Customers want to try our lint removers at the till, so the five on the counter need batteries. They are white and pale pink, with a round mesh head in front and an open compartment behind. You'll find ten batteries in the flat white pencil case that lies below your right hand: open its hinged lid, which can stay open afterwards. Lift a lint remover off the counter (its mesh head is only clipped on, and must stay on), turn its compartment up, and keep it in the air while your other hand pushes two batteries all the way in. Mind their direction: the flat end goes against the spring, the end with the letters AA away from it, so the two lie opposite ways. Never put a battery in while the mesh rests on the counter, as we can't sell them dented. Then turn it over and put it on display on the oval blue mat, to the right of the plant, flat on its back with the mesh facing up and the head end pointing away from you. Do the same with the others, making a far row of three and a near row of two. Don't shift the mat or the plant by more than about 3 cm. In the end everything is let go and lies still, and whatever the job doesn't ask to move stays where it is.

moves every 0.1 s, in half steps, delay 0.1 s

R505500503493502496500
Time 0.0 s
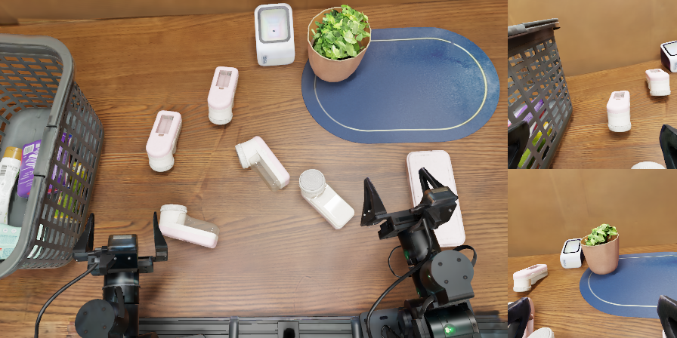C571 R549684308478508597596519520101 L431683288488505599596527510102

R511498506486506493500
R525506513464510483500
R540496519454514476500
R549498528444514473500
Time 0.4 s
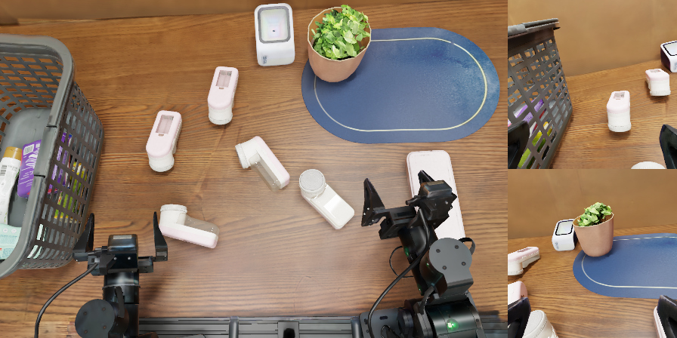C571 R551690308482528595598516513101 L431683288488505599596527510102

R549502532441512471500
R551508536437508474500
R554510539436506476500
R559518542437502478500
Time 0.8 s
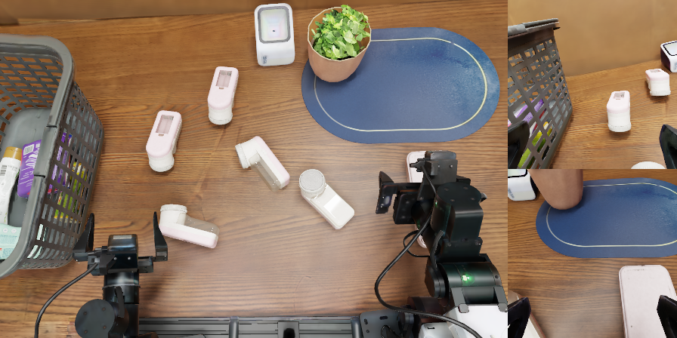C571 R560697311496567574600505501101 L431683288488505599596527510102

R561524543437500483500
R563536539437496487500
R565540540437494492500
R566550534438494497500
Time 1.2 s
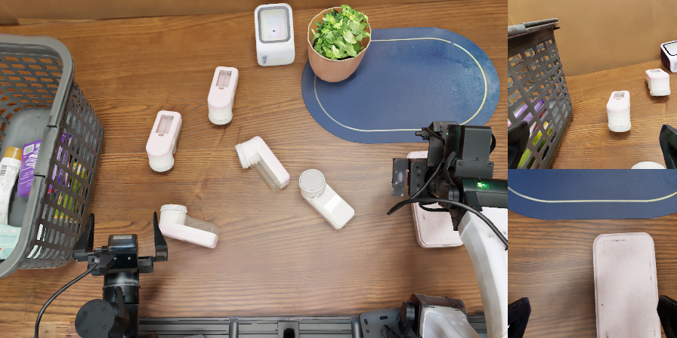C571 R570706313502594535600499498101 L431683288488505599596527510102

R566556530440492498500
R554544521457492500500
R542530519470492500500
R528508515488494498500
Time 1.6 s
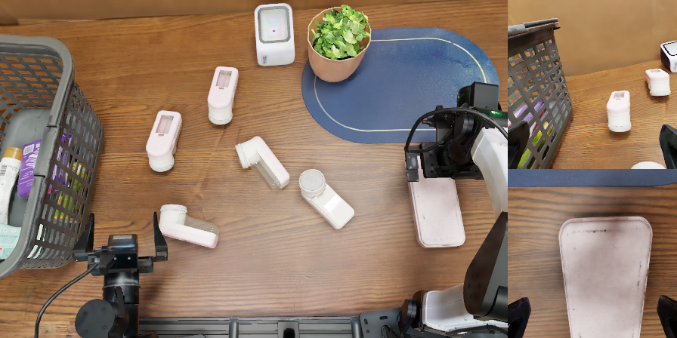C571 R578716315499600501600501500101 L431683288488505599596527510102

R520498517497496496500
R514492512
R512492511
R511494510
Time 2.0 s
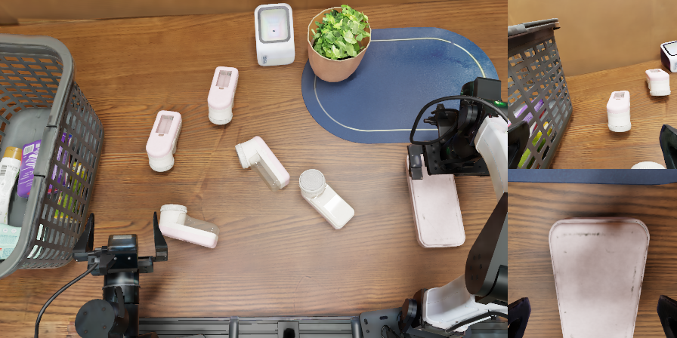C571 R580717316499600497600502502101 L431683288488505599596527510102

R512494511
R510496507
R507498504
hold
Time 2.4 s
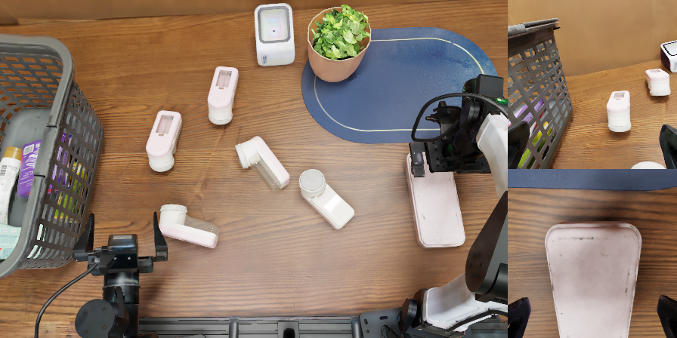C571 R581716317500600497600500502101 L431683288488505599596527510102

hold
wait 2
R498508499
R498518499
R496534498
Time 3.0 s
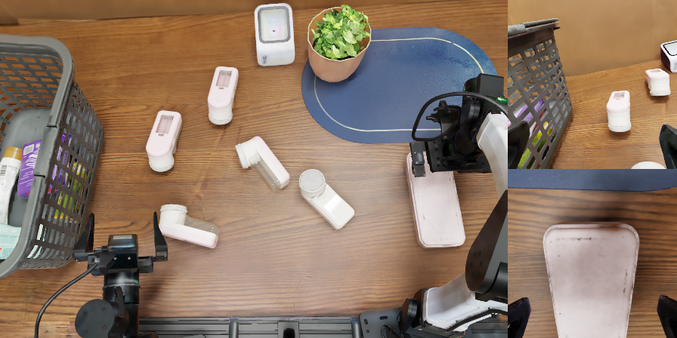C571 R581716317500600497600500502101 L431683288488505599596527510102

R494548495
R492550485
R492546480493500501500
R493534483
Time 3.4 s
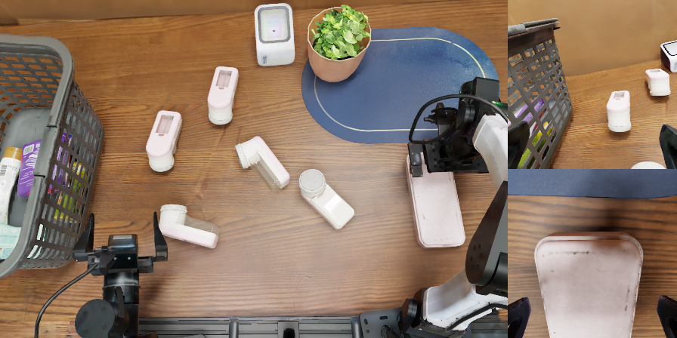C571 R582721319501600499600499502101 L431683288488505599596527510102

R492526485
R490520484
R492518485
R492516485
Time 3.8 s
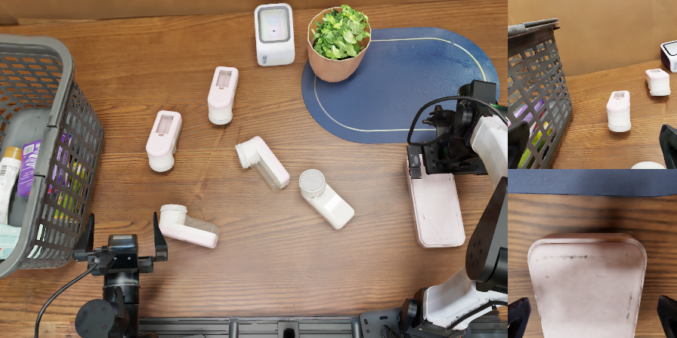C571 R582723318501600498600499502101 L431683288488505599596527510102

R492516485
R492516485
R493512487
R496506495
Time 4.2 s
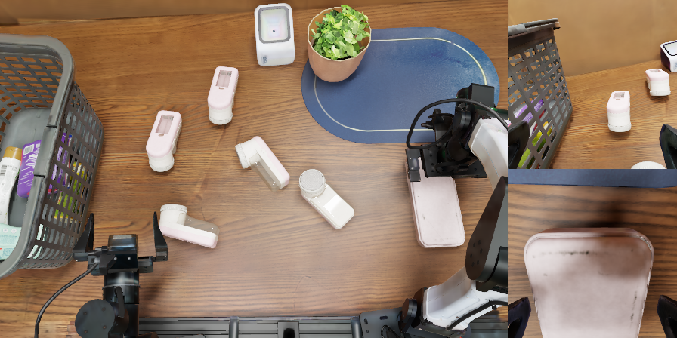C571 R581724317501600497600499502101 L431683288488505599596527510102

hold
hold
hold
R498500499500500500494
R498500499500500500494
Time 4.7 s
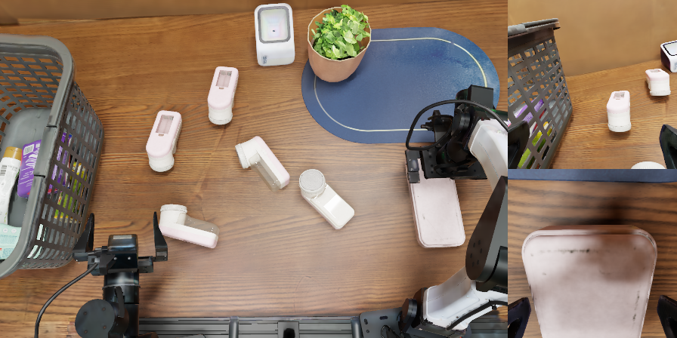C571 R581725316501600496600500502100 L431683288488505599596527510102

R497500501500500500488
R499498502500500500488
R499498502500500500488
R502498501500500500490
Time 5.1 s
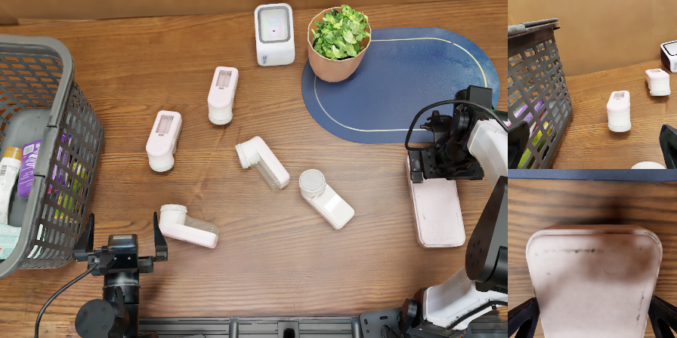C571 R581725316500600496600500502086 L431683288488505599596527510102

R502498501500500500494
R502498501500500500494
R502498501500500500494
R502498501500500500504
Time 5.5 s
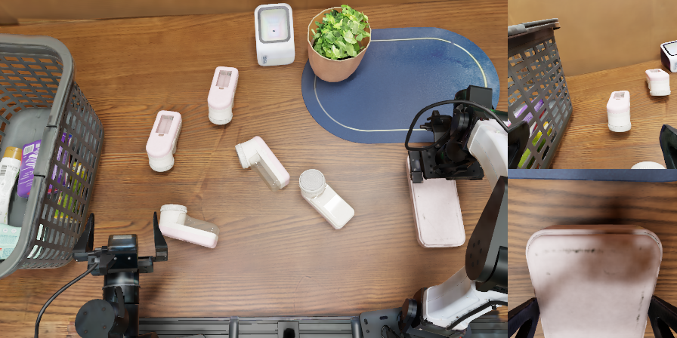C571 R581725316500600496600500502086 L431683288488505599596527510102

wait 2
R501496503501500507500
R503494504502500514500
R502488505500498530500
R504482505500498543500
R504480505503498551500
R502478505504496556500
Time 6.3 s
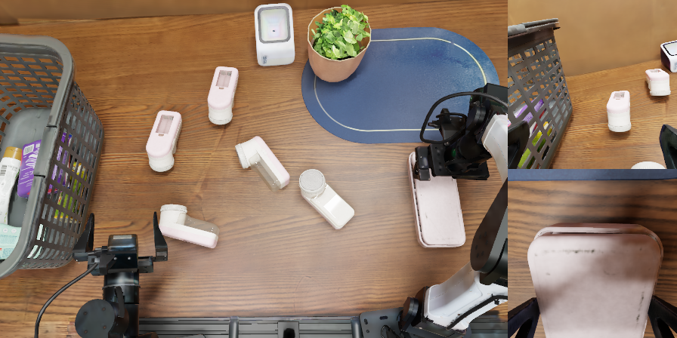C571 R582723316486599495599514500086 L431683288488505599596527510102

R498480508506494553500
R497482510507494551500
R496486512507494538500
R494490511508496531500
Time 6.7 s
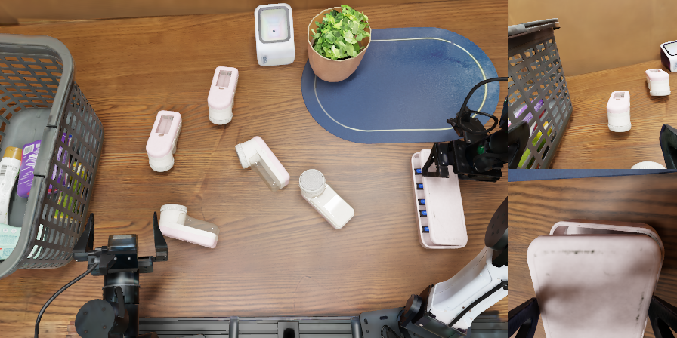C571 R583720315463592493593537499086 L431683288488505599596527510102

R493494510508496520500
R493496510509498514500
R491496509508498511500
R491496509508498511500
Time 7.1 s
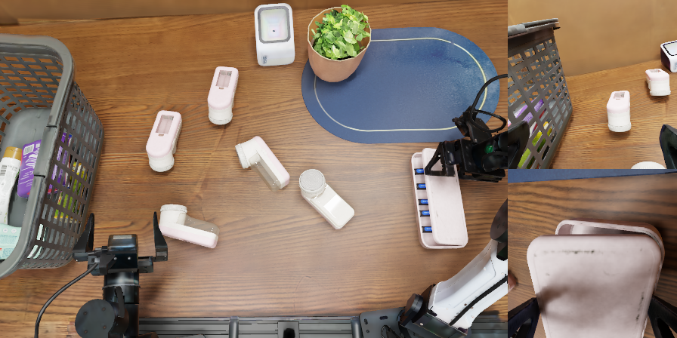C571 R584720315457590493590543500086 L431683288488505599596527510102

R491496509508498511500
R493498510507498508500
R493498510505498507500
R493498510504498505500
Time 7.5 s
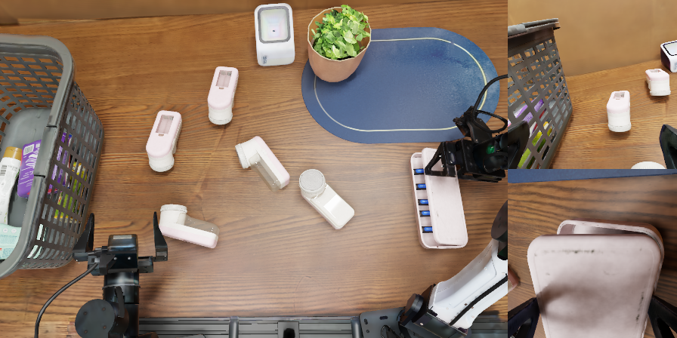C571 R583719316454589494589546501086 L431683288488505599596527510102

R494498508
R498500504
hold
hold
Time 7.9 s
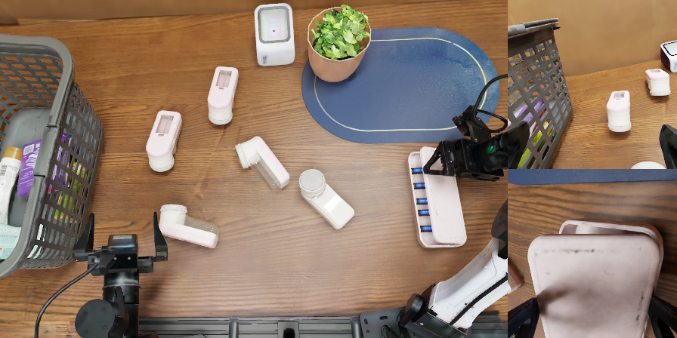C571 R583719316452588494588548502086 L431683288488505599596527510102

hold
R502500501500502500514
R502500501500502500513
R501500498498500499508
R505500496
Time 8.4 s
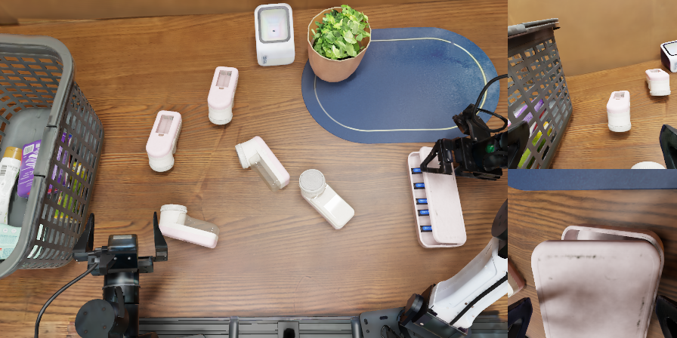C571 R582719317451587496587549502098 L431683288488505599596527510102

R505498494
R507498495
R509492496
R513484496
R512476495502494488500
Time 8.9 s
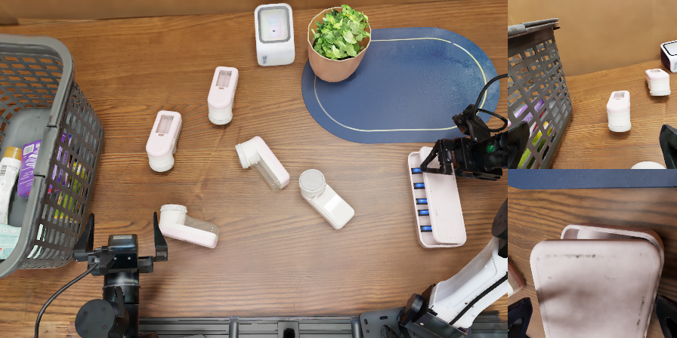C571 R582719317451587495587549502098 L431683288488505599596527510102

R510470494505488478500
R501464485511474458500
R490454479516462439500
R475458471527450417500
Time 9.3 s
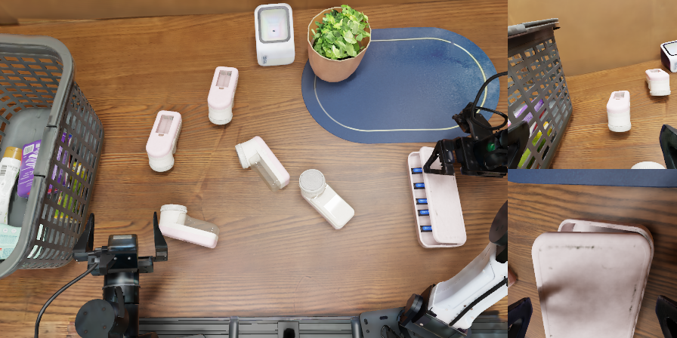C571 R583716316462592495592538509098 L431683288488505599596527510102

R476468465533448402500
R486480470539458399500
R499488484543468401500
R506502501546484411500
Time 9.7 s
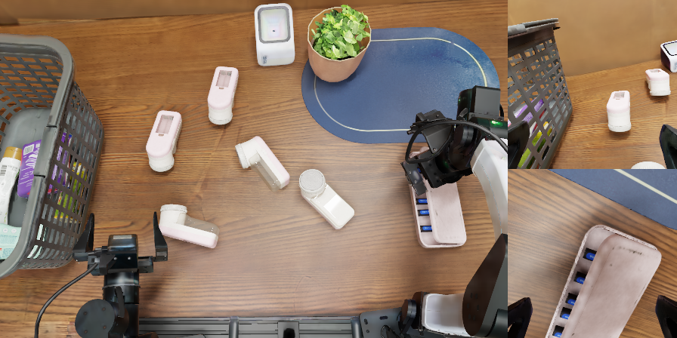C571 R576712316506599516590488542098 L431683288488505599596527510102

R508508511548492421500
R504512513551502432500
R499510511553506442500
R496498495554510452500
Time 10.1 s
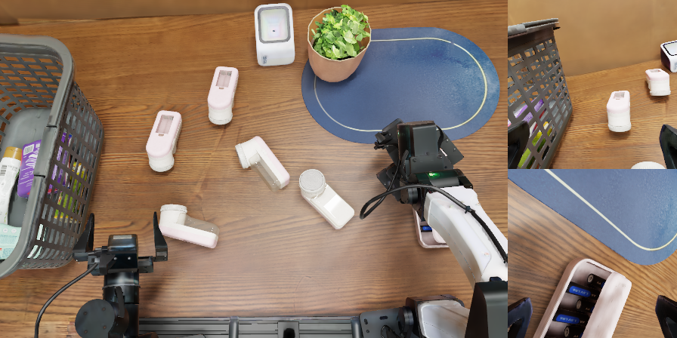C571 R572716324535580549572444540098 L431683288488505599596527510102

R494492481555514459500
R501488464551516468500
R506486454545518474500
R516490452531520480500
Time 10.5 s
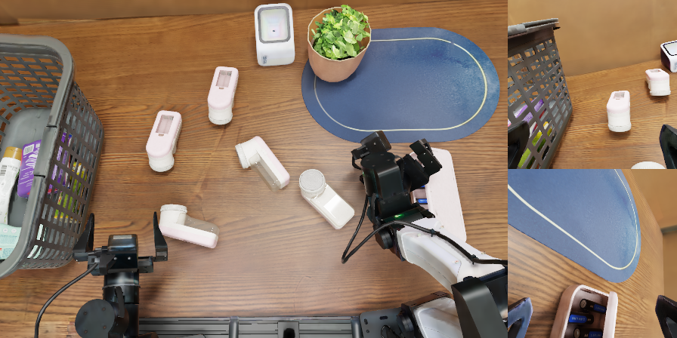C571 R567714326545552572561423518098 L431683288488505599596527510102

R519492458521518486500
R522492471514516491500
R518494478510512494500
R514498482506510497500
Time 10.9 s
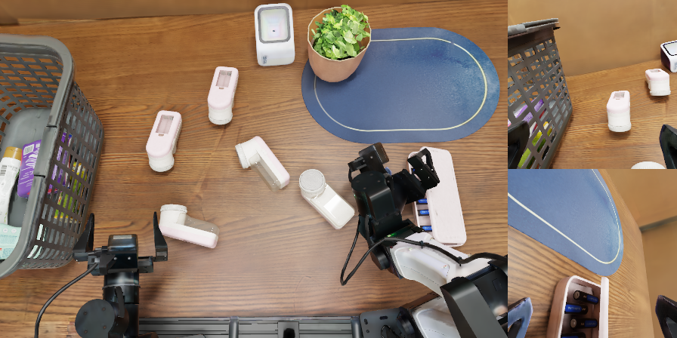C571 R567713322551542575556418507098 L431683288488505599596527510102

R513500484505508498500
R510502485504508497500
R510502485504506497500
R508500489503506499500
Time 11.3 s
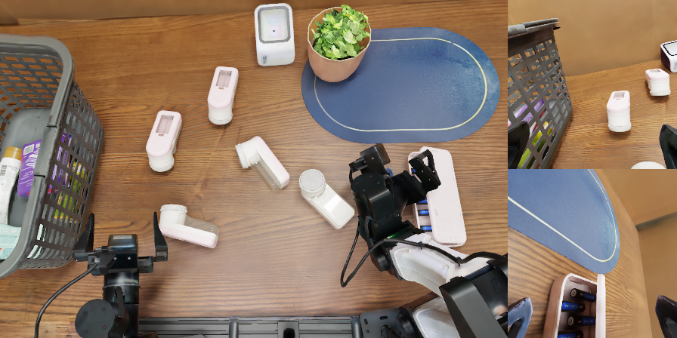C571 R568712321553540575556417505098 L431683288488505599596527510102

R506500492
R502498496
hold
hold
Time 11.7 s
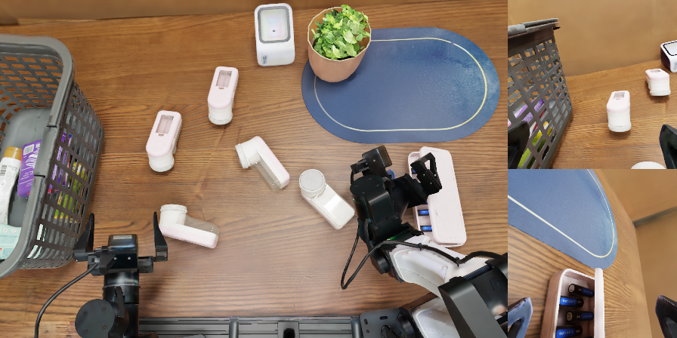C571 R569712320555539574556417503098 L431683288488505599596527510102

hold
hold
hold
R504500502501500498460
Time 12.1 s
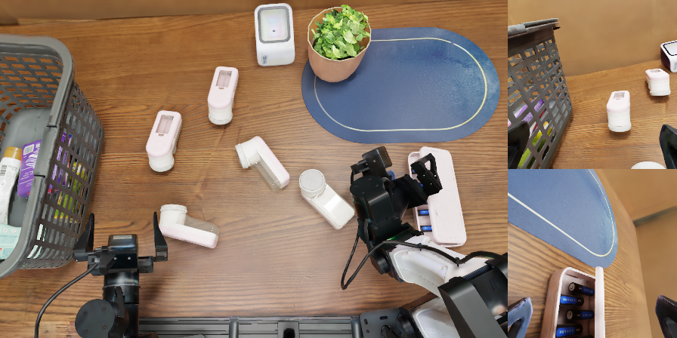C571 R569713320555539574555417503098 L431683288488505599596527510102

R508502502499502497460
R515506501498506495469
R524512501496510491487
R531516501495512488494
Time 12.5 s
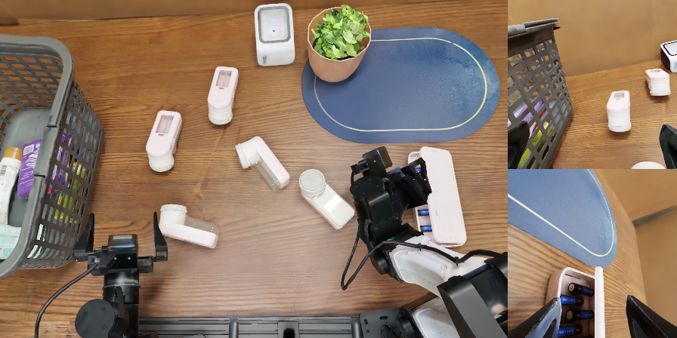C571 R569713320556539574555417502050 L431683288488505599596527510102

R539518498493516487500
R546518494490516488500
R548518494491518491500
R542512497492514494500
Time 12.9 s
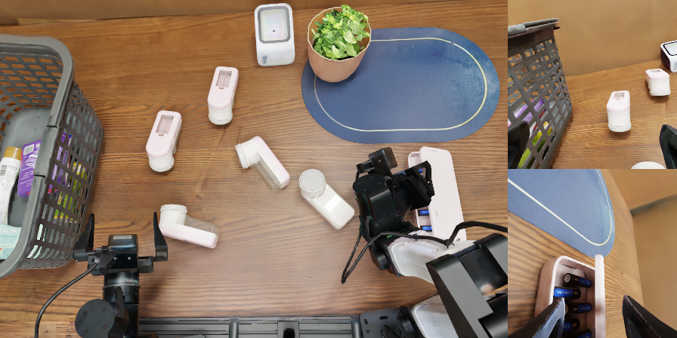C571 R575716319562538568552414501047 L431683288488505599596527510102

R535512498494512495500
R522506500496508495500
R512504502496504495500
R510502503
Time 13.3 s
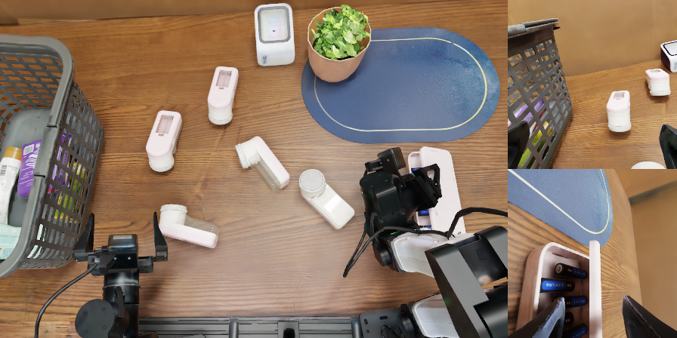C571 R579717318566539564551414500047 L431683288488505599596527510102

R510502503
R510502503
R509502505
R504500505
R502498505
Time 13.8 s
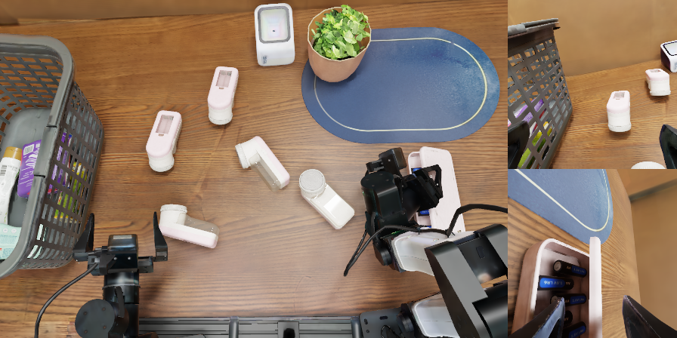C571 R580718318567539563549413501047 L431684288488505599596527510102

R501496507
R499496506
R499496506
R498496504
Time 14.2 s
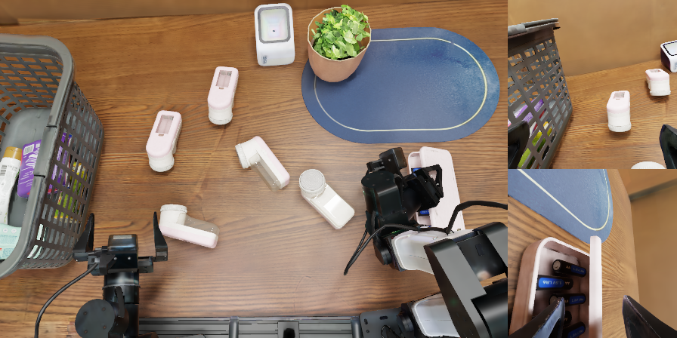C571 R580718318568539563549413501047 L431684288488505599596527510102

hold
hold
hold
R499498502502500501460 L503490504501502498481
R499500502502500501460 L505478507499502497481
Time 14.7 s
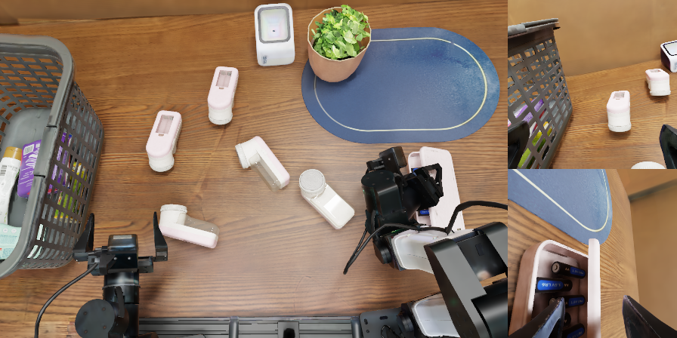C571 R580718318568539563549413501035 L431683288488505599596527510097

R500500500502500501483 L510462523497504494490
L516438538497506489500
R502498501501500512500 L520422558498506487500
R505492503501500521500 L521424572497506485500
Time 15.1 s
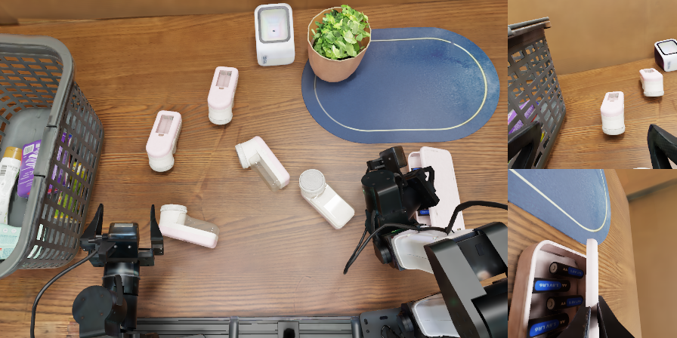C571 R580717318568538562548413501005 L433680293492511599597525505083

R514480503501498546500 L525436590495506484500
R521472502503496564500 L526444602495504484500
R515472506506494566500 L533460614495504484500
R499476515509490561500 L537472623497504485500
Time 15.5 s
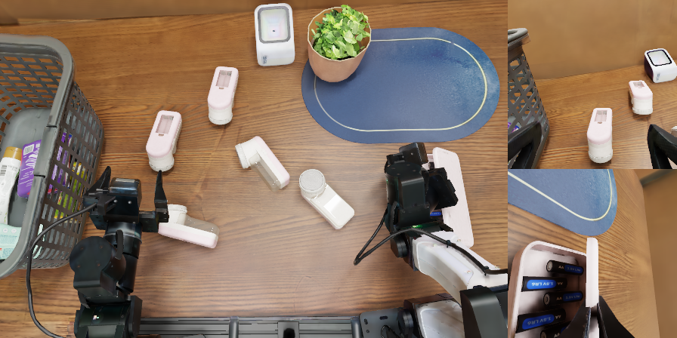C571 R586715316562553558565424500005 L438674308498517598598518498082

R483484520509488543500 L545494630497504485500
R476490519509488530500 L552510631494504486500
R475492518509490518500 L559530630494504486500
R477494515508492515500 L562542627496502487500
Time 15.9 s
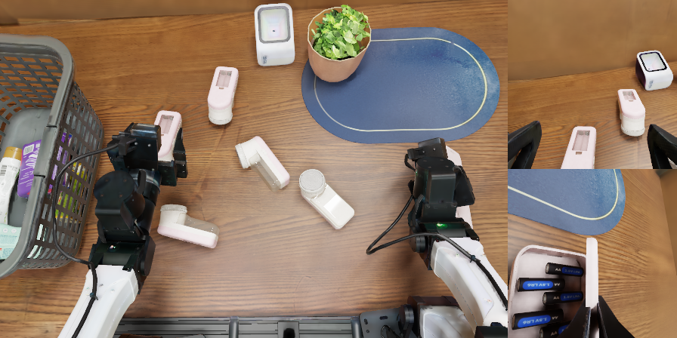C571 R587713316553562558576435500005 L446678329504524597599512493082

R480494512507492513500 L568562616496502487500
R480494512507494513500 L570576608496502487500
R484496510505494512500 L566584593495502488500
R490496506504498509500 L563586582495500488500
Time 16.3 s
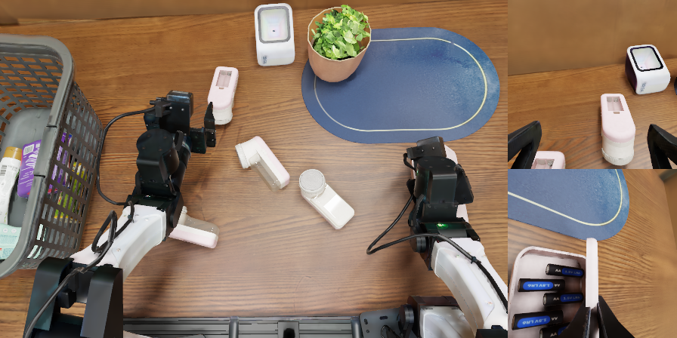C571 R585713317549563561578438501005 L457692348509529595599507489082

R494498503 L549564562498500490500
L537544546500498491500
L520514531503498495500
L511494522505498496500
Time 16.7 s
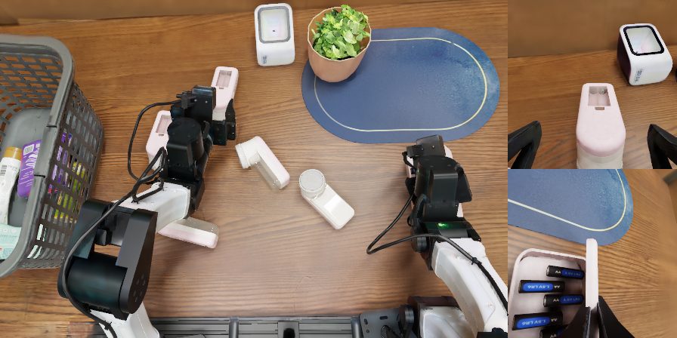C571 R584712318546563562581441500005 L465705356511533594599504487082

L507486517506498497500
L508486515506498497500
L506486514505498496500
L506488514
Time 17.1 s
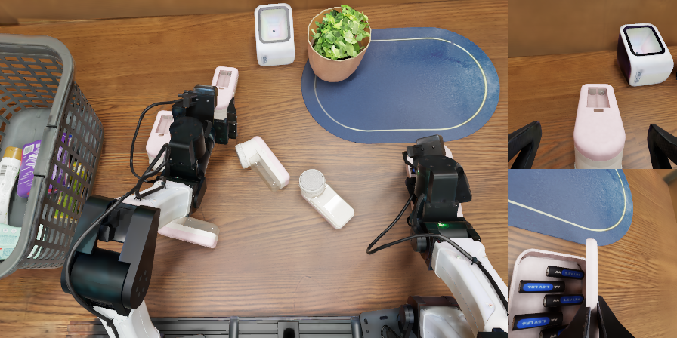C571 R584712318546563562581441500005 L465705357511532594599503488082

L505492512
L503498506
hold
hold
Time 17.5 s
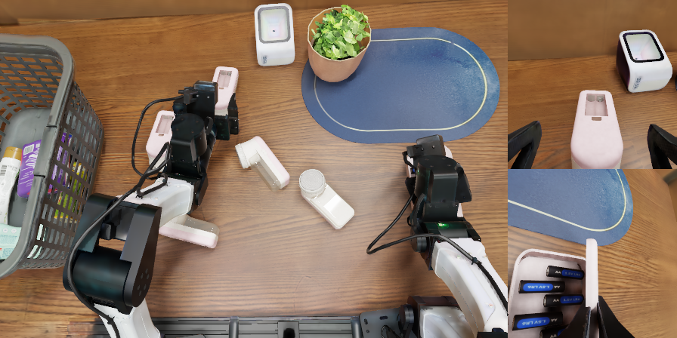C571 R584712318546563562581441500005 L466704358511531595599502488082

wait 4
R507498499498500508500 L503510504
R513496500499500520500 L507520508501500503500
R523490499499498540500 L510540516
R530488500499496554500 L509552523
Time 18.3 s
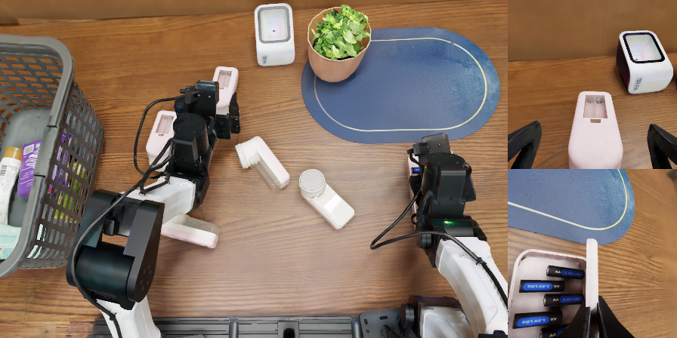C571 R586712318542567561585447499005 L466706359511530595599502488082

R529488501501492564500 L504556527
R520488508504488570500 L503556529
R516492513506484571500 L501542523
R512496515508482572500 L499532515
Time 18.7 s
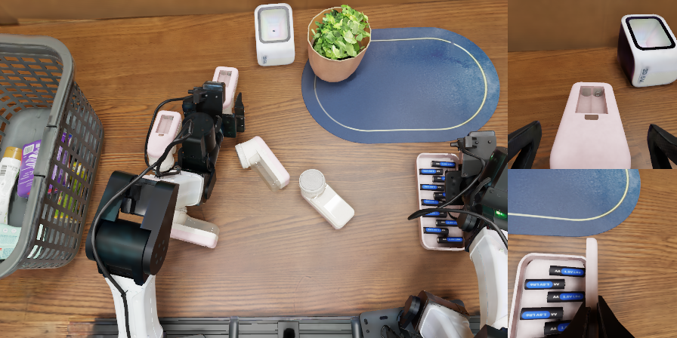C571 R594710316521579558597479493005 L468715364511530595599502488082

R512500515509482570500 L498514508
R513504514510482571500 L495506504
R511508513512482572500 L495502502
R512512511512484572500 L495502502
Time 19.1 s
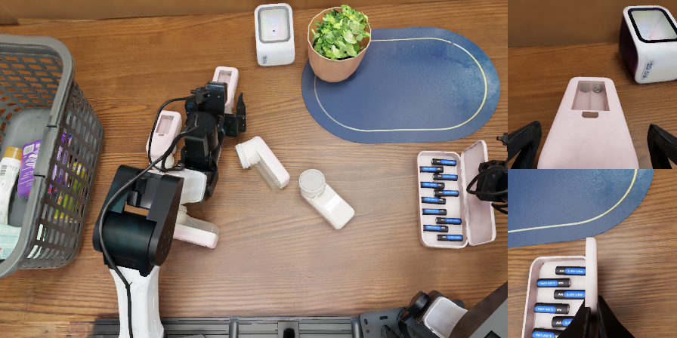C571 R600710317490581558598517492005 L468718365511530595599502488082

R512516511512484572500 L496502500
R514518512515486571500 L496504500
R515522510516490569500 L496504500
R515526510517492567500 L496504500
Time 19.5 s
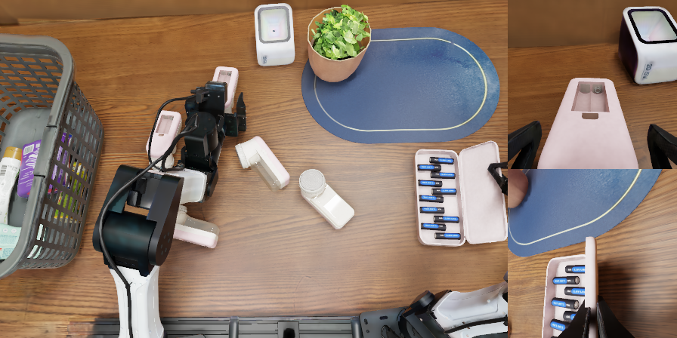C571 R604712317458570558583556493005 L468718366511530595599502488082

R517528511518494566500
R519530512519496564500
R517526511520500549500
R516520513520502535500
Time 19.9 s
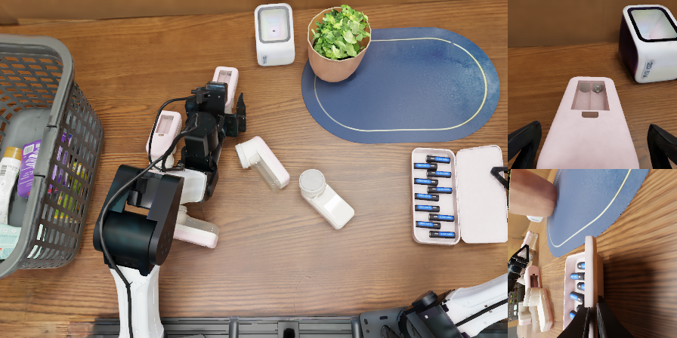C571 R607716317432547556553584493005 L468718366511530595599502488082

R511510510519502516500
R507506508517504507500
R503502506515504501500
R503500506513504500500
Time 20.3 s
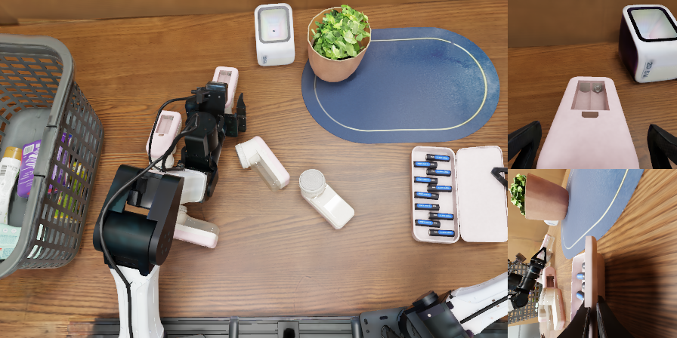C571 R608718318427538557543590495005 L468718366511530595599503488082

R503500506513504500500
R503500506513504500500
R503500506513504500500
R502502505509502500500
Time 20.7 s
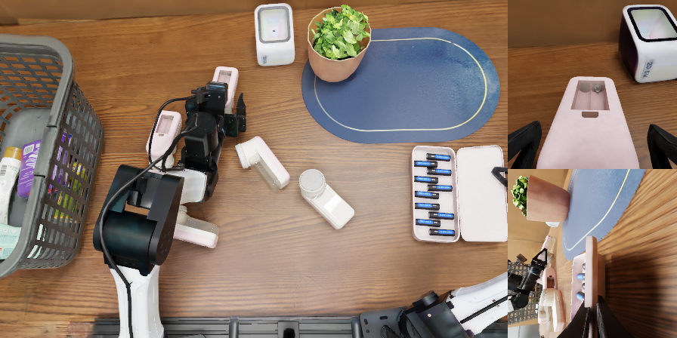C571 R608718318428537559543590496005 L468718366511530595599503488082

R501500503507500499500
R499500502504500500506
hold
hold
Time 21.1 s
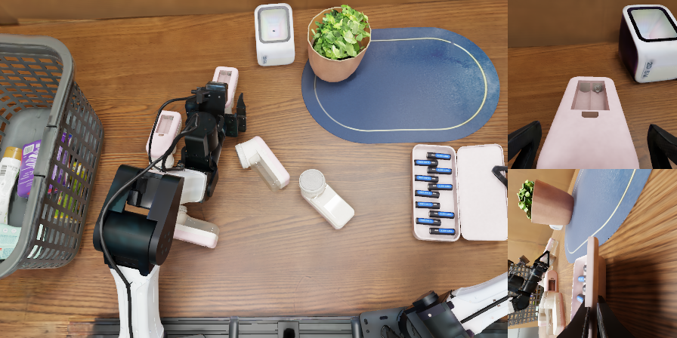C571 R608718319428534561542591499006 L468718366511530595599503488082

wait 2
R498504495
R497502492
R494502486
R490504479
R487504477
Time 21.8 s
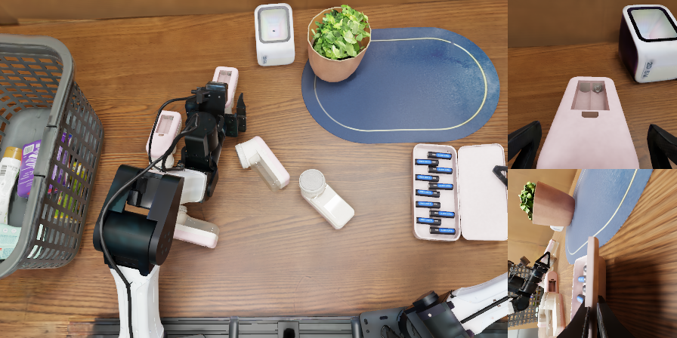C571 R609717319429533562542591500006 L468718366511530595599503488082

R485504477496496498500
R485504481496492495500
R486502484497492494500
R487502486497492494500
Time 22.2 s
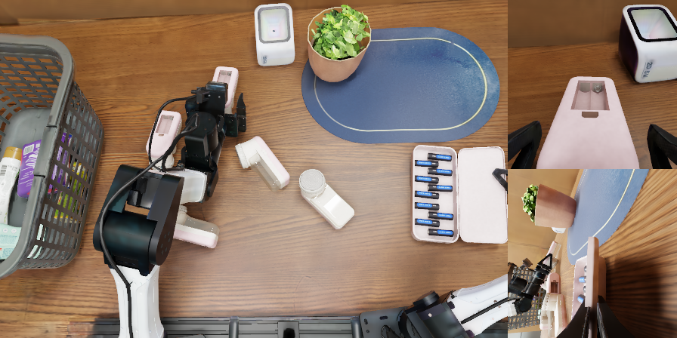C571 R608718317430531564540591500006 L468718366511530595599503488082

R487502486497492494500
R490502486497492494500
R490502486497492494500
R490500488497492494500
R492500489497492494500
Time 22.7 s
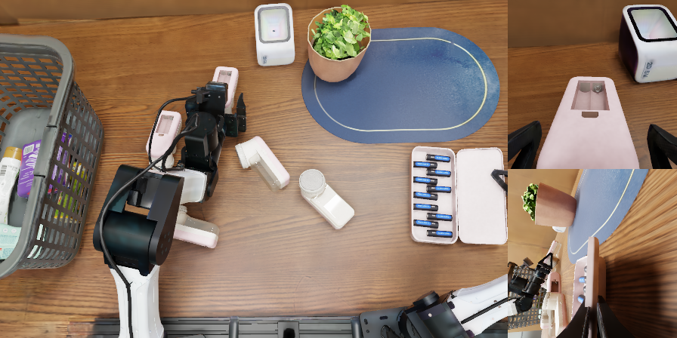C571 R607718317429531563540592500006 L468718366511530595599503488082

R496498491497494492500
R498498495499496493500
hold
hold
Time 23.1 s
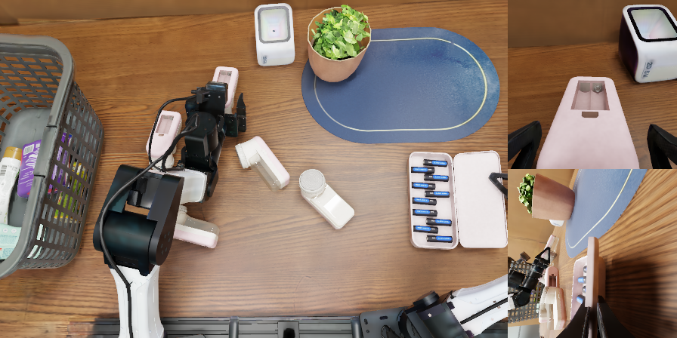C571 R606718315428534560542591499006 L468718366511530595599503488082

R503498504
R503498504
R503498504
R504498502
R503498504
R503498504
R503498504
hold
R502498501499502502515 L500500500500498500460
R502498501499502502515 L500500500500498500460
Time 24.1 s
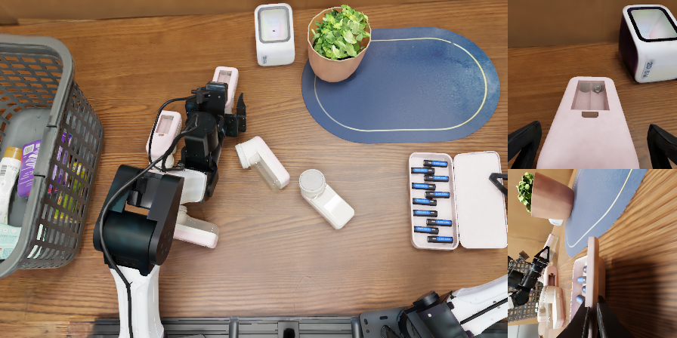C571 R607718315428535560544590500009 L468718366511530595599503488072

R498496499497502505508 L500500500500498500460
R498496499496502507500 L498500499500500500460
R498496499496502507500 L498500499500500500460
R499496502497502505500 L498500499500500500460
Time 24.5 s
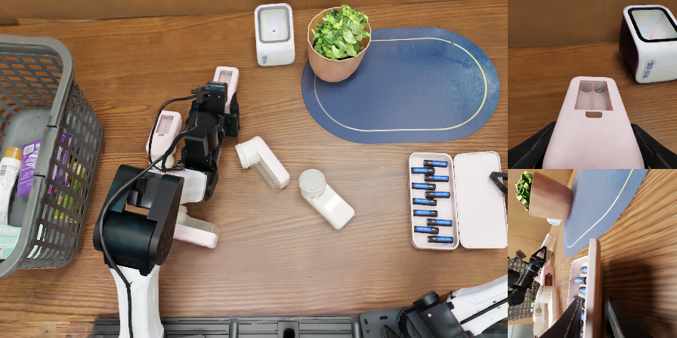C571 R607718315429535561545589501020 L468718366510530595599503488054

R509498496498504504500
R516496490499508502500
R537494476500516500500
R552492464501522498500
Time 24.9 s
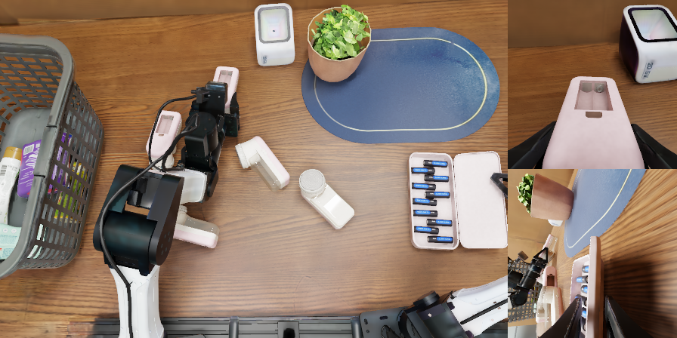C571 R608718314429535562544590500020 L468718366510530595599503488054

R563486456502526496500 L500490500
R565482453501528494500 L500480500
R559462461505524487500 L503456499
R551444468506520480500 L503434499
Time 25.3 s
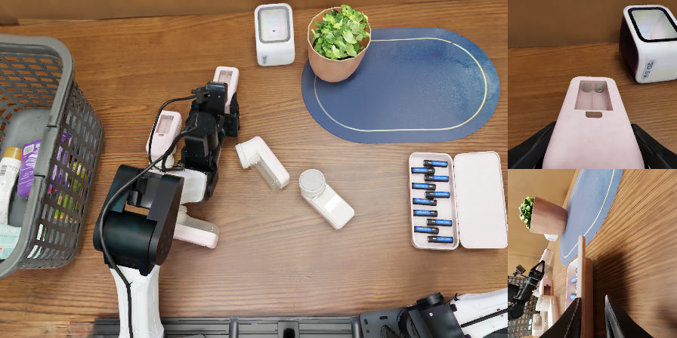C571 R619716307440536572546589494020 L468718365510531595599503488054

R535420480508512472500 L518410491503504499490
R524406488509508466500 L533386484509510496490
R501404507509498466500 L563372465518518491490
R481406524509492466500 L589374450520528488490
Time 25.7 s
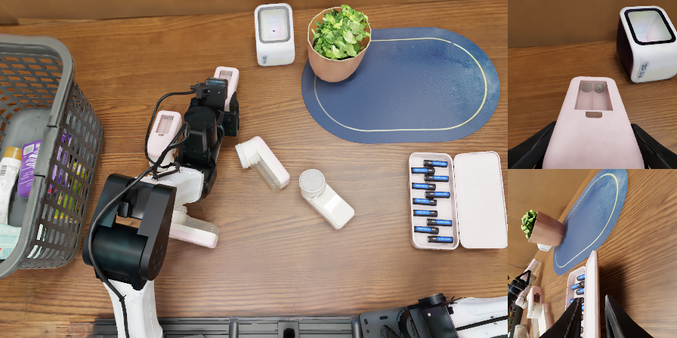C571 R625702304453541578562579496020 L470712363511534593599503487054

R444436538493484483500 L614394424518538487490
R410462552479478498500 L624406409517544484490
R385512539449488521500 L627416395516546481490
R377550519422502536500 L622424387516548481490
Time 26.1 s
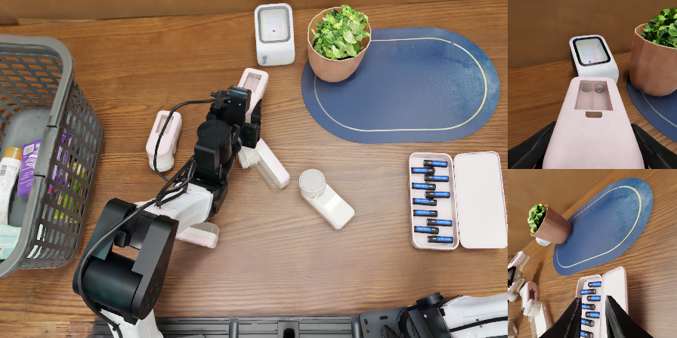C571 R620689309454547575572569502020 L483701353526528592596501472054

R383576495402522541500 L613442378515548481490
R390586481389536539500 L607458373515550481490
R404586468387550531500 L596474363512550481490
R415586460386560520500 L589486355511552483490
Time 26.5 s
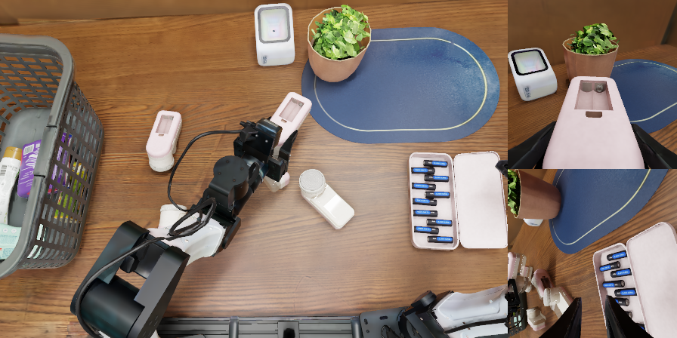C571 R597696312446567551561573469020 L503696333553517583585496447054

R431584455394572508500 L570484365508546484490
R440580451400582497500 L558482379508542484490
R455576447409592489500 L539478408506532488490
R465572446417598482500 L529478432506526489490
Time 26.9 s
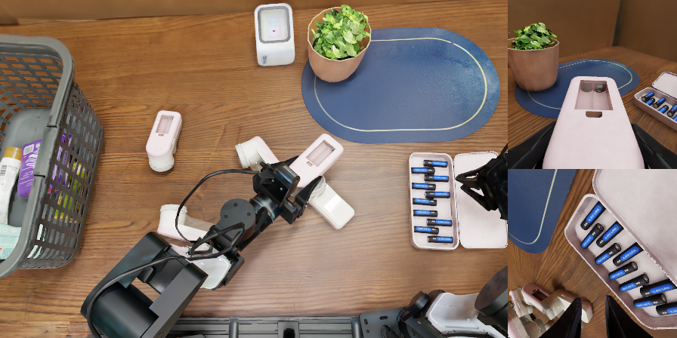C571 R583706308455584529544549425020 L513698313571510570571494429054

R481568450432598476500 L517480459504516493490
R490566454444596473500 L512476477504510493490
R502564462455578479500 L509478487503508495490
R508564468461560484500 L508478489503506495490
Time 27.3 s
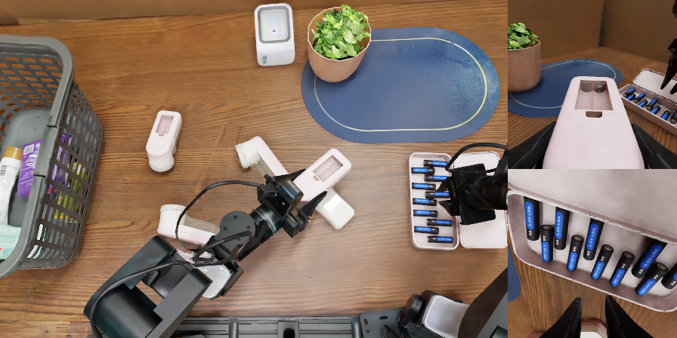C571 R577713305471594518516523404020 L515698307575509565566494425054

R510556476470538489500 L508476489503506495490
R507554479473522495500 L507476490503506495490
R504544479479512496500 L506476492503506495490
R503534481484506496500 L505482494503504495490
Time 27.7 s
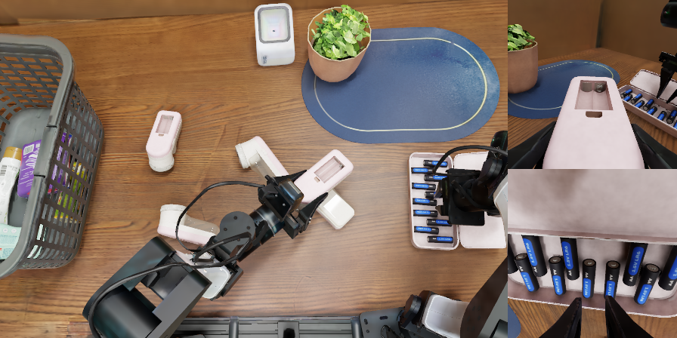C571 R578720303479597512493511401020 L515697307576507564565493424054

R500528482486504497500 L504492497
R500526482486502497500 L501496498
R499526484486502497500
R499526484486502497500
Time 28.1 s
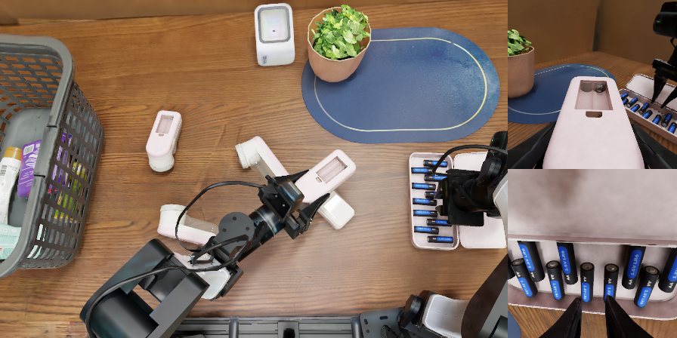C571 R579720303480597512492510401020 L516695306577506563563493423054

R500522487490502497500
R502512492495500497500
R502506496
hold
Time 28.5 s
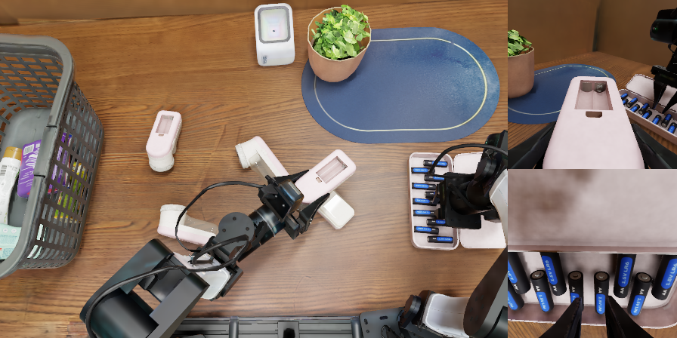C571 R579723301481598506491505401020 L516695306577506563563493423054

hold
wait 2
R497502496499498502500
R496506491497494501500
R497510492496494503500
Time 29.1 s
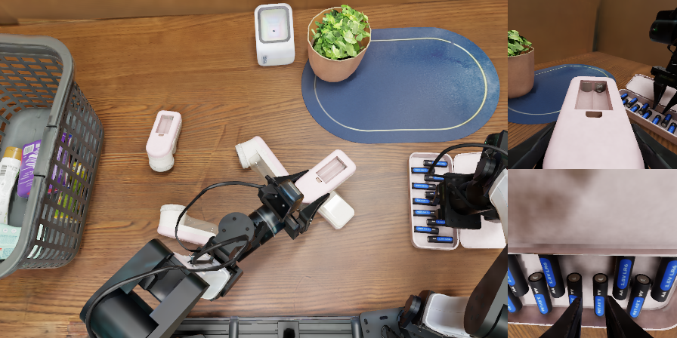C571 R579724301481598506491504400020 L516695306577506563563493423054

R498512495496496503500
R499508497
hold
hold
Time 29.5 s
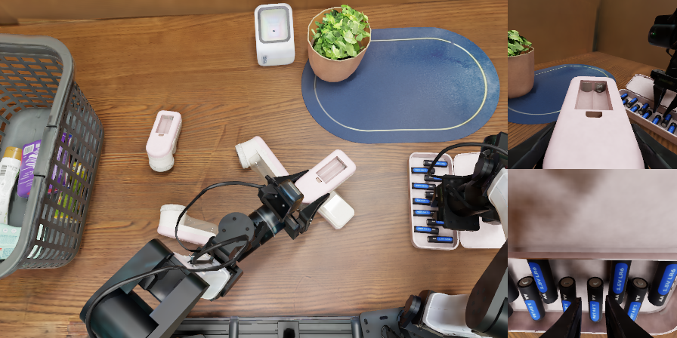C571 R578725300480598503492502400020 L516695306577506563563493423054

hold
R500506500
R500512500498498504500
R500514500
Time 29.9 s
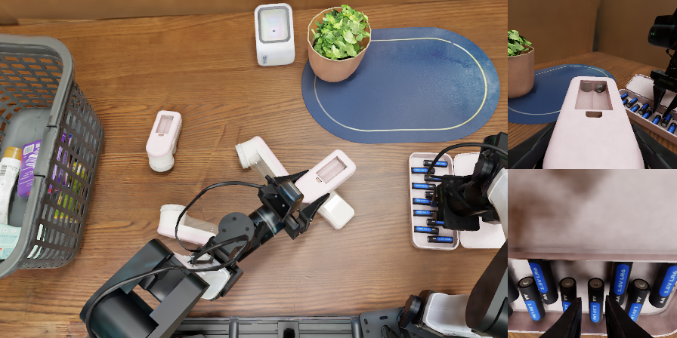C571 R578726300480598503493502400020 L516695306577506563563493423054

R500514500496500503500
R501510503
R500510500498502504500
R500508500
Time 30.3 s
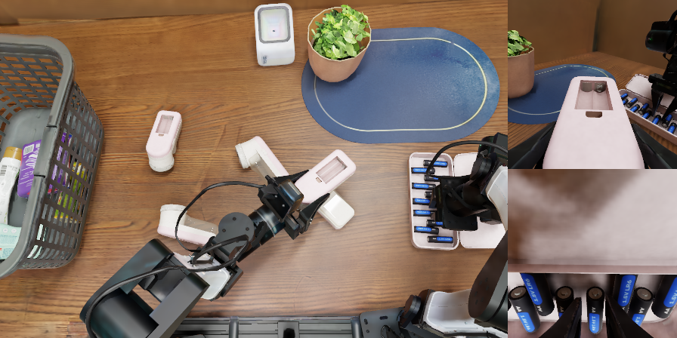C571 R578728300479598501494500400020 L516695306577506563563493423054

R500506500
hold
hold
hold
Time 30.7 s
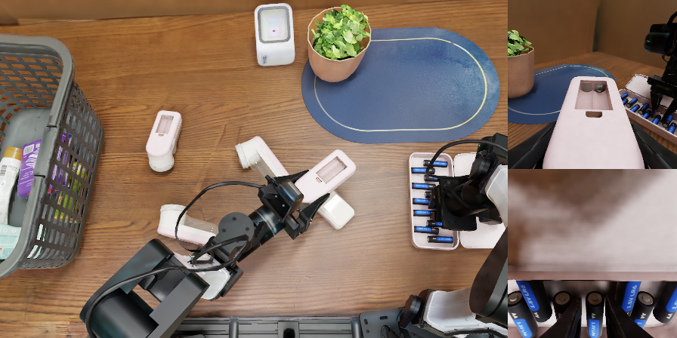C571 R578729300479598500494499400020 L516695306577506563563493423054

hold
R499498502499500502488
R497498501499500502488
R499498502502500501495
R500498504502500501495
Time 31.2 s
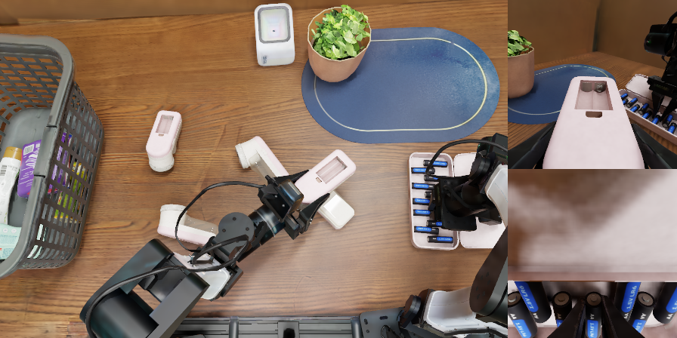C571 R578729300479598500494499400013 L516695306577506563563493423054

R499498502500500500495
R501496503500500500504
R501494503
R503482504506500497500
R503472504509500496500
R499448511515496492500
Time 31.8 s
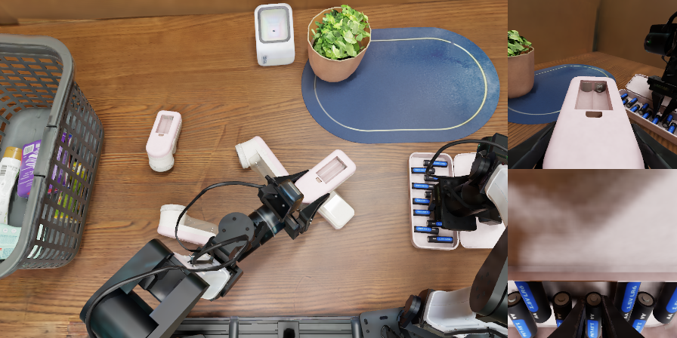C571 R578729300479598500494499400013 L516695306577506563563493423054

R496428516519494490500
R486406536524484483500
R474390559529474479500
R454374580534462477500
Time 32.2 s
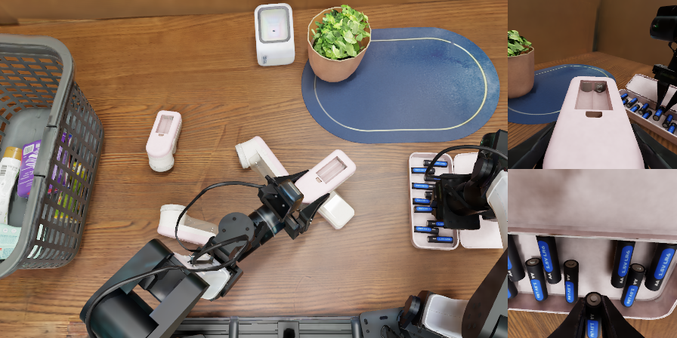C571 R576720301482598506499506400013 L516695306577506563563493423054

R441366582534456475500
R420370576536450474500
R408374569539450473500
R391384554540448476500
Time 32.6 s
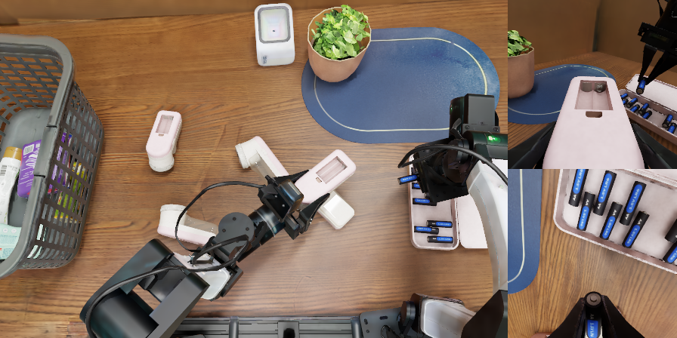C571 R563701313488597519527521406013 L516695306577506563563493423054

R382392545542448479500
R381410526541452483490
R383424513539456486490
R405440505534468491504
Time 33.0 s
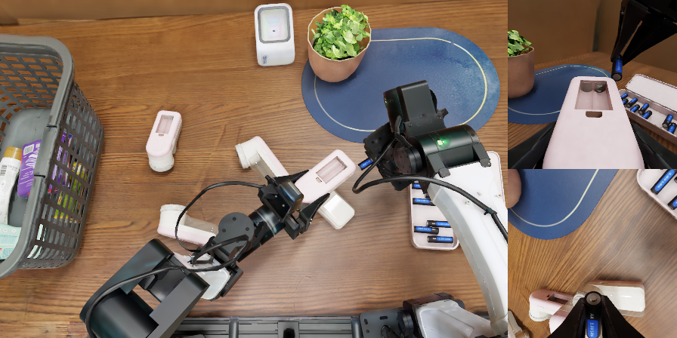C571 R541689318488594531557532424013 L516695306577506563564493423054

R416454497524474497500 L504496500
R454468497517490498500 L504496500
R477474501513500498490 L504496500
R493474505512504499490 L504496500
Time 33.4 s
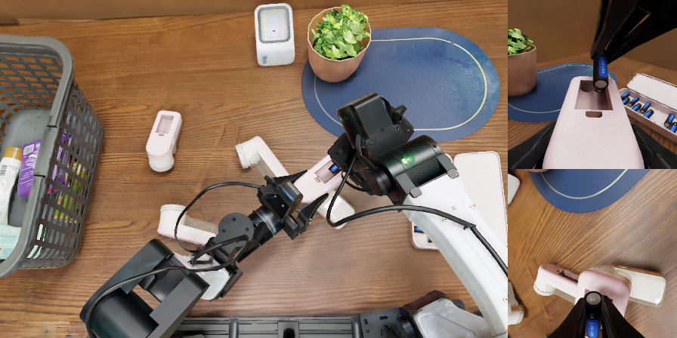C571 R528687316485592536570536438013 L515696306577506564564493423054

R499476506511506501504 L504496500
R501476507511504501500 L504496502
R499476506511504501500 L504496502
R499476506509504500490 L502496501
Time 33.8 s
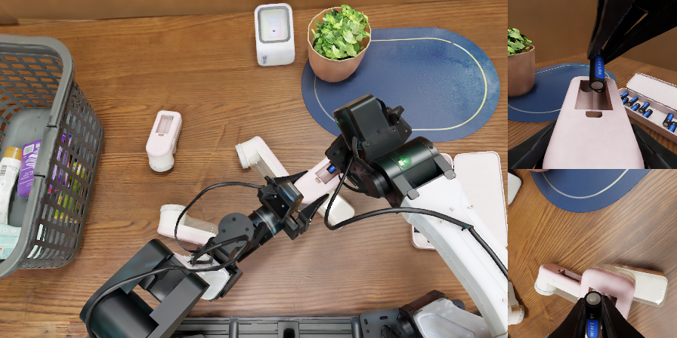C571 R528687316485592537569536438013 L516696306577506563564493423054

R500476504509504500490 L501496503
R502476505509504500504 L502496501
R500478504508502502500 L501496503
R500482504506502501500
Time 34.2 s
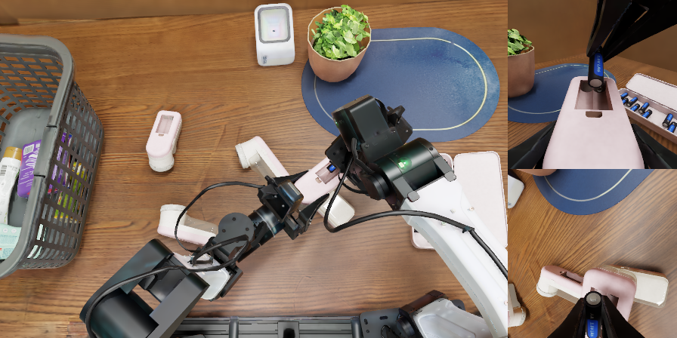C571 R528685317486591539569537438013 L516695306577506563563493423054

R498492504502500501490
hold
R500502500500500500504
hold
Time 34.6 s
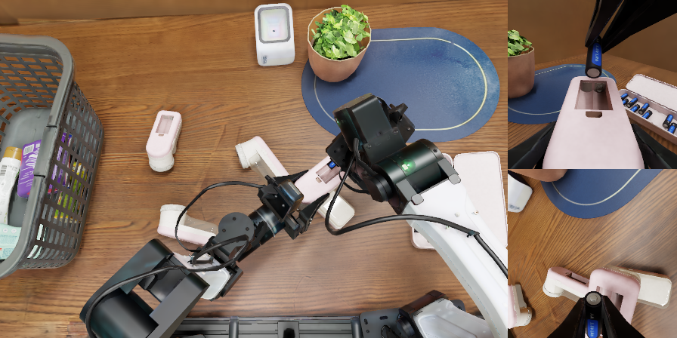C571 R528683317486590541568539438013 L516695306577506563563493423054

R500504500500500500490
hold
R501504498498500499504
R501504498
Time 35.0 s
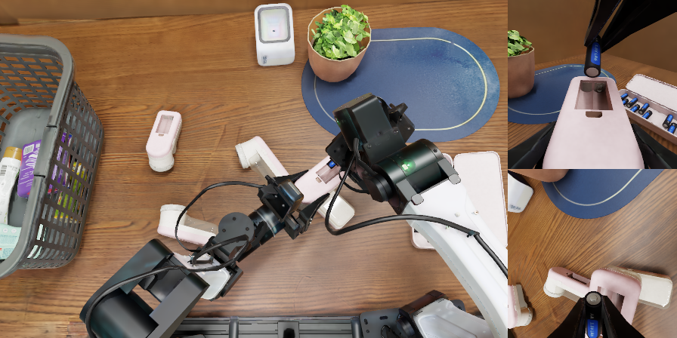C571 R528683317486590542568539438013 L516695306577506563563493423054

R501504498498500499490
R501504498
R501504498498500499504
R498514499496500498500
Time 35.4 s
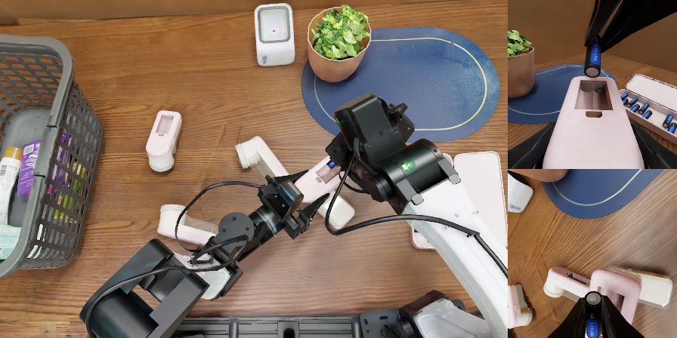C571 R528683317486590542568539438013 L516695306577506563563493423054

R497524501492500498490
R497532501488500496490
R496540503487500495504
R496544500485500494500
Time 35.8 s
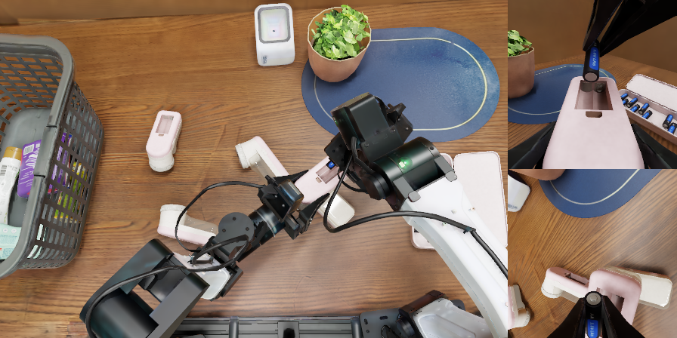C571 R527685318487591540569537438013 L516695306577506563563493423054

R495544497485500494490
R491540495487500495490
R490534493488500496504
R488528489489500499500
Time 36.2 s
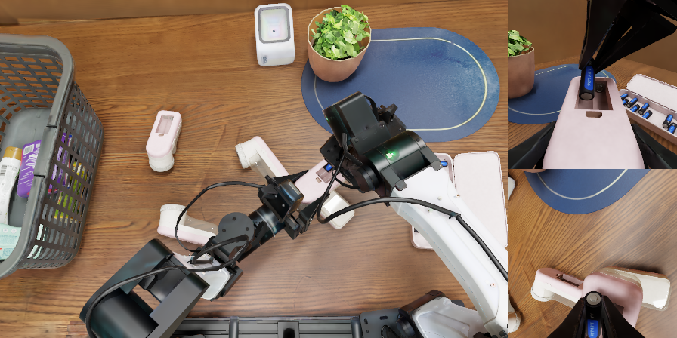C571 R526689318489593535569533436013 L516695306577506563563493423054

R486528488489500499490
R486526488487502504490
R485526485484502510504
R487524486480502517500
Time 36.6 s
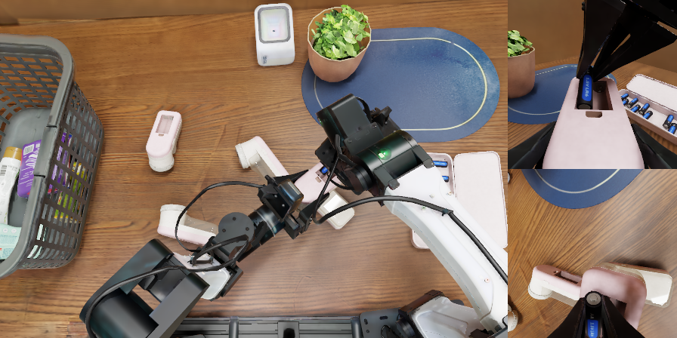C571 R525691317488594533569531435013 L516695306577506563564493423054

R490522488477502522490
R491522491481500519490
R491518491484500514504
R491516491488498510500
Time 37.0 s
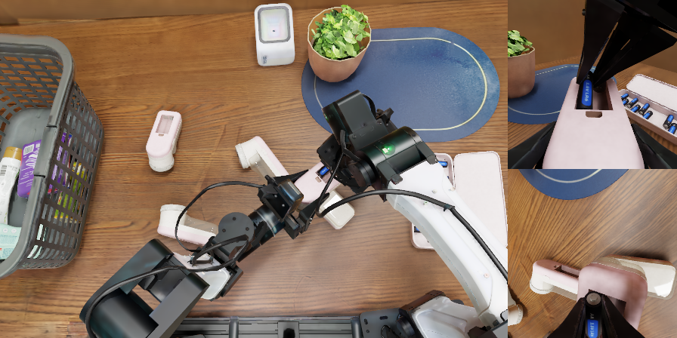C571 R524692316483594528566532432013 L516695306577506563564493423054

R490516493489498508490
R491516491489498508490
R491516491490496506504
R490514493490496506500
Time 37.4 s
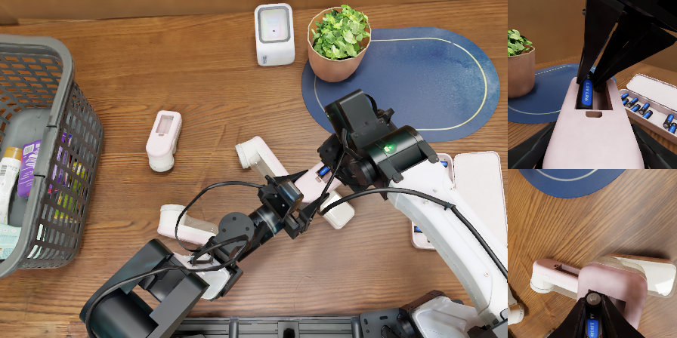C571 R524692316482594528565533432013 L516695306577506563564493423054

R492512494493496505490
R494510495494498503490
R495508493497498501504 L501494498
R497506494 L503494499
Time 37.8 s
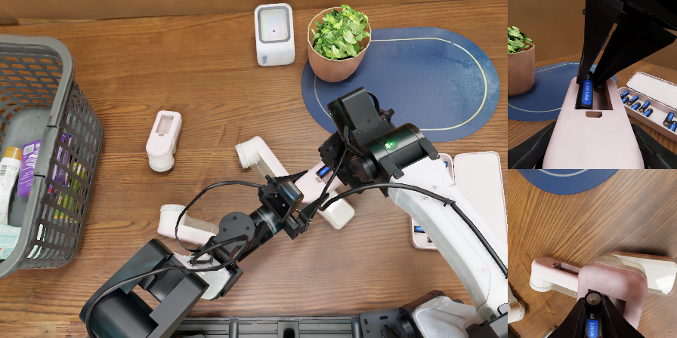C571 R524693316480595525565532431013 L516696306577507563564492423054

R496506495497498501490 L500496500
R497506494 L500496500
R497506496498498499504 L501500498
R497506496
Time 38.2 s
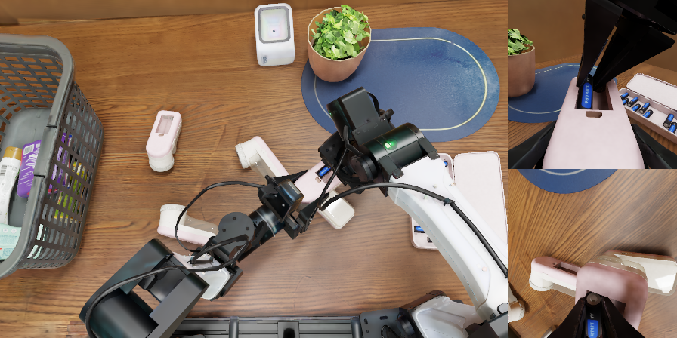C571 R524693316479595525565532431013 L516696306577506563564493423054

R497506496498498499490
R497506496
R497506496498498499504
R497504496
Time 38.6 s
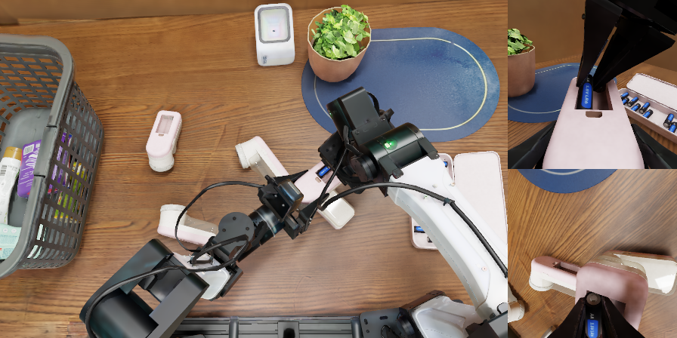C571 R524693316479595525565532431013 L516696306577506563564493423054

R499504497498500499490
R499504497
R499502497500500500504
R499502497
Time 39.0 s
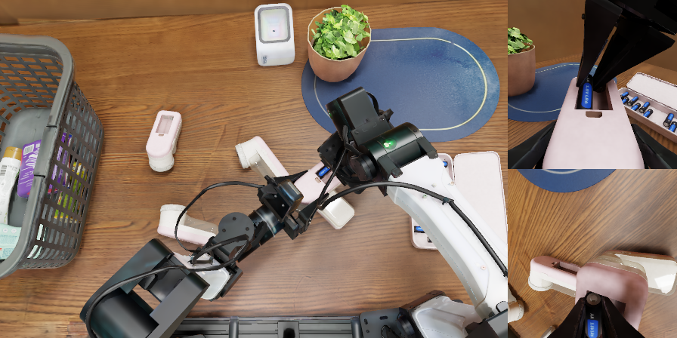C571 R524693316479595524565532431013 L516696306577506563564492423054

R499502497500500500490
L502496501
R501500498500500500504 L502496501
R502500496500500500514 L502496501
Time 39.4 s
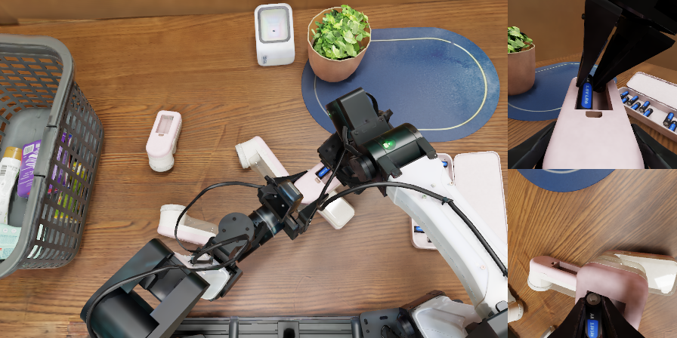C571 R523693316479595524565532431013 L516696306577507563564492423054

R504500497500500500513 L502496501
R505494498500500500508 L502496501
R513490500
R513480500503512504500
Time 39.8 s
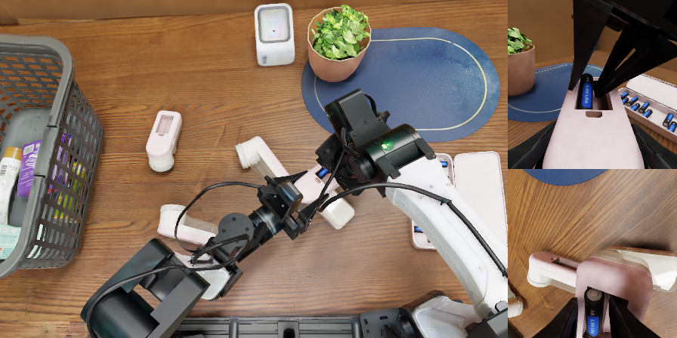C571 R522694315477595523565532431026 L516696306577506563563492423054

R513470500502520513500
R516462504505520507500 L496504507
R517456507510518503500 L495506509498494504490
R520456513512516499500 L494506508498494504490
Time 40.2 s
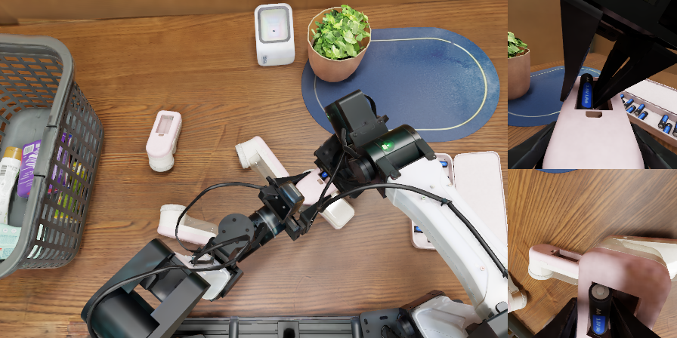C571 R520694313473594519562532429026 L517695305579504561561492421054

R519456516514512498500 L494504508498494504490
R519454519516510499500 L492504507499494502490
R518454521517510498500 L492504507
R518454521517510498500 L492504507
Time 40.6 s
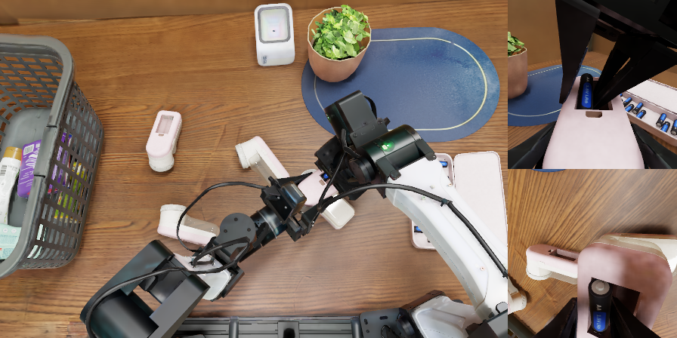C571 R520694312473595518561531427026 L517695305579505561561492421054

R518454521517510498500 L493504505
R517458520516508499500 L493506505
R517468520514508498500 L497506501
R514484516509506496500 L500506496
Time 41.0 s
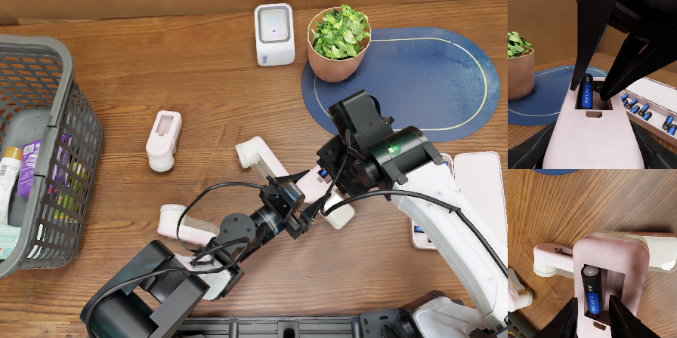C571 R521690312473594521559534427026 L516695306577505564564493423054

R510494512505504496500 L501506494
R507498508 L501506494
R504500505 L501506494
R504502502 L500506496
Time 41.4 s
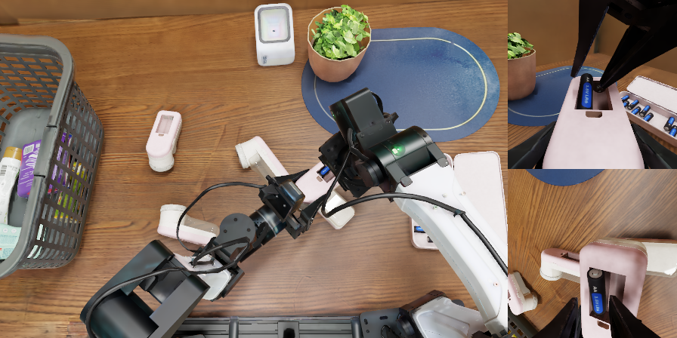C571 R522688314475593525559536427026 L516694306577505564564493424054

L501506494
L500506496
L500506496
L499506497
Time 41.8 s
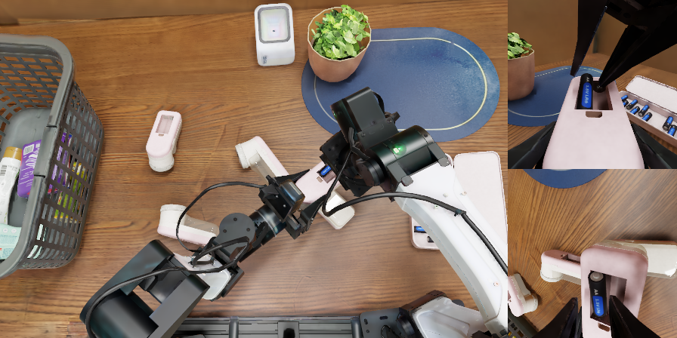C571 R522688314475593525559535427026 L516694306577505563563493423054

L499506497
L499506497
L499506497
L498506499
L498506499
L498506499
L498506499
L500506500
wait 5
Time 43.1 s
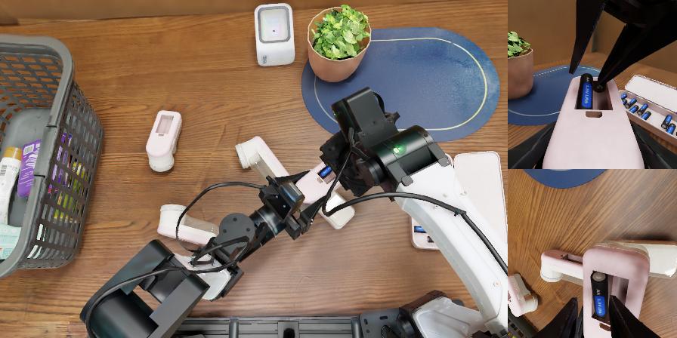C571 R523688314475593525559535427026 L516695306578505563563493423054

hold
hold
hold
hold
R507502499498500499482
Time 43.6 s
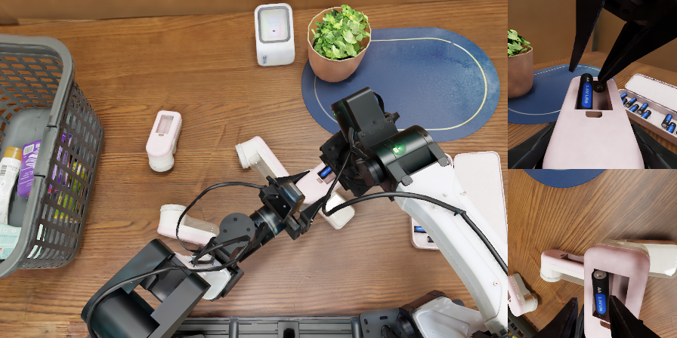C571 R522688314475593525559535427026 L516695306578506563563493423054

R513502500499500497482
R511508501497500496493
R504514500495498497500
R500522500493498496500
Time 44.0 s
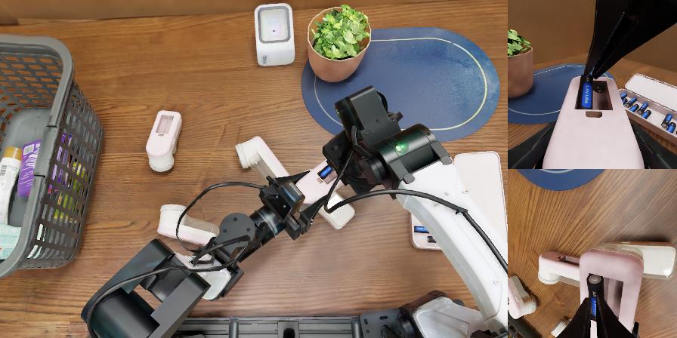C571 R524689314476594524558534426006 L516695306578506563563493423054

R500526500491498495500
R500526500491498495500
R501528498489498494500 L500492500
R501536498488500494500 L501490498
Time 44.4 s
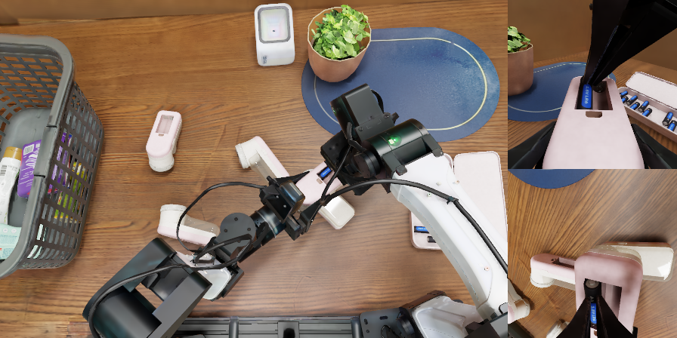C571 R524692314477595519559530425006 L516696306577507563563493423054

R501542498487500491500 L501490498
R503534499490500493500 L501490498
R503524499495500493500 L503484499
R505518498497500494500 L504480500505502496490
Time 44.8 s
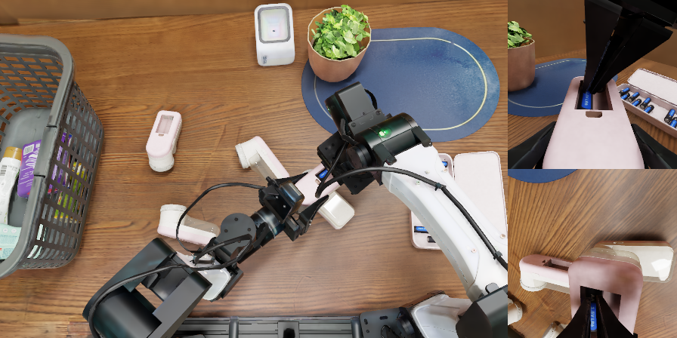C571 R523696314478596514559525424006 L516698306577509564564492424054

R507518499497500492500 L504480500505502496490
R507496499505500496500 L505480498505502496490
R506474501513500500500 L505482498
R499456493519500503500 L504482500
R493440483522500505500 L504484502
R490436479518502505500 L503496499
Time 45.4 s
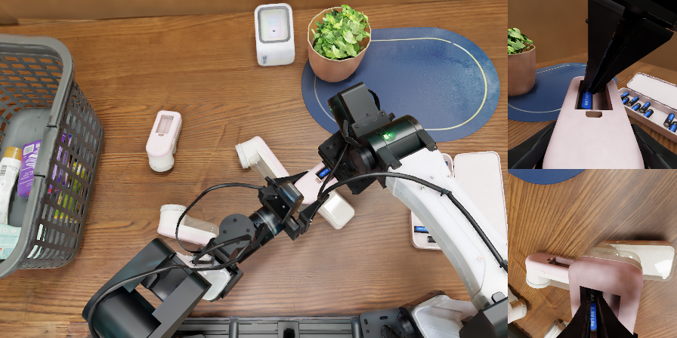C571 R523692314476595518559529425006 L516695306577505564564493423054

R488434476513502505500 L504510500
R491448486512502504500 L499520502493500505490
R492458498512502504500 L498520504495498506490
R496470498510502503500 L499516502495498504490
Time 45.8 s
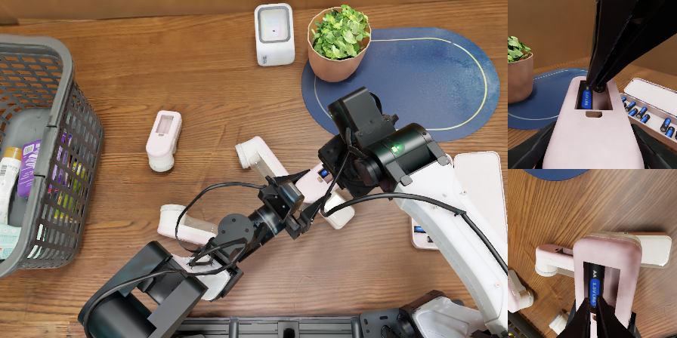C571 R522686311475595521559532426006 L516694305578504563563493422054

R496476498508502502500 L499510502
R496478498508502502500 L498508504
R496478498508502502500 L498508504
R496480498507500504500 L498508504
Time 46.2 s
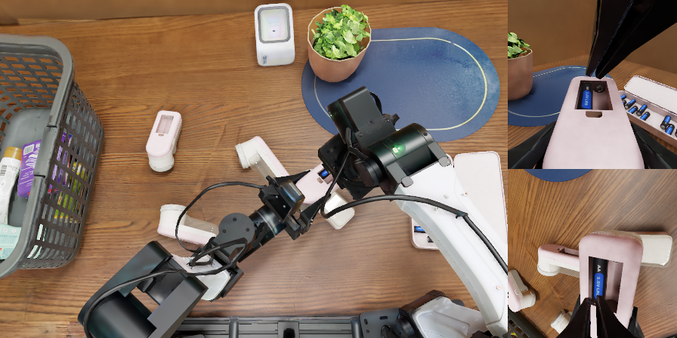C571 R522685311475594522559533426006 L516694305578505562563493422054

R498484499505500503500 L498506504
R498492499 L499506502
L499506502
L499506502
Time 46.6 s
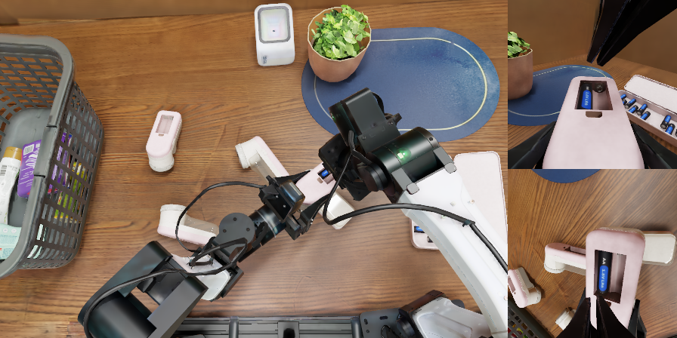C571 R521683311474593525558536427006 L516694305578505563563493423054

L499506502
L499504502
hold
hold
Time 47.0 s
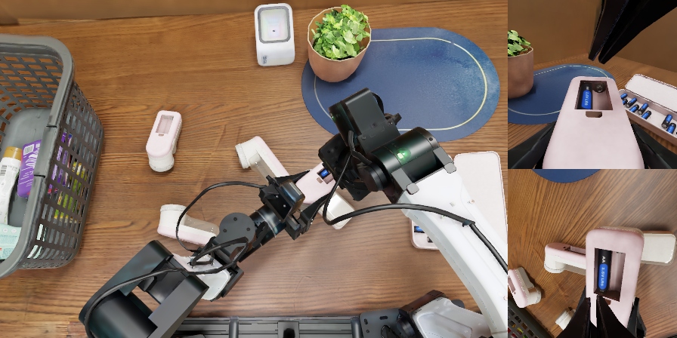C571 R521683311474593525558536427006 L516695306578506563563493423054

hold
R514506498499504497516 L499502502510502507490
R527512496499508497516 L498502504519502515490
R561528487497518492508 L495500504539504529490
R591546477495526488500 L492496507553504541490
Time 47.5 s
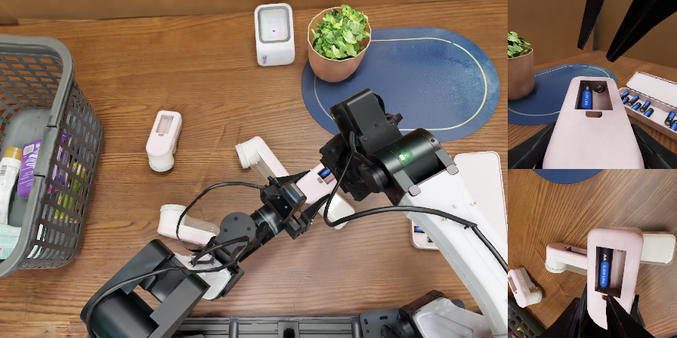C571 R522682311475593526557536427021 L516696306578506563563499422054

R622568464491538482500 L491494509553504541490
R638578457489544478500 L492492507549504537490
R643586450488548476500 L495488504535504523490
R641588450488550476500 L496486503523504512490
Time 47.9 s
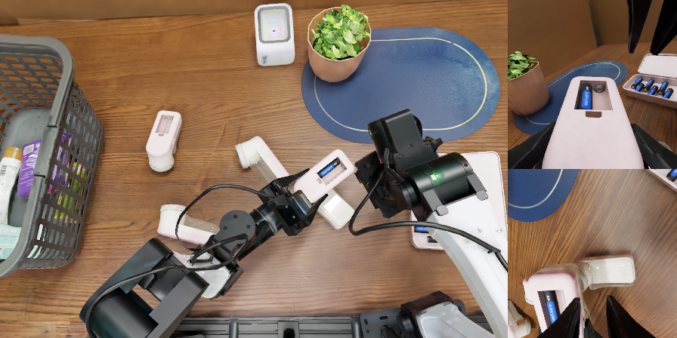C571 R541691305487595527545530416022 L515696307577507563560527424054

R639594453486554475500 L497486501513504505490
R639596458483558473500 L497488501508504502490
R637598461477558475500 L500488500507504499490
R636600460473558475500 L500486500505504498490
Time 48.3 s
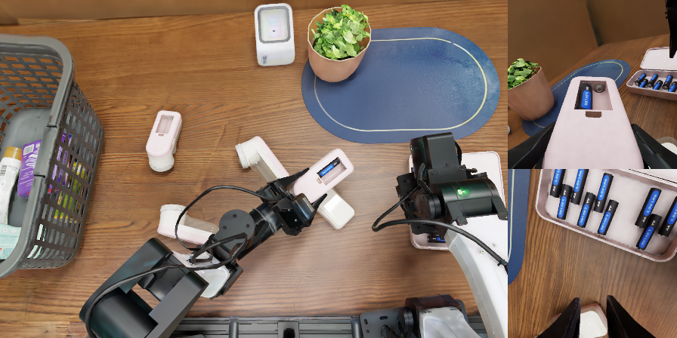C571 R563704300506597523520522405022 L515696307577507563558534426054

R613600455468548479500 L500488500
R591598450466540482500 L498492499
R560584459470526489500 L500492500
R537574463471518494500 L500492500
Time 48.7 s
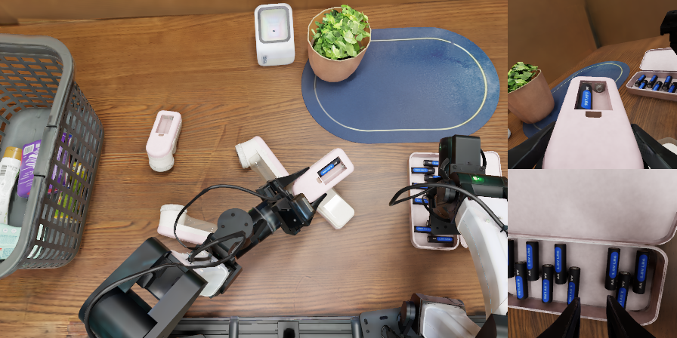C571 R580717298520598509497509400022 L515695308578506562557535425054

R521558468477510497500 L500492500
R511548470480506499500 L500494500
R509534471485506499500 L500494500
R508528472488506501500 L500494500
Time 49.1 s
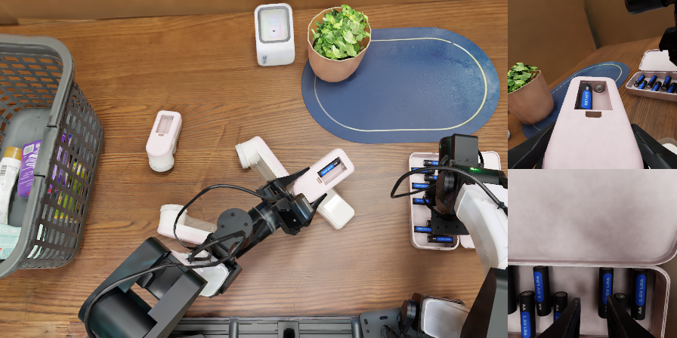C571 R583723297521598501494502400022 L515695307578506562556535425054

R507524474488504501500 L500496500
R507524474490504502500
R504524475490504502500
R504524475490504502500
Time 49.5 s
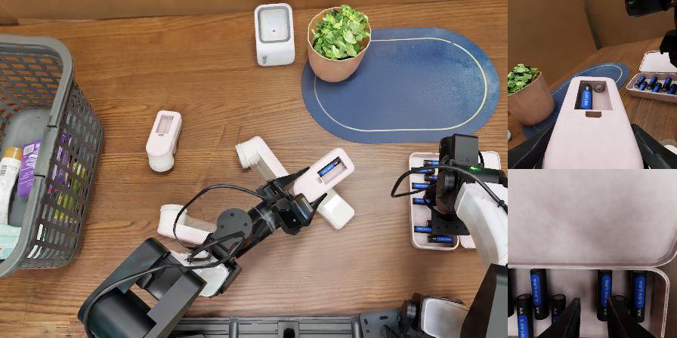C571 R583724296521598500493501400022 L515695307578505562557535425054

R502518479491502500500
R502512488
R503504495
hold
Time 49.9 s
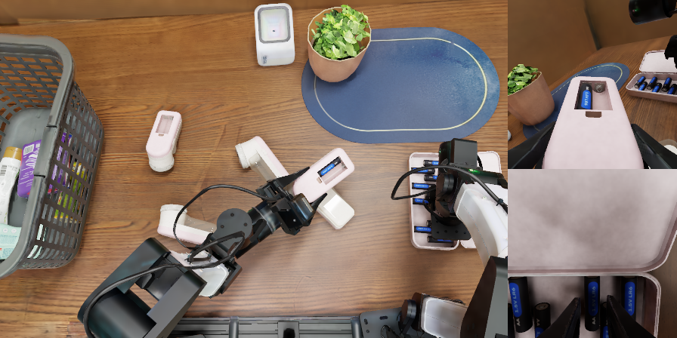C571 R583726293521598496492497400022 L515695307578505562557535425054

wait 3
R504508502
R510514503
R509518505497500501500
R504516505
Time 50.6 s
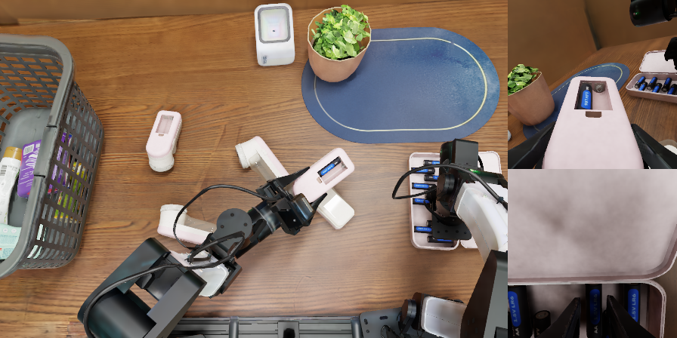C571 R585728294521598495490497401022 L515695307578505562557535425054

R501512519504498500500
R503504533512498499500
R499502524507498499500
R496500512
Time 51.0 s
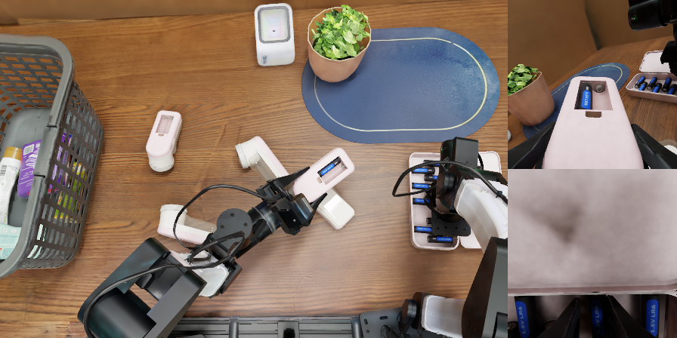C571 R586730297522598498490500401022 L515695307578505562557535425054

R487498507
R480496508
R464496508
R451498508
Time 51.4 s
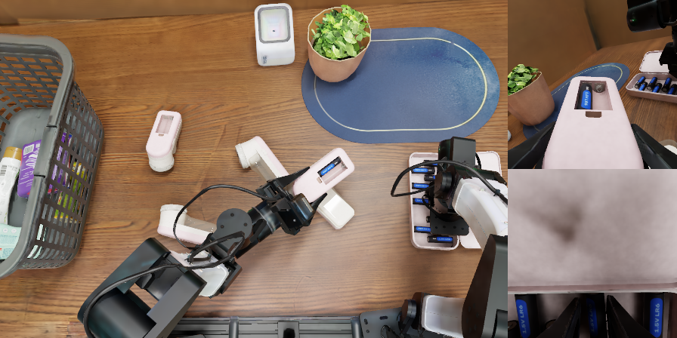C571 R584730297522598498490500400022 L515695307578505562557535425054

R457498505502500501500
R470500500
R483500498
R488500498
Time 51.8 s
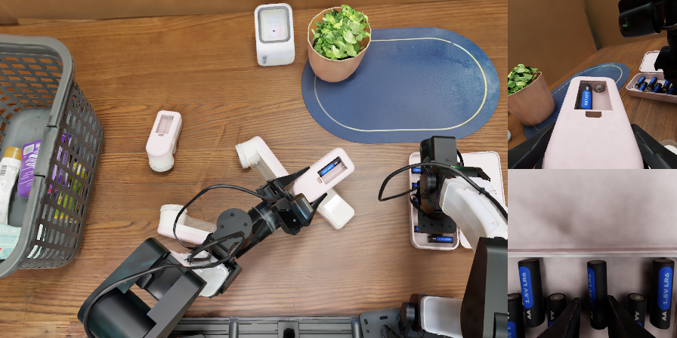C571 R579730298522598499491501400022 L515695307578505562557535425054

R490498497
R492498498
R492498498
R492498498
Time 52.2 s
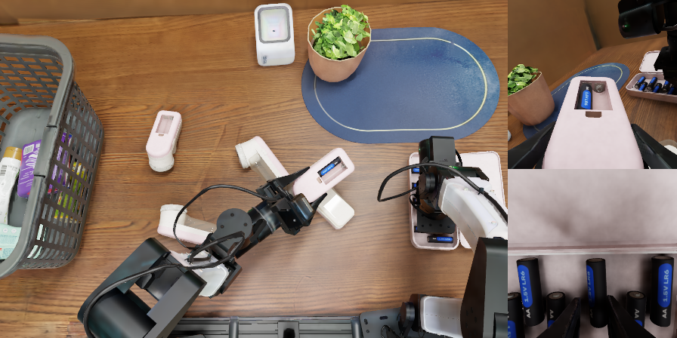C571 R579730298522598499490502400022 L515695307578505562557535425054

R493498501
R495498502
hold
hold
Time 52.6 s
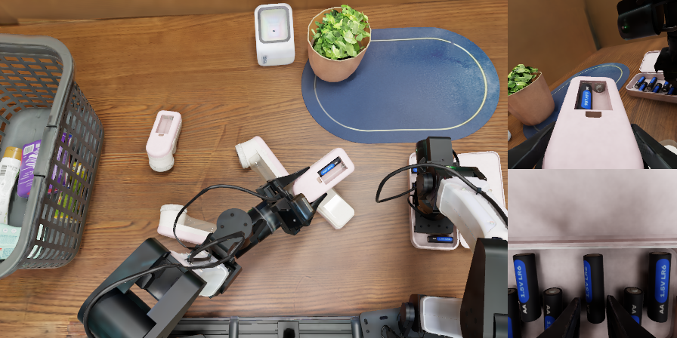C571 R578730298522598499491501400022 L515695307578505562557535425054

hold
hold
R499498502500500500486
R499498502500500500486
R500498504500500500494
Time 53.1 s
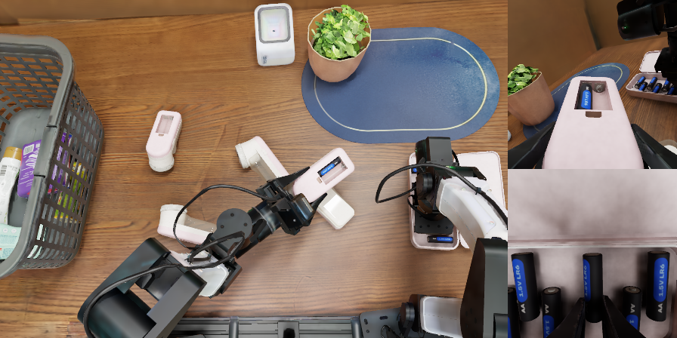C571 R578730298522598498491500400013 L515695307578505562557535425054

R500498504
R500498504
R500498504
R502496505502500501504
R502494505
R502484505506500501500
R502474505509500500500
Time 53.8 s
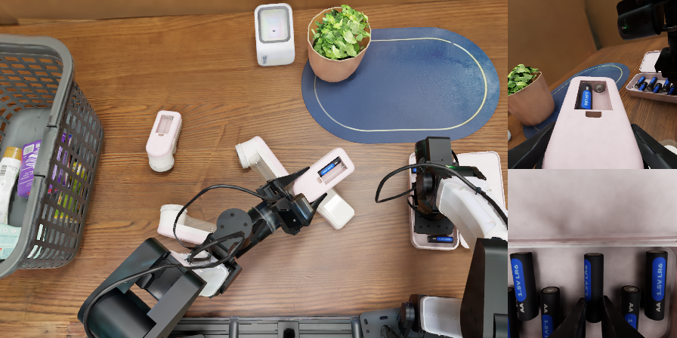C571 R578730297522598498491500400013 L515695307578505562557535425054

R497452510518498500500
R492434516522496500500
R470420532523484508500
R448416547520472513500
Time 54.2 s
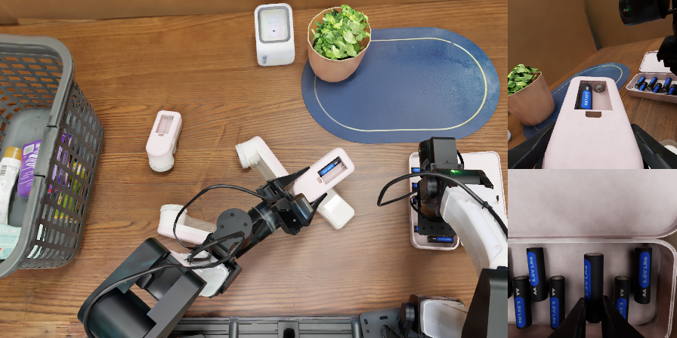C571 R577723297522597503492505400013 L515695307578505562557535425054

R414414561514454521500
R390412564509442525500
R372412555507434531500
R365414543502432530500
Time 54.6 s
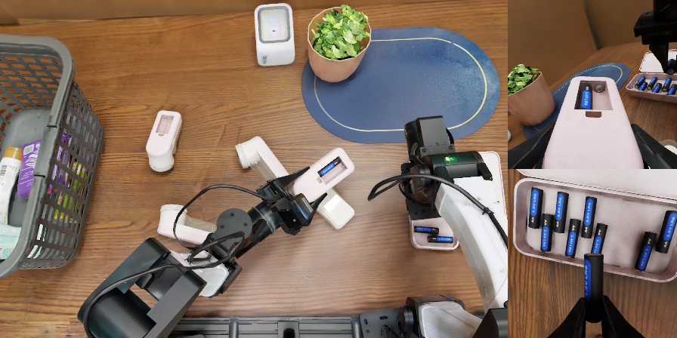C571 R564708305512598513514511402013 L515695307578505562557535425054

R359418524498430530500
R358418514498430530490
R361420498497432532504
R365422486496434529500
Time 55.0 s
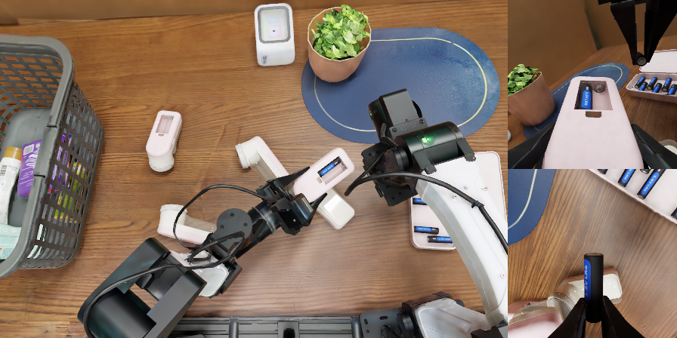C571 R542693308493599513545514412013 L515695307578505562557535425054

R382444479493446526500
R400464480492458520500
R431490485491474513490
R455502492491484509490
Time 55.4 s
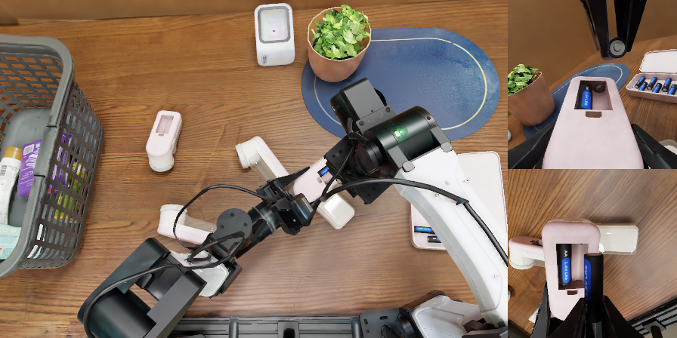C571 R525684305481598506564517425013 L515695307578505562557535425054

R475504496495492506504
R485500499497494505500
R489498499500496504500
R491498500500496504500
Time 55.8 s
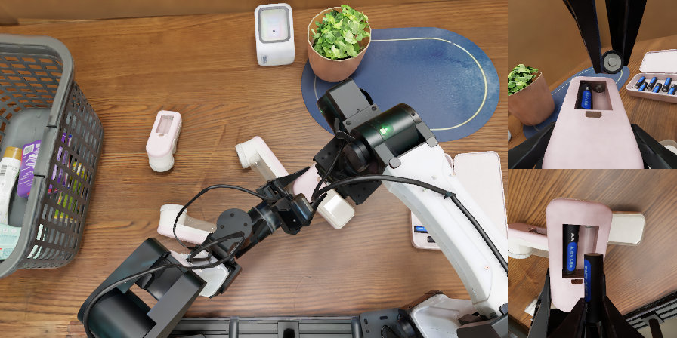C571 R521685303479598502568516428013 L515695307578505562557535425054

R491496500500496504500
R493498501500496504500
R493498501
R495498502
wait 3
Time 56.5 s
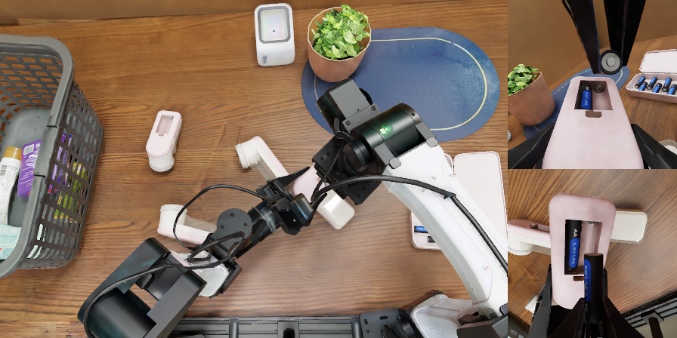C571 R520684303478598502568517429013 L515695307578505562557535425054

hold
hold
R498508504497500496500
R495516504497500494500
R494524503496500491500
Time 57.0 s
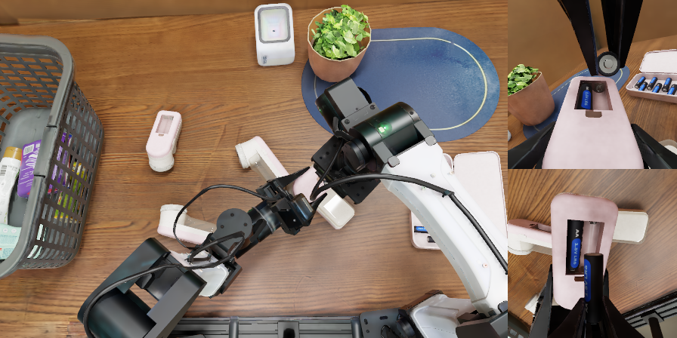C571 R520684303478598501569516429013 L515695307578505562557535425054

R494526503497502489500
R498528508497502489500
R502530514497504489500
R505526516497506492500
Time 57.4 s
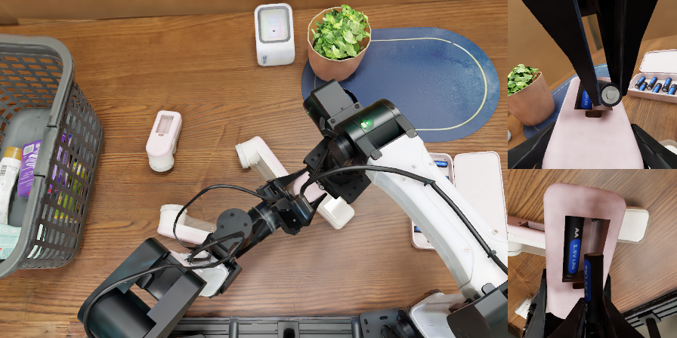C571 R518689303482598496571510430013 L515695307578505562557535425054

R508520515499504493500
R514514516501506494500
R519518519502506492500
R521518520505508487500
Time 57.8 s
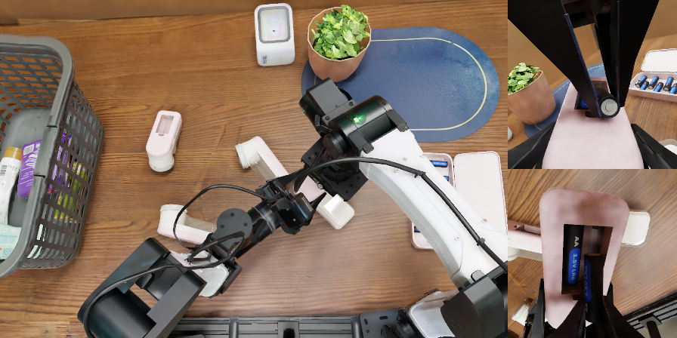C571 R518691304483598494571508430013 L515695308578505563557535426054

R525518522507510483500
R522518518509512478500 L501498498
R519518515512514472500 L502496496
R517516511509514478500 L502498496
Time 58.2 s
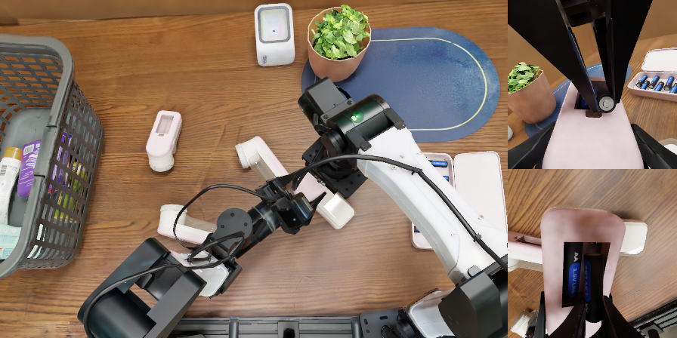C571 R519692306487599497570507429013 L515695308578505563557535426054

R517514511507512481490 L502496496
R516514513505510487504 L501496498
R514514512504508488500 L501496498
R515514510504508488500 L502496496
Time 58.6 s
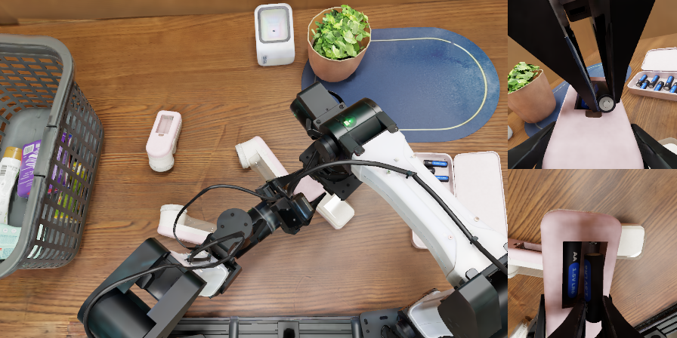C571 R519692306493600500569505427013 L515695308578506563557535426054

R515514510504506488490 L502496496
R513514509503506490490 L501496498
R509512505500504496504 L501496498
R508510502 L503496499
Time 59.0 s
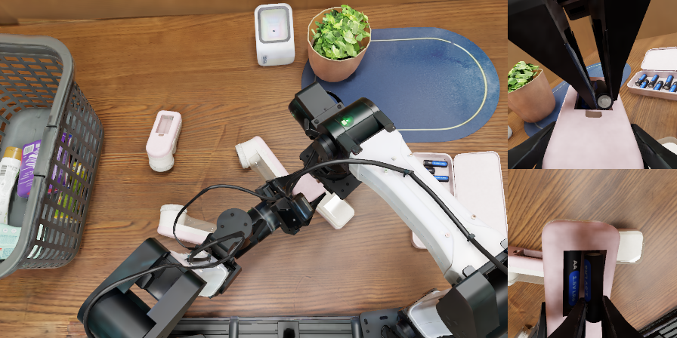C571 R520693307496600501567504426013 L515695308578506563557535426054

R508508502 L503496499
R510506498
R508506497
R508506497
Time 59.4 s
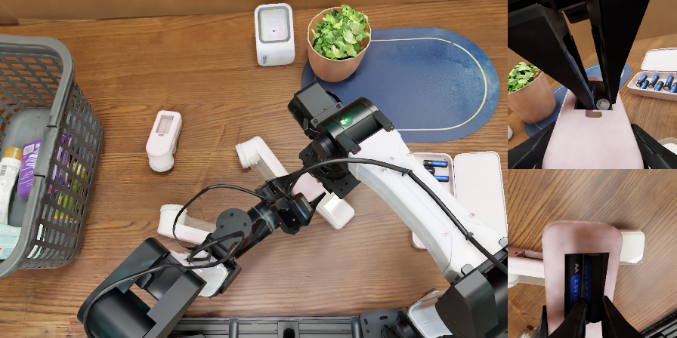C571 R520694308496600502567504425013 L515695308578506563557535426054

R507504499500498496490 L502496501
R505502498500498496504 L500496500
R505502498 L500496500
R504502500 L500496500
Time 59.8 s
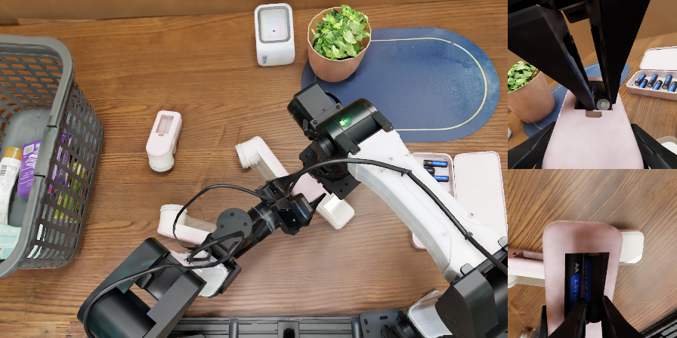C571 R520694308496600501567504426013 L515696308578506562557535425054

R504502500 L499496502
R504502500499500497490 L499496502
R504502500 L500496500
R505502498499500497504 L502496501
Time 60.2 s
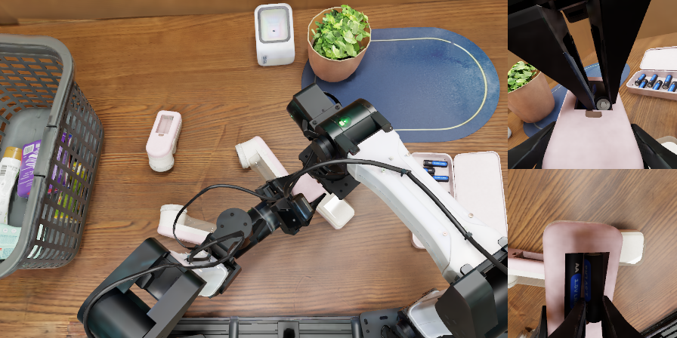C571 R520694308496600502567504426013 L515696308578506562557535425054

R504502500 L500496500
R505502498 L499496502
R504502500 L499496502
R504502500501500498514
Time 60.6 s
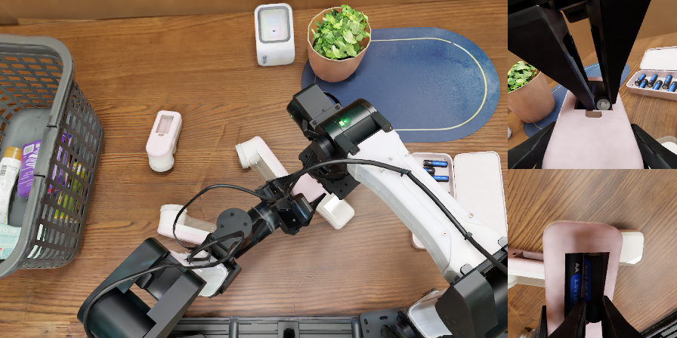C571 R520694308496600502567504426013 L515696308578506562557535425054

R503502499501500498513
R501496498502500501508
R496490498 L504502497
R498480499502508514500 L504502497
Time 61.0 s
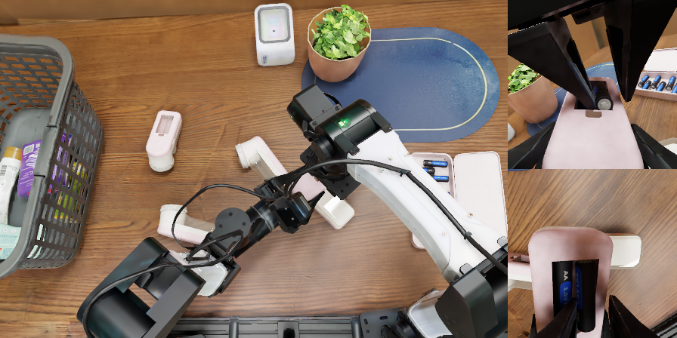C571 R521694308499600502567503426025 L514695308577505563558535426054

R503470499500516522500 L504502497
R505464498501516523500 L504502497
R510460498505512521500 L504502497
R509464500506508514500 L503504499
R506466501508506511500 L500506500
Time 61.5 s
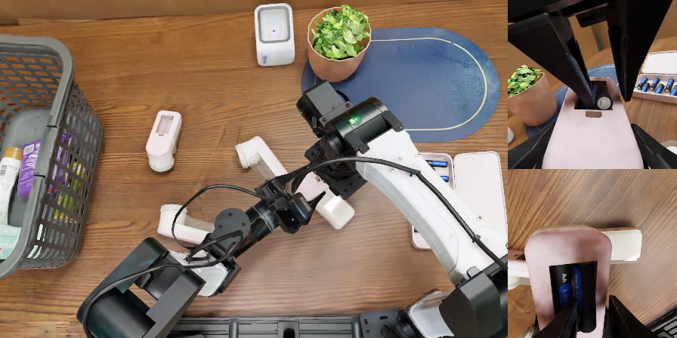C571 R522693307492600501563505422025 L515694308578504562557535426054

R504470500507504508500 L499508502
R503470499507504508500 L499508502
R503470499507504508500 L499508502
R503470499507504508500 L499508502
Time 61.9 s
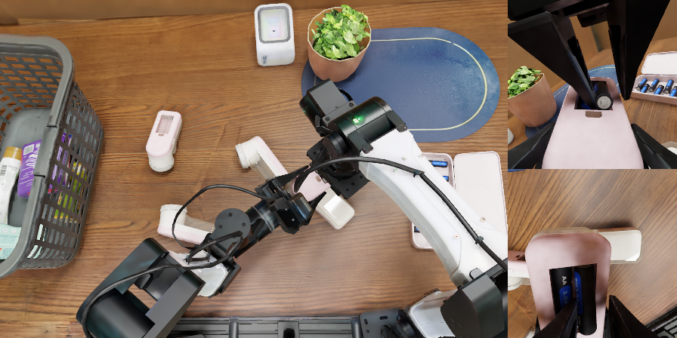C571 R522693308492600501562506422025 L515694308578504562557535426054

R498474499504502509500 L499508502
R489482494503500508500 L496510503
R487488495500498509500 L495508506
R488492496498498508500 L495506504
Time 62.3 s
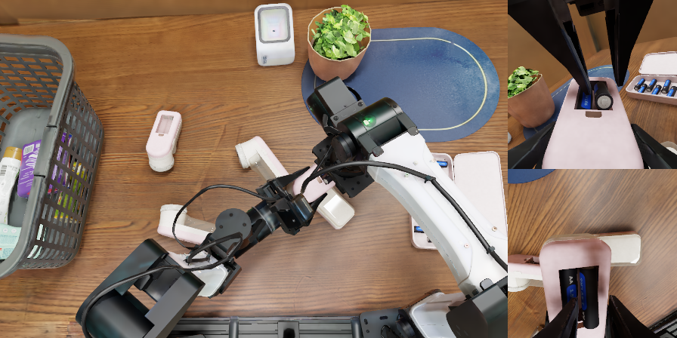C571 R524690309491599505560509421025 L515694307579504561556535425054

R488492498499498506500 L495506504
R491494500 L495506504
R493494501 L495506504
R495496502 L495506504
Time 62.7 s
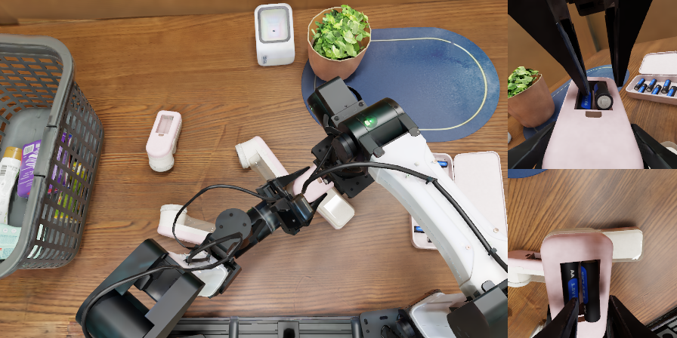C571 R523690308489599504560510421025 L515694307579504561556535425054

R497496501 L496506503
L498506504
L499506502
L499506502
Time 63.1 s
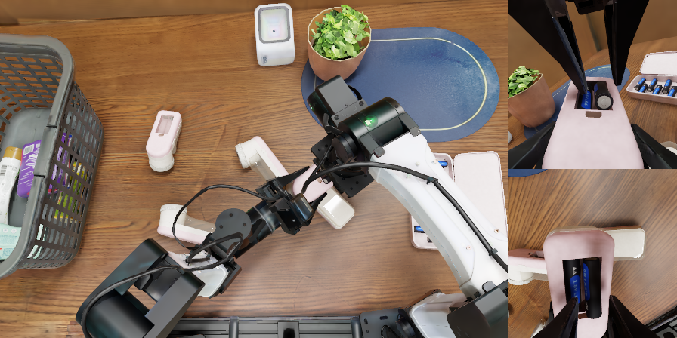C571 R522689308488599505560511421025 L515694307579504562557535426054

L499506502
L500506500
L500506500
L500506500
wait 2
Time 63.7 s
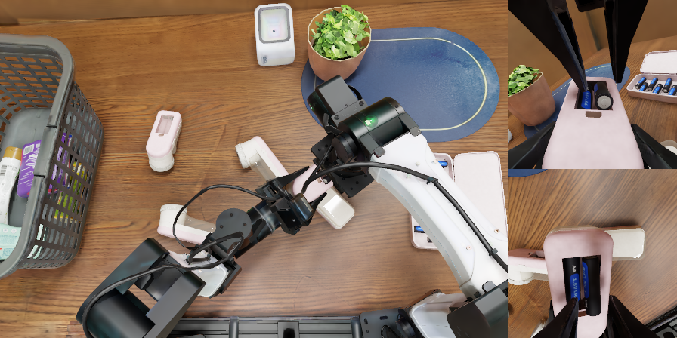C571 R522689308488599504560511421025 L515694308578505562557535426054

hold
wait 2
R495498497502486501500
R488498494501472503500
R489504494499474502500
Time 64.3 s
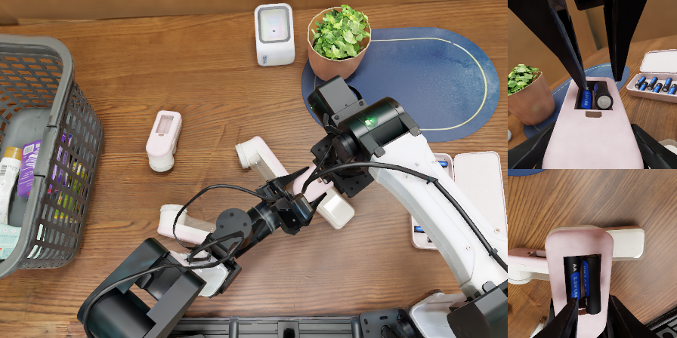C571 R522689308488599504562511422025 L515695308578505562557535425054

R489510494496482500500
R491516495494490499500
R491524495490492497500
R491524495490494497500
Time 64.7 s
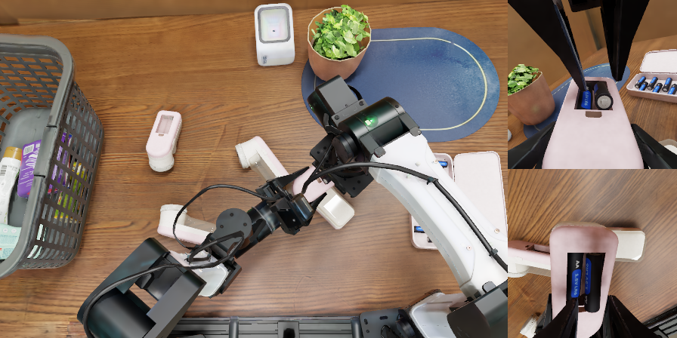C571 R522689308488599504568511427025 L515695308578505562557535425054

R491524495490496497500
R491520495492496498500
R491518495492496498500
R491518495492496498500
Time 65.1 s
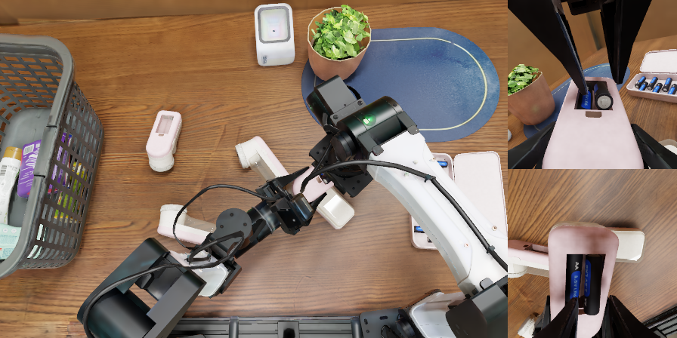C571 R522690308488599503568510428025 L515695308578505562557535425054

R490518497494496499500
R492514498494498499500
R496508498
R498504499
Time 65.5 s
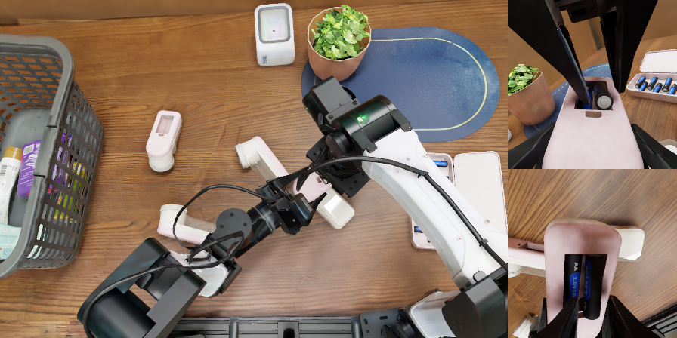C571 R521692307489599500569508428025 L515695308578505562557535425054

hold
hold
hold
R500500500500500500483
R500500500500500500483
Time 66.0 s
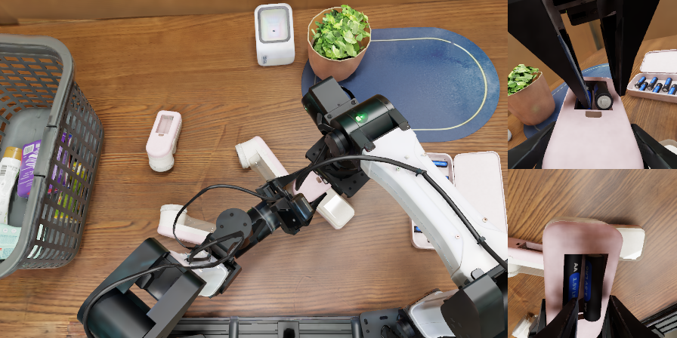C571 R521692307489599499569507428021 L515695308578505562557535425054

R500500500500500500492
R500500500500500500495
hold
hold
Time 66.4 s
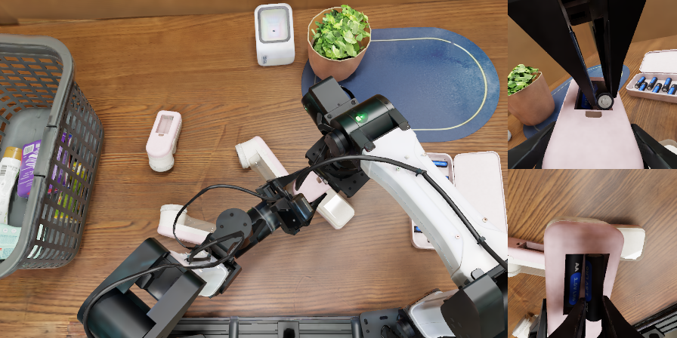C571 R521692307489599499569507428013 L515695307578505562557535425054

R500500500500500500504
hold
R496484491499498511500
R491468482497498523500
R491454477503498524500
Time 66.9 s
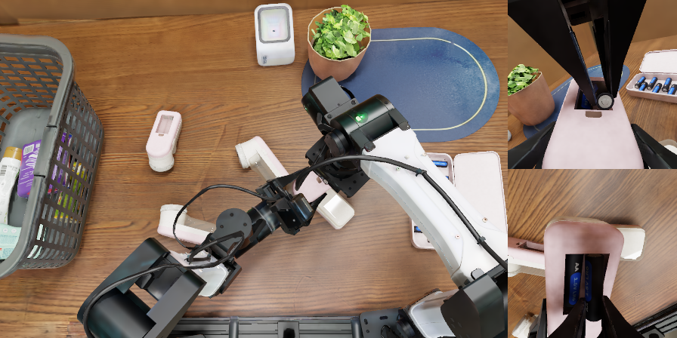C571 R521692307488599499569507428013 L515695307578505562557535425054

R490442472508498524500
R497456485510500516500
R499476493507502508500
R501490498
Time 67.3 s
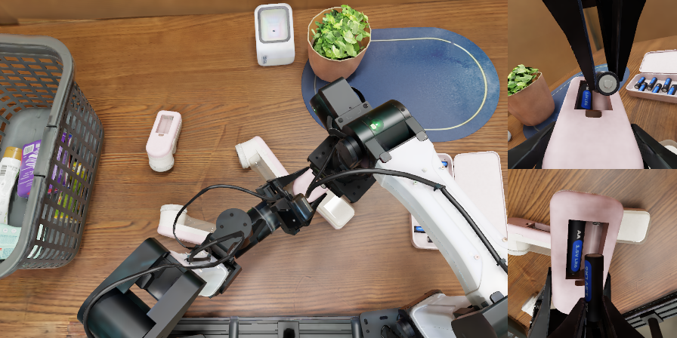C571 R519686304479598499570514430013 L515695307579505562557535425054

R504492500
R505492498
R505492498
R505492498
R505492498
R505492498
R504494497
R504498497
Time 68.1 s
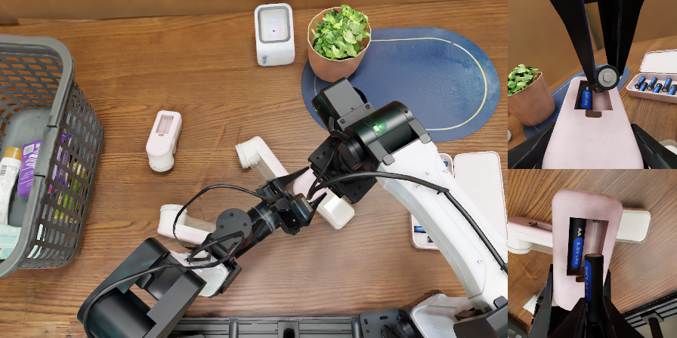C571 R519685304478598501570516430013 L515695307578505562557535425054

R504502497
R503504499
R503504499
R503504499
R503504499
hold
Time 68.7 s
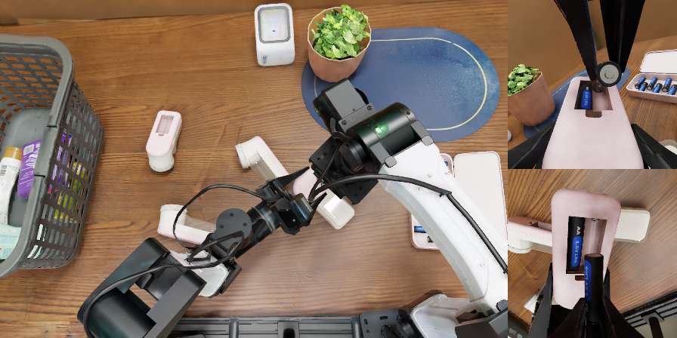C571 R519685303478598501569516430013 L515695307578505562557535425054

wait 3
R497510505498498499500
R493520510497498496500
R491528513494498495500
R492538516490498493500
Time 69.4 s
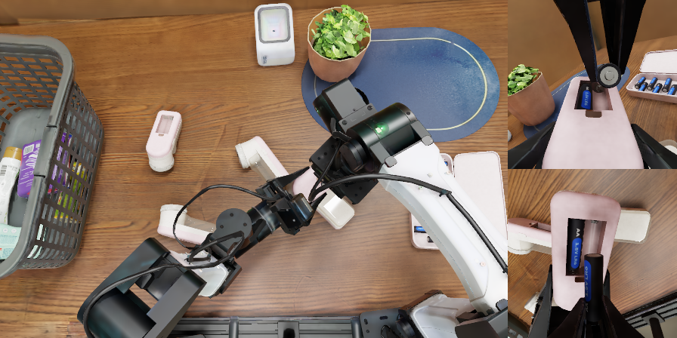C571 R519685304478598501569516430013 L515695307578505562557535425054

R494538515489498494500
R496530516493498496490
R502524517496498495490
R507524517497498494504
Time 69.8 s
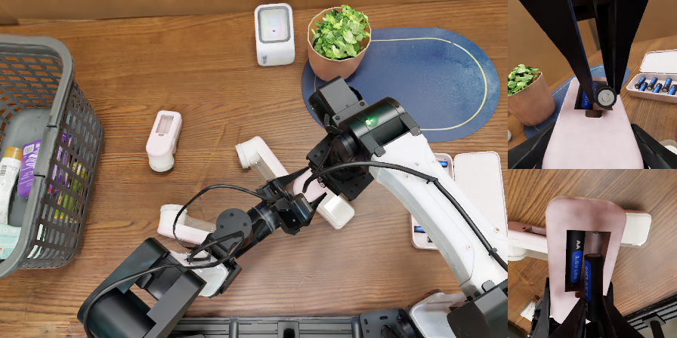C571 R519689305480598497569512429013 L515695307578505562557535425054

R509522518499500488500
R510520519503502486500
R509520518508504477500
R505522516511508470500
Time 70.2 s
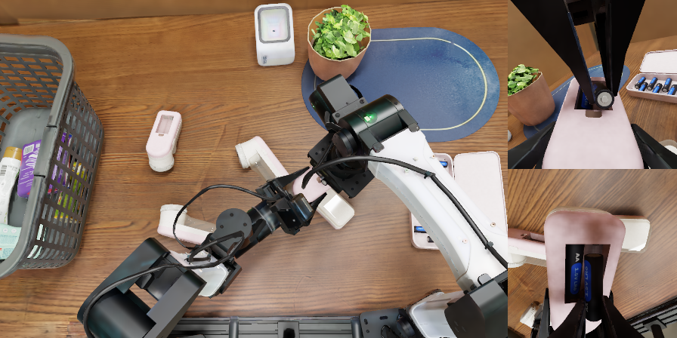C571 R520690307482598498568511427013 L515695307578505562557535425054

R502520513509508473500
R502518510506506480500
R503516511502504488500
R502516510501500489500
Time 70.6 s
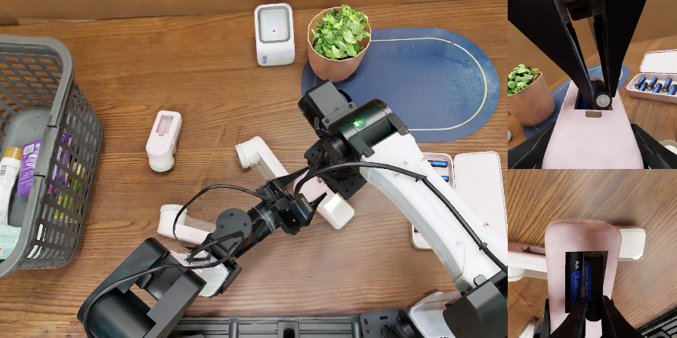C571 R521691307490599503566509425013 L515695307578505562557535425054

R503516508501498489500
R503516508501498489500
R503512508500498491500
R503510506499500493500 L501494498
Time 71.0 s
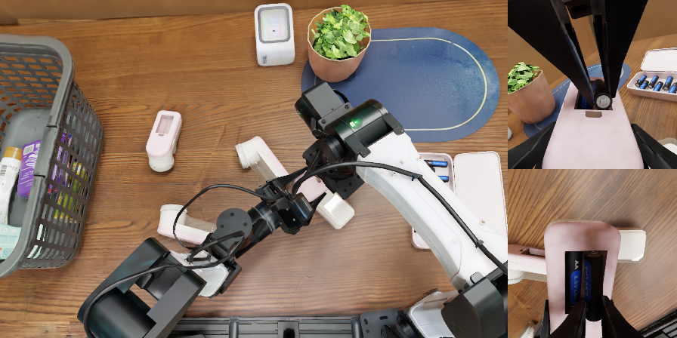C571 R520692308492600503566507425013 L515695308578506562557535426054

R503506506 L501492498
R503502506 L501488498
R503500506 L501488498
R503498506 L501488498
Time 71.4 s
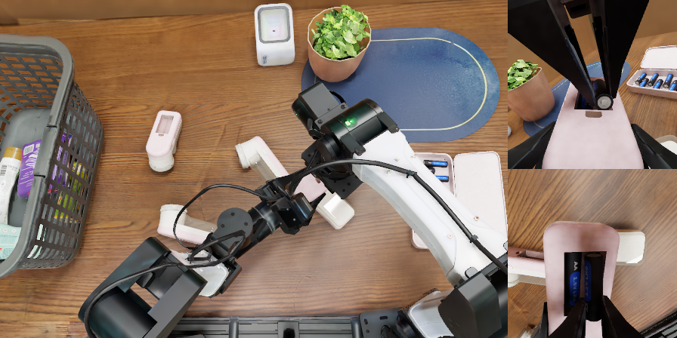C571 R520694308494600502566505425013 L515696308578507563557535426054

R503494504 L501492498
R503494504 L501492498
R503494504 L501494498
R501496503 L501494498
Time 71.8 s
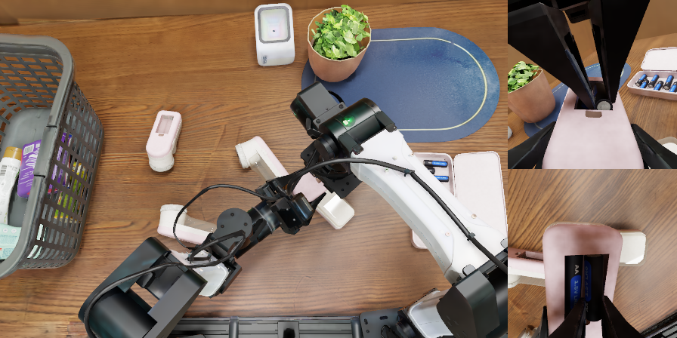C571 R520694308495600502567505426013 L515695308578506563557535426054

R501496503 L501494498
L501496498
L501496498
L501496498
hold
R502500501502500501490
R502500501502500501504
hold
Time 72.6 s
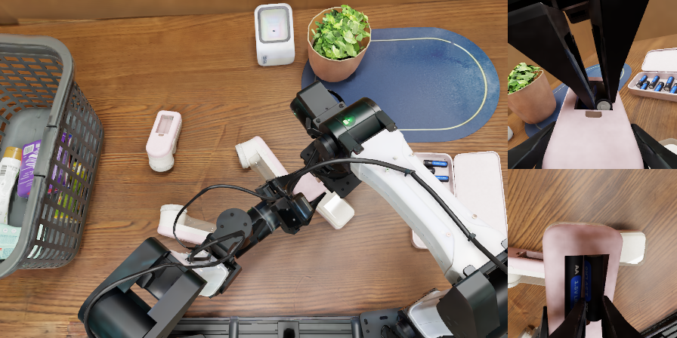C571 R520693308495600502567505426013 L515695308578505563557535426054

R500500500502500501514
R500500500502500501513
R496496498503500504508
R492492494501500507500 L505502494
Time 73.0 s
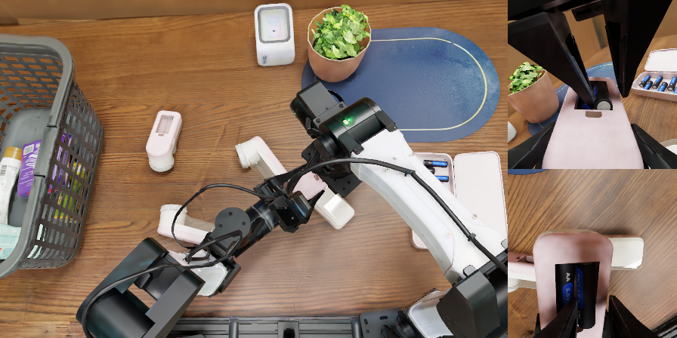C571 R521693309497600504567505426025 L514695309577505564558535427054

R494482495500508513500 L505502494
R497474494500516522500 L505502494
R499470493501514523500 L505504494
R498468487501510521500 L505506496
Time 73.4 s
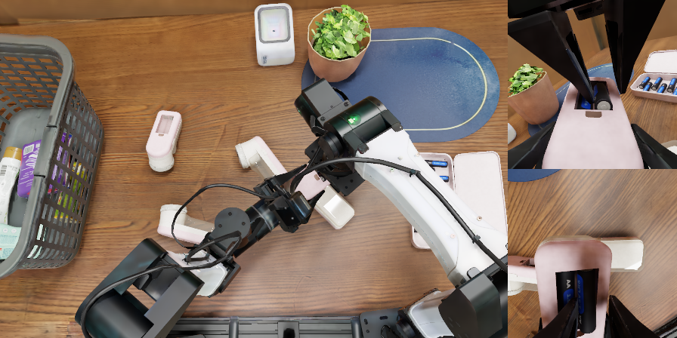C571 R523692310496600506563507423025 L514694308578504563558535426054

R488478480497502519500 L500508500
R484488478493500517500 L495510506498494504490
R483490480493500514500 L494510508498494504490
R483492480493500514500 L494510508498494504490
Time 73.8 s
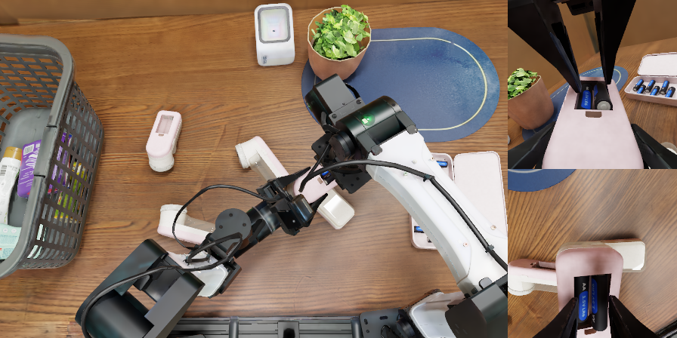C571 R524690311493599509561511422025 L515693307580504561556535425054

R483492480493500514500 L493508510499494502490
R482492479493500514500 L494508508499494502490
R484492483495500513500 L495506506
R487494486497500510500 L495506506
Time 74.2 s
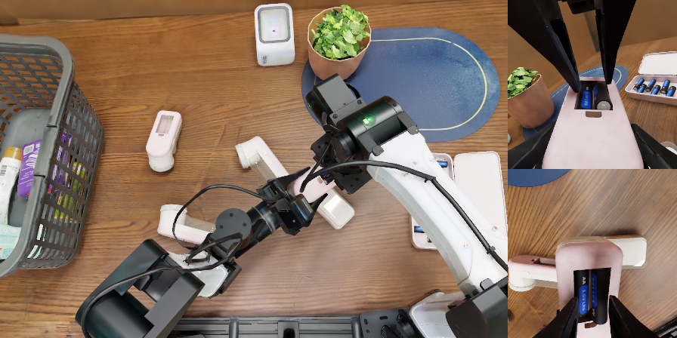C571 R523689310490599508561512422025 L515694307579504561556535425054

R492498489496500507500 L496506503
R497504492 L499506502
R500504496 L499506502
R502504496 L500506500
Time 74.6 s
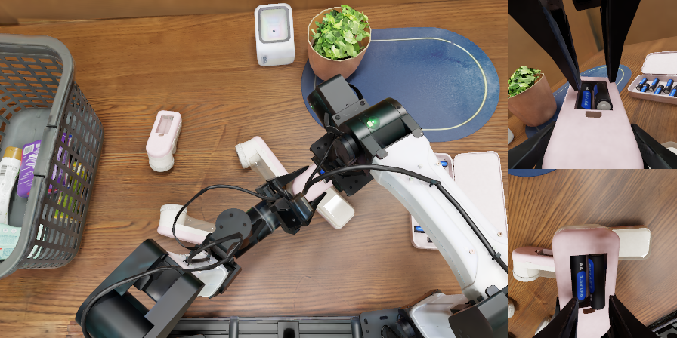C571 R521688309486599507560514421025 L515694308578504562557535426054

R503504499 L500506500
R503502499 L500506500
L500506500
L500506500
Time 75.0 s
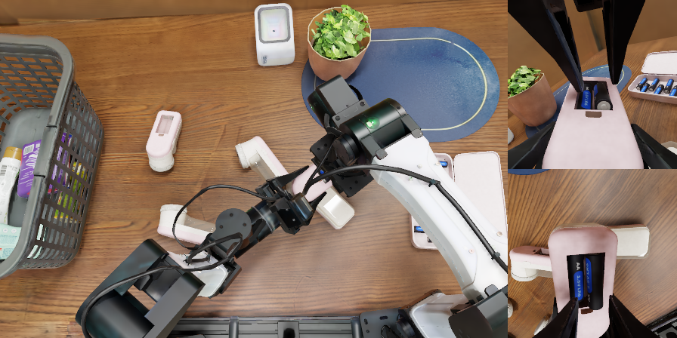C571 R521688309486599506560514421025 L515694308578504562557535426054

hold
hold
hold
hold
R505504498497500496482
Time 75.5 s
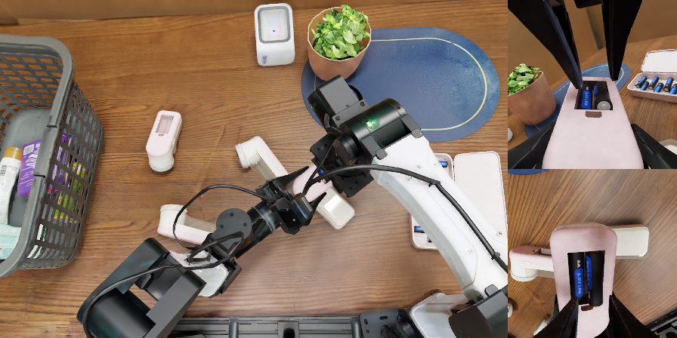C571 R521688309486599506560513421025 L515695308578505562557535426054

R506506497496498495482
R504514502496498495493
R498520508496498495500
R494528512494498495500
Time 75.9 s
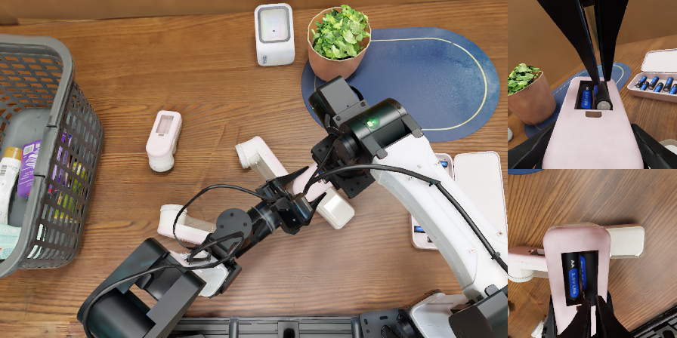C571 R522688308487599505560512421005 L515695308578505562557535426054

R493536514492498494500
R493538514492498494500
R490534515494498495500
R487540516494498495500 L500496500
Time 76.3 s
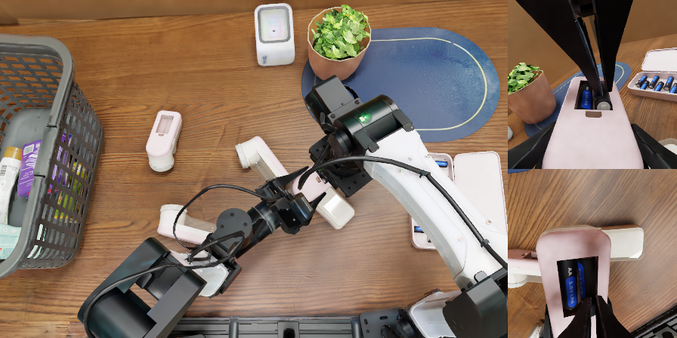C571 R522692308489599501560508421005 L515695308578506563557535426054

R486548518492498494500 L501492498
R488540514493498496500 L501492498
R493528510495498497500 L501492498
R492522507 L502486501
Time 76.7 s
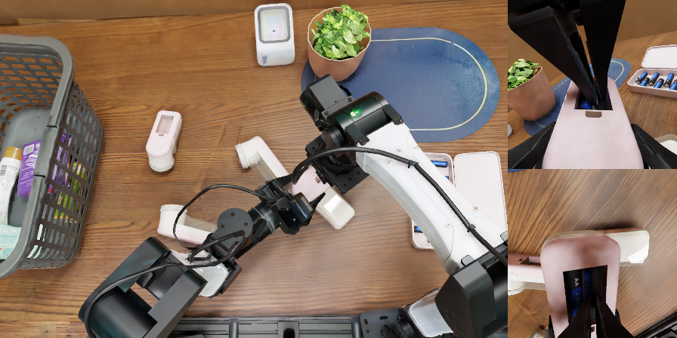C571 R521695310490599499560506420005 L514696308577507563557535426054

R493522505 L500488500
R497504501498498499500 L503488499
R503484495504498502500 L503488499
R510468494509498505500 L503488499
R516450495514498507500 L503488499
R518440491518498509500 L501494498
R514436490520496508500
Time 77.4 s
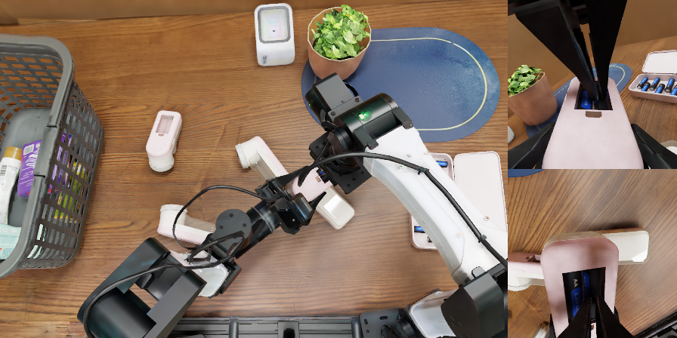C571 R522691310488599504559510420005 L515694308578504563558535426054

R507454490515496506500 L500506500
R504474493508496502500 L500508500
R504488497 L499506502
R503492499 L499506502
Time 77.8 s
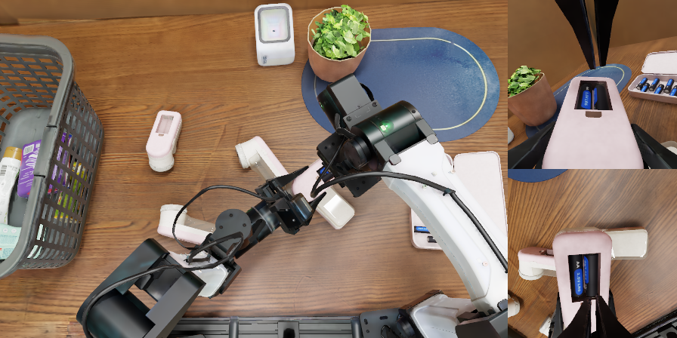C571 R523685309485598510559517421005 L515694308578504563557535426054

R500492500
R502492501
R502492501
R502492501
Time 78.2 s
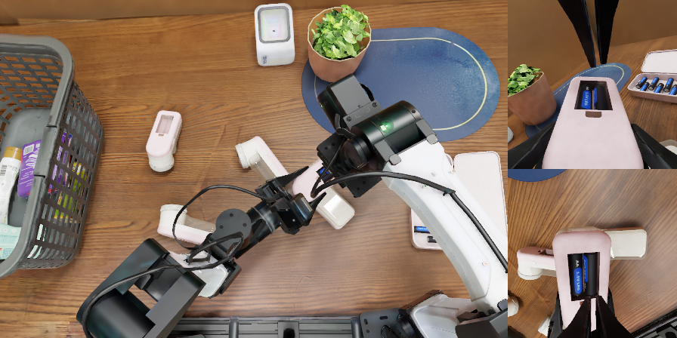C571 R524685309485598509560517422005 L515694308578505562557535426054

R500492500
R501492503
R499494502
R499496502
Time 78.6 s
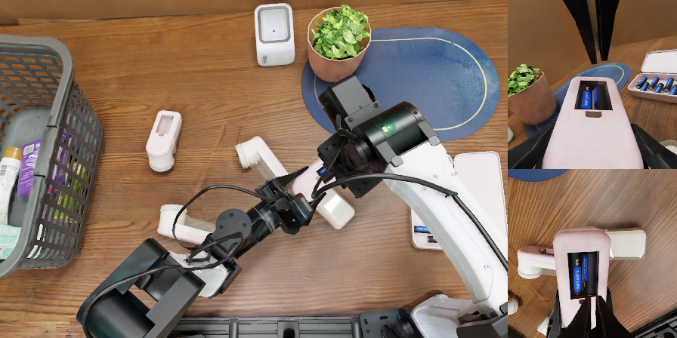C571 R524684308485598510560517422005 L515694308578505562557535426054

R498496504
R498496504
R498496504
hold
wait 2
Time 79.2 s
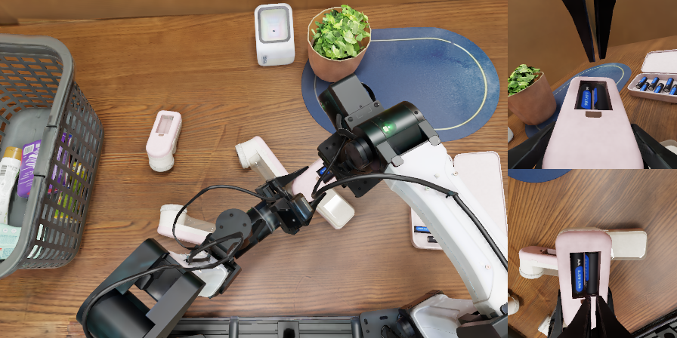C571 R524684309485598511560518422005 L515694308578505562557535426054

hold
hold
R493500505504490505540 L496504512491500500490
R485500512507480508540 L492506520483500498490
R472496524517458515540 L480502539464500490490
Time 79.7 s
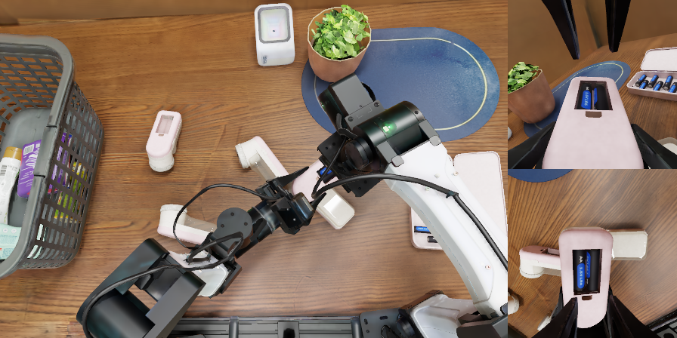C571 R523684309484598512562519424035 L515696308578508562557534425054

R457494534525438522538 L465492558451498481490
R447494540537414524526 L445472571432494467490
R442502538547396522508 L433454573419490456490
R442514533557388516500 L420436562409488446490
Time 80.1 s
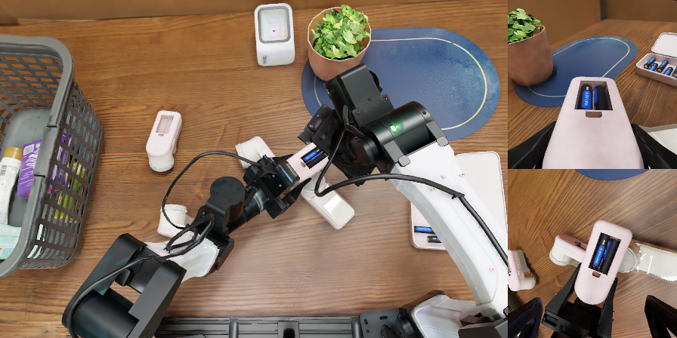C571 R517680319469592525577540450082 L506702318574527561562507422054

R443520527566384512500 L415422551404486441490
R449528516573386507500 L424414526403484436490
R455530508580388501500 L434410511403482431490
R463530492588394496500 L454416494404478430490
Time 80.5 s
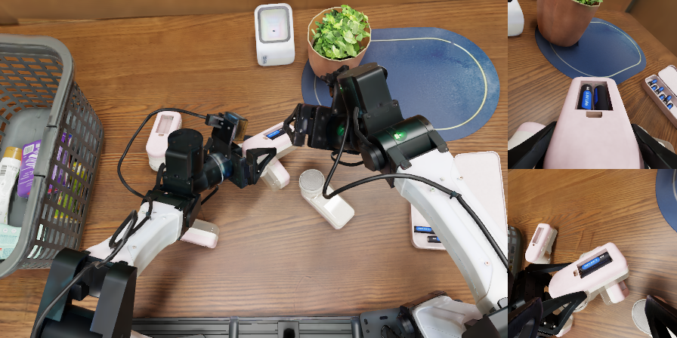C571 R510681328446576537584552514082 L490698327573542554568452444054

R468526483593398494500 L465424484401476430490
R476522472598404490500 L481434476398474431490
R480518465603410488500 L489438474396472435490
R486516452608416484500 L493440474395470437490
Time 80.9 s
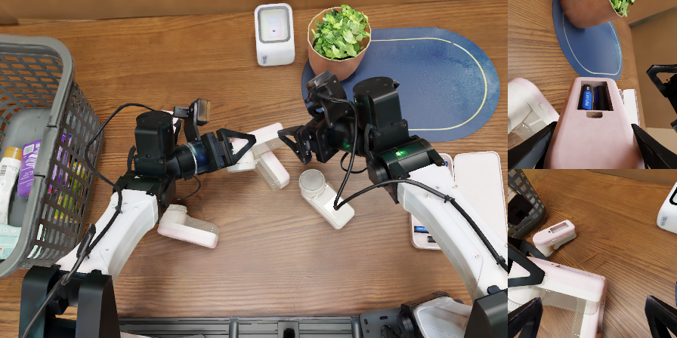C571 R506684332429555544565525572082 L483692325578545543553416492054

R489514443610422483500 L493440474395468438490
R493514435611428481500 L494442477406470447490
R494516429611434481500 L493444478414474453490
R485520434595444482500 L496448482436480462490
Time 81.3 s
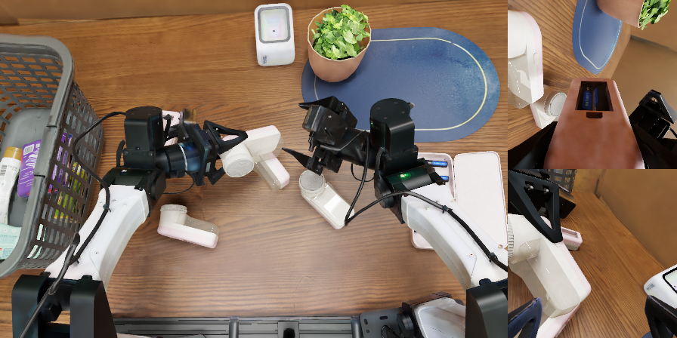C571 R506683329417534545535468588082 L482688322582546534528416547054

R475524440581452483500 L498450487455486470490
R456530459553466489500 L500456491474492477490
R440544476530474491500 L500462491486498484490
R431556485505482494500 L499466493495500488490
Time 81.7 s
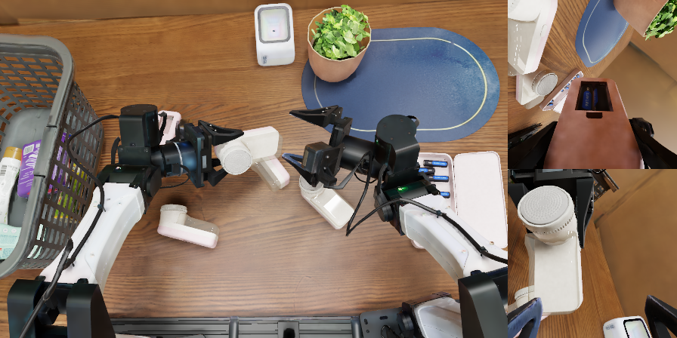C571 R502681326411519541516429568082 L482686321584545530514428568054

R436550498498490495500 L499466493498502490490
R450534505 L498466495500502491490
R462522507 L501466494502502492490
R478518504 L501472494504502493490
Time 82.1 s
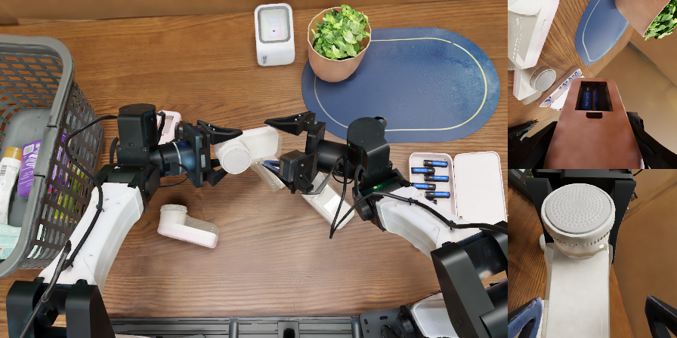C571 R493686326409520536510426567082 L481684320585543530512429569054

R487518500 L502482496
R490516497495498502500 L501494498
R491514495495498502500
R492518494493498501500
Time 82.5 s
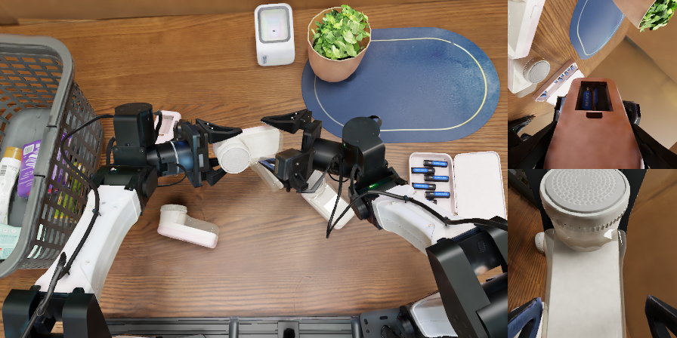C571 R492686327409519537511425565082 L482681320587541529511428569054

R490520493491496500500
R493518492491496500500
R497510494495498502500
R498504495
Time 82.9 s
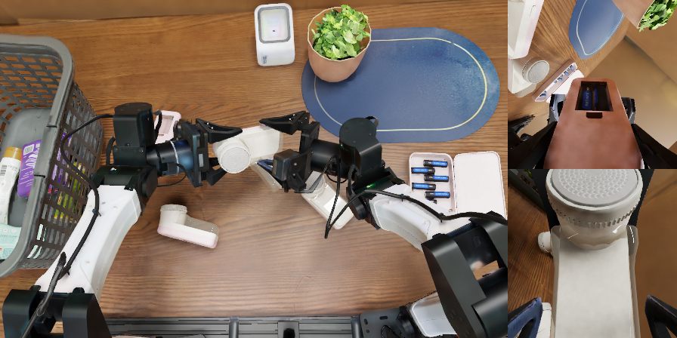C571 R491688326409520537511427567082 L482681320587541529511428568054

R500504496
R500508496
R502508496
R502508496
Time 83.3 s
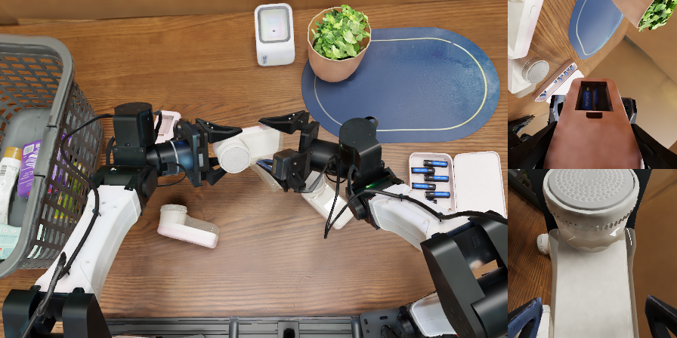C571 R491687327409519537511427567082 L482681320587541529511428568054

R502506496
R502506496
R502504496
hold
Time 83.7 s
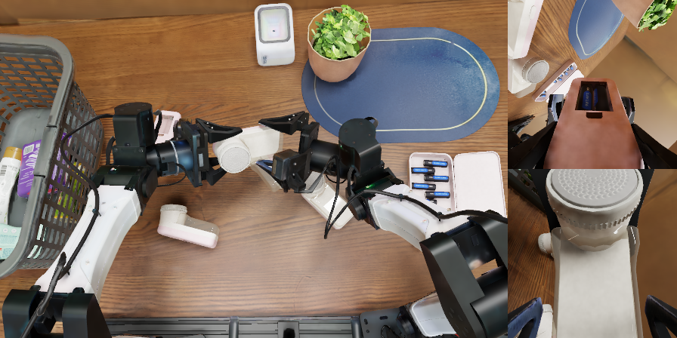C571 R491688326409520536511427568082 L482681320587540529511428568054

hold
hold
hold
R499496502501498498460
R499492502501498498460
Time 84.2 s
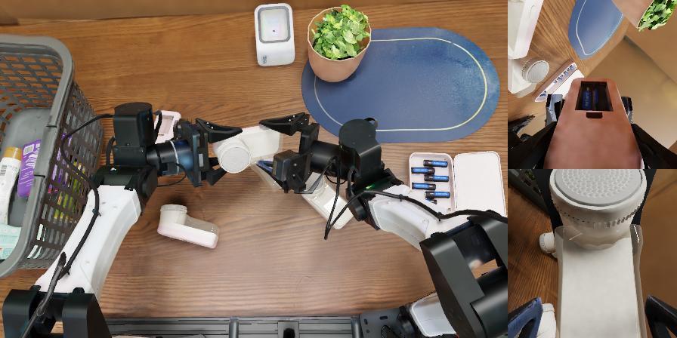C571 R491688326409520536511428568072 L482681320587541529511428568054

R498490504501498498460
R497492501501496498460
R497490501503498499460
R498490499503498499460
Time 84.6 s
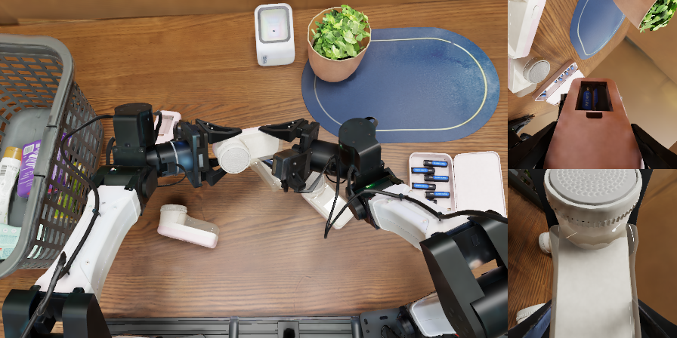C571 R491688326409520537511428568054 L481681320586541529510429569054

R498492499
R500492500
R500490500
R498490499
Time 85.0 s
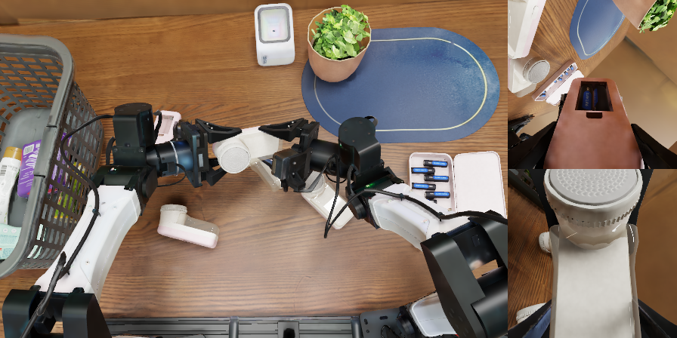C571 R491688327409521536511428568054 L481681320586541529510429569054

R498490499
R498492499
R498492499
R499494497
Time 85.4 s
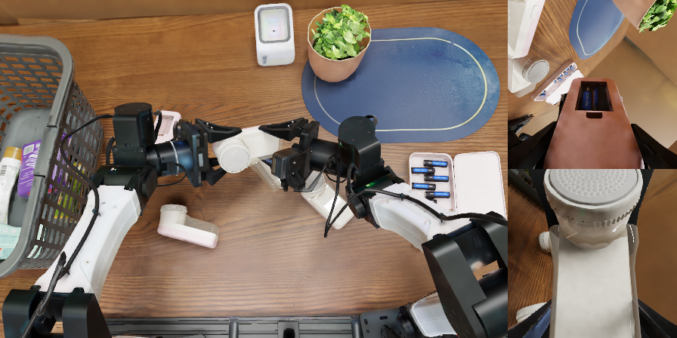C571 R491688327409521536510428568054 L481681320587541529510429569054

R499494497
R499494497
R498496499
R498496499
R499496497
R498496499
R498496499
R498496499
R498496499
R498496499 L500504500499502502529
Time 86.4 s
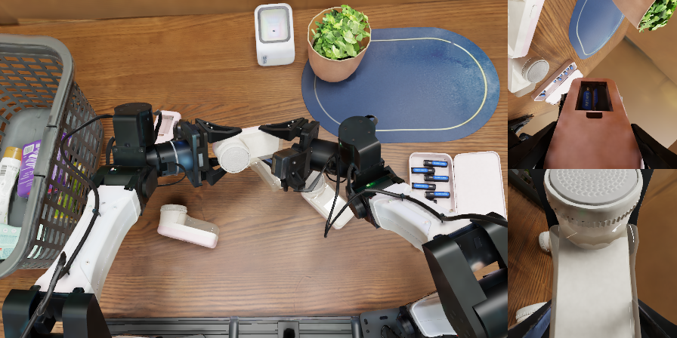C571 R491688327409522537510428568054 L482681320587540529510428569054

R498496499 L500504500499500502529
R498496499 L494502499497500501524
R501496507 L490498497492498498500
R503496511 L471490491492498498500
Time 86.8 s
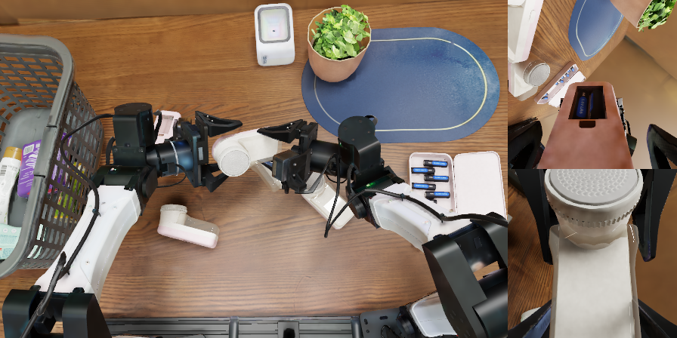C571 R490688325408521533508428569054 L481681320586541530512426566082

R503496511 L454482489493498496500
R503496511503506499490 L435470486503500499500
R505496512503506499490 L430460484513502500500
R521500524498512499490 L430474495534506513500
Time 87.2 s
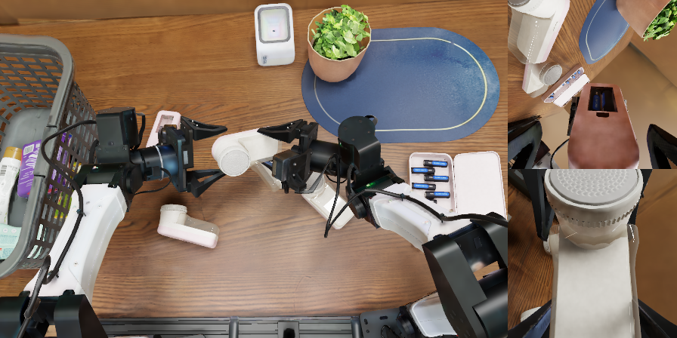C571 R490688325408522534509428569054 L473682317584545529513430571082

R536504535492516498490 L434492506549508523500
R569510554483528498490 L441524523565510543500
R595516572474538498490 L441550535577510560500
R625516581469548499490 L439570538581506574500
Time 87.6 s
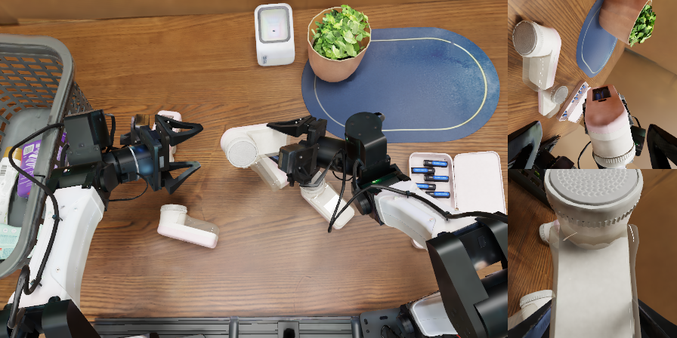C571 R497691330412526540513432572054 L462681321578547541527415546082

R640514582465552502490 L435584534576502580500
R653512570462556503490 L427578532572498587500
R656512561463556506490 L421568531570494591500
R658510548464556508490 L417560525566490591500
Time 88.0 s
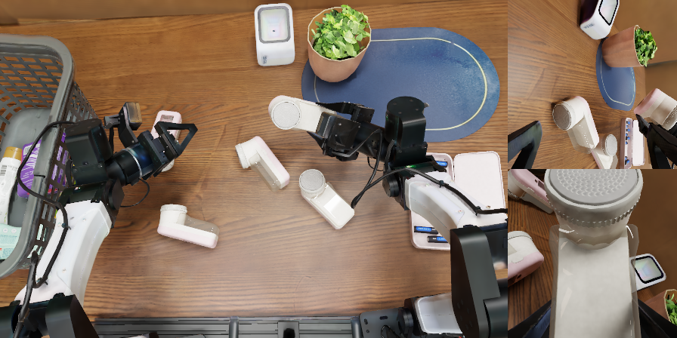C571 R521696342428538558534448578054 L453690329558549565564423501082

R659510540465558511490 L417562517559486590500
R652508545464558513490 L420566506549482584500
R646504553466558514490 L423572496540480579500
R635504579466558514490 L432582483524478567500
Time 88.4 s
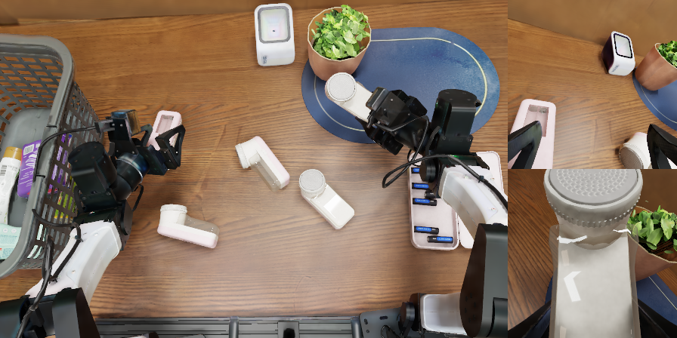C571 R547699349447549569560465572054 L443693334533535588592466479082

R629522594462560516490 L441586474514478555500
R628544605458564516490 L456572472505482539500
R630552606458566516490 L464562474498484526500
R637556605460570515490 L474548480492488511500
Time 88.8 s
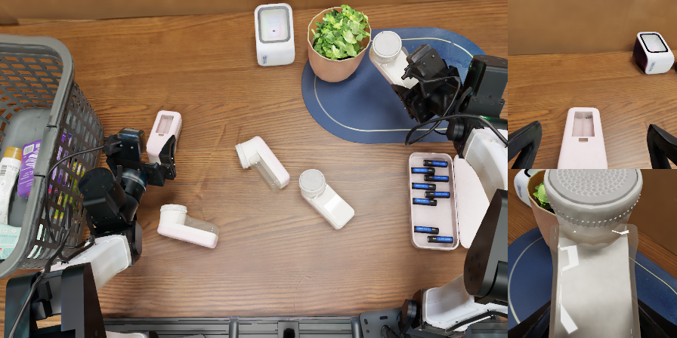C571 R566699364466560572581480555054 L436699333516526595599500483082

R644560600465574516490 L483540485490492502500
R644572584466574514490 L490536486488494496500
R639582570468572515490 L492536485488494494500
R616594549471560512490 L494536486489494492500
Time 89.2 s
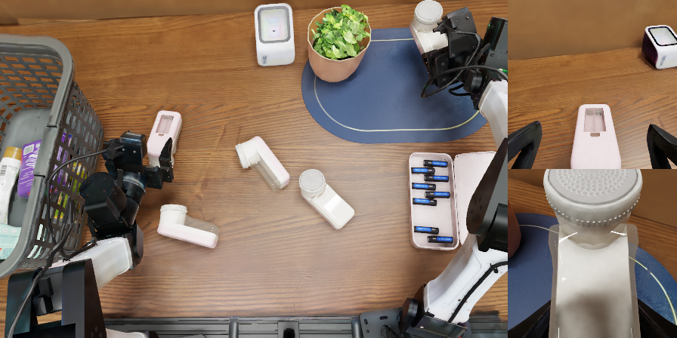C571 R584704379484570570595491531054 L434700332513526596599507485082

R596600532475552509490 L494536486488494489500
R563602513477536509490 L495530488489496490500
R541600503480524508490 L497516494493496492500
R525586495486514506490 L500510496497498494500
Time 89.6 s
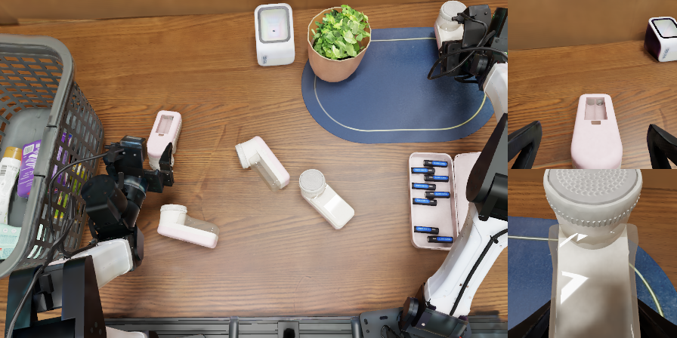C571 R598718387499578562600497505054 L433703331512529595599505487082

R520574492488508505490 L501506498
R517556493491506504490 L501504498
R516546495494506503490
R515536497496506503490
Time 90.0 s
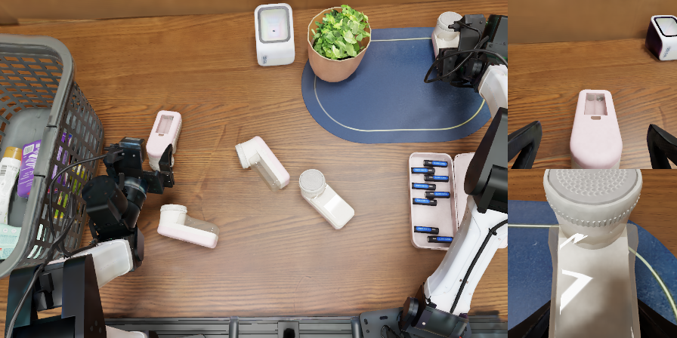C571 R599725387500581559600499502054 L433704330511530595599502488082

R515530497496506503490
R513530493494504503490
R514532491494504503490
R513532493494504503490
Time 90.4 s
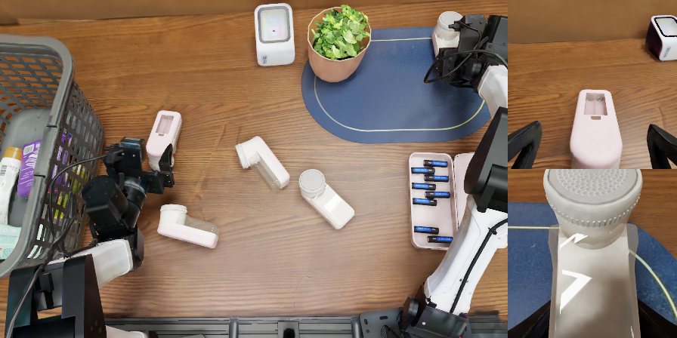C571 R599725387500580559600499502054 L433704330511530595599502488082

R511530492494504503490
R507520495
R504506497
hold
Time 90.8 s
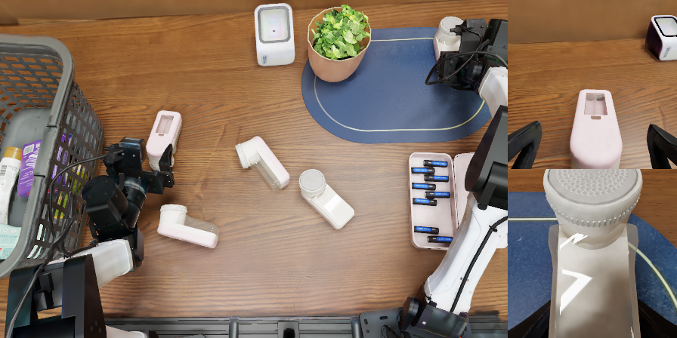C571 R601729387500582558600500500054 L433704330511531595599502488082

hold
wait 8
R498504499500500500514 L503508506
R498502499500500500512 L506518510501500503500
R499490493500500500510 L509542518
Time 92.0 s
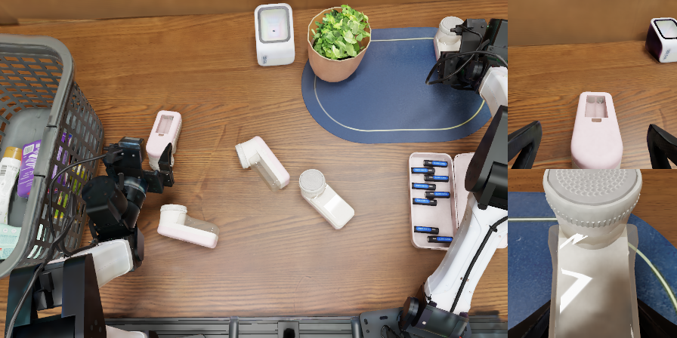C571 R601729387500582558600500500060 L433704331511529595599502488082

R498478487 L511558526
R497444471 L512562533
R494410459 L513552540
R494388459 L510532541
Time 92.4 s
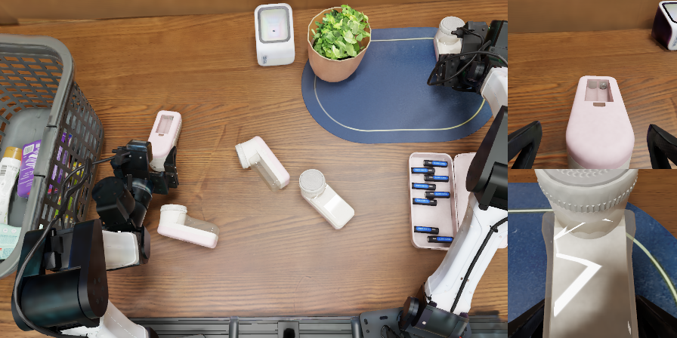C571 R601729384499584554600501499066 L433714333510531594599502489082

R497376471511498497500 L509522534
R491410482509496496500 L511508526
R488450485505496498500 L510500521
R486476488503494499500 L510494519
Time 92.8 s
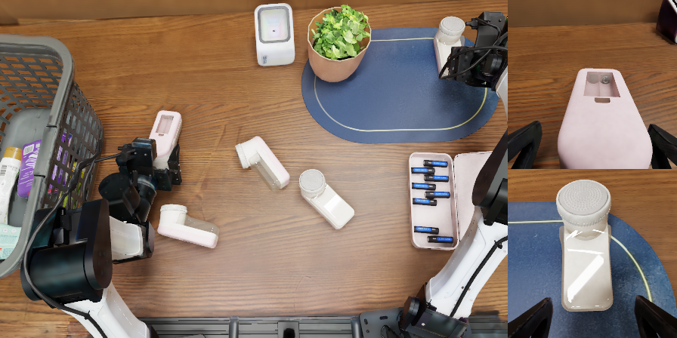C571 R603716381501582557600500498066 L433719336510532594599502489082

R486480488 L510494516
R486478488 L510494516
R486478488 L510494516
R489476492 L507496513
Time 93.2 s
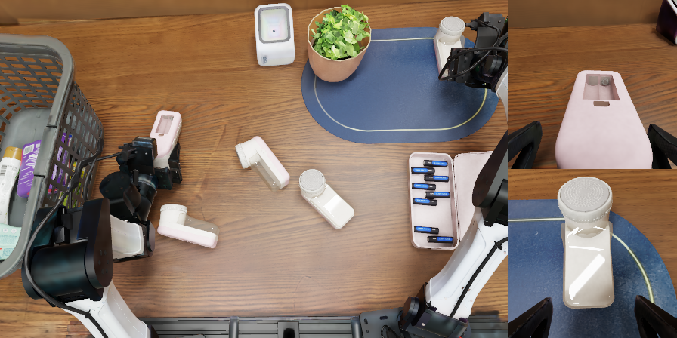C571 R602716379501583556600501498066 L434719337510531595599503488082

R492474498505496498500 L503498506
R495484502
R497496501
R497504501
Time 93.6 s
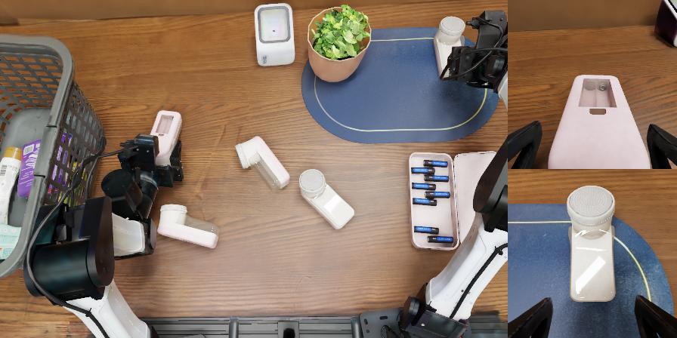C571 R601712379500582558600500500066 L434718338511530595599503488082

R499504502
R499504502
R500504500
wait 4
R497500485496508507460 L500500500500498500460
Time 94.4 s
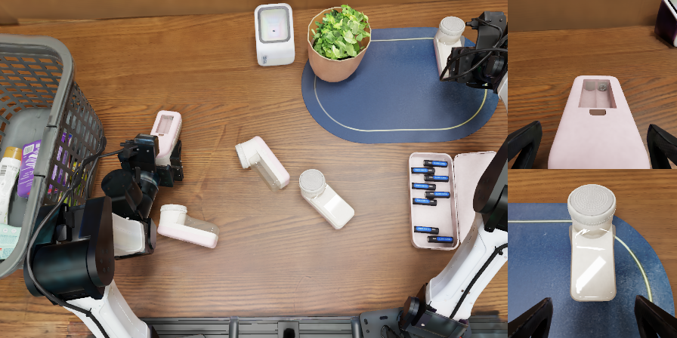C571 R601713379500582558600500500065 L434718338511530595599503488082

R492498467493518514460 L500500500500498500460
R478492425484538530478 L500500500500498500460
R470478394479556541500 L498500499498498499460
R461472371475572548500 L498500499498498499460
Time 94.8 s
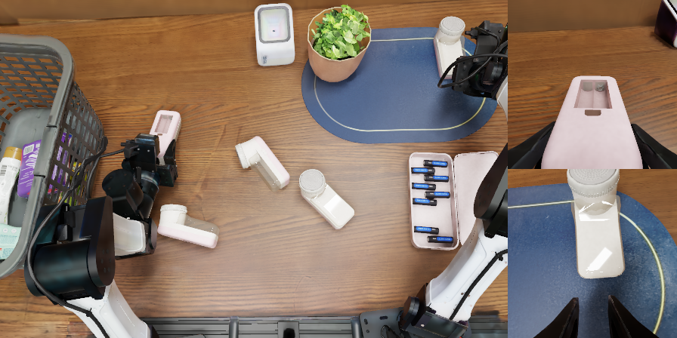C571 R598714370498586551599508491023 L434718338510530595599504488054

R461476363474582550500 L498498499498498499460
R459490353470588550500 L500484500
R459500350469592547500 L499470502
R458506352469594542500 L502444501
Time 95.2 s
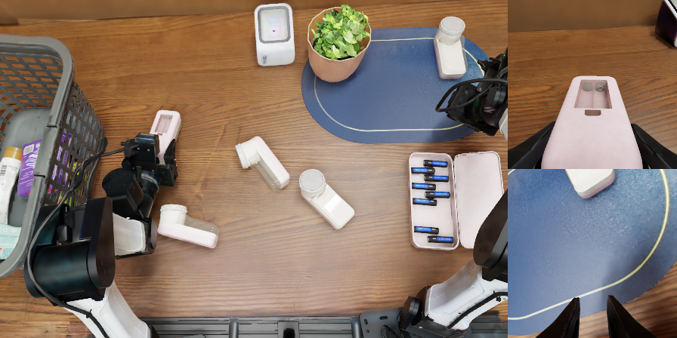C571 R589710346492592538584527453023 L434718338510531594599503489054

R458510352466594539500 L504418502504502500490
R458516352465594536500 L529404504512508499490
R458520352464594531500 L557398507519514499490
R458526352461594527500 L603420502518526496490
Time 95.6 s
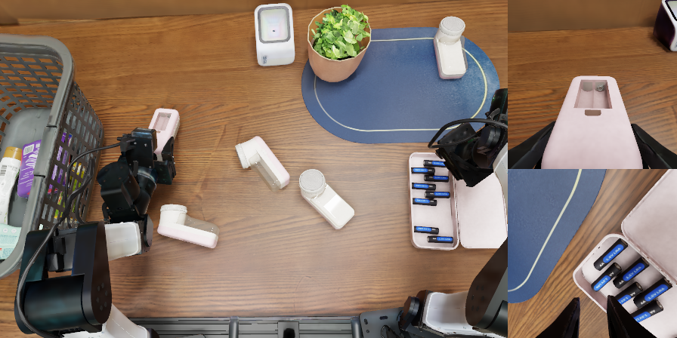C571 R579711321486596525550529418023 L436710337511534593599503488054

R459528353461594523500 L629440495517532493490
R466538374461584518500 L647454482518536491490
R474544394461574514500 L653458471517538489490
R487552430464554508500 L651472452513538489490
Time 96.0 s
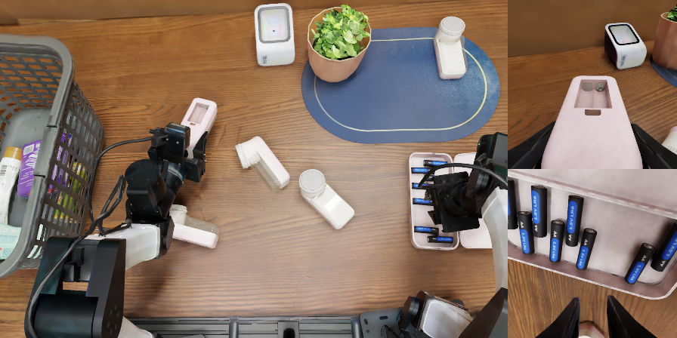C571 R571715299480597513509515402023 L458702337529525592595502470054

R494554454465536507500 L647486439508538489490
R502544474473522504500 L642490427506538488490
R505540482477514501500 L636496420504538488490
R507526486485508499500 L629500409500538487490
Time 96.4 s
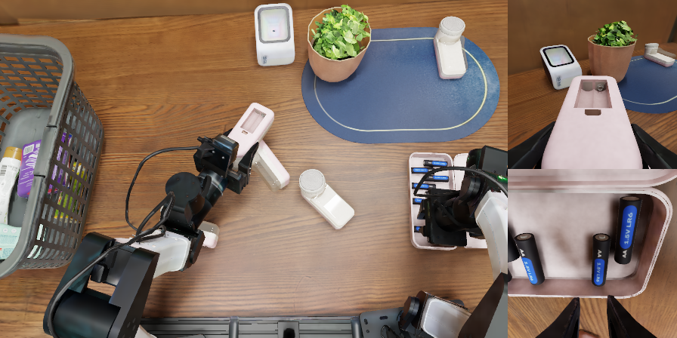C571 R569722292476597503492501400023 L485697329551515584585499448054

R506518488488506498500 L623498402500538487490
R506514488488504498500 L611498400499536488490
R508514489488504496500 L600498399498534490490
R508512489490504497500 L568502421497524492490
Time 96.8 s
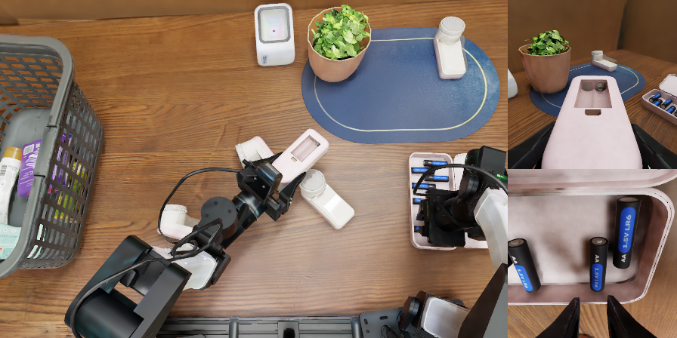C571 R569723292476597502490499400023 L507695314570508571571495430054

R507510490490504497500 L543504439498518495490
R506508492492504498500 L514508469496508498490
R505506494495502497500 L502508483
R505502498 L496506491
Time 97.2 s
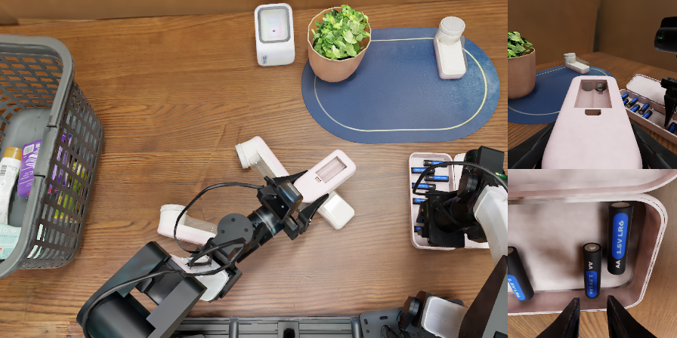C571 R570725291476597499489496401023 L515695306577505563564493423054

L496506491
L496506491
L496506491
L496504491
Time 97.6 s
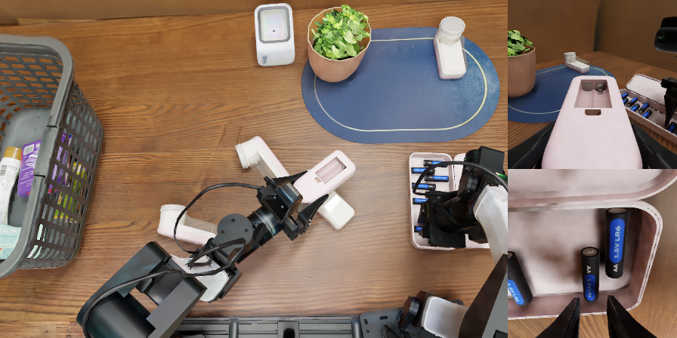C571 R570725291477597498489495401023 L515695305577506563564493423054

L498502495
L500498496
L501494498
L501496498
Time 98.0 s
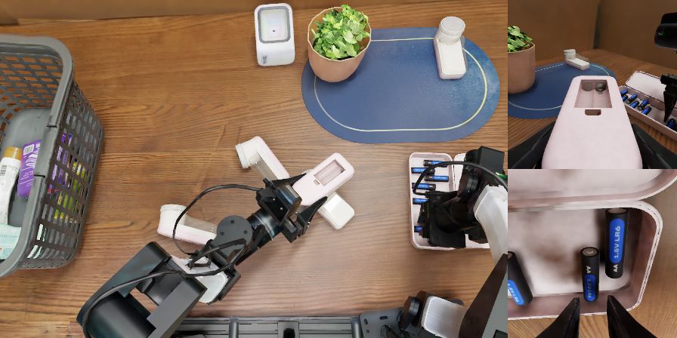C571 R570725291477597498489495401023 L515696304577507563564493423054

L500496500
L500496500
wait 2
R501506503499500502500
R503514504
R501518507496500503500
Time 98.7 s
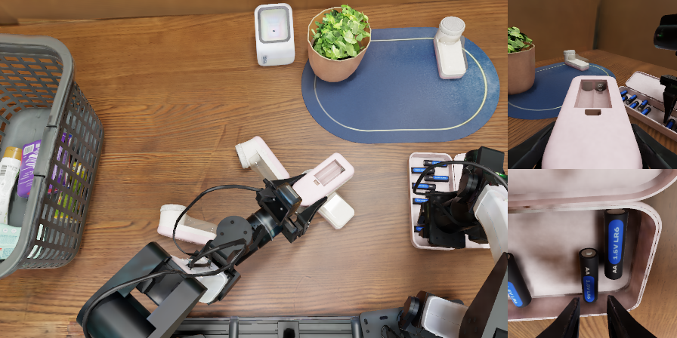C571 R570726291477597497488494401023 L515696304577507563564493423054

R499516506
R501512516503498499500
R501504528511498497500
R501500521508498497500
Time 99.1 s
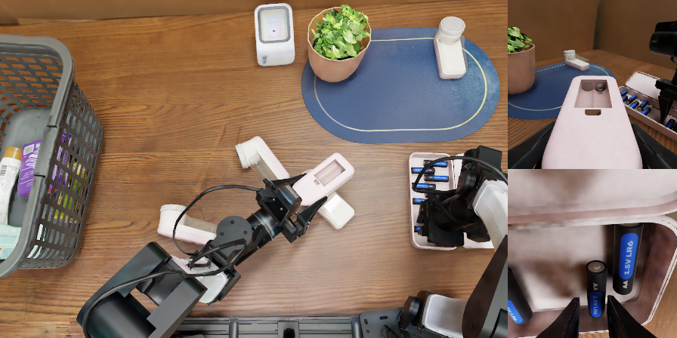C571 R571728292477597497488494401023 L515696304577507563564493423054

R499498511
R505498503
R513498500
R526500498504498500500
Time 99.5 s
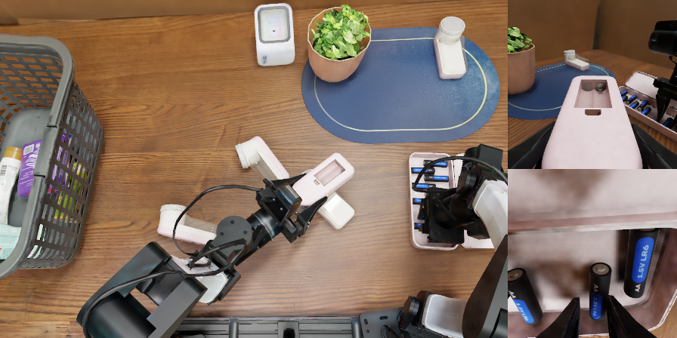C571 R572729294478597499488496401023 L515696304577507563564493423054

R539500498508496497500
R532500499506494497500
R521500499505492498500
R511500501503492499500
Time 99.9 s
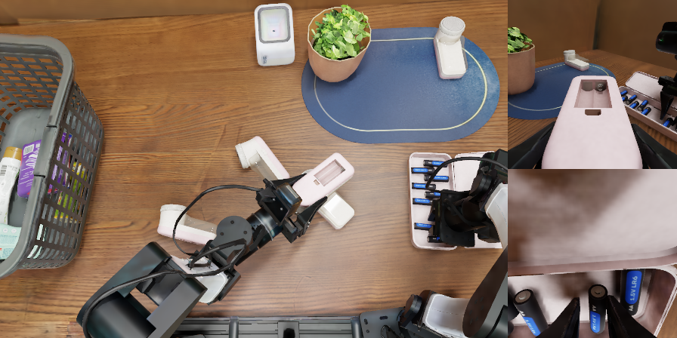C571 R577729293478598502486499401023 L515696304577507563564493423054

R506500501503494499500
R503500504503494499500
R503500504
hold
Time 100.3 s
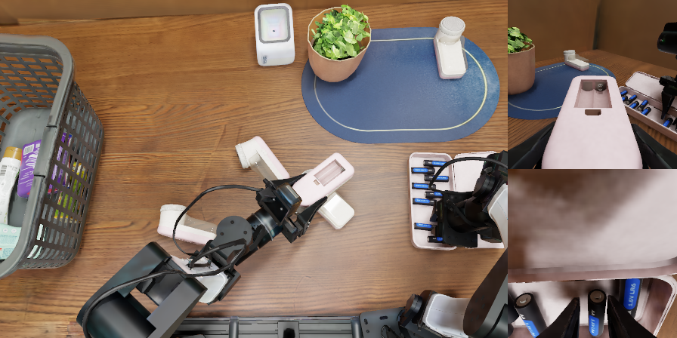C571 R578729293478598502487499401023 L515696304577507563564493423054

hold
hold
hold
R499500502500500500486
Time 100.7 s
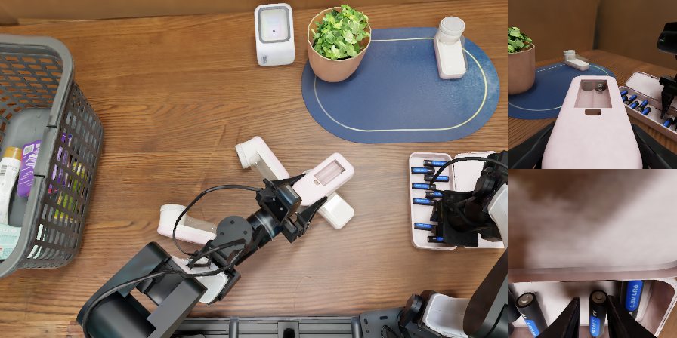C571 R578729293478598502488500401023 L515696304577507563564493423054

R499500502500500500486
R499500502500500500494
R499500502500500500495
R500500500500500500495
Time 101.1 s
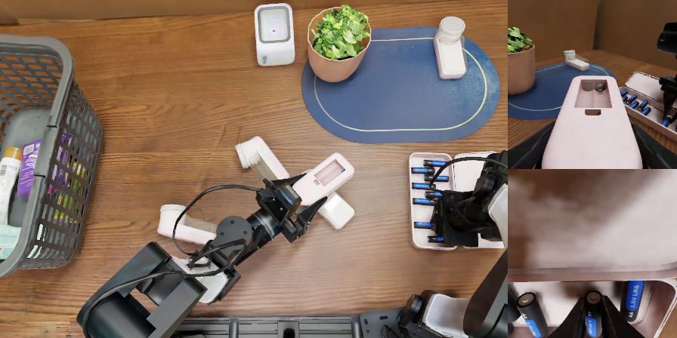C571 R578729293478598502489500401013 L515696304577507563564493423054

R499500502500500500495
R500498500500500500504
R500494500
R500484500504500497490
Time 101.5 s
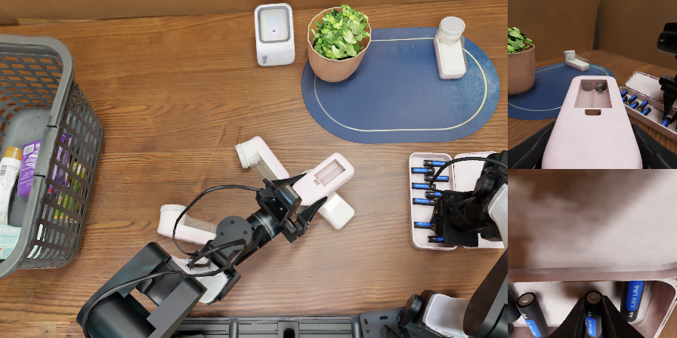C571 R578729293478598502489500401013 L515696304577507563564493423054

R501472503509500496490
R500448509516496490504
R495428513521494486500
R482416538526480480500
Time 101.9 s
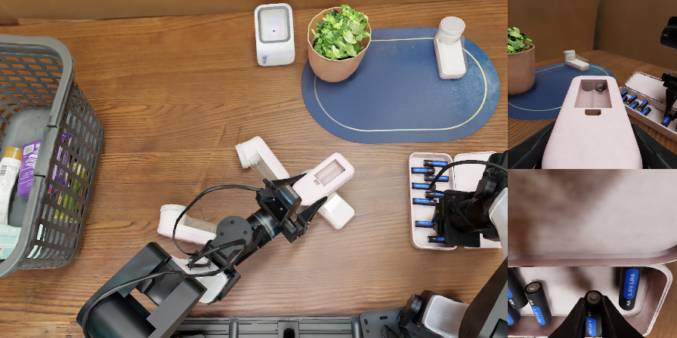C571 R578725293480598506489504401013 L515696304577507563564493423054

R470408566530466477500
R447402589531454475500
R428400595530448473500
R408400590531446475500
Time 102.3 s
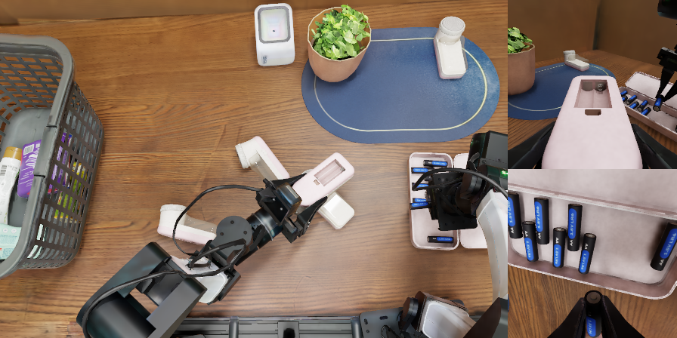C571 R573714301488598515507516402013 L515696304577507563564493423054

R399398581532450478500
R391398563532452483500
R385398553532454485500
R381404533531458489500
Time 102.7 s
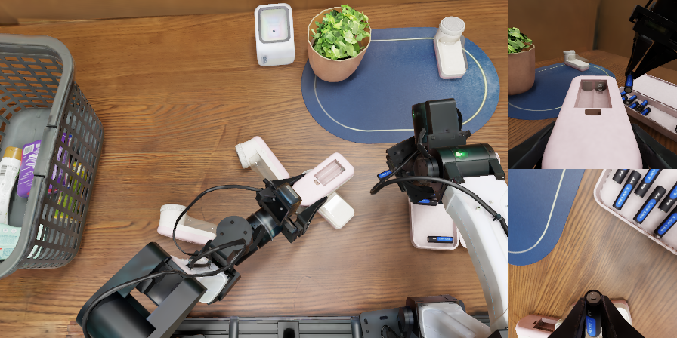C571 R552698315490595529546530416013 L515696304577507563564493423054

R382408522529462492500
R402432506521472495500
R412454492513478498500
R442484486501488498500 L502496501
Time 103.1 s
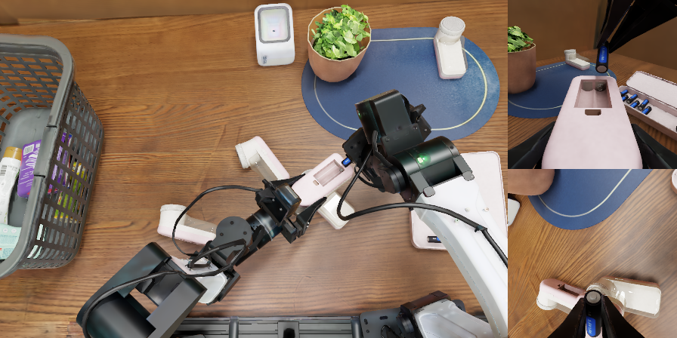C571 R533686318487591539565538434013 L514696304577507564564493424054

R469496491 L502496501
R490496497 L502496501
R496492498
R498492499
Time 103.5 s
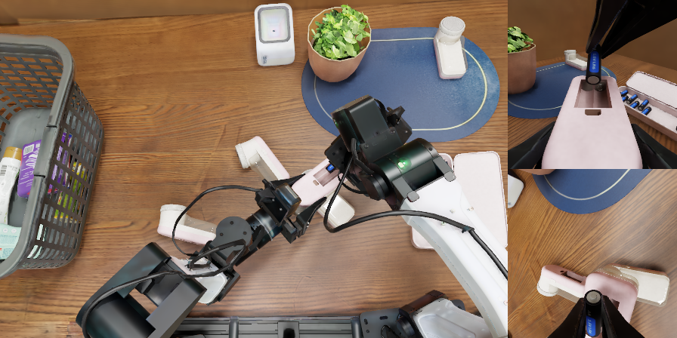C571 R527686316486591538568537437013 L514696304577507564564493423054

R498492499
R498492499
R498492499
R498492499
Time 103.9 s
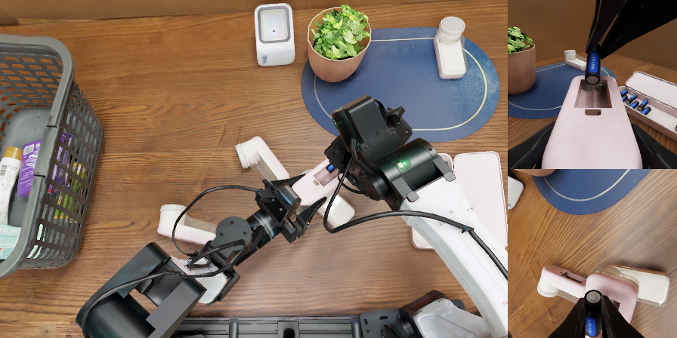C571 R527686316486591538568537437013 L515696304577507563564493423054

R498492499
R499492502
R499492502
R499492502
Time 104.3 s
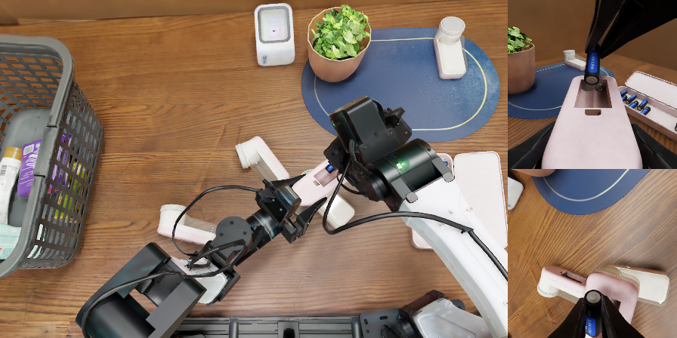C571 R527686316487591539568537436013 L515696304577507563564493423054

R500496500
hold
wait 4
R496510500494500499500
R492524498489500499500
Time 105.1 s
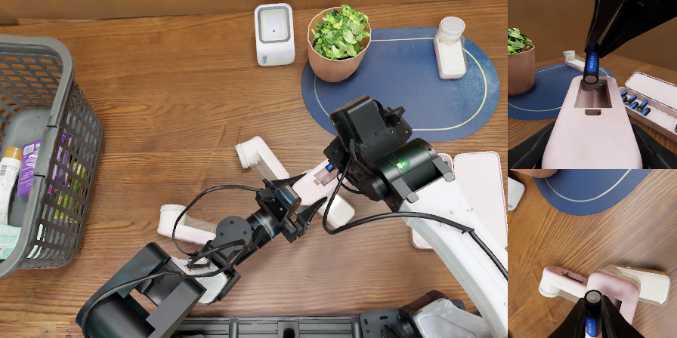C571 R527685316487591539568537436013 L515696304577506563563493423054

R489532499487500495500
R490542497485500494500
R489538494487500495500
R489530494488502496490
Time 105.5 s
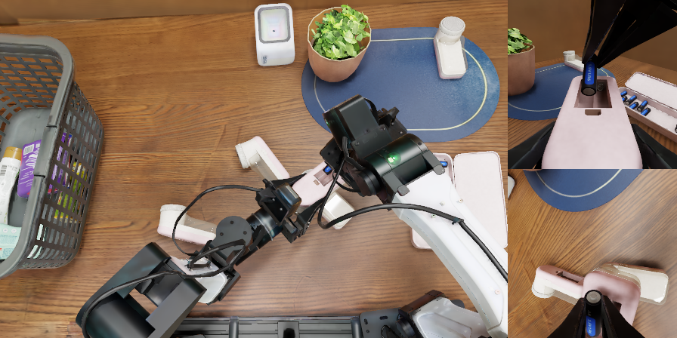C571 R526688316488593535568533435013 L515696304577506563563493423054

R487528491489502499490
R485526490488502501504
R485522490488502505500
R483522489486502510500
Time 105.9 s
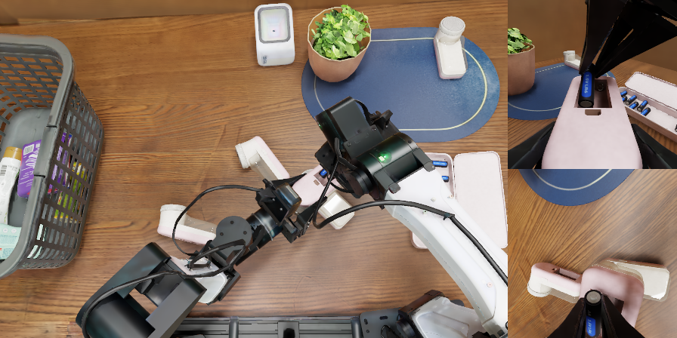C571 R524690315489594532568531434013 L515696304577506563563493423054

R485524490478502520490
R489526492472502528490
R492524494475502526504
R489518492482498518500
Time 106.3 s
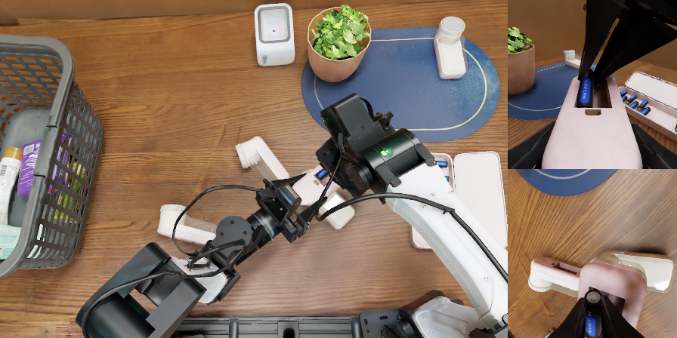C571 R524692314482595526564532430013 L515696304577507563564493423054

R489514492487496511500
R490514493489496508490
R489514494490496506490
R490514493490496506504
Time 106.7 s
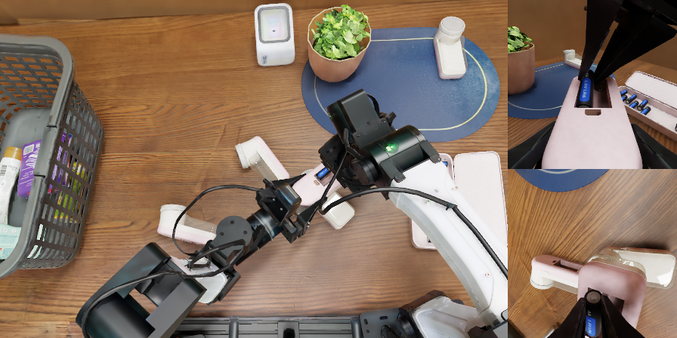C571 R524692314479595524562532429013 L515696304577507563564492423054

R490514493491496504500
R492512494493496505500
R494510495494498503490 L501496498
R495508493 L501496498
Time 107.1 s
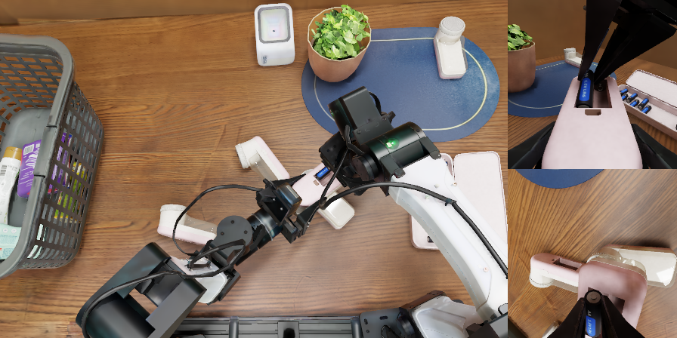C571 R523692315477595522562532428013 L515696304577508563564492423054

R497508494497498501504 L500496500
R497506494 L501496498
R498504495
R498504495498500499490
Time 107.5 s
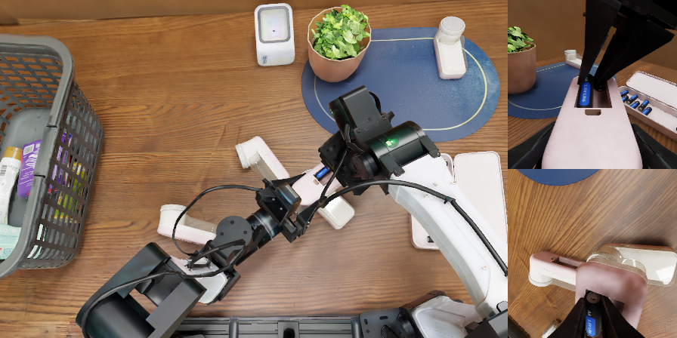C571 R523693314476595521562531428013 L515696305577507564564493424054

R498504495
R498504495498500499504
R498504495
R500504496
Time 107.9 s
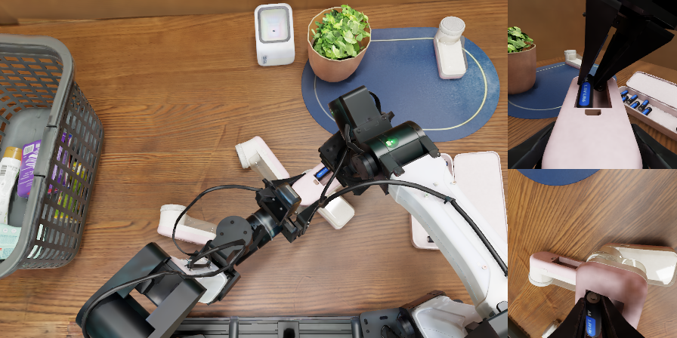C571 R523693314476595521562531428013 L515696305577507564564493424054

R500504496498500499490
R500504496
R499504497500500500504
R499504497
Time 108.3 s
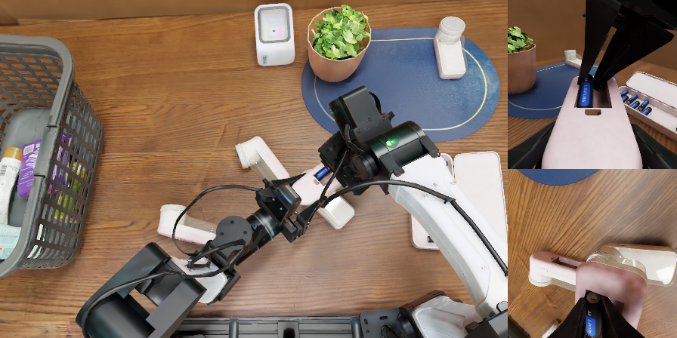C571 R523693314476595521562531428013 L515696304577507564564493423054

hold
R500500500500500500490
hold
R500500500500500500504
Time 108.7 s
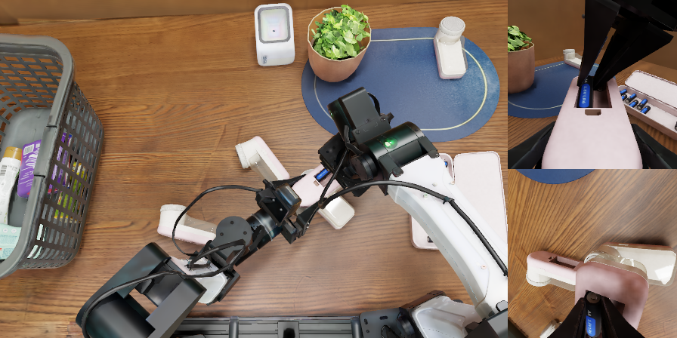C571 R523693314477595520563531428013 L515696304577507563563492423054

R500500500500500500514
R503500499500500500514
R506496501502502501508
R515490506 L500502504
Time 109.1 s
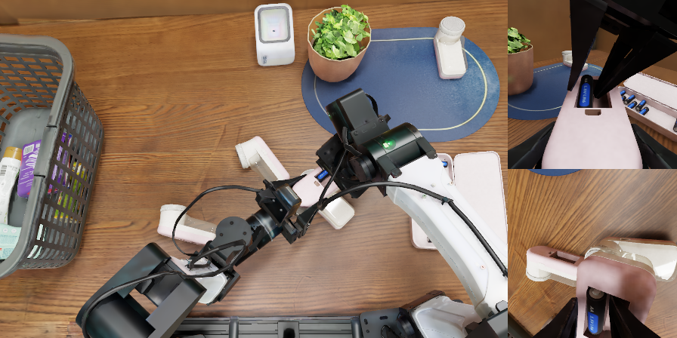C571 R521694313474595519563531429026 L515696304578506563563492423054

R516480504507512499500 L497504505
R514472503508520502500 L497502505
R512464504509518500500 L497504505
R508458506508514497500 L497502505
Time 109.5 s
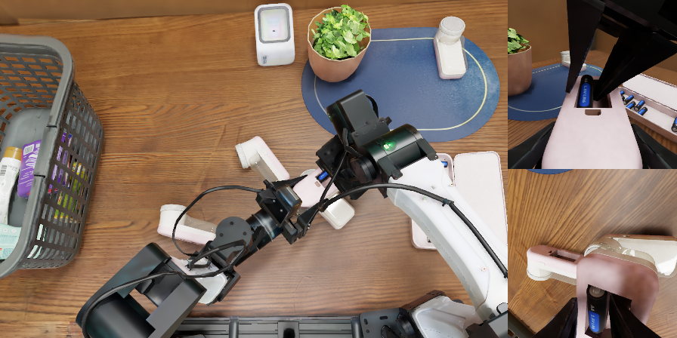C571 R521693312473595518560531426026 L515695304578506562562492422054

R510460512509510496500 L497504505
R510462519513506498500 L497504505
R510464523514506498500 L497504505
R510466523515506497500 L498504504
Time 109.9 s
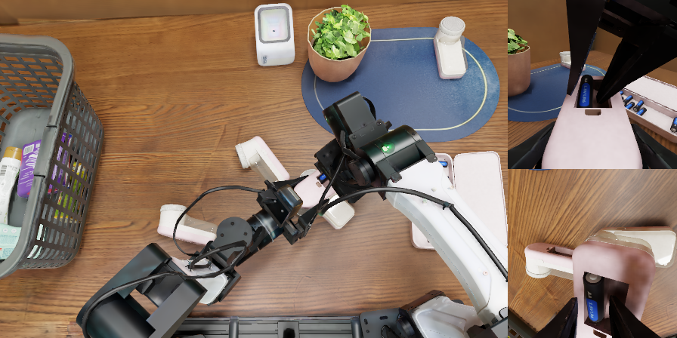C571 R520692310474595517558529424026 L516695303579506562562493422054

R510466523515504497500 L497504505
R512466524515504497500 L498504504
R513470523513504496500 L497504501
R511476517511504497500 L499506497
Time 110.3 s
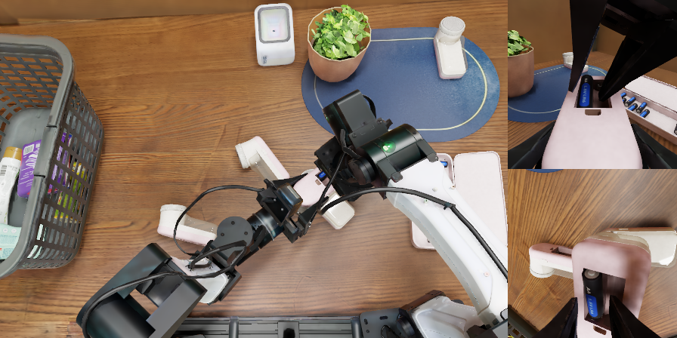C571 R520691311474595518558531424026 L515695304577506563563493423054

R510482512508502497500 L500506496
R508490506 L500504496
R505496503 L500504496
L500504496
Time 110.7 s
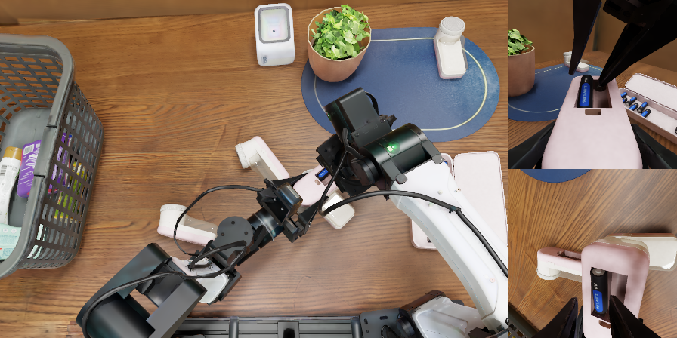C571 R521688313475594522557533425026 L515695304577506563564493423054

L499502497
L499502497
R507500504500500500482 L500502496
R511500506499498497482 L499502497
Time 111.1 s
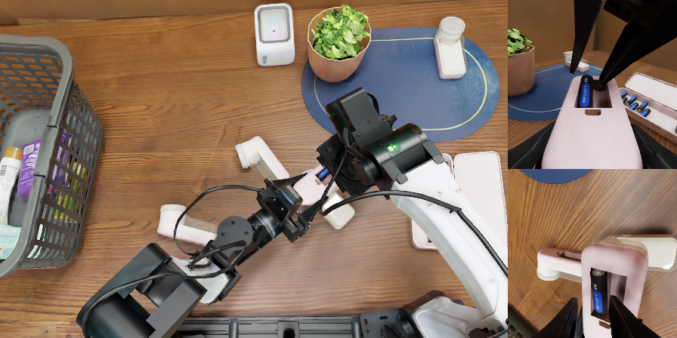C571 R522688313476594522557533425021 L515695304577506563564493423054

R507506504497498496492 L499502497
R502514501
R500526500493498496500
R501536498489498494500
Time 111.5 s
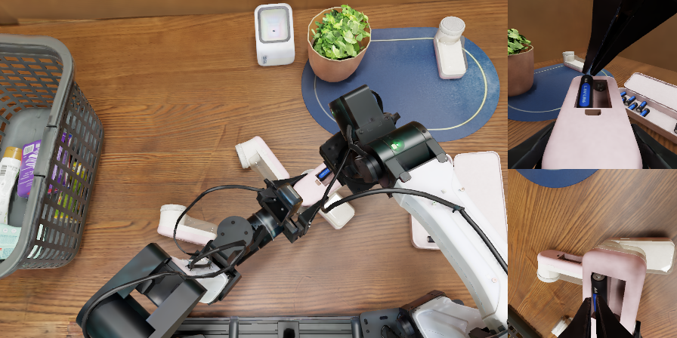C571 R523688313476595523558532425005 L515695304578506563563493423054

R501542498485498494500
R499548497483500493500
R500556496480500492500
R499560493478500491500
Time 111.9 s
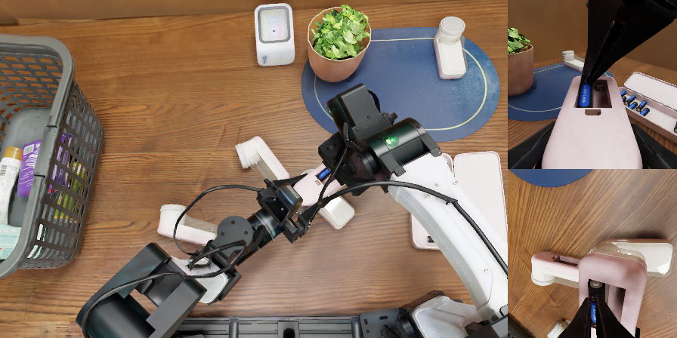C571 R523691313478596519559529424005 L515696304577507563563492423054

R498552495481500493500
R497540496487500495500 L503492499
R497528496490500497500 L504492497
R497528496490500497500 L503492499
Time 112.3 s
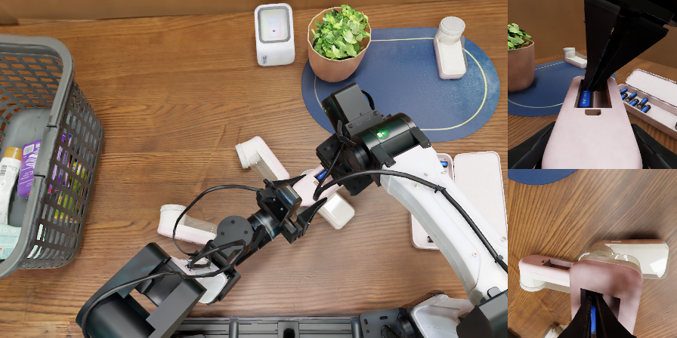C571 R523694313480597515559524423005 L515697304577508563564492423054

R496506498500500500500 L503492499
R497486501507500504500 L503494499
R490466493512500506500 L504494497
R483450485515500510500 L503496499
R482442482511500508500 L502504501
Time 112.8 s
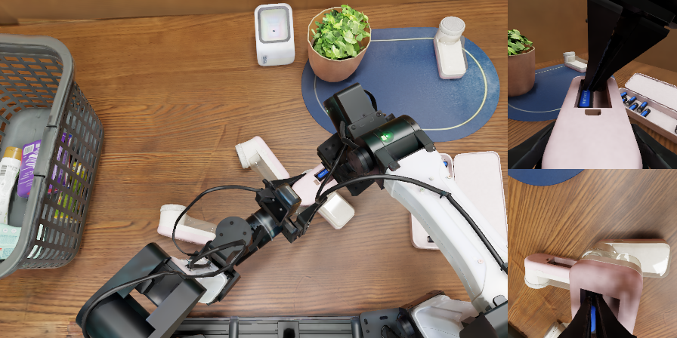C571 R523692313479596518559527424005 L515695304577505563563493423054

R479438480506500505500 L500508500
R483454489504502505500 L500508500
R486474497504502505500 L500506500
R491490495 L500504500
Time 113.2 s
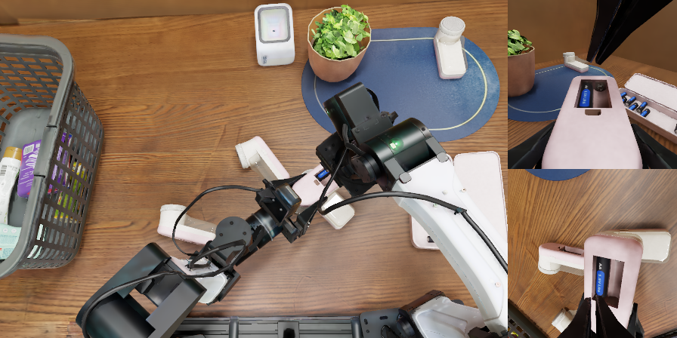C571 R521684311476595521558531425005 L515695304577506563563493423054

R494492495
R494492495
R494492495
R494492495
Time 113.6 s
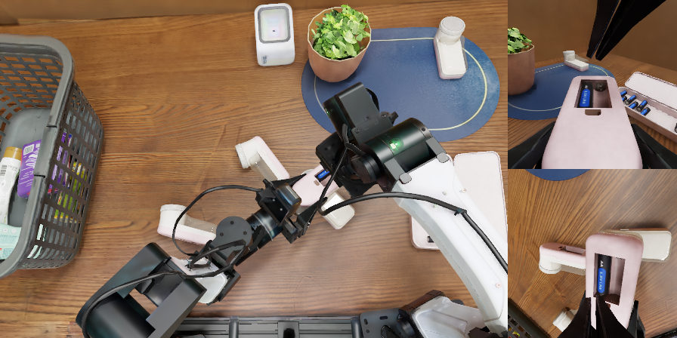C571 R521684311476595521558531425005 L515696304577506563563493423054

R496494498
R498496499
hold
hold
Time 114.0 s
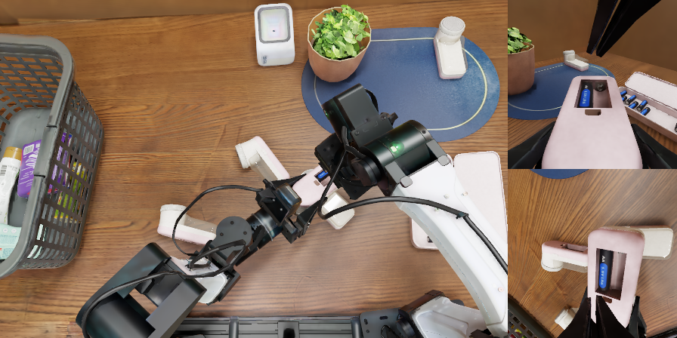C571 R520683311475594522557532425005 L515696304577507563563493423054

hold
R518508500499506497516 L489498490507500504490
R533516501500512496516 L478498477514500507490
R574540496498526490508 L470500471528500519490
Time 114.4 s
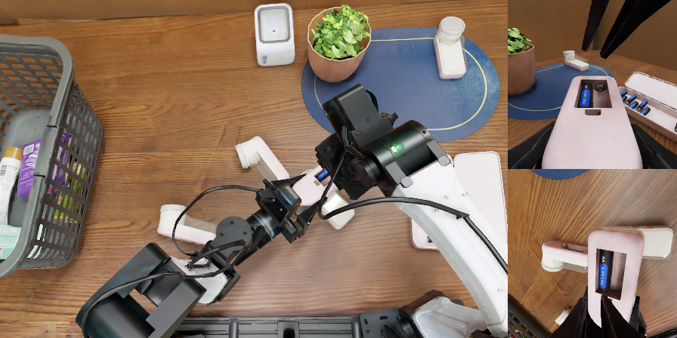C571 R520682311476594522557533425017 L514695304577506563563494423054

R613566491495538484500 L469502473538500531490
R639586480491548477500 L485502494548500538490
R648592471491552475500 L498500512553500541490
R648594453491554475500 L510504528545500535490
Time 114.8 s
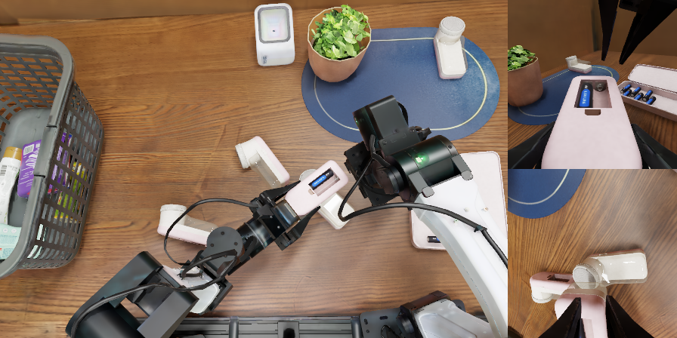C571 R536690309487596525544529415020 L511694300578505563562515423054

R647594443491556475500 L520502540537498528490
R640594426488556476500 L516508535524498519490
R634594416486556475500 L506514523513498514490
R615596409483552476500 L499516515504496509490
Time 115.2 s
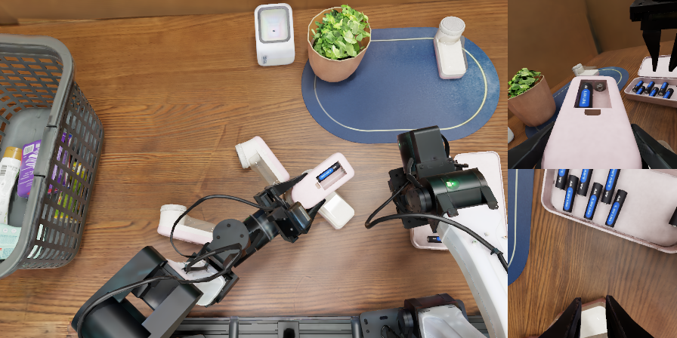C571 R559704301505597523519522404020 L514693304578502563558536427054

R600594408482548477500 L498512512502496505490
R574586423481536484500 L498510512
R552578439480526487500 L498510512
R529562461481516493500 L496510512
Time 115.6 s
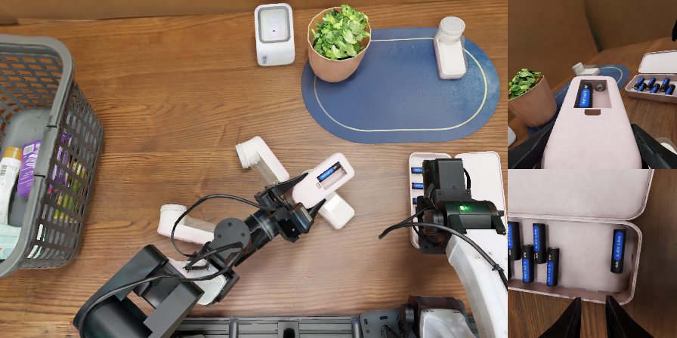C571 R574716290519597514498515401020 L514694304578503563557538427054

R517554468479510496500 L496506507
R510540472485506499500 L497500505
R509530473488506498500
R508526475489504499500
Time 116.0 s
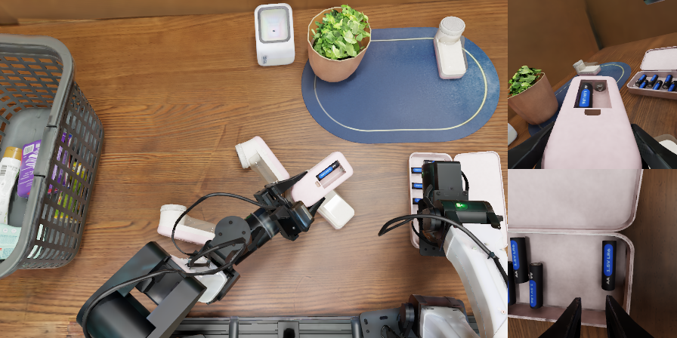C571 R576721289521597510495511401020 L514695305577504563557539428054

R508524477489504499500
R508524477489504499500
R506524476489504499500
R506518480491502500500
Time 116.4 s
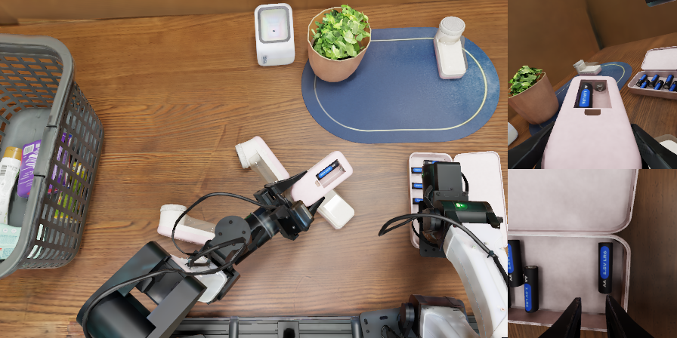C571 R576722288521597508494509401020 L514695306577504564558539428054

R504510488
R503506495
hold
hold
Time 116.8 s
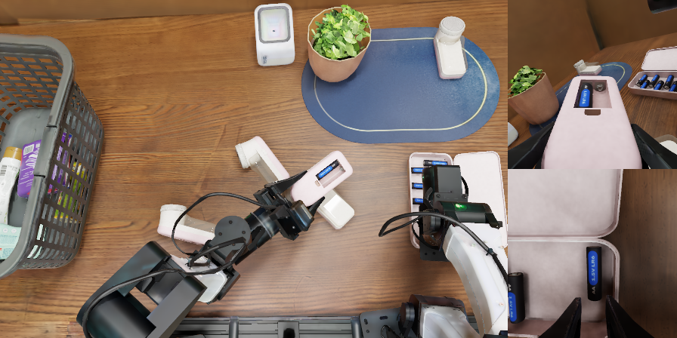C571 R577724286522598505492507400020 L514695306577504564558539428054

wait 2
R502506501497498501500
R503514504494498499500
R502520501491498500500
R500520500491498500500
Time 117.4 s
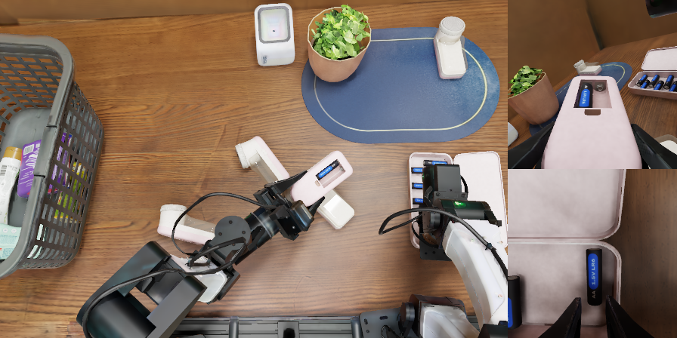C571 R577726286522598503493504400020 L514695306577504564558539428054

R499514502493498501500
R500514500
R499510502496498500500
R499510502
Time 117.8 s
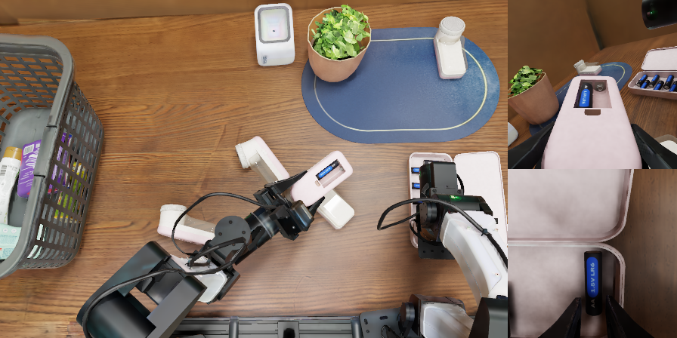C571 R577729286521598499493500400020 L514695306577504564558539428054

R498508499
R499504502
hold
hold
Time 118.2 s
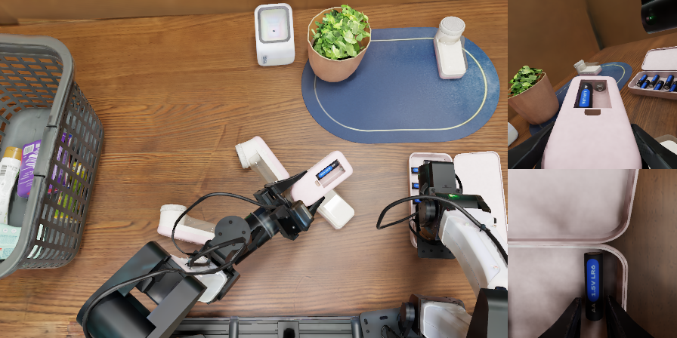C571 R577730286521598498493499400020 L514695306577504564558539428054

hold
hold
R498500499497500501488
R498500499499500502488
R499498502500500500494
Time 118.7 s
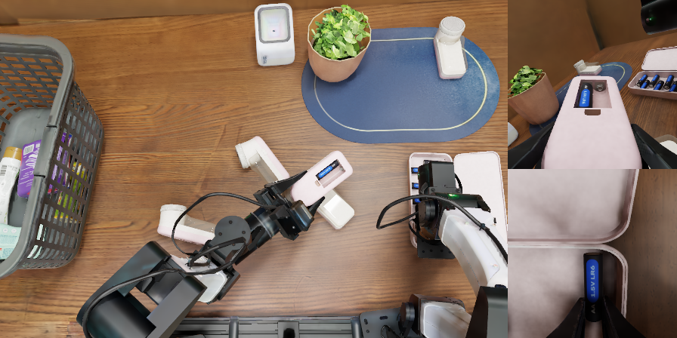C571 R577730286521598497493499400014 L514695306577504564558539428054

R499498502500500500495
hold
R499498502502500501504
R500496504
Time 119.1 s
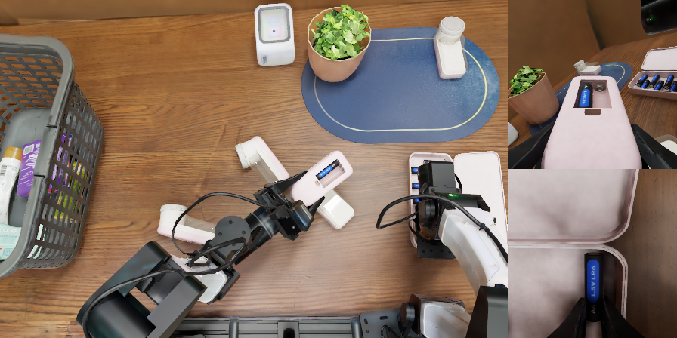C571 R577730286521598497493499400013 L514695306577504564558539428054

R498494504502500501490
R498482504507500499490
R500470504512500499504
R496448512521498499500
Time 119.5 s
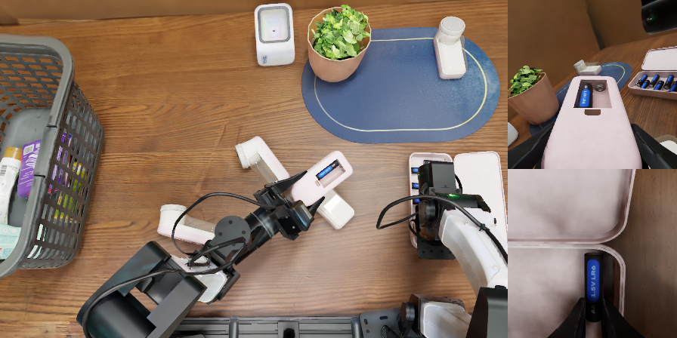C571 R577729286521598498493499400013 L514695306577504564558539428054

R492434516524496501500
R471418539523484508500
R450408562523470512500
R416404583518454523500
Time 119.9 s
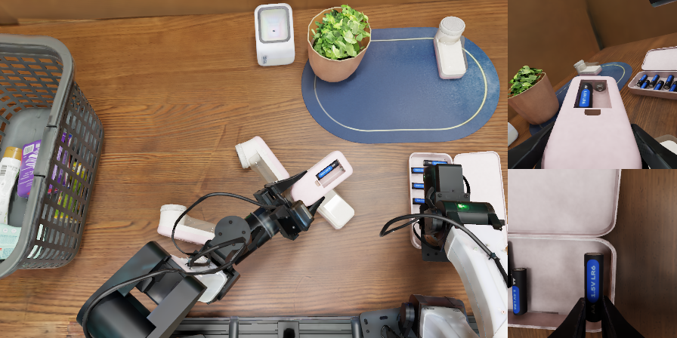C571 R575720287521598506497507400013 L514695306577504564558539428054

R393404584510444528500
R373406578504438531500
R362412566499436531500
R354412550499434533500
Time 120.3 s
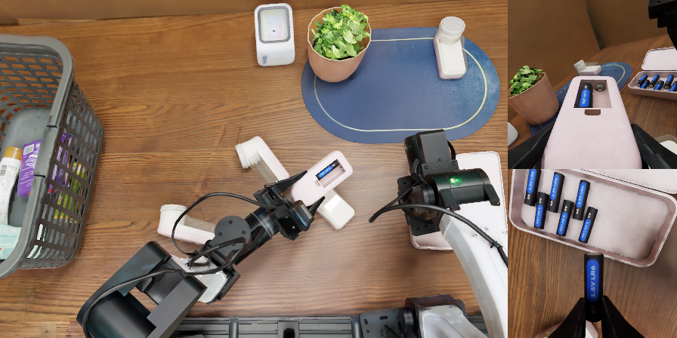C571 R560704299507599514524512404013 L514695306577504564558539428054

R349412539499434533500
R348416523496436534500
R348420511494438533490
R366440498492450528490
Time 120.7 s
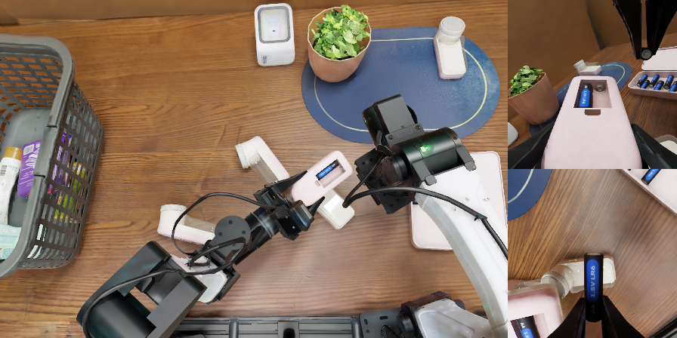C571 R537691304489599510554515417013 L514695306577504564558539428054

R383460491491460522504
R421482488490474515500
R446494490492486511490
R468494492494494508490
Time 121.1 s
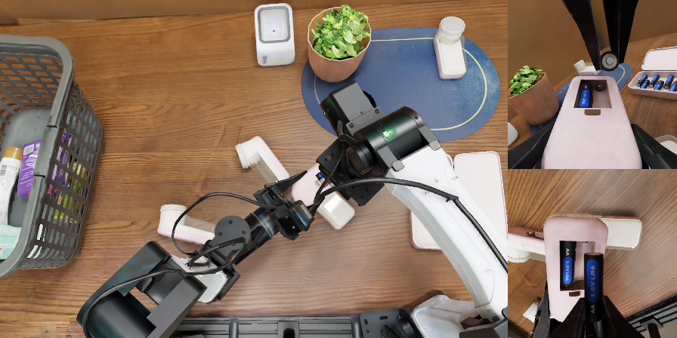C571 R523686304481598503568516428013 L514695306577504564558539428054

R476490494496496507504
R481488497498498508500
R484488496499498506490
R484488496499498506490
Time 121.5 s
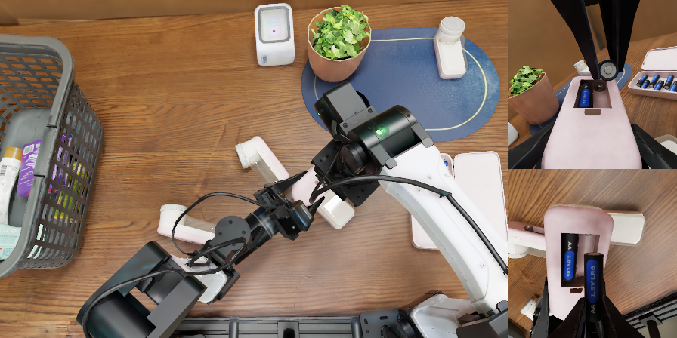C571 R521686303480598501569515429013 L514695306577504564558539428054

R484488496499498506504
R488492498499498506500
R492496498498500504490
R496498498
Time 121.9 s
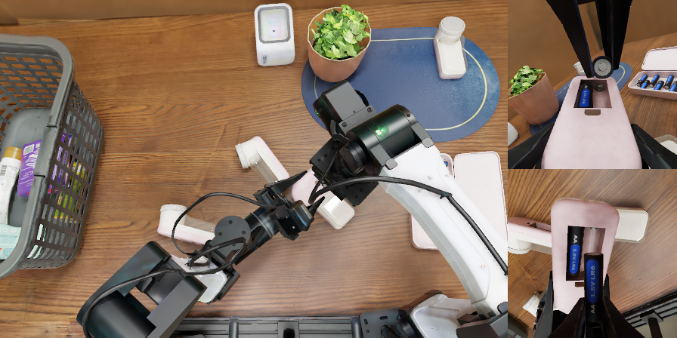C571 R519685303478598501569516430013 L514695306577504564558539428054

R498498499500500500504
hold
R500500500500500500490
hold
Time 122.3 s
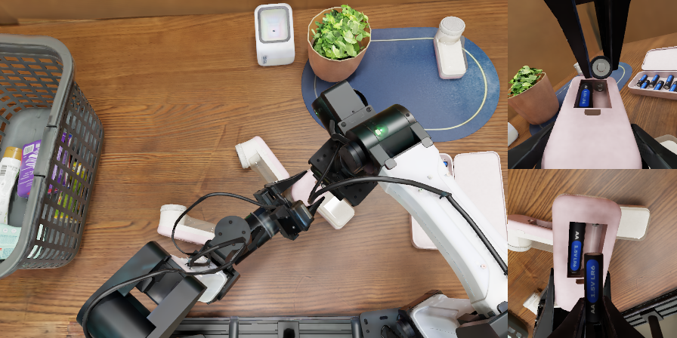C571 R519685302478597500569516430013 L514695306577504564558539428054

R502500501500500500504
R498514504496498498500
R494528503492496494490
R495534506490496493490
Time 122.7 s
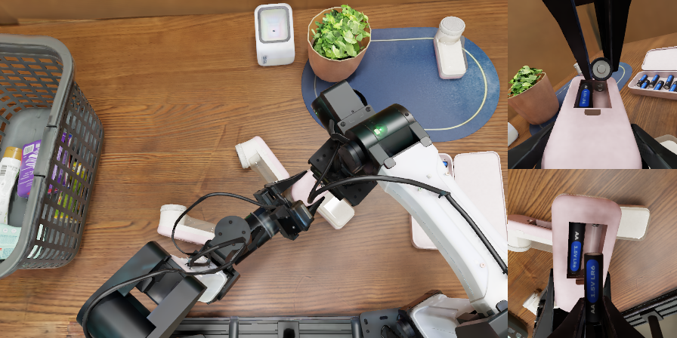C571 R519686302478598499570515430013 L514695306577504564558539428054

R495532509492498494504
R499522511
R503518511496498498490
R509516514499498497490
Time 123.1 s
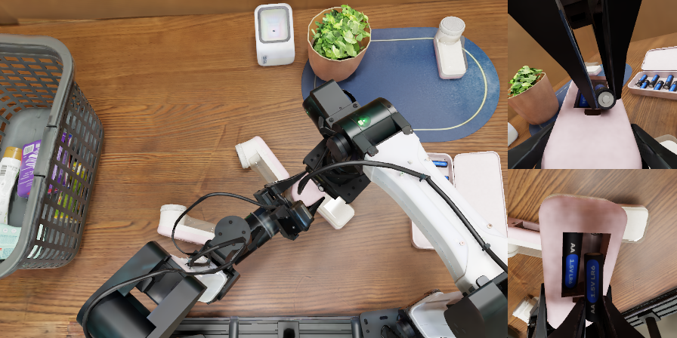C571 R518690303481598493570509429013 L514695306577504564557539428054

R512516515500500496504
R516514517505502491500
R519514519506504488490
R519514519510506480490 L500496500
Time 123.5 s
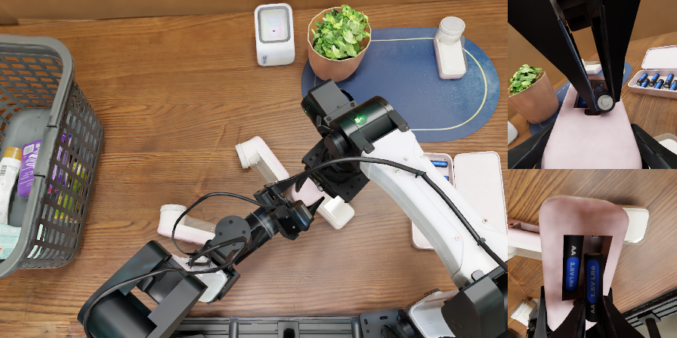C571 R518691303482598492571508430013 L514695306577504564558538428054

R517514515513510475504 L501496498
R515512515511510479500 L501496498
R514512512508508484490 L501496498
R514512512506506489490 L501496498
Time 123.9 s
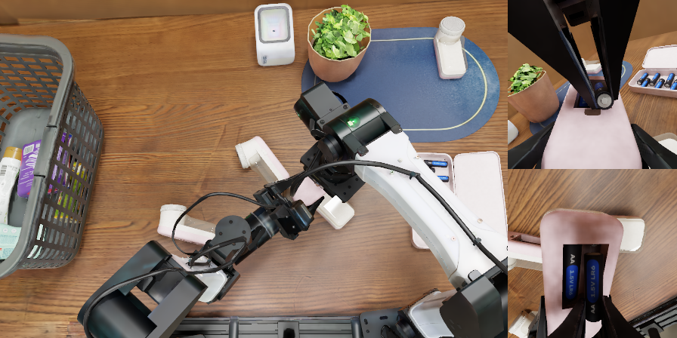C571 R519692305489599497569505428013 L514695306577505564558538428054

R514512512506504489504 L501496498
R514512512503502490500 L501496498
R515512510503502490490 L501496498
R512510506502502492490 L501496498
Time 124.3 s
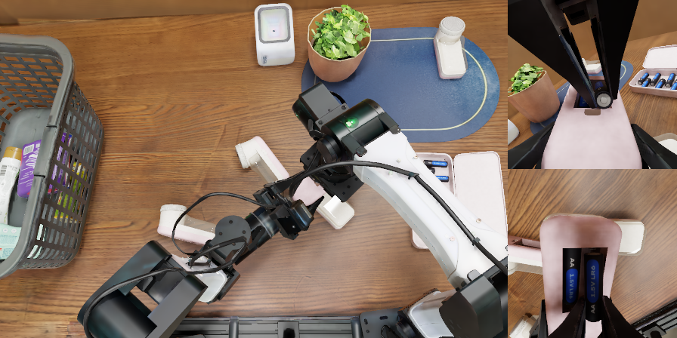C571 R519693305491600498568505427013 L514695306576505564558539428054

R509508505501502494504 L501496498
R509508505 L501496498
R510508503500500496490 L501496498
R508508502 L503496499
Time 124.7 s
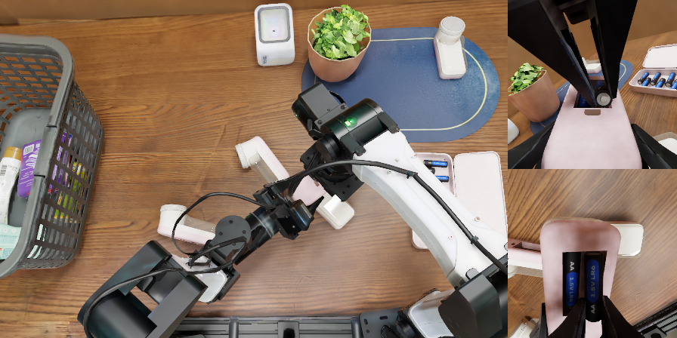C571 R519693306492600499568505427013 L514695306576505564558539428054

R507504499502500496504
R507502499 L503496499
R507502499501500498490 L501498498
R505502498 L501496498
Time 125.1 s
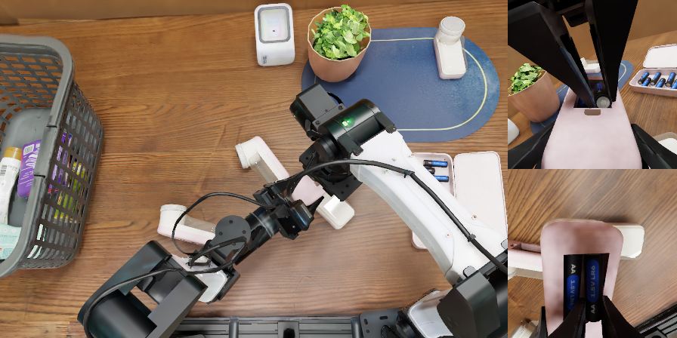C571 R519694306493600499568504427013 L514695306576505564558539428054

R505500498501500498504 L501496498
R505500498 L501496498
R505500498501500498490 L501496498
R505500498 L503494499
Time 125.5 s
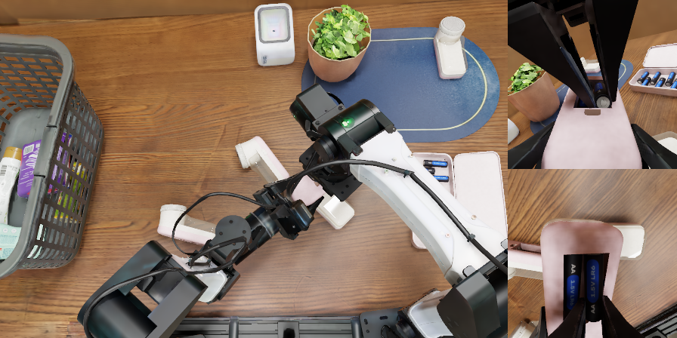C571 R519694306493600499568504427013 L514696306576505564558539428054

R505500498501500498504 L501496498
R505500498 L501496498
R505500498501500498490 L501496498
R504498500501500498514 L501496498
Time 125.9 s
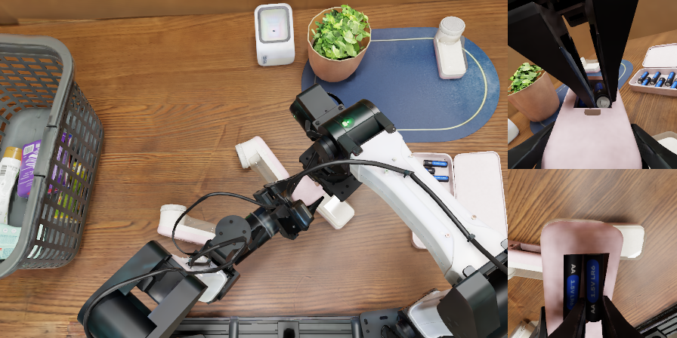C571 R519694306493600499568504427013 L514696306576505564558539428054

R503498499501500498514 L501496498
R503494499503500499510 L501496498
R496488498503500504500 L504500497
R498480499504510509500 L504500497
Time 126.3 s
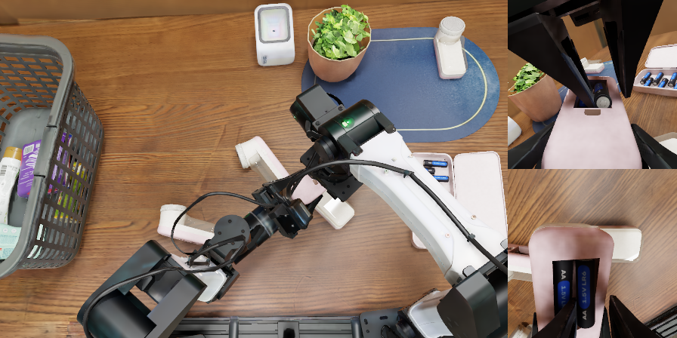C571 R520694306495600499568503427026 L513695306576504565559539429054

R501470498507520513500 L504500497
R504466497506520514500
R508464497506514514500 L501504498
R504468500505510512500 L500508500
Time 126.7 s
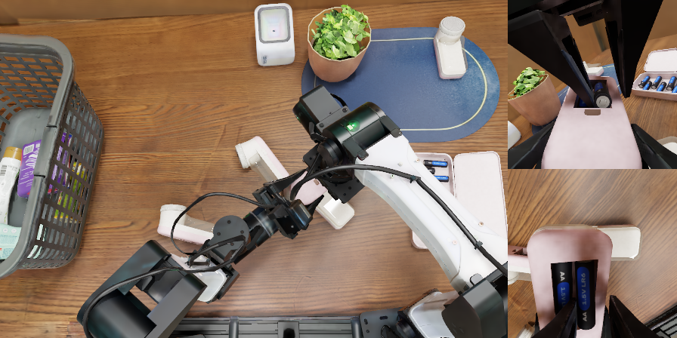C571 R521692306493600502564506424026 L513694306577502564558539429054

R497472496503506511500 L499510502
R490476493501502512500 L498512504
R489478492500502513500 L498512504
R487478491499502515500 L497510505
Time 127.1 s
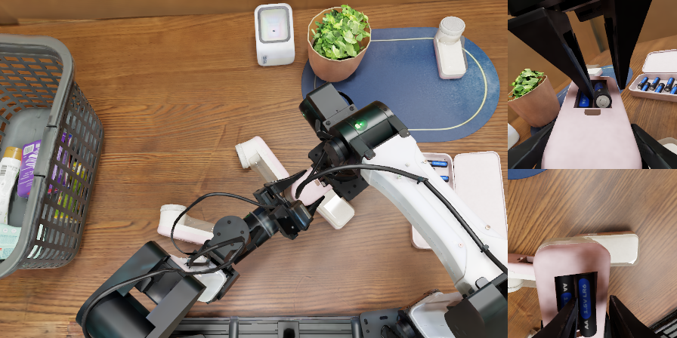C571 R523692307495600504562507422026 L514694306577503563558539428054

R485478490499502515500 L497506505
R482478491499500515500 L497506505
R484484492498500512500 L498504504
R487488495500500509500 L498504504
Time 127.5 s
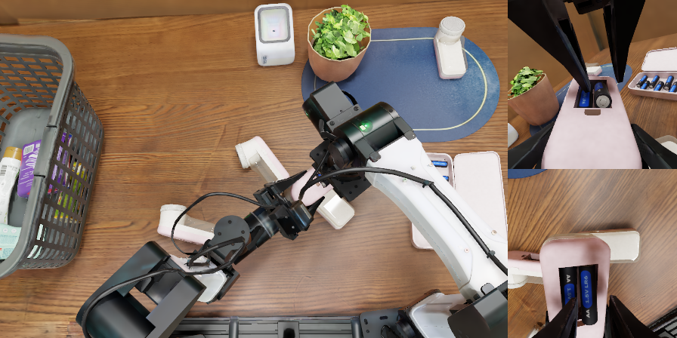C571 R523690307491600505561509422026 L514694306577503563558539428054

R491492500 L498504504
R495492502 L499502502
R496494503
R498496504
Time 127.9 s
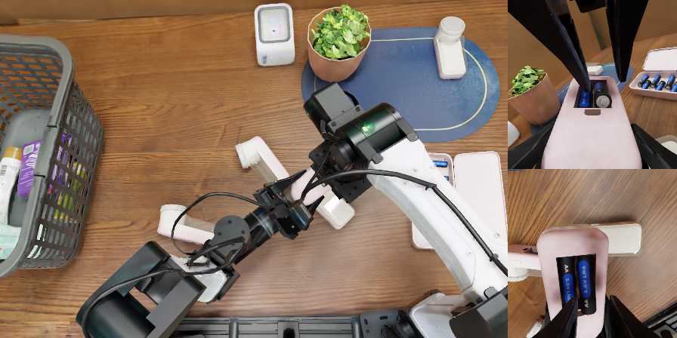C571 R521689306488599504561510421026 L514694306577504564558539428054

R499496502
hold
hold
hold
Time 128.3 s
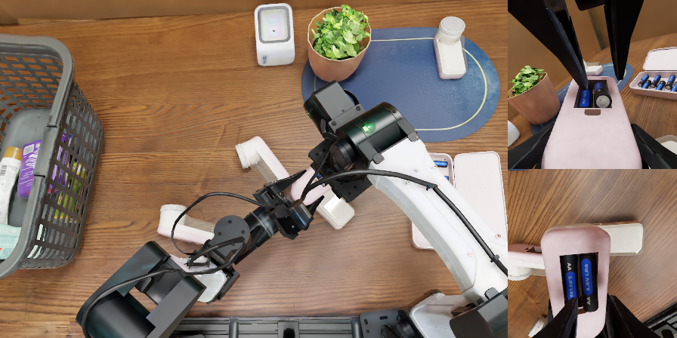C571 R521689306488599505561511421026 L514694306577504564558539428054

hold
hold
R500502504500500500482
R499502506500498500482
R498510508498498499492
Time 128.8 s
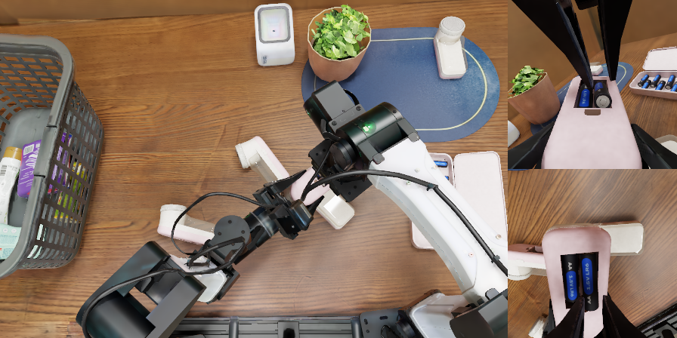C571 R521688306488599505561511421011 L514694306577504564558539428054

R498520508495498497500
R496528507491498495500
R495538509489498494500
R494542511488498494500
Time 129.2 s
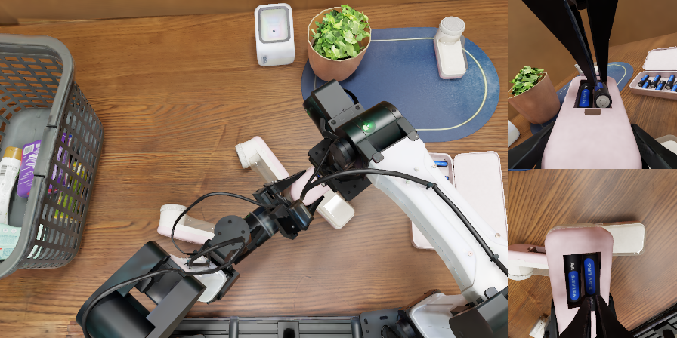C571 R521689307488599504561511421005 L514694306577504564558539428054

R493542510489498494500
R492546511489498494500
R489554512488498494500 L500496500
R491548509489498494500 L501496498
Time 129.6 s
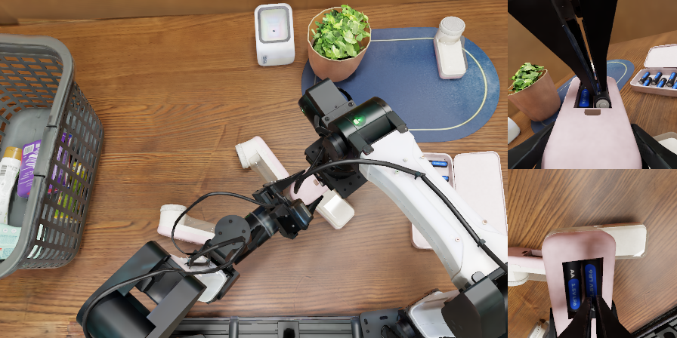C571 R520692308490599501561507421005 L513695306576505565558538429054

R495538506491500495500 L501494498
R495528504495500497500 L501492498
R495528504495500497500 L501492498
R501508498498500499500 L504492497
R508490493502500501500 L504492497
R516472490507500504500 L504492497
R522456489511500506500 L502494496
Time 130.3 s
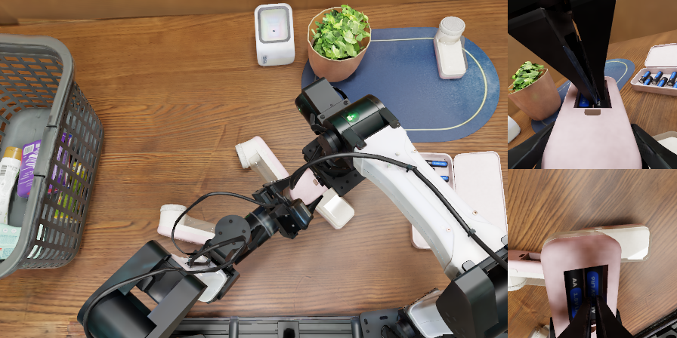C571 R520694309490599501561507421005 L513695306576504565559539429054

R520448488516498508500
R519446485516498508500 L500504500
R514464487511496506500 L497506501
R512484490 L496504503
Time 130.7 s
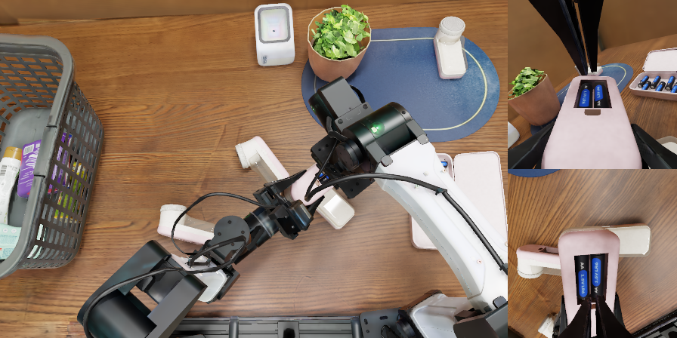C571 R521685308485598511559518421005 L514694306577503564558539428054

R508500493 L496504503
R508502493
R506502492
R506502492
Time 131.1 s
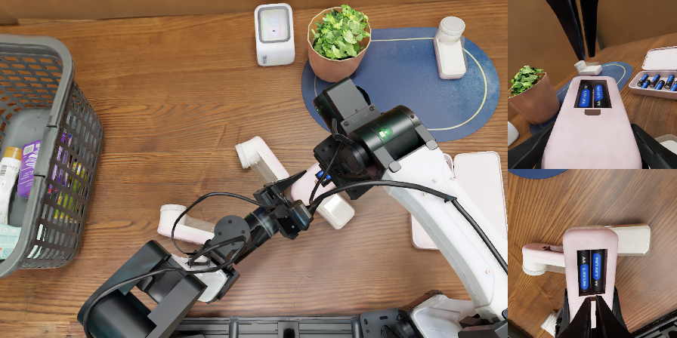C571 R522683308484598512559519422005 L514695306577504564558539428054

R505502496
R505502496
R503502495
R500502496
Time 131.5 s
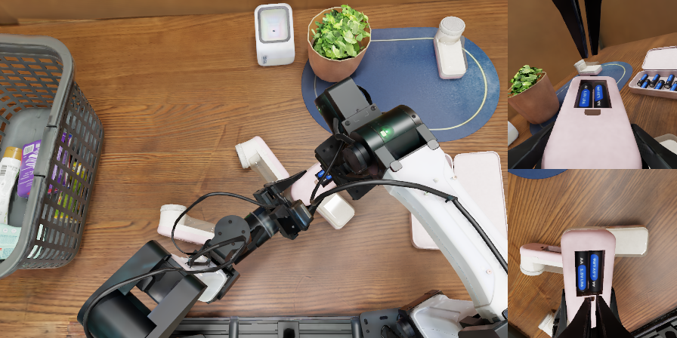C571 R523683308484598511561519423005 L514695306577504564558539428054

R500504496
R502506496
R502504496
hold
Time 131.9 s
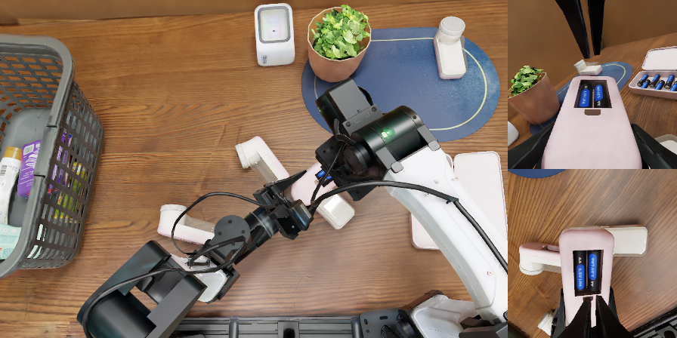C571 R523683307484598511561519423005 L514695306577504564558539428054

hold
hold
R500500500500500500540 L498500504490502497490
R500500500500500500540 L495500506479502493490
R497502501503490504540 L486492513456502481490
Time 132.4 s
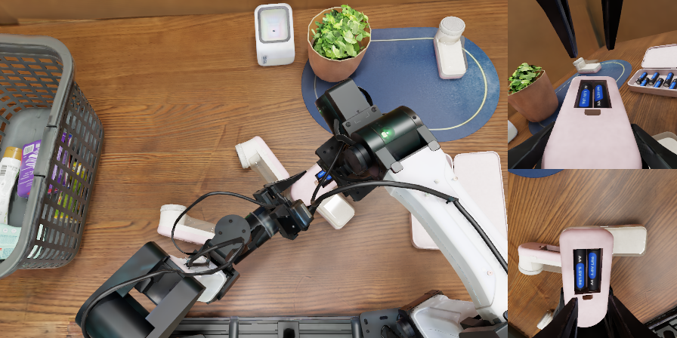C571 R523684307484598511561518423026 L514695306577505564557538428054

R492502503507482508538 L478480520437500469490
R484502505517458515527 L467464516413496455490
R475498509529438522508 L461456507395494446490
R469494507542414524500 L457448496386490438490
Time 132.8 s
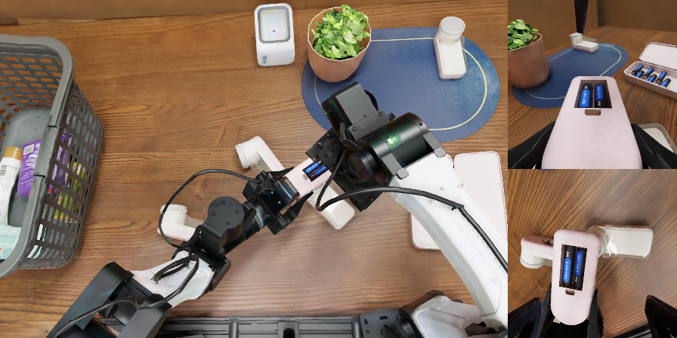C571 R522684307478596514568526431082 L507697308575524562563503422054

R464492504555398524500 L461444489383486435490
R463486501567390519500 L466446491381482434490
R464484495576386515500 L471450499379478433490
R463484497584388508500 L477456515379474435490
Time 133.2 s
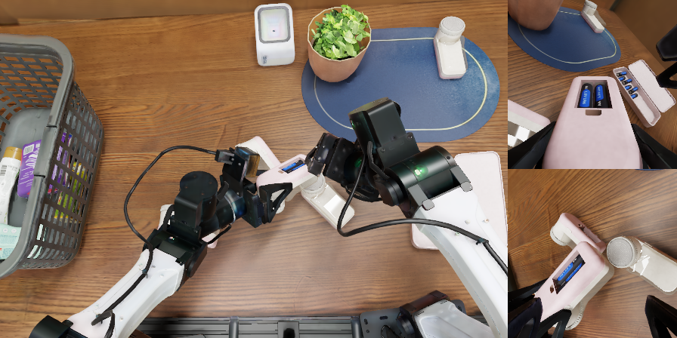C571 R519683309456585528584550478082 L498692307575540552565444449054

R464486499591390502500 L479462523377472434490
R462492507598396497500 L478462529378470436490
R463496515603402493500 L475472530373470436490
R467504516608410488500 L477478526382472441490
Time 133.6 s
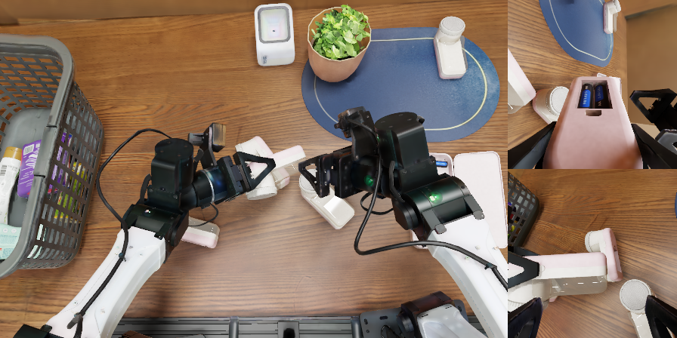C571 R515682312436566540576546546082 L492686311579546541548413506054

R470508514611414486500 L479476523394476445490
R477514506611422481500 L486478513417484457490
R481522497612428479500 L491482509435490464490
R485524485611434477500 L501490503459496474490
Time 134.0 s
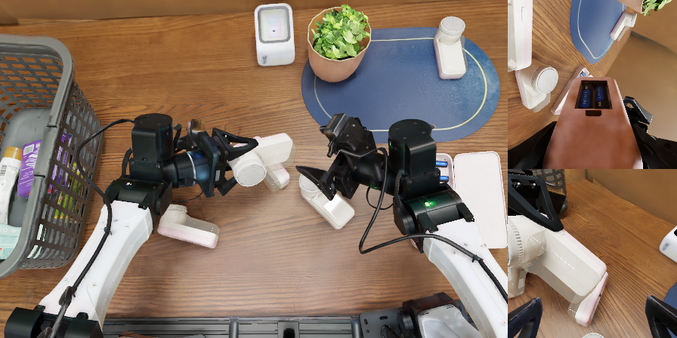C571 R513682318422542547551498586082 L487682315583546532524419554054

R487526477610440476500 L504498500473500482490
R478524477595450477500 L505502498481502488490
R470526480583458480500 L504504500487504491490
R452528493555470486500 L504504500489504492490
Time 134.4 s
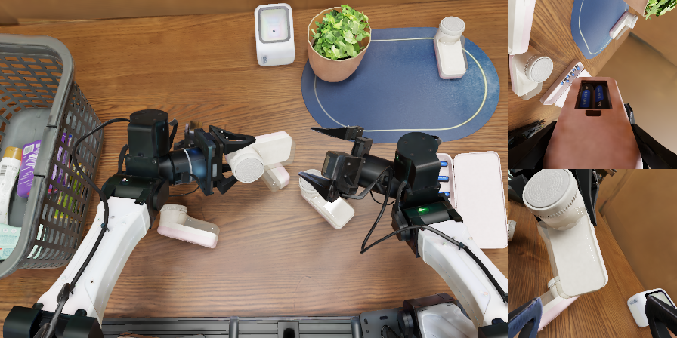C571 R512683319414523545525442578082 L487681316585544530518424562054

R439530504534480491500 L504504500491506491490
R430530509514488494500 L503504499492504494490
R433528519503496495500 L503502499496502495490
R449518525
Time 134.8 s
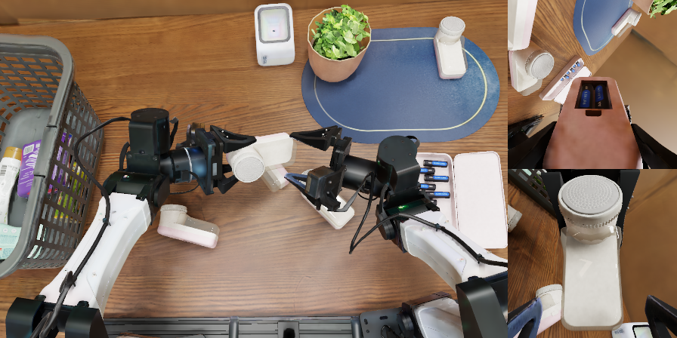C571 R503687318409519538513427567082 L487681316586543527517426565054

R459502531
R474494525
R481494519
R485494517
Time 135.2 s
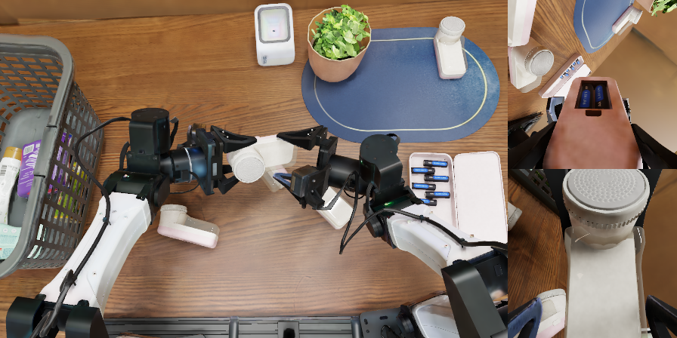C571 R499689320410521538511426567082 L488681315587542526516426566054

R485494515
R485494515
R485492512
R488494510
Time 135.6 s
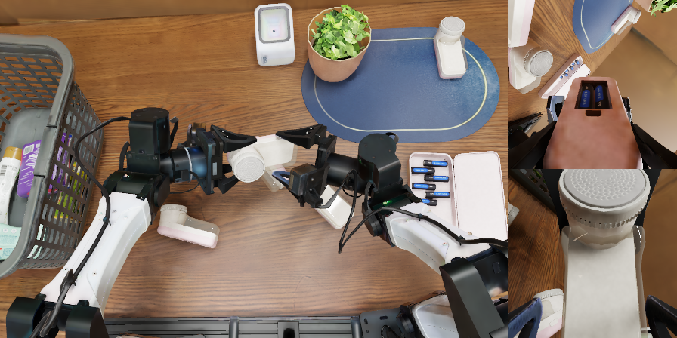C571 R498689321410520539512426566082 L488681315587542526516426565054

R493496505
R498500504
hold
hold
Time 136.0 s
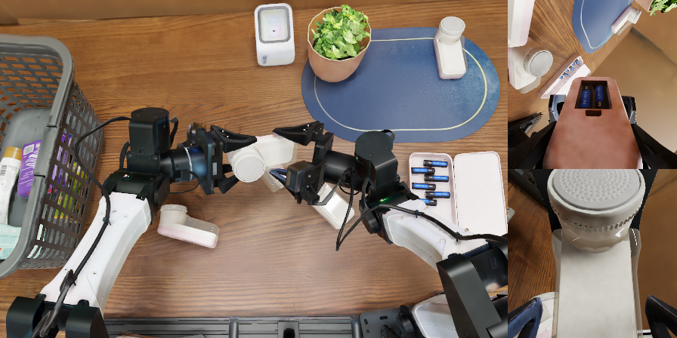C571 R497688322410520539512426567082 L488681316587542526516426565054

hold
hold
R500500500500500500460
R500500500500500500460
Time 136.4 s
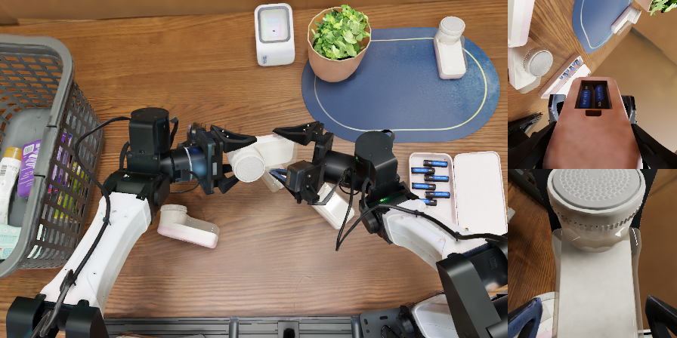C571 R497688322410520539512427567072 L488681316587542526516426565054

R500500500500500500460
R500502500499500502460
R499500497499500502460
R499502497499500502460
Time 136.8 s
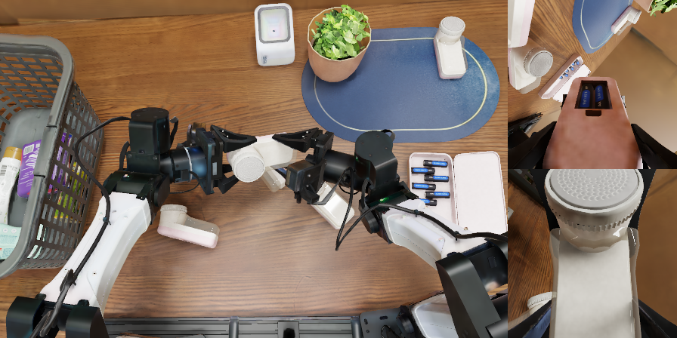C571 R497688322410520539513426566054 L488681316587542526516426565054

hold
hold
hold
hold
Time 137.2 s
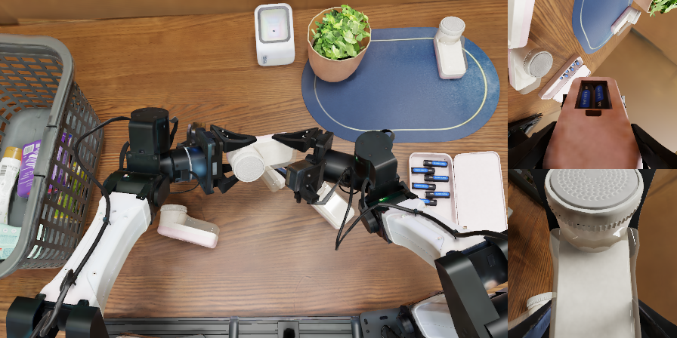C571 R497688322410519539513426566054 L488681316587542526516426565054

hold
hold
hold
hold
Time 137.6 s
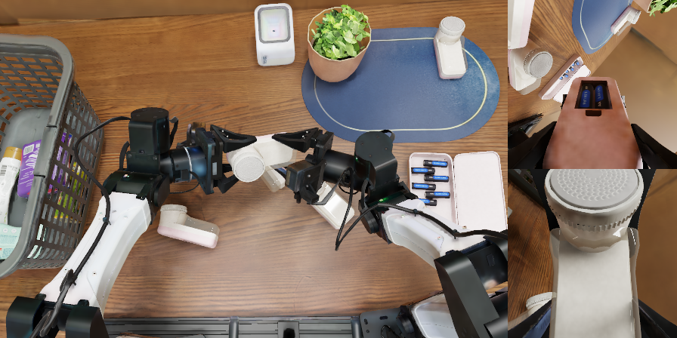C571 R497688322410519540513426566054 L488681316587542526516425565054

hold
L498500499498500499529
L498500499498500499529
L496498500500500500524
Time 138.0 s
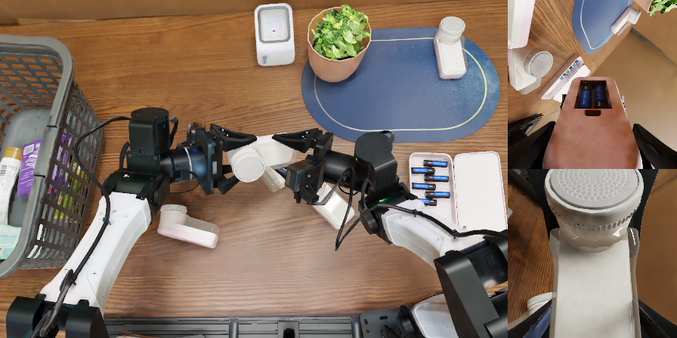C571 R497688322410519539514427567054 L488681316587542526516426565069

R503496504 L492498498
R503496504506498497490 L472490492
R503496504506498497490 L456482489
R503494504508498497490 L433466481511504501500
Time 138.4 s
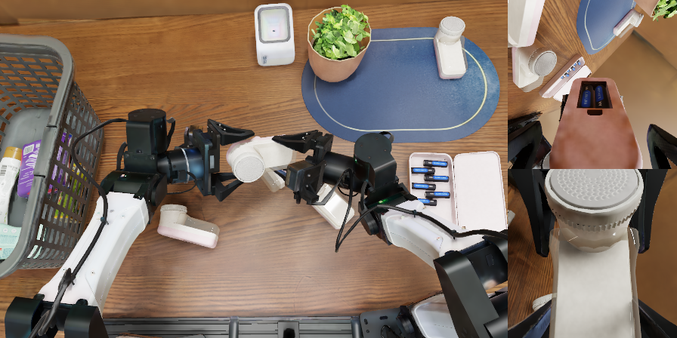C571 R497689322410520539514429569054 L485682315586543525515430569082

R502488505509498500490 L423446475522508500500
R500490504507500499490 L423442471540510501500
R500490504 L428448469555512502500
R514494521498504499490 L449464469557514503500
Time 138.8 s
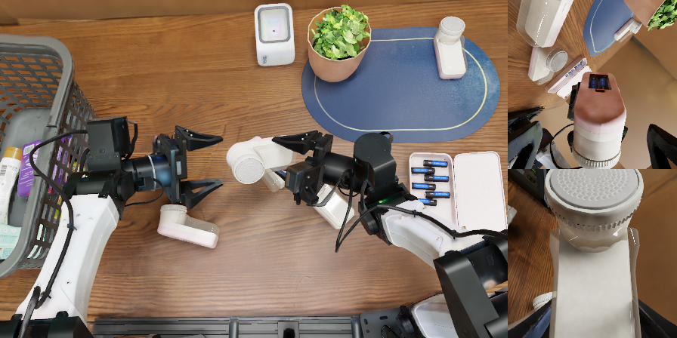C571 R497690322410521539513427567054 L471678311586543528513429570082

R525496538494510499490 L465480468553514503500
R553500568485522499490 L488494471535512502500
R572508587479530498490 L498502474520510501500
R599518601470538500490 L503500481513508500500
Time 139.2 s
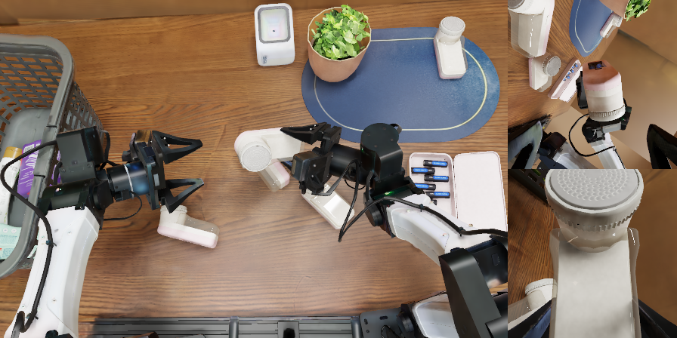C571 R502690328414524544516430570054 L465675309586538533516417553082

R615524605465542502490 L502502483509506500500
R630526601461544505490 L502504483506504501500
R636522593463544506490 L501504485
R643520581464544508490 L501504489
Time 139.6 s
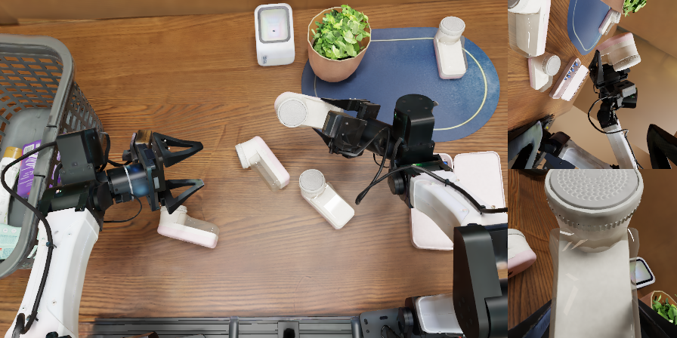C571 R523694344426535558533443575054 L465675308587537533517415549082

R646520569465544511490 L501502494
R649522560464546513490 L500502496
R650524553463548515490
R639530563458554516490
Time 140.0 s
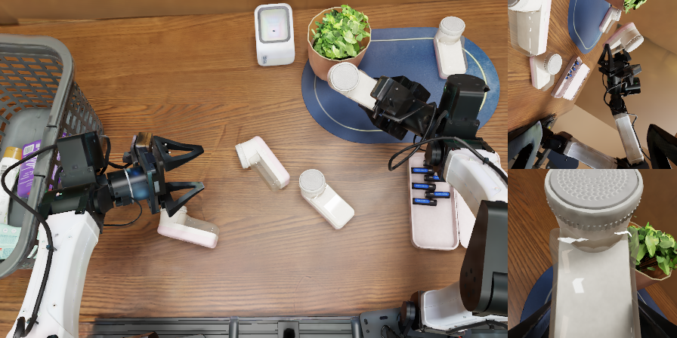C571 R548697355441545568554460574054 L465675307587536533518414548082

R632534575455560517490
R614548598448576518490
R606558614442590520490
R595570617445602519490
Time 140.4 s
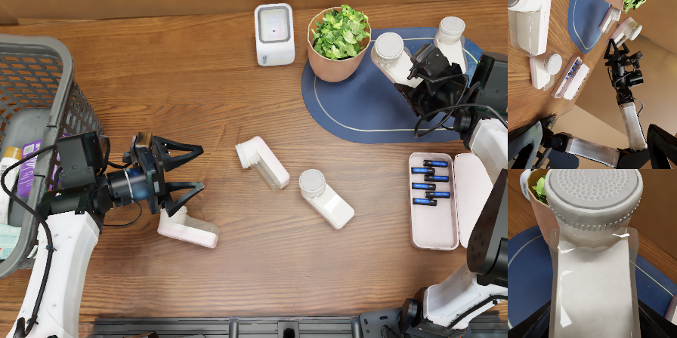C571 R568702367460559570577481560054 L465675307587536533518414548082

R585576614449608516490
R562584589460596513490
R553588568469584508490
R541586537477562506490
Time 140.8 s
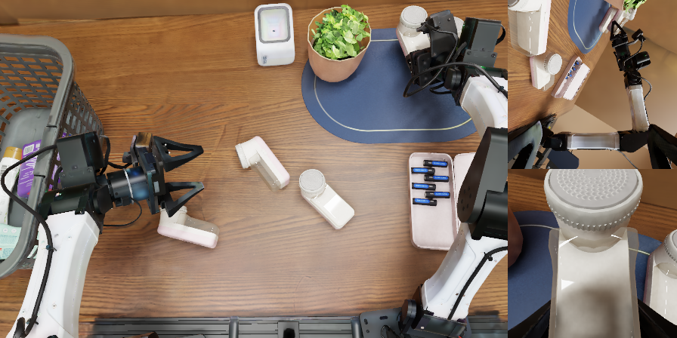C571 R578713384487575565597497522054 L465675307587536533518414548082

R530584520483542502490
R516566508488526501490
R508552506493516501490
R502532510496510498490
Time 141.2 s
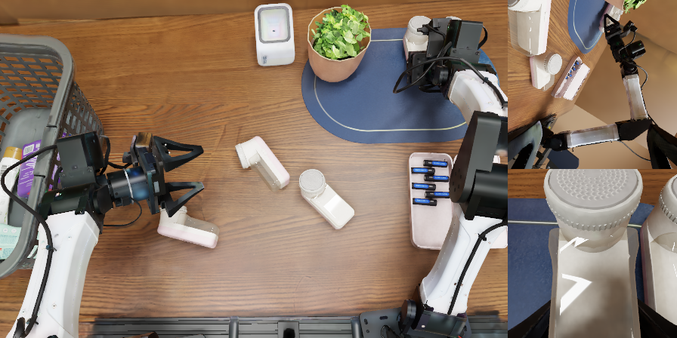C571 R582725385497581559600501503054 L465675307587536533518414548082

R501520512498506499490
R499514511
R497512510
R496512507
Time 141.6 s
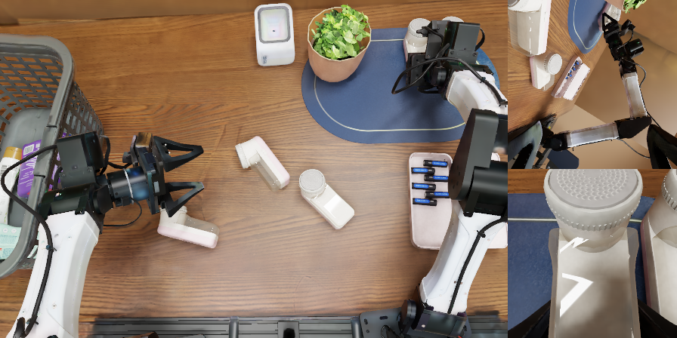C571 R583727386498581558600501501054 L465675307587536533518414548082

R496514507
R496514507
R497514505
R498512504
R500506504
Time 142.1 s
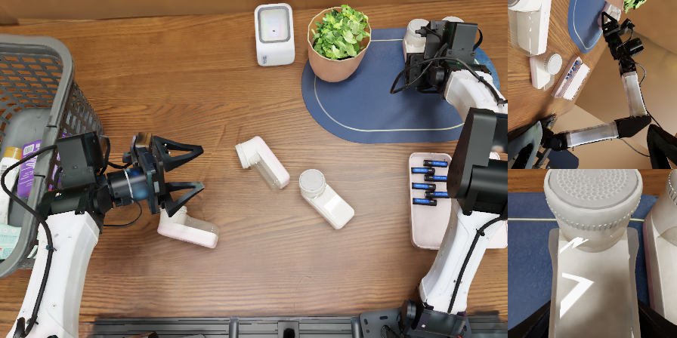C571 R582728386499582558600501501054 L465675307587536533518414548082

hold
hold
hold
hold
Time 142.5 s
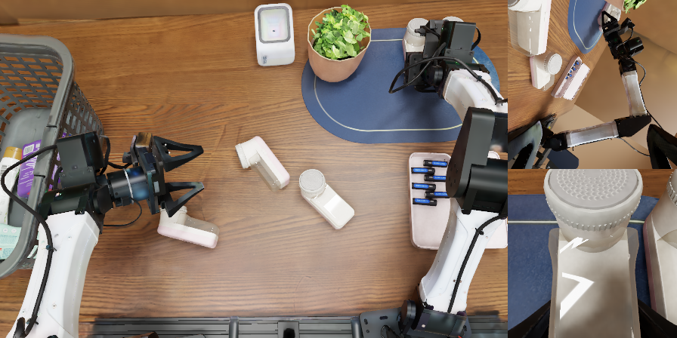C571 R582728387500581558600501500054 L465675307587536533518414548082

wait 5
R499502497
R499504497500500500514
R499502497500500500512
R499502497500500500510
R499504493
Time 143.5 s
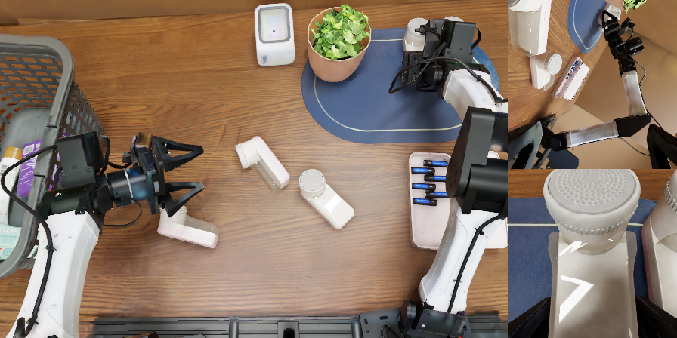C571 R583728388500581559600500500066 L465675307587536533518414548082

R499504493
R499504493
R498498490
R499490488
R500466475
R500438466
R488404453501498498500
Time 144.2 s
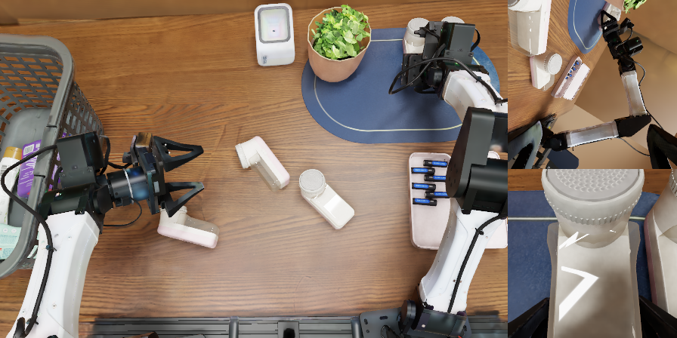C571 R582730385500583556600501500065 L465675307587536533518414548082

R481368454508494497500
R449366442511486497500
R418386428508478497500
R390416404504470497500
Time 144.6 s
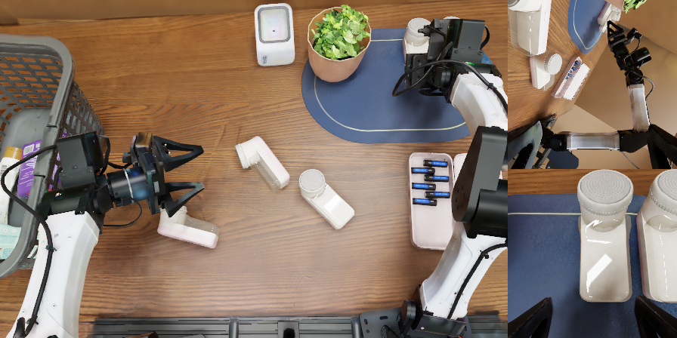C571 R578715377499582557600500502065 L465675307587536533518414548082

R378434392504464497500
R383446378504462497500
R389452370504462497500
R398464361504460497500
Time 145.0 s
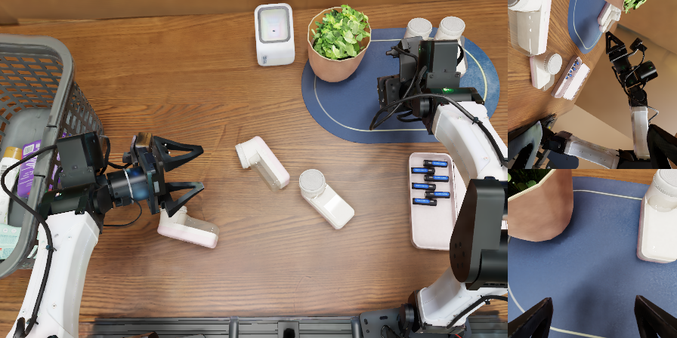C571 R559706359491583556598499518065 L465675307587536533518414548082

R403476357503460499500
R414492349503460499500
R422502347503458499500
R434518341503458499500
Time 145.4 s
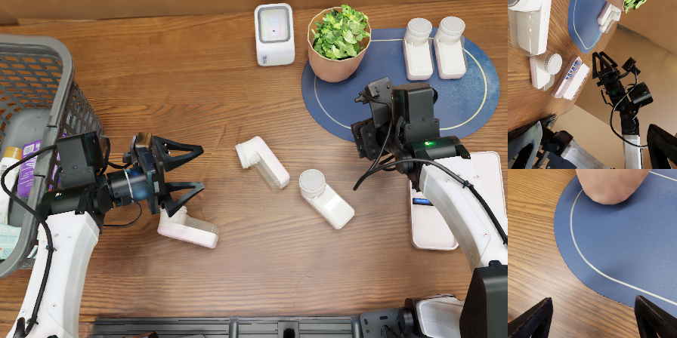C571 R544704335481583553593497537065 L465675307587536533518414548082

R442528343503456499500
R452544349501458498500
R462552356500458500500
R477546389500468500500
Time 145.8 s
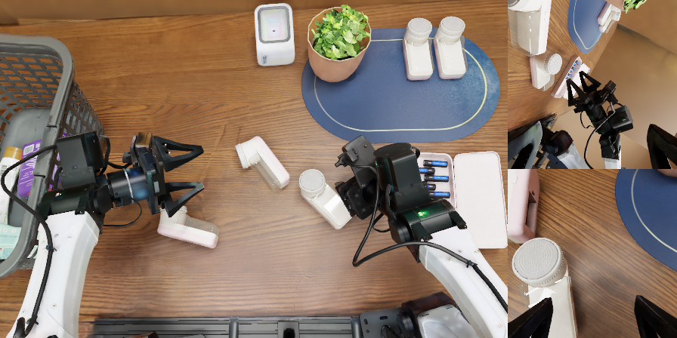C571 R535710310471582549583495556065 L465675307587536533518414548082

R483536419500474500500
R489520456502484501500
R493512474499488502500
R497506485499492502500
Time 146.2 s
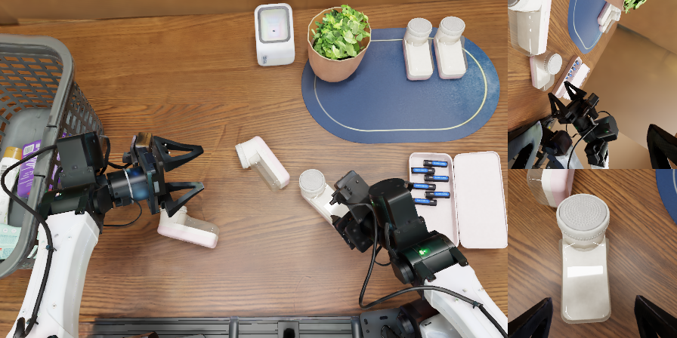C571 R533715298467582546576495565065 L465675307587536533518414548082

R498504487499492502500
R498504487499494502500
R498504487
R498504490
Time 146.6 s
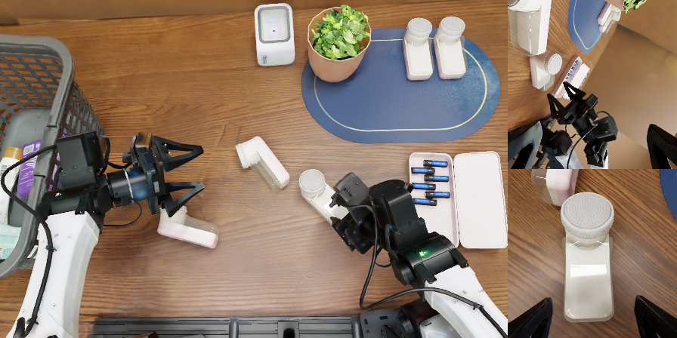C571 R533715298466582546575495566065 L465675307587536533518414548082

R499502493
hold
hold
hold
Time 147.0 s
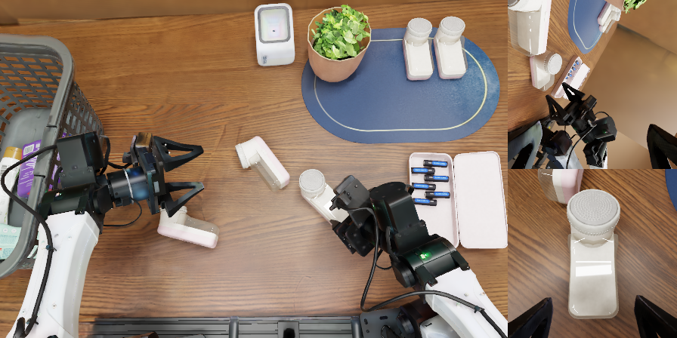C571 R532715297464582545574495567065 L465675307587536533518414548082

hold
R497516505496500498517
R494530511493500496517
R489556517487502495508
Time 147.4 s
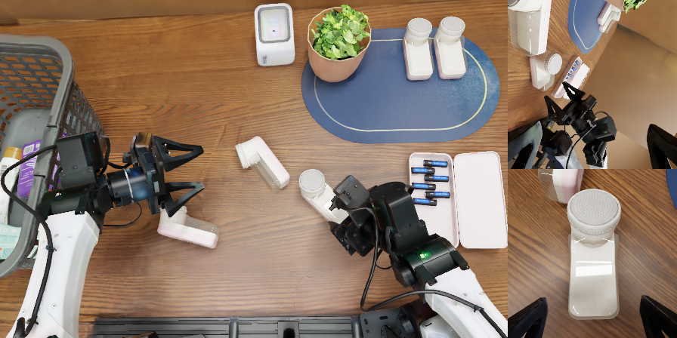C571 R532716297464582544574496567078 L465675307587536533518414548082

R486572518481502493500
R488568510481502493500
R490556506485502494500
R494528508493502496500
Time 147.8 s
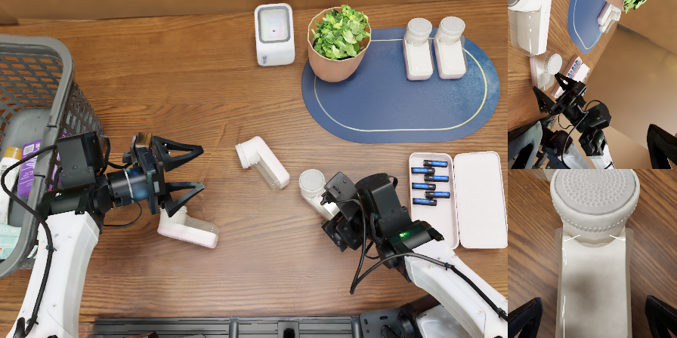C571 R530726299467587537573499568082 L465675307587536533518414548082

R495514504
R496502507
R496500507
R496500507
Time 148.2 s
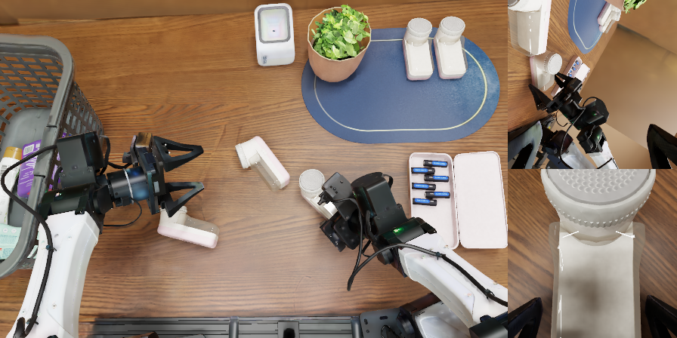C571 R530729299468588534573500569082 L465675307587536533518414548082

R496500507
R497498510
R497496510
R497494510
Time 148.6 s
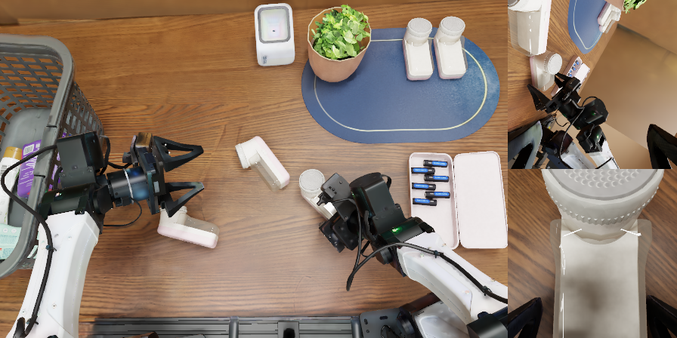C571 R530730298468589533573501568082 L465675307587536533518414548082

R497492510
R498492508
R499494506
hold
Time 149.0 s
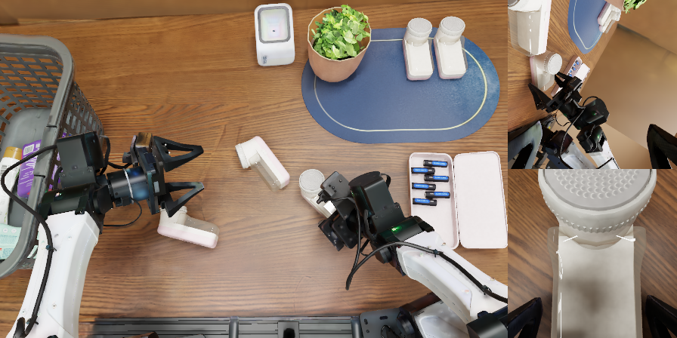C571 R529729299468588534574501568082 L465675307587536533518414548082

hold
hold
R499500502500500500460
R500500500500500500460
R500500500500500500460
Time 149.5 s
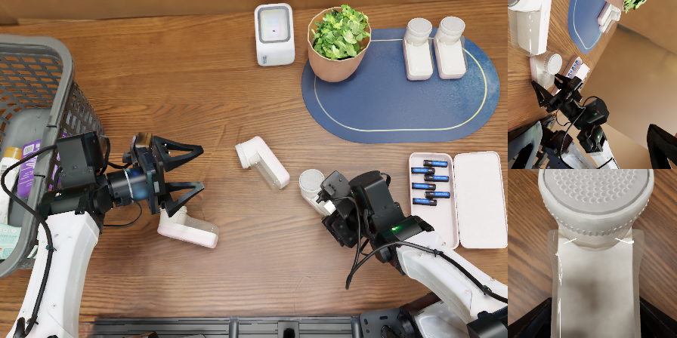C571 R529729300468588534574500568058 L465675307587536533518414548082

R500500500500500500460
R500500500500500500460
R500500500500500500460
hold
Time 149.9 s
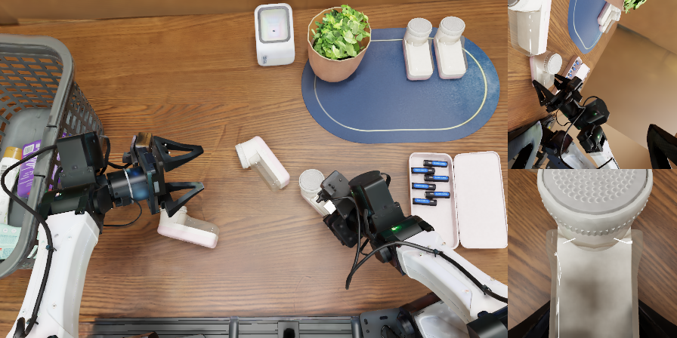C571 R529729300468588534574500568054 L465675307587536533518414548082

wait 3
R500488500
R500476500
R499450502
R496426507505500503490
R477410531520490508490
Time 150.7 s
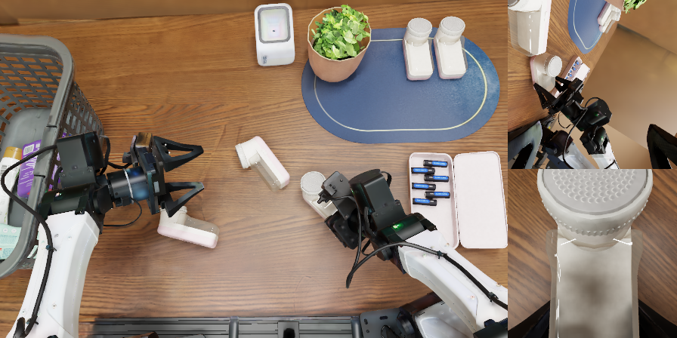C571 R530726298470590530574502568054 L465675307587536533518414548082

R463410546532478512490
R440426559550458512490
R421434569566442512490
R407436562578428507490
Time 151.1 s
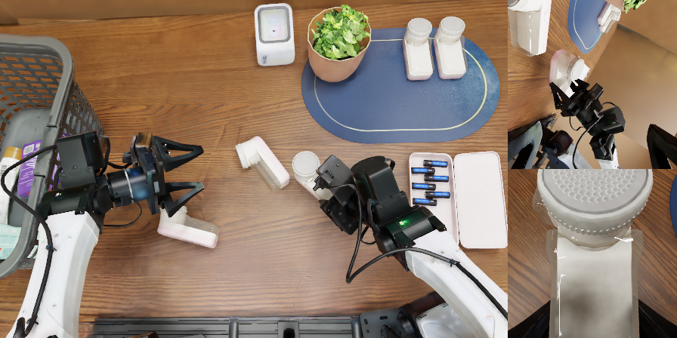C571 R526715306464583542570494572054 L465675307587536533518414548082

R409454541578424498490
R415458521585424492490 L510504503
R422464502588428487490 L519508507
R432468483586436482490 L540516514
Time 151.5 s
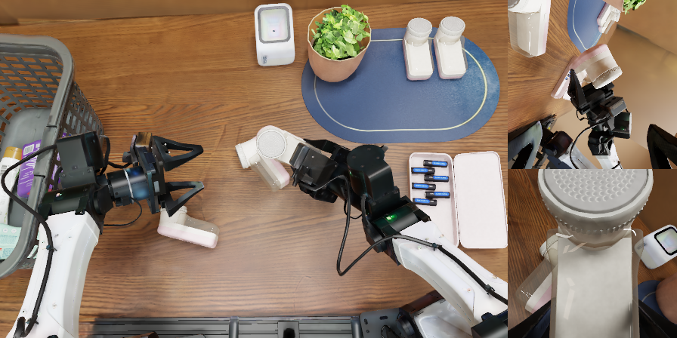C571 R509698324439546564543451576054 L465675308587536534518414547082

R440468473584442481490 L559522517
R458482467568456481490 L574528518489500499500
R472496467549466483490 L578534520486498497500
R484514469525478486490 L576540524483496498500
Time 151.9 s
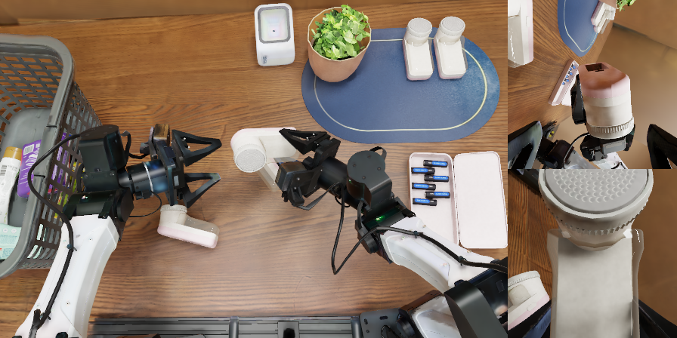C571 R500687326425520563523419554054 L474677311588534534519410540082

R491518475512484490490 L571548524479496498500
R496520478504490493490 L554544517479494501500
R499520481500492496490 L540536514484494501500
R499520481499494497490 L522526509488494501500
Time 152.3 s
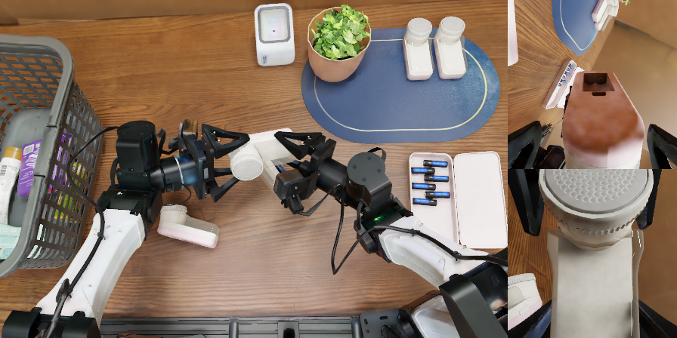C571 R498687325422517560517414547054 L484680314588534533518412544082

R500520482497494496490 L512520506490496502500
R498518486496496498490 L508518502493498501500
R500508491 L511516501
R500506496 L509516500
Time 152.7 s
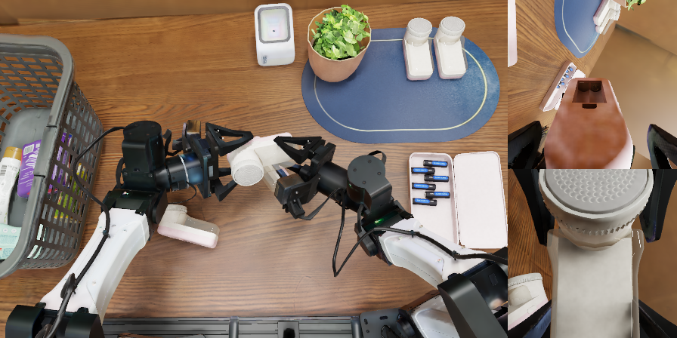C571 R498689323421518558515414548054 L486681315587535534516413547082

L509516500
L507512499
L504506500
hold
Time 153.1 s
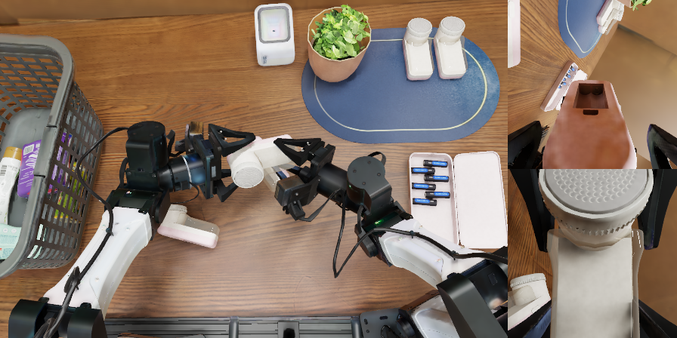C571 R498689322420519558515414548054 L487683315587536533517414548082

hold
hold
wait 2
L500500500500500500460
L500500500500500500460
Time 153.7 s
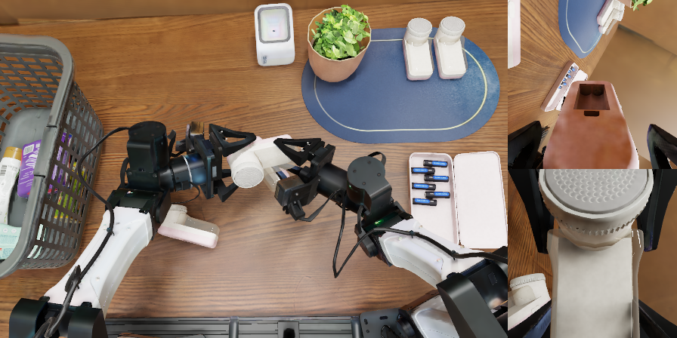C571 R498689322420519558515414548054 L487683315587536533517414548072

L500500500500500500460
L500500500500500500460
L502498501500502500460
L500498500500500500460
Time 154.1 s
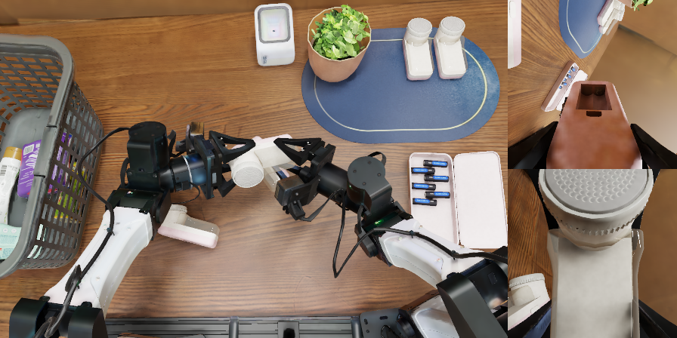C571 R498689322421518558515414548054 L487683315587536533517414549054

hold
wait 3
R500500500500500500523 L502498501
R500500500500500500523
R505498496500500500519
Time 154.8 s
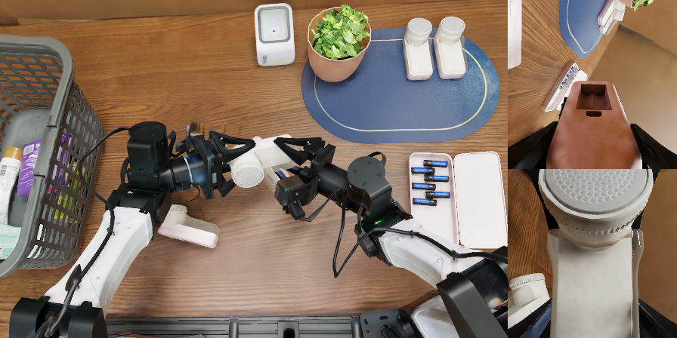C571 R498689322421518558515414548066 L487684315587536533517414549054

R511496492
R533492481
R551484472500500500500
R568482472488508505500
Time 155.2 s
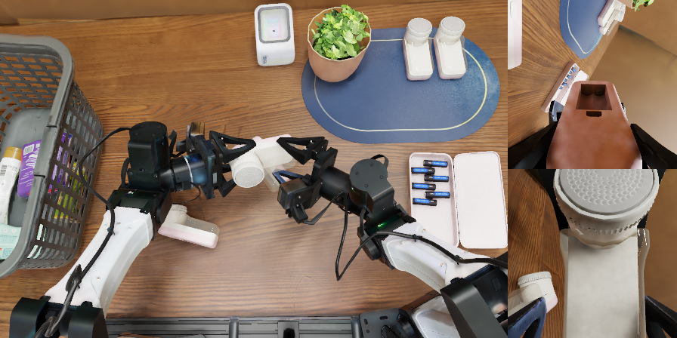C571 R500690320421520557514415550076 L487684315587536533517414549054

R574486475477514510500 L500498500502502501490
R577498491451526520500 L510508503515504506490
R577506504433538528500 L521518504528508512490
R578512514420552537500 L540540505556514527490
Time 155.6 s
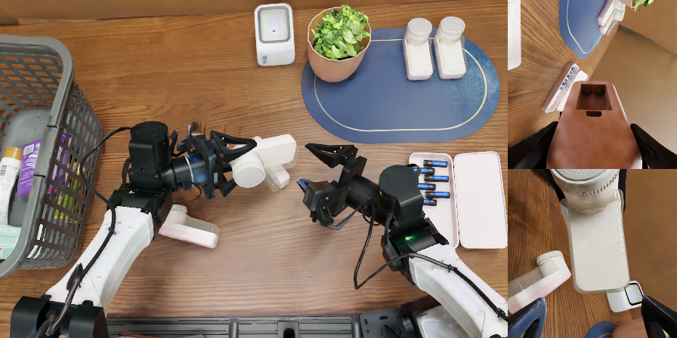C571 R513692316426530560523427564076 L488684316587536534518413546054

R578506523413562545500 L551564502575516539490
R582494525414574548500 L557576498594516549490
R585488524416582549500 L556578496605516554490
R586484513420590549500 L552570491612514558490
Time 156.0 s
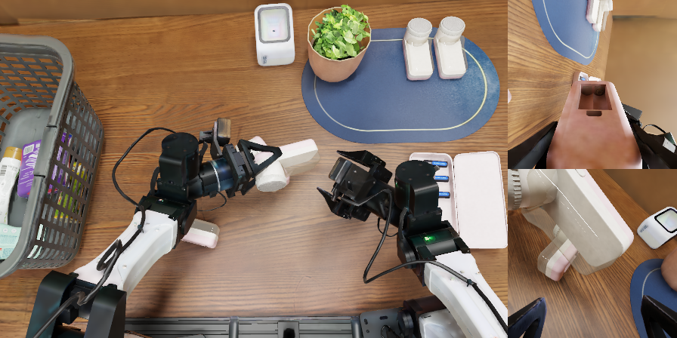C571 R525700314439552560556475579076 L499691315586534539534406506054

R587484507422594550500 L549564487615510560490
R587486502428600548500 L542552479618506559490
R587490502430604547500 L538544475620504560490
R587496507434608545500 L526534468614498559490
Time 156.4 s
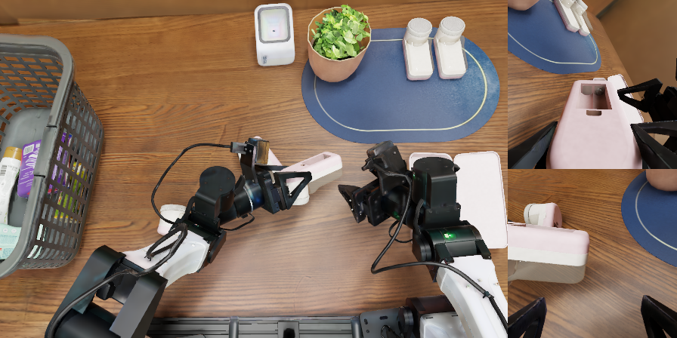C571 R537703309454570555587523544076 L510699311583526549551431450054

R587502511436610541500 L517526468608494556490
R587514516435612538500 L503518477586490547490
R587522516436614537500 L495514488566488539490
R588524512439618531500 L486510502540488527490
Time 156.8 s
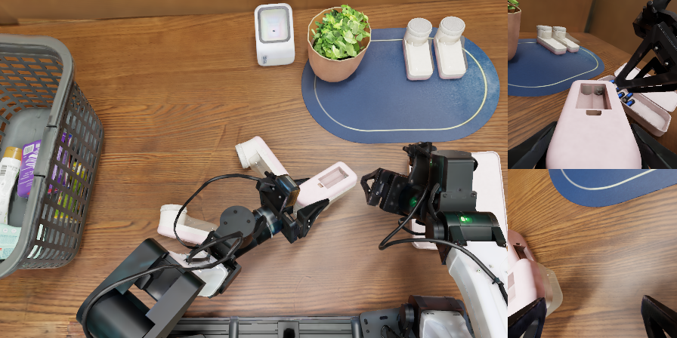C571 R548707308465583545586547480076 L516701303581515557559476423054

R588524508441620528500 L485506508525490517490
R587524502442622524500 L486504509513492509490
R588524496442622520500 L488502505508494506490
R580528494448614513500 L489504503506494505490
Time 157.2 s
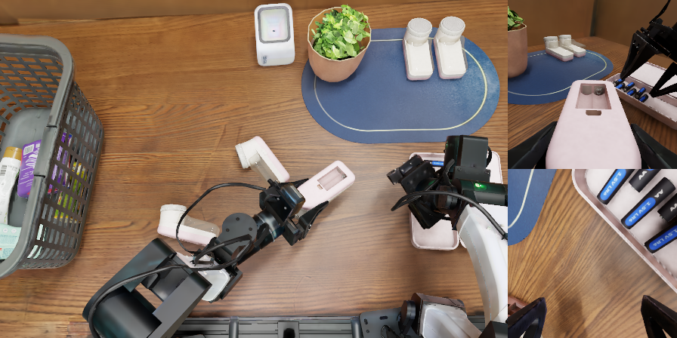C571 R559713307474592528548538420076 L516701304578514561562490422054

R573530495451604508500 L489502503504494505490
R558528496461580502500 L494500503505496503490
R548528498469560499500 L496498503
R535520502481536497500
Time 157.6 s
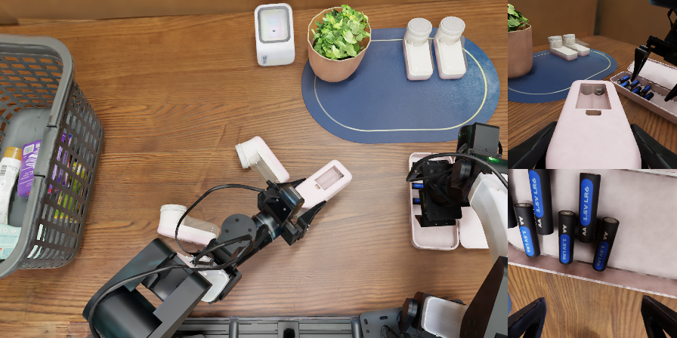C571 R568720306477597513501513401076 L515702304577514563564493423054

R527514505489520494500
R520502508497510494500
R520496510499506493500
R520494510499504493500
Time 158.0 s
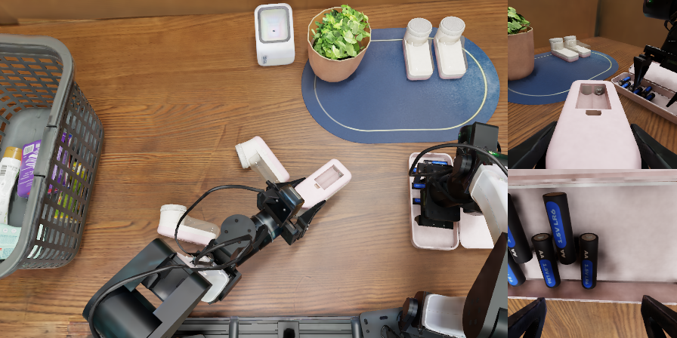C571 R569723305477597508490505401076 L515702304576514563564493424054

R520494510502502492500
R521494511502500492500
R520494510502500492500
R516494508501500494500
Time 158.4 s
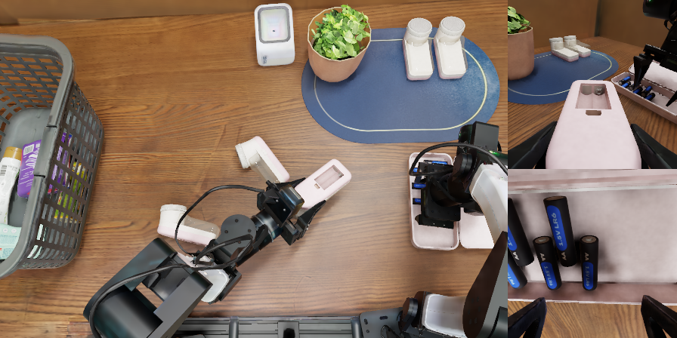C571 R570723306478597508488505401076 L515702304576514563564493424054

R509498505
R506500501
hold
hold
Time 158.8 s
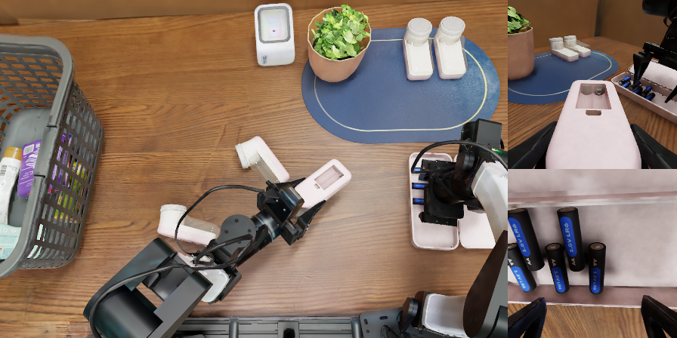C571 R572723307481598508488506401076 L515702304576514563564493424054

hold
hold
R497500501500500500460
R496502498497502501460
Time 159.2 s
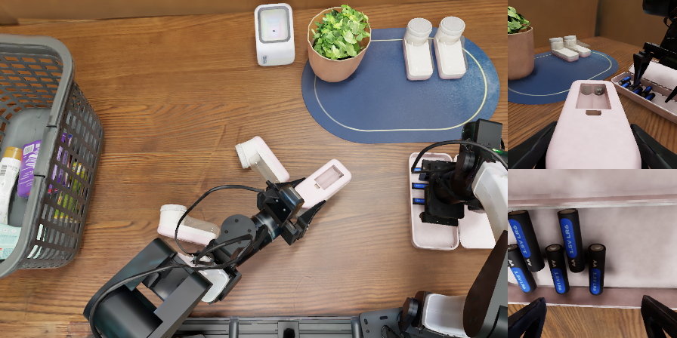C571 R572723307481598508488506401065 L515702304576514563564493424054

R496502498497502501467
R496504498497502501486
R496504498497502501493
R496504498
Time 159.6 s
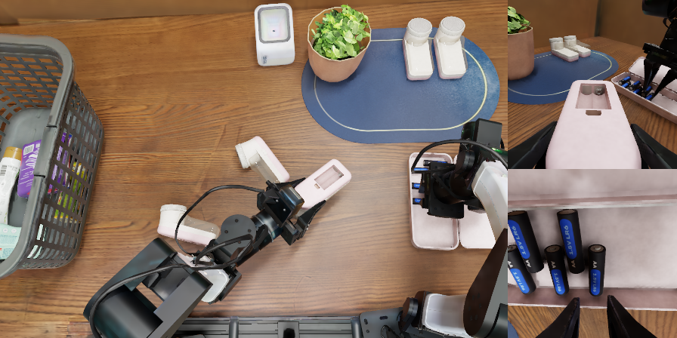C571 R572723307480598508488505401023 L515702304576514563564493424054

R496508500496502500500
R496514500
R498520499495502502500
R497522496492502503500
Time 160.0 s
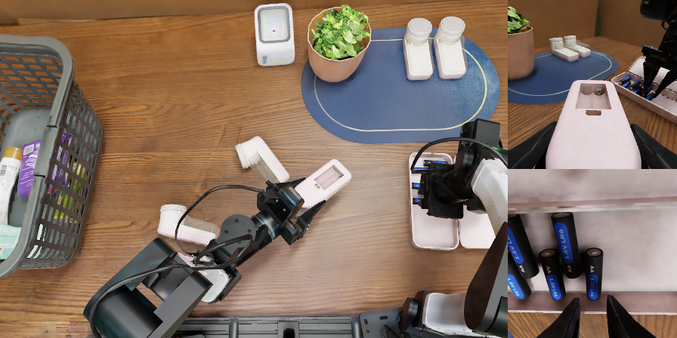C571 R572724306480598506488503401022 L515702304576514563564493424054

R496522495492502503500
R496518495495502502500
R497510489492502503500
R494508477489502503500
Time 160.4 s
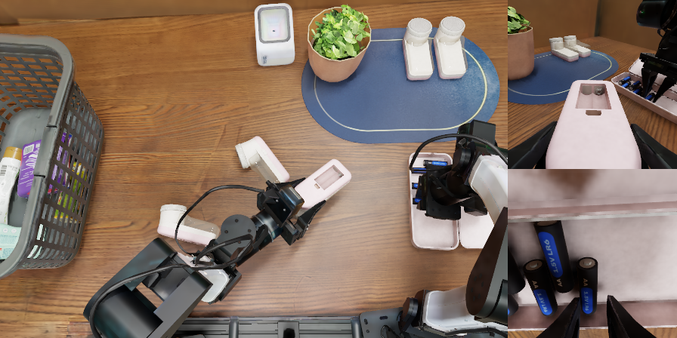C571 R572728305479598501488499401022 L515702304576514563564493424054

R496504482492500503500
R498502487495500502500
R506502492
R514502494500502500500
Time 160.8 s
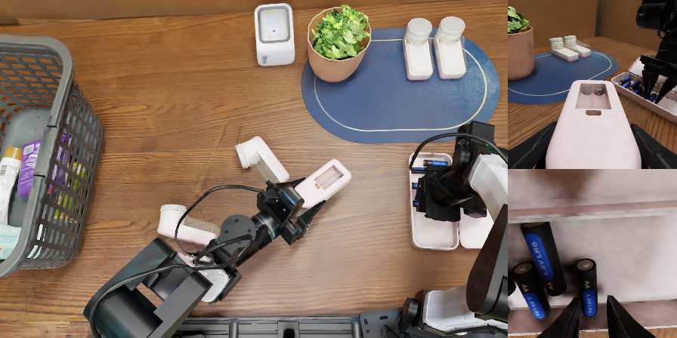C571 R572728304478598499488496401022 L515702304576514563564493424054

R531502493503500499500
R542502493505500498500
R535504493
R523504494
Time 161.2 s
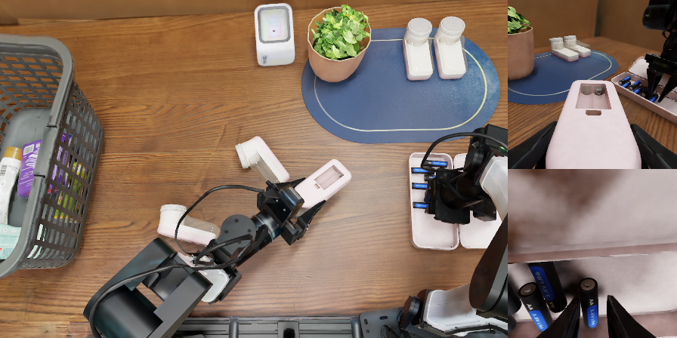C571 R577728303478598500486497401022 L515702304576514563564493424054

R508504497
R504504497
hold
hold
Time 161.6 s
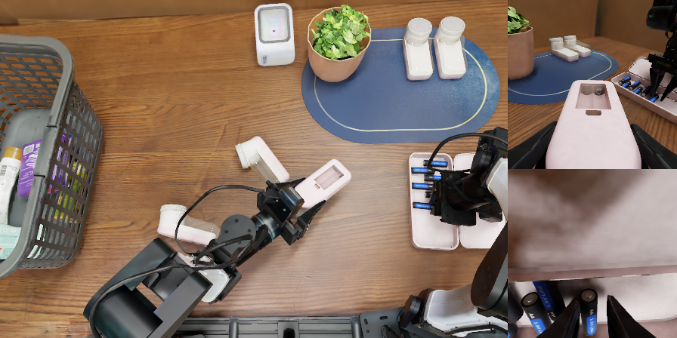C571 R579729302478598500487498401022 L515702304576514563564493424054

hold
hold
hold
hold
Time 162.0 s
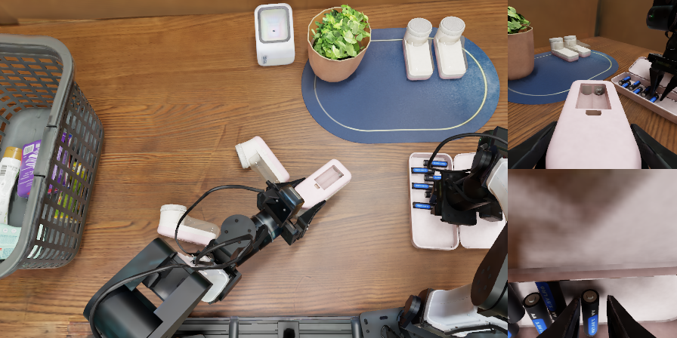C571 R579729303479598501487498401022 L515702304576514563564493424054

hold
R497504496
R496504498
R496504495
R496504495
R496504495
R496504495
R496504495
R496504495
R496502495
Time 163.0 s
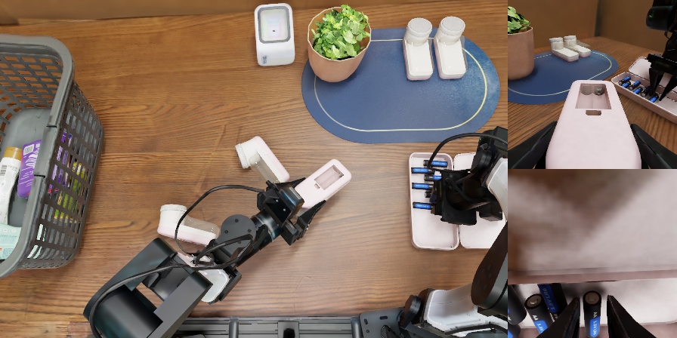C571 R579729303479598501487499401022 L515702304576514563564493424054

R497502496
hold
hold
hold
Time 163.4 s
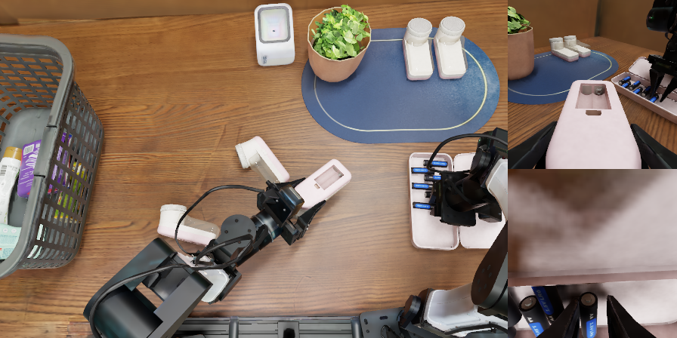C571 R579729302478598501487498401022 L515702304576514563564493424054

hold
R500498500500500500486
R500500500500500500486
R500500500500500500494
R500498500500500500495
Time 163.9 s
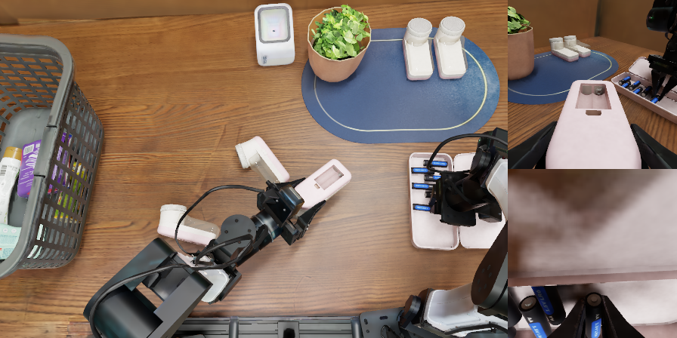C571 R579729302479598501487498401013 L515702304576514563564493424054

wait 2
R502496501501500498504
R502494501
R502480501505500498490
R501468503509500496490
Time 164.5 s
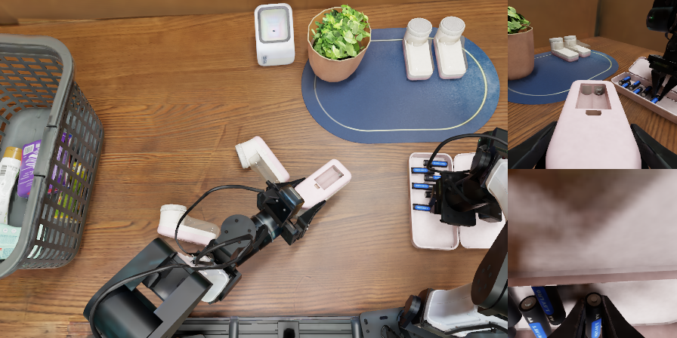C571 R579729302479598501487498401013 L515702304576514563564493424054

R494444511518496491504
R489424517523490490500
R462416539530472486500
R439414561532456485500
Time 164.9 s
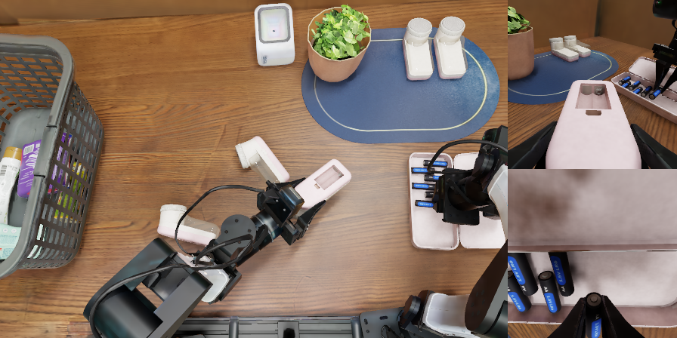C571 R578722304482598508490506401013 L515702304576514563564493424054

R408412581538440484500
R392404590542432484500
R376400582543428486500
R370396572544428489500
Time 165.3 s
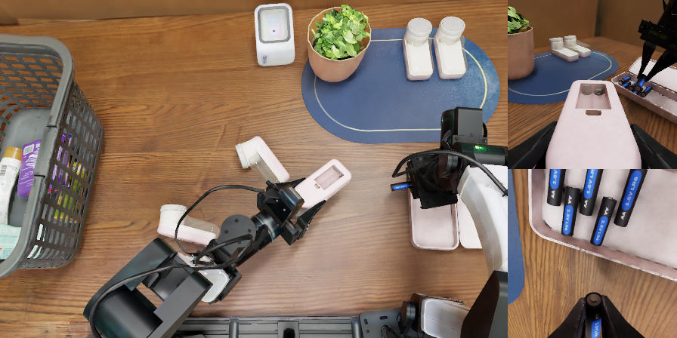C571 R561711312485597517522521405013 L515702304576514563564493424054

R366396554545432492500
R363396542546434494500
R381414521535448498500
R399432508526458498500
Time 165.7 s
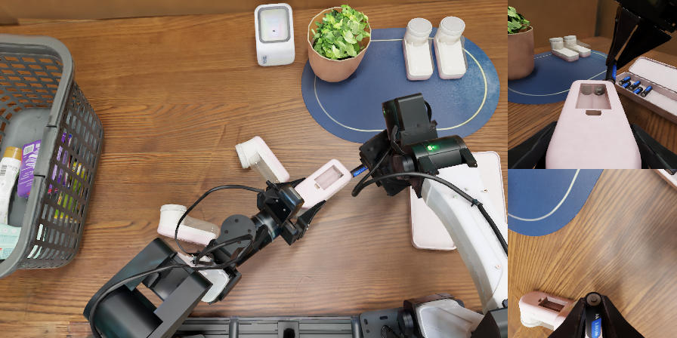C571 R540700319481594529555534424013 L514702304576514563565493424054

R419456496513470505490 L504496500
R448470496507482504490 L504494500
R473472504506492505504 L504494500
R481472506507494504500 L504494500
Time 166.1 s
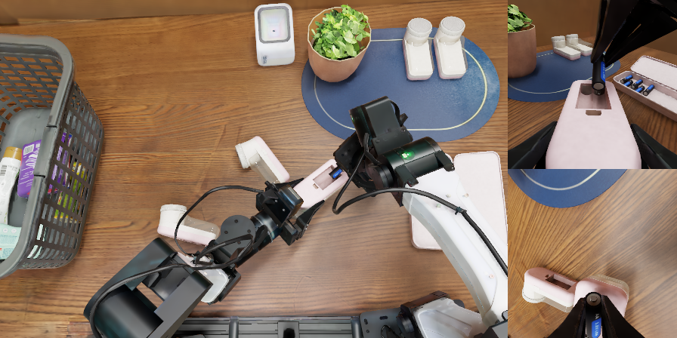C571 R530698317478593530565537434013 L514703304576515564565493424054

R485472508507496504500 L504494500
R486472509507496504490 L504494500
R486472509507496504490 L504494502
R486472509507496504504 L504494502
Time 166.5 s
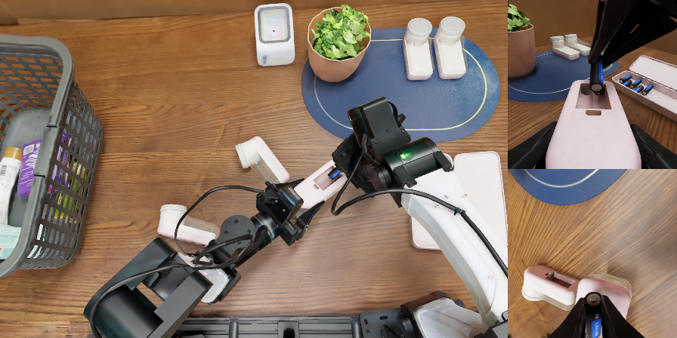C571 R529697317478593530566537434013 L514702304576515563565493424054

R489478508504496505500 L504494502
R494486503 L501494503
R496492500501498503490 L501494503
R496496498 L502496501
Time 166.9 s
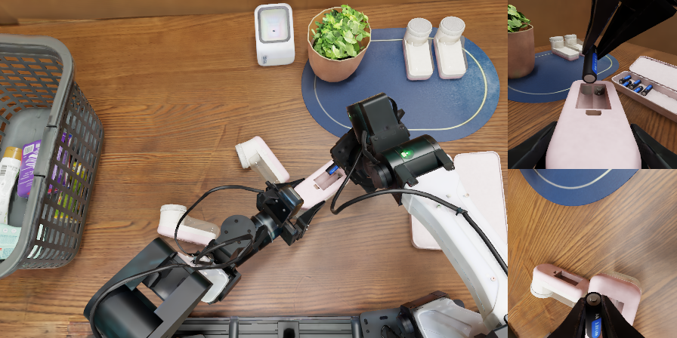C571 R528695318476592531566539435013 L514702304576515563564493424054

R498496499502500501504 L502496501
R498496499
R498496499
R498496499502500501490
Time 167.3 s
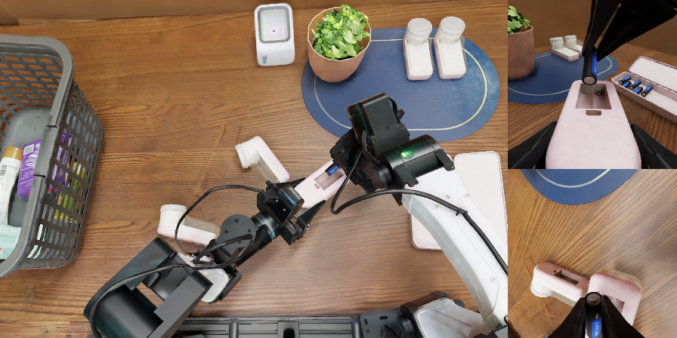C571 R528695318476592531566539436013 L514702304576514563564493424054

hold
R500500500500500500504
hold
hold
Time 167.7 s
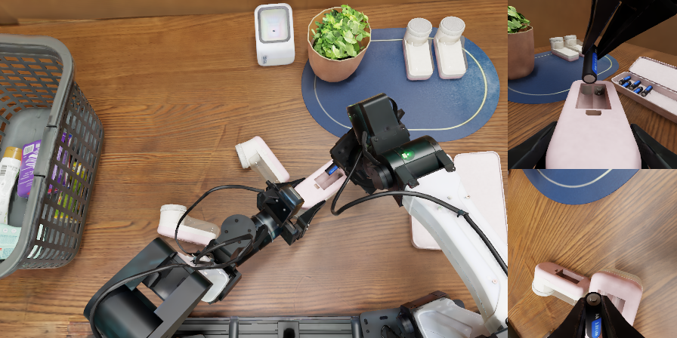C571 R528694318476592532566539436013 L514702304576514563564493424054

R498508499496500500490
R498516499493502501490
R496524498488502501504
R495532497487502500500
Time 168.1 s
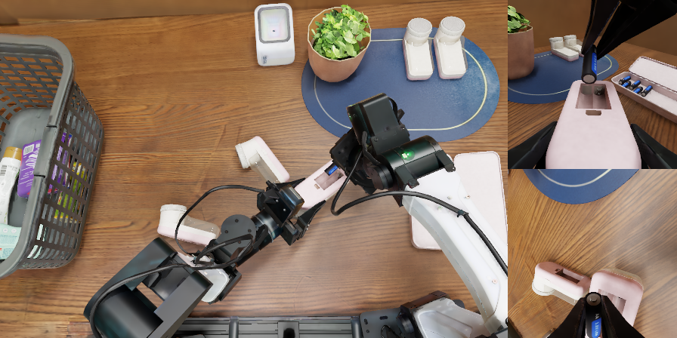C571 R528694318475592531566540436013 L515702304576514563564493424054

R494542495483502498500
R492546494481502497490
R490542493482502495490
R491536491484504496504
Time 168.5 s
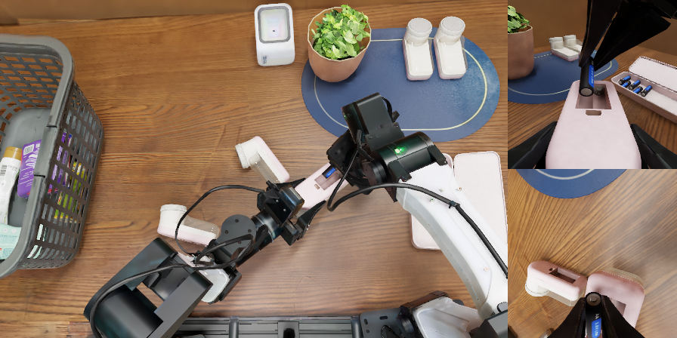C571 R526698317476593526566536434013 L515702304576514563564493424054

R489526492488504498500
R487522491488504501500
R485520490487504504490
R486520488485504508490
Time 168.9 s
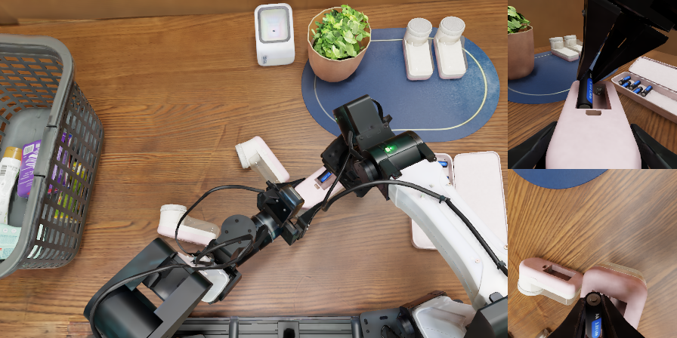C571 R524700316476594523566533433013 L515702304576514563564493424054

R489520490480504517504
R494522495477504522500
R492522494478502520500
R490518493483500516490
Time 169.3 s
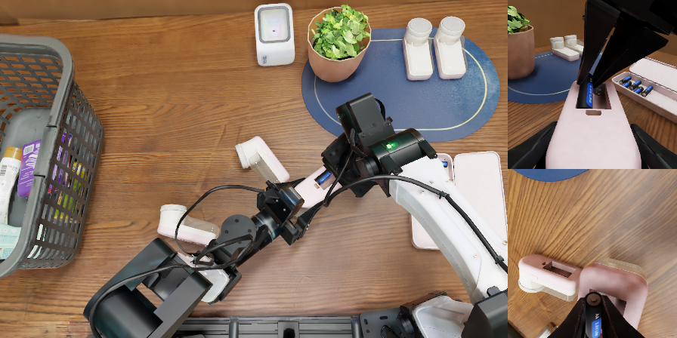C571 R524701315471594519563533430013 L514702304576515563565493424054

R490514493488500510490
R492514494489498508504
R492514494490500506500
R494514495490500506500
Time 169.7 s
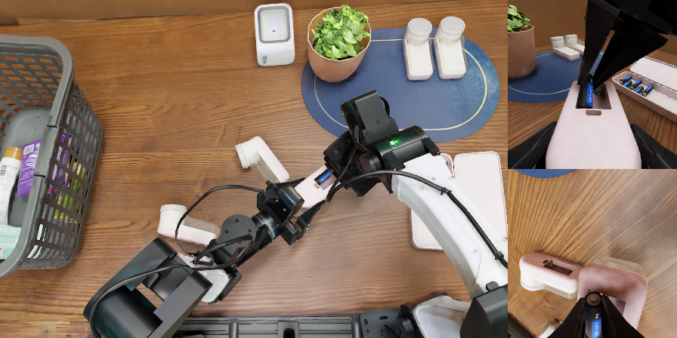C571 R524701315468593517561534428013 L514702304576515563565493424054

R495514493491500504490
R497512494492498503490
R497510494495498502504
R497506496 L501496498
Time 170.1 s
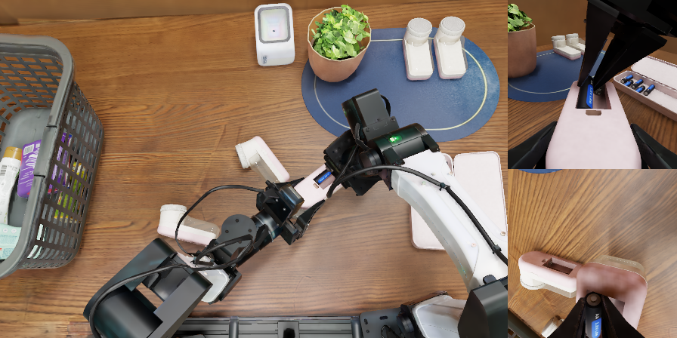C571 R523702315466593515560533427013 L514703304575515564565493425054

R498506495 L502496496
R498506495498500499490 L502496496
R498506495 L504496497
R498506495498500499504 L502496496
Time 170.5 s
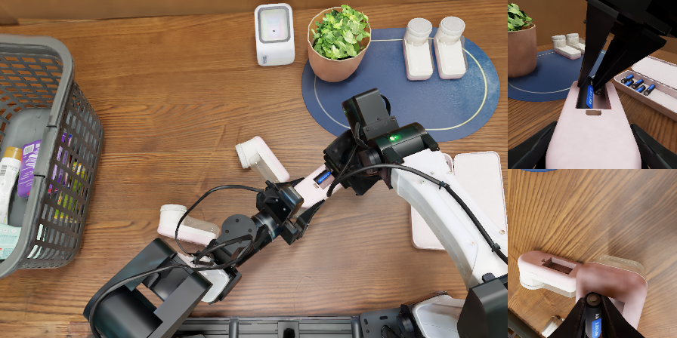C571 R523702315466593514560533427013 L514703304575515564565493425054

R498506495 L501496498
R498504495 L501496498
R500504496498498499490 L502498496
R500504496 L502498496
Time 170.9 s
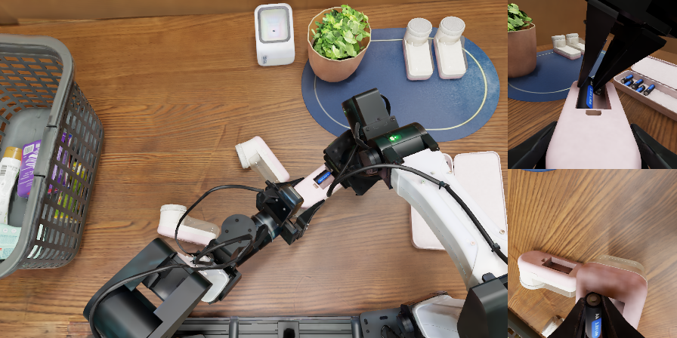C571 R523702315466593514560533427013 L514703304575515564565493425054

R500504496498500499504 L501498498
R499504497 L503498499
R499504497
R501504498499500497490
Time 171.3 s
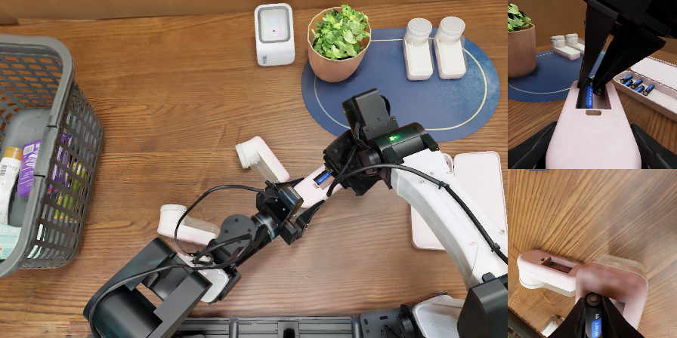C571 R523702315465593514560533427013 L514703304576515564565493424054

R501504498
R501504498501500498504
hold
R502504496
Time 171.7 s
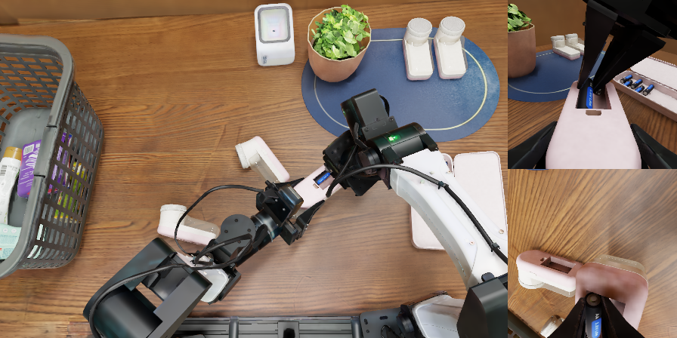C571 R523702315466593514560533427013 L514703304576515564565493424054

R502504496
R502502496500500500490
R504504497498500499514
R504502497498500499514
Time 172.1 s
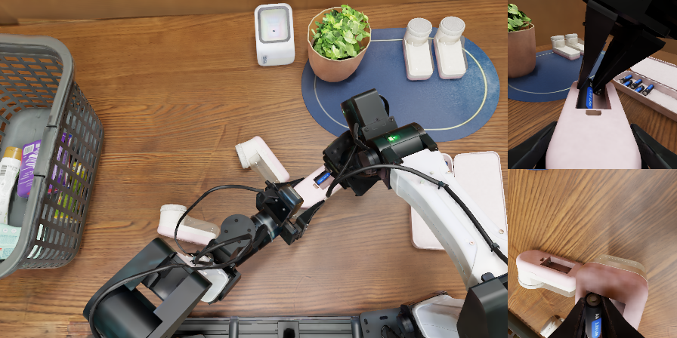C571 R523702315466593513560533427014 L514702304576515563565493424054

R506500497500500500510
R518494505504504497500 L494508508496494503490
R519484503505510498500 L494508508496494503490
R519472503504518502500 L493506510498492504490
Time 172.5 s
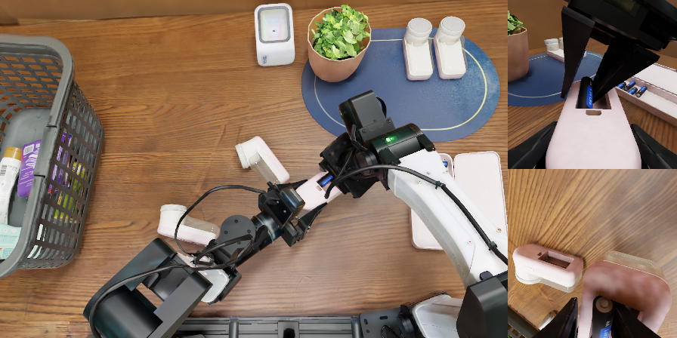C571 R521703313464593511561532428026 L515701303578513561562493422054

R516462504508516502500 L493504510498492504490
R512454506511514501500 L493504510499492502490
R512458511513510500500 L491504509499494502490
R511464513513508498500 L490510506496494503490
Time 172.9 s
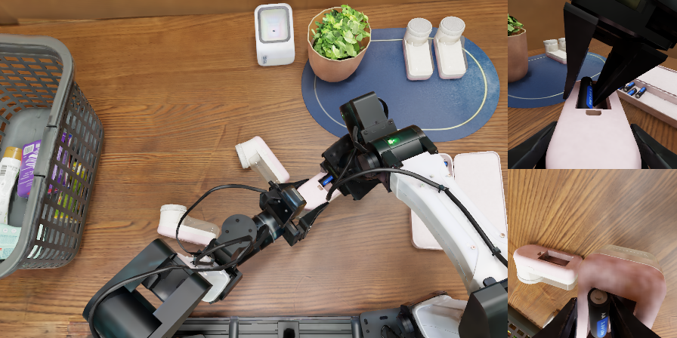C571 R522702312464592511558532425026 L516701303578513561562493422054

R512466515513506498500 L490508506496494503490
R512466515513506498500 L491508504499494502490
R511466517514506498500 L494504503
R511466517514506498500 L495502502
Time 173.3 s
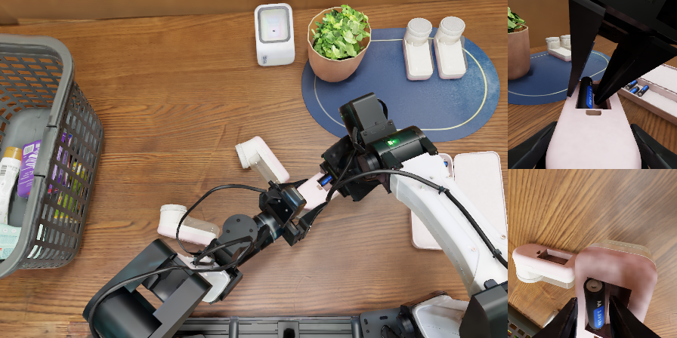C571 R521701312464592511557532424026 L516702304577514562563493423054

R511470517512504499500 L496504500
R510478516510504498500 L497506496
R508486515507502499500 L499506493
R505490512 L501508494
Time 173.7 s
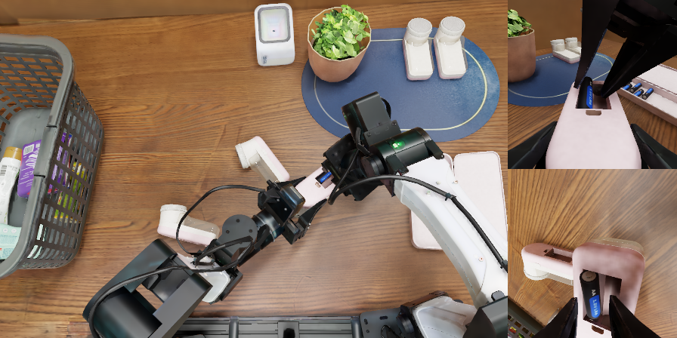C571 R522698312464592514556534425026 L515701305576513564565494424054

R503494508 L502508492
R503496504 L499510493
L499510493
L499510493
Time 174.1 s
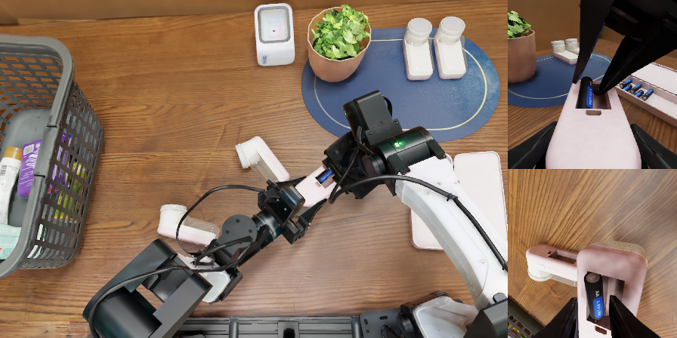C571 R522697313464592516556535425026 L515701304576513564565494424054

L500508496
L502506496
L502504496
L501504498
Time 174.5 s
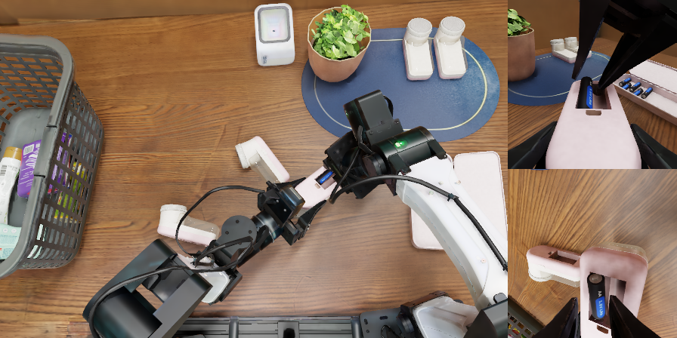C571 R522697313464592516556535425026 L515701304576514564565494424054

L501504498
L501504498
L500504500
L500504500
hold
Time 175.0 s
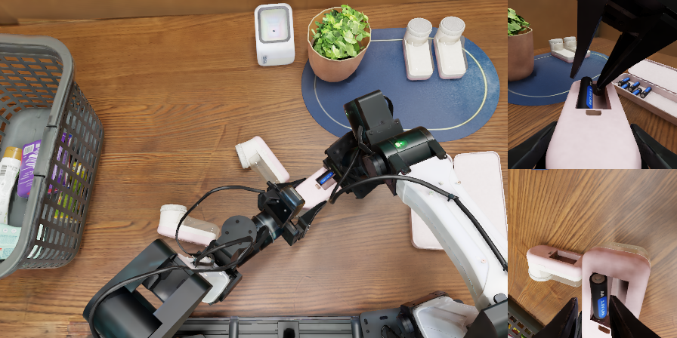C571 R522697313464592516556535425026 L515701304576514563564494424054

hold
hold
hold
R504500500501498498482
R512498499502498496482
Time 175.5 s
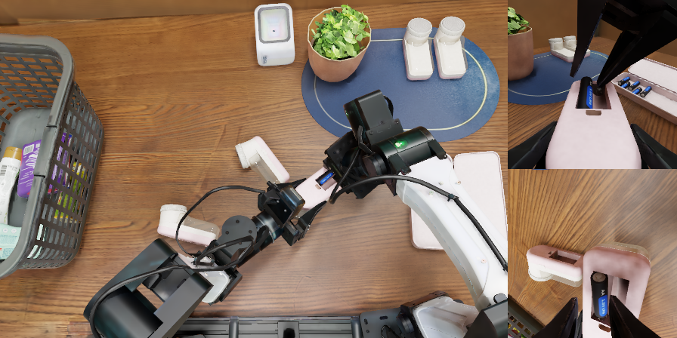C571 R522697313464592516556535425021 L515702304576514563564493424054

R508504497499498497492
R503512499497498496500
R498522499493498496500
R496532498489500494500
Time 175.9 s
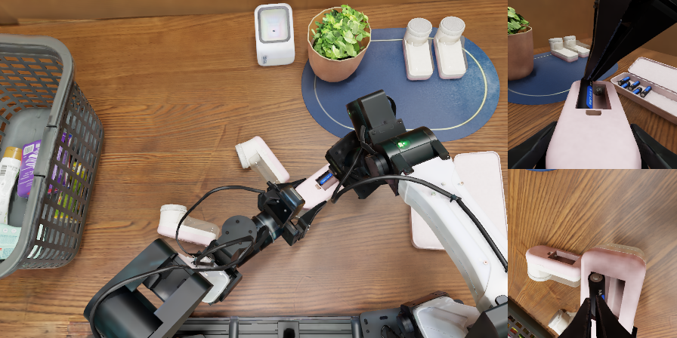C571 R523697313464592516557535426005 L515702304576514563564493424054

R497540496486500493500
R497544496486500493500
R496548495483500493500
R497556494480500492500 L500494500
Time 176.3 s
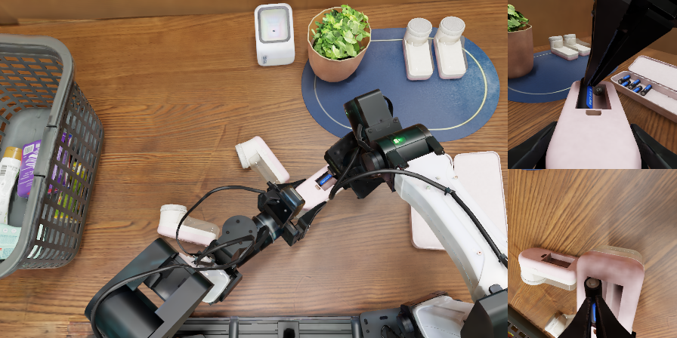C571 R523699313466593513557532425005 L515702304576515563564493424054

R496550495484500492500 L502490501
R497540496489500492500 L504484502
R500532496490500493500 L505478503505502496490
R500532496492500494500 L505480503505502496490
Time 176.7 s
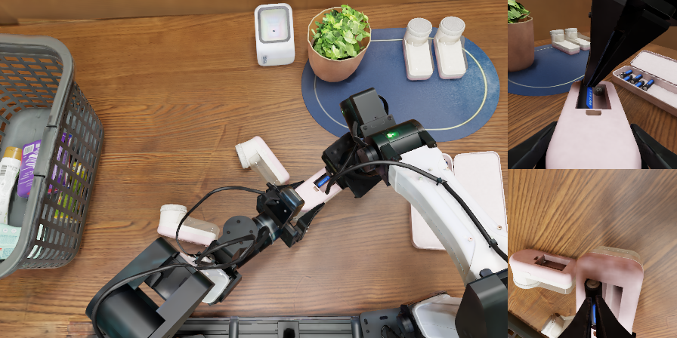C571 R523702313466594509558528424005 L514705303575518563565493424054

R501510498500500496500 L505480503505502496490
R504490502508502497500 L505480503505502496490
R500470496513502500500 L505480503505502496490
R495450488517502502500 L506482501
R493444483512500502500 L504492500
R492442480505500503500 L501506503
R494458490 L496514503
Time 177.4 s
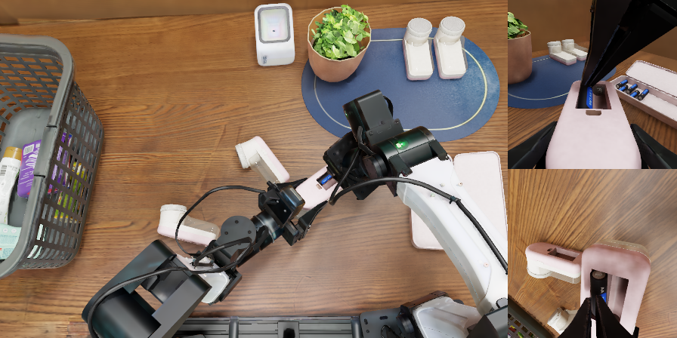C571 R523695312465593515558534426005 L515700303577512562563493423054

R491472500505502503500 L496514503495498504490
R492486498 L495514504495498504490
R494492495 L495510504
R496492495 L495504504
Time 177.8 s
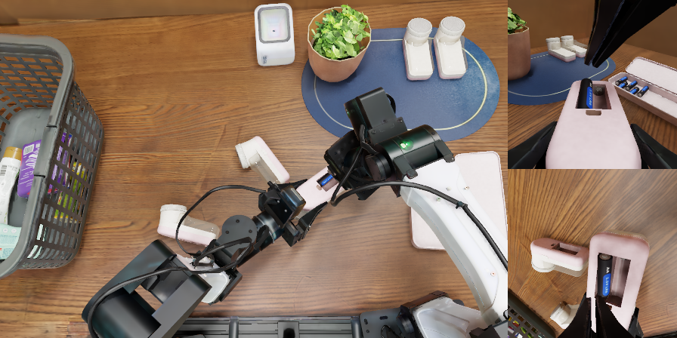C571 R522692311465592516558535426005 L515701303577514562563493423054

R496492495 L496504503
R496492498 L496504503
R498496499 L496502503
L496502503
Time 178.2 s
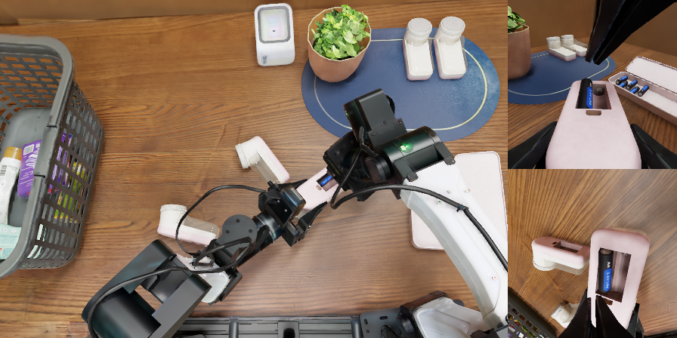C571 R522691311464592516557535426005 L515702303577515562563493423054

hold
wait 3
R509522514494502499500
R517544524488504498500
R514554521484504496500
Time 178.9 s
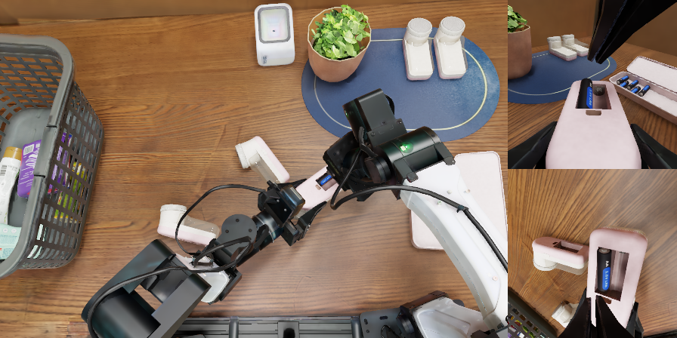C571 R522692311465592516557535425005 L515702304577515562563493423054

R508556511481502497500
R502546501483498498500
R501542498483498498500
R501542498483498498500
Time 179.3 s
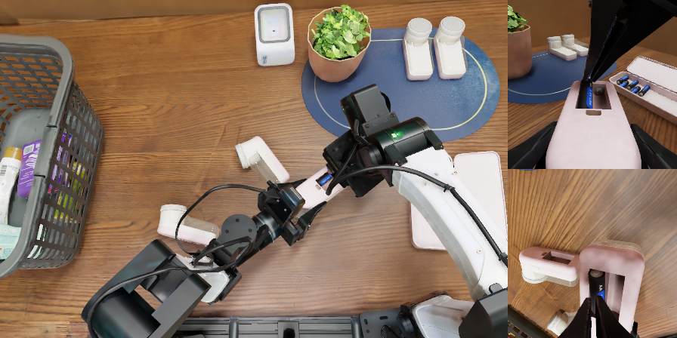C571 R523698312468594510556528422005 L515702304577515562563493423054

R499540497486498497500
R497548496484498496500
R497560492478500495500
R498556495479500496500 L500496500
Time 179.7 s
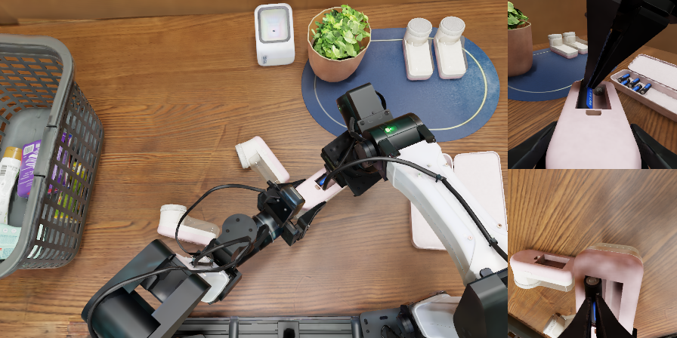C571 R523701313468595506557524421005 L515703304576516562564493424054

R500546496486500497500 L503494499
R502532496490500497500 L504492497
R503532495490500497500 L504492497
R505510498498500499500 L504492497
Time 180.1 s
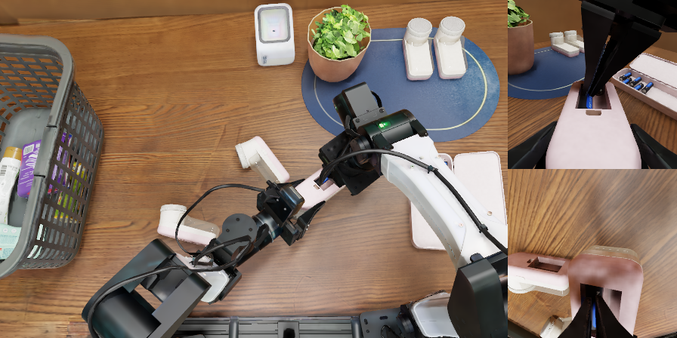C571 R522703313469595503557521420005 L514703304576517563565493424054

R509488500505500503500 L504492497
R504468493512500504500 L505494496
R498454486515500506500 L505498496
R498450483514500507500 L503510495
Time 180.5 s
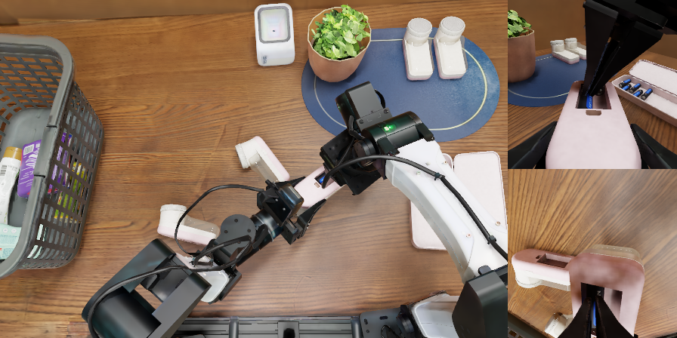C571 R522699313467594508556527422005 L515701304576513563564493424054

R497452480514500507500 L499512497
R501476485507500504500 L498510499
R501496489 L500506500
R502512492
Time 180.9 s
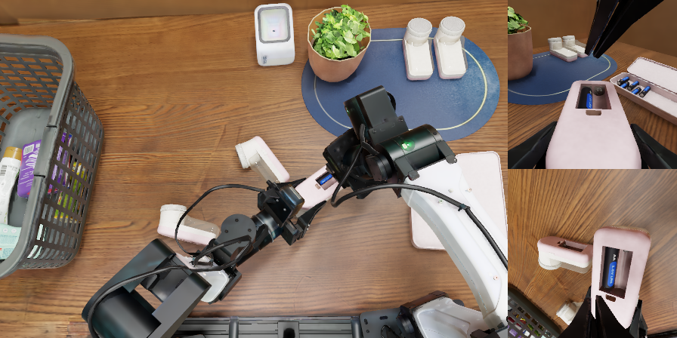C571 R521690312463591518555537425005 L515702304577514562564493423054

R502516492494500499500
R502516492494500499500
R502516492494500499500
R504514493494500499500
R504514493494500499500
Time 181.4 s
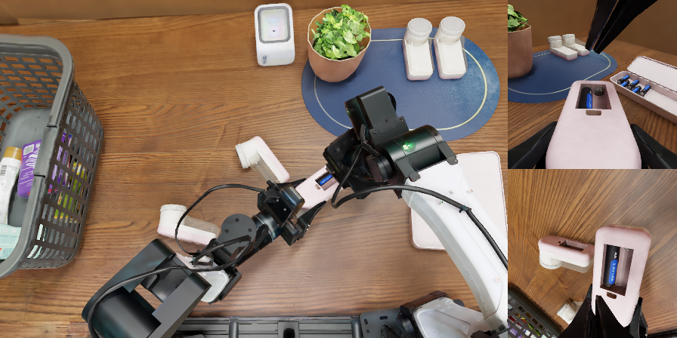C571 R521689312463591518555537425005 L515702304577515562564493423054

R501514494
R501512494
R502510496
R500506500
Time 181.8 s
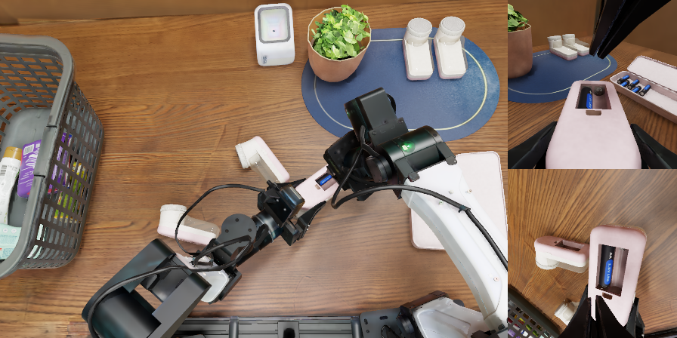C571 R521690311463592516555536425005 L515702304577515562564493423054

R500506500
hold
hold
hold
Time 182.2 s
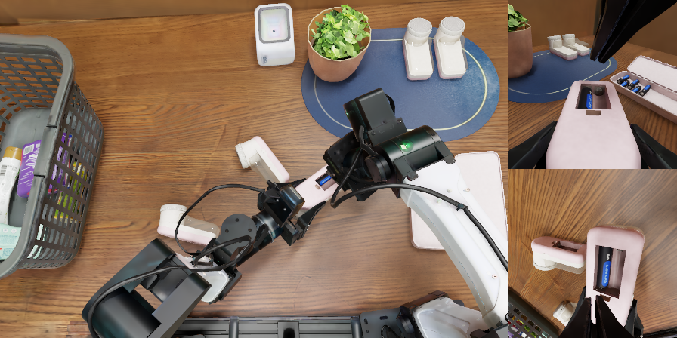C571 R522691310464592515556534424005 L515702304577515562564493423054

hold
R516508508502506496517 L499498502511502506490
R531516514502512492517 L498498504520504513490
R571534528502526483509 L496498503540510527490
R608546540503540477500 L495498506555514538490
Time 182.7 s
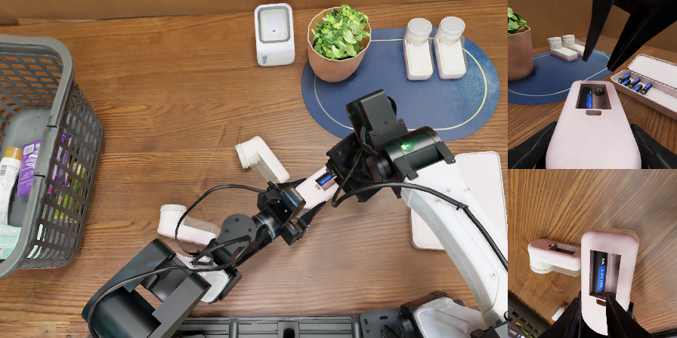C571 R524693311465592515554533423021 L515702304577515562563499422054

R641560537501550467500 L495498506555514538490
R656564529502554462500 L495498506550514535490
R666562514499554459500 L499500502535512523490
R673560502497556458500 L500500500522508514490
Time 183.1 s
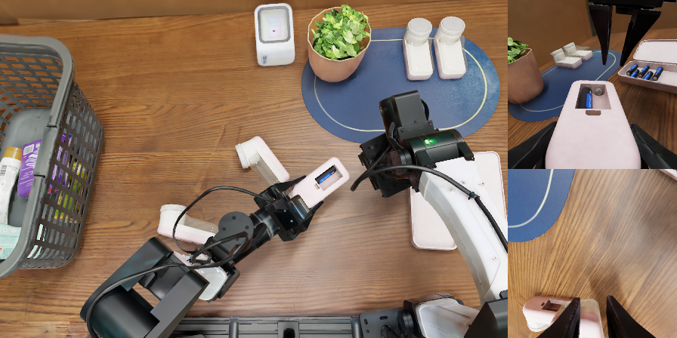C571 R544704316483596521537526411022 L514701305578513562557527422054

R673556484495556457500 L500502500511506508490
R671552470494556456500 L500506500504504505490
R649548460490550459500 L500504500
R630548457487544464500 L500504500
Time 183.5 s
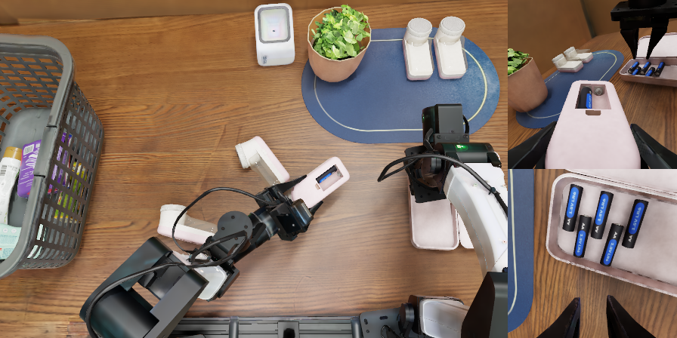C571 R570715314507598519513518402022 L514701305578512561554534423054

R591546468487530473500 L500506500
R560546480488518480500 L500506500
R534536491490510488500 L500506500
R523526494491506491500 L500506500
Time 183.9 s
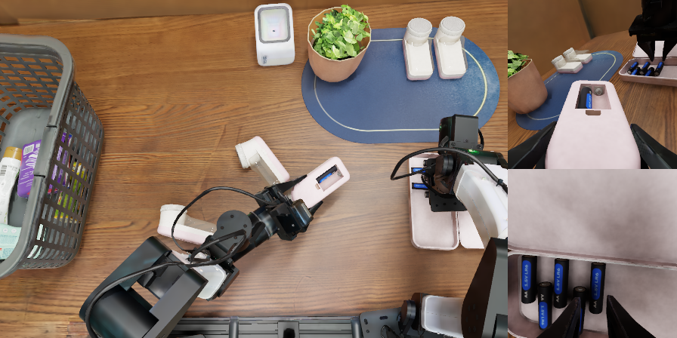C571 R583724310519598509500509400022 L514700305579512560553535423054

R518510500497506492500 L500506500
R517500502500504491500 L500506500
R514496503502504492500 L498504499
R514496503502504492500
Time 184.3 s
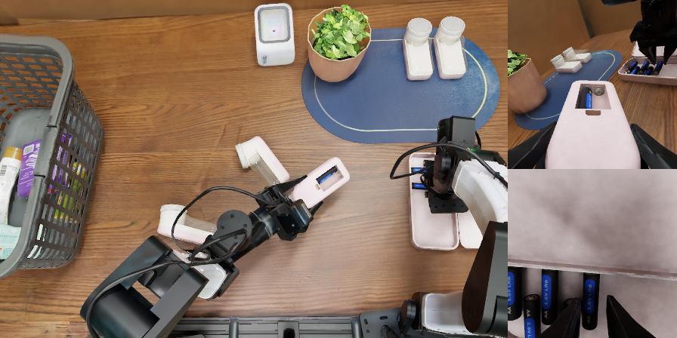C571 R584727309520598506499506400022 L514701305579513560553535423054

R514496503502504492500
R512496502501504494500
R511496501501502494500
R508498502
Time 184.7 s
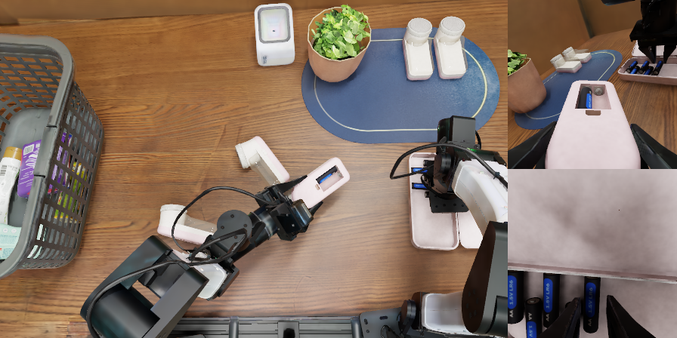C571 R585726309522597506499507400022 L514701305579513560553535423054

R505498503
hold
hold
hold
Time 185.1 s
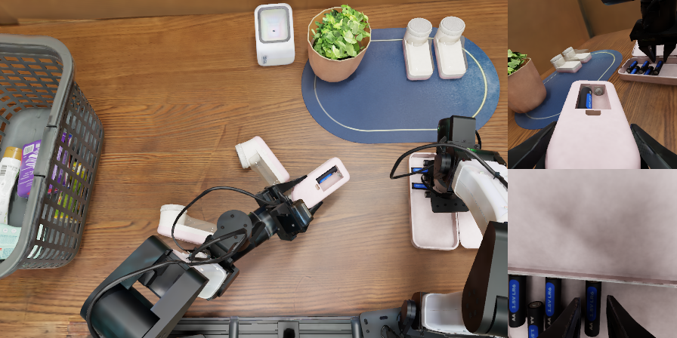C571 R585726309523597506498507400022 L514701305579513560553535423054

hold
R499506502499504502500
R498512504499508502500
R497516501497508501500
R497514501
R498508490495502502500
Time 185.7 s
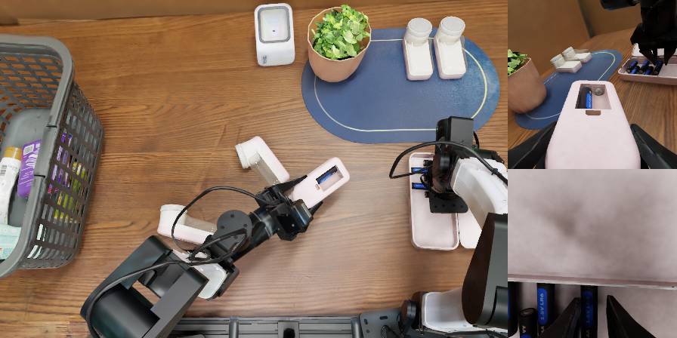C571 R585729309523597504495505400022 L514701305579513560553535423054

R496506478489500503500
R495504479490500502500
R495504488493498501500
R487502495
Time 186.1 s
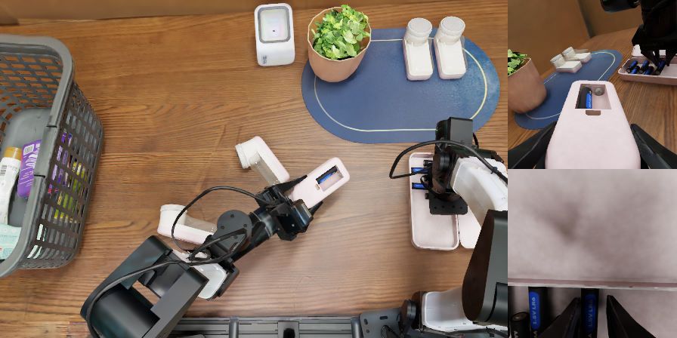C571 R586729307523597502494503400022 L514701305579513560553535423054

R479502498
R469502499497500501500
R455502504
R462502503
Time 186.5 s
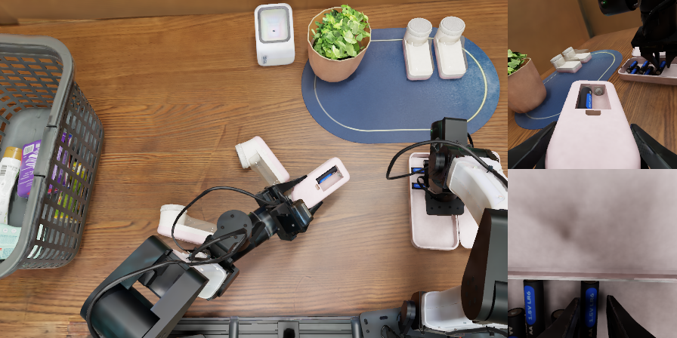C571 R583730307523597501494502400022 L514701305579513560553535423054

R471502503
R483500502
R487500500
R491498500
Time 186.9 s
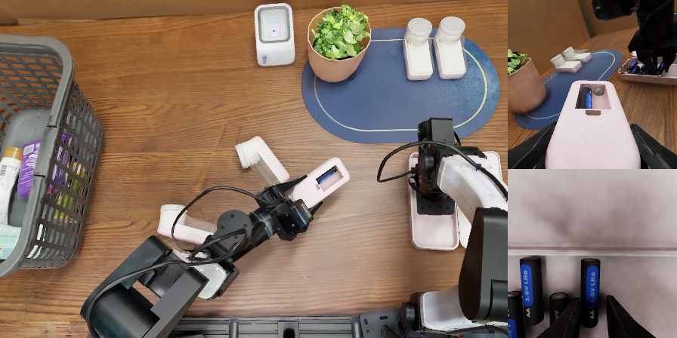C571 R580730307523597500493502400022 L514701305579513560553535423054

R491498500
R491498500
R491498500
R493498501
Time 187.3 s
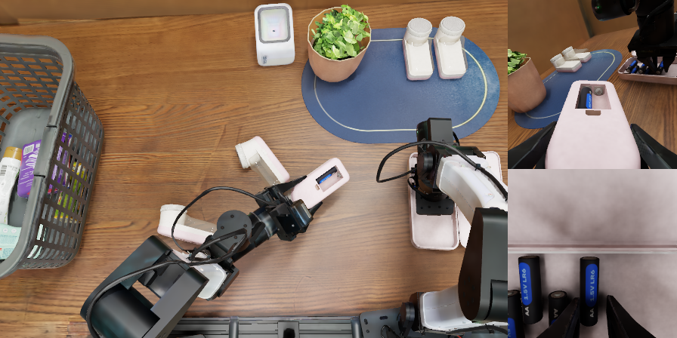C571 R579730307523597500493502400022 L514701305579513560553535423054

R496498503
R498498504
R498498504
R498498504
R500498504
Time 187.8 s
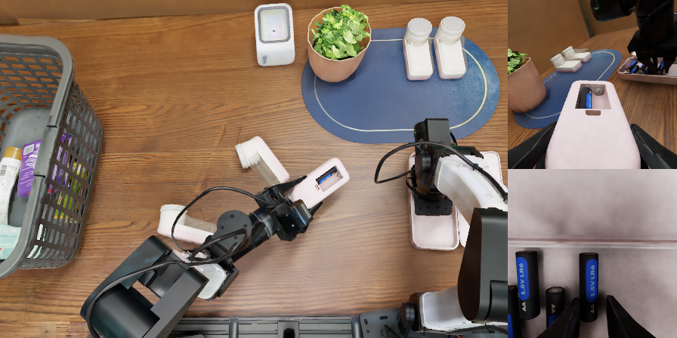C571 R579730307522597499494501400022 L514701305579513560553535423054

R500498504
R500498504
R500498504
R500498504
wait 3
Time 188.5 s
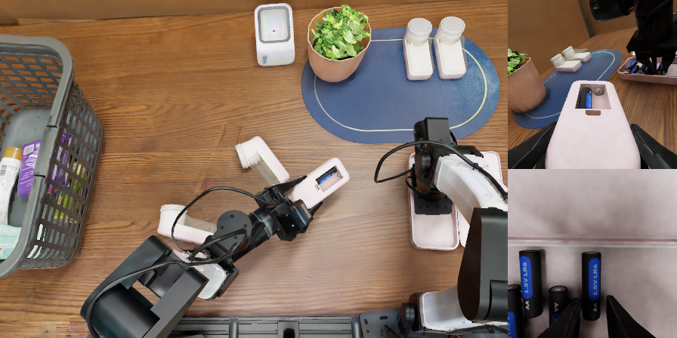C571 R579730307523597500494501400022 L514701305579513560553535423054

hold
R500500500502500501486
R500500500502500501486
R500500500502500501495
hold
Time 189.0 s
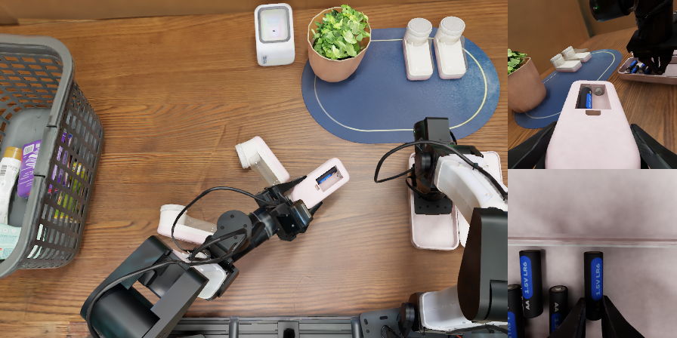C571 R579730307523597500494501400013 L514701305579513560553535423054

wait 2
R499498497500500500504
R500494496
R501480498504500500500
R500468500509500500500
R491444504514496503500
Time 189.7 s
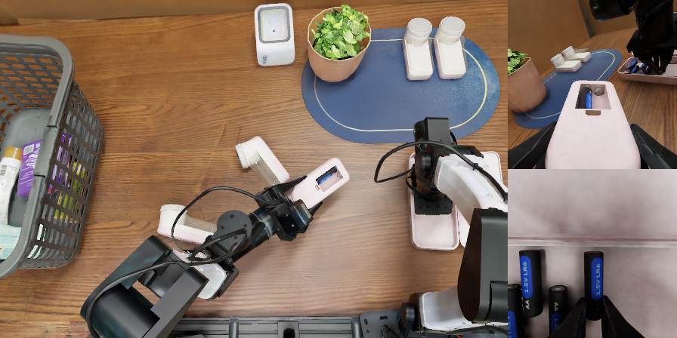C571 R579729307523597500494502400013 L514701305579513560553535423054

R483432507518490505500
R446426521514474516500
R413424533509456525500
R373422540506438537500
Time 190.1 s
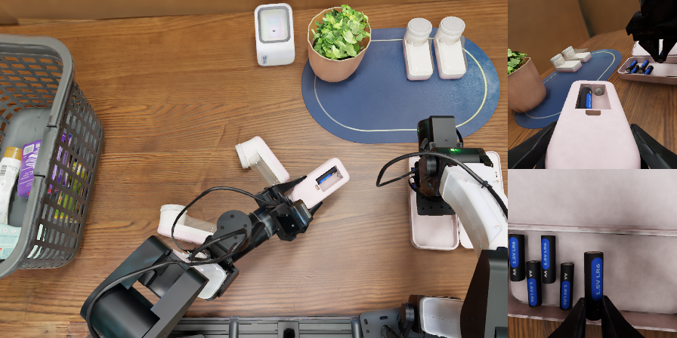C571 R574720307519598506499507400013 L514701305579513560553535423054

R350420537502428544500
R338416522500424547500
R333414508499422549500
R337414488497424550500
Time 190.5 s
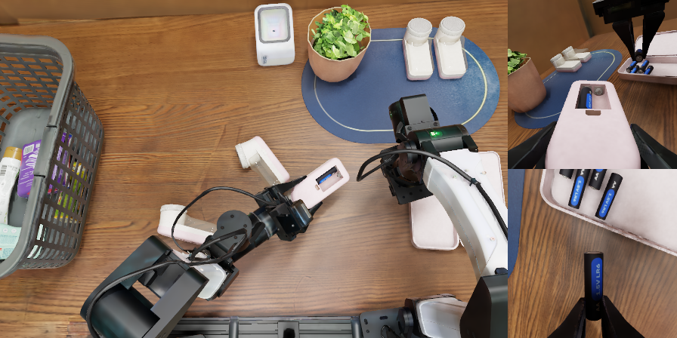C571 R552707310498600507533508406013 L514701305579513560553535423054

R341414476497426550500
R362432471493438544500
R378452470492450537500
R414480478490468524500
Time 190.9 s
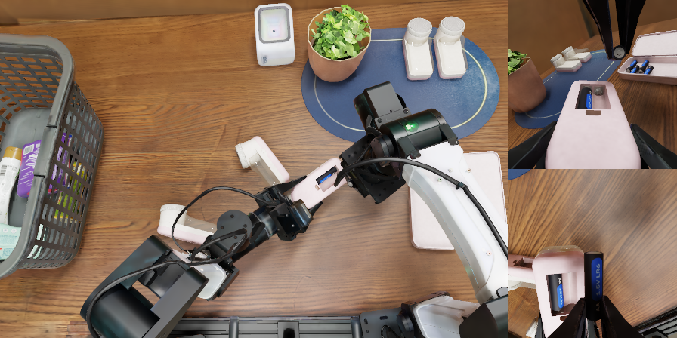C571 R530694306476597500561515422013 L514701305579513560553535423054

R440496485489482517500
R466498491492490511490
R478496495495494509490
R485492499499496506504
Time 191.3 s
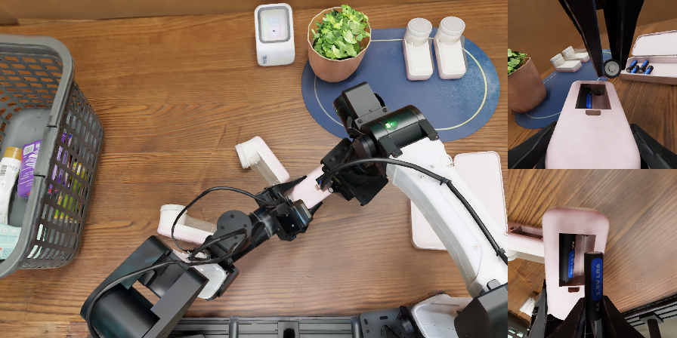C571 R522694303470595493567516427013 L514701305579513560553535423054

R487492500499496506500
R487492500499496506490
R487492500499496506490
R489494499498496504504
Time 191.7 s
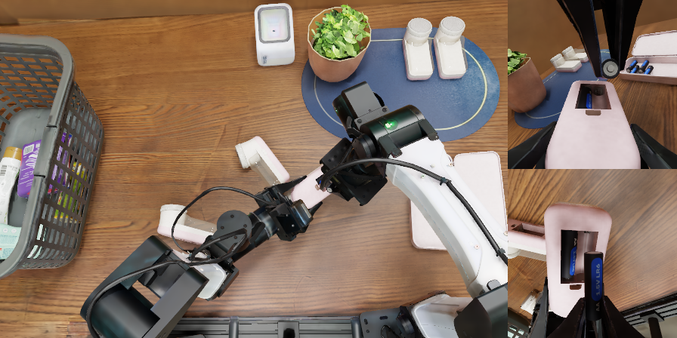C571 R522693303469595493567516428013 L514701305579513560553535423054

R494498499
R497500501499498502490
hold
R500500500500500500504
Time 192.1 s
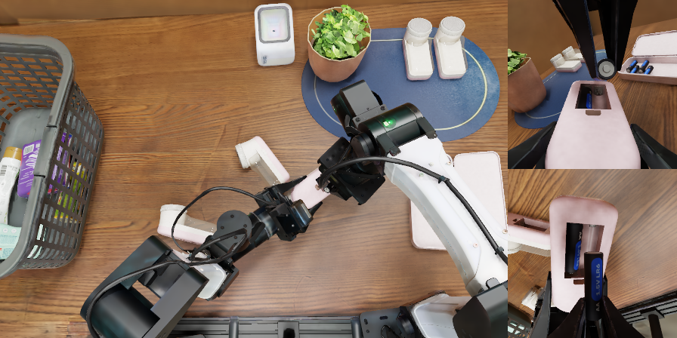C571 R520693303468594492568517429013 L514701305579513560553535423054

hold
R502502501500500500490
R495512502505502487490
R489522503508502475504
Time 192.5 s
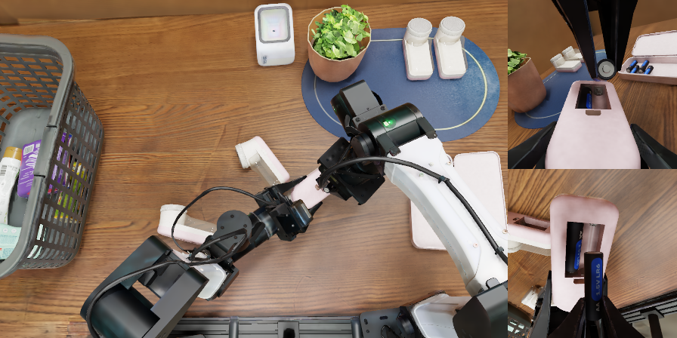C571 R520693303468594492568517429013 L514701305579513560553535423054

R490530506506504476500
R502532517503508481490
R512528520500510487490
R511524517498508490504
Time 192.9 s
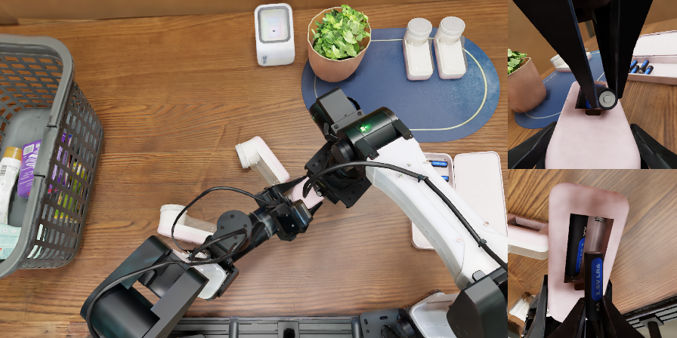C571 R517697302476597491571511430013 L514701305579513560553535423054

R514518516501506489500
R517516520503506490490
R522516523507508486490
R523516521509510482504 L504498502
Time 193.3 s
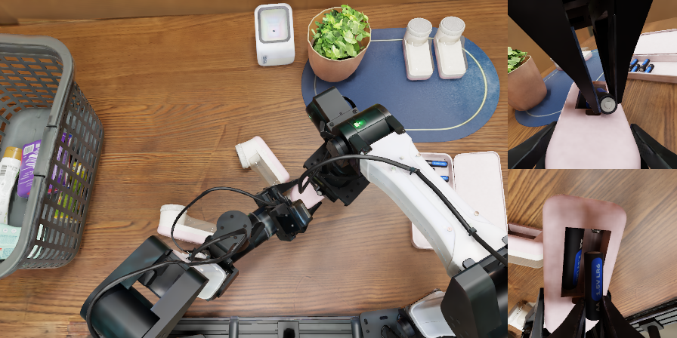C571 R518699303478597490571508430013 L513702305579513560553535423054

R519516519513514475500 L504496500
R518516514514518469490 L504496500
R513514509511514474490 L504498500
R512512511509512482504 L504496500
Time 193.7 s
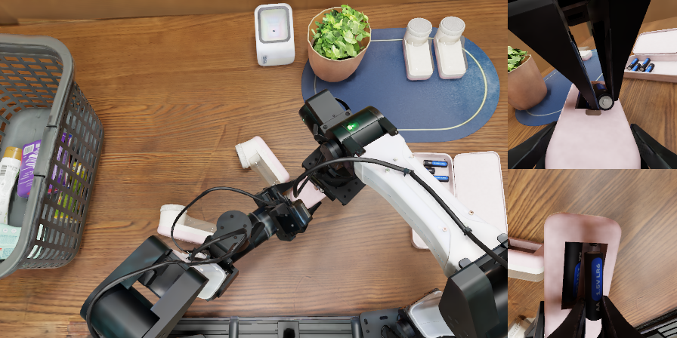C571 R519700305487599495569506428013 L513702305578514561553535423054

R512512511506510489500 L504496500
R512512511505508491490 L504496500
R511512508505506491490 L504496500
R511512508504506493504 L504496500
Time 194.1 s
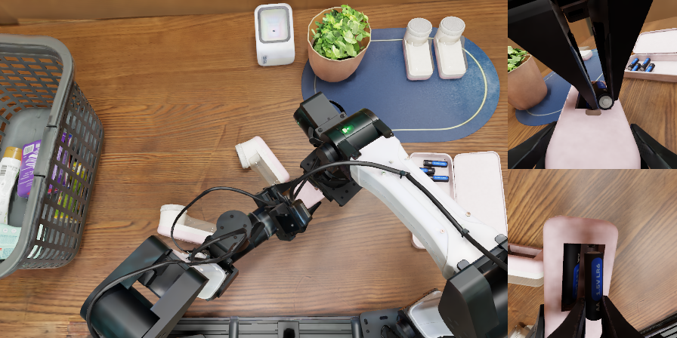C571 R519700305490599497568505427013 L513702305578514561553535423054

R509512505502504492500 L504496500
R510510503501504494490 L505496498
R511508501 L504496500
R511506501500502496504 L504496500
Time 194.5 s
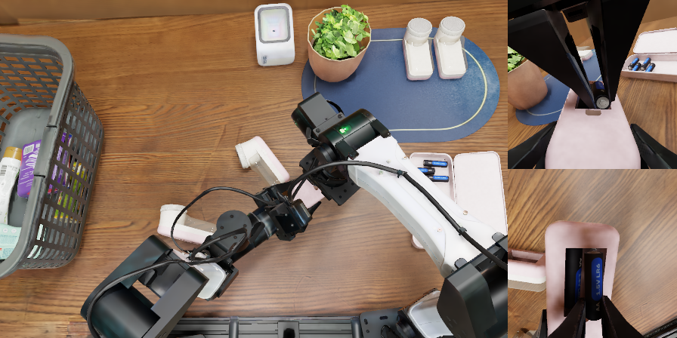C571 R519701306491600499566505425013 L513702305578514561554535423054

R509506500 L504496500
R509506500500500496490 L504496500
R507506499 L503496499
R505504498499500497504 L503494499
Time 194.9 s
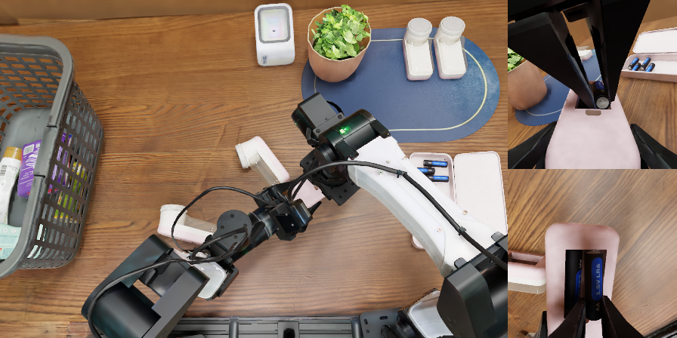C571 R520701306492600499566505425013 L513702305578514561553535423054

R504502497 L503494499
R503502499498500499490 L502494501
L500494500
R503502499498500499504 L502494501
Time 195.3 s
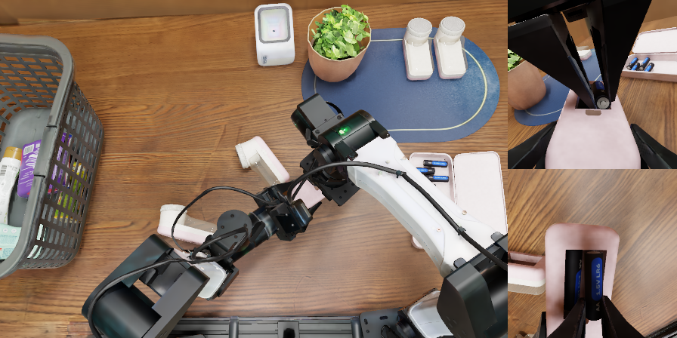C571 R520702306493600499566504425013 L513702305579514560553535423054

R501500498500500500514 L500494500
R498498499500500500513 L500496500
R496494498501500503508
R491486500503500508500
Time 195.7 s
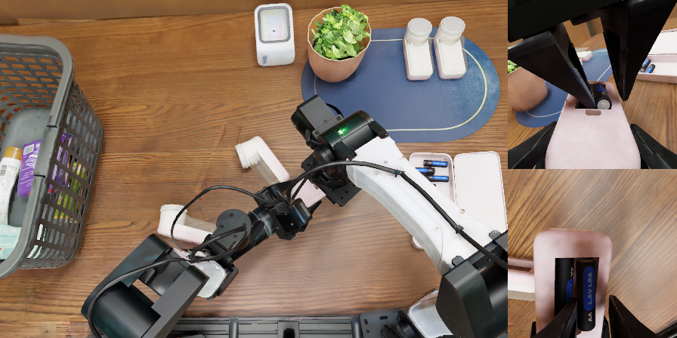C571 R521703306496600499566502425025 L513702306579513560553535423054

R495478502496506525500
R499468502489514539500
R502464501491512538500
R499458497498506530500
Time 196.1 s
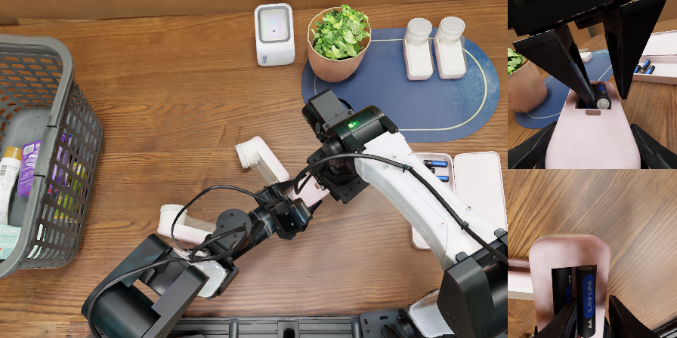C571 R522702307488599495562504422025 L514701306579512560553535423054

R495460497503500520500 L496504500
R493464496505498516500 L496506500
R489466494506498514500 L496508500
R487466495506498514500 L493508501
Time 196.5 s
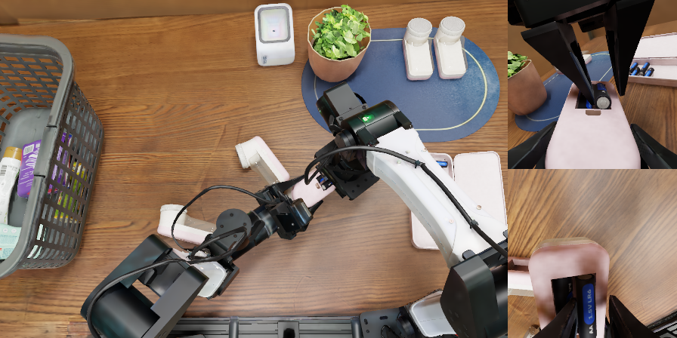C571 R524701308483598494560505420025 L514700306580512559553535423054

R487466495506498514500 L493508501
R487466495506498514500 L495508502
R485472494504498513500 L495508502
R487482495502498510500 L496508500
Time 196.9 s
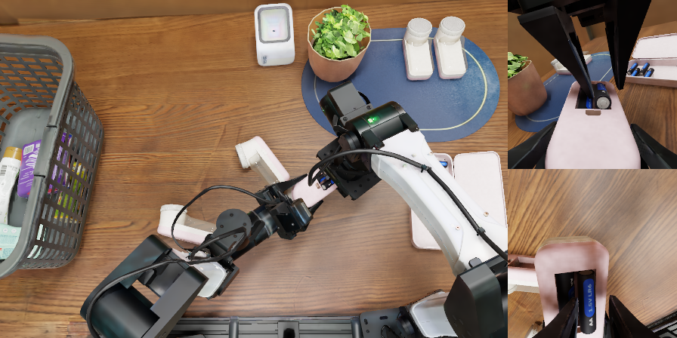C571 R524699308481598497560509420025 L514700306580511559553535423053

R488490496499498506500 L496508500
R492494498 L496508498
R495494502 L496508498
R495496504 L496508498
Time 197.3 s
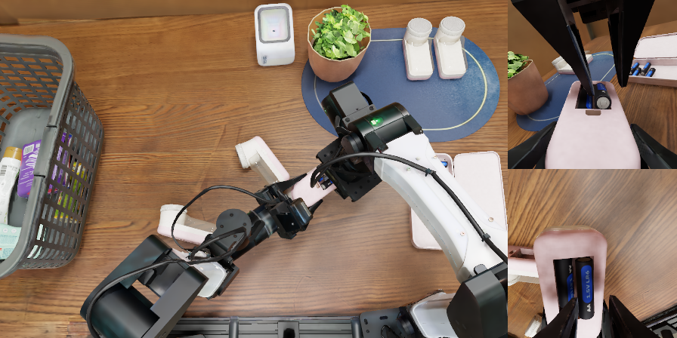C571 R523698306478598496560510421025 L514700306579512560553535423053

R497496505 L497506496
R497496505 L498504499
R497496505
R498496504
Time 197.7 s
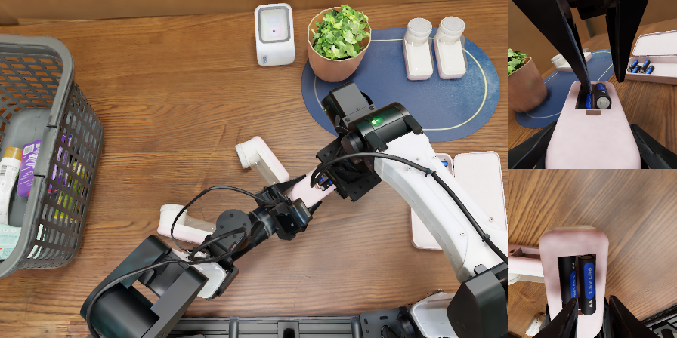C571 R522697307478597496560510421025 L513701306579513560553535423054

hold
hold
hold
hold
R499502502502500501482
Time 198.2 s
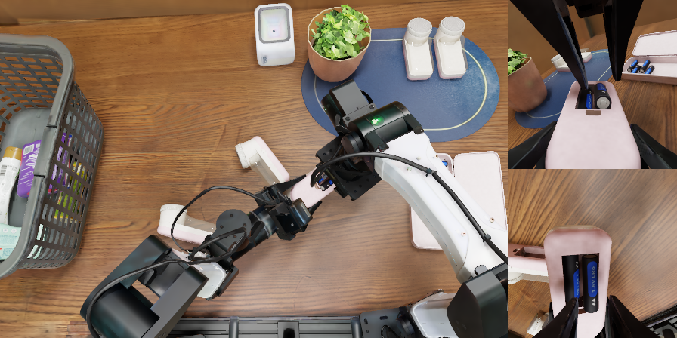C571 R522697307478597496560511421025 L513701306579513560553535423053

R496502503502500501482
R495508504500500500493
R495518504496500498500
R493526505495500497500
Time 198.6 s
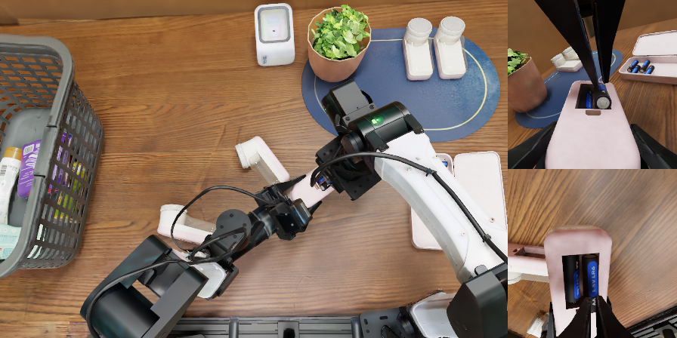C571 R522697307478597496560511421005 L513701306579513560553535423053

R490534506493500496500
R487538507491500495500
R487538504491500495500
R484544505491500495500
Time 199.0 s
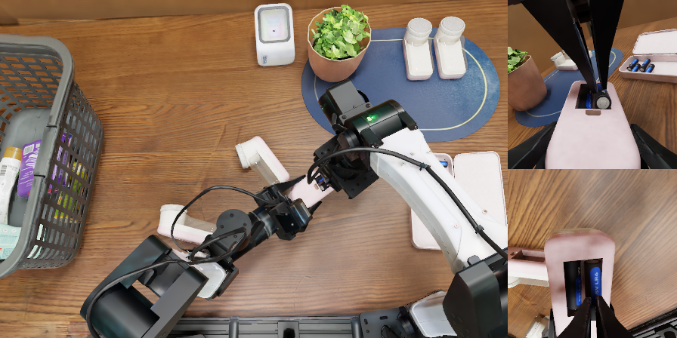C571 R522699308478597495560509421005 L513702306579514560553535423053

R481554506489502494500 L503494499
R482546504489502494500 L505492498
R487536500491502495500 L505492498
R490524497495502497500 L505490498504504497490
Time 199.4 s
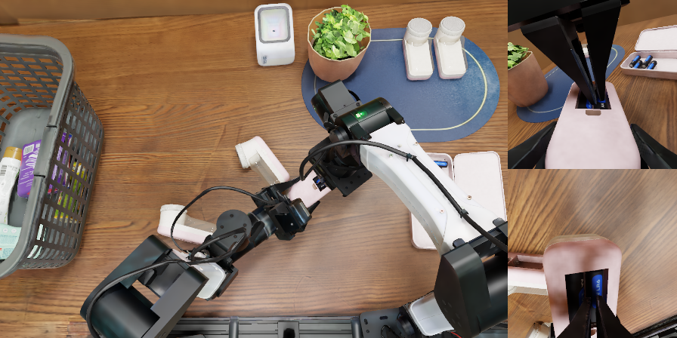C571 R520703309480598493560507421005 L512703306577515561554535423053

R490524497 L505490498504504497490
R499504493498500499500 L507490499504504497490
R506484489502500501500 L505490498504504497490
R517468489507500504500 L505492498
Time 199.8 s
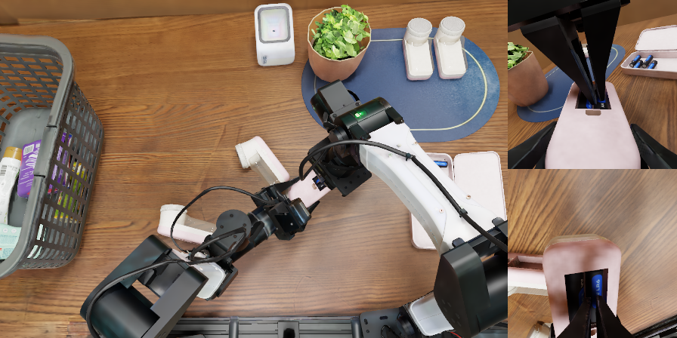C571 R520703309480598493560507420005 L512702306577515562554535424053

R524454492511500506500 L505494498
R524448492514500507500 L503504499
R525446491517500507500 L498512504
R517460493513498505500 L496512507495496504490
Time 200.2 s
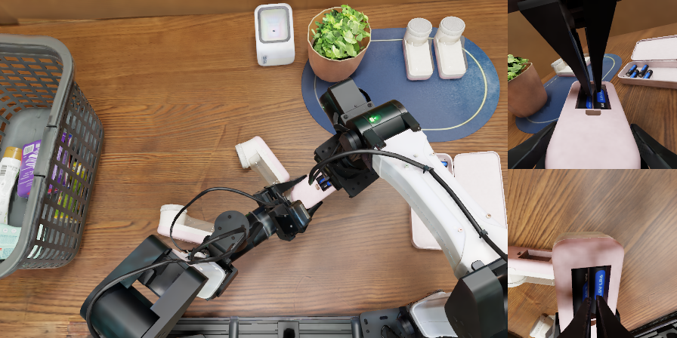C571 R522697309478597498560512421005 L514700305580510559552536423053

R513478493505498503500 L496510507496496503490
R512496495 L497506505
R511500497 L497504505
R508498497 L495504504
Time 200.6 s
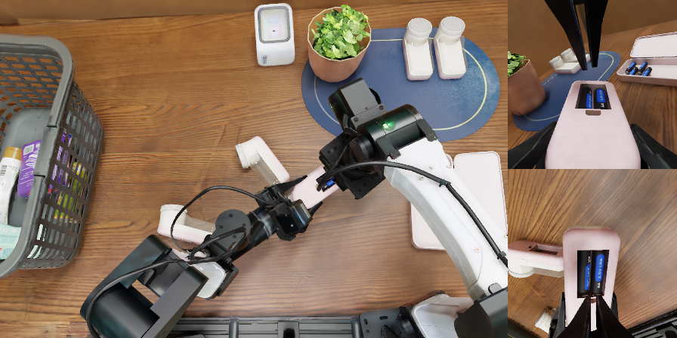C571 R523692308475597503560517422005 L514701305580512559552535422053

R508498497 L495504504
R506500497 L496504503
R504498497 L499504502
hold
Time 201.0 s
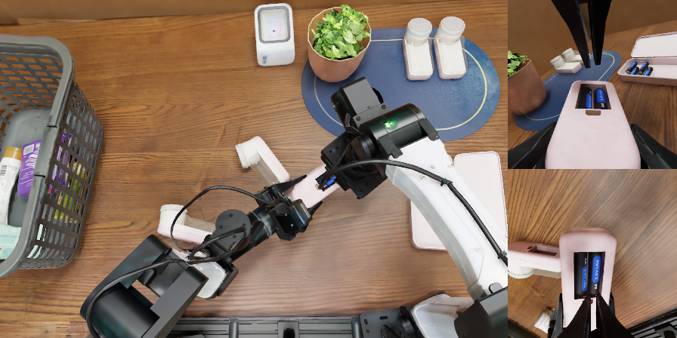C571 R524692308476597502560517422005 L514701305580512559552535422053

L500504500
hold
hold
hold
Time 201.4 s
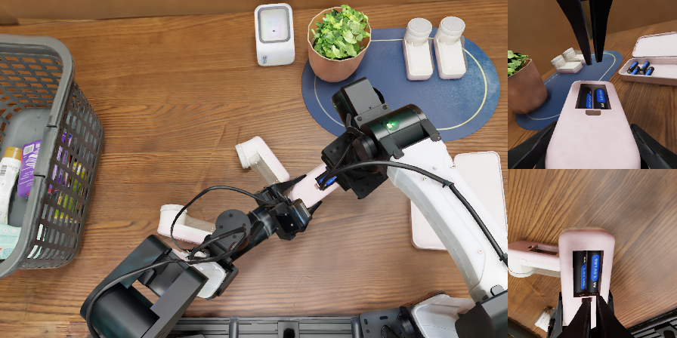C571 R524692308475597503560518422005 L513701305579512560553535423053

hold
hold
R501504498
hold
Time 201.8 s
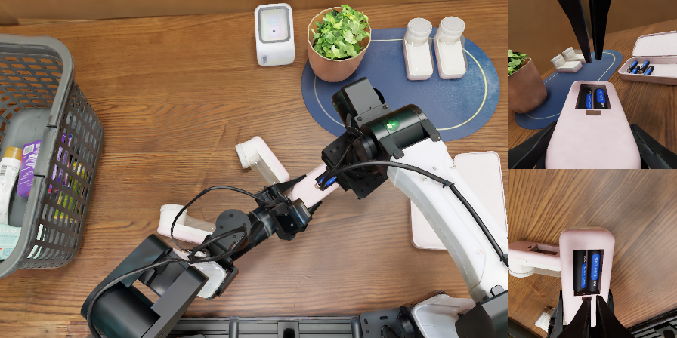C571 R524692308475597503560518422005 L513701305579512560553535423053

hold
R497502501505492503540 L498502508488498496490
R493500505510484507540 L496504516478498491490
R483494511523466516540 L490500533452496480490
R473490517534450522537 L481494549431492468490
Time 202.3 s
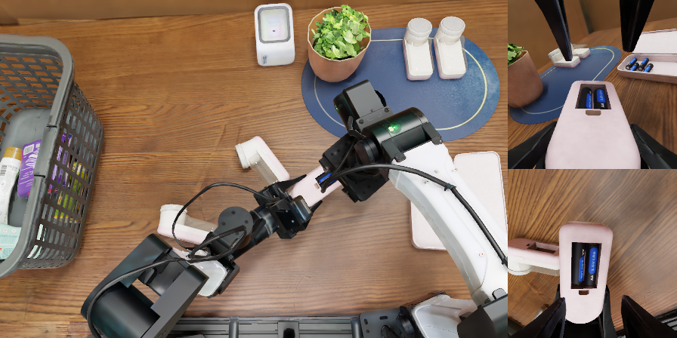C571 R524692308473596504563521425050 L513703307579517559554528421053

R465482516550428526526 L471476555410486456490
R459476515560412527508 L470450554403484443490
R459468510571404524500 L466430548400480437490
R459464506580400519500 L463426541396478435490
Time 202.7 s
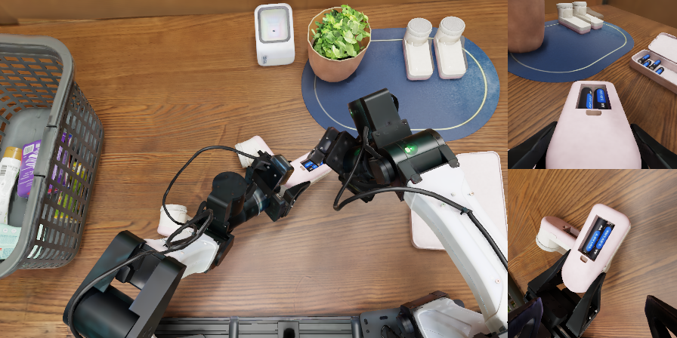C571 R519689311456588519577548458082 L507707316575535556564481426053

R461462502587402514500 L458420528396476435490
R462460498592404510500 L458412521397474433490
R462464503597410503500 L453404512397472433490
R463470510601412501500 L452398506397470433490
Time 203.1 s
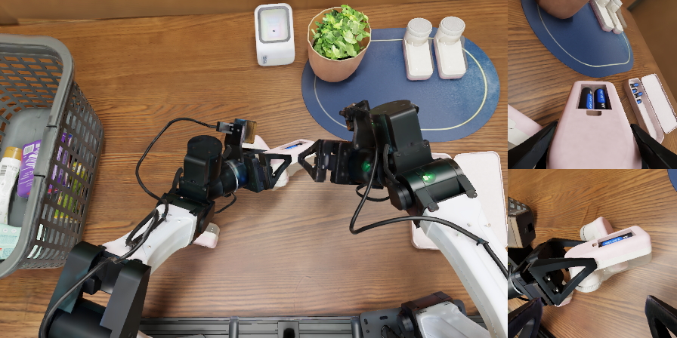C571 R515684314437570533577560522082 L498701322575545548563430466053

R465478516604418495500 L449390498397470433490
R466486518606422492500 L448384491397470433490
R469494516609428489500 L452380484404472437490
R473504513608434487500 L455380479411472438490
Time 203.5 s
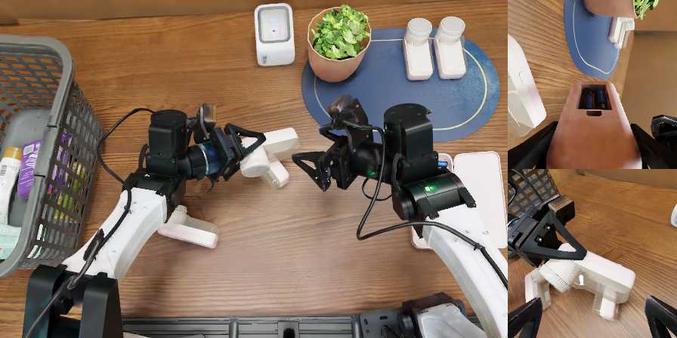C571 R511678320422547542558528576082 L488690324579548539541412526053

R478512502608440484500 L469396477432480449490
R482512495609442482500 L481414476450486458490
R484514487607448481500 L495438479470496471490
R484516483604454482500 L501454480485502481490
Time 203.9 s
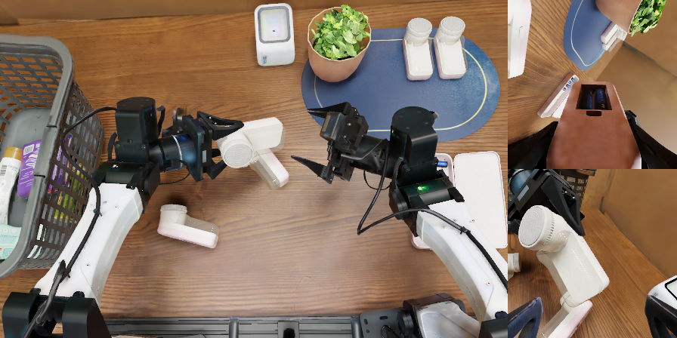C571 R509676324413526542534471589082 L482680323583544534516422561053

R475520483587462484500 L504460484496504487490
R466524487570470487500 L503464486501504489490
R449528498546478490500 L500466487503504490490
R432530505526486493500 L500466487503506490490
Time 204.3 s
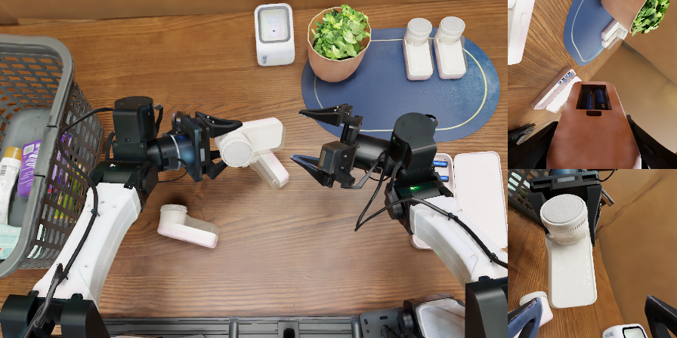C571 R506676324408513536517429568082 L482678322584543533513425565053

R427526510509490496500 L501472489504506493490
R433516521 L502482492503504495490
R447504529 L502492496
R458500528
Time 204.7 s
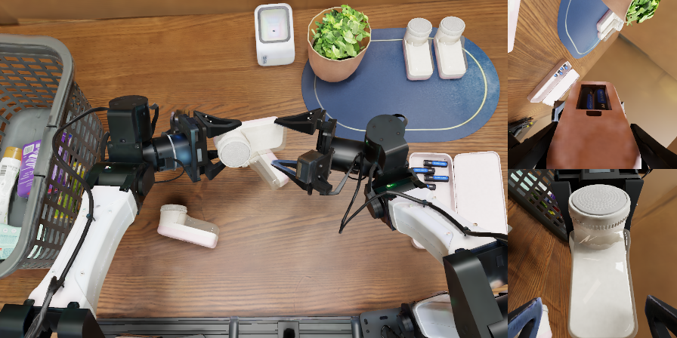C571 R496680323405513530510424565082 L482674320586540532512424564053

R473500522
R481498519
R485496517
R484496514
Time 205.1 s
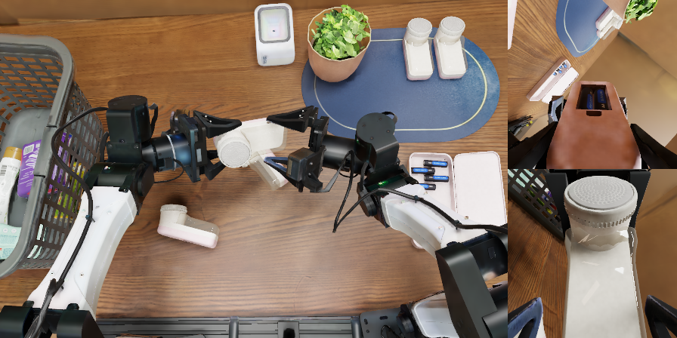C571 R494680325406513531510424564082 L482674320587539531511424563053

R485498512 L500504500
R485498512 L498504499
R488498510 L498504499
R494500508 L498504499
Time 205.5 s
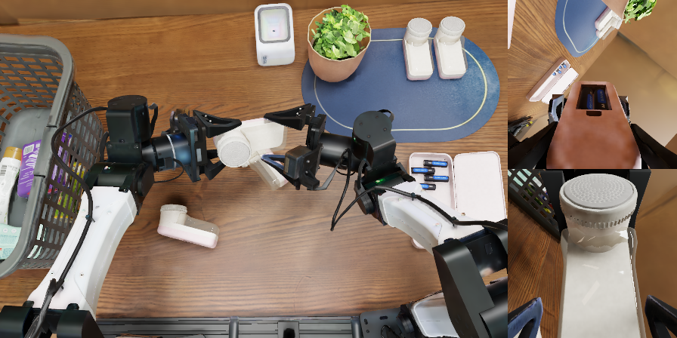C571 R493680326406513531510423563082 L482674321587539532511423563053

R496500503 L500504500
L500504500
L500504500
L500504500
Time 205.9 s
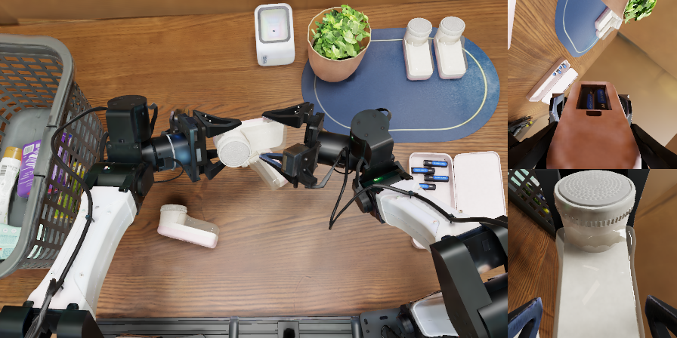C571 R492680327406513531511424564082 L482674321587539532511423563053

L500504500
R500500500500500500460
R500500500500500500460 L500504500
R500500500500500500460 L500504500
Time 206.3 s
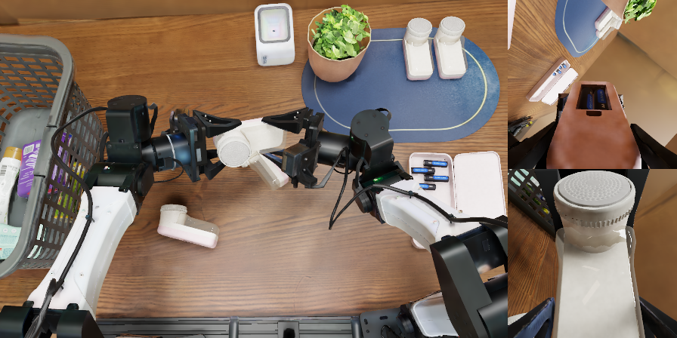C571 R492680327406513531511424564061 L482674321587539532511423563053

R501502498500500500460
R501502498500500500460
R501502498500500500460
hold
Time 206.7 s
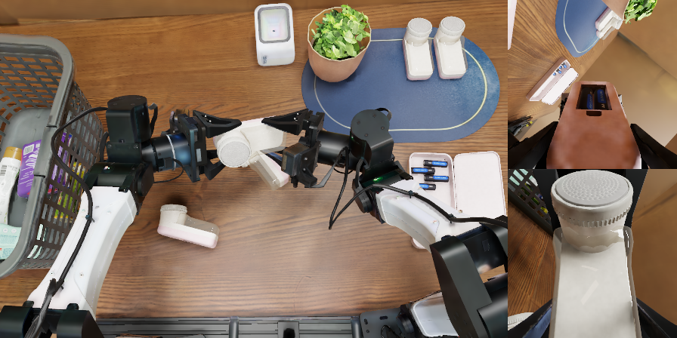C571 R492680327406512532511424564054 L482674320587539532511423563053

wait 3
L500504500497500501529
L500504500497500501529
L494500499497500501524
L487498495
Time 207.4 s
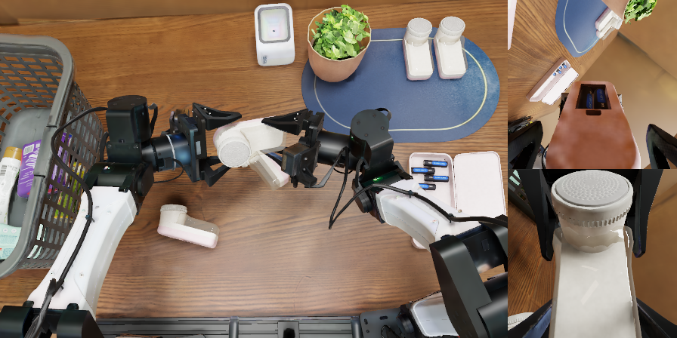C571 R492680327406512532511424564054 L482674320587539532511424563081

L464488488
L444476482
R500500500 L431458477519506503500
R502500501 L428446474531512505500
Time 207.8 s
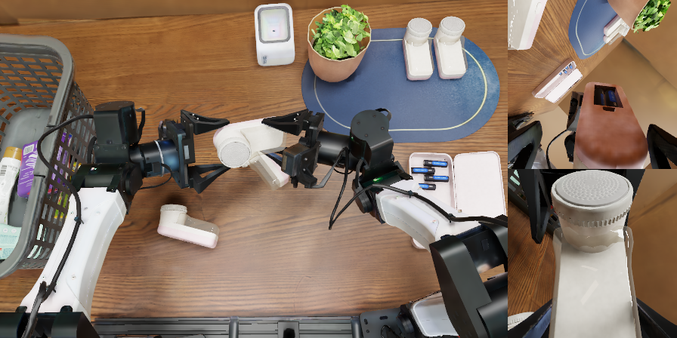C571 R492680327406513532511424564054 L475675318585542531510430570082

R518502518494508499490 L444458473559524513500
R532506535488516498490 L462472478584534521500
R564510563476530499490 L482494477606544530500
R592508588469542499490 L493510474617548536500
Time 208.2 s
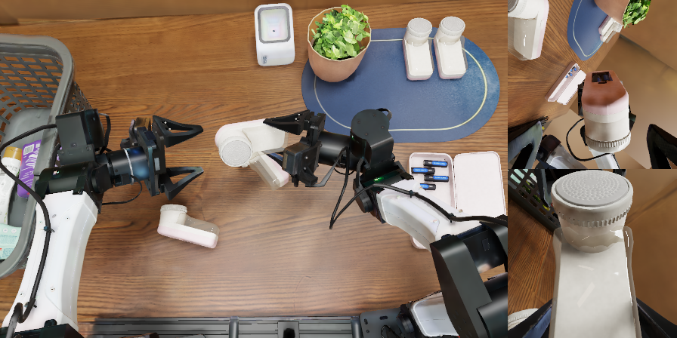C571 R494682328407516534512427567054 L465672314585541534520416551082

R621504606465552502490 L499526468621550540500
R631494611464558504490 L500534466622550543500
R646492605464562508490 L499532468618548541500
R653494596464562508490 L499530468614546541500
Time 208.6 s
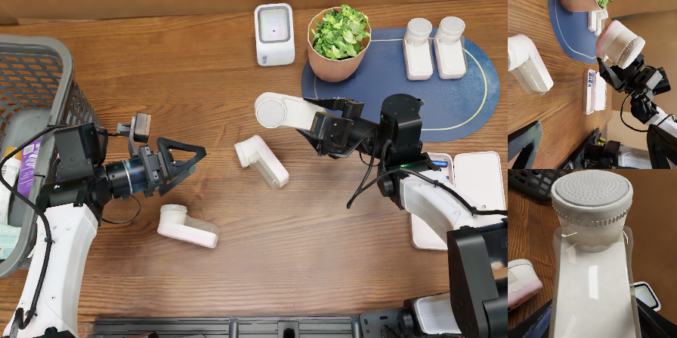C571 R514688342420528553532444577054 L464676311585538537544410492082

R662496580462562512490 L500522473593536533500
R666494571464562513490 L500516478575530525500
R670494555466564514490 L502508483544520514500
R671494544468564515490 L502504488526512507500
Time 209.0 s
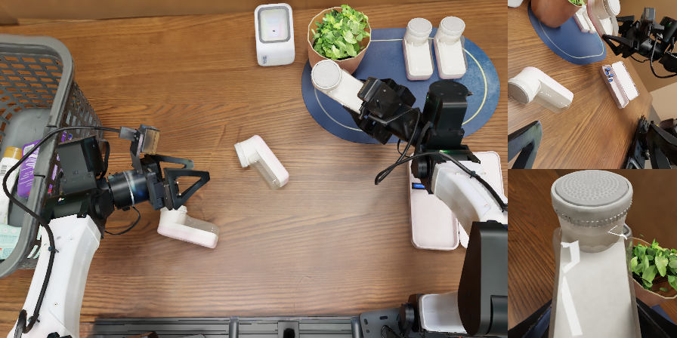C571 R540693351441541569560465572054 L463680309585535539552432448082

R664498536469564516490 L503504490512508502500
R659498533471564517490 L503502490507506499500
R627506550471562517490 L503502490
R600514568471560517490 L503502490
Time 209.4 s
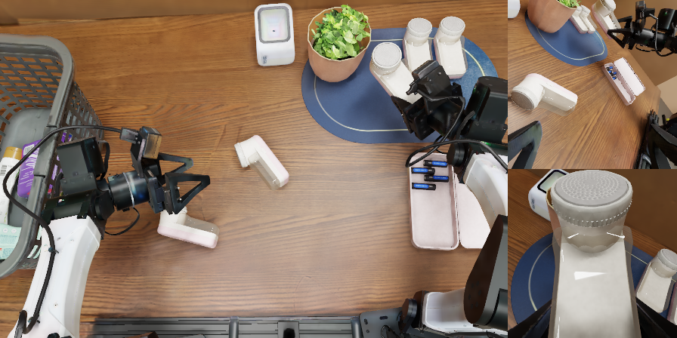C571 R565697355463553576584484552054 L463680308585535539552439441082

R553528602475560514490 L502504492
R517538624478560511490 L501502494
R477550630482558509490 L500502496
R464554626486558509490
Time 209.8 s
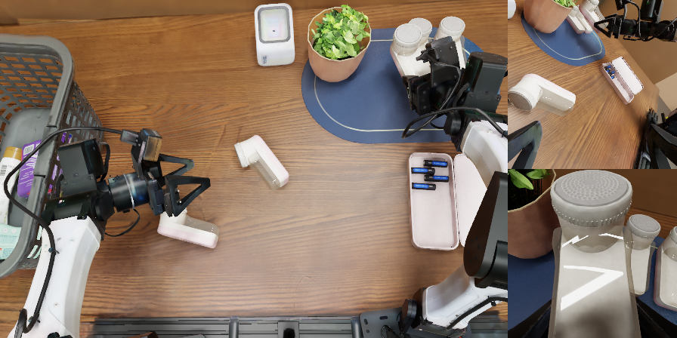C571 R571706369481565574596496528054 L463680308586533538551439439082

R473556603493552505490
R486556583496546503490
R504550556498536499490
R513544540500526500490
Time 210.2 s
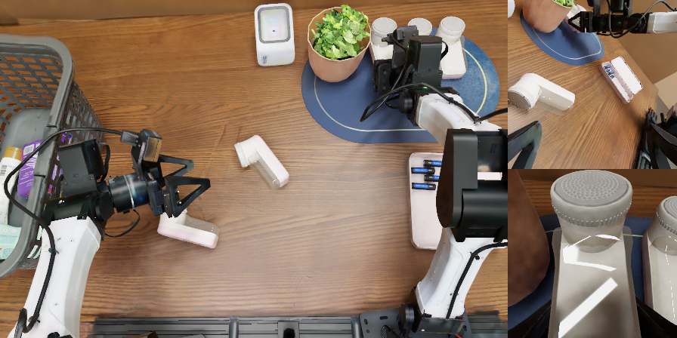C571 R562721383493572570600501509054 L463680307586533538550439439082

R516526531503516499490
R513514527504510497490
R509502523504506497490
R507504517
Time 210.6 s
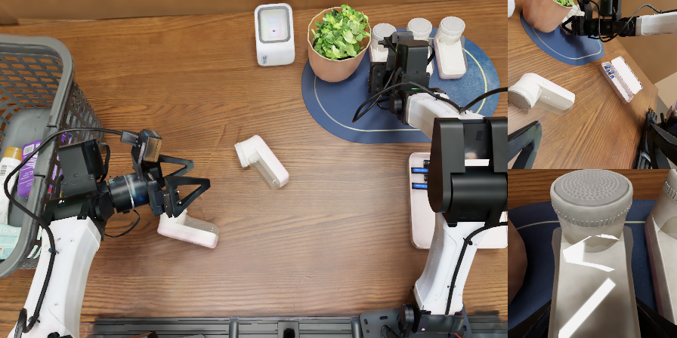C571 R563728385498573569600501501054 L463680307586533538550439439082

R506502514
R506502514
R507502513
R507502513
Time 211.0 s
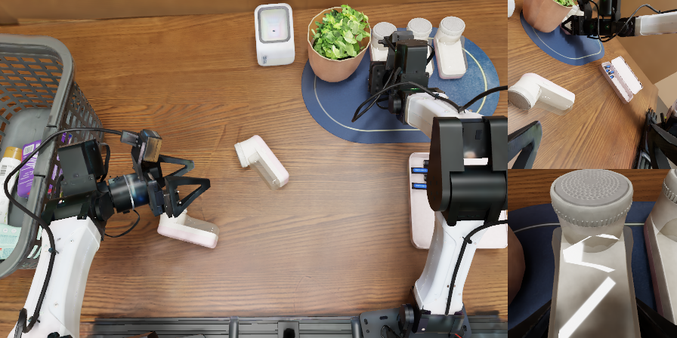C571 R563728386499572569600501500054 L463680307586533538550439439082

R505500512
R505500512
R505500507
R504500505
hold
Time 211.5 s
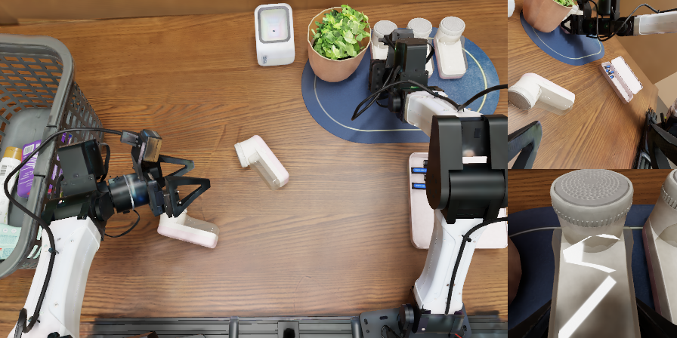C571 R563728387500572570600501500054 L463680307586533538550439439082

hold
hold
hold
R501500498500500500514
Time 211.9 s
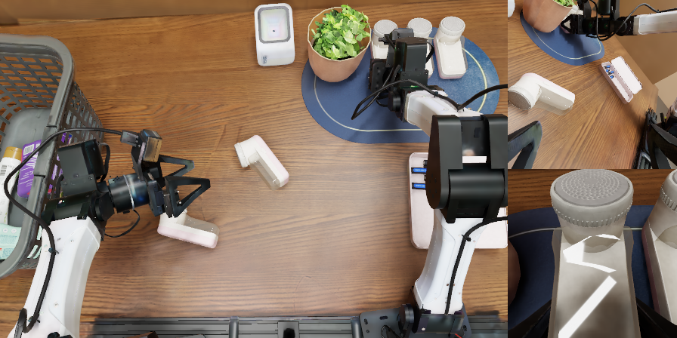C571 R563728387500572569600500499054 L463680307586533538550439439082

R501500498500500500512
R500500500500500500510
hold
hold
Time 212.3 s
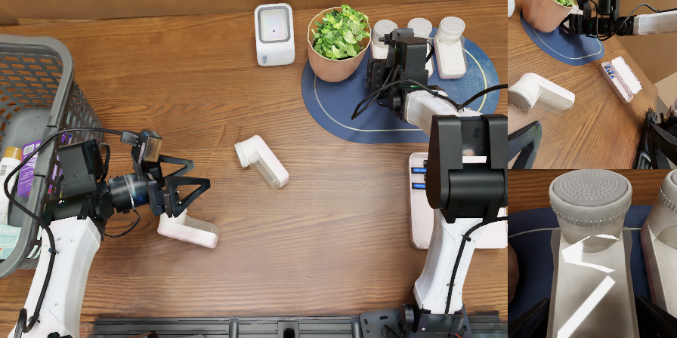C571 R563728387501572569600500499066 L463680307586533538550439439082

hold
R499496497
R499490493
R499474484
R500456475
R494430456500494500500
R487402443502490501500
R463396433502480501500
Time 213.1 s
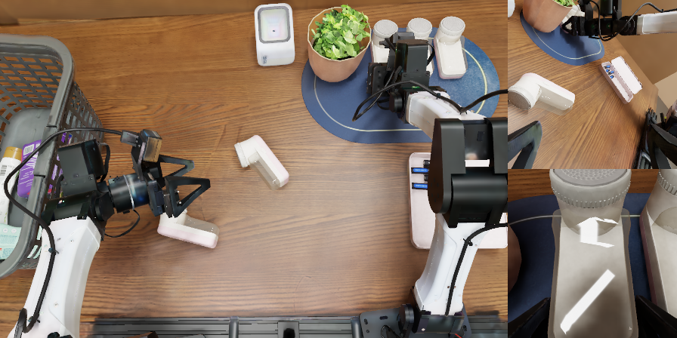C571 R563727382501575566600500499066 L463680307586533538550439439082

R439408427501472503500
R398440415495464502500
R369462409490458502500
R351474405490460502500
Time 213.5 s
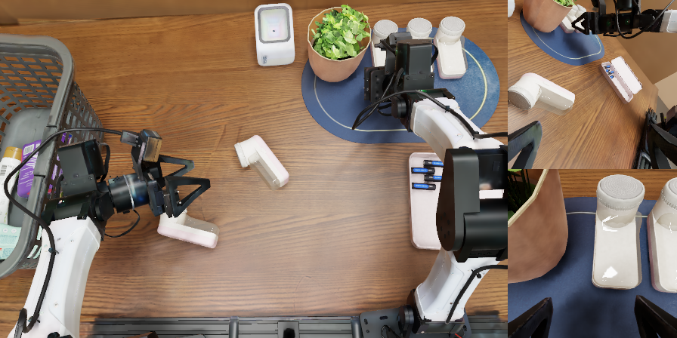C571 R555715371494577563600500510066 L463680307586533538550439439082

R350476406492464503500
R357478398494468503500
R367480392494472503500
R378482383493476501500
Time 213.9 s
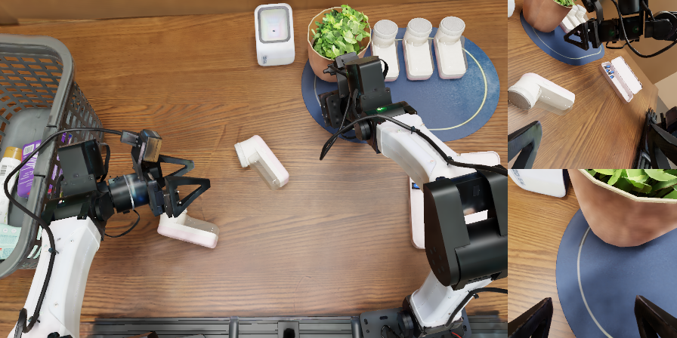C571 R529714357481581555595501531066 L463680307586533538550439439082

R389484379494478499500
R403486371495480497500
R414488367493480496500
R434490375495482497500
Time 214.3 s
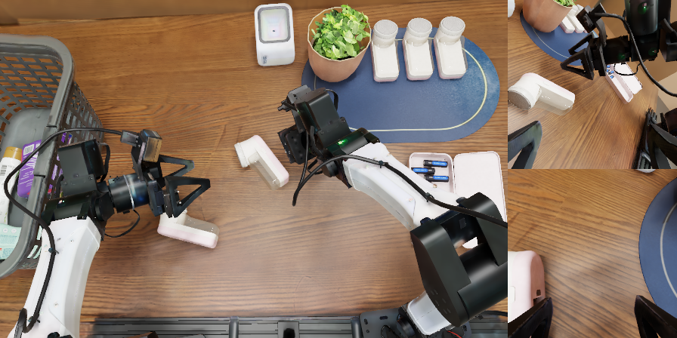C571 R508713336474585546588501547066 L463680307586533538550439439082

R449490390496486498500
R474492416499492497500
R486492436499494497500
R503494463
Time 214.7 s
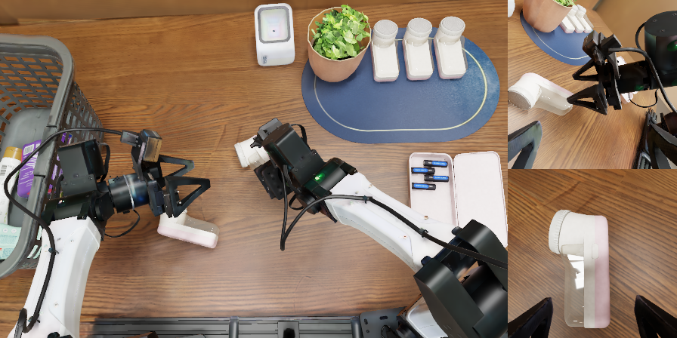C571 R498713320471587541583501556066 L463680307586533538550439439082

R509494478
R512494486
R512494486
R510494485
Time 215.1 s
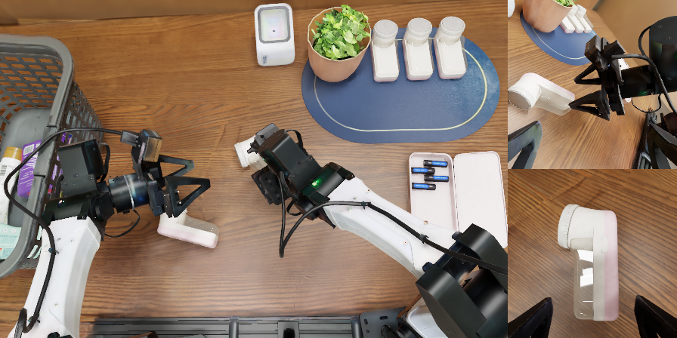C571 R498712318472587541582500557066 L463680307586533538550439439082

R506494488
R504498493
R504502497
R501502498
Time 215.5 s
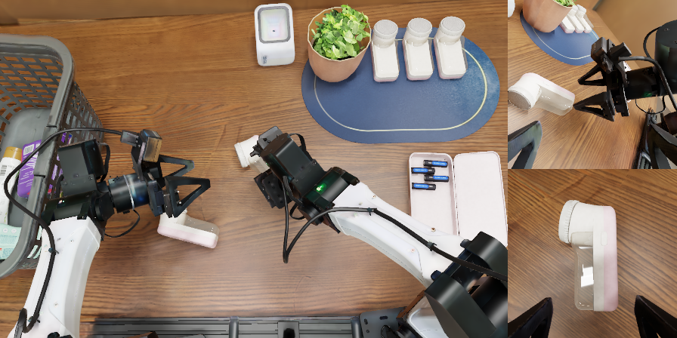C571 R499712317472587541583500556066 L463680307586533538550439439082

hold
hold
R496514507500500500517
R494530512500502500517
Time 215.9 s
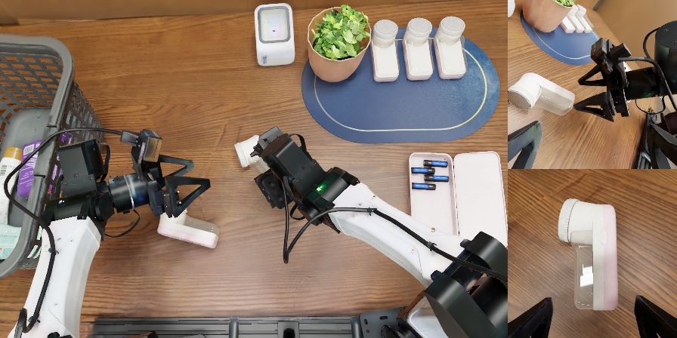C571 R499712317472587541583500556070 L463680307586533538550439439082

R489556521498502499508
R491586522492502494500
R496592516489500490500
R501578512490500493500
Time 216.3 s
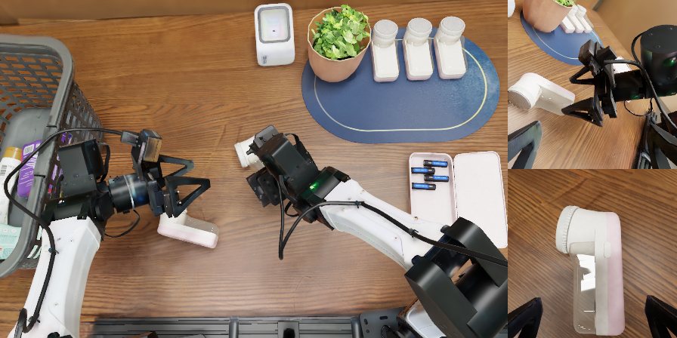C571 R496718320471586542583501556082 L463680307586533538550439439082

R502548510496500495500
R503534506496500495500
R504526502
R504524505
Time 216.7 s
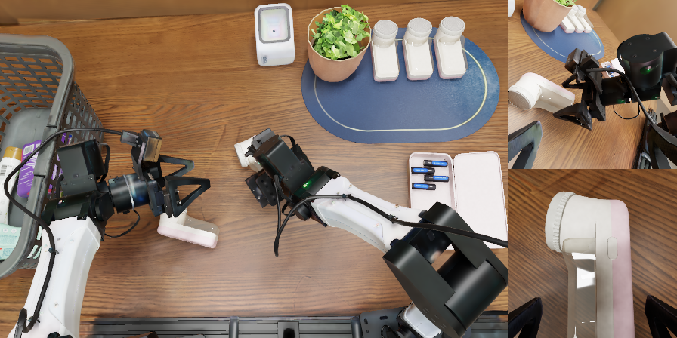C571 R495723320472587541583500556082 L463680307586533538550439439082

R504524505
R504522505
R503516504
R500506504
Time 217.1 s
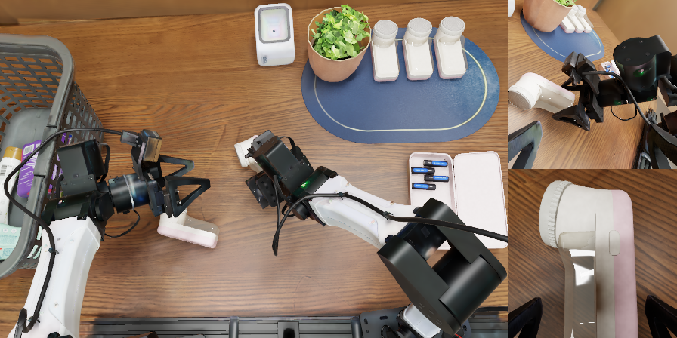C571 R496725320473588539583500556082 L463680307586533538550439439082

R499500506
R500498504
R500498504
R498496504
R498496504
R496496503
R496498503
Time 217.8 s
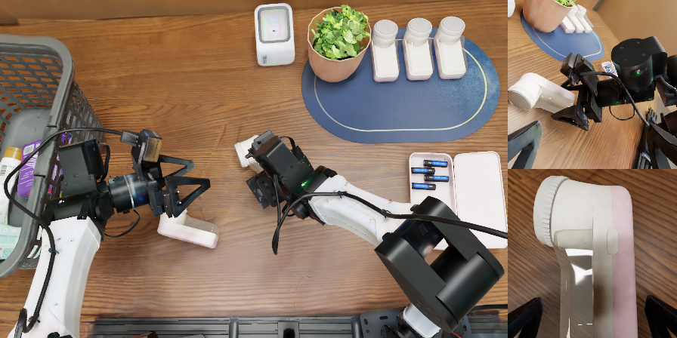C571 R496726320474588539583500556082 L463680307586533538550439439082

R496498503
R496496503
R496496503
R496496503
R497498501
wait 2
R500498500499500502460
R500498500499500502460
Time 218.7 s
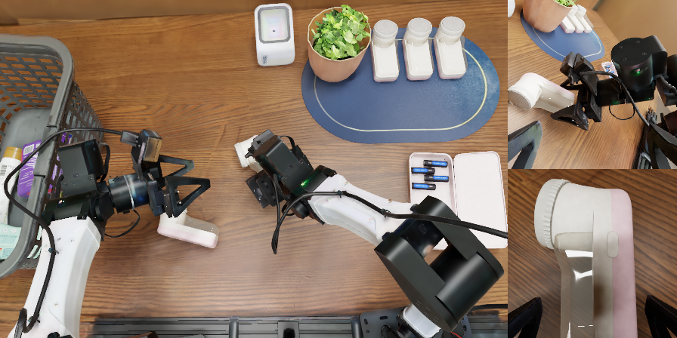C571 R496726320474588539583500556072 L463680307586533538550439439082

R500500500499500502460
R498498499500500500460
R498498499500500500460
R498500499500500500460
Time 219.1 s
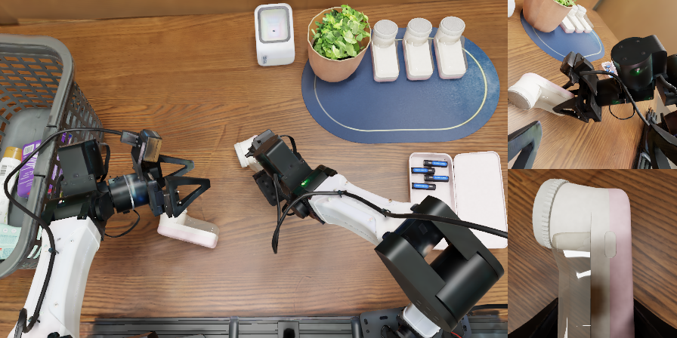C571 R496726321473588539583500556049 L463680307586533538550439439082

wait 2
R498498499
hold
R498486499
R499474502
R500452500
R499430502504496505490
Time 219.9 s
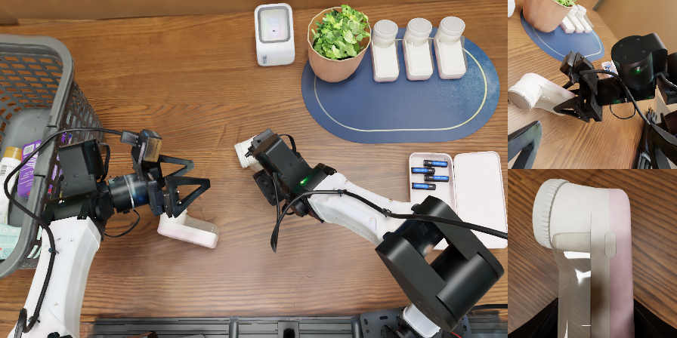C571 R496725320475589537583500556049 L463680307586533538550439439082

R501408494511482508490
R503394490519466515490
R512400477533442519490
R523424456541422517490
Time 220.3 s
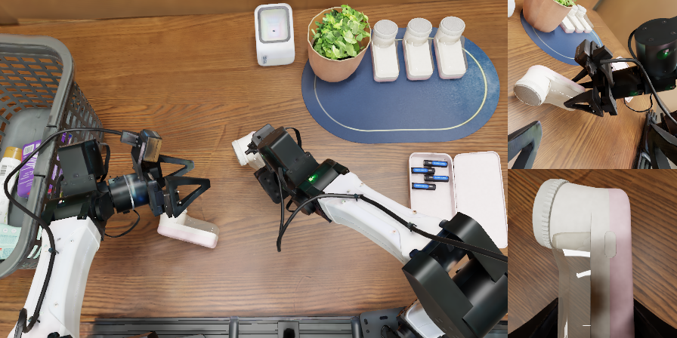C571 R497714320468586540578500563049 L463680307586533538550439439082

R523454442554404510490
R509466444566394507490
R493462462580392503490 L509504505
R483458476589394501490 L517508507
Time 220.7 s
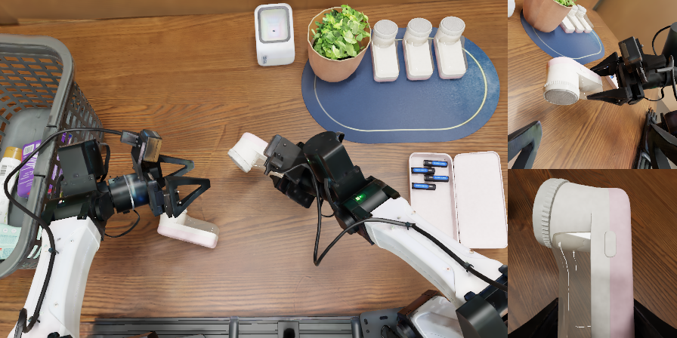C571 R500705318446571545552486584049 L463680307586533538550439439082

R479458484588406501490 L541518512
R481466484582418498490 L561526514494500499500
R487488477559438495490 L577532517488500498500
R495504475541454494490 L579536521483496498500
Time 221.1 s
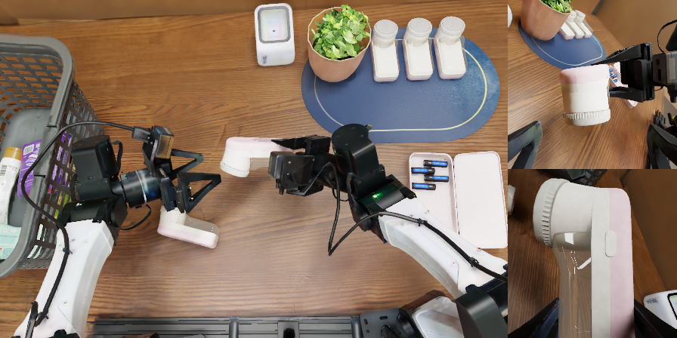C571 R497694322423546544511441580049 L469681311586531540550444435082

R498510474524470497490 L576540524481496497500
R501514476510482498490 L571542524480494499500
R503518477501488498490 L553536519482494500500
R504518479498492499490 L541528512485494499500
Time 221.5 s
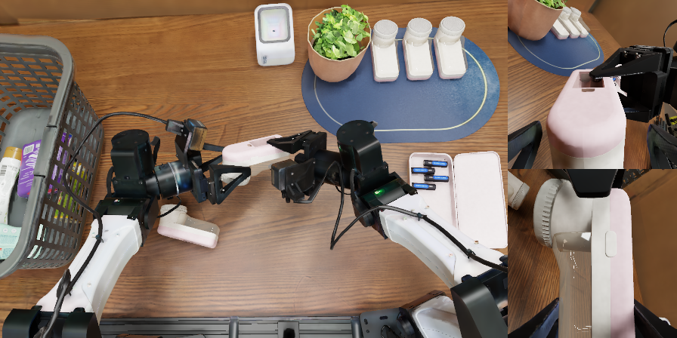C571 R496692322417540540499429571049 L481686315587531538549441436082

R505520482496496500490 L522518509491494500500
R507520483494496499490 L514514503493496501500
R505514487 L509510500495498502500
R502506492 L509508500
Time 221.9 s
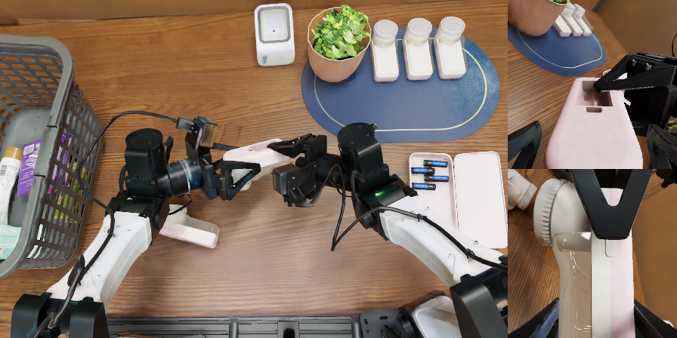C571 R496694320417541538498429571049 L484687316586532539551439440082

R501506494 L510508498
R502504496 L510508498
L507506499
L503504499
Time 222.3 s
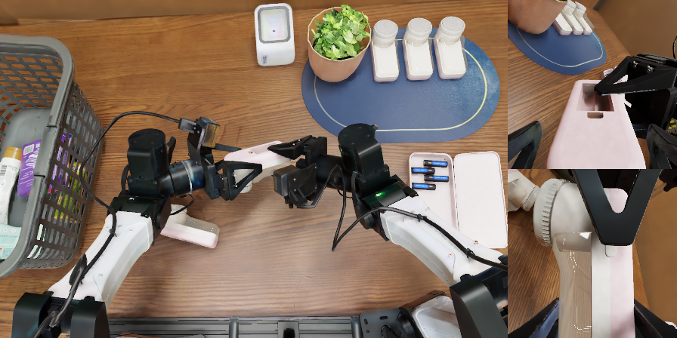C571 R496695320416541536497430572049 L485688316586533539551438440082

hold
hold
hold
L500500500500500500460
L500500500500500500460
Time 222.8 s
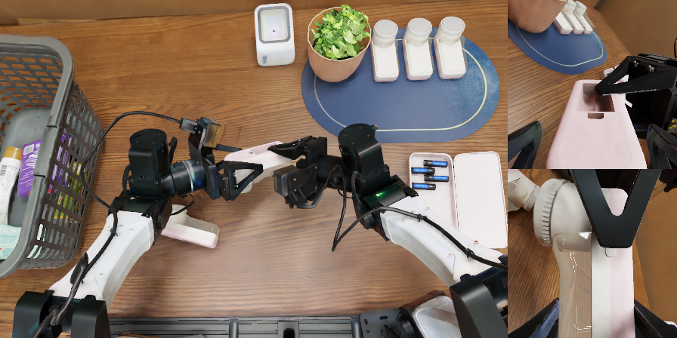C571 R496695319417541536497430572049 L485688316586533539551438440071

L500500500500500500460
L499500502500500500460
L499500502500500500460
L499500502500500500460
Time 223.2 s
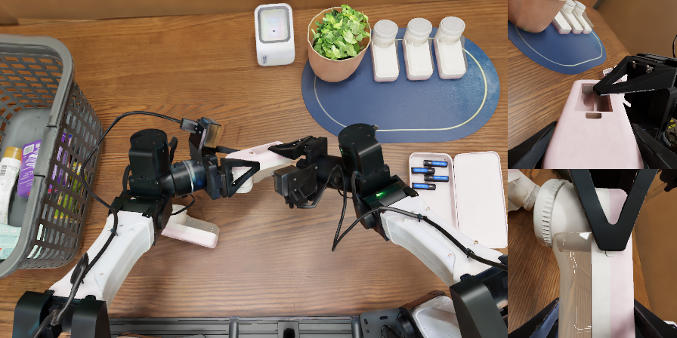C571 R497695319417541536497431572049 L485688316586533538551438440054

hold
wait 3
R500498500502500501528
R500498500502500501528
R505496498502500501523
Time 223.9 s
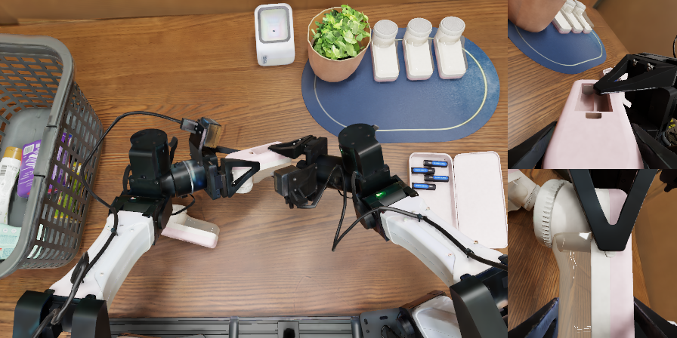C571 R497695319417541536497431572064 L485689316586534538551438441054

R512494495 L500492500
R532486490500502500500 L501490498
R549478483 L501490498
R564476486487510502500 L503492499
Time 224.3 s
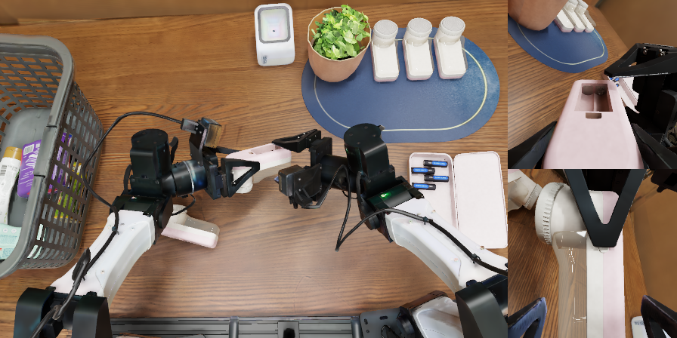C571 R500694319417542537498431573076 L485690316586534538551437441054

R569476489478516504500 L503492499
R569488502454532510500 L520508501513500505490
R565492518438546515500 L536524505521500511490
R563496535422564520500 L569556498533498519490
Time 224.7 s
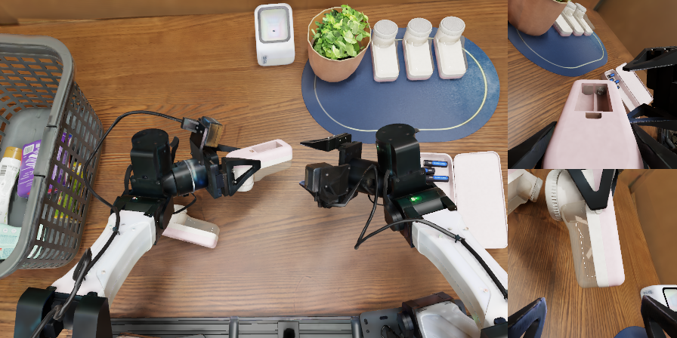C571 R512694317422549539508446584076 L487688317586532540551441437054

R565492549416578524500 L587586493541494526490
R572496553413590525500 L592594478547488527490
R577504551408596524500 L586588473550480526490
R581512544407602526500 L566564464550474521490
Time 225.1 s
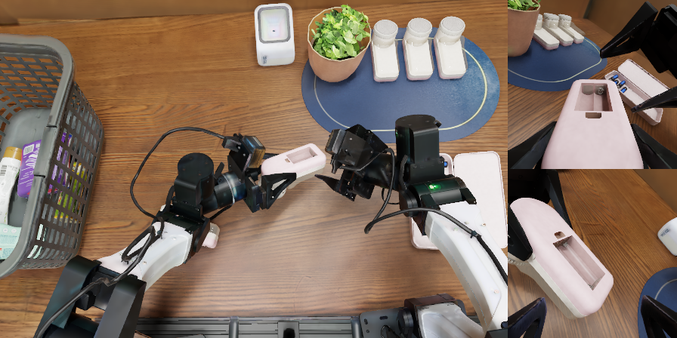C571 R521694319430559541539482590076 L502694315586526544551462423054

R583514541410606525500 L550550461545470517490
R585518535415610525500 L526534468535474511490
R588520530417612525500 L507528483524474510490
R592530523420616524500 L491524500513478509490
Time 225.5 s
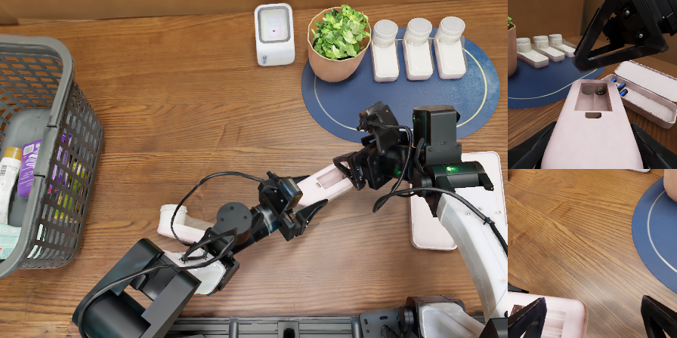C571 R534697321446574540580532550076 L516700304582514555557487419054

R592536518423618523500 L486518509507482508490
R592544510426622520500 L486516509502488505490
R592548505429624519500 L491514504500490504490
R594548497432626514500 L493514501500494504490
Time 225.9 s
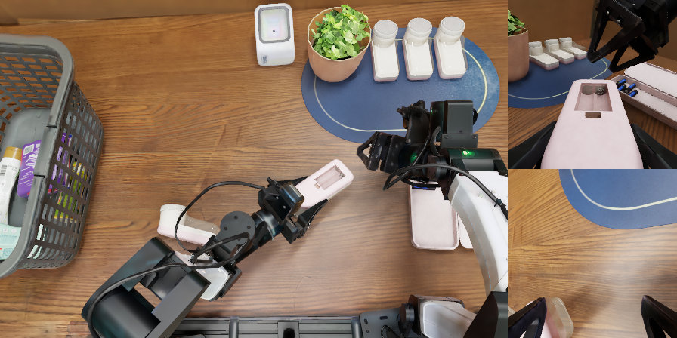C571 R547703321458584534585549482076 L515701304578513561562491422054

R594548493434628513500 L493514501500494504490
R593546485437628508500 L495512502
R593544481441630505500 L497506501
R584544478445620501500
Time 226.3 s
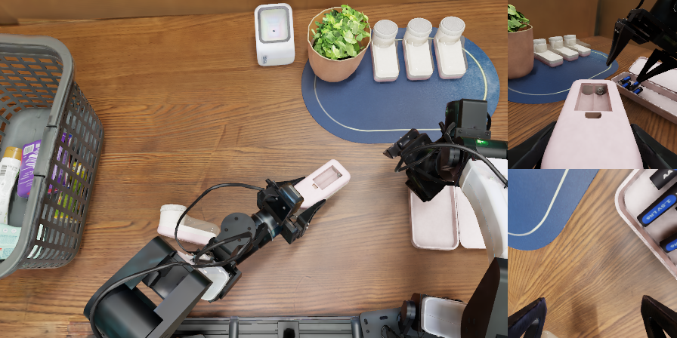C571 R559711318469592523551537422076 L515702305576515563564492424054

R576544479450610497500
R560544484460586495500
R550540490468566492500
R535530498479540493500
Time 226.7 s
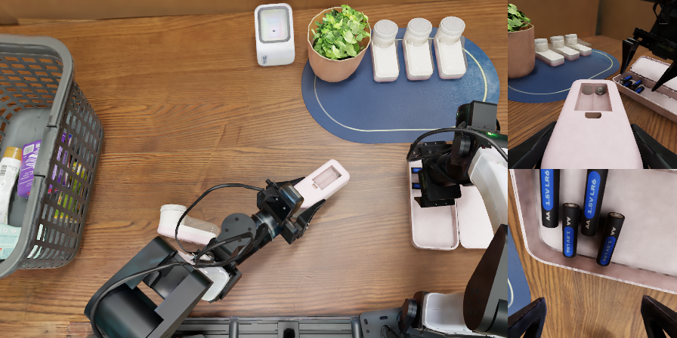C571 R568719315476596512504514401076 L514702305576515563565493424054

R525524504486524493500
R519514507492512494500
R518506509495508493500
R516502508497506492500
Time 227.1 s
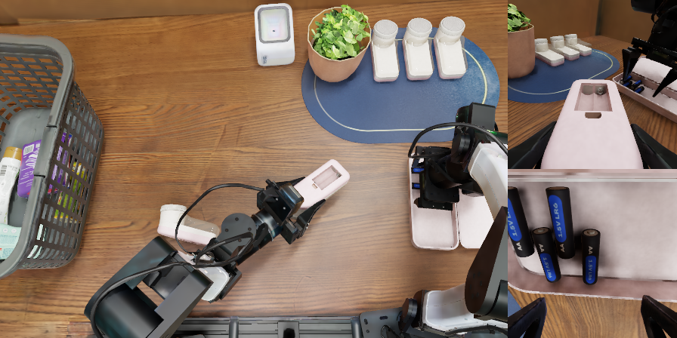C571 R569722314477597508492506400076 L514702305576515563565493424054

R518502509497504492500
R516502508497504492500
R516502508497502492500
R512502506497502494500
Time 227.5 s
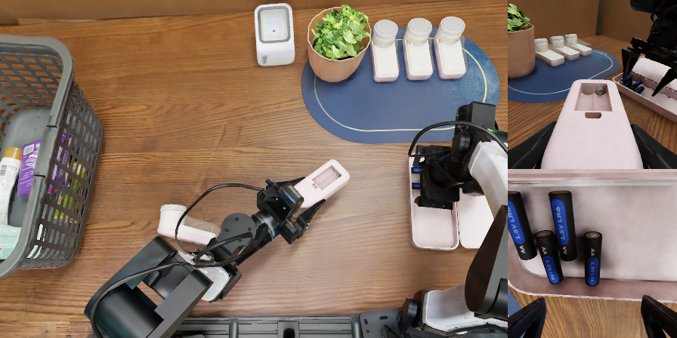C571 R570722315478597508491506401076 L514702305576515563565493424054

R510502503
R504502500
hold
hold
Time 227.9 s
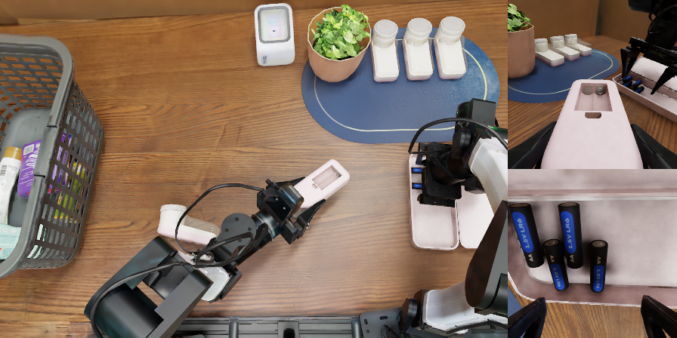C571 R572723315480598507491506401076 L514702305576515563565493424054

hold
hold
hold
hold
R500500500500502500460
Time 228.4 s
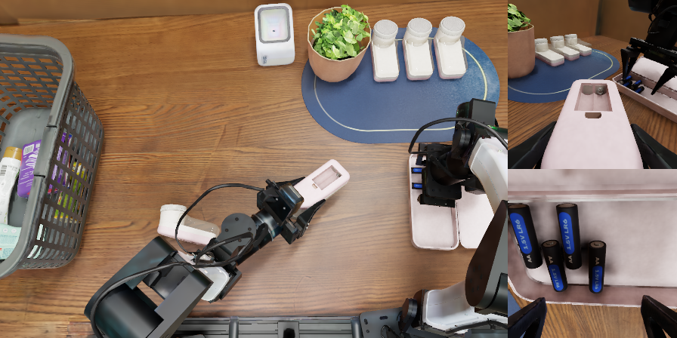C571 R572723315480598507491505401076 L514702305576515563565493424054

R503502499500502500460
R503502499500502500467
R503502499500502500486
R501504498500500500494
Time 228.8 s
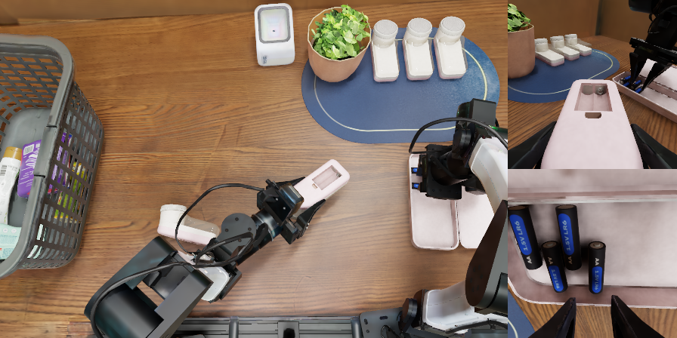C571 R572723315480598507490505401026 L514702305576515563565493424054

R501504498
R501512498497500501500
R501518498
R501522498495500502500
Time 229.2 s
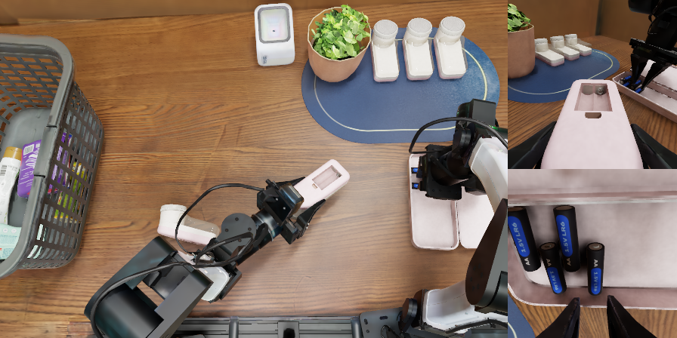C571 R572724315480598506490504401023 L514702305576515563565493424054

R501522498
R501520498496500500500
R500518496496500500500
R499514488492500503500
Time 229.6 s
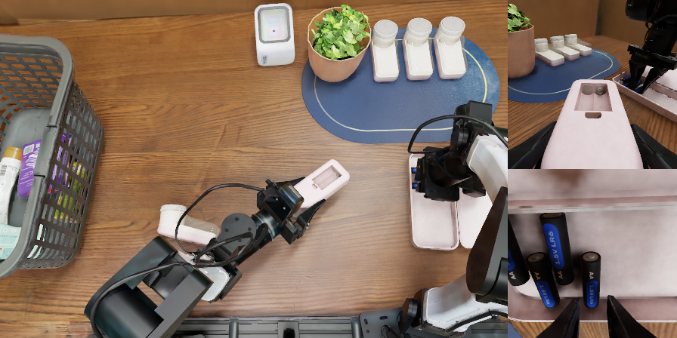C571 R572727314479598502490500401023 L514702305576515563565493424054

R499510481490500502500
R500506487
R502502492
R511502497500500500500
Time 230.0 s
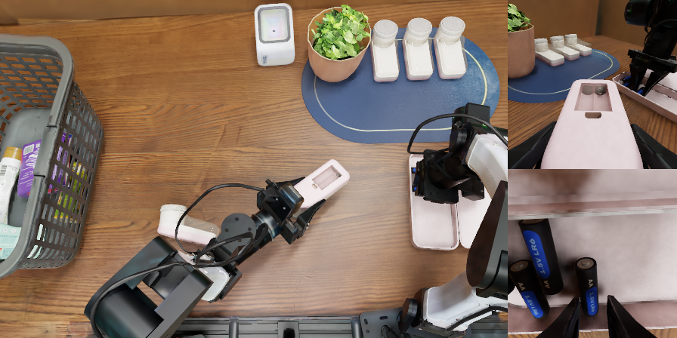C571 R572728313479598499489497401023 L514702305576515563565493424054

R518502496503498499500
R533502497505498498500
R542502497506496497500
R536504496505494498500
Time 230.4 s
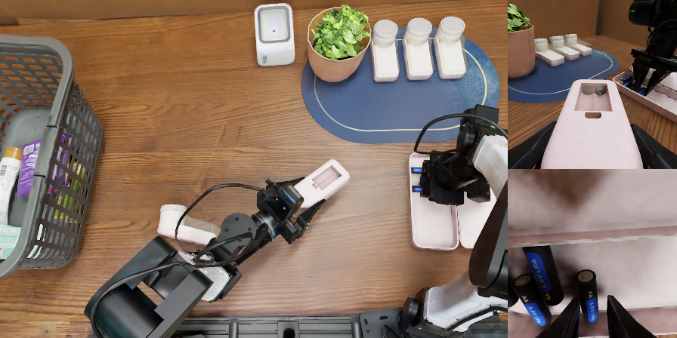C571 R576728312478598500486497401023 L514702305576515563565493424054

R523504499505492498500
R511504501503492499500
R504504500503492499500
R502502501503494499500
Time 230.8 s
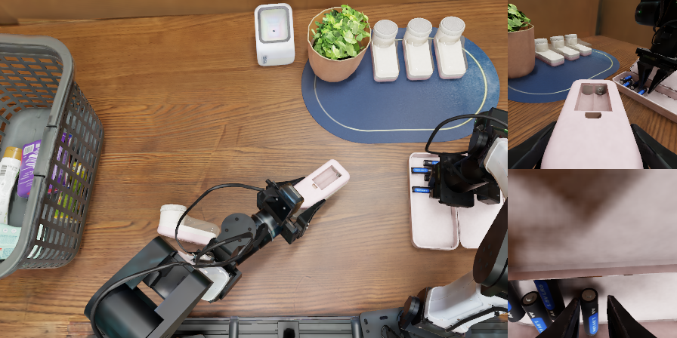C571 R579729311479598501487498401023 L514702305576515563565493424054

hold
hold
hold
hold
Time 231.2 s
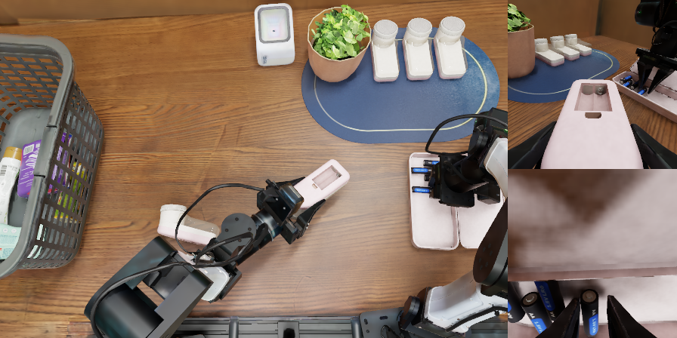C571 R579729312479598501488499401023 L514702305576515563565493424054

hold
hold
hold
R499502497500500500486
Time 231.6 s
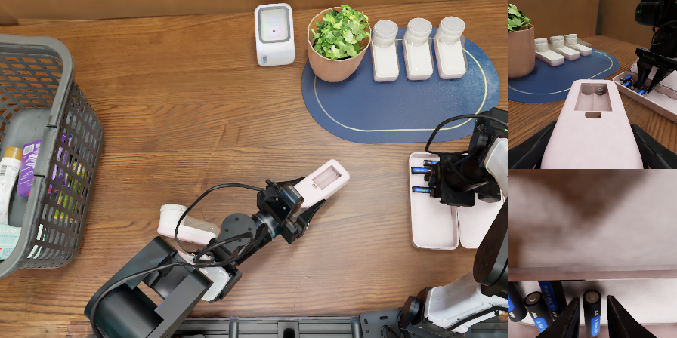C571 R580729312479598502489500401023 L514702305576515563565493424054

R499502497498500499486
R498502495498500499494
R497500496498500499495
R498502495498500499495
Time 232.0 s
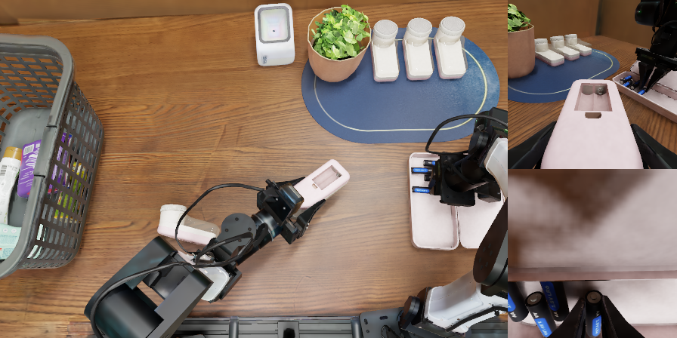C571 R580729312479598502489500401013 L514702305576515563565493424054

R497502496
R497498496498500499504
R498496495
R500484496503500499500
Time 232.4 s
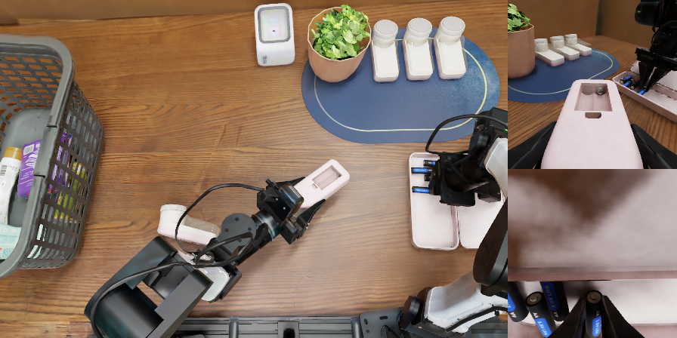C571 R580729312479598502489500401013 L514702305576515563565493424054

R501470498506500497500
R493446505513496493500
R488426514520492492500
R458416532528476490500
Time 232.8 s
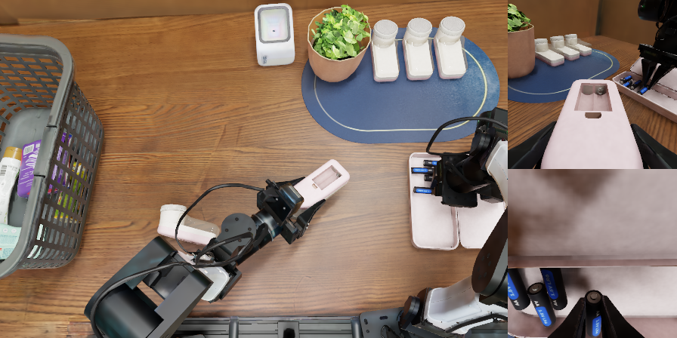C571 R580725311481598505490503401013 L514702305576515563565493424054

R429414546532460487500
R392414556534444486500
R376412557537436485500
R363406551539432486500
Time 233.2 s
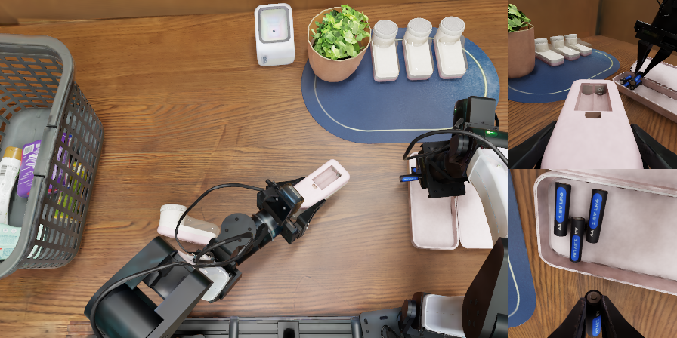C571 R567714316486598515513517402013 L514702305576515563565493424054

R361398547541432490500
R362396532542436493500
R362398518541438494500
R380418505532450499490
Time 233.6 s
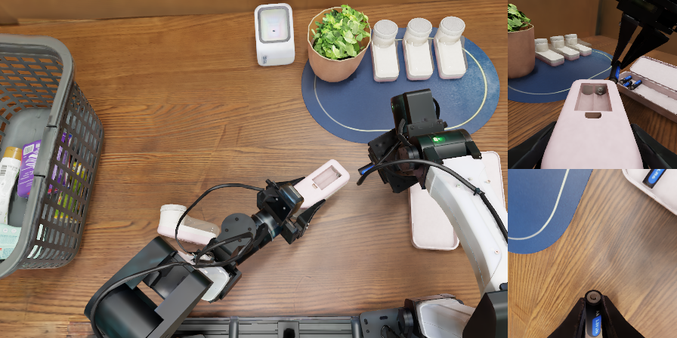C571 R544702319483595526549531418013 L514702305576515563565493424054

R399436499525462500490
R416460492510474507504 L504496500
R438474493503484508500 L504494500
R467474503503494506500 L504494500
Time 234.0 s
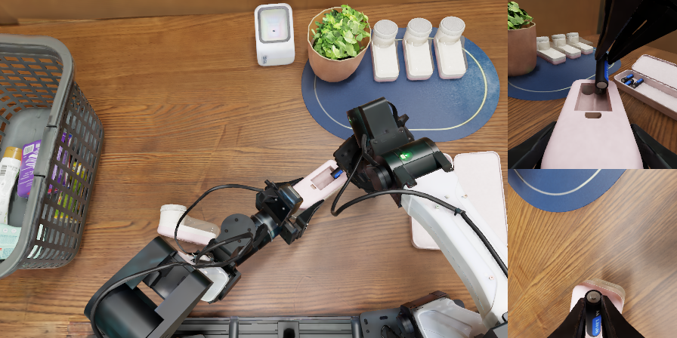C571 R531697317481593530565535433013 L514703305575516564565493425054

R475476505503496506490 L504494500
R480476508503498506490 L504494500
R482476509503500506504 L504496502
R482476509503500506500 L504494502
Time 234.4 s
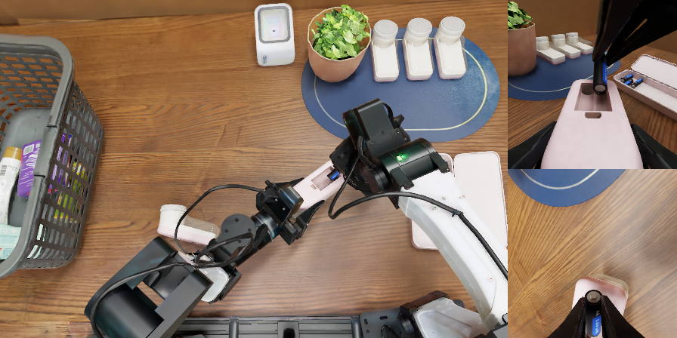C571 R529697316481594530566535434013 L514703304576516564565493424054

R481476510505500507500 L504496502
R485482508503500506490 L503496504
R489490503 L501496503
R492494503500498504504
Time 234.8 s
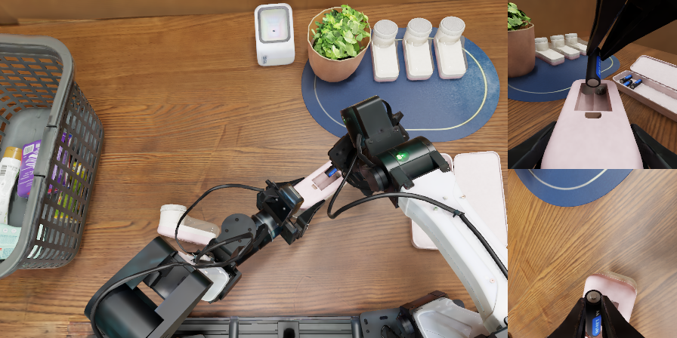C571 R528695317480593532565537434013 L514703305576515563565493424054

R496498500
hold
R500502500500500500490
hold
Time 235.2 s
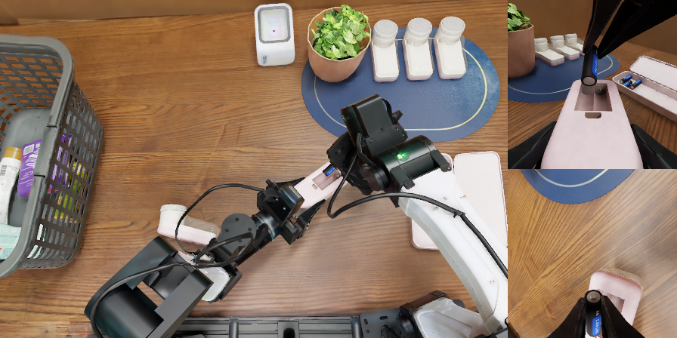C571 R527694317478592531565538434013 L514703305576515563565493424054

R502502501500500500504
R498514499494500499500
R497526496489502499500
R494534495486502497490
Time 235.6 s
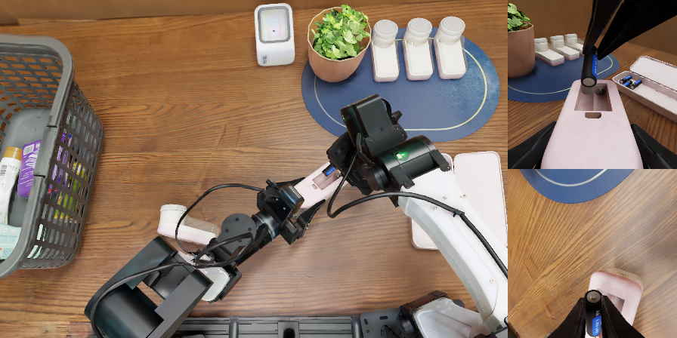C571 R527695317478593530565537434013 L514703305576515563565493424054

R493534492487502495490
R489528490488502496504
R489520492492502498500
R489516490494502499500
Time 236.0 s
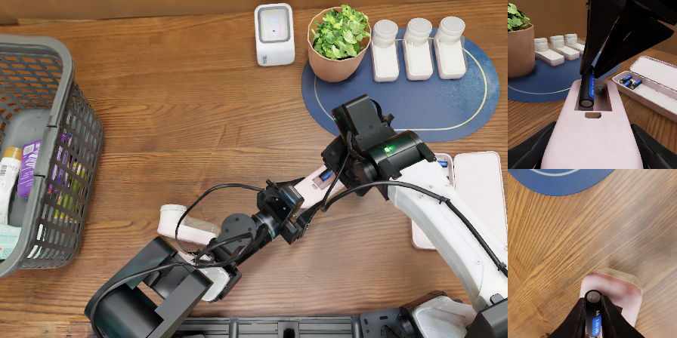C571 R525700316479595524566532432013 L514703305576515563565493424054

R488512489493502501490
R486510488490502506490
R486510488488504510504
R488512489483504520500
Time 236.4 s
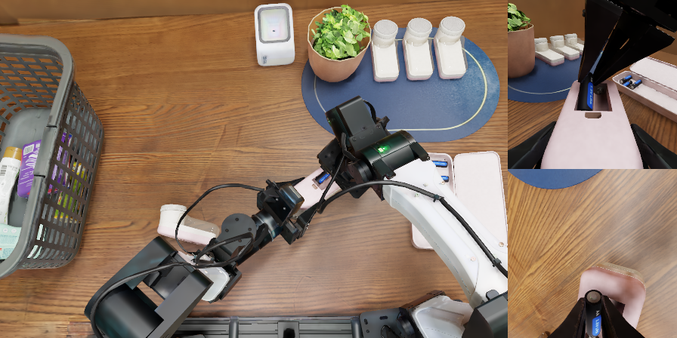C571 R524701315479595522565531431013 L514703305576515563565493424054

R493516492475504530500
R491514491479502527490
R491512491485500519490
R491510491491498509504 L503496499
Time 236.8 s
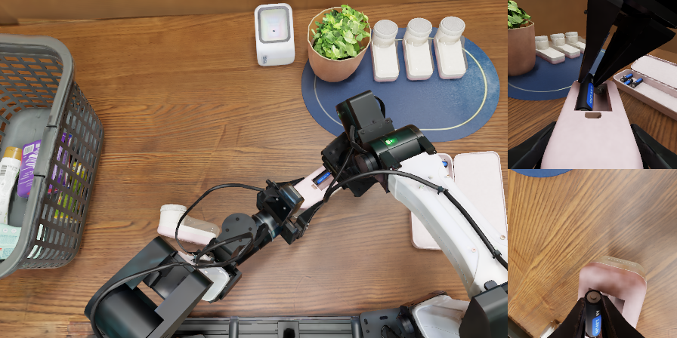C571 R523701315470594516560532427013 L514703305576516563565493424054

R493512492492498507500 L503496499
R493512492492498507500 L501496498
R493512492493498505490
R493512492493498505490
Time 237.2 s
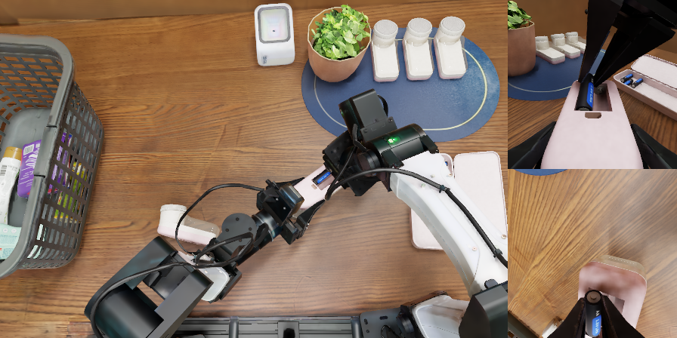C571 R523701315468593516559533427013 L514703305576516563565493424054

R495512493494498503504
R497510494 L503496499
R497508494 L503494499
R497506494497500501490 L503494499
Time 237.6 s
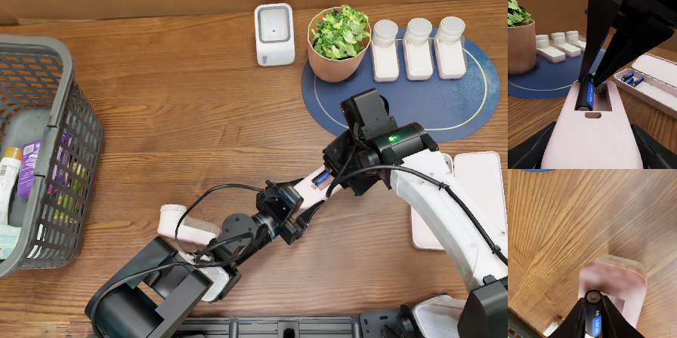C571 R523701315466593514559533426013 L514704305575517564565493425054

R498506495 L502492501
R499506493498500499504 L503494499
R499506493 L503494499
R499506493 L503494499
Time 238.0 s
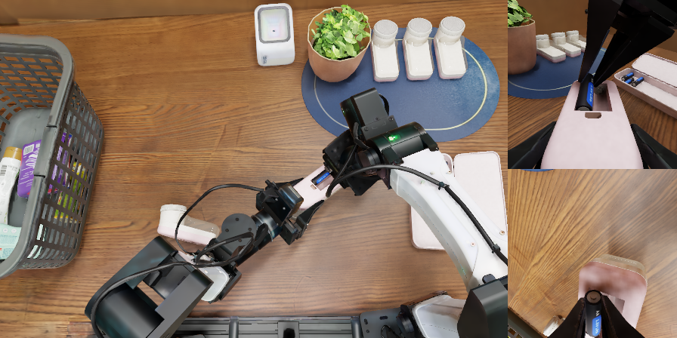C571 R523701315466593514559533426013 L514704305575517564565493425054

R499506493498500499490 L503494499
R499506493 L503494499
R499506493498500499504 L503494499
R499506493 L503494499
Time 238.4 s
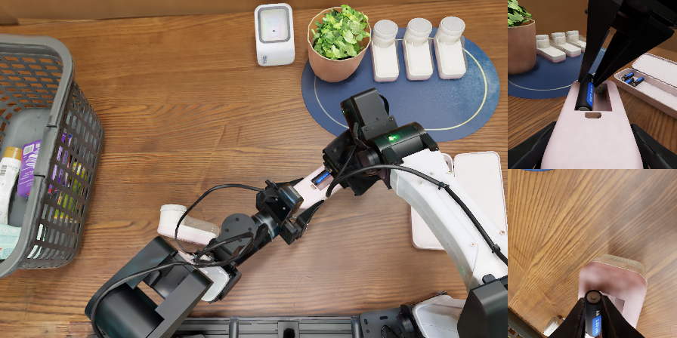C571 R523701315466593514559533426013 L514704305575517564565493425054

R497496496511498483500 L503494499
R498484499526496466490 L503494499
R506482505527498469490 L503494499
R519480512522500480504 L504502497
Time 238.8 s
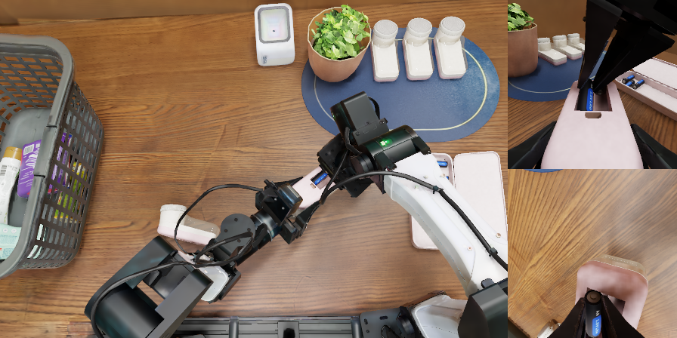C571 R522701315473594518563532429013 L514703305575515564566493425054

R524480515516502490500 L504502497
R528476519516502495500 L504502497
R530464520520502497490 L504502497
R529454522524502497490 L504502497
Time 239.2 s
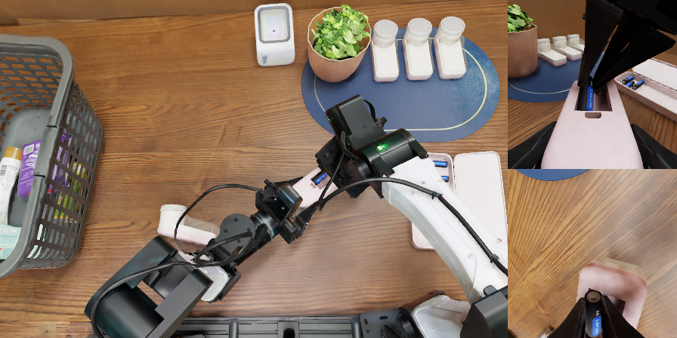C571 R522701315475595521564532431013 L514702305575515564565493425054

R527452518524502497504 L504504497
R524456515522502496500 L500508496
R522468514518502496500 L497514496
R519474515514502494490 L497516496
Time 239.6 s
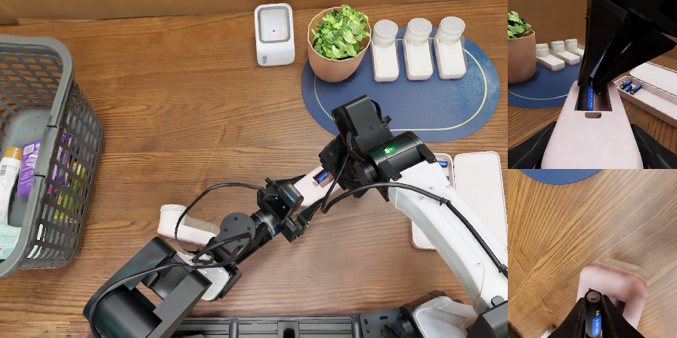C571 R523699315474594523564535432013 L515701305576513563564493424054

R519474515514502494490 L497516496
R519474515514502494504 L497516496
R519474515514502494500 L496516498
R519474516514502494500 L496516498
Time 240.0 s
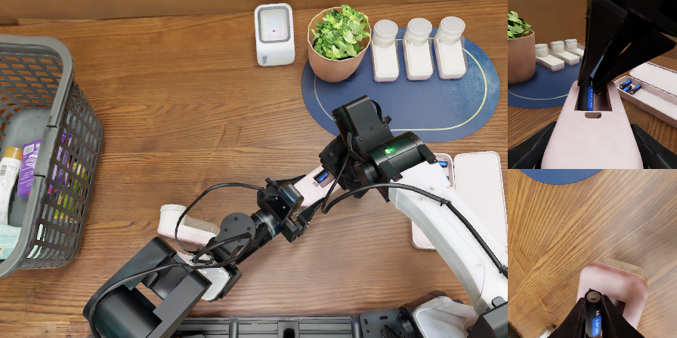C571 R523699315474594523565535432013 L515701305576513563564493424054

R519474515514502494490 L496514498
R519476515513504496490 L496514498
R517476515513504496504 L496514498
R513480514511504497500 L496512500
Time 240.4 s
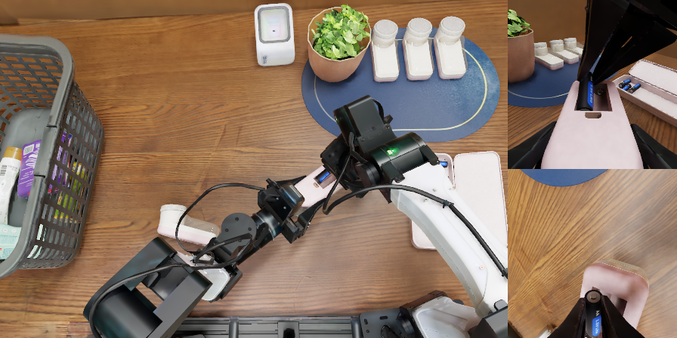C571 R524697316474593525565536433013 L515701305577513563564493424054

R509492509506504497500 L493508501
R505498507504504497490 L492508503
R503498504 L492508503
R502500501500502500504 L492508503
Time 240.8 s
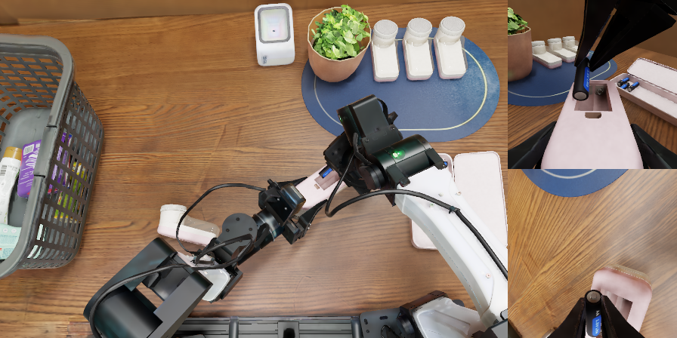C571 R525696317476592529565538434013 L515701304577514562563493423054

L492508503
L493506505
R498500499497500501490 L493504505
L495502506
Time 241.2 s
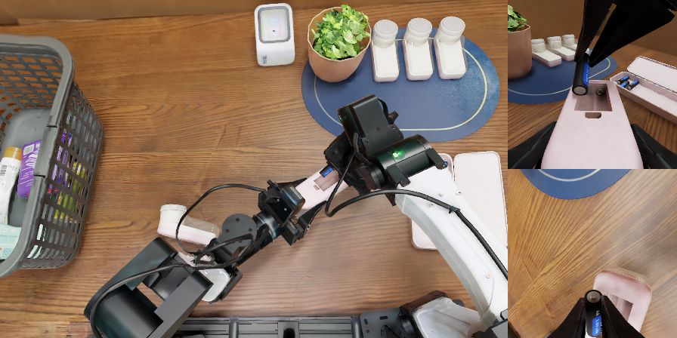C571 R526696317476593530565538434013 L515702304577515562563493423054

R498500499499500502504 L495500504
L498500504
L498500504
R498500499499500502490
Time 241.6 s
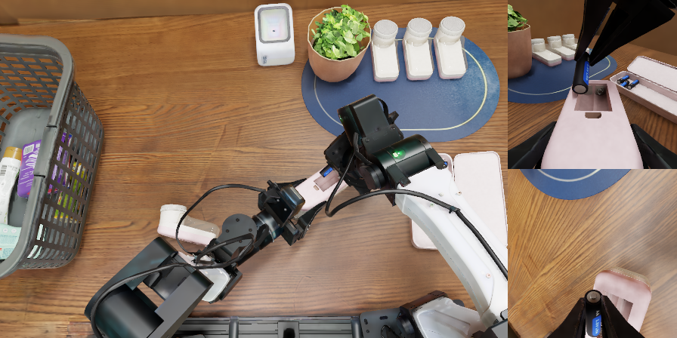C571 R526696317476593530565538434013 L515702304577515562563493423054

R505506494495502497490
R512512490492504494504
R507522490490504493500
R501528494489504492500
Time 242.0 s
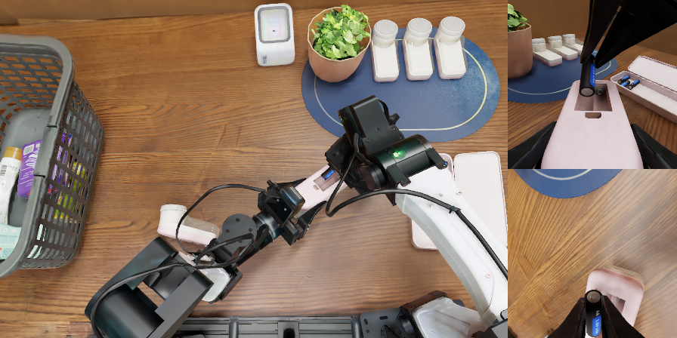C571 R526696316477593528565536433013 L515702304577515562564493423054

R497530494489502492490
R494530495489502492490
R488522494494500495504
R482518491493500496500
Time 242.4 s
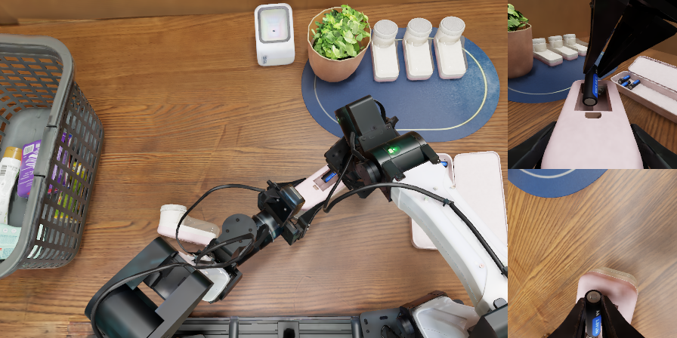C571 R527699315480595524564531430013 L515702304577515563564493423054

R480514490492500503500
R480514490487500507490
R483518489482500518490
R486520493476500528504
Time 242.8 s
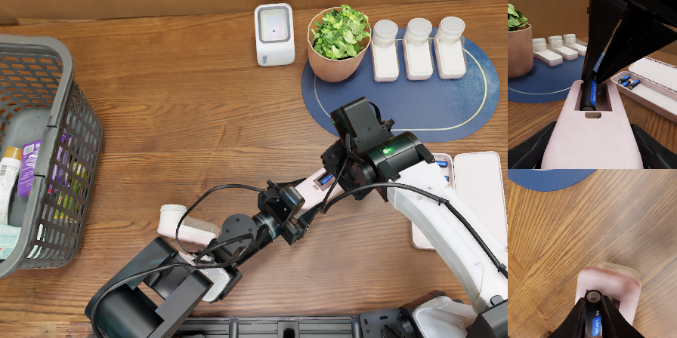C571 R525700314478595521563531428013 L515702304577515563564493423054

R488516494481500524500
R488514494485498515500
R488512494492494507490 L500494500
R491512495494494503490 L500496500
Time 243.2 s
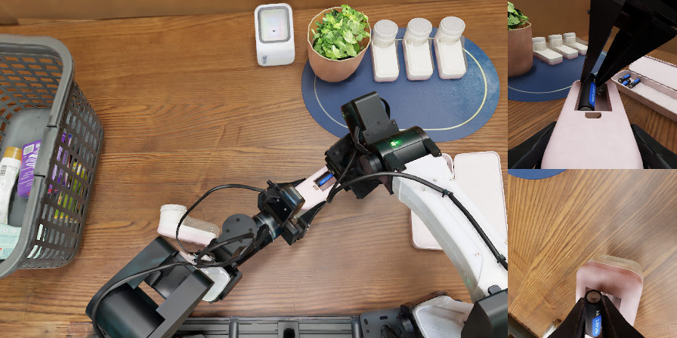C571 R524701314469594516557532425013 L515703304577515563564493424054

R491512495494494503504 L500494500
R491512495495494502500 L500494500
R492510494495496502500 L502494501
R494508495496496500490 L502492501
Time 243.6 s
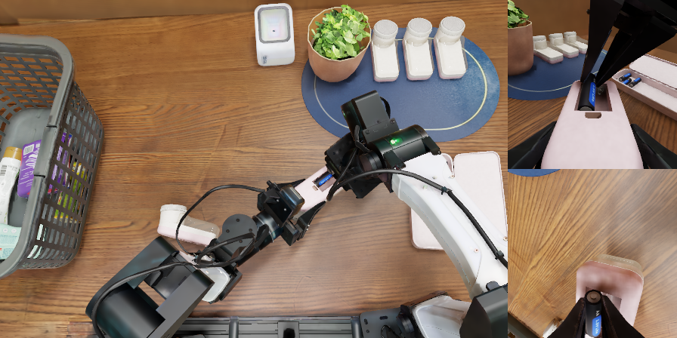C571 R524701314468594514558531425013 L515704304576516563564493424054

R496506495 L502490501
R497504496497498501504 L502490501
R499504497 L504490502
R499504497 L504490502
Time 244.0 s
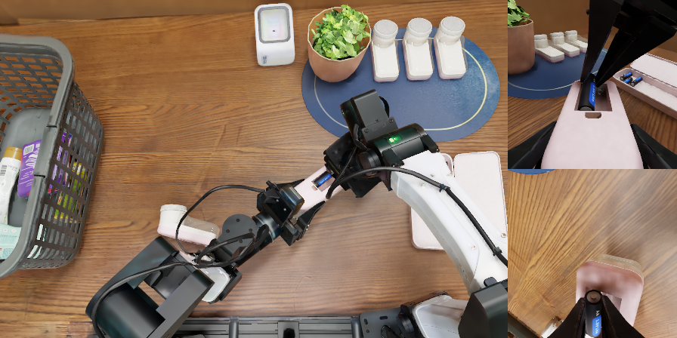C571 R524701314468594514558531425013 L514704304576517563565493424054

R500504496497500501490 L504490500
R500504496 L504490500
R499502497498500499504 L504490502
L502490501
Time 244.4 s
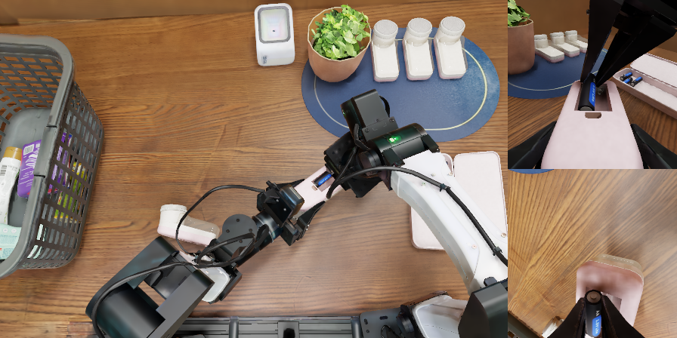C571 R524701314467594513558531425013 L514704304576517563565493424054

R498494499513498484500 L504490502
R497484501526494466490 L504490500
R505482503525494470490 L504490500
R515476510521500482504 L502494501
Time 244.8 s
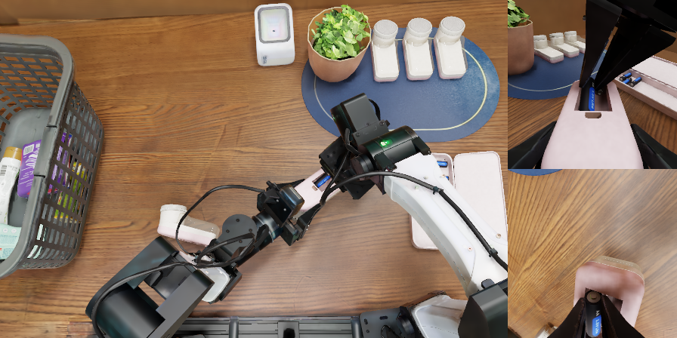C571 R523702314475596517563529428013 L514704304576516563565493424054

R519474515516502495500 L501492503
R522470518517502498500 L501494503
R524460519521502499490 L502494501
R523452521524502501490
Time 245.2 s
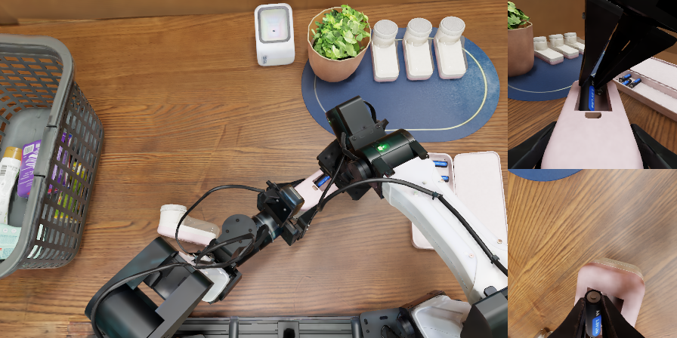C571 R523701314477595519565530430013 L515703304576515563564493424054

R522456518523502499504
R519464515520502497500 L498510499
R518476514515504497500 L497518496
R518482514512504495490 L497518496
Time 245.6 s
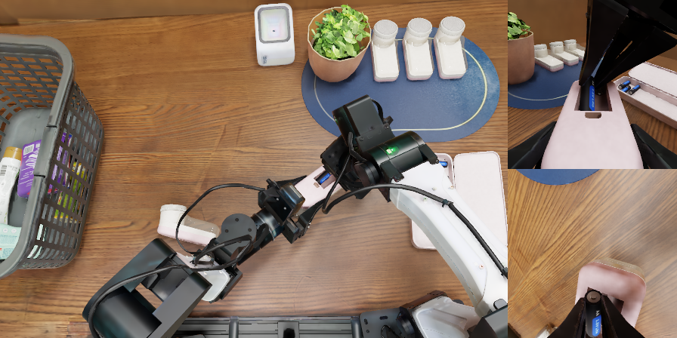C571 R524698314475594522565534432013 L515700305577512563564493424054

R518482514512504495490 L497518496
R518482514513504496504 L496518498
R518482514513504496500 L496518498
R518482514512504495500 L497516496
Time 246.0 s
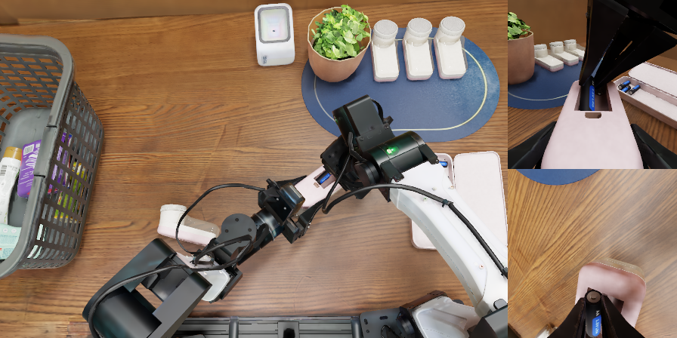C571 R524698314475594523565534432013 L515700305577512563564493424054

R518482514512504495490 L497516496
R518482514513504496490 L497516496
R516482513512504495504 L496516498
R517484511512504495500 L497516496
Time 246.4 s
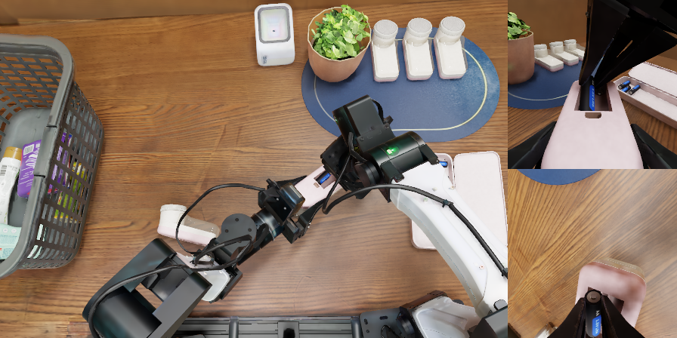C571 R524698315475594524565534432013 L515701305577513563564493424054

R512490506507504495500 L497510496
R504498502503502499490 L498502499
R498502499
R497502496497500501504
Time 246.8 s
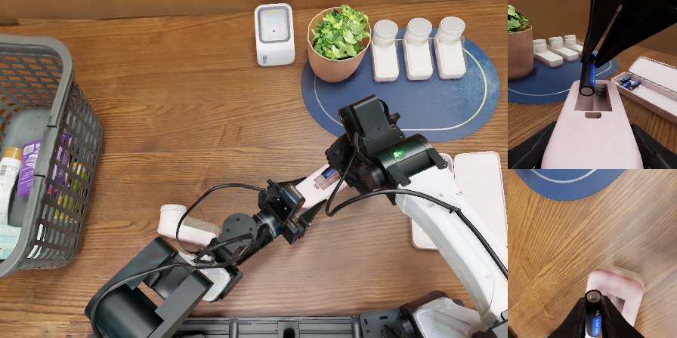C571 R527696317478593529564536433013 L515702305576515563564493424054

R497504496
R497502496
R497502496497500501490
R497502496
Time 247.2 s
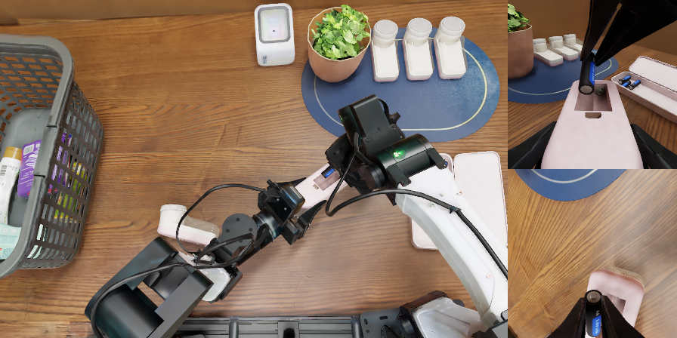C571 R527696317478593529564536433013 L515702304576515563564493424054

R497502496497500501504
R497502496
R496502498
R496502498499500502490
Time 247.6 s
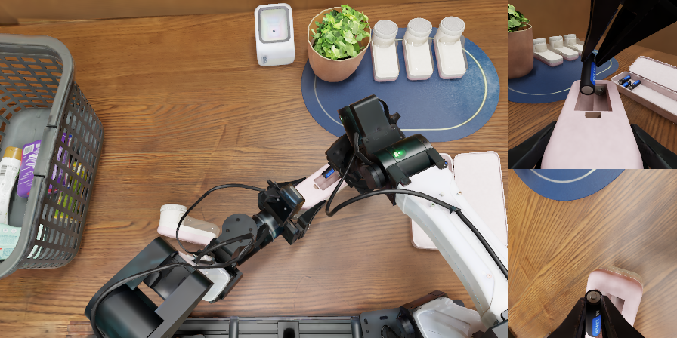C571 R527696317478593529565536433013 L515702304576515563564493424054

hold
R502506501498500499504
R504512502497500496500
R501522498494500495500
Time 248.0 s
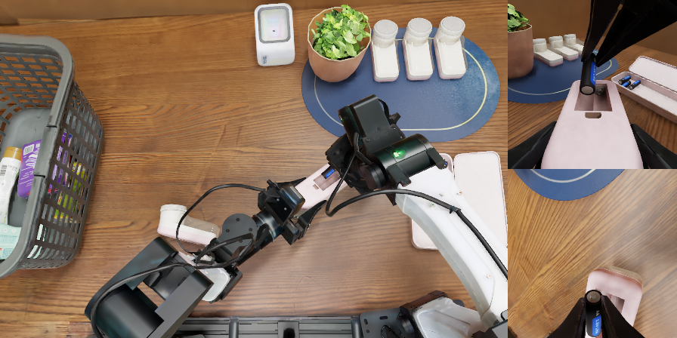C571 R527696317478593529564536433013 L515702304576515563564493424054

R497532496489500494490
R496534495488500494490
R494530495489500494504
R487520491493500496500
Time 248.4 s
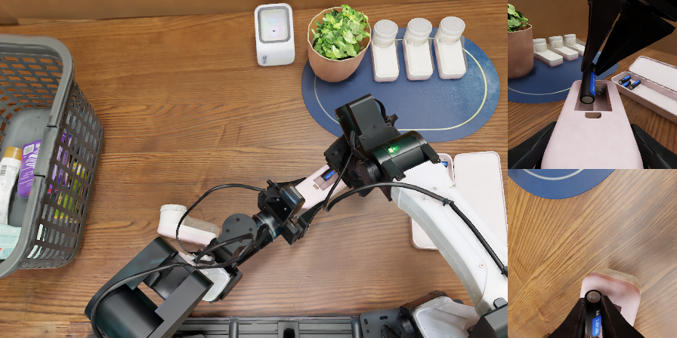C571 R527699316480595525565532431013 L515702304576515563564493424054

R482514491494500499500
R481512488491500504490
R483514489489502508490
R485514490483502520504
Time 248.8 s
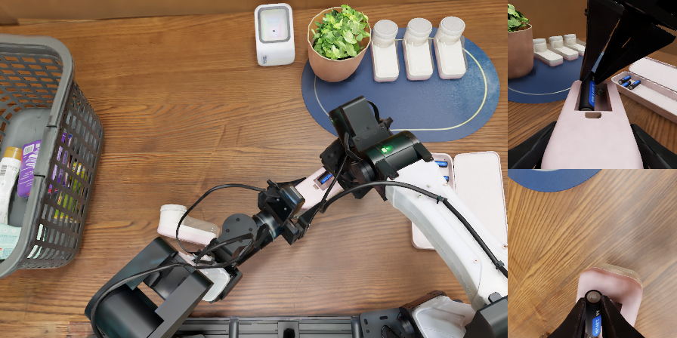C571 R525700315479595522564531430013 L515702304576515563564493424054

R489518492478502529500
R491516495481500524500
R490514493485498515490
R491512495492496507490 L502496501
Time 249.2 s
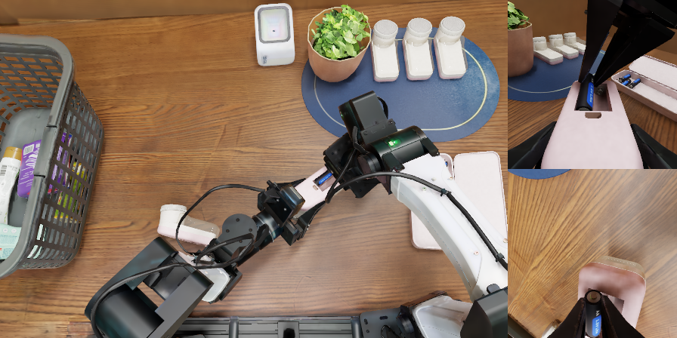C571 R524701314469594516559532426013 L515703304576516563564493424054

R493510496494496503504 L502494501
R495510497494496503500 L502494501
R495510497494496503500 L502494501
R495508497496496503490 L502494501
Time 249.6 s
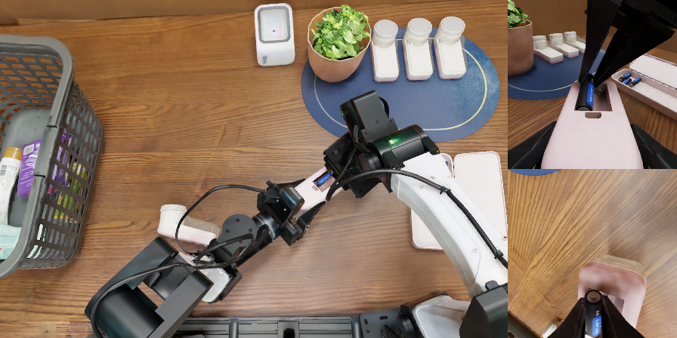C571 R523701314468594515558532425013 L514704304576516563564493424054

R496504500 L503490504
R496502498499498502504 L503490504
R496502498 L503490504
L503490504
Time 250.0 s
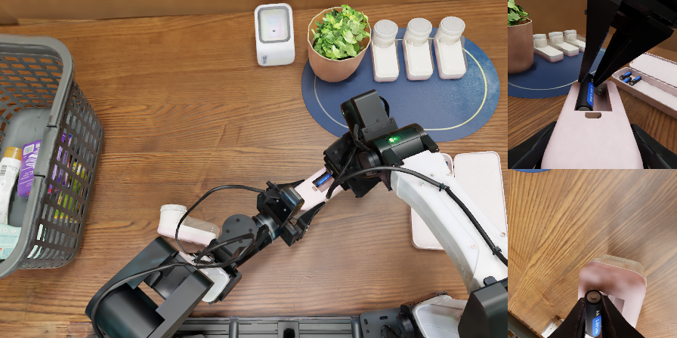C571 R523702314467593513559531425013 L514704304576517563564493424054

R499502497500500500490 L504490502
L503490504
R498494499511498483504 L503490504
R498484499524496467500 L503490504
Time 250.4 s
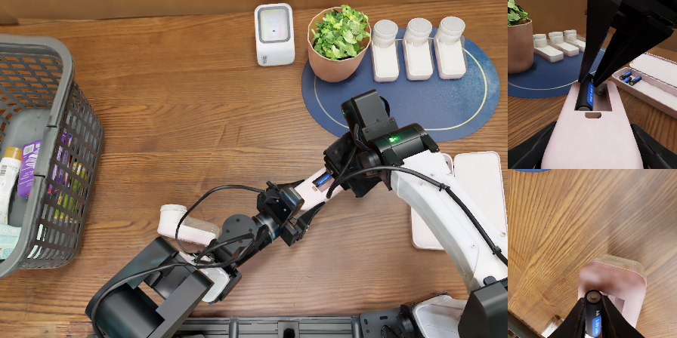C571 R523702314467594513559531426013 L514704304576517563564493424054

R504482505525496470500 L504490502
R514476512521500482490 L504494502
R519476515517502493490 L504494502
R522472518518502496504 L502496501
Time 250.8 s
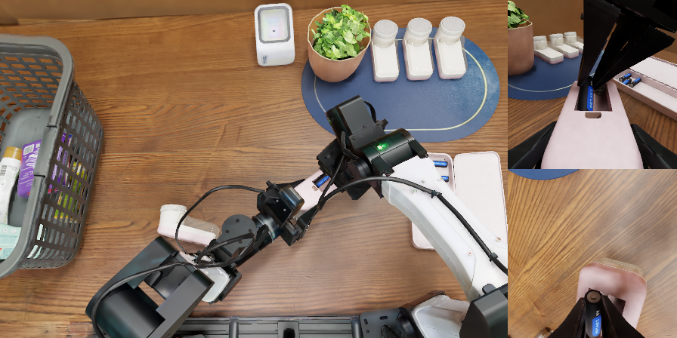C571 R523702314477595518564529429013 L514703304576516563564493424054

R524460519522502498500 L501496503
R523452521523502499500 L502498501
R521456516521502499490
R519462512519502499490 L496508495
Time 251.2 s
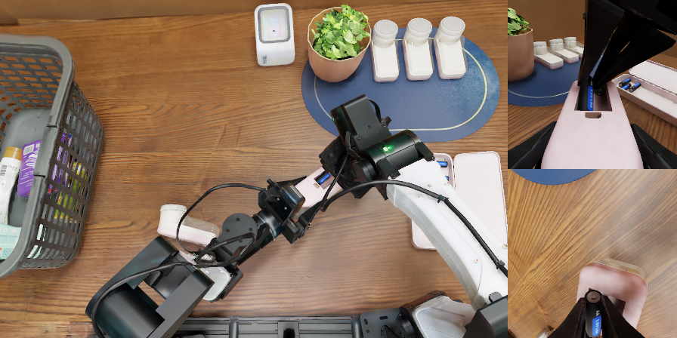C571 R524699315476595522565532431013 L515701305577513563564493424054

R517470511515504497504 L494512495
R518478509513504496500 L494516495
R518480509511504497500 L494516495
R518480509511504497490 L496516495
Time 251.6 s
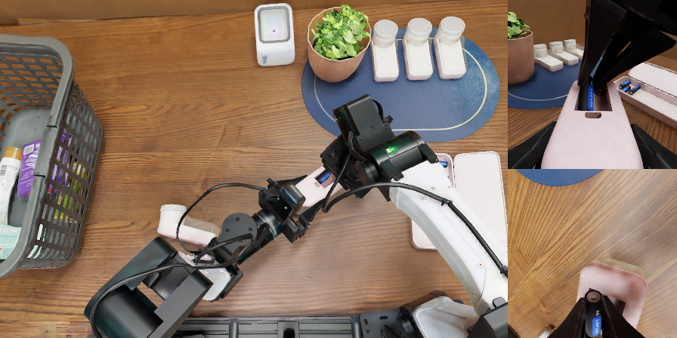C571 R524698315475594523565534432013 L515701305577512563564493424054

R517480511512504495490 L496516495
R517480511512504495504 L496516495
R517480511512504495500 L496514495
R515480510512504495500 L496514495
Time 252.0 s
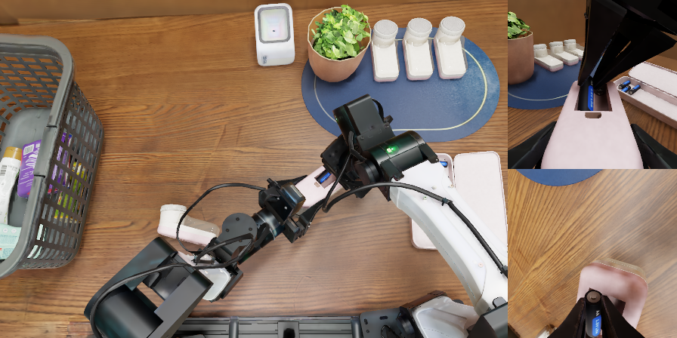C571 R524698315475594523565534432013 L515701305577513563564493424054

R516482508511504497490 L496512495
R506492505505502498490
R501500503503502499504 L502496501
L501496503
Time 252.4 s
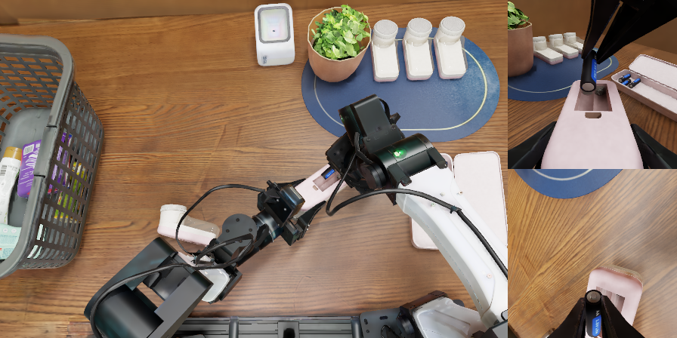C571 R526696316477593528564536433013 L515703304576516563564493424054

R496504498 L502496501
R497504496497500501490
R497504496
R497504496497500501504
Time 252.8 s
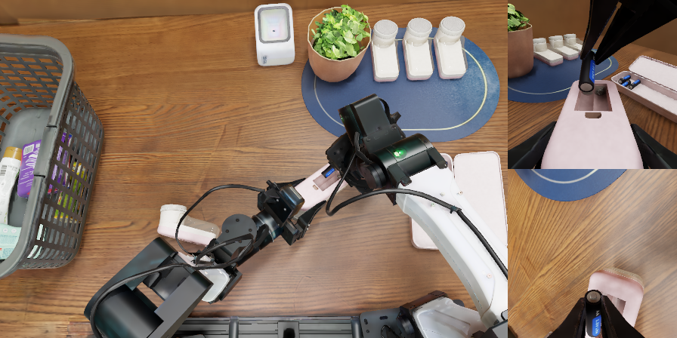C571 R527695317478593529564536433013 L515702304576515563564493424054

R497504496
R499504497
R499504497497500501490
R499504497
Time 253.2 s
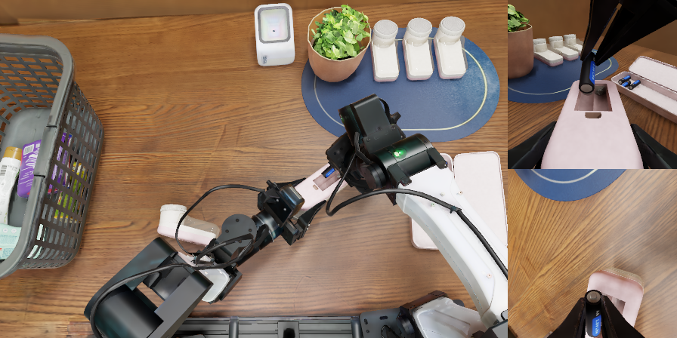C571 R527696317478593529564536433013 L515702304576515563564493424054

R499508497496500498504
R502512496496502495500
R500522496492502494500
R497532492489502492490
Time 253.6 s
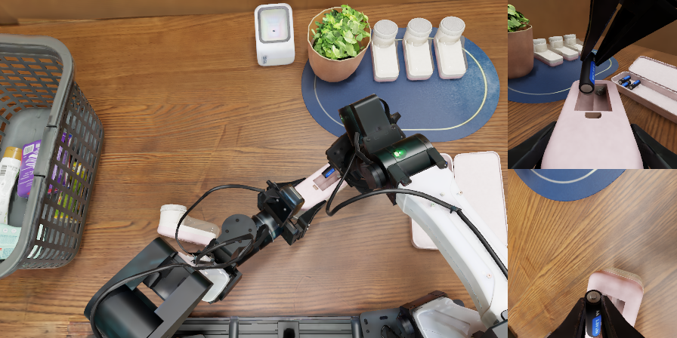C571 R527696317478593529564536432013 L515702304576515563564493424054

R494534490489500492490
R491528491490500493504
R489520490491500495500
R486518488492500498500
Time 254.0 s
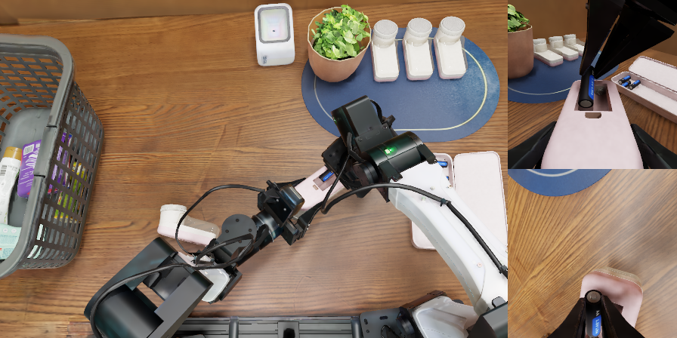C571 R526699316480595525565532431013 L515702304576515563564493424054

R482512486490502502490
R477510484489502508490
R481514485481502519504
R484516487475502530500
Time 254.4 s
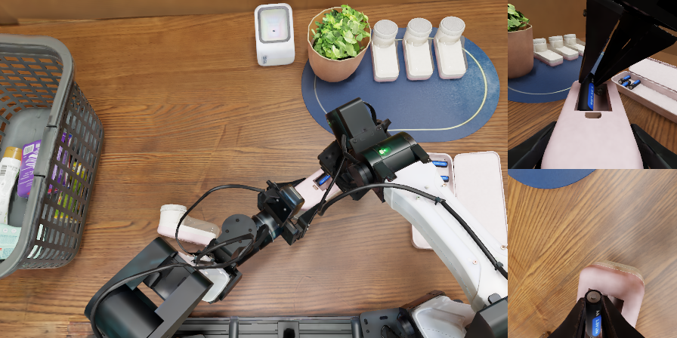C571 R524700314479595522563531429013 L515702304576515563564493424054

R486514488477500526500
R485510490484498519490
R485508490490496511490 L499494502
R485508490492494507504 L499494502
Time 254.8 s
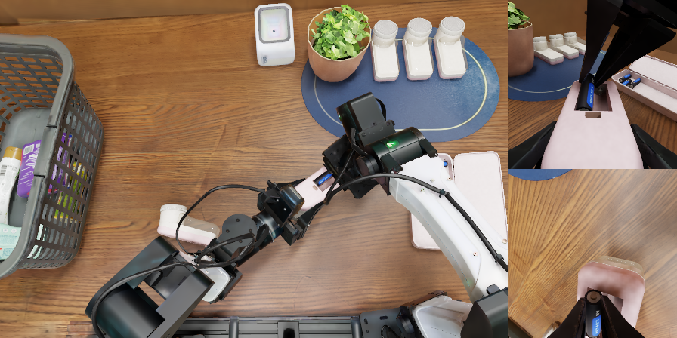C571 R524701314471594517558532425013 L515703304576516563564493424054

R488508489492494507500 L502494501
R488508489492494507500 L502494501
R489508492493496505490 L502494501
R489506492494496503490 L502494501
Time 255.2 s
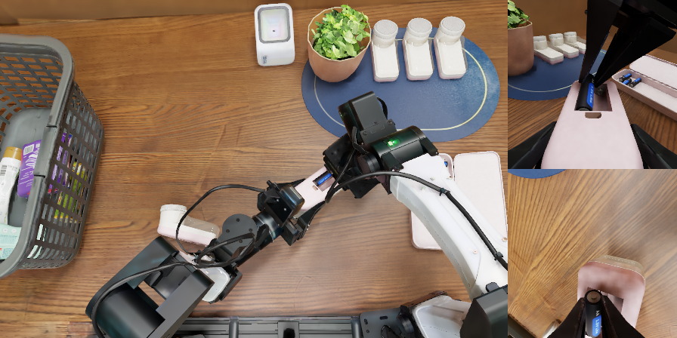C571 R523701314469594516558531425013 L515703304576516563564493424054

R491502495496496503504 L502492501
R491498495 L502494501
R493496496 L502492501
R493496496498498504490 L502494501
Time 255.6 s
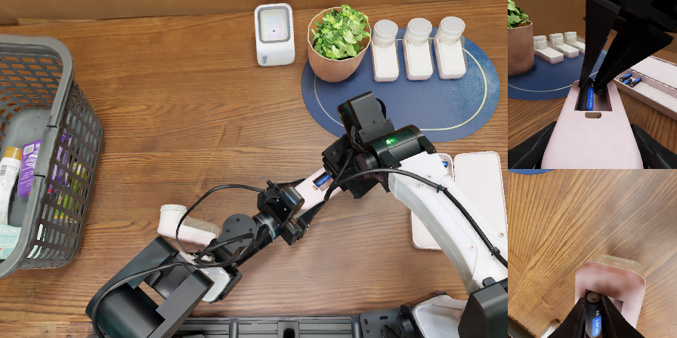C571 R523702314469594514558531425013 L515703304576516563564493424054

R493496496 L502494501
R494496499499498502504 L502494501
R494496499 L502494501
R494496499 L500494500
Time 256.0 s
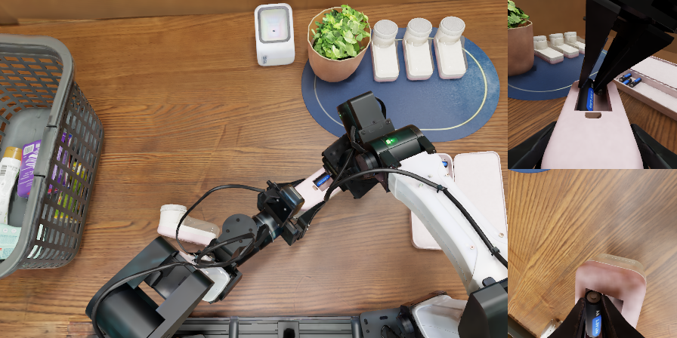C571 R523702314469594514559531425013 L515703304576516563564493424054

R494498499501498503490 L500494500
R494498499 L502496501
R496498498501500503504 L502496501
R496498498 L499496502
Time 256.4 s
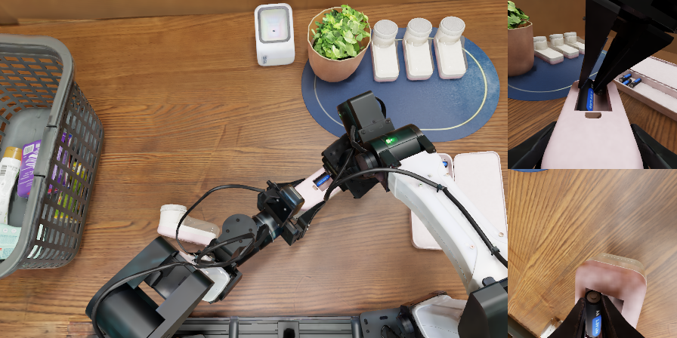C571 R523702314468594513559531425013 L515703304576516563564493424054

R496498498 L500496500
R496498498499500502490 L502496501
R496498498 L500496500
R496498498501500503504 L500496500
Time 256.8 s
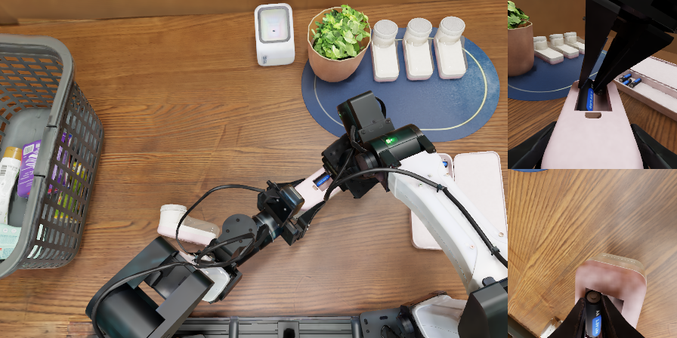C571 R523702314468594513559531425013 L515703304576516563564493424054

R496498498 L502496501
R496498498 L502496501
R497500496499500502490
R499500497499500502514 L502496501
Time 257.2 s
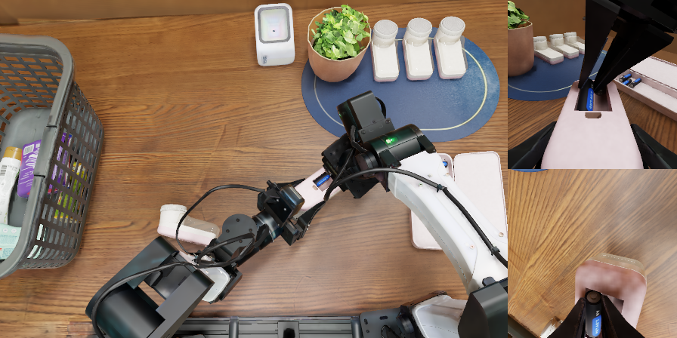C571 R523702314468594513559531425013 L515703304576516563564493424054

R499500497499500502514
R504496497500500500510
R527496509506506489500 L498506499
R536490514508512489500 L498508499
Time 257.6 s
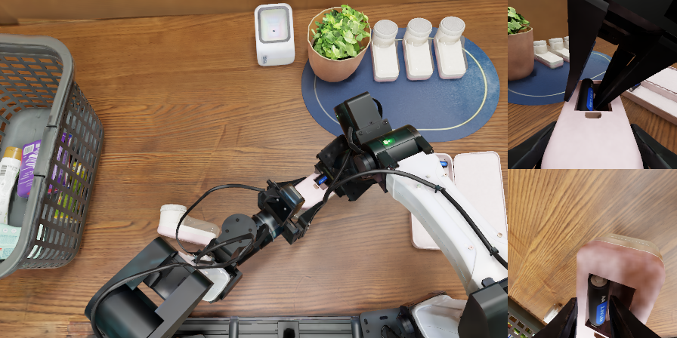C571 R518701311461592509559533426026 L515702304576514563564493424054

R539482516510520489500 L498506499
R537476519513518489500 L498506499
R535474520512516486500 L498506499
R535482523511514483500 L498508499
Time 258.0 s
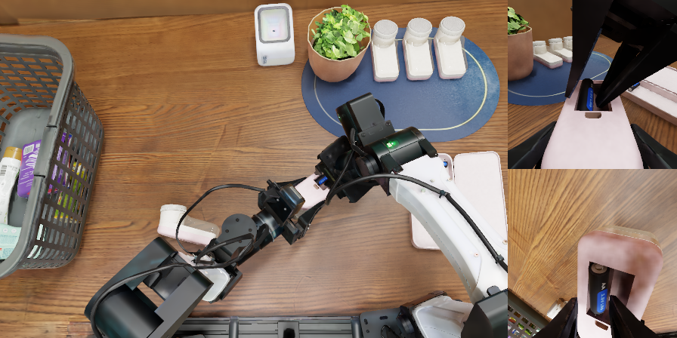C571 R518699310459591509557533425026 L515702304577514563564493423054

R534484529513514484500 L498506499
R533484531515512485500 L497506501
R533486531515512485500 L497506501
R533486533515512485500 L498504499
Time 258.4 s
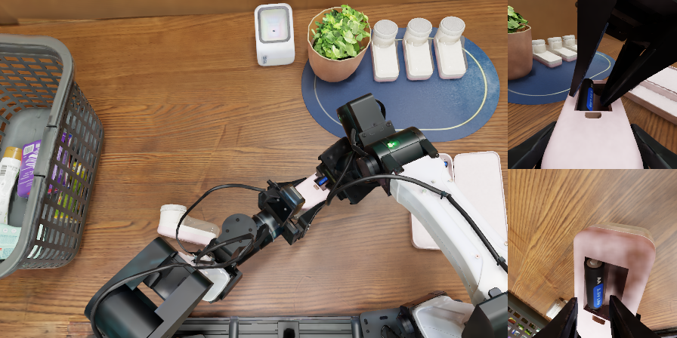C571 R519699309460591508557532424026 L515702304577514562564493423054

R533486531515512485500
R532486530515512485500 L498504499
R529492522512510486500 L497504501
R525498517509508487500
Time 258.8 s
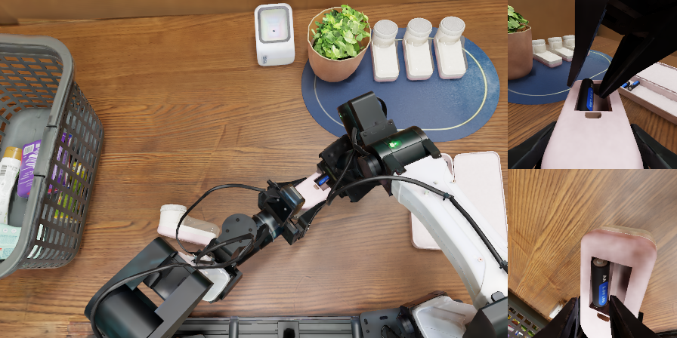C571 R519697311461591512556534424026 L515702304577514562564493423054

R520502513506506489500 L498504499
R513502509504504493500
R506500505
hold
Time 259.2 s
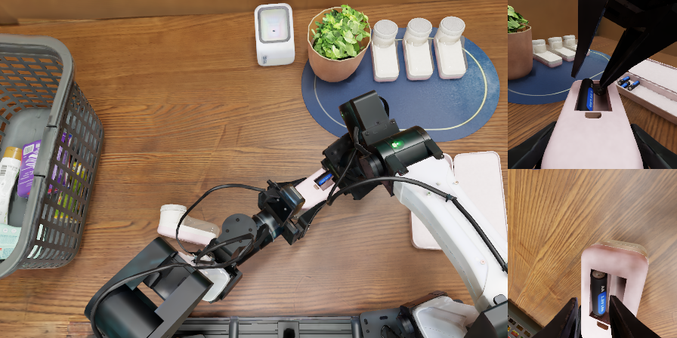C571 R522697313466593516555533424026 L515702304577514562564493423054

hold
hold
hold
R502500501500498500482
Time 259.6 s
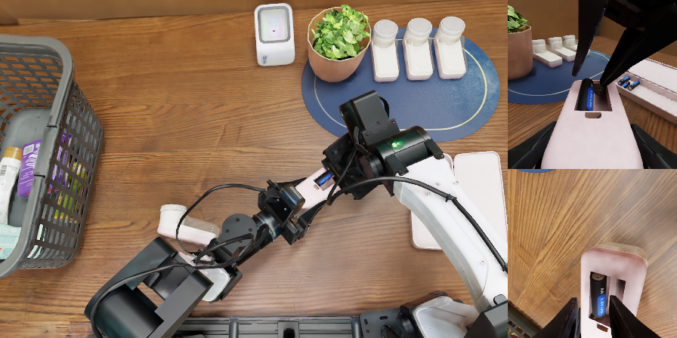C571 R522697313467593516555533423026 L515702304577514562564493423054

R507500504500498500482
R504506502498498499492
R499514497495496497500
R497524494491496495500
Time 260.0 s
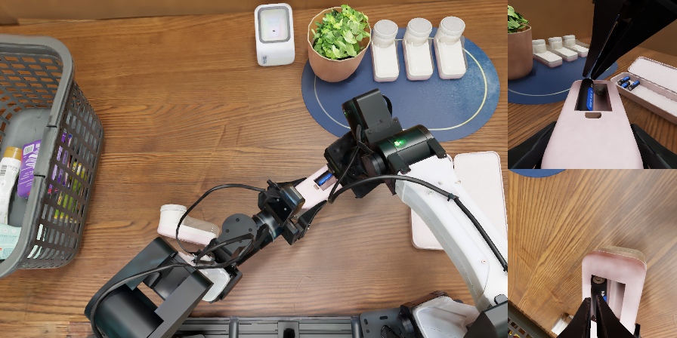C571 R523697314467593517554533423006 L515702304577514562564493423054

R495532493488496496500
R496540491485496494500
R496542491485496494500
R495552488481496493500
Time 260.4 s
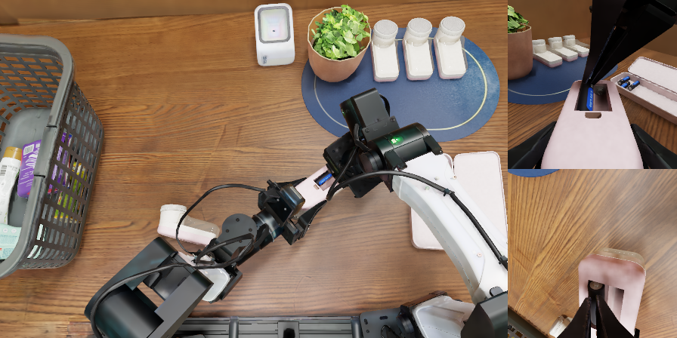C571 R523699314468594514555530422005 L515702304576515563564493424054

R493560487478496491500
R493554487481496493500
R495540488487496495500 L503496499
R497528489491498495500 L504492500
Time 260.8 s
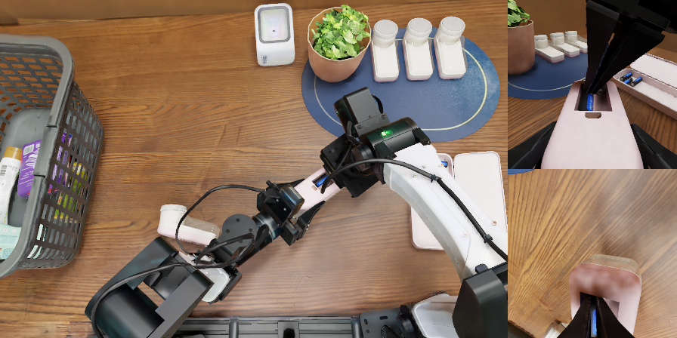C571 R523703313470595509555525420005 L514704304576516563565493424054

R496528491491498495500 L504490500
R497504494500498500500 L504492500
R499480497508496502500 L504492500
R496460491513496505500 L504492500
R490444486517496507500 L504494500
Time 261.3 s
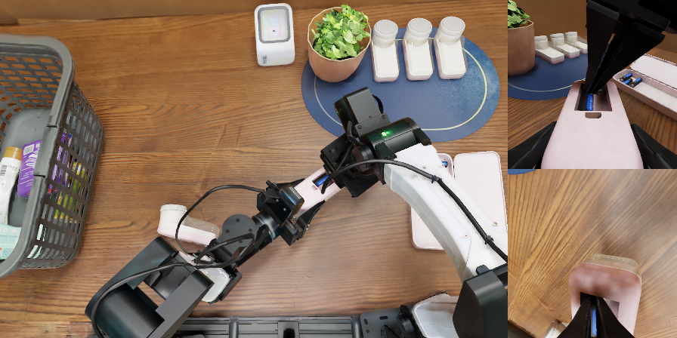C571 R523702314470595510555526421005 L514703304576515563565493424054

R488436480512496506500
R486436479505498503500 L502504501
R488456489
R489474499
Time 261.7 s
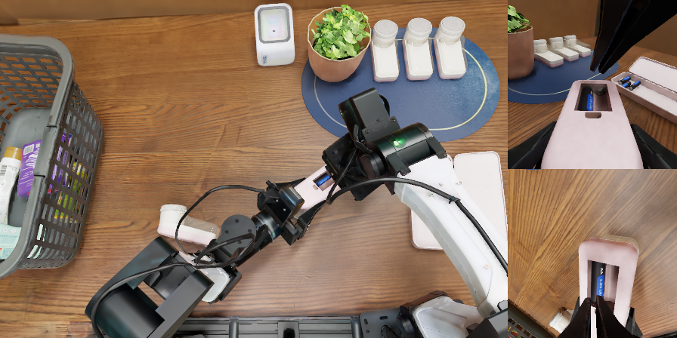C571 R522693311468594514555531423005 L515702304576514563564493424054

R496488495
R497492494
R496492495
R496492495
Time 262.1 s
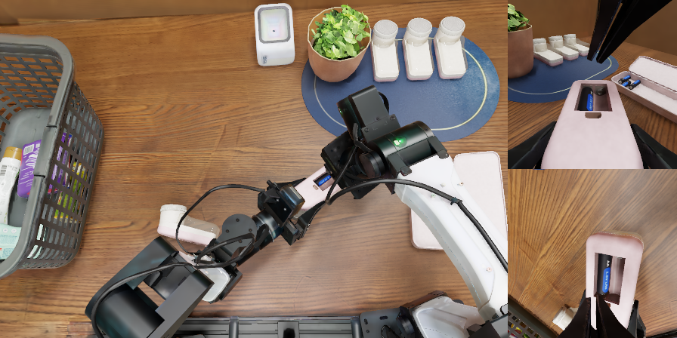C571 R521692311468593515555532423005 L515703304576515563564493424054

R496492495
R496492498
R498496499
hold
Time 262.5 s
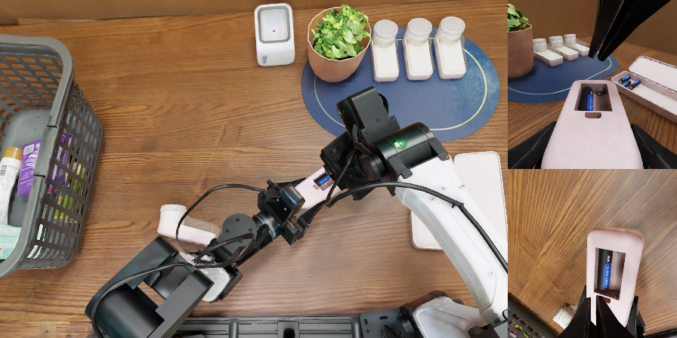C571 R521691311467593515555532423005 L515702304576515563564493424054

hold
hold
R516508508499506497517 L497500501510502507490
R531516518501512494517 L497498501521504516490
R570538534498528486508 L495498504541508530490
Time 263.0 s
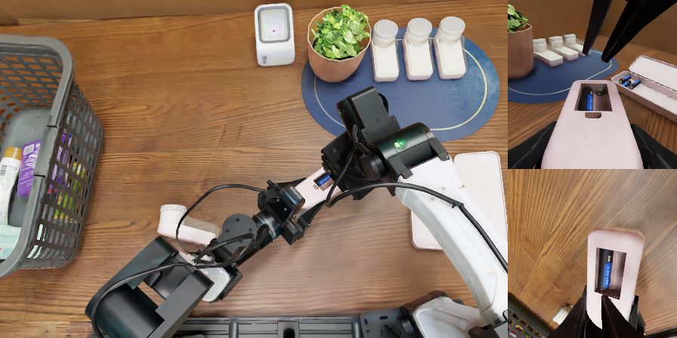C571 R521691311468593516555532423018 L515702304577515563564495423054

R607558551498542478500 L494498508557512543490
R642580547493554469500 L491498509557510543490
R660600536484558465500 L492498507552510538490
R669604518481560463500 L495498504536506526490
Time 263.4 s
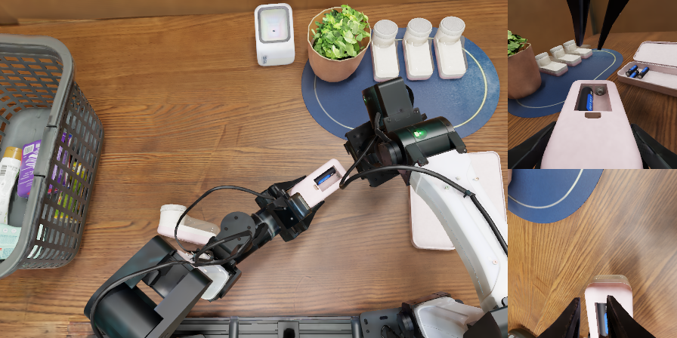C571 R536695320480595525540531414022 L514702305577514562558523422054

R674600507481560463500 L496498503521504516490
R676594486481560463500 L496498503511502508490
R678592471479562462500 L496498503507500504490
R657590458477554466500 L496498503
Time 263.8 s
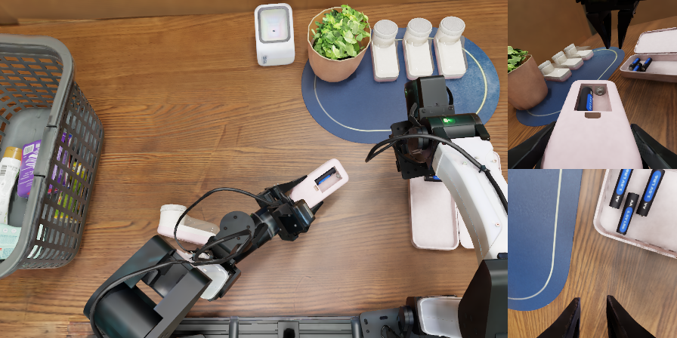C571 R563707325504597523515522404022 L514702305578514562554536424054

R637590449475548471500 L496498503
R594588454474532480500 L496498503
R560586459473522486500 L496498503
R531574467477512492500
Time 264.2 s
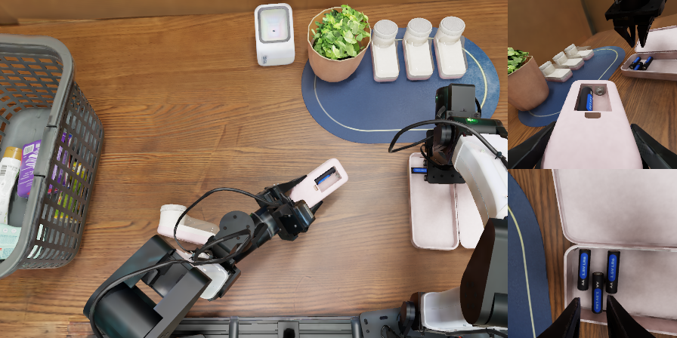C571 R582717322521597513495514401022 L514702306577514562554538424054

R521564468479508496500
R516546470485506499500
R513538471487506500500
R512534472488504498500
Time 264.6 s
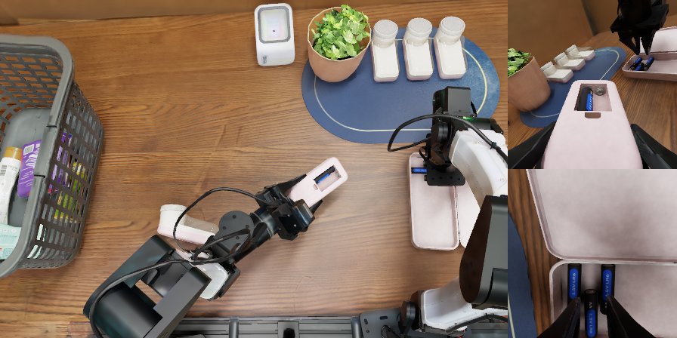C571 R584722322523597508493510401022 L514702306577513562554538425054

R511534474489504499500
R510534472488504501500
R510534472487504500500
R508526477489504499500
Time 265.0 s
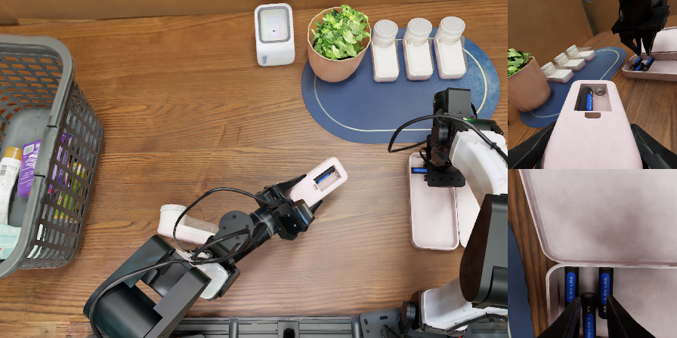C571 R585724320523597507492509401022 L514702306577513562554538425054

R505514487494502499500
R504506493
R503502499
R501502498
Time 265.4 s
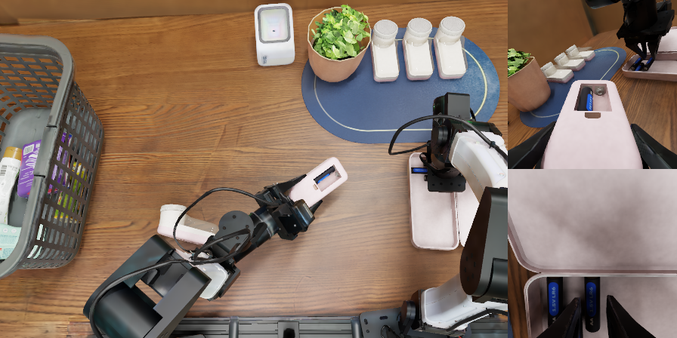C571 R585726318523597503491505401022 L514702306577513562554538425054

hold
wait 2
R501506503
R504514505499498502500
R502518501
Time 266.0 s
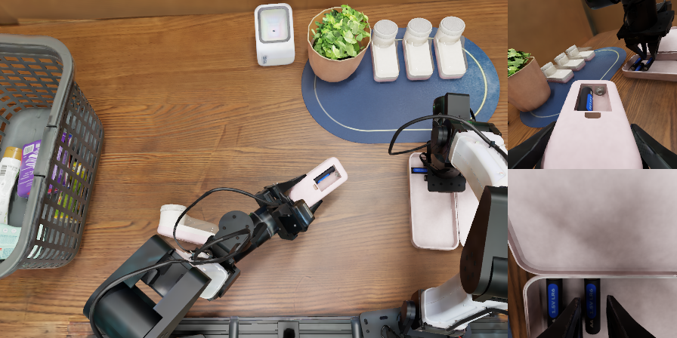C571 R586726318523597503491505401022 L514702306577513562554538425054

R500518496494498503500
R495512484489496503500
R495508475487496504500
R494502481489496503500
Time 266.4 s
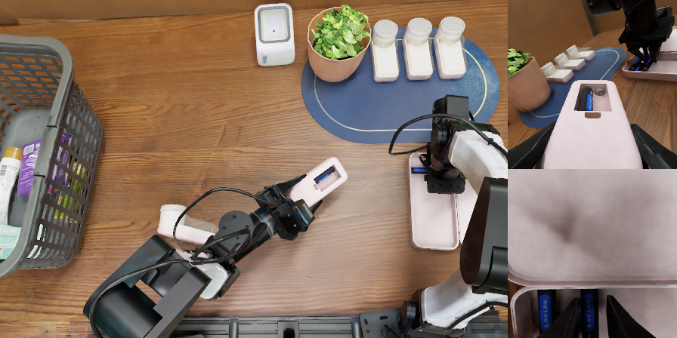C571 R586729317523597500490502401022 L514702306577513562554538425054

R495502488494496503500
R488500498
R479500501
R467500503
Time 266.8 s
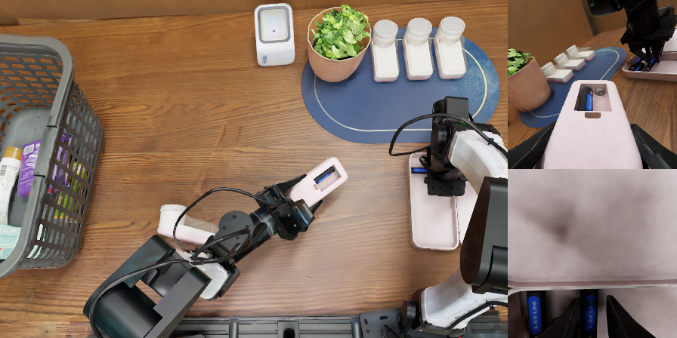C571 R586730316522597498490500401022 L514702306577513562554538425054

R456502506499498502500
R458502507
R468502506
R478500502
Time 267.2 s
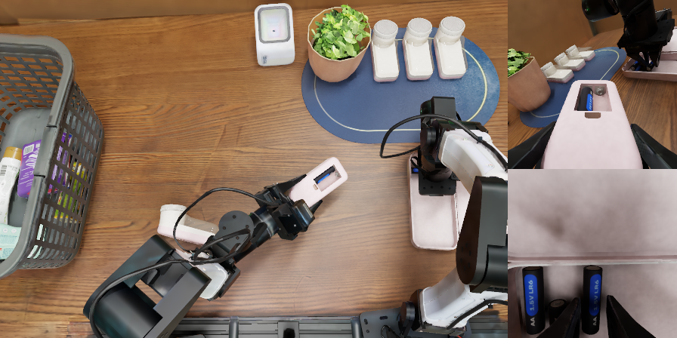C571 R582730316522597497490500400022 L514702306577513562554538425054

R483500502
R487498502
R488498501
R488498501
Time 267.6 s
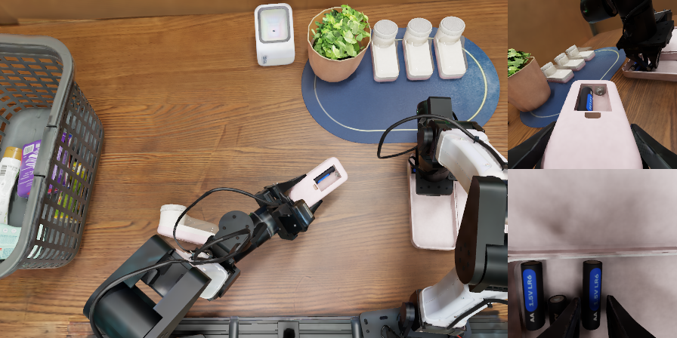C571 R581730316522597497489500401022 L514702306577513562554538425054

R488498501
R489498503
R494498503
R495498504
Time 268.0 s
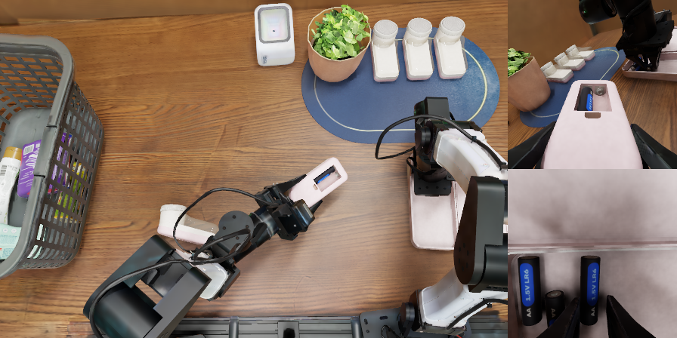C571 R580730316522597497490499400022 L514702306577513562554538425054

R497498505
R497498505
R497498505
R499498506
R499498506
R500498504
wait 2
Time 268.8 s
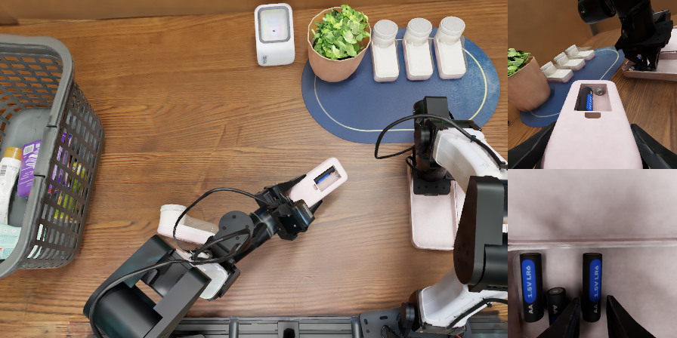C571 R579730316522598497490499400022 L514702306577513562554538425054

hold
R502498501502500501486
R500498500500500500486
R502498501500500500495
hold
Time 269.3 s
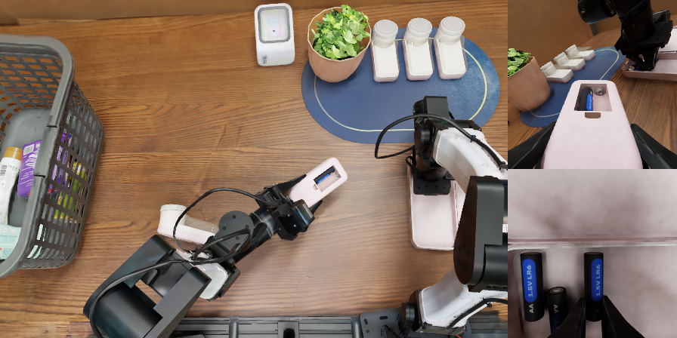C571 R579730316522598497490499400013 L514702306577513562554538425054

hold
R500500500500500500504
R501496498
R501494498
R502480501505500498500
R501466503510500498500
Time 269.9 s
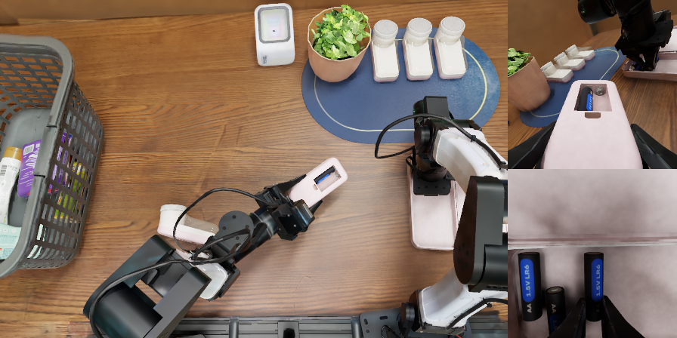C571 R579730316521598496490498400013 L514702306577513562554538425054

R490440506515494501500
R479420510521490504500
R439414518519470515500
R402416523514454525500
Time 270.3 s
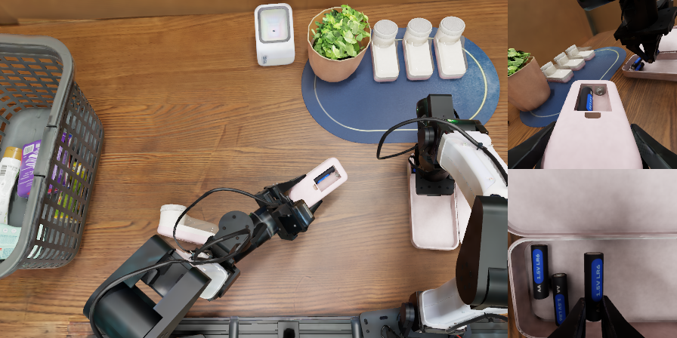C571 R577723315520598501493502400013 L514702306577513562554538425054

R364420519508438536500
R345420512506428541500
R336416494506424546500
R335412479505422547500
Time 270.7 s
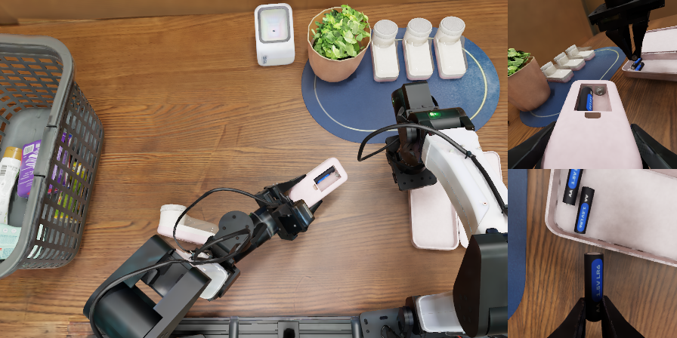C571 R557711316503600504522503403013 L514702306577513562554538425054

R341410463505424547490
R346408454505424547490
R367426449503436542504
R385442452499448536500
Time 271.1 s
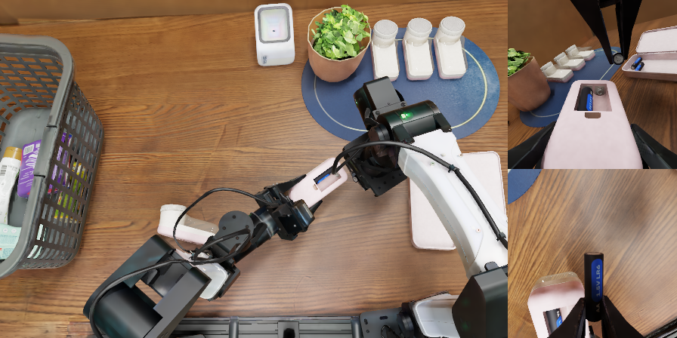C571 R533698309481598499556510418013 L514702306577513562554538425054

R419468465499468524500
R446482479498482517490
R470490489499492511490
R482492495501494507504
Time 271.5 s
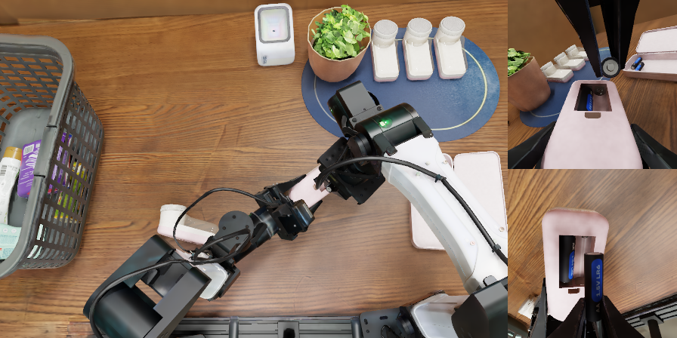C571 R521694303472596493568514428013 L514702306577513562554538425054

R488494498502496505500
R489494499502496505500
R489494499502496505490
R489494499
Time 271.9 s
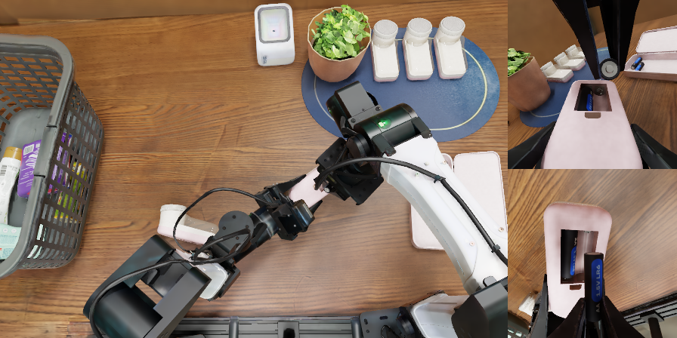C571 R521693303471595492568515428013 L514702306577513562554538425054

R491494500503496504504
R496496500
R497496501
R500496500502500501490
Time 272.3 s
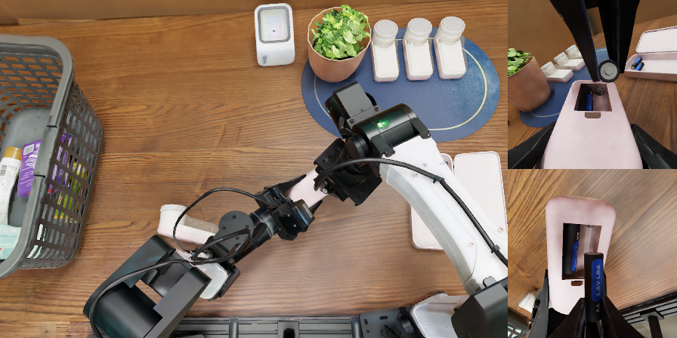C571 R520693303470595492569515429013 L514702306577513562554538425054

hold
R500496500502500501504
R492510503498500499500
R486522506495498497500
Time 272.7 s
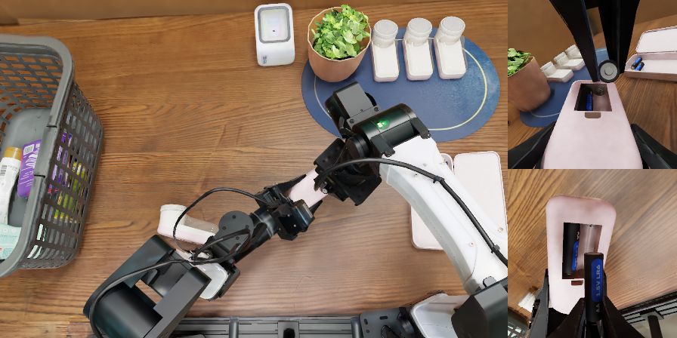C571 R519693302470595492569516429013 L514702306577513562554538425054

R485532508493498496490
R489540512491500495490
R497536510491502495504
R503532508491502495500
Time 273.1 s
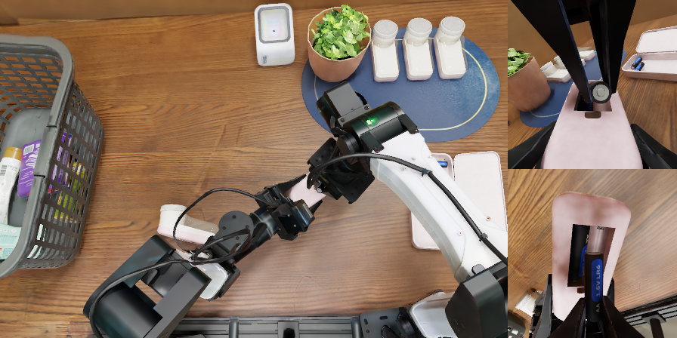C571 R517696304470595490570515431013 L514702306577513562554538425054

R509528509494504495500
R511526513497504494490
R519526519499506488490
R525526522502508483504 L504500497
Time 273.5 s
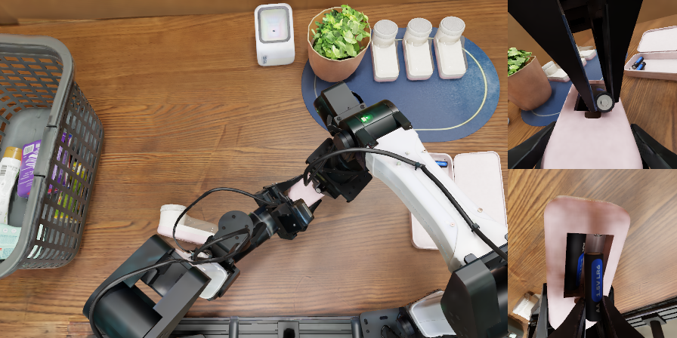C571 R517698304472595488571512430013 L513702306577513563555538425054

R523526521505512478500 L504500497
R519522516509514473500 L504500497
R518520514507514479490 L504498497
R513516509504510484490 L504500497
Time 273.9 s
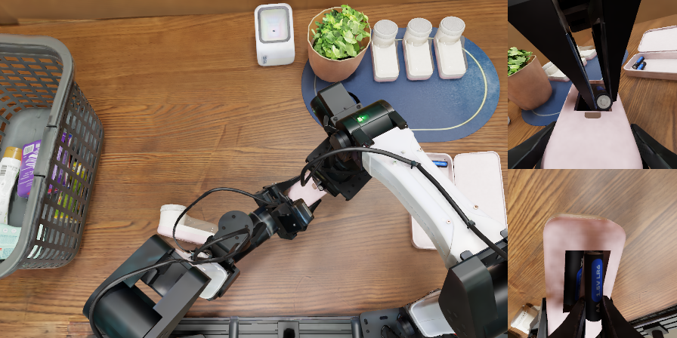C571 R518700306478597491570510429013 L513702306577513563555538425054

R513516509501510489504 L504498497
R513516509501508489500 L504498497
R513514509501506489500 L504498497
R513514509501506489490
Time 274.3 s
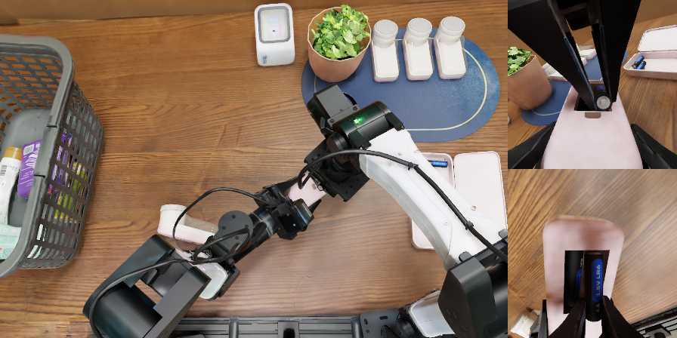C571 R518700306479598492569509428013 L513702306577513563555538425054

R513514509501506489490
R513514509500504491504
R512512506501502494500
R511508506501500494490 L502494501
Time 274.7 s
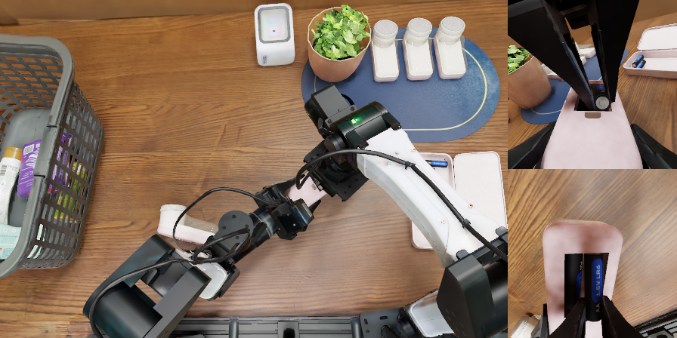C571 R519701306481598493567507426013 L513702306577514563554538425054

R510506503 L502494501
R510504503500500496504 L502494501
R510504503 L502494501
R508502502502500496490 L503494499
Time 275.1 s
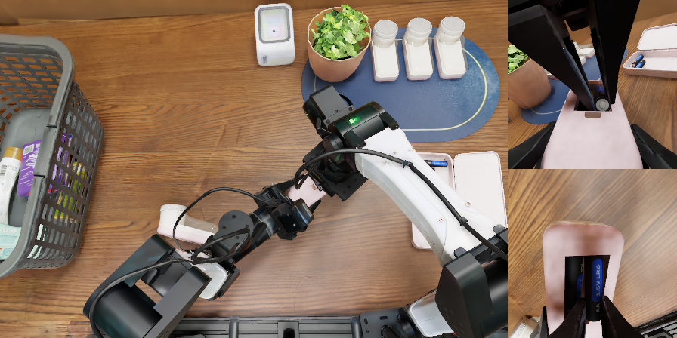C571 R519702307482598492568507427013 L513702306577514563554538425054

R508502502 L503494499
R508502502502500496504 L502494501
R508502502 L502496501
R508502502501500498490 L502496501
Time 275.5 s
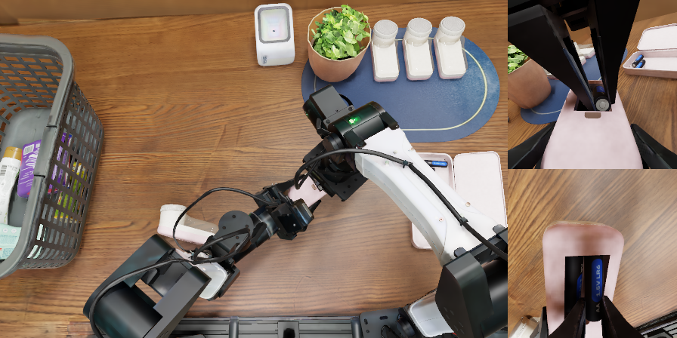C571 R519702307482598492568507427013 L513702306577514563554538425054

R508502502 L502496501
R506502501501500498504 L502496501
R506502501 L502496501
R506502501501500498490 L502496501
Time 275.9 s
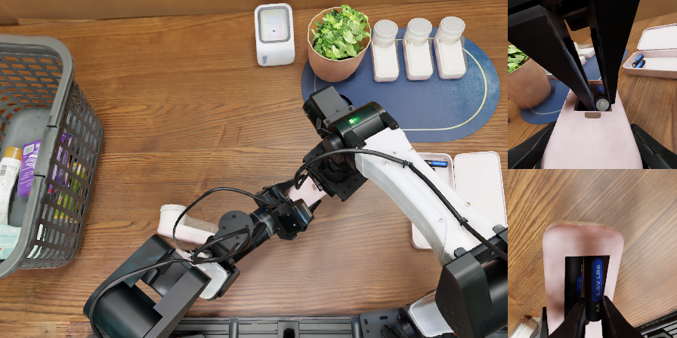C571 R519702307482598493568507427013 L513702306577514563554538425054

R506502501 L502496501
R506502501501500498514 L503496499
R504502502501500498514 L502496501
R503498499503500499510
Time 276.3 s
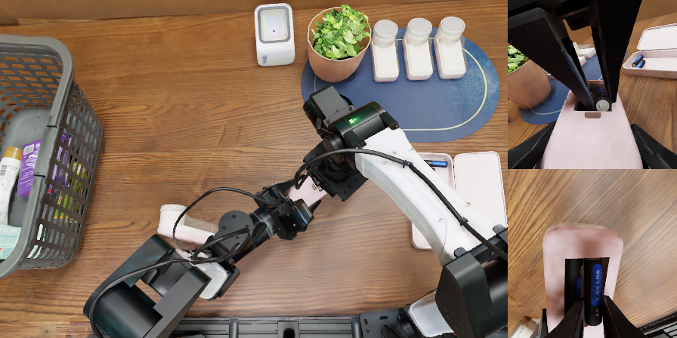C571 R520702307484599494567506426021 L513702306576514563555538425054

R488490494501500507500 L505500496
R489480492501508512500 L505500496
R489470490501518516500 L505500496
R492464489501516516500 L504500497
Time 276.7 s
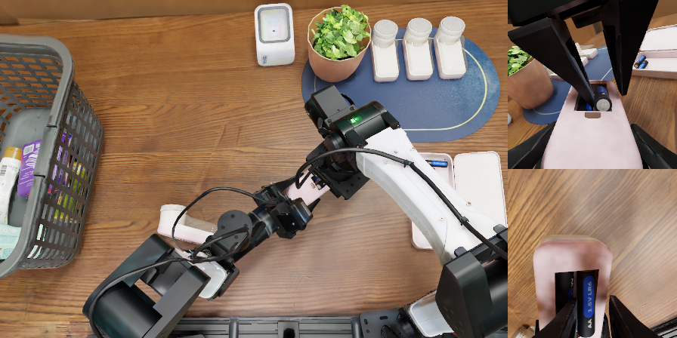C571 R521702308486599495567506426026 L513702307576513563555538426054

R497460489502514517500
R483466485499506520500
R473470479496504521500 L498504504
R467474476493502521500 L493504510499494502490
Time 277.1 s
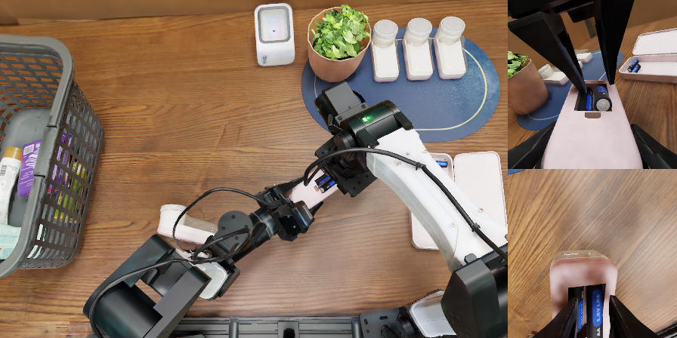C571 R525700310488599499562507422026 L514701305579512560552538424054

R466474475493500521500 L492504511499494502490
R466474475495500522500 L490504511499494502490
R465474477495500522500 L491504509499494502490
R466476478495500522500 L492504507
R470484480493500519500 L495502504
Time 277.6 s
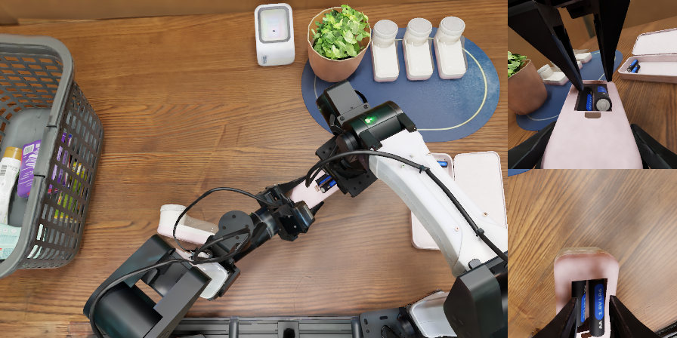C571 R524699310486599501561510421026 L514701305579512560552538424054

R474492484493498514500 L496502503
R480496490494498511500
R485496494498498508500
R488496496
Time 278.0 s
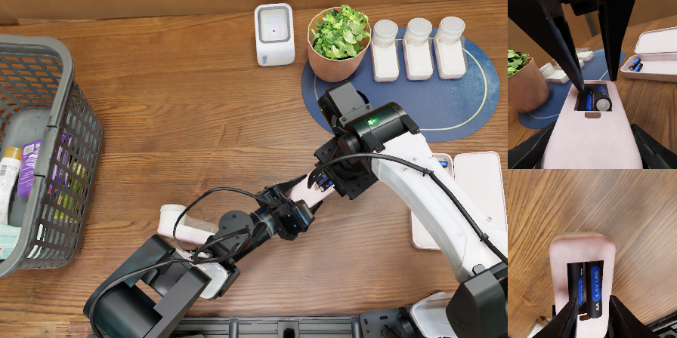C571 R522697308480598498560511421026 L514702306578513561553538424054

R494498499
R496498500
hold
hold
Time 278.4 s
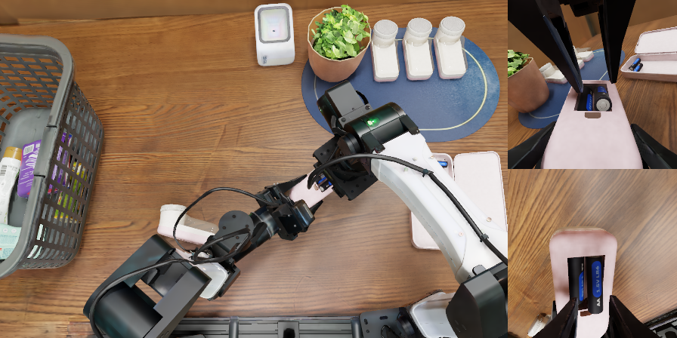C571 R521697307479598498560511421026 L514702306578513561553538424054

hold
hold
hold
R504502497496502500482
R505506494493502501482
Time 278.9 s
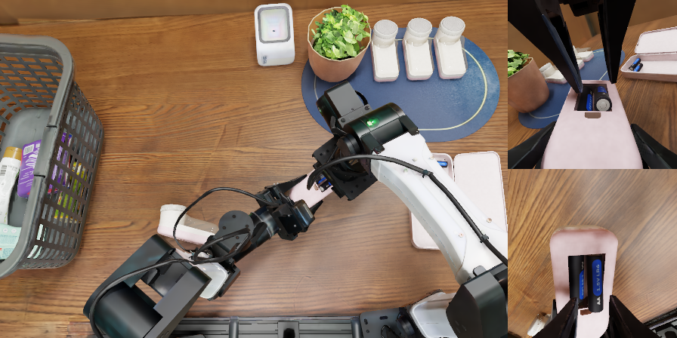C571 R521697307479598498560511421021 L514702306578513561553538424054

R501510498494502499492
R499516502494502499500
R497524505492502498500
R494532508490502497500
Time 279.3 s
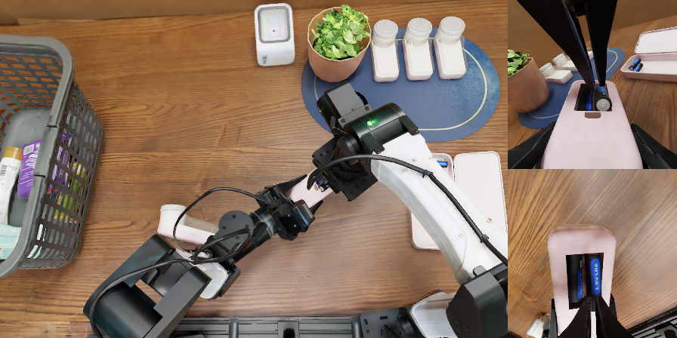C571 R521697307479598497560511421005 L514702306578513561553538424054

R494540508489502494500
R491540509489502494500
R486546509489502494500
R484554510488500494500 L501496498
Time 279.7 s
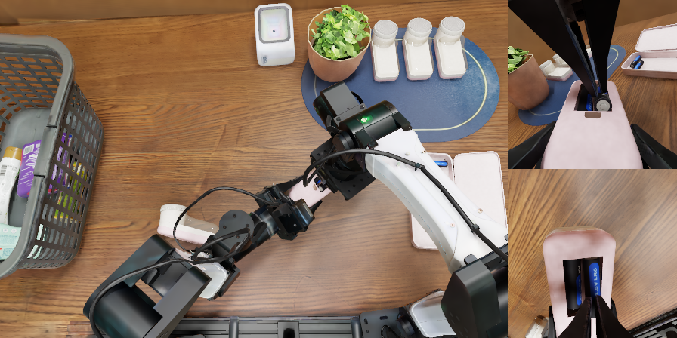C571 R520700308480598494560508420005 L513702306577514562554538424054

R486548509489500494500 L503494499
R491534504492500498500 L504496497
R495528504494500499500 L505490498
R496526503493500496500 L506490497
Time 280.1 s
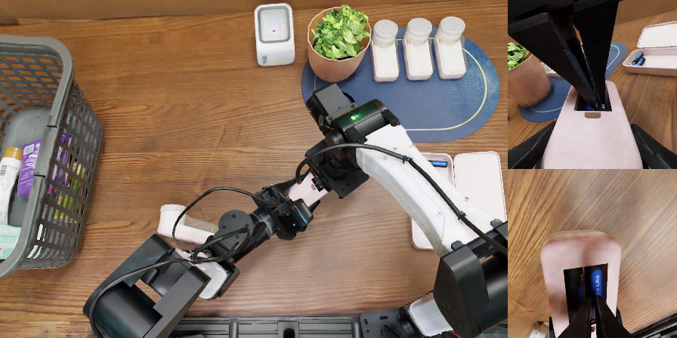C571 R519703308480598493560506420005 L513703306576515563554538425054

R505506498496500498500 L506492497
R513486493500500500500 L506492497
R523470491504500502500 L506492497
R532456494509500505500 L506494497
R530448495514500507500 L503504499
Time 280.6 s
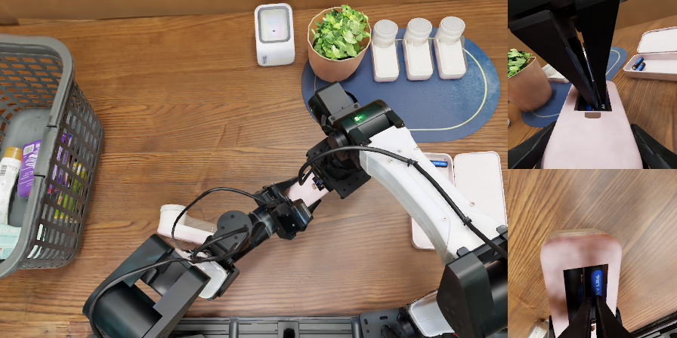C571 R520700308480598494559508420005 L513701306578512562554538425054

R527442496519500507500 L498512504495498504490
R521458495513498505500 L498512504495496504490
R517480493 L498510504496496503490
R515498497 L498504504
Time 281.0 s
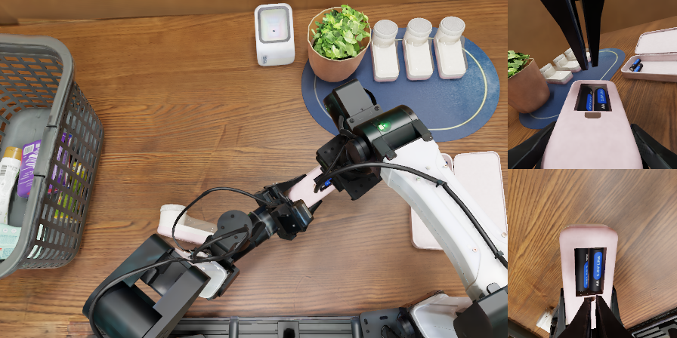C571 R522692308476597503559517421005 L513701306578512561553538424054

R513500498 L498502504
R513500498 L498504504
R513500498
R511500497
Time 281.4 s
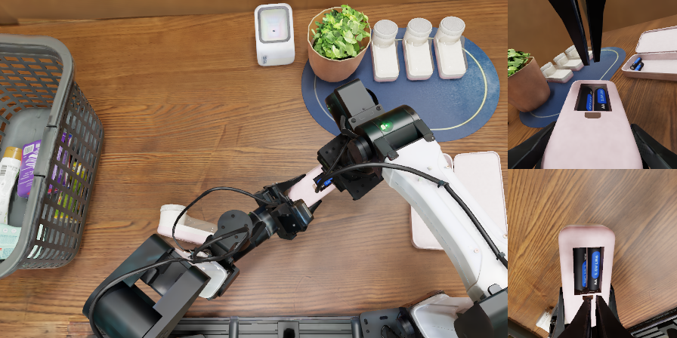C571 R522692308476597503559517421005 L513702306578513562554538425054

R506500497
R505500496
R502502496
R502502496
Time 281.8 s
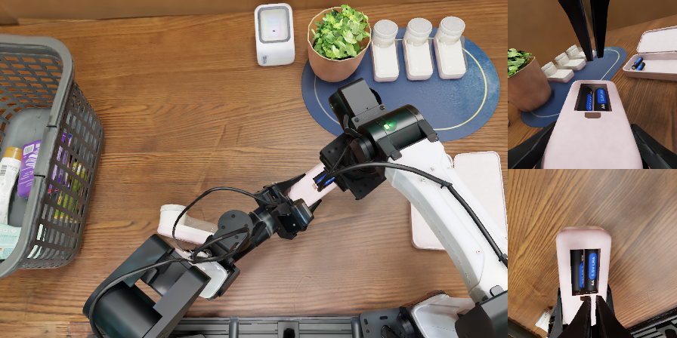C571 R523692308476597503559517421005 L513702306577513562554538425054

hold
hold
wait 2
R497498501505492503540 L498504508487500495490
R496496500511482506540 L496506516473500491490
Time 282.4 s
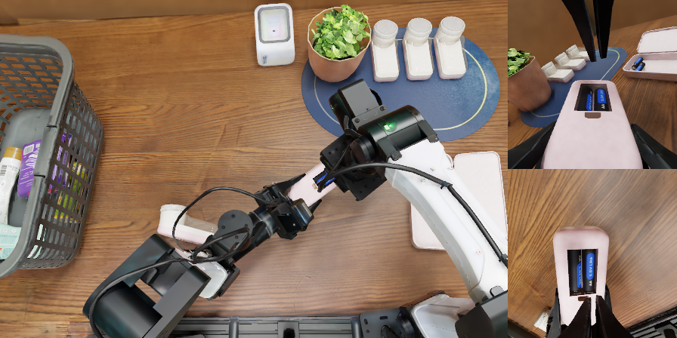C571 R523692307476597502560517422015 L513702306577513562554537425054

R491492500526460511540 L488506532442496477490
R484486505539442516538 L480496544420492463490
R479480501554420517527 L469476551401484448490
R477476497567406515508 L466464548391480441490
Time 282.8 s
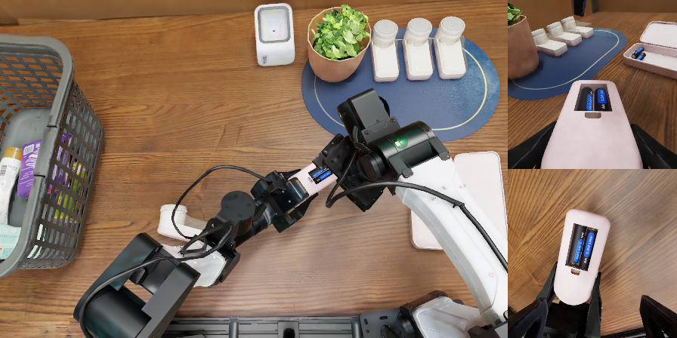C571 R523691307469594511571531437078 L511707311575529559560507420054

R477474492577398508500 L462454534385476436490
R476472490584394503500 L461446527383474435490
R474476493589396494500 L456436515381470434490
R473480495594398488500 L453428512381468434490
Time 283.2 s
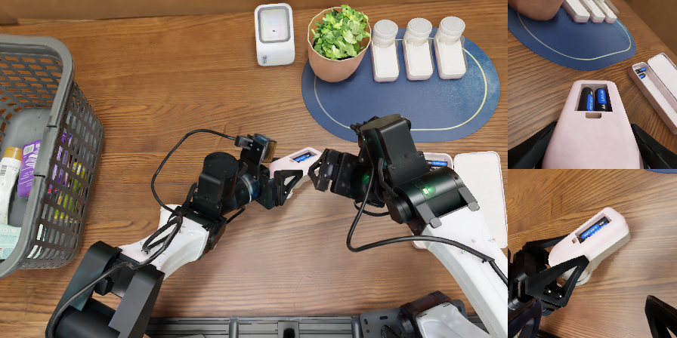C571 R520687306452582531585552494082 L503705318574545550567447448054

R469488504600402482500 L452416502384464433490
R467494512601408478500 L450410497384462433490
R466502518604414473500 L452406488387464436490
R467508521606420470500 L454402485390464438490
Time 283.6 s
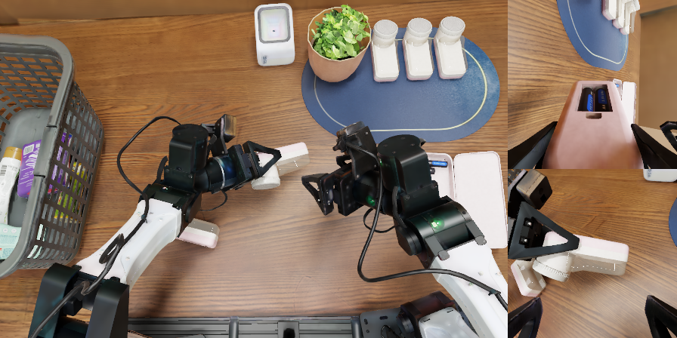C571 R517685309438563547576531557082 L494696319577551538552415509054

R470508514611426465500 L466414482417472448490
R472510506612432462500 L477426484437480456490
R476514494609440460500 L490450484461492471490
R479518489605446458500 L497468489479498480490
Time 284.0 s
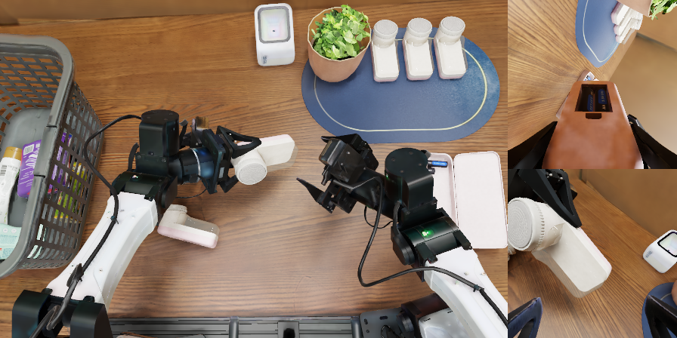C571 R514684315428539557551475582082 L488686317582549531528420553054

R472520492593456460500 L500476491491502486490
R465520498579464465500 L497480492497504489490
R452526509552476473500 L497480494498504490490
R439528518533484481500 L496480495500504491490
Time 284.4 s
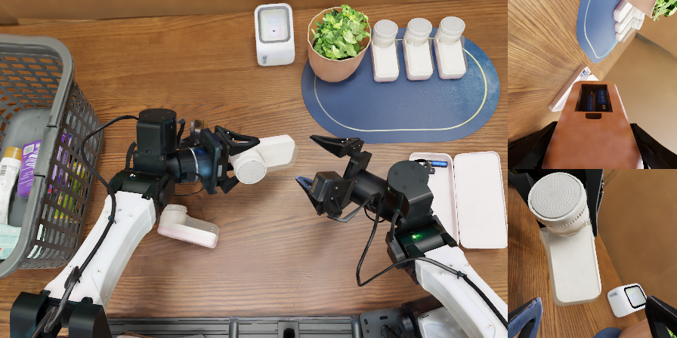C571 R511684317421522558528429565082 L488684316583547529524423559054

R435530525514490490500 L497484496501504494490
R439522536505498494500 L500488496
R451506538 L501494498
R460494533
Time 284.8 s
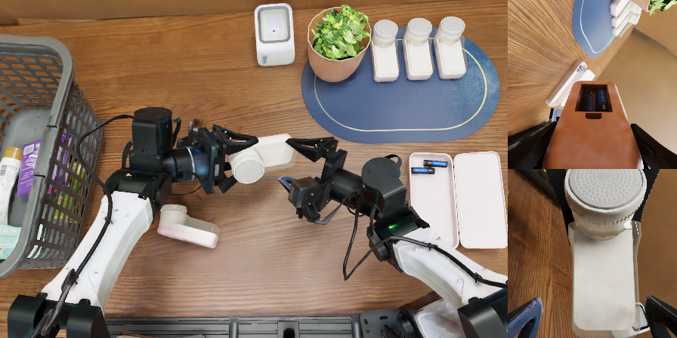C571 R502690318419523553518422561082 L488682316585544527522422558054

R475490526
R481490519
R485488517
R484488514
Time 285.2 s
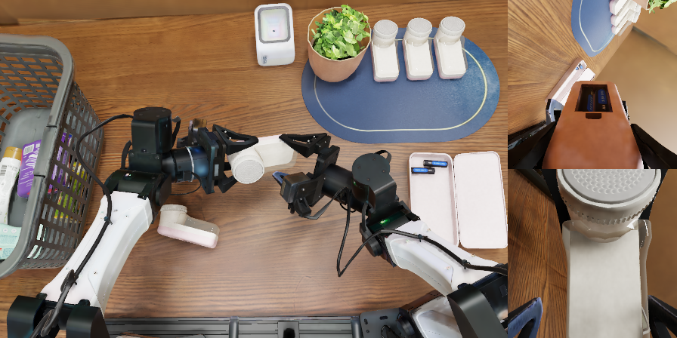C571 R500690321419523555518422560082 L488682316586544527522422558054

R484488514
R484488514
R488492510
R493496505
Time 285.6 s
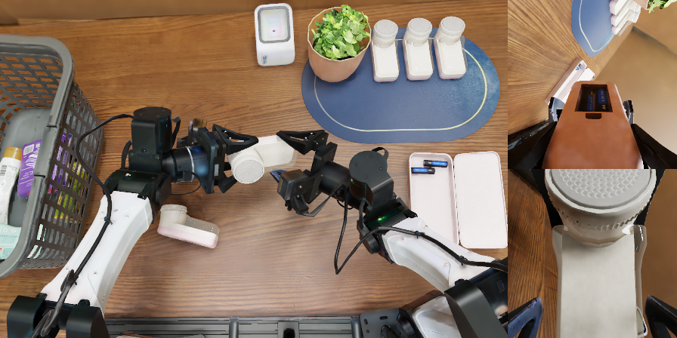C571 R498689322419522555518421559082 L488682316586544527522422558054

R496498503
hold
hold
hold
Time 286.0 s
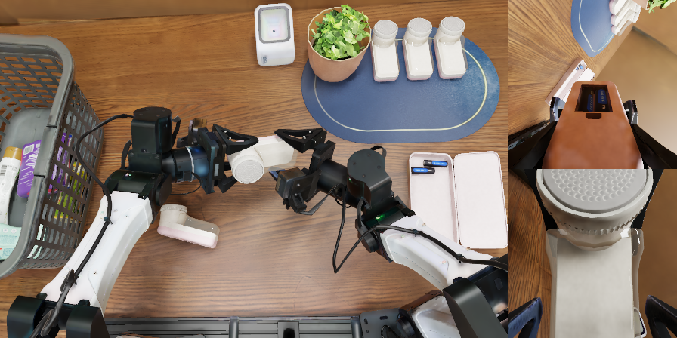C571 R498688322419522555519421558082 L488682316586544527522422558054

hold
R500500500500500500460
R500500500500500500460
R500500500500500500460
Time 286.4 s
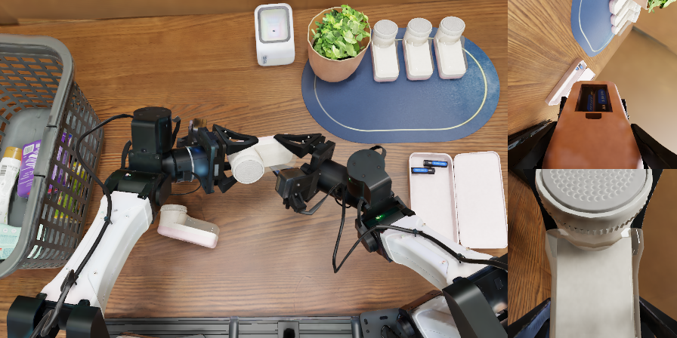C571 R498689322419522555519421559058 L488682316586544527522421558054

R500500500500500500460
R501500498500500500460
R500500500500500500460
hold
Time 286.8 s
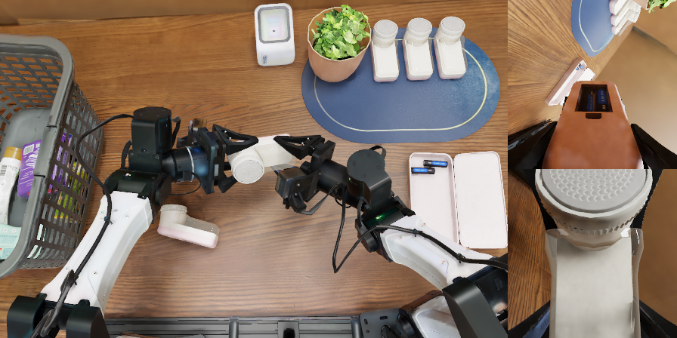C571 R498689322419522555519421559054 L488682316586544527522421558054

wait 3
R501502498 L500502500500498500529
R500502500 L500502500500498500529
R501500498 L495500497499498502524
L488500494
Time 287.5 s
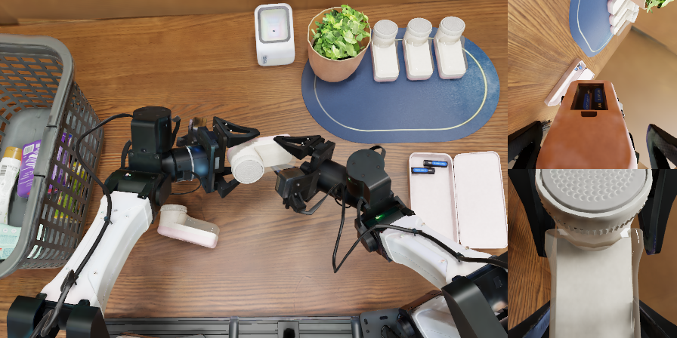C571 R498689323420522555519422559054 L488682316586544527522421557081

R499496497 L465490489
R499496497 L446476483
R501496498 L428456478513502500500
R502498501 L423442475525506500500
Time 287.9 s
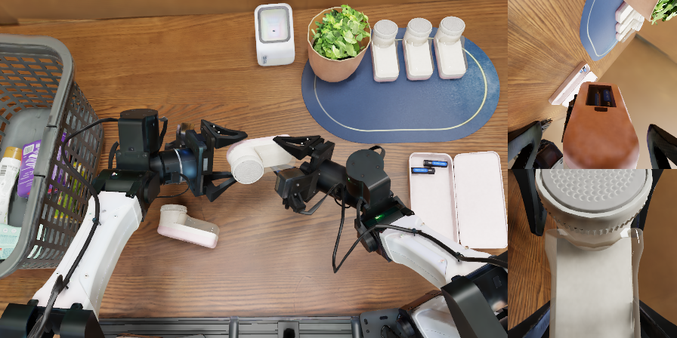C571 R497689322419522555519422559054 L481682315584547528521425563082

R518504514493508501490 L426436482554510505500
R534510525486516502490 L430436491578512511500
R566520546472530501490 L438440493599512522500
R595522565464544504490 L442450490610510532500
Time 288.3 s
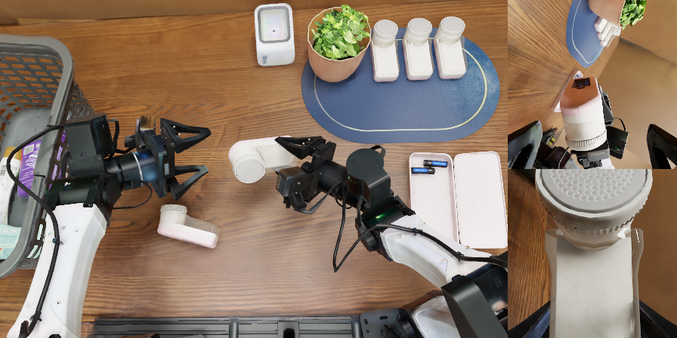C571 R500692323422527556520425564054 L466671315581542541524412541082

R623516575458560507490 L447466477608508540500
R637506578458568512490 L447474472604504547500
R649502573458574516490 L450478465601502553500
R655504567459576519490 L454478463598500558500
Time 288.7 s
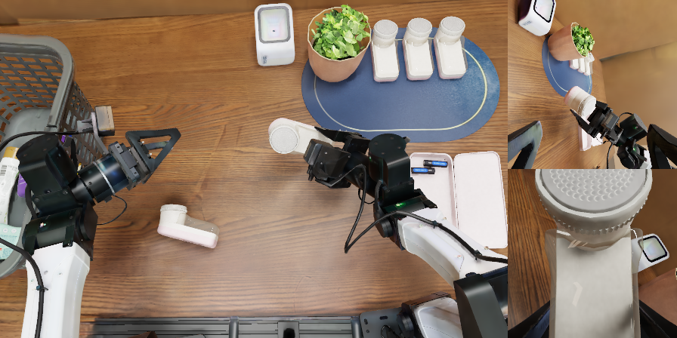C571 R520702332442546567541445573054 L455661315573525564546413482082

R656504563460576520490 L460480456596498563500
R656500563462578521490 L462484451594494567500
R656502568465576520490 L470488446592492570500
R658514569463576519490 L473492443588488573500
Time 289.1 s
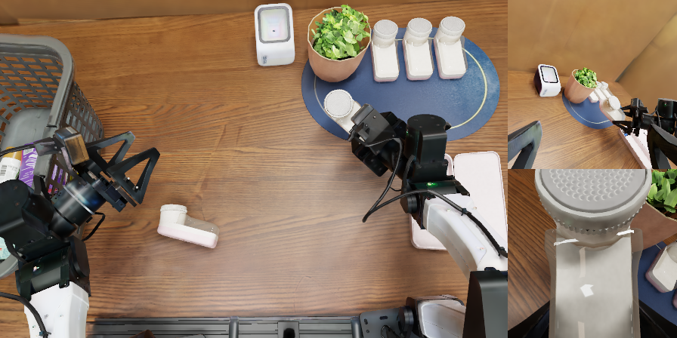C571 R545705340468561572573468560054 L446652310563507578572456446082

R663524560463574519490 L479498442582486576500
R666524553465574520490 L481504441579482577500
R660528538467570519490 L488508440579480582500
R652532529471568517490 L493514440575476582500
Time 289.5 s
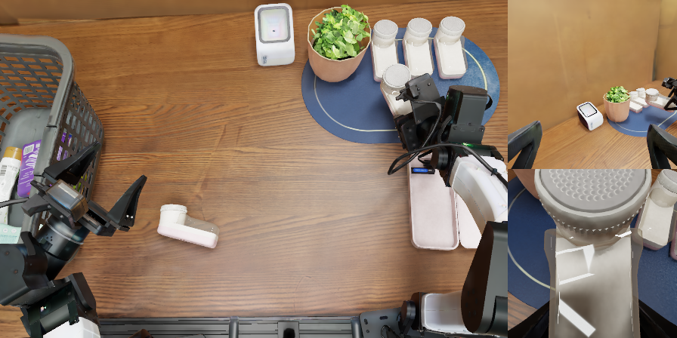C571 R571710348489576564594487532054 L441645300555489583583521448082

R622544516475554514490 L498522443567476580500
R598556511477544513490 L501524446561474577500
R562564503481528510490 L502528461546480560500
R538566502485516508490 L501532476530484543500
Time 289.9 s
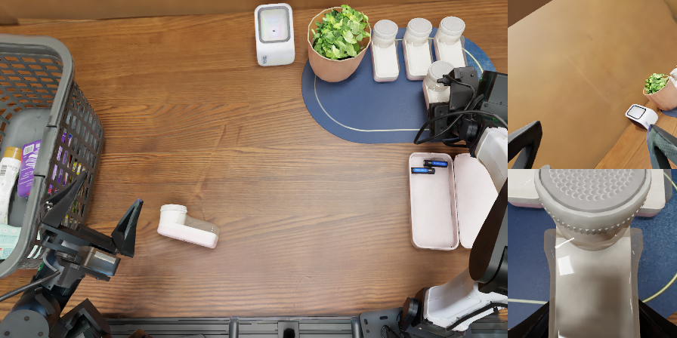C571 R588718350500585553600496505054 L441641289551477583566572480082

R520554501490508506490 L500534491512490520500
R515540506494504503490 L498532499503496508500
R516522508 L496530503
R516512508 L495532504495498497500
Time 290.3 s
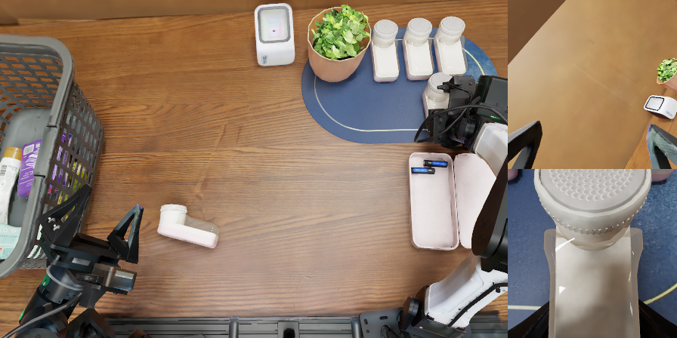C571 R590727349500588547600500501054 L442641286551475582554583492082

R516504508 L495532506492498494500
R515502506 L495532506492498494500
R515502506 L495522504494498495500
R515502506 L496512503
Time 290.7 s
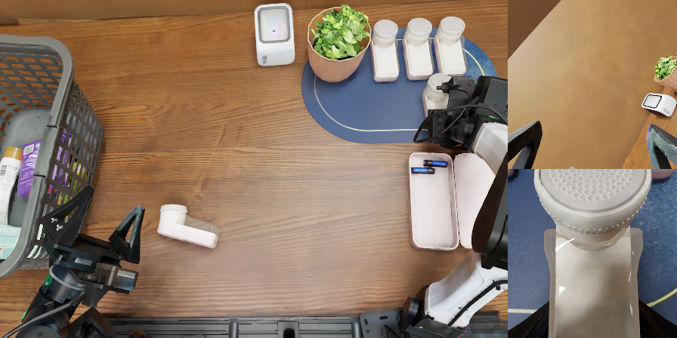C571 R590728349500589546600500501054 L441644287551476583554583490082

R515502506 L497506501
R513502505
R508502502
hold
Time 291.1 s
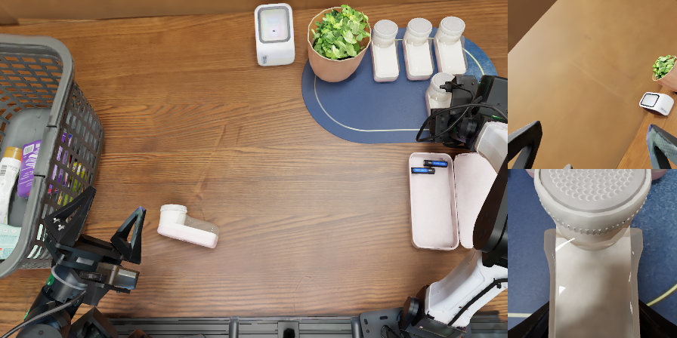C571 R592729350500588547600500500054 L441645287551477583555583490082

hold
hold
R498500499500500500514
R498500499500500500512
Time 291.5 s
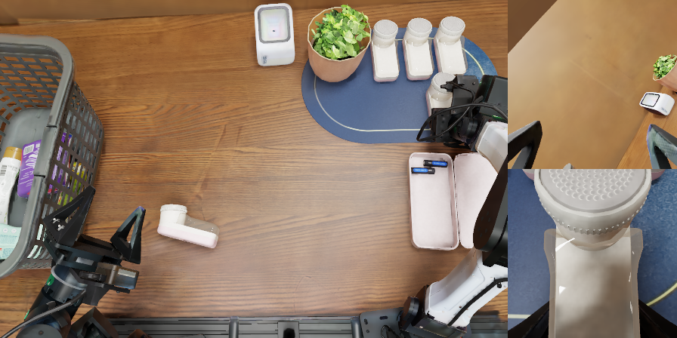C571 R592729350500588547600500500054 L441645287550476583555583490082

R498500499500500500510
R497504496
R498504495
R498504495
R497498492
R498490490
R498466483
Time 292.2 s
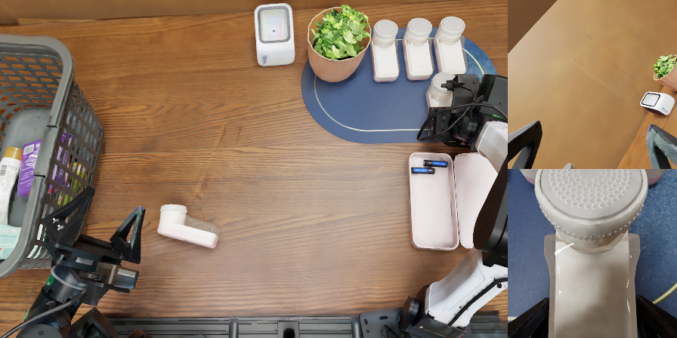C571 R592728351501588548600500500065 L441645287550476583556583490082

R500442475
R493408478505496498500
R485388485511494497500
R446404504513484498500
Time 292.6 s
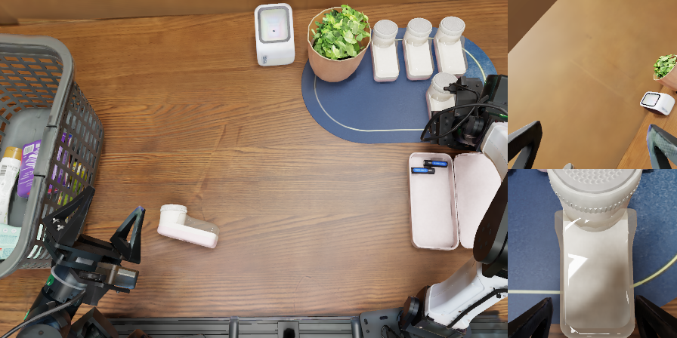C571 R591723345499590543600501499065 L441645287550476583556583490082

R412426517513476498500
R365456525512464499500
R339472524512460499500
R331478513512458502500
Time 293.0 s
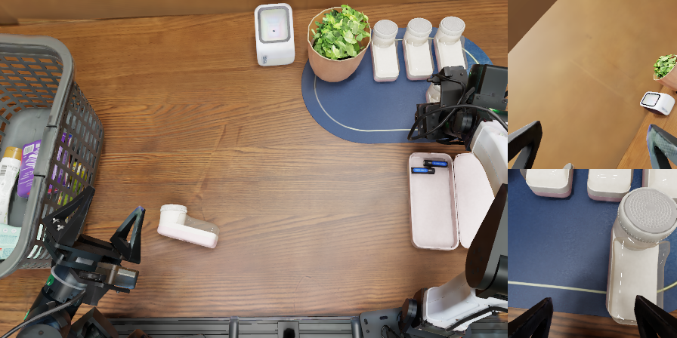C571 R578714348495588547599499512065 L441645287550476583556583490082

R327484498510460503500
R331492478507462504500
R331494469506462505500
R336494455506462505500
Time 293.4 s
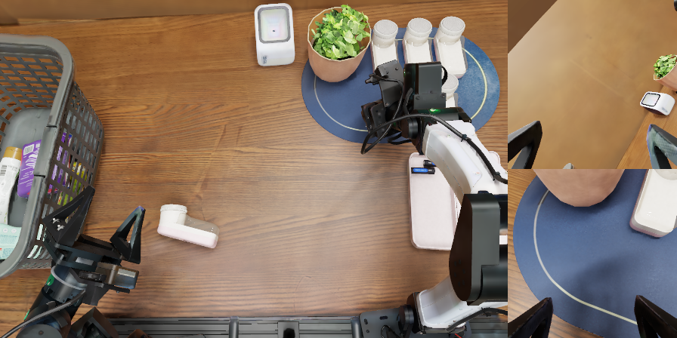C571 R549713350482585550593498537065 L441645287550476583556583490082

R338494447506464505500
R343492434505464507500
R347492425505464507500
R355492415505464507500
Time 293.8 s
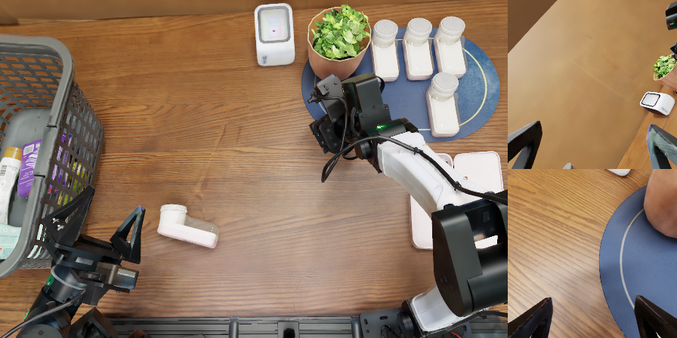C571 R522713344469583547582498558065 L441645287550476583556583490082

R358492408505464507500
R367494397503464506500
R375494390503464506500
R382494380503464508500
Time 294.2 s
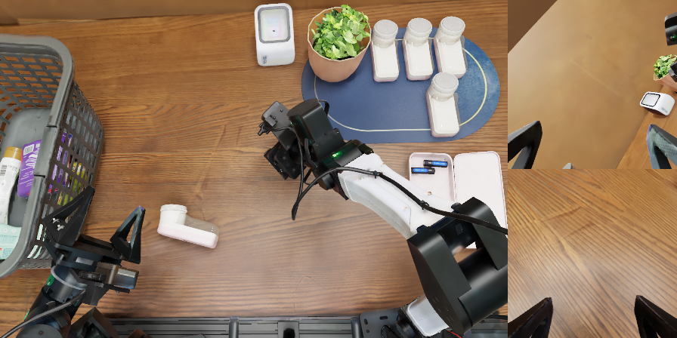C571 R497713330455580540566499575065 L441645287550476583556582490082

R389492375503464508500
R399492364501464507500
R406492361503464508500
R421492362503466508500
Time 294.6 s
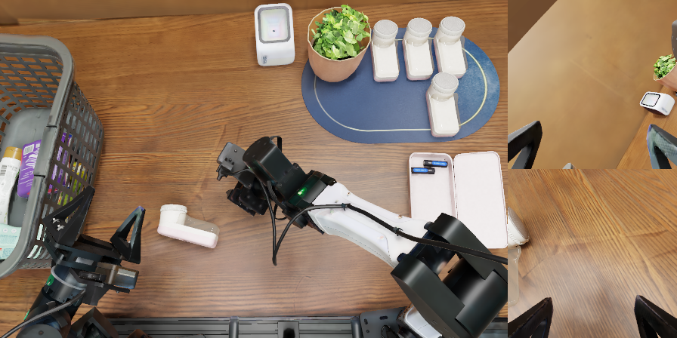C571 R476713311444577530546499589065 L441645287550476583556582490082

R433494364501470507500
R459494393500478504500
R476494420500486504500
R494494459
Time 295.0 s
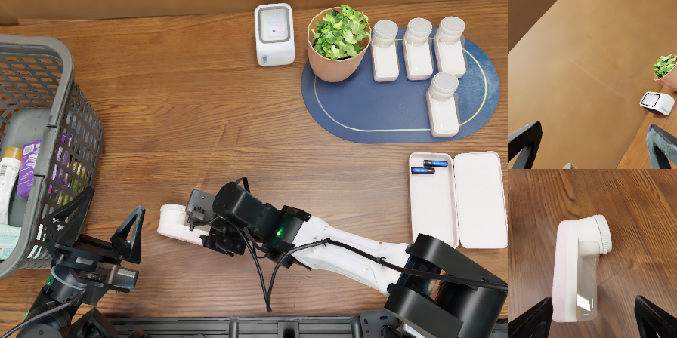C571 R464712291436575519528500596065 L441645287550476583556582490082

R504494475
R509494487
R511494488
R509494487
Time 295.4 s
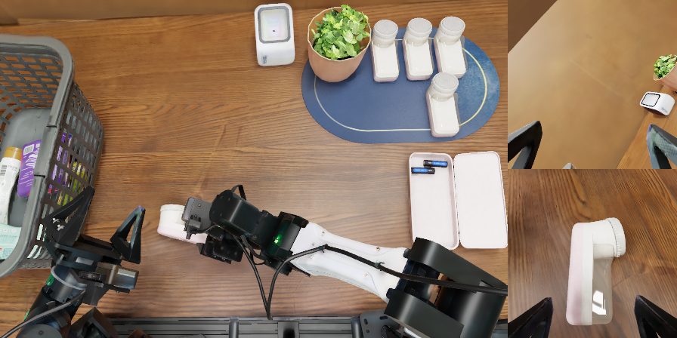C571 R463712288435574517527501596065 L441645287550476583556582490082

R509494487
R505494491
R505498496
hold
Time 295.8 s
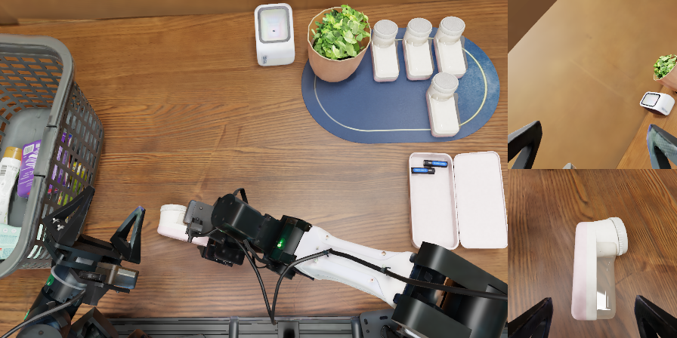C571 R464712287435574518527500596065 L441645287550476583556582490082

hold
hold
hold
hold
R494514503500500500517
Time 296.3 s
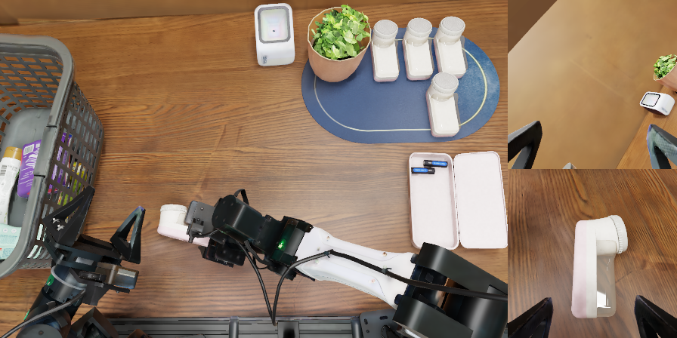C571 R464712287435574518528500596065 L441645287550476583556582490082

R486530506500500500517
R480560508499500497508
R478594507495500493500
R485600503494500490500
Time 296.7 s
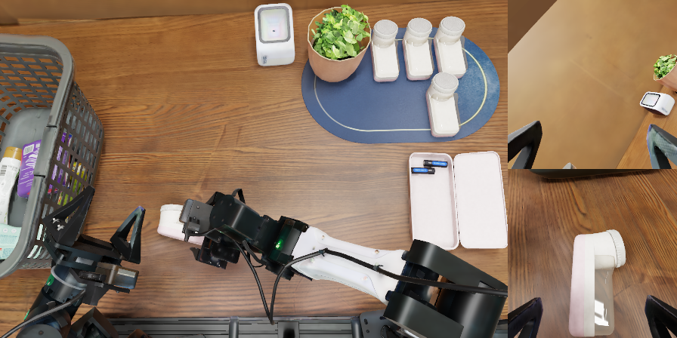C571 R460713289431570520527499596082 L441645287550476583556582490082

R490588502494500490500
R497560501496500491500
R503542499496500491500
R503530499497500494500
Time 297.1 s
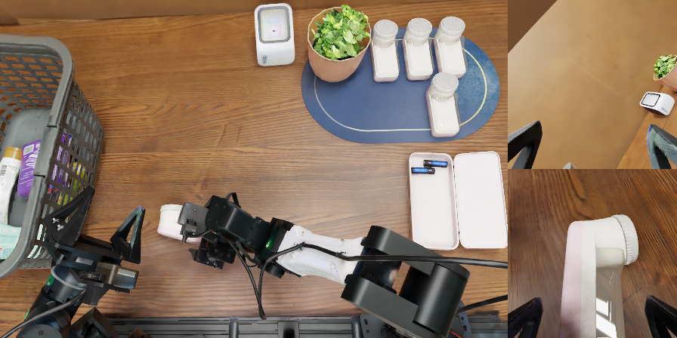C571 R458722289433571519527500596082 L441645287550476583556582490082

R503528499497500494500
R503528499497500494500
R503528499497500494500
R500522500
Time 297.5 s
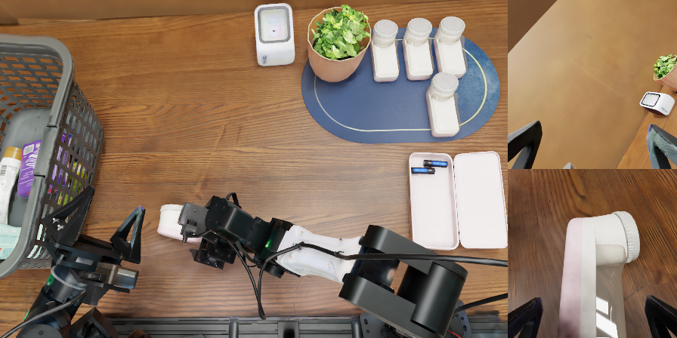C571 R458723289433572519527500596082 L441645287550476583556582490082

R499512502
R497502501
R496498503
R496496503
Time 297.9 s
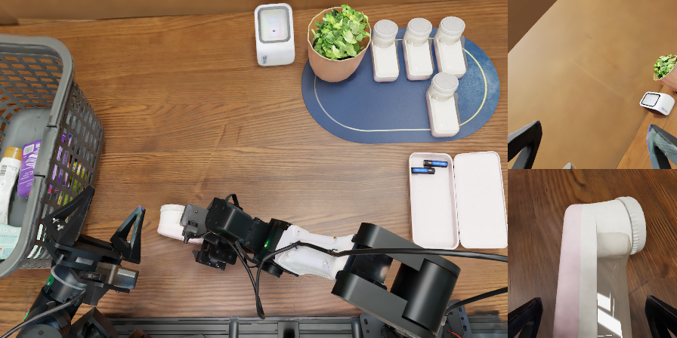C571 R459726289435574518527501596082 L441645287550476583556582490082

R496496503
R496496503
R495496502
R496496503
R497496501
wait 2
R500498500500500500460
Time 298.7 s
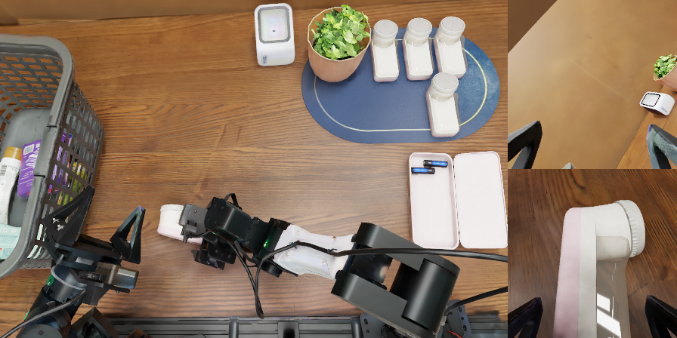C571 R458725289435573518527500596082 L441645287550476583556582490082

R500500500500500500460
R500500500500500500460
R500500500500500500460
R500500500500500500460
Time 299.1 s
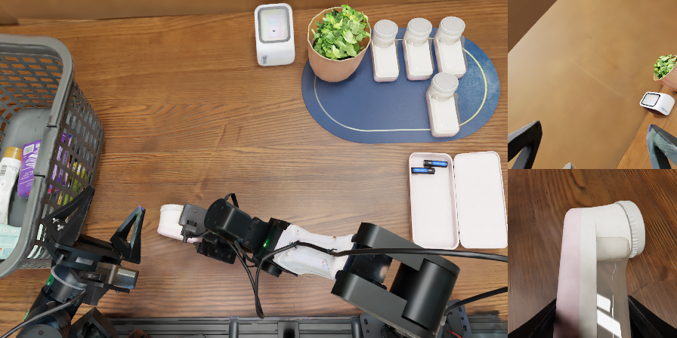C571 R458725289435573518527500596049 L441645287550476583556582490082

R500500500500500500460
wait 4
R500486500
R500474500
R502448501
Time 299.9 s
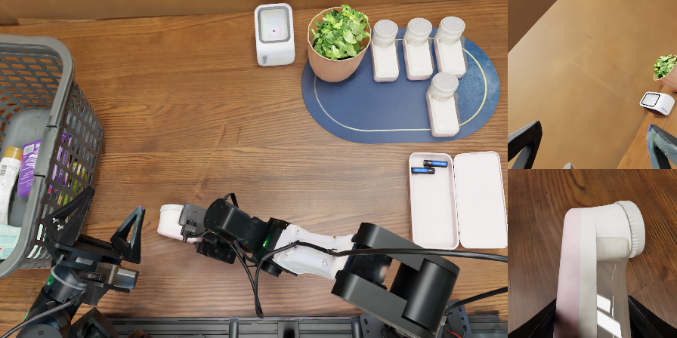C571 R458725289435574518527501596049 L441645287550476583556582490082

R502424501
R517410515507492499490
R524400535512484499490
R557406559517466498490
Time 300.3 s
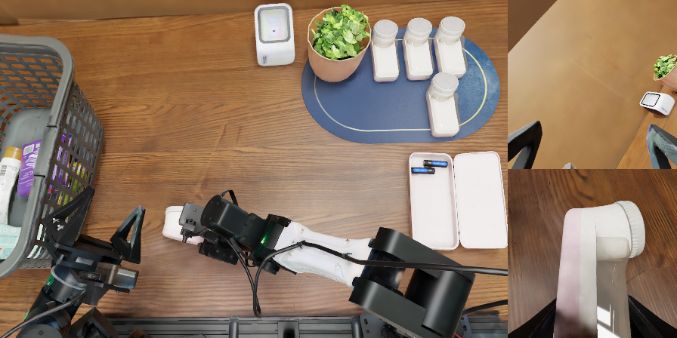C571 R462721288442580515527501596049 L441645287550476583556582490082

R586418574519452494490
R609426563520438497490 L507512508503506506500
R612422549518426505490 L515524519506510514500
R611404529519422519490 L538562536509520530500
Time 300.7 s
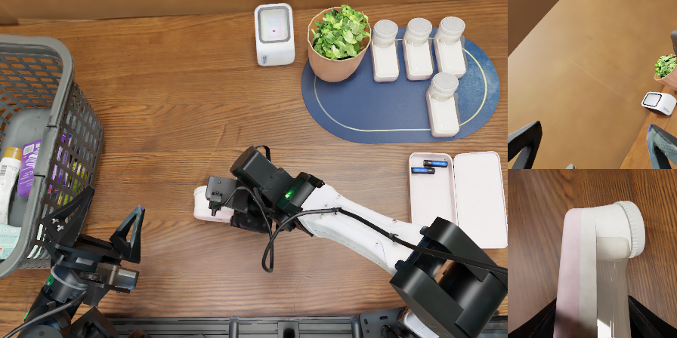C571 R482715299451587506512500599049 L441646287551476583554583491082

R607390520521420533490 L561586543515530544500
R594378506525426547490 L584606537527536557500
R579374500531432557490 L601616528537538564500
R549390496533446553490 L614618505545542564500
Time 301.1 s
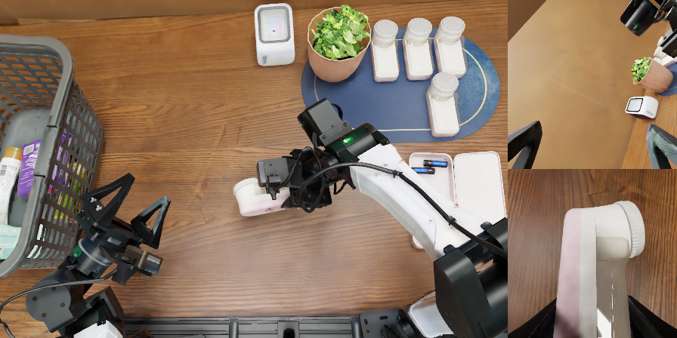C571 R504704303447584490485502599049 L450659295568483571538591485082

R525406495533456549490 L616614490554544564500
R503432495526470536490 L615606474556544556500
R494450495519480528490 L612600463557544550500
R491460495514488521490 L603576470549536539500
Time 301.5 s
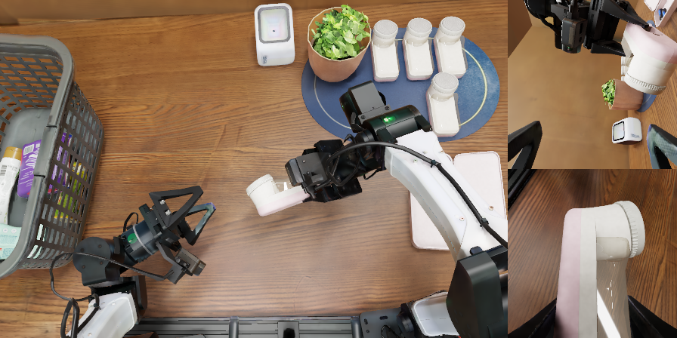C571 R510695304436576487468490594049 L469679295587493549509600497082

R494464495510494516490 L595556482543526529500
R495466497508496515490 L588526505534514518500
R495466497506498514490 L581510526522504509500
R496472498505498512490 L575494541516496504500
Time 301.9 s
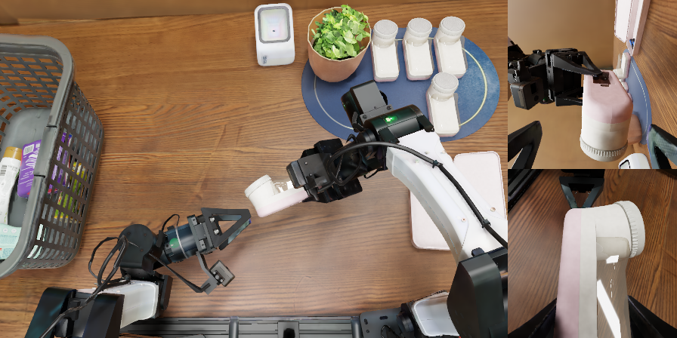C571 R510693304434574487465485593049 L486689291595499532497599511082

R496482498503500508490 L573490547512494502500
R498492499 L556492540511492501500
L542492533509494500500
L525492522507494499500
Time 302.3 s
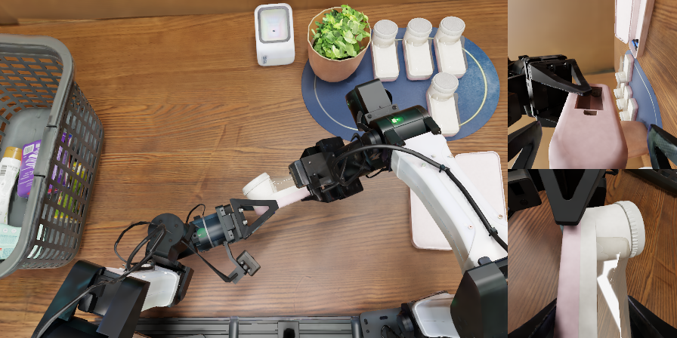C571 R509690304430571488465482592049 L496689295595500532495599515082

L517490515507498499500
L512488511507500499500
L511490510507500499500
L511490508507502499500
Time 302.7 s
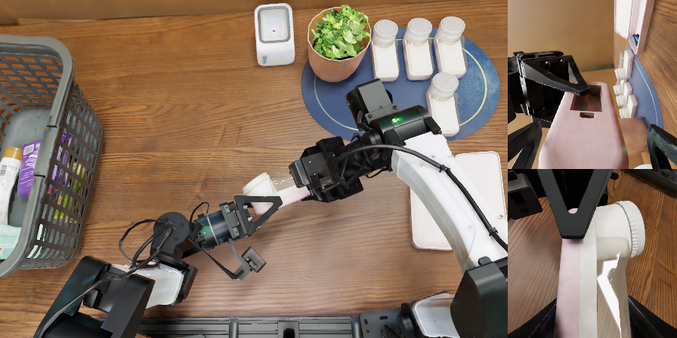C571 R509690304430571488465482592049 L497689296594500535495599515082

L512490506507502499500
L509492505507502499500
L505494503
hold
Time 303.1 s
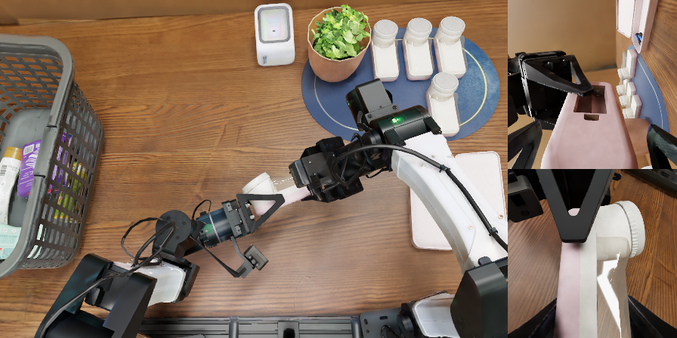C571 R509690304430571488465482592049 L499688297594499534495598517082

hold
hold
hold
hold
L500500500500500500460
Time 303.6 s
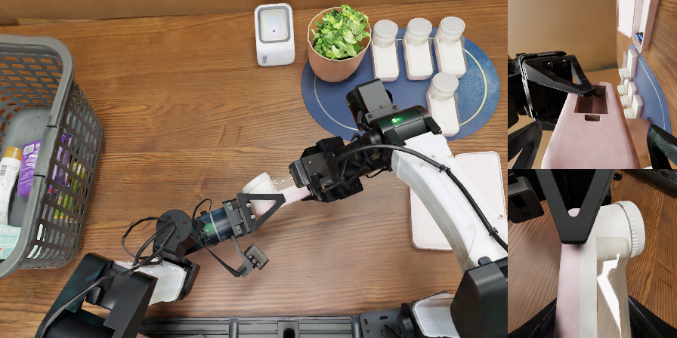C571 R509690304430571488465482592049 L499688297594499534495598518082

L500500500500500500460
L500500500500500500460
L500500500500500500460
L500500500500500500460
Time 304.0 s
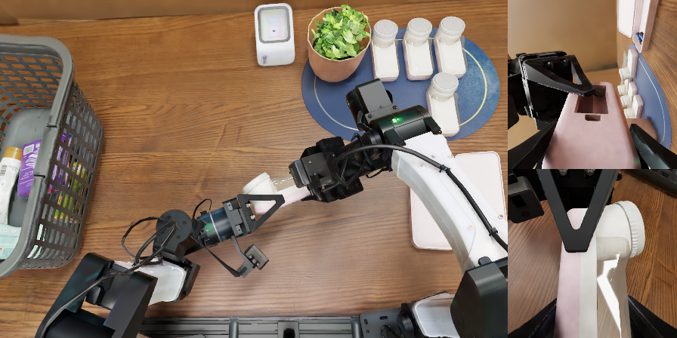C571 R509690304430571488465482592049 L499688297594498534495598518054

L500500500500500500460
hold
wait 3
R501502498501500498528
R501502498501500498528
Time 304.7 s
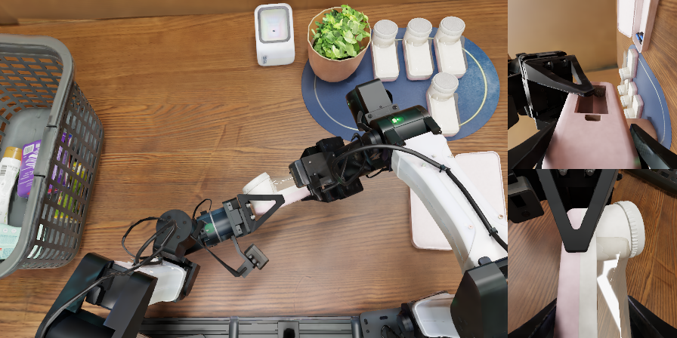C571 R509690304430571488465482592051 L499688297594498534495598518054

R505498498501500498523
R512496499
R529480506
R544462511 L501498498498500499490
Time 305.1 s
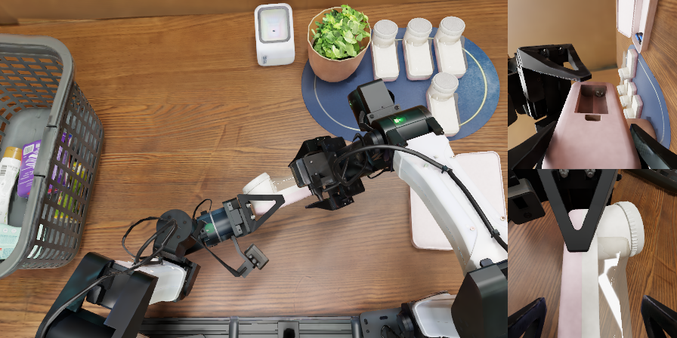C571 R511690303431571487467485593076 L499688297594499534495598518054

R554452530502508496500 L505502503485498494490
R556456540497516494500 L510504507470496489490
R557490543477540484500 L519510516440490478490
R555522547458558476500 L524514524415484469490
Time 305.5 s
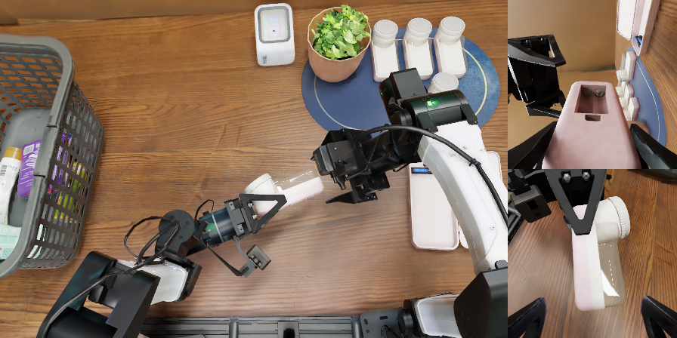C571 R520683305431572489476492597076 L500689297594499535497599510054

R555548547441580471500 L528518528394478461490
R556558547431594468500 L528520533382472454490
R561562543426604468500 L528524533377468447490
R563570535421610470500 L527524534374466443490
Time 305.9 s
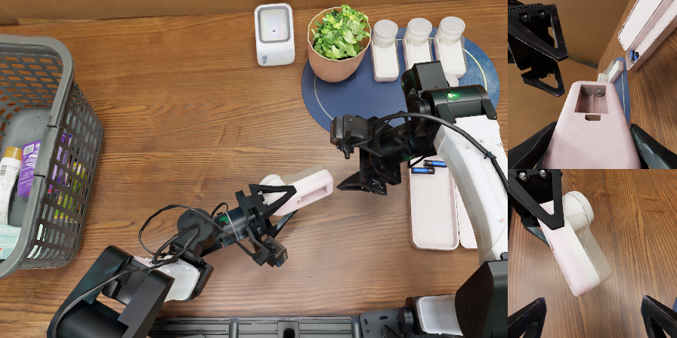C571 R527685310437577495508513599076 L505692300591502541511595470054

R567574532422614473500 L526528532374462439490
R568572529423616474500 L525524531375460437490
R570570525427620476500 L522526527382460436490
R569570523431620477500 L518522525390460438490
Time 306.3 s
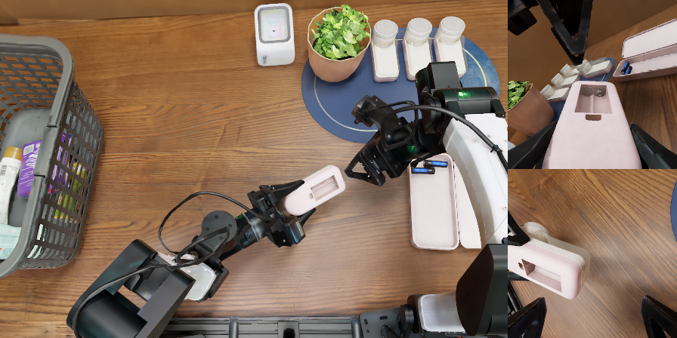C571 R538694315447585500566541563076 L512698302585509553543548423054

R571568519434624479500 L511518522412466448490
R574568518438626481500 L507510517432472458490
R576566515441628483500 L502504514458480472490
R577566513443628484500 L499500511477488484490
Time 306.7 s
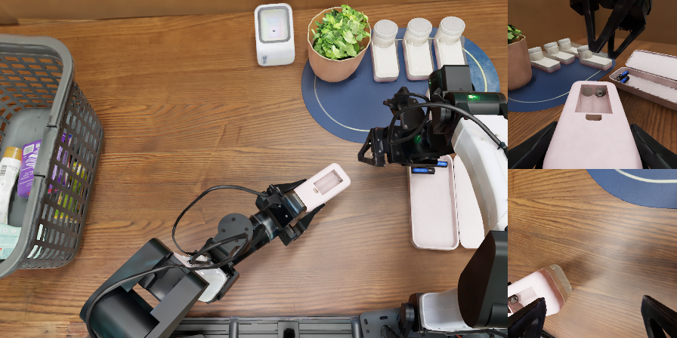C571 R547700319456590505590544500076 L514702303579514560561503420054

R577564508447630486500 L500500509489492490490
R578564507449630485500 L501498507494496495490
R579562500453632487500 L501498507496498495490
R581560500457632487500 L502494505
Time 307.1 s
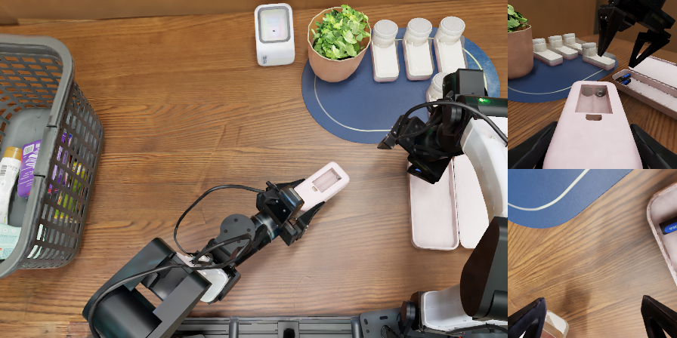C571 R557707322465593509570532436076 L514702304577515562564494423054

R576560497461626489500 L500496504
R573562495464620488500
R558564492467596490500
R547566493471574491500
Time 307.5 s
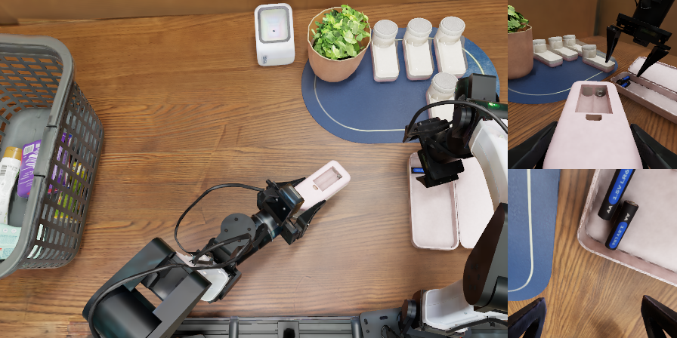C571 R567713324475596511519516403076 L515702304577515562564493423054

R531558493477544492500
R520550492483524493500
R514538494488510494500
R513528493489504494500
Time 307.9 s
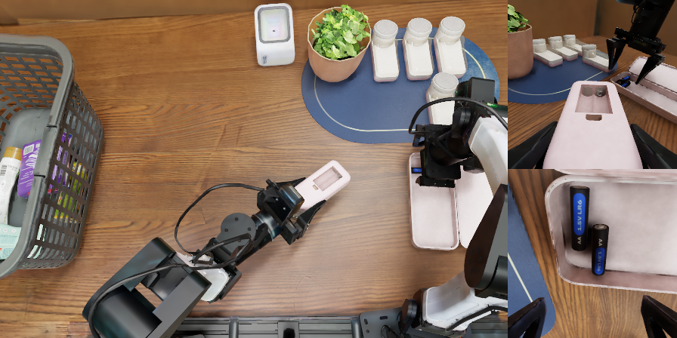C571 R570719324478597508495507400076 L515702304577515562564493423054

R512524495492500494500
R511522497494500495500
R511522497494498495500
R511522497494498495500
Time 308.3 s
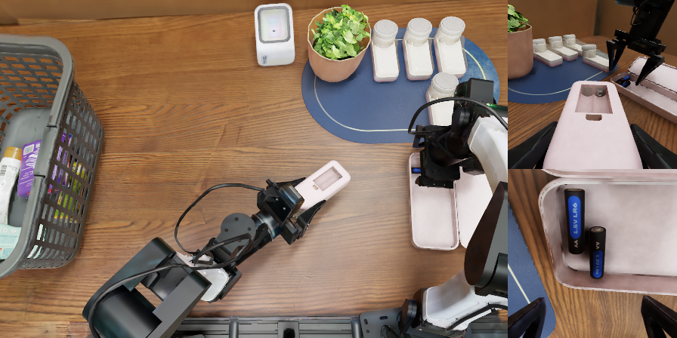C571 R571720324478597508493506400076 L515702304577515562564493423054

R509518496494498495500
R506510497
R504504500
hold
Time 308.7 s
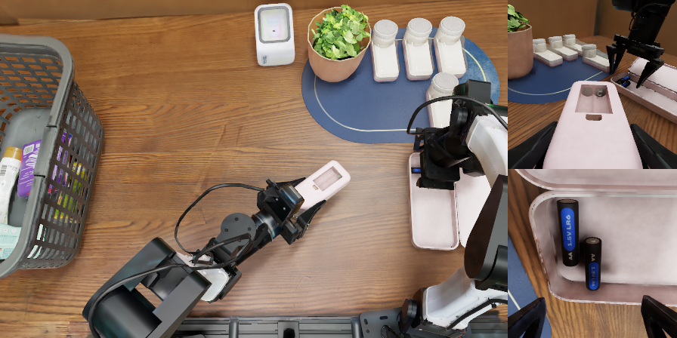C571 R572723323480598505493503400076 L515702304577515562564493423054

hold
hold
hold
hold
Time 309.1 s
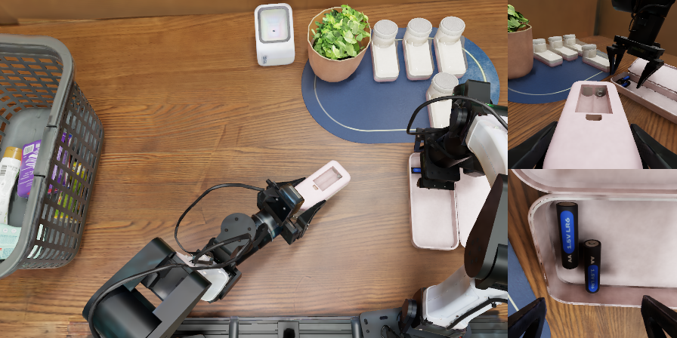C571 R572723323481598504494503400076 L515702304577515562564493423054

R504500502502500501460
R507502504501502503460
R506504501501502503467
R502504501501502503485
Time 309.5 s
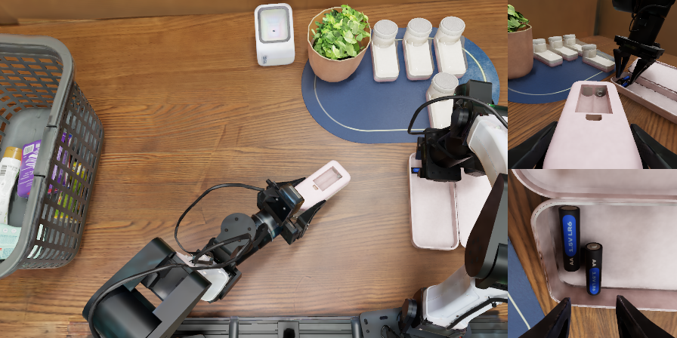C571 R573723323481598505494503400033 L515702304577515562564493423054

R498500504501500503493
R496502500
R496506500
R497510501498500504500
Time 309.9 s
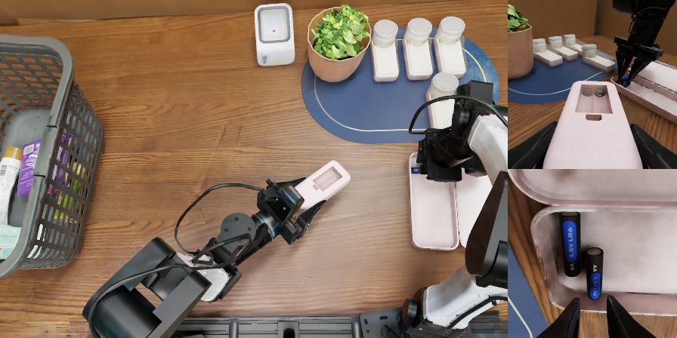C571 R573724324481598505493504400022 L515702304577515562564493423054

R496516500
R496520498495500504500
R496518495495500504500
R496518491493500505500
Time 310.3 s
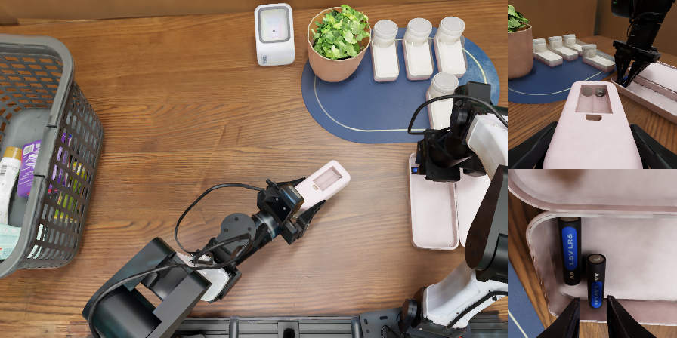C571 R573727324480598503494502400022 L515702304577515562564493423054

R495510484490502506500
R495506475487502507500
R496500482493502505500
R498498490
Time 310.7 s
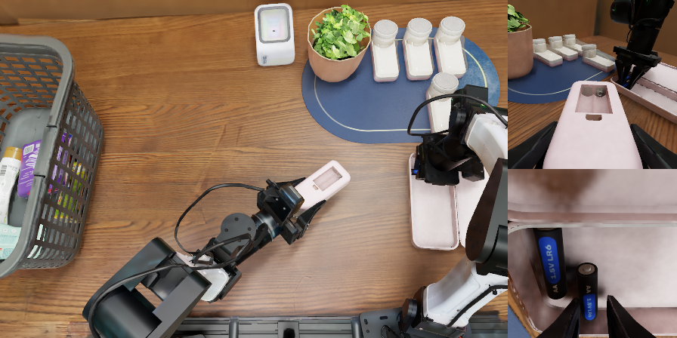C571 R573729321479598499493497400022 L515702304577515562564493423054

R505498496
R513498498501500503500
R526498498504500502500
R537500499506500501500
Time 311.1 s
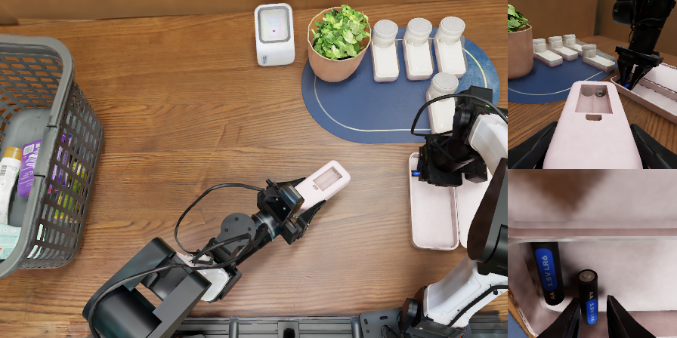C571 R575729321479598499493497400022 L515702304577515562564493423054

R530500498
R519500499
R505500498
hold
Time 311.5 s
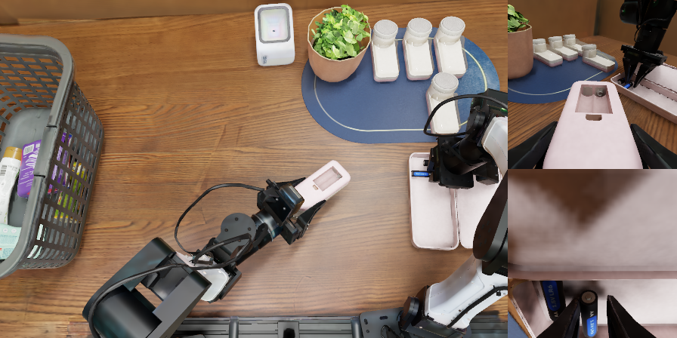C571 R580729320479598500492499400022 L515702304577515562564493423054

hold
hold
hold
R493500501
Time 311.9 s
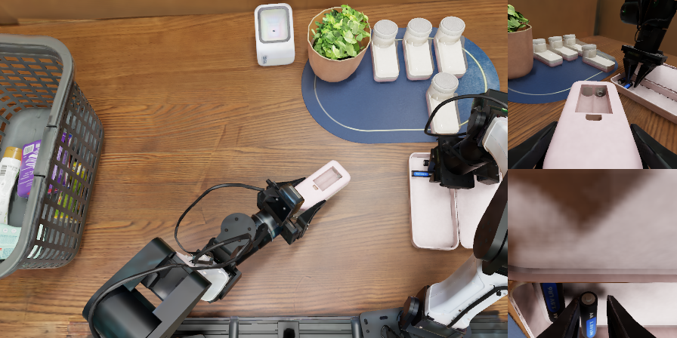C571 R581729320479598500493499400022 L515702304577515562564493423054

R487500502
R487500502
R488500501
R491500500
R491500500
R491500500
R491500500
R491500500
R491500500
R493498501
R496498500
hold
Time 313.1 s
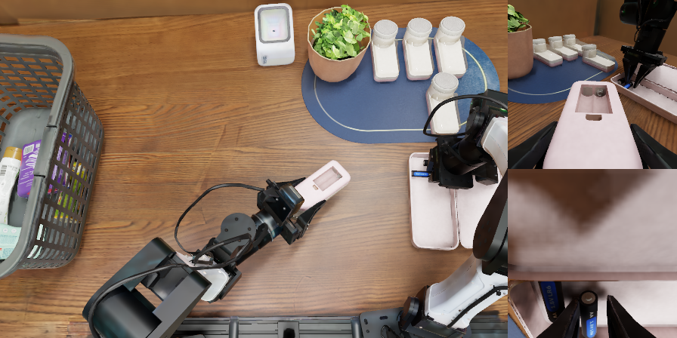C571 R580729320479598500492499400022 L515702304577515562564493423054

hold
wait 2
R500498500500498500486
R500498500500498500486
R499498502500498500494
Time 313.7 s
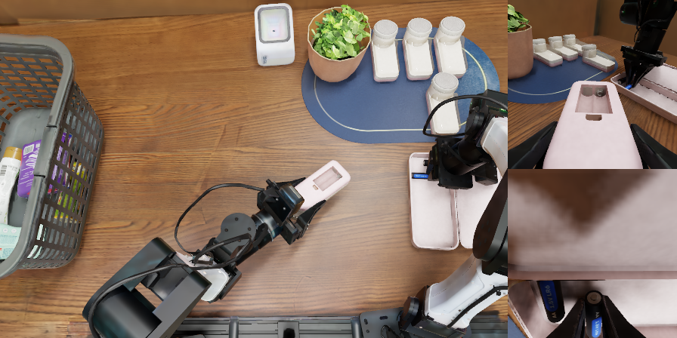C571 R580729320479598500492499400014 L515702304577515562564493423054

R501498503500498500495
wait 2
R503496504503500499504
R503494504
R501482503
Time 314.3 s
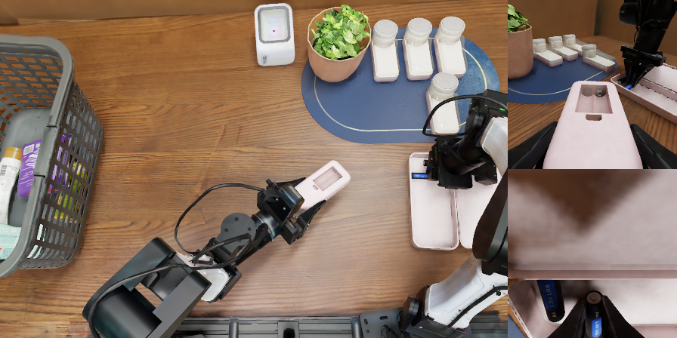C571 R580729320479598500492499400013 L515702304577515562564493423054

R503470504506500497500
R496446507513496496500
R491422513520494492500
R461408523528478490500
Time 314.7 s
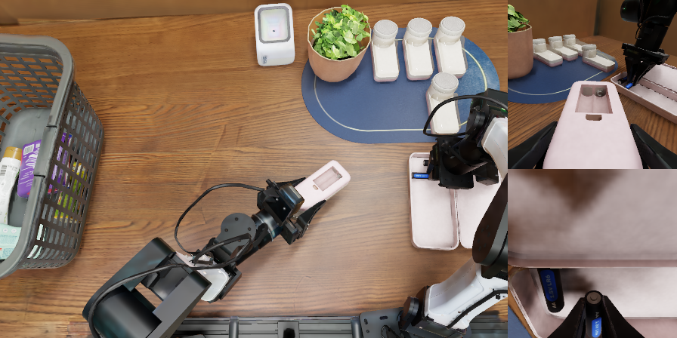C571 R579726320479598502493500400013 L515702304577515562564493423054

R435408529532466485500
R399410529535450484500
R381414521536442483500
R373420506536438483500
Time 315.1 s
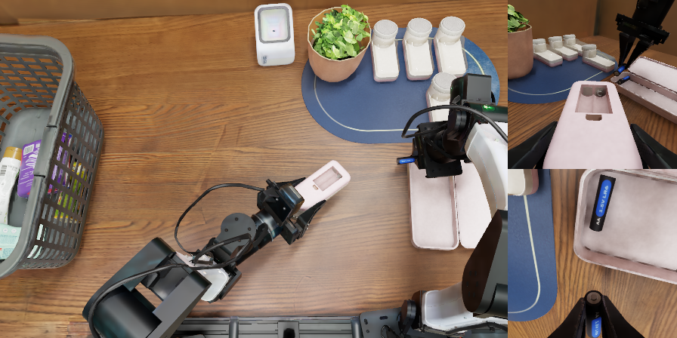C571 R565711325483597515515518403013 L515702304577515562564493423054

R375422498538438484500
R382424484539442486500
R385426474538444488500
R408450468528456490490
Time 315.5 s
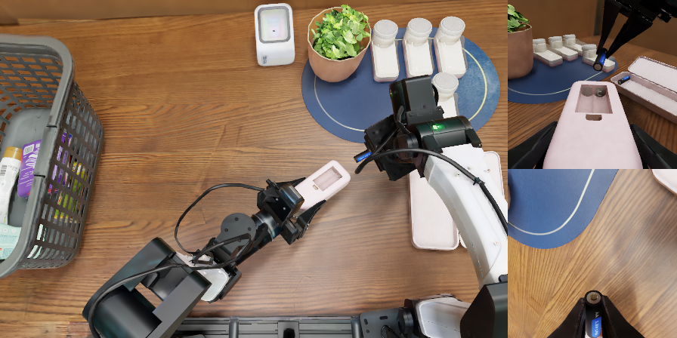C571 R541698323479594528549535420013 L515702304577515562564493423054

R428470469518466491490
R463496476507484490504
R483506485502494492500
R502506492501500494500
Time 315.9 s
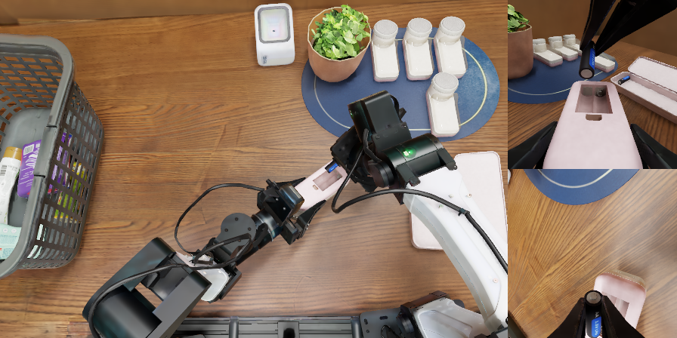C571 R527693318475592531565540435013 L515702304577515562564493423054

R508502497501504494490
R510502498500504496490
R510502498500504496504
R510502498
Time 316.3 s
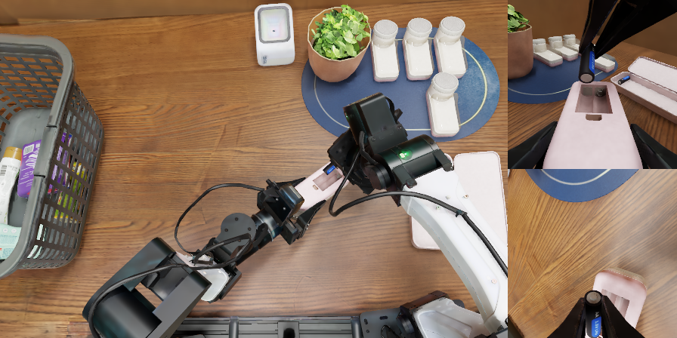C571 R527694318475592531566540436013 L515702304577515562564493423054

R510502498
R507502499502504496490
R505502498
R504500497501502498504
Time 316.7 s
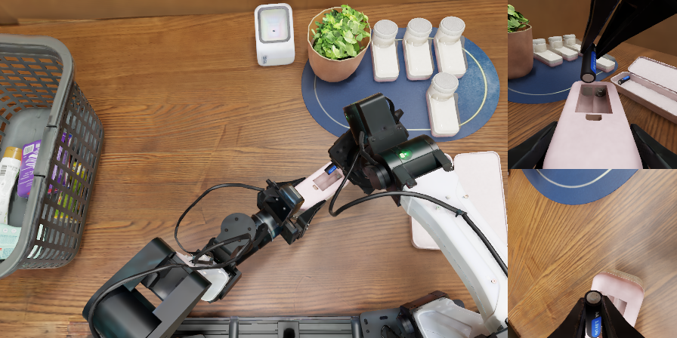C571 R528694318477592532565539435013 L515702304577515562564493423054

hold
hold
R498496499502500501490
hold
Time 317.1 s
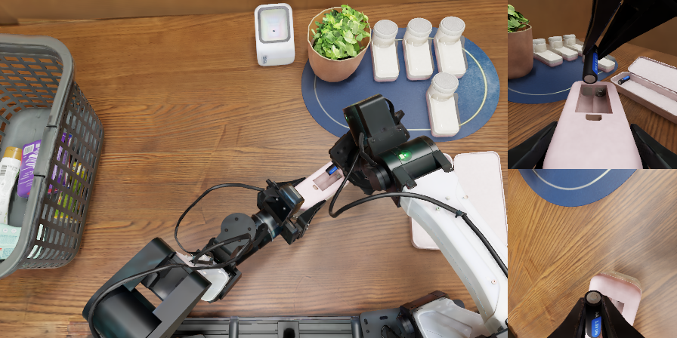C571 R528694318478592532565538435013 L515702304577515562564493423054

R500500500499500502504
hold
hold
R496508498496500500490
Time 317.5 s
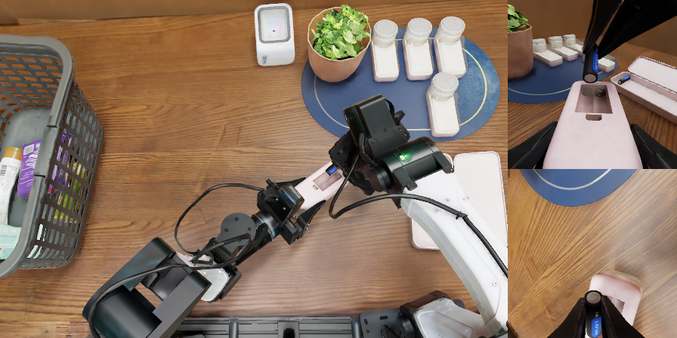C571 R528694317478592532565539435013 L515702304577515562564493423054

R495516497493500501490
R491524495489502499504
R489532492487502500500
R487540491483502498500
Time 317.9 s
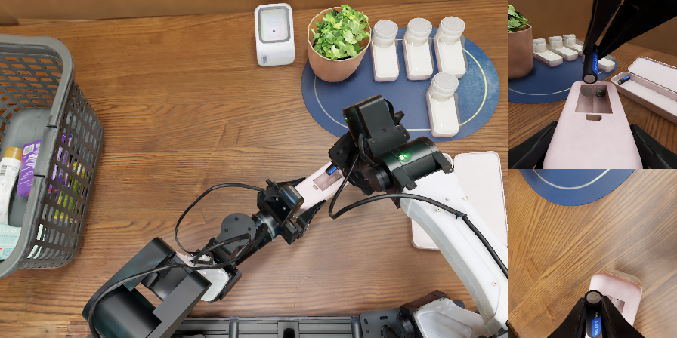C571 R527694317478592532565538434013 L515702304577515562564493423054

R489544490482502495490
R487540491484500496490
R487534491487500495504
R485528490488500498500
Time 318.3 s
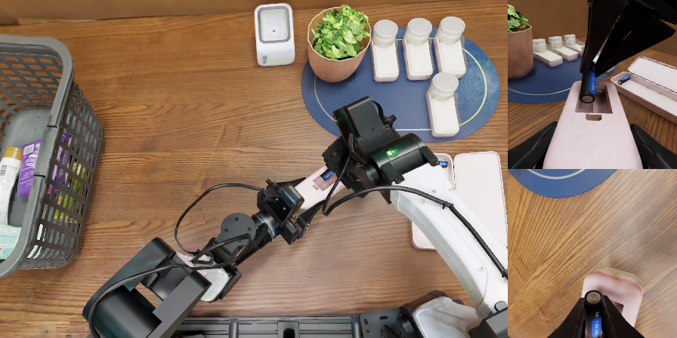C571 R526699316479594526565533432013 L515702304577515562564493423054

R483524489488500501500
R481520485487502504490
R475518483486502510490
R479520484479502518504
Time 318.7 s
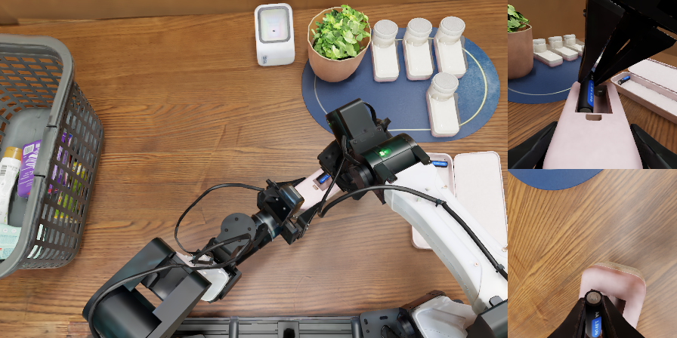C571 R524700315479595524564532430013 L515702304577515562564493423054

R484522487475502526500
R488522489477500522500
R484518487482498518490
R483516489486496510490
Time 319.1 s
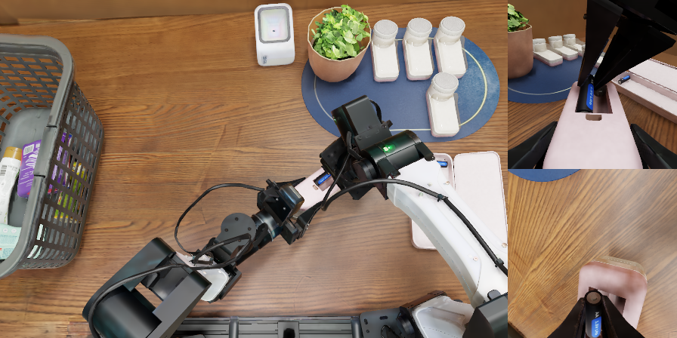C571 R523700314473594519560532427013 L515702304577515562564493423054

R485514490488496510504
R487516491488496510500
R487514491489496508500
R487512491490496506490
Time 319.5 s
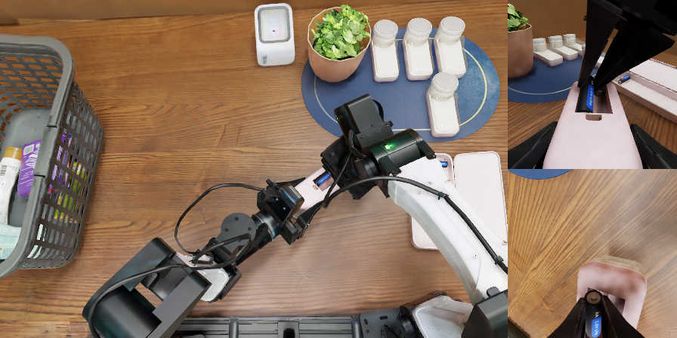C571 R523701314471594518559532426013 L515702304577515562564492423054

R489508492493496505490 L500496500
R489502494495496504504 L501496498
R489500494497496505500 L500496500
R488500496
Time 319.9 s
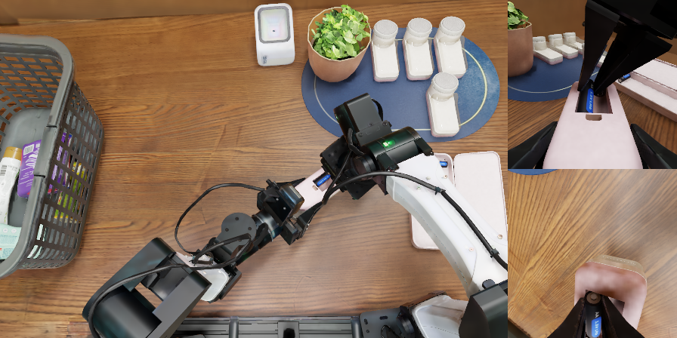C571 R523702314470594515559531425013 L514703304577516562564492423054

R490500497498498504490
R491500495
R491498495498498504504 L503496499
R493498496 L503496499
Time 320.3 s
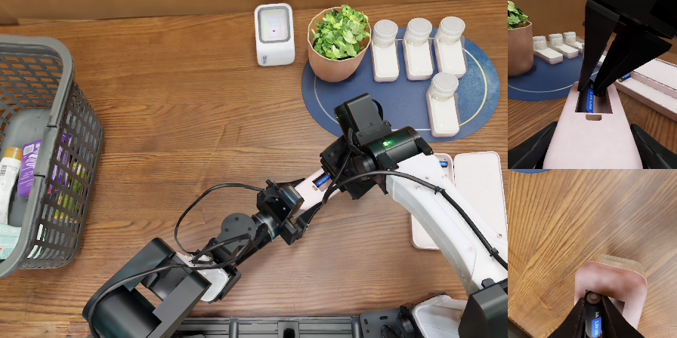C571 R523702314470594515559531425013 L514703304577516562564492424054

R492498498 L502496501
R494498499499498502490 L501496503
R494498499 L502496501
R494498499501498503504 L502496501
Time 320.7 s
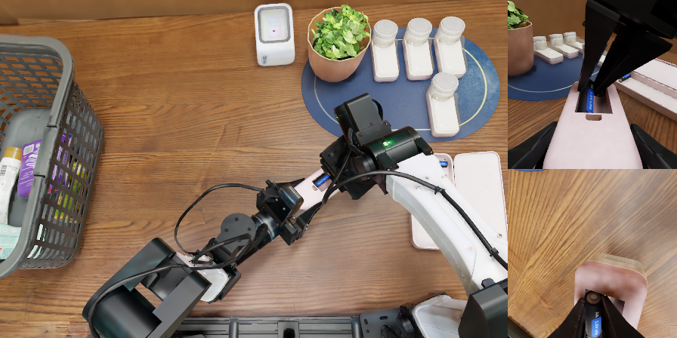C571 R522702314469594514559531425013 L514703304576516562564492424054

R494498499 L502496501
R495498497 L502496501
R496498495499498502490 L502496501
R496498495 L502496501
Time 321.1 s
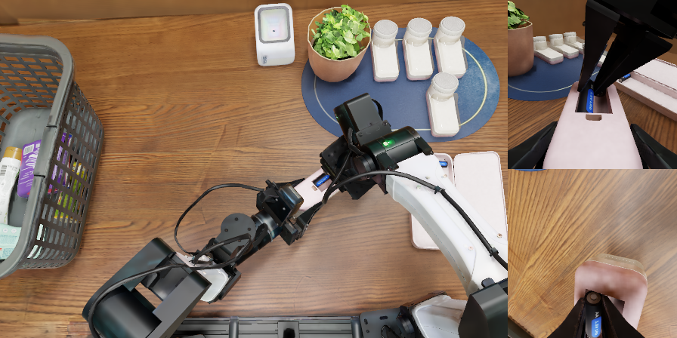C571 R522702314469594514559531426013 L514703304576516562564492424054

R495498497499498502504
R495498497
R496498498499498502514
R498498499499498502513
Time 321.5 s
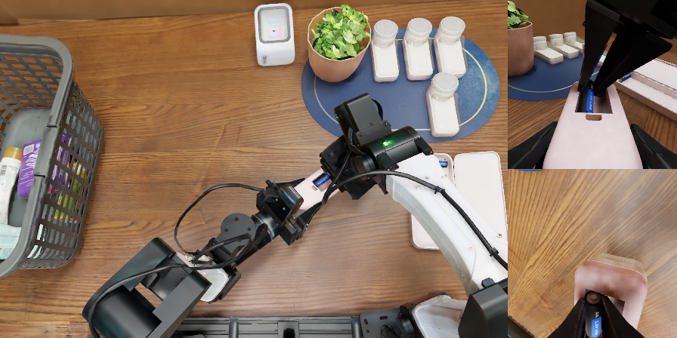C571 R522702313469594514559531426015 L514703304576516563564492424054

R503496499503500499508
R518496505506502492500
R530488511507512490500 L499504502
R540482514508520493500 L496508503
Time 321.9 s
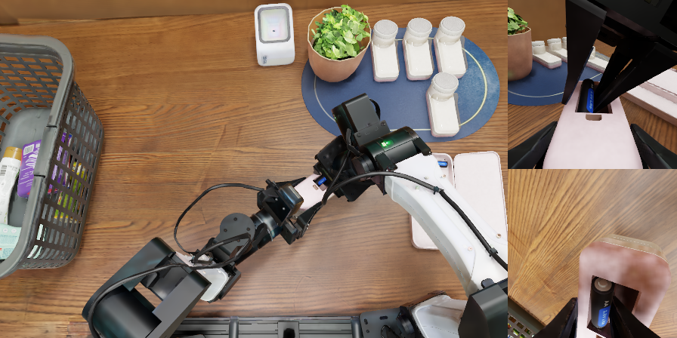C571 R518701311461592510559533427026 L515701304578513562563492423054

R539474516512520490500 L495510502498496504490
R538468518515516488500 L495510502
R539472520516516486500 L495510502498496504490
R539476525516516486500 L495510502
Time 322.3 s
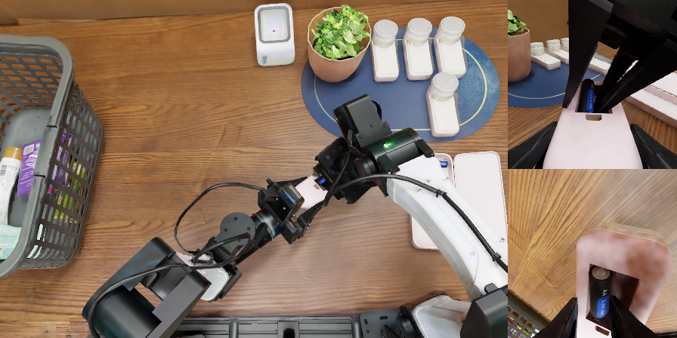C571 R517700310459591509558533426026 L515701304578513562563493422054

R540478527516516486500 L496510500
R540480527517516484500 L496508500
R540480527517516484500 L496508498
R540480527517514484500 L496506498
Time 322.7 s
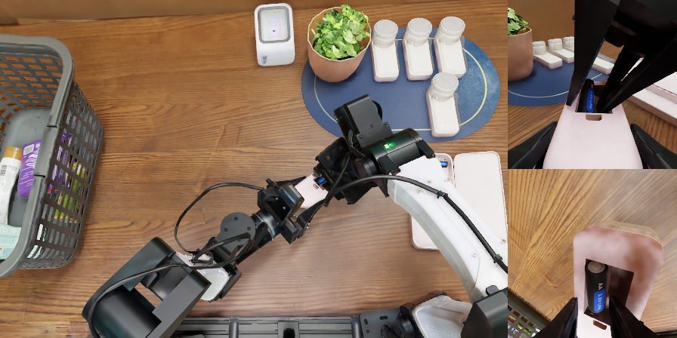C571 R517699310459591509557534425026 L515701305577514562564493423054

R538484527515514485500 L499506497
R533492524512510486500 L500506496
R527496521509508487500 L501506494
R520496517508506489500 L501506494
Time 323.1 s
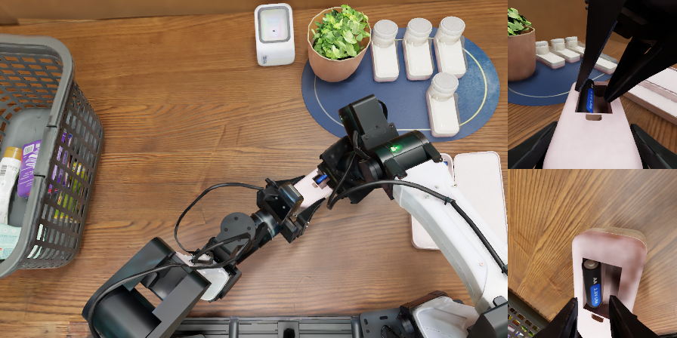C571 R520697311461591513556535424026 L514701305576514563565493424054

R514498512506504492500 L500506496
R510498507503502495500 L500506496
R504500505 L500506496
L500506496
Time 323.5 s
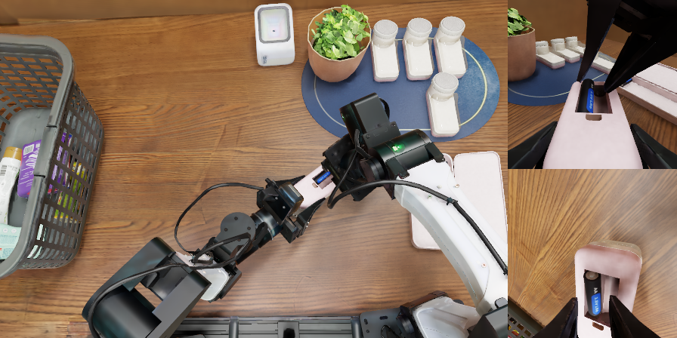C571 R522697312465592517555535424026 L514701305576514563565493424054

L500506496
L499506497
L499504497
L499504497
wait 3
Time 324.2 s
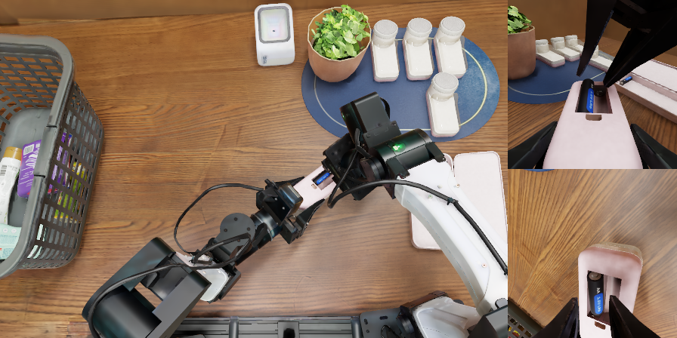C571 R522697313466592517555535424026 L514702305576515563565493424054

hold
R498502504500498500482
R500504509502498501482
R499510506500498500492
R498518504496498498500
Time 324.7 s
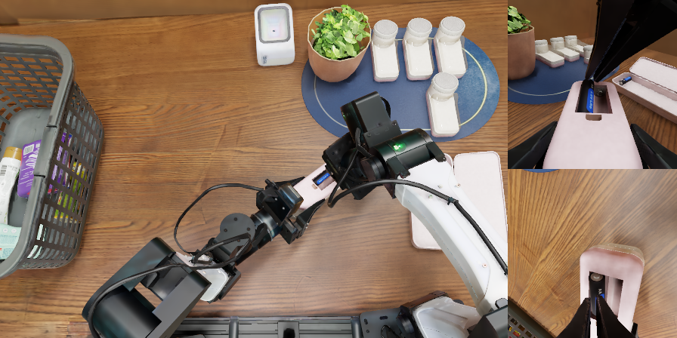C571 R522697313466592518555535424006 L514702305576514563564493424054

R496526498493498496500
R496530495490498497500
R496532495490498497500
R494532495490498497500
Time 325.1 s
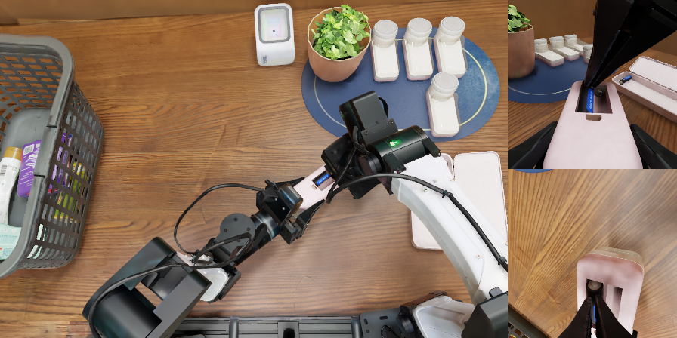C571 R522699313467593515556532423005 L514702304576515563564493424054

R492544494487498495500 L502494501
R492554494483498493500 L503492504
R493546496488500494500 L503490504
R493530496493500496500 L504488502
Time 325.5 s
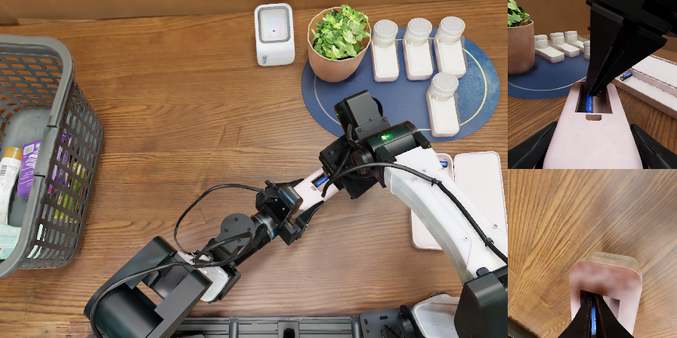C571 R522704313468594509556526422005 L514704304576517563565493424054

R495520497 L504480502505500496490
R496518495 L505480503505500496490
R498494499504500500500 L504480502505500496490
R501472503512500502500 L504480502505500496490
R496452495518500505500 L505482503505502496490
R490436488521500507500 L504484500
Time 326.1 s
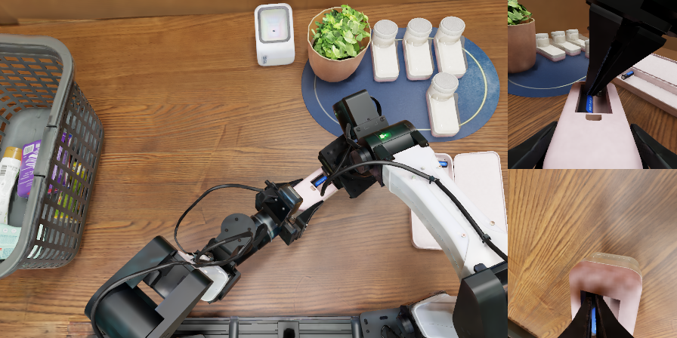C571 R522703314468594511556528422005 L514703305576516564565493424054

R489430483515500506500 L504496500
R490432479507500504500 L502510501
R495450488 L499516502495498504490
R495466497508500502500 L499516502495498504490
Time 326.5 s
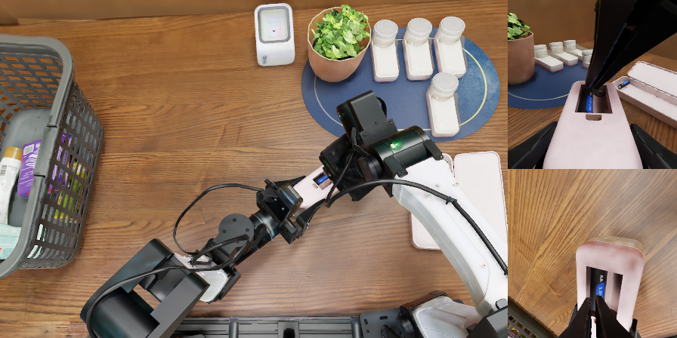C571 R521695312466593515556533424005 L514700304577512563564493423054

R496480495 L499514502
R497484494 L498510504
R498484495 L496508503
R498484495 L496510503
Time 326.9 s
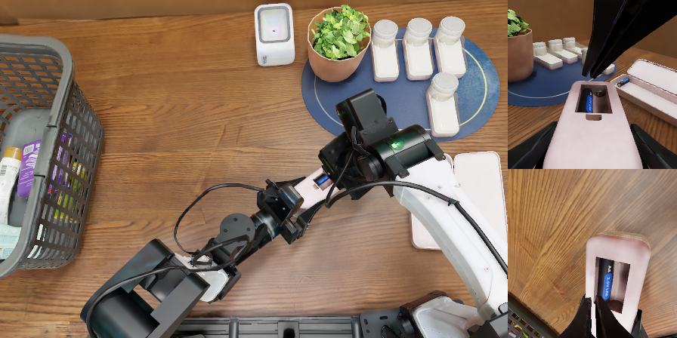C571 R520693312466592516556534424005 L515701304577513562564493423054

R500486496 L496508503
R499492497 L497508501
L497508501
L497506501
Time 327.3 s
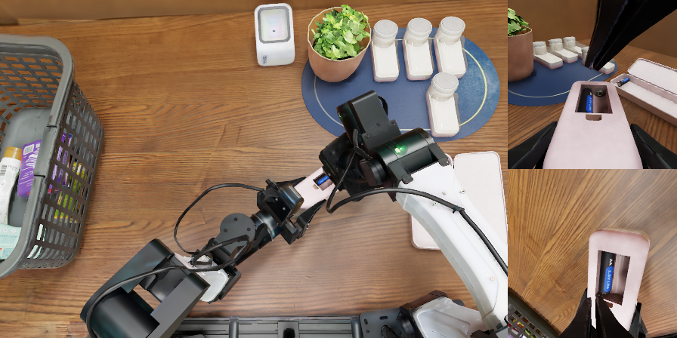C571 R520691311465592518555536425005 L515701304577514562564493423054

L497506501
hold
hold
hold
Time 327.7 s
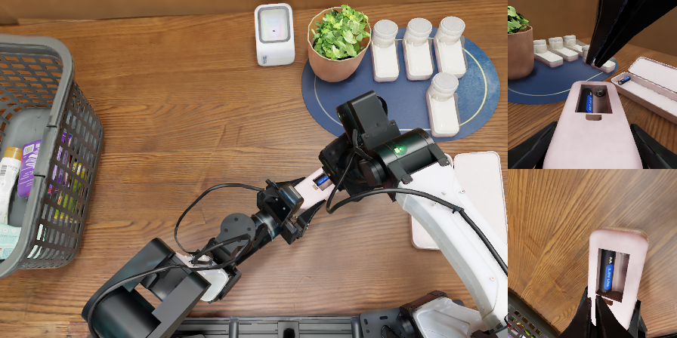C571 R520691311465592518555535425005 L514702304577514563564493423054

hold
hold
R513508509497506496516 L499500502510502507490
R526514520497512494516 L498500504519504515490
R558532539494528486508 L495500504538508527490
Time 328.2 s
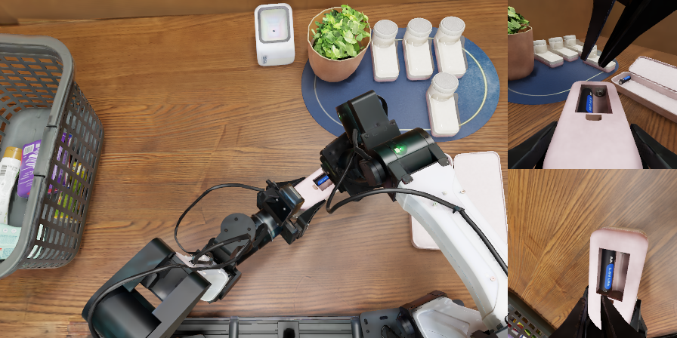C571 R520691311466592518555536425016 L514702304577515563564495423054

R588552557490542479500 L497498505553512537490
R620572565486554470500 L496496507555512538490
R635578566485558468500 L495494506550510535490
R648576559486560466500 L498492504534508522490
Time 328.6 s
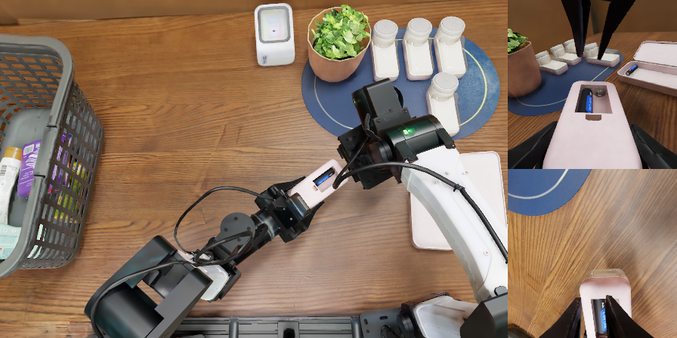C571 R533697319479596520542527413020 L514703305577514562559522422054

R655574549487562464500 L499492502521506511490
R659572533487562464500 L499492502512504504490
R662572521485560463500 L499492502506504501490
R651572509484556467500 L499494502
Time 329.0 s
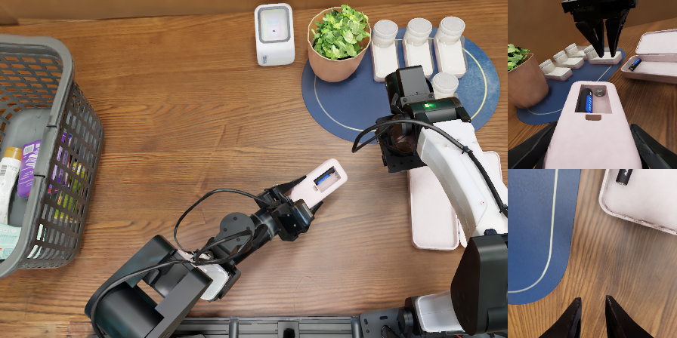C571 R556708327501599516516516403020 L514702305577513562555534424054

R638572500483550468500 L499494502
R602568494483536476500 L502494501
R573566493485526481500 L502494501
R543554495488514489500 L502494501
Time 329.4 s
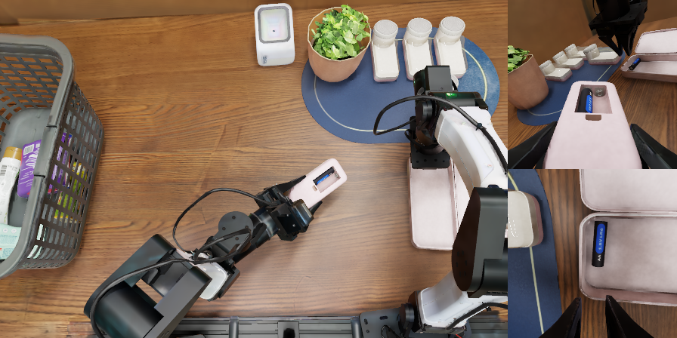C571 R575718328518598506494508400020 L513702305578513562554535424054

R528544494490510493500 L501494503
R521532495491506495500 L501496503
R518526496493506496500 L499496502
R516522495495506497500
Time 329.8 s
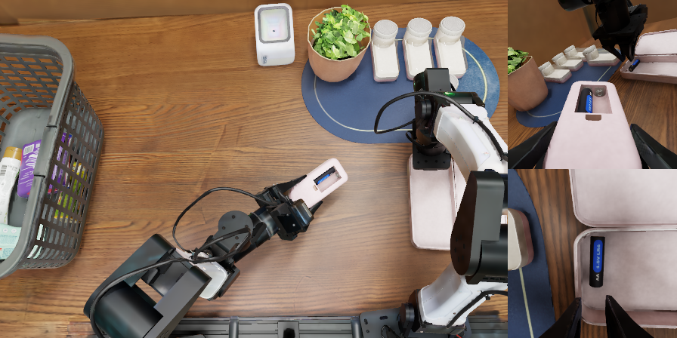C571 R578722328521598503491505400020 L514702306578513561554535424054

R515522492495506497500
R515522492495504497500
R515522492495504497500
R514518491494504499500
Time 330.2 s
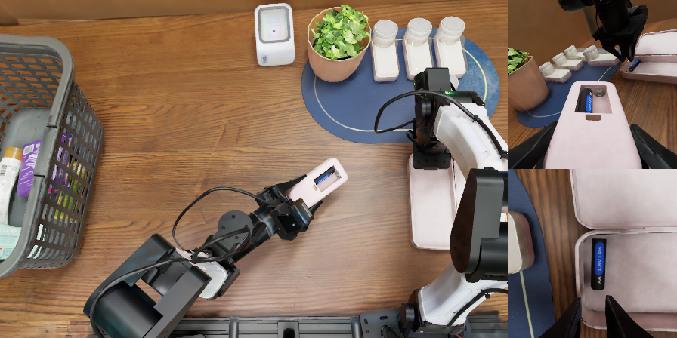C571 R578723329521598503490505401020 L514702306578513561554535424054

R508514493
R503508495
R499504497
hold
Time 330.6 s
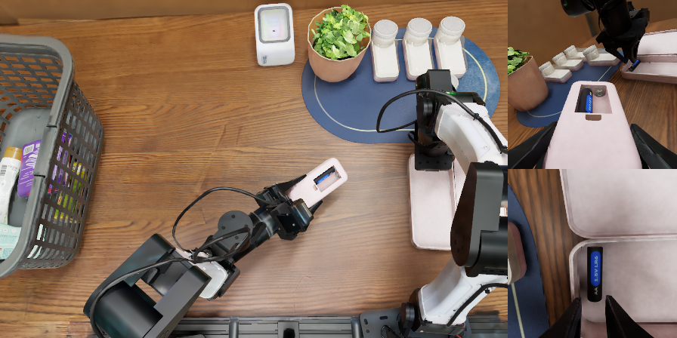C571 R580724328522598500489503401020 L514702306578513561554535424054

hold
R499508497
R498514499497502501500
R497520496
R497524496
R496518498497500501500
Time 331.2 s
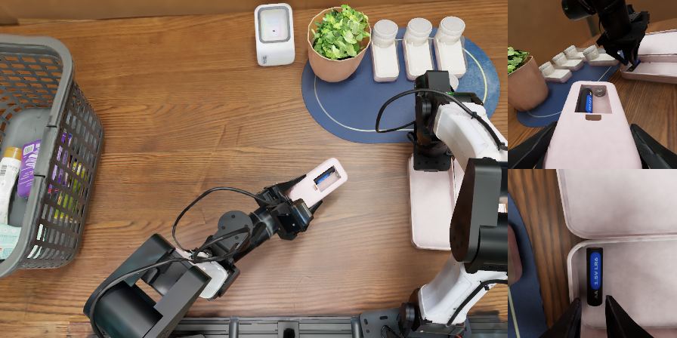C571 R580726328522598500488502401020 L514702306578513561554535424054

R497518494
R497518492495500502500
R497516494
R497512494
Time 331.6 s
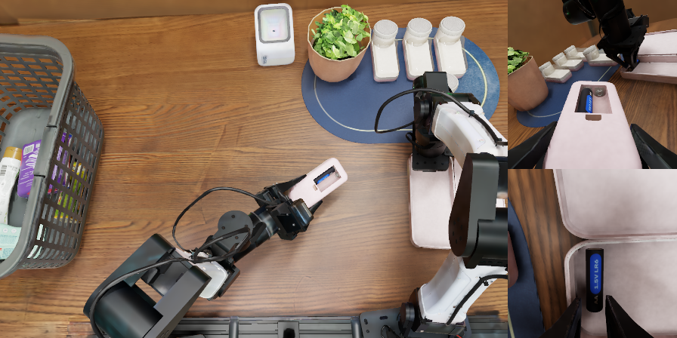C571 R580729328522598498488501401020 L514702306578513561554535424054

R497508496
R497506496
R497506496
R497506496
R497506496
R497504494
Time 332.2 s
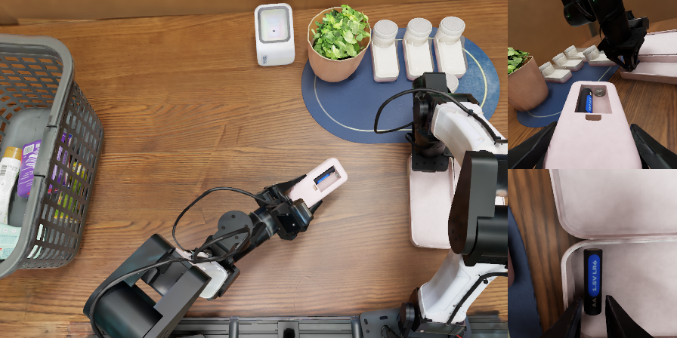C571 R580729328521598498488501401020 L514702306578513561554535424054

R497504494
R497504494
R497502496
hold
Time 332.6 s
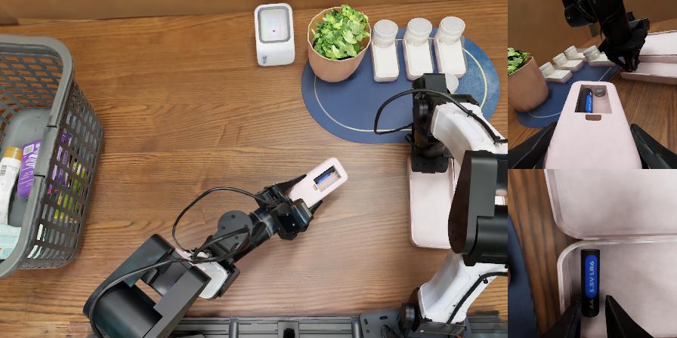C571 R580730328521598497488500401020 L514701306578512561554535424054

hold
hold
R498500499499500502488
R498500499500500500488
R498500499500500500495
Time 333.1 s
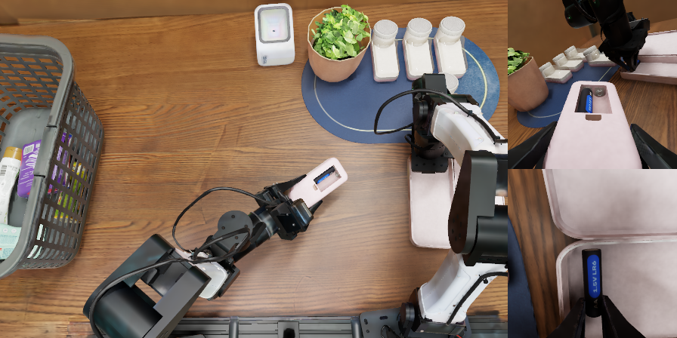C571 R580730328521598497488500401014 L514701306578512561554535424054

R498500499500500500495
R498500499500500500495
R498498499
R500496500
R500486500
R499474502504500500490
R494452503511498501490
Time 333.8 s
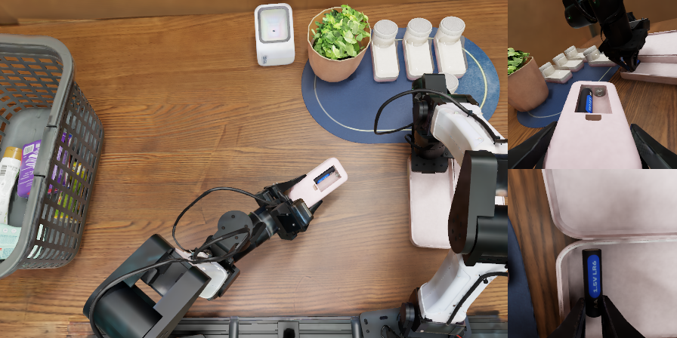C571 R580730328521598497488500401013 L514701306578512561554535424054

R488430505515496501504
R460410508518482509500
R430404509517470515490
R388410503512450524490
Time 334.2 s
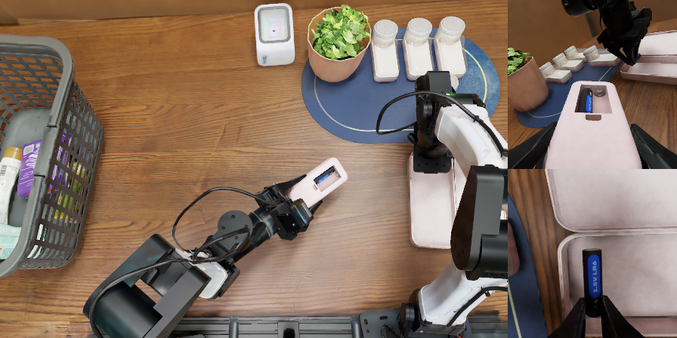C571 R577723326519598500490502401013 L514701306578512561554535424054

R360414500510438532504
R349410491510430537500
R346406483510428541490
R349400473512428542490
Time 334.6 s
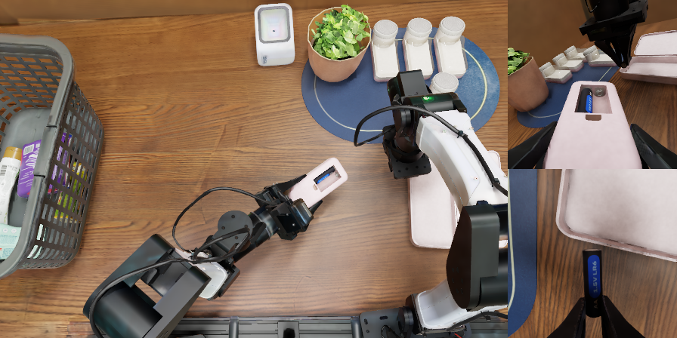C571 R556713321503600502518501402013 L514701306578512561554535424054

R350396463513426545504
R357398450511428544500
R363400442511430544490
R383418448509442539490
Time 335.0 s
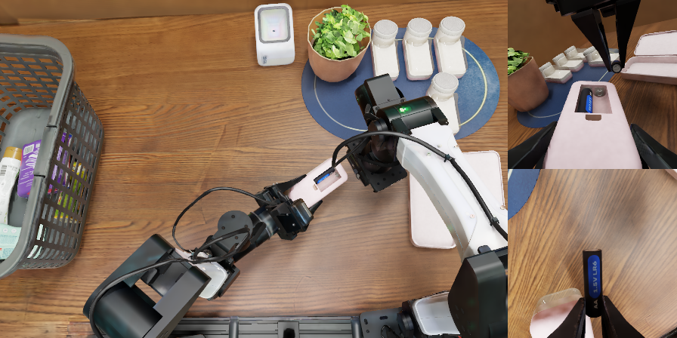C571 R537703312486599498546505411013 L514701306578512561554535424054

R400436455506454532504
R428456474504470522500
R448466487505482516490
R469468499508488511490
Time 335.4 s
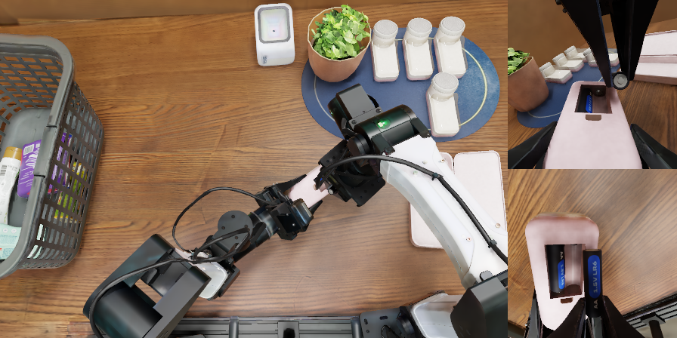C571 R522696303473596491565511425013 L514701306578512561554535424054

R478470504509492509504
R483470507510494507500
R483472507510494507490
R483470507510494507490
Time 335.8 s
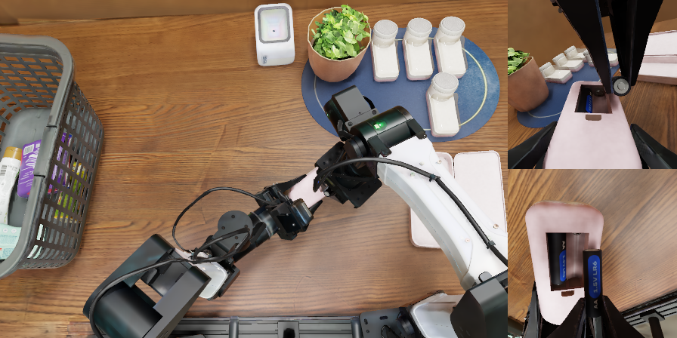C571 R521696302472596490566512426013 L514701306578512561554535424054

R485472508510494507504
R487474507508494506500
R492482503506496505500
R496486500505496503490
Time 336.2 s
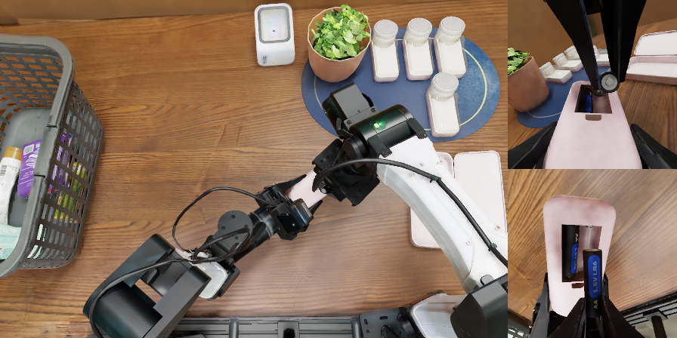C571 R519694303470595492567515427013 L514701306578512561554535424054

R498492499
R500498500500500500504
hold
hold
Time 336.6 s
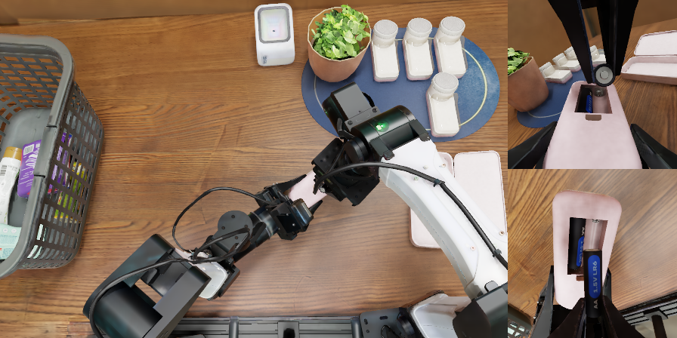C571 R518692303469595493568517429013 L514701306578512561554535424054

R502500501500500500490
hold
R496514503497502496504
R492524503494504490500
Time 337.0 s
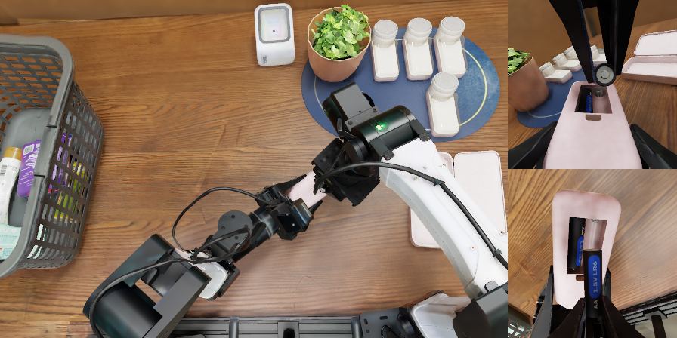C571 R518692303469595493568517429013 L514701306578512561554535424054

R490534506492504489500
R493542510489504490490
R502542513491506491490
R505536516493504492504
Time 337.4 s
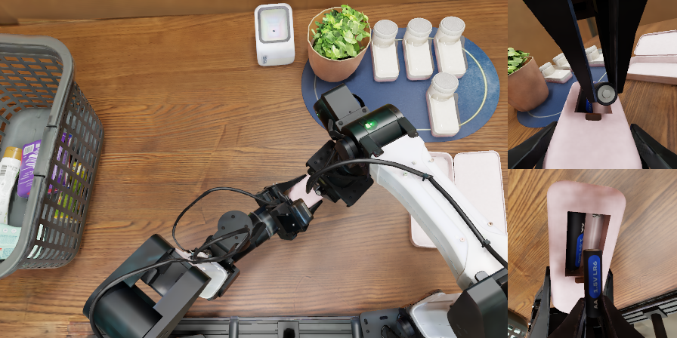C571 R516695302471595490569513429013 L514701306578512561554535424054

R511532517496506491500
R516532517497506489500
R522530523501508485490
R527530525503510481490
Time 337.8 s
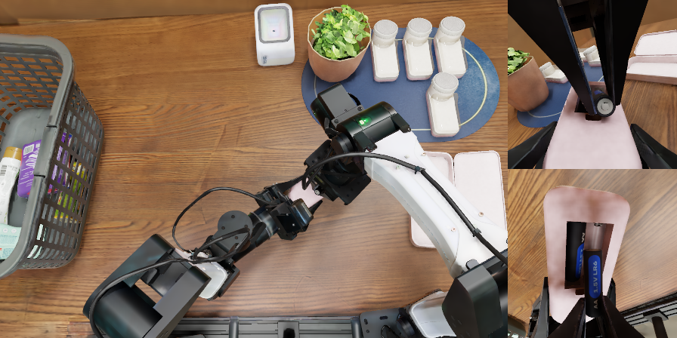C571 R516697303472595488569511428013 L514701306578513561554535424054

R524530524508514472504
R518530521510518467500
R514526516509516471500
R511524513504512479500
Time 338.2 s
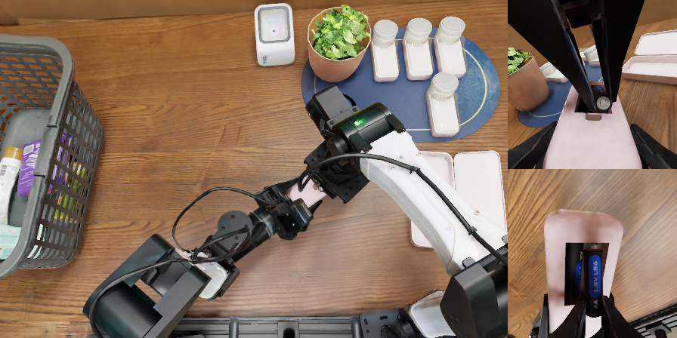C571 R518699305481598493567508426013 L513701306578513562554535424054

R513520514503510486490
R511518513501508489490
R510518512500506491504
R510518512500506491500
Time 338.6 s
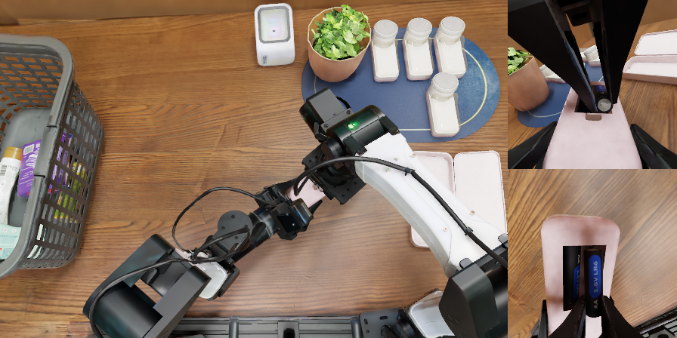C571 R519700305484599495566506425013 L513701306578513562554535424054

R511518510500504491500
R511514508502504492500 L503498499
R512510506502502492500 L503496499
R513508505501502494500 L504496497
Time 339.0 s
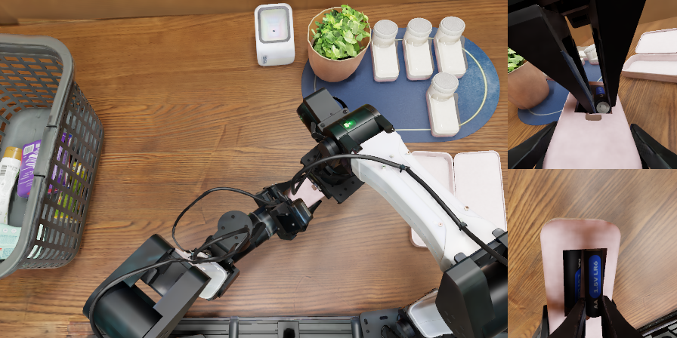C571 R518701306485599494565505424013 L513702306577513562555535424054

R510506503 L505496498
R510506503 L504496497
R510504503 L504496497
R508504502 L504496497
R508504502 L504496497
R508504502 L503496499
R508502502502500496490 L503498499
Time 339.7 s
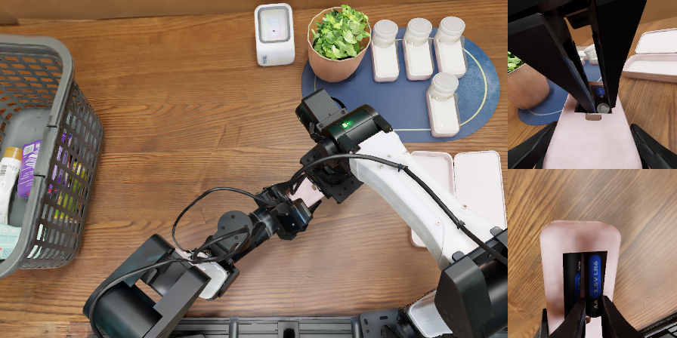C571 R518701306487599495565505424013 L513702306577513562555535424054

R506502501 L503496499
R506502501502500496504 L503498499
R506502501
R506502501
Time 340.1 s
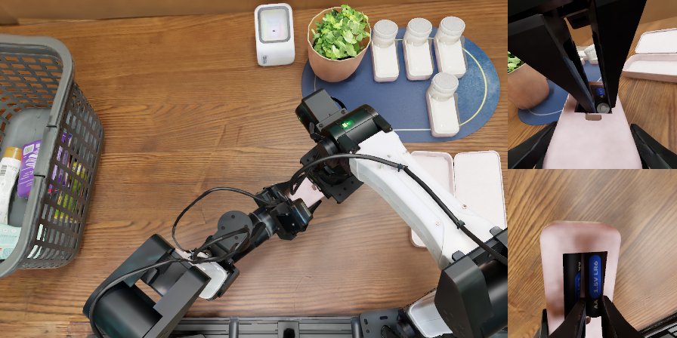C571 R518702306487599495565505424013 L513702306577513562555535424054

R506502501
R506502501
R506502501
R506502501501500498514
R504502500501500498513
R499496497502500501508
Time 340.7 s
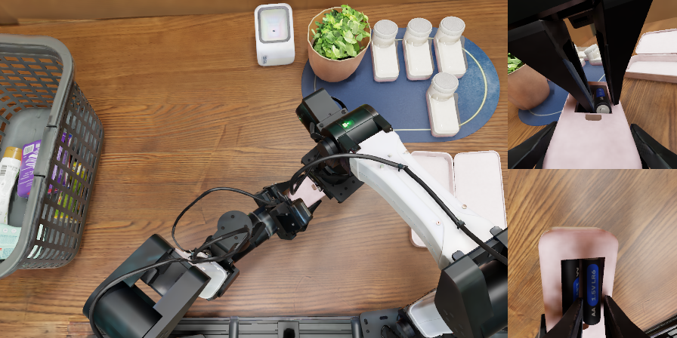C571 R520702307489599496564504424021 L513702306577513562555536424054

R489492494501498507500 L504502497
R492482494499504515500 L504500497
R493472492497508523500
R497468492497508523500
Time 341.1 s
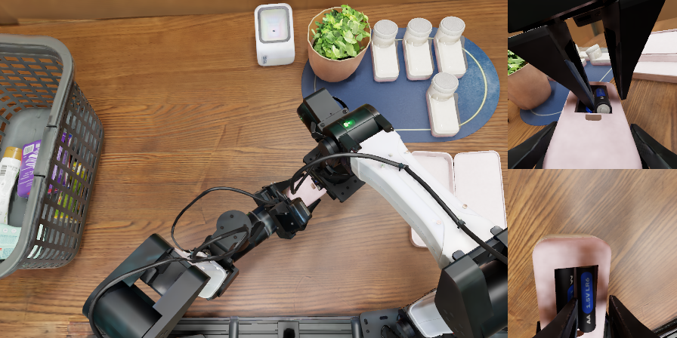C571 R521702307490599496563504423025 L513701306577513562555536424054

R497464489499504524500
R481464481499498524500
R472468476497496523500 L498504504
R466472475495494522500 L496504507
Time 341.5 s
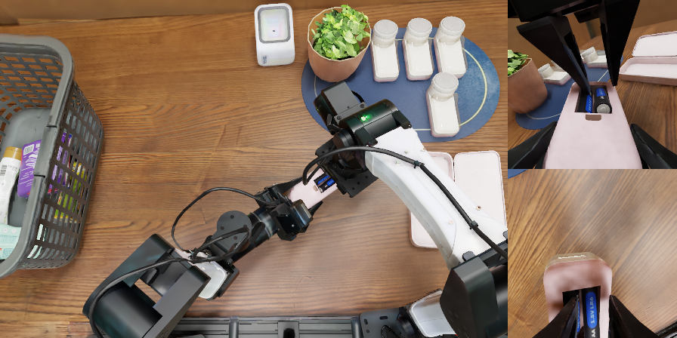C571 R525701310489599499559506419025 L514701305579512560553535423054

R466474475495494522500 L495504509
R465474477495494522500 L495502509
R465474477495494522500 L495502509
R465476477495494522500 L496502507
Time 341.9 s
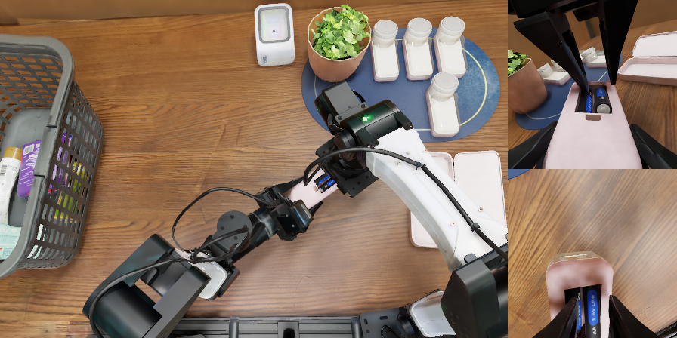C571 R525700310488599499559507419025 L514701305579512560553535423054

R467482481494496520500 L497500505
R473488486494496515500 L498502504
R480494490496498512500
R485496494498498508500
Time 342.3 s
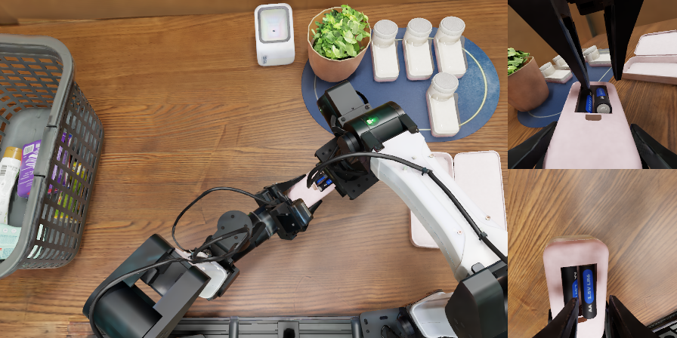C571 R523698308482598498559509420025 L513701306578512561554535424054

R490496497
R494498499
hold
hold
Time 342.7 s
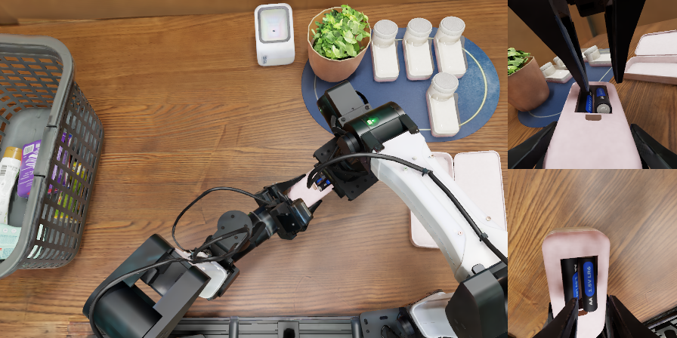C571 R522697307479598497559510420025 L513701306578512562554536424054

hold
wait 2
R498500504503500499482
R495500504503500499482
R494508503499500497493
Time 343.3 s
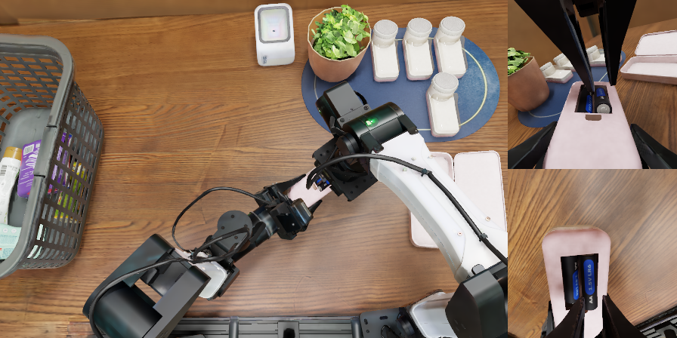C571 R521697307479598497560510421010 L513701306578512562554536424054

R495516506
R495524509496502495500
R495532509494502495500
R495538509490502493500
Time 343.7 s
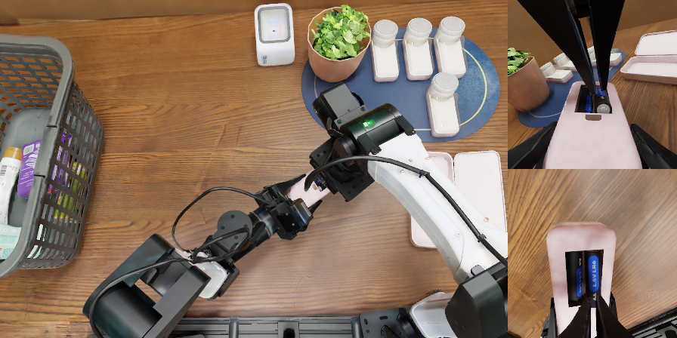C571 R520697307479598497561511421005 L513701306578512562554536424054

R493542510490502493500
R492548511490504493500
R488556514489504492500
R490546511490504493500
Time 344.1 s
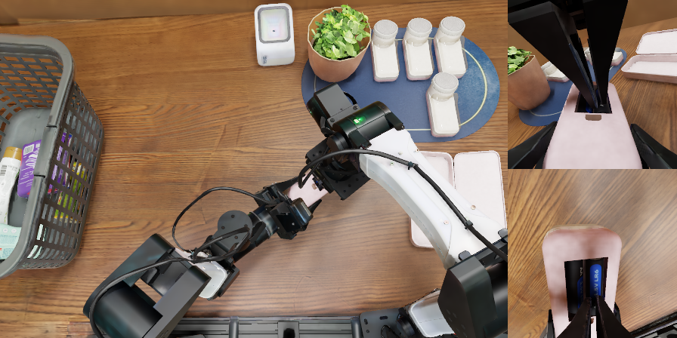C571 R519701308480598494562508422005 L513702306577513562555536424054

R494534508494504495500 L501496498
R496526507496504495500 L504486497
R497524505496504495500 L504486497504504497490
R504504500498504499500 L504486497504504497490
R512482495502504501500 L504486497
R521466495506502501500 L505486496
R529450497512502504500 L505488496
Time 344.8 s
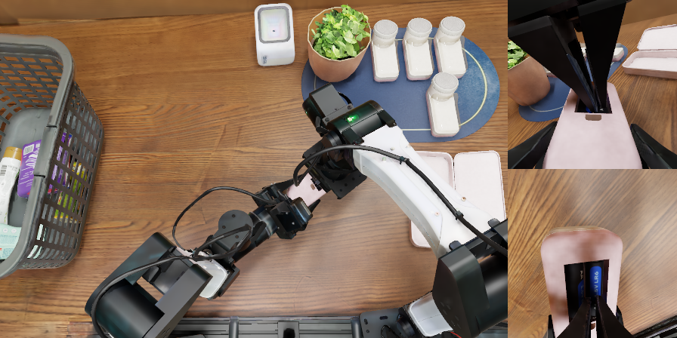C571 R518703308481598493561506421005 L513703306577514563555535424054

R528442499517502507500
R528438499519502507500 L496508503
R523458499512502504500 L494512503496496503490
R519478499 L494512503496496503490
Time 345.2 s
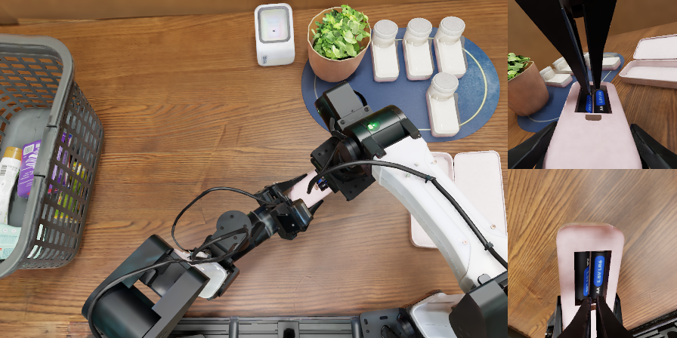C571 R520694307477597502561515422005 L514700306579511560554536424054

R515494501 L495512504
R512496502 L496512503
R512496502 L496510503
R512496502 L496508503
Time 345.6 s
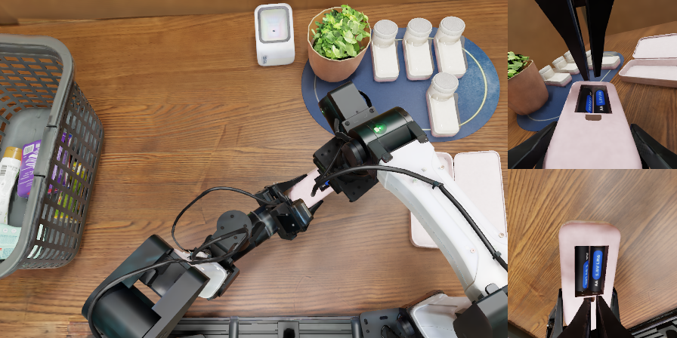C571 R521693307477597502561516422005 L514700306579511560554536423054

R510494503 L496508503
R507494504 L497508501
R504494502 L498506499
R501494503 L498506499
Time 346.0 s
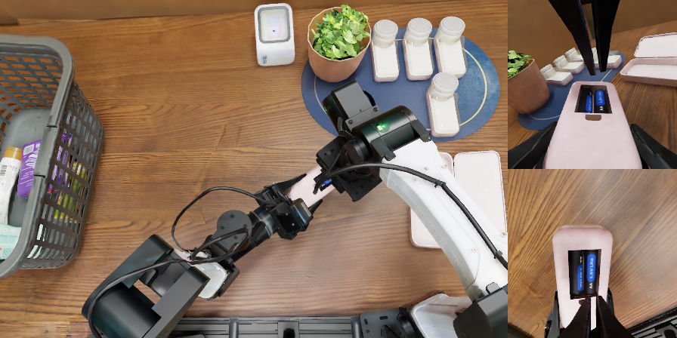C571 R522693307477597502560515422005 L514700306578511561554536424054

R501496503 L498506499
R501496503 L498506499
L501506498
L501506498
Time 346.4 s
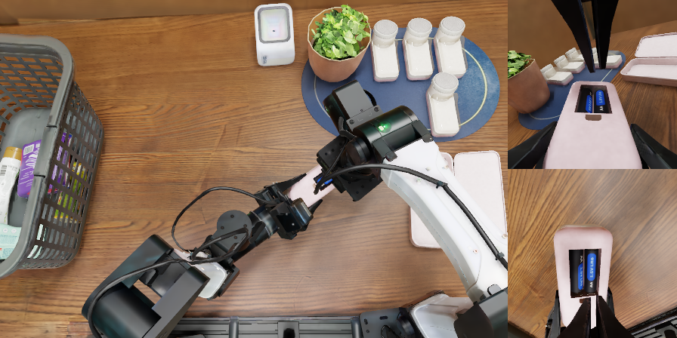C571 R522692307477597503560516422005 L514700306578511561554536424054

L500506500
L498504499
hold
hold
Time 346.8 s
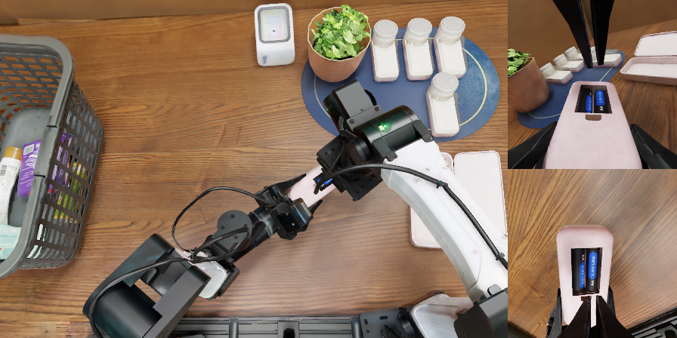C571 R522692307477597503560516422005 L513701306578512561554535424054

hold
R498502499505490503540 L499504506488500496490
R496502498511482506540 L496506512479498493490
R494504495523460512540 L492504528454496480490
R490514488531442514538 L490490545436494467490
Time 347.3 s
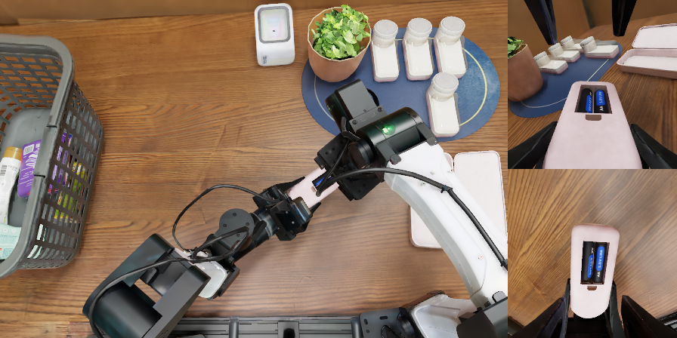C571 R522690309475597508564522426050 L513706306577520560555528421054

R487520477543420513526 L484470553418490453490
R481522472553404512508 L481452549410488444490
R481520467563394504500 L478436543403484438490
R479520467571390498500 L477430535402482438490
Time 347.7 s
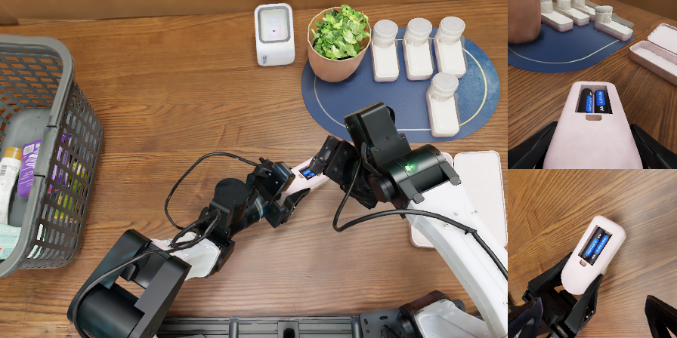C571 R521690308463589525582545463082 L507711313574538555565481426054

R478522468578392493500 L475422527400478437490
R476524472581394488500 L471414521400476437490
R472522481584400481500 L468406515400474437490
R468518488589404476500 L465398511402472438490
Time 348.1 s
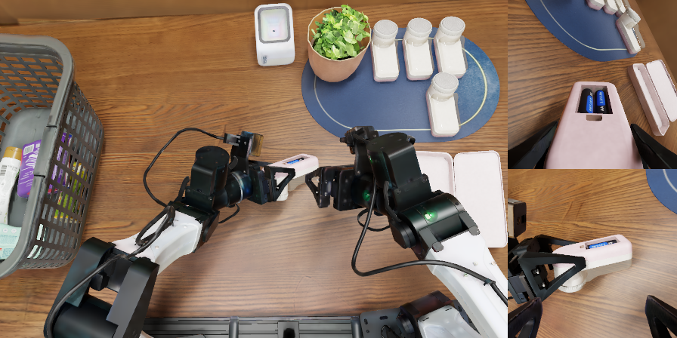C571 R519690307447574542585544529082 L500707317576548544564431465054

R466514496594410470500 L463392506402472438490
R467512499598414468500 L462386500403470438490
R468510497600420464500 L463382494409472441490
R471512491602426461500 L465382489414474444490
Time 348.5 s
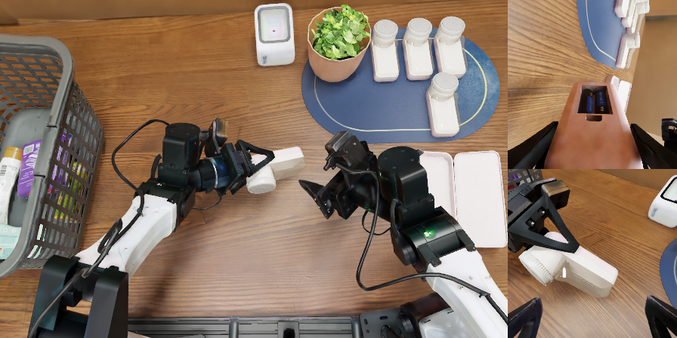C571 R516687311437556554569510572082 L492700318579551534548414517054

R472514485601434458500 L478396491436482453490
R474518480597440456500 L487408491455488461490
R470528484582450459500 L497430492476496472490
R464536490569460464500 L502442492490502479490
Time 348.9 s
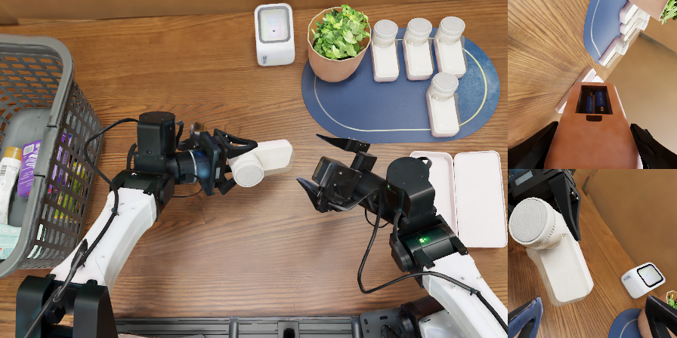C571 R513681316426530561539445574082 L487689317584547527524423560054

R450548501542470472500 L503450495500504487490
R440556507522478480500 L502452496504504488490
R435558511505486487500 L501454498507504490490
R439546518499492493500 L501454498509506491490
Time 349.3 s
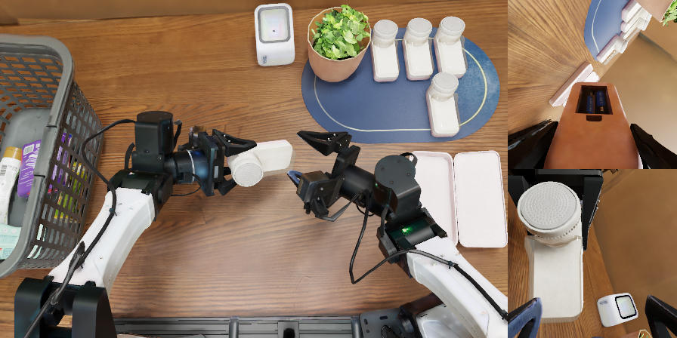C571 R506683319422523558521423560082 L487688316585545525520426564054

R451530520 L503460499509506491490
R462526516 L509470491506508492490
R477522506 L509486491503506495490
R482516500 L505500498
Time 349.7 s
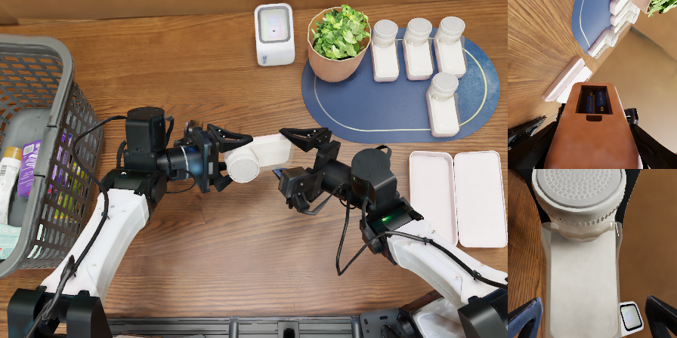C571 R500687322421524557519421559082 L486682317588541526518423561054

R487516495 L502506501
R487514495496496500500 L502506501
R486516493496496500500 L501506503
R486516493496496500500 L501506503
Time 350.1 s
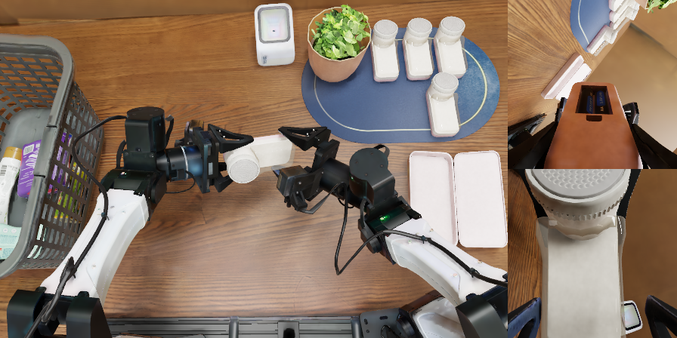C571 R499687323422524557519421559082 L486682316588540525518423561054

R489514494496496500500 L501506503
R496510495 L499506502
R497504496 L499508502
R497502496 L499508502
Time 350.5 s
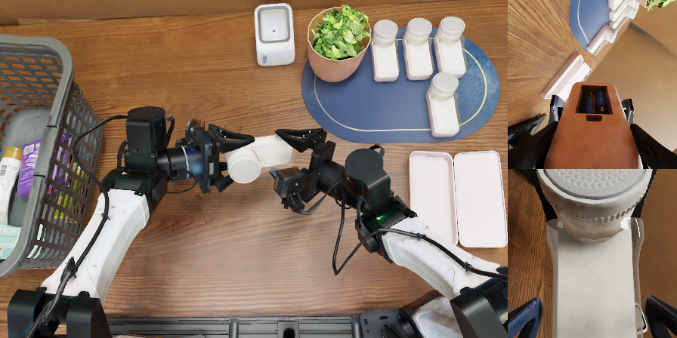C571 R498688322421525556518422560082 L486682316588540525518422561054

L499506502
L499506502
L500506500
L500506500
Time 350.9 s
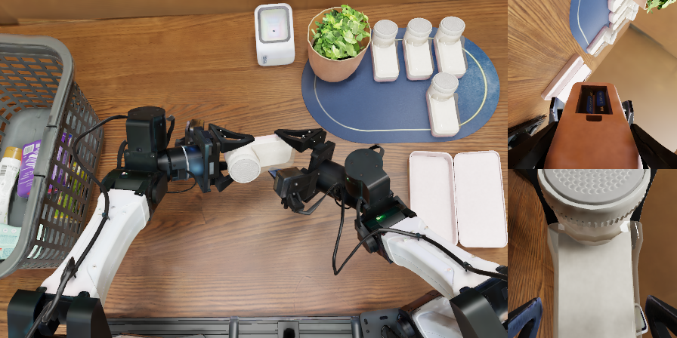C571 R498688322421525556518422560082 L486682317588540526518422560054

L500506500
R501502498500500500460 L500506500
R501502498500500500460 L500504500
R501502498498500499460 L500504500
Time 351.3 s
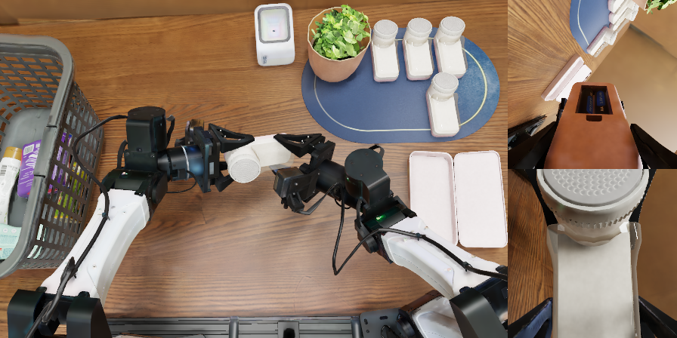C571 R498688322421525556518422560058 L486682317588540526518422560054

R501504498498500499460 L500504500
R501502498498500499460 L500504500
R501502498498500499460
hold
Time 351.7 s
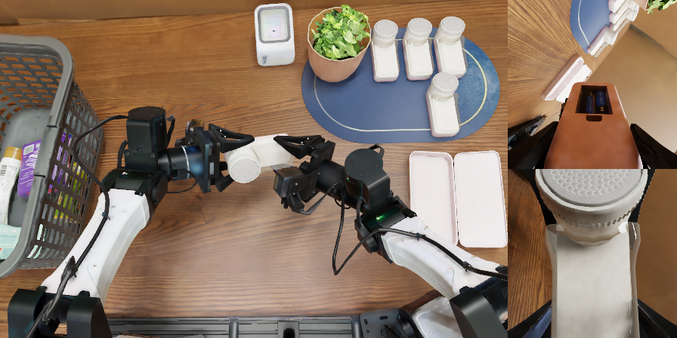C571 R498688322421525556518422560054 L486682317588540526518423561054

hold
hold
hold
L498500499500500500529
L498500499500500500529
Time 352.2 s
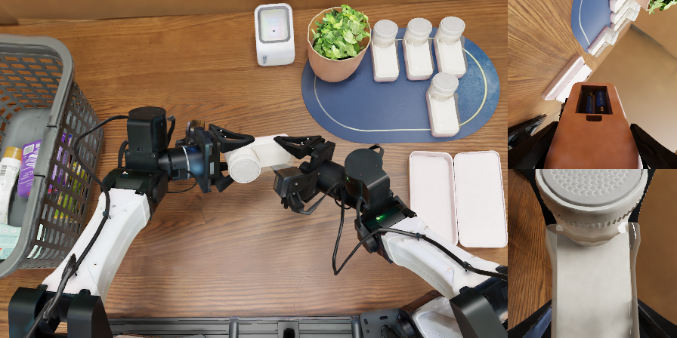C571 R498689322421526556518423561054 L486683317588541525518423561056

L487496495499500502524
R499490502 L474490493
R499490502 L443474484
R501492503 L410452482509500500500
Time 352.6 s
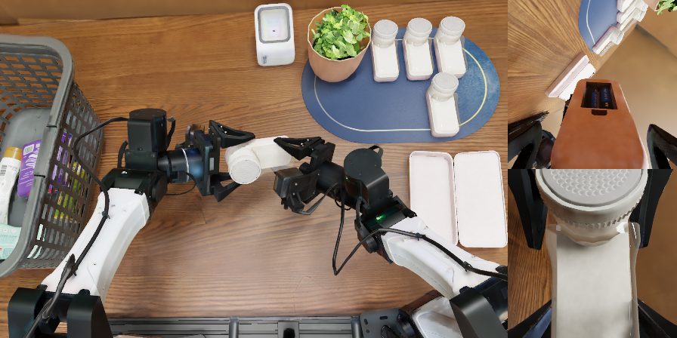C571 R498690322422527556517423562054 L486684315588542523519426564082

R514498512495508504490 L410442482519500499500
R530506520485516503490 L428436487528504499500
R562522537468532506490 L462454491523508499500
R589528553456548506490 L481468497521506499500
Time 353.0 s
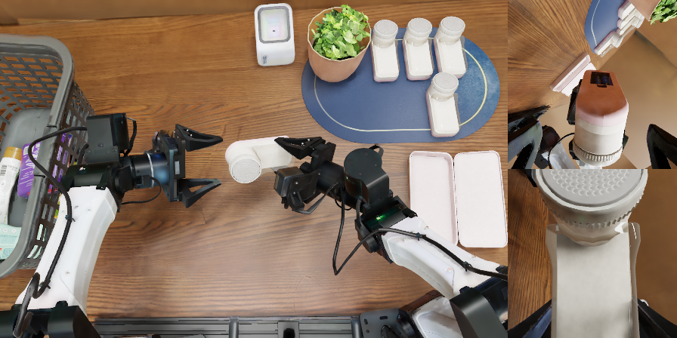C571 R499692322423530556519426565054 L472679312587543524517428568082

R621528563448568513490 L494478499516504499500
R639524566443580518490 L495486497510502498500
R651518570443588522490 L494486499507500499500
R654512573445592523490 L492486498507500499500
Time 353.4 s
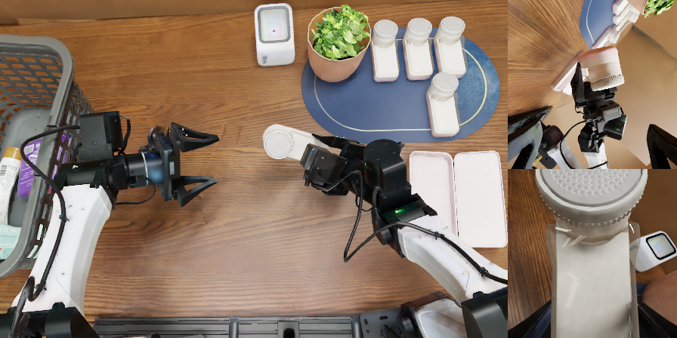C571 R519702328443550565543451576054 L471677312588542524519425563082

R651506578451594524490 L494488499
R648506584456596524490 L496490498
R652518586456596524490 L499494497
R656530581457596523490
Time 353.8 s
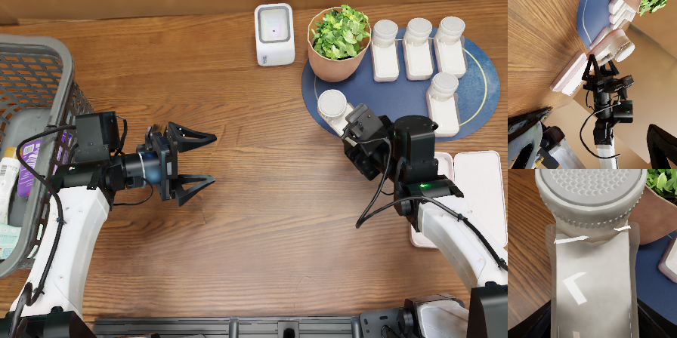C571 R541706337470567568579477557054 L470676312588541525519423561082

R651536570460590520490
R643540559467584516490
R617550543471568512490
R597560530475556509490
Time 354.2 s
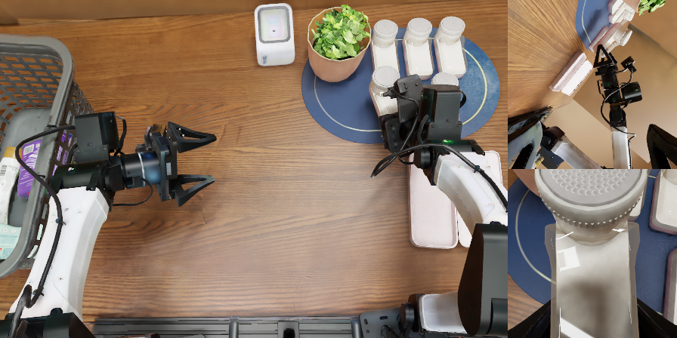C571 R562713346491580559598495521054 L470675311588541525519423561082

R562564519479536505490
R542564511483524502490
R526552507488514501490
R522540509493510501490
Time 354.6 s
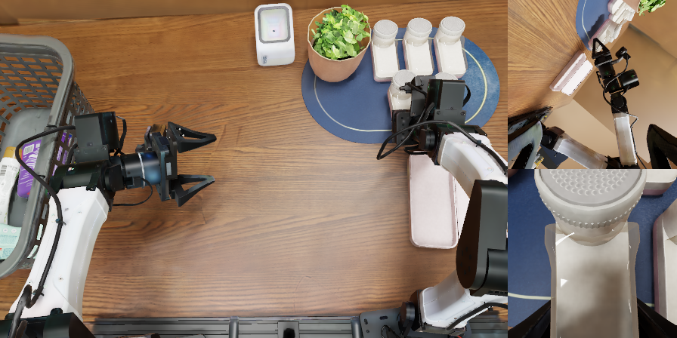C571 R570724348498587549600500504054 L470675311588541525519423561082

R520522513496508498490
R521516511498506499490
R520506513499506497490
R520504513501506498490
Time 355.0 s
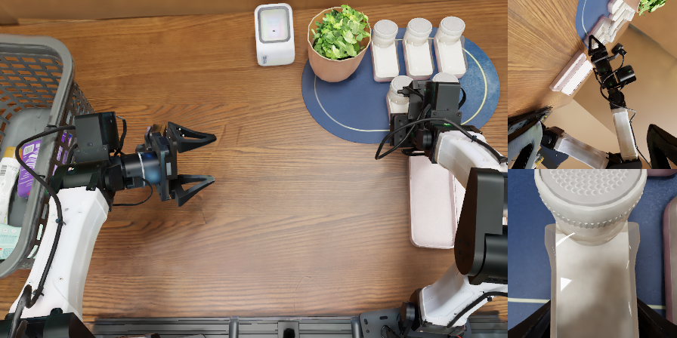C571 R570728348498588547600501503054 L470675311588541525519423561082

R520502510501506498490
R520504510499506497490
R519504507499506497490
R519504507499506497490
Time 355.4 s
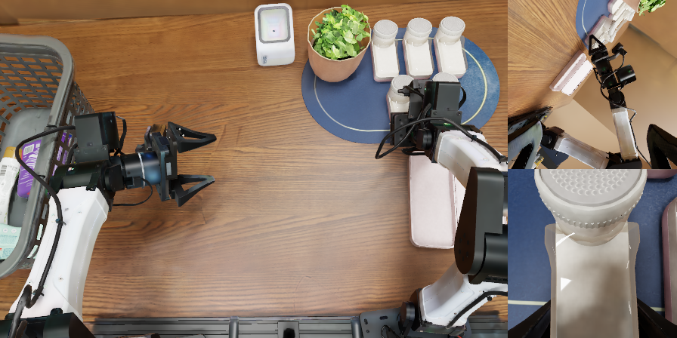C571 R570728348498588547600501503054 L470675311588541525519423561082

R516504504
R512502504
R505500503
hold
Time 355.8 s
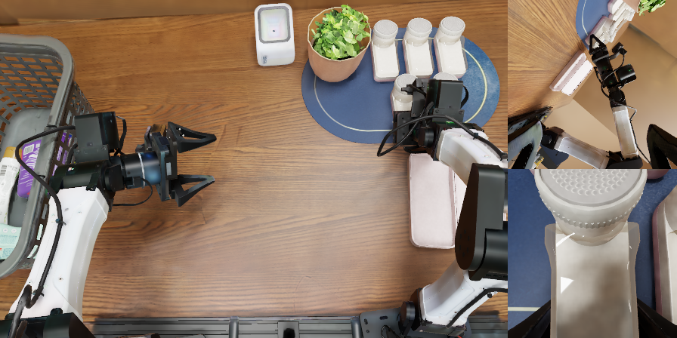C571 R572728349500588547600500500054 L470675311588541525519423561082

hold
hold
hold
R500500500499500502514
R500500500499500502512
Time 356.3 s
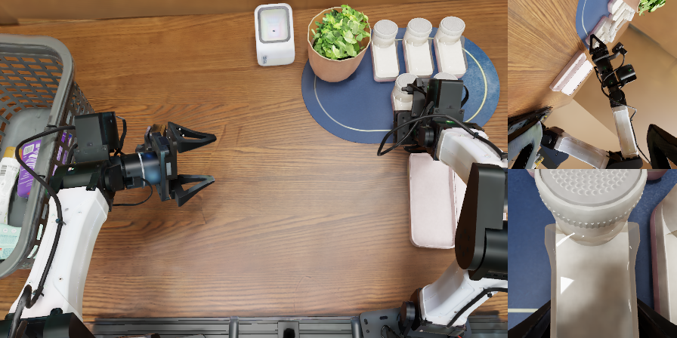C571 R572728349500588547600500500054 L470675311588541525519423561082

R498500499499500502510
R497508492
R496508491
R496510491
R498498487
R498488486
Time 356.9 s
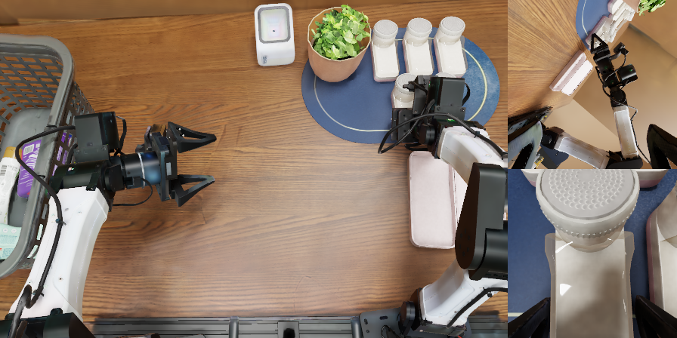C571 R573727350500588547600500500066 L470675311588541525519423561082

R499454477
R500418473
R500380478510498498500
R501364485515498497500
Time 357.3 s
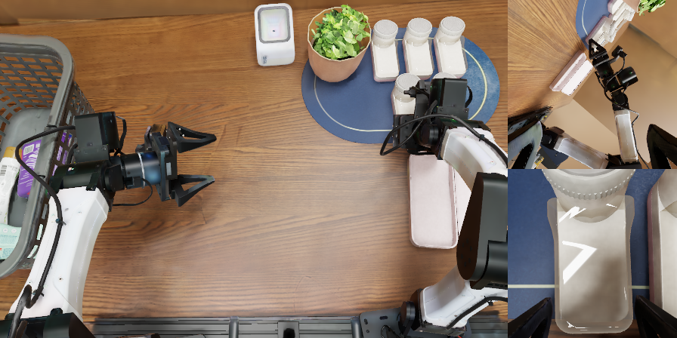C571 R572724343500591541600500499066 L470675311588541525519423561082

R501360489515498497500
R500358491514496498500
R500376496514496498500
R500394500514496498500
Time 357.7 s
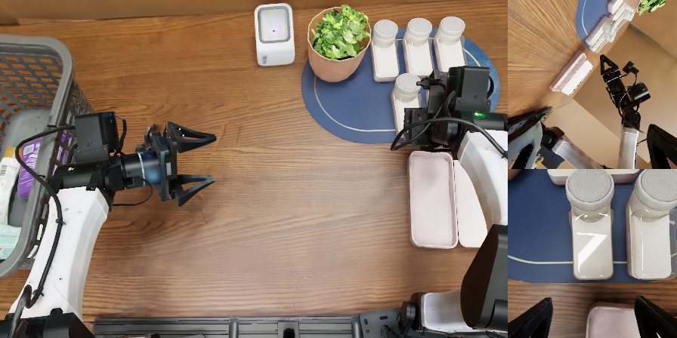C571 R573705339500591541600500498066 L470675311588541525519423561082

R499432502513496498500
R498456504512496499500
R498470504510496498500
R498472504510496498500
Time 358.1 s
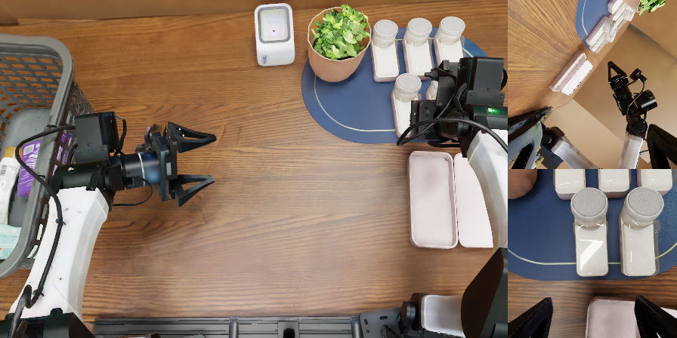C571 R573698339501590543600500498066 L470675311588541525519423561082

R498472504508496497500
R498472504508496497500
R498476504507496499500
R498482504505496498500
R499492502
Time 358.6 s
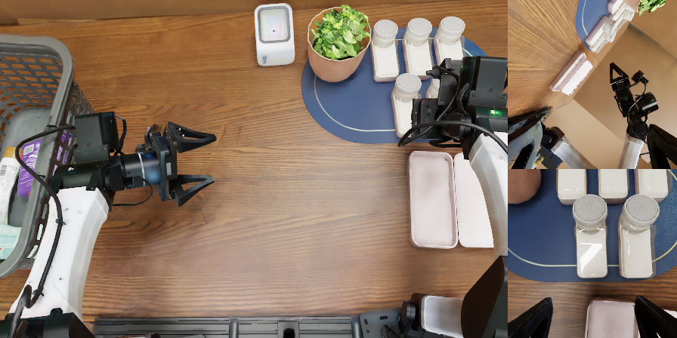C571 R573695339501589546600500499066 L470675311588541525519423561082

hold
hold
hold
hold
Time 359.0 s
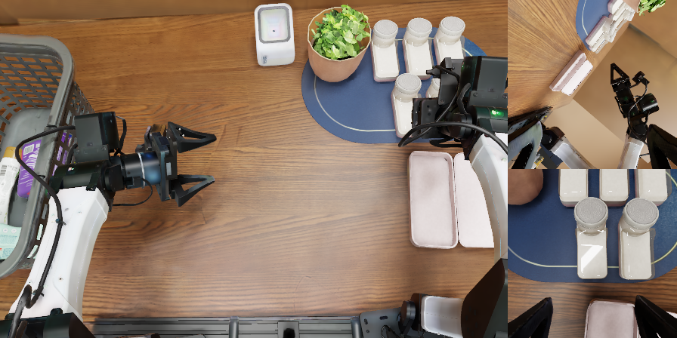C571 R573695339501588547600499500066 L470675311588541525519423561082

hold
hold
hold
hold
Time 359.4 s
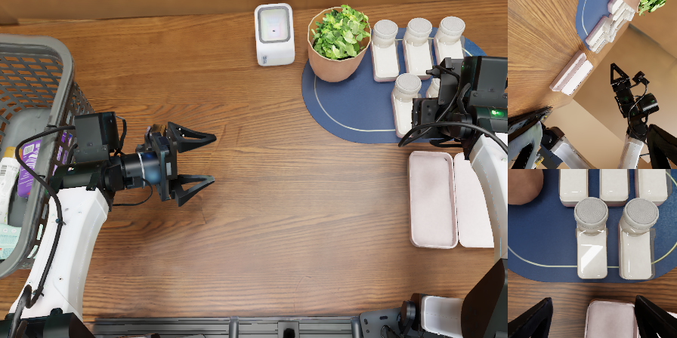C571 R573695339501588547600499500066 L470675311588541525519423561082

hold
hold
hold
hold
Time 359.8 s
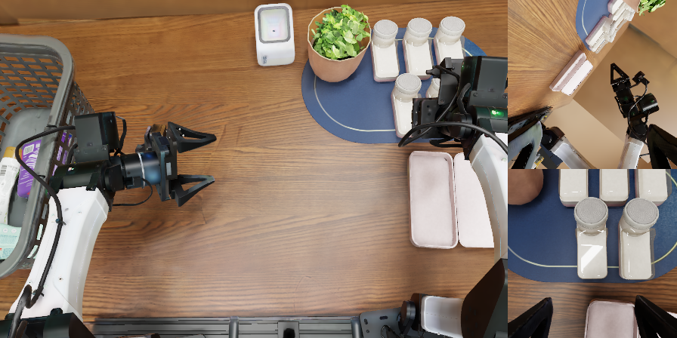C571 R573695339501588547600499500066 L470675311588541525519423561082

hold
hold
hold
hold
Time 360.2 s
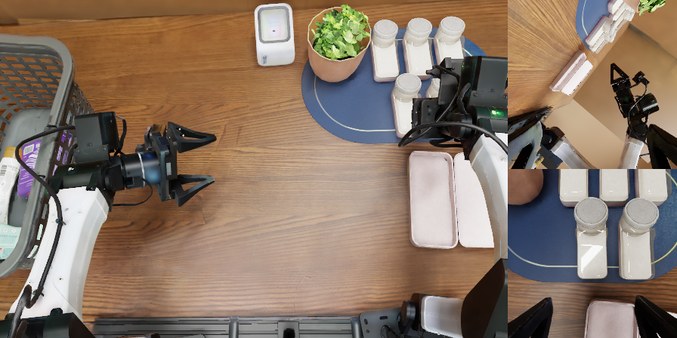C571 R573695339501588547600499500066 L470675311588541525519423561082

done
